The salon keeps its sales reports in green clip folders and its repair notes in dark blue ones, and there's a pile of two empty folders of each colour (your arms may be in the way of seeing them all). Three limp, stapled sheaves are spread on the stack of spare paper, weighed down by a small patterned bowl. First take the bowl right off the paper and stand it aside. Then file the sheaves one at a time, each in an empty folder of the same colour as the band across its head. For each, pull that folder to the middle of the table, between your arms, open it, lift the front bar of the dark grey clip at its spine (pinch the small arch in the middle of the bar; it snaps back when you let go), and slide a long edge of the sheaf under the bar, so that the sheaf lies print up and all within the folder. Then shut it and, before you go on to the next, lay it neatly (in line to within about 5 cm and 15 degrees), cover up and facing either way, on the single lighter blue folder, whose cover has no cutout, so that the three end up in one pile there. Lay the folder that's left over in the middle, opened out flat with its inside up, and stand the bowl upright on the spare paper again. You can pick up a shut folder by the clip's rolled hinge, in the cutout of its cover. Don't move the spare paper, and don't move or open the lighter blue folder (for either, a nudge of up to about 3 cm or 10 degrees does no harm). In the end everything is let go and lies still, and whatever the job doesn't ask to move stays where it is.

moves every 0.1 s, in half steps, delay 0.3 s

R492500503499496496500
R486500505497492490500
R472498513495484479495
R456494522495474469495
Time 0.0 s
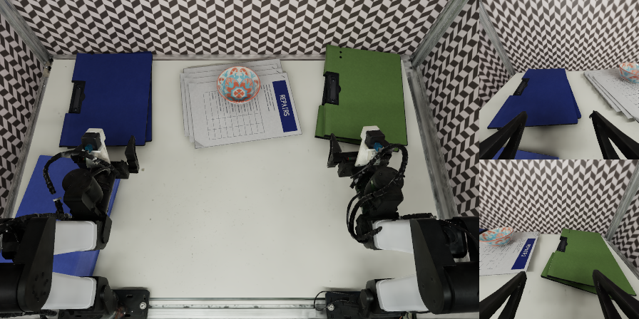C567 R566688345493516599600499507095 L420690344502518598600503497094

R441486528496466464492
R433484526495460459494
R430488523493460456492
R429492522492458454495
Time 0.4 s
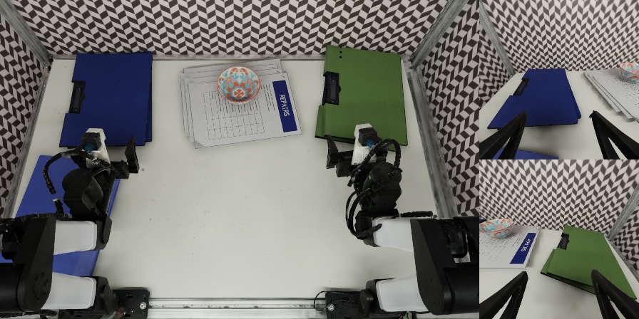C567 R564690347489521597599490513090 L420690344502518598600503497094

R431494520489458454493
R432496519489458454495
R433498516489458454493
R433498514489458454495
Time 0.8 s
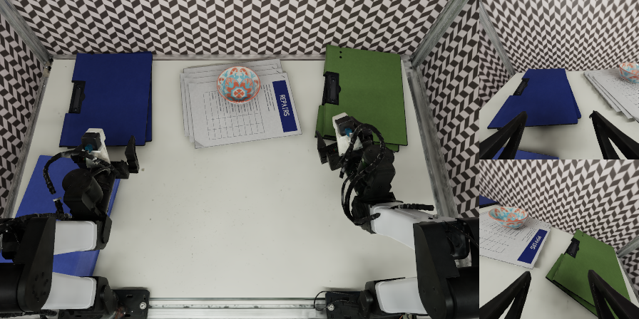C567 R555688351477528593591472531081 L420690344502518598600503497094

R433502514487458455492
R435508512486458453495
R435516512484458455493
R437524511482458454495
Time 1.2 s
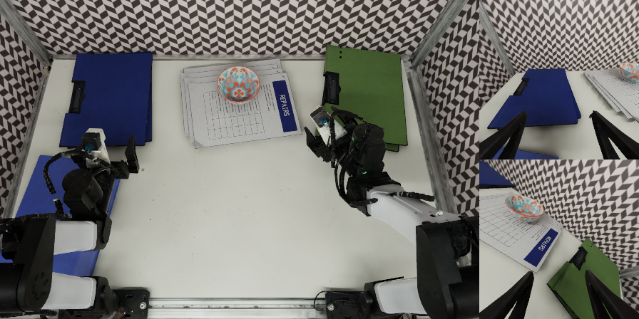C567 R546687356468538586575455548072 L420690344502518598600503497094

R437524508482458454492
R439520507482458454495
R440518506482458454493
R443518507482460454495
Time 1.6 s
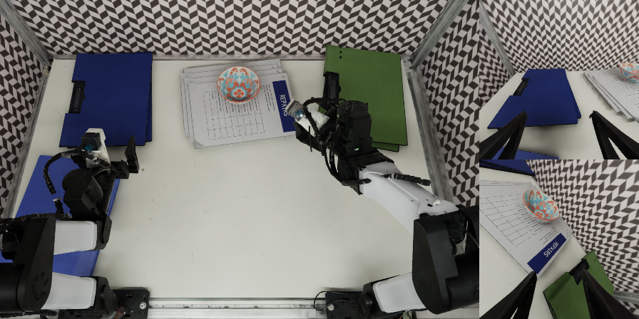C567 R537686360462550578553443563064 L420690344502518598600503497094

R445520505482462451492
R448524503482462451495
R451524504481462450493
R455524503481462450495
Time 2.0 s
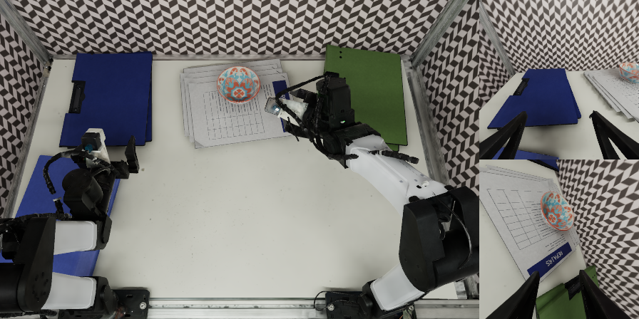C567 R528685364460561568531439573056 L420690344502518598600503497094

R457524502481464450492
R459524498481464450495
R458526496480464448493
R464528494479466451495
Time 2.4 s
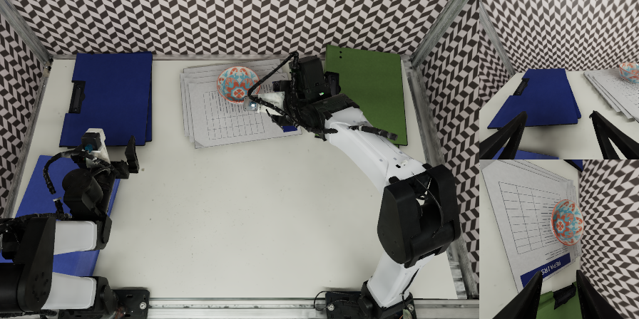C567 R517685369464574556499439580046 L420690344502518598600503497094

R481528487482474461500
R494538482482480468500
R500540483482486476500
R495536494487488482500
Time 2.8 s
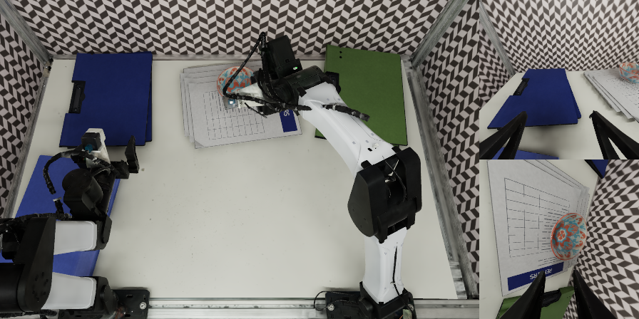C567 R508685373471583548474445579039 L420690344502518598600503497094

R491534494489490485500
R490528490492492489500
R490524493493494490500
R491524494494494495500
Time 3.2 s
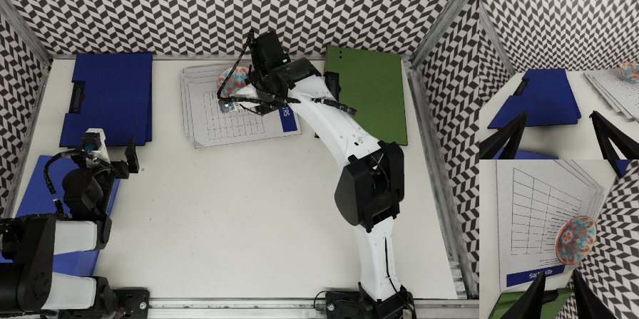C567 R507689373477588542464452580039 L420690344502518598600503497094

R492524499495496496500
R493524497495496496500
R493520497495496496500
R493514497
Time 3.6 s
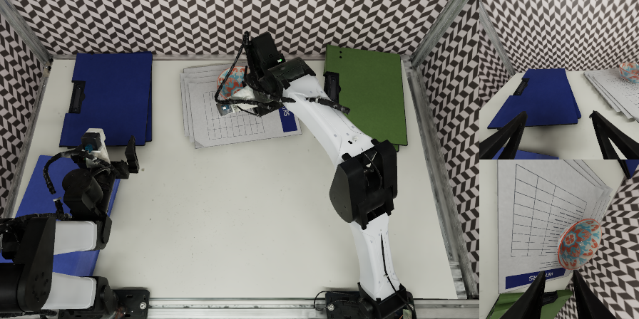C567 R506691373479589541461454580039 L420690344502518598600503497094

R493510497
R494508495
R495510494
R497510492
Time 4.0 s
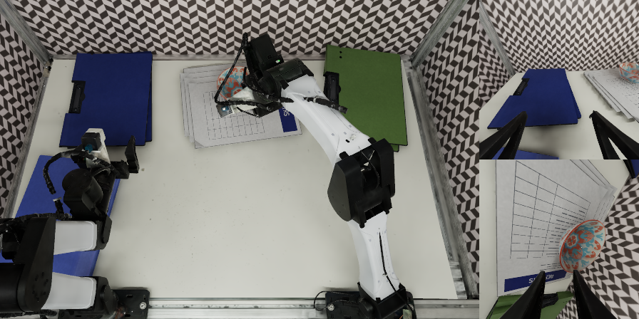C567 R506693374480589540460455580039 L420690344502518598600503497094

R497510492
R496504495
R499500498
hold
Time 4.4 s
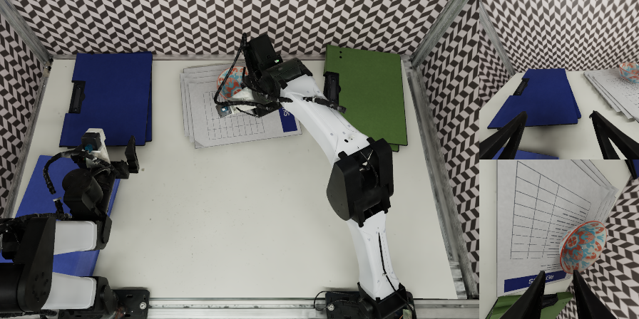C567 R506694373480590539459456580039 L420690344502518598600503497094

hold
hold
R496502505
R493506507
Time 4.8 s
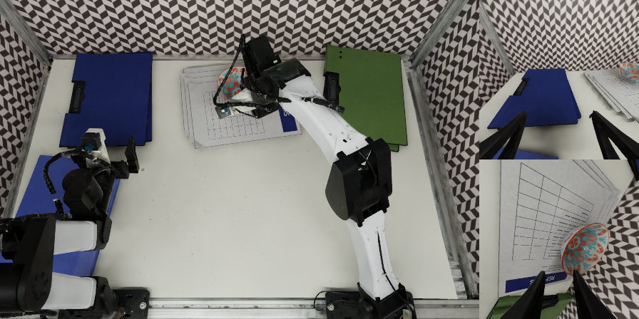C567 R506694373480590538459457580039 L420690344502518598600503497094

R486518515
R485530516
R485530513
R490528510
R491520511
R492514513
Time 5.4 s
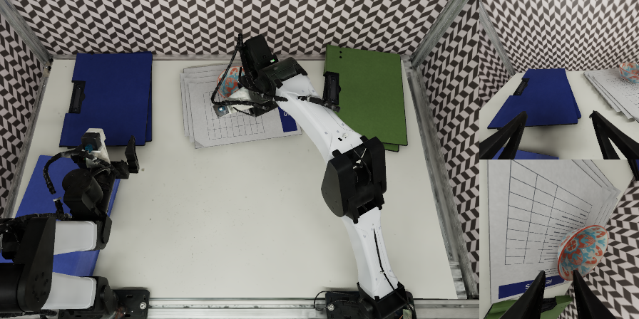C567 R504697375480590538458457580039 L420690344502518598600503497094

R492514516
R493514515
R491514514
R492514516
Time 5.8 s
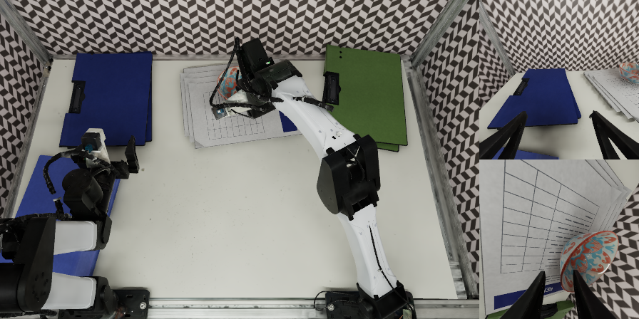C567 R503701376481591537458459581039 L420690344502518598600503497094

R492510513
R494504512
R494500509
R496500508
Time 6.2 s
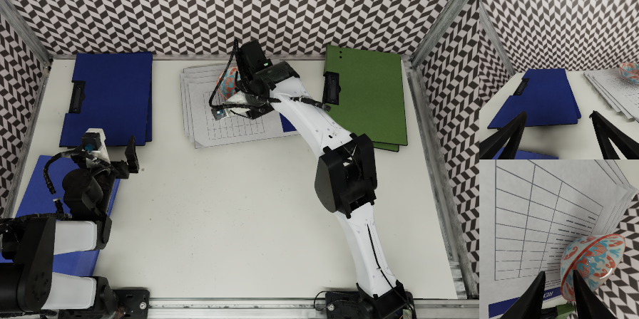C567 R503703377481591536458459581039 L420690344502518598600503497094

R496500508
R496500508
R496500505
R498502504
hold
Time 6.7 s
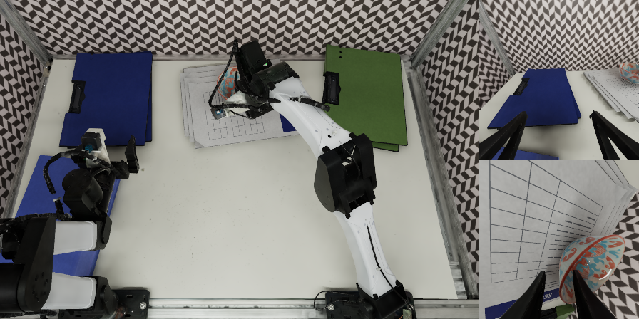C567 R502704378480591537458458580039 L420690344502518598600503497094

hold
hold
hold
R500500500500500500462
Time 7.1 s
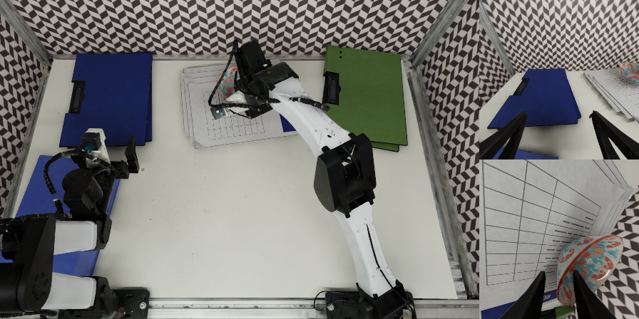C567 R502704378480590538458457580039 L420690344502518598600503497094

R500500500500500500462
R500500500500500500484
hold
hold
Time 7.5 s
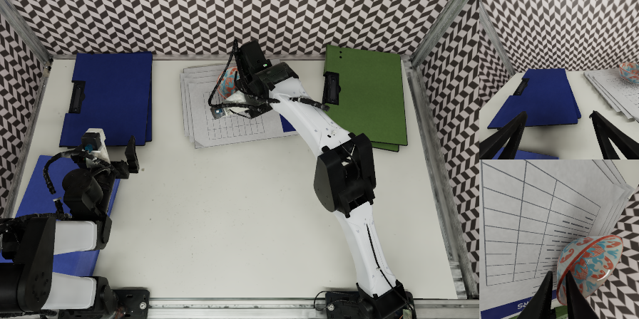C567 R502704378480590538459457580012 L420690344502518598600503497094

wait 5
R500492500 L490502510494500499500
R500482500 L481504521487500499500
R504468495 L462506543477498499485
R510452490 L451504558468498501485
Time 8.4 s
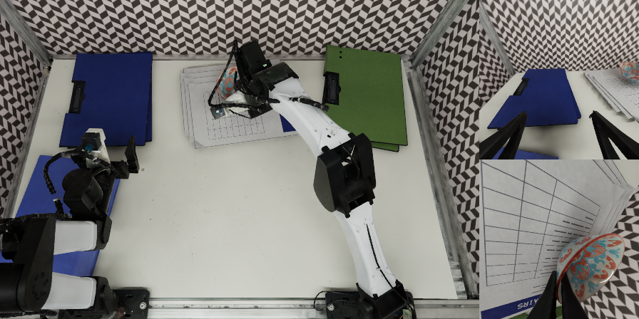C567 R502704378480590538459457580006 L420690344502519598600503497094

R510448490 L459510549468500501492
R530438473 L461524545460502499488
R548430458 L459538542453504497489
R557426449 L457536543454504498494
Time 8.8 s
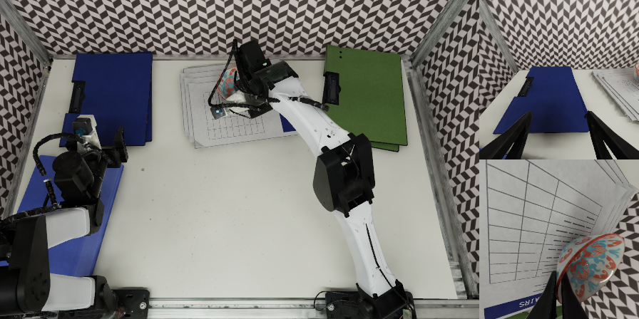C567 R502704378481591537458459581006 L413689352499527596600502501080

R563422444505504504496 L458542540454502498488
R564422456512508506496 L465550533452504498488
R569424455516512508496 L461550535450504496494
R546424479519510509496 L471538521463502497500
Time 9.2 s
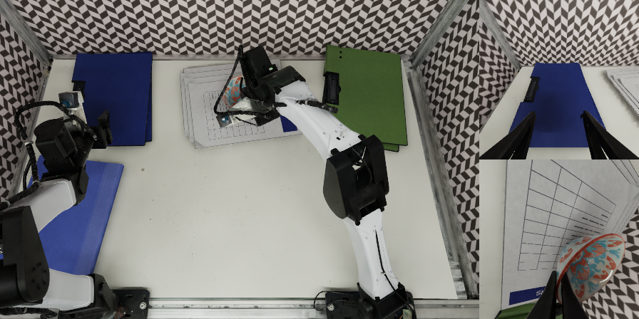C567 R508703370483593533457463583006 L405689361497541591600502502066

R546426482520516510496 L470536519463502497488
R550432481521524509496 L471538521460502497488
R568442461517530507496 L458532538459502498494
R558442475517528507496 L466526525468502496500
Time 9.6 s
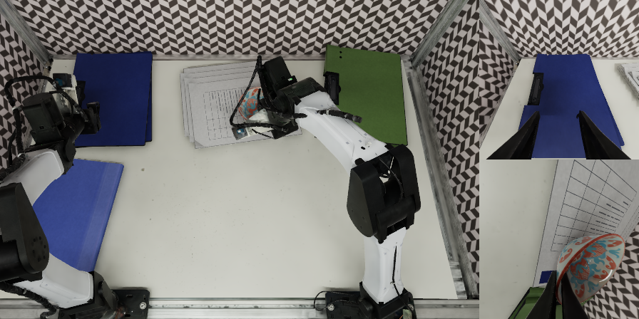C567 R517701360486594530459467585006 L399692368497555583600502502058

R558440478520530508496 L467530516465502496488
R561444475522532506496 L466536517460502497488
R572450460518534504496 L459532532458500496494
R560450474518530504496 L467530519465500496500
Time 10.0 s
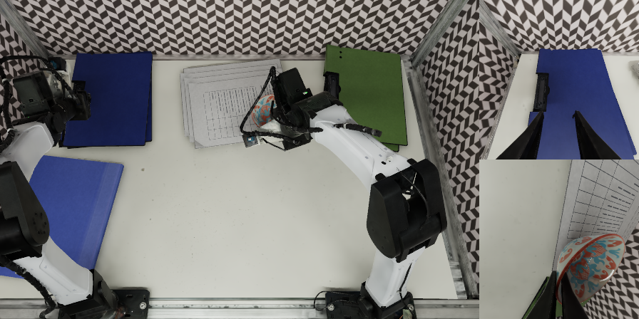C567 R525699352489594533470465589006 L392694376497568573600502503043

R560450477518530504496 L469536508463500497488
R563454472518532504496 L466540505459500498488
R574460456515536504496 L456538522457498499494
R563460467515530504496 L464536509463498497500
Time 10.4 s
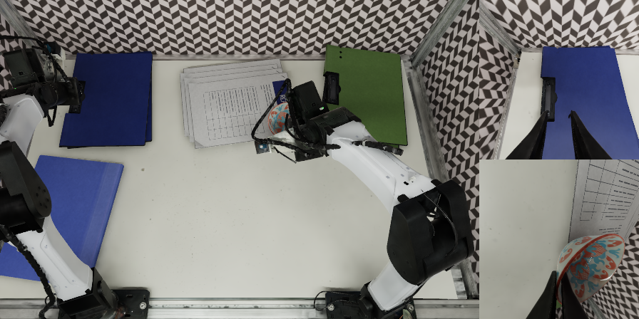C567 R534697344494593536481463591006 L387695383498577564600501502032

R564460469516532501496 L475548489466498497500
R566464462514532502496 L484558475468498496500
R577470449513536501496 L482560486472500498500
R565470460513530501496 L486550491479500498500
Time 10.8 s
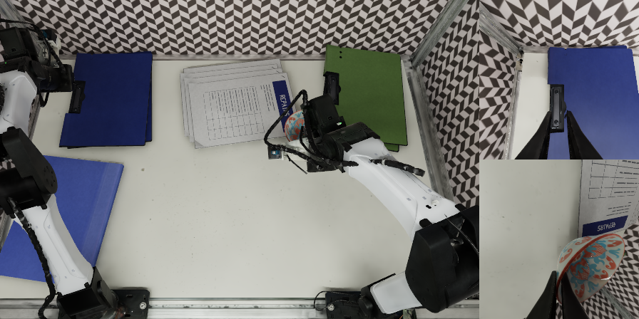C567 R542696337498592538494462592006 L381697391497584554600501503023

R565470460512530499496 L488544487483500497500
R569474455512532499496 L492536481487500499500
R579478443509536499496 L493532487490500500500
R568478451509530499496 L493530490493500500500
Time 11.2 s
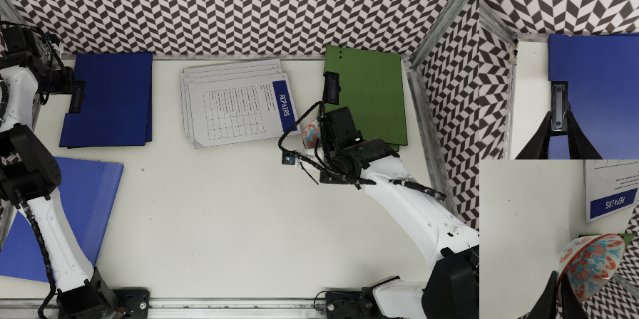C567 R551694330503592540507460592006 L379703391498589546600501503023

R566478452509530499496 L493530490493500500500
R569482448508530497496 L493528490493500500500
R579486438508534497496 L493528490493500500500
R565484450506528495496 L495530489492500499500
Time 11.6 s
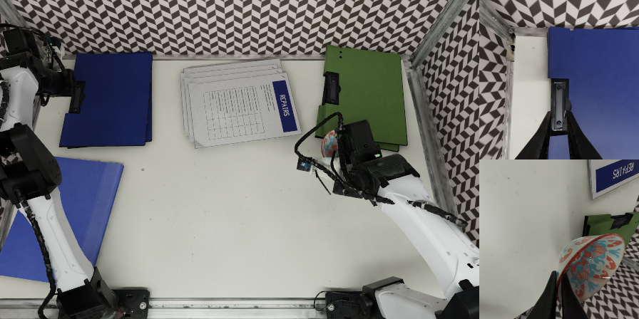C567 R560693322509591540520459589006 L379704390498590544600500503023

R564486449506528495496 L495530489492500499500
R566488445505530496496 L495526489493500500500
R578490434505534496496 L496518491
R565490446505528496496 L498506494
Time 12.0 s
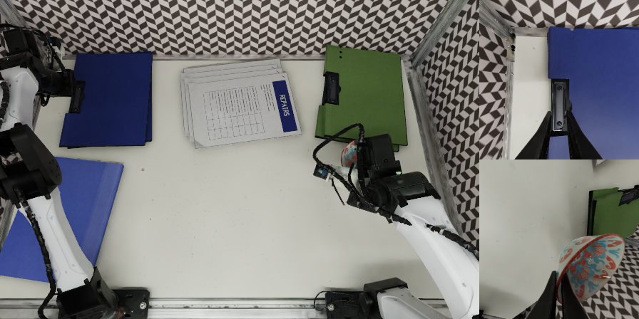C567 R568692315514591539531459586006 L379704390498590544600501503023

R562490445505528496496
R564494442504528495496
R574494432504532495496
R556494445504524495496
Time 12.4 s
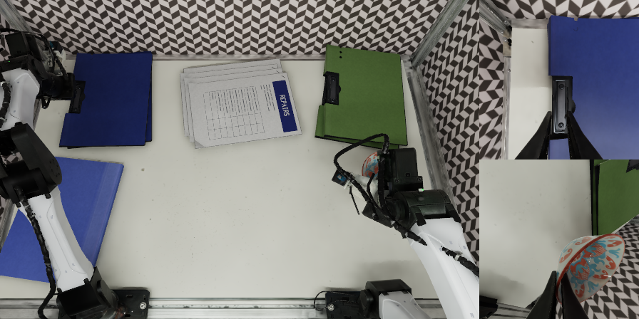C567 R578692307520591537544458580006 L378708389498591542600501503023

R553500444502520496496
R555506443500518497496
R565510433500522497496
R559526438502514496496
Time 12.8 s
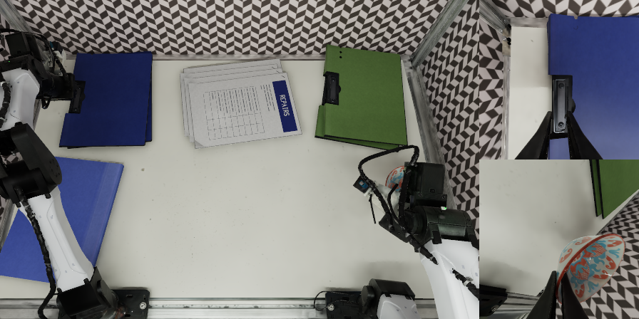C567 R588691298526590534556457571006 L378708389498591541600501503023

R547542446503504498496
R540550456503498498496
R526528481508492497496
R522520499513488493496
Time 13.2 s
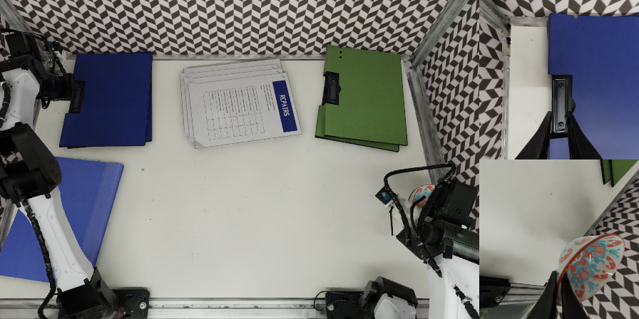C567 R599694288531591527567458562006 L378708388498591541600501503023

R520520508514486492496
R522526504513490491496
R521524502511492492496
R517512507511492492496
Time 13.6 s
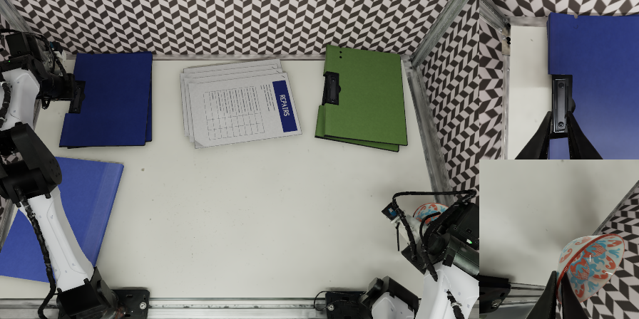C567 R602702281530592525569461562006 L378708388498591541600501503023

R515506511511492492496
R512506513511492492496
R509510513510494493496
R508510511510496493496
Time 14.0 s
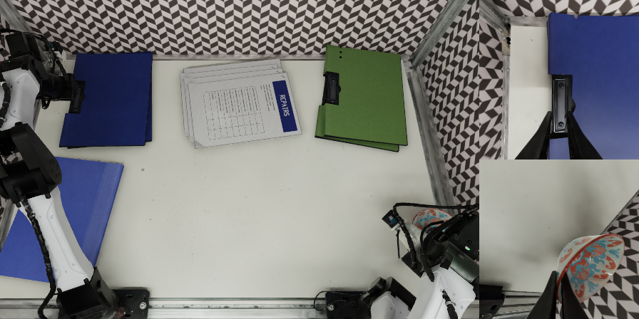C567 R604707279529592526568461562006 L378708388498591541600501503023

R510506510510498493496
R510506510510498493496
R509506509508498494496
R507504510508498494496
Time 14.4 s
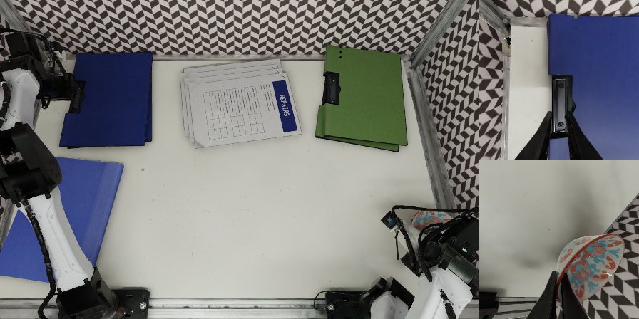C567 R605709279530592527566460563006 L378708389498591541600501503023

R507500510508498494496
R506498508508498494496
R505496506508498494496
R505496506506498495496
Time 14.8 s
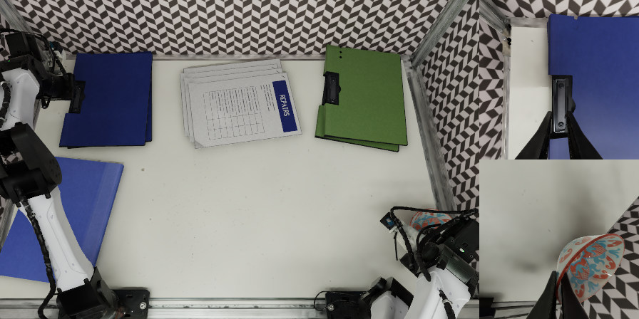C567 R605711280530591528566459563006 L378708389498591541600501503023

R505498506506498495496
R504500505506500498496
R502500503
hold
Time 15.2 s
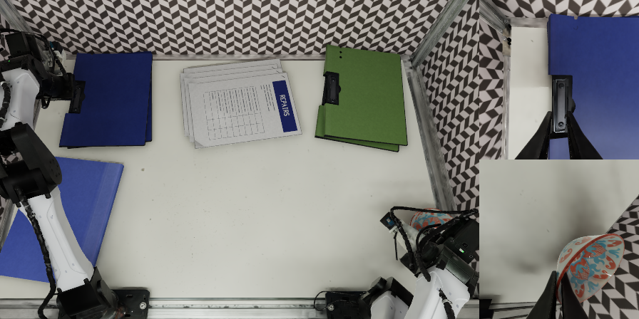C567 R605711280531591528566458563006 L378708389498591541600501503023

hold
hold
hold
hold
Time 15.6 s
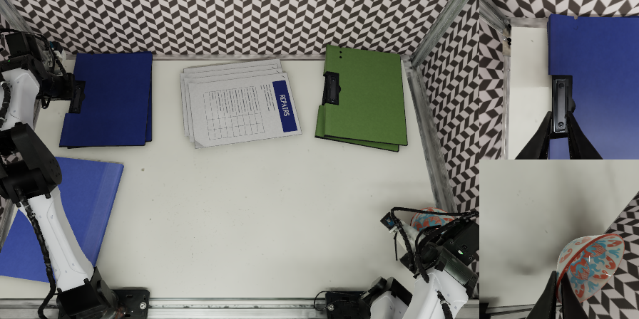C567 R606711280531590530565457562006 L378708389498591541600501503023

R500498500500500500528
R500498500499500498528
R499500498500500500521
R495504494
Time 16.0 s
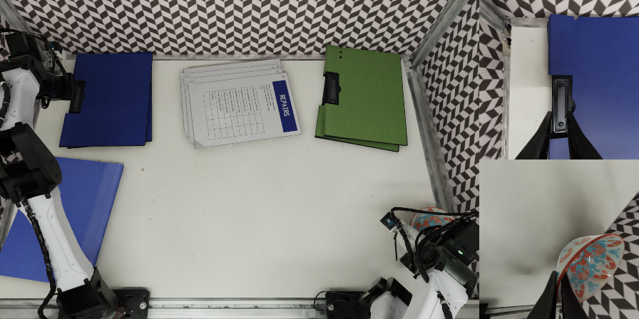C567 R606711281531590531565456562009 L378708389498591541600501503023

R495504494
R494504495
R494504495
R491496491
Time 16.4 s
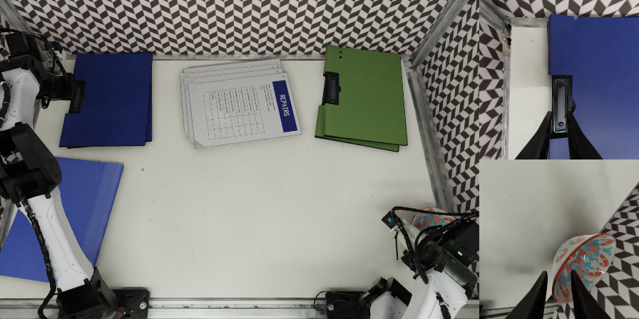C567 R607710281533589532564454561033 L378708389498591541600501503023

R487486489
R483460483
R479436481
R468416483
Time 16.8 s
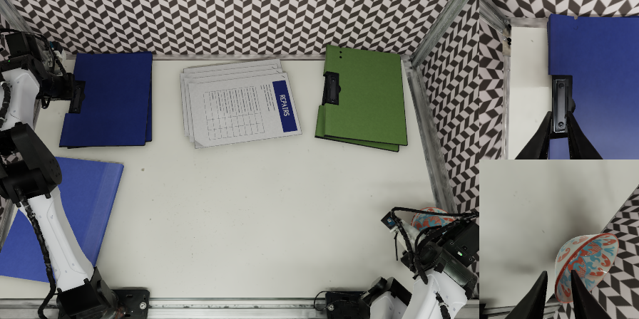C567 R606710281532589532565455561033 L378708389498591541600501503023

R451416484
R429422490494504509500
R416424494493510510500
R418438500495526516500
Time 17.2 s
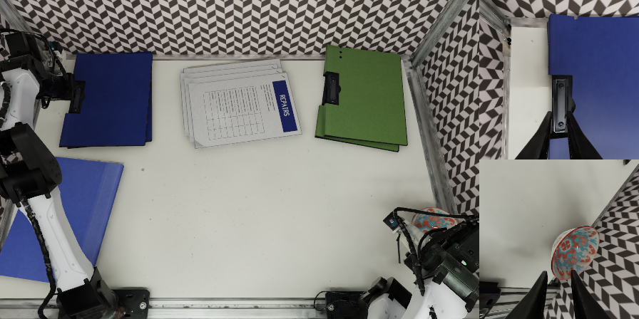C567 R603700280534587535563451561033 L378708389498591541600501503023

R431452500496544522500
R470478492496550518500
R473482500500556520500
R465478513506558523500
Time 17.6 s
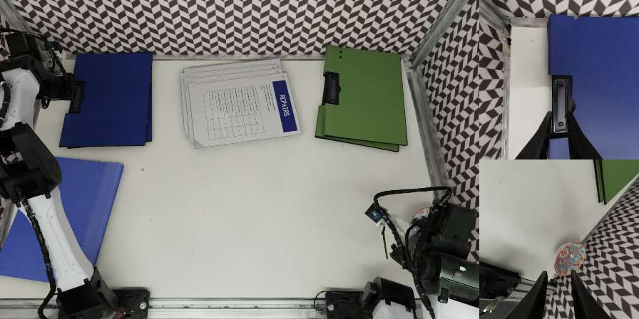C567 R589688283526588539558453567033 L378708389498591541600501503023

R443468531511554529496
R439466539513558532500
R439466539515560534495
R436466541516560535500
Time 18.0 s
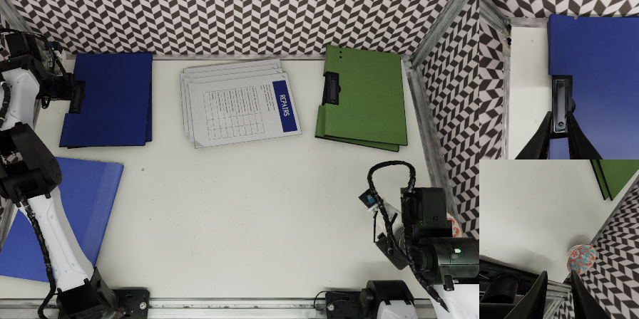C567 R579684285520593532576465555032 L378708389498591541600501503023

R436466541516558535500
R439470542516554533500
R450474536516544528500
R459476535515538524500
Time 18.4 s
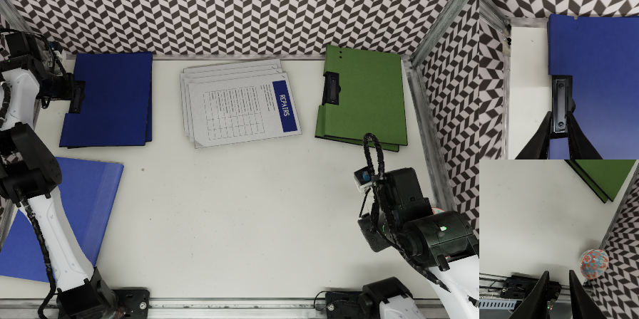C567 R569680291512594532591476534028 L378708389498591541600501503023

R465476533514532522500
R465474533514526519500
R468476531512522516500
R473478527512518513500
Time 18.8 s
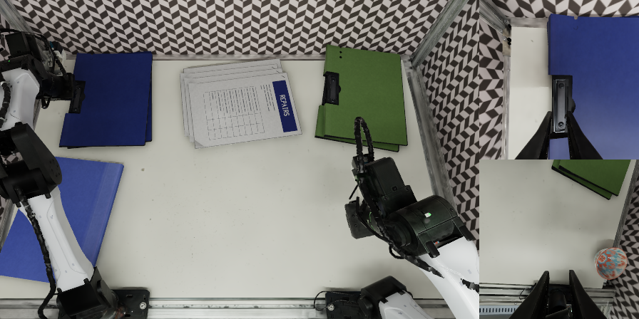C567 R562678294507594533598487516028 L378708389498591541600501503023

R478480524510516510500
R481482521511514509500
R480482524511512509500
R480482524511512509500
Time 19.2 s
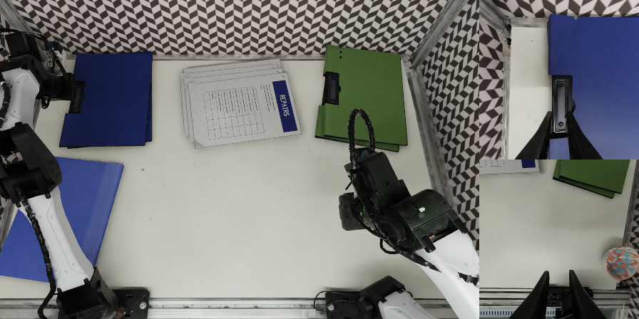C567 R557677297504594535600494506028 L378708389498591541600501503023

R482482523510510507500
R485482521509508506500
R490484520508506504500
R493484517510504503500
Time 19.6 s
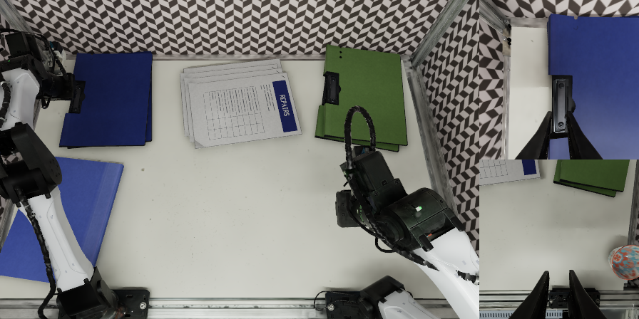C567 R555676298502593536600497502028 L378708389498591541600501503023

R493486515510504503500
R493486515508502501500
R493486515508502501500
R497486512508502501500
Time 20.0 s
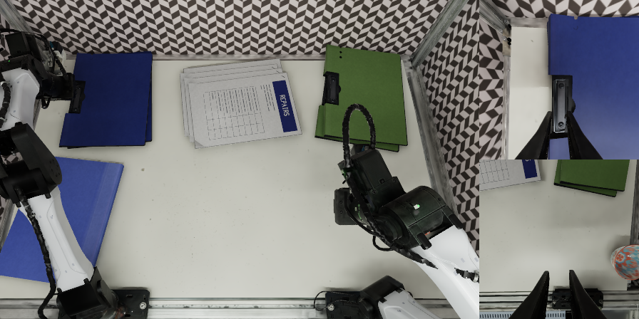C567 R554676299502593536600498500028 L378708389498591541600501503023

R500490510
R502496506
R502498503
hold
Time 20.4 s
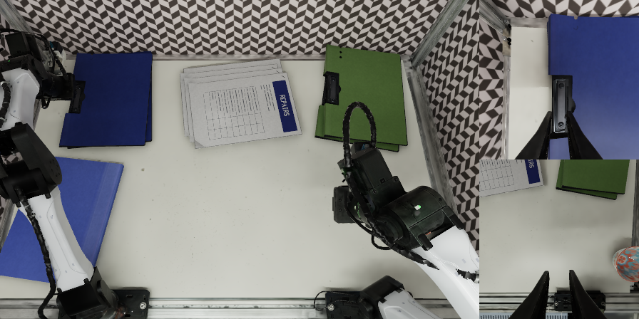C567 R553675300500592539600500499028 L378708389498591541600501503023

hold
hold
hold
hold
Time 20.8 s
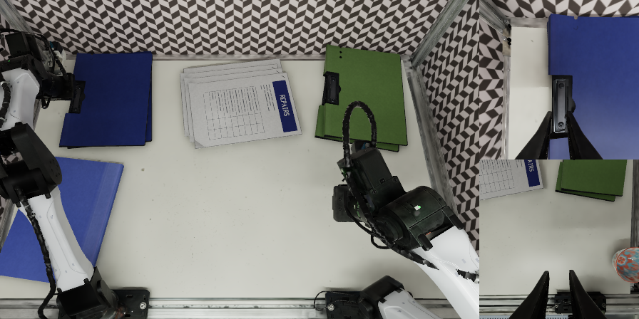C567 R553674300501592540600500498028 L378708389498591541600501503023

L498502501
L495504504
L493508507
L489510508
L491510504
L492510499
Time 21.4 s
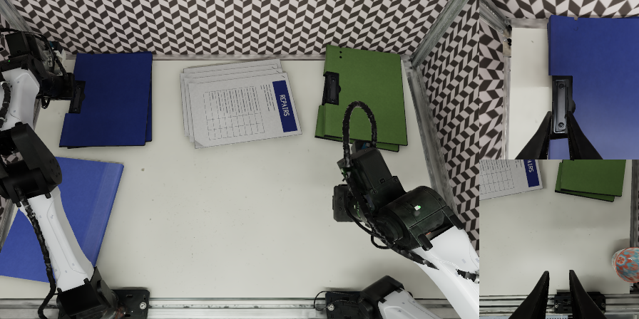C567 R554674300501592540600500498028 L378708389498591542600501503023

L490510497
L490508497
L491506494
L493506490
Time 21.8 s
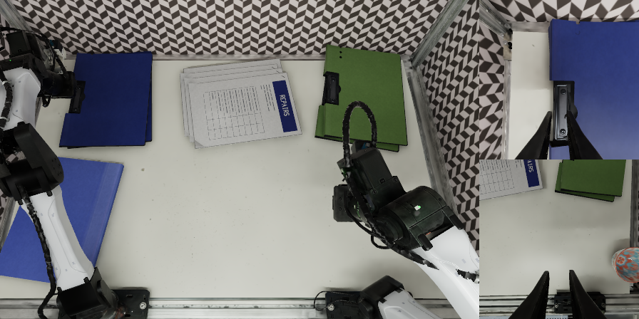C567 R554674300501592540600500498028 L377709391498591542600501503023

L494506492
L494506492
L494504492
L495504494
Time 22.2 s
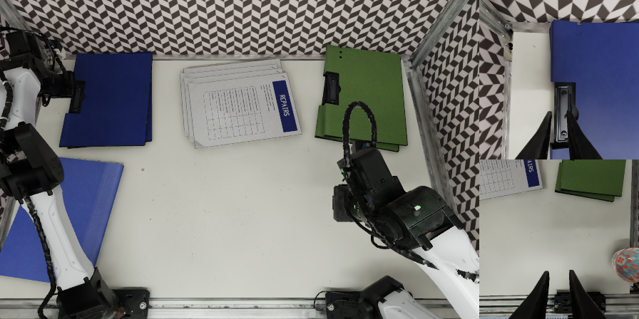C567 R554674300501592540600500498028 L377709392497591542600501503023

L496504495
hold
hold
hold
hold
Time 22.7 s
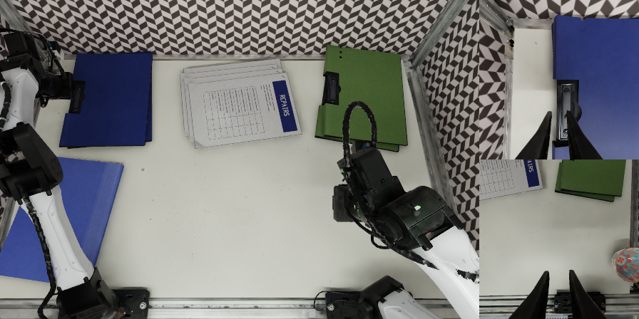C567 R554674300501592540600500498028 L376709390497591541600501503023

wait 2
L503502500502502499500
L501504502
L500512500
L499518498
L499524498
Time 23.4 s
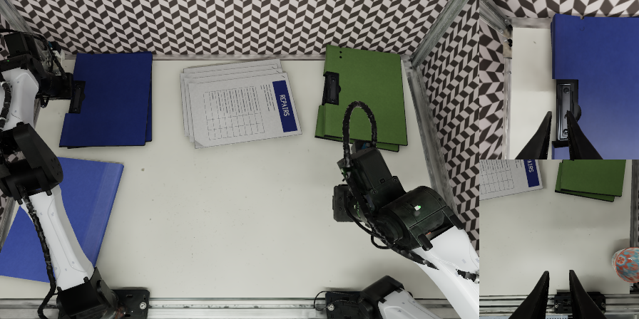C567 R554674300501592540600500498028 L376710390498591541600501503023

L498528497
L497520500
L497522500
L499524498
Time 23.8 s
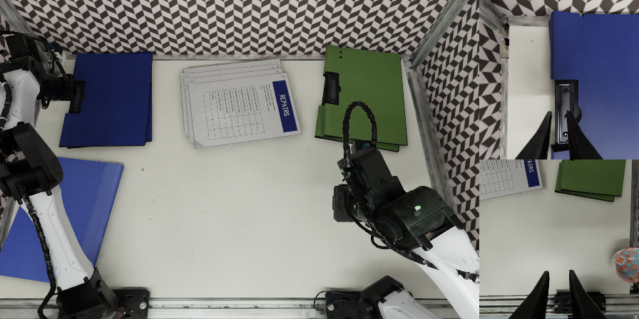C567 R554674300501592540600500498028 L376711390499591541600500502023

L499526496
L499524496
L498520497
L499518496
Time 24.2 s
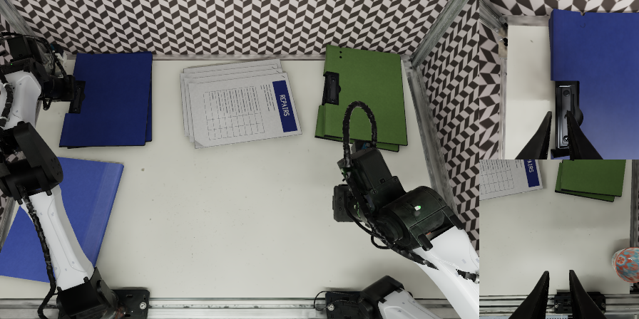C567 R554674300501592540600500498028 L376712391499591542600501502023

L499516496
L499516496
L499514496
L499512496
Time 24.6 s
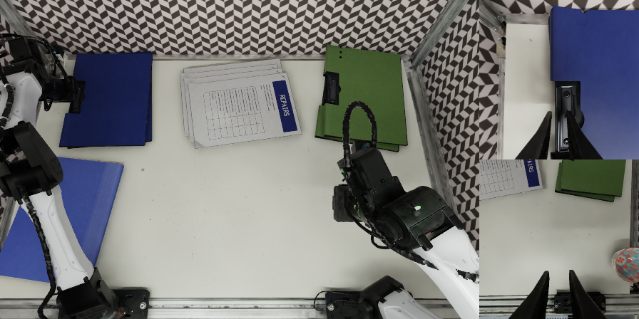C567 R554674300501592540600500498028 L376714391498591542600501502023

L498508497
L499504498
L499504496
L499504496
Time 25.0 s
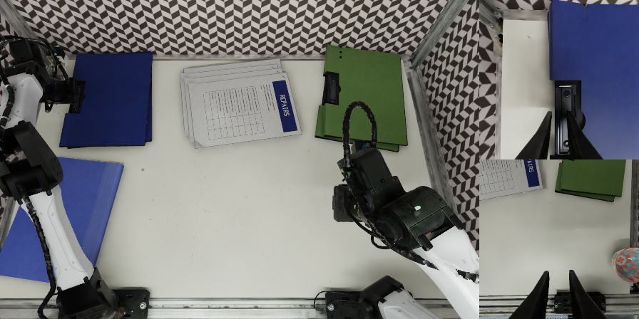C567 R554674300501592540600500498028 L376715391499591542600500502023

L499504496
L501504494
L499504496
L499504496
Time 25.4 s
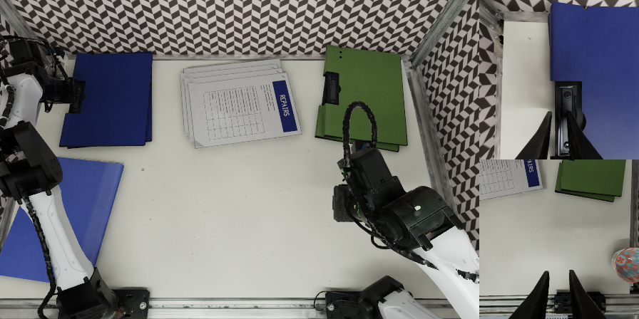C567 R554674300501592540600500498028 L376715391499590543600500502023

L501504494
L501504494
L501504494
L501504494497500500477
L502504496497500500477
L500506493496500501492
L501506494494500499495
L501506494494500499495
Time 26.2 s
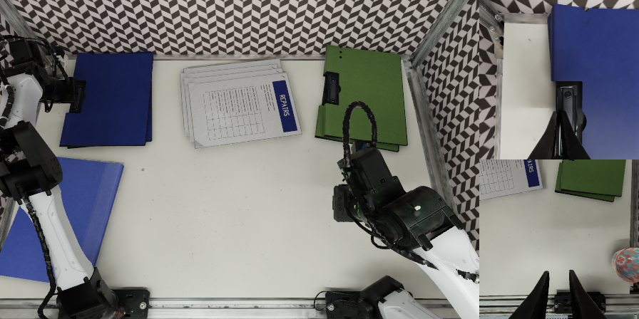C567 R554674300501592540600500498028 L376715391499590544600500502007

L501506494494500499495
L501506494
L499504496
L500504497
L501504494
L501504494
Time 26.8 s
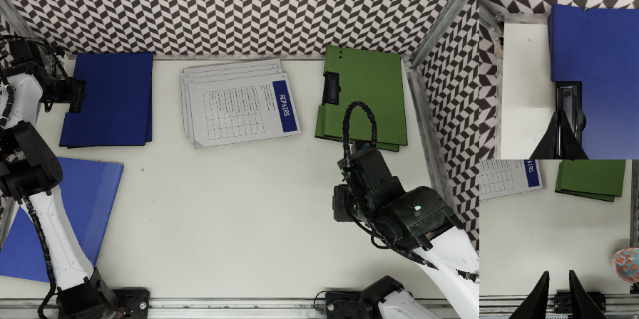C567 R554674300501592540600500498028 L376715391499590543600500501006

L501504494
L501504494
L501504494
L501504494
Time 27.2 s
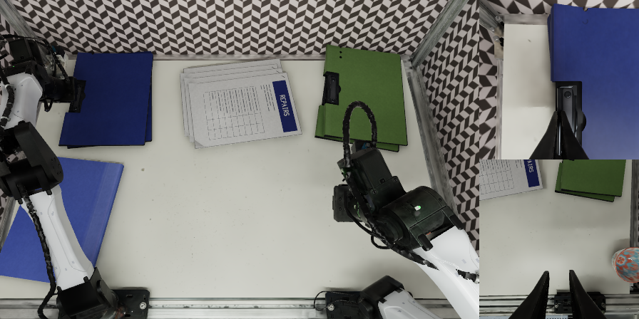C567 R554674300501592540600500498028 L376715392499590543600500501006

L501504494
L501504494
L501504494
L501504494
L500496497500498500495
L500486497503498500495
L500464500507498503495
L500442503510498503495
L500412503511500505495
L500384503514500505495
L501384504514500505495
L519372499518500504495
L535360494524500505495
L537362500526502506495
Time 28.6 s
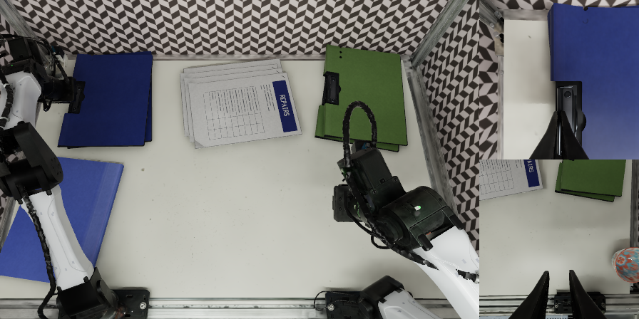C567 R554674300501592540600500498028 L376713389499592540600500502006

L550364504532502507495
L560374508538502505495
L570382498538502505495
L553382519542502504495
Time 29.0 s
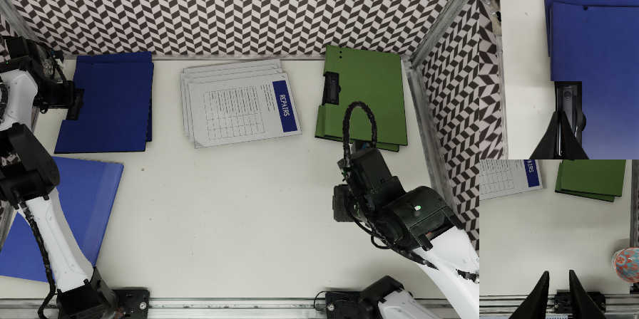C567 R554674300501592540600500498028 L379709381498595532600501503006

L551382530546502506495
L554388527548500505495
L565396512544500503495
L552396521544500503495
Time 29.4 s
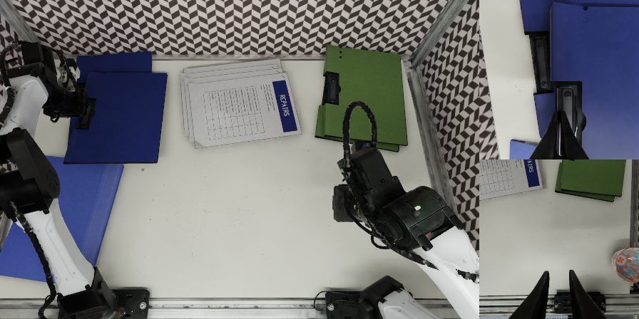C567 R554674300501592540600500498028 L390706372498596528600501501006

L557396528546500502495
L559400524546500502495
L573406512543500498495
L567406521542504497495
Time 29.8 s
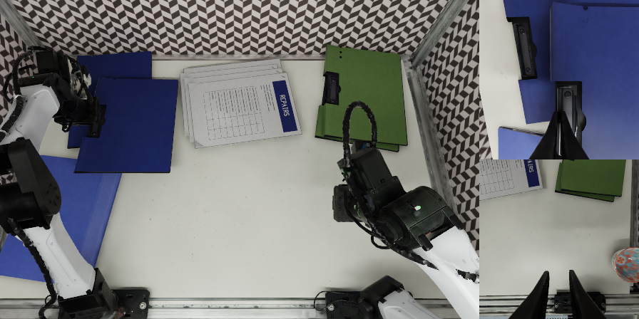C567 R553674300501592540600500498028 L399704365497596529600503501006

L579412517541508495495
L590418512539512492495
L592420500537508493495
L580420511536510491495
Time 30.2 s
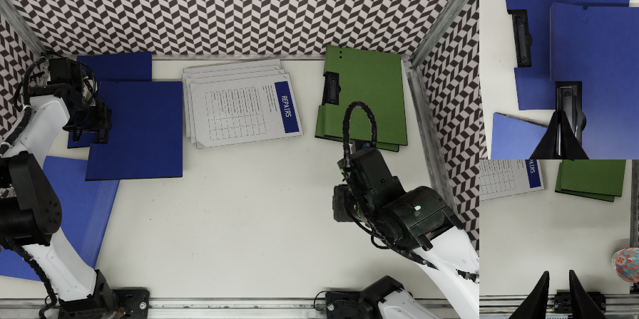C567 R553674300501592540600500498028 L405702359492595530600507505006

L586422510536510491495
L588426506536510489495
L591428493535506490495
L578426505536506489495
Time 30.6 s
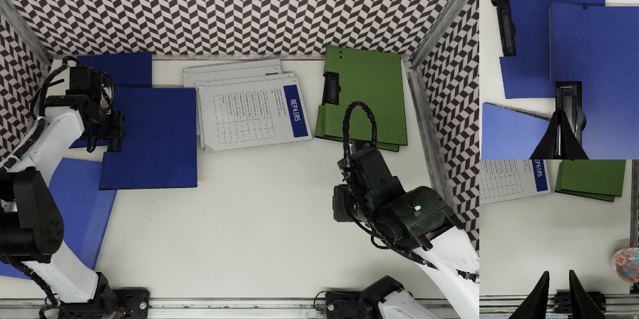C567 R553674300501592540600500498028 L415701353491595531600508504006

L579426507535504487495
L580430504535502487495
L591432493534504485495
L583434499533506484495
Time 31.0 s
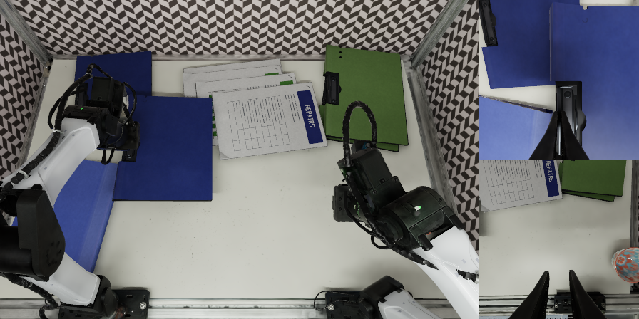C567 R553674300501592540600500498028 L425700346491595531600509501006

L585436498530506483495
L582436497532500482495
L586436490533496484495
L573436499533496484495
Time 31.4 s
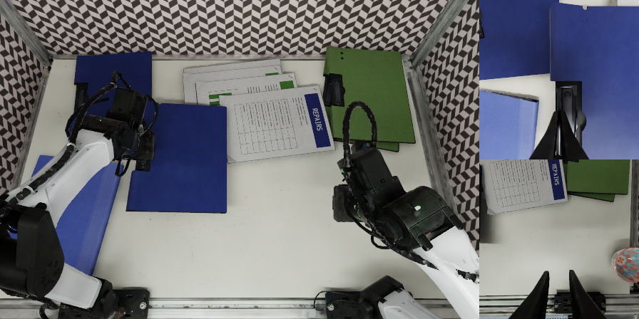C567 R553674300501592540600500498028 L436700339492594532600509499006

L573436499532496482495
L575440498532494482495
L583442489529492482495
L576442497530494481495
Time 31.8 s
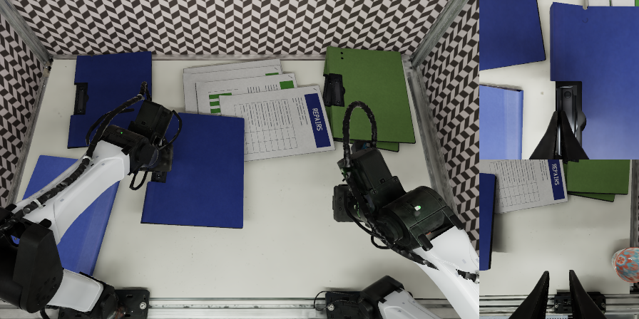C567 R553674300501592540600500498028 L446699332492594532599510496006

L574442496529492479495
L577442494528492477495
L587442487528492477495
L580442494527494476495
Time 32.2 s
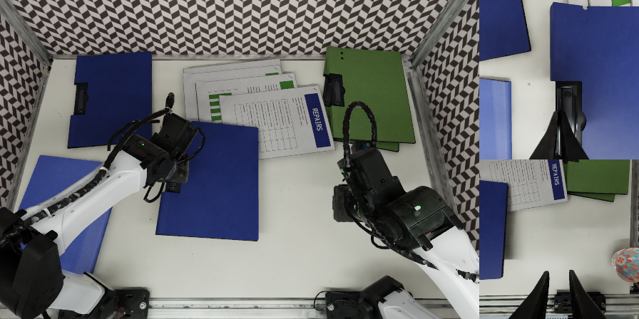C567 R553674300501592540600500498028 L455699326491594532599511495006

L581442496527492476495
L586442497526492474495
L600442492526492474495
L593446499524494472495
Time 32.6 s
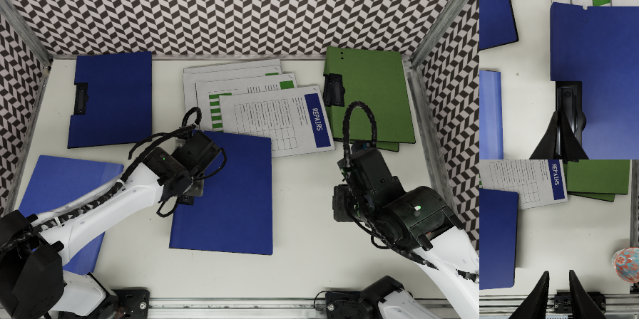C567 R553674300501592540600500498028 L464699318489594533599513494006

L591454496522492472495
L592456490520490473495
L603454485520490473495
L596454492519492472495
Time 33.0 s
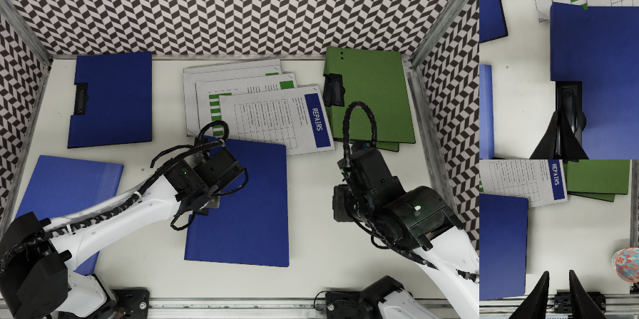C567 R553674300501592540600500498028 L472697312490593535599513494006

L593468495519492469495
L591482496519492469495
L596492492519492469495
L601508496518494467495
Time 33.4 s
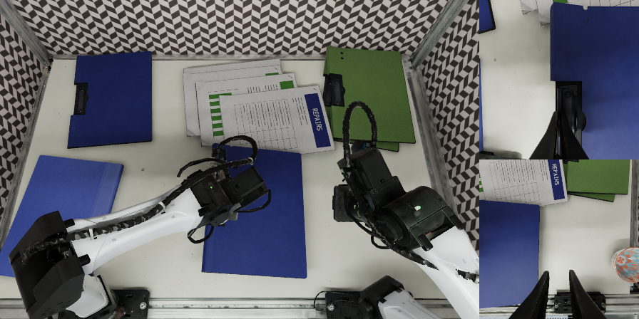C567 R553674300501592540600500498027 L483697306490593536599513494006

L602516505519494462495
L595514515520492459495
R497510500497500500500 L579522517519492462495
R496522501 L566528516517494465495
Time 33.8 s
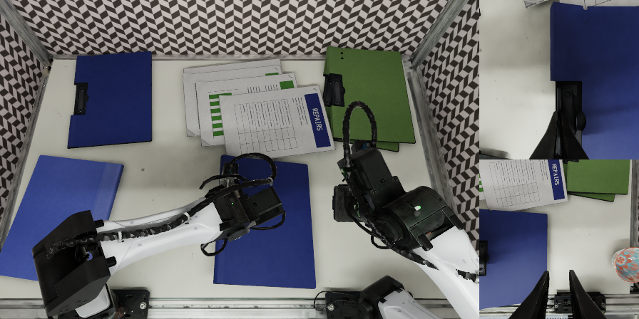C567 R553674300501592540600500498027 L489704300488592536599515495006

R488550501492500499500 L553524516515496469495
R482568503490500500500 L544518513511498475495
R480558507492500503500 L539508509509500479495
R480550510495502504500 L532502507507502483495
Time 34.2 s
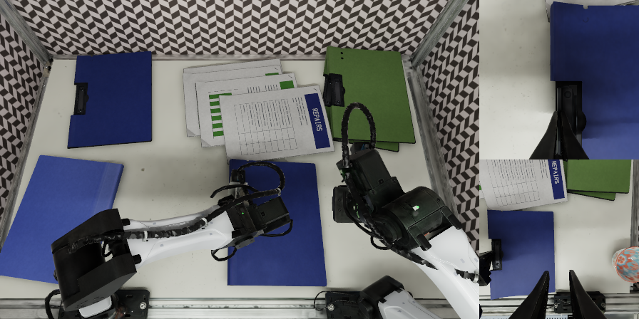C567 R554676300502592539600499499027 L494712301492591540600509499006

R481540514 L528498504505502484495
R479542512498502504500 L525498504505502486495
R484538512 L522498504505502486495
R484530512498502504500 L521498502505504489495
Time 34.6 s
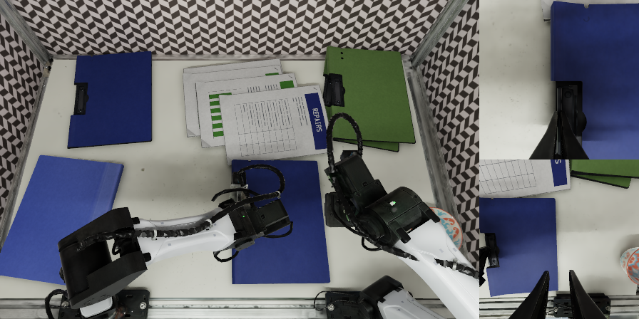C567 R552686299502594533600498499027 L496716301495591542600505500006

R488520511 L520496503505504489495
R489518508 L518498502505504489495
R490518507 L517502503503504490495
R491522504498502501500 L516504501504504492495
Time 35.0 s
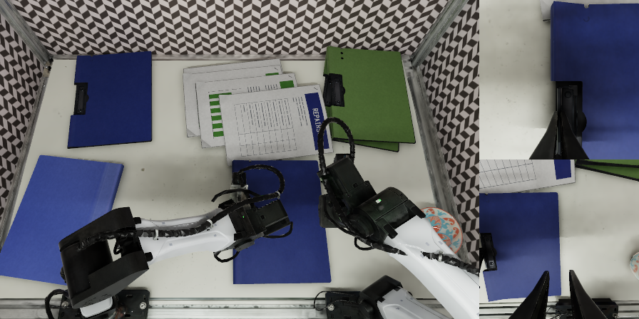C567 R551691299502595531600498499027 L496716301496591542600504501006

R491522504 L514506499503504493495
R492516506 L513508501503504493495
R495510506 L512512499503504493495
R496506505 L512510499503504493495
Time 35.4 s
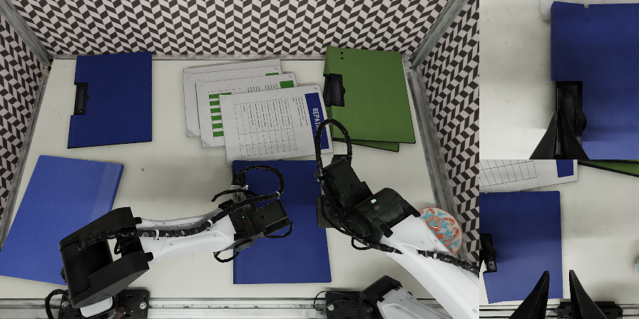C567 R550693299501595531600499499027 L496717301496591542600504501006

R496506505 L512510499503504493495
R498506504 L512510499501504494495
R498506504 L512510499502504496495
R498506501 L512508499502504496495
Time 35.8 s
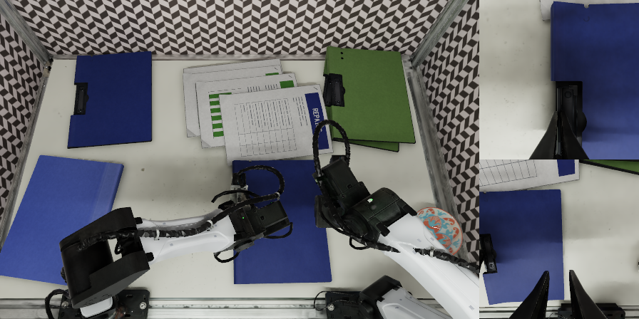C567 R549694300501595531600499499027 L496717301496590542600504501006

R498504501 L512508499501504494495
L510508500501506494495
L510508500501506494495
L510508497501506494495
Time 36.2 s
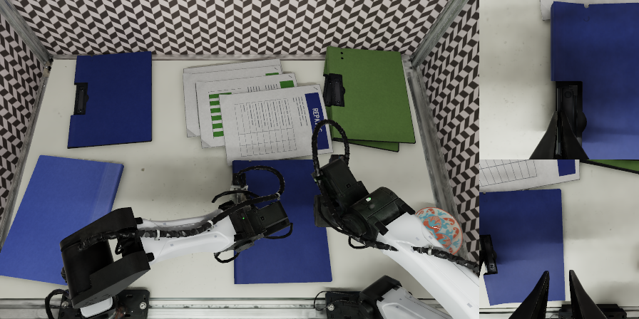C567 R549695300501595531600499499027 L497717301496590543600503501006

L510506497499506496495
L510506497499506496495
L510506497499506496495
L512506496499506496495
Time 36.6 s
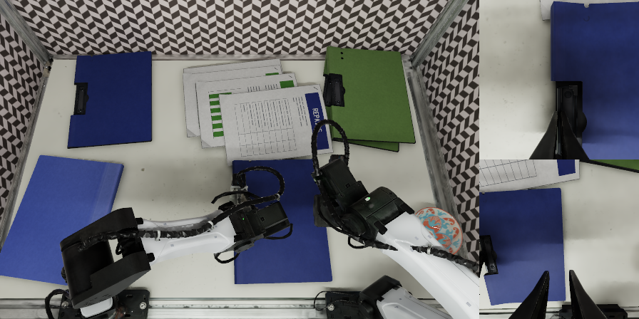C567 R549695300501595530600499498027 L497717301496590543600503502006

L510504497499506496495
L510502497499506496495
L510500497499506496495
L510498497499506496495
L510498497499506496514
L510498497499506496513
L512498499499506496510
L520498498499504491500
L520498498497504490500
L520498498497504490500
L520490500499502488500
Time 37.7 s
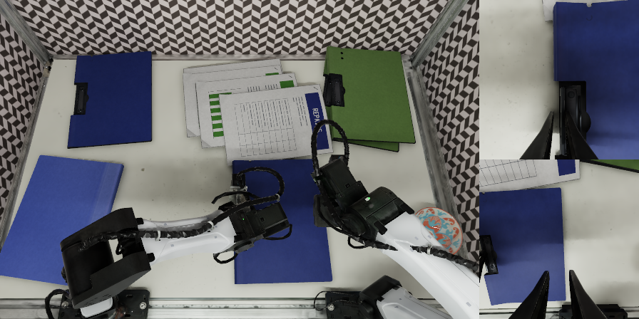C567 R549695300501595530600499498027 L495717301494590544600506501017

L522482499499502486500
L526462501503502480500
L530442503506502474500
L527418500508502470500
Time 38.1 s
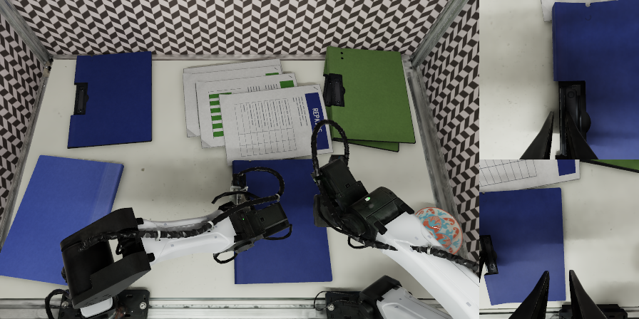C567 R549695300501595530600499498027 L495717301494590544600506500017

L524394502511500467500
L514386492513504473500
L499394478513508483500
L490420458515520497500
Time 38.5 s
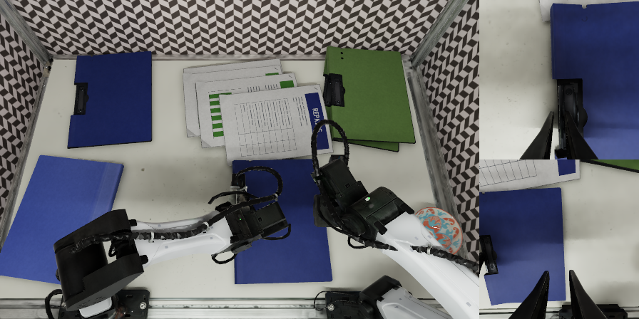C567 R549695300501595530600499498027 L496714301499590543600502499017

L481440450517528507500
L479454446521534515500
L482454451525536517500
L484452455526536516500
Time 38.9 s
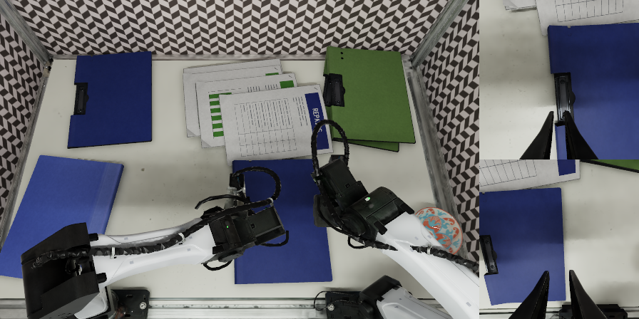C567 R549695300501595530600499498027 L496704295506589546600497492017

L486452456526536516500
R484502499 L483452456528536514500
R468506501 L483452456528536514500
R442508502 L483454463527534513500
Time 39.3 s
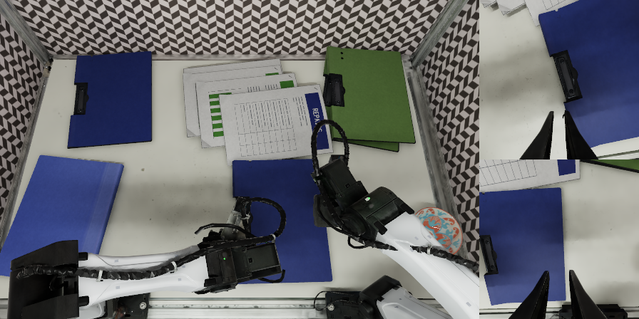C567 R549695300501595530600499498027 L493703284504587550595512470017

R427506508503502500500 L487454468524530510500
R420500516507506503500 L488458477520524508500
R418498520510508503500 L495460479520522508500
R418500520510510503500 L500462483520520508500
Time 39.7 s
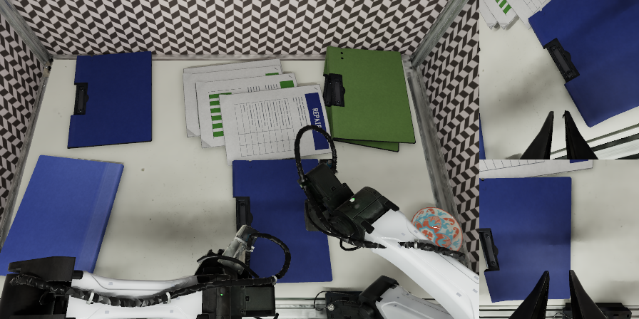C567 R543698298501596526600498502027 L490702274504583556583528452017

R415502519510510503500 L504464482520520508500
R441498521510510503500 L509466491517514503500
R441498521510510503500 L520468493516512505509
R434498518510508503500 L528468494516512505509
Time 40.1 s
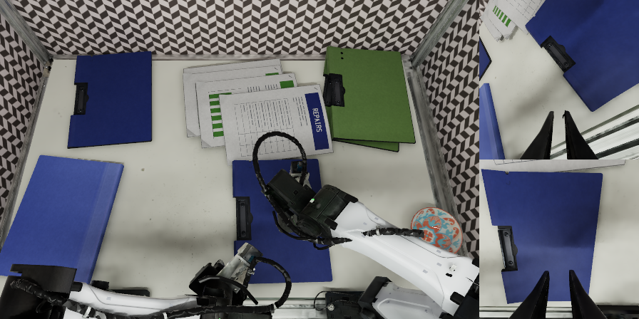C567 R529700298501597526600498504027 L487700269504580560573539444017

R416502517508506501500 L536470491519516509505
R437502516508506501500 L528470494515512504500
R440504516508508501500 L528468494517512507506
R439506515508508501500 L531468492519514509506
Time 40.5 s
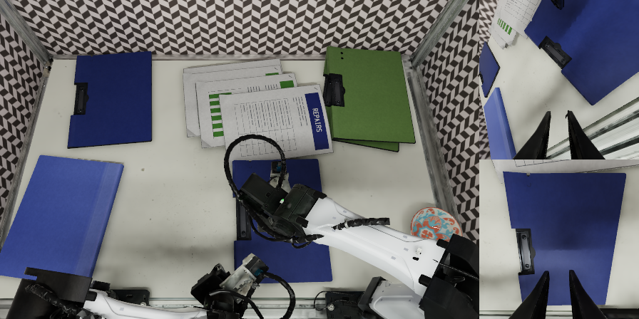C567 R518701298501596527600498503027 L488701266501577564564549440026

R426510514507506500500 L536470489518518512500
R433526514507504500500 L537474486520522518507
R448538513507504500500 L538472485524524522507
R473540514507506500500 L543472481526526526510
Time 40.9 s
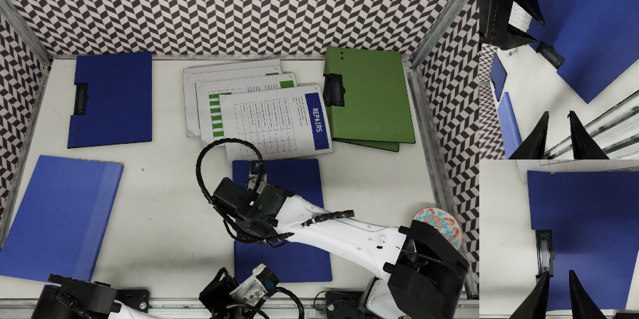C567 R508703299501596527600499502027 L490701264499574568556557439032

R486532515507504500500 L543472481528528529506
R493516517508504501500 L540470481527528530509
R499508513507504500500 L539470482528528532507
R505508511506504498500 L537468483527528530510
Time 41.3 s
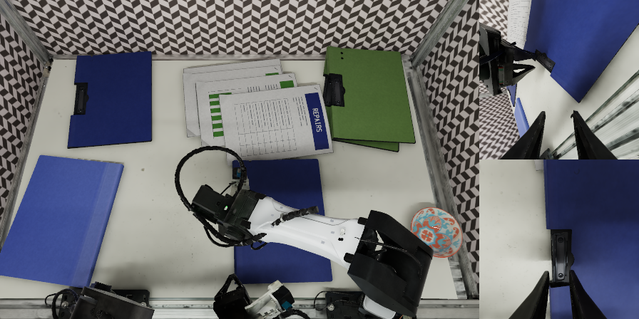C567 R498710298501596527600498503027 L496703259496567574536570439043

R509508509505502496500 L537468483525528531506
R510508507504502495500 L531466488522524524505
R512510506504502495500 L526464491517520517500
R512508506504502495500 L518468502513514508500
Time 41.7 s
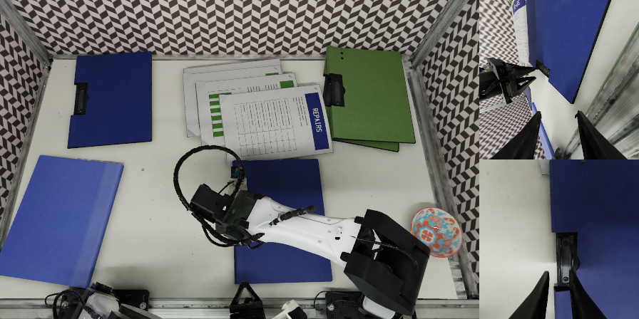C567 R496710299499596528600501502027 L501705255494558581513581443055

R510506503 L517472507510508500500
R505502504 L525484514508506497500
L530492518505504494500
L532492517504504492500
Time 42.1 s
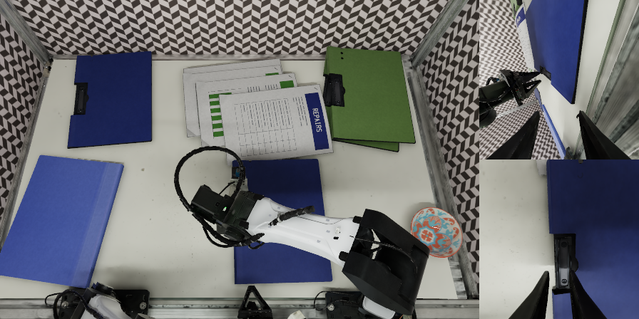C567 R498711300500595530600499502027 L503705254494552585499585448058

L532494517503504488500
L534492513503504488500
L533492511503504488500
L531494512503502488500
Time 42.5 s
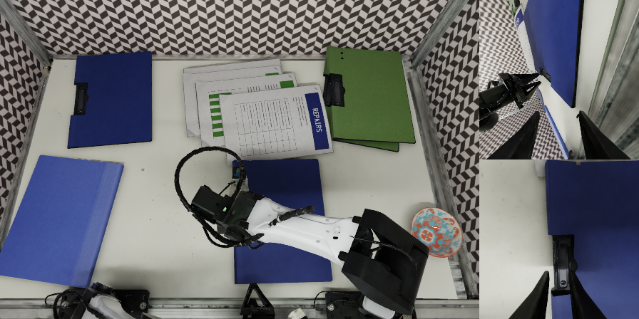C567 R498711300501595531600499501027 L504707255493551586495586449058

L531490512503502488500
L533488511502502486500
L533486511504502485500
L530484508504504485500
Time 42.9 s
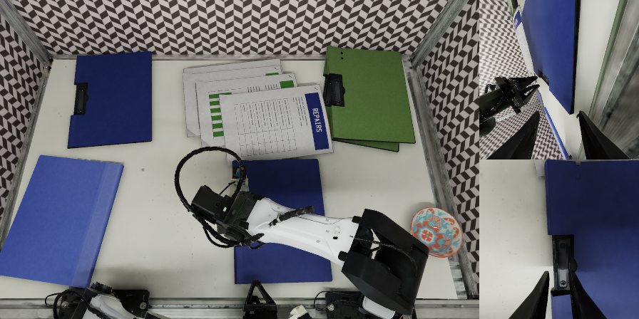C567 R498711300501595531600499501027 L505709257493551586494586449058

L528480504504504485500
L524478502502502486500
L522476504503502488500
L521476502503502488500
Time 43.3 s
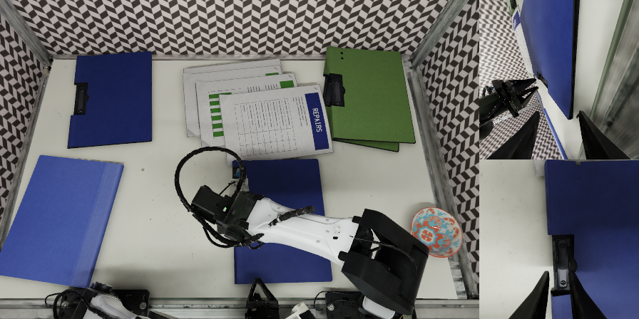C567 R498711300501595531600499501027 L507711258494551586495586449058

L521476502503502488500
L518478504503502488500
L512482503503500490500
L508486501500500493500
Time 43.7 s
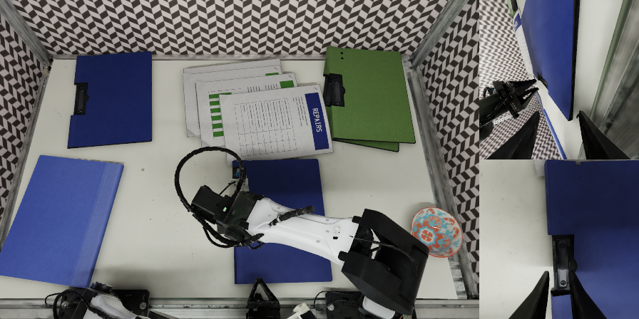C567 R498711300501595531600499501027 L508711258495550586495586449058

L506488501500500493500
L502490499
L502492499
L500492500
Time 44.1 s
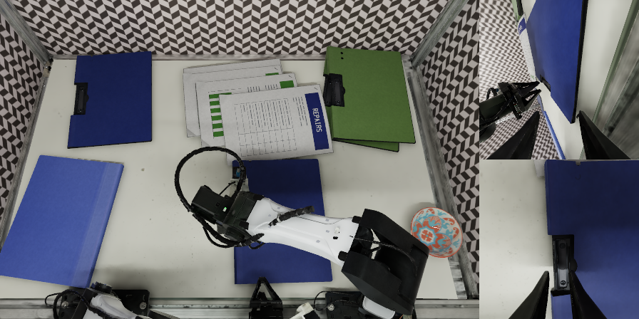C567 R498711300501595531600499501027 L509709259497549587497587451058

L500494500
hold
hold
L497504500
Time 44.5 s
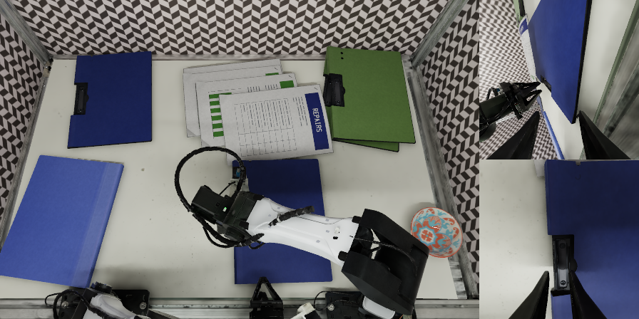C567 R498711300501595531600499501027 L510708259498549587499587451058

L496504501
L496502501
L497502500
hold
hold
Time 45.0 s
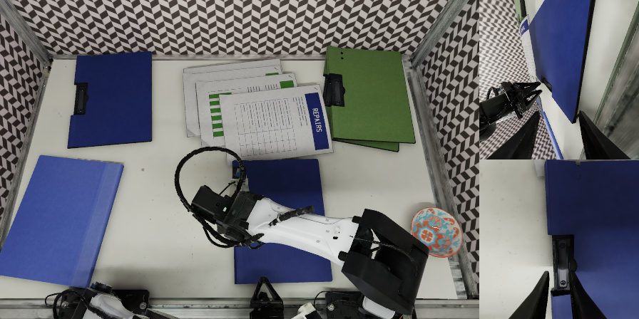C567 R498711300501595531600499501027 L510708258498550587500587450058

R497504500
R497508500
R496516501500496500500
R494524502
R494520502
R492518503
R492516503500494500500
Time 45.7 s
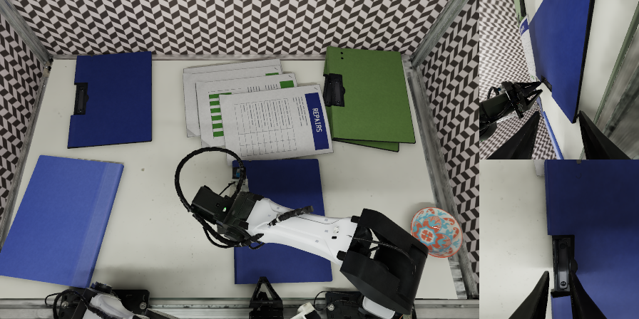C567 R498712300501595531600499501027 L510708259498550587499587450058

R494516502
R496518501
R496518501
R496514501
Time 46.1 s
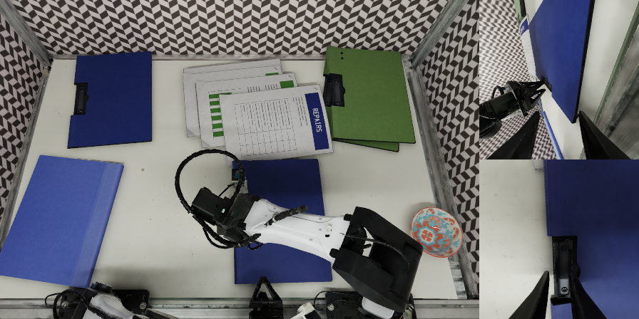C567 R498715300501595530600498502027 L510708259498550587499587450058

R496512501
R496510501
R496508501
R497506500
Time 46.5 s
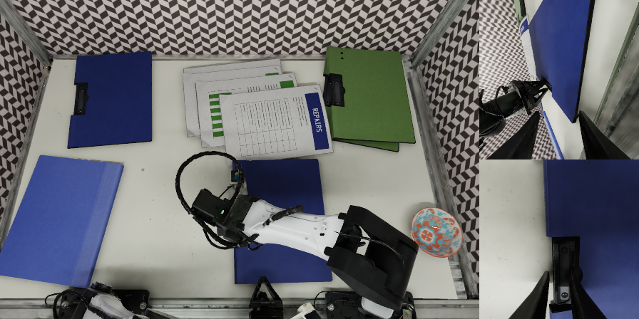C567 R498717300501595530600498502027 L510708259498549587499587451058

R497506500
R497506500
R497506500
R497506500
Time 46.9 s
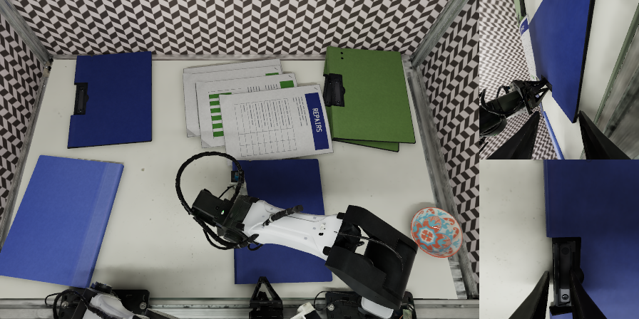C567 R497718300501595531600498502027 L510708259498549587499587451058

R497506500
R497504500
R497504500
R497504500
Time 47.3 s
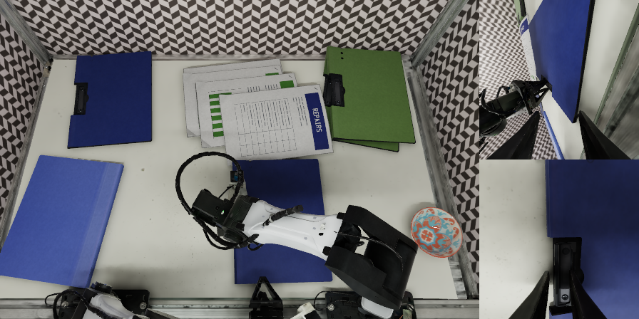C567 R497718300501595531600498504027 L510708259498549587499587451058

R497504500
R497504500
R498504501
R498504501500502503474
R497504500500502503474
R496504498498500501490
R502506496
R502506496
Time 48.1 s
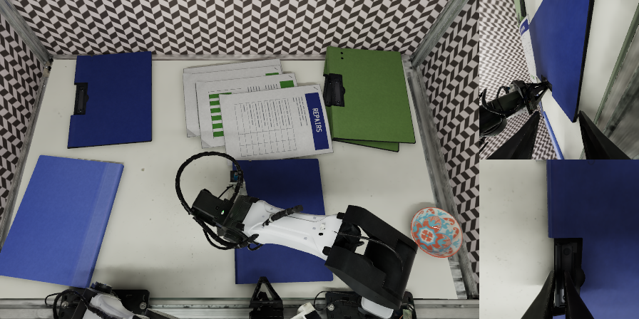C567 R497718301500595531600498504009 L510708259498549587499587450058

R502506496
R502506496
R502506496
R502506496
R502506496
R502506496
R502506496
R502506496
R502506496
R502506496
R502506496
R500506497
R502506496
R502506496
R502506496 L500504503
R502506496 L499508506498498501500
R502506496 L498514511
R502506496 L497520520498496501500
R502506496 L498526524
R502506496 L494530526
R502506496 L493528525
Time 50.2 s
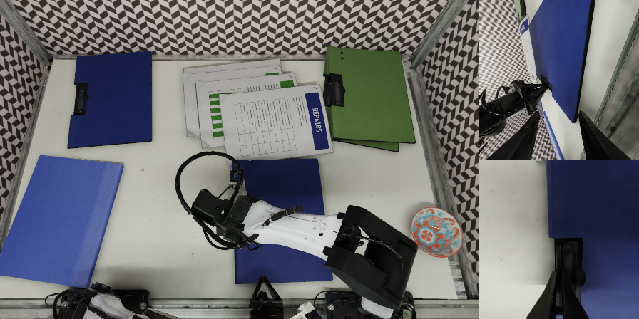C567 R497718301500595531600499503006 L510708259498550587500587450058

R502506496 L495524524
R502506496 L498516521
R502506496 L499510523
R503506493 L500502527
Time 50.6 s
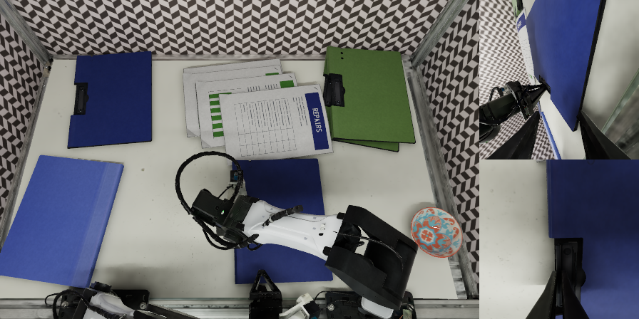C567 R497718301500595531600499503006 L509711263496550586501586450058

R503506490 L501494532
R503506490 L505488541
R505506489 L508482549505498496500
R505506489 L524474554508500487500
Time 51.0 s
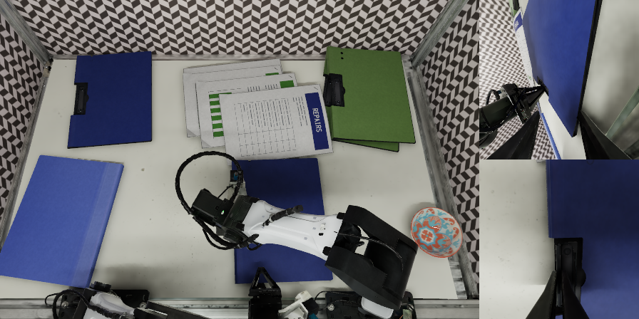C567 R497718301500595531600499503006 L509712264496551586499586449058

R508506487 L538466556512502482500
R507506483493502497496 L560458553518504470500
R508508480492504499496 L574452550521506460500
R507508475490506500496 L577448548524506458500
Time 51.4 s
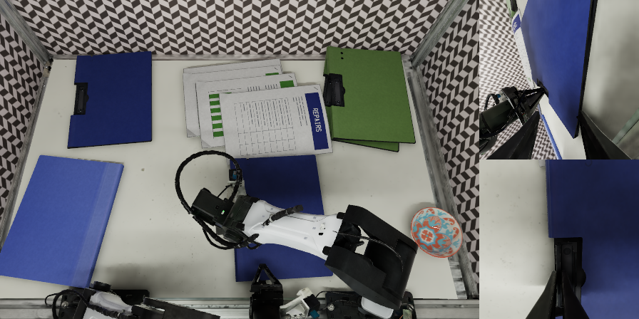C567 R496718302499594534600499505006 L510712266496553585498585447058

R506508474490506500496 L577444545524504455500
R504508472488508501496 L573440543526504457500
R504508472488508501496 L567440538523504461500
R504508472488508501496 L558444525521504468500
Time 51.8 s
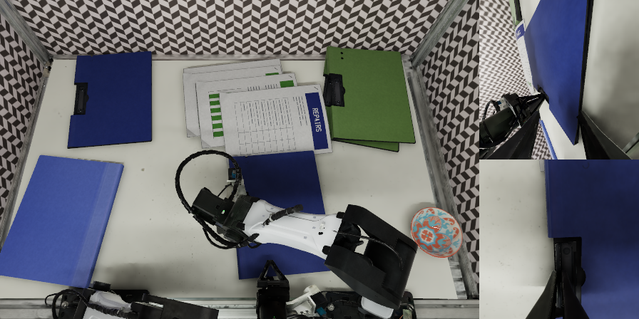C567 R497718303500593536600497507006 L516712268502552585502585448058

R506506474488506501496 L548446519519504472500
R507506475490504500496 L542450517516504474500
R509506479490502497496 L539454516515504477500
R510506480490502497496 L536456516514502478500
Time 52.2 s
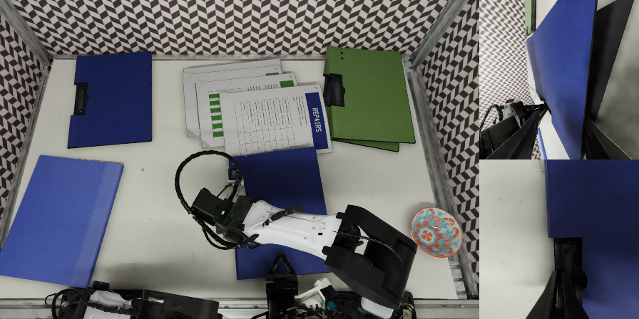C567 R496718303499593536600499505006 L522710272509547588512587453058

R512506482492500496496 L533456515514502478500
R512506486492500496496 L528458514512502479500
R512506486492500496496 L524460512512500482500
R512504486492498496496 L517462513509500486500
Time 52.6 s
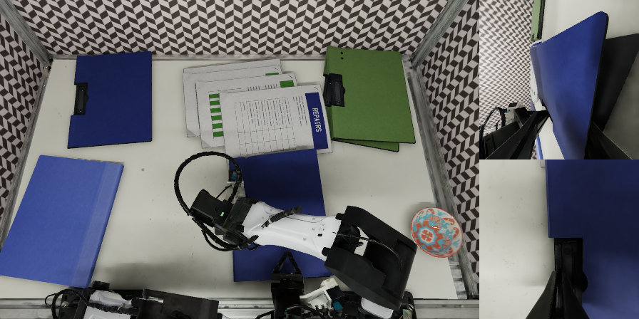C567 R495718302498594535600501503006 L526708272512544589515588455058

R512504486492498496496 L513464511508500487500
R512504486492498496496 L513464511508500487500
R512504486492498496496 L513464511508498487500
R512504486492498496496 L510466510507498490500
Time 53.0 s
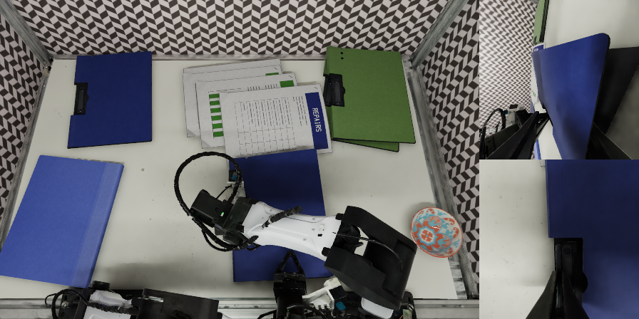C567 R495718302498594534600501503006 L528708273515542590517588456058

R512504486494498495496 L506470508506498491500
R512504486494498495496 L506476505504500492500
R512504486492498496496 L504484502
R512504486494498495496 L502496499
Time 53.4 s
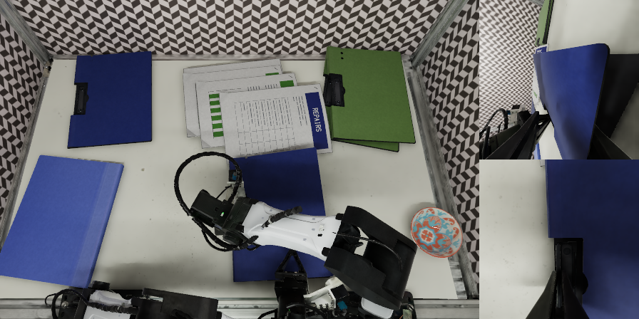C567 R495718302498594534600501503006 L528706273515540590519589458058

R512504486494498495496 L498508497
R513504488494498495496 L496512498
R513504488494498495496 L496512498
R513504488494498495496 L496510498
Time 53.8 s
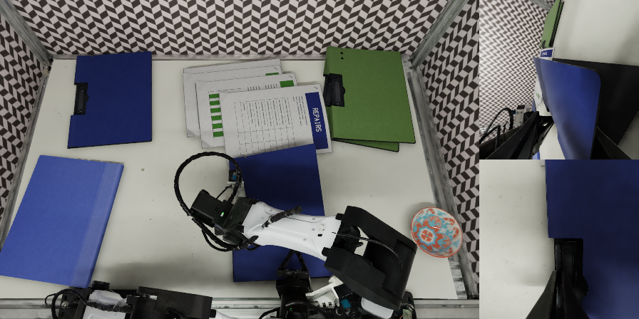C567 R495718302498594534600501503006 L530702274517537591524588460058

R511504487494498495496 L496510498
R512504486494498495496 L496510498
R513504488494498495496 L496510498
R513504488494498495496 L496508498
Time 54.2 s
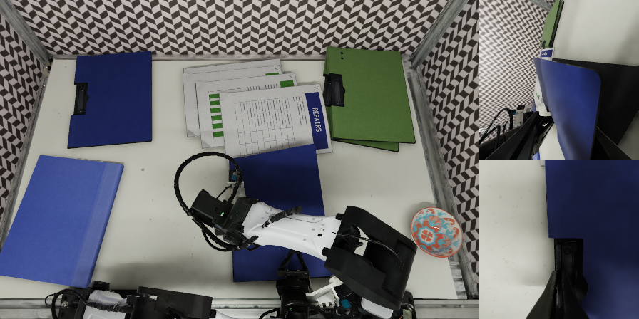C567 R495718302498594534600501503006 L530702274517537591524588460058

R513504488494498495496 L496508498
R513504488494498495496 L496508498
R513504488494498495496 L498508497
R513504488494498495496 L499506498
R513504488494498495514 L499506498
R513504488494498495512 L499506498
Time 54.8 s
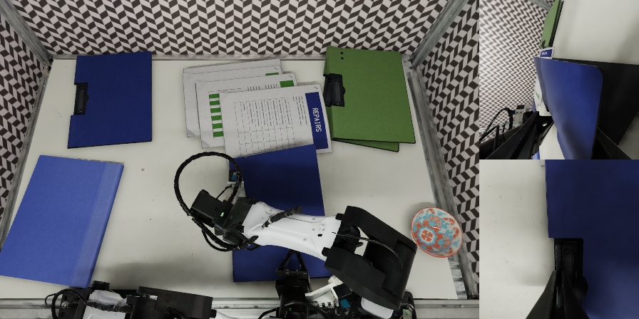C567 R495718302498594534600501503006 L529702275517537591524589460058

R512504489494498495509 L499504498
R518504494497496490500 L500504500
R518504494497494490500 L500504500
R518504494497494490500
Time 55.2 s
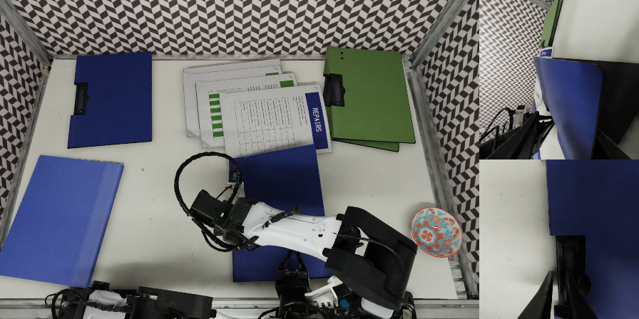C567 R494718301497594533600503501017 L529702275517537591523589460058

R516496495500494493500
R515486497499494496500
R509464499504492502500
R502442506509492506500
R506418518515494511500
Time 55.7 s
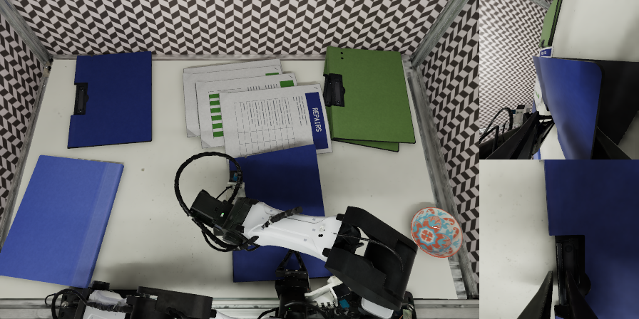C567 R495718300497595532600503500017 L529703274517537591523589460058

R503392538527494517500
R528370556533496515500
R556358568538496512500
R579364576537496510500
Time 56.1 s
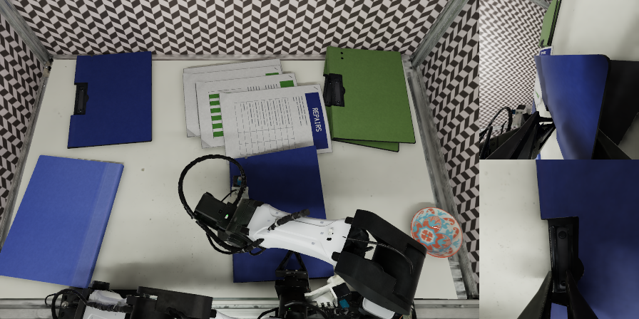C567 R497716295496597525600504501017 L529703274516538591522589459058

R596374579536496509500
R594398572531494519507
R588418567527492527507
R557436558526490526500
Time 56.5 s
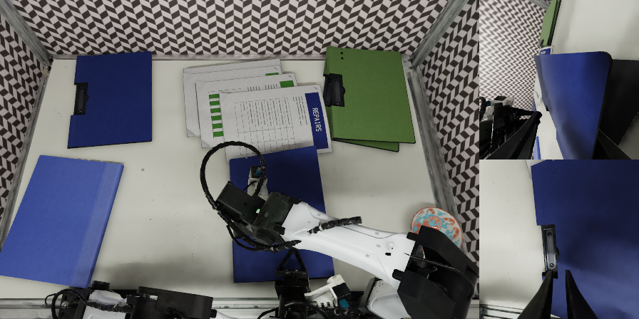C567 R507702297490595528599510500017 L529703274516538591522589459058

R545438562527490534506
R544438564528488542506
R537440565530490538500
R542434568534490540507
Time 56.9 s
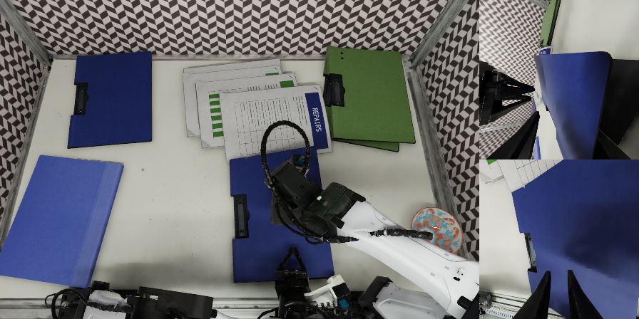C567 R523696300481595526598520496024 L529703274516538591522589459058

R541432567534486544507
R540438565535490534500
R548436564537488535506
R552438559537484537506
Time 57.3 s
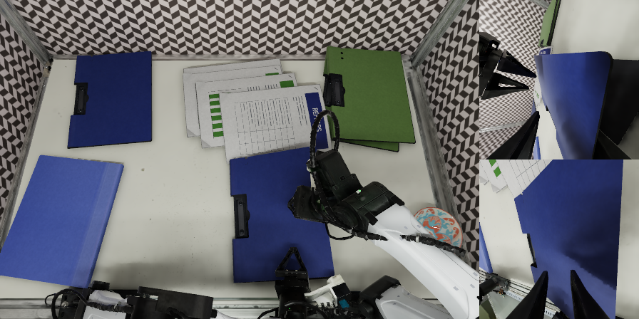C567 R532695302463590522591539491033 L529703274516538591522589459058

R553446556536488529500
R559452551534486527507
R559456544532482531507
R558458547532488521500
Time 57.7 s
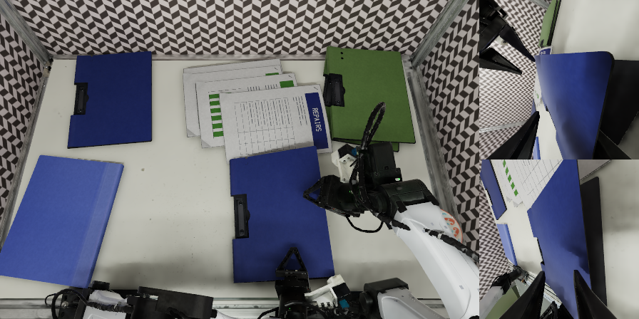C567 R541692307445580524579560485040 L529703274517538591522589459058

R551466547538488522512
R541474540545486524512
R537500537544494530523
R528520532546498529518
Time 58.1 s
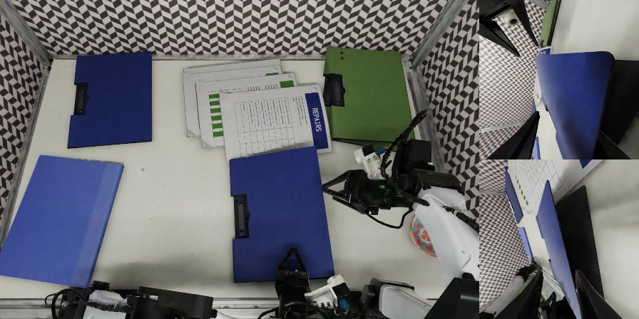C567 R549691309429567523564575480048 L529703274517538591522589459058

R492520523546496519514
R477510529546496506505
R480494541548498495500
R484484549546500489500
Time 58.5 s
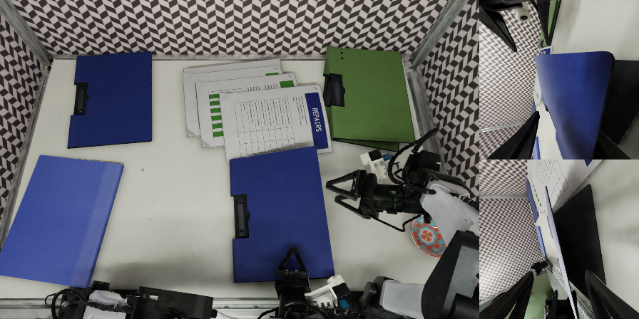C567 R550695309416547526543588480075 L529703274517538591522589459058

R489478553545502484500
R493478552543502484500
R498478551540504483500
R500478552537504483500
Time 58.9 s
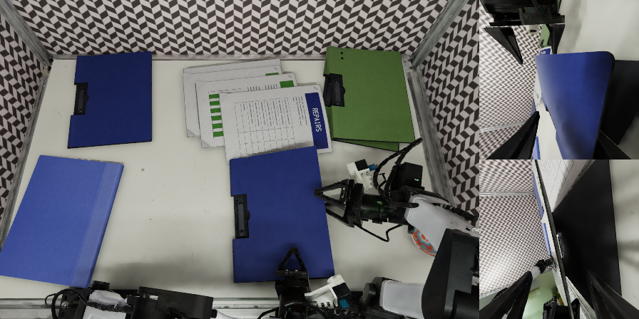C567 R543699306411539526535592482078 L529703274517538591523589459058

R501478549539504482500
R501478549539504482500
R505482548540506483467
R509484550538506485467
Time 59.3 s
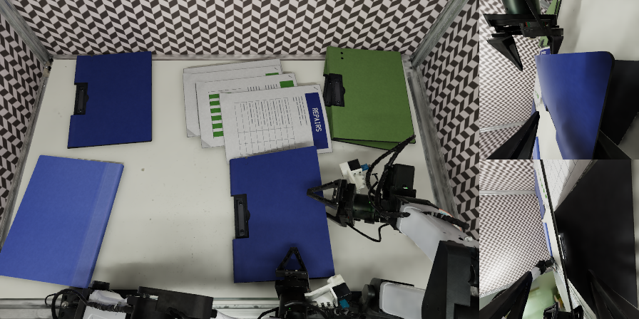C567 R539699307411537526534593483078 L529703274517538591523589459058

R515482551540506483482
R516478553542506482500
R515480548539504482500
R516482545539504482500
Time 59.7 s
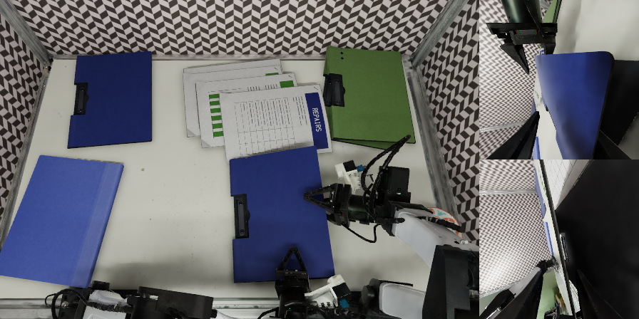C567 R537699306410536526532593483046 L529703274517537591523589460058

R517480544539504482500
R516482543536504481500
R514486537530504483500
R512490531521504488500
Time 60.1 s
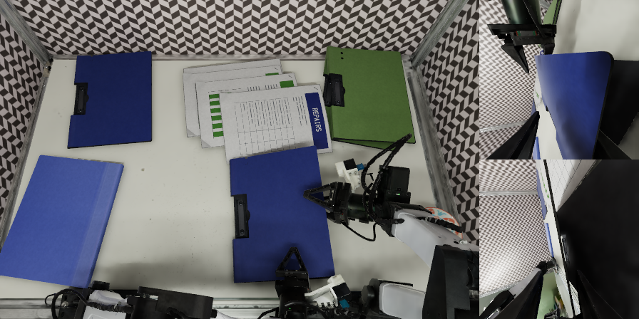C567 R537699308411535528532594485046 L529703274517537591523589460058

R510494520513502493500
R504496509505502496500
hold
hold
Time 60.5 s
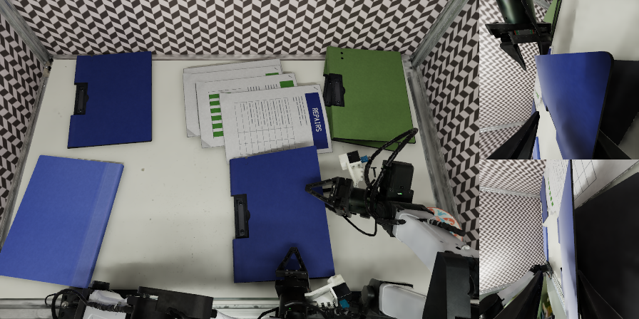C567 R539697312413537533538592497046 L529703274517537591523589460058

hold
hold
hold
R500500497497500502460
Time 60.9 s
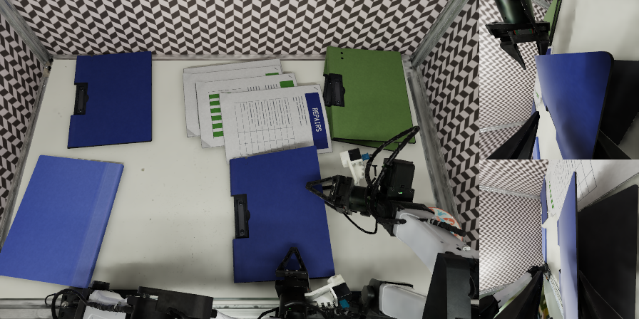C567 R539697313414538534540592499046 L529703274517537591523589460058

R500500497497500502460
R499500498498498501476
hold
hold
R499502496
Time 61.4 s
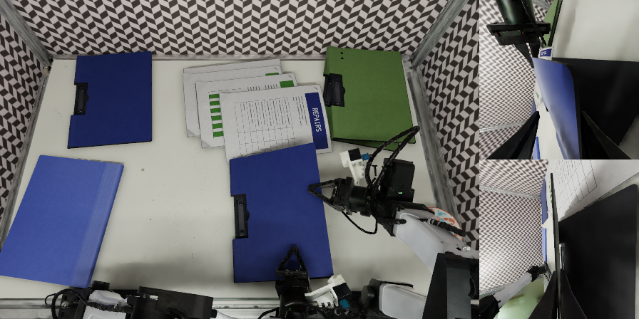C567 R539697313414538534540592499003 L529703274517537591523589460058

R499502496
R499504496 L495502484
R499504496 L493502466
R499504496 L487502441
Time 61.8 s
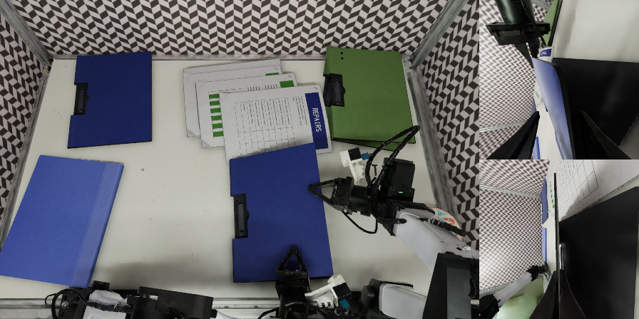C567 R539696313414537534540592500002 L529703274517537591523589460058

R499504496 L479504419
R500504497 L471504412
R500504497 L449498423494496499493
R499502498 L432490436491496494493
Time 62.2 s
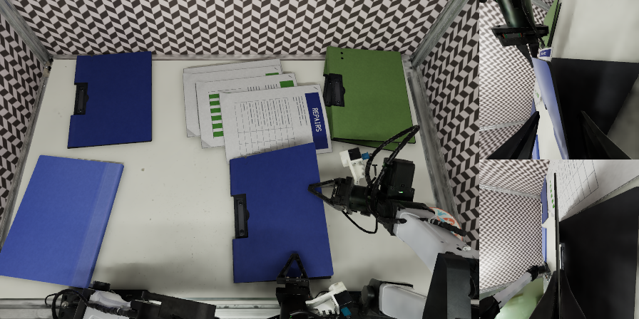C567 R539696313414538534540592500002 L530702269518537591524588459058

R498502497 L430488454488494494500
R496496498496500498500 L418478473482496488486
R493490497498500494500 L412460484475496479486
R492486499499502491500 L410450491471498474493
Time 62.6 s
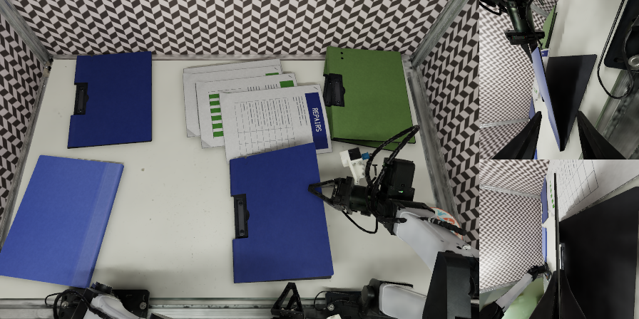C567 R539696313414537534540592500002 L525703255521537591524588459052

R486474501502502482500 L419450487468498466485
R481464504503502473500 L421462483467500465486
R477458506502502469500 L419474484468500469493
R479456508501504467500 L418476485468502469485
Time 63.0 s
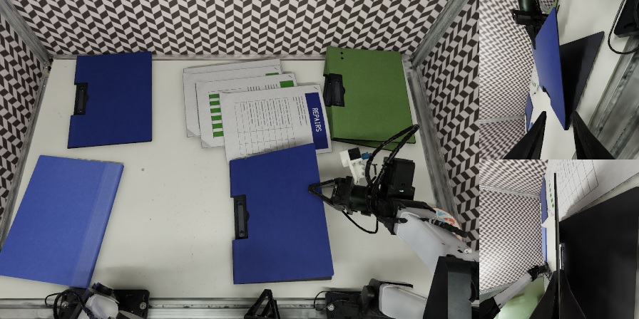C567 R539695312414539533541591498002 L512698253524542588530583453035

R479458508501504464500 L418474485466502470485
R480460510501506464500 L419474487467502472493
R477456509503506460500 L419472497466502470490
R474454509504508458500 L418474510463502470490
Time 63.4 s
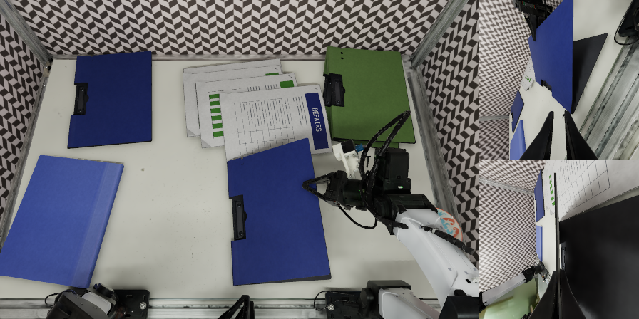C567 R534689313420551532553585500002 L500692251533547582541570442014

R481462508504508465500 L430482516469500478500
R480466507506510464500 L446482531466502477500
R477466509505510462500 L456488549466506480500
R479468512506510464500 L462494550469508485500
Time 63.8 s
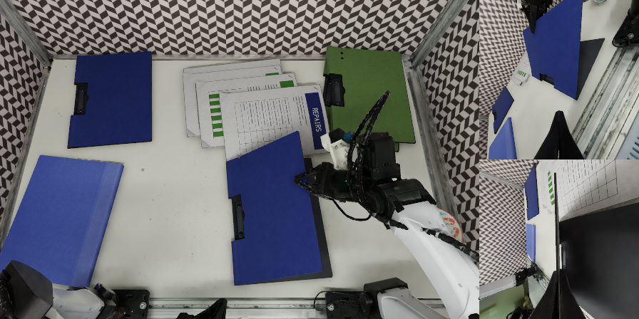C567 R528681313430564530568573502002 L488685251544552573550553432000

R476468518507512463514 L471488553469512485500
R473470517509512461507 L481490548469518485500
R473472517510512463500 L483496545473518487500
R466470517511510467500 L487490539473524483500
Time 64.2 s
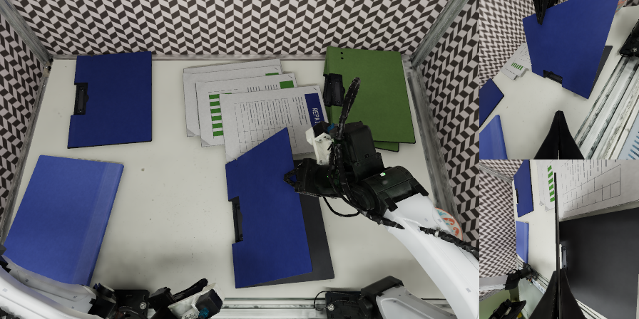C567 R522676312441575529579561503003 L479680260551556565558534426000

R463472517512512469505 L493488537472530481500
R462472515513510473505 L496492532474530484500
R451472511514510482510 L502484526473536480500
R444472508513512488507 L513482518472544476500
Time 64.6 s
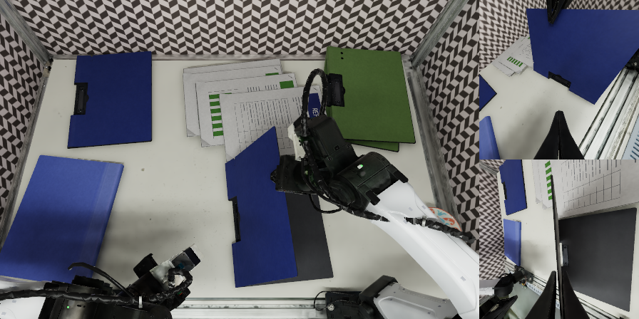C567 R515672312454584528588547503008 L473677273555559559563517424000

R447474509513510493500 L515474514474542472500
R437474511513510498507 L529464496484546467500
R431474513513510498507 L543456484491550467500
R435476515513510501500 L541454485499542471500
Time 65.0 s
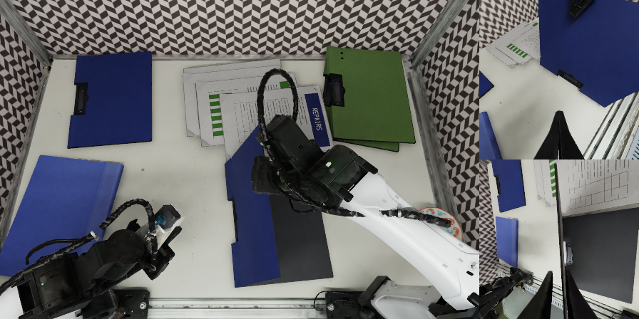C567 R505670310462588528592539504017 L465678286555565552568501427000

R428480517514508502505 L535454487504534475500
R427484518513510501505 L534456483509528479500
R432484519514508502500 L531458485512524482500
R430476519514508502500 L525460490510518483500
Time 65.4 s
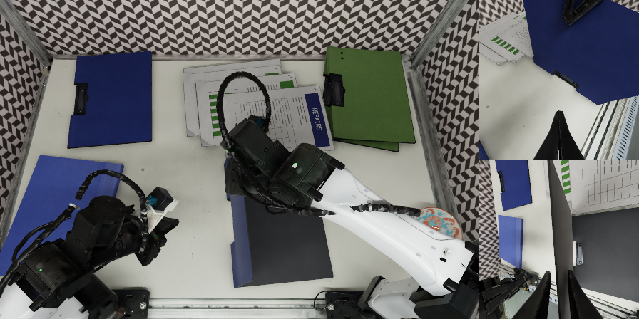C567 R494668308463589528593537503024 L465678288564566539561488421000

R433470516514508502500 L523462494511516485500
R440444519515508504500 L521464495511514485500
R455432516514506502500 L516470495511510487500
R479436515513506501500 L510478497507506490500
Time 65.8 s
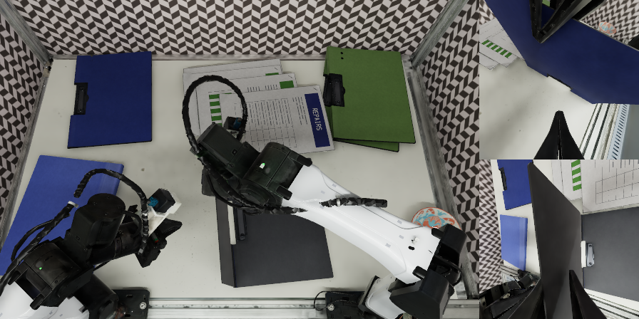C567 R485669308464589528593537503028 L466677286568565535556486418000

R493450515513506498500 L506484498505504494500
R512486516511506492505 L504494499
R519514523512504489505
R534538537515502487508 L491504501496498498500
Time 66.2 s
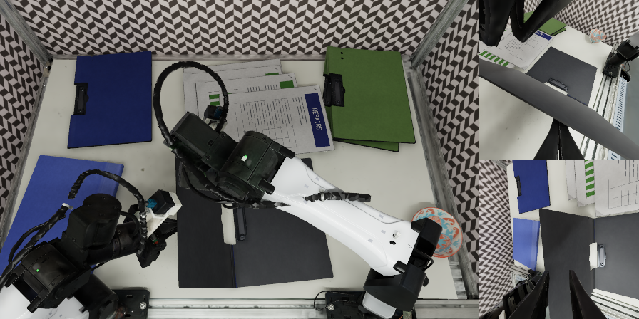C567 R476659309461587531592540503028 L469673286573559534551486415000

R547552548518502484505 L484510502493498497500
R553540556521500488500 L480514502490498497500
R550516562528500494506 L468530496482498496500
R547502565533496498506 L459544490475500496500
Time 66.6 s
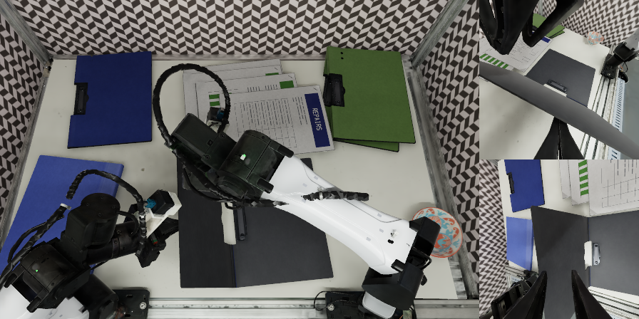C567 R478661309466589529594535502034 L469672286574558534550486414000

R550508565532496497500 L451556486466500495500
R530496555529496499500 L470556475470508497500
R531502557529496496506 L472564468466510495500
R535508559529496496506 L471570467463510493500
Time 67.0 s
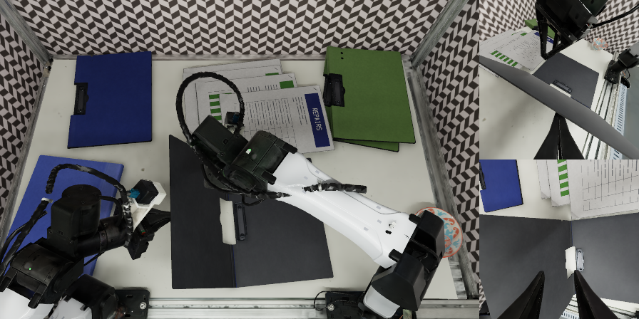C567 R488674313476593529597524502042 L464672290574555538554482418000

R549522561529496492500 L457578472457504489500
R538506556528498494500 L474564467464508491500
R534502557531496495506 L481564460466510487500
R535504559531496495506 L481564457468510486500
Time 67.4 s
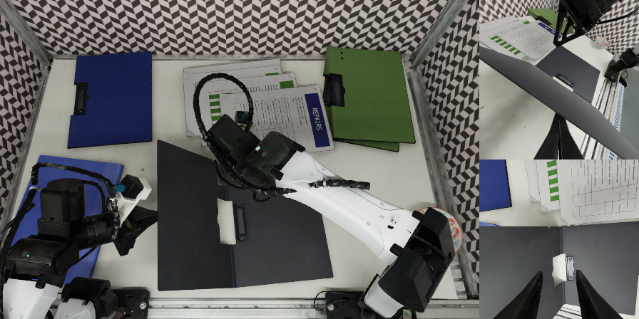C567 R496682319481593531598519505047 L455678292574558534557471423000

R547518562531496492500 L469574461462504485500
R539506558528498494500 L483560460466506487500
R538506559530498493505 L491556457471506487500
R536506563531496492505 L492556459473506487500
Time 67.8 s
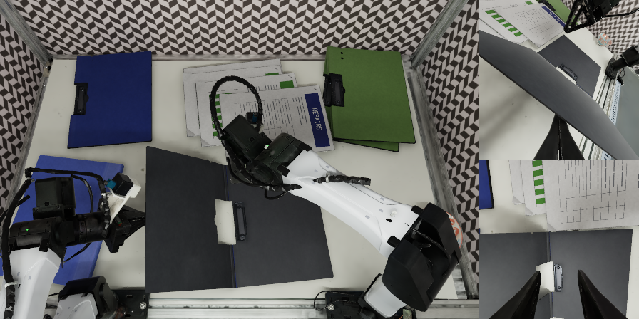C567 R503689323485593534599513507052 L448687292575560527557460428000

R547520565529496489500 L483570460465500486500
R539508558527498490500 L492554461468502486500
R532516558527498490505 L489548464475502489500
R528528559527496490505 L481544467480504492500
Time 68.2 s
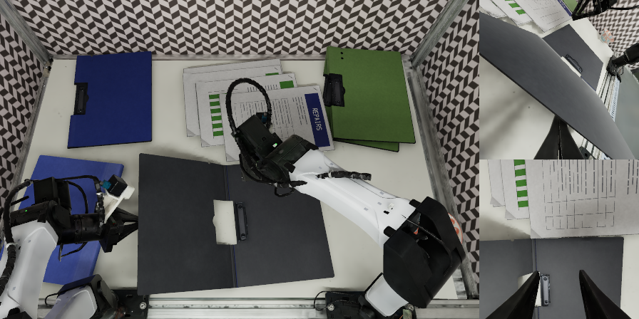C567 R510696328490593536599508509056 L443696292577560521556451433000

R527534554523496491500 L480544465478502494500
R517542552520498490500 L477534465481504494500
R504538549520500493500 L477520468486506495500
R494534544519500496500 L478514469486506495500
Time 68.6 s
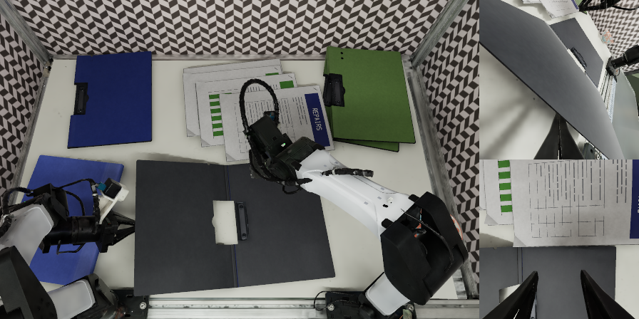C567 R516701332492591540599504510060 L438705291579558517555443440000

R495524538519500496500 L483508466485508493500
R496512532518500497500 L492504461481508491500
R499504530518502497500 L498502460480506490500
R500502527516502495500 L504500458479506488500
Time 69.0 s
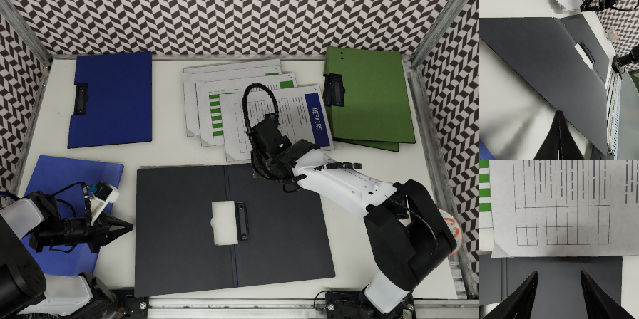C567 R517709336494591541599502511060 L432709292578560518557444439000

R503504525515502497500 L507496458478506486500
R504504522514502495500 L512494459478506486500
R504502519514502495500 L513492461478504486500
R505500521514502495500 L515492459477504485500
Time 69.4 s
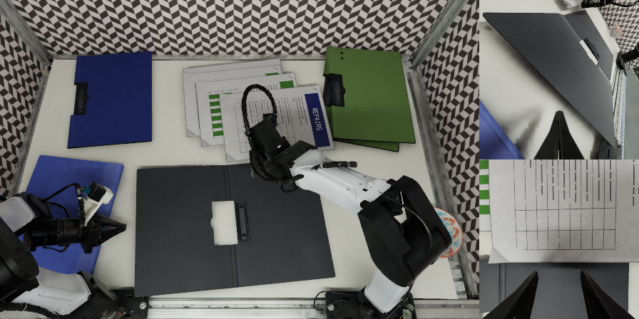C567 R516711337493590543599502511060 L427711292577561518557446438000

R505498521514502495500 L515492459477502485500
R504498519514502495500 L519490462477502485500
R506500518514502495500 L525488460477502485500
R505498516511502495500 L526486461475502483500
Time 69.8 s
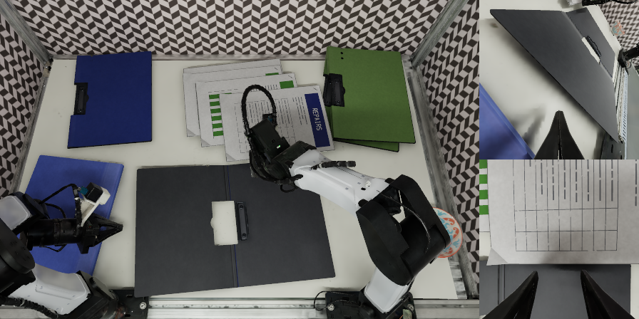C567 R516711337493590543599502511060 L425712292577562518557447437000

R504498512508500497500 L526486461475502483500
R500496510 L526486461475502483500
R499496506 L524486465478502484500
L521486470483502487500
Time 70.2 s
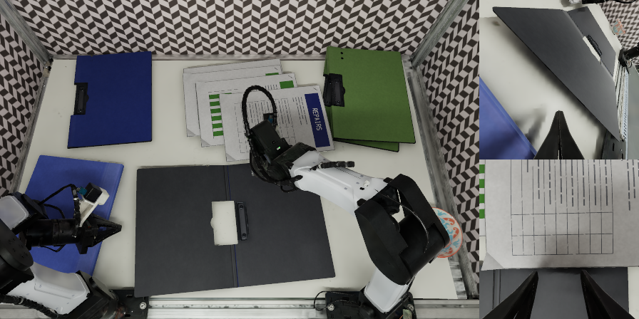C567 R517712339495588547599500511060 L424713292577562517557447437000

L518488477487500489500
L513492483490500493500
L511494487494500495500
L505498494
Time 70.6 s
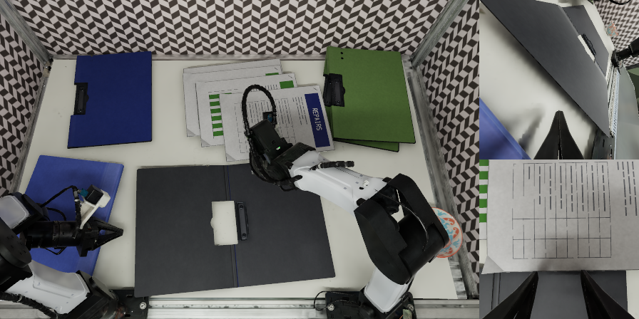C567 R517711340495587549599499511060 L426712289579559513554441440000

L503500498
hold
hold
R501494492501504504500
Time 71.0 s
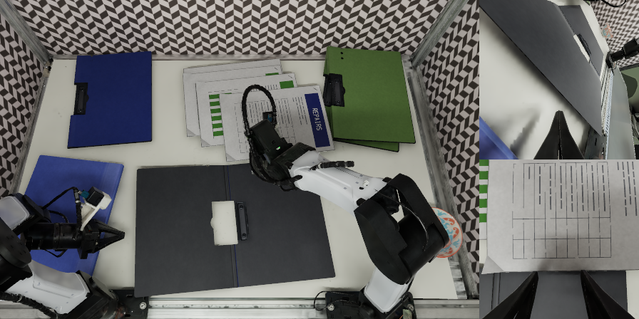C567 R517711340495587549599499511060 L427711287581557511552437443000

R503488488503508508500
R510470476509520513500
R510446473516530523500
R506428478523536532500
R503428488528540539500
R506446498526540543500
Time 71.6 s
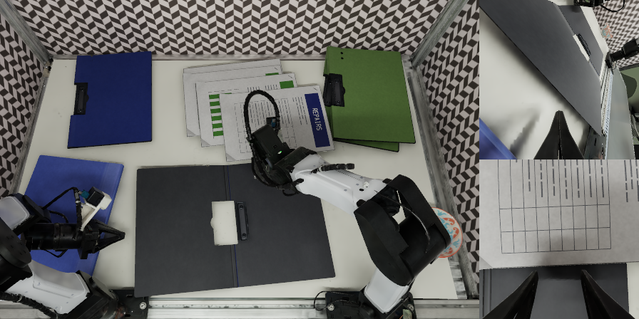C567 R519713336497588547600500507061 L427711287581557511552437443000

R506462505522540544500
R504468509520540548495
R503466515521540549495
R503462515522540551495
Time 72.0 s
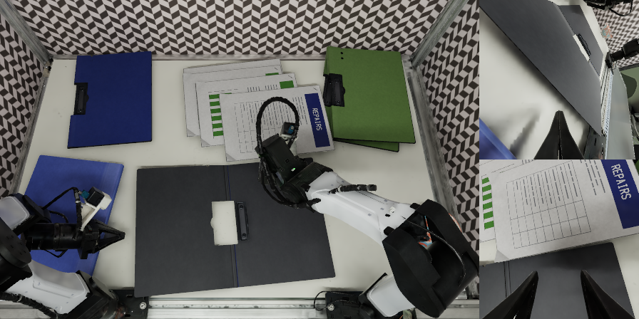C567 R521707332494583555599512492060 L427711287581557510552437443000

R506460518523540552500
R506458518523540552500
R506460518523540552500
R507458520523538552495
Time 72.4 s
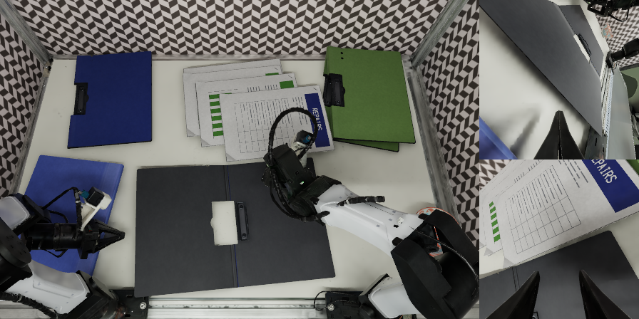C567 R524707331489578561591532475055 L427711287581558511552437442000

R510458520523540552495
R511456522524540554495
R510456520524540554500
R511456519526540553500
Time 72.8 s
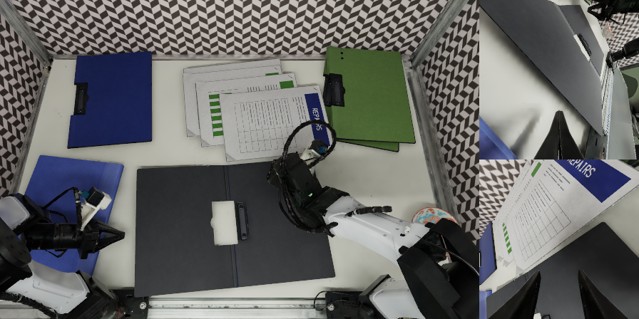C567 R525707330485573567579549464053 L427711287581558511552437442000

R511454519525542551500
R512452521525542551500
R511452519526542553500
R515454517526540553494
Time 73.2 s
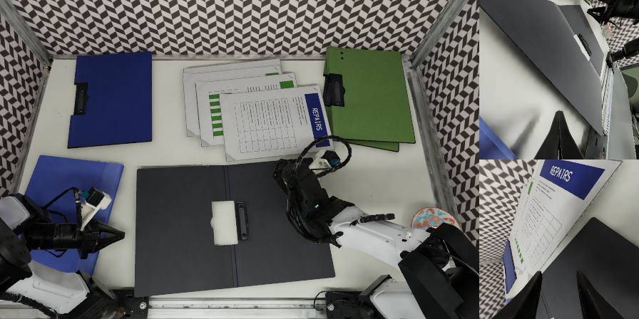C567 R527707330484565574560566455049 L427711287581558511552437442000

R515456514526540553494
R511464515524536550495
R507474517523532545500
R501492519516524533500
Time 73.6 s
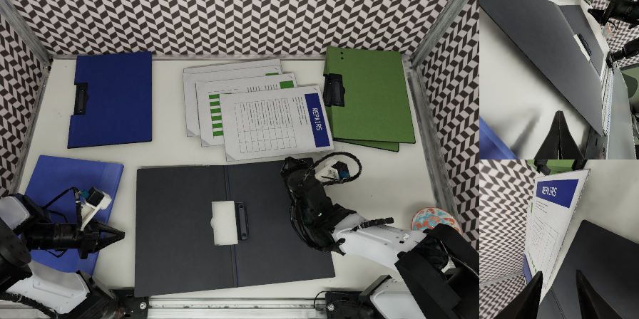C567 R531706331487556582533580450045 L427711287581558511552437442000

R498504518512516523500
R496502518512510516500
R495498516512506513500
R496496515510506510500
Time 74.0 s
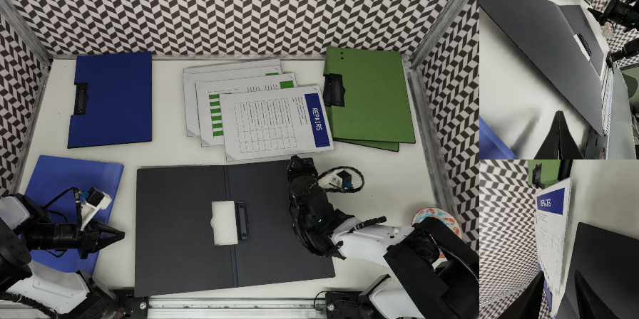C567 R533706332491549587512587452042 L427711287581558511552437442000

R499490513509504509500
R499492513507504507500
R498496511507504507500
R498504511506502505500
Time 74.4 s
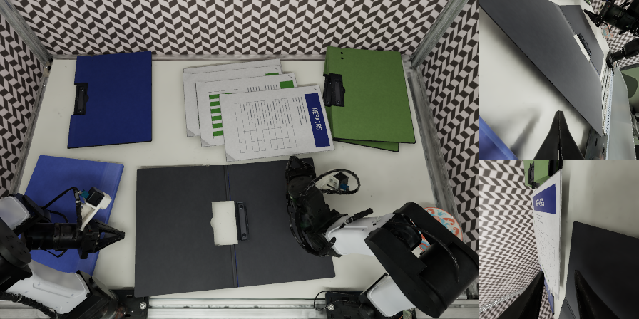C567 R532709334491548588508588453042 L427711287581558511552437442000

R498500511506502505500
R500492510506502505500
R500486510506502505500
R500488507505502504500
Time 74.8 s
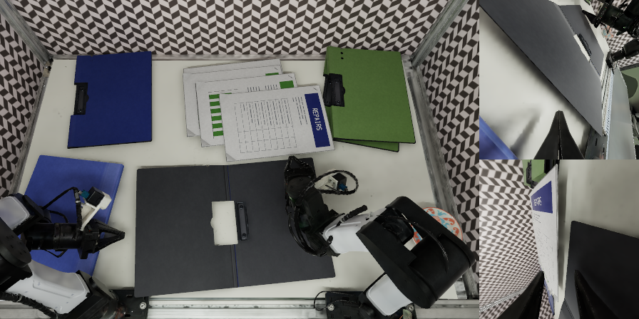C567 R531711334491547588507588454042 L427711287581558511552437443000

R500488507505502504500
R500490507505502504500
R502490506
R501494504
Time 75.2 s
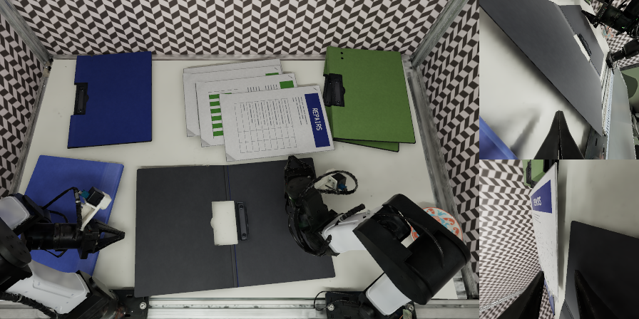C567 R531711334490546588507589454042 L427711287581558511552437443000

hold
hold
hold
hold
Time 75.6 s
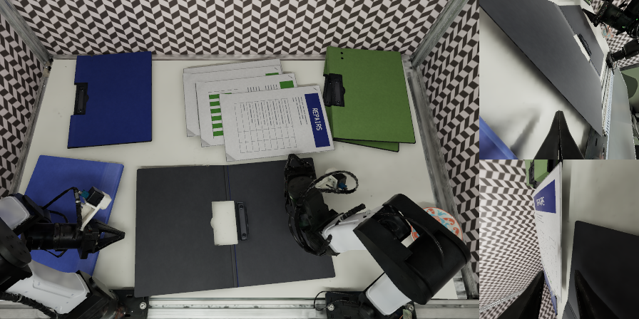C567 R531709335490544589505590456042 L427711287581558511552437443000

R501502504
R500504510
R498506521
R495506534
R490502541
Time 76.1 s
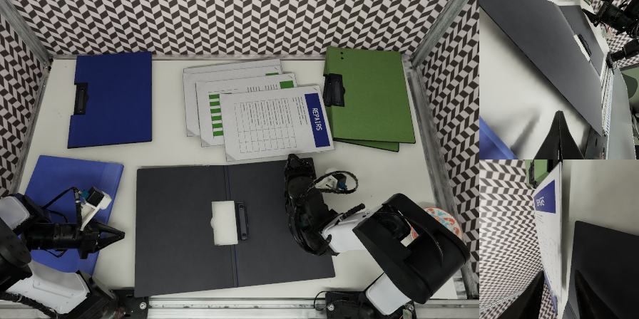C567 R531710335490544589505590456042 L427711287581558511552437443000

R487498539
R483496532503494500500
R482496526503492500500
R482496523500492500500
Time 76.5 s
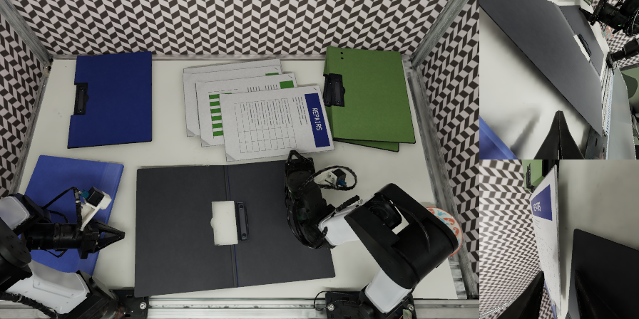C567 R533712340493545589504589455042 L427711287581558511552437443000

R485498523500492500500
R485496521500494500500
R487502517499494498500
R488504514499492498500
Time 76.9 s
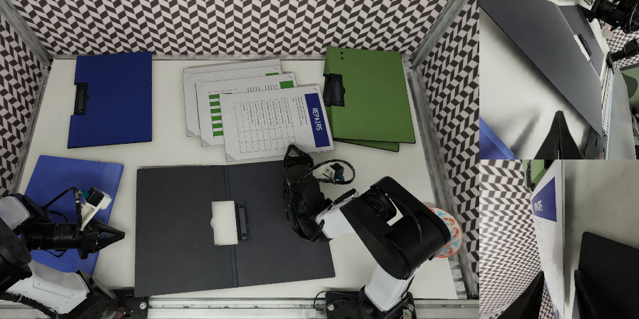C567 R532712344493544590503590456042 L427711287581558511552437443000

R490504510498492497500
R490502507499494498500
R488498504499494498500
R488500504499494498500
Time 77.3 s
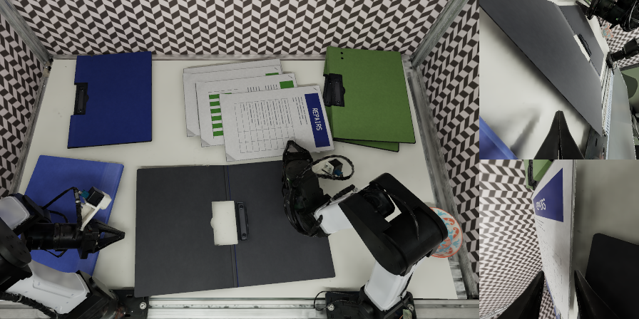C567 R532712346493543590503590457042 L427711287581558511552437443000

R488500504499494498500
R487500502499494498500
R490502500499494498500
R493504497497494500500
R496506498
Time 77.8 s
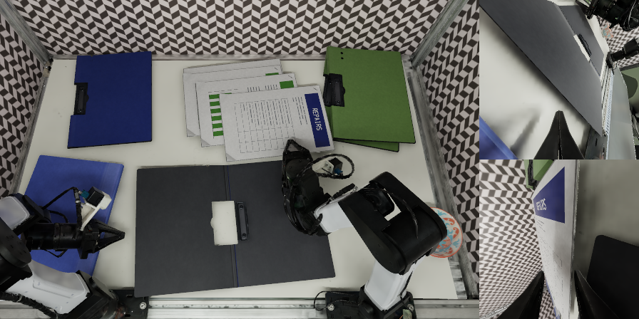C567 R531712347493543590503590457042 L427711287581558511552437443000

R498504497
hold
hold
hold
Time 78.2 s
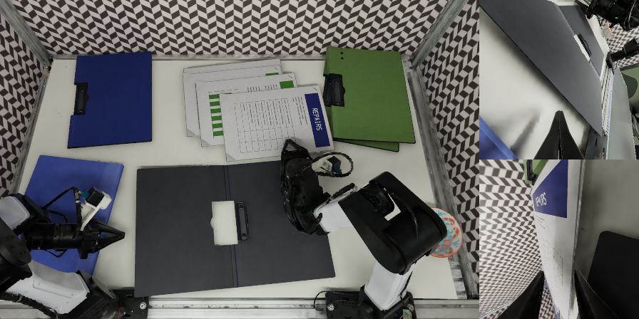C567 R530712347490544589504590456042 L427711287581558511552437443000

R503496500
R503490500
R503480500
R501470502
R501462504
R499458506
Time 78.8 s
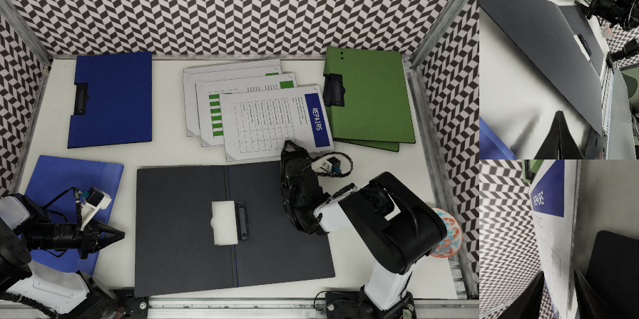C567 R530713346490545589505589455042 L427711287581558511552437443000

R499468506504502502460
R499474506504502502460
R497476507507502503481
R497474507507502503500
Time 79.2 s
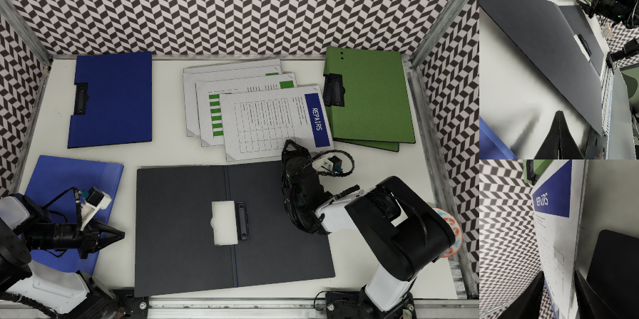C567 R530711346490546588506589454031 L427711287581558511552437443000

R497476507507502503500
R497476507507502503500
R497478507506502501497
R499482506
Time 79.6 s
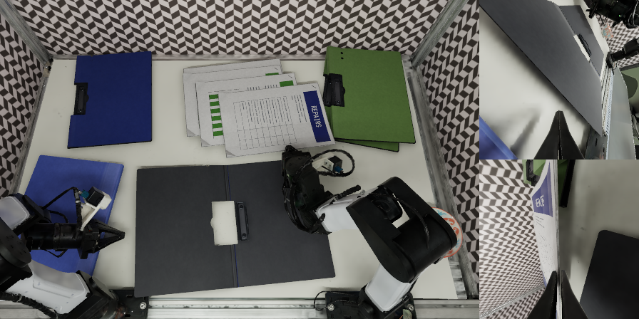C567 R530711346491547588506588454005 L427711287581558511552437443000

R501488504
R503496500
hold
R504502499
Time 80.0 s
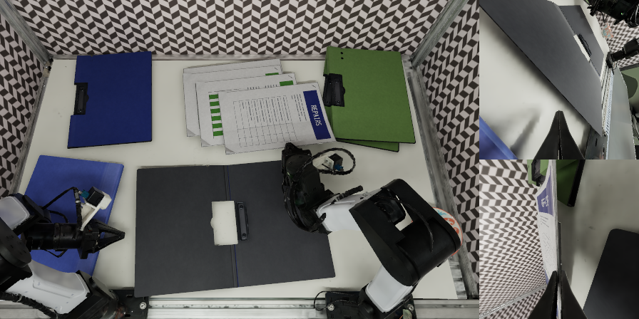C567 R530708347491545589505590456004 L427711287581558511552437443000

R504502499
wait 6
R504486495501498502498
R504470492503494500498
R505444486506490501498
R505432479506484501499
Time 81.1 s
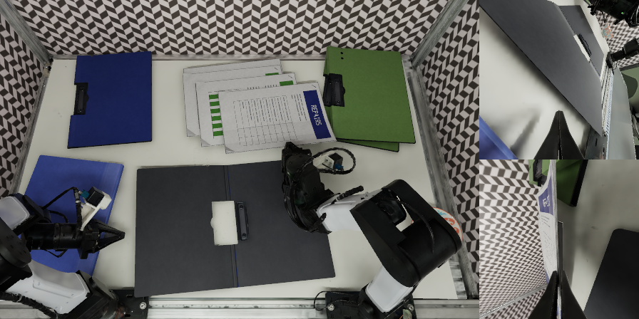C567 R530707347491544589505590456003 L427711287581558511552437443000

R504434475503480500499
R500434476503476500499
R496436474502474499499
R492436471502472499499
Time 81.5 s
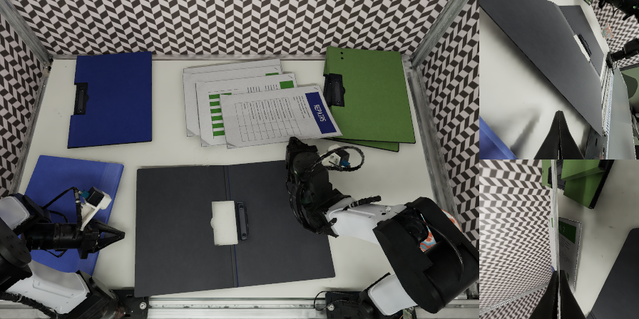C567 R532696346489539591504592461002 L427711287581558511552437443000

R489458478500474500499
R486452478503470500499
R488444477503466500499
R486440478507468503499
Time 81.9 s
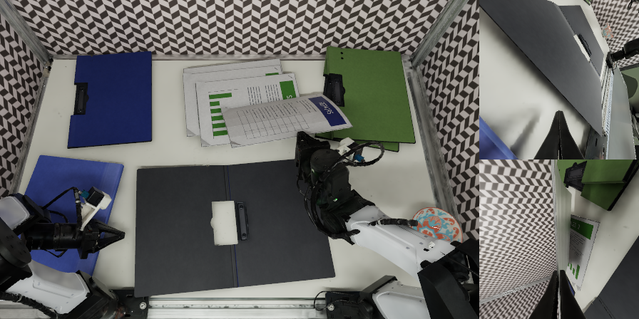C567 R534683343483536592506593465002 L427711287581558511552437443000

R484442472508458504499 L508498501498496504514
R481456467505448504499 L517496503499492508505
R482470458504440502499 L534492510497484520500
R481480450504432502499 L546488519497476530500
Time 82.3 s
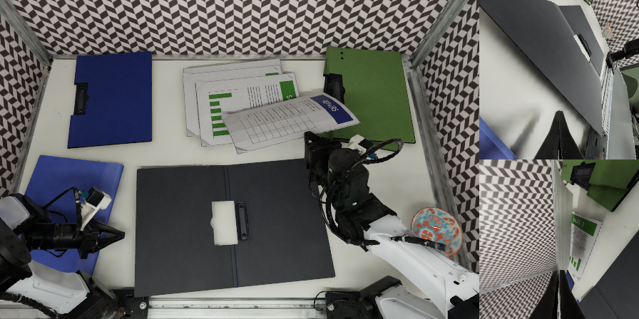C567 R537677339476536590510593465002 L427711287581557511552437443002

R475488442502426503499 L552486527494466536508
R473496436502422503499 L552488534493456537508
R470498428502420503499 L551490540489448535508
R468494425504420505499 L546492543485442538500
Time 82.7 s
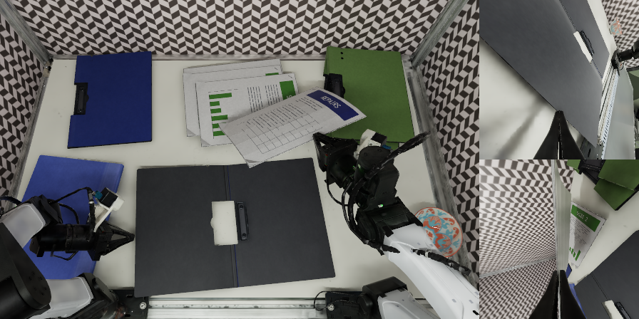C567 R541673335460536584515593468002 L435710286574566512560442445002

R469488426505420506499 L541492550485436541506
R471480429507418507499 L540490555489430543500
R474476437510418507499 L536482567497426544505
R475484439510420510499 L540470582509426543500
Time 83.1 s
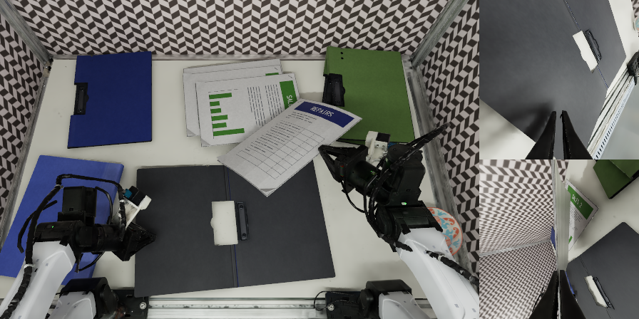C567 R543676328439540569523592468002 L448707285559579514574453452012

R478494435508422511499 L546464588515426541505
R480498431506424515499 L551462584517430540500
R482494431506426518499 L555460576518434539506
R485490432505430521499 L558458569519440536500
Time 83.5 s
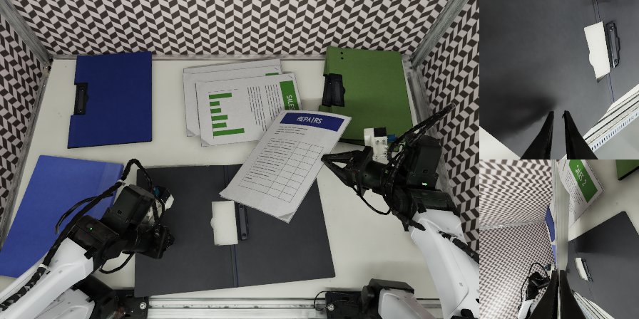C567 R543676322423542548534591476002 L457708285534593511591470471018

R489492434505438521499 L562468559517448530500
R497496441502446520499 L566478551518456524500
R498492452502462520499 L550484542517466517500
R508508467500472510499 L557490538517476510500
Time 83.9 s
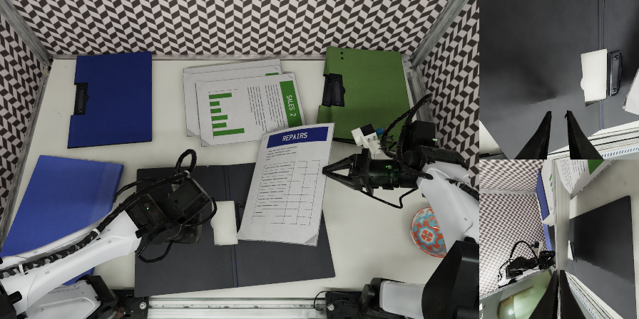C567 R544681317413546518545589488002 L468705291510598515599491492024

R518524477500478503499 L564492538518482504500
R526540488496482495499 L583496539517488500500
R520530493494490499499 L565494535518492497500
R518538494495494496499 L567496535518492497500
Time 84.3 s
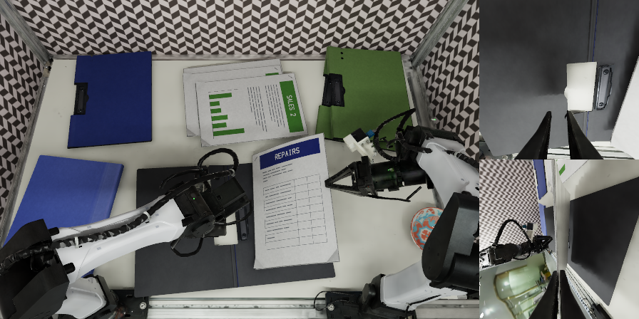C567 R546684311411546500546589500002 L478706294497599516600502504024

R518546497495496494499 L570498536518492497500
R520556500494498492499 L581500537518494497500
R512548499492500496499 L563500533516494495500
R506544495492502499499 L543500533516494495500
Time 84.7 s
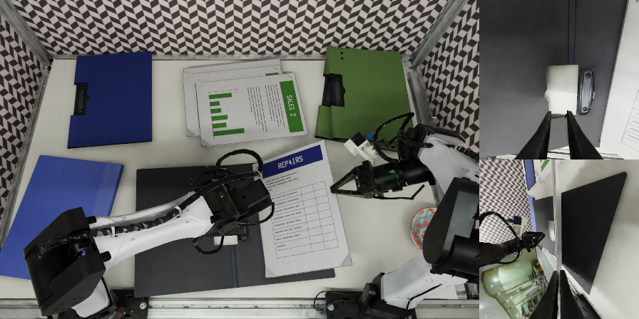C567 R551691310416554493554584506002 L488708295495599516600504506024

R501540494491504501499 L533500533516494495500
R498540494491506504499 L535502531516496495500
R495536494491506504499 L535502531516496495500
R495530494492506506499 L535498531518496494500
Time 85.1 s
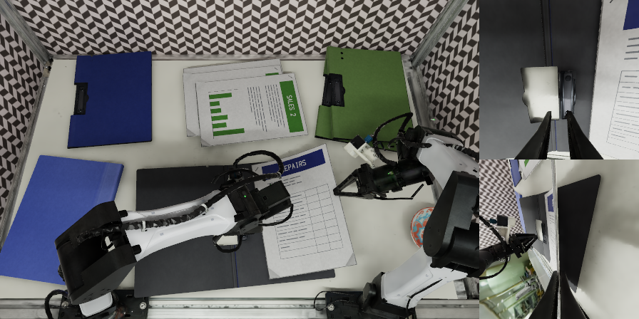C567 R555699311421561492561579508002 L496710296495599516600504507024

R494524495490504507499 L533496533518496494500
R491524494491504509499 L529496533518496494500
R490524493491504509499 L526496533518498494500
R490524493493504510499 L525498531518498494500
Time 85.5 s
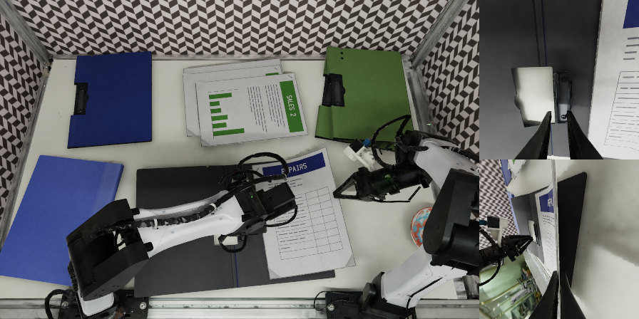C567 R556703310424565493564576508002 L498713296494599516600505507024

R488520494491504511499 L525496531518498494500
R488514494491504511499 L522494531518498494500
R487510492491504511499 L521492532518498494500
R487506492491504511499 L519490530518496494500
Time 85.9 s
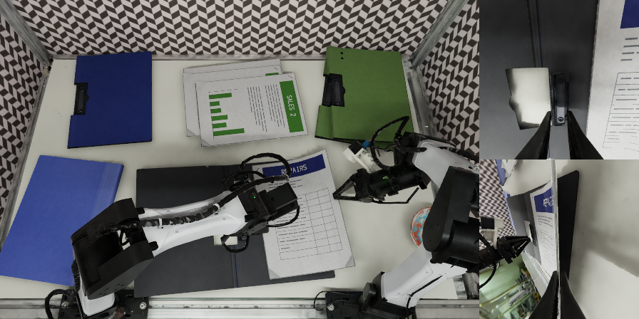C567 R556706311425566493565575508002 L499714296494599516600505508024

R487506492492504513499 L519490530516496495500
R487506492492504513499 L518490529516496495500
R486504491491504511499 L516492525514498495500
R489498491493504510499 L511492519510498497500
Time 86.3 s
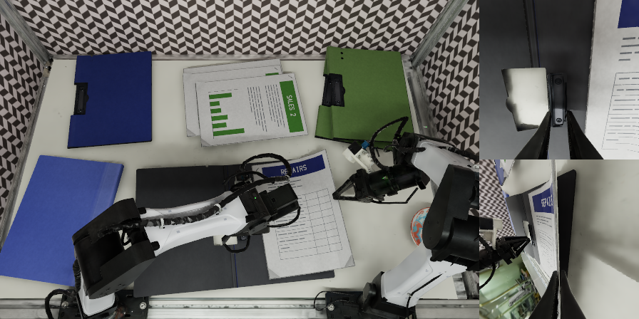C567 R556707311425566492566575508002 L500714296495598517600504508024

R491496491495504506499 L507496513506500498500
R495496494495502504499 L504498505
R498498494
R499498496
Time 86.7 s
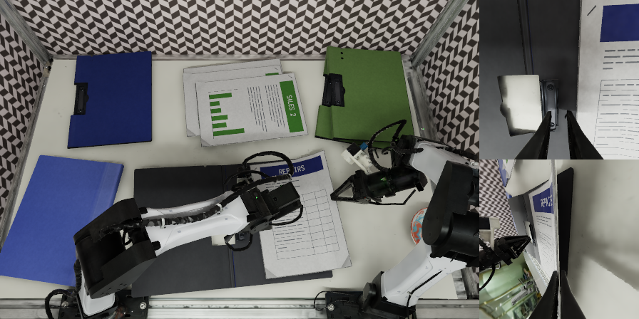C567 R555708311423563493563578507002 L502713299496597522600502509024

R499498496
R499498496 L498502497
R499498496
R499498496
R499500496
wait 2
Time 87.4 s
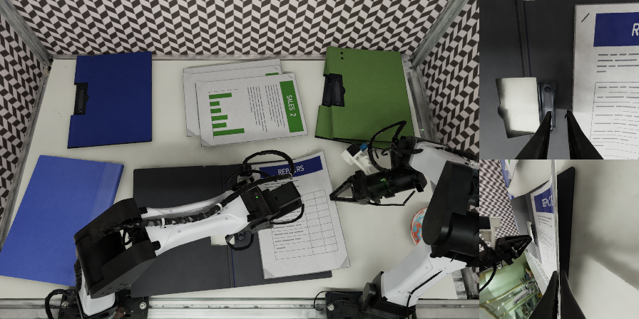C567 R555708310422562493562579506002 L502713300497597524600501509024

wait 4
L495502496
L492504496
L488510494498498501500
L488514494
L492516496
L500514500
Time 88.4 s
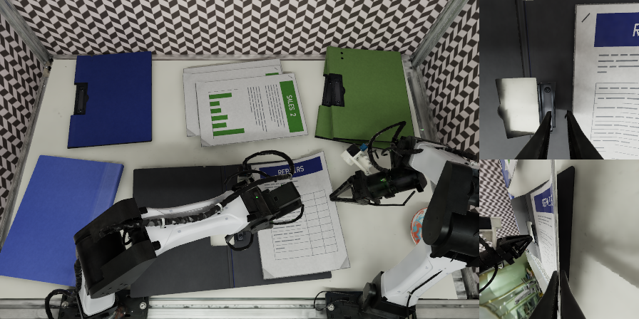C567 R554708310422562492561579505002 L502713300496597524600502509024

L503512500
L504512502
L503518500
L503516500
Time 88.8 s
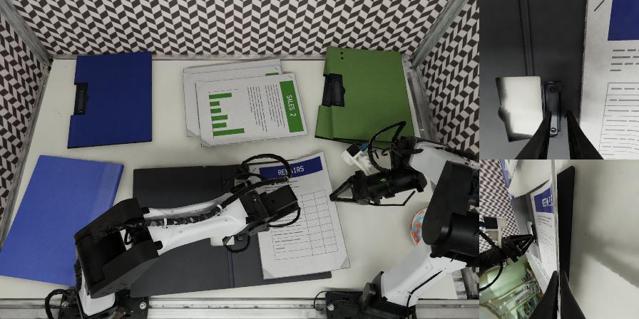C567 R554708310422562492561579505002 L500716299495597523600503509024

L501516502
L501514502
L500510500
L500508500
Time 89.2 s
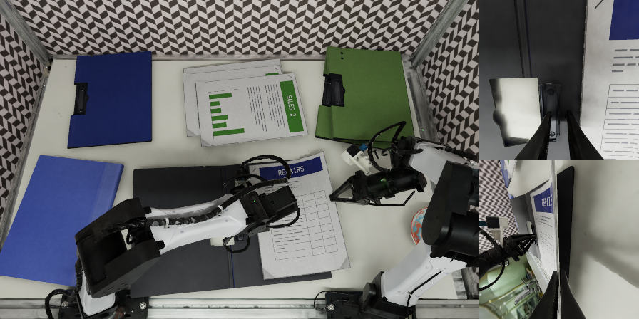C567 R555708310422562492562579504002 L500717299495597523600503509024

L500506500
L500506500
L500506500
L500506500
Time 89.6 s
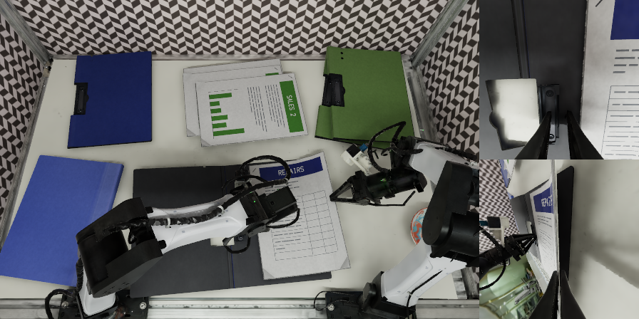C567 R555708310422562492562579504002 L500718299496597523600502509024

L499504498
L500504500
L500504500
L500504500
L500504500
L499504498
L499504498
L499504498500500500476
L499504498500500500476
L494504499498500501492
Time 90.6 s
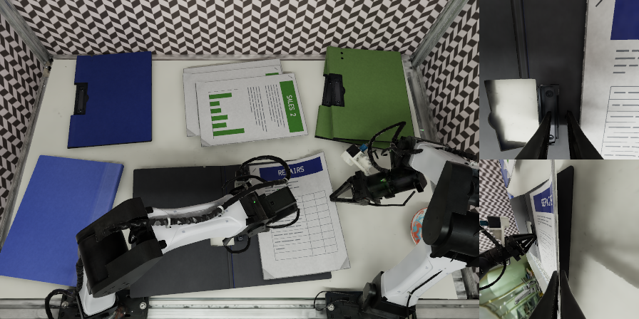C567 R555708310422562492562579504002 L501718299496597524600502509024

L493504497
L495504496
L496504495
L496504495
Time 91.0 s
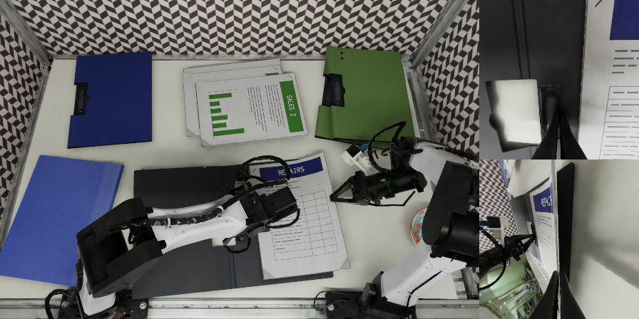C567 R555708310422562492562578504002 L501718299497597524600501509004

L498504497
L496504495
L496504495
L496504495
L498504497
L496504498
L498504497
L498504497
L496504495
L498504497
L496504495
L496504495
L498502497499500496497
R500498500 L498500497500500490497
R502498499 L498496497501500477497
R500498497 L499494498501500464497
L500490500503502456497
L500488500503502453497
L500488503503502453497
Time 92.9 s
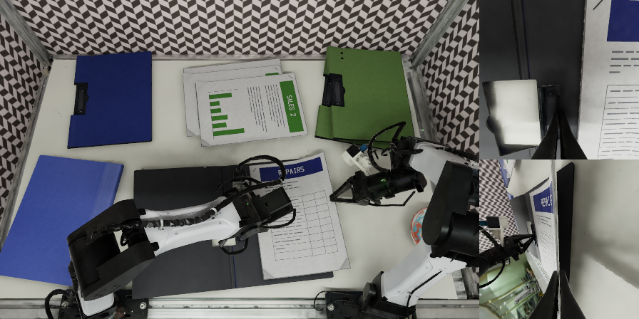C567 R555708310422562492562578504002 L501718299504597525599493509004

L498488501505502452497
L498488501505502452497
L498488501504500455497
R496498498 L498490501504500465497
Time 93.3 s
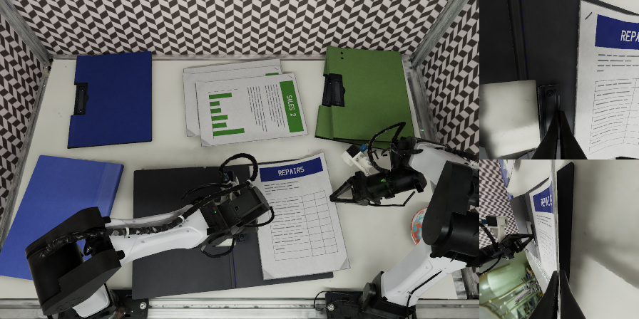C567 R555708309422562492562579504002 L501716299529592528594468509004

R490498497 L498492501503500473497
R478498496 L500494503501500484497
R468498496 L498496501500500493497
R458498496
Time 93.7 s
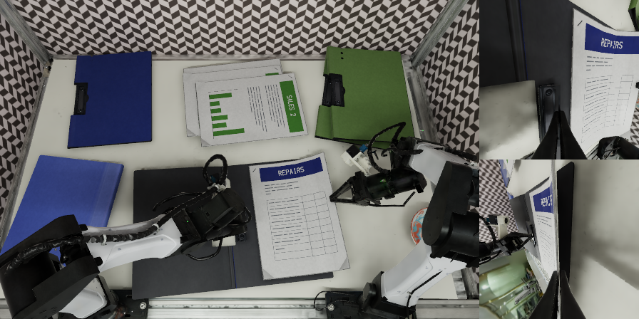C567 R555708309422562492562579504002 L500715299548583530585448508004

R456498500
R462498505 L497498502
R467496509 L497498502
R470494509 L497498502
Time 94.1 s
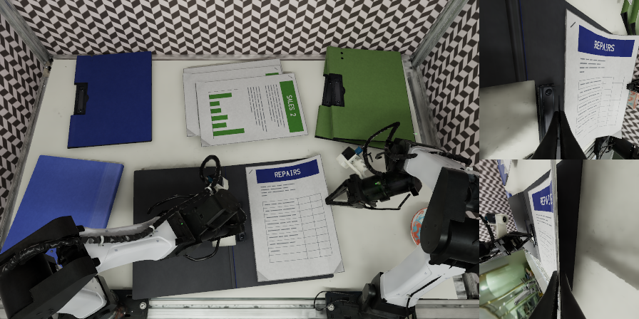C567 R551708307423563491563578504002 L500714299553579530582443508004

R470494509502502506499
R470494509502502506499
R474494512502502506499
R474492512505502506499
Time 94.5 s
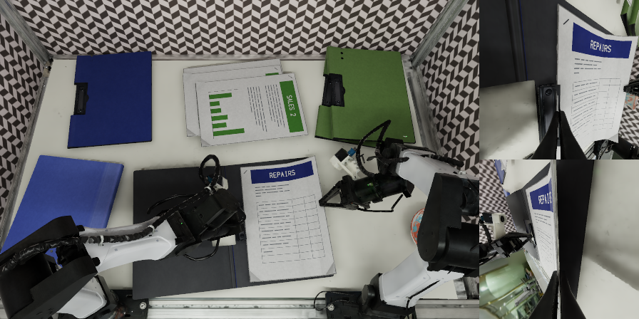C567 R547709307424564491564577503002 L500714299553579530581443508004

R473492510505502506499
R475492510505500506499
R481492511505500506499
R484492512505500506499
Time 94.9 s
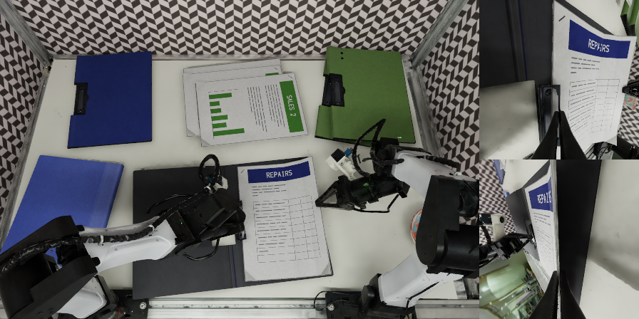C567 R545709307424564491564577502002 L500714300553579531581443508004

R485492511505500506499
R487492512505500506499
R487492512505500506499
R488494511505500506499
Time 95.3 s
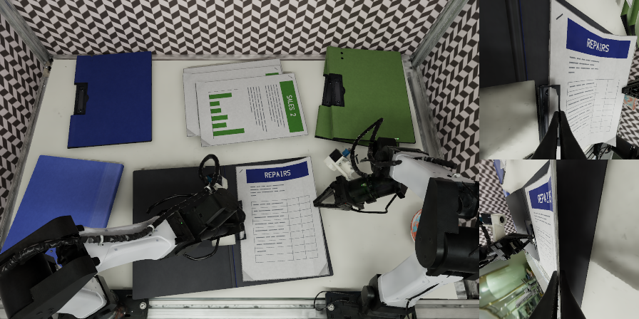C567 R544709306424564491564577503002 L500714300553579531581443508004

R493494510504502505499
R496496508
R499498508
R499498508
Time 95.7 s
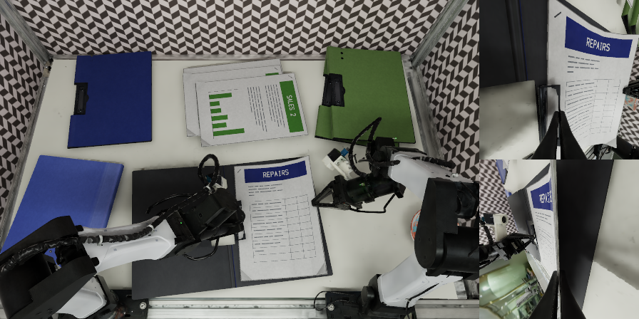C567 R543708307423563491563578503002 L499714300552580531582443509004

R499498508
R499498508
R499498508
R500498507
R500498507
R499498506
R501498504
R501498504
R501498504
R501498504
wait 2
R499500506502498499500
R497500507502496499500
R495500511502492499500
R496500515502488499500
R496502515502488499500
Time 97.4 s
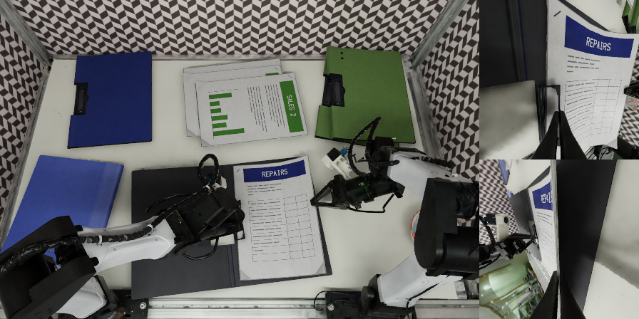C567 R542708307422562491562578503002 L499714300552580531582443509004

R497504510500488500500
R500506500502488499499
R499506496502490499499
R500506493500490497499
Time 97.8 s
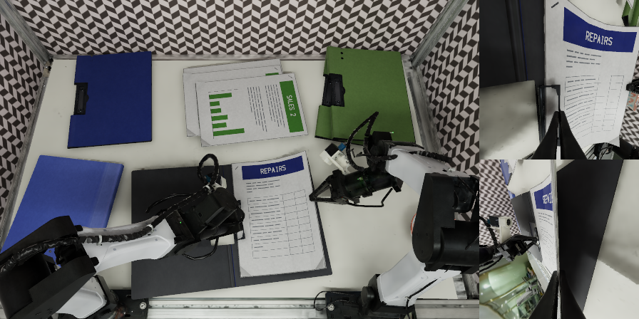C567 R542707310422562490561579504002 L499715300552580531582443509004

R501506492500490497499
R501506492500490497499
R501508492500492497499
R502508489500492497499
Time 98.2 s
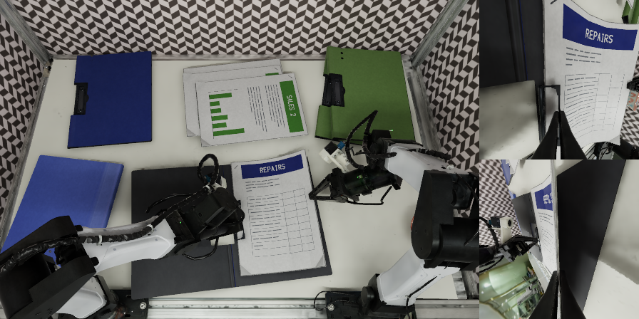C567 R541707311421561490561579505002 L499714300552580531582443509004

R502506489500494497499
R502506489499494496499
R502506489499494496500
R502506489499494496500
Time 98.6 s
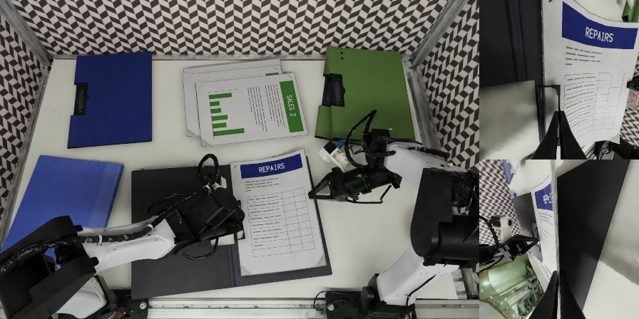C567 R541707311421561489560579506002 L499715300552580531582443509004

R502506489499496496500
R503506490499496496500
R502504489
R499502486497500500500
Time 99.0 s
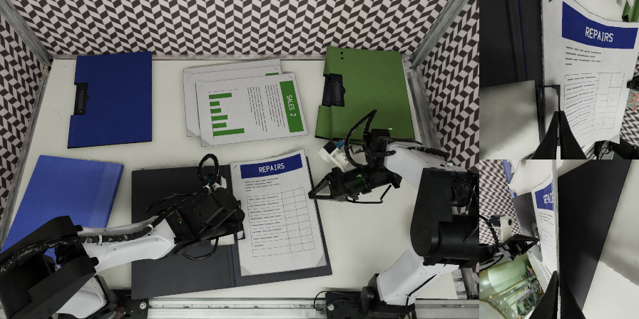C567 R541707311421561489560580507002 L499714300552580531582443509004

R499500486
R500498483496504501500
R500498483496504501500
R498496484494504502500
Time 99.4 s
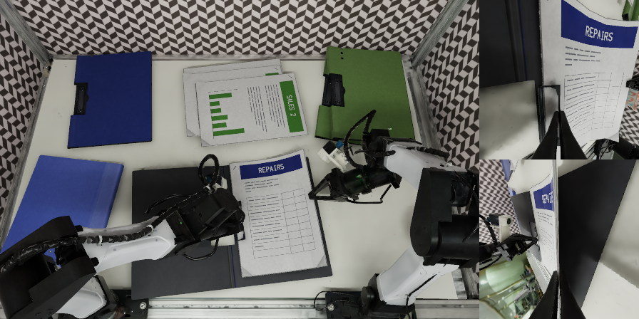C567 R541708311422561488561579508002 L499714299552580530582443508004

R498494484494504502500
R499492486494504502500
R498492487494504502500
R498492487494504502500
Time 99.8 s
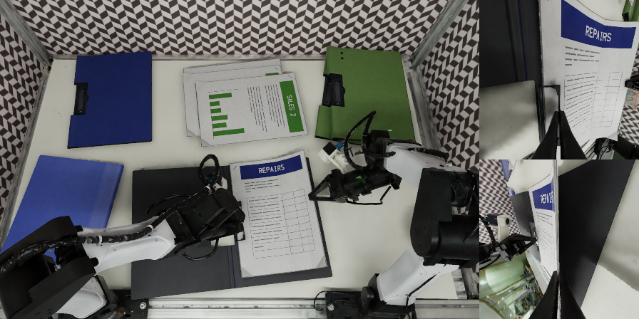C567 R541708311422561489561579508002 L499714299552580530582443508004

R498494487494504502500
R497494490494502502500
R499496491
R498498494
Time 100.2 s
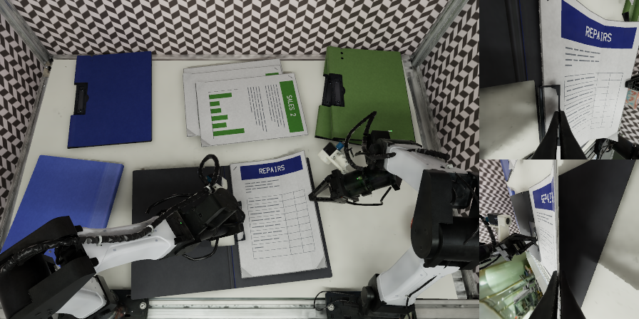C567 R542708310422562489561579508002 L499714299553580530582443508004

R498498494 L501498504
R498498494
R498498494
R498498494
R498498497 L501498504
hold
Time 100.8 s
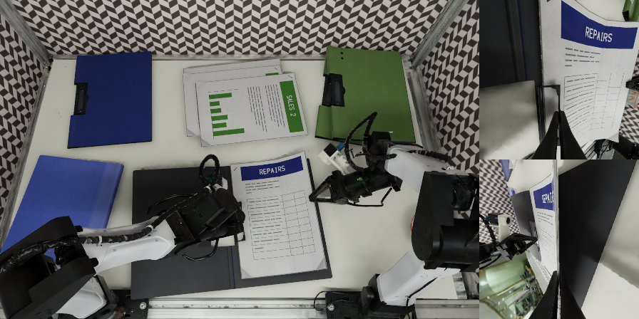C567 R542708309422561489561579508002 L499715299553580529582443507004

L501498504
L501498504
R500500497 L501498504
R501500494 L501498504
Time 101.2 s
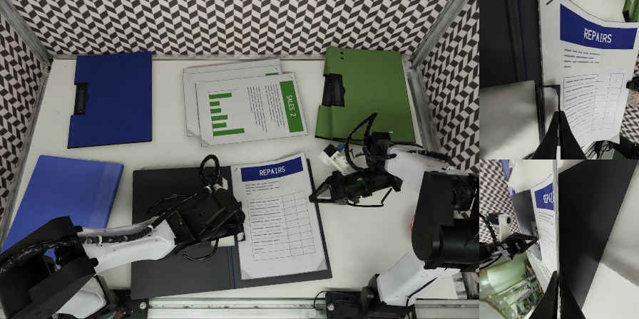C567 R541707309422561488561579506002 L499715299553580529582443507004

R503500490498502501500 L501498504
R503500488 L501498504
R505500486499502498500 L501498504
R503500490 L501498504
R503500493 L499498506
R504500495 L499498506
R502500496 L499498506
R503500498 L501498504
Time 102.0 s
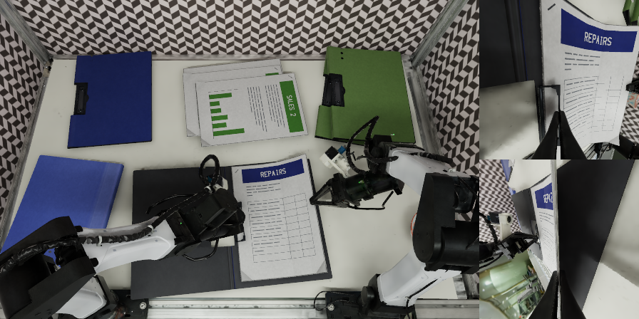C567 R542707307421560489560580505002 L499715299553580529582443507004

L501498504
L501498504
L499498506
L499498506
L499498506
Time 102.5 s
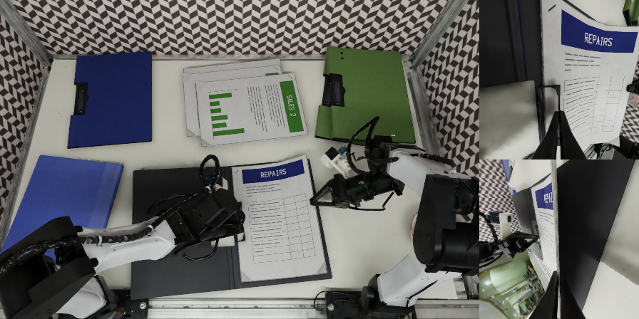C567 R542707307421560489560580505002 L499715299553580529582443507004

L501498504
L501498504
L501498504
R501500504 L499498506
R500500507 L499498506
R500500507 L501498504
R500500507
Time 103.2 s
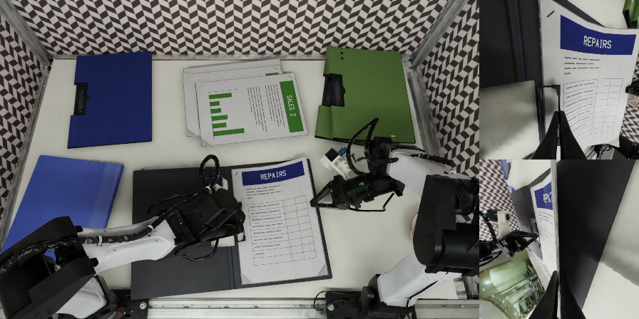C567 R542707306421561488561579505002 L499715299553580529582443507004

R500500507 L502500503501498504497
R500500507 L502502503500498510497
R500500507 L502504503498498521497
R500500507 L502506506498498531497
R500500507 L502508506497498540497
R499498506 L499508506494498544497
R499500506 L499510506496498545497
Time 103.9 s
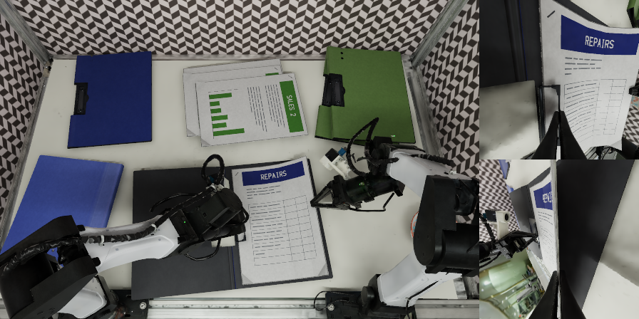C567 R542707306422561488561579505002 L500715299548583529585448508004

R498500504 L498510504496500545497
R498502504 L498510501494500544497
R498504504 L497508502496500542497
R498504504 L497506502496500532497
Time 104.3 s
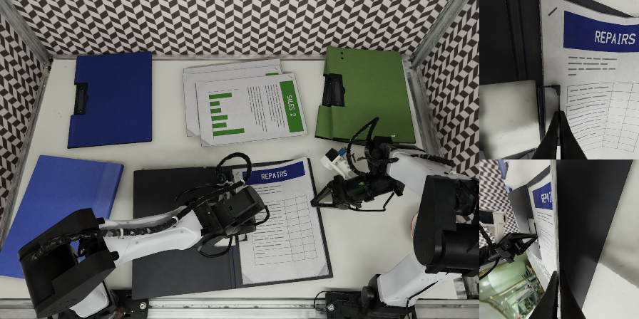C567 R542708306423562488562578505002 L501716299531591527594466509004

R498504504 L498506501498500524497
R498504504502502503515 L497504500498500514497
R498504504502502503515 L498502501499500508497
R498504504502502503512 L497502502500500507497
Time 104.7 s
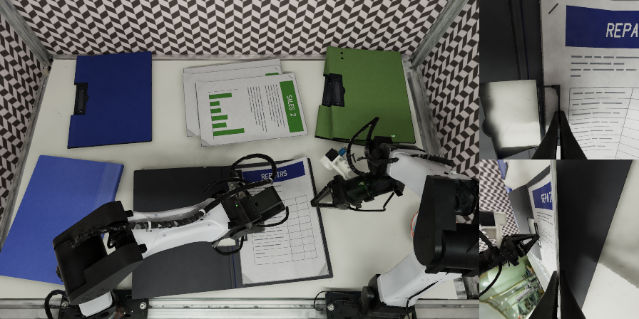C567 R542708306423562488562578505002 L501717299509597524599489509004

R497500510 L493502500500502507497
R498500511 L492504499500504507497
R499498508 L490502500500504507497
R509496509 L490502500500504507497
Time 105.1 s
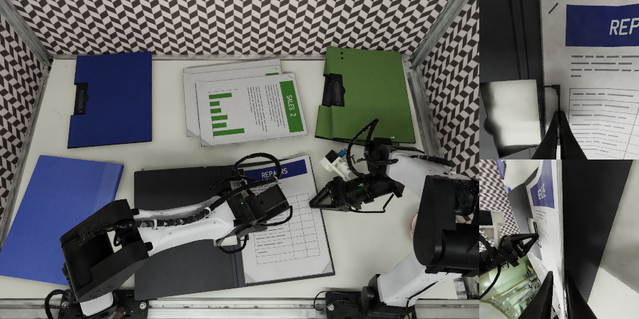C567 R542708306423562488562578504016 L502717300507597524599490511004

R520496508 L492502499500504507497
R544488510 L493502500501504504497
R567480511 L492502499
R564468506507498500500 L490502500
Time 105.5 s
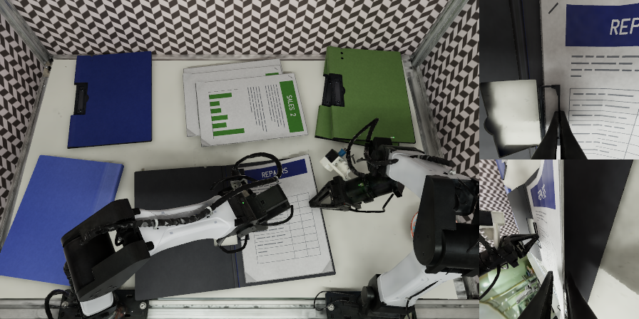C567 R543709306423562488562578505016 L502717300506597524599491511004

R548462495514494495500 L490502500
R516462474523490488500 L490502500
R494458467536490481500 L490502497
R484464457546488474506 L490502497
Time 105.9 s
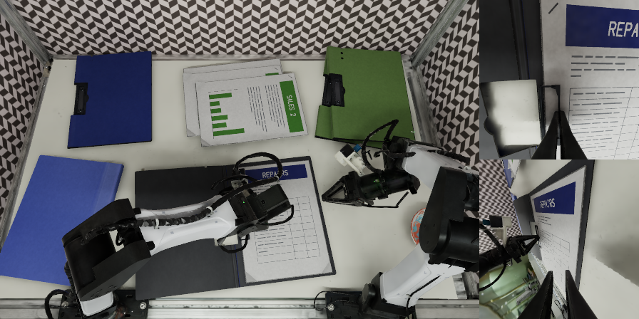C567 R551706309420560493560580504016 L502717300506597524599491511004

R480478458547486469506 L490502497
R483496460544486466511 L489502498
R487504462543486464508 L490502497
R491508464545488463511 L492502499
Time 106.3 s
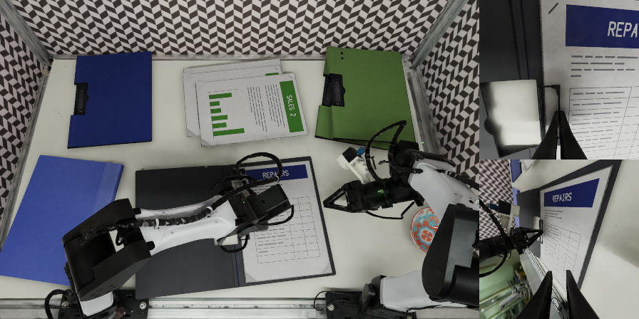C567 R548700303424565500564574521020 L502717300507597524599491510004

R494506467546490462507 L492502499
R495504469546490462510 L492502499
R496504471547492463507 L492502499
R496504474547494463511 L492502499
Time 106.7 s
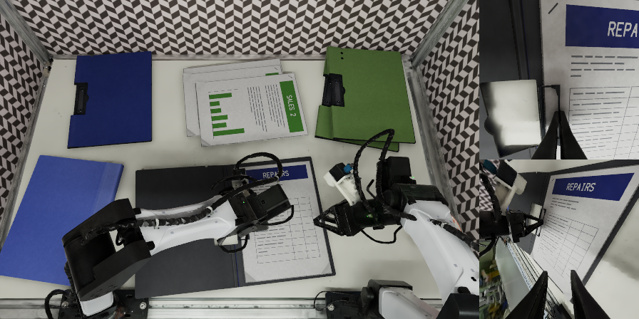C567 R543699293433574507569558543033 L502717300507597524599491510004

R497504475547496463508 L492502499
R492504481547498463509 L494502499
R486502488549502465506 L494502499
R479504495550506466508 L494498499
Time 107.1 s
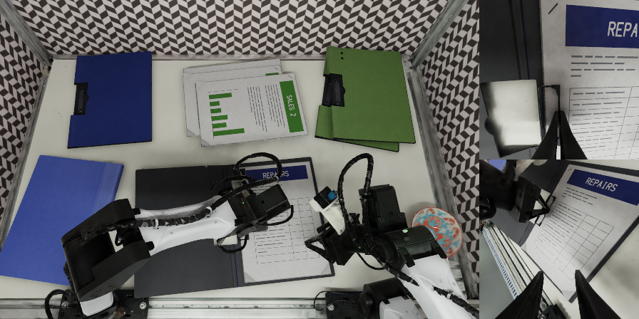C567 R538699283442580517568535564046 L502717300506597524599491509004

R475498506552510470505 L494496499
R470492517557516476507 L494488499
R462486523560516481505 L494480499
R453480524564514486507 L497474502
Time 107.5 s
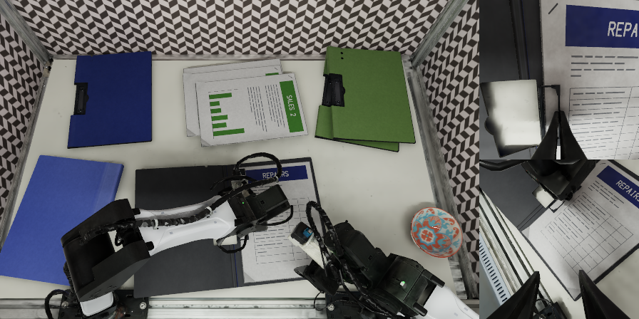C567 R532701271452585522556510582056 L502717300506597524599491509004

R442468519563510492505 L501468504500500503497
R429456514562506500507 L507466510498502501497
R419448507561502505505 L514464512500504500497
R417452501558498505507 L522468516499506498497
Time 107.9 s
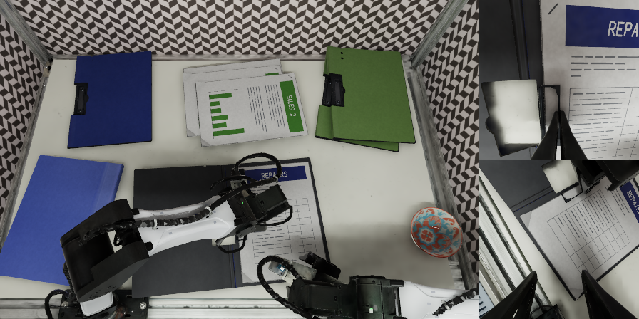C567 R528706265468588536544481588064 L501717300505597524599493509004

R418454493555494505505 L527470520499508496497
R417458488554490503507 L532472524500506493497
R421460486553486499505 L538476525500506490497
R421464486554484496507 L541478522499504488497
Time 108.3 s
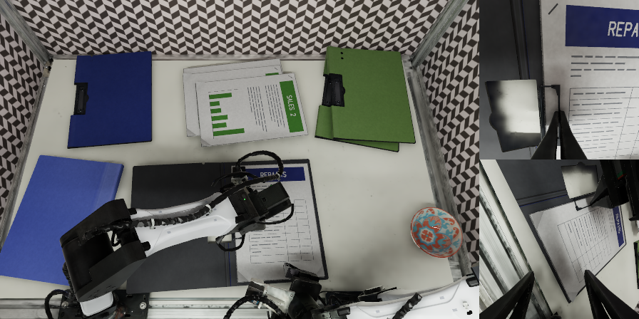C567 R519706261474581553531455584072 L499714300500597524600499505004

R422464487554484493505 L541480520499502488497
R412466502549486492500 L541482515499500486497
R406468514546488492500 L540484511499498486497
R410466523543490494500 L539486509498496484497
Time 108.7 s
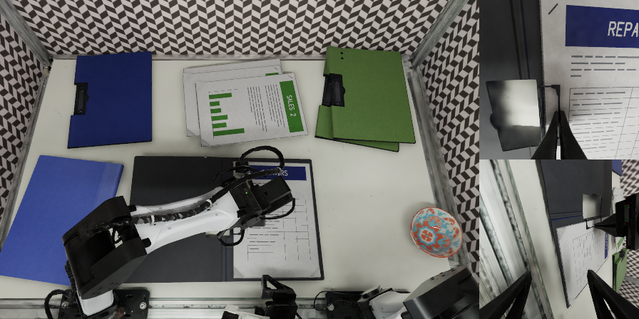C567 R508706254474571565517437576081 L499713302498597524600502500004

R409468531541492492500 L539486509498496484497
R409470538540494491500 L539486509498496484497
R403472540539496489500 L536488509498496484497
R425472537534496493500 L532488507498496484497
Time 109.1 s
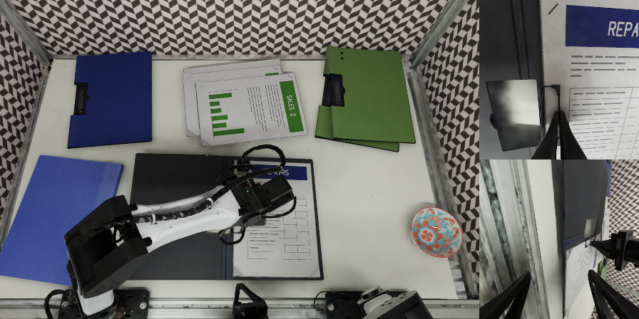C567 R495707252475563573507426567082 L499712303497597524600503499004

R430472533533496491500 L525490504499496486497
R437470533533496491500 L522492504501496487497
R433472534533496491500 L517494503501498492497
R443472534531496492500 L511494502501498494497
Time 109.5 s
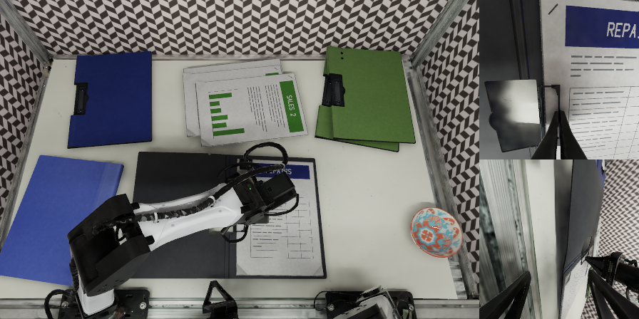C567 R483708254478558578501420560082 L501712303499597523600502499004

R455472533530496493500 L507494503
R465470530526498496500 L503496500
R468470528526498498500
R471472528524500500500
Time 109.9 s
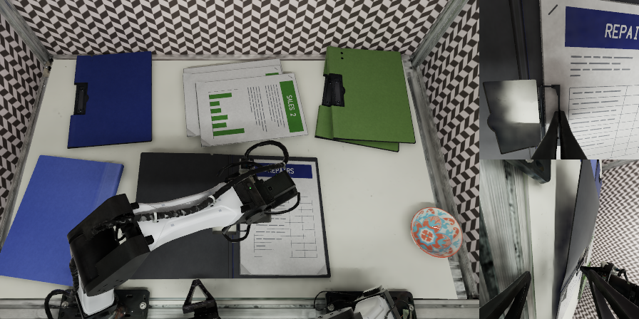C567 R474708255479554581495416554082 L503711304502597523600498500004

R471474528524500500500
R473474527523500498500
R473474527523500498500
R474472526523500501500
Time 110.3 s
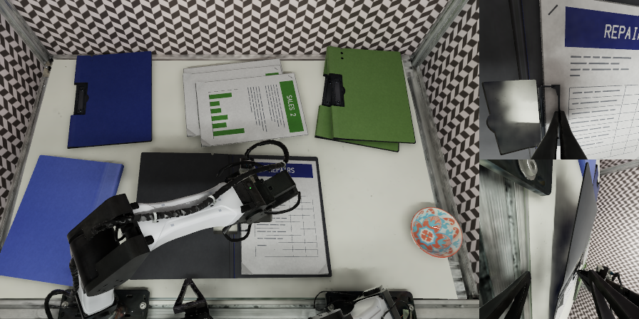C567 R470708256480551583491414551082 L503711304503597523600497501004

R480472527521500502500
R486472525521500502500
R489472525520500503500
R488472524520500503500
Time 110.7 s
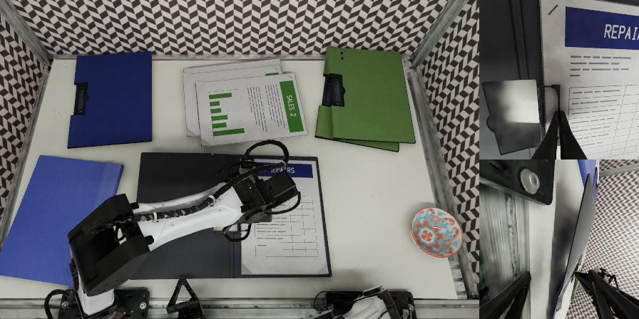C567 R467709256481550584489413549082 L503711304503597523600497501004

R489474523518500504500
R489474523518502504500
R490476520515502504500
R491480514512500503500
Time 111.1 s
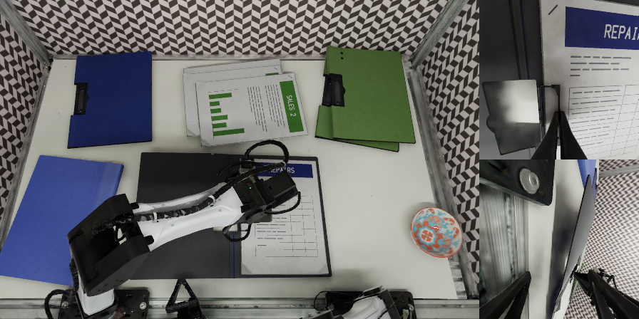C567 R467708257481549585488413548082 L503711304503597523600497501004

R497486510510500503500
R500492503507500503500
R500496500
hold
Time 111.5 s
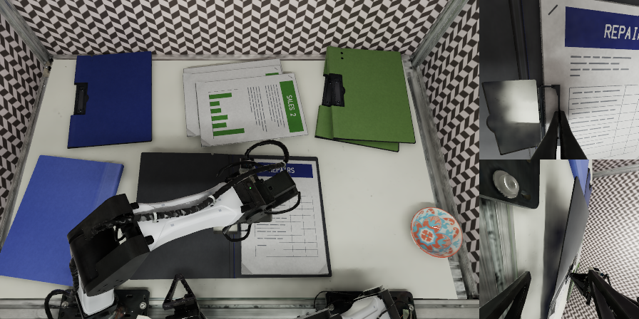C567 R466706259481544588490410543082 L503711304503597523600497501004

hold
hold
hold
hold
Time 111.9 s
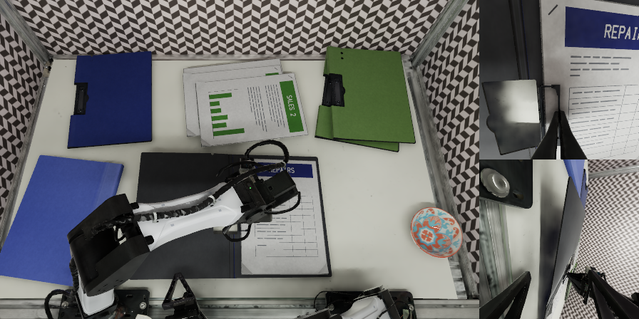C567 R465705260480542589490409540082 L503711304503597523600497501004

hold
hold
R500500503
R500502507
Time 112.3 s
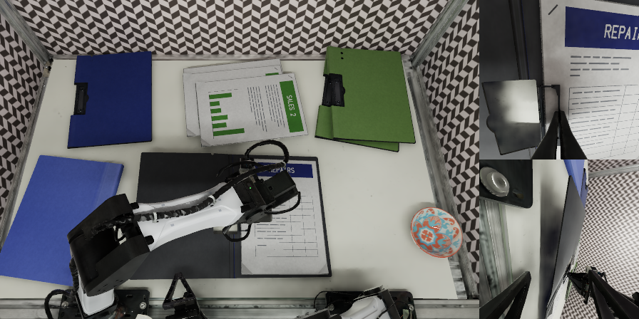C567 R466705260480542589490409541082 L503711304503597523600497501004

R501502514
R501502522
R502504530
R502500533
R498492531
R495484531498496504500
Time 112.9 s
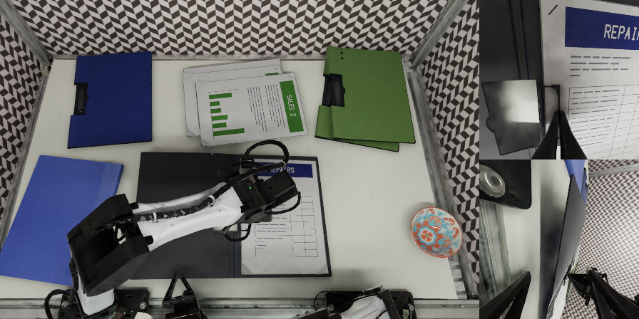C567 R465706262481542589490409541082 L503711304503597523600497501004

R492476530497496507500
R491474531496496508500
R489474530496498508500 L500504500
R490476527496498508500 L500508500
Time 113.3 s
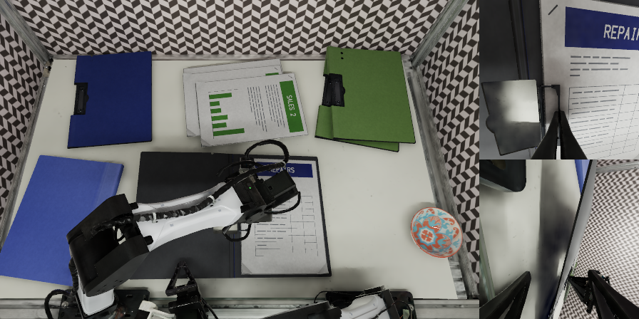C567 R467709267483542589487409540082 L503711304503597523600497501004

R491478519496496508500 L500518500500500497497
R494478512496496508500 L500528500
R495476506496496508500 L502532499499500496497
R493476500497496510500 L507532503500500493497
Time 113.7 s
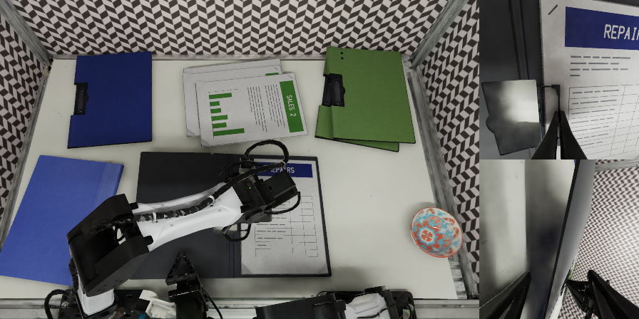C567 R466709272483542589487409540082 L503711304503597523600497501004

R496476501496498508500 L511528505500500493497
R496476501496498508500 L510524503500500493497
R496476501496498508500 L507518503499500496514
R496476501497498510500 L506516501498500497513
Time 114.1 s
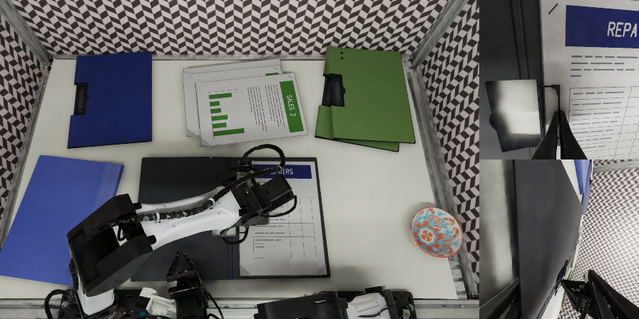C567 R466709273482542589486409540082 L502715303504597524600496501004

R493480500497500510500 L504512502499500498510
R494490499 L500514500
R499502498 L499514498
R500504500 L498514497
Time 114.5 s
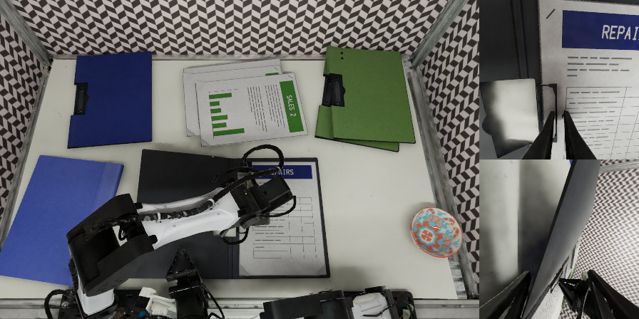C567 R466707273481542589488409541082 L503716304507597525600493501016

R500504500 L499506498497500500500
R500504500 L502498499499500498500
R500504500 L504476499501500492500
L508456501503500488500
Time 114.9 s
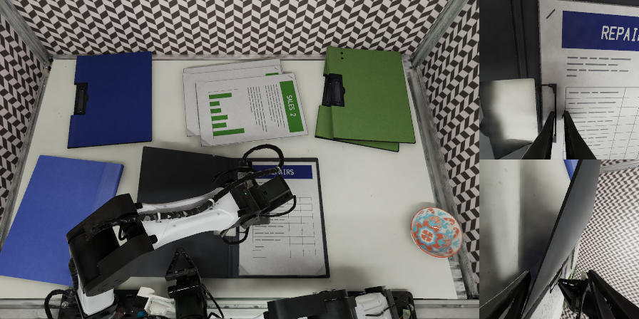C567 R466706273480542588490409541082 L504716304507597525600493501016

L497436502507500485500
L484430505508502487500
L452444502506502495500
L430458499505502504500
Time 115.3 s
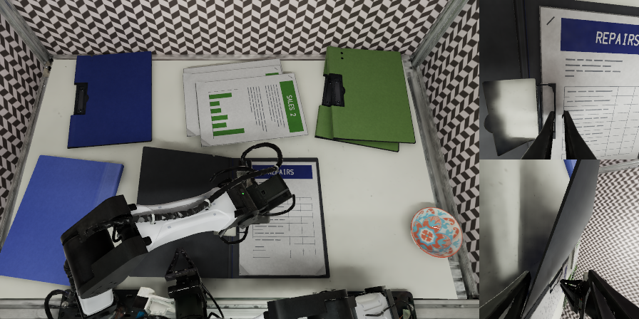C567 R466706273480542588490409541082 L504712305510596527599489501016

L419472497504502509500
L413474496505504514500
L412474497506504515500
L409472497506504515500
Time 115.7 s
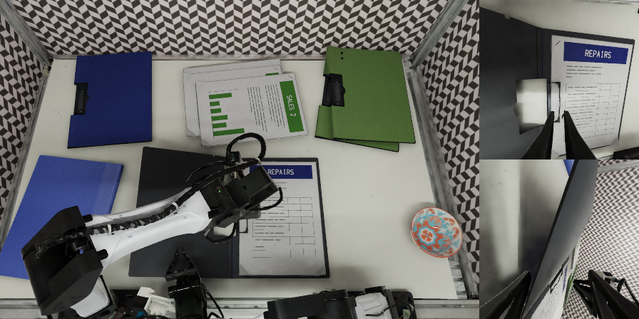C567 R466706273480542588490409541082 L498702306516594531598482501016

L433482496505504514500
L432486498504504512500
L426486497504506512500
L412484497502504513500
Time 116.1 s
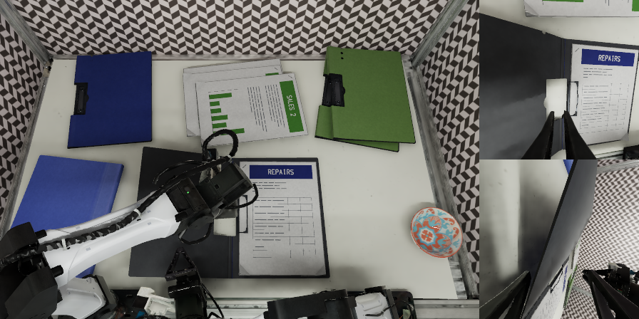C567 R466706273480542588490409541082 L487697306514593535599485501016

L409480497500506503500
L410486498494510492500
L435500492490512493500
L449506488484518482510
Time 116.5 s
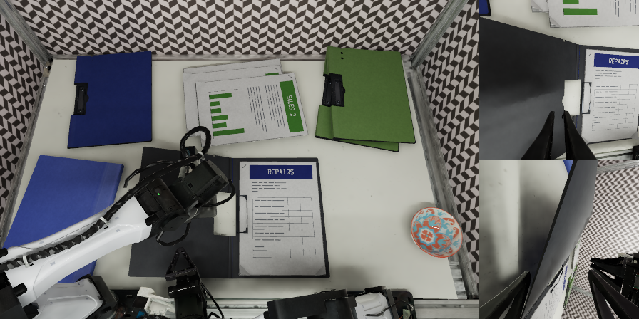C567 R466706273480542588490409541082 L474692306512592538599487501016

L459512485479524471510
L445514485475524462510
L449506488476528453505
L460504482477534448508
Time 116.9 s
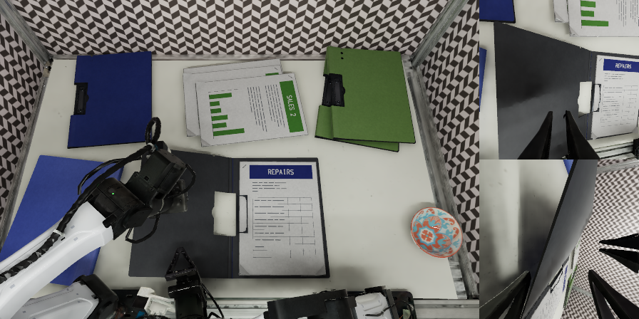C567 R466706273480542588490409541082 L460690307517592536598480503023

L465504479476536446506
L468504476476538443508
L468500476477538440505
L468486483482536437508
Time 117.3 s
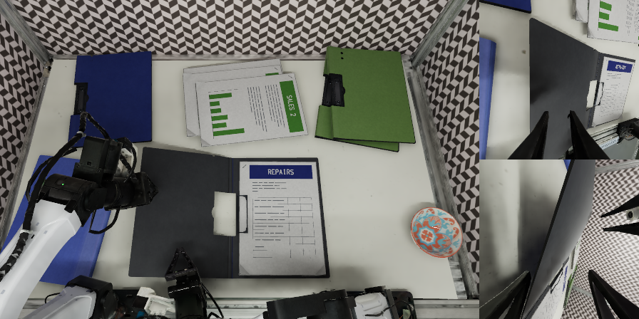C567 R465706273480542588490409541082 L444692309535590527593463506034

L467476492488532435506
L480484490492530434515
L491494487496524434512
L518504487500518436525
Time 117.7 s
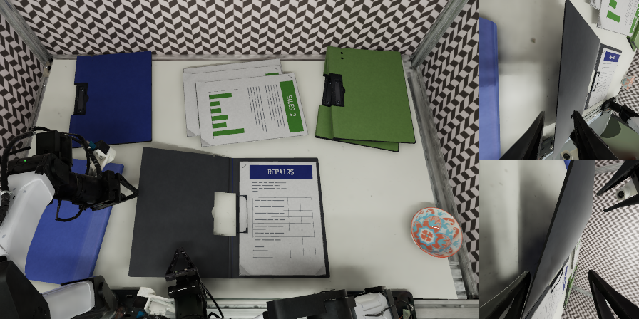C567 R465706273480542588490409541082 L434695308554583512583445507042

L533510494504512438520
L562502500505506449512
L583498502505502459500
L598484503503498470500
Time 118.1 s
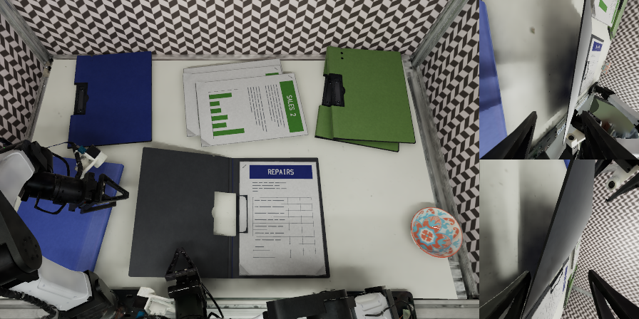C567 R465706273480542588490409541082 L427699307574567501567426505066

L604474511504496478500
L575468518503490483500
L558454519499488486500
L552448517494486485500
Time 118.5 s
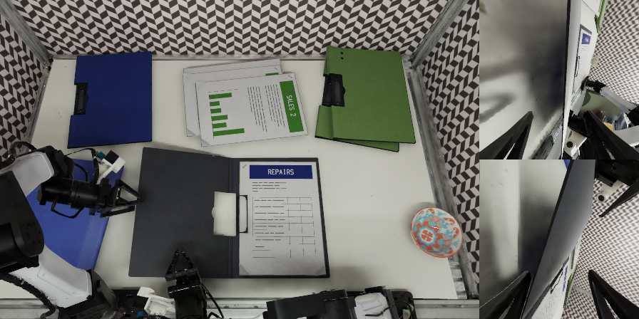C567 R465706273480542588490409541082 L439702304584553496553416499077

R503500483 L547448510491490484500
R505500466 L542452504491492484500
R509500441 L527466503489492485500
R515500415 L518474502491494484500
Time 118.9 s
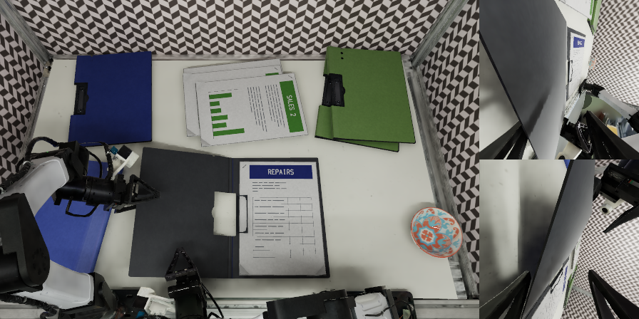C567 R465706273480542588490409541082 L447697306584554499553416496077

R520500412 L516478501494496485500
R538492423496502508492 L523468501494496485500
R556484437491506514492 L530456501495498486500
R566474462485508523481 L544430500497498485500
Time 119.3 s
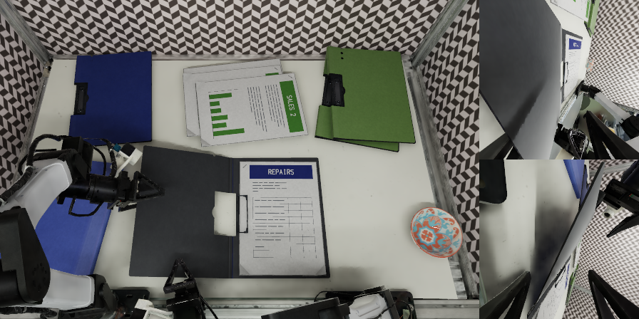C567 R465706265479543588491410542082 L450695307585553501553415498077

R571464476479508530485 L553412501497498485500
R562456487476506532492 L551410505497496485500
R551450488475506538485 L556408509494496485500
R545458484474504539485 L562412507491496484500
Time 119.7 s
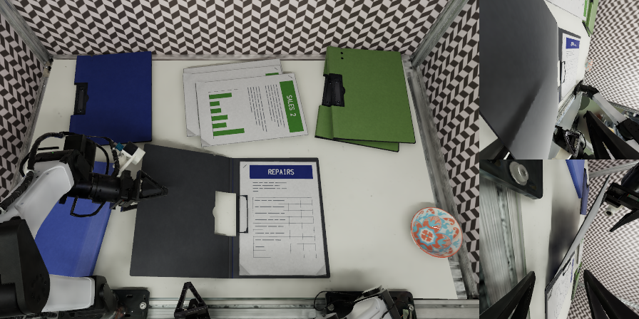C567 R472706256478544587496410544065 L453691306584554500554416498078

R545468480474504536492 L565414508492496486500
R548468480474504539486 L570416508492496486500
R550464481470504541486 L576420509493496487500
R546468482474502536492 L566434509493496487500
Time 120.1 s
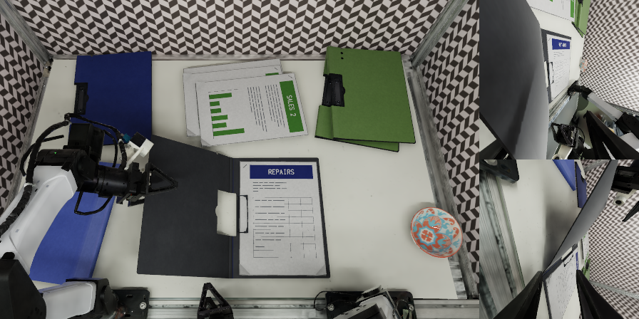C567 R481699256474548584511415552047 L461680306585553501553415498078

R549464482472504540485 L553448511496496491500
R546468482472504540485 L539458513495496494500
R545476484475504533492 L531464515498498494500
R539476486478502531488 L522468514501500494500
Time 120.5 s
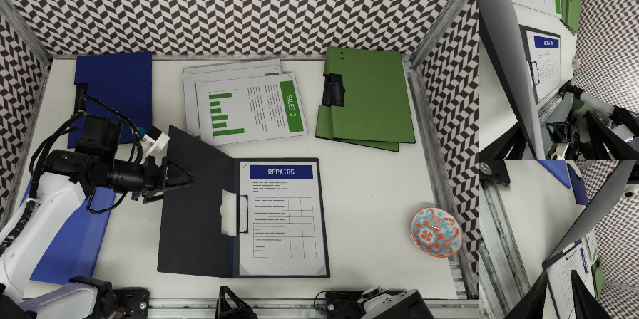C567 R488694254467552579525424560031 L471671305586551500551414499078

R535482487480502527488 L515474511503500493500
R535486490482502523495 L511480509503500493500
R530486491482502520500 L510480507503502493500
R526488491486500518500 L512480506503504493500
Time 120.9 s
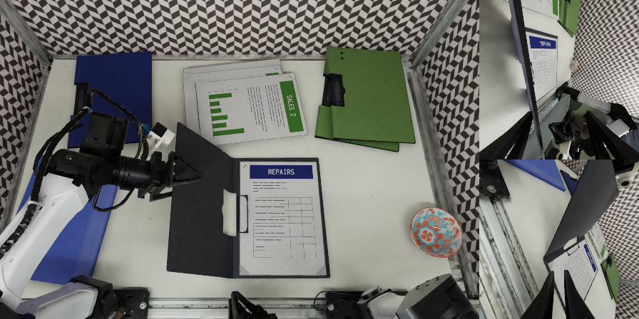C567 R494690253460553575537435566013 L474669306586551501550414503078

R524492492489500513500 L511482505504504495500
R523494494490500510496 L511482505504504495500
R523494494490500510500 L507488503
R525494494489500513500 L506494501
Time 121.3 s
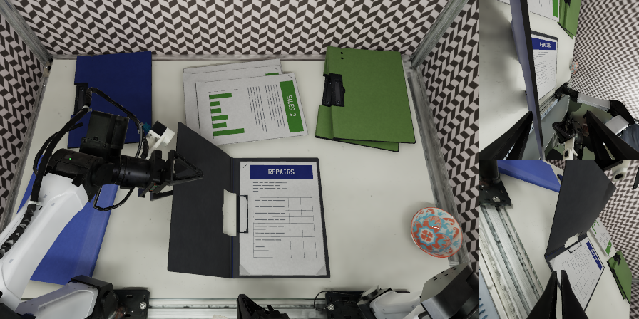C567 R498687252456554572544443569005 L474668307586550501550414504078

R523494494490498510500 L504498499
R518498494493498507500
R512500496495498504500
R512504496
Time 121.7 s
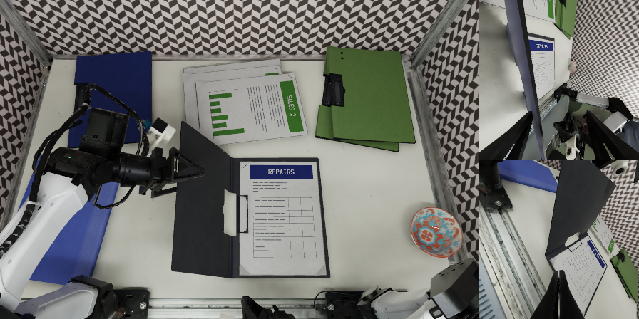C567 R500686252453554570548448571000 L475666308587549502549413501078

R510502497
R510502497
R508502497
R505500496
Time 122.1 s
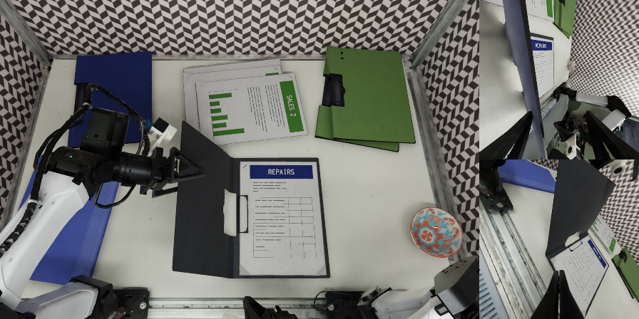C567 R501685252453554570549450572000 L475666308588548501548412501078

hold
hold
hold
hold
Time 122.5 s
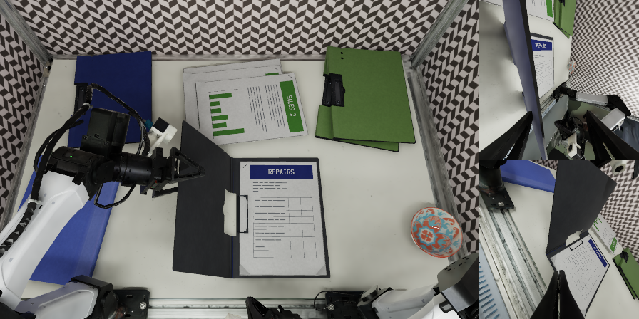C567 R502685251452554569548451573000 L475666308588548501548412501078

R504496512495500504500
R509492526490498507500
R516484550482496513500
R515476565474494519500
R508478556476492518500
R502476550476488518500 L506494501
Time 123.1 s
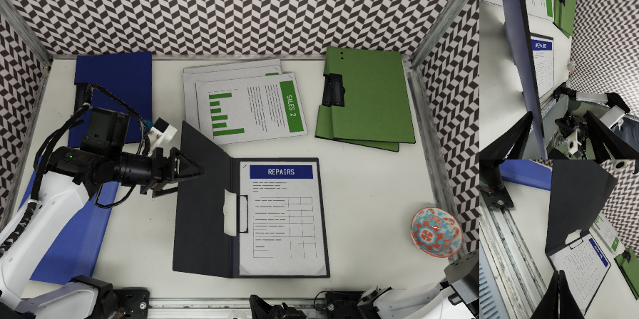C567 R504685253450556567549454574000 L475666308588548501548412501078

R498480548475484516500 L513488501
R501482549476482515500 L515486504
R499476550475480520500 L530480508
R494474546474474522500 L544474510
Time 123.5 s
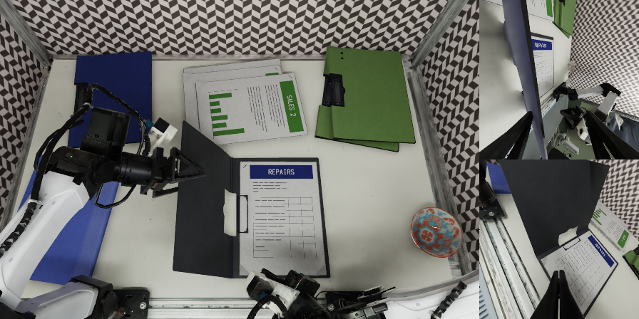C567 R509682264446558561555469578000 L476666308588548501548412501078

R492476540474474522500 L548472512501498502500
R488470538473470524500 L557476518
R484466536474466529500 L567482521502492503500
R482460533478466528500 L566490519502492503500
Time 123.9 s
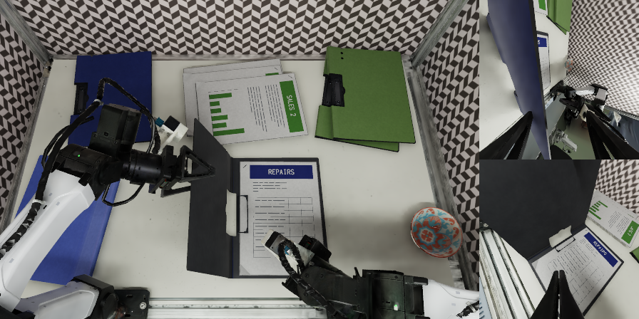C567 R515680277443562554559486579000 L481663306588547497547412501078

R474450522487466529500 L571492523504490502500
R465444513492466530500 L574496528505488504500
R467448506499472526500 L558498529507486503500
R472452506504478519500 L544496527508488501500
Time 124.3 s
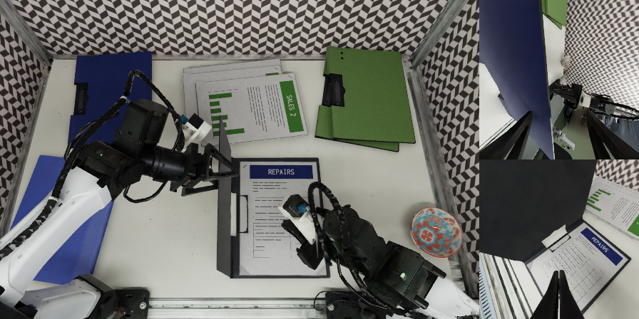C567 R521680288437566542560507579000 L493659305588547493547412500078

R472456503509482516500 L533496528507486500500
R476458505511486515500 L521496529507488500500
R479462508511490512500 L513496525507490500500
R491470511507492513500 L504496522508490501500
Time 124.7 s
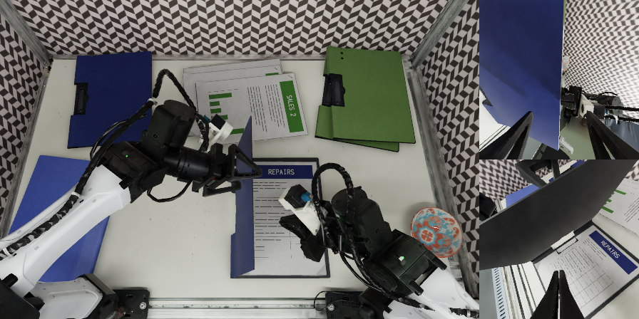C567 R519678289430564532553516583000 L503659305587548494548412501078

R505480516501496512500 L501494519508492501500
R532506517488502514500 L501496519508492501500
R550528511476502515500 L500496517507494500500
R540534498475498510500 L501496514506494501500
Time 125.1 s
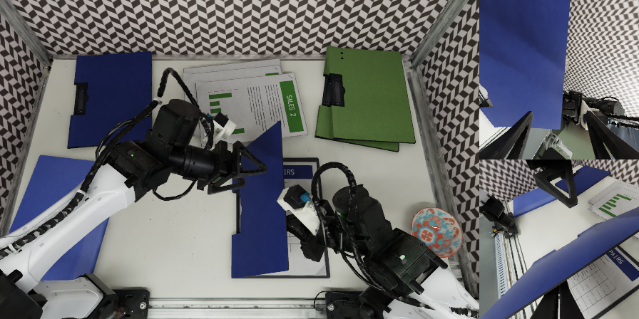C567 R518676289426561530549517585000 L505660307587548496548413502078

R537556483468494511500 L490506507
R537566476464490511500 L481516501
R540564481464496511500 L478520496
R538568477464496511500 L458540486
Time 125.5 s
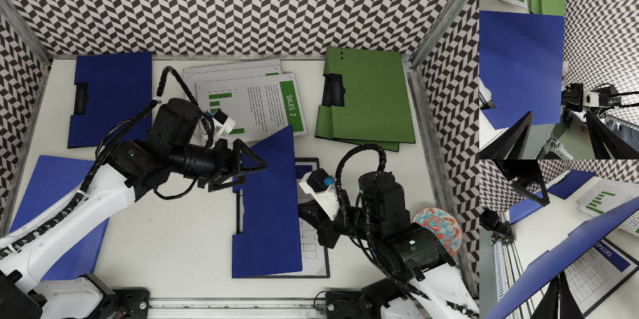C567 R526677294425558532554526580000 L505659308587549499549413501078

R532570472465492513500 L439550480
R531568471468494513500 L434552476
R530574473468496513500 L436552472505506496500
R526578471469496512500 L441552469506508498500
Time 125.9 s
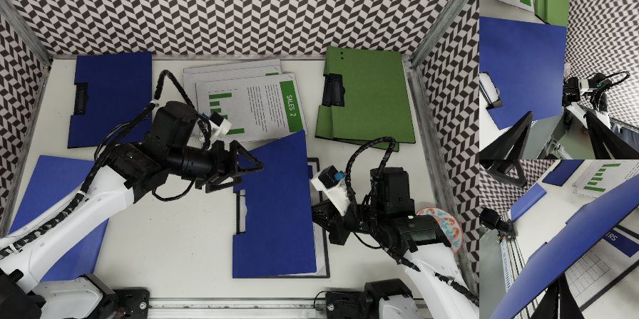C567 R534687295424560523555541572000 L502663309587550500550413503078

R522568472475496513500 L445550468506510498500
R527564476478496511500 L460546472509508509494
R532560479483498510500 L474548474510506517494
R540550483488496511500 L488550477512502531489
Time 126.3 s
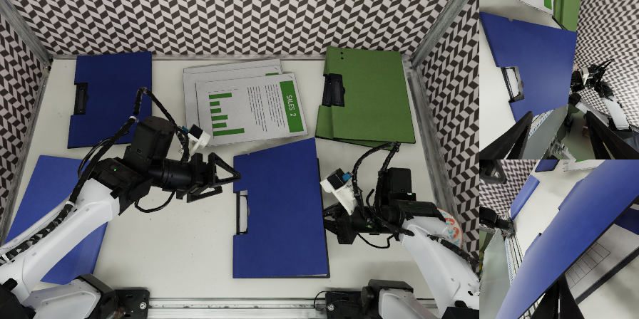C567 R540700295422561514555555563000 L491673307586552502551414504078

R544538486494496509500 L496558478512498543492
R543524488500494507500 L502560482512494551489
R542518487501492504500 L500558493513490555493
R529514479496492505500 L496558505514488557489
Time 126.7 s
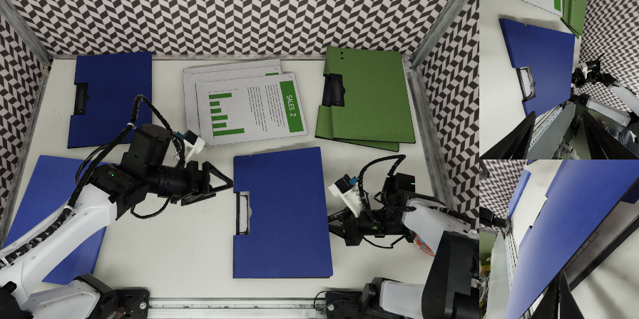C567 R547710294421560510554562556000 L489679305581558504558419499067

R517512473492492503500 L493562507512484558492
R505494469491492504500 L490564507513482559488
R499478468488494504500 L489562505513482559492
R503450470485496506500 L487558507513482559489
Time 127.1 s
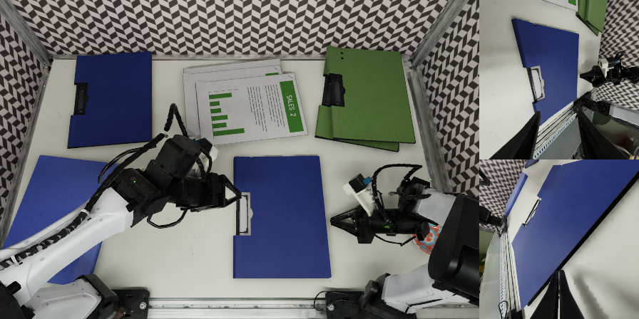C567 R555714297420559513554560559000 L493685303565575511576435493053

R507426468485496506500 L483556507513482559492
R515410462485498506500 L482556506515482561489
R516410454483496507500 L478554504513482559492
R504432448479496508500 L472540503510484547500
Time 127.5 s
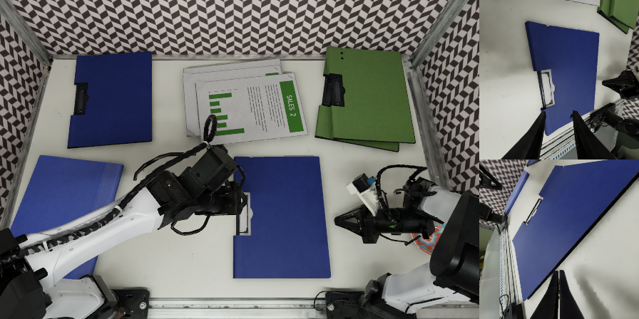C567 R558711297420559513553558561000 L497692303544588519590457491038

R499450447478494511500 L468540503511484546492
R496460446478494511500 L470544502511486549492
R496468456480496510500 L472550503510488545494
R490476463481496508500 L470550497506492535500
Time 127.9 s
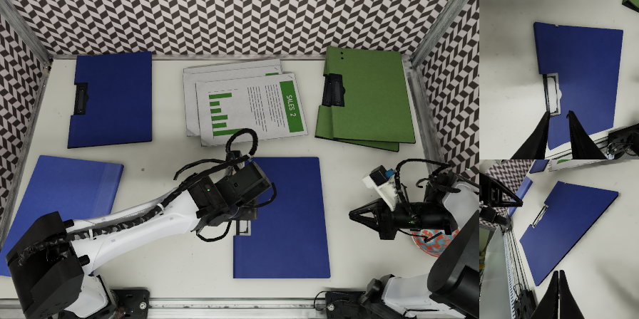C567 R563700297421560515554556562000 L500699304523594527597478494027

R485482466484496509500 L462542498503492528500
R485484469484496509500 L466530500504492522500
R487486472486498508500 L467530499502494520500
R487486472486498508500 L470530497500496517500
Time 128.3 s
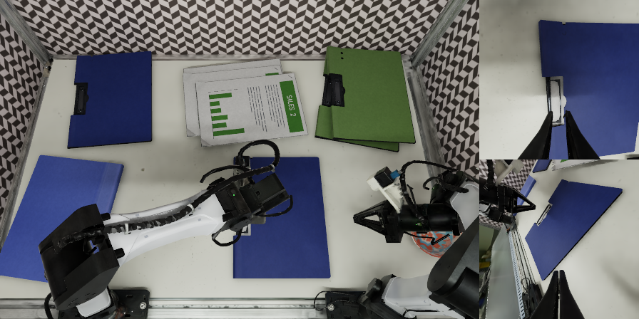C567 R564698294421559513553558561000 L501705304508594532600492496020

R490488475487500507500 L472530496501498514500
R492490481489500505500 L472532496501498514500
R492492486491500504500 L471532494499498516500
R493496490495500504500 L466532490497498517500
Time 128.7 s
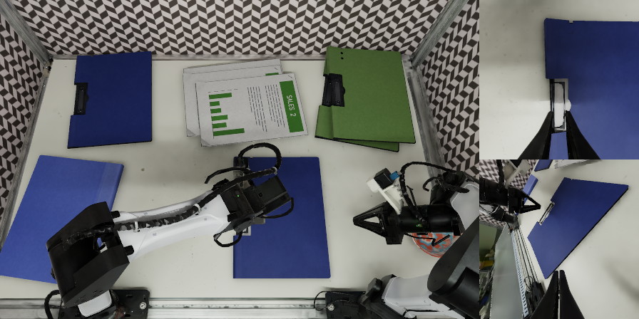C567 R563697293420559510552560560000 L500708305504594533600496498020

R496498495 L465530489497498517500
L465526489496498515500
L465524489496498515500
L463524487497498517500
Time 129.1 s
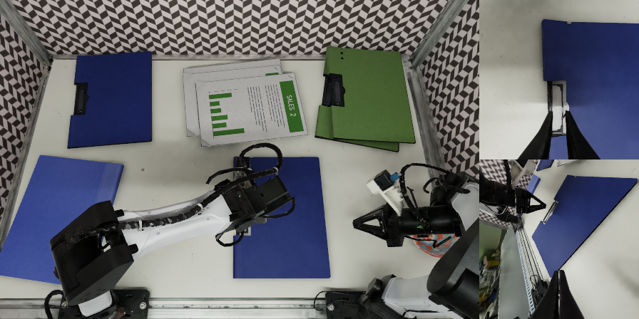C567 R563696291419558508551563558000 L501709305505594534600495499020

L467520489498498514500
L477514492498500511500
L485506496497500507500
L493502497
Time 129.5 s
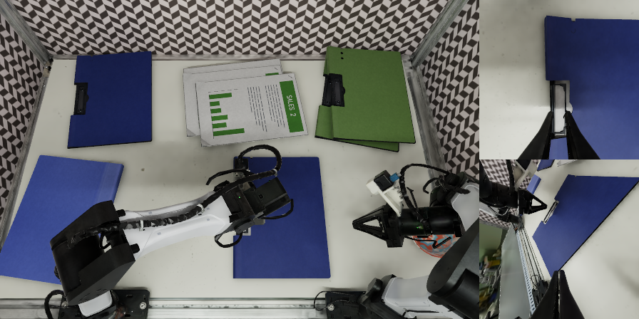C567 R562695291418557508550564558000 L500710305503594534600497499020

hold
hold
hold
hold
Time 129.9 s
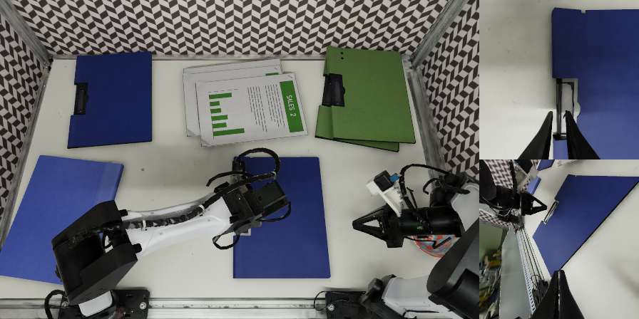C567 R562695290418557508550564558000 L497712304499594533600502499020

L501502502
L501506502
L503514500500498500500
L503520498
L503516500
L504514499
L508514501
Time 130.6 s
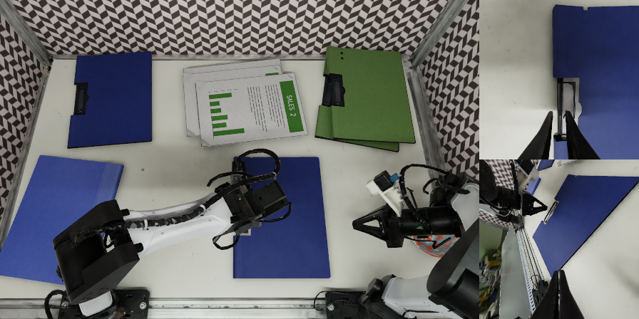C567 R562695290418557508550564558000 L496713304498594533600503500020

L508514501
L507516503
L507516503
L507512503
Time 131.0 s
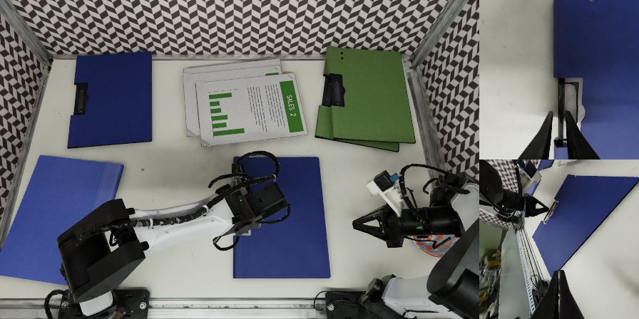C567 R562696291418557508551564558000 L496715304497595532600503500020

L507510503
L507506503
L506506501
L504506499
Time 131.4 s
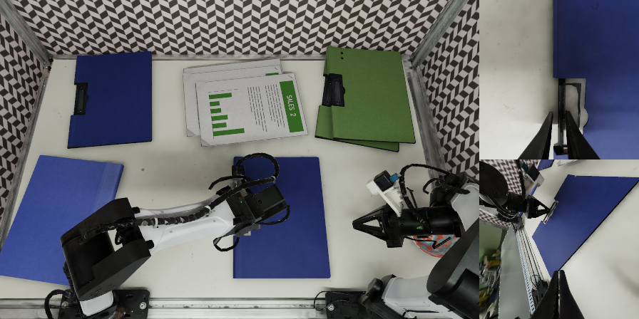C567 R562696291419557508551564558000 L496717304497595532600503500020

L504506499
L504506499
L503506500
L502506499
L500506497
L500506497
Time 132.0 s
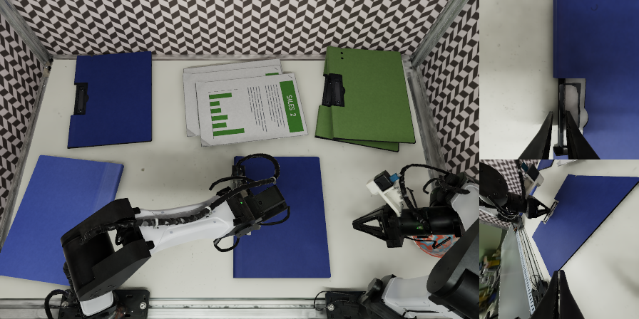C567 R562696291419557508551564558000 L496717304497594534600503500020

L499506496
L499506496
L499506496
L499506496
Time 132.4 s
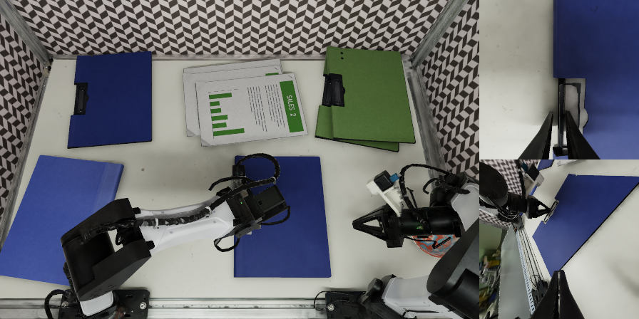C567 R562696291419557508551564558000 L497717304498594534600502500020

L499506496497500500481
L499506496497500500481
L494506495497500502494
L494506495497500502495
L494506495497500502495
L495506494497500502495
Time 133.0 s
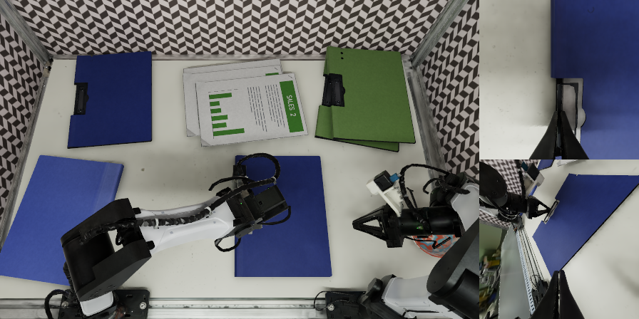C567 R562696291418557508551564558000 L498717304500594535600500500006

L495506494
L494506495
L494506495
L494506495
L495506494
L495506494
L495506494
L494506495
L494506495
L494506495
L495506494
L495504494
L495506494
L496500495
L496494495499500498495
L500474497501500494495
L503454498501500492495
L503426500501500492495
L503398500503500490495
L492374506504502492495
L487356512504504492495
L478356521507506490495
L469360529509508489495
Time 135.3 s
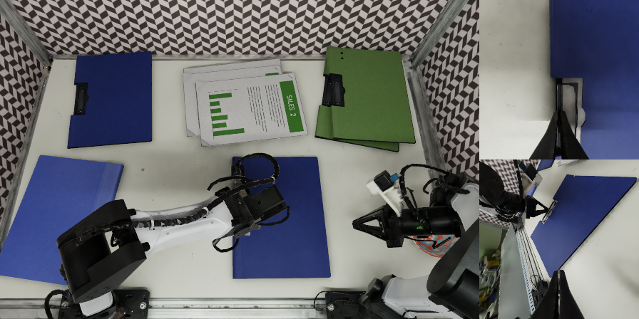C567 R562696291418557508551564558000 L495715303497595532600503500006

L474380529509510489495
L485396523509510489495
L504414519511510487495
L518424519513508483495
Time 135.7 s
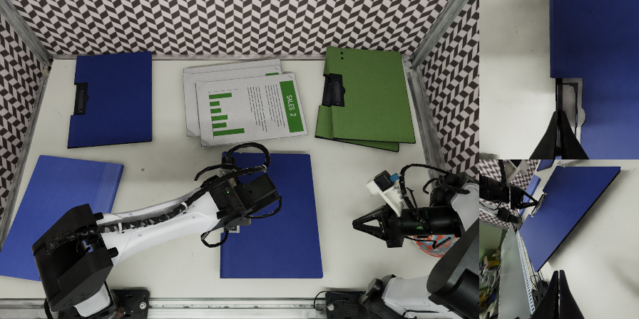C567 R562696291418557508551564558000 L488704303493596529600507499006

L525426521515506479495
L529426526516504478495
L530424525518502477495
L532424527518502477495
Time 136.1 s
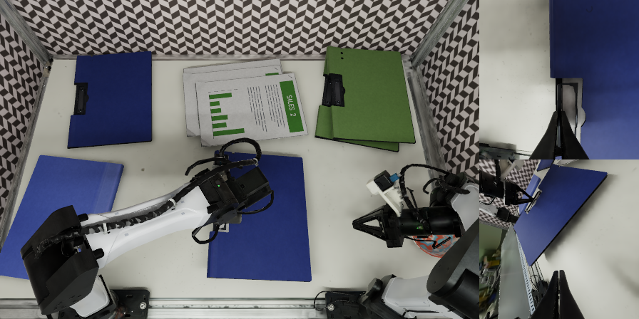C567 R562696291418557508551564558000 L484701302490596526599512496006

L528432524516502478495
L518450519513500483495
L508478511507500493495
L502498506
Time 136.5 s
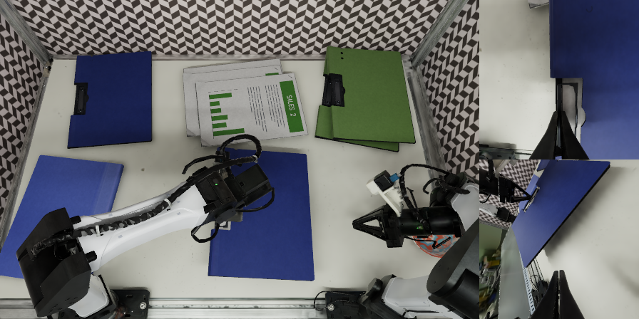C567 R562696291418557508551564558000 L486697304495596529600507495006

L501504504
L501504504
L501504504
L502504503
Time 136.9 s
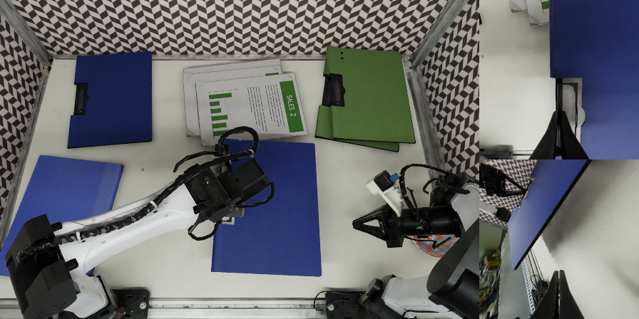C567 R562696291418557508551564558000 L487692305500595532600502495006

L501504502
L501504502
L500506500
L500506500
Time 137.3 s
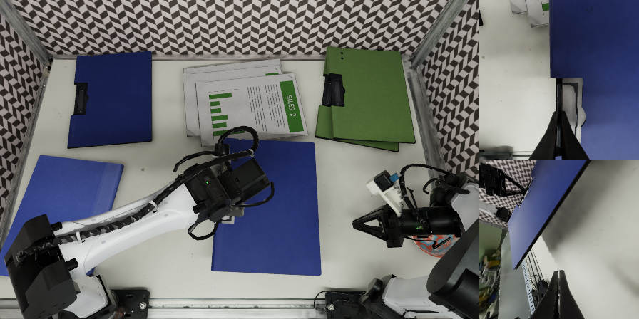C567 R562696291418557508551564558000 L487692305500594533600502495006

L500506500
L500506500
L499504498
hold
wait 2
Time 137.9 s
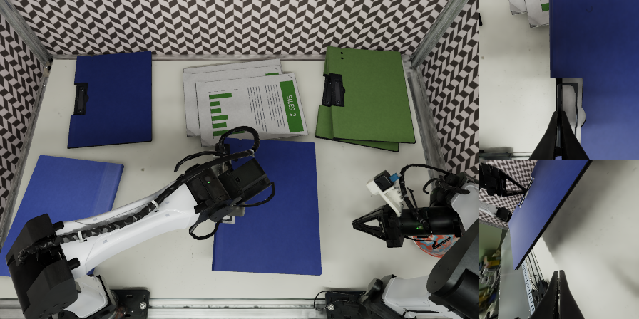C567 R562696291418557508551564558000 L487692306500594533600502495006

L482500503
L466500507
L437502511
L415500509
L410492508
L417488508501506494495
L424492508500508493495
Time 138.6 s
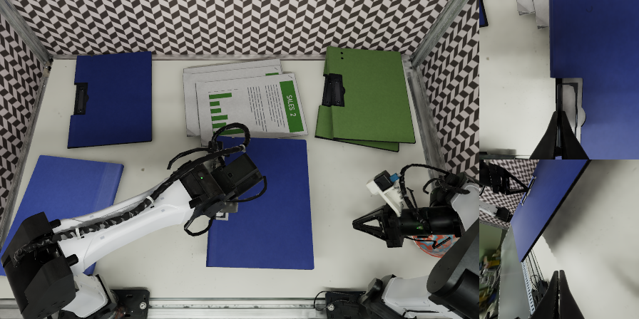C567 R562696291418557508551564558000 L481694308497595532600504497006

L423498506498510494495
L447500499498510494495
L448502496498512494495
L444502494498512494495
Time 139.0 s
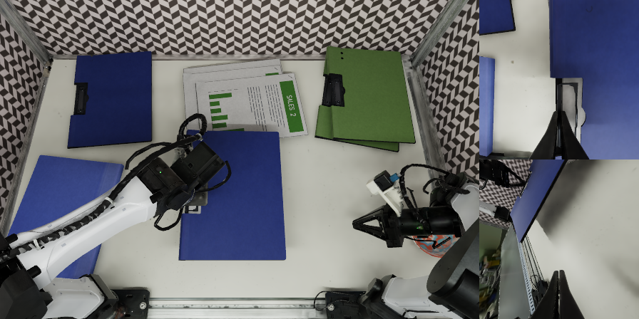C567 R562696291418557508551564558000 L466693312496594533600504500006

L431504493498512494495
L445500493498510494495
L449500490498514494495
L446504490498514494495
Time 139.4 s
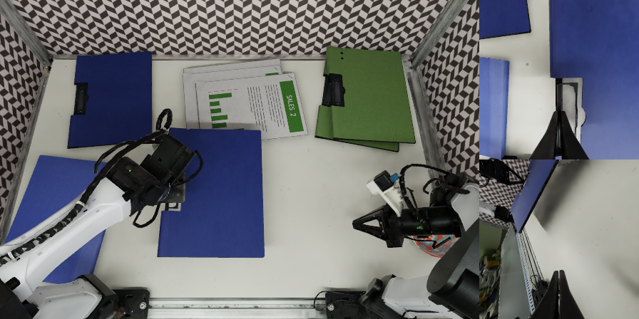C567 R562696291418557508551564558000 L454693313496594533600504499006

L432508485497514492495
L448506486498512494495
L452504488497516492495
L452506488499518491495
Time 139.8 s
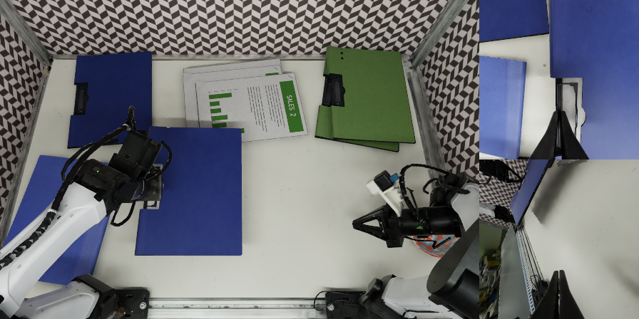C567 R562696291418557508551564558000 L441693314496594533600505500006

L438508486497516490495
L455506486499516491495
L460506489500518490495
L460508489499520488495
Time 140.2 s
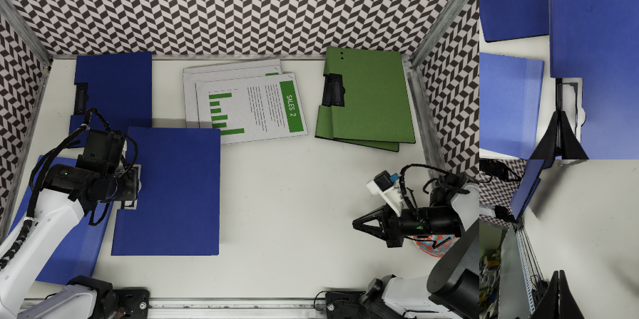C567 R562696291418557508551564558000 L428693314495594533600505500006

L446508490499518488495
L463506493500518490495
L466506495502520489495
L463508497501522487495
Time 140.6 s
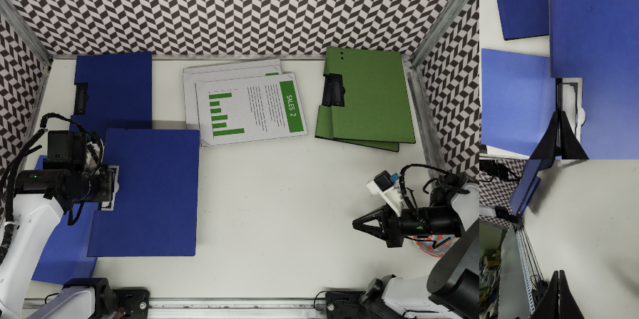C567 R562696291418557508551564558000 L417693313495595532600505500006

L448508500499518486495
L464504504503518488495
L467496512506520488495
L462492513508520487495
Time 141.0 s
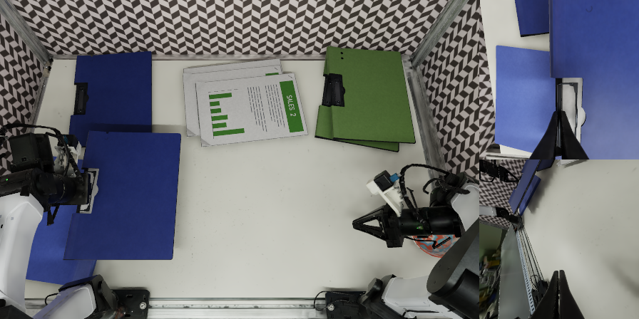C567 R562696291418557508551564558000 L403694311495595530600505500006

L447494511507518485495
L463496510508516487495
L467498509508518487495
L467498509507520485495
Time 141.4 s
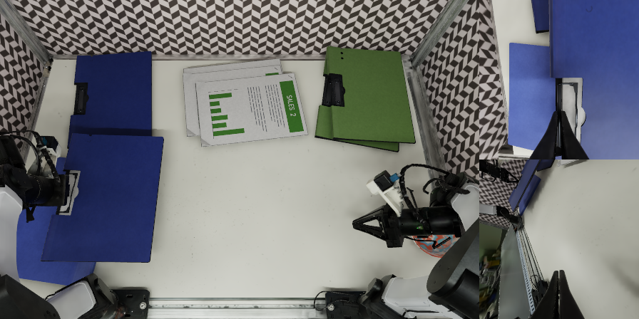C567 R562696291418557508551564558000 L391695311495596529600505499006

L451498511507518485495
L466500507507514485495
L474510499507514485495
L477522492507516483495
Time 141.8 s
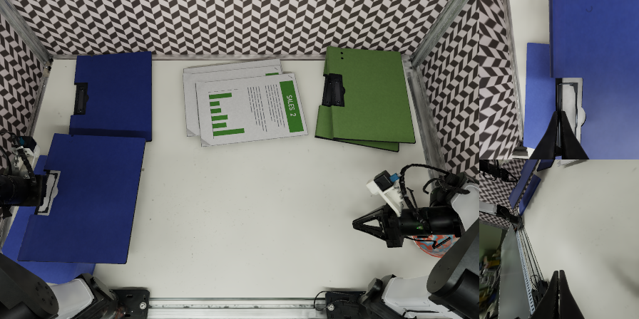C567 R562696291418557508551564558000 L379695311496596529600505497006

L469528488507514483495
L473542487509512486495
L490546493511512487495
L505544496511512487495
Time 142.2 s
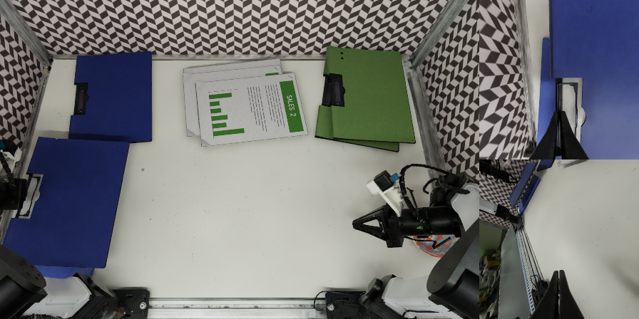C567 R562696291418557508551564558000 L368698309497596528600504496006

L523552498508512484495
L533552501507510483495
L538546505509508481495
L538540505509506481495
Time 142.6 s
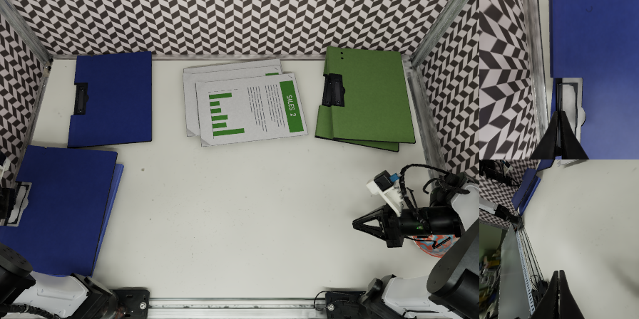C567 R562696291418557508551564558000 L360704307496596529600506494006

L538534505507506483495
L536532501504506482495
L535532497503504483495
L535536494501504484495
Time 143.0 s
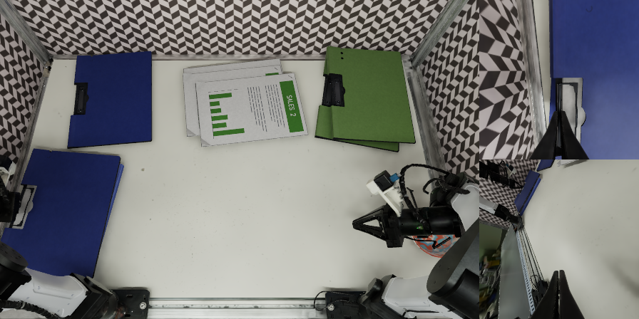C567 R562696291418557508551564558000 L360709307497595531600506492006

L535534490499504486495
L533534488497504485495
L531532488495504486495
L531530488496504488495
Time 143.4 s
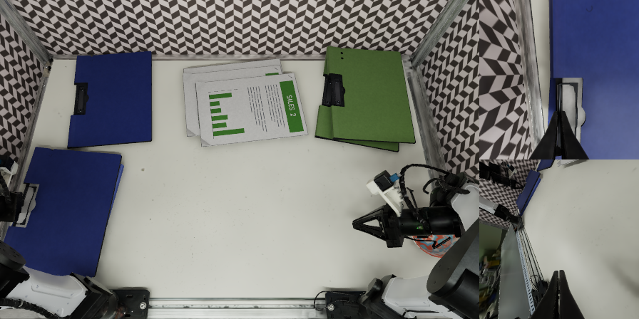C567 R562696291418557508551564558000 L360711308499594534600504492006

L529526489496504488495
L529524489497504490495
L529522489497504490495
L528522487497504490495
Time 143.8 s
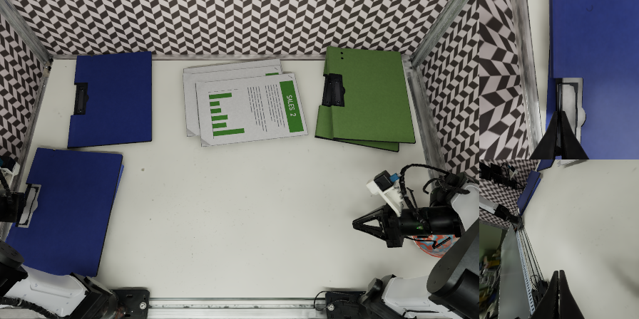C567 R562696291418557508551564558000 L361712308500594534600503492006

L525518490496504491495
L518512494497504492495
L512506496
L509504496
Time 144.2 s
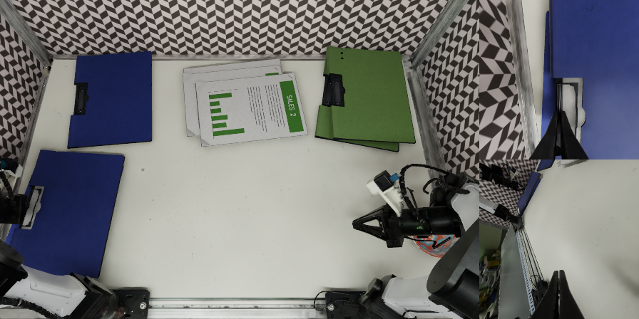C567 R562696291418557508551564558000 L362714307502594533600501492006

L508502497
L506502498
L504500499
hold
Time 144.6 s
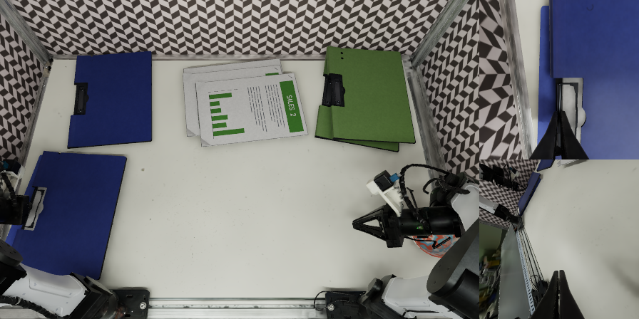C567 R562696291418557508551564558000 L363715307504594533600499491006

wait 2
R500502517499504496514 L502500499500500500514
R500502534500506493505 L502500499500500500513
R502504565501514487500 L500494500501498502510
R504502591503518480500 L497488502502498503500
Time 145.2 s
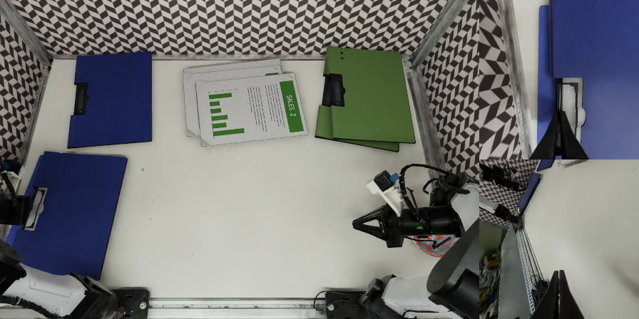C567 R562696291418557508551564558002 L364715307504594533600499490007

R509500607506522478506 L495482504504498505500
R512500615506526478507 L492468506507496510500
R514500618506530478507 L490454507511496515500
R512502619505530476500 L485444511515498517500
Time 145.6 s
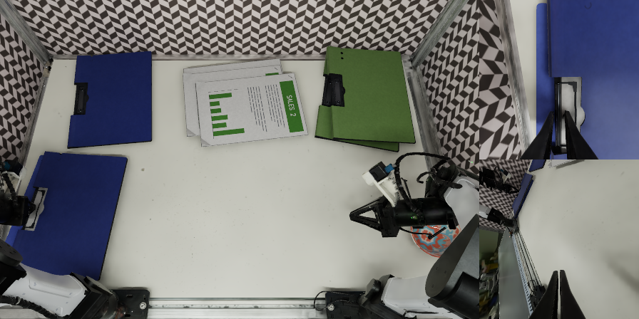C567 R562697297422562510557562554002 L364715307505595532599499489018

R513502597506524481500 L485450511513498515500
R517504599505524479500 L499456508514500512500
R518508603502524476500 L512458506513502511500
R517510616503524473500 L521452505515504511500
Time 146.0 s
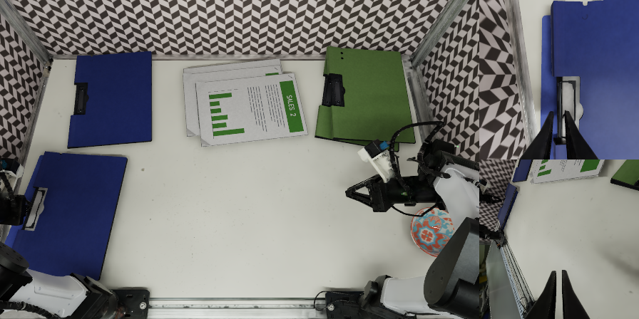C567 R561696312430569518568556548007 L363711307500594535599504490018

R516510597505520476500 L515458507514504509500
R520510599505522476505 L535464504516508508507
R521508604506524474505 L557472501516514505507
R518506620507526473500 L576472497518518504500
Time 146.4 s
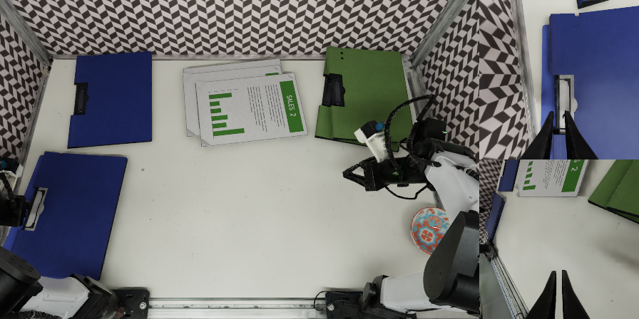C567 R562697324438575524576551541007 L365707306497593538599508489018

R517504602510522476500 L555470505518514504500
R517504602510522476500 L557470503517514503505
R517506606508524474500 L567474501517516500505
R516504622509526471500 L584476496517518500500
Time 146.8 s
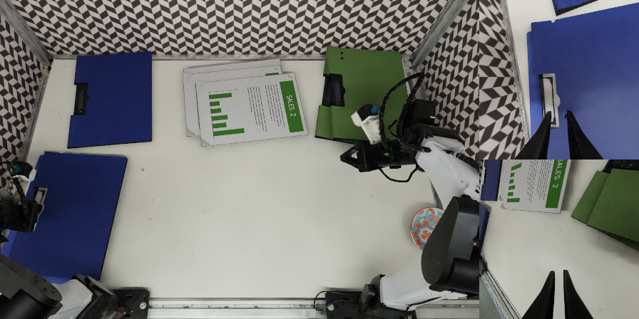C567 R562698335447580527583544533011 L374705304497591541598511482024

R516502604510522476500 L566476499517514500500
R518500603510522476506 L566476499517514500505
R520502606511524475506 L569478497516516498505
R515502620510526473500 L584478493516518498500
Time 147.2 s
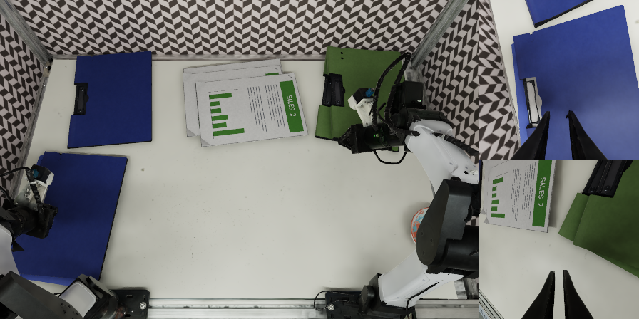C567 R563699347457585531590536526011 L385702302500589545596513474029

R513504597510522476500 L566480496515514497500
R513502597510522476500 L568480495514512495505
R515502600508524474500 L571484493513510493505
R514502615509526471500 L586482490515514494500
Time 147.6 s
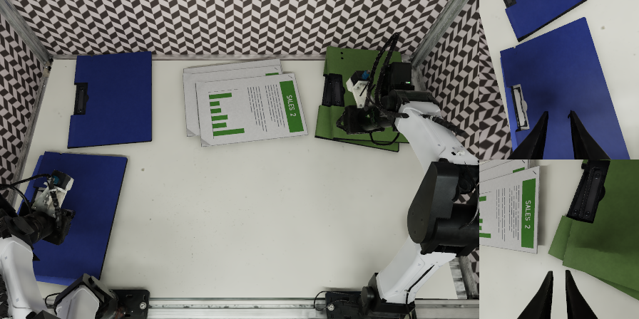C567 R564699358467588534594528519016 L395701300503587549593516466033

R511504593508522477500 L566482492514508495500
R512508585505522476506 L563484492511506495505
R515510585505524476506 L567484491509506496505
R515510603506526474500 L579486487509508496500
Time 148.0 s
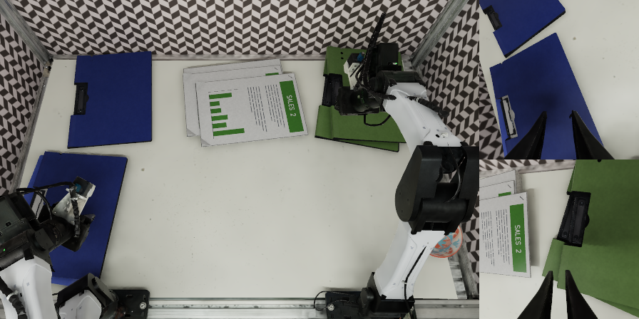C567 R565699371478590538598519511016 L407699298508584553588519457037

R510512579506520478500 L552488490509500496500
R508522556504518482500 L546486492509494496506
R511532539503516483500 L549488492508494497506
R511534549505514484500 L572482490512502496500
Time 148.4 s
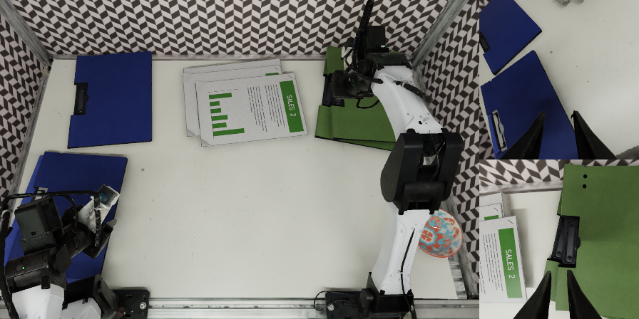C567 R565700385491591540600509502022 L422697295517581556580522445042

R507530547508512487500 L544482500512492496500
R504526536509508489500 L538482505513484493505
R501520529509506491500 L540480508515482494505
R502520530511506492500 L567474504518494494500
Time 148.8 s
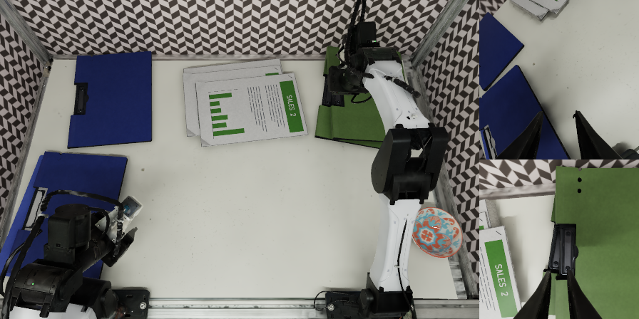C567 R566704389497592538600504496022 L435696291524580555572523435047

R501520529511504492500 L547474513517486490500
R501520529510504493500 L541470522517480490505
R500516527510504493500 L542464527521480485505
R499512530510504493500 L554460520520490483500
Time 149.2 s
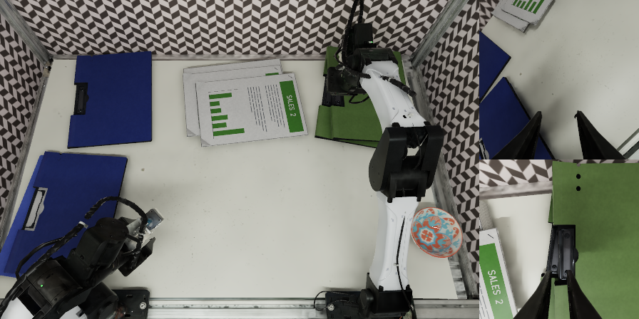C567 R567706390499593538600503495022 L444696287527580554566526429052

R499512530510504493500 L552456521519488482500
R499512530511504492500 L545454524518486480500
R498506528511502495500 L542452524516488478500
R500496524511502495500 L539452523517490475500
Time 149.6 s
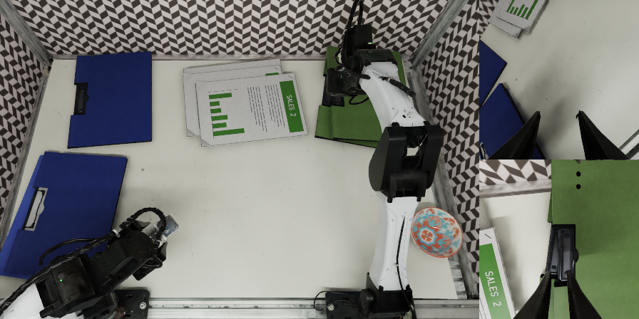C567 R567707390499593537600503495022 L450697286526579555562530428056

R502492516508502497500 L537452520515490477500
R503492510 L537454517514492478500
R502496506 L537456517513492481500
L537456517512492479500
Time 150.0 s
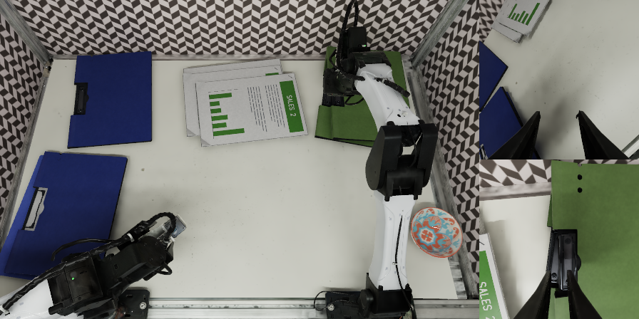C567 R566709392502592540600500494022 L454697286525578558562532429056

L536456519512492479500
R499502496 L530456518512492479500
L526456518511490477500
L523458518509490479500
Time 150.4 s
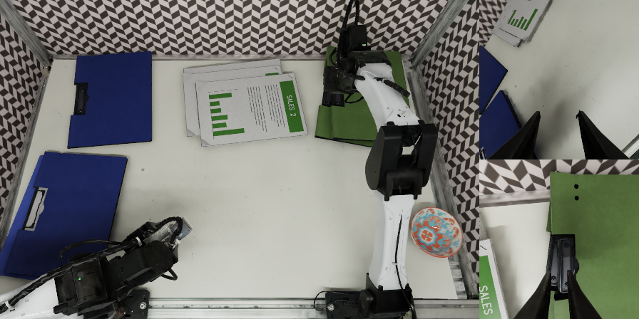C567 R567708394503591542600499493022 L457696285526577558561534428056

L521458519509490479500
L521458519509492479500
L520460518510492480500
L518464514509492481500
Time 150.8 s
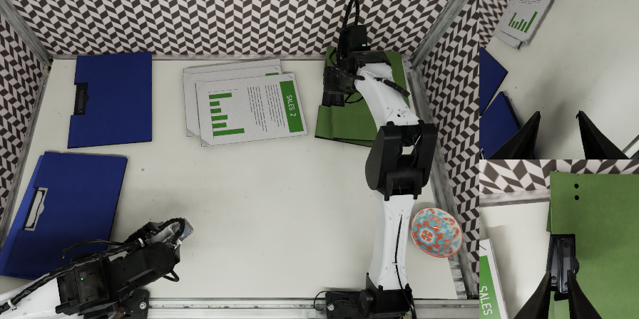C567 R567709394503591542600499493022 L458696285527576559561534428056

L513476511506494488500
L505488506503496493500
L501496502
hold
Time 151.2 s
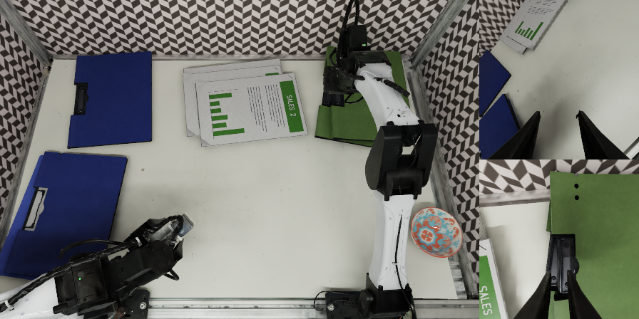C567 R567709394503591542600499493022 L460692287530573562565532431056

hold
hold
hold
hold
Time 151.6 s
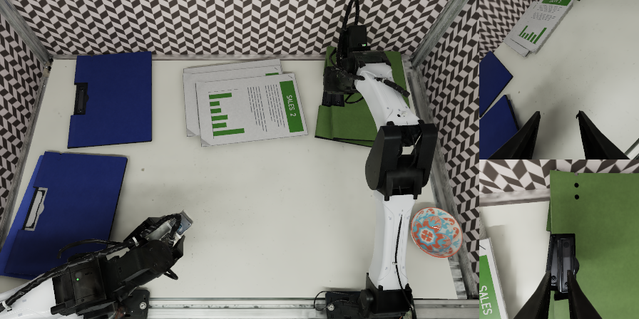C567 R567709394503591542600499493022 L461691288531571563567531433056

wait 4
R502502503
R503502508
R505508511
R507512517
R507518517
R505524514
R505524511
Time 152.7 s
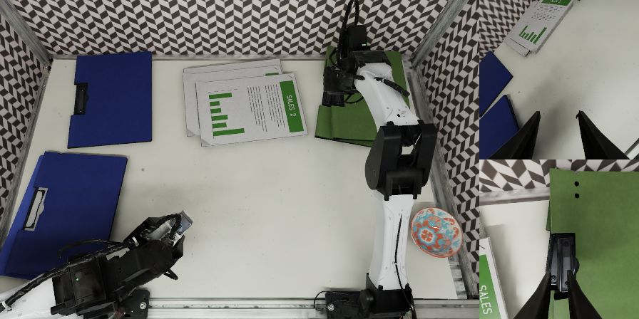C567 R567709394503591541600499493022 L461691288531571563567531433056

R504522512
R504520512
R504528509
R505532506
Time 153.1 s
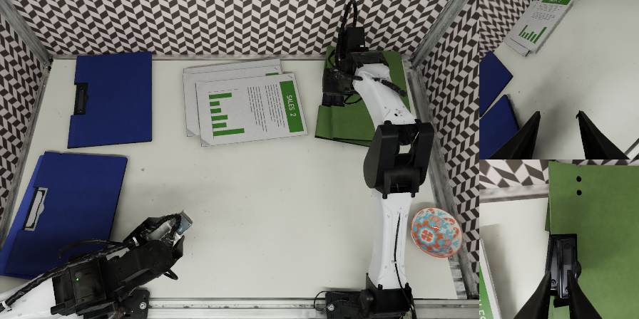C567 R567711394504591540600499493022 L460691288531571563567531433056

R505530506
R505528506
R504522509
R504518509
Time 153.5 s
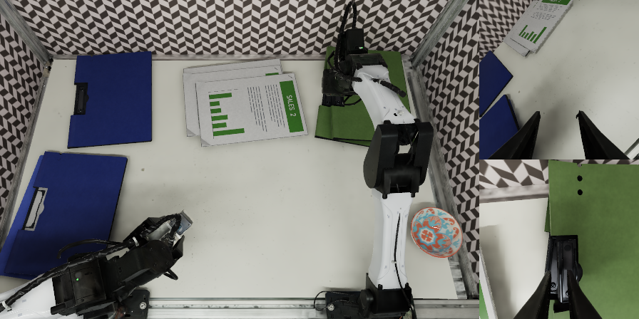C567 R567713394504591541600499493022 L460691288531571563567531433056

R504516509
R504516509
R505516506
R505516506
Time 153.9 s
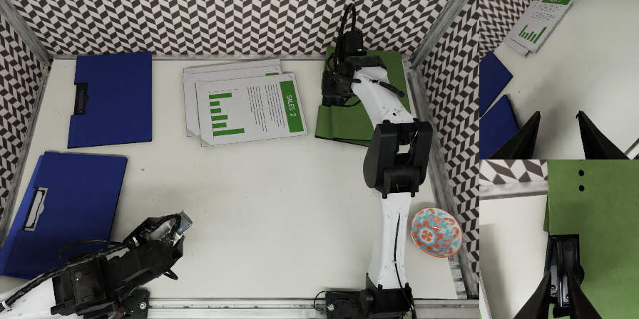C567 R567714394503591541600499493022 L460691288531571563567531433056

R502512506
R501508504
R501508502
R503508500
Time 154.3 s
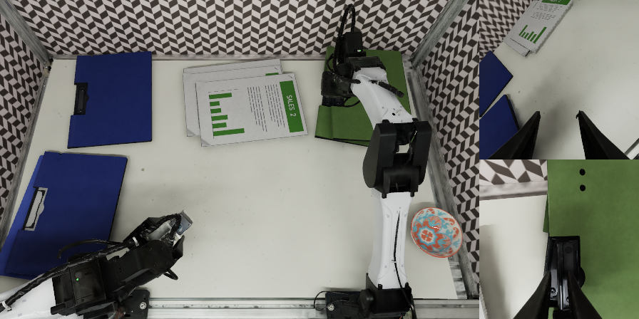C567 R567715395503591542600499493022 L460691288531571563567531433056

R502508499
R502508499
R502508499
R502508499
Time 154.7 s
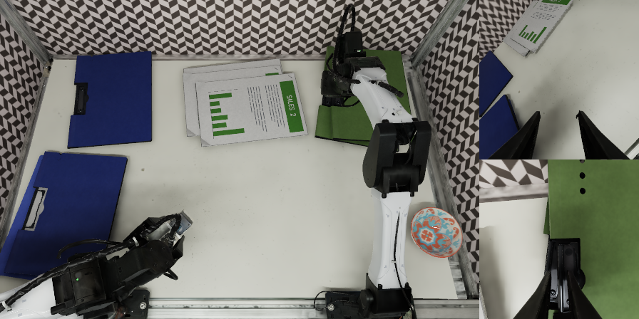C567 R567715396503590542600499493022 L460691288531571563567531433056

R502508499
R502508496
R502508496
R502508496
R502508496498500501479
R502508496498500501479
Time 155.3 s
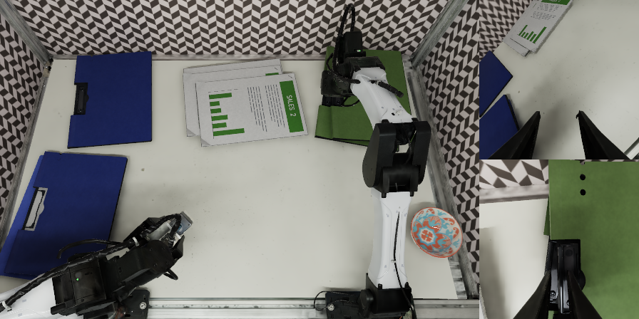C567 R567715396503590543600499493022 L460691288531571563567531432056

R495508494497498502492
R494508492
R494508492
R494508492
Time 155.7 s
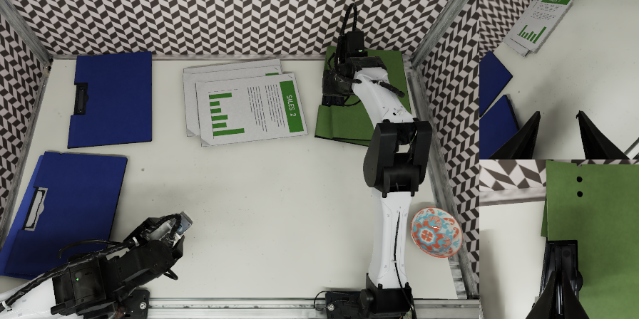C567 R568715397504590543600499493006 L460691288531571563567531432056

R494508492
R496508491
R496508491
R497508492
R499508491
R499508491
R499508491
R497506492
R499506491
R499508491
R499506491
R497508492
R499508491
R500498493498500501496
R500490493
R498470494503500500496
R498450494508500501496
R498422494508500501496
R499396498507500500496
R500368500503502500496
R502344506502502499496
R506350515509502496496
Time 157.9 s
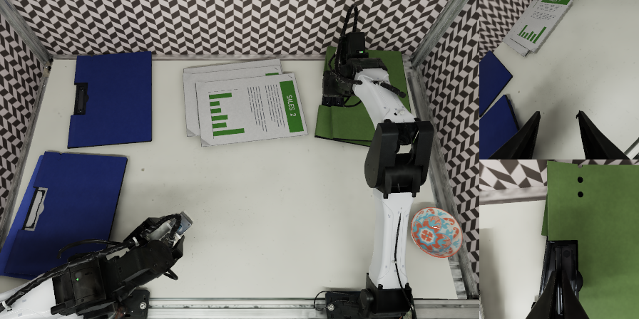C567 R568715396502590543600500494006 L460691288531571563567531432056

R509368513514504495496
R512402499511504495496
R511422505513504493496
R512428513517504493496
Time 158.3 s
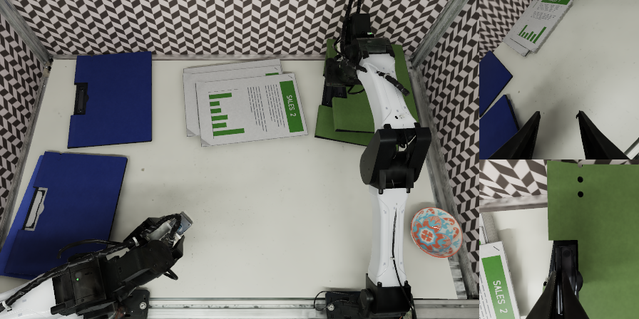C567 R566703396499592538600503495006 L460691288531571563567531432056

R510420525523504494496
R511410532528504494496
R511404536531504495496
R509412533528504494496
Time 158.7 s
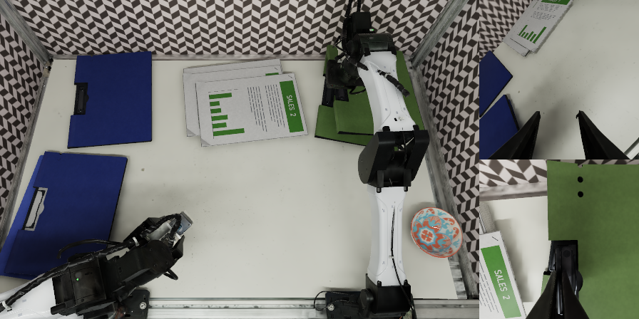C567 R566703392500595531600502495006 L460691288531571563567531432056

R510416527525504494496
R509428523522504496496
R505450511515502497496
R504474505506502498496
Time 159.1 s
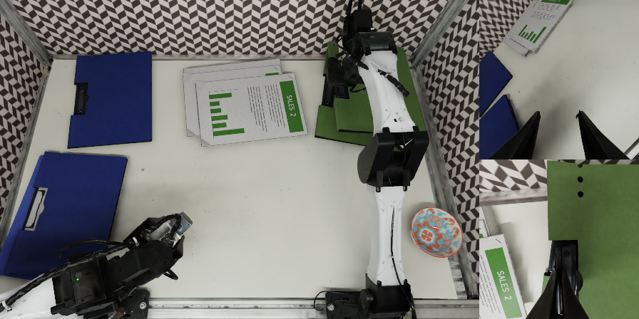C567 R566700394500594535600502495006 L460691288531571563567531432056

hold
R500518497
R500536493490500500496
R499544491488500501496
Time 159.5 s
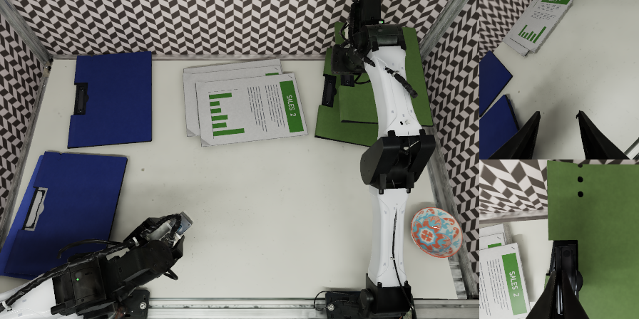C567 R567689397503589545600500494006 L460691288531571563567531432056

R500542493490498500496
R499536496493498500496
R498520501
R497500507
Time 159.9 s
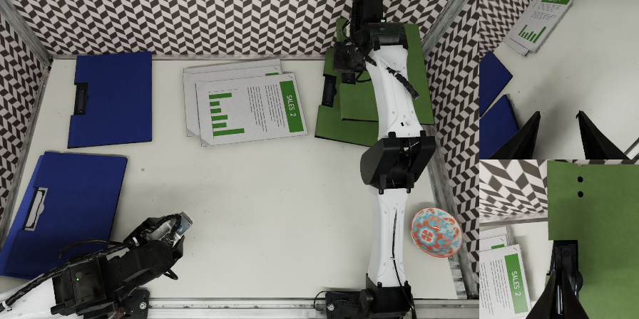C567 R568689396503589545600500493006 L460691288531571563567531432056

R497490510
R497490507
R497490502
R498492501
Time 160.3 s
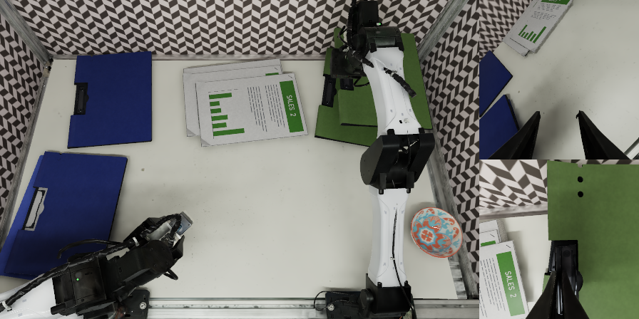C567 R568694395503591541600500493006 L460691288531571563567531432056

R499492498
R499492498
R498492497
R499490498
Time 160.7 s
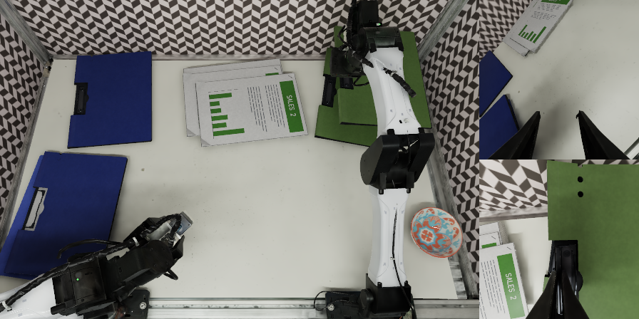C567 R568693396503590543600500493006 L460691288531571563567531432056

R499490498
R494486482 L510502493504502505500
R490480465 L519504486505504511500
R479470444 L534506478511506519500
R467446445510500500496 L539500479515502521500
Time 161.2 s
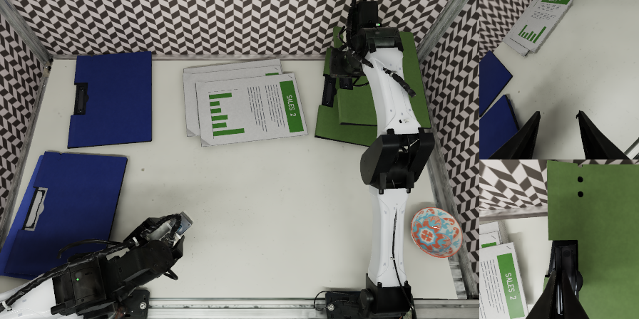C567 R567694396502591542600500494006 L460691288531571563567531432056

R459438446516502501496 L543488481520498518500
R454446450516502501496 L547478486522496514500
R453464445513504501496 L545480484525496514500
R456480443509506499496 L545480484525496514500
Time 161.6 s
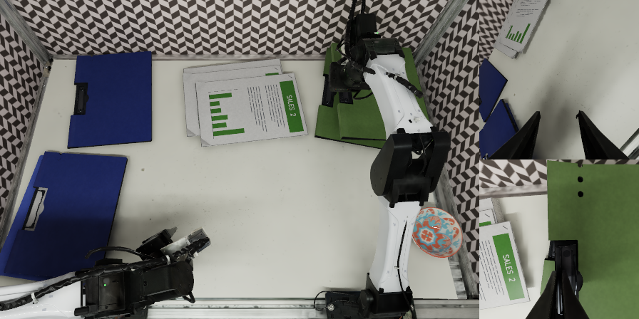C567 R565695384502593536600500495006 L466696282526575561554542427056

R469486461508508497496 L533480491521496509500
R469486461508508497496 L531480492520496510500
R467484457508508497496 L536480489521498512500
R459486440506508498496 L545486480523502518500
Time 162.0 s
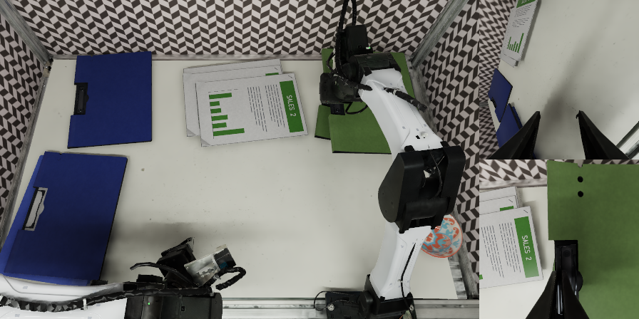C567 R556690373500592539600501497006 L474698276520572567544554428056

R466484453506506498496 L534486485521500515500
R464484454508506497496 L531486488519500516500
R466488453508508497496 L532484487521502519500
R461494439505510496496 L542488480524506522500
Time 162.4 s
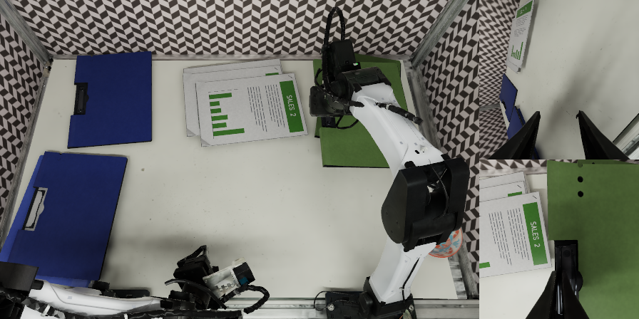C567 R550690364500592539600501498006 L481698272516569571537563431056

R469492451503508498496 L528488484521504519500
R469492453505510496496 L527486486521504519500
R469494451505510496496 L529484486522504524500
R463498438504510495496 L541488478524508527500
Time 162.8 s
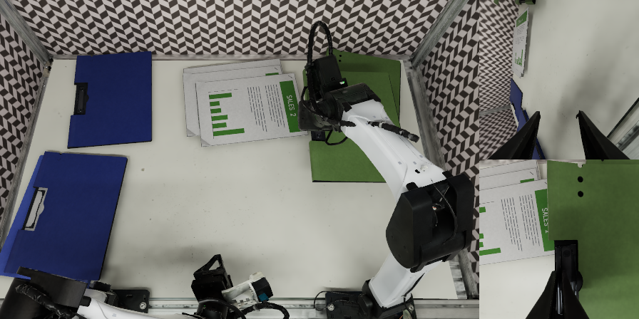C567 R542689354499592540600501499006 L488700268511565575528570434056

R469498451502508496496 L528488487521506522500
R469498453502510496496 L523486488522506524500
R469502451502512496496 L525484487523506525500
R464506440503512493496 L538488480524508527500
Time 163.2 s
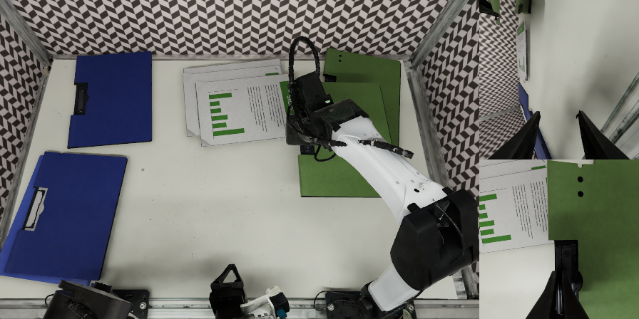C567 R534689345499591541600501499006 L495701263508562578518577438056

R469506451501508494496 L524488485522508524500
R470504452503510493496 L509484496520506520500
R473506448503512493496 L506478501518504519500
R468510439501512492496 L510480500517504517500
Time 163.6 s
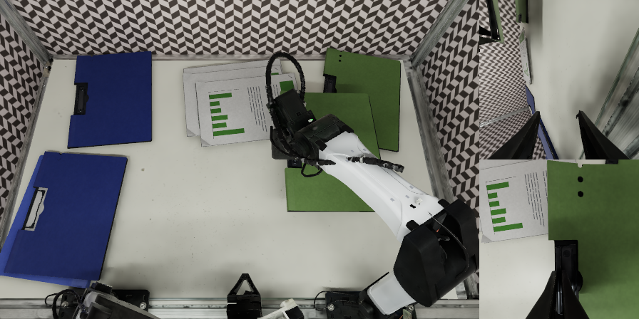C567 R526689337498591541600502500006 L502703259505557582507581442056

R474508447500510493496 L507482500515504514500
R478506449500512493496 L500482503514504512500
R479508446501514492496 L495480506513502508500
R473510438502512489496 L497482507512502506500
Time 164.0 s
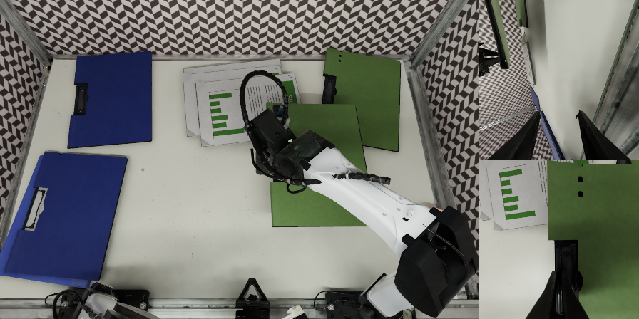C567 R517690328497591542600503501006 L504703257503555584501584445056

R481512447500510490496 L497484507512502506500
R484520450499510488496 L499484506512502506500
R484528450501512487496 L499486506509502506500
R480534445501512484496 L496490505505502504500
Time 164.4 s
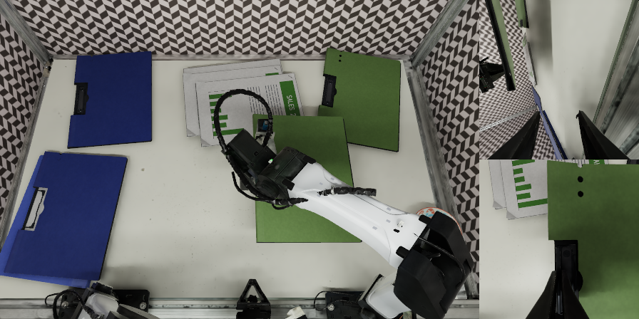C567 R508690320496590542600504501006 L504703257502553585499585447056

R477560445499510486496 L499496506
R488584457498512484496 L502502506
R502592472500512483496 L504506505
R505592484501512484496 L508516511
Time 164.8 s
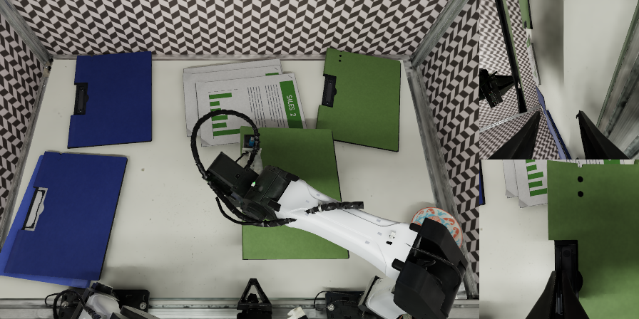C567 R501690311494590543600506501006 L504701257502550587497587450056

R506584491503510488496 L515524514
R506574498506508491496 L516528515
R510568500505506489496 L520532518
R511560502505506489496 L522532516
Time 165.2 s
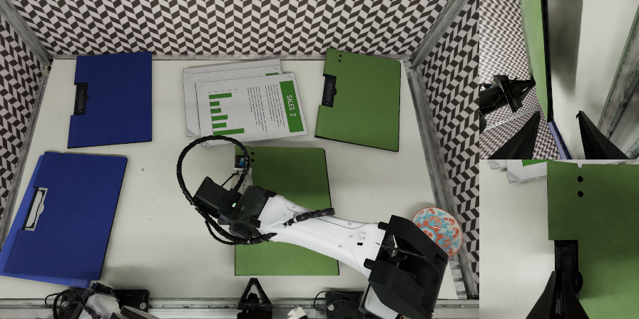C567 R498702305498591541600503499006 L504701258502549587497587451056

R512552503506506488496 L522530516
R517548503505504486496 L519528513
R518544502505504486496 L518522512
R521540502504504485496 L515518507
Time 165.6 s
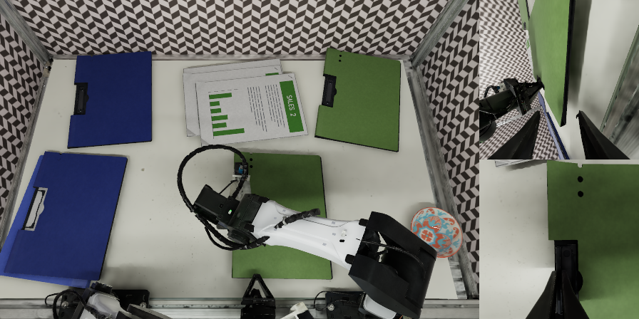C567 R497710304497591541600504498006 L506705260502549587496587451056

R523540501504504485496 L512514506
R524542500501504484496 L508512504
R524540500501504484496 L508510504
R523538498501504484496 L508508504
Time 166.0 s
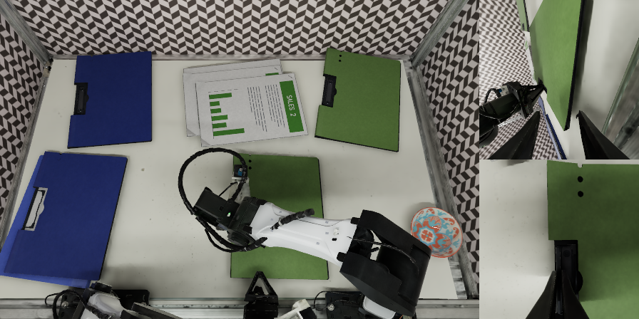C567 R496713305496591542600506497006 L508707261502549587496587451056

R524536500501504484496 L505508504
R525534497501504484496 L505508504
R524534495500504483496 L503506500
R524532495498504484496 L500504500
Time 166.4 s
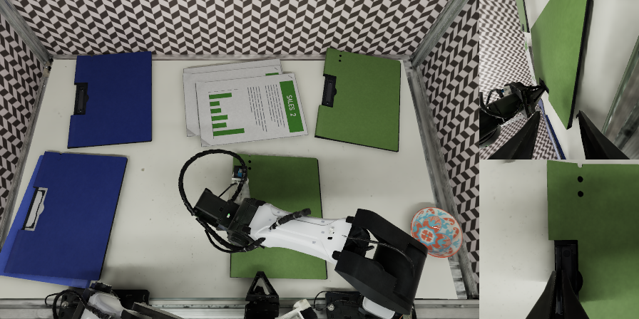C567 R496714305496590543600506497006 L508708262502549587496587451056

R524530495499504486496
R524528495499504486496
R524528495499504486496
R521526495499504486496
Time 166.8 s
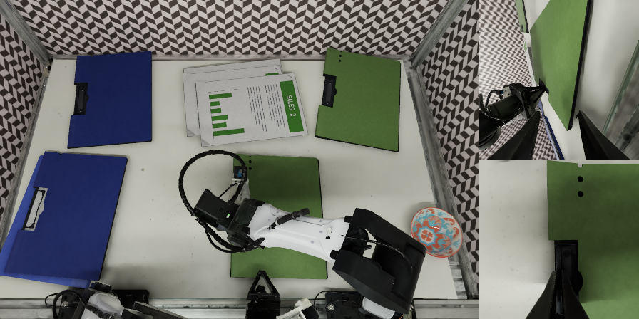C567 R496715305497590543600505497006 L509708262503550587496587450056

R516518495500502490496
R512506496
R510504497
R510504497
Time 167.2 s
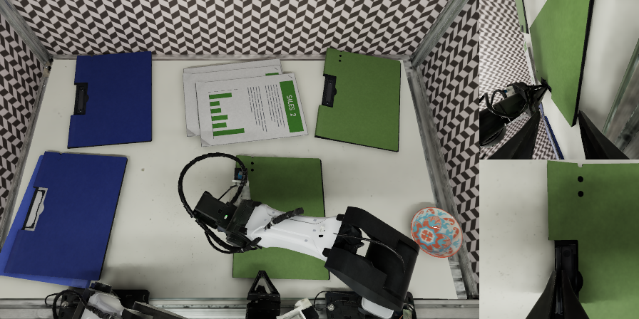C567 R498718305501590543600501497006 L509708262503550587496587450056

R509504496
R509504496
R508504497
R506504498
R506504498
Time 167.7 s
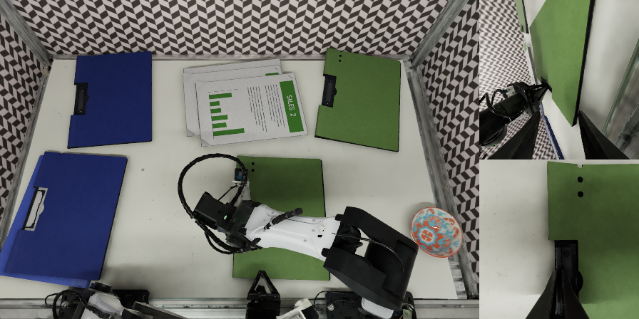C567 R498718305501590543600500496006 L509708262503550587496587450056

R506504498
R506502498
R506504498
R504502499
R504502499
R506502498
R504502499
R504502499
R503502498 L500502503
R503502498 L497504507
R502502496 L495510514
R503502498 L496516518
R502502496 L502514520
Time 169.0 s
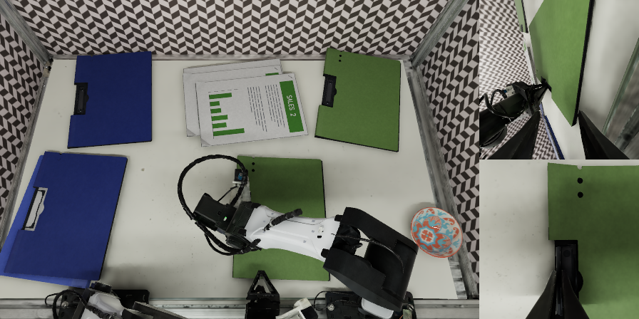C567 R498718305502590544600500496006 L509708262502550587496587450056

R502502496 L508510519500502493500
R502502496 L516502518500504493500
R503502498 L517496517501504492500
R502502496 L518492522500502490500
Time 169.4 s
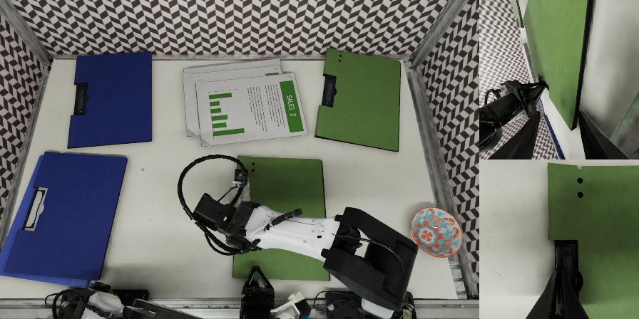C567 R498718305502590544600500496006 L506712265499550587494587450056

R503502493 L518490529500500490500
R503502493 L521484536500500490500
R503502490 L522480544503500490500
R498502487 L531472547505500486500
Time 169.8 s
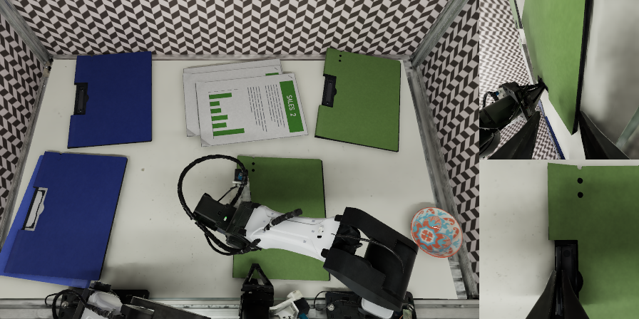C567 R498718305502589545600500496006 L506713266501550586492586450056

R494502482494500502496 L542464551509502481500
R492502479492498503496 L562456549515504469500
R488504477491498504496 L576450547520506459500
R483504473490500507496 L576446544523504456500
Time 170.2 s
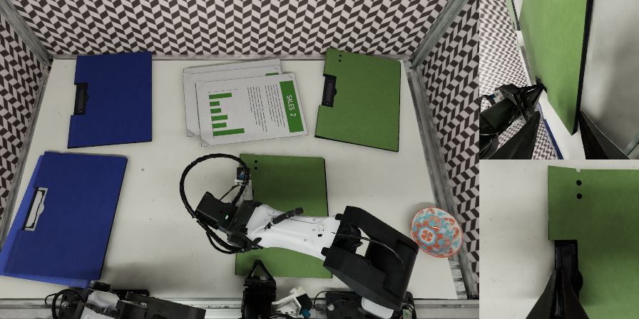C567 R500718307504588547600498495006 L507713268502554584492584447057

R477502472488500511496 L578442543526502454500
R472502471488500514496 L579440541526500451500
R466504470487502517495 L578438543526498451500
R463504470487504519495 L572436542526498451500
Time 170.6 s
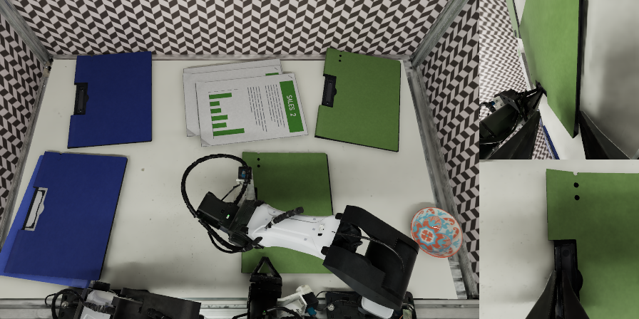C567 R503718308508587549600493496006 L512712270508555583494584446057

R462502471487504519495 L558436542527496458500
R463502473487502519495 L545442539523494466500
R469502481487500517495 L542444527521496470500
R477502489488498511495 L539448516517500473500
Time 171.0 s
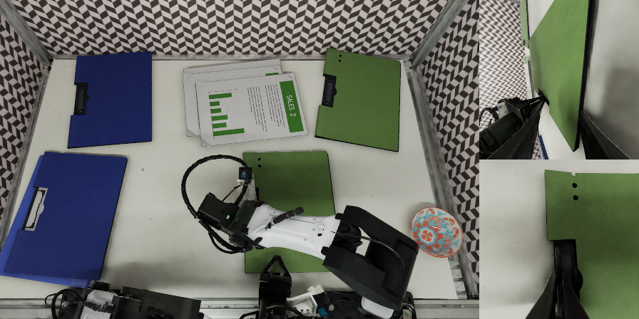C567 R503718307510587549600491496006 L520711271517551585504585448057

R481502491491498509495 L539450513516500474500
R485502496493496507495 L534454513514500475500
R489502498496496505496 L528456512512498479500
R493502500 L523460511512498482500
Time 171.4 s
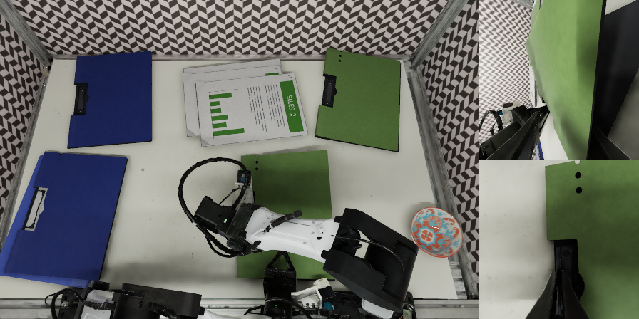C567 R500718305506589546600496494006 L523709274520545587510587452057

R496502501 L520460510510498483500
L517462510510498483500
L517462510510496483500
L513466508508496487500
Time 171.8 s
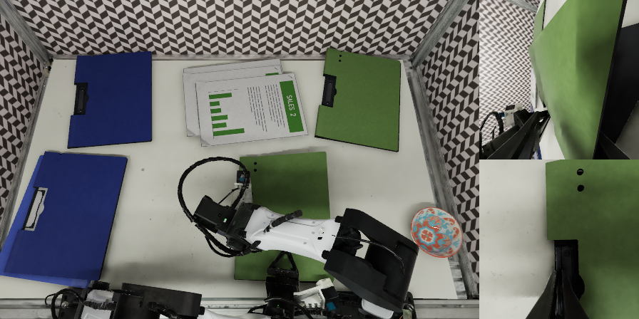C567 R499718304504590544600498494006 L525708274522543587512588454057

R502502503 L510470507506498488500
R502502503 L510476503503498490500
R502502503 L508482501500500493500
R504502505 L504492499
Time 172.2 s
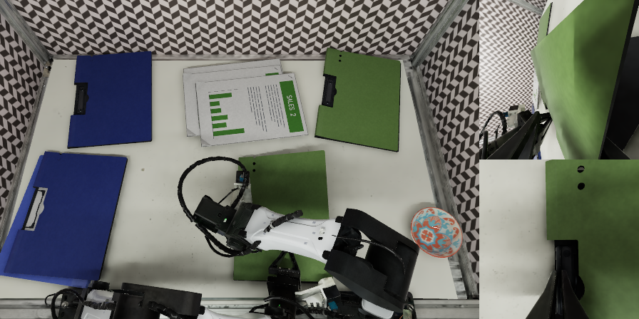C567 R499718304503590543600499495006 L526706275523540589515589456057

R504502505 L503498498
R504502505 L503502498
R505502504 L502504496
R505502504 L502504496
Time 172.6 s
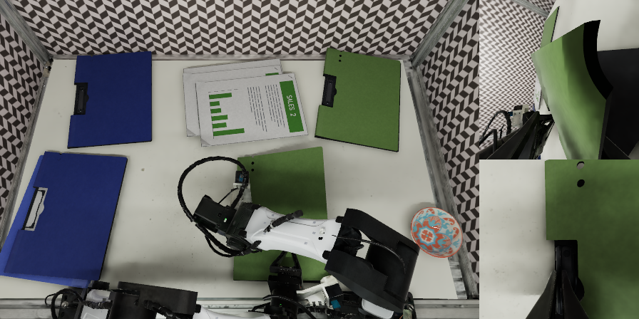C567 R499718303503590543600499496006 L527703276524537590519589458057

R504502505 L502504496
R504502505 L500504497
R504502505 L500504497
R505502504 L500504497
R505502504 L500504497
R504502505 L500504497
R505502504503502498514 L500506497
R504502505503500498512 L499504498
R505502504503502498509 L499504498
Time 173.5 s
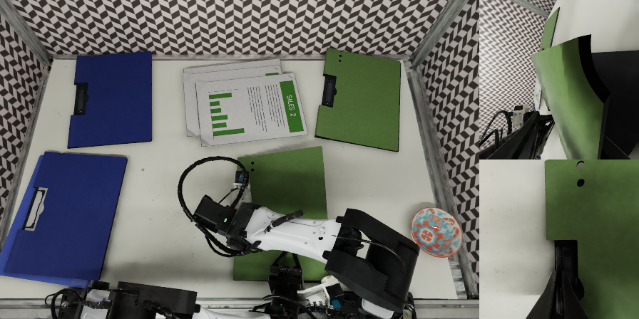C567 R499718303502590543600499496006 L527703276524537590520589458057

R509502506504502495500
R509502506504502495500
R509502506504502495500
R507492507505502496500
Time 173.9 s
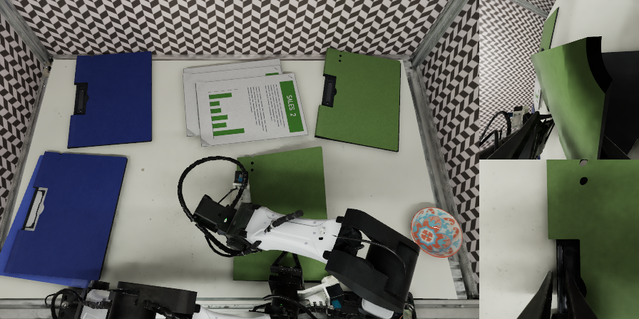C567 R498718303501591542600501496017 L527703276524538589519588457057

R506484508507502500500
R501462512509502506500
R497440512512502513500
R504416519516504515500
R514394529522504514500
R547378538520504508500
R581376537517504500500
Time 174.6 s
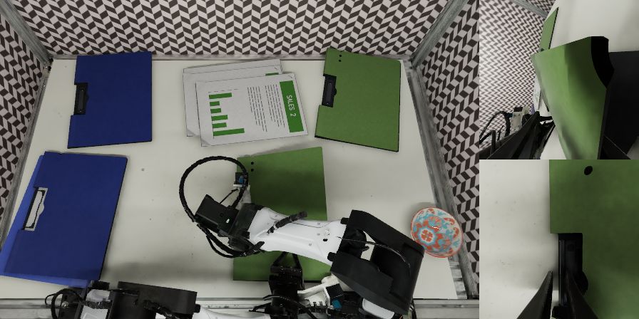C567 R497717301496592538600505498017 L527703275524538589519588457057

R614386538512504496500
R631398534509504496500
R627424529508502504506
R616444527508500514506
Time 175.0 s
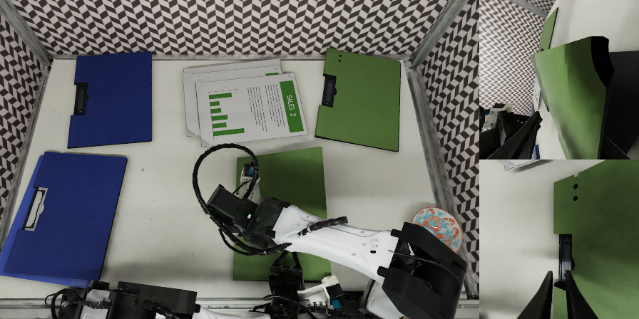C567 R501703302487591539599514499017 L527703275524538589519588457057

R584462523509500513500
R574466528511498522507
R572466532512498531507
R562468531514500527500
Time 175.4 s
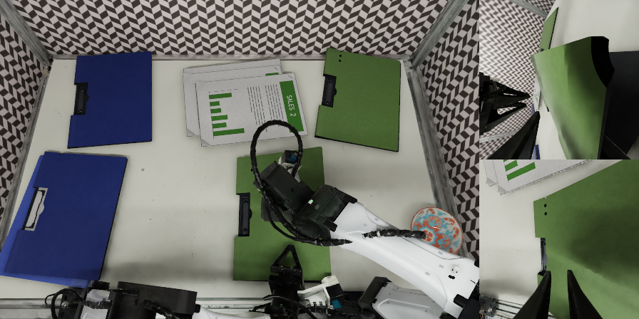C567 R519694304481592535597522496022 L527703275524538589519588457057

R562460534517500530507
R557458535516496535507
R557464535516500528500
R562464531517498530506
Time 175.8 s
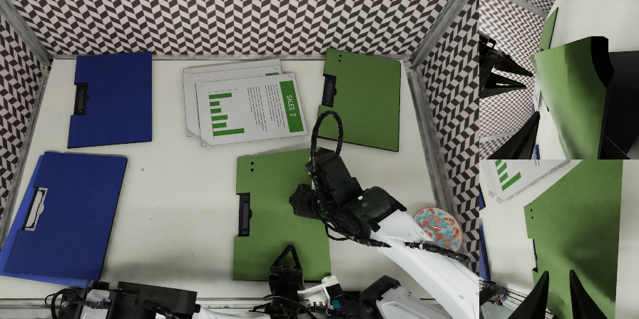C567 R531693304467589532592537493030 L527703275524538589519588457057

R560466525516492533506
R559470524515496524500
R562474517512494526507
R561480510508490531507
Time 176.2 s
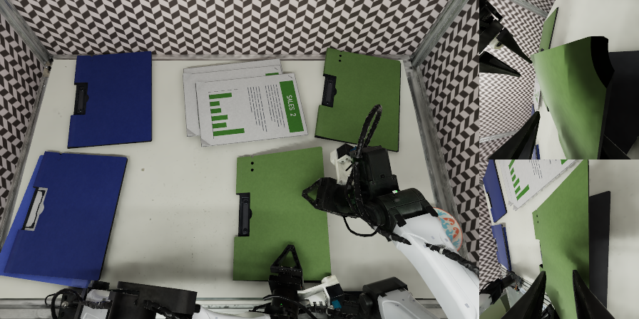C567 R540691307449580532582556490038 L527703275524538589519588457057

R557482513506494523500
R547488513513494525512
R534492510520492528512
R531516509519500533523
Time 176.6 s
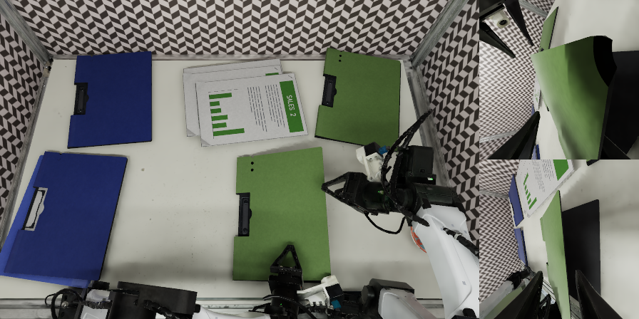C567 R551690310435568533568572487046 L527703276524538589519588457057

R518538502517502534518
R479536498518498524514
R463522507519500513505
R472506520520502500500
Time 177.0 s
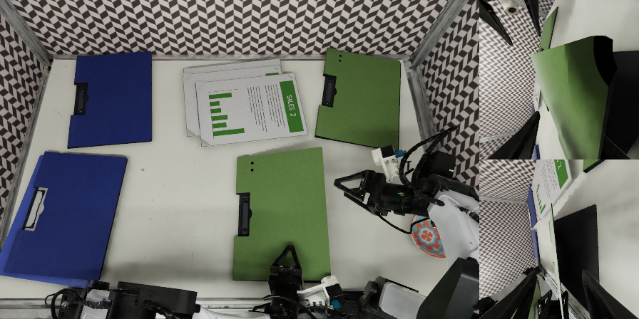C567 R556690311423554536553584489065 L527703276524538589519588457057

R476494528516504495500
R484490536514506492500
R483494532510506490500
R488496528507508490500
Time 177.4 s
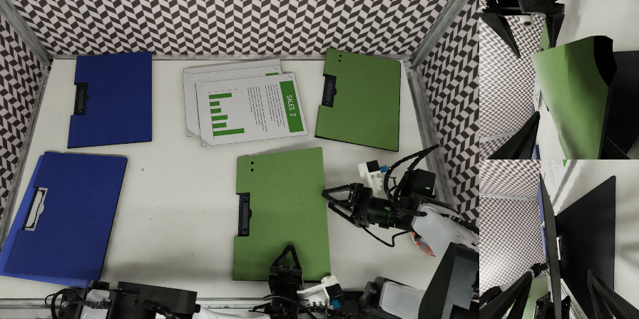C567 R548697307415538535538592492078 L527703276524538589519588457057

R494496529508510487500
R498498528508510487500
R501498532507512485500
R502504530508512487467
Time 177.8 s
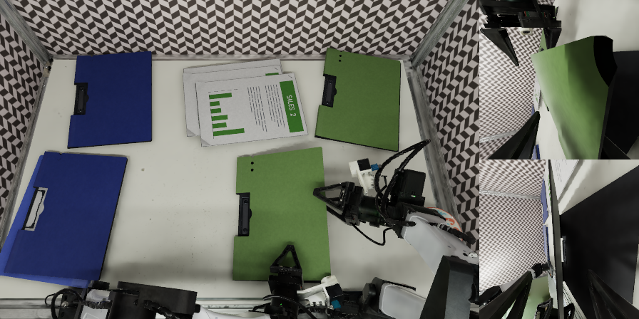C567 R543697307413535535535593494078 L527703276524538589519588457057

R502508530508512487467
R508508531509512486481
R513504535509514486500
R517504534508514484500
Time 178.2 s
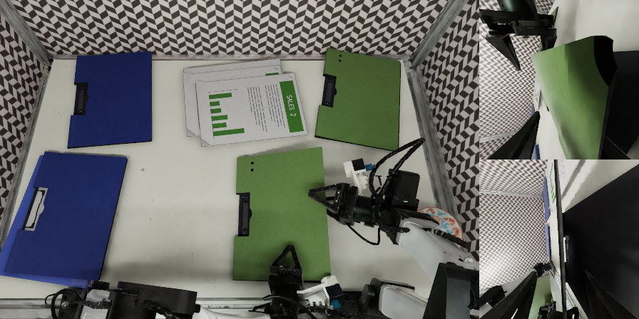C567 R540697307412533534533594494055 L527703276524538589519588457057

R517506530507512483500
R517506530507512483500
R516506528507512483500
R517504527505510484500
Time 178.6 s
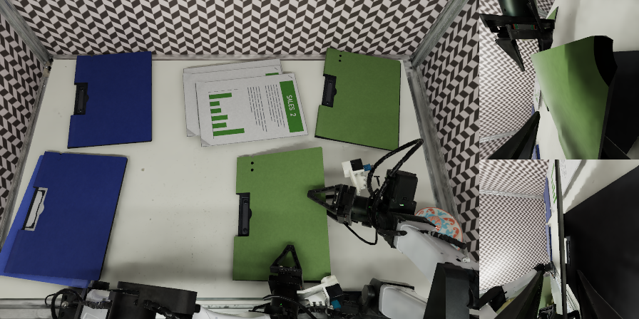C567 R539697307412532535532595495046 L527703276524538589519588457057

R514504522505510486500
R511500519505508489500
R509500513504506492500
R504498509
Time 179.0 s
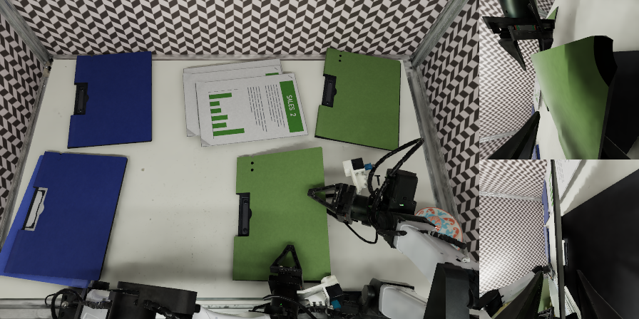C567 R540698309414535537535593494046 L527703276524538589519588457057

R502498506
hold
hold
hold
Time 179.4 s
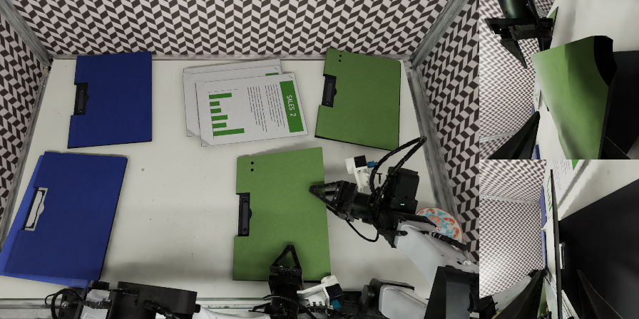C567 R541698311416538540539592495046 L527703276524538589519588457057

hold
R499498498501498502460
R499498498501498502460
R499498498501498502476
hold
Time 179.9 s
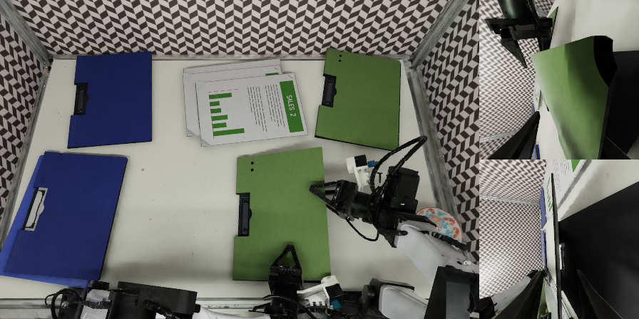C567 R541698311417538541539592495035 L527703276524538589519588457057

hold
hold
L495500484
L491500467
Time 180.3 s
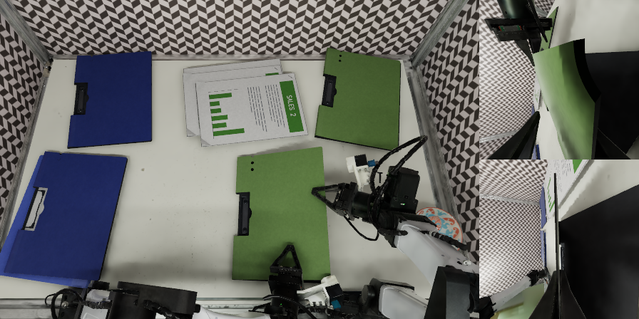C567 R541698311417538541540592496002 L527703276524538589519588457057

L483500443
L481496422
L478498415
L458502424498496494495
L437506437494494495495
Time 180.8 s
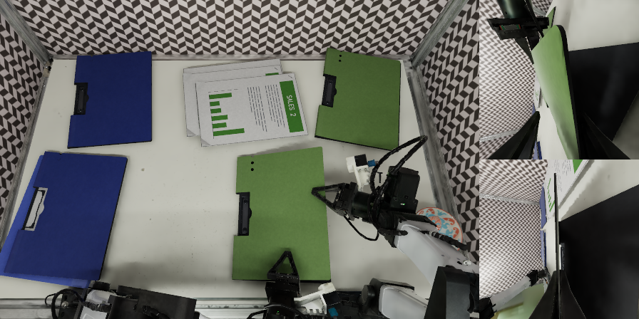C567 R541698311417538541540592496002 L525703270525539589518588457057

L437504457494494495500
R496494498496500498500 L425494475487496489485
R492488499498500494500 L417480488479496481485
R493486500499500491499 L418468493474498477493
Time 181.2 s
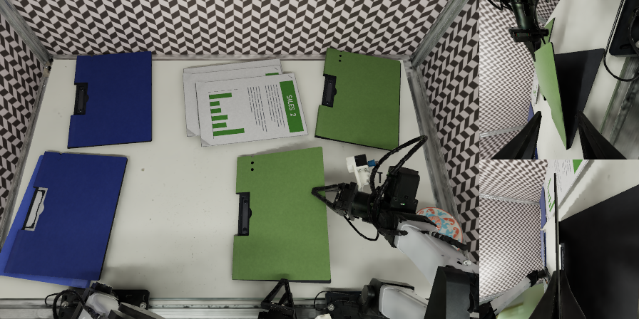C567 R541698311417538541540592496002 L521701257528539588522587455053

R487476502499502481500 L429464487469500471486
R486470508497504472500 L431474483466500470486
R484468509497506468499 L431484483467502475492
R488468511494510465500 L431484483467502475485
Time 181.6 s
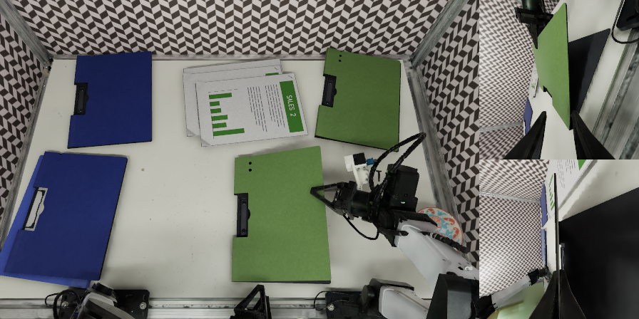C567 R540695311416539539541591497002 L508696255532542585528582449035

R490474510493512460500 L428482483467502475486
R491476511493512460499 L431484483468502476493
R488472514496514456500 L429480497465502476489
R487470517495514452499 L427480511464502477490
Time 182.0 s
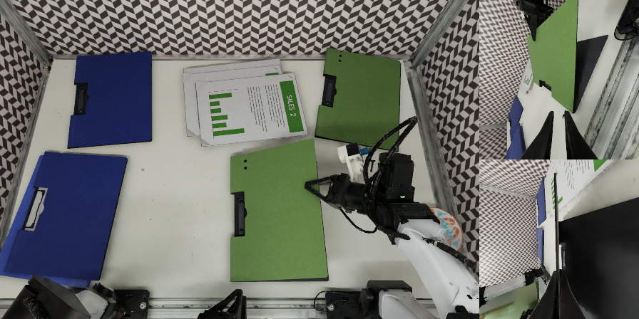C567 R535688312421548537552585499002 L496691254541548578537569438014

R493480515498516460499 L441488513471502484500
R496482518498516460500 L458490530471504487500
R493490517496518456500 L468494545470506489500
R493488517497516458499 L475496548471508491500
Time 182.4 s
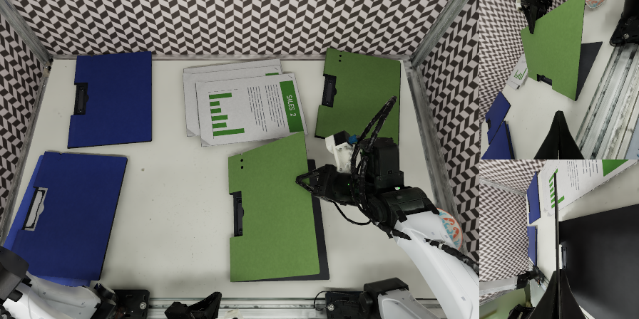C567 R530682313429561535565576500002 L486686254550552569544553428000

R488482518501516457514 L487486547471514487500
R486482518503518456507 L496488542470520489500
R486486518503516456500 L501494539474522492500
R483490515502516459500 L505488534472528488500
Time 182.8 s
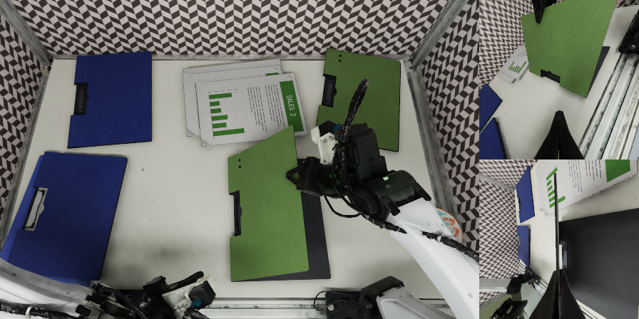C567 R523676314441573534578563499003 L477681264556556561553533422000

R484494512503518460505 L511484532468534483500
R485496511504518465505 L513484528470534482500
R473494507507516473510 L519476523469540478500
R464492504506516478507 L527466520469548471500
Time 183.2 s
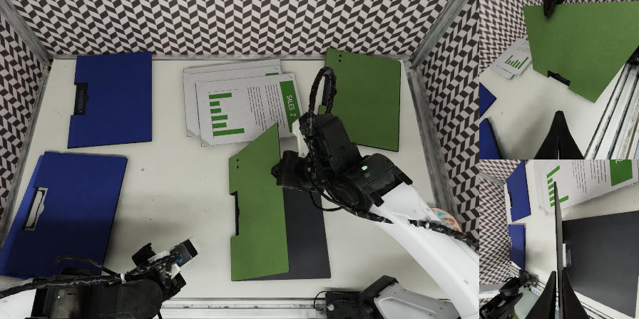C567 R515671314452581533586551499008 L472679277558560556558518420000

R467494506507516483500 L531458515475544469500
R458492510508516484507 L541448505484544467500
R453494514509516486507 L547444490489544468500
R457494516511514487500 L538446497494534472500
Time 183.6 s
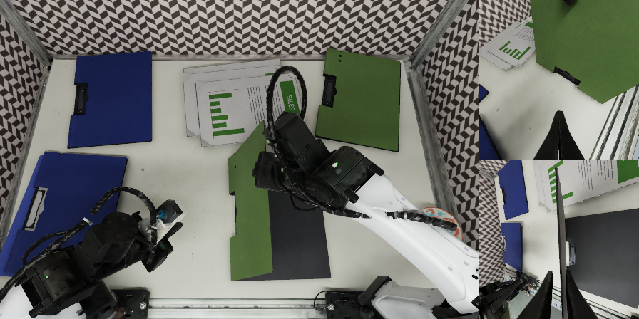C567 R506669312459585532590543499017 L465680288559566546561501420000

R451500518510514490505 L530452498501526477500
R449502522510514490505 L529460492503522483500
R452502525510514490500 L526464491504518485500
R450496524512512489500 L522466496505514486500
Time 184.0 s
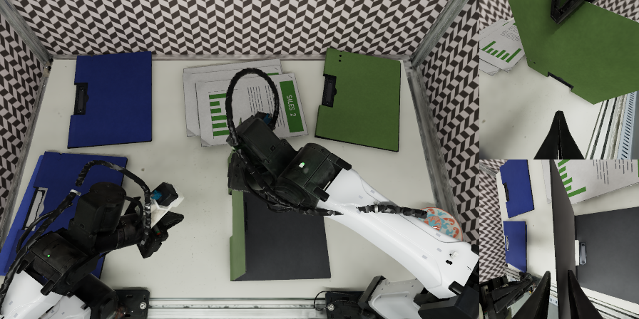C567 R495667310461586532591542498024 L467678290569564533551488415000

R453488524512514489500 L520468498503512488500
R465464523513512491500 L519468499505510489500
R479450522513512491500 L517472500505508489500
R502456520512512489500 L511480502504506492500
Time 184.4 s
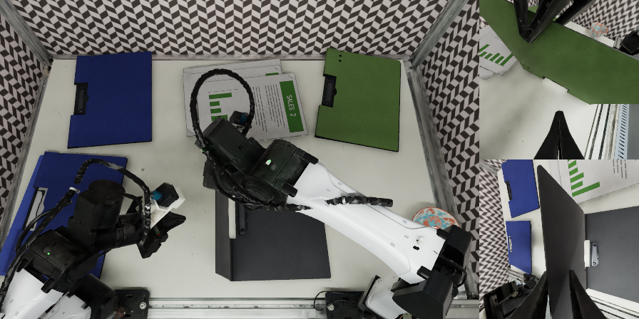C567 R484666311462587531591541497028 L468677289572562530547487413000

R513468518509512486500 L508490501502504496500
R526502518509516486500 L504494502
R529526523510520490500 L501496502
R543550536513530498505 L490504503496498498500
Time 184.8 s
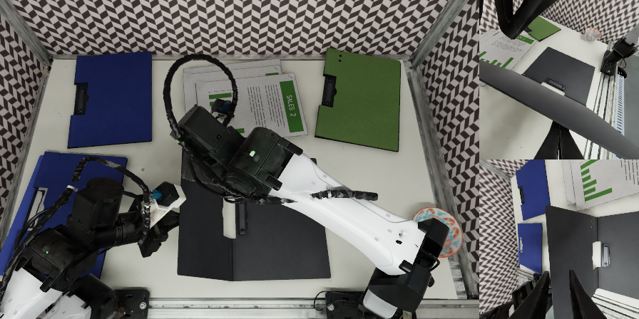C567 R477658312459585533590544497028 L470674289576559528544486411000

R551550547520540510505 L479512505492498496500
R553528560526548523500 L456528507481494494500
R549508575533554533500 L442548502468496493500
R533488573534546530500 L453552490466502495500
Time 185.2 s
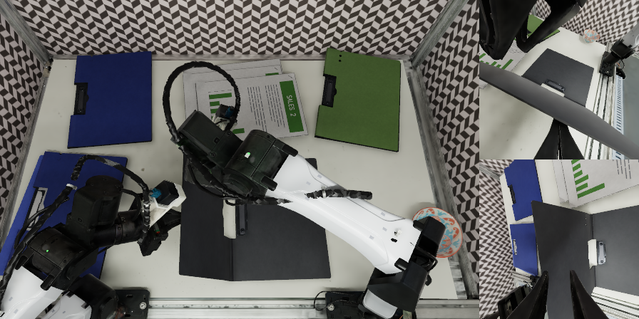C567 R480665311465588532591540491031 L470673290577558528543485411000

R530492569533544528500 L458564476461506494500
R532498568532544527500 L459568470459508490500
R537504562529542523500 L457566472461506491500
R541504564529544523500 L459574468460506489500
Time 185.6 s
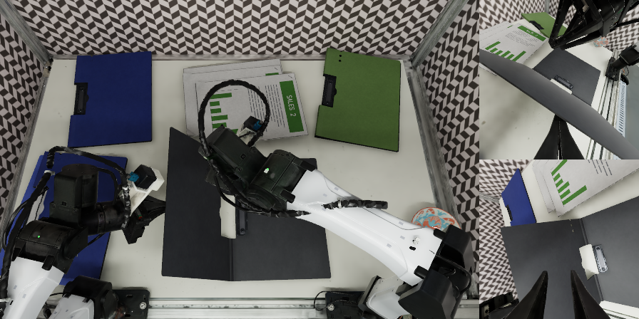C567 R487672316463583542584549476032 L461676296576558529550476417000

R541502564529546526500 L465578461460506489500
R545500562528544524500 L466574463462504488500
R547500562528546524505 L469578461462504488500
R548500564529548526505 L474578460465504489500
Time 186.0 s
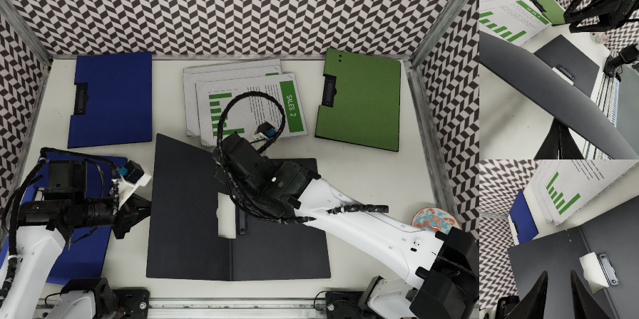C567 R490679320462577551575558467032 L452686297577560521551461423000

R547500558529546523500 L480572458467502489500
R553506563529550526500 L475564462470502489500
R558510567531556529500 L468560466474502492500
R566516571532560534500 L459550470478504494500
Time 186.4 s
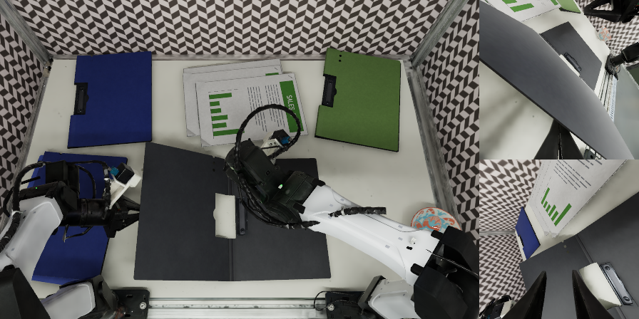C567 R495685325464571560562566459036 L445698298579560513551448431000

R569524571532562534500 L454536474486506498500
R569530571529564533500 L454522477490508500500
R569534568529564533500 L459516470488510497500
R566532564528560532505 L476512460484510495500
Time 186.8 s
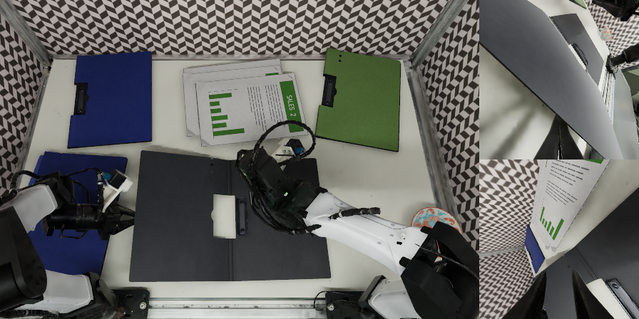C567 R501691331468563571544576453036 L437708297581558510551441438000

R562526559527554527505 L491506457480510492500
R554512547525546521500 L506498454480510492500
R544506540523536515500 L513494456479508491500
R538506532519530509500 L516492457477504489500
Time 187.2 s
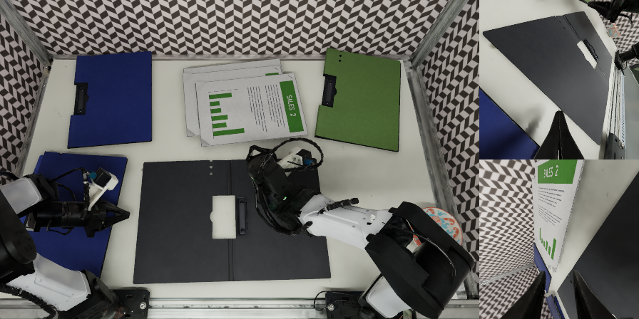C567 R508701338477555580522583449039 L428712300579560513552445435000

R537512527515524504500 L518492457477504489500
R538516522513522501500 L520492459476502490500
R538512519512522499500 L520492459476502490500
R535508514510520497500 L519492462477502489500
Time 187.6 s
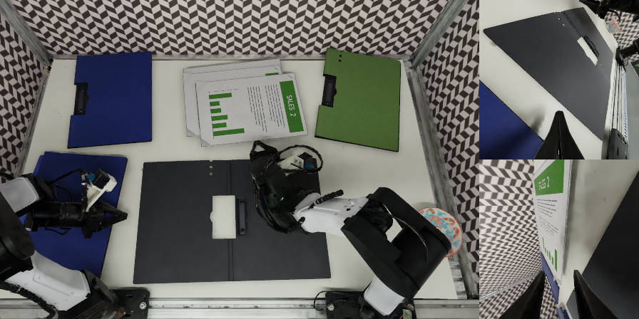C567 R509705343481549585510587452040 L427712300579560512551446433000

R537510513509520496500 L518492467480502490500
R537510513511518495500 L516494474484500492500
R538514515511518495500 L510494483491500494500
R537512513509518496500 L506496491
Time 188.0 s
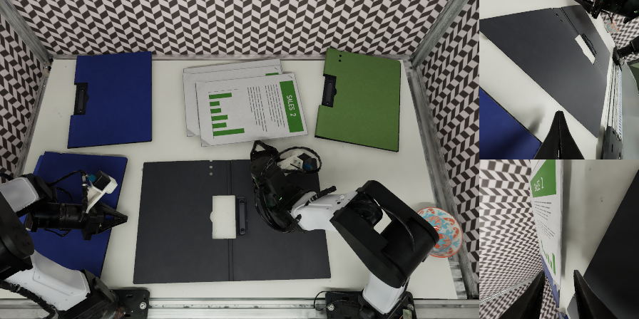C567 R509708344482548586507588453040 L428712297580560508550442435000

R537506510508518494500
R536500509508518494500
R535498507508516494500
R535498507508516494500
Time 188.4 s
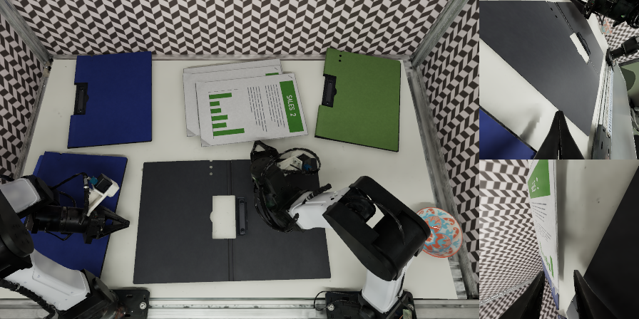C567 R510710345482547586506588453040 L429711294582558504548437438000

R535498507508516494500
R534502505507516493500
R528504502504514492500
R518502502503510493500
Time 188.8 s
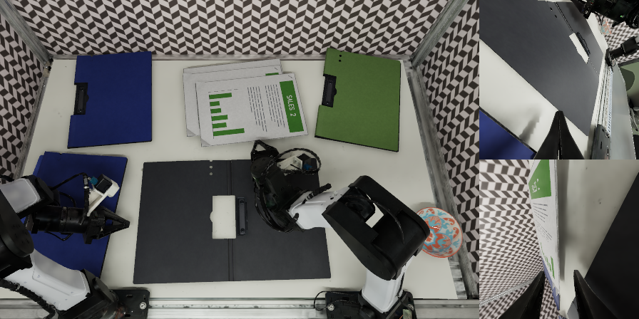C567 R510710346483546587505589454040 L429711294582557504547437439000

R511498502502506496500
R506500501
hold
hold
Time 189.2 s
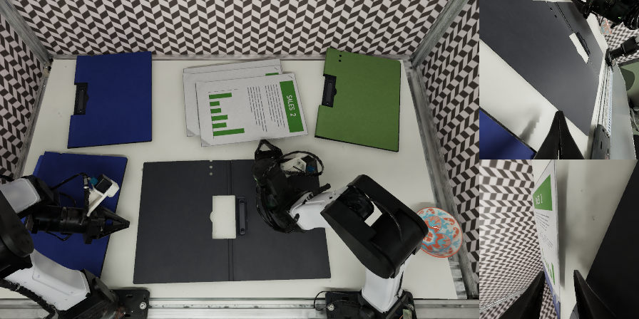C567 R513710346489545589505589456040 L429711294582557504547437439000

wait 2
R498504504
R497506510
R495508524
R491508536
R484500546
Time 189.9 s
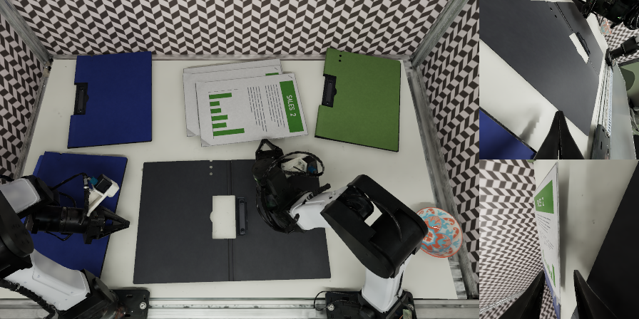C567 R514710346491544589505590456040 L429711294582557504547437439000

R480494544504496505500
R477492536504494505500
R478492531502494506500
R480492527502494506500
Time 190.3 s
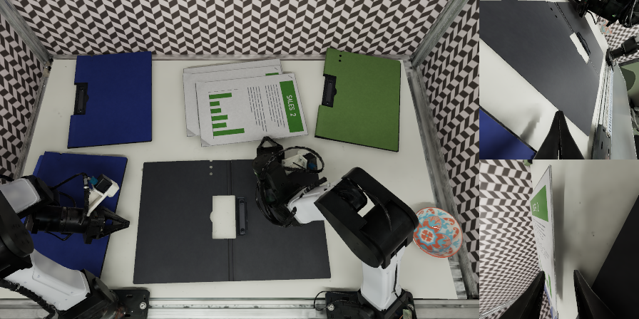C567 R516713351493545589506589455040 L429711294582558504548437438000

R482490526501494504500
R482492526501494504500
R481492518501494504500
R483496517500494503500
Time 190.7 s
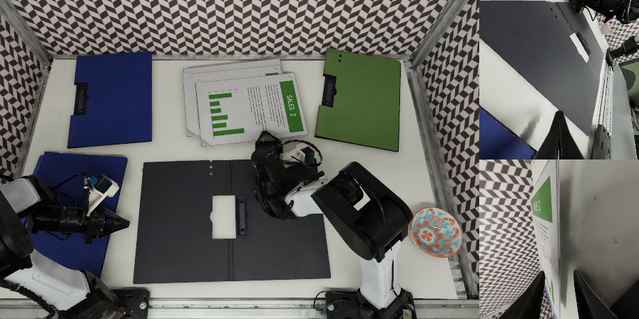C567 R515714355493545589506589456040 L429711294582558504548437438000

R485498516500494503500
R485496516500494503500
R485496511500494503500
R486494508500494503500
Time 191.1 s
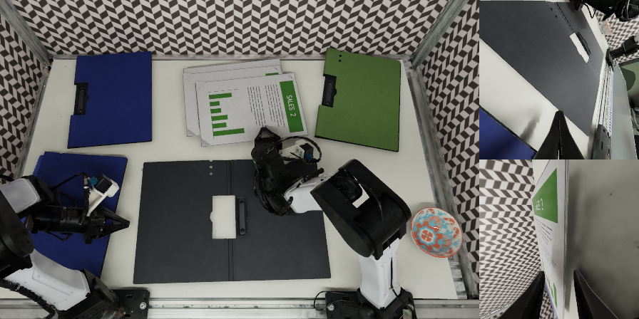C567 R514713357492544590505590456040 L429711294582558504548437438000

R485494506500494503500
R485494506
R485494506
R489496505
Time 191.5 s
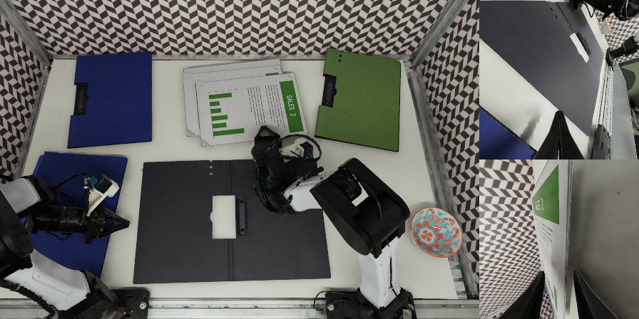C567 R514713358492544590506590456040 L429711294582558504548437438000

R492500503
R497504500
hold
hold
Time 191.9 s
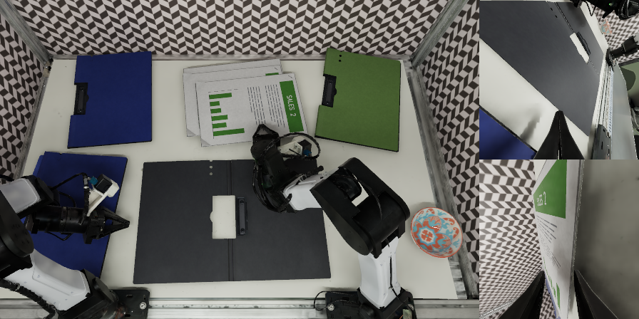C567 R513712359490543590505590457040 L429711294582558504548437438000

hold
hold
R501494502
R501490502
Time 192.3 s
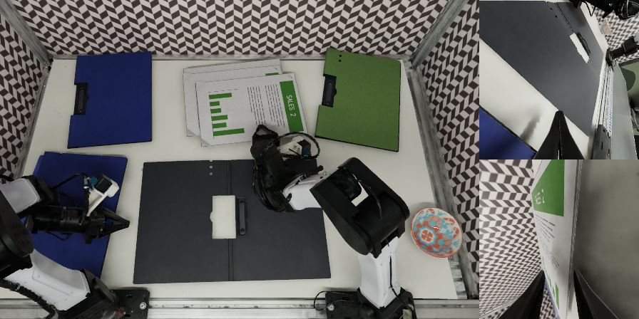C567 R512713359489544589506590456040 L429711294582558504548437438000

R501482502
R500470500
R500464500
R498458501
R496454505505502504460
R496456505506502505460
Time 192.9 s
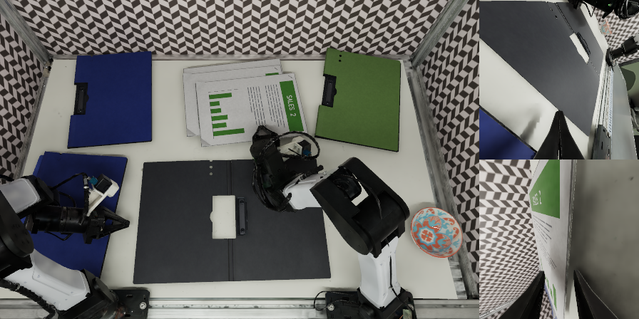C567 R513714358490546588507589454040 L429711294582557505548437438000

R496460505506502505482
R499482496
R500492493
R500492493
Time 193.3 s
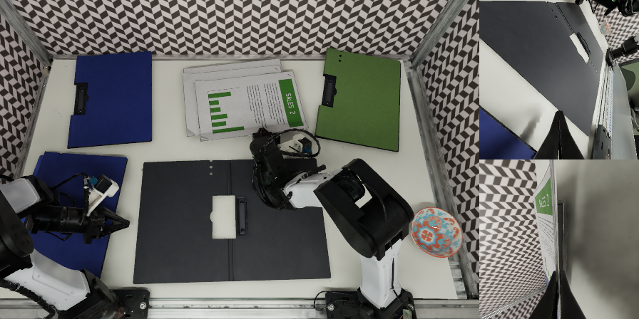C567 R513710360491544589505590456002 L429711294582557505548437438000

R500494493
R501498494
R499502496
R500502497
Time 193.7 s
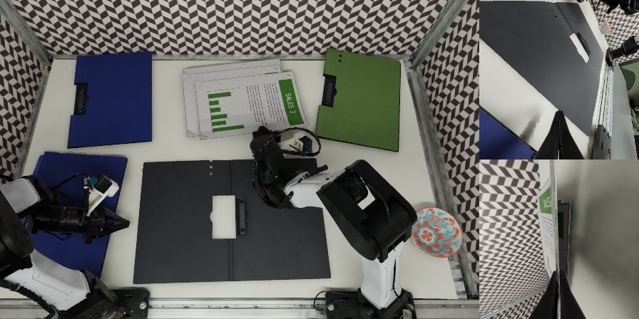C567 R513708360491544589505590457002 L429711294582557505548437438000

hold
hold
hold
hold
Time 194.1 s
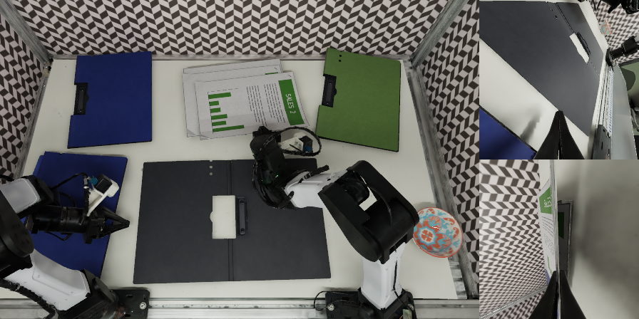C567 R513708359491544589506590456002 L429711294582557505548437438000

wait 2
R502484496503498500499
R505468494504494502499
R509440489507490503499
R511420487510486503499
R510412490511484502499
R510404493513484501499
R509402491514484499499
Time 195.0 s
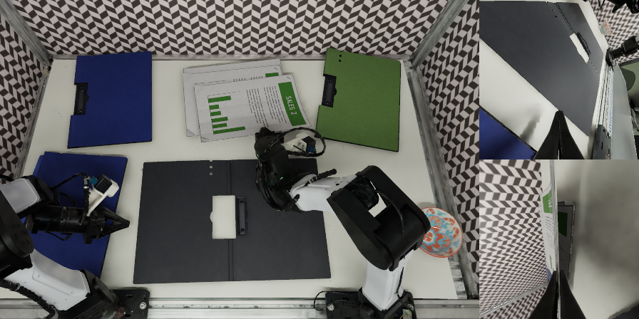C567 R514704357487544589506590456002 L429711294582557505548437438000

R509400491514482499499
R505424496513486501499
R507424493513484501499
R511422487514480499499
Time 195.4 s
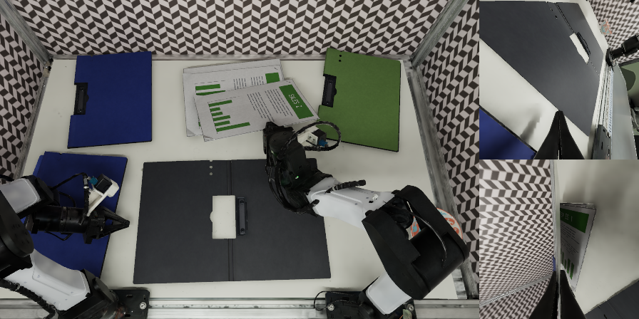C567 R516691354480541589507591459002 L429711294582557505548437438000

R512420486514480499499
R515420477517470503499 L508498501498496504514
R517436465516460501499 L515496504497492510505
R522458449512452499499 L535492507497484520500
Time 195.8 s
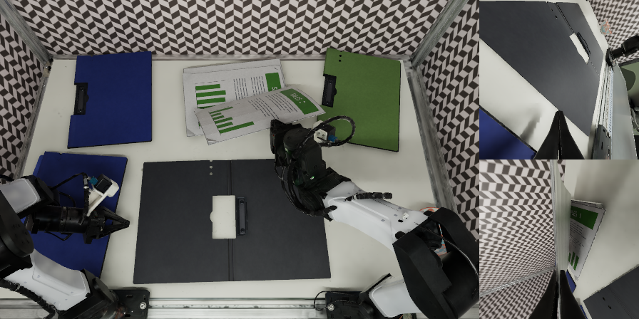C567 R518684351474541588509591461002 L429711294582557505548437438000

R521468443510446500499 L548490512493476527500
R514470438511440502499 L556490519492466533508
R510468436513436501499 L553492529489458535508
R507468431514434502499 L549496534485450538508
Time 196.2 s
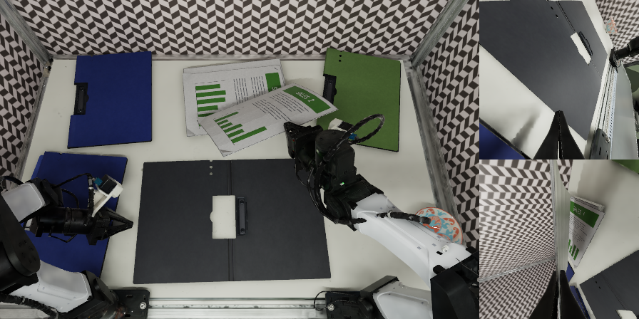C567 R525677345462539584513592464002 L431711294579561506552440439001

R506468429516432501499 L546498536483444542500
R504472428516432501499 L542500541484440543506
R506478426514430502499 L540498545487434544500
R504484428514430502499 L536496550491432546505
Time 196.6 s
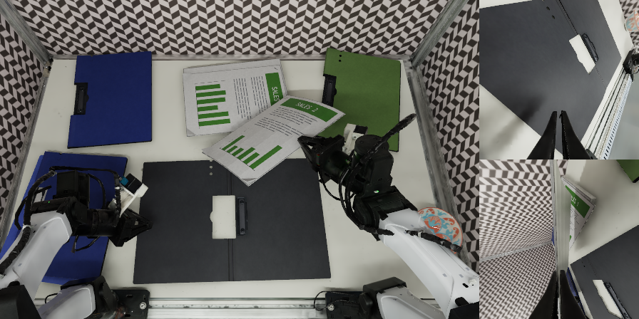C567 R533676334441539570520592466002 L445707293565575513567451444010

R505484432514430502499 L537484562500432547500
R503478439520428503499 L542474571508432546506
R506482444518428504499 L543474570511432546500
R510490439516430505499 L543476560510434545506
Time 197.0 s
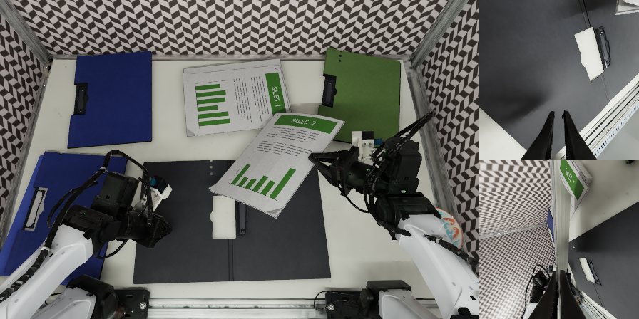C567 R537678325426540554526591469002 L454708291547588511582461458016

R512496432513432508499 L544476554510438545500
R518512433511440509499 L552484549511446539500
R525522440511444509499 L561492540512456531500
R524518455511456512499 L546498533512466523500
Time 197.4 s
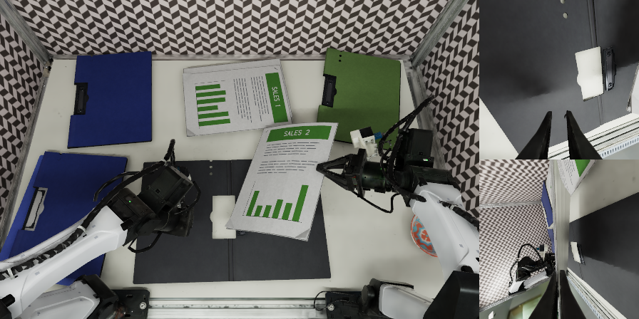C567 R541679318413541528537591480002 L466705296520597516597484479024

R528528467511466509499 L550502528513474515500
R530538476512472503499 L562504527514480509500
R535552487509478499499 L580508529515486507500
R527540493506484498499 L566506526515488504500
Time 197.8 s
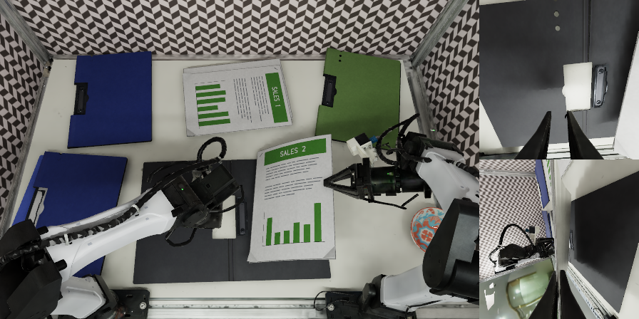C567 R546685311409540507539591489002 L477704299503598517600498494024

R526546498505488496499 L566510526514490502500
R523550498503490498499 L563510526514490502500
R527558500500492497499 L573512529514492502500
R523550501500494497499 L559512524514492502500
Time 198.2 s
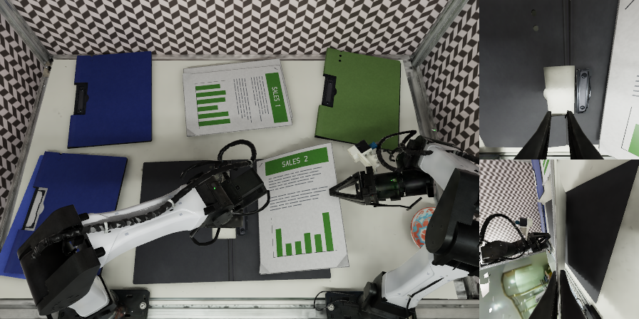C567 R550693309409541500541591496002 L487706299500598517600500497024

R517544500 L544514523514492502500
R512540499 L531514522515492504500
R509540499497498500499 L529516523515494504500
R506538498 L529516523514494502500
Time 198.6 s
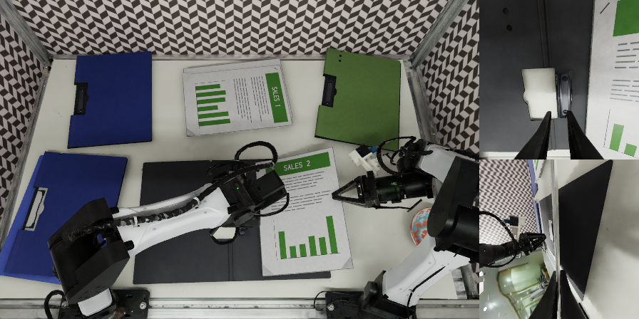C567 R554701309410543499543590499002 L497708300500598517600500499024

R505532496 L526512523514494502500
R505528496494500502499 L526510526514496499500
R504526495494500502499 L525510524514496499500
R504524495494500502499 L523512525514496499500
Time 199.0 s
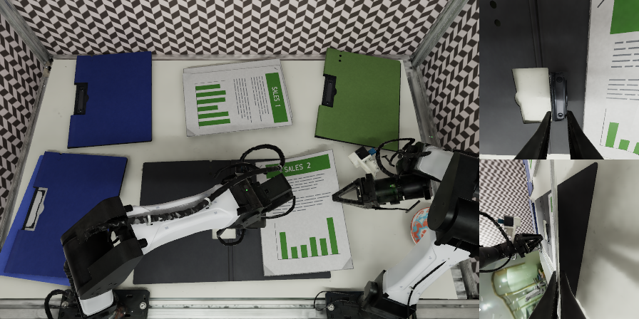C567 R555705309411545499545589501002 L499711299499599517600502500024

R502526496492500503499 L525514524514496499500
R502522496492500503499 L524510522514496499500
R501516494492500503499 L522506524514496499500
R501512494492500503499 L520502525514496499500
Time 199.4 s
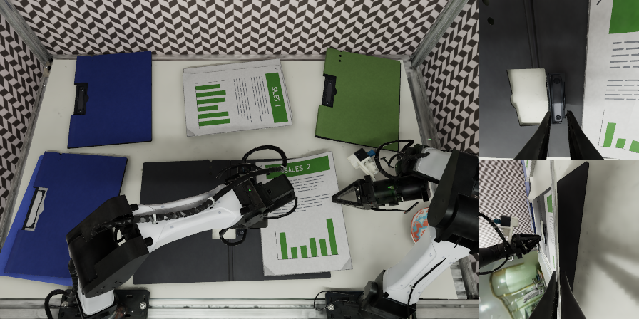C567 R555708309411545499545589502002 L500712300498599517600502500024

R501510494492500503499 L520502525514496499500
R501508494492500503499 L518502524514496499500
R501508494494500505499 L516504523514496499500
R501506494494500505499 L512502521513496501500
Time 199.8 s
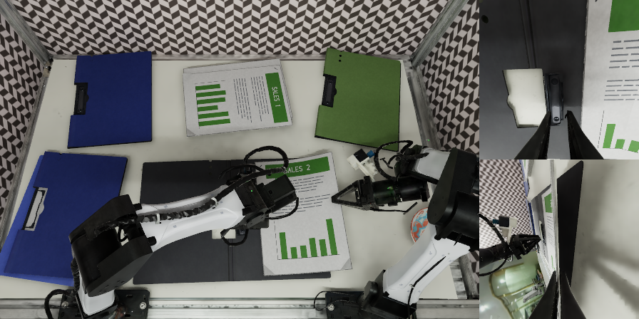C567 R556709309411546499546589502002 L501713300498599517600502500024

R499502496 L509500516510498500500
R498498497 L504498509507498500500
R498496497 L501498504
R498496497
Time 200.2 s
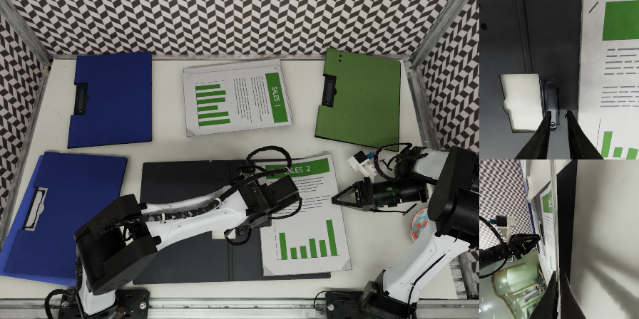C567 R556711309411545498545589500002 L503714302498598521600502501024

R498496497
R498496497
R498498497
hold
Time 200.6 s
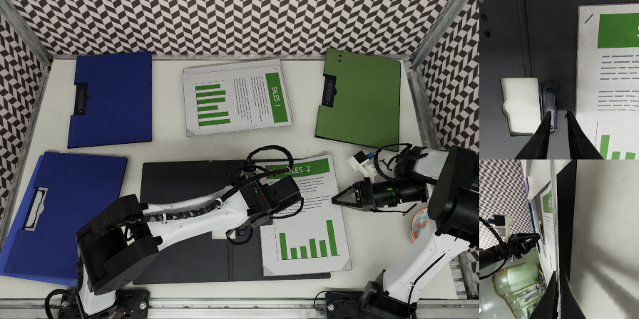C567 R556711309410544498544590500002 L503713303498597524600501502024

hold
hold
hold
L498504497
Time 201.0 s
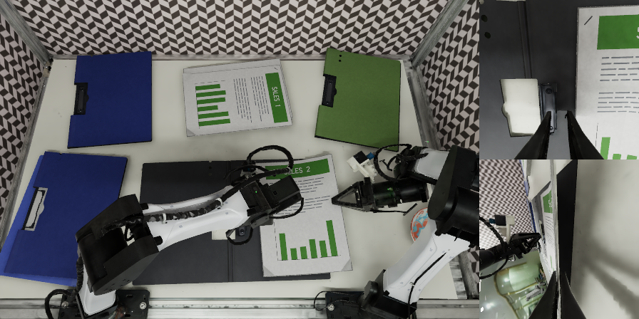C567 R556711309410544498544590499002 L503713303498597524600501502024

L496506495
L494512495498498501500
L493518493
L491524494
L491526494
L495524496
L495524496
L495528496
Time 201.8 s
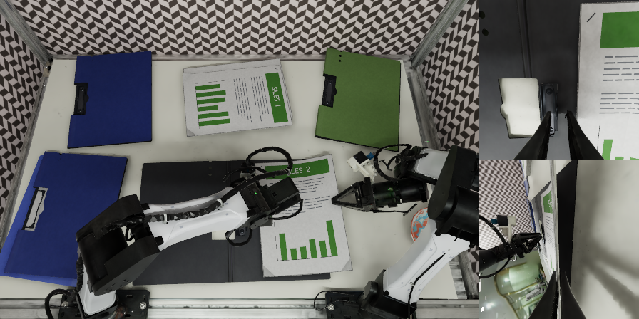C567 R556711309410544498544590499002 L503715302498597524600501502024

L495526496
L495524496
L495518496
L492516496
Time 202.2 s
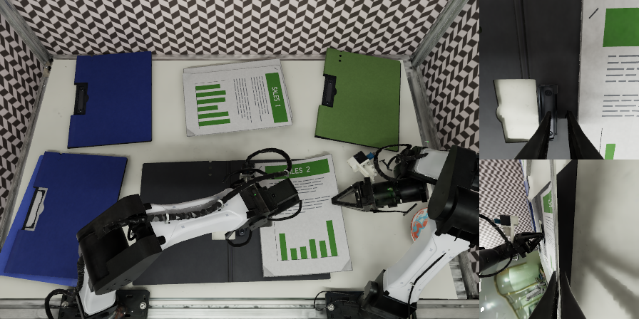C567 R556711309410544498544590499002 L503716302499597524600501503025

L492516496
L491514494
L492514496
L492514496
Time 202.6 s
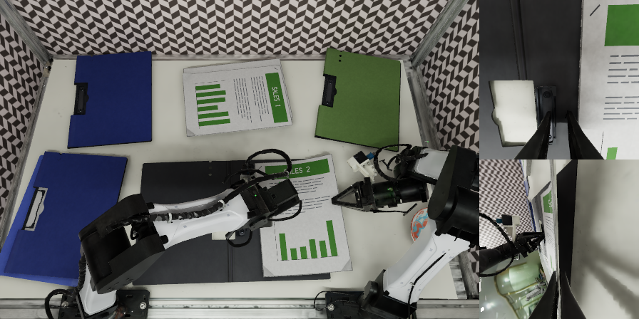C567 R556711309410544498544590499002 L503717303499597524600501503025

L492512496
L495510496
L495508496
L495508496
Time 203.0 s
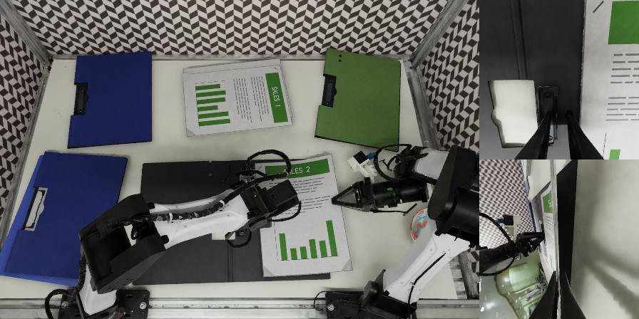C567 R556711309410544498544590499002 L503718302498597524600501503025

L495508496
L495508496
L495508496
L495508496
L495508496
L495508496
L495508496
L495508496498498501476
L495508496498498501476
L495506496498498501491
L499506496
L499508496
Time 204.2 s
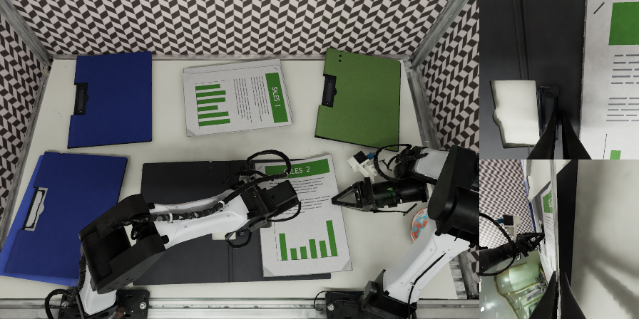C567 R556711309410544498544590499002 L502718302498597525600502503006

L499506496
L499506496
L499508496
L499506496
L499506496
L498506497
L499506496
L499506496
L499506496
L499506496
L499506496
L499506496
L499506496
L499508496
L498506497496498495497
L498504497496498488497
L498498497497500475497
L502494496497500462497
L503490498496500454497
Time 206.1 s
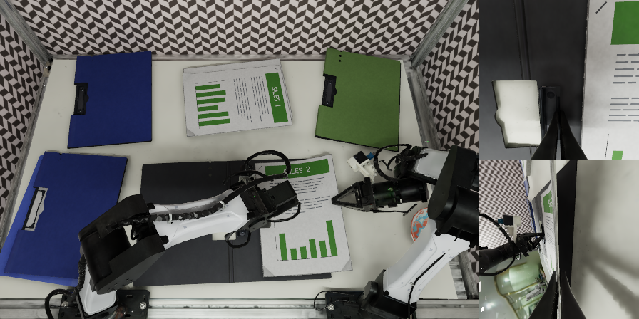C567 R556711309410544498544590499002 L502718302497597525600502503004

L503488498496500451497
L502486499498502450497
L502486499497502448497
L502486499498502450497
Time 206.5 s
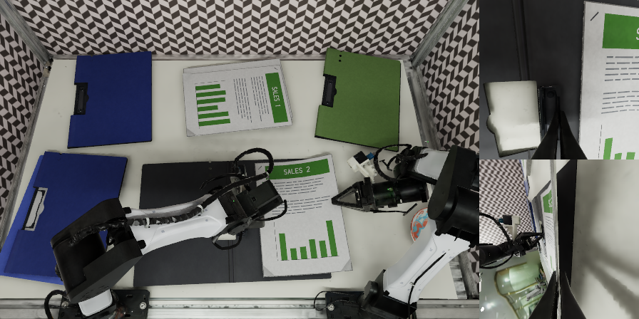C567 R556711309410544498544590499002 L502717302513595526599485503004

L502486499499502451497
R496500501 L502488499499502461497
R493500500 L502490499498502470497
R483500500 L502492499497502482497
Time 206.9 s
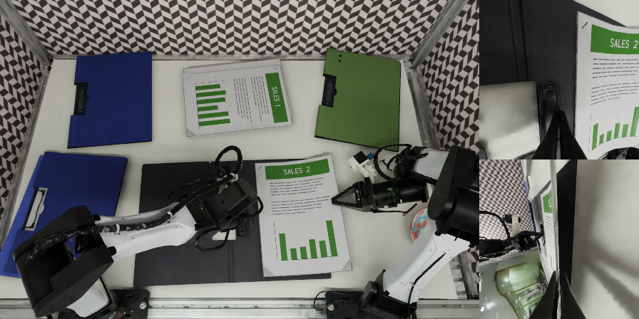C567 R556711309410544498544590499002 L501715302541587527590456502004

R473498500 L500494497496502491497
R463494500 L500496497
R459490505 L500496500
R461488508506500498499
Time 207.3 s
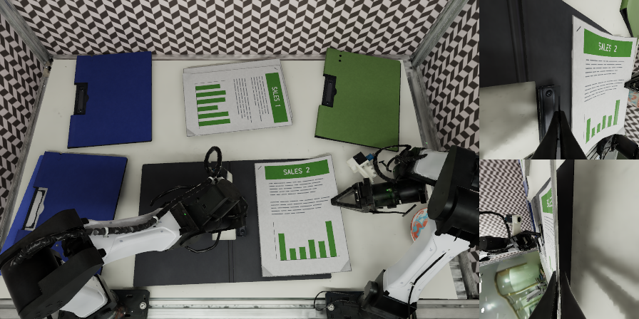C567 R555711308410544498544590498002 L501714302553580528583444502004

R465488510506502498499
R472488513506502498499
R477488512506502501499 L500496497
R478488511506502501499 L502496496
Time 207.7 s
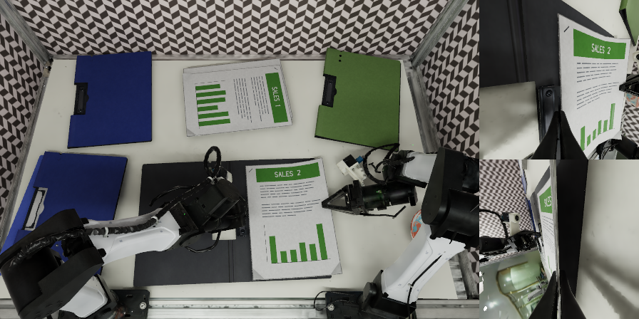C567 R549712307410544496544590497002 L501714303553580528583444502004

R477488509506502501499 L501496494
R479486508507502500499 L503496493
R480486510506502501499 L503498493
R480486510 L504496495
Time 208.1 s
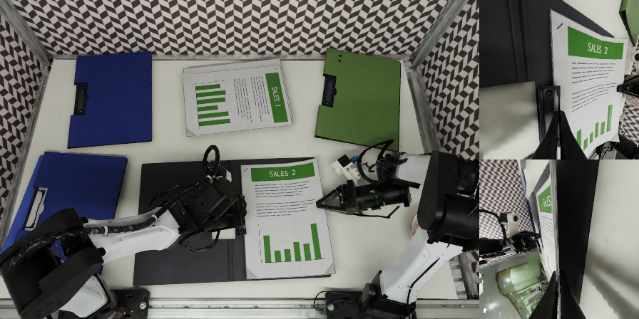C567 R546712307411545496545589496002 L501714303553580528583444503004

R484486509 L504496495
R486484508 L503498493
R487482507 L504498495
R487482507 L504496495
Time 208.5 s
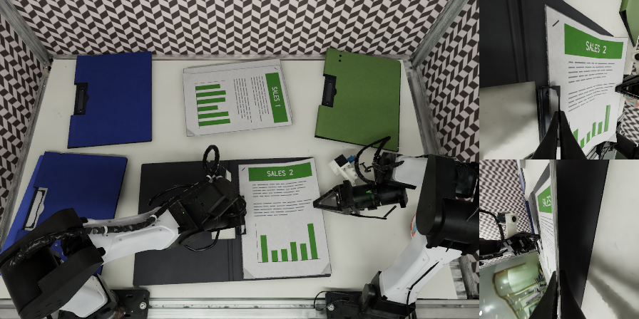C567 R544713307411546497546589498002 L500714303553580527583444503004

R489482505 L502498496
R489482505 L503496498
R492484506 L503498498
R494488505 L503498498
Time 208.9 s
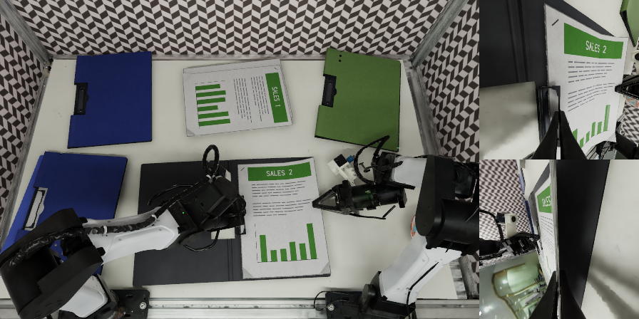C567 R544713307411546497546589498002 L500714303553580527583444503004

R496492505 L503498498
R496494505 L503498498
R496494505 L503498498
R498494504 L503498498
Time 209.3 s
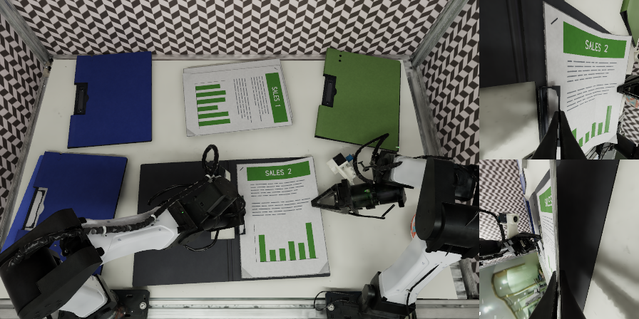C567 R543712307411546497546589499002 L500714303553580527583444503004

R498494504 L504498499
R498496504 L504498499
R500496503 L504498499
R500496503 L503498498
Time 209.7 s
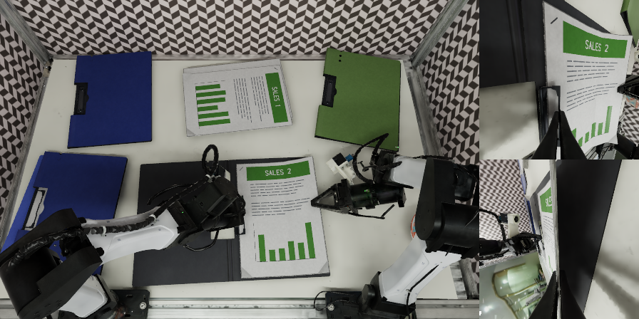C567 R543711307411546497546589499002 L500714303553580527583444503004

L504498499
L506498498
L504498499
L504498499
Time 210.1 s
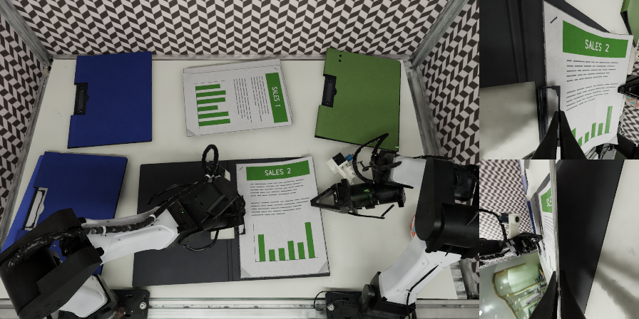C567 R543711308411545497545589499002 L500714303553580527583444503004

L504498499
R500500503 L503498498
R498502504502498499499 L504498499
R496502505 L503498498
R493502507 L503498498
R491504509502496499499 L503498498
R491504509 L503498498
R495504506
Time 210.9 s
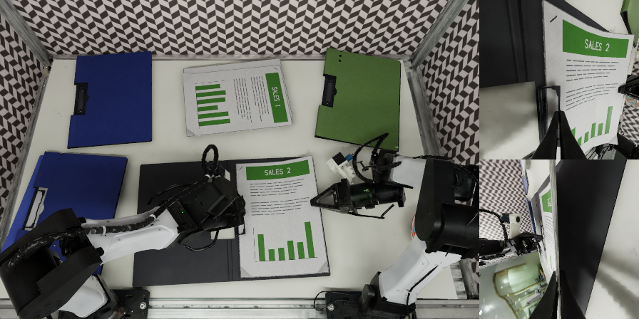C567 R543711308411545498545589499002 L500714303553580527583444504004

R495504504
R497504502
R498504504
R498504504
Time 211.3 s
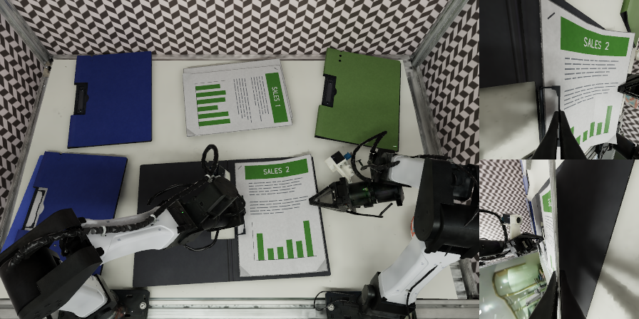C567 R542711308411545497545589499002 L500714303553580527583444504004

R497504502
R498506501
R500506503
R498506501
R498506501
R500506503
R500506503
R498506501
R498506501 L503500500501500504497
R498506501 L504500499500500507497
R500506503 L506504501500500520497
R500506503 L507506503499500530497
R502506503 L508510504501502539497
R502506503 L508510504500502542497
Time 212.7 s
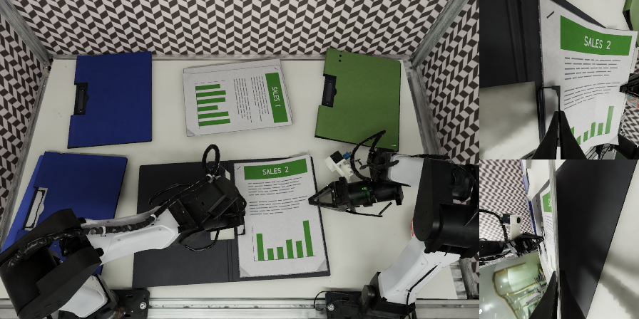C567 R541710308411545497545589499002 L500714303551582527584446504004

R502508503 L508512504502502543497
R502510503 L508512504502502543497
R502512503 L506512505500502542497
R502514503 L505512504502502540497
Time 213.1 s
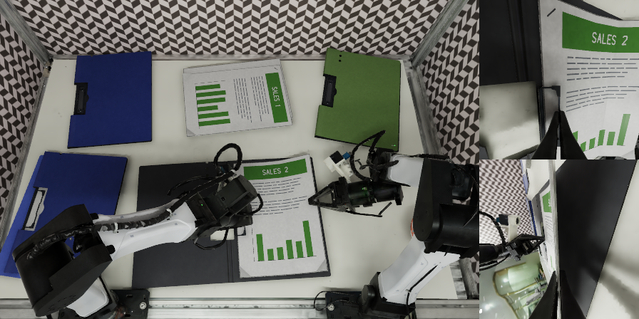C567 R541710308411545497545589499002 L500715302536590525592462505004

R502514503 L505510504502502530497
R502514503 L505508504504502522497
R502514503502498499515 L505506506505504514497
R501514504502498499515 L505506506504504509497
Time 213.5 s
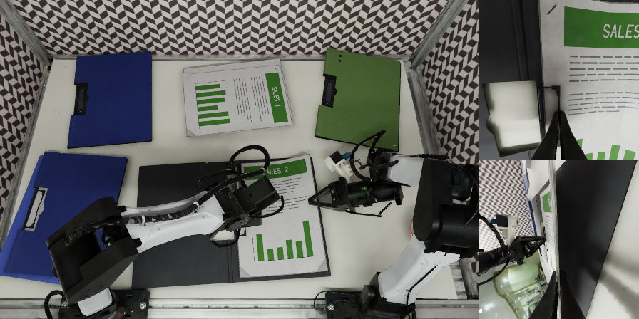C567 R541710308411545497545589499002 L501716302512597523599486505004

R501514504503498498512 L503506510506506508497
R504512502506496495500 L488508524509502509497
R507508503509494496500 L480508534511500512497
R507508500508494494500 L480508534513500511497
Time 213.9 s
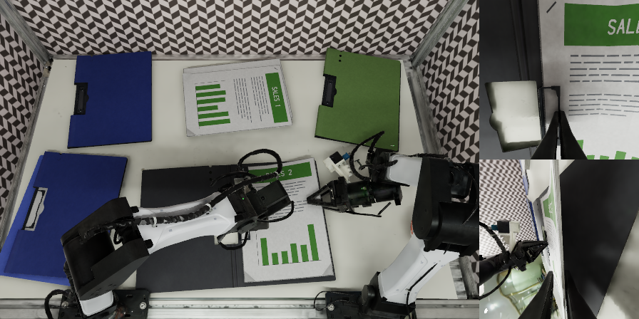C567 R541711309410543496544590496016 L504716299509597521599490505004

R517506500506496495500 L482506530513502511497
R526504496502498496500 L480504524510500510497
R551498495 L480502517507500510497
R571492493496498495500 L481502514507498510497
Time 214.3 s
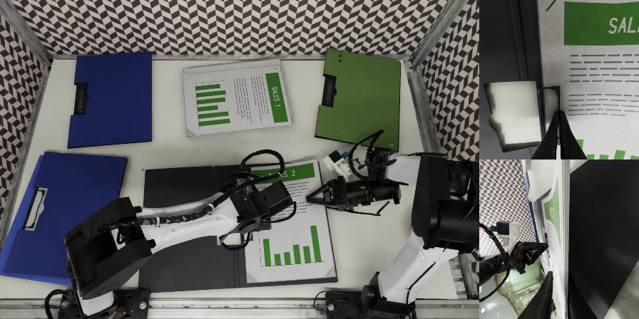C567 R541711310410543497543590499017 L505717300510597521599489504004

R567478486500496490500 L481502511506498508497
R549464472505492486500 L483500510506498508497
R515452459514490478500 L483502510506498508497
R497442458525490470500 L483502510506498508497
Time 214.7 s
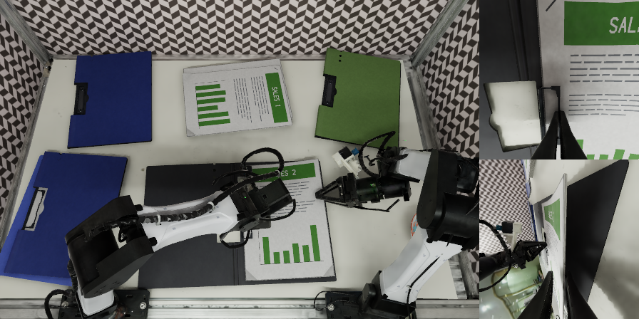C567 R548711313410544500544590502017 L505717301510597521599489502004

R485448452531490465500 L484502509506498508497
R479468451532488462500 L484502509506498508497
R480494448529488462509 L486502508505498506497
R483508448531488461509 L489502505504498505497
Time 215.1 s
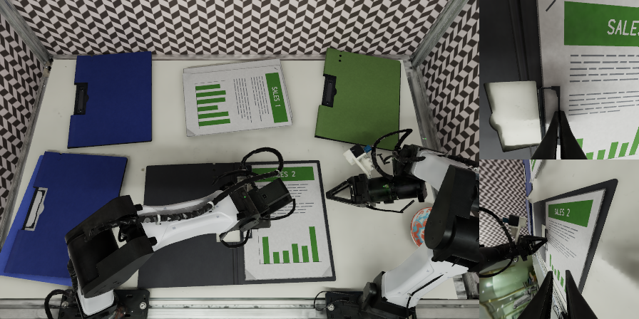C567 R551703310414551504551585513017 L504717301510597521599490502004

R485512449532488459511 L491502504
R488514452535488460507 L494502502
R490514455537488459510
R492514459537490459507
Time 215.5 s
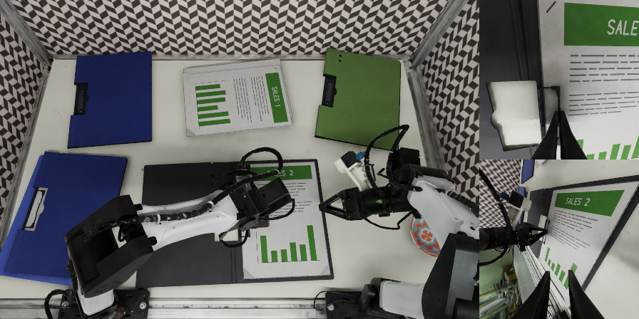C567 R546698301423563508562571533026 L503717302507597523600492503004

R493514460537490459510
R493514463537492459507
R494516465538494460510
R495516469540498459506
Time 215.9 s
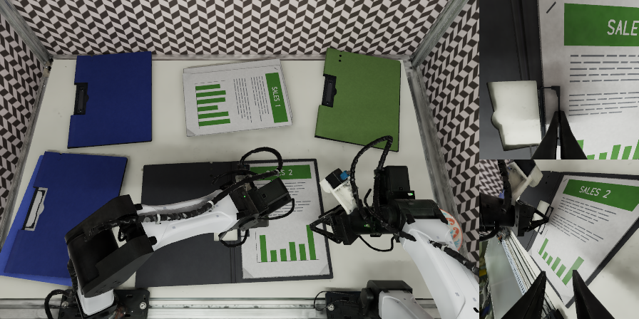C567 R541698292432572512566555551037 L503717302507597523600492503004

R492516476541502461508 L500498500
R490514483543504464505 L500496500
R484514492547508466507 L500488500501500502497
R480510500549512469505 L500482500
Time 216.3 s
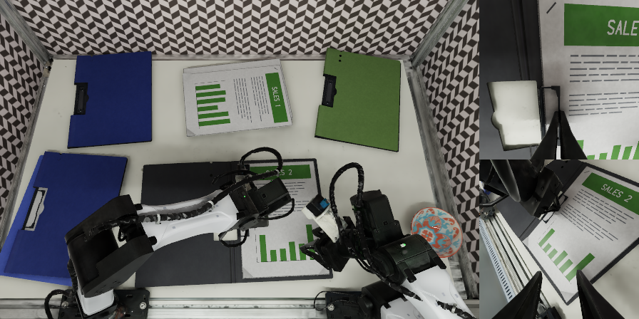C567 R535698281443580519562528573049 L503717302507597523600492503004

R472504506556512475507 L502472499501500504497
R468498513558516481505 L506464498
R460492517561514485507 L510458497
R452482515560512491505 L515458494498502497497
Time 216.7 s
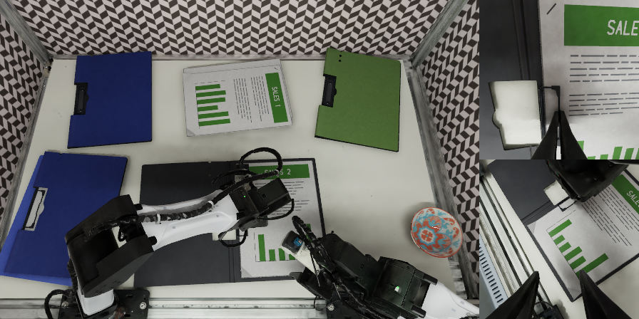C567 R529701269453585524550503587058 L502717302504597524600495503004

R438468510560508498507 L520460493496502495497
R428460503560504504505 L523462494497502492497
R426460497558498505507 L526468491496502491497
R427464491555496505505 L529472492496502488497
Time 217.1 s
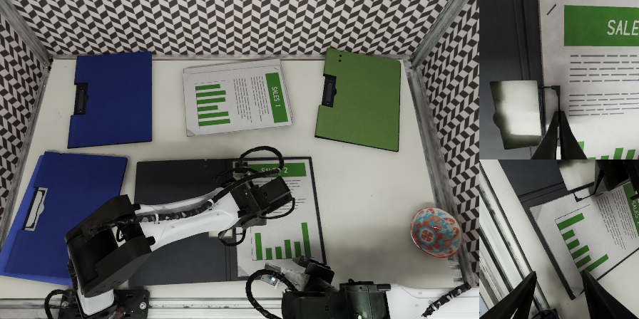C567 R525706264468586539537473589066 L499715303499597525600500504004

R429464487554492503507 L530472491495502486497
R431468483553488501505 L530474491495502486497
R432468485553486499507 L531474492497502485497
R432470488554486496505 L531476492497502485497
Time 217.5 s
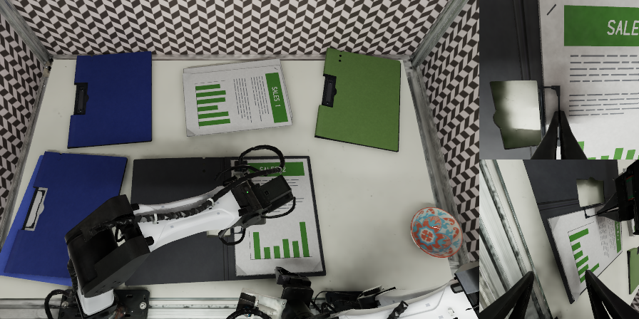C567 R515706258472578556524450583074 L499713303497597525600502504004

R421472500550488494500 L533480494497500485497
R412474512547492493500 L531480495497500485497
R419472521543492494500 L528484494497500485497
R418474530541494492500 L521490492496500488497
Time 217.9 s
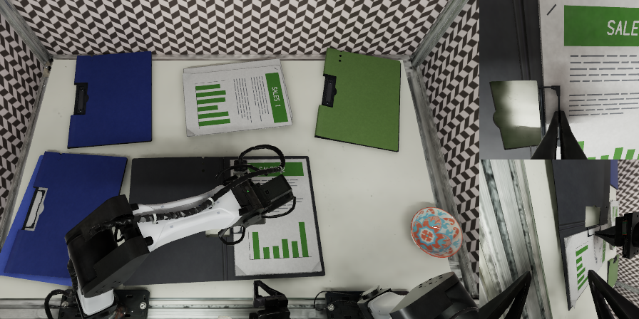C567 R504706252471569567511433574081 L498712303496597525600503504004

R418474537540496491500 L515494494497500490497
R409476538540496491500 L510492497499500491497
R433476534534496493500 L507494500
R440476533534496493500 L502496499
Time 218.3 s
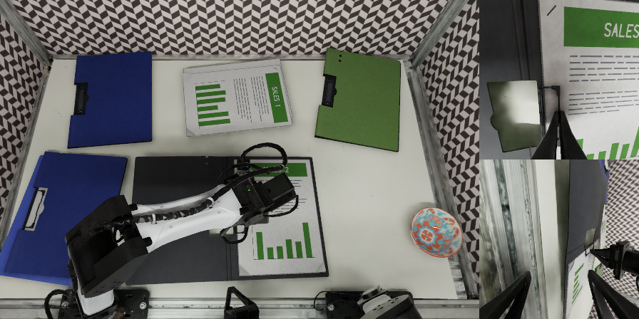C567 R491707250472562574502424564081 L501711303499597524600500503004

R446476531534496493500
R441476531533498494500 L494504499
R451478531531498495500 L494504499
R461476531528500494500 L494504499
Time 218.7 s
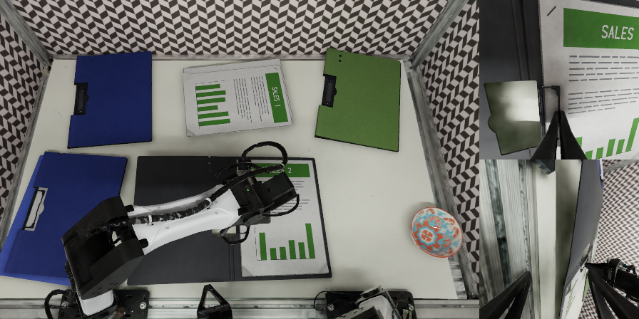C567 R479708252474556578496418557081 L502710303503597523600496503004

R471474528526500496500 L494504499
R476476528525500497500 L494504499
R482476526525500497500 L494504499
R482478526524500500500 L496502501
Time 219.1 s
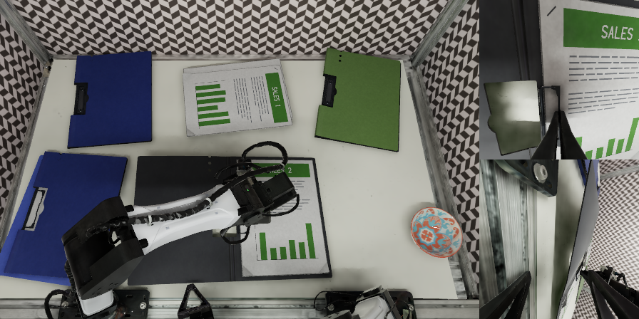C567 R471708253476553581491415552081 L502710303503597523600496503004

R482478526524500500500
R480478527523500501500
R482476526523502501500
R486476525521502502500
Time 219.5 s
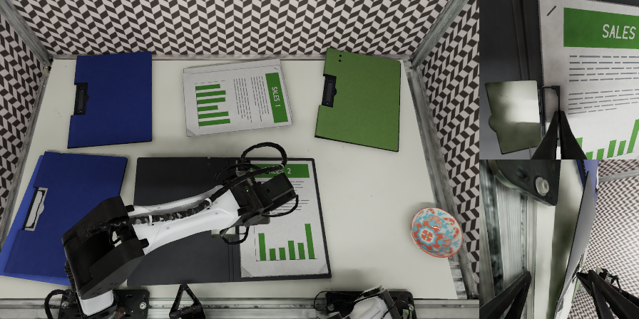C567 R468708253476551583488414549081 L502710302502597523600497503004

R492476523520502503500
R498478524518502502500
R498478524518502504500
R498478524518502504500
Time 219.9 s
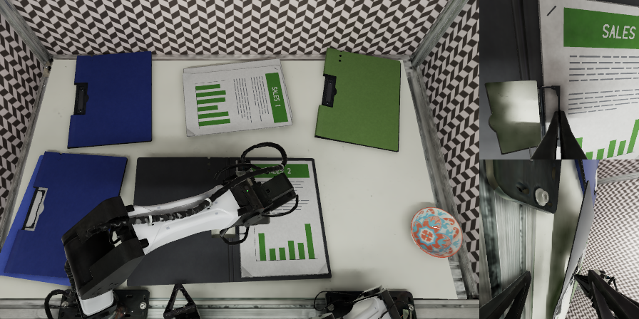C567 R466708254477549584487413548081 L502710302502597523600497503004

R496478522518502504500
R497480520515500504500
R498484514512500503500
R497488507510500503500
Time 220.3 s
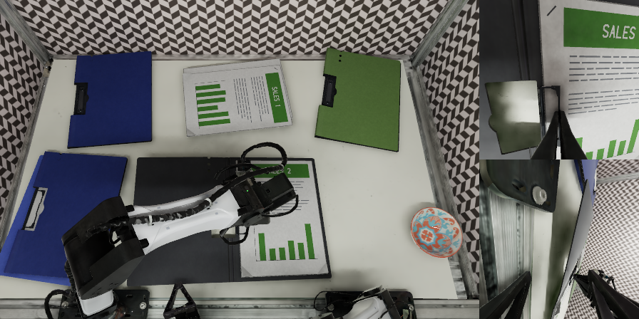C567 R466708255477548585487412546081 L502710302502597523600497503004

R500494503
hold
hold
hold
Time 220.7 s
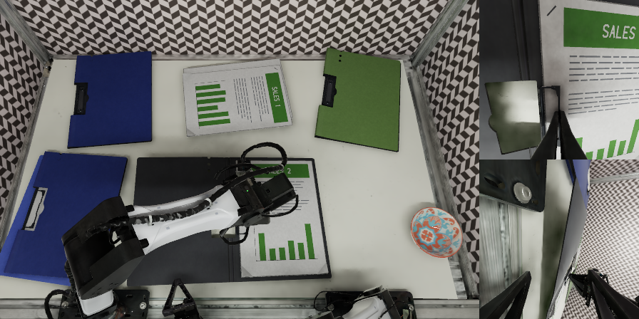C567 R465706257477543587488410542081 L502710302502597523600497503004

R502504499
hold
R501504502
R501504504
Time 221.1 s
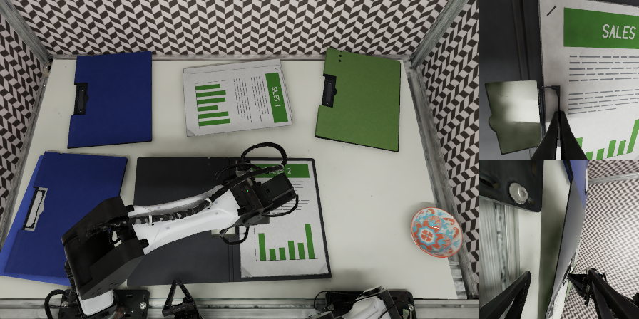C567 R465705257476542588489409540081 L502710302502597523600497503004

R501504514
R501504522
R501504532
R496496532
R492490530
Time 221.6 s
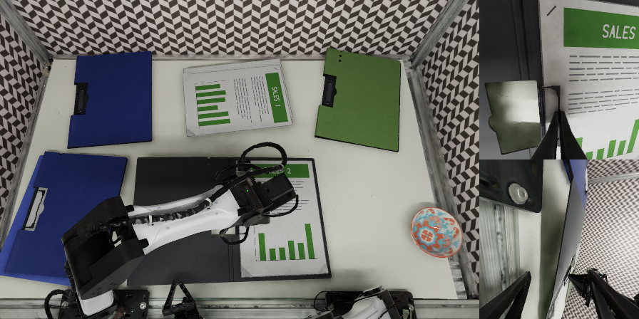C567 R465706258477542588489409540081 L502710302502597523600497503004

R488482528496496505500
R487476529497496507500
R488476531495498506500
R487478529496498508500 L500504500
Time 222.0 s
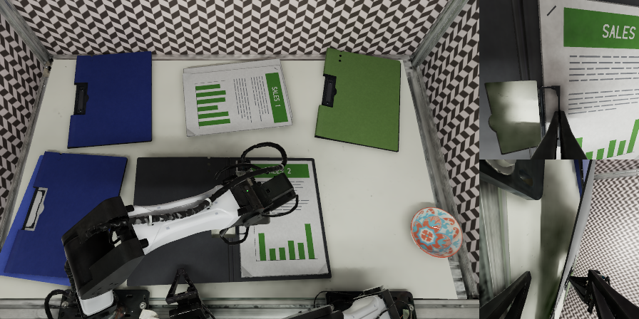C567 R466709263479541589486409539081 L502710302502597523600497503004

R489478525493498507500 L500506500
R488478518493496507500 L500518500
R489478513493496507500 L500528500500500497497
R488478504493496507500 L499538498
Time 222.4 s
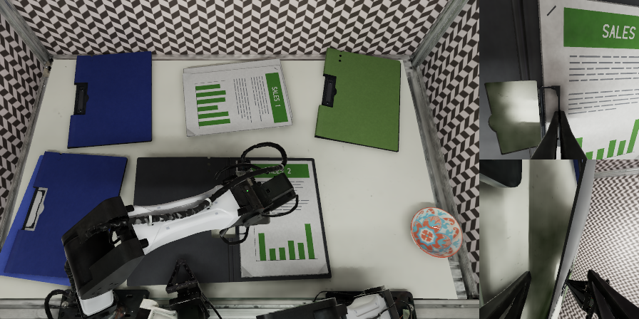C567 R466709269480540589485409538081 L502710302502597523600497503004

R489480498493496507500 L496544498500500497497
R490480497491496509500 L499536498
R490480497491498509500 L502532499
R493480497491498509500 L502524499499500498514
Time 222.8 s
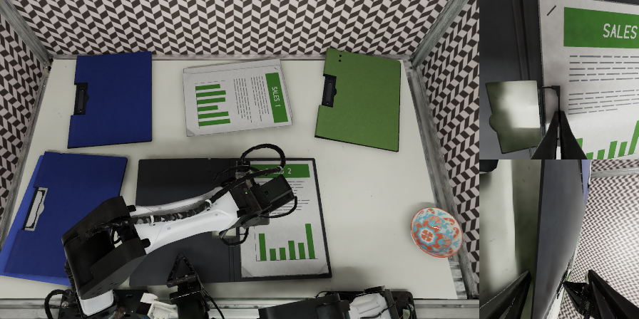C567 R466709271479540589485409538081 L502713302504597524600495503004

R490480497493498507500 L500522497497500500513
R493482497495498506500 L500522497497500500510
R494486499 L493522493
R497496500 L489524491495500504500
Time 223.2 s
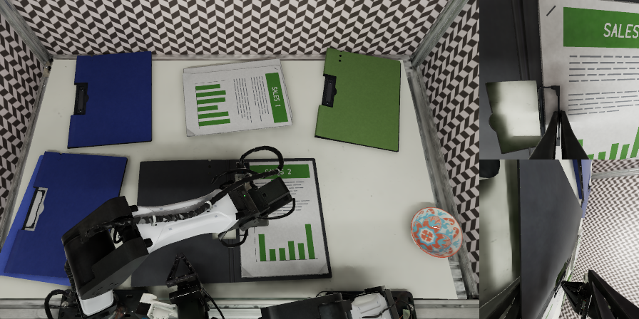C567 R466709271478542588486409540082 L503714303506597525600493503011

L486524491495500506500
L490514493495500504500
L496500495497500500500
L502478499501500494500
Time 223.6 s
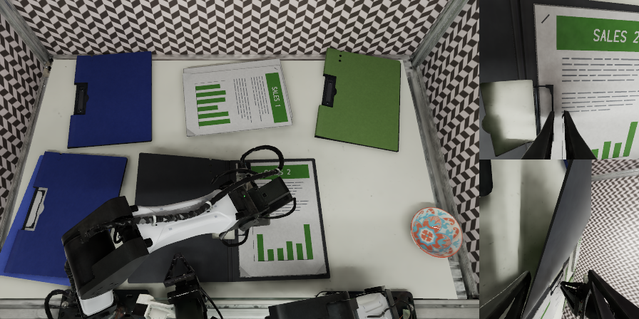C567 R465706271476543587488410541082 L503715303508596526600491503016

L506458501503500488500
L494440502508500487500
L478434501508500487500
L448446500508500497500
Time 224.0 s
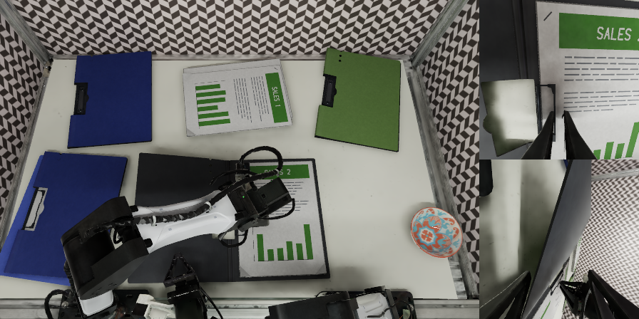C567 R465706271476543587488410541082 L503714303508596526600491503016

L427460501506500505500
L418472500505500511500
L412476497507502513500
L410476498508502514500
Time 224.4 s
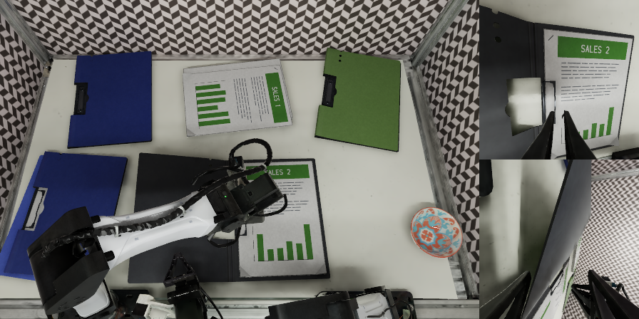C567 R465706271476543587488410541082 L501704303516594531598482503016

L406474499508502514500
L432482502507502513500
L430484499505502514500
L424486498504504512500
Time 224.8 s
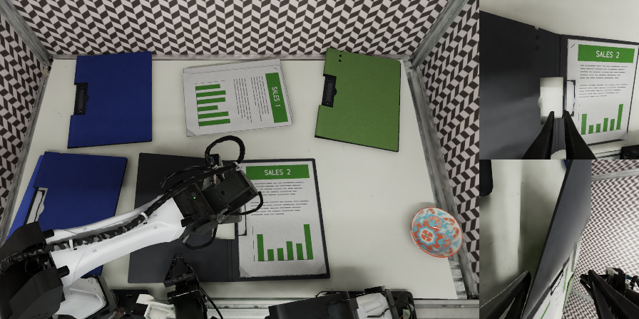C567 R465706271476543587488410541082 L487698303513593534599485504016

L409482497504504512500
L404482498500506503500
L409486497495508494500
L436500494493510493500
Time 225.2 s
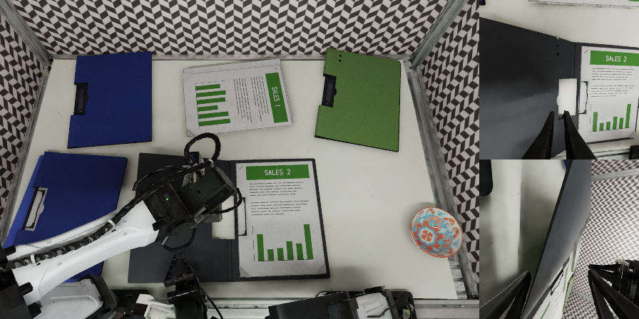C567 R465706271476543587488410541082 L476694303511592537599487504016

L449508488487516482509
L453514487481522470509
L442514488478522459510
L449506488480528452506
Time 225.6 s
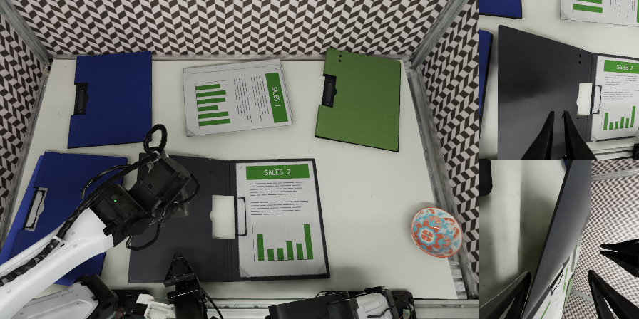C567 R465706271476543587488410541082 L461690305513591538598483507018

L461502484480534448508
L465504479480538445506
L466502477481538442508
L469498478481540440506
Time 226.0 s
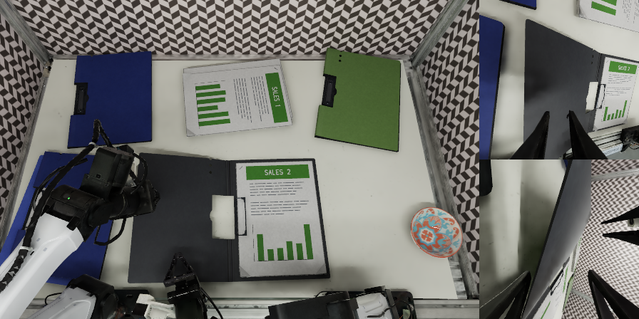C567 R465706271476543587488410541082 L446692305528591531594467511031

L470488482487538438508
L467478492493534436506
L479484491499530437515
L489492491500526436512
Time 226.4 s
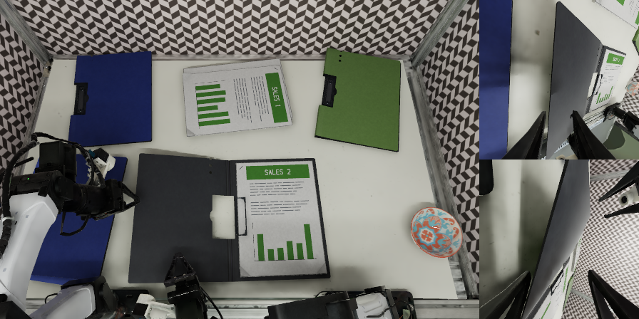C567 R465707271476543587488410541082 L434695304551585515584447512041

L515504489504520438525
L531512495508512440519
L560506501511506450512
L584500503508500460500
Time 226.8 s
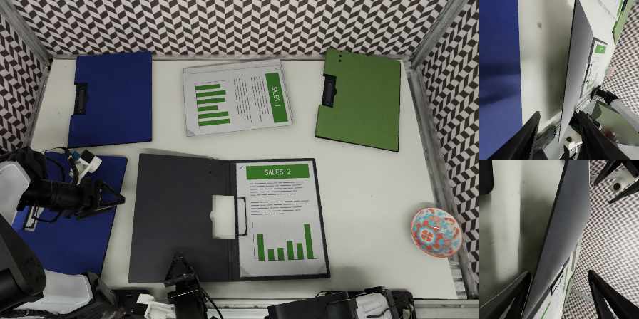C567 R465707271476543587488410541082 L426698303572569504569428508061

L597486509506498471500
L601476516505494479500
L570470521504490485500
L556456523501486487500
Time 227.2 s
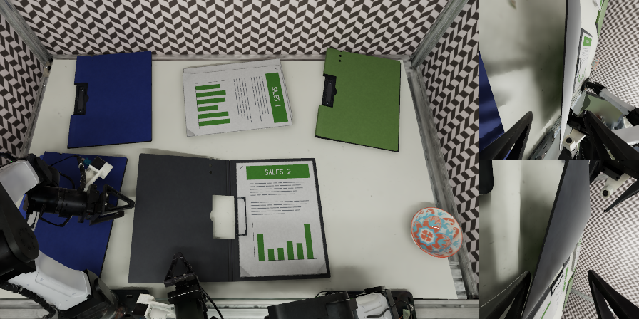C567 R465707271476543587488410541082 L431701301584555501555417503078

L550448521495486486500
R503498483 L547448513494490485500
R507498468 L539452506492492486500
R511498440 L526468506491492484500
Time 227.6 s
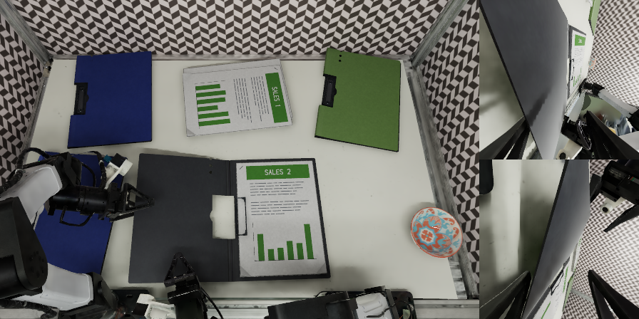C567 R465707271476543587488410541082 L444698303585553502553415498078

R512498415 L518476504492494486500
R518498408 L515480504494496485500
R536492420494502509492 L520470503495496486500
R553484437489506515492 L528456504497498485500
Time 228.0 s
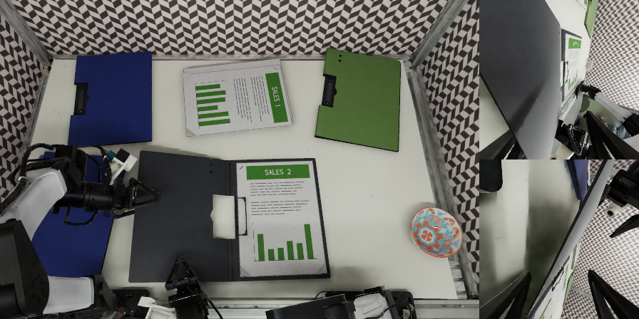C567 R466706269478543588488410541082 L448694303585553504553415500078

R563474462483508525481 L542432504498498487500
R568466475475508530486 L552412507498498487500
R560458484473506532492 L550412511498496487500
R547454483470506537485 L555412512497494485500
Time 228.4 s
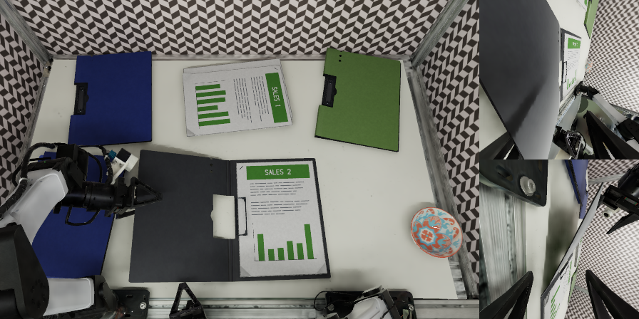C567 R469706255474543587492410542072 L450693303585553503553415502078

R542462480469504539485 L560418511492494486500
R544472478469502535492 L563418512492496486500
R546470479465502537485 L568418515495496486500
R548466478463504541486 L572424514493496487500
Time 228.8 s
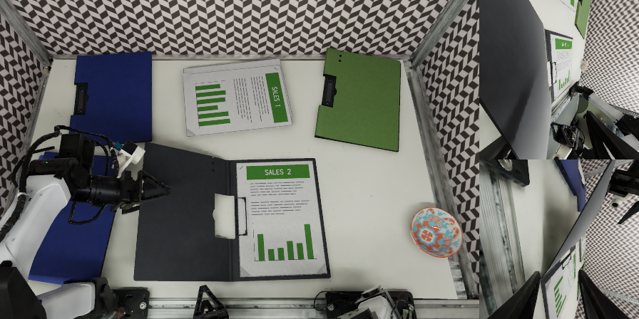C567 R479700254472545585505413549051 L457682303585553504553415500078

R541470478467502536492 L564436513496496491500
R542470477467502539485 L550448518497494492500
R545474477467502536485 L538460519498494494500
R542478480469502532492 L530468518500496493500
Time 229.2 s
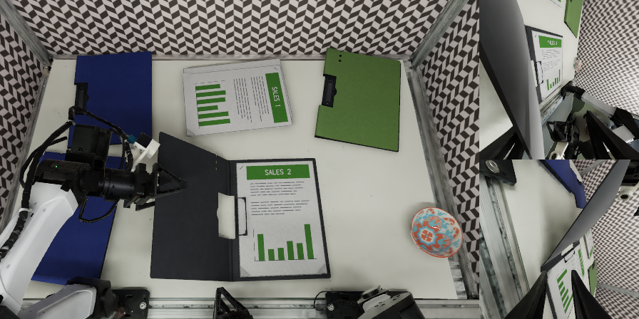C567 R486696254466549580518419556034 L466674303586551503551414501078

R536478479471502528489 L519470516503498493500
R533484481473502524489 L513474515505498494500
R533488484477500519495 L509476513505500494500
R529490486480500517500 L510476510506502495500
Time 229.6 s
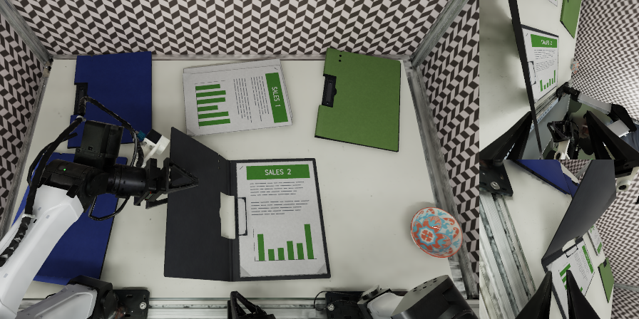C567 R494690252458551575534432565016 L472669304586551503550414505078

R526492488481500514500 L510476510508502494500
R521496488484498512500 L509476509508502494500
R521498488484498509495 L507482507505502494500
R522496486484498509495 L507486503504502495500
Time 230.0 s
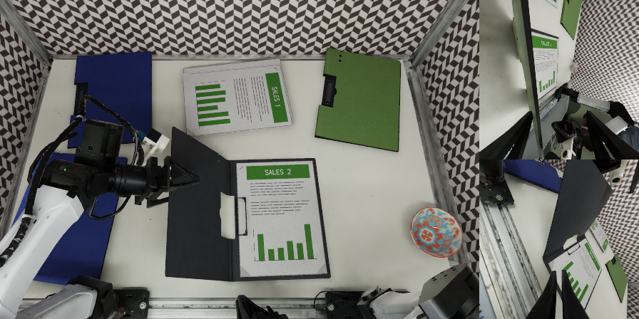C567 R498687252453552572542441569006 L472669304586551504550414506078

R522496486485498511500 L506490501
R521498488486498508500 L504494499
R515500489489498505500 L503496498
R510502490490496503500
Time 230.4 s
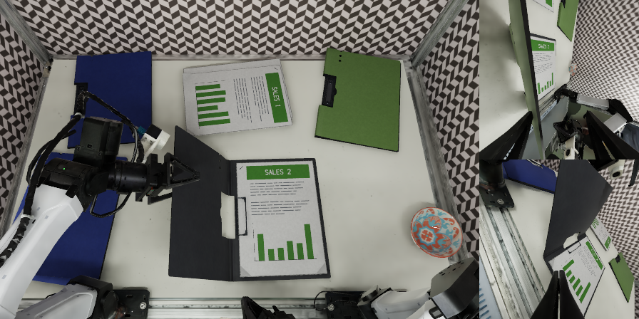C567 R500686251451552570545446571000 L473667306587550505549413504078

R507504490491496501500
R507504490491496501500
R507504490491496501500
R506502491491496501500
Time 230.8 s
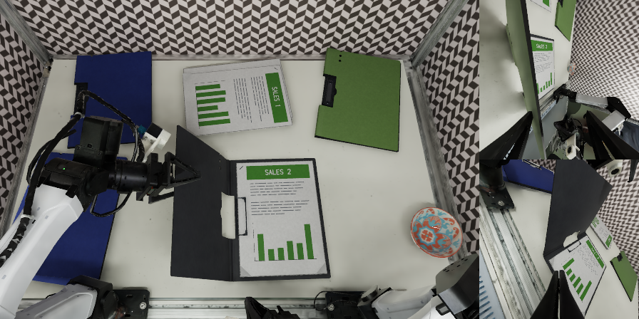C567 R501686251451552570547448572000 L473666306587548505548412503078

R503502493494498502500
R499502496
R498502497
hold
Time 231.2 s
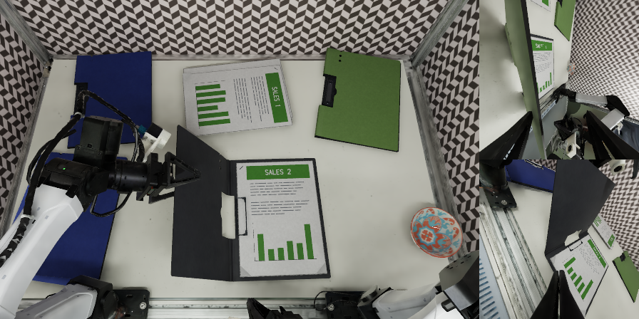C567 R502686251450554568546450574000 L474666306588548505548412503078

hold
hold
R504498512497498502500
R508494524492498506500
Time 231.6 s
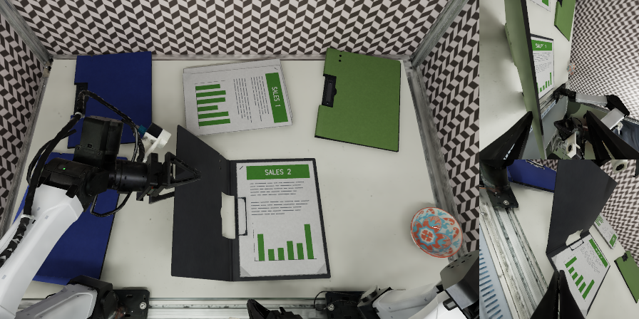C567 R502686250449555567546451575000 L474666306588548505548412503078

R516484550481496511500
R518474569473496517500
R511474559477494516500
R506476553477488516500 L507496500
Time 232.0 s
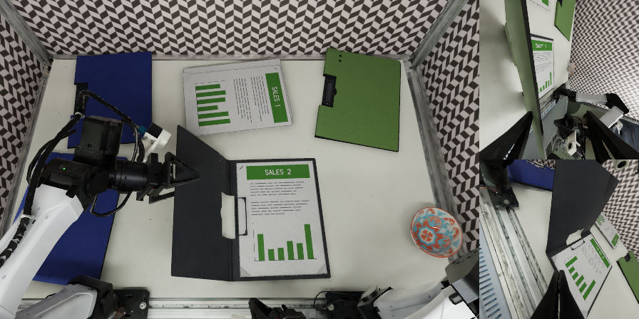C567 R504686252448556565546454576000 L474666306588548505548412503078

R502480550475482516500 L514490499
R505484551475484513500 L517488503500502500500
R502474548474480519500 L531476509
R498474546472474520500 L547466518504500502500
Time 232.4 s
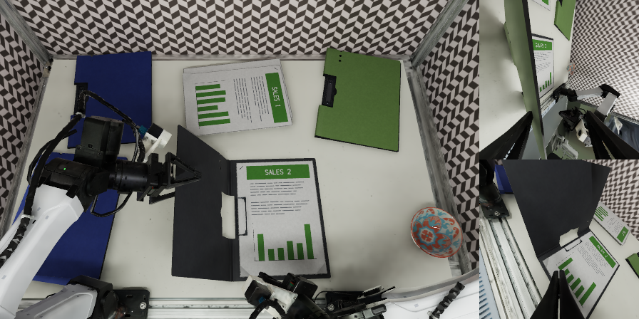C567 R509683264443559558553471580000 L474666305588548504548412504078

R497480540473474517500 L551466520
R494476536472472520500 L562476527502496503500
R488468528473466524500 L570486528501492504500
R486462528477468526500 L568492530501492504500
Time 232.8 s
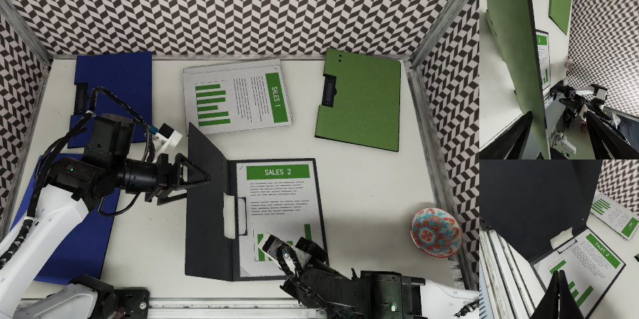C567 R514680278440561551558489581000 L480662303588547500547412502078

R480454520483468527500 L573494533502490503500
R473450510490468527500 L577496538505486504500
R472452503495472524500 L561498537507486503500
R476454500501478519500 L550498535508488501500
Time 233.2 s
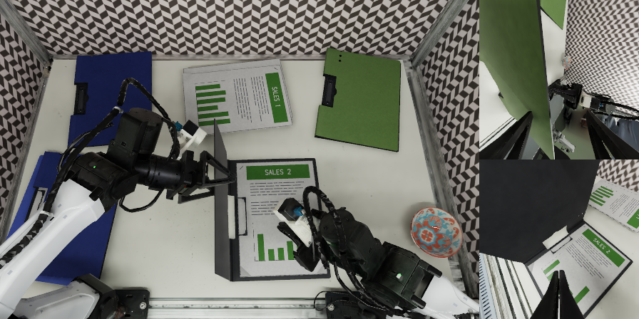C567 R518681287436565541558506582000 L492659302588547496548412502078

R478458496506482515500 L537498537507486500500
R482462498509488513500 L526498536507488500500
R485464503508492511500 L517498530507490500500
R496474508504494512500 L508498529508490501500
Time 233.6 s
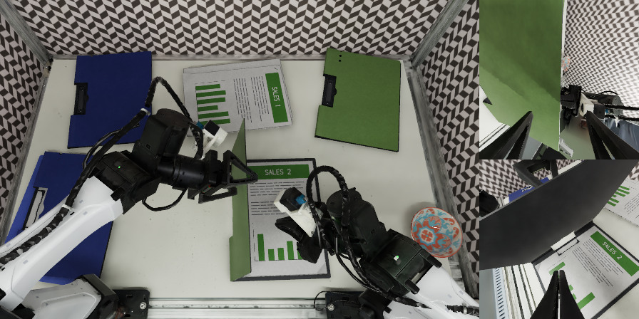C567 R517679288429563530550516585000 L501660303587548497548413503078

R508482511499496513500 L506498528507492503500
R532506514487502512500 L506498525507492503500
R549530509475502513500 L505498524506494501500
R539534496475498510500 L504502519506494501500
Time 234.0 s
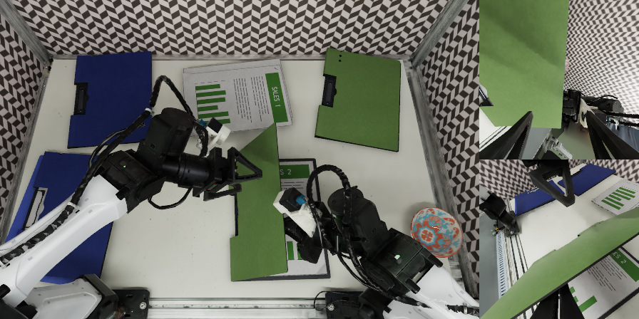C567 R516677288426561528547518586000 L503660304588548499548412503078

R539554482467494509500 L493512510
R537564476463490510500 L482518503
R540564481464494509500 L478522496
R537570476464494511500 L458542486
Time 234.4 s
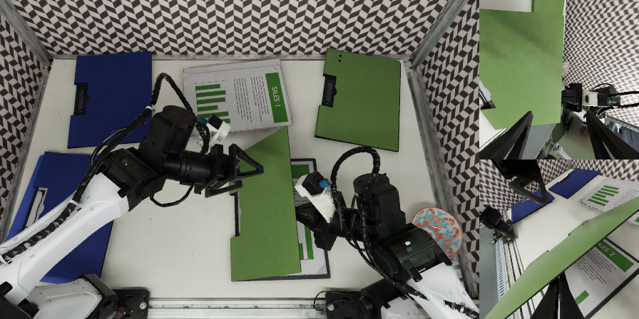C567 R524678294425558531553525581000 L503660306587549501548413503078

R533570471467494512500 L442548481
R531570471468494513500 L434548474
R530574473467496512500 L436548470503506498500
R527576473468496511500 L442550468504508499500
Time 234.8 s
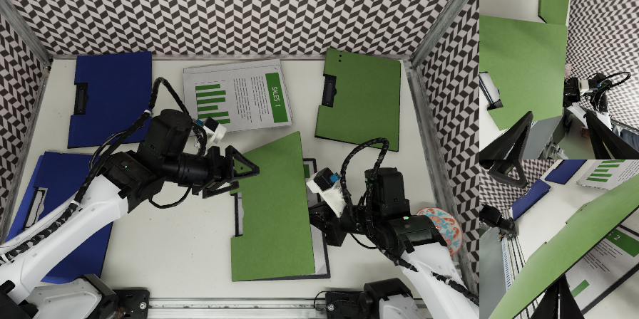C567 R532688294423560521553542574000 L500664307587550503550413504078

R524572472471496511500 L447548467504510499500
R528566474475496510500 L462548471507508510494
R535560477481496511500 L476548473510506520494
R542546482490496510500 L491550477512502533489
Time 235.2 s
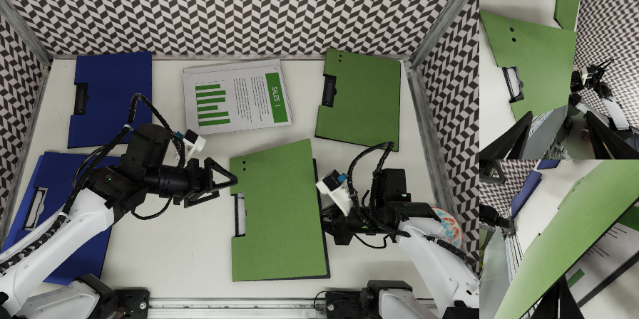C567 R538699294422561514553554565000 L491672305586551505551414506078

R545530484496494508500 L498556480513498545492
R543516488500492507500 L501558487512494551489
R542516487499492506500 L499554498513490555492
R530514476495490504500 L499554508514486557488
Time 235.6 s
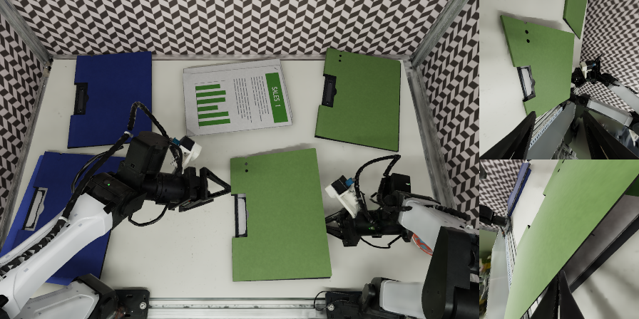C567 R546712294420560509553562557000 L488679303581559507559419500067

R518510470491490504500 L495558506512484558492
R505492466490492503500 L490558507512482558489
R501478467486494505500 L486558508513482559492
R501448464485496506500 L486556508513482559489
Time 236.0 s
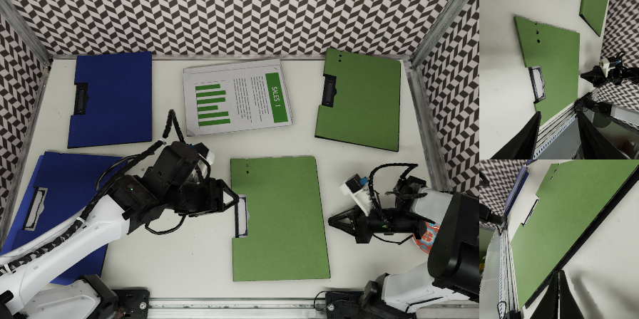C567 R554715297420559512553560560000 L491685301567574511574433495054

R507422468486496505500 L484554509513482559492
R515406462486496505500 L481552508513482559489
R516408454482496506500 L477548506512482558492
R506434446477496509500 L471536504511484546500
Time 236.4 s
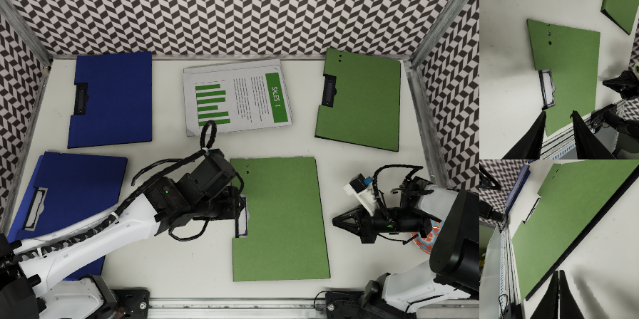C567 R557712297420559511551559563000 L496693301543588520590458494038

R498450442475494510500 L470538502511484546492
R496458446478494511500 L470542502511486549493
R494466455480494510500 L475546503509488543495
R490474463483496507500 L470546499505490534500
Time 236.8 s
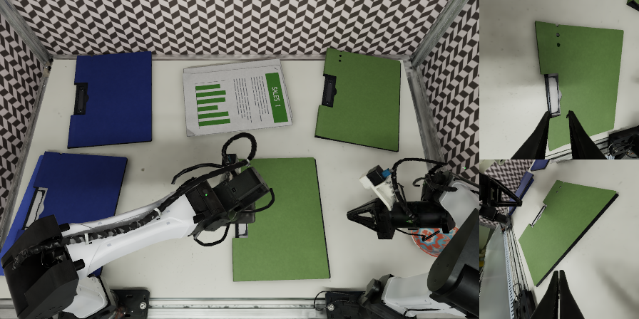C567 R562701297421560513553556564000 L498699302521594528598479497027

R485480466483496507500 L463536500504492526500
R487484468483496507500 L466528500502494520500
R485484469486496508500 L469526498501496519500
R486484471486498508500 L472528496500496517500
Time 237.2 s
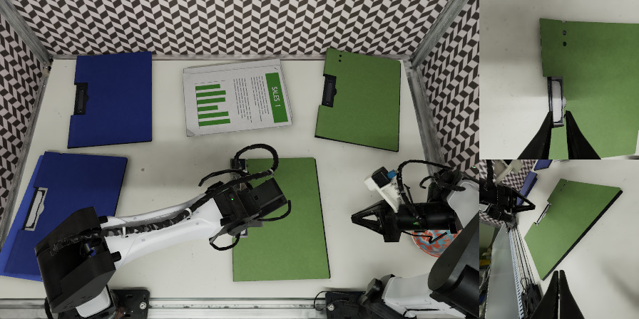C567 R563698295420559511552558563000 L499705302507594532600493500021

R487486475487498507500 L472530496501496514500
R489488478489500505500 L474530494501498514500
R491492484491500504500 L473528493499498513500
R495496489492500503500 L469526491499498516500
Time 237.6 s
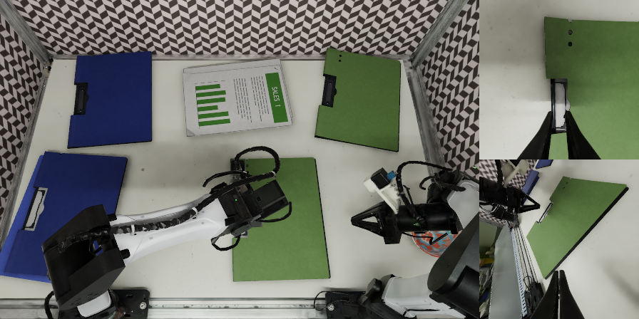C567 R562697293420559508550560562000 L498708303503594533600496501021

R495500494 L466526490499498516500
R498502497 L466524490497498517500
L464522491497498517500
L463522490497498517500
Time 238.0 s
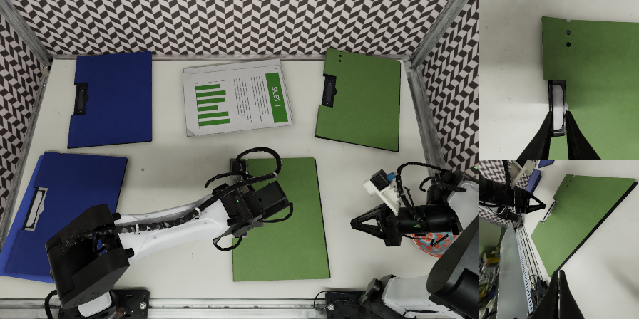C567 R561696291419558506549563560000 L499709303504594534600495502021

L469518491498500514500
L475512493497500510500
L486506495499500506500
L493502497
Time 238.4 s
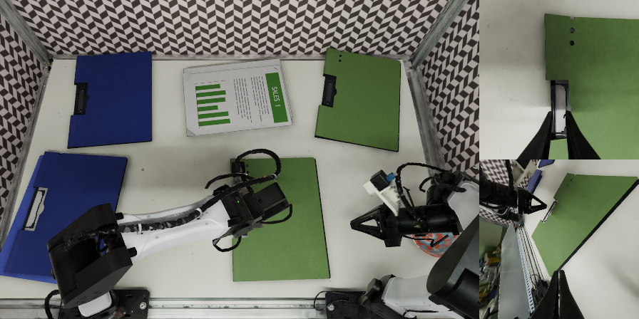C567 R561696291418558506549564560000 L498710303502594535600497502021

hold
hold
hold
hold
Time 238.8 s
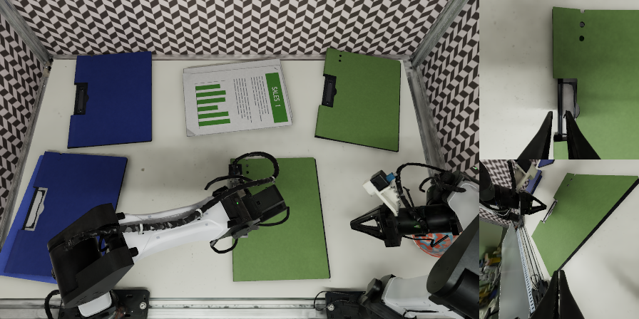C567 R561696290418558506549564559000 L495712302498594534600502502021

L502502499
L503504500
L504512499
L506518501
L506518501
L507516503
L510514503
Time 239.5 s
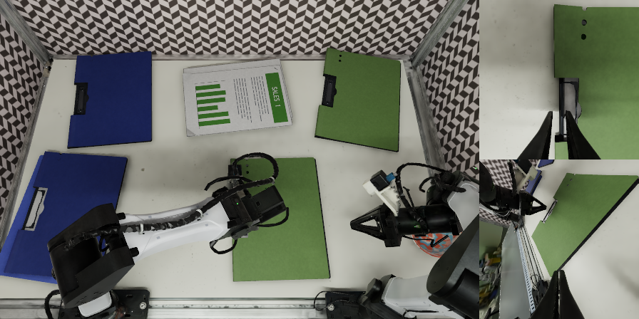C567 R561696290418558506549564559000 L495712302497594534600502502021

L511514505
L508516504
L508518504
L508514504
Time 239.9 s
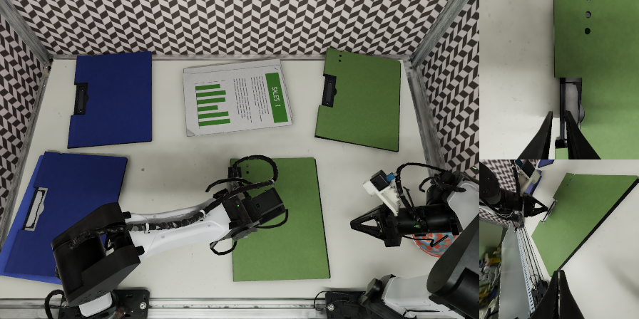C567 R561696291418558506549564559000 L494715302497594533600503502021

L508512504
L508506504
L507506503
L505508504
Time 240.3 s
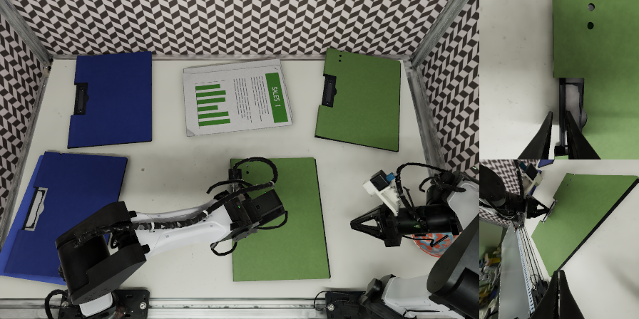C567 R561696291418558506549564559000 L494717302496594533600503502021

L505506504
L505508504
L505506504
L505506504
L506506501
L506506501
L503506500
L502506499
L500506497
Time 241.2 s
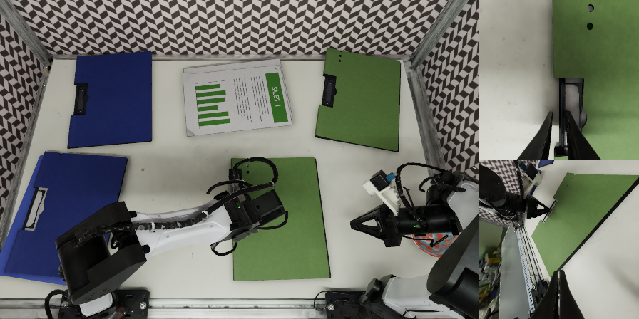C567 R561696291418558506549564559000 L495717302497594534600503502020

L500506497
L500506497
L500506497
L500506497
L500506497497500500480
L500506497497500500480
L494506495495500504494
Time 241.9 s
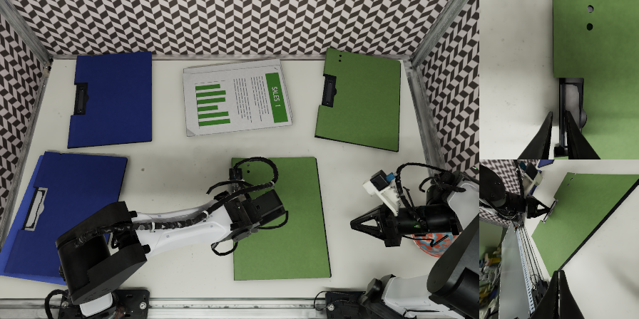C567 R561696291418558506549564559000 L495717302497594535600502502020

L490506493495500506495
L490506493495500506495
L490506493494500505495
L490506493495500504495
L490506493495500504495
L490506493494500505495
L490506493494500505495
L490506493494500505495
L490506493494500505495
L490506493495500504495
L490506493494500505495
L490506493495500506495
L490506493494500505495
L490506493494500505495
L490506493495500504495
L490506493494500505495
L493498493497500502495
L494492495
L498468497498500497495
L500442497500500493495
L490416503501500492495
L479388508501500492495
L457382519503500490495
L446386531505500486495
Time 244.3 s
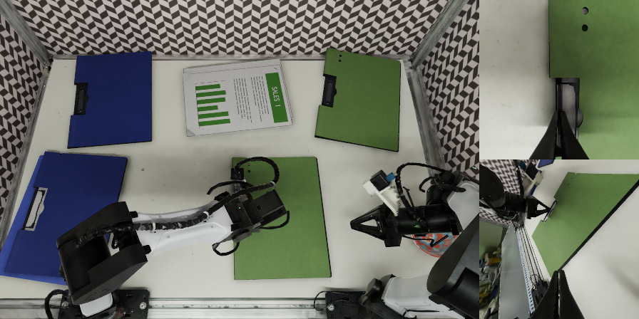C567 R561696291418558506549564559000 L496717302499594535600500502006

L443398537507502485495
L430420526505504489495
L424436518501506492495
L423442513501508492495
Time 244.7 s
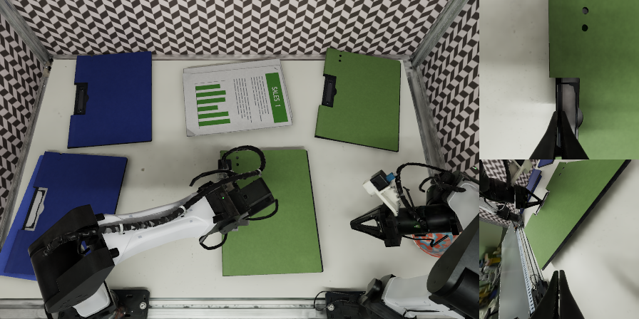C567 R561696291418558506549564559000 L488707305498594534600501504006

L454444511505508489495
L455448510506510488495
L450452509508510487495
L433456506506510488495
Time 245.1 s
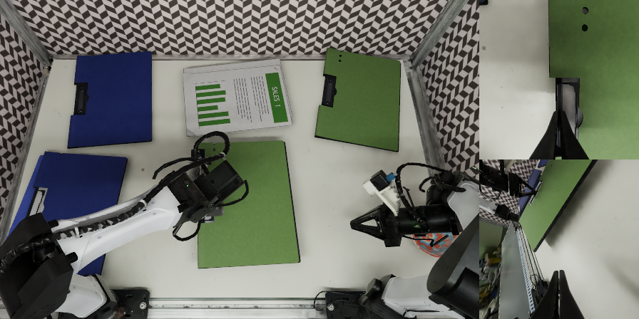C567 R561696291418558506549564559000 L473704308496594533600503505006

L453452510508508487495
L458452513509510486495
L453458510509512486495
L436462507508512487495
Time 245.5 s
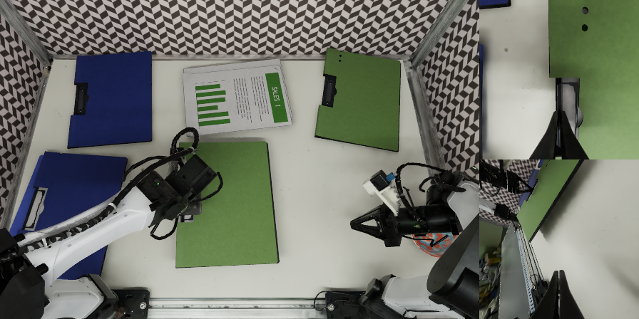C567 R561696291418558506549564559000 L461703308496595531600503504006

L454458511509510489495
L459458512511512487495
L454462511509514489495
L437464508509514489495
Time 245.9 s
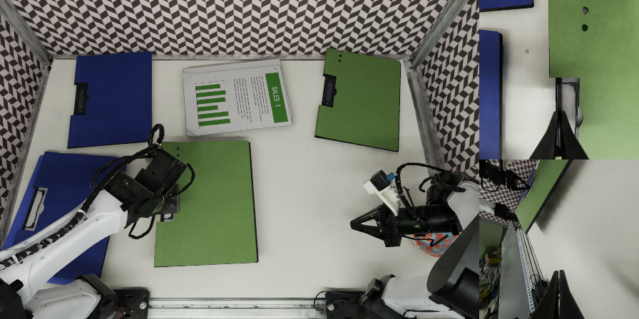C567 R561696291418558506549564559000 L449702309496595530600503504006

L454460511512512489495
L458462510512516489495
L455464510510518490495
L440466509510516490495
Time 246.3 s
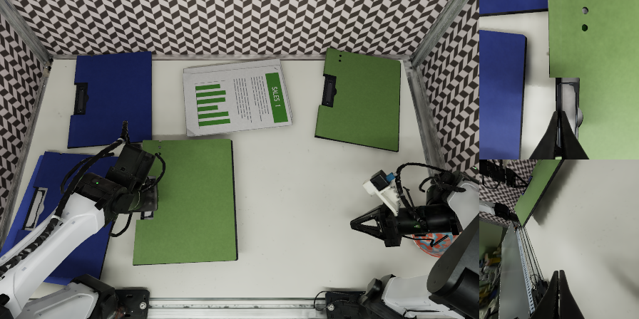C567 R561696291418558506549564559000 L438702310496595530600503504006

L457464509511514492495
L461466508513518491495
L457466509512520489495
L441466511512518489495
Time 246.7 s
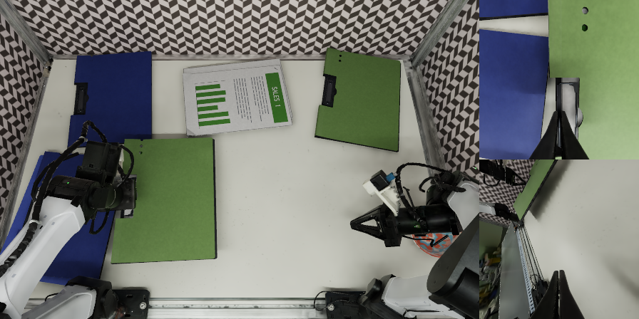C567 R561696291418558506549564559000 L428701310496596529600502504006

L459464512513518491495
L465464516514522492495
L460464519513522491495
L439462522514518492495
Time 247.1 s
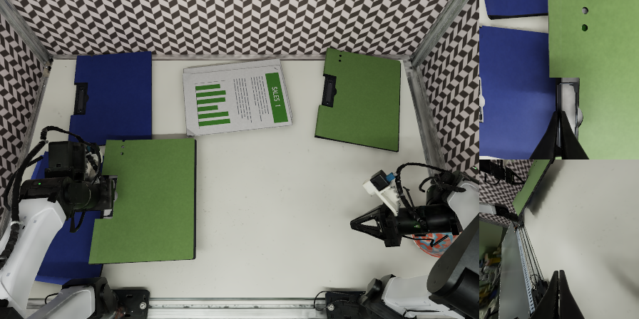C567 R561696291418558506549564559000 L414701310497596528600502504006

L456456527515516494495
L458452530518520494495
L453452531518520494495
L437454528518518494495
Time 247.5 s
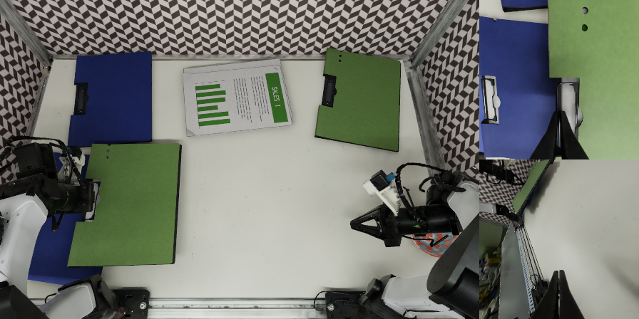C567 R561696291418558506549564559000 L403703308499597525600501502006

L453456527516516495495
L456454527519518496495
L449454529518518494495
L434454528518516494495
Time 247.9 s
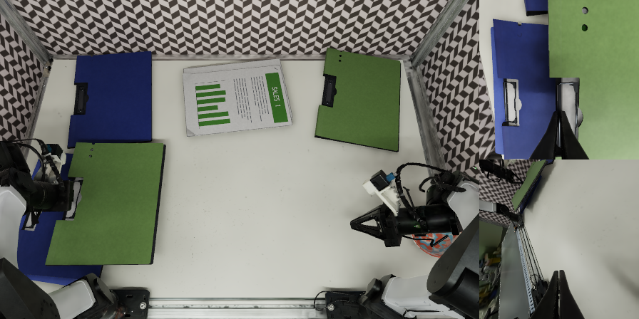C567 R561696291418558506549564559000 L392703309500597525600500500006

L451454528518514497495
L455460520518514497495
L451464514516514495495
L438468510516512495495
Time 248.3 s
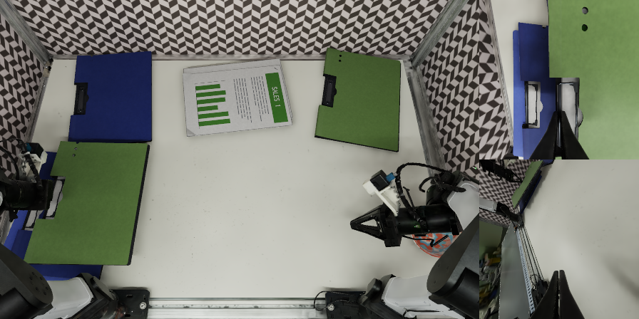C567 R561696291418558506549564559000 L380703310501597526600500498006

L439480497515512497495
L456486494518514497495
L471488494518514497495
L487480507518512497495
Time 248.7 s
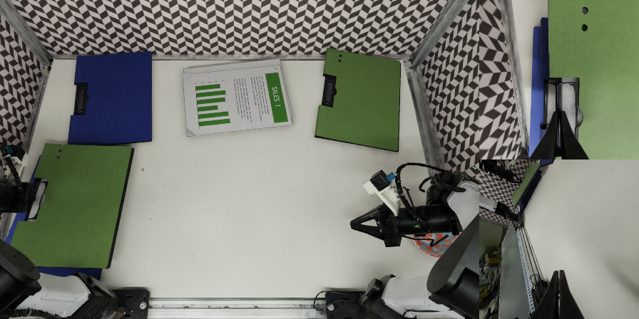C567 R561696291418558506549564559000 L369704309501597526600500496006

L498484514518510497495
L506490515516510498495
L505498511515506497495
L507500507512506496495
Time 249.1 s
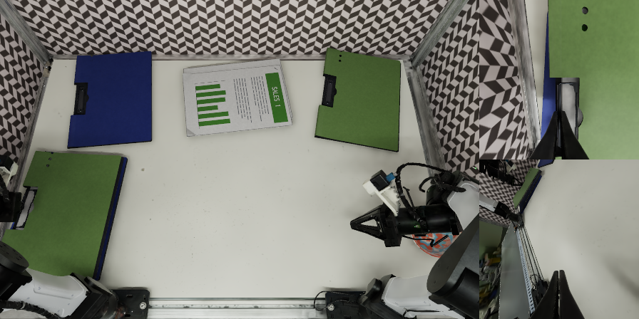C567 R561696291418558506549564559000 L363708305502596527600500494006

L505498506509506499495
L505494506507506500495
L504496505506506501495
L504498502
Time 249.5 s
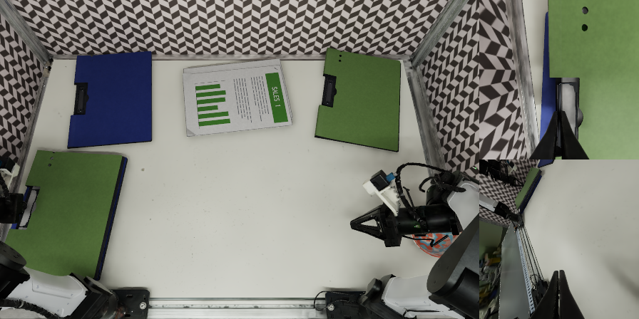C567 R561696291418558506549564559000 L363710306504595530600498493006

L504498499
L503496498
L504496495
L505496494
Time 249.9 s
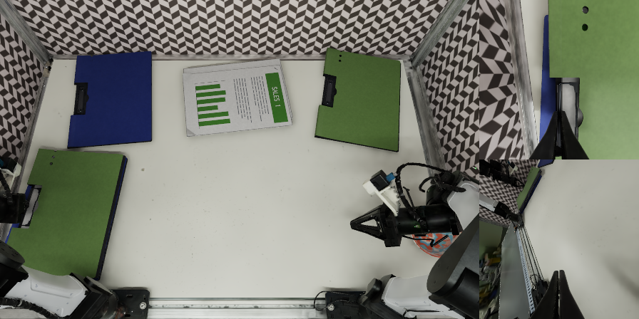C567 R561696291418558506549564559000 L363712307504594534600498492006

L507496493
L507496493
L507496493
L507496493
L505496494
L504496495
L504496495
L504496495
L503496498
L503496498
L502496499
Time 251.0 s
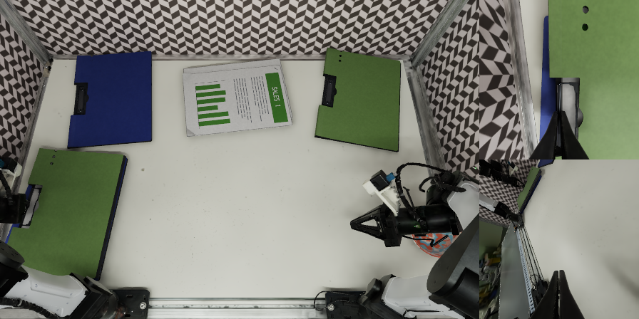C567 R561696291418558506549564559000 L363712308504594534600499491006

L502496499
L502496499
L502496499
L500496500
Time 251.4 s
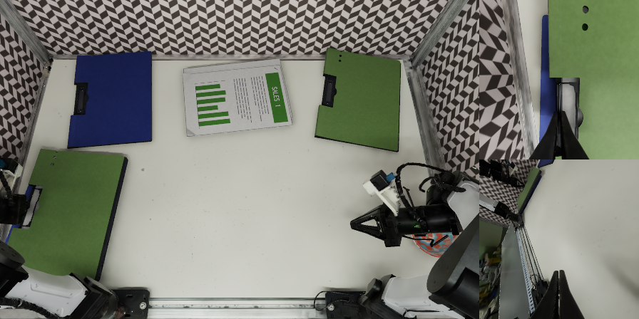C567 R561696291418558506549564559000 L363712307505594534599499490006

hold
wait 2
L498496501
L498496501
L498498504
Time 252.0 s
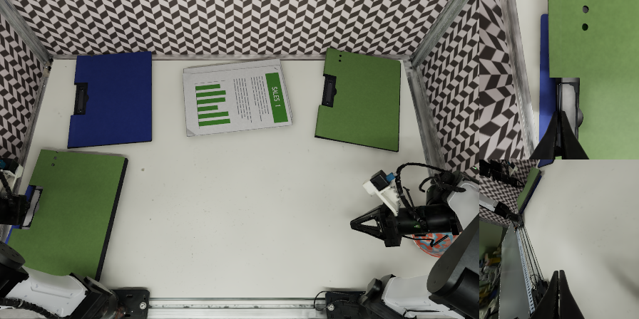C567 R561696291418558506549564559000 L364712307505594534599498489006

L497498502
L498498504
R499500516500504497514 L497498502500498500514
R501502532501508494505 L497498502500498500513
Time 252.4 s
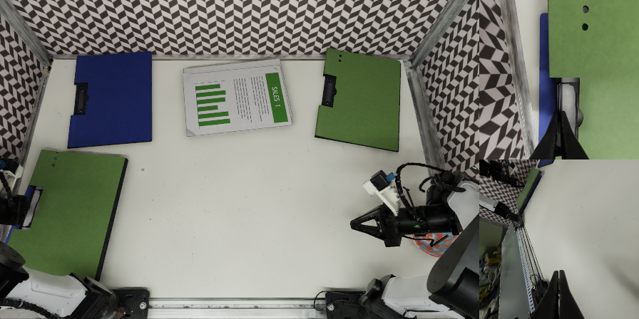C567 R561696291418558506549564559000 L364712307505594533599498489006

R500504562502516489500 L495492506502498503510
R503502589505524484500 L493484510506498505500
R505500603509528481506 L491480511507500507500
R508496613510532480507 L489466515513500511500
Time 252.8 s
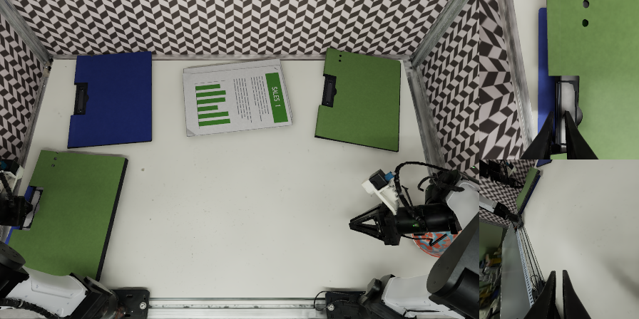C567 R561697291419559505551565557005 L364712306505595531599498490018

R508494617512534482506 L488458518514500512500
R509492625512536482500 L487452519516500515500
R511492628512536479500 L499454516516502515500
R512494629511536477500 L511458515517506513500
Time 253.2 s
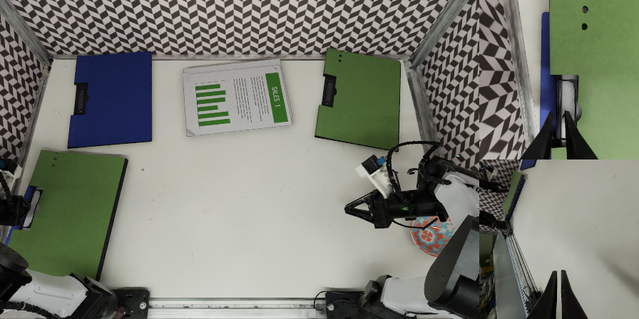C567 R560699302426566511561560551005 L364710306502595533600501490018

R515496630511536475500 L524464510515508511500
R516498632510536476506 L550478504515514507507
R518500630510536476506 L570486501515518504507
R517498633511536475500 L584490501516522501500
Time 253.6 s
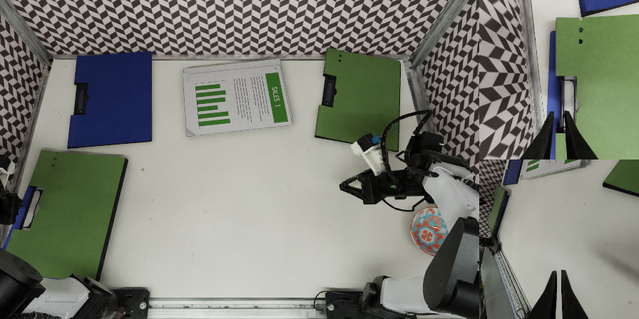C567 R559699317434573521573553543005 L364702306495592538599509490018

R517496633514536475500 L590490502519524499505
R516492632514536475500 L590490502519526499505
R518492630516536474500 L593492502519526499500
R516488604516528481500 L569492507516522498500
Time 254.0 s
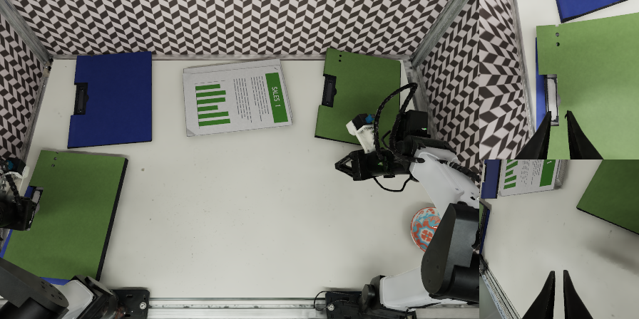C567 R559702331446580527583546532011 L374699303495591542598513484025

R516486604516528481505 L569494507515522497505
R514486608515528479505 L574494503515522497505
R511486625516530478500 L590496499516524495500
R509484605517524483500 L573494502515520497500
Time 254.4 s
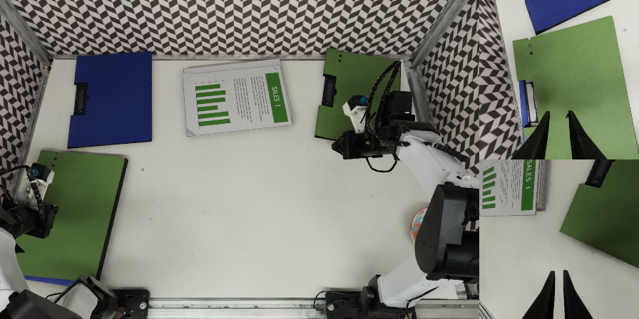C567 R560703344459585533591536521012 L387698302498588547596515475030

R511484601516526481500 L570494501514518495505
R513484604518528480500 L574496501513518493505
R510484619516530478500 L589496497514520492500
R508486596514524482500 L569496500511514492500
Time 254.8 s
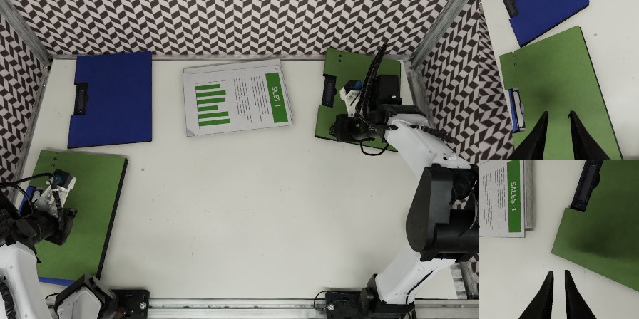C567 R560704355468588536595529513015 L398697300502586551592518466033

R511488593514526482506 L565496498510510493505
R512488595513528481506 L569498497508510494505
R511488611514532478500 L584498493509514496500
R508488590513526483500 L558496498509508496500
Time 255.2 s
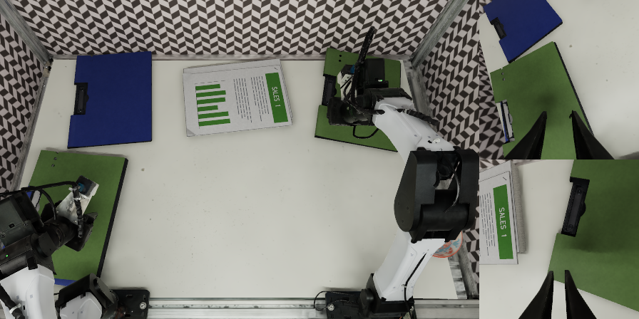C567 R560705368481589541598519503016 L411695298508582556587521456038

R509490580511526485500 L552496500508502497506
R512494578510526483500 L556500499506502495506
R510494596512528479500 L576496497510510497500
R505496575511522485500 L550494504509500496500
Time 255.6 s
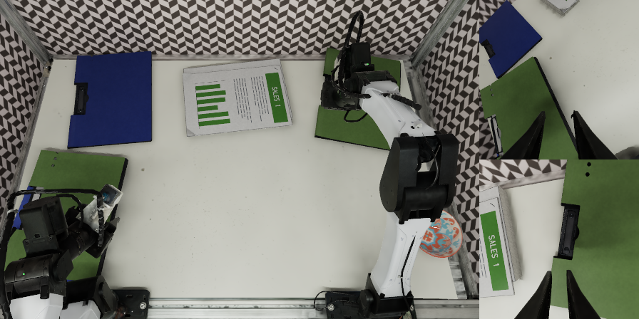C567 R560706380493590543599511494020 L423694296516580558582523447043

R506506553511518487500 L546494509510494497505
R510514537507516490500 L553490511512494496505
R510516547510516490500 L577486508516504495500
R507508547514514492500 L555486517515494494500
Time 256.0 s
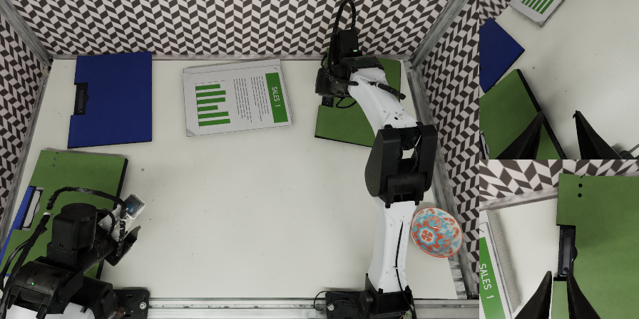C567 R561707390503590544599504485020 L435694292523579557575523438048

R501504536513510493500 L548484522517490493505
R499496530514508495500 L546482523516490491505
R499496530515506497500 L557482518516498491500
R501498532515506497500 L556482519515496489500
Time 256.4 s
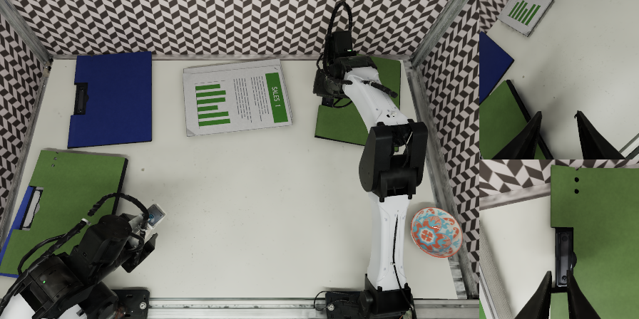C567 R562712392508591542598500481020 L445694289526578556568526432053

R501500532515506497500 L550478521515496489500
R501500532515506497500 L542476521515496487500
R499500530515506497500 L540474521512496486500
R499500530515506497500 L540474518512498486500
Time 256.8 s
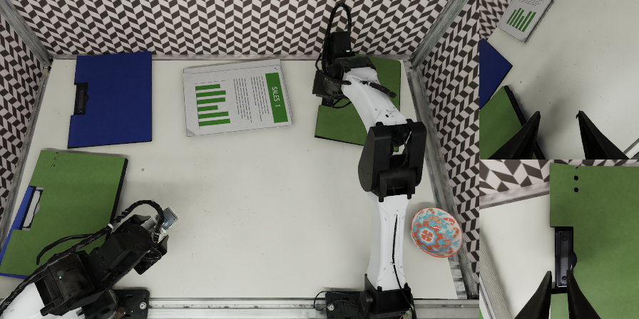C567 R562712392509591542598499480020 L451694289526577558566530431056

R499500530513504498500 L541476515511498487500
R499500526512504499500 L542474514511500487500
R500498520509502499500 L541472515511500485500
R501492514507502500500 L539470516511498485500
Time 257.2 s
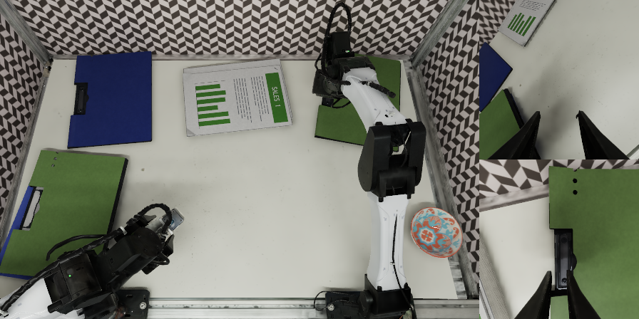C567 R562712394510590543598499479020 L454694289526576559565531431056

R500490510507500500500 L535470517511498485500
R499492506 L530472518509498486500
R498494501 L527472517508496484500
R499494498 L526472516507498485500
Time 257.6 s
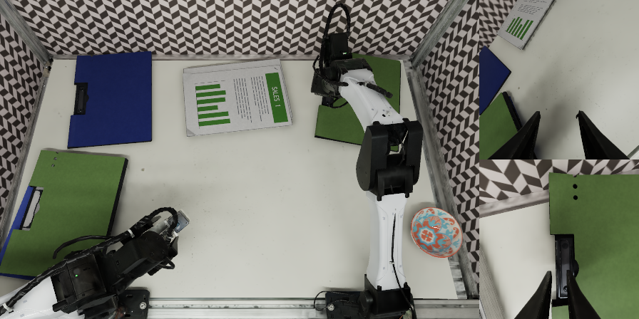C567 R562713396511588546598499478020 L457695289527575560564532430056

R500494497 L526472516508498487500
R500494497 L525472514508498487500
R500494497 L522476514506498488500
R499494498 L515484511506498491500
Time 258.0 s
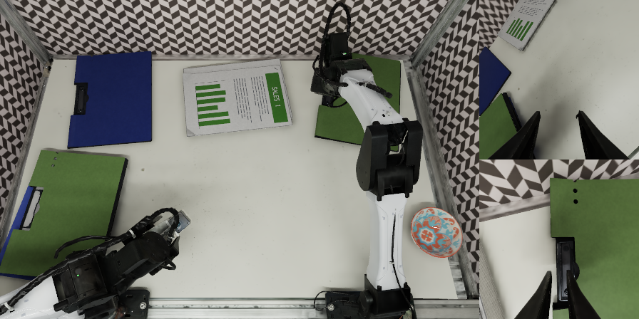C567 R562713397511587547597499478020 L457694289528575560564532430056

R499492498 L509490506504498495500
R499492498 L504496502
R499492498
R500490500
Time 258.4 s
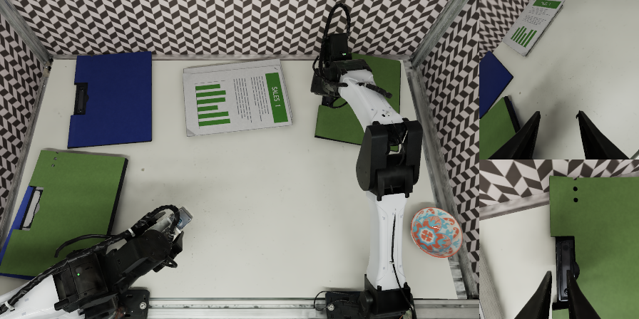C567 R562714396511588547597499478020 L460691291531572563566531432056

R498488501
R500488503
R500488503
R501490504
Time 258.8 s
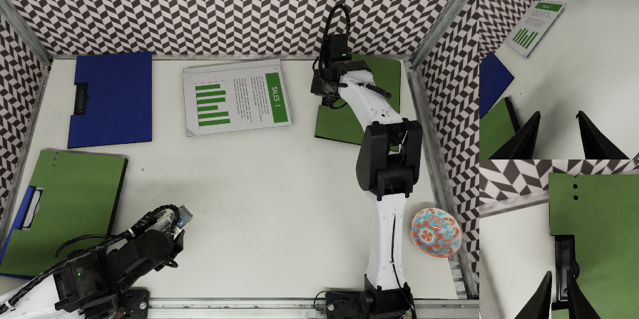C567 R562714396511588546597499478020 L460691291531571564567531433056

R502490506
R503496510
R505500514
R505508514
R505518511
R506528508
R506534508
R506536505
R507544503
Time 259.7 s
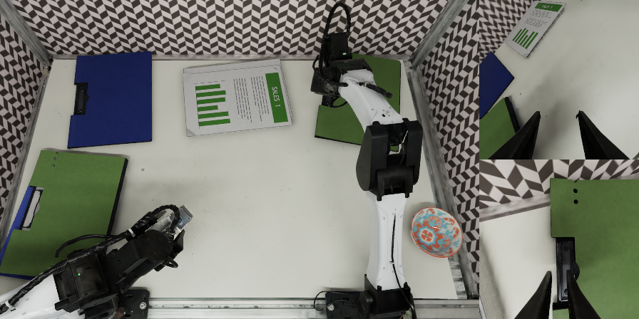C567 R562713397511587547598499478020 L460691291531571564567531433056

R506552501
R506550498493502500500
R506550498493502500500
R506552498493502500500
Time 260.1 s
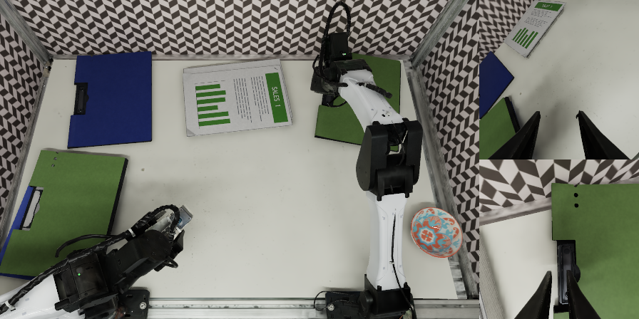C567 R562713398511586549598500478020 L460691291531571563567531433056

R506552498493500500500
R506552498493500500500
R506552498493502500500
R506552498493502500500
R506552498493500500500
R505548496493500500500
R503532498
R502512499
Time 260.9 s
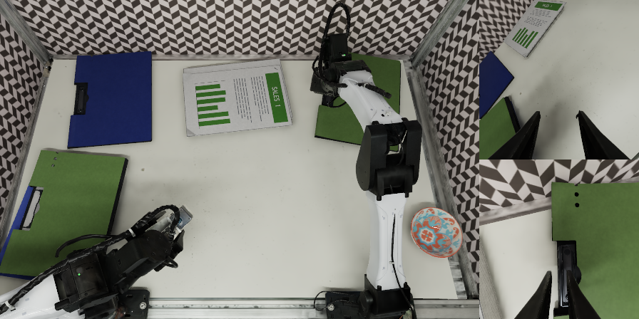C567 R562714398511586550598500478020 L460691291530571563567531433056

R500512497
R502512496
R502512496
R502512496
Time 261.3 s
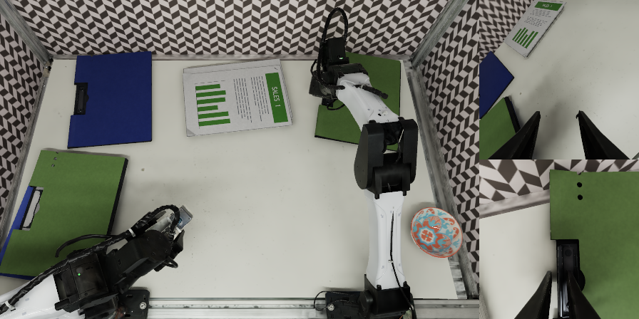C567 R562718398511587548598499478020 L460691291530571563567531433056

R502512496
R502512496
R502512496
R501510494
R501510494
R501510494497500500481
R501510494497500500481
R498510494496500501493
R497510492
R497510492
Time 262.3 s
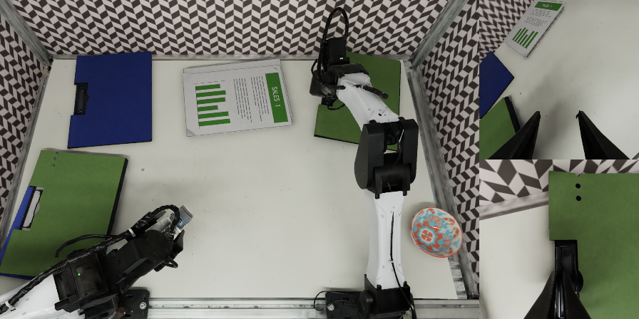C567 R562718399511586549598500478007 L460691291530571563567531433056

R499510491
R499510491
R499510491
R499510491
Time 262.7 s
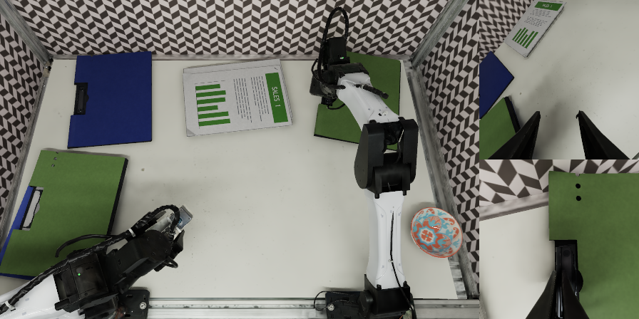C567 R562718399511587549598500478006 L460691291530571563567531433056

R499510491
R499510491
R499510491
R499510491
R499510491
R499510491
R499510491
R499510491
R499510491
R499510491
R497502492497500500496 L510502493502502503500
R497494492500500500496 L519504486504504509500
R498474494503500500496 L542510472511508522500
R496452495506500501496 L551512465518506532500
R496452495506500501496 L535510477518500524500
R496428495507500500496 L530506483522496524500
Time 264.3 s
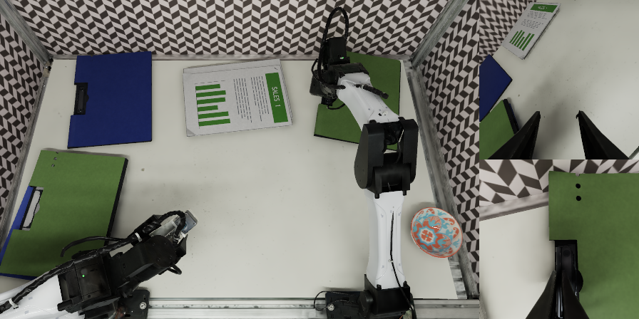C567 R562718399511587549598500478006 L463692288531571563563534430056

R496404495507500500496 L530502483525494524500
R496398495507500500496 L533500481521498522500
R498370497506500501496 L535508477523500528500
R499346498503500500496 L530508476524500530500
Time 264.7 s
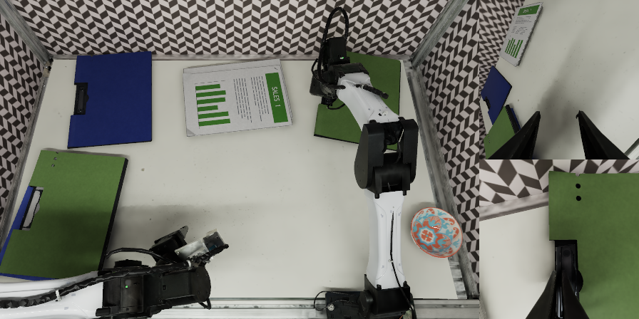C567 R562718399511587549598500478006 L471695283525572564552546428056

R497352507507502500496 L521502485522500524500
R501370512513502498496 L507504493517498517500
R498390484510502497496 L507502493519500523500
R494392465506502495496 L529508479525504534500
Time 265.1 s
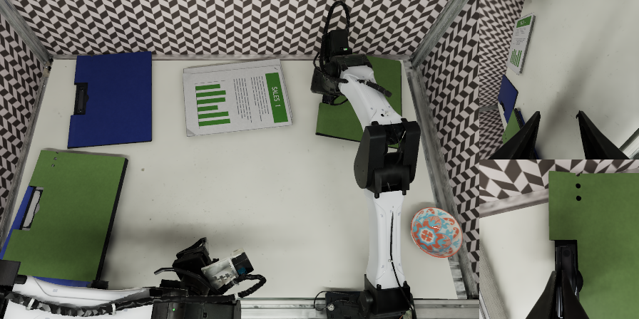C567 R561711397509590544598500479006 L482696275518568571539561431056

R494384472512502496496 L530510476522506534500
R486360463522502496496 L522510479522506534500
R484346485530502498496 L495500496518502524500
R485342503536502499496 L487498507516500518500
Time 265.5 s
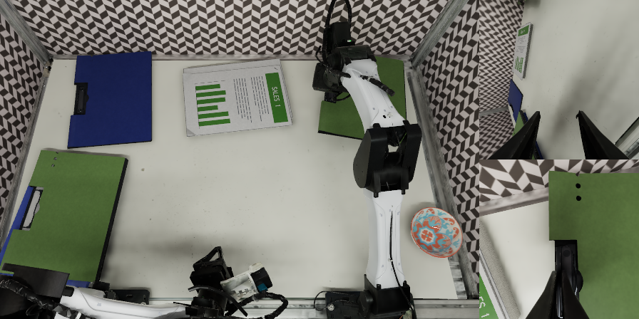C567 R562710393510593536598498479006 L490697271514565575531569434056

R491348531540502498496 L477498512512498513500
R485360503538502497496 L494502499515502521500
R478360476535502497496 L512506486519506530500
R480358480535502497496 L511508487517506527500
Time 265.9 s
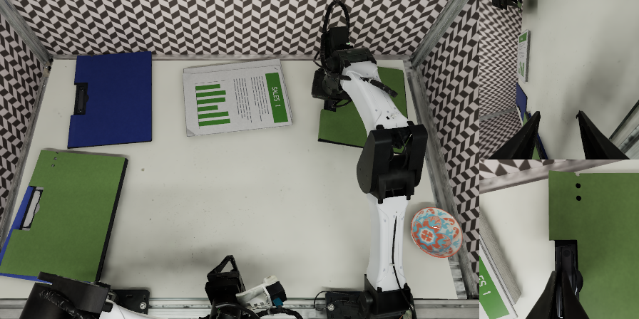C567 R560707386510594532598497479006 L494698268512562577525574437056

R484350512540502498496 L493504500515502521500
R497358537545502497496 L473496514512498516500
R490372510539502496496 L492498503516502523500
R475376479536502496496 L511502492518506529500
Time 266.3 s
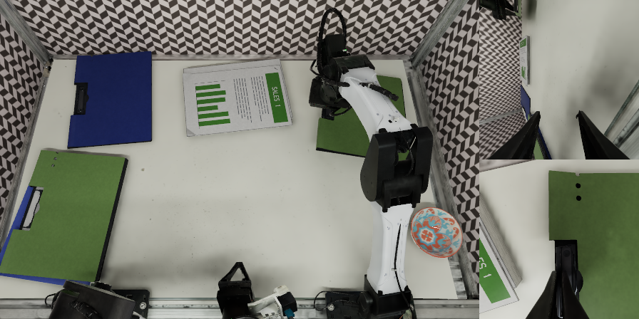C567 R557706378509595530598497480006 L498700265510560579518577439056

R461372457536500496496 L524508482523508535500
R464364484540500498496 L506508491519506530500
R479364512543502498496 L487500502518504524500
R483374510543504498496 L480496510516502523500
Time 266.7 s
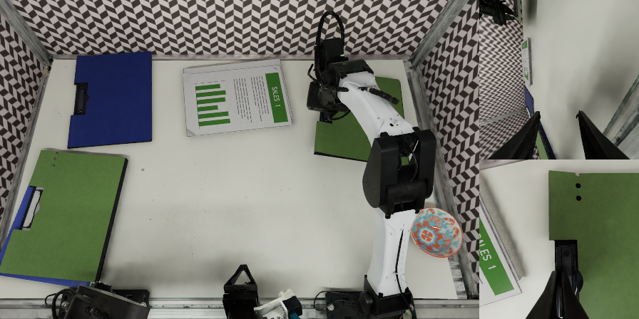C567 R554706374509595530598497481006 L502700263508558581513580442056

R475386483538504497496 L489496505516502523500
R465388459535502497496 L497500500518504524500
R465382479537500500496 L492500503516504523500
R462380481540500501496 L481498508514502519500
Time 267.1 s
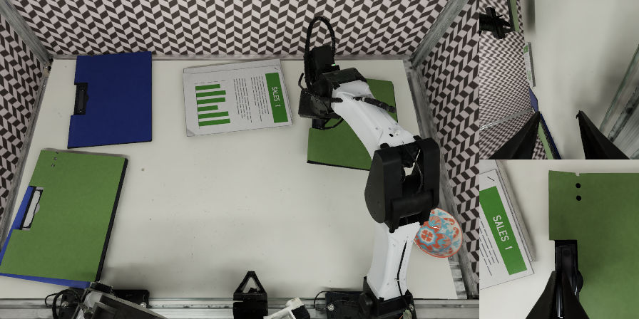C567 R549703368508594533599497483006 L504701260506555583506583445056

R465386479540502501496 L478496514512500516500
R463394463537502500496 L479496512511500515500
R469396478536504501496 L481496511511500515500
R463396480537502503496 L481498511511502515500
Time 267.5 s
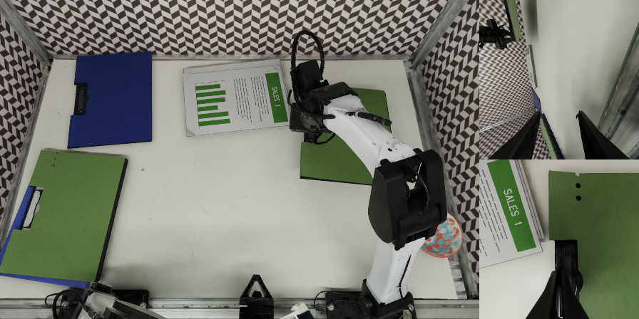C567 R542702358507594533599497487006 L506701259505553584502584447056

R464400477537504503496 L483500510509502513500
R460406462536504501496 L487500509506500508500
R465404476534504503496 L489502505503500508500
R463406480535504504496 L491504504
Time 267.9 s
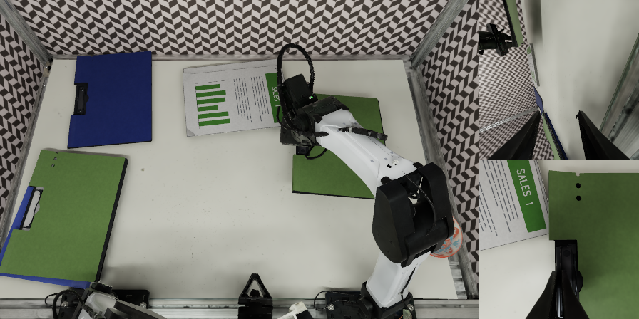C567 R535700349507594534599496489006 L505701260504551586500586449056

R464412477534506505496 L494504502
R459418463532504504496 L497504502
R464416474531504505496 L498502501
R464416474532504507496
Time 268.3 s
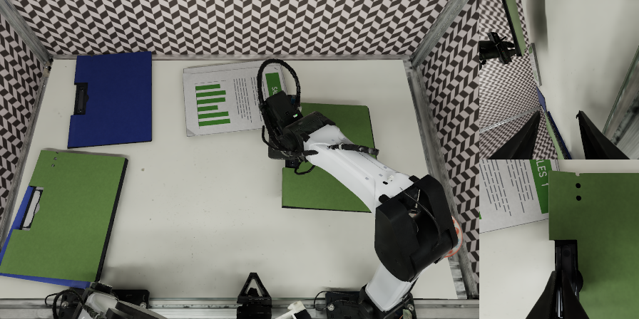C567 R528700340507593536600496492006 L504701260502550587497587450056

R464418471532506507496
R459420460531506505496
R463420473530504508496
R464420471529504509496
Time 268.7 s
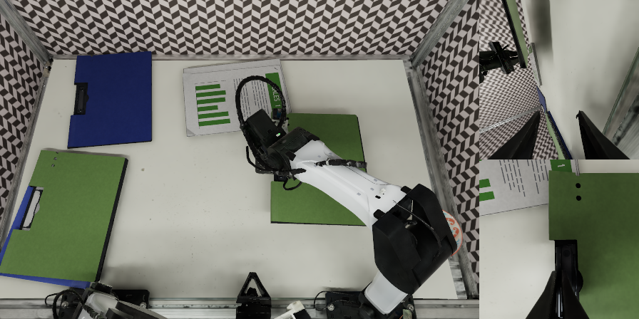C567 R521700333506593537600495495006 L504701260502550587497587450056

R468424469529506509496
R459424460529506509496
R466424470527504510496
R467436472527506510496
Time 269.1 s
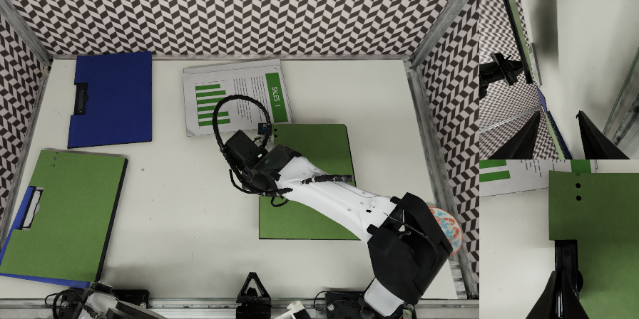C567 R512701323506592538600495497006 L504701260502550587497587450056

R470450475526508508496
R468458473526506508496
R468484473523504508496 L501504502
R475510483522506506496 L504508505
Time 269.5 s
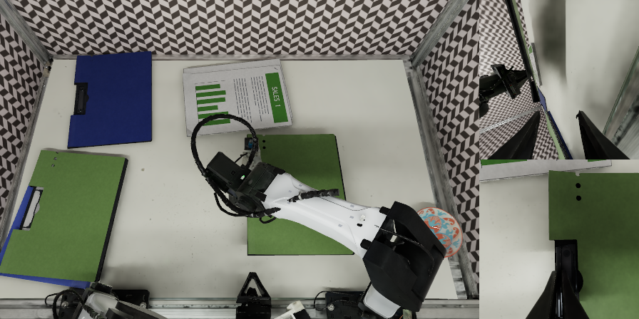C567 R505701315505592539600495499006 L504701260502550587496587450056

R483514497522508506496 L505510504
R484514509524508510496 L511518509
R481502518525506514496 L518524514
R480488524526504516496 L519524516
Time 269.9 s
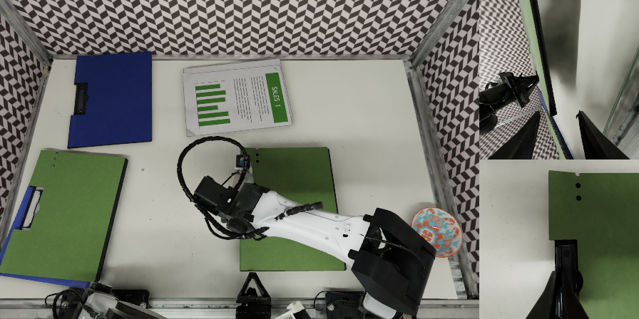C567 R501707306507591540600493499006 L504701260502550587495587451056

R479484525525504514496 L522526516
R482488520520502510496 L523524515
R485488516516500508496 L523520515501502494500
R488490511513500508496 L522516514503502493500
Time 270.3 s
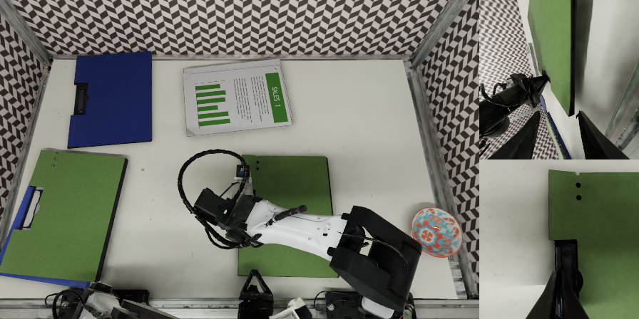C567 R501715306507590543600495496006 L505704262501550587495586450056

R492488506510498507496 L520512510503502493500
R492486503507498507496 L517508507504502495500
R496492501506498505496 L514504505
R496498501506498505496 L511500505
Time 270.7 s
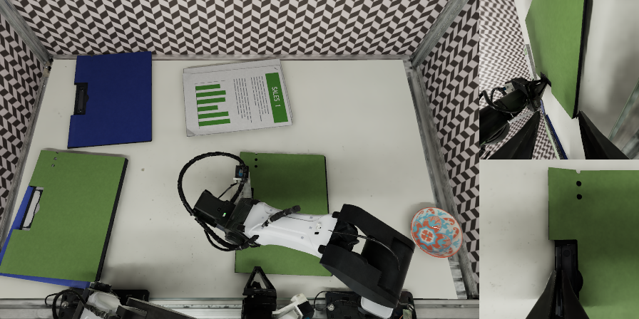C567 R500718308506588547600496495006 L507707264501551586495586449056

R496500501506498505496 L511498505
R496502501506498505496 L511496505501500494500
R496504501505498504496 L511498505501500494500
R497504500 L508498504
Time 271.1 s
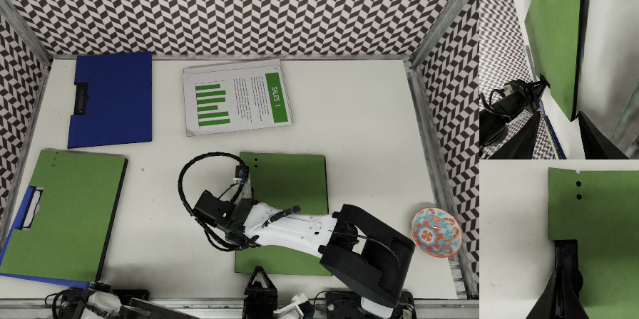C567 R500718308506588548600497495006 L507709264501550586494586450056

R499504498 L507496503
R498504497 L504498499
R498504497
R499504498
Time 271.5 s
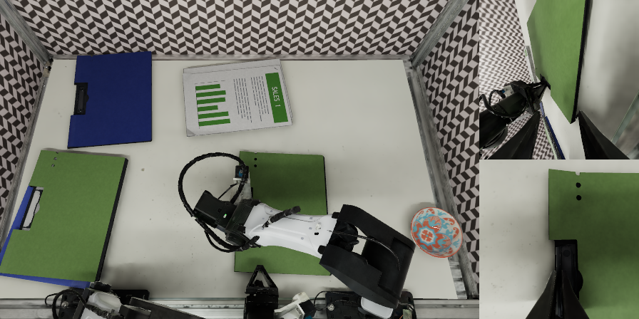C567 R499718308505587549600497495006 L508709265502550587496587450056

R499504498
R498504497
R498504497
R499504498
R499504496
R498504497
R499504496
R498504497
R499504496 L500500503
R499504496 L499502506
R499504496 L498508514
R499504496 L494512522
R499504496 L492516526501502502500
R499504496 L493514527
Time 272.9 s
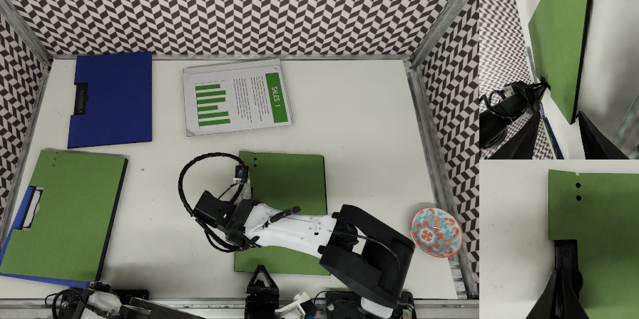C567 R499718309505587549600498495006 L509709265503550587496587450056

R499504496 L498506524
R499504496 L502500523
R499504496 L504492522
R500504493 L502490526
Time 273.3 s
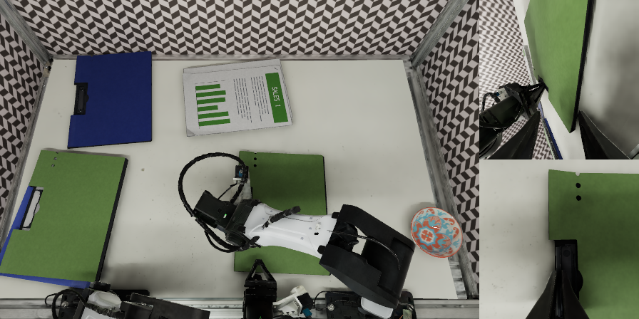C567 R499718309505587549600498495006 L508712269501550587495587450056

R501504492 L503484535
R502504486 L505480541500498493500
R504504485 L518472546502500489500
R503504480 L528464549507500483500
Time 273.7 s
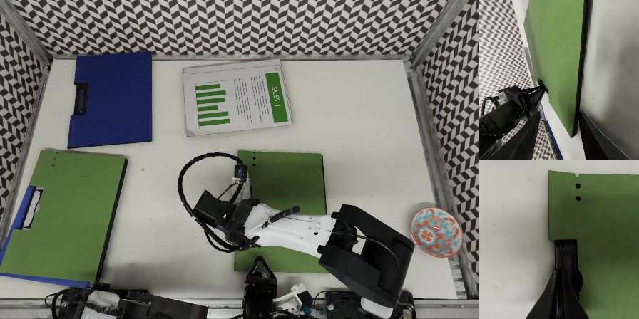C567 R499718309504587550600497496006 L508713270503550587493587450056

R504504478495502504496 L551456547512504469500
R504504475494504505496 L566448544517504458500
R503504473492504506495 L565446542518502457500
R502504472490504507495 L564442540520500456500
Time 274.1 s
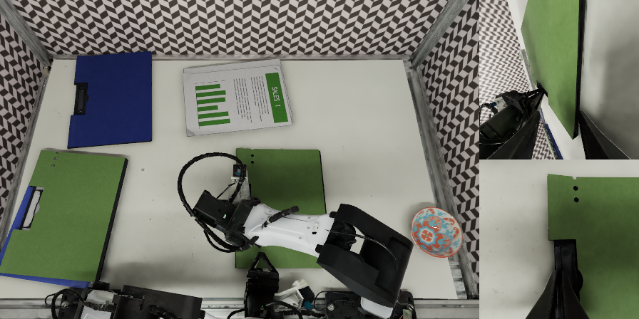C567 R498718311504585553600497497006 L510713272504553584492584447057

R502504472490502507495 L553446533518502460500
R499504471489502505495 L547450520515504467500
R499504471489502505495 L542452514512504469500
R499504471489500505496 L539450513511502470500
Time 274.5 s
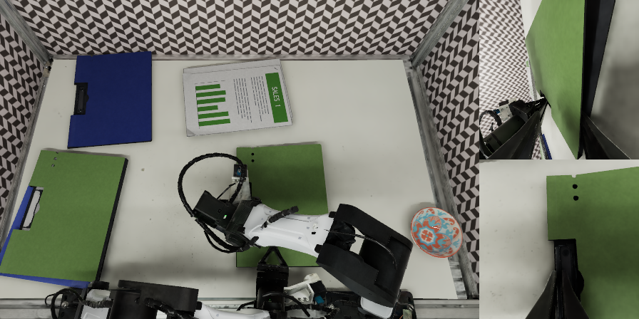C567 R499718311505584554600496496006 L518710276514549586502587450057

R498504474489500505496 L531454512508500474500
R498504474489500505496 L525458511507500475500
R498504474489500505496 L524460510507500475500
R498504474489500505496 L526462508507502475500
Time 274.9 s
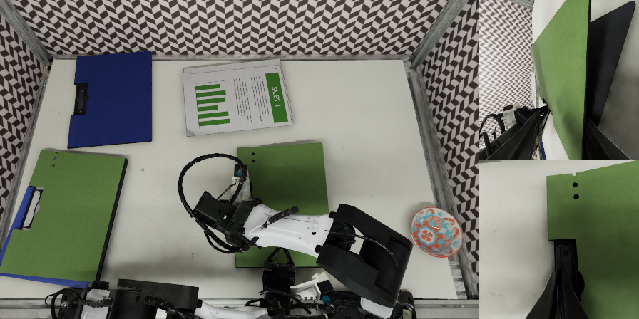C567 R499718311505584554600497495006 L522709277520545587508588453057

R498504474489500505496 L523462508505500476500
R498504474489500505496 L517464507503500480500
R498504474489500505496 L510466507503498483500
R498504474489500505496 L507468507501498484500
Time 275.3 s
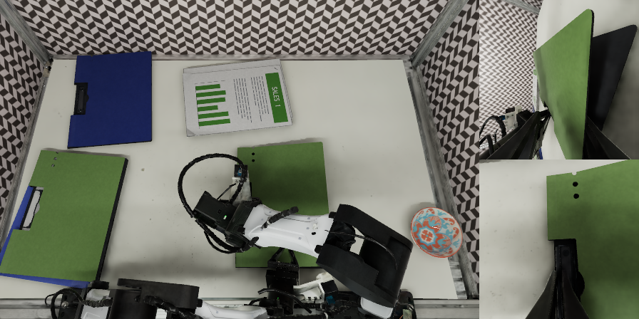C567 R499718311505584554600497495006 L526707278523541588512589455057

R498504474489500505496 L507470507502498486500
R498504474489500505496 L506470505502498486500
R498504474489500505496 L505472506501498487500
R498504474489500505496 L502480503501498492500
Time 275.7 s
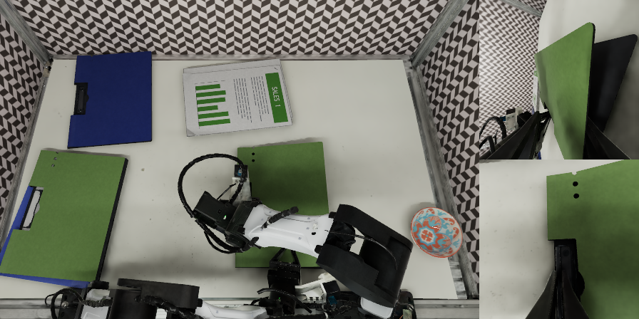C567 R499718311505584554600497495006 L527707278525540588514589456057

R498504474489500505496 L501490502
R498504474489498505496
R498504474489498505496 L497504500
R498504474489498505496 L499504498
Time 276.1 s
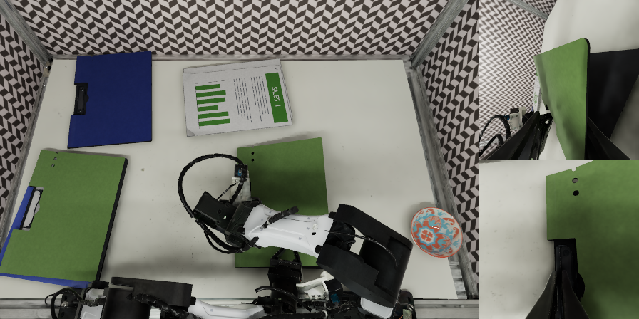C567 R499718311505584554600497495006 L528703279526538589520588457057

R498504474489498505496 L497504500
R498504474489498505496 L500504500
R498504474489498505496 L498504501
R498504474489498505496 L500504500
R498504474489498505496 L500504500
R498504474489498505496 L500504500
R498504474489498505496 L500504500
R498504474489498505514 L500504500
R498504474489498505512 L500504500
R498504474489498505509 L498504501
R491504474487496507500 L500504500
R490504475489494505500 L500504500
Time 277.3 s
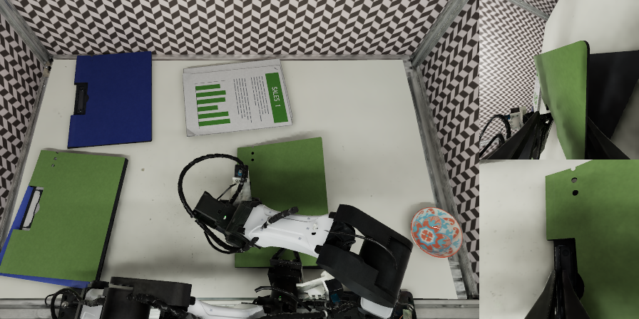C567 R500718311506584555600496494012 L528702279526538589520588457057

R490504475489494505500
R488494477490492507500
R486486478491492511500
R480464480495492516500
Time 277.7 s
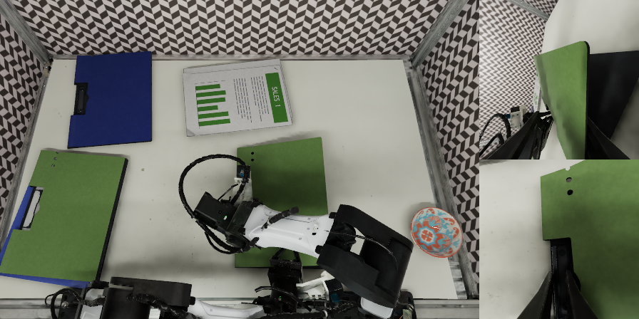C567 R500718311507584555600497492017 L528702279526538589520588457057

R477442482498492521500
R485418489499492526500
R493392500504494526500
R526370518504494522500
R555356535500496517500
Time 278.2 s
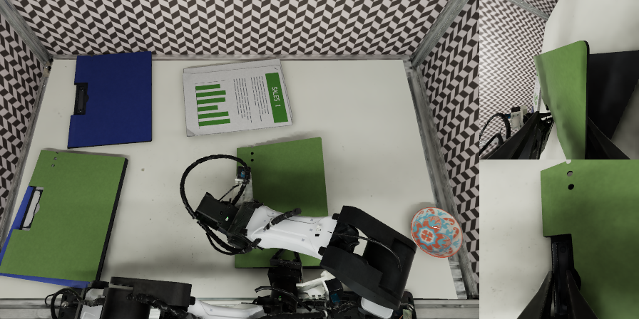C567 R500718308504586551600500493017 L528702279526538589520588457057

R588360543498496514500
R601372538494492512500
R593394526498488521506
R587416518501486532506
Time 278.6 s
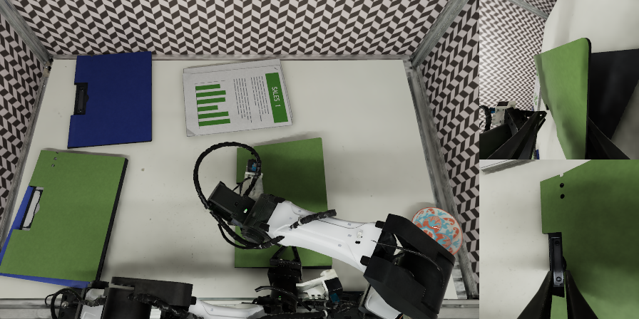C567 R505707308497589545600507493017 L527703279526538589519588457057

R560436511507486530500
R552442514510486537507
R548440522514486547507
R536440523518488542500
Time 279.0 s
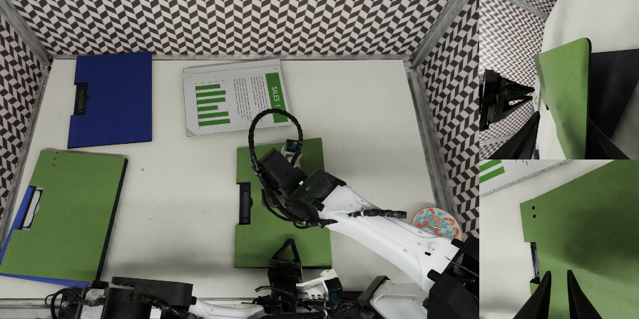C567 R523697312490593536598515490022 L527703279526538589519588457057

R539432531524490547507
R536428533526486550506
R533434533526488543500
R539430533529488543506
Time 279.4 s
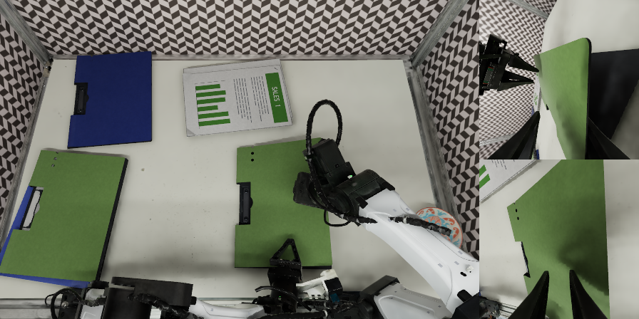C567 R534697311476592530595529486030 L527703279526538589519588457057

R538430529530482548506
R537434527531486539500
R544438523528486539507
R543446516525482541507
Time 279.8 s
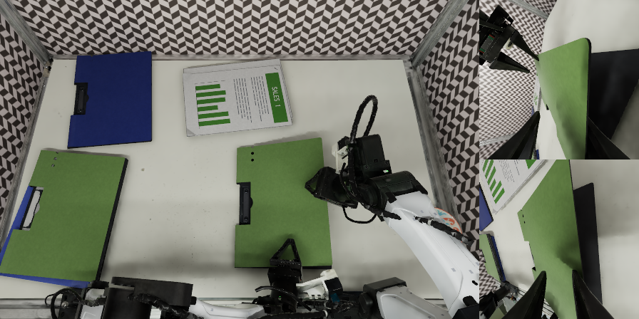C567 R543695313457585529585549482038 L528703279526538589519588457057

R541452515523486532500
R536456519530488535513
R523458518539486536512
R516480518540492542523
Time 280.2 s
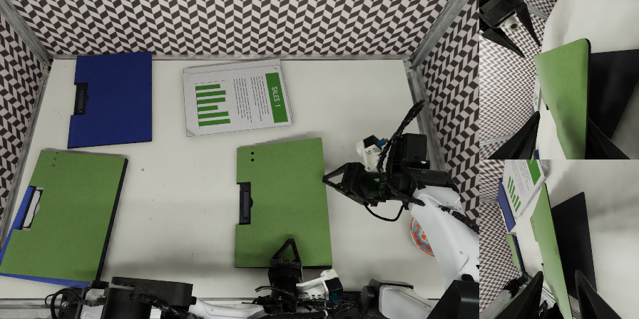C567 R553694315439574530571567478045 L528703279526538589519588457057

R506500515540496542517
R469498512541496532515
R456486522542496521506
R465468533543498508500
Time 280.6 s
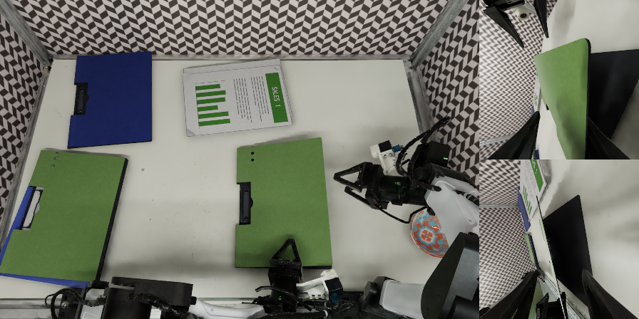C567 R557697315425557532553582479069 L528703279526538589519588457057

R468456541543500501500
R474450543540502498500
R474450539536500496500
R479452540534500495500
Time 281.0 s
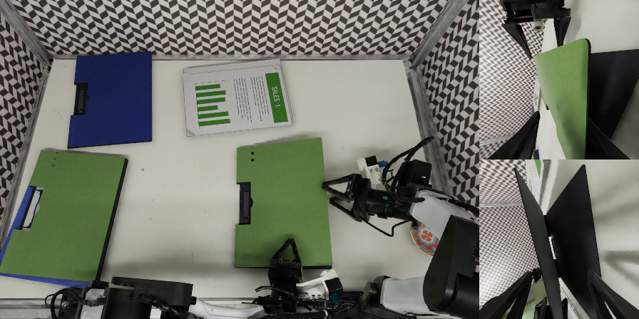C567 R550703312417545533540589480078 L528703279526538589519588457057

R485454538531502495500
R489456533531502495500
R491458531530502493500
R491460531530502493467
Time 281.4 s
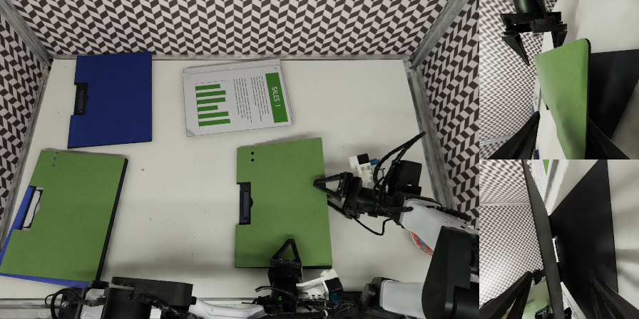C567 R545702313416542535538591483078 L528703279526538589519588457057

R491464531531502495467
R498464531533502494481
R503464532531502492500
R506462533533502491500
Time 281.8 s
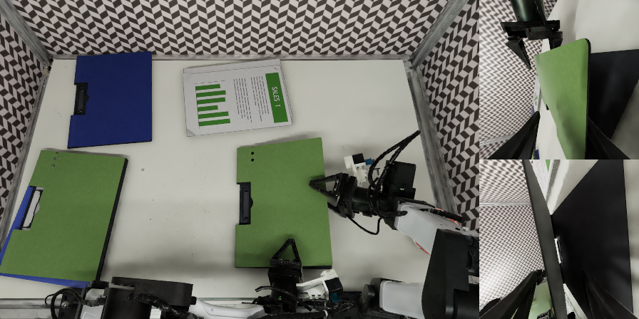C567 R542702314415540535536592483056 L528703279526538589519588457057

R505462531530502491500
R506464528530502491500
R504464526527500490500
R505468524526500491500
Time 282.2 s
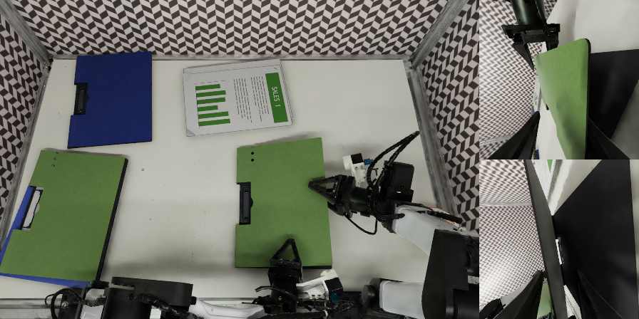C567 R541702314415539536535592484046 L528703279526538589519588457057

R505476516520500493500
R503484515514500495500
R503490510508500497500
R502494506
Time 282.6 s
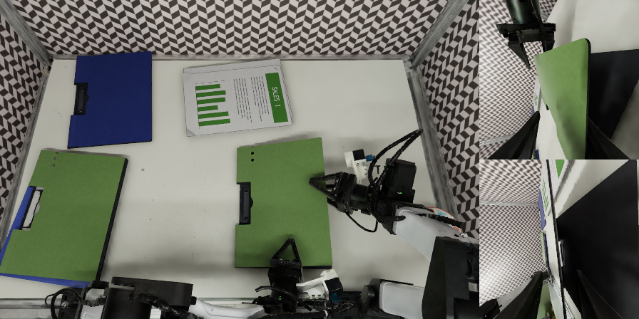C567 R542699316416538539537592490046 L528703279526538589519588457057

R501496504
hold
hold
hold
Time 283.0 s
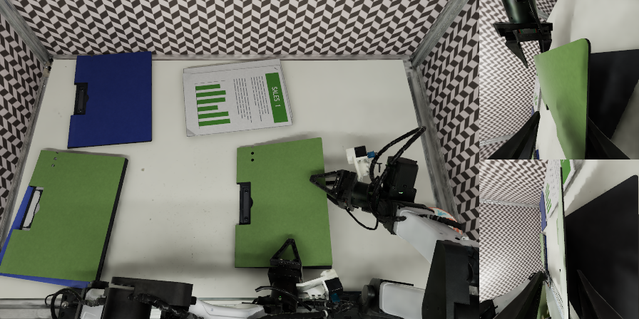C567 R542698317417537541539592494046 L528703279526538589519588457057

R500500500500500500460
R500500500500500500460
R500500500500500500476
hold
hold
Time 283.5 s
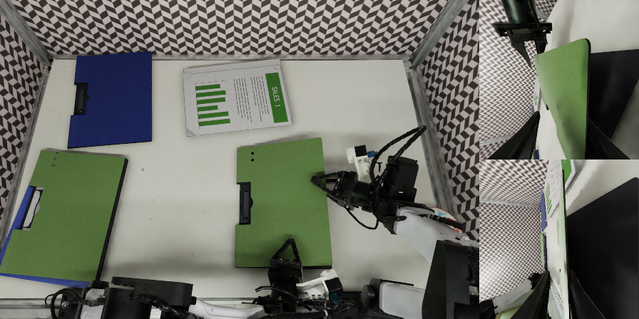C567 R542698318417537541539592495014 L528703279526538589519588457057

hold
hold
L494500482
L491500467
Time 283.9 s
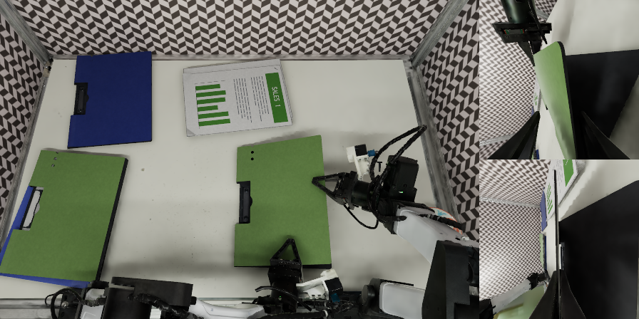C567 R542698318417537541540592497002 L528703279526538589519588457057

L481500442
L472502424
L463504418
L442500431498496501495
L425494443495494496495
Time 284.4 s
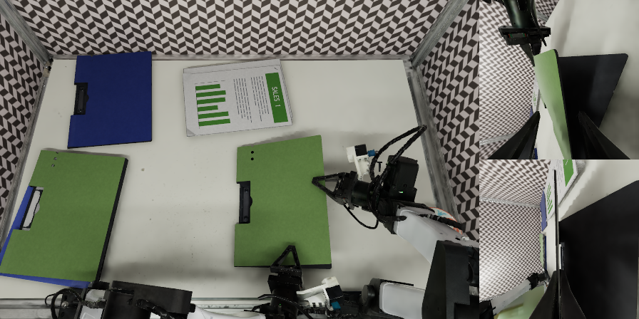C567 R542698318417537541540592497002 L528702275527538588521587456057

L425490465495494496500
R496496498498500497500 L415476485489496488485
R493490497497500492500 L406462499483496483485
R492486499497500490500 L408456502478498479493
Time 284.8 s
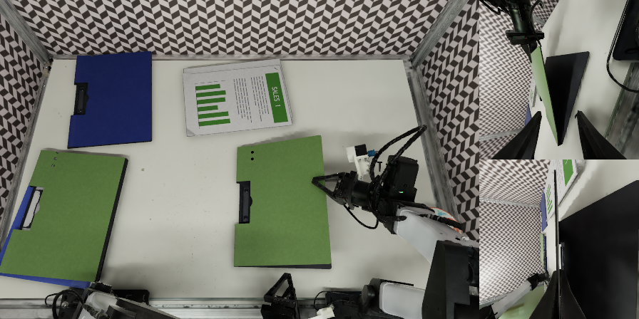C567 R542698318417537541539592496002 L525703260530540587522586453053

R487476502497498482500 L416456499472498476486
R481468504498498477500 L416466497472500476486
R479464505498496474500 L417474498472502478492
R478462504498498470500 L414476498472502478485
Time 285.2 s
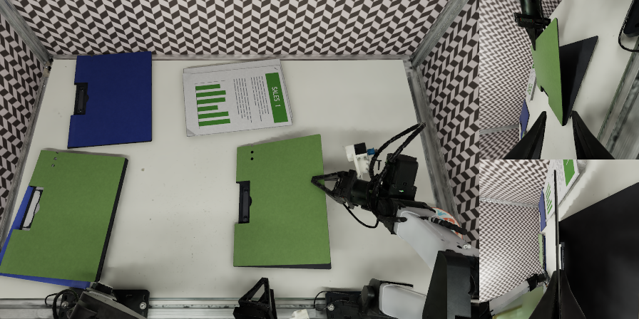C567 R541696318418540541543590496002 L511697259533543584530580448035

R479462505498500467500 L414474498471502477486
R479464505498500467500 L417478498472502478493
R476460508500500463500 L415478512470502479490
R475458510498502460500 L414480525468504479490
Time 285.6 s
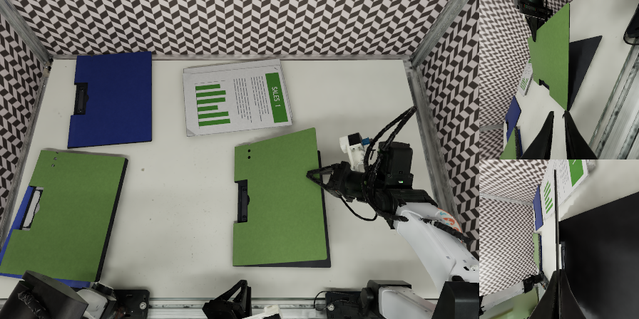C567 R537689319423551539554584496002 L499691258541548578540567438014

R481466508500504466499 L429488524473504487500
R481470508500506466500 L445490540473506490500
R480476510497506462499 L457498556473508493500
R478476511500504466500 L462504557476510495500
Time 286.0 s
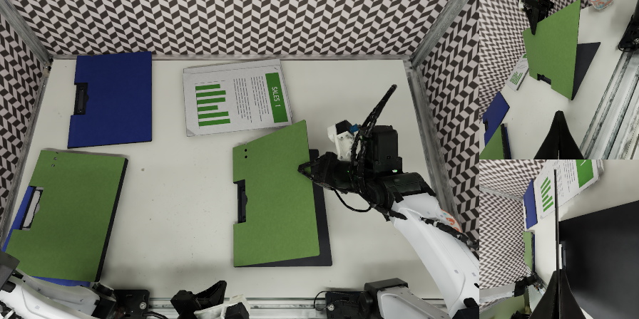C567 R531682320433564537568573498002 L487684260551552569548549427000

R472476516501504464514 L475496550474518492500
R471482514499506461507 L486496545473524490500
R472484513500506463500 L488502541474524492500
R468486511503506466500 L493500535473532487500
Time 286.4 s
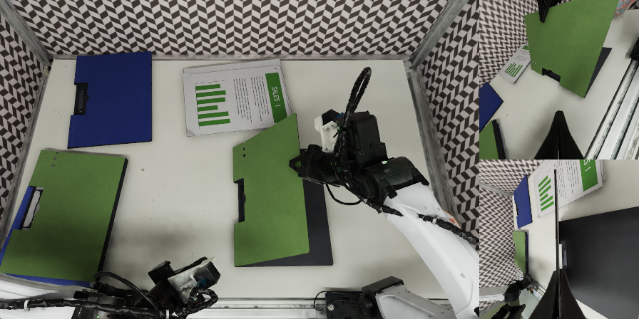C567 R526676320444574536579561498003 L479680271554556563556532424000

R467490506501508467505 L499492530470538482500
R467494506502506472505 L503492525473536483500
R455492503502506479510 L510482520472540476500
R446494497503506483507 L520464520473544470500
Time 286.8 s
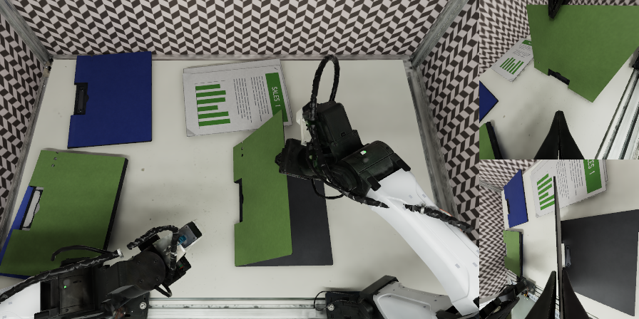C567 R519671321454581536587550498007 L474678282557559557559519422000

R452494498502506489500 L520460520478538469500
R442494502503506490507 L525460507486538471500
R439496507504506492507 L527464490491538474500
R438498510504504492500 L522464489496530478500
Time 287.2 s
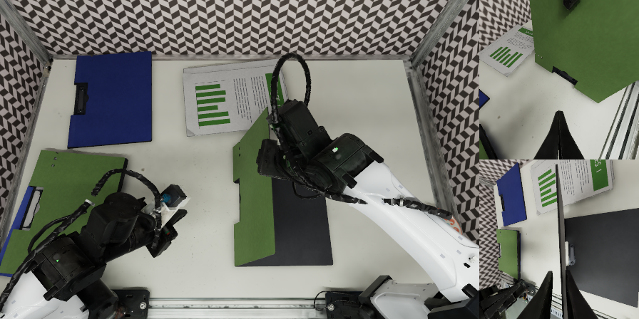C567 R508668318462586535591541498017 L468678295561565545560499420000

R432504512504504495505 L517468490500522483500
R430508516504506495505 L517476483502520486500
R436508517505504494500 L514482482502516489500
R435502515505504494500 L511484485501512492500
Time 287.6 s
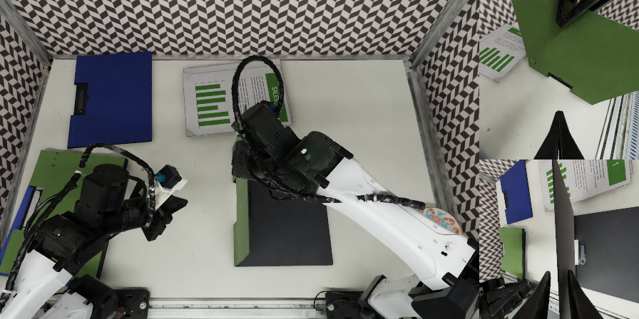C567 R498666317463586535592540498023 L469677298569563535553488416000

R437492516505504494500 L511484487503510493500
R448470517506504495500 L509486489503510493500
R463456514505502494500 L507486490503508493500
R487462512504502492500 L505490494502506496500
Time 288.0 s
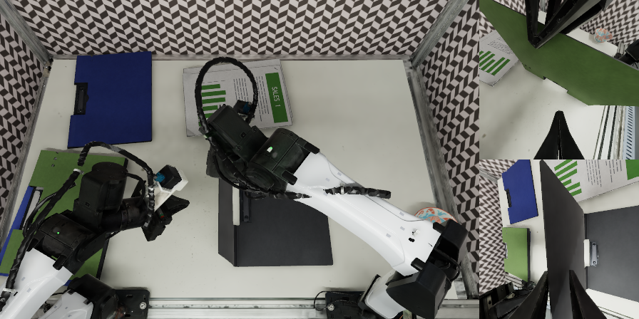C567 R486666317464587535592540496028 L470675297573561531549486414000

R497474510503502490500 L502492496
R507508510503506490500 L500494500
R511532515503508493500
R517552527506518501500 L490504503496498498500
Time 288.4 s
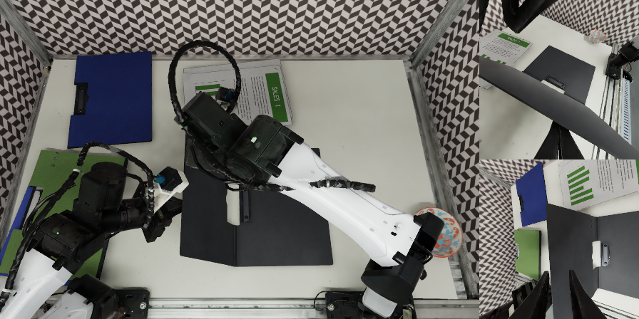C567 R478656319462585537590543496028 L471674296575559529545485412000

R521554539511528512500 L478512504490496497500
R523536552519536523505 L456528507480494492500
R521514566527540534505 L442544505469496491500
R510492565528532532500 L458546496471500494500
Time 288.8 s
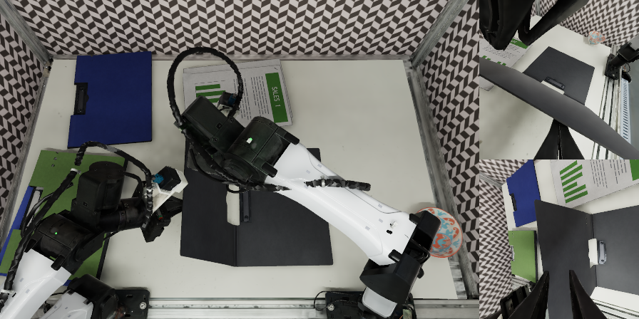C567 R481663318467588535592539491028 L470674296576558529545485412000

R507492564527532530500 L464558484467506492500
R506496563527532530500 L463564480465508489500
R513504555523530525500 L457560484466502490500
R518508556522532524500 L460570479463504490500
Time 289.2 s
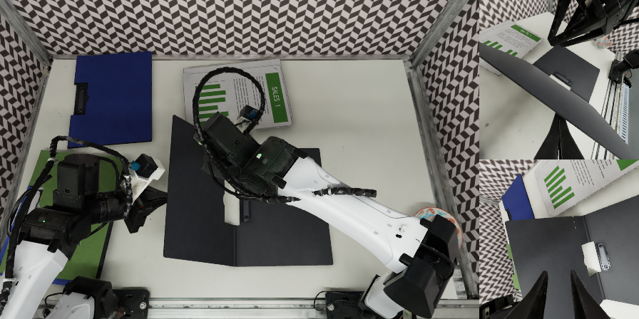C567 R485672322466583544585547477032 L461677301576559529551474418000

R516504560524534527500 L466574473465506489500
R517502557523532525500 L466572473466504487500
R521504556523534525500 L467578472465502489500
R521502559524536527500 L472580468467502489500
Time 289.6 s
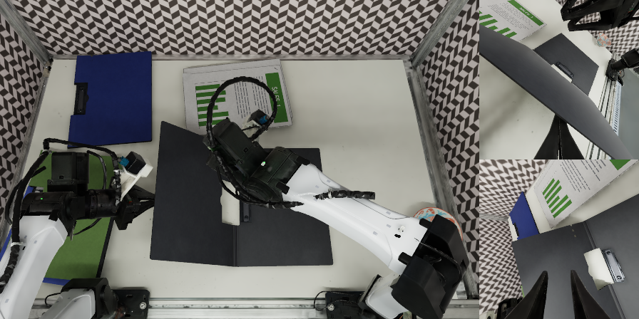C567 R487677326465578552577556468032 L453686302577560521552460425000

R521502554525534524500 L478576466467502489500
R525508558524538527505 L472572468470502489500
R528512563527542530505 L467568472474502492500
R534522567526546533500 L458554473480504492500
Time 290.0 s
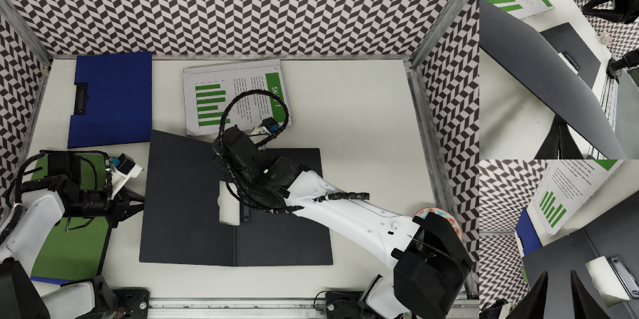C567 R490683331466572560566564460032 L445697303579560515552448432000

R538530569526548533500 L454540477486506495500
R536536570525550531500 L452526481492508499500
R536542567524550530500 L457524474489508498500
R538542566524550530500 L471520467486510498500
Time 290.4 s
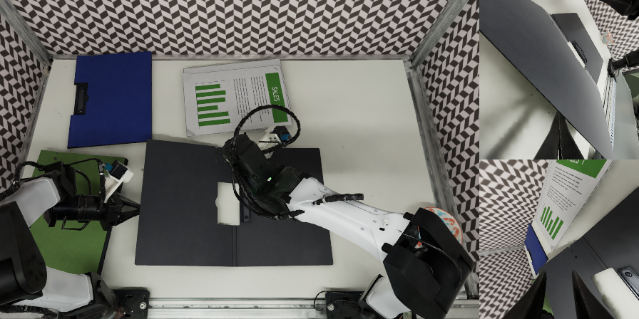C567 R494688336469564571549574454036 L438707303581558512552440439000

R541540564525550531500 L485516462484508495500
R541542560523546528505 L499508461484508495500
R539540553520540525505 L509504461481508494500
R530528542517532517500 L513504463481506494500
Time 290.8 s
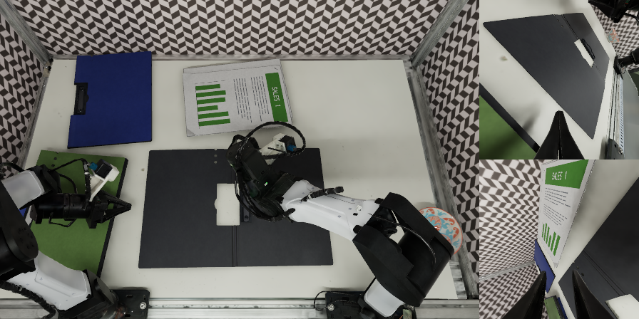C567 R498697343478555580527583451036 L429710305580559514553443437000

R526524536515522511500 L514504465480504492500
R523524528514516505500 L516504464480504492500
R520526525510512500500 L516504464478504494500
R520528520508510497500 L514502468481502494500
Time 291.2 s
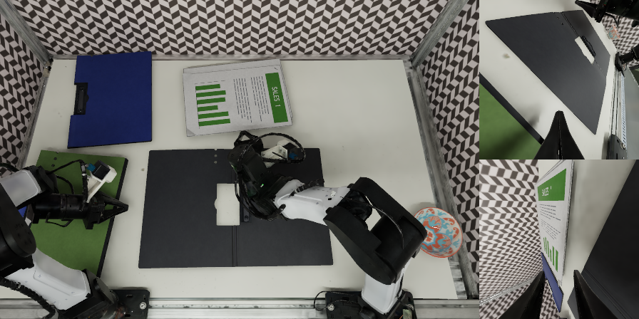C567 R501704349485549586510587452040 L427711304579559513552445435000

R520526518508508497500 L511502475484502495500
R519520516508508497500 L510502480489502495500
R519520516506508495500 L508502484492500496500
R519522516506508495500 L506504488493500497500
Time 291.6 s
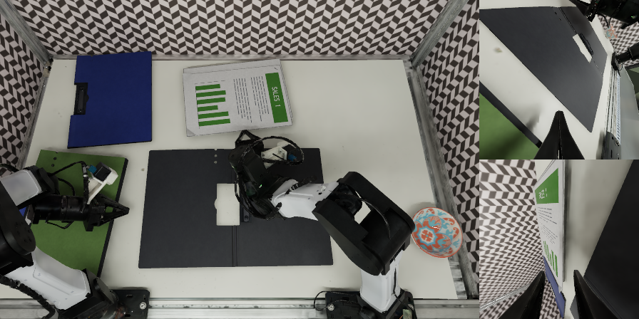C567 R501707351487547587505588454040 L428711302581559509550441437000

R519524516505508494500 L504504492
R519520516505508494500 L503504493
R518512514506506495500 L503504493
R516504515506506495500 L504504495
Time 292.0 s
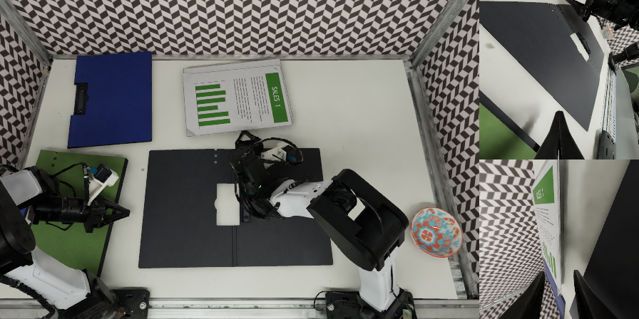C567 R501709352487546588505589454040 L429711301581558507549439438000

R515504514506506495500 L504504495
R517506513506506495500 L504504495
R515506511506506495500 L501504494
R514504509504506495500 L501504494
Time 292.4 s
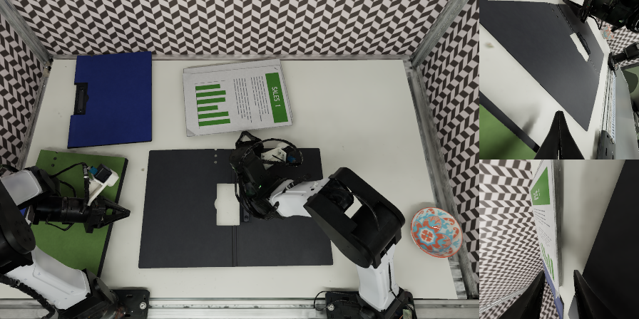C567 R501710352487546588504589454040 L429711301581558507549438438000

R510502507504504495500 L502504496
R505500504 L504504495
L502504496
L501504494
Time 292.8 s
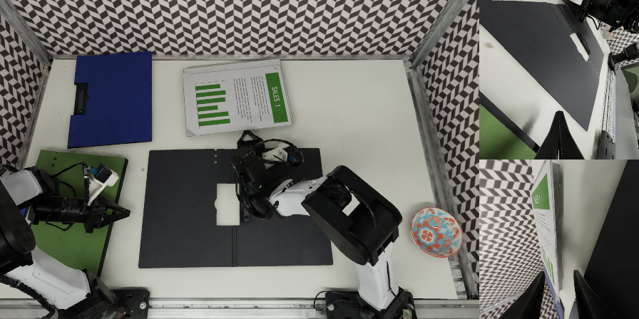C567 R503711354490545589504589455040 L429711301581558507549438438000

L501504494
L502504496
L502504496
R498502504 L502504496
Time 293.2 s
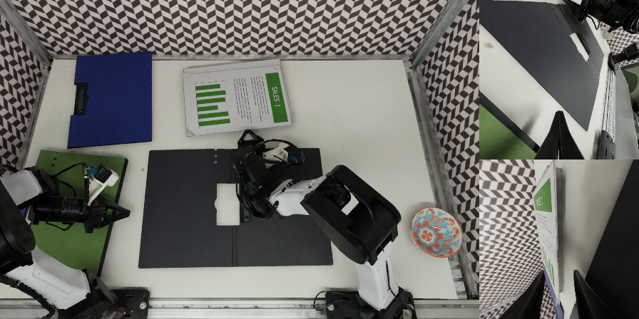C567 R503711354491544589505590457040 L429711301581558507549438438000

R499504508 L502504496
R496508522 L502504496
R495512531 L502504496
R493512537 L501504494
R489510533 L501504494
R487506527497494502500 L502504496
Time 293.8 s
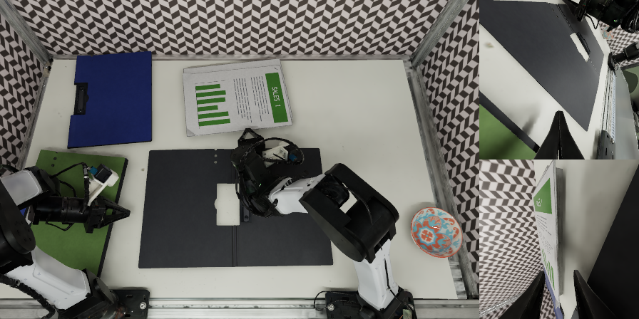C567 R504712355491544590505590457040 L429711301581558507549438438000

R485504521497492502500 L502504496
R487506517496492501500 L502504496
R489510513494494499500 L501504494
R488512511494494499500 L502504496
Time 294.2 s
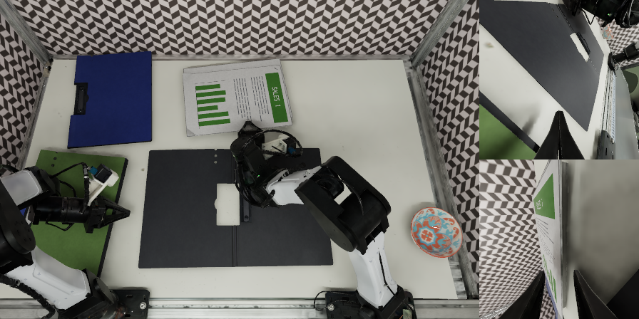C567 R504713362493543590504590458040 L429711301581558507549438438000

R489512508494494499500 L502504496
R490512507494494499500 L502504496
R492512503494494499500 L502504496
R493512500494494499500 L502504496
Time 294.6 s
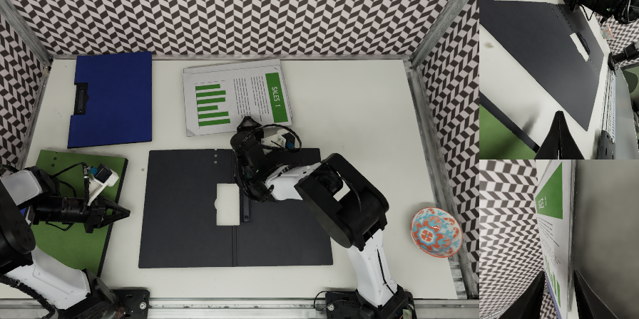C567 R503712365493542590504591458040 L429711301581558507549438438000

R492510499494494499500 L502504496
R490510497494494499500 L501504494
R490510497494494499500 L501504494
R495510496494496499500 L502504496
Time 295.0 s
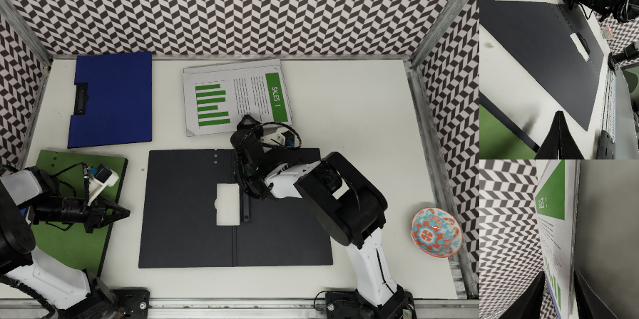C567 R503713366492542590504591458040 L429711301581558507549438438000

R495508496 L502504496
R499504498 L502504496
L502504496
L502504496
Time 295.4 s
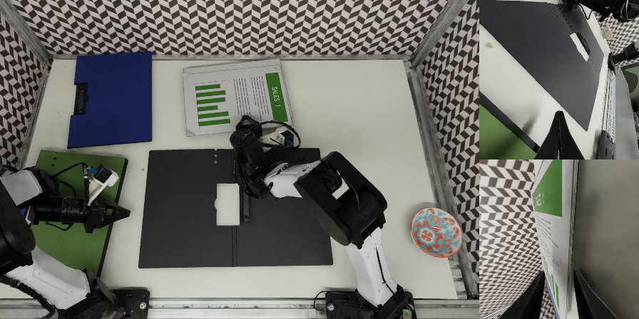C567 R502713366491544589505590456040 L429711301581558507549438438000

L502504496
L501504494
L501504494
R500494500 L502504496
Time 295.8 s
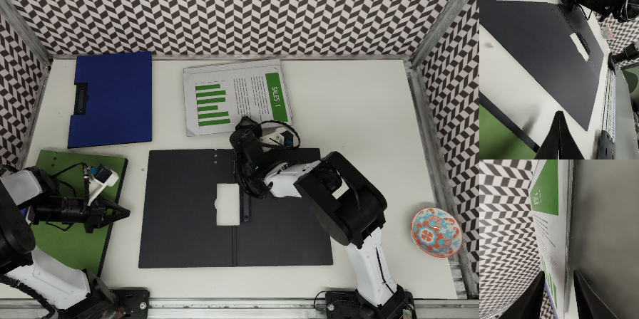C567 R502714366490545589506589455040 L429711301581558507549438438000

R500490500 L502504496
R500480500 L502504496
R498470501 L502504496
R498464501 L502504496
R498460501 L502504496
R500460500505500504460 L501504494
R500460500505500504460 L501504494
R498460501506500505482 L502504496
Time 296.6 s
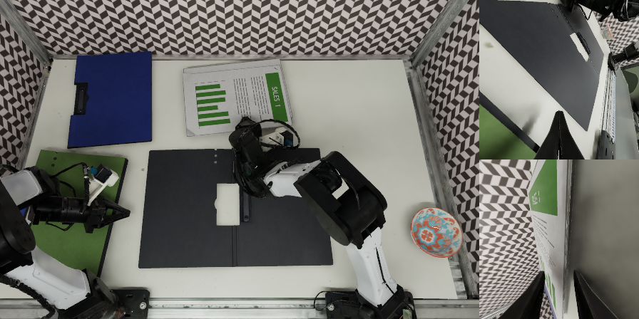C567 R502715366491547588507588454040 L429711301581558507549438439000

R501486494 L502504496
R501496492 L502504496
R501496492 L502504496
R503496493 L502504496
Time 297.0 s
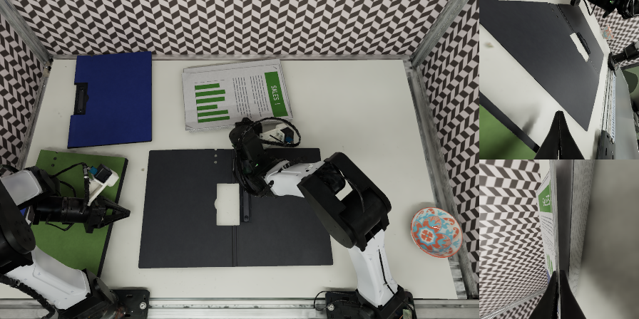C567 R502710367491543590505590457002 L429711301581558507549438439000

R503496493 L501504494
R503498493 L501504494
R501500494 L502504496
L502504496
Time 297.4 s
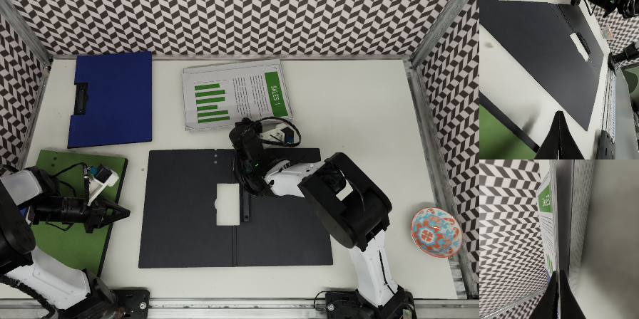C567 R502710367491544590505590457002 L429711301581558507549438439000

L502504496
L502504496
L502504496
L502504496
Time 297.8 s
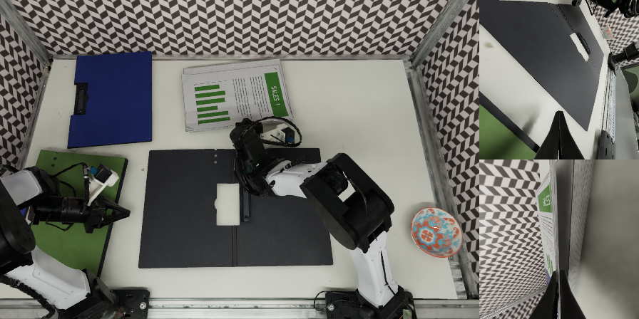C567 R502710366490544589505590456002 L429711301582557507549438439000

L502504496
L501504494
L501504494
L502504496
R505482496503498500499 L502504496
R507464493503494500499 L502504496
R513436488506490501499 L502504496
R516416491510488503499 L502504496
R519404492511486502499 L502504496
R512424499511490502499 L501504494
R510422500513488501499 L501504494
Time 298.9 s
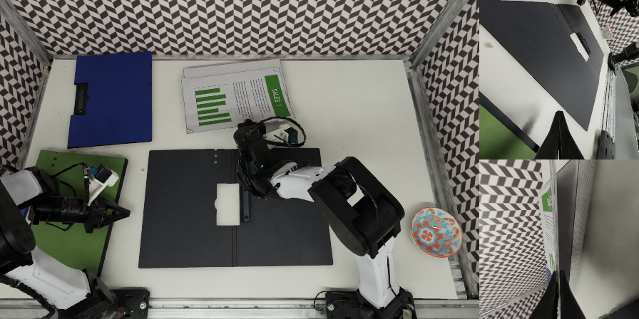C567 R504705364487545589506589456002 L429711301582557507549438439000

R510418497513486501499 L502504496
R517404493516484501499 L502504496
R512406499517488503499 L502504496
R514402495518484504499 L508504497497496502514
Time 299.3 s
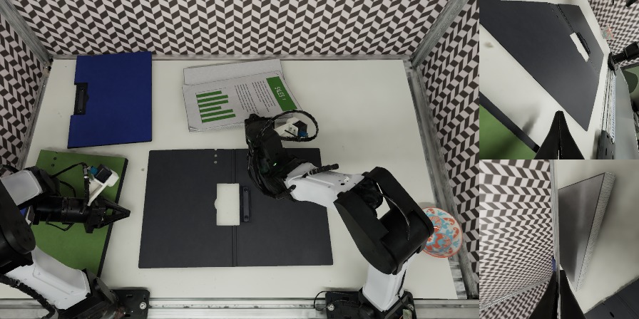C567 R506695361482543588508590458002 L429711301582557507549438439000

R516406488517478503499 L514502499496494508505
R518414484516478501499 L516500501497492510500
R527422473517468503499 L522494521505486524500
R532436459517458503499 L535492531503476532506
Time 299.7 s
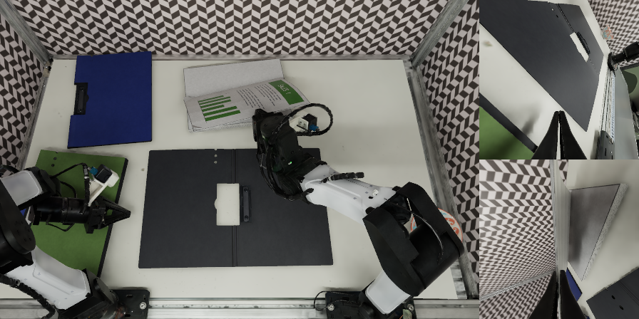C567 R510685359475540588509591460002 L430711300582557506549436441005

R540456446513448501499 L546486540505468541508
R537460441513442501499 L545478559509460543507
R511460460516452501499 L524482564509462530500
R504460455517448503499 L525480568508458529505
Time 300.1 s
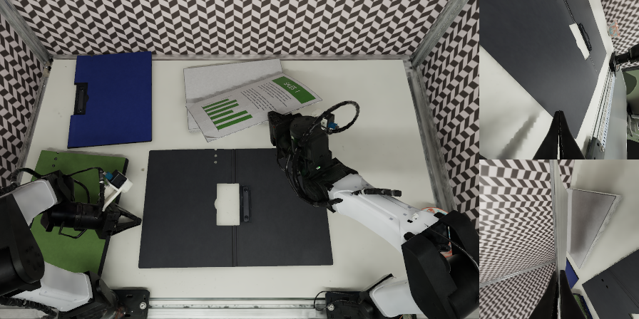C567 R518678352463540584513592462002 L438711295576565504556437446003

R511462447517444503499 L531480567506454533505
R508464457517452503499 L529476558512466526500
R519462454518452502499 L532466565514460527500
R517464445518444502499 L535466569514454529500
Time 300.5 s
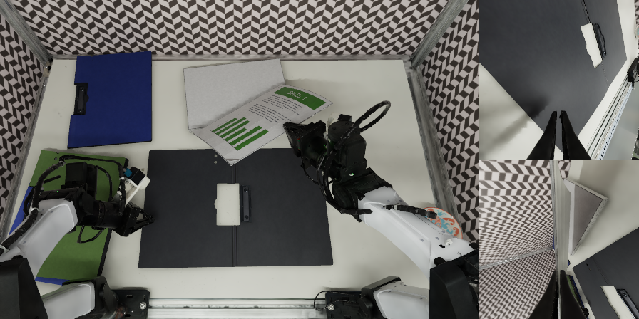C567 R524678345449540576518591463002 L444711297563577509571447454009

R524474434517434503499 L558458569516456535507
R531478433516432501499 L564444582521452536507
R524486431516428501499 L564442589523446535507
R518484433517424503499 L563448580520444535500
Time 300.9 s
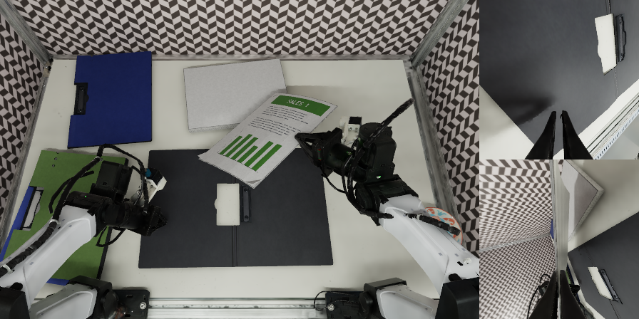C567 R530677338434540564523591467002 L450712296546588508584459464011

R520486436518424504499 L563452570517444534506
R522494432515424507499 L565450566516446533500
R527508431511432509499 L574458558516454523500
R530518432510438510499 L581466550518462514500
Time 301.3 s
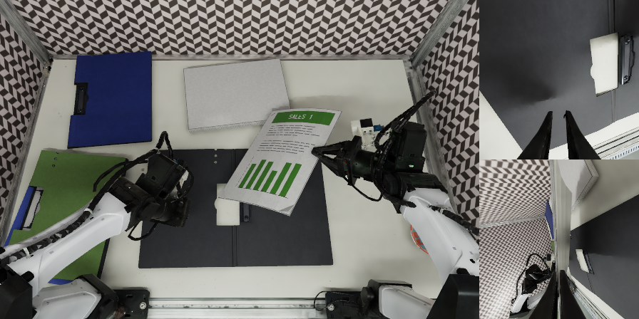C567 R540678328418541541533591475002 L463709301519597514596485477022

R527514441511448512499 L567472538517470507500
R532526455510456510499 L576476534517478500500
R533536467510466507499 L586478534517484493500
R537550476510472503499 L602482535517488490500
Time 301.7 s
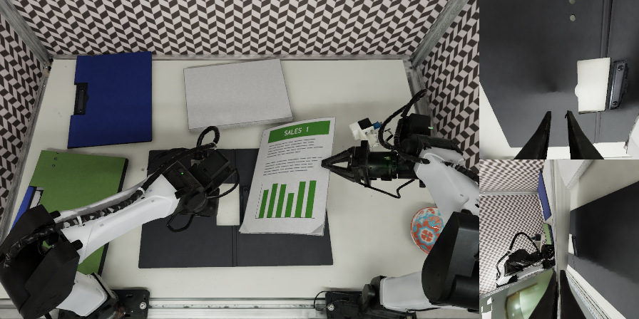C567 R545683322411542517540590485002 L475708306499599516600502492025

R527536486508478501499 L582480532516490488500
R527546493507484500499 L584482531515490487500
R526552496505488496499 L584482531515492487500
R528562497500492497499 L593484534515492487500
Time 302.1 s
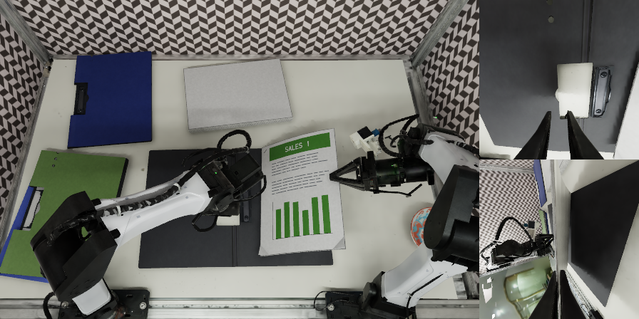C567 R551691317409540504540591493002 L485710306494598517600507496025

R523554498499494498499 L580482529515494487500
R516550498499494498499 L563482526515494487500
R512544499 L550482528515494487500
R510544497497496500499 L548484529515494487500
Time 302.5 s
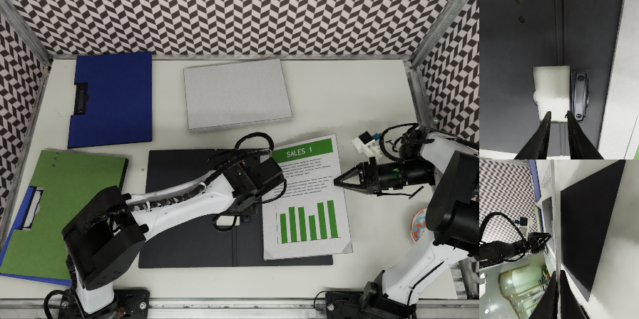C567 R555698316409542501542591498002 L495712307493598518600507497025

R509542496 L548484529514496485500
R506536495 L548482529514496485500
R505532494496498501499 L549478531514496485500
R504530495 L549478531515498484500
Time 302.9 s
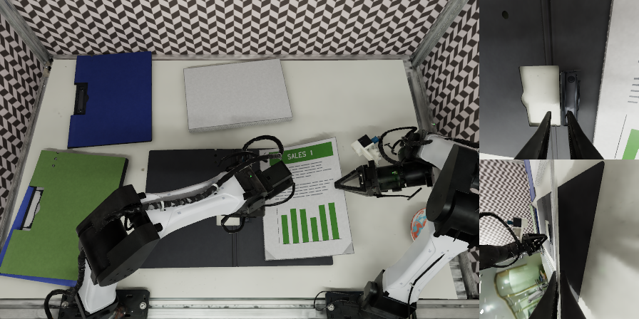C567 R557704317410544500544590500002 L498714307492598518600508498025

R504530495 L548478529515498484500
R504530495494500502499 L544480527515498484500
R503528493494500502499 L544480530515496484500
R503520493494500502499 L542478531515496484500
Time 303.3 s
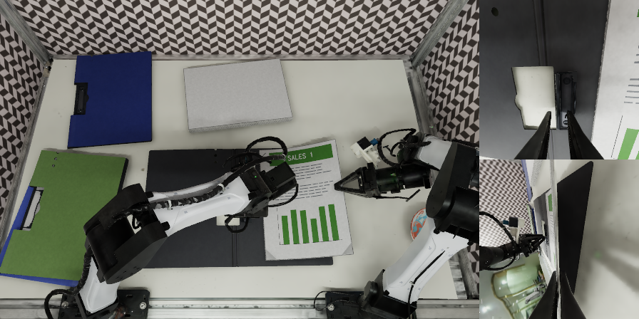C567 R558707317411545500545589501002 L499715307492598517600508499025

R501516494492498503499 L542476531515496484500
R501514494492498503499 L542472531514498482500
R501514494492498503499 L542472531514498482500
R501512494494498502499 L536474526514498485500
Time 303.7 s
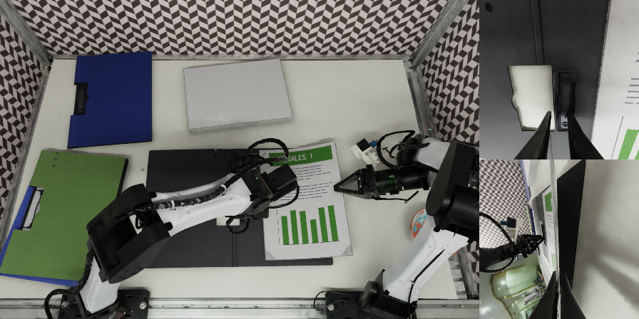C567 R558709317411545500545589501002 L500717306491598517600509499025

R502508496 L523482518510498490500
L511488509504498495500
L504492505
L501494502
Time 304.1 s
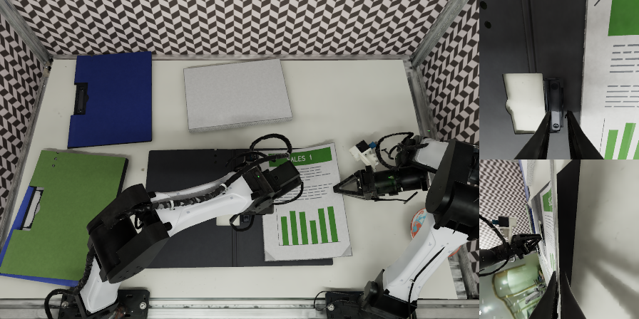C567 R558711316411545500545589500002 L504715309497597522600503500025

R499498496
R499498496
L497498500
hold
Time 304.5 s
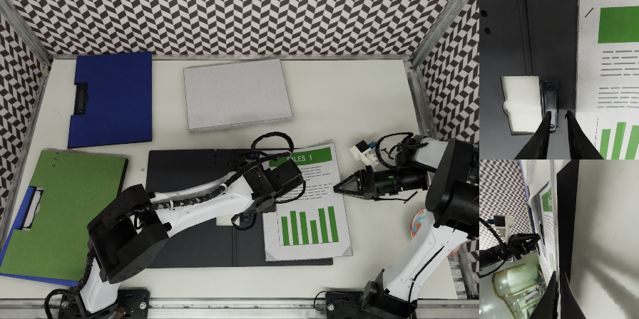C567 R558711317411545499545589500002 L505714310498597524600502500025

hold
hold
hold
hold
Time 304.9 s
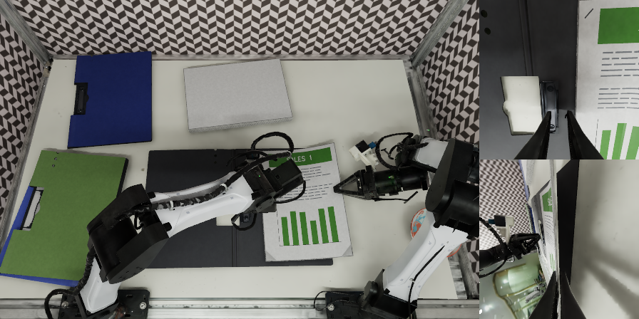C567 R558711316410544499544590499002 L505714310498597524600502500025

hold
hold
L500502500
L500504500
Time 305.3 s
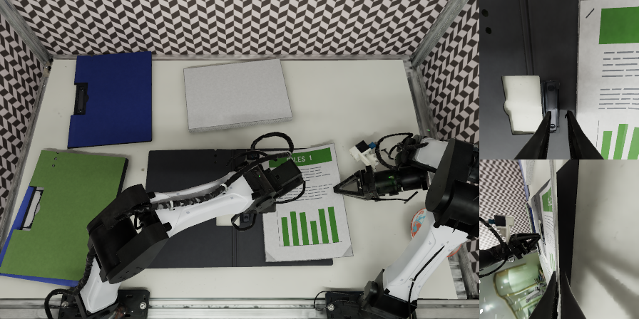C567 R558711316410544498544590499002 L505714310498597523600502500025

L498510501502498499500
L497516502
L495522504
L493528500
L490528500
L491530501
L491532501
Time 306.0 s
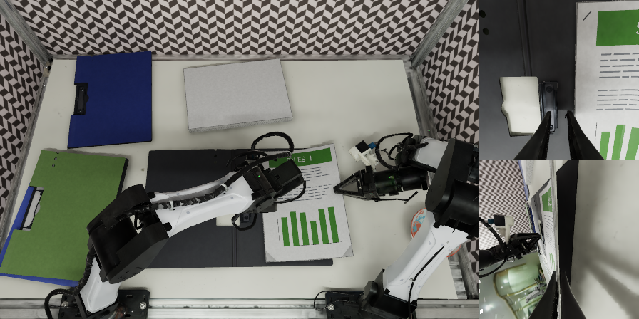C567 R558711316411545498545589499002 L506714310499597524600501500025

L490532500
L487534499
L487532499496496505500
L487530499496496505500
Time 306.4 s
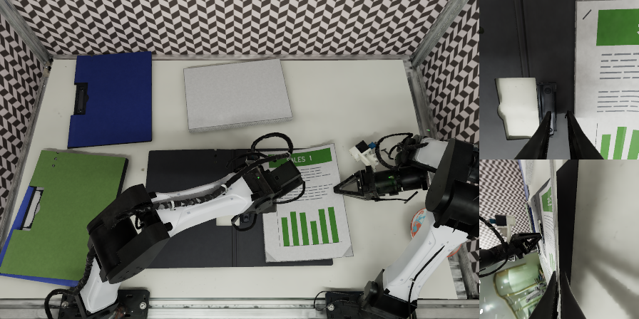C567 R558711316411545498545589499002 L506715311500597525600500500025

L486530498496498505500
L488530497496498505500
L488530497496498505500
L489526495496498505500
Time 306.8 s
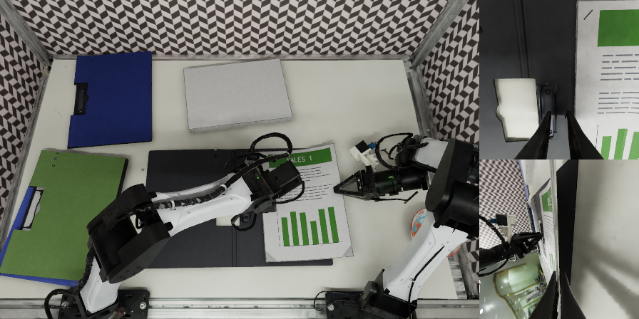C567 R558711316411545498545589499002 L506715311501597525600499501025

L492518496
L496508498
L496508498
L496508498
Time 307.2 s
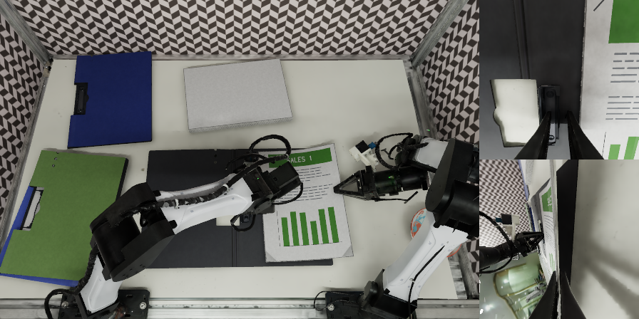C567 R558711316411545498545589499002 L505718311499597524600501502025

L496508498
L496508498
L496508498
L496508498
L496508498
L496508498
L496508498
L496508498498500501475
L496508498498500501475
L496508498498500501492
L498508497
L498508497
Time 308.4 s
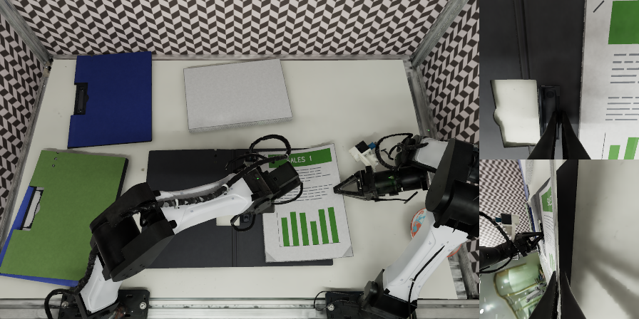C567 R558711316411545498545589499002 L505718311499597524600501502006

L498508497
L498508497
L498508497
L498508497
L498508497
L498508497
L498508497
L498508497
L498508497
L498508497
L498508497
L498508497
L498508497
L498508497
L498506497499498496497
R500500500500502500499 L498504497500498490497
L495500496498498477497
R500500497 L496496498500498466497
L499492498500498456497
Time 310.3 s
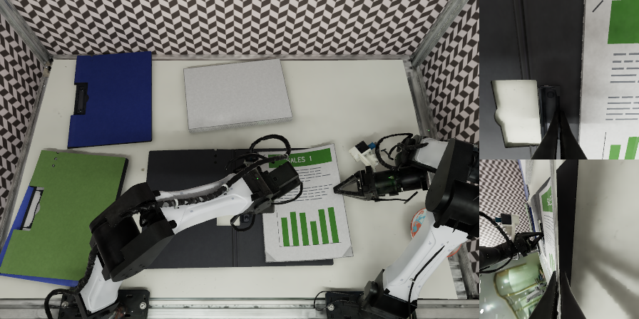C567 R558711316410545498545589499002 L505718311499597524600500501004

L500488500500500453497
R504498505 L500488500499500451497
R504498505 L500486500501500450497
R504498505 L500486500501500450497
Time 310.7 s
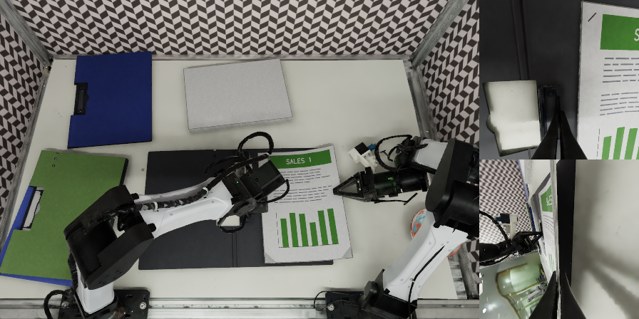C567 R558711315410544498544590497002 L504717311518595525598482502004

R504500505 L500486500499500451497
R498500504 L500488500499500461497
R492500503 L501490502501500470497
R480500502 L501492502500500483497
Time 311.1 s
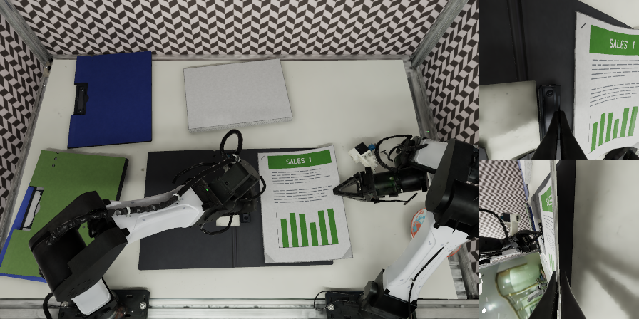C567 R558711315410544498544590497002 L504715311542587526590456501004

R468500503 L499496498499500491497
R458500503 L500496497
R452500505 L498496497
R459500505 L498496497
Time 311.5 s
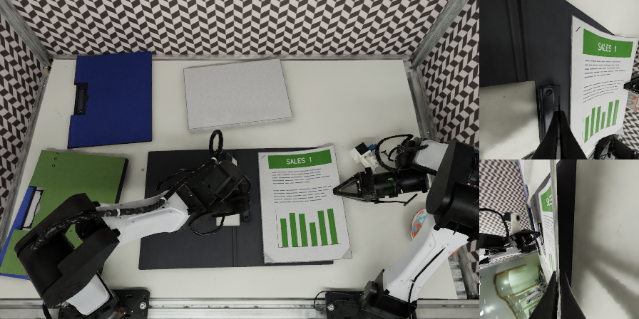C567 R557711315411545499545589498002 L504714311554580526583444501004

R466500507 L498498497
R471500508 L499498498
R470500507501502504499
R470498507502502506499
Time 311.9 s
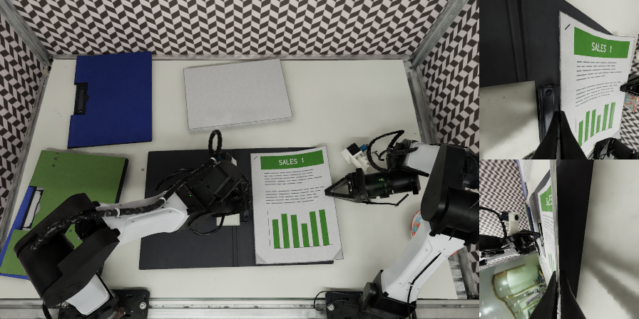C567 R552711314411546499546589498002 L504714311554580526582443501004

R475498506502502506499
R475498506
R475498506
R479498505
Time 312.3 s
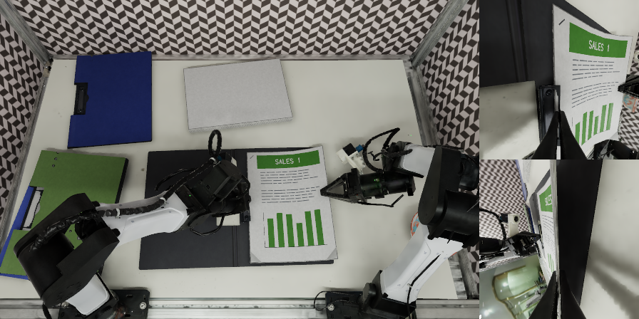C567 R549711315411546500546589497002 L504714311555580526582443501004

R482498506
R486498505
R486496505
R488496504
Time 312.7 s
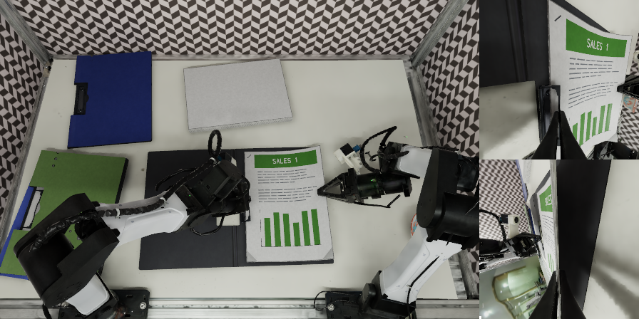C567 R548711315411546500546589497002 L504714311554580526582443502004

R488496504
R490496503
R492498503
R496498501
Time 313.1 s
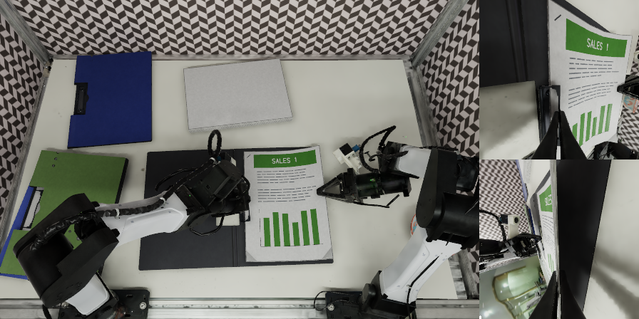C567 R547711315411546500546589497002 L503714311554580526583444502004

hold
hold
hold
hold
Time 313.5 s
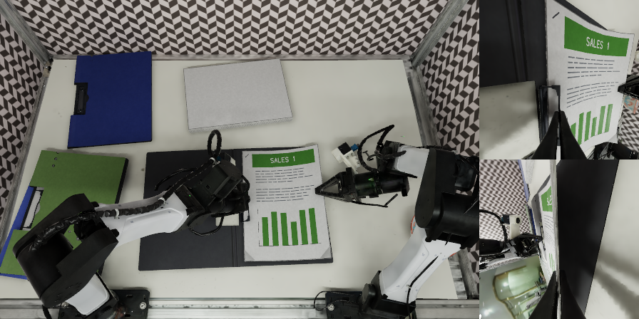C567 R546711315411545500545589498002 L503714311554580526583444502004

R497500500
R496500501500498500499
R492502503
R491502504502496499499
R491504504
R494504505500496497499
R495502504
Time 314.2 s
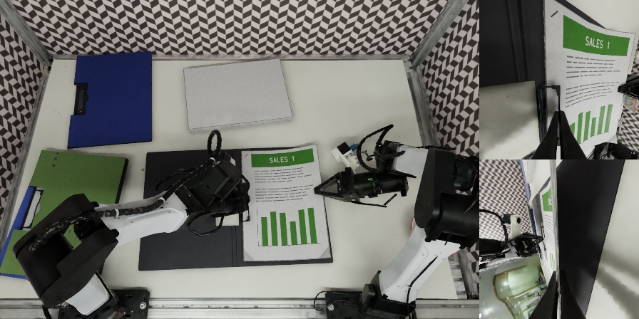C567 R546711315410544500544590498002 L503714311554580526583444502004

R497502502
R497502502
L503498500
R497502502
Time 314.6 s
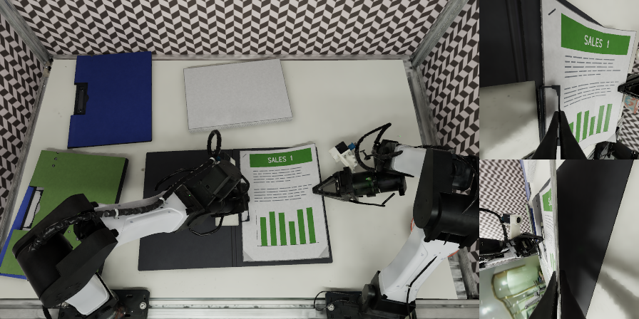C567 R545711316410544500544590500002 L503714311553580526583444502004

hold
L503498500
L503498500
L503498500
L503498500
hold
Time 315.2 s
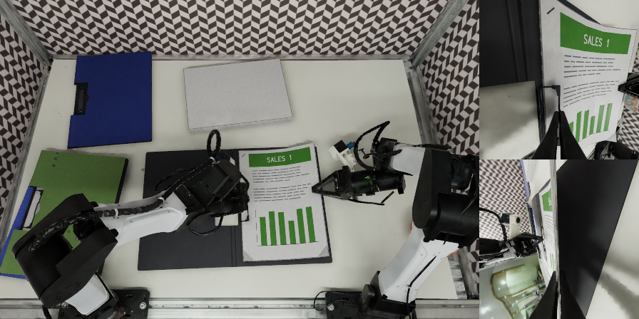C567 R544711316411545499545589501002 L503714311553580526583444502004

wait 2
L503498500500500503497
L504500502500500507497
L504502502500500520497
L506506501498500531497
L507510503500500542497
L507512503501500546497
R502504499 L507512503501500549497
R502506499 L505512504501500549497
R500508497 L504512502500500547497
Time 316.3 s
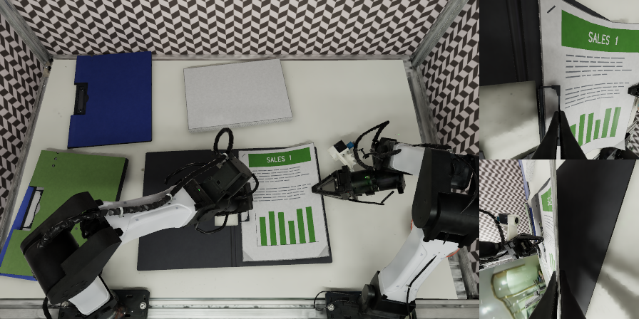C567 R544711316411545499545589500002 L503715311542588525590456503004

R500508497 L504510502500500544497
R500506497 L504508502501500536497
R500506497 L504508502502500526497
R500504497500500500515 L504504502503500515497
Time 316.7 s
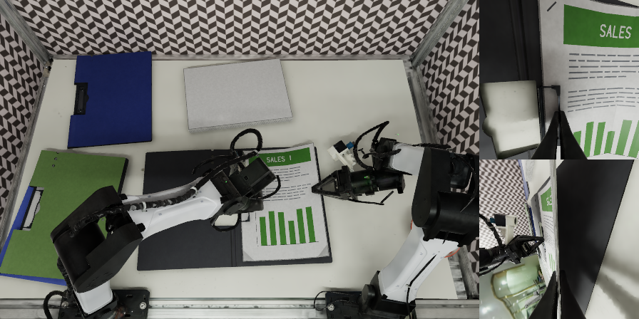C567 R544711316411545499545589500002 L503716311522595524597477503004

R500504497498500501515 L502504503504502509497
R500502497498500501512 L502502503504502509497
L497502507504504509497
R503496500 L497502507504504509497
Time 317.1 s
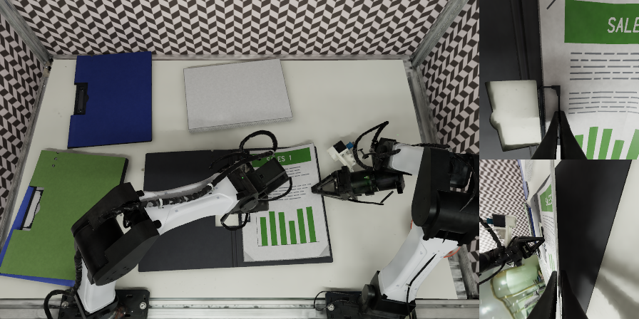C567 R544712316411545498545589500010 L504717311509597522599490504004

R501496502 L495502506504504509497
R514494502 L495502506506504508497
R524494502 L494502505505504506497
R548488505 L491502504505504506497
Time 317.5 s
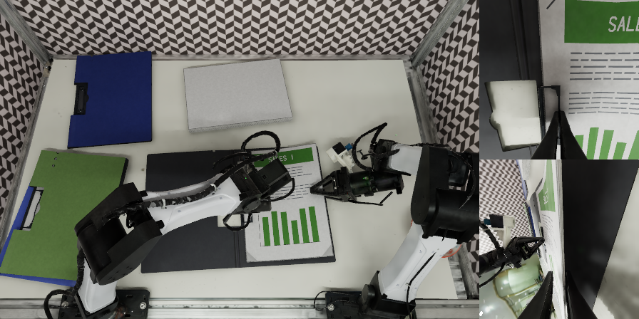C567 R544713316411545497545589498016 L505717311509597522599490504004

R570484508 L489502505505502506497
R569474507510498493500 L489502505505502506497
R552464497513496488500 L489502505505502506497
R517454483524492478500 L489502505504502505497
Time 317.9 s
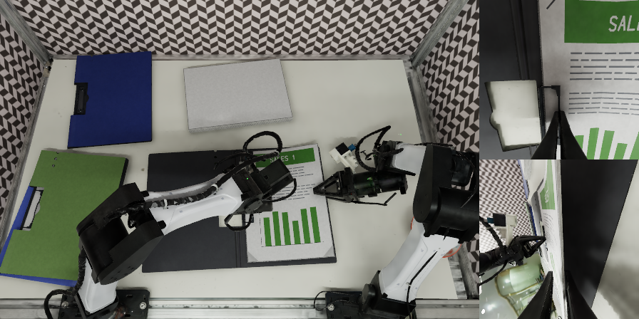C567 R547712316410544498544590498016 L506717311509597522599490504004

R497442482534490468500 L489502505504502505497
R484446477542488462500 L489502505504502505497
R480462480544488458500 L491502504504502505497
R482488476542488460510 L491502504504500505497
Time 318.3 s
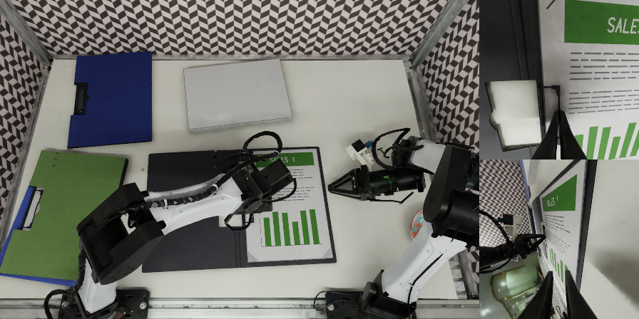C567 R554707315412547501547588502016 L506717311509597522599490504004

R488502474542488460510 L491502504
R491506477545486460511 L491502504
R490506480547486459506 L492502503
R490502483548484458510 L491502501
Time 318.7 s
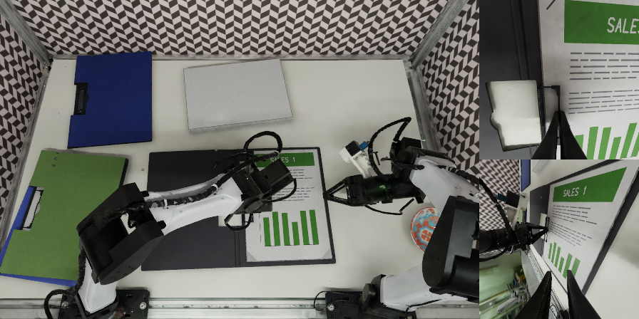C567 R549700309419559504559578521021 L506717311509597523600491502004

R490500483551486458507 L491502501
R491500484551488458510 L493502500
R491500484550490459506 L496502501
R490496490551490461509 L496502501
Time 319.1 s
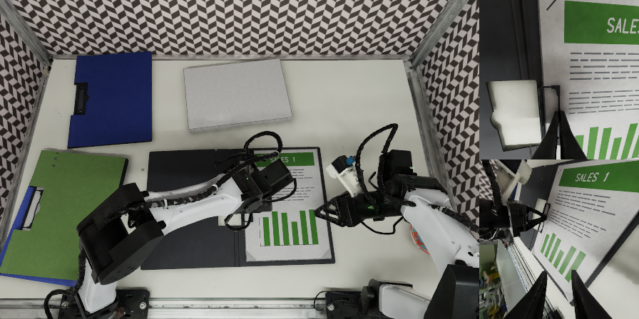C567 R544700299431572509568559544035 L505717311508597524600491502004

R490496493550492464507 L496502501
R485496493551494465509 L497498500
R480494497553496467505 L496496498
R471492501554496469507 L498488497500498503497
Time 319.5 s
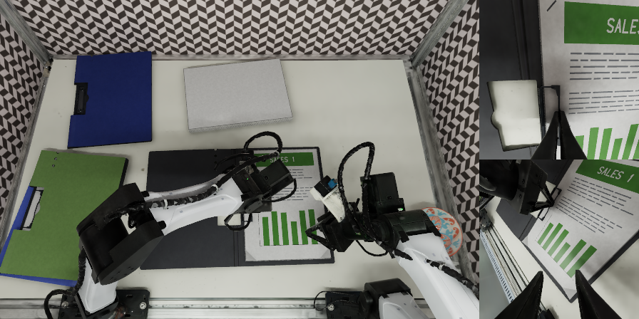C567 R540701289443580516568536564047 L505717311507597524600492502004

R466490507556500472505 L498482497
R461486511558502475507 L499472498498498504497
R457482516560506481505 L502464499
R452474520562508487507 L506460498497498502497
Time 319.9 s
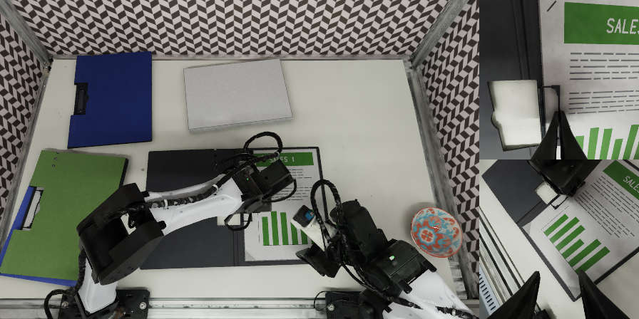C567 R534702280453585523558510581056 L505717311506597525600493502004

R445472520562508490505 L510458497
R439468515563506494507 L515462497
R428460510562504500505 L520466498497500492497
R416448507560500508507 L523470498497500490497
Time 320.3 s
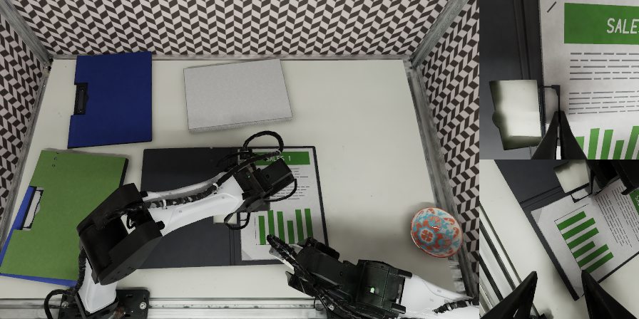C567 R528705272465587535543482589064 L502715312501597525600499502004

R408444500558498512505 L525472497496500488497
R405446492555494512507 L528474497496500488497
R405450485553492509505 L528474497496500488497
R406454482550490508507 L528474497498500487497
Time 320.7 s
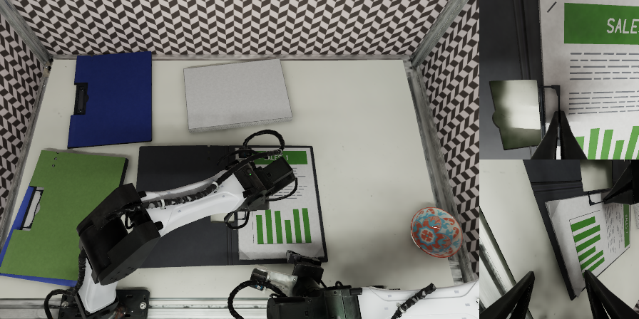C567 R524708268475583550527457586071 L501713312498597525600502502004

R406458482549488506505 L529476496497500485497
R400462495545492504500 L530478498497500485497
R394466507541494502500 L530480498497500485497
R399466514537496503500 L529484496497500485497
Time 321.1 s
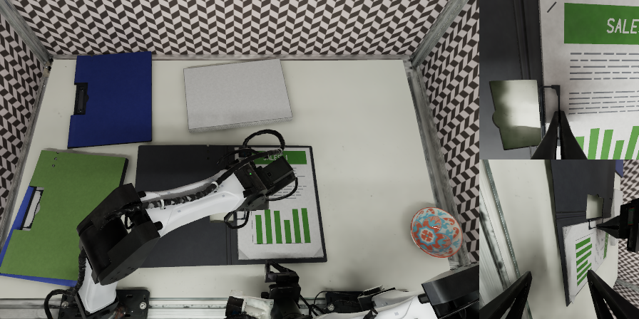C567 R511707263475571566511435575080 L501713312497597525600503502004

R398468519534496503500 L524490495496500488497
R396470526534498503500 L516494495497500490497
R391472530533498501500 L513494498499498491497
R413472526528498504500 L510494500500498493497
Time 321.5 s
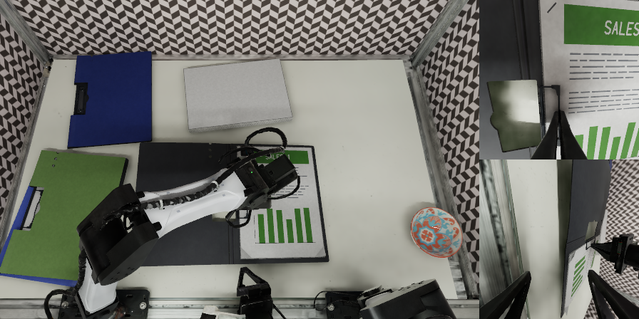C567 R498707260475562574501424565082 L502711312499597525600501502004

R417472525528498504500 L506494501
R423472523527498503500 L502494503
R419474524527500503500 L500494503
R430472523525500504500 L498494501
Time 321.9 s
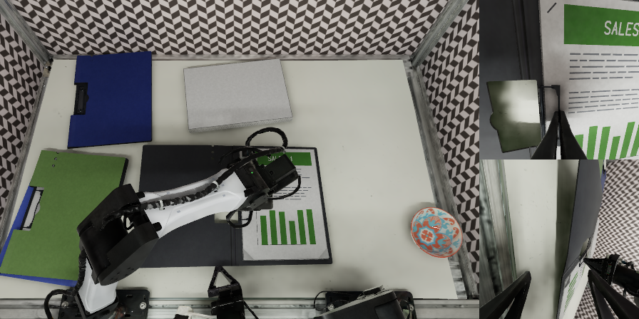C567 R486708262477557579494418557082 L504711311501597523600498502004

R443472524524502505500 L498494501
R456472522521502505500 L498494501
R461472521519502506500 L497496500
R465472520519502506500 L497500500
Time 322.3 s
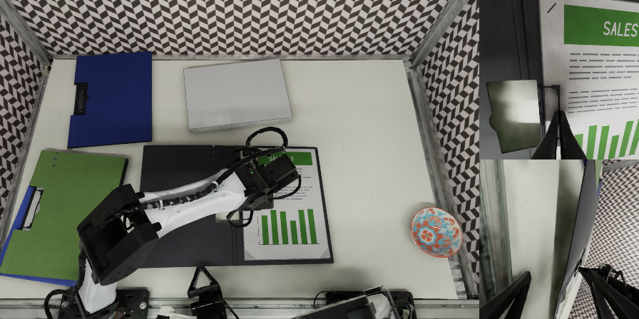C567 R476709263478553582489415551082 L504711311502597523600497502004

R464474521519502509500
R462474520519502509500 L496502501
R462476520519502509500 L496502501
R464474519517504510500 L496502501
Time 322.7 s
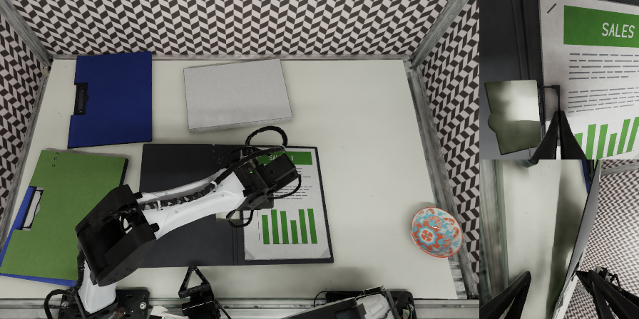C567 R472709264479550584486414548082 L505710311503597523600496503004

R471474518515504511500 L496502501
R478472518515504511500 L497502500
R481472518514504512500 L497502500
R481474518514504512500 L497502500
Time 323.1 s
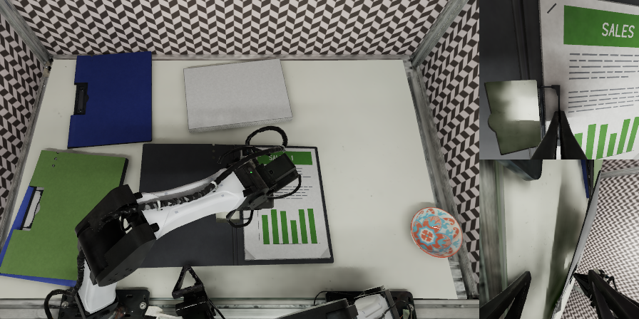C567 R470709264479549585484413546082 L505710311503597523600496503004

R480474517512504513500 L497502500
R483476515511502512500
R487482509509502509500
R492490503505500506500
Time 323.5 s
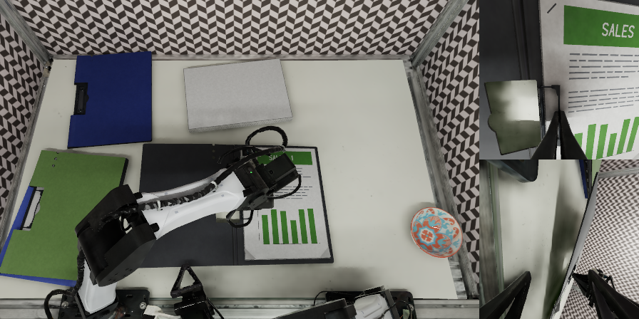C567 R469708265479547586485412545082 L505710311503597523600496503004

R496494501
hold
hold
hold
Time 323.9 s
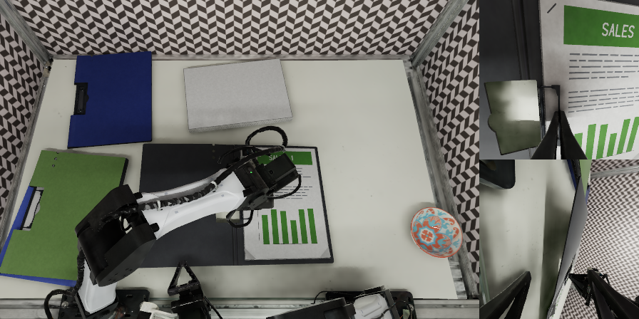C567 R467706266478543588488410541082 L505710311503597523600496503004

hold
hold
hold
hold
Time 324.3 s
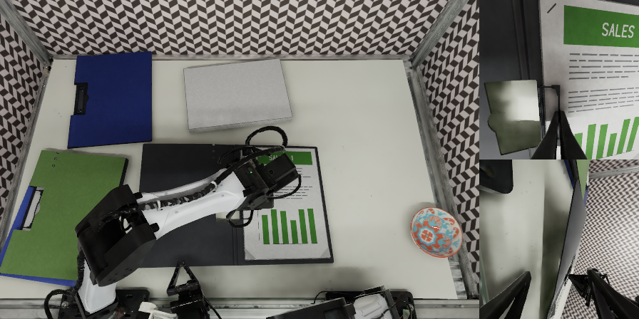C567 R467706266478542588489409541082 L504710311503597523600496503004

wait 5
R500500503
R499500508
R498500518
R497498527
R493496532
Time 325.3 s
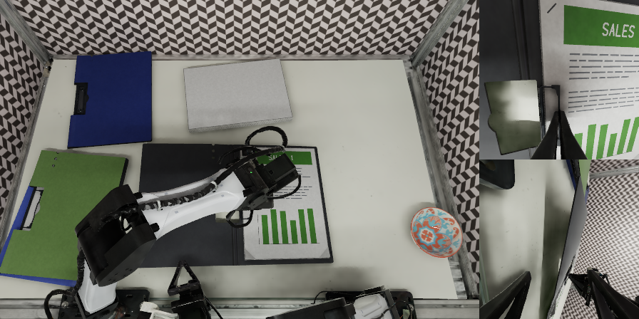C567 R467706267478542588488409541082 L504710311503597524600497503004

R489490533
R485484531497498507500
R485484531497498510500
R484486529496498508500 L500504500
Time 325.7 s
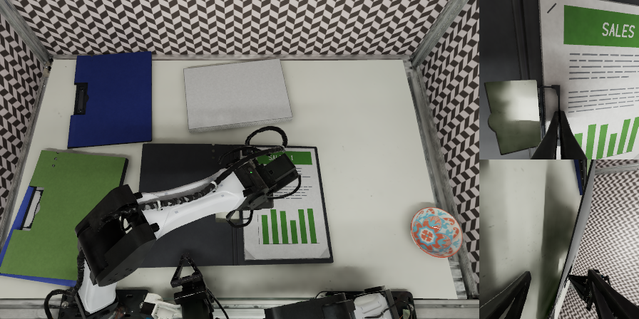C567 R469708271480542589486409540082 L504710311503597524600497503004

R484488529496498508500 L500508500
R484486522496496508500 L500518500499500498497
R485486513496496508500 L501526502499500496497
R484484505496496508500 L504532502
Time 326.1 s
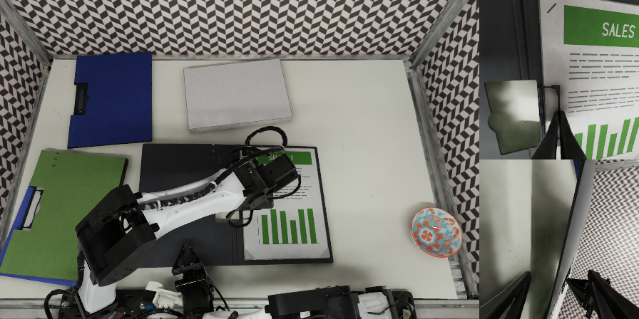C567 R469709277481542589486409540082 L504710311502597523600497503004

R482484498497496510500 L508534501500502493497
R485484496497498510500 L511528502501502492497
R488486497496498508500 L512524503500502493497
R489484498497500510500 L510516503498502494514
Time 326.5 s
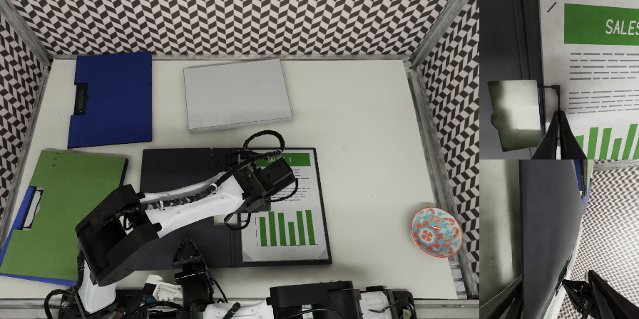C567 R468709280481542589485409539082 L503714310502597523600497503004

R489482498497500510500 L508512501498502497513
R489482498497500510500 L507512500498502497510
R490482500499500508500 L503512498
R492488499499500506500 L499514496
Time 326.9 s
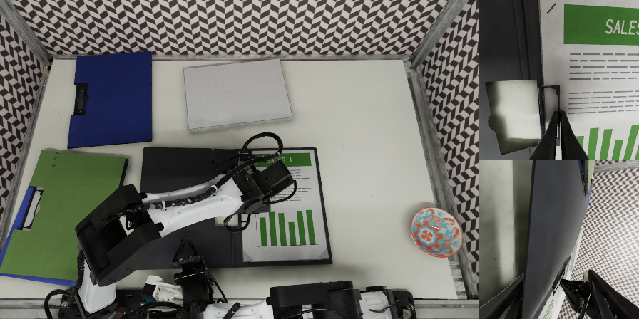C567 R468709280480543588485410540082 L504716311505597525600495502011

R494494499 L499514496
R496498501 L499506496496502498500
L500496497
R497498500 L504476499501500492500
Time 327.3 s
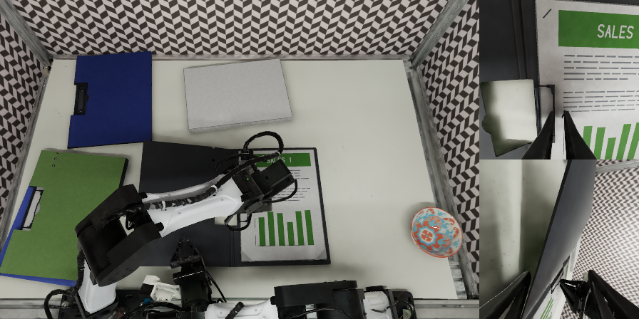C567 R467707280479543588488410541082 L505716311506596526600493502016

L508454501503500488500
L497436502508500487500
L484424505511500487500
L452436502510500493500
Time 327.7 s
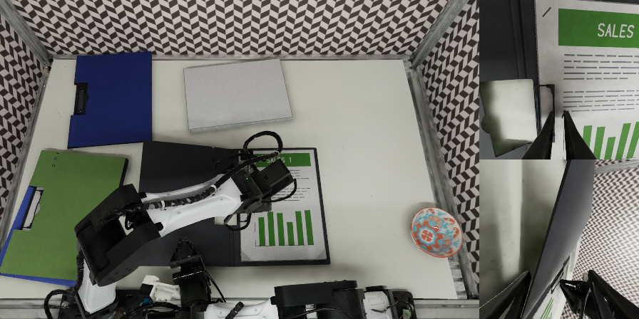C567 R467707280478543588488410541082 L505715311507596525600492502016

L428452503508500501500
L420464501507500507500
L418468503509502509500
L415468502510502510500
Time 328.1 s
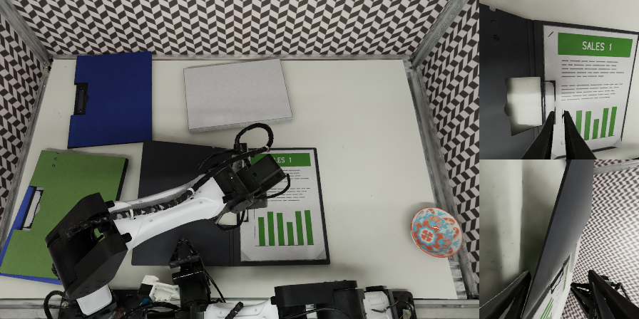C567 R467707280478543588488410541082 L503705312514594530599485502016

L410468501511502512500
L435476502507502510500
L435476502507502510500
L430478502506502508500
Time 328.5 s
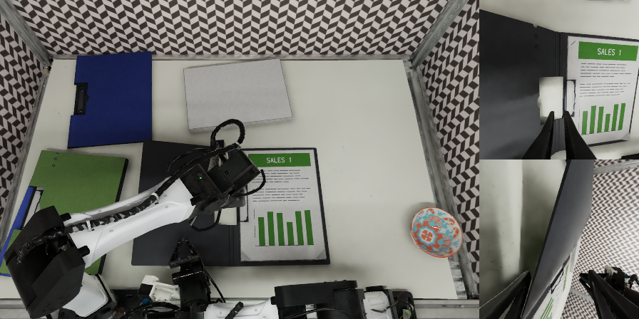C567 R467707280478543588488410541082 L490700311513594532599486502016

L413478499505502511500
L408476500503504500500
L411480500497508490500
L439492497495510489500
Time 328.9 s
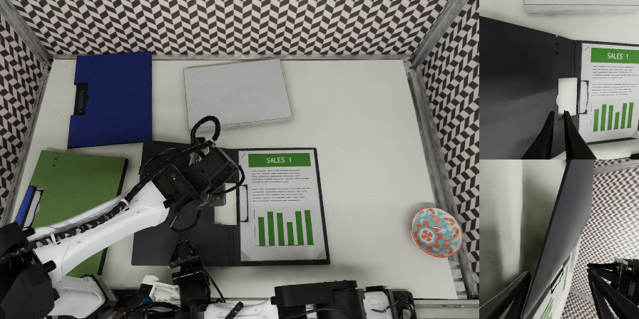C567 R467707280478543588488410541082 L478695312510593536599488502016

L451498494489514478509
L459506490484520467509
L444508491480520458510
L448500493480524452506
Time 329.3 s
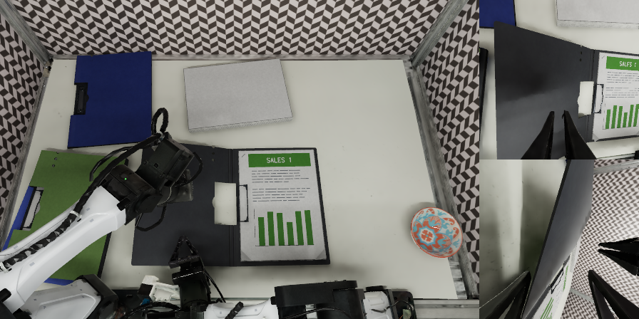C567 R467707280478543588488410541082 L462691313513592537599484505018

L459496490481528447508
L462498485482532444506
L463500480481532442508
L466500480479534441506
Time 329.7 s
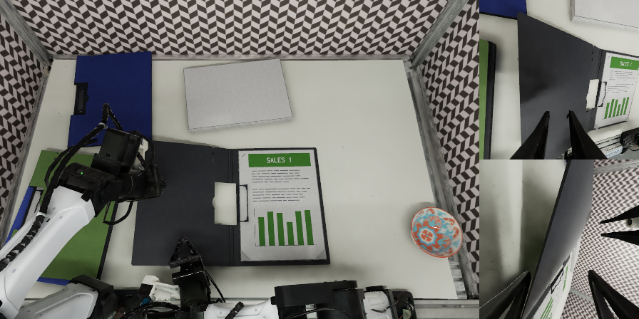C567 R467707280478543588488410541082 L449693314529591528594468507031

L467490485484532440508
L464478494490530438506
L475484493494528437515
L486494491496524436512
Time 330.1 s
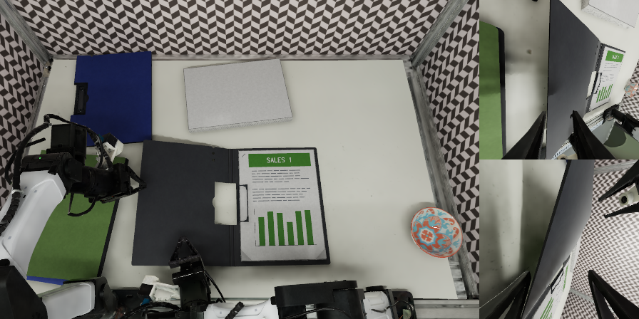C567 R467707280478543588488410541082 L436695313552584515584447508041

L513506488500518438525
L530512491504512440519
L560506498508506453512
L582500500505502462500
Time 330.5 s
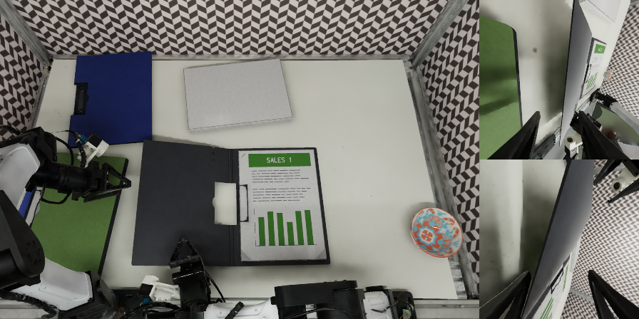C567 R467707280478543588488410541082 L428698313573569504568427506061

L597486504503498473500
L602476515503496480500
L571470520504492485500
L555454522502490486500
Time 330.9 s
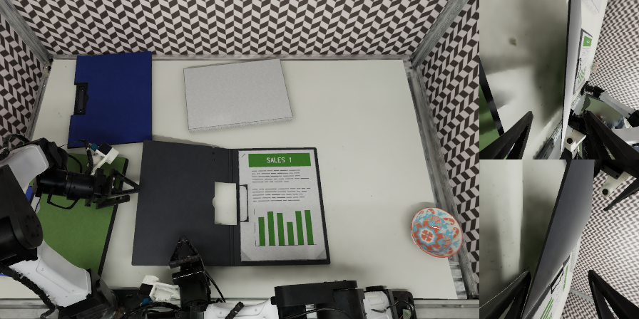C567 R467707280478543588488410541082 L435702311584554500554416502078

L548446519498488487500
R503502483 L544446510495490489500
R504500468 L541448505493494487500
R511500443 L525466504492494489500
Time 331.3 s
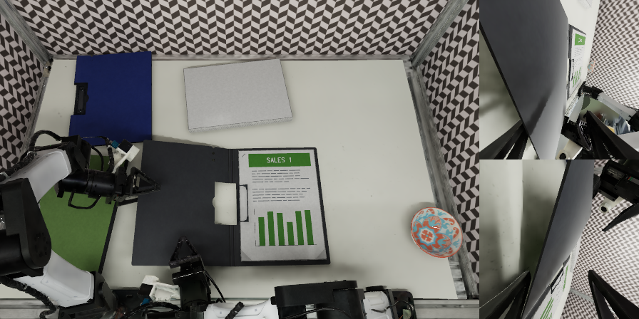C567 R467707280478543588488410541082 L446699312585552501552415498078

R515504418498500501500 L517478503491494487500
R522510415 L514480502493496487500
R541510426495502504492 L521468502496498488500
R561508441491506509492 L528454502499498488500
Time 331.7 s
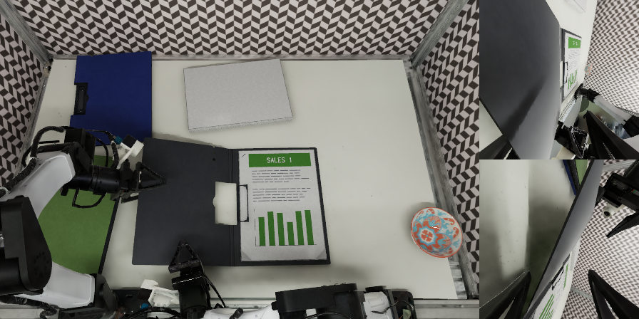C567 R467705275478543588490410541082 L450695313585552502552415500078

R570498464485508516481 L542430504499498488500
R576484479480508524485 L551410505499498488500
R562476490477506526492 L550412508498498487500
R553474491475506530485 L554412510498498487500
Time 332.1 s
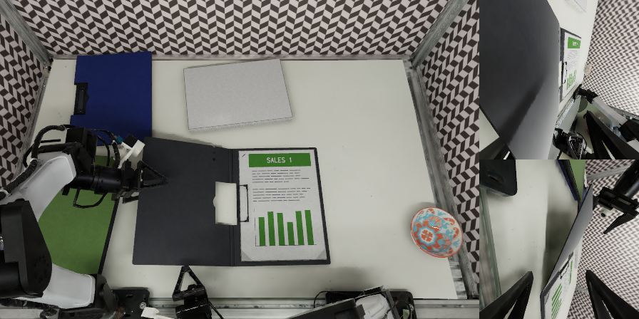C567 R468704264475543586495410543075 L451694313585552502552415502078

R549482486472504530486 L560414508493496487500
R549492482473502527492 L563416509496498488500
R550488481472502530485 L570416511497496490500
R552486480470502534485 L573420512496496491500
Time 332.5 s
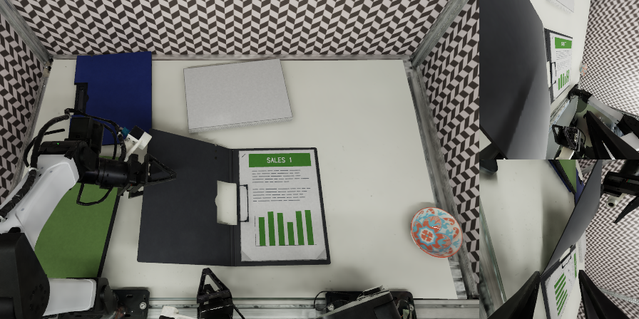C567 R480698263472546584509414550051 L459683313585552503552415500078

R544490483474502529492 L562434514497496492500
R547488483471502531486 L549446516498494494500
R546490482471502531486 L536458516498494494500
R544494483474502526492 L528464514501496494500
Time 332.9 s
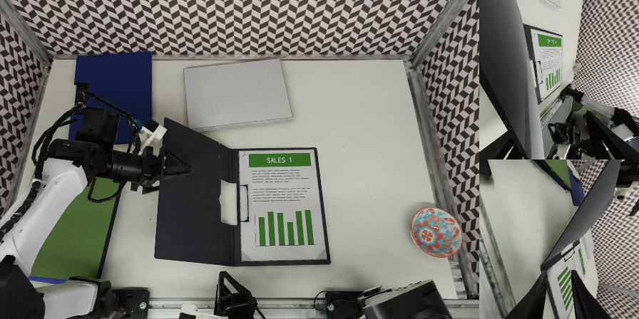C567 R489694262466550580523422558033 L469673312586550501550414501078

R537494483475500523488 L521468515504498495500
R534500485478500518488 L514470512506498495500
R536506489481500514495 L511472512506500495500
R531508488484500512500 L510474510508500494500
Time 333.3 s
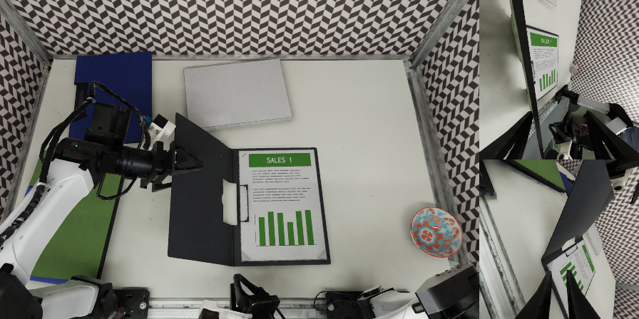C567 R495688261458551575537434566017 L474670313587550501550414505078

R526510488486498508500 L511474509508502494500
R522514489488498504500 L510474507508502494500
R520512490490498503495 L507476507506502495500
R520512490490498503495 L506482505505502496500
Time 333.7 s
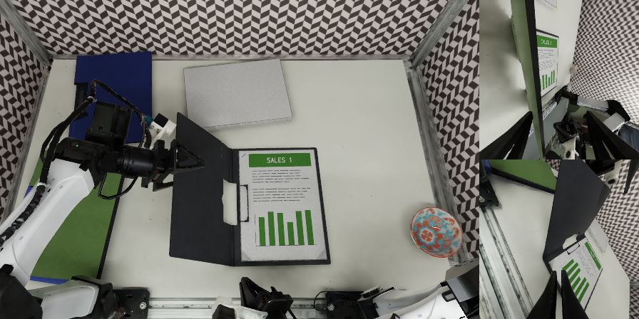C567 R499686260453552572545444570006 L475670313586550502550414506078

R522512489490498503500 L504490502
R520514490491496501500 L503496498
R516516491492496499500
R511520492494496495500
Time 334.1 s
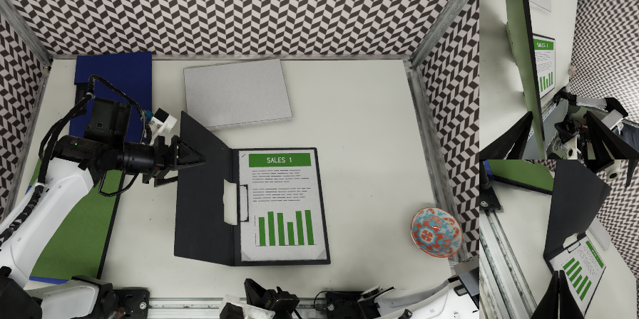C567 R501684260451552570548448571000 L476667315587549504549413503078

R509520491494496495500
R506520491495496494500
R506520491495496494500
R506516491496496495500
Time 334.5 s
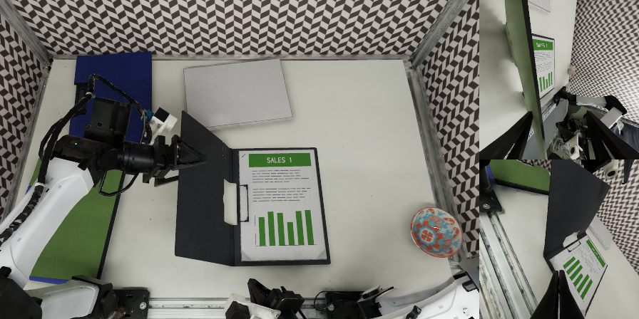C567 R503684260450552570549451572000 L476667315587549504549413503078

R504512495
R503508498
hold
hold
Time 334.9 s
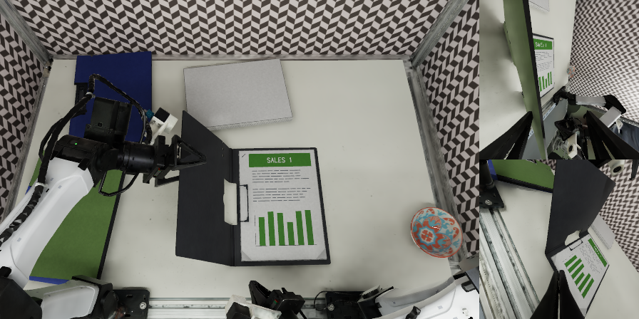C567 R504686259450554568547451573000 L476666314587548503548413503078

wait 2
R502494513496500505500
R506490525490498507500
R514482549481496514500
R514474567472494520500
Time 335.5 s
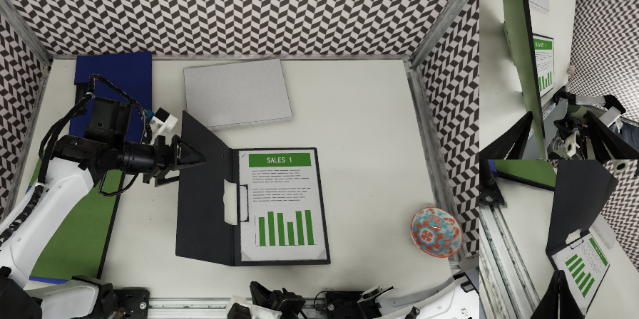C567 R504687259450555567546451574000 L476666314587548503548412503078

R507476554476492518500
R500476547476484518500 L510492500
R494480546473480517500 L520484500
R498484546475480516500 L522480504
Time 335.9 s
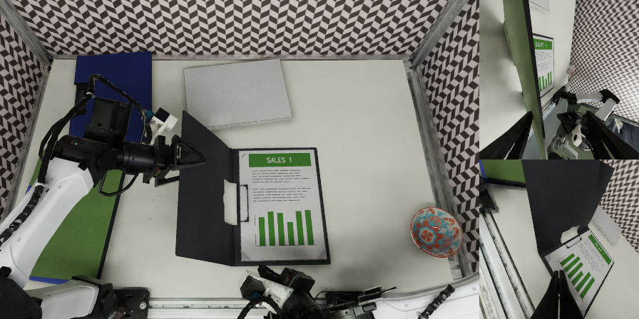C567 R509684268448558563553463576000 L476666314587548503548412503078

R494474544474476522500 L540476508500500500500
R490474537475472523500 L558474515
R489474540473472524500 L570474518
R487466537476470528500 L576486524501492504500
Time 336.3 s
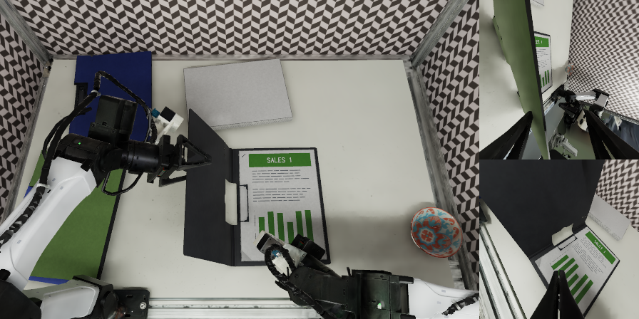C567 R513682279446561558558477578000 L479664313588548501548412502078

R480454534477468529500 L579500527499490506500
R478442538479470532500 L581506530499488506500
R476442532483470532500 L572510534501486504500
R478448524488472528500 L560510535502484503500
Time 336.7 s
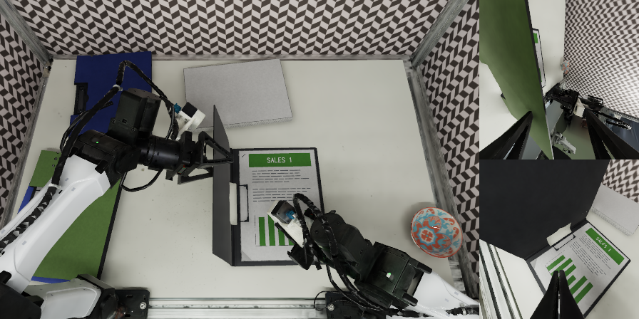C567 R518682290440565546558497581000 L491658311588547497547412499078

R477458506496474522500 L536506536504484502500
R477460499503480518500 L517504534504486502500
R490472497501486514500 L506504533506488501500
R504482505496492515500 L503506528506490501500
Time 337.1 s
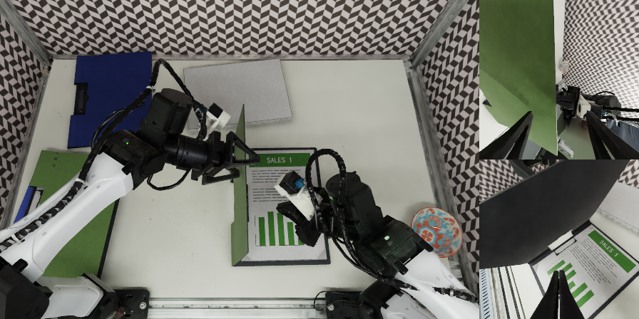C567 R518680297431564534554513583000 L503659311588548496548412501078

R527500510485496516500 L502508526504490502500
R544520510476498518500 L500510524504492502500
R534522500478494514500 L501510519502494503500
R532534489475492516500 L493516510
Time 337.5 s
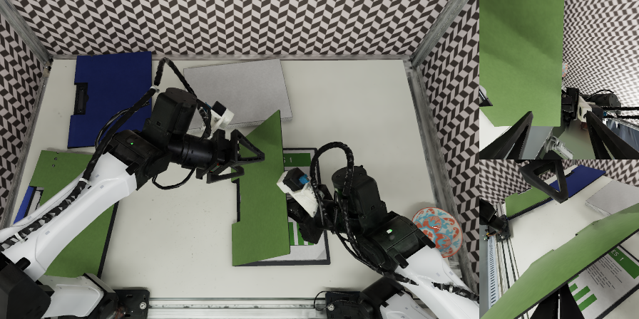C567 R519678297427561530551519584000 L504659313588547498547412501078

R531540488473490517500 L480520502
R534540493473492517500 L476520498
R533546491473494517500 L458540486
R527546486474492519500 L444546477
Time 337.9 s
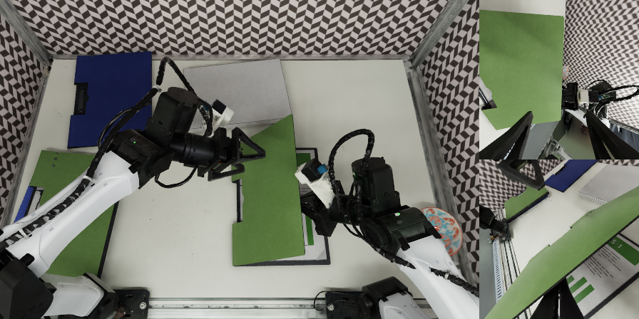C567 R527684300426562526554532578000 L504660315587548500548413502078

R528550487476494518500 L437546471505504496500
R526556488476496518500 L438542469508506497500
R525558490478496518500 L442540468508508497500
R521554492480496517500 L448538469508508497500
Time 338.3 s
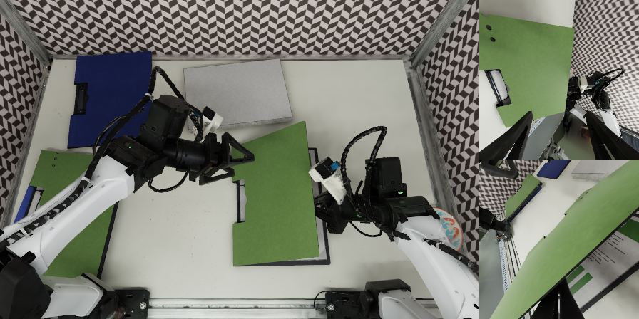C567 R534692300425563519555545570000 L499667315586551502551414505078

R528550494485496516500 L464540471509506509494
R534546500491498514500 L480540472511506519494
R542532504498498514500 L495538479516504533489
R546518509504496512500 L500544480516500543492
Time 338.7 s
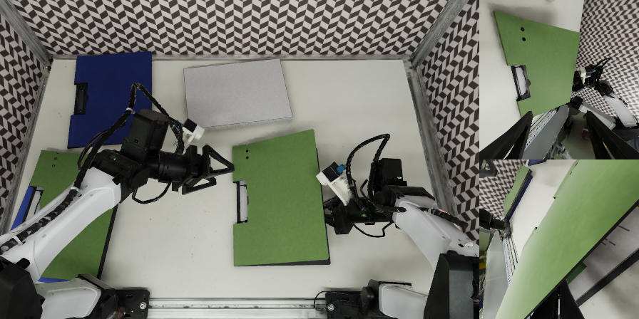C567 R541706299423563509555559559000 L488677313585553504552415506077

R545508512508494511500 L504546485516496550488
R546506509508494511500 L502542496516492553492
R534504500505494511500 L501544504515488555489
R524502495503494508500 L497554507514486557492
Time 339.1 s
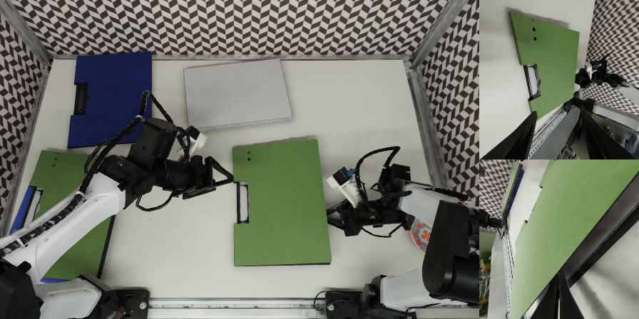C567 R549714300422562507555563555000 L489683310577564506564423499063

R511484495502494506500 L494558505511484559489
R505472494499496506500 L491556504511484559492
R510444493497498507500 L489552505512484558489
R516420491497498507500 L488550504513484559492
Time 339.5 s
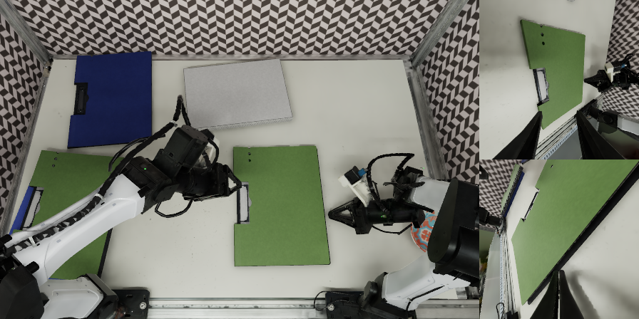C567 R555716301420560508553562558000 L493687310562577514579438494050

R525402490497500507500 L484550502513482559489
R527402483496500508500 L482546503514484557492
R516426474491498509500 L474534502510486545500
R509444469490496510500 L472534503510486545492
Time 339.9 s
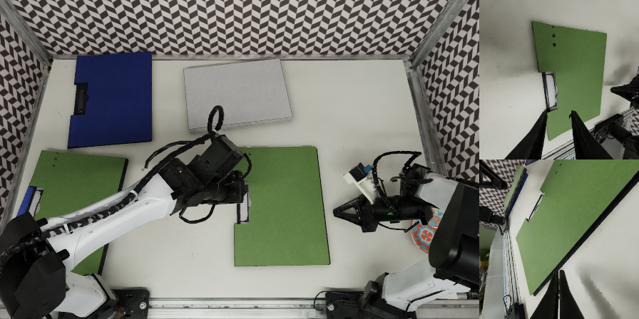C567 R557710302420560508552561560000 L497695310537590522593464494034

R508454470491496509500 L474538502511486549493
R508464480493498507500 L478542501509488543495
R503470488496500505500 L474544494506492535500
R497476490497498507500 L465536496504492526500
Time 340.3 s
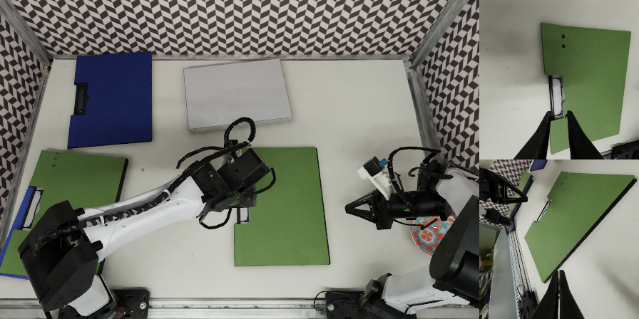C567 R561701301420560508552561560000 L499701311517594529598483497023

R497478492499500506500 L469526498502494520500
R498480494 L473526497501496519500
R499482496 L475528496499496516500
R499484498 L476526495499498513500
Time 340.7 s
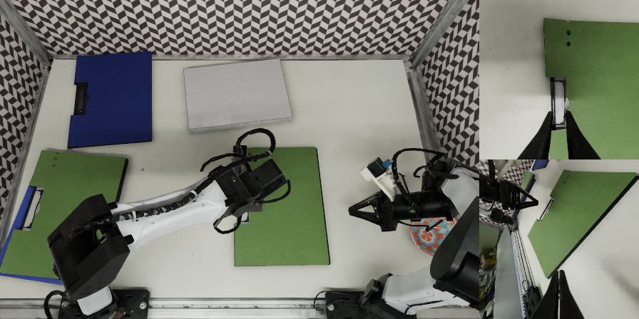C567 R562699299420559507551562559000 L499706311505594533600495499021

R499488498 L478526494501498512500
R497492500 L475524493501498512500
R498494501 L473524490498498514500
R500498503 L471524487496500515500
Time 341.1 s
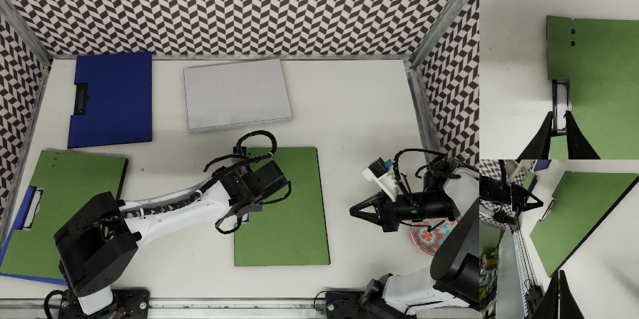C567 R562697299419559506550563559000 L499708312503594534600497501021

R498498504 L471520487498500514500
R500498503 L472518488498500514500
R500500503 L471518487498500514500
L475514489497500512500
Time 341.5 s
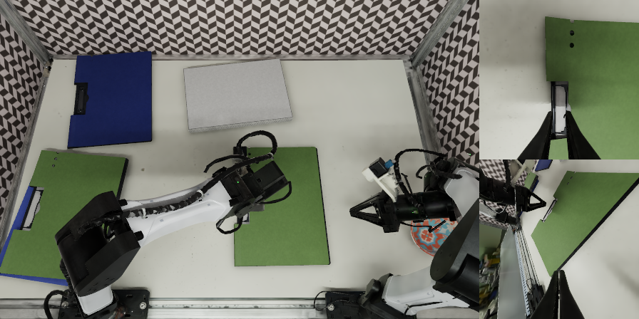C567 R562697298419558506550564559000 L499709313503594535600496501021

L481510491497500510500
L486506495497500507500
L492504496
L495504496
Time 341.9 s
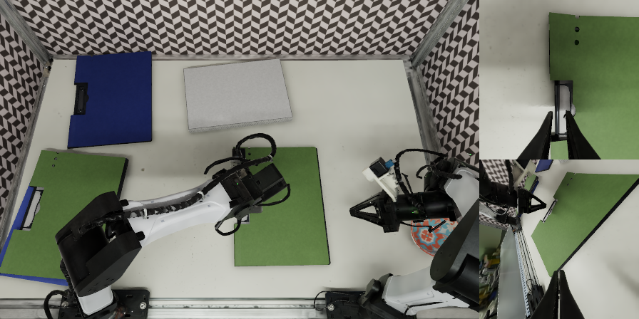C567 R562696298419558506550564559000 L498711312500594535600499501021

hold
hold
hold
hold
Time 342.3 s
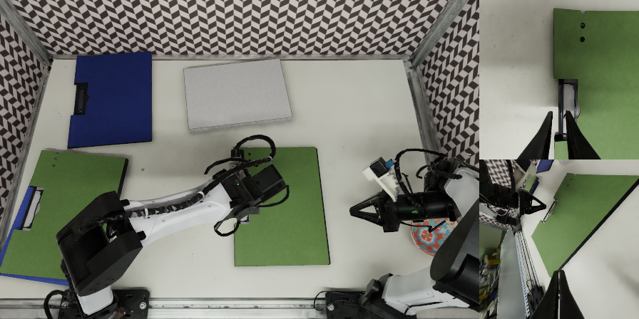C567 R562696298418557507550564559000 L496711311498594534600502501021

L503502500
L503506500
L504512499
L507518500
L507514500
L507514503
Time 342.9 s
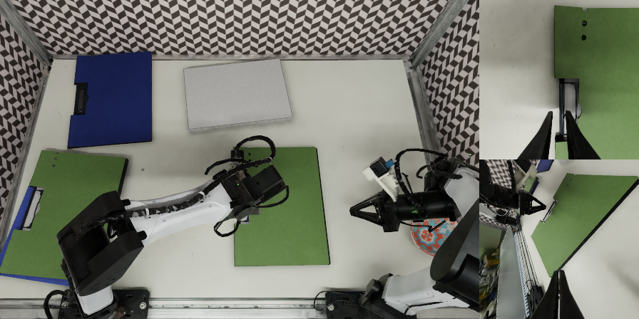C567 R562696299419558507550563559000 L496712311497594533600503501021

L508512504
L508510504
L508514504
L508514504
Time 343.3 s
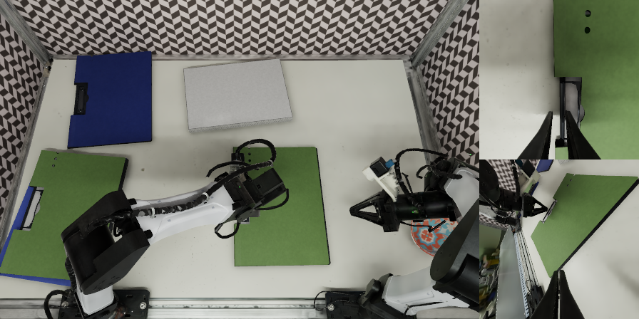C567 R562697299419558507550563559000 L496715310497594533600503501021

L508512504
L508508504
L505506504
L504506502
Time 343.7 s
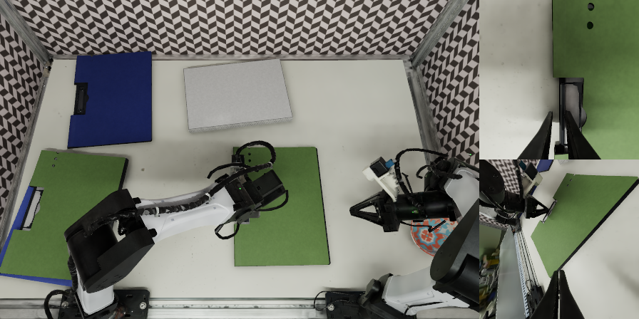C567 R562697299419558507550563559000 L496717310496594533600504501021

L504506502
L504506502
L505506504
L504506502
L504506502
L503506500
L503506500
L502506499
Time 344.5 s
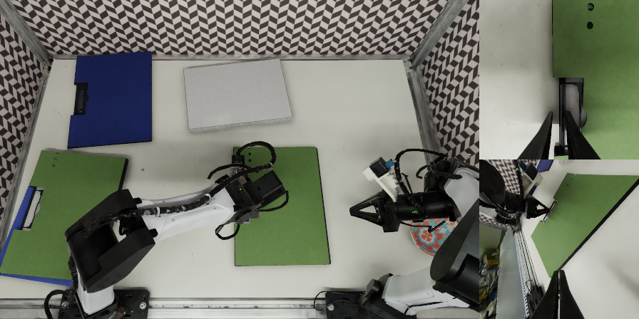C567 R562697298419558507550564559000 L496717311497594534600503501020

L502506499
L502506496
L502506496
L500506497497500500480
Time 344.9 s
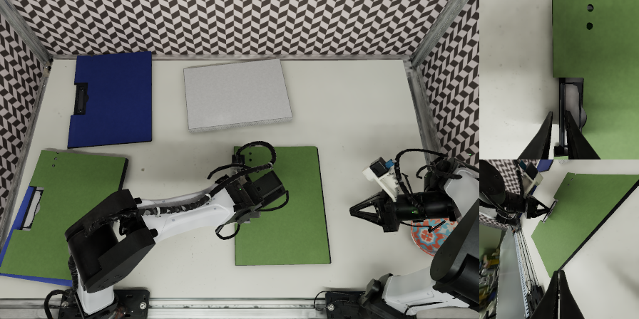C567 R562697298419558507550564559000 L496717311497594534600503501020

L500506497497500500480
L494506495497500502494
L493506493495500504495
L493506493495500504495
L493506493495500504495
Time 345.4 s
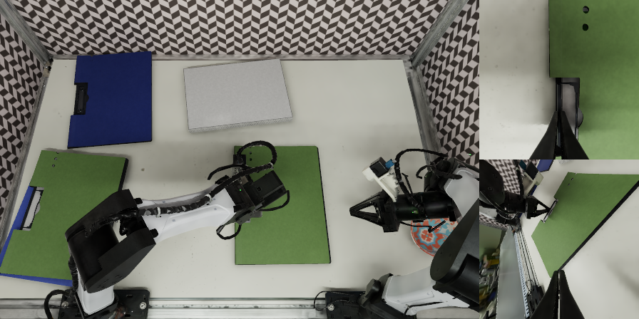C567 R562697298419558507550564559000 L498717311499594535600501500006

L493506493
L493506493
L493506493
L493506493
L493506493
L493506493
L493506493
L493506493
L493506493
L493506493
L493506493
L493506493
L493506493
L495498494497500502495
L496492495497500500495
L500466497501500494495
L504442499503500490495
L496412501503500490495
L485382503503500490495
L463372510505500489495
L451372521508500487495
L454384528511502485495
L442408522509504486495
L433428514507506490495
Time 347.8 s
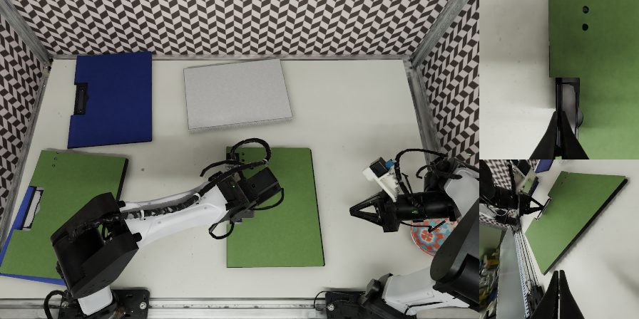C567 R562697298419558507550564559000 L491711310496595532600504501006

L427434511507506490495
L428436513511508487495
L432436515512508486495
L433442514512510486495
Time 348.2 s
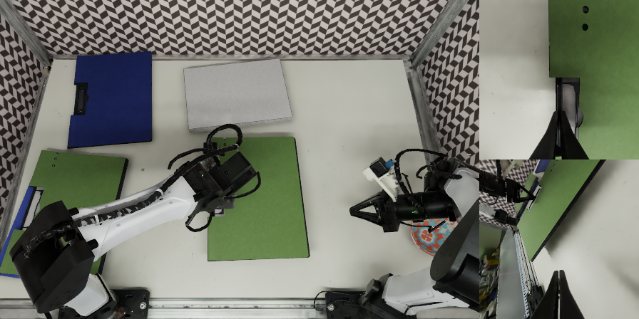C567 R562697298419558507550564559000 L479704312496595531600503503006

L465446516514510485495
L463450514514510485495
L456452514514512485495
L439452515514512485495
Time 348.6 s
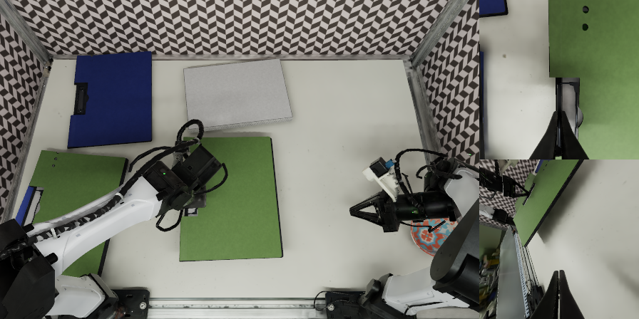C567 R562697298419558507550564559000 L464701311495595530600504503006

L457450519515510487495
L462450520516512488495
L458454518516512488495
L438458513515512489495
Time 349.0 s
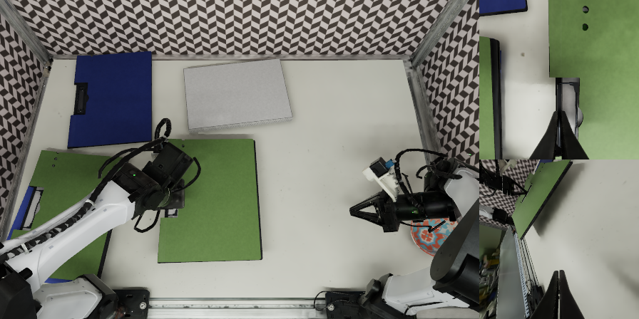C567 R562697298419558507550564559000 L452701311496596528600504503006

L455456516517510490495
L458456518517514490495
L455458516515516489495
L437460516515514489495
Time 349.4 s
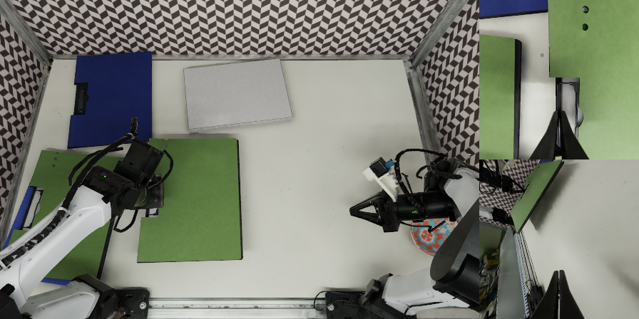C567 R562697298419558507550564559000 L441700311496596528600503503006

L456458517517514493495
L461460514517518493495
L457462512516520491495
L437462511516516491495
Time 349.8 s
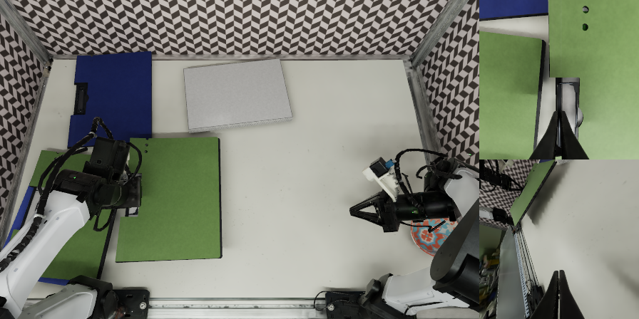C567 R562697298419558507550564559000 L429700311496596527600503504006

L455460516518514494495
L460460517518520494495
L456460517518520494495
L436460517518518494495
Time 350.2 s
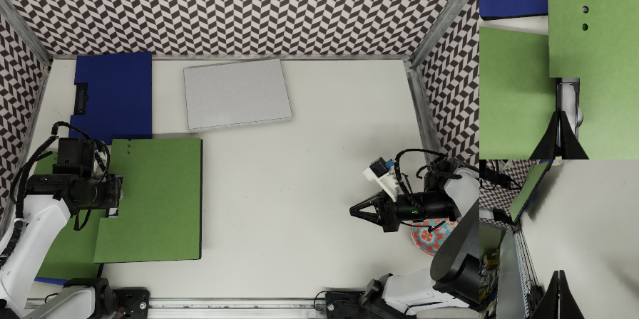C567 R562697298419558507550564559000 L418700310498596526600502503006

L455460520518516497495
L458458523518520497495
L451454531519522496495
L429450532520518498495
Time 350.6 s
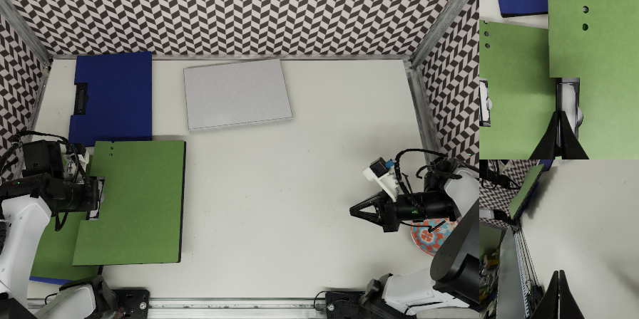C567 R562697298419558507550564559000 L407701308499597526600501503006

L447450533522516499495
L451450531522518499495
L443452531522518499495
L425452529520516500495
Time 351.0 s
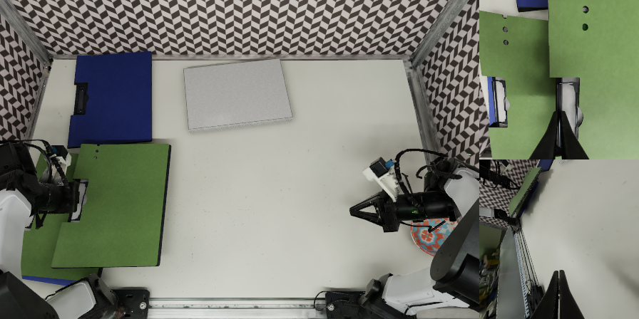C567 R562697298419558507550564559000 L396701307501597524600499501006

L444454528520516503495
L447454529520518503495
L442456525520518500495
L423458523520514500495
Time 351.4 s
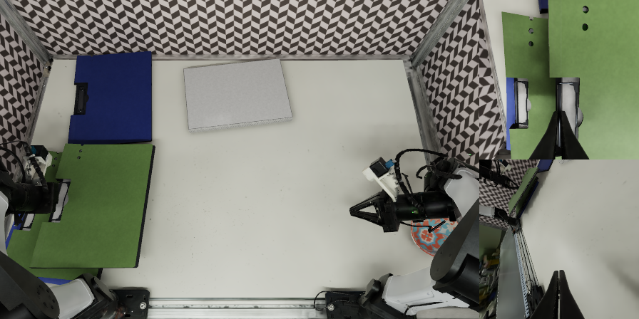C567 R562697298419558507550564559000 L385701308502597525600499499006

L442458522518512502495
L451466518520514503495
L458474513520514503495
L453480510518512502495
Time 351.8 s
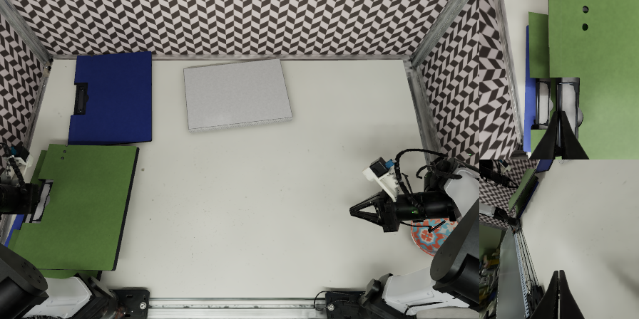C567 R562697298419558507550564559000 L374702307503597525600498497006

L458474513518510504495
L471474521519510506495
L478478521518508504495
L483484517517508503495
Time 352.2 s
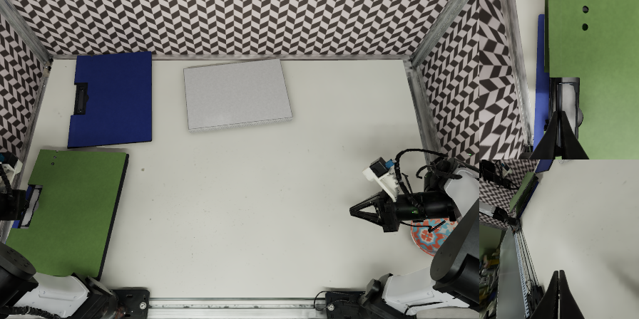C567 R562697298419558507550564559000 L367705305504597525600497495006

L489482515516506501495
L494484512512504503495
L498488511511504502495
L501490509510504500495
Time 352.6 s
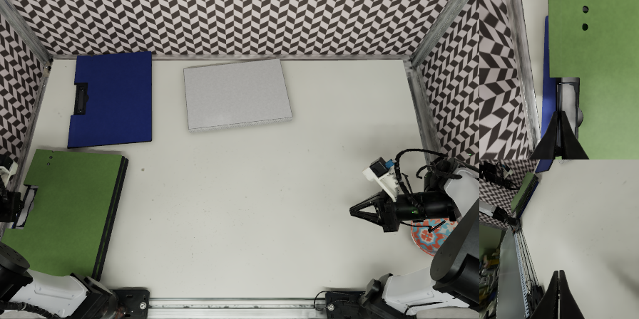C567 R562697298419558507550564559000 L363706305504596528600499492006

L503492508507502500495
L505496506506502498495
L505496504
L507496503
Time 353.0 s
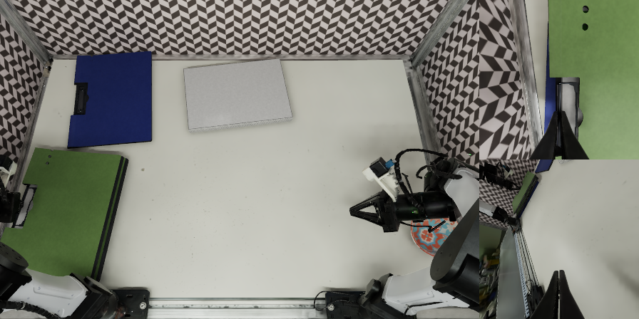C567 R562697298419558507550564559000 L362708306502595531600500491006

L507496500
L506494498
L508492497
L508492497
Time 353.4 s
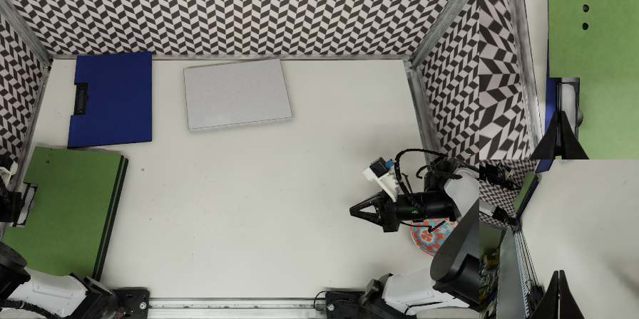C567 R562697298419558507550564559000 L362709307503594533600500491006

L508492497
L508492497
L508492497
L508492497
L506492498
L506492498
L506492498
L505492496
L503492498
L502494499
L498494501
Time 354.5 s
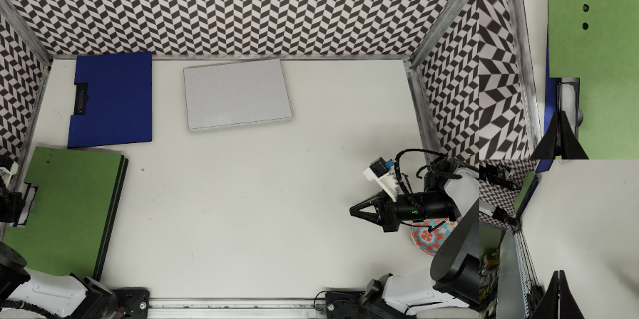C567 R562697298419558507550564559000 L363709307503594533600500491006

L495494504
L494494505
L492494506
L492496506
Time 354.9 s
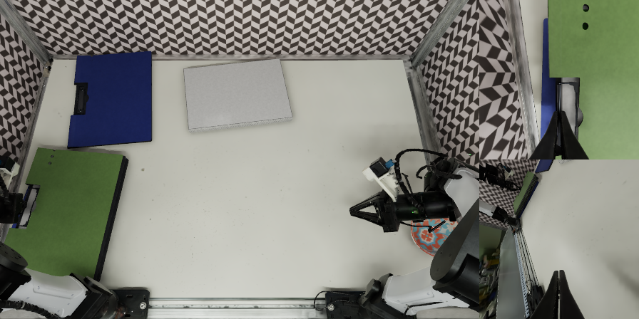C567 R562697298419558507550564559000 L364709306505595532600498491006

R497496502499504496514 L492496506504500505514
R495492504499508491505 L492496506504500505513
R491482509500518480500 L492488506505500506510
R489472513503526470500 L490484507506500508500
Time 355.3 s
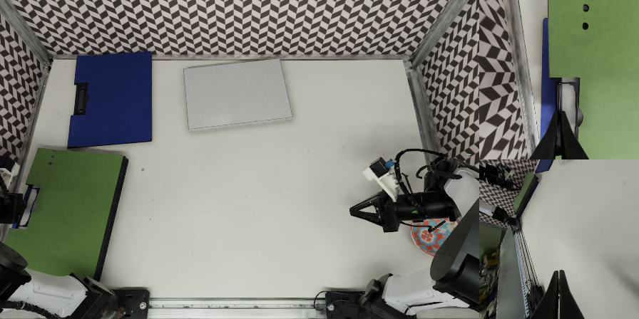C567 R562697298418558507550564559002 L364708306505595532600498490007

R487468517503532463507 L490468507508500511500
R490470520500536463508 L489454508512500516500
R493474525497542462508 L492448523513500518500
R497476527496546461500 L497450537512500516500
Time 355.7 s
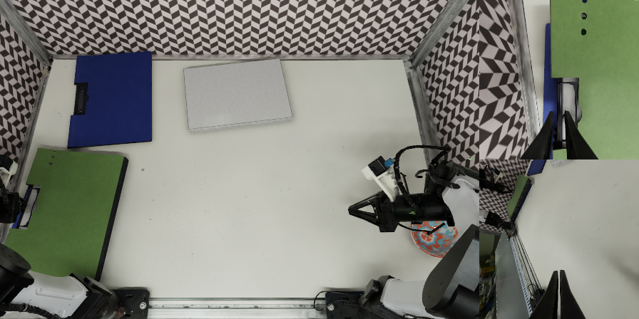C567 R560693299425564514560559554003 L363706307503594534600501490017

R501478529497546462505 L506466563507500510500
R505478531499544464500 L508476583503498508500
R511480532502542469500 L500480586503496508500
R511474536507540468500 L497492588501492504500
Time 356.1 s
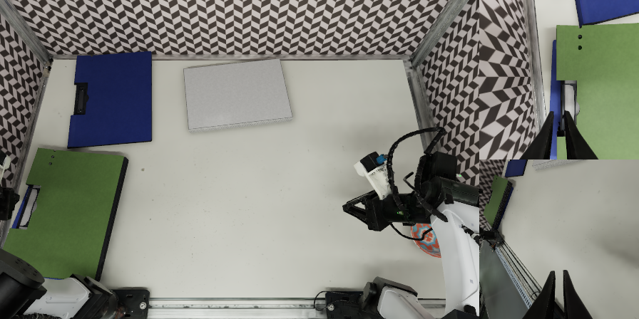C567 R556688299441577523577546543011 L364698309496592539599509490017

R512464541512538469500 L496502590500490503500
R510456545515536467500 L496502594500490503500
R510452547517536468506 L495504600502488503500
R508452546519538469506 L495508602504486502500
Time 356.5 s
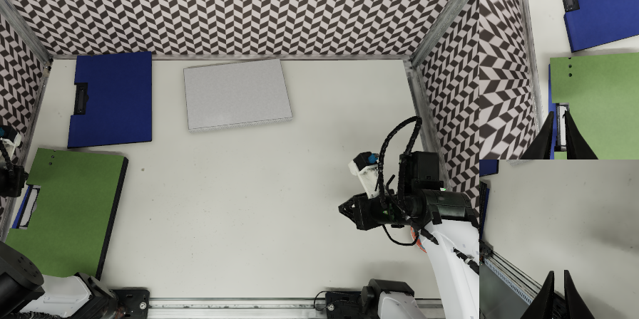C567 R555688298457587525589536528013 L368694322496591541599511487018

R509452543519538469500 L493514603506484501500
R511460539518532477500 L489514574506486501500
R513458538518530480500 L489514577506486501500
R510460537516530478500 L492514585507486500500
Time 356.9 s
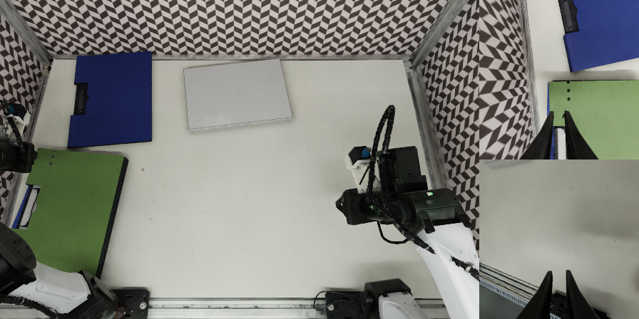C567 R554684300474592529596521518018 L371694335496591541599509489018

R501456536517530475500 L492518605510486500500
R502460533519524482500 L495520582507488500500
R508464531518522484505 L496520580507488500500
R509466530518520487505 L494518588507486500500
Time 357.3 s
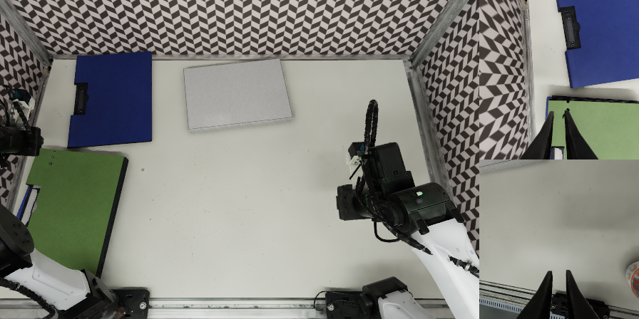C567 R554682302486594531599512509018 L371695344496590542599508493018

R502464530517516490500 L495518605510486500500
R499466530517512493500 L495520585508488501500
R501468529518510497500 L500524582508488501500
R500470527518508497500 L498522586507486500500
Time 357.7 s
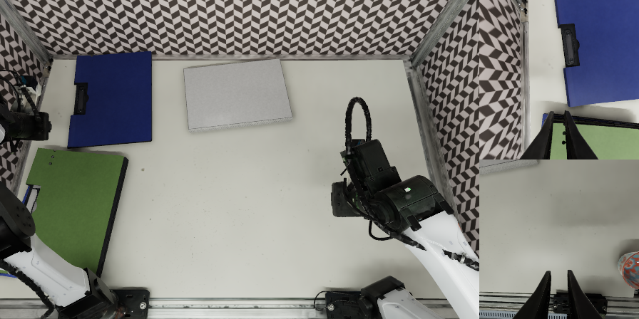C567 R554680302498595532600502500022 L373697357497589545600505497018

R500472527519504499500 L496522604510486500500
R497472527519504499500 L494522584508488501500
R496472528517502500500 L501530580507488500505
R494474526517502500500 L500530579507488500505
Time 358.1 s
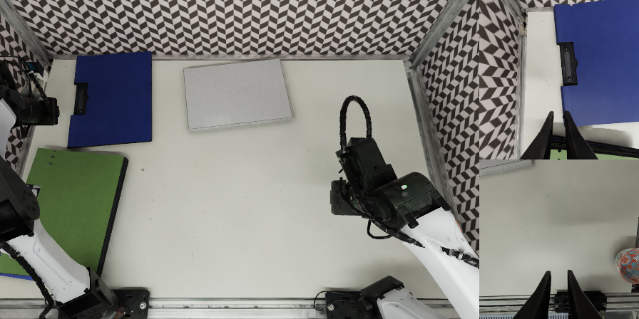C567 R554680303502595532600499497023 L375698368497588547600503501018

R496480522514502502500 L498532586507488500500
R498490514508500501500 L498532568506490501500
R499494506 L499540553503492500500
R500496503 L498544541501492502500
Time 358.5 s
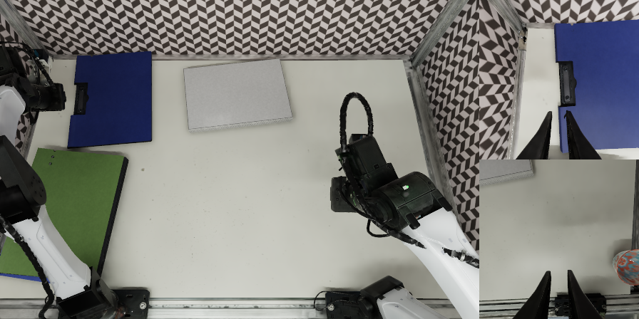C567 R554677305503593537600499496023 L376700379497586550600501504022

L494546539502492503500
L494546536502494503500
L494540536505494504500
L493530535505496504500
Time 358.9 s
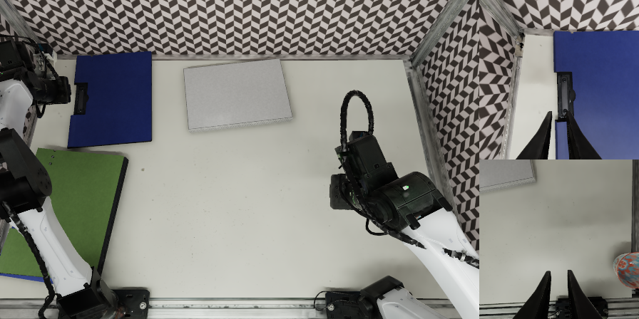C567 R554676306503592539600499496023 L377703385497586551600499507022

L493528532506496505500
L494532529506496505500
L494536526504496505500
L494542522504496505500
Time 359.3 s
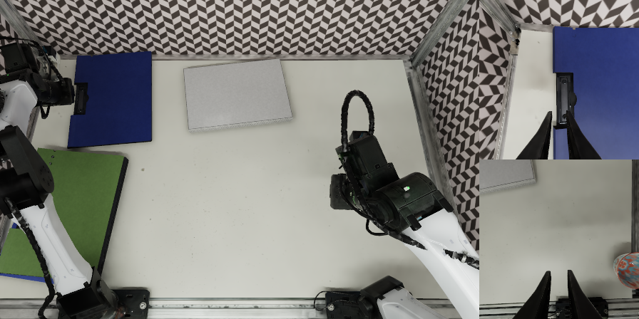C567 R554676306502592539600499496023 L378706386497586550600498508022

L496542518
L495540516
L496540515
L497540512
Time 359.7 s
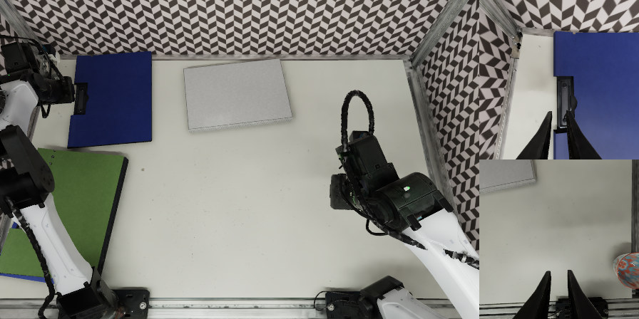C567 R554676306502592539600499496023 L377706388497585553600499508022

L497540512
L499538508
L498524504
L498508504
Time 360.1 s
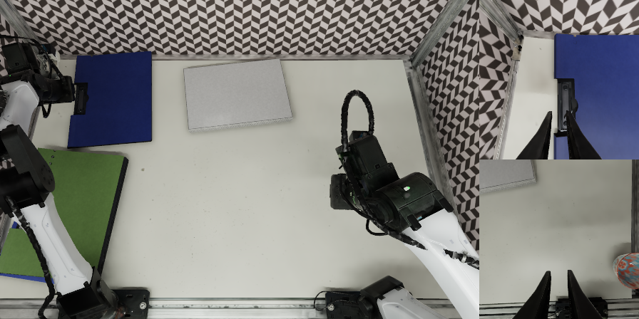C567 R554676306502592539600499496023 L377707389496584554600499509022

L498494504
L500492503
L500494500
L500494500
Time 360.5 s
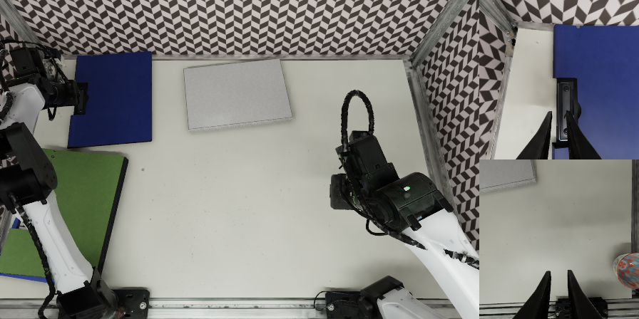C567 R554676306502592539600499496023 L377712390495585552600500509022

L500496500
L500496500
L500496500
L500496500
L500496500
L500496500
L500496500
L500496500
L501498502
L501500504
L503504508500502500500
L503510510
L503516510
L503526508
L502532506
L500534507
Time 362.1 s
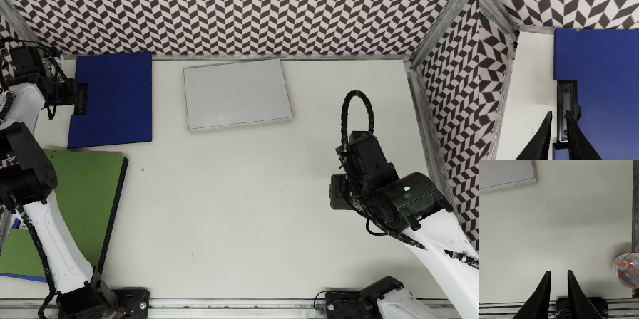C567 R553676306502592539600499496023 L377711390495585553600500509022

L499530506
L500532503
L501536502
L501536502
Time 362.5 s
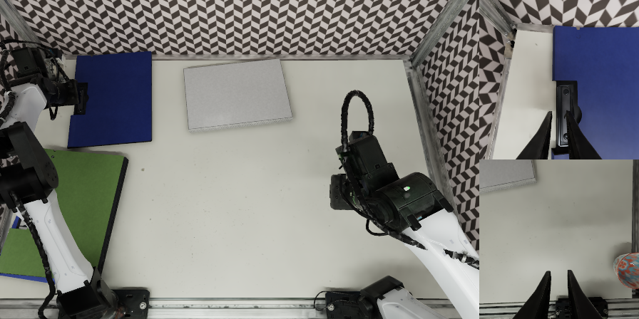C567 R553676306502592539600499496023 L377713391495585553600500509022

L502540499
L502536496
L502532496
L502528496
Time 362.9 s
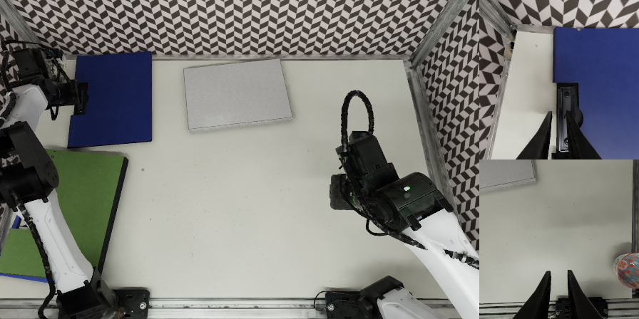C567 R553676306502592539600499496023 L377714392495584554600501509022

L502526496
L502526496
L502526496
L502524496
L503516498
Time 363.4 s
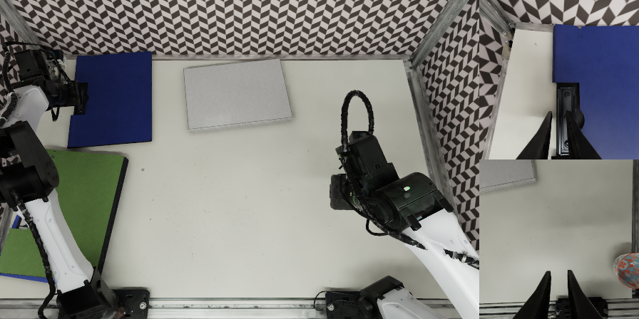C567 R553676306502592539600499496023 L377715392495584554600501509022

L502506499
L502506499
L502506499
L502506499
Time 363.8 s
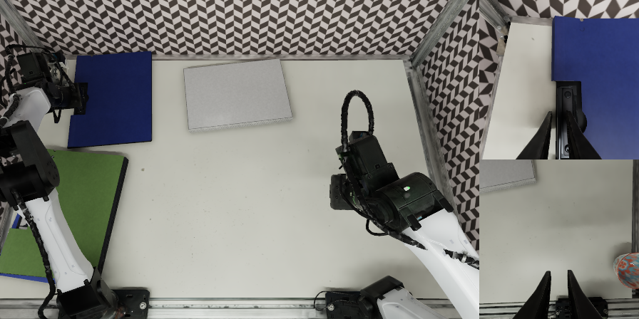C567 R553676306502592539600499496023 L377718391495584553600500509022

L500504497
L502506496
L500504497
L502506496
L500504497
L500504497
L500504497497500500478
L500504497497500500478
L499506496497500500493
L499506496497500500495
L501506494497500500495
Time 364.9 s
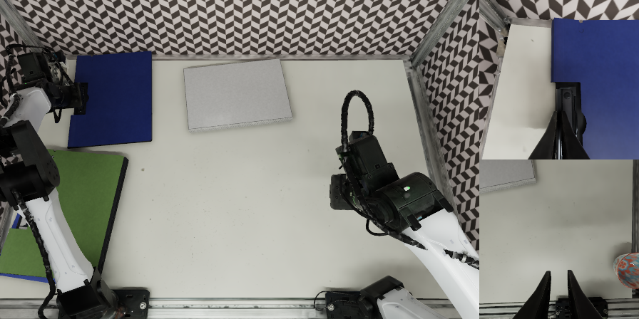C567 R553676306502592539600499496023 L377718392495584554600501509006

L501506494497500500495
L501506494
L502504496
L502504496
L502504496
L502504496
L502504496
L502504496
L500504497
L500504497
hold
L500494500
L498488501501500502495
L498468504506500501495
L497448507510500503495
L497424510510500503495
L497402510510500503495
L497378510507500503495
L497358512508500501495
L496346518511500502495
L494360526517500503495
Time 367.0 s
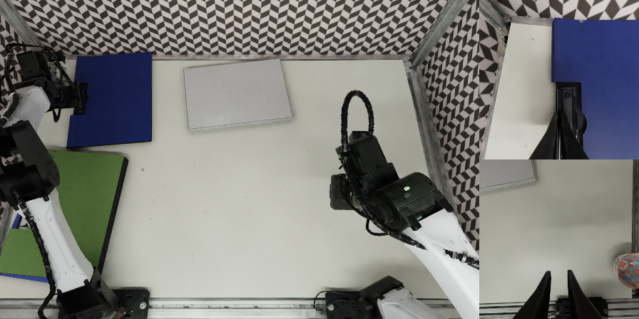C567 R553676306502592539600499496023 L377717391495586551600501509006

L494364526518500504495
L495384524517500503495
L495392524517500503495
L494410526520500503495
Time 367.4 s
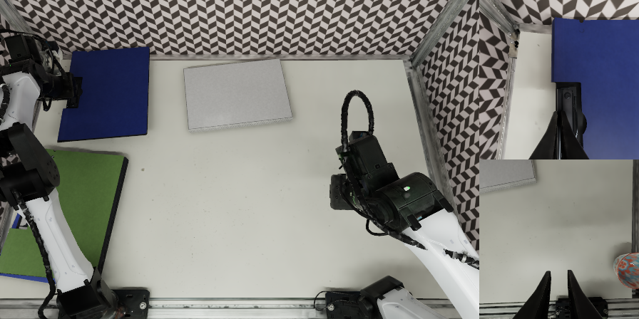C567 R553676306502592539600499496023 L377706390496589546600500509006

L496426525520500503495
L496434528521500502495
L493430532522500504495
L493424537526500506495
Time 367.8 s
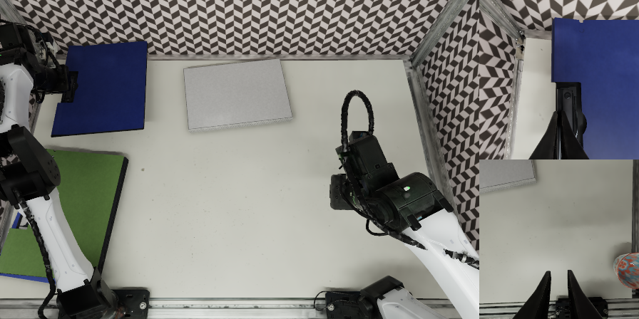C567 R553676306502592539600499496023 L377700389496590544600500509006

L492418540529500506495
L491424536528500504495
L494432529524500505495
L498438521520502503495
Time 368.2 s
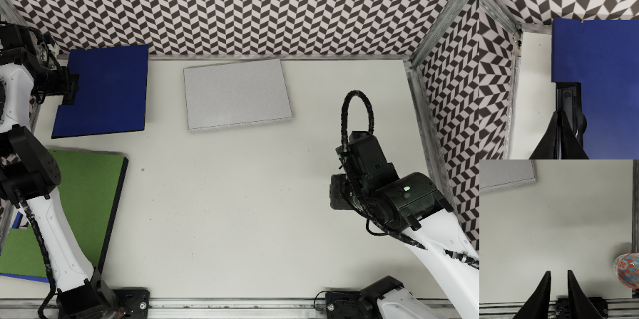C567 R553676306502592539600499496023 L378701389497591542600500509006

L501446514516502501495
L501456509512500499495
L504474505507500500495
L503496500
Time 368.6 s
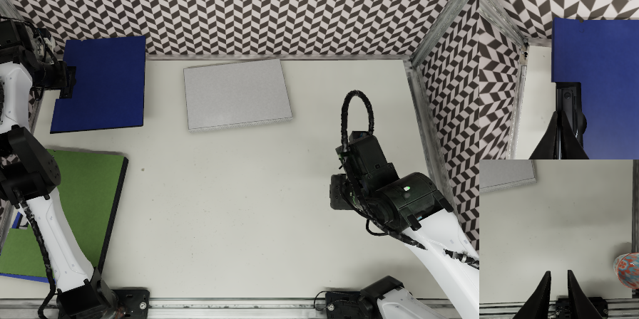C567 R553676306502592539600499496023 L377697392495587549600501509006

L500512497
L501520494493500497495
L501520494493500497495
L501520494494500499495
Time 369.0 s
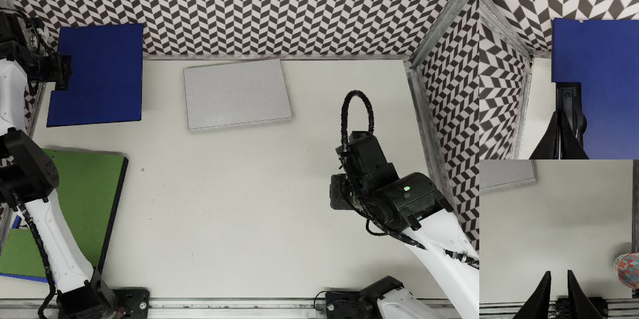C567 R553676306502592539600499496023 L377690394494584554600501508006

L502518496
L500518497
L499518496
L499518496
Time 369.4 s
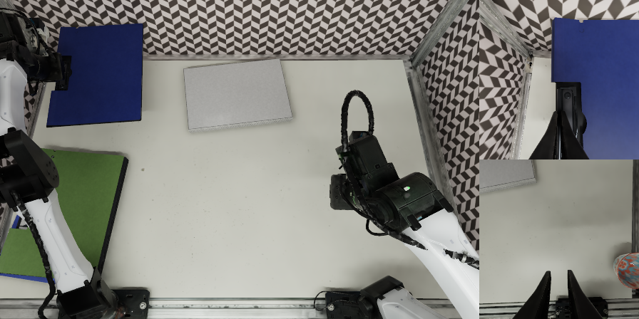C567 R553676306502592539600499496023 L377690393495584554600501508006

L500518497
L507512493
L512506486
L529490472
L544462466
L553424461507500503495
L556392465516500505495
L555398460516500505495
L555422453514498505495
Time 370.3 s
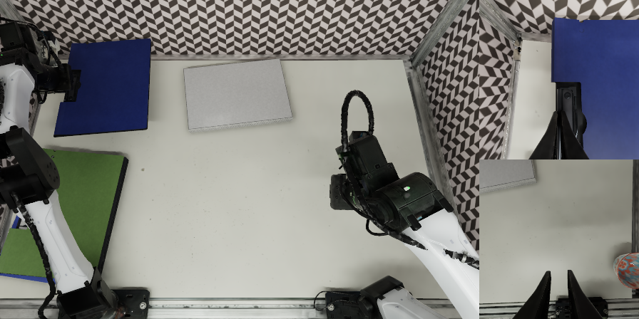C567 R553676306502592539600499496023 L382696388498589546600499507006

L542450462511498505495
L541470458508496504495
L544474456509496506495
L545472453509496506495
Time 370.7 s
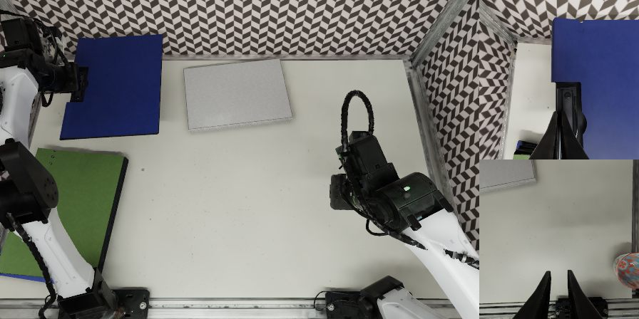C567 R553676306502592539600499496023 L393685380499587549600499505006

L550462454512498506495
L553456457515498507495
L548462458514498505495
L549468455512496503495
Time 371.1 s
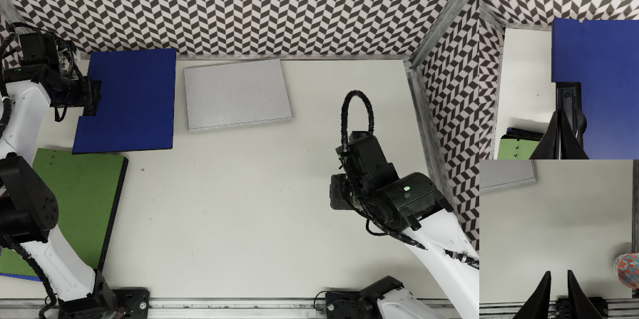C567 R553676306502592539600499496023 L402686371499588547600499504006

L549472452511496505495
L546476454511496505495
L549474452511496505495
L549474452512494503495
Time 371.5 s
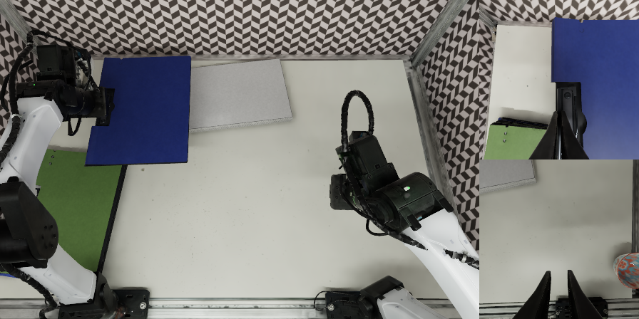C567 R553676306502592539600499496023 L412684363499587548600499502006

L545476453511494505495
L546478454510494503495
L548480453510494503495
L545484453510494503495
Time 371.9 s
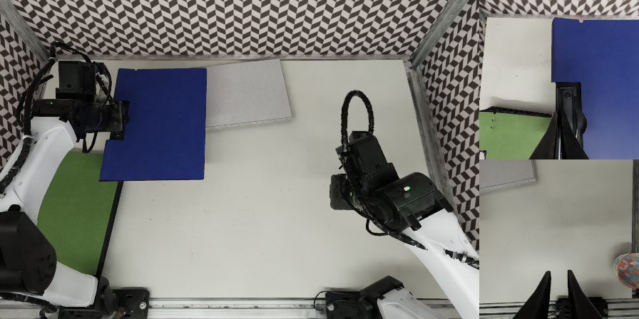C567 R553676306502592539600499496023 L422684354500587549600500501006

L549486452508494504495
L552486455508492504495
L554490456507492503495
L556496455507492503495
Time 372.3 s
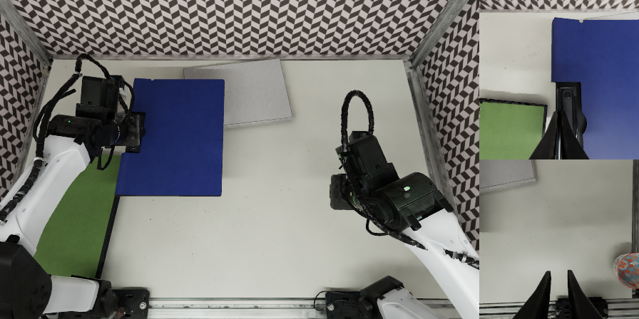C567 R553676306502592539600499496023 L432683346501587550600500499006

L554498456505490504495
L554498459505490504495
L533496471507488503495
L532498472507488503495
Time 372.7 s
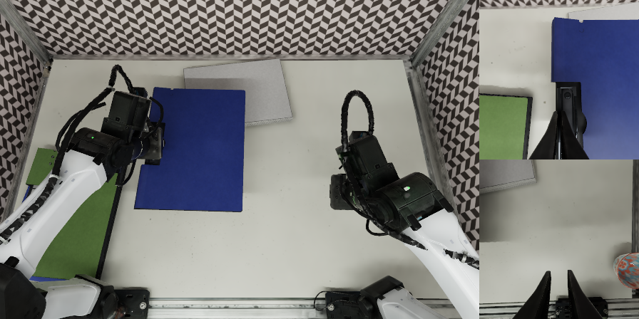C567 R553676306502592539600499496023 L445683338502586551600500496006

L538500470506488505495
L550498466506490505495
L540500474506492505495
L536502479506490505495
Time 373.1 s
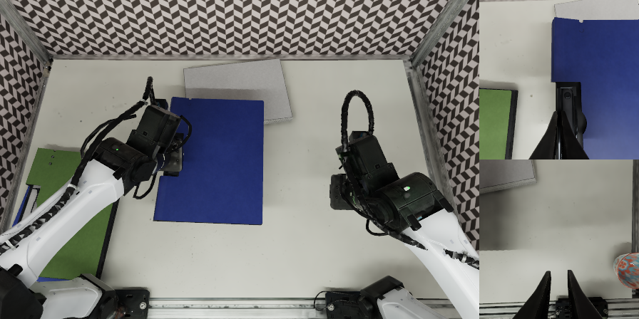C567 R553676306502592539600499496023 L457684331503586550600500495006

L540502481506488505495
L554502476506488505495
L545494484508490504495
L545490487510490503495
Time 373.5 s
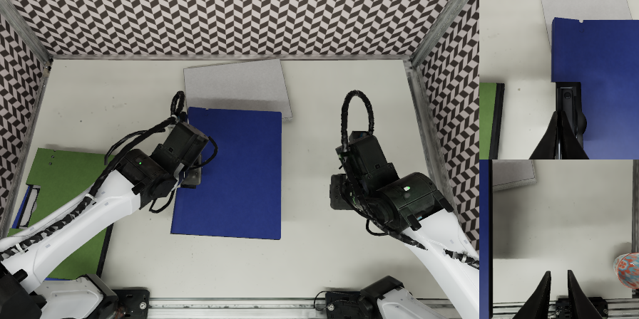C567 R553676306502592539600499496023 L467685324503586550600500494006

L547490486511488502495
L559492482511490505495
L547494486510492503495
L543500488510490503495
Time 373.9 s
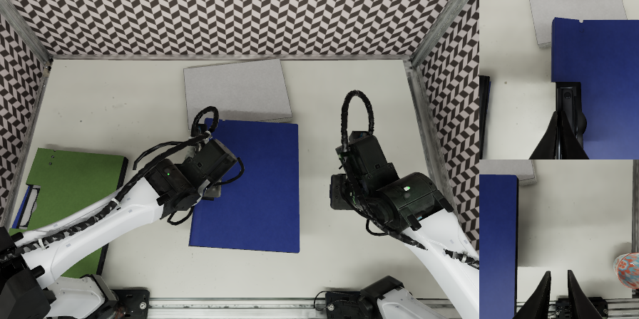C567 R553676306502592539600499496023 L477687318503587549600500493006

L542508490511490502495
L555514487513490501495
L558532488514492499495
L555542495516492495495
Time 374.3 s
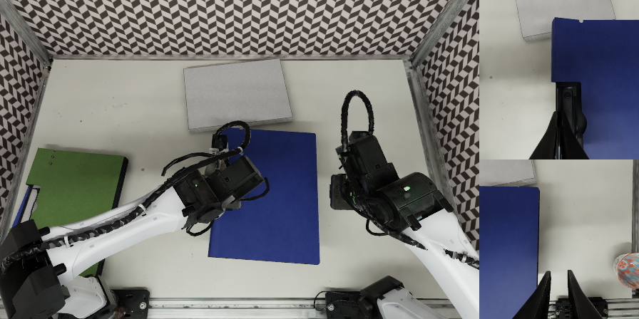C567 R553676306502592539600499496023 L488689313504587549600500493006

L545540507517490493495
L528550512515490494495
L512564513515490497495
R497510500 L498572514514492502495
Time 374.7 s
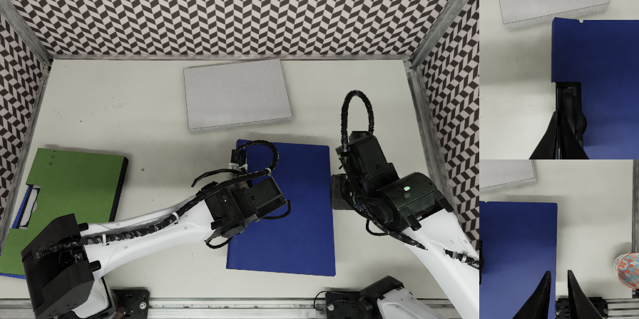C567 R553676306502592539600499496023 L497696308504587549600500492006

R494520499497500500500 L493570515512494503495
R487548499493500500500 L495554516512494503495
R484570499490502500500 L496536518512496503495
R484568499488500501500 L496520518514496502495
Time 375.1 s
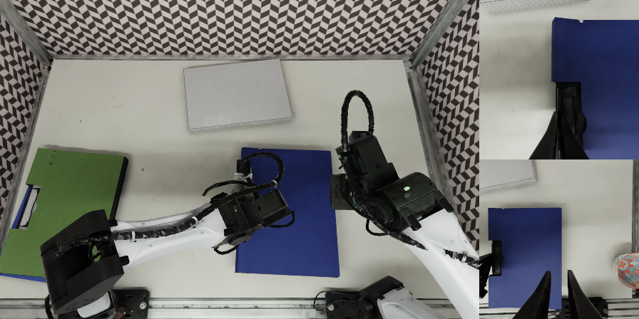C567 R553676306502592539600499496023 L500706307505586550600497494006

R481560501491500501500 L492512516512496503495
R481548504495500504500 L486512515512496506495
R480548502495500504500 L485512513510496507495
R484546502494500502500 L481514511510496510495
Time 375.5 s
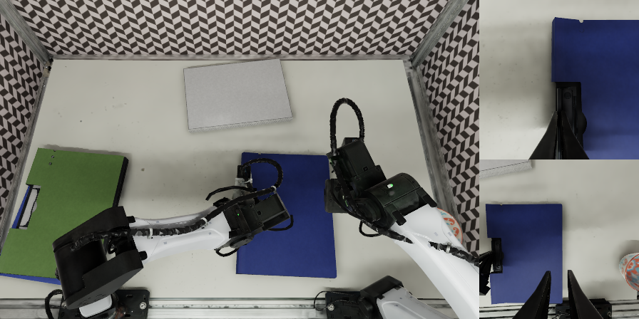C567 R553684305503594535600498496023 L500714307505586550600497495006

R486538501494502502500 L481512511510496510495
R489530498 L481508511511496509495
R490528497 L481510511511496509495
R491530494494500502500 L481512511510496510495
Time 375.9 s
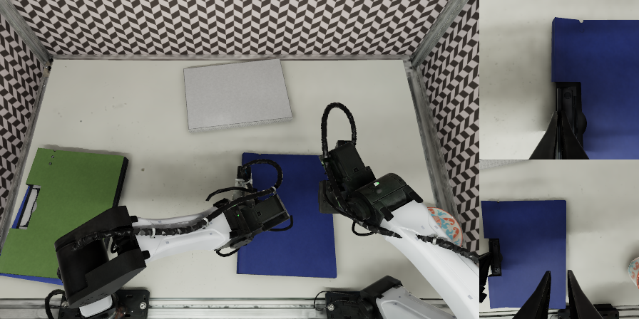C567 R551690306503594533600498496023 L501715307505586550600497495006

R491532494493500500500 L481514511510496510495
R491532494493498500500 L481514511510496510495
R493526493494498502500 L480514510510496510495
R495520494 L479514508508496511495
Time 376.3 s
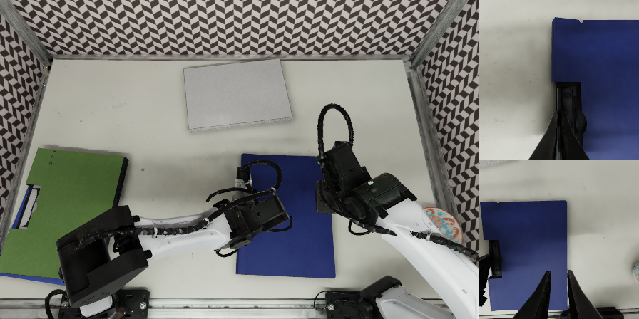C567 R550692307503595532600499495023 L500716307505586550600498495006

R495516494 L479514508507496510495
R497516492 L477514506507496510495
R500516493 L479512505507496510495
R500516493 L479512505507496510495
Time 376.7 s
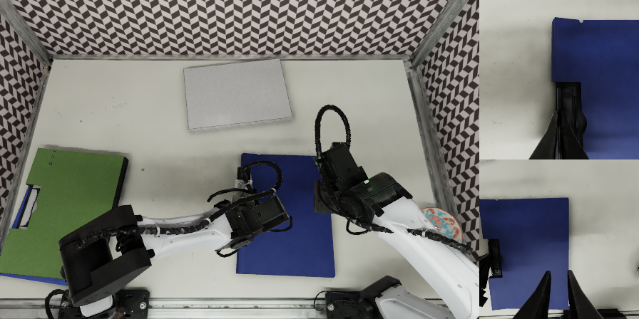C567 R549693307502595531600499495023 L500717307504586551600498495006

R500514493 L479512505505496511495
R499510496 L481510504504498509495
R499504498 L484508502503498508495
L488504501
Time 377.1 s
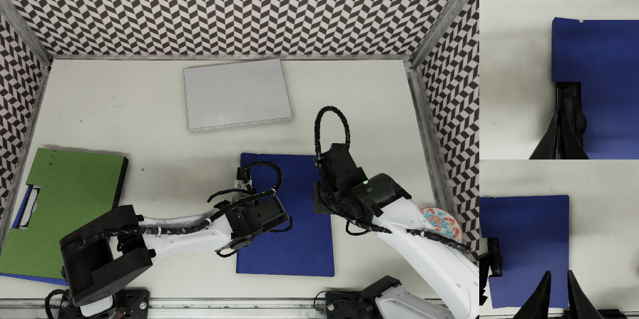C567 R549695306502595530600500496023 L500717308503585552600499496006

L490504500
L490504500
L492504499
L492502499
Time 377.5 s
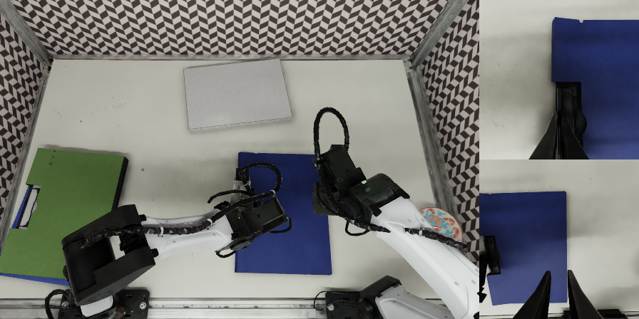C567 R549695306502596529600500496023 L499718308502584554600500497006

L493502500
L493502500
L493502500
L494502499
L494502499
L494502499
L496502501
L496502501
L496502501
L496502501
L496502501500500503514
L496502501500500503513
L499502498498502501510
L509502496496502495500
L511502495495504494500
L511502495495504494500
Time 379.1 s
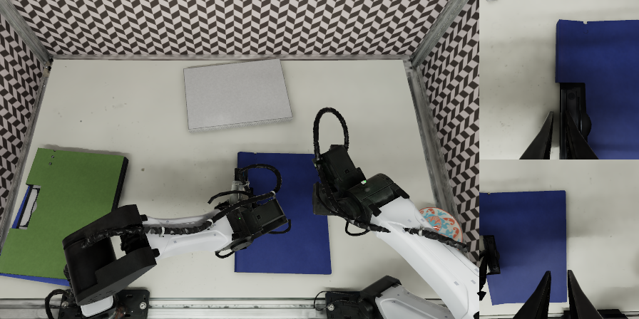C567 R549695306502596529600500496023 L497718309498583556600504498018

L514494495497504492500
L515486494497504490500
L518464497500502483500
L523444501502502479500
L523420498504502475500
L526398498507502473500
L519394486508506477500
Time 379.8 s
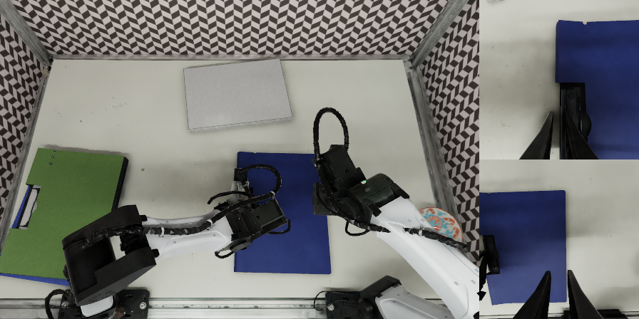C567 R549695306502596529600500496023 L497718309499583556600504497018

L512400472507510485500
L503422456506520498500
L494440447509528509500
L486454443512534516500
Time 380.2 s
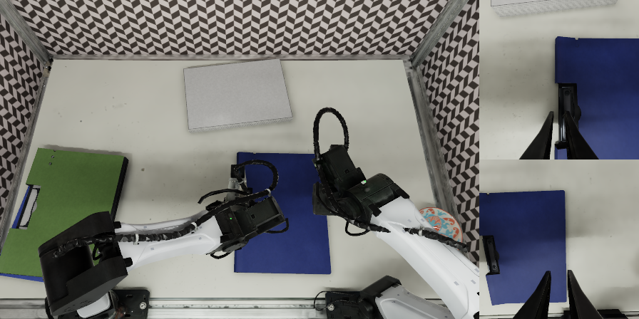C567 R549695306502596529600500496023 L497709308503582557600498497018

L482462444512538521500
L481462447515538521500
L483460448515540521500
R484504499 L484460447517540520500
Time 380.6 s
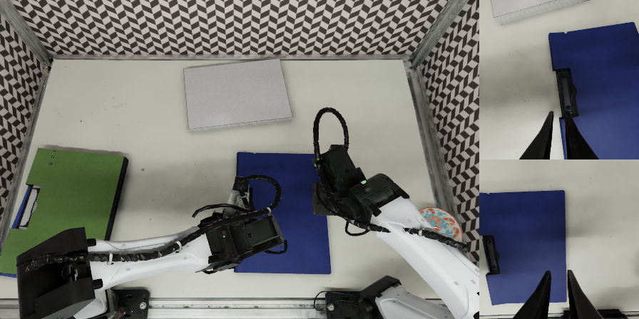C567 R549695306502596529600500496023 L496703297507582557598505480018

R468506501 L484460447517540520500
R444510501 L484464455516536518500
R429510507504504499500 L486464461515532517500
R425508512506508501500 L488466469512526513500
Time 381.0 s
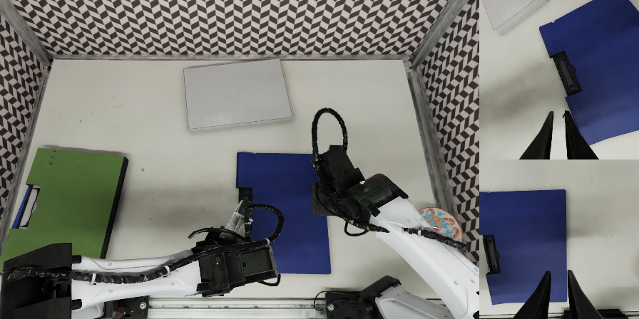C567 R547696305501596529600500497023 L492701287508581559589521460018

R423508516508510501500 L494468472513524511500
R422506519508512501500 L498470474513522511500
R418508517508510501500 L501472474514522512500
R445504515508510501500 L504472485510514507500
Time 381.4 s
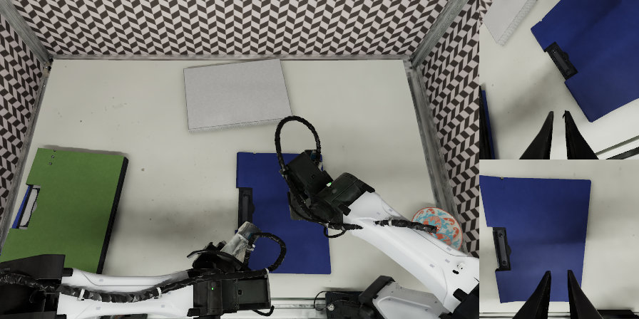C567 R536699304502596526600498501023 L489700279508579561577534446018

R446506514507510503500 L512476489513514508508
R441506513507510500500 L523478491515514511508
R421510513506508501500 L534478485517516513505
R442508512506508501500 L532476489512512506500
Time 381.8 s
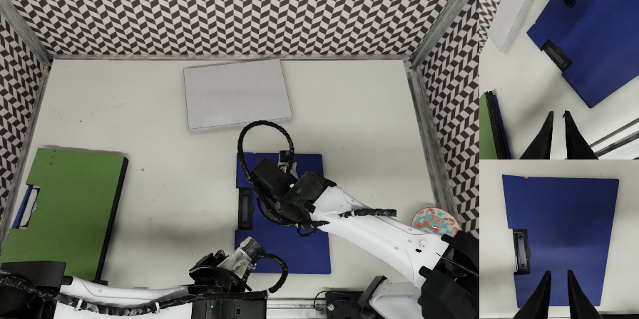C567 R523701305502596527600498500023 L488700274508577563567543439020

R447512511506508501500 L530474491515512507507
R444514511506508498500 L530476491515514511506
R431516510506506498500 L537478486518516514500
R440532506504506499500 L540480481520518520507
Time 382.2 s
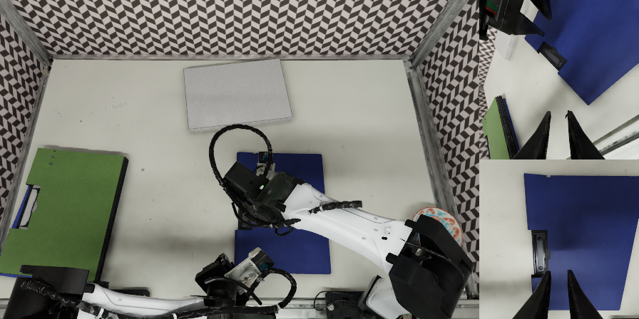C567 R512703305501596528600499499023 L490701272505575566557553437027

R459544508504506499500 L539478479522522524507
R481546511503506498500 L541480475524524527510
R489540513506506498500 L540480476527526530506
R497520512507504500500 L540480476528526532509
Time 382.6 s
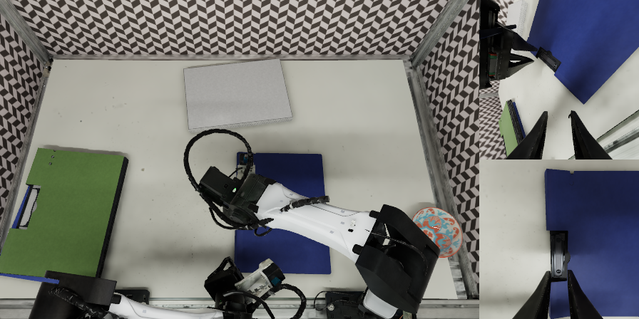C567 R501707305501596528600499499023 L494702269502570571544564436036

R500508510507504500500 L538478477526526533507
R505508506 L535478477526526533510
R508508504 L534476478525526531507
R510508503 L528476484522522526505
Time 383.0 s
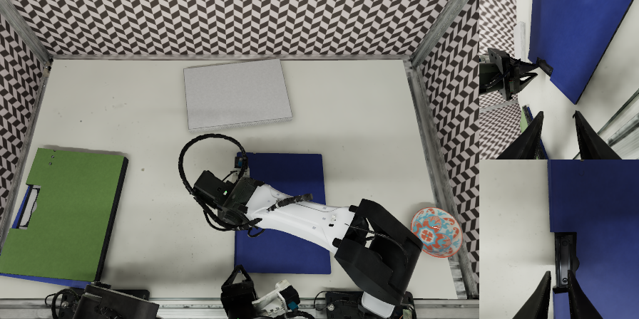C567 R498712306501596528600499497023 L499703264500562579522577440048

R510508503 L522476489517516520500
R510508503 L519478499511510509500
R510510500 L518482504508506504500
R509508499 L523494511504504499500
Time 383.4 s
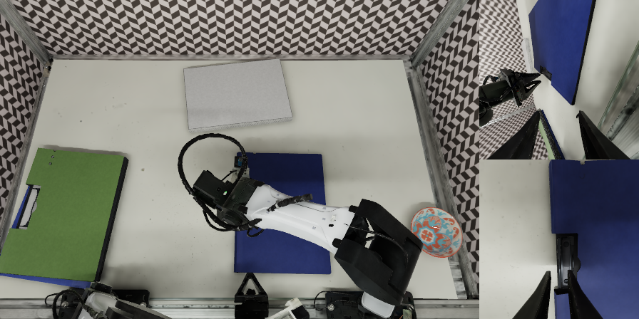C567 R498711306501596530600500496023 L503704260500553585501585447057

R506506498 L528502514
L529502513503502493500
L532502514501502492500
L533500511503502490500
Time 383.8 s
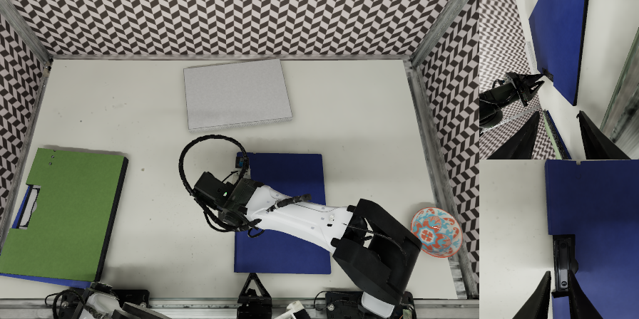C567 R499712306503595530600498496023 L504705260500551586494586449058

L531500509503502490500
L529502509501500492500
L530496508500500490500
L530496508499500488500
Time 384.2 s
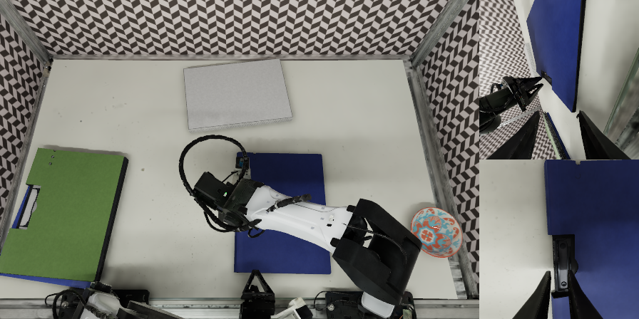C567 R499713307503595530600498496023 L505707262500550586493586450058

L530496508501500487500
L526494506502500489500
L524490505502500489500
L521486502500500490500
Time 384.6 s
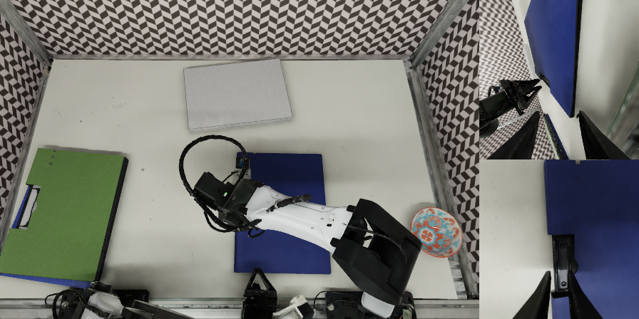C567 R499713306503595530600498496023 L507709263499550586493586450058

L521484502500500490500
L521484502500500490500
L521484502502500489500
L518486502501500492500
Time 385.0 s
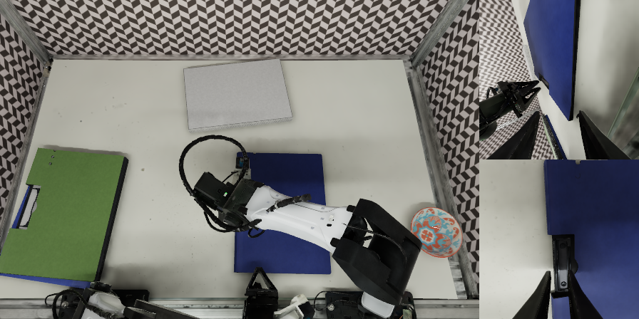C567 R499713306503595530600498496023 L507710264500550586493586450058

L511488502501500494500
L506492501
L500496500
hold
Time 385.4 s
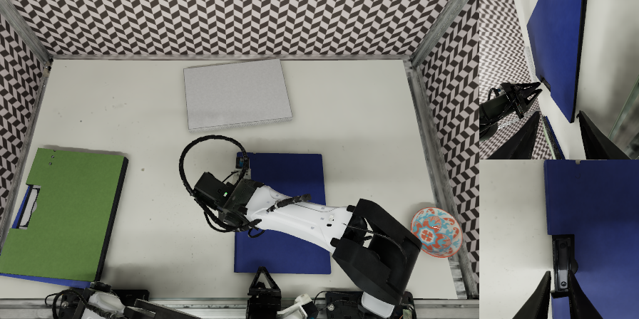C567 R499713306503595530600498496023 L510709264501550587495586450058

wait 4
R498500501
R498502504498498501500
R495508506498496501500
R493514507
R494518505
R495520504
R497520502
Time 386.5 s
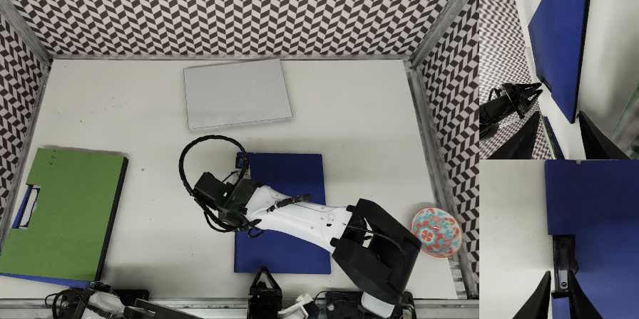C567 R499713307503595531600498496023 L510709264501550587496587450058

R497522502
R497518502
R497516502
R497516502
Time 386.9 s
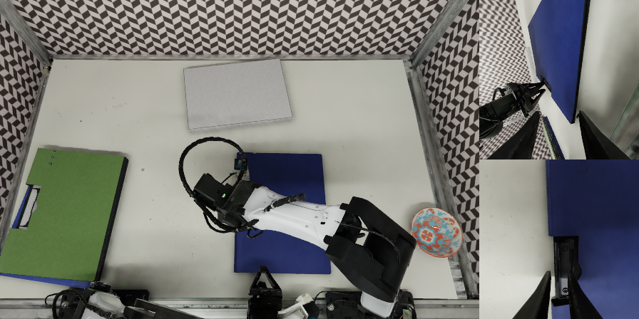C567 R499716307503595531600498497023 L510709264501550587496587450058

R497514502
R497514502
R497508502
R497508502
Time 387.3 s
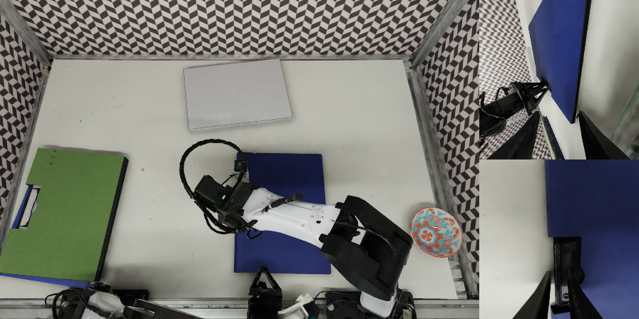C567 R498718307503595531600498497023 L510708264502550587496587450058

R497508502
R497508502
R497508502
R497508502
R497508502
R498508501
R498508501
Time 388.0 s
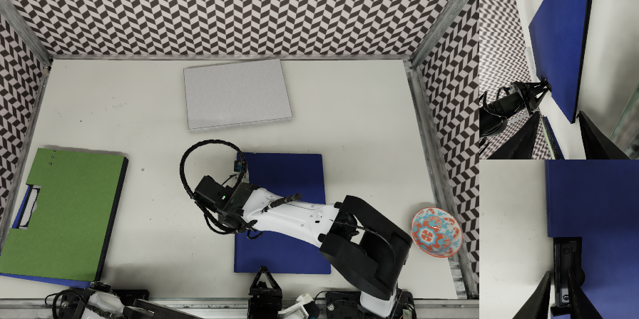C567 R498719307503595531600498498023 L510708264502550587497587450058

R498508501
R498508501
R498508501
R498508501
R498508501498500501478
R498508501498500501478
R499508498498500501492
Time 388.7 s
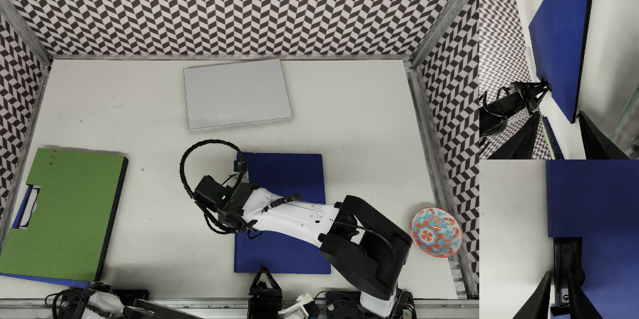C567 R498719307503595531600498498023 L510708264502550587497587450058

R505510496
R506510495
R506510495
R506510495
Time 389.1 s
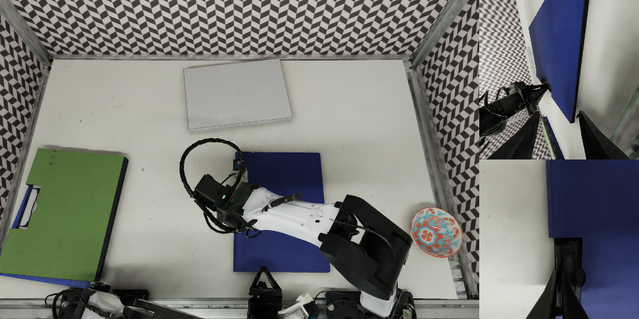C567 R497718308501595531600500498006 L510708264502550587496587450058

R506510495
R506510495
R506510495
R506510495
R506510495
R506510495
R506510495
R506510495
R506510495
R506510495
R506510495
R506510495
R506510495 L500502503
R506510495 L497504507
R506510495 L495510514
R506510495 L495514521
R506510495 L499514526499498496500
R506510495 L504514526
R506510495 L509512523500500493500
R506510495 L511510522501502494500
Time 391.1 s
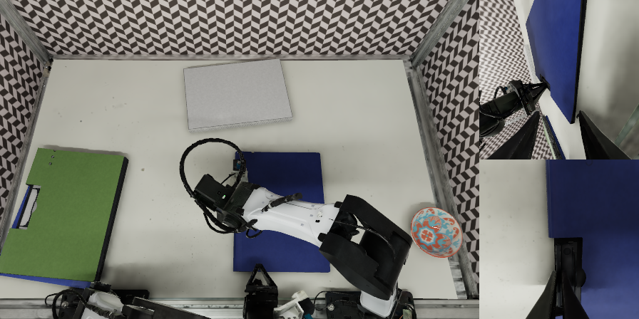C567 R497718308501595531600500498006 L507710266500550587495587450058

R506510495 L514504522501502494500
R505510494 L515500524501502494500
R506510491 L516496525
R506510488 L514494529
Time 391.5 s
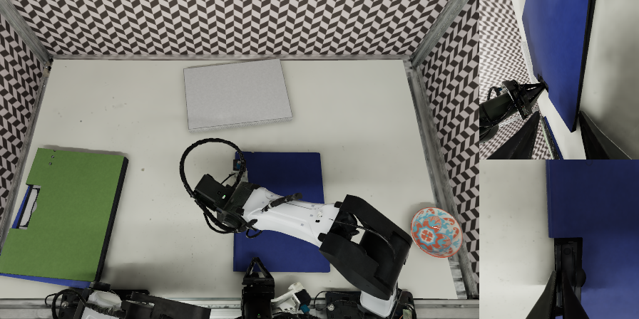C567 R497718308501595531600500498006 L506713270499550586496586450058

R507510485 L517488537503500493500
R508510484 L519484543504500492500
R510510483496502495496 L534478544508502487500
R511510477494502495496 L550470545512504482500
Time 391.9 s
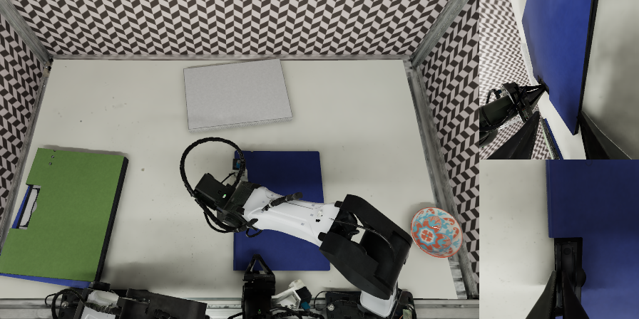C567 R497718308500595532600500499006 L507712271500551586495586449058

R508510474492502496496 L570460543518506470500
R509510471490502497496 L583454536522506462500
R507508473490504497496 L581452530521506460500
R506508474492504499496 L579448524522506462500
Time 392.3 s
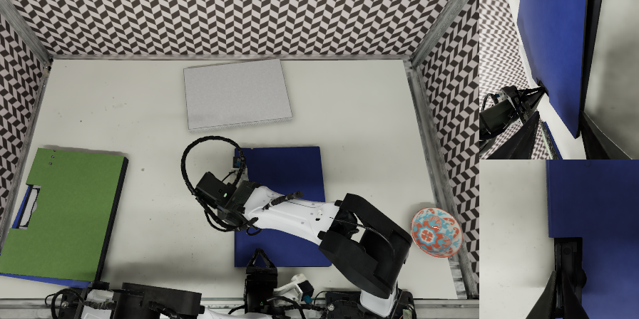C567 R497718310501594535600500499006 L509712275501554584495584446058

R504508472492504499496 L574448521520504463500
R506508474490502497496 L567450518517502465500
R506508474490502497496 L561452515517502468500
R507508475490502497496 L555456515513502471500
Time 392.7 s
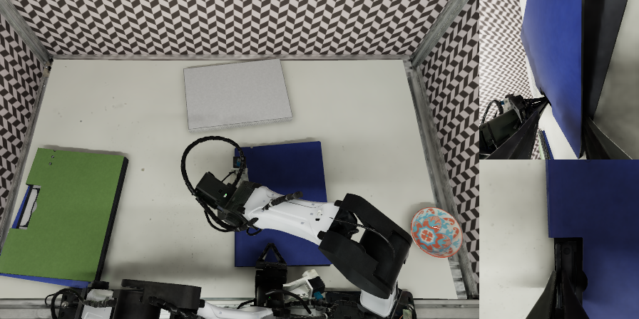C567 R497718310501594535600500499006 L516710277510549586503587450059

R507508475490502497496 L549458514513500473500
R507508475490502497496 L547460513511500475500
R507508475490500497496 L544462513511500475500
R507508475490500497496 L545462512511500475500
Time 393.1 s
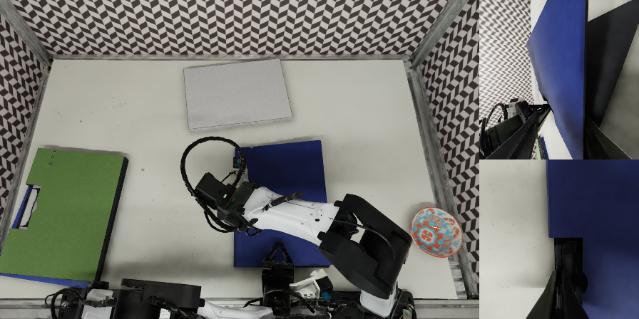C567 R497718310501594535600500498006 L521708278515545588508588453059

R508508477490500497496 L540466511510500476500
R508508477490500497496 L531470509509498481500
R508508477490500497496 L526472508507498483500
R508508477490500497496 L521474509507498485500
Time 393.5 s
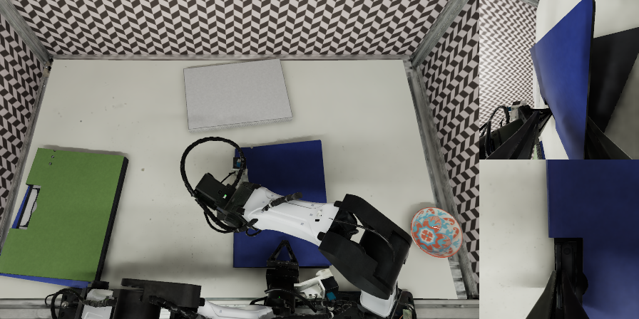C567 R497718310501594535600500498006 L525707279518542589512589455059

R508508477490500497496 L521474509507498485500
R508508477490500497496 L520476510505498486500
R508508477490500497496 L517478507506498488500
R508508477490500497496 L515482507503498490500
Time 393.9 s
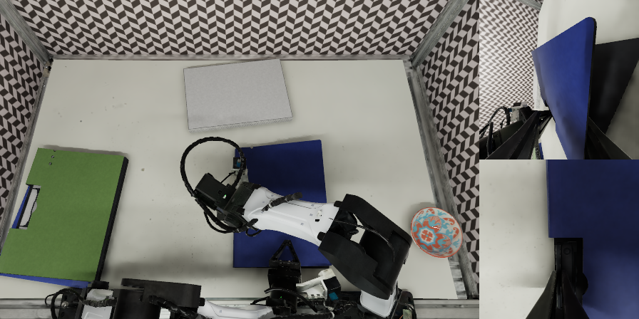C567 R497718310501594535600500498006 L526706279520541589514589456059

R508508477490500497496 L510484503503498493500
R508508477490500497496 L508490501
R508508477490500497496 L504496499
R508508477490500497496
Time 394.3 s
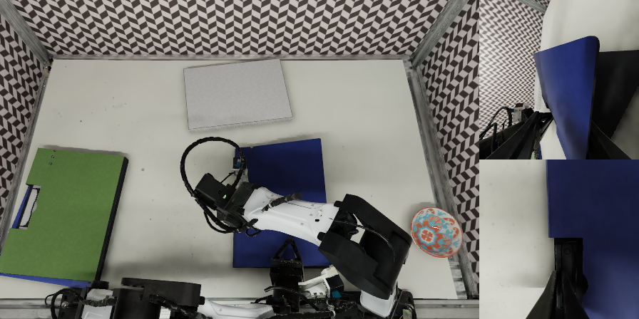C567 R497718310501594535600500498006 L528704280521538590518589458059

R508508477490500497496 L499504498
R508508477490500497496 L499504498
R508508477490500497496 L499504498
R508508477490500497496 L499504498
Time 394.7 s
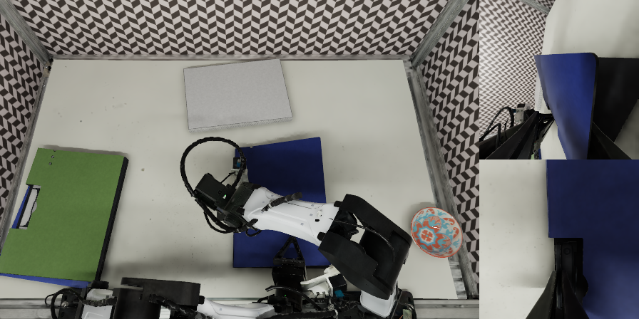C567 R497718310501594535600500498006 L529703280521537590520589459059

R508508477490500497496 L499504498
R508508477490500497496 L499504498
R508508477490500497496
R508508477490500497496 L499504498
R508508477490500497514 L499504498
R508508477490500497512
R508508477490498497509 L499504498
R500508480492496499500
R500508480492494499500
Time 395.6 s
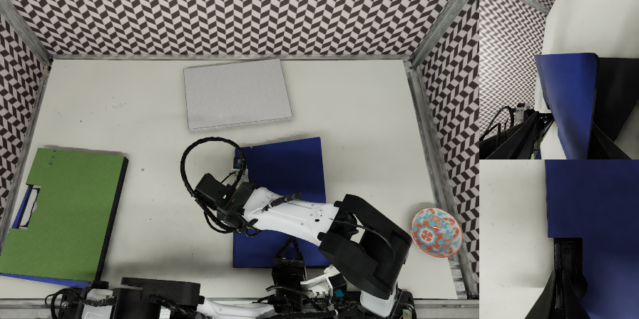C567 R498718310502594535600500497012 L528703280521537590520589459059

R500508480492494499500
R499500481493492500500
R497490482494492502500
R492468486499492508500
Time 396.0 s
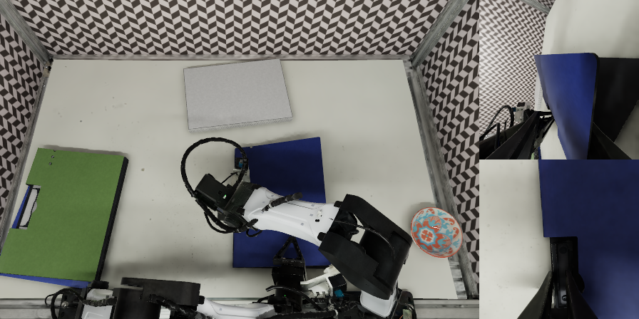C567 R498718310502594535600500495017 L528703280521537590520589459059

R486446488501492514500
R495422496506492518500
R499398513514494519500
R531376532522496516500
R560366545525496511500
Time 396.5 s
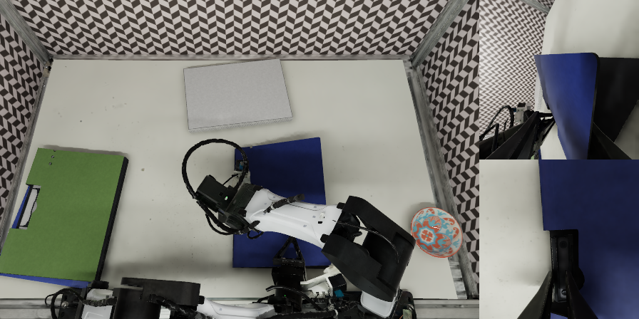C567 R498718307500595531600502496017 L528703280521538590520589459059

R589372552523496508500
R605380553522496506500
R600406543517494517507
R593426534513492525507
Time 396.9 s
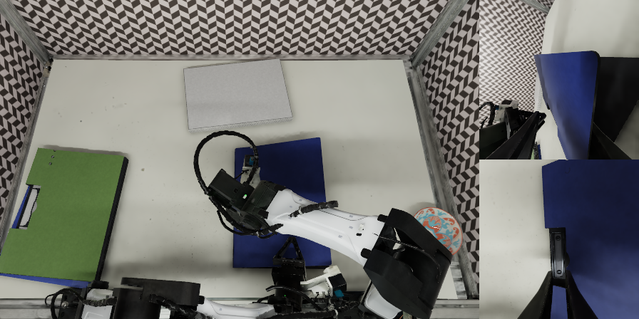C567 R503706307493594533600509496017 L528703280521538590520589458059

R563444526513490525500
R549448531515488534506
R547448535516488543506
R539448533518488539500
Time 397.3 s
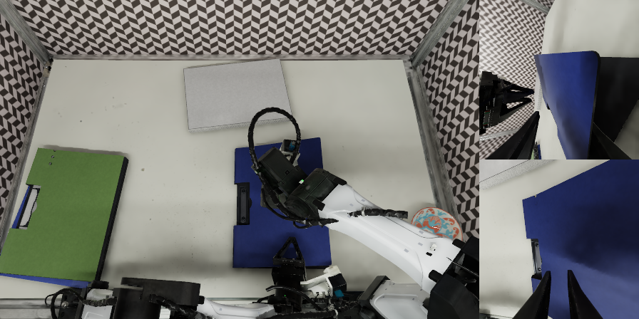C567 R521697311488593534598516492023 L528703280521538590520589458059

R543440538520488542507
R540438538522484548507
R535444534521486539500
R543444533522488541506
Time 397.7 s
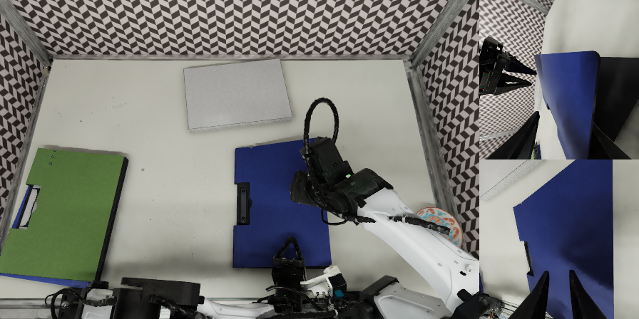C567 R532696312473591531594531489029 L528703280521538590520589458059

R544442530524482544506
R542446527524486537500
R548450525523486538507
R546456519519482540507
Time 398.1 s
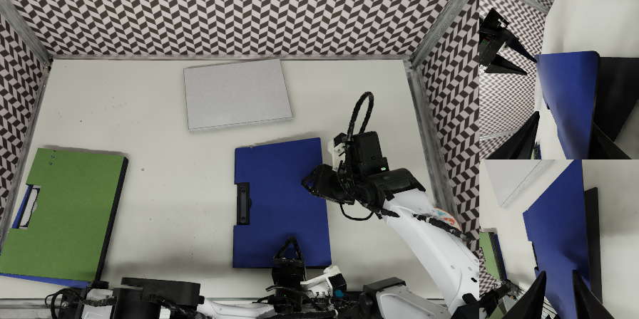C567 R541694315455584529585551486038 L528703280521538590520589458059

R543462518518486532500
R538464522525488534512
R527468520533486538512
R521490519534492544523
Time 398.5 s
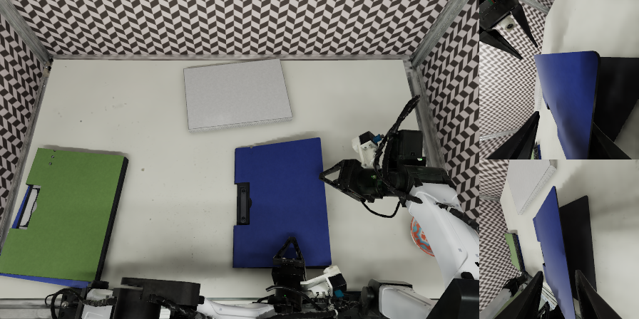C567 R551693317439573530572568482046 L528703280521538590520589458059

R512510516534496544518
R474508512535496534515
R460492519538496522506
R463476531540498511500
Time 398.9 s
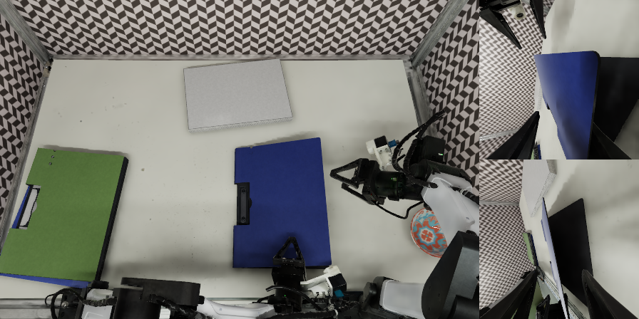C567 R555696317424557531554582482069 L528703280521538590520589458059

R469464539538500505500
R477458544536500499500
R479458540532500497500
R484460536529502496500
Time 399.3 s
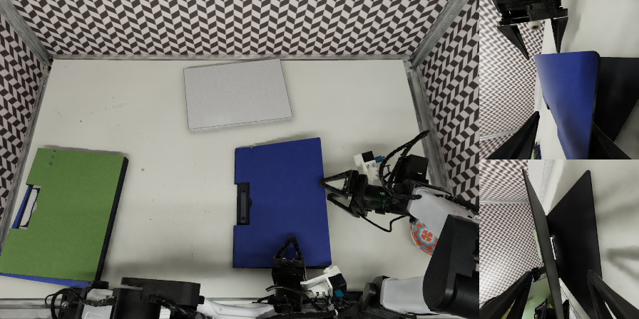C567 R548702314416544532541590483078 L528703280521538590520589458059

R488464531526502496500
R489466530526502496500
R491466531528502494500
R498468531527502493500
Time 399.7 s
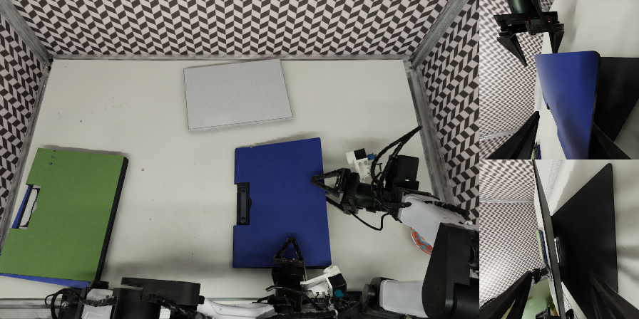C567 R544701315415542533539591486078 L528703280521538590520589458059

R501470532528502494466
R502472530528502494466
R503472528526502496481
R504472526525502494500
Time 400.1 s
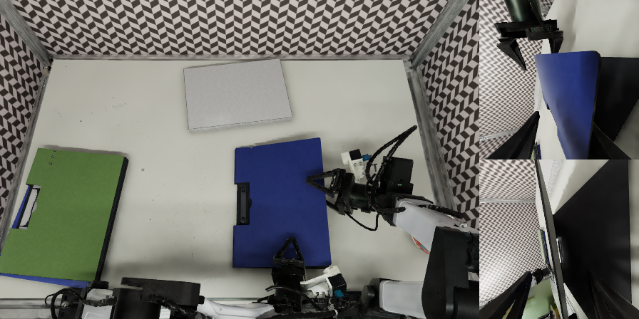C567 R541701315414540533537592485071 L528703280521538590520589458059

R506472528525500494500
R504472526526500491500
R506472525524500492500
R506474523523500494500
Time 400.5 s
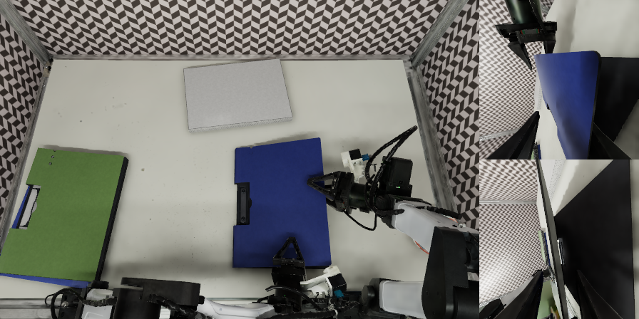C567 R541701316414539535536592486045 L528703280521538590520589458059

R507478520520500493500
R505486516514500495500
R504492512509502496500
R503496508
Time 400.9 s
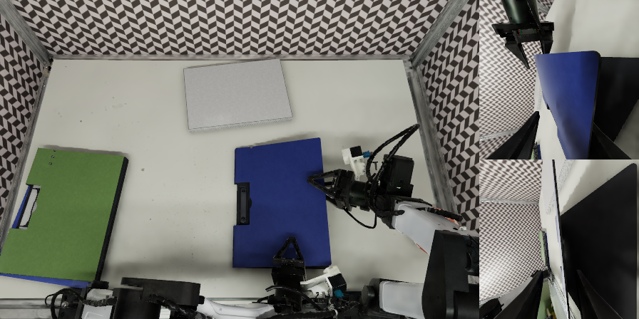C567 R541699317415537536537593491045 L528703280521538590520589458059

R502498503
hold
hold
hold
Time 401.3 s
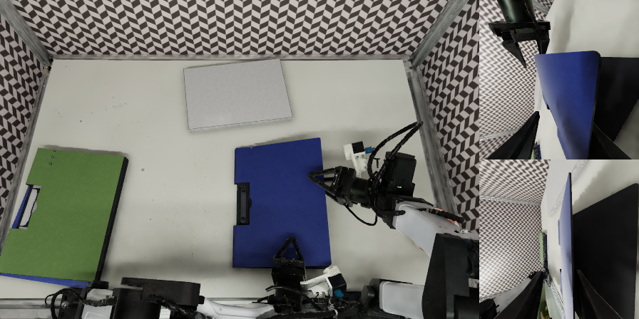C567 R541697319416537539539592497045 L528703280521538590520589458059

R500502497497500500460
R500502497497500500460
R500502497497500500477
hold
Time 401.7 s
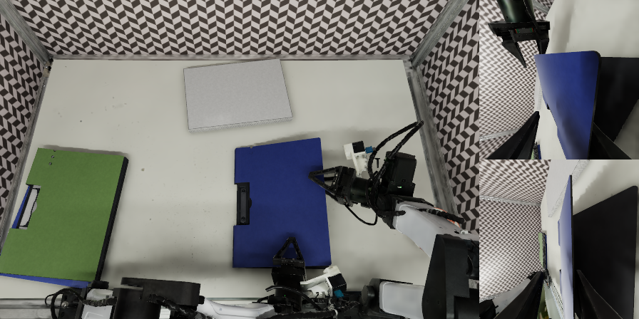C567 R541697319416537539539592497035 L528703280521538590520589458059

hold
hold
L495500484
L491500467
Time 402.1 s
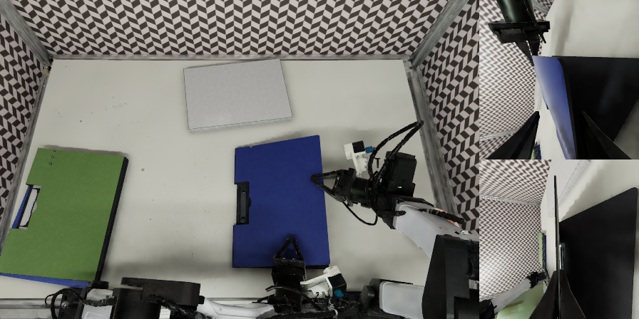C567 R541697319416537539540592498002 L528703280521538590520589458059

L482500441
L478496422
L476496416
L457492427498496494493
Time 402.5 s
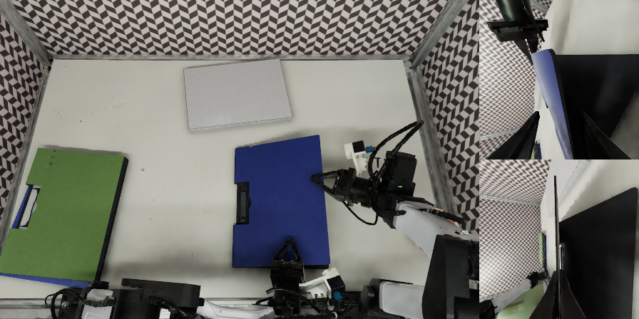C567 R541697319416538539540592498002 L527703278521538590519589458059

L437490440497494492493
L436486460494494492500
R496498498496500498500 L426474479488496484486
R493492500496500495500 L418458493481498477486
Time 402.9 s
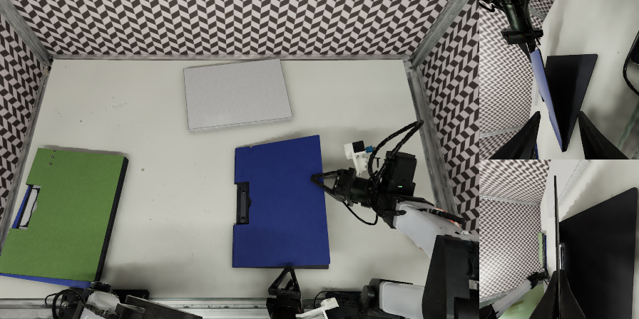C567 R541697319416538539540592497002 L525703263525540588521587455054

R491488501497500492500 L422450497477498472493
R485478503498500484500 L431450493471500467485
R479468505500500476500 L433460489470502465485
R477464506499500471500 L430470489471502469493
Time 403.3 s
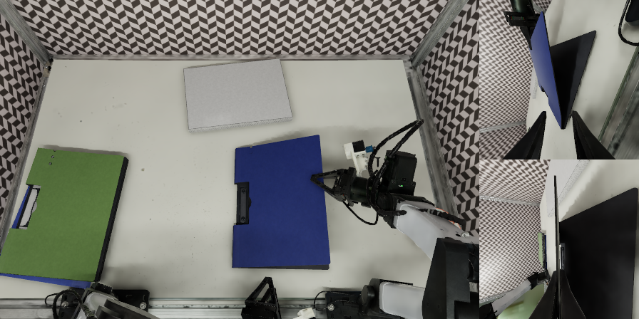C567 R541697319416538539540591497002 L514702259526541587522585453039

R477462509498502470500 L431468490471502469486
R478460511498502467500 L430468489471502469486
R478462511499504468500 L430470492470502472492
R477460512499504464500 L428468503469504471489
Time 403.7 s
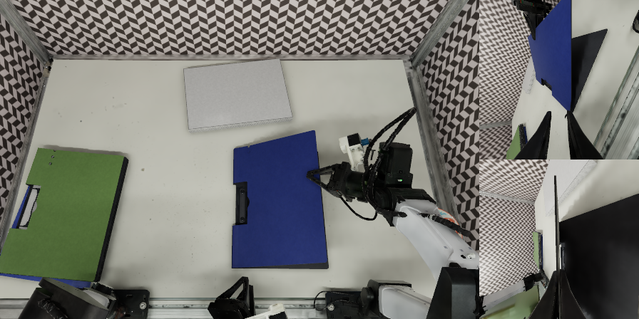C567 R538691320421548538551586497002 L500694259535548581536573442021

R473460514499504461500 L427468516467504472490
R478468514500506466499 L440478516472504478500
R478470514500506466500 L459478532472506481500
R475472516500506463500 L469484549471508487500
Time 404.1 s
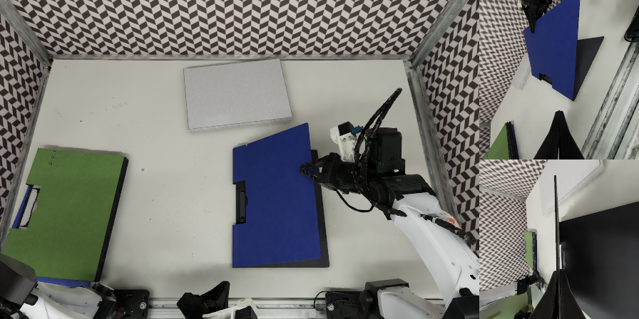C567 R532684321430561536565576498002 L488688259545552572545557431000

R476474518501506467500 L473488552475508489500
R471478518501508464514 L484480546472516486500
R466480517501508464507 L493482545472522486500
R467482519503508466500 L496486542473522487500
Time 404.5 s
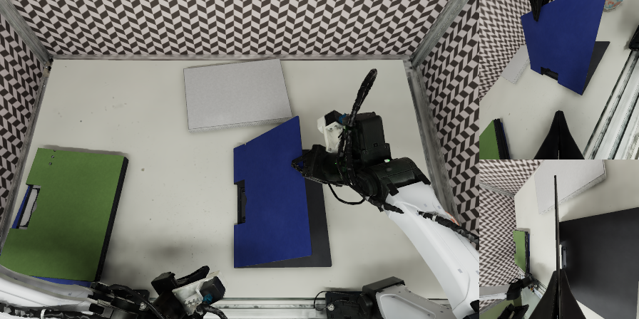C567 R528678321440572535576565498002 L480684266551556566552541425000

R460482517505506469500 L500480537473530483500
R458486513503508470505 L507474534469534478500
R458486513504506475505 L509474530472534478500
R446486507504506482510 L516462525472540471500
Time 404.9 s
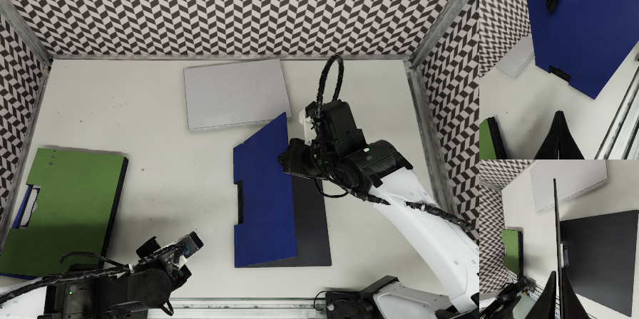C567 R520673321453582534586550498007 L473680280555560559559522422000

R438488503506508488507 L524446527474544464500
R442490502507506493500 L526440526480538465500
R431488508506506495507 L533442511488538467500
R428488513506506498507 L535444497493536470500
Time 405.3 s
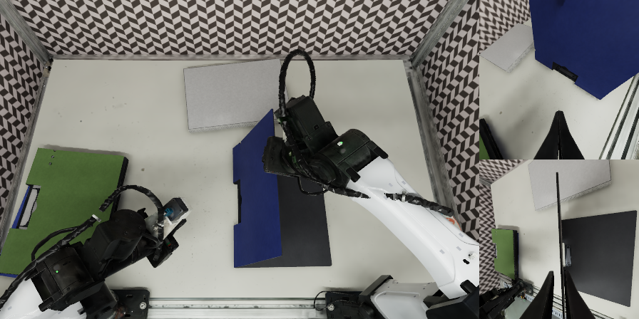C567 R511669320463586534591540498016 L467681291558566548560505420000

R427490516507506500500 L527446500498528474500
R423496516507506500505 L522450499502520479500
R418500520507506500505 L520460493504518485500
R422502522507504500500 L519464492506514488500
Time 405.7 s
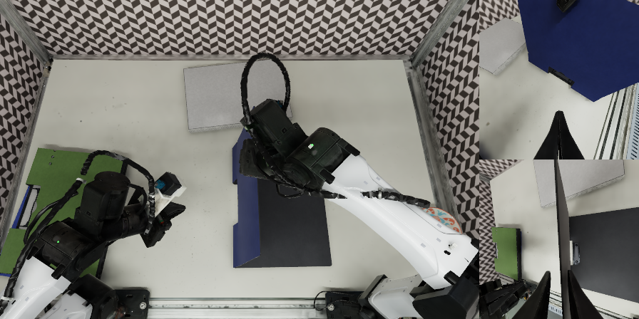C567 R502668318465587534592538497023 L467680296567565535554490416000

R422496519507504500500 L514466495505512489500
R425488519507504500500 L513468498506510491500
R435462520507504500500 L513468498506508491500
R450450516507504500500 L512474499504506492500
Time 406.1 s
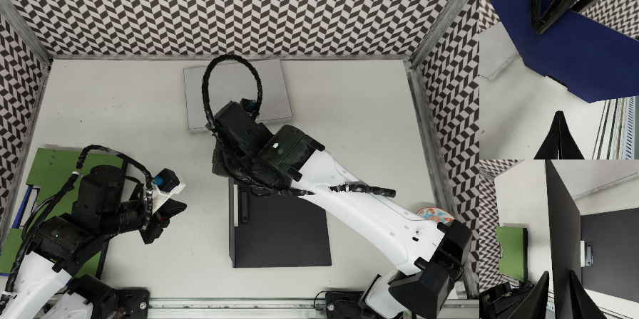C567 R489667318465588533593538498028 L468677296572562531549486414000

R473456514506504498500 L507484500504504495500
R487470509505504496500 L504490499
R509502506504498492500 L503494500
R525524504506494488500 L501494502
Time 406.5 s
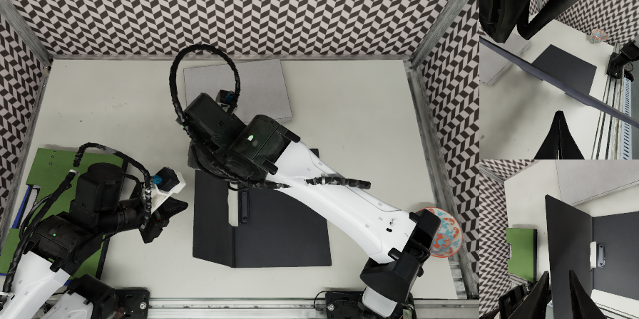C567 R479661319464587535592539498028 L469675296574560530547486413000

R550536501509488489500 L495500504499500498500
R568522502514482492500 L486504505495498496500
R575498508522480499500 L482510506492498496500
R543478518523482508500 L486512501492500499500
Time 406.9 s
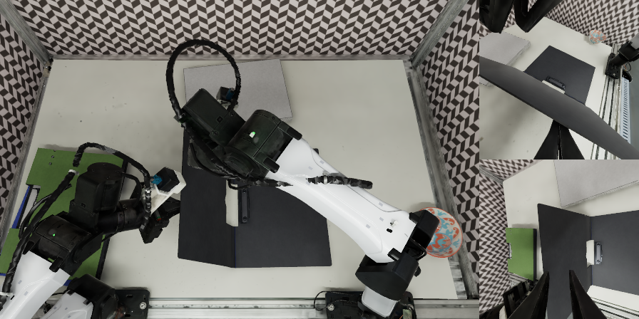C567 R480658318466588534593537497028 L470674295575559529545485412000

R536486516523480508500 L478524496484500499500
R539502513521476505500 L466534495478498496500
R559516509517474500500 L454542498474496494500
R545504512518478502500 L466538490476500495500
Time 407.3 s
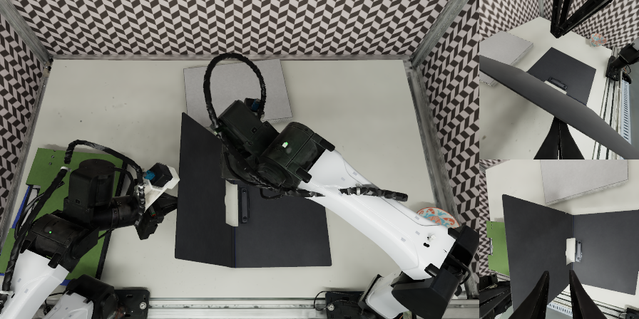C567 R496663315470589533595530504028 L468673297576557530546483413000

R543498511520476503500 L468546483471504494500
R546502509521474502500 L466554480468504493500
R559512507520472500500 L458562483464502491500
R546506509518476502500 L470550479471504491500
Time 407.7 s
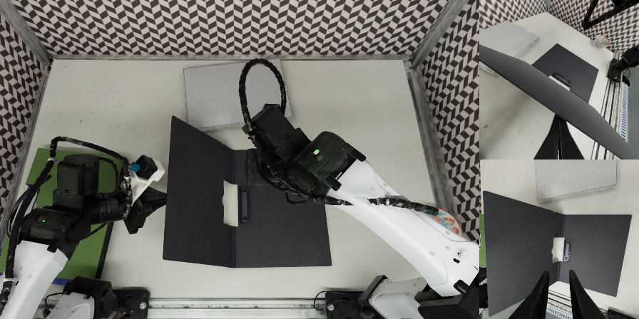C567 R507667314470589533596527512028 L461677300576558529550475417000

R543504508518474502500 L474550474471504491500
R546508509520472500500 L473552473471504491500
R562516507519472499500 L466564473466500490500
R546510509517474500500 L474554472470502489500
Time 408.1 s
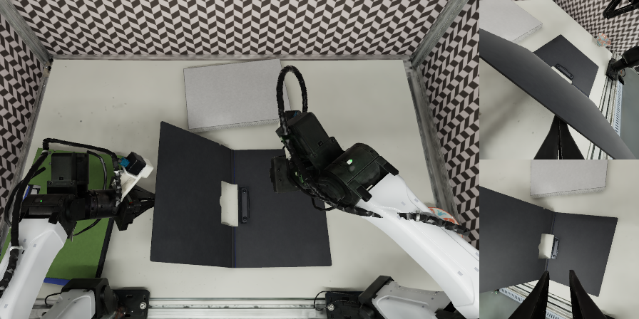C567 R518669312470589534595525521028 L454684302577559523551463422000

R543508508520472500500 L481554470473502490500
R547512508520470500500 L484558467471502491500
R564518503519470499500 L479568468466500490500
R546510506519472499500 L485558466469500491500
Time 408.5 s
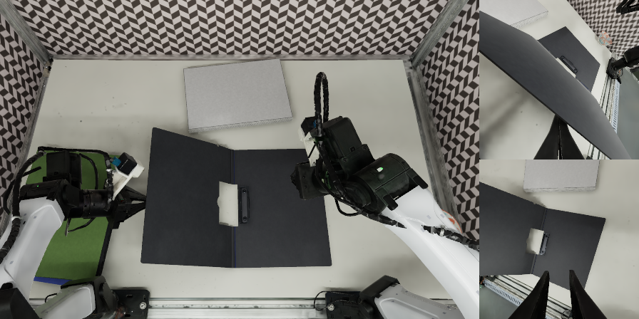C567 R530672311469589534593522529028 L448692303578560518552454428000

R543510501518470494500 L484548465474500492500
R550516494516468491500 L483540466477500492500
R565524488513470488500 L478542466475500493500
R547518490510474490500 L487532465475502493500
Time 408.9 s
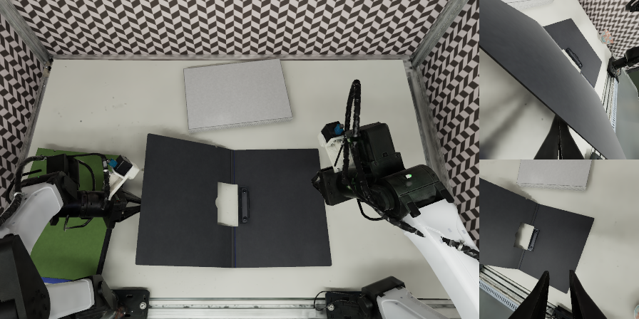C567 R541675310468588536591519536028 L443700303579559513552446433000

R542518480508474484500 L484518467479504495500
R545520470505476479500 L476506470483504497500
R560526459503480473500 L469504471483502497500
R547520473504484478500 L483504466482504496500
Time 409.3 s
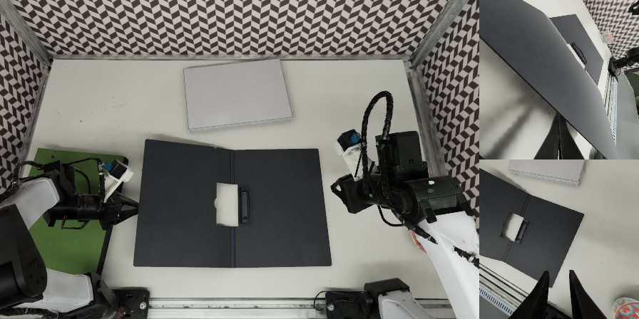C567 R551678308470589536589512544028 L439706303580558512551442436000

R551524471503484473505 L487504462481506494500
R560528467502486469505 L486504461479506495500
R574534459500488463500 L479502464478504494500
R556524472501490470500 L487502462478504494500
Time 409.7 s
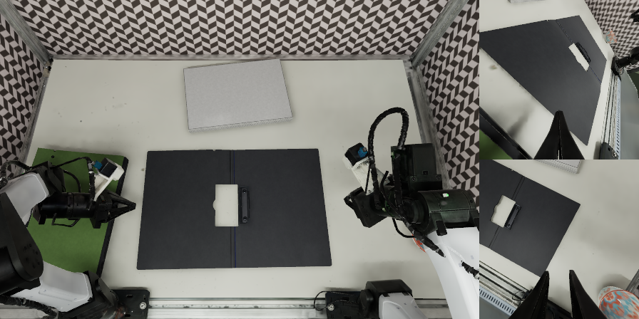C567 R559680302476591534587504550029 L433706304580559514552444436000

R556524472499488468500 L498500460478504494500
R564528469498488467500 L504500458478504494500
R578532458497488462500 L503498460479504491500
R558524471499488471500 L505498462479502491500
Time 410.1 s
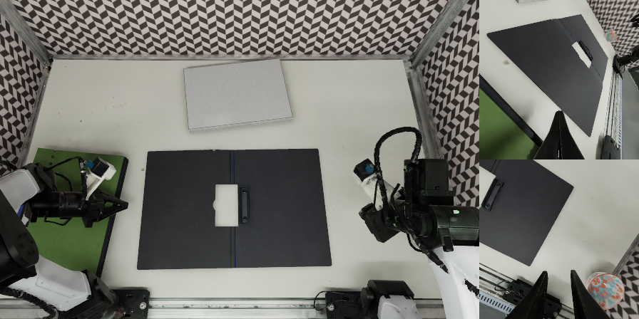C567 R568683296488594533585492552032 L428707305579559514553445435000

R556522472498486470500 L509490464480502492500
R561524468498486467500 L512482462481502494500
R576532458496488461500 L510474463483500497500
R556524472496488471500 L510476466483500497500
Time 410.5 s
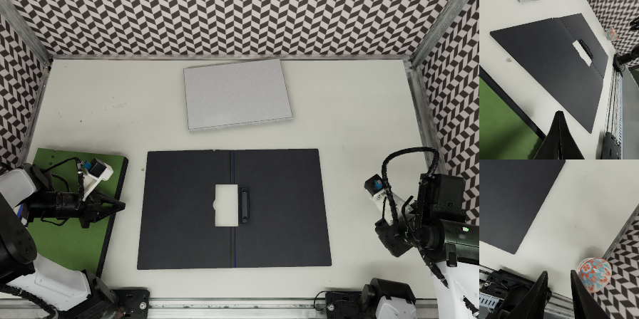C567 R577686289501594533582481553032 L427707304579560513552445435000

R556522475495484469500 L508456467488498501500
R564524473495484466500 L505442466490496503500
R574528466496486464500 L505430466494494505500
R558518481499484471500 L507446465488494501500
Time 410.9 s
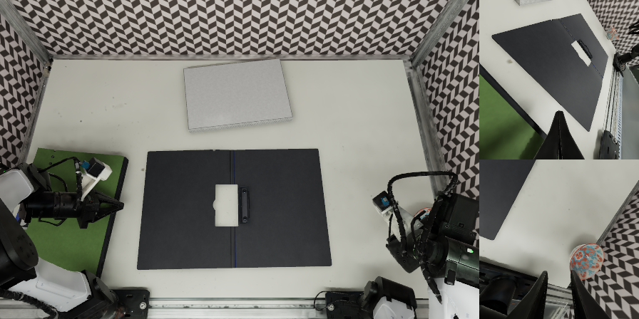C567 R585689283513594532579471554032 L426705304578560514553447434000

R545516497500480476500 L510454463484492499500
R537518507500480480500 L511460460480492497500
R536522509502484482500 L509456464484492499500
R534518510504488485500 L508458467484494499500
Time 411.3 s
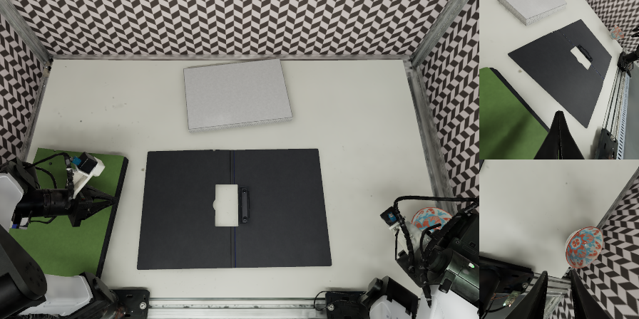C567 R594693276525593528574463556032 L425695305574564521557457430000

R531512515507488485500 L510466466483494497500
R526510516506488488500 L510476466480494497500
R520510520507490490500 L510482466482494496500
R517510520507492493500 L509482469482496496500
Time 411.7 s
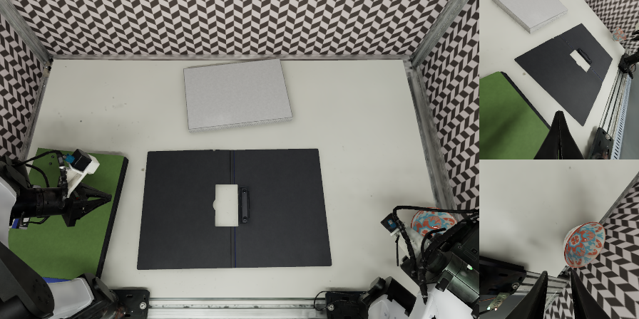C567 R598696274529592527570460560032 L424689305571566525561461430000

R515512521505492494500 L509482469482496496500
R515512521505494494500 L511482470483496497500
R514512519506494495500 L511486470483496497500
R512508516505496496500 L511492470482496496500
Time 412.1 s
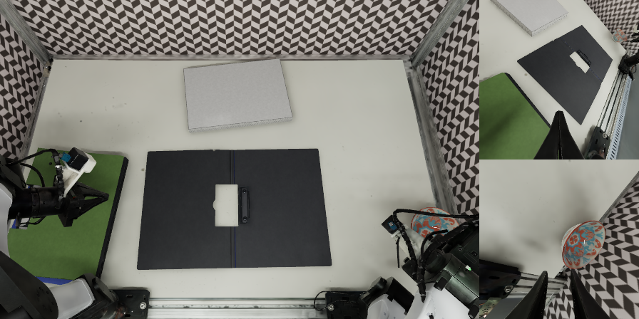C567 R600698274531591528568458561032 L424686304570566527562463431000

R511506515505496496500 L511498470481496494500
R509504516503496498500 L511502470481496494500
R508504514503494498500 L511502470481496494500
R508506514503494498500 L512502472483498493500
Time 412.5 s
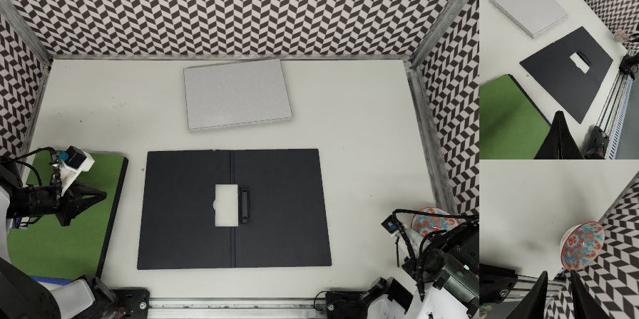C567 R601699275532590529567457561032 L423683304568567528563465431000

R507504510 L511502475484498495500
R503502508 L509502479486498495500
R504500505 L507502485492498496500
L506502491495500496500
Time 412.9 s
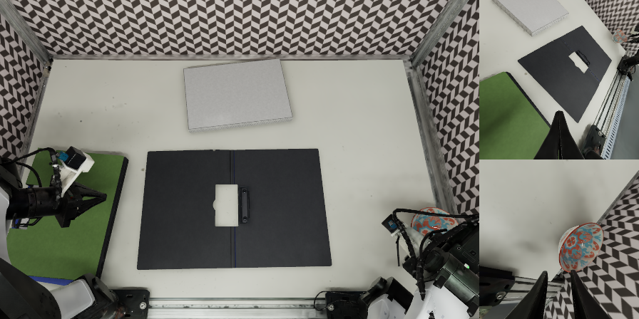C567 R601699276532590530566456561032 L424683303569568527563462433000

L504504495
L503504498
L502504499
hold
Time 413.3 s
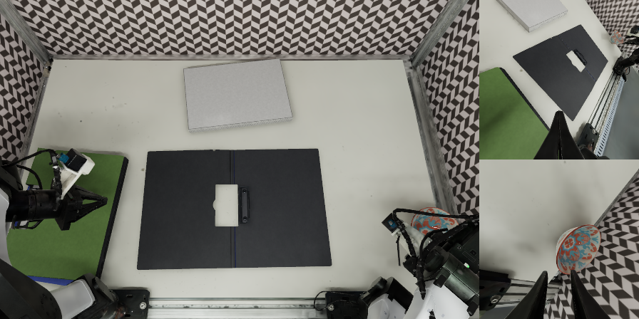C567 R602699277532589532564455562032 L424683301570568524563458435000

hold
hold
R500506500
R500510500
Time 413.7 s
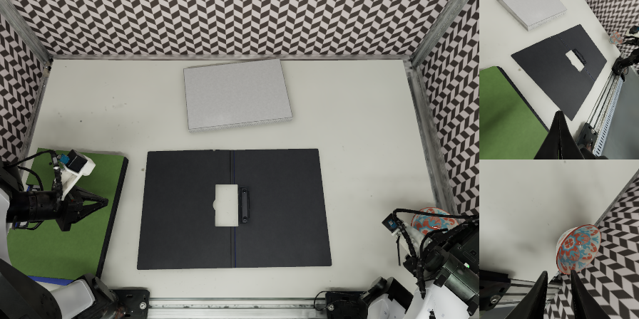C567 R602699277532589532564455562032 L425683300570567524563457435000

R505520504
R510528510
R515534514
R517530517
R518520519504502495500
R518512519505502494500
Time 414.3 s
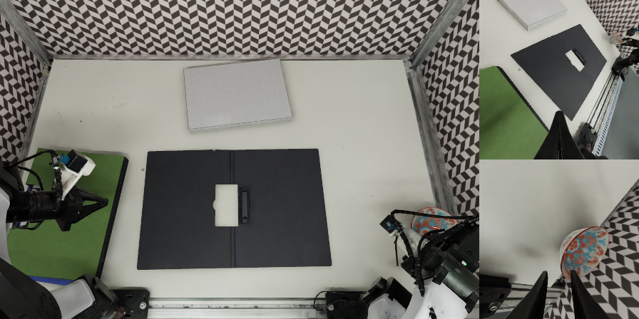C567 R602704277531590530565457563032 L425683300570567523563457435000

R517510517505502494500
R515510514504502495500
R514510512
R513506511
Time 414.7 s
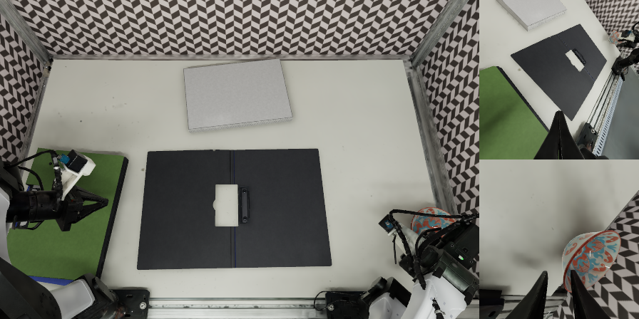C567 R603709278530591530566458562032 L425683300570567523563457435000

R513506511
R511506512
R509504509
R507500507
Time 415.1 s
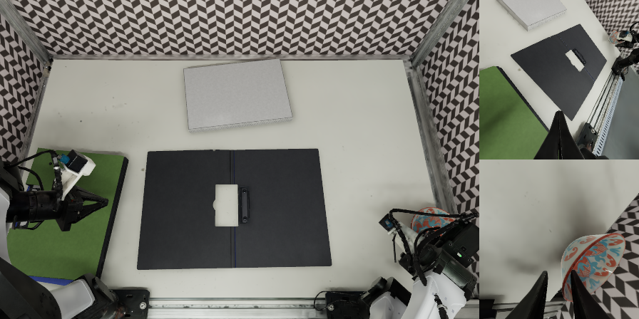C567 R605711279531590530565457562032 L425683300570567523563457435000

R506496505
R504496505
R502498503
hold
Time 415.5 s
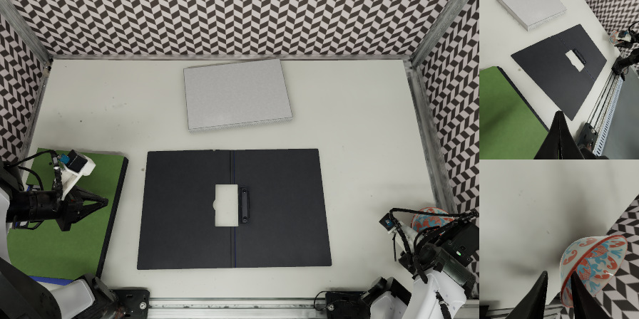C567 R605712280531590530565456562032 L425683300570567523563457435000

hold
hold
hold
hold
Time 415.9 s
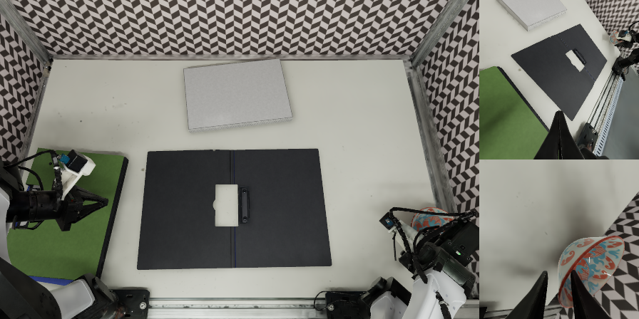C567 R606712281531590531565456562032 L425683300570567524563457435000

hold
R502500499500500500469
R500500500500500500469
R500500500500500500487
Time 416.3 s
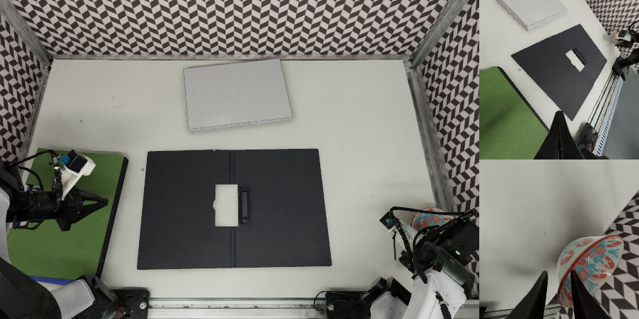C567 R606712281532590531565455561032 L425683300570567524563457435000

hold
hold
hold
hold
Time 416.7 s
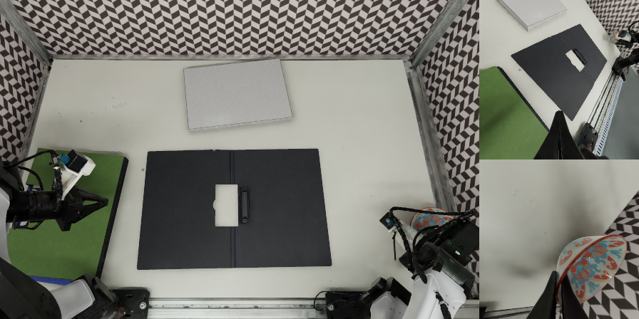C567 R606712281532590531565455561006 L425683300570567524563457435000

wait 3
R500490500
R500482500
R495462504
R490440510
R472420533
R458406555505500494496
R447416560506502495496
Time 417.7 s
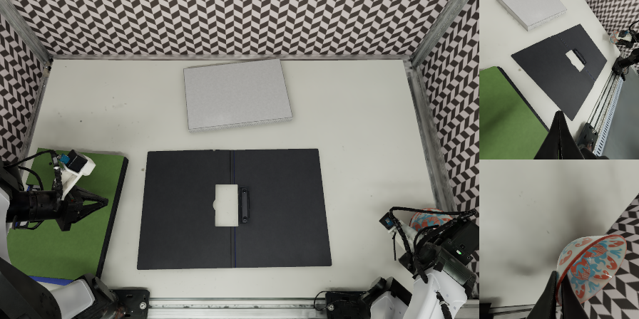C567 R605711280530591529566458562006 L425683300570567524563457435000

R451434552505508496496
R458448545500512497496
R479462530502514496496
R478466538506508495496
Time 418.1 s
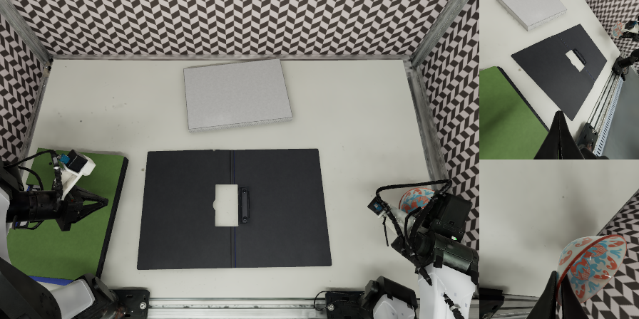C567 R595699290528590534559456568006 L425683300570567524563457435000

R471470548508498494496
R454470566508486494496
R466470559512490496496
R467472563514490495496
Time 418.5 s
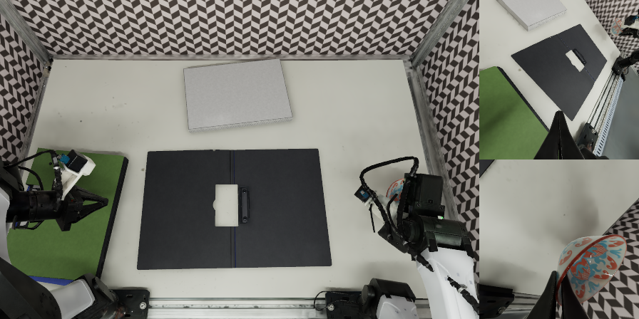C567 R588697294527592530559460570006 L425683300570567524563457435000

R462470570516486495496
R448470585516478495496
R459470574518484497496
R461468575518484497496
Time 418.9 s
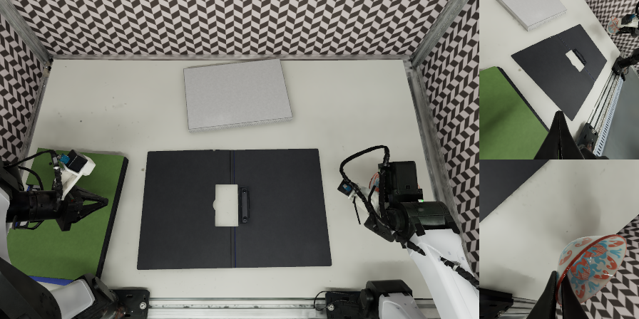C567 R581697299524592530553462576006 L425683300570567524563457435000

R453468578516480498496
R440470588516474498496
R453472576516480498496
R451472575516478501496
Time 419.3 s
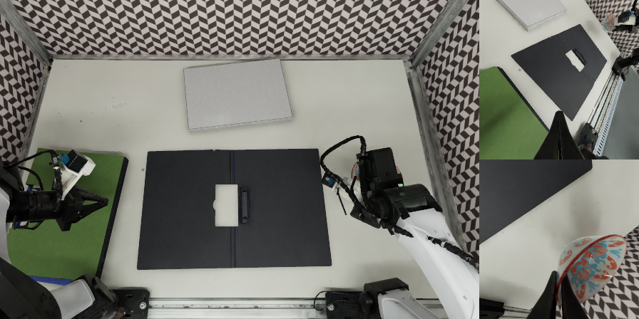C567 R572697308520592533542462582006 L425683300570567524563457435000

R446472576514476499496
R432474586513470501496
R442474574514474502496
R442474574515474504496
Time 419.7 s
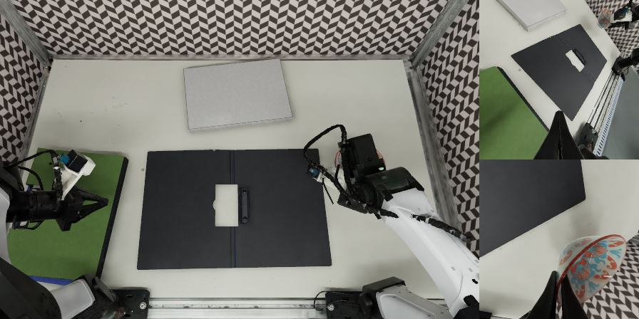C567 R564697316517592535533461586006 L425683300570567524563457435000

R441472575512472503496
R426474586512468503496
R438474575512472503496
R437474570514472505496
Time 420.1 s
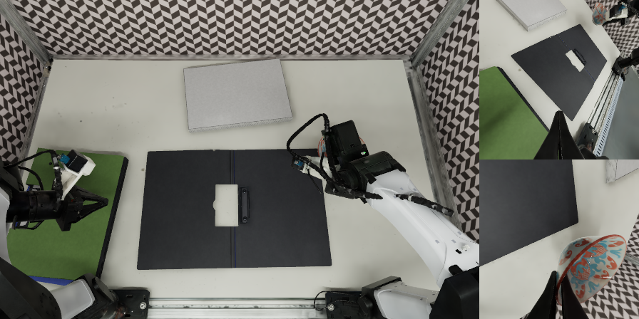C567 R557697323513592538523460589006 L425683300570567524563457435000

R436476571512470503496
R424476582512466503496
R436476571511472505496
R434476570511472505496
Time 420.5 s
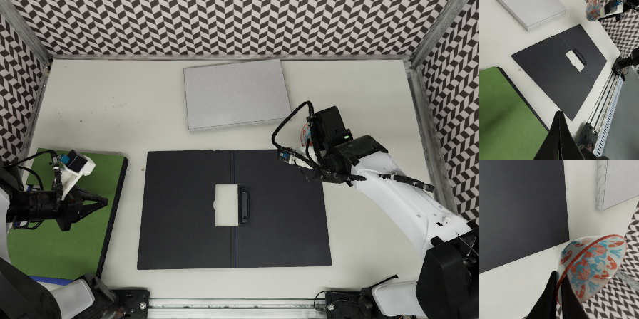C567 R548696333507592539510460591006 L425683300570567524563457435000

R433474571511470505496
R423476578511466505496
R436480561508470504496
R436480558508470504496
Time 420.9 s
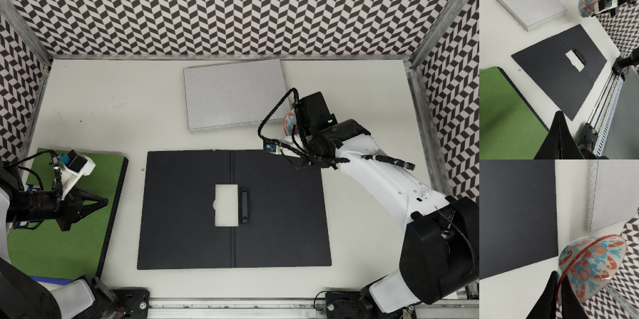C567 R539696342502592540498460592006 L425683300570567524563457435000

R432480564508468504496
R422480573508464504496
R435482557506470505496
R436484551505470504496
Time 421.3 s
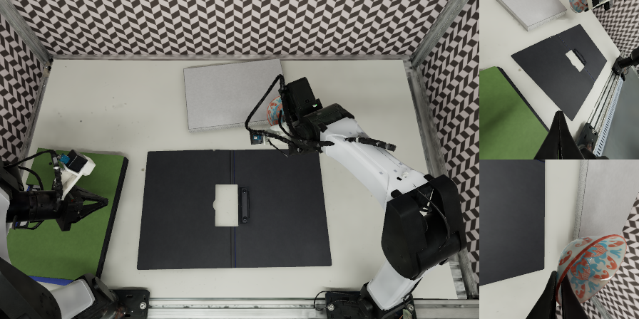C567 R530696350496591541486459590006 L425683300570567524563457435000

R433484551502468503496
R422484566504464502496
R436486551505470504496
R438496545502474503496
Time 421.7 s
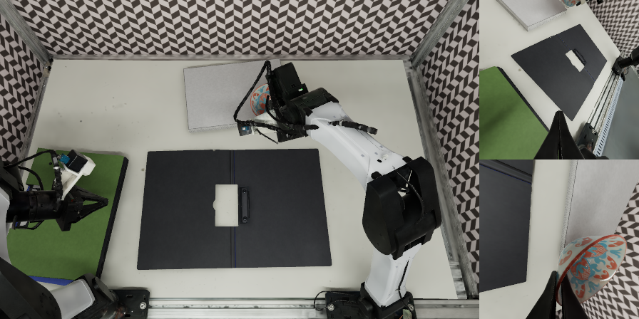C567 R522696358490591540477458588006 L425683300570567524563457435000

R439502542500476503496
R429504556502478503496
R442504539502480503496
R453510527501486504496
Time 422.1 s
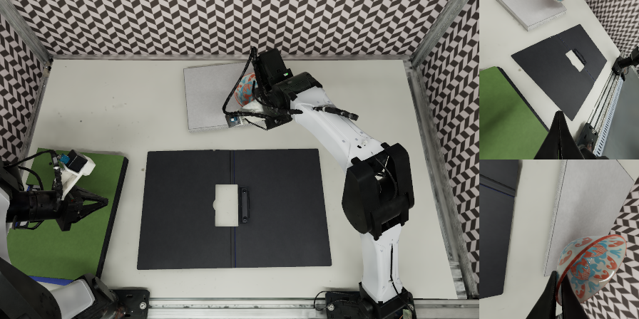C567 R512697368485591539465458584006 L425683300570567524563457435000

R461512521500490503496
R461510528502492503496
R464510526504494505496
R473506517502494503496
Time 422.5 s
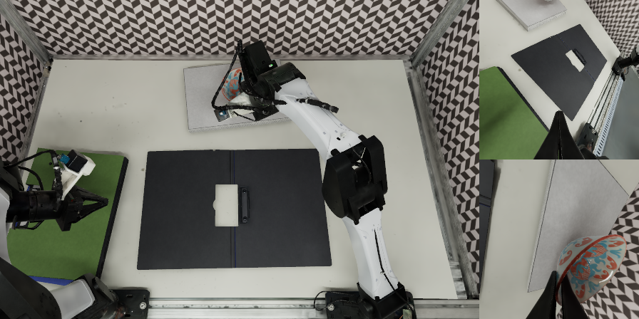C567 R505700374482591538459458581006 L425683300570567524563457435000

R478504511504494505496
R481502511505494504496
R482504513506494505496
R482508513506496505496
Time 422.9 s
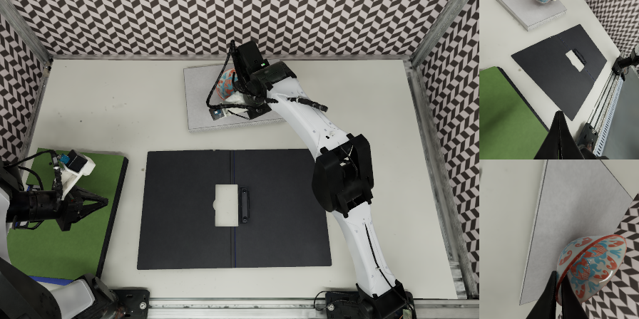C567 R502704377482591537458459581006 L425683300570567524563457435000

R482510513506496505496
R483512510504496505496
R483512510504494505496
R483510510505494504496
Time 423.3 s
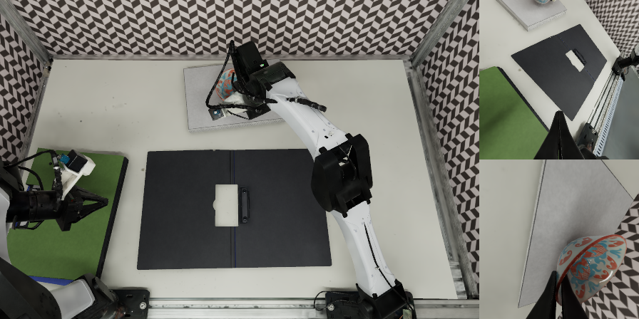C567 R501704377482591537458459581006 L425683300570567524563457435000

R483506510505494504496
R484504509505496504496
R484504509504496505496
R486504508504496505496
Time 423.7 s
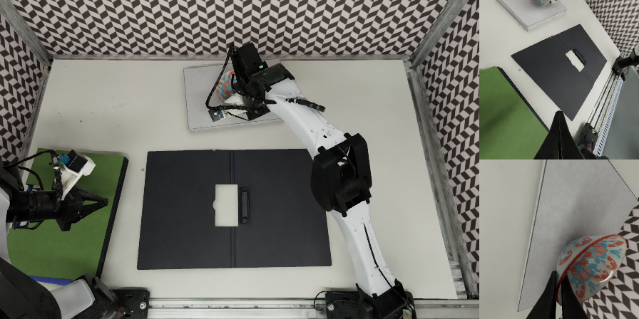C567 R501706377482591537458459581006 L425683300570567524563457435000

R486504508504496505496
R487504507504496505496
R488504504
R492502503
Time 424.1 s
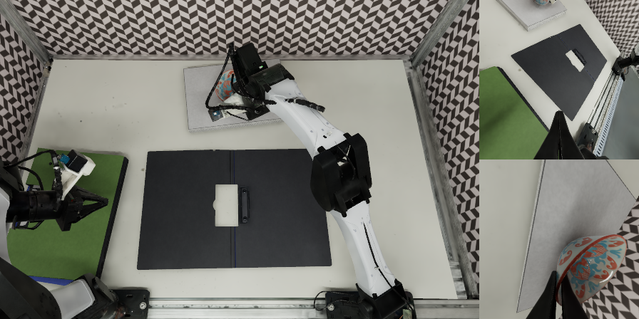C567 R501706378482591537458459581006 L425683300570567524563457435000

R496502501
hold
hold
R499502498500500500528
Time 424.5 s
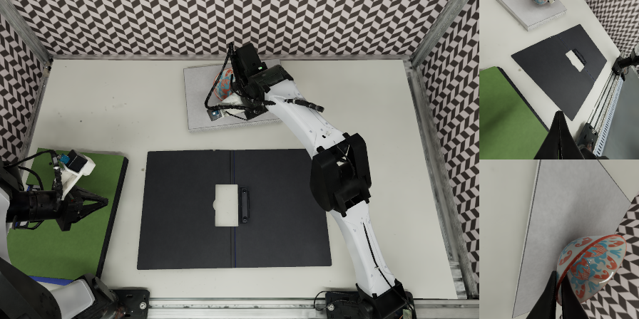C567 R499706379480590538458457580006 L425683300570567524563457435000

R499502498500500500528
R500504497499500498521
R506506491
R509508491495500496500
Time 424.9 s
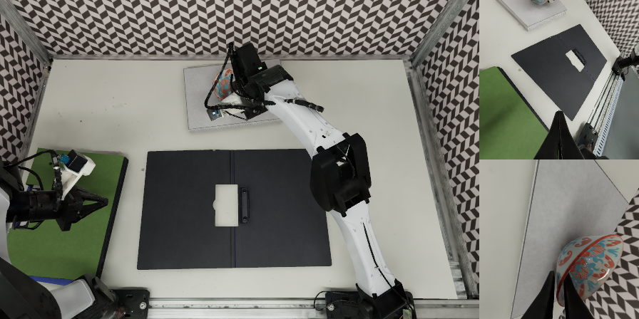C567 R499706379478589539458455579022 L425683300570567524563457435000

R509508491495500496500
R509508491495500496500
R510498490
R509488489
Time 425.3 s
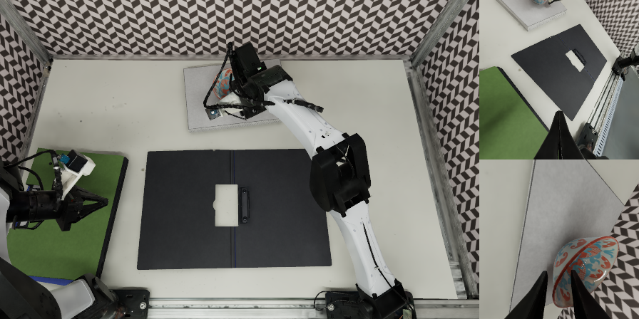C567 R498706380478589540458454578032 L425683300570567524563457435000

R514464482
R517440475
R518416460
R515384449508500504500
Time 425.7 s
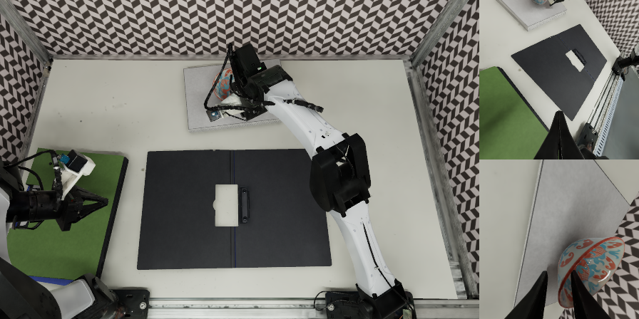C567 R499706378479590538457456579032 L425683300570567524563457435000

R511380440508500504500
R505394445511500505500
R499420454508502504500
R502444462507504503500
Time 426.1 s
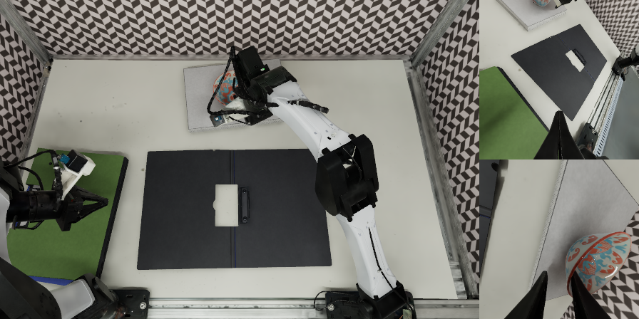C567 R502703372481592534456461581033 L425683300570567524563457435000

R504452475507506503500
R507452483510506503500
R506444491512506503500
R505440494514506505500
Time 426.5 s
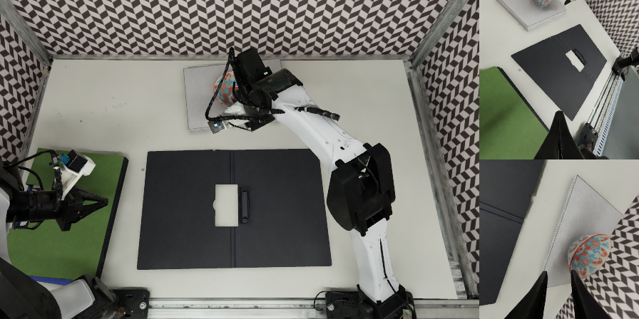C567 R501696363480592533454461580033 L425683300570567524563457435000

R503440493514506505500
R501442492514506505500
R501444492514506505500
R503446498514506505500
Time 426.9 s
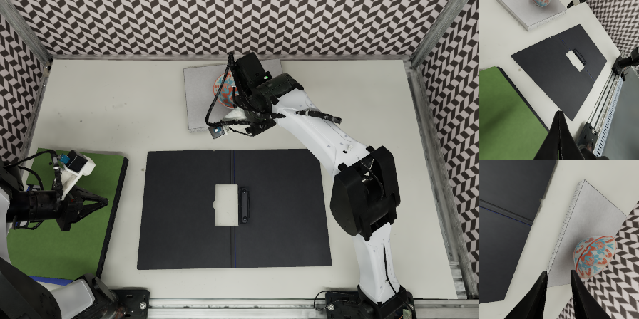C567 R502695360480593532454462581033 L425683300570567524563457435000

R504448505514506505500
R503450508514506505500
R504452509514506505500
R503452508514506505500
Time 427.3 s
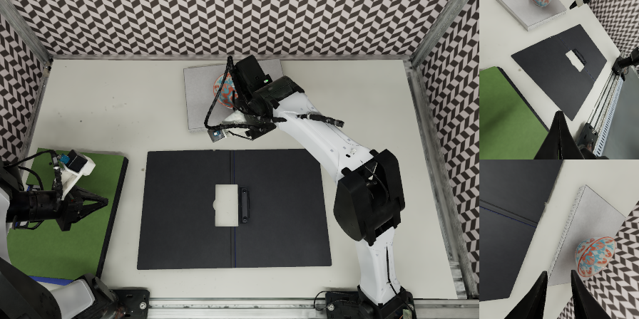C567 R501694357480593532455462581033 L425683300570567524563457435000

R503452508512504503500
R503454508511504505500
R500468507508502504500
R499486506
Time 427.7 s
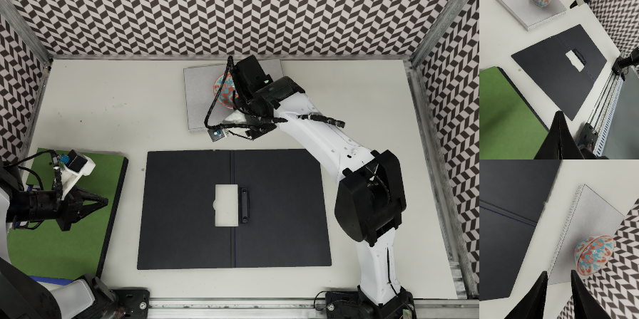C567 R502694357481592533455462581033 L425683300570567524563457435000

R498498504
hold
hold
hold
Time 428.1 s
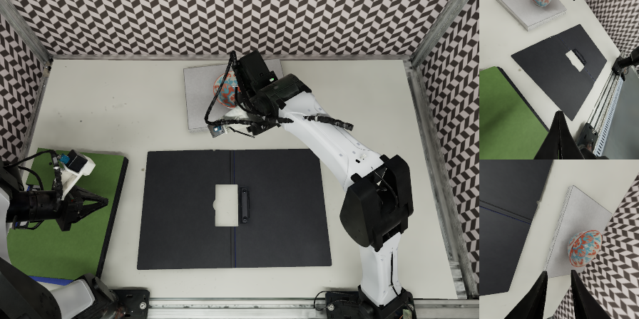C567 R502687358479590538457456579033 L425683300570567524563457435000

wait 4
L500500500500500500540
L500500500500500500540
L500500500500500500535
L500500500500500500511
L500500500500500500505
hold
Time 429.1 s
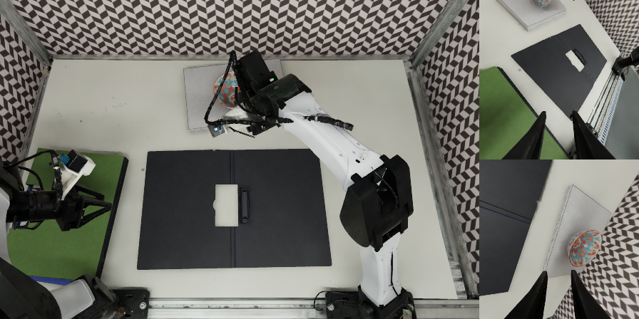C567 R502687358479590538457456579033 L425683300570567524563457435042

R500504500
R500504500
R500504500
hold
R500504500
hold
R500504500
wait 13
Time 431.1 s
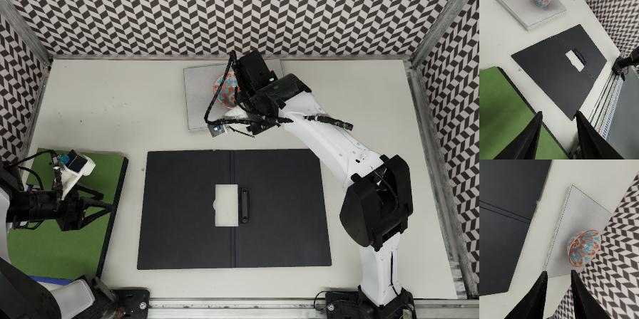C567 R502687358479590538457456579033 L425683300570567524563457435050

hold
hold
hold
hold
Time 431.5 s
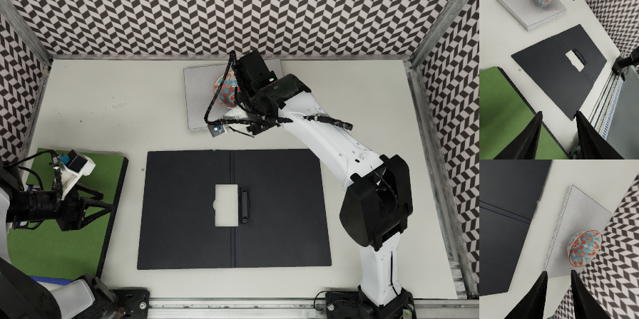C567 R502688358479590538457456579033 L425683300570567524563457435050

hold
hold
hold
hold
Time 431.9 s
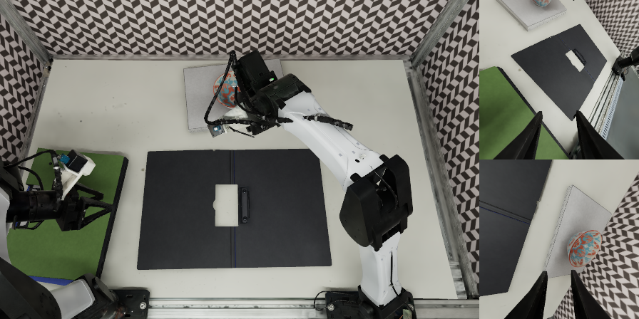C567 R502688358479590538457456579033 L425683300570567524563457435050

done
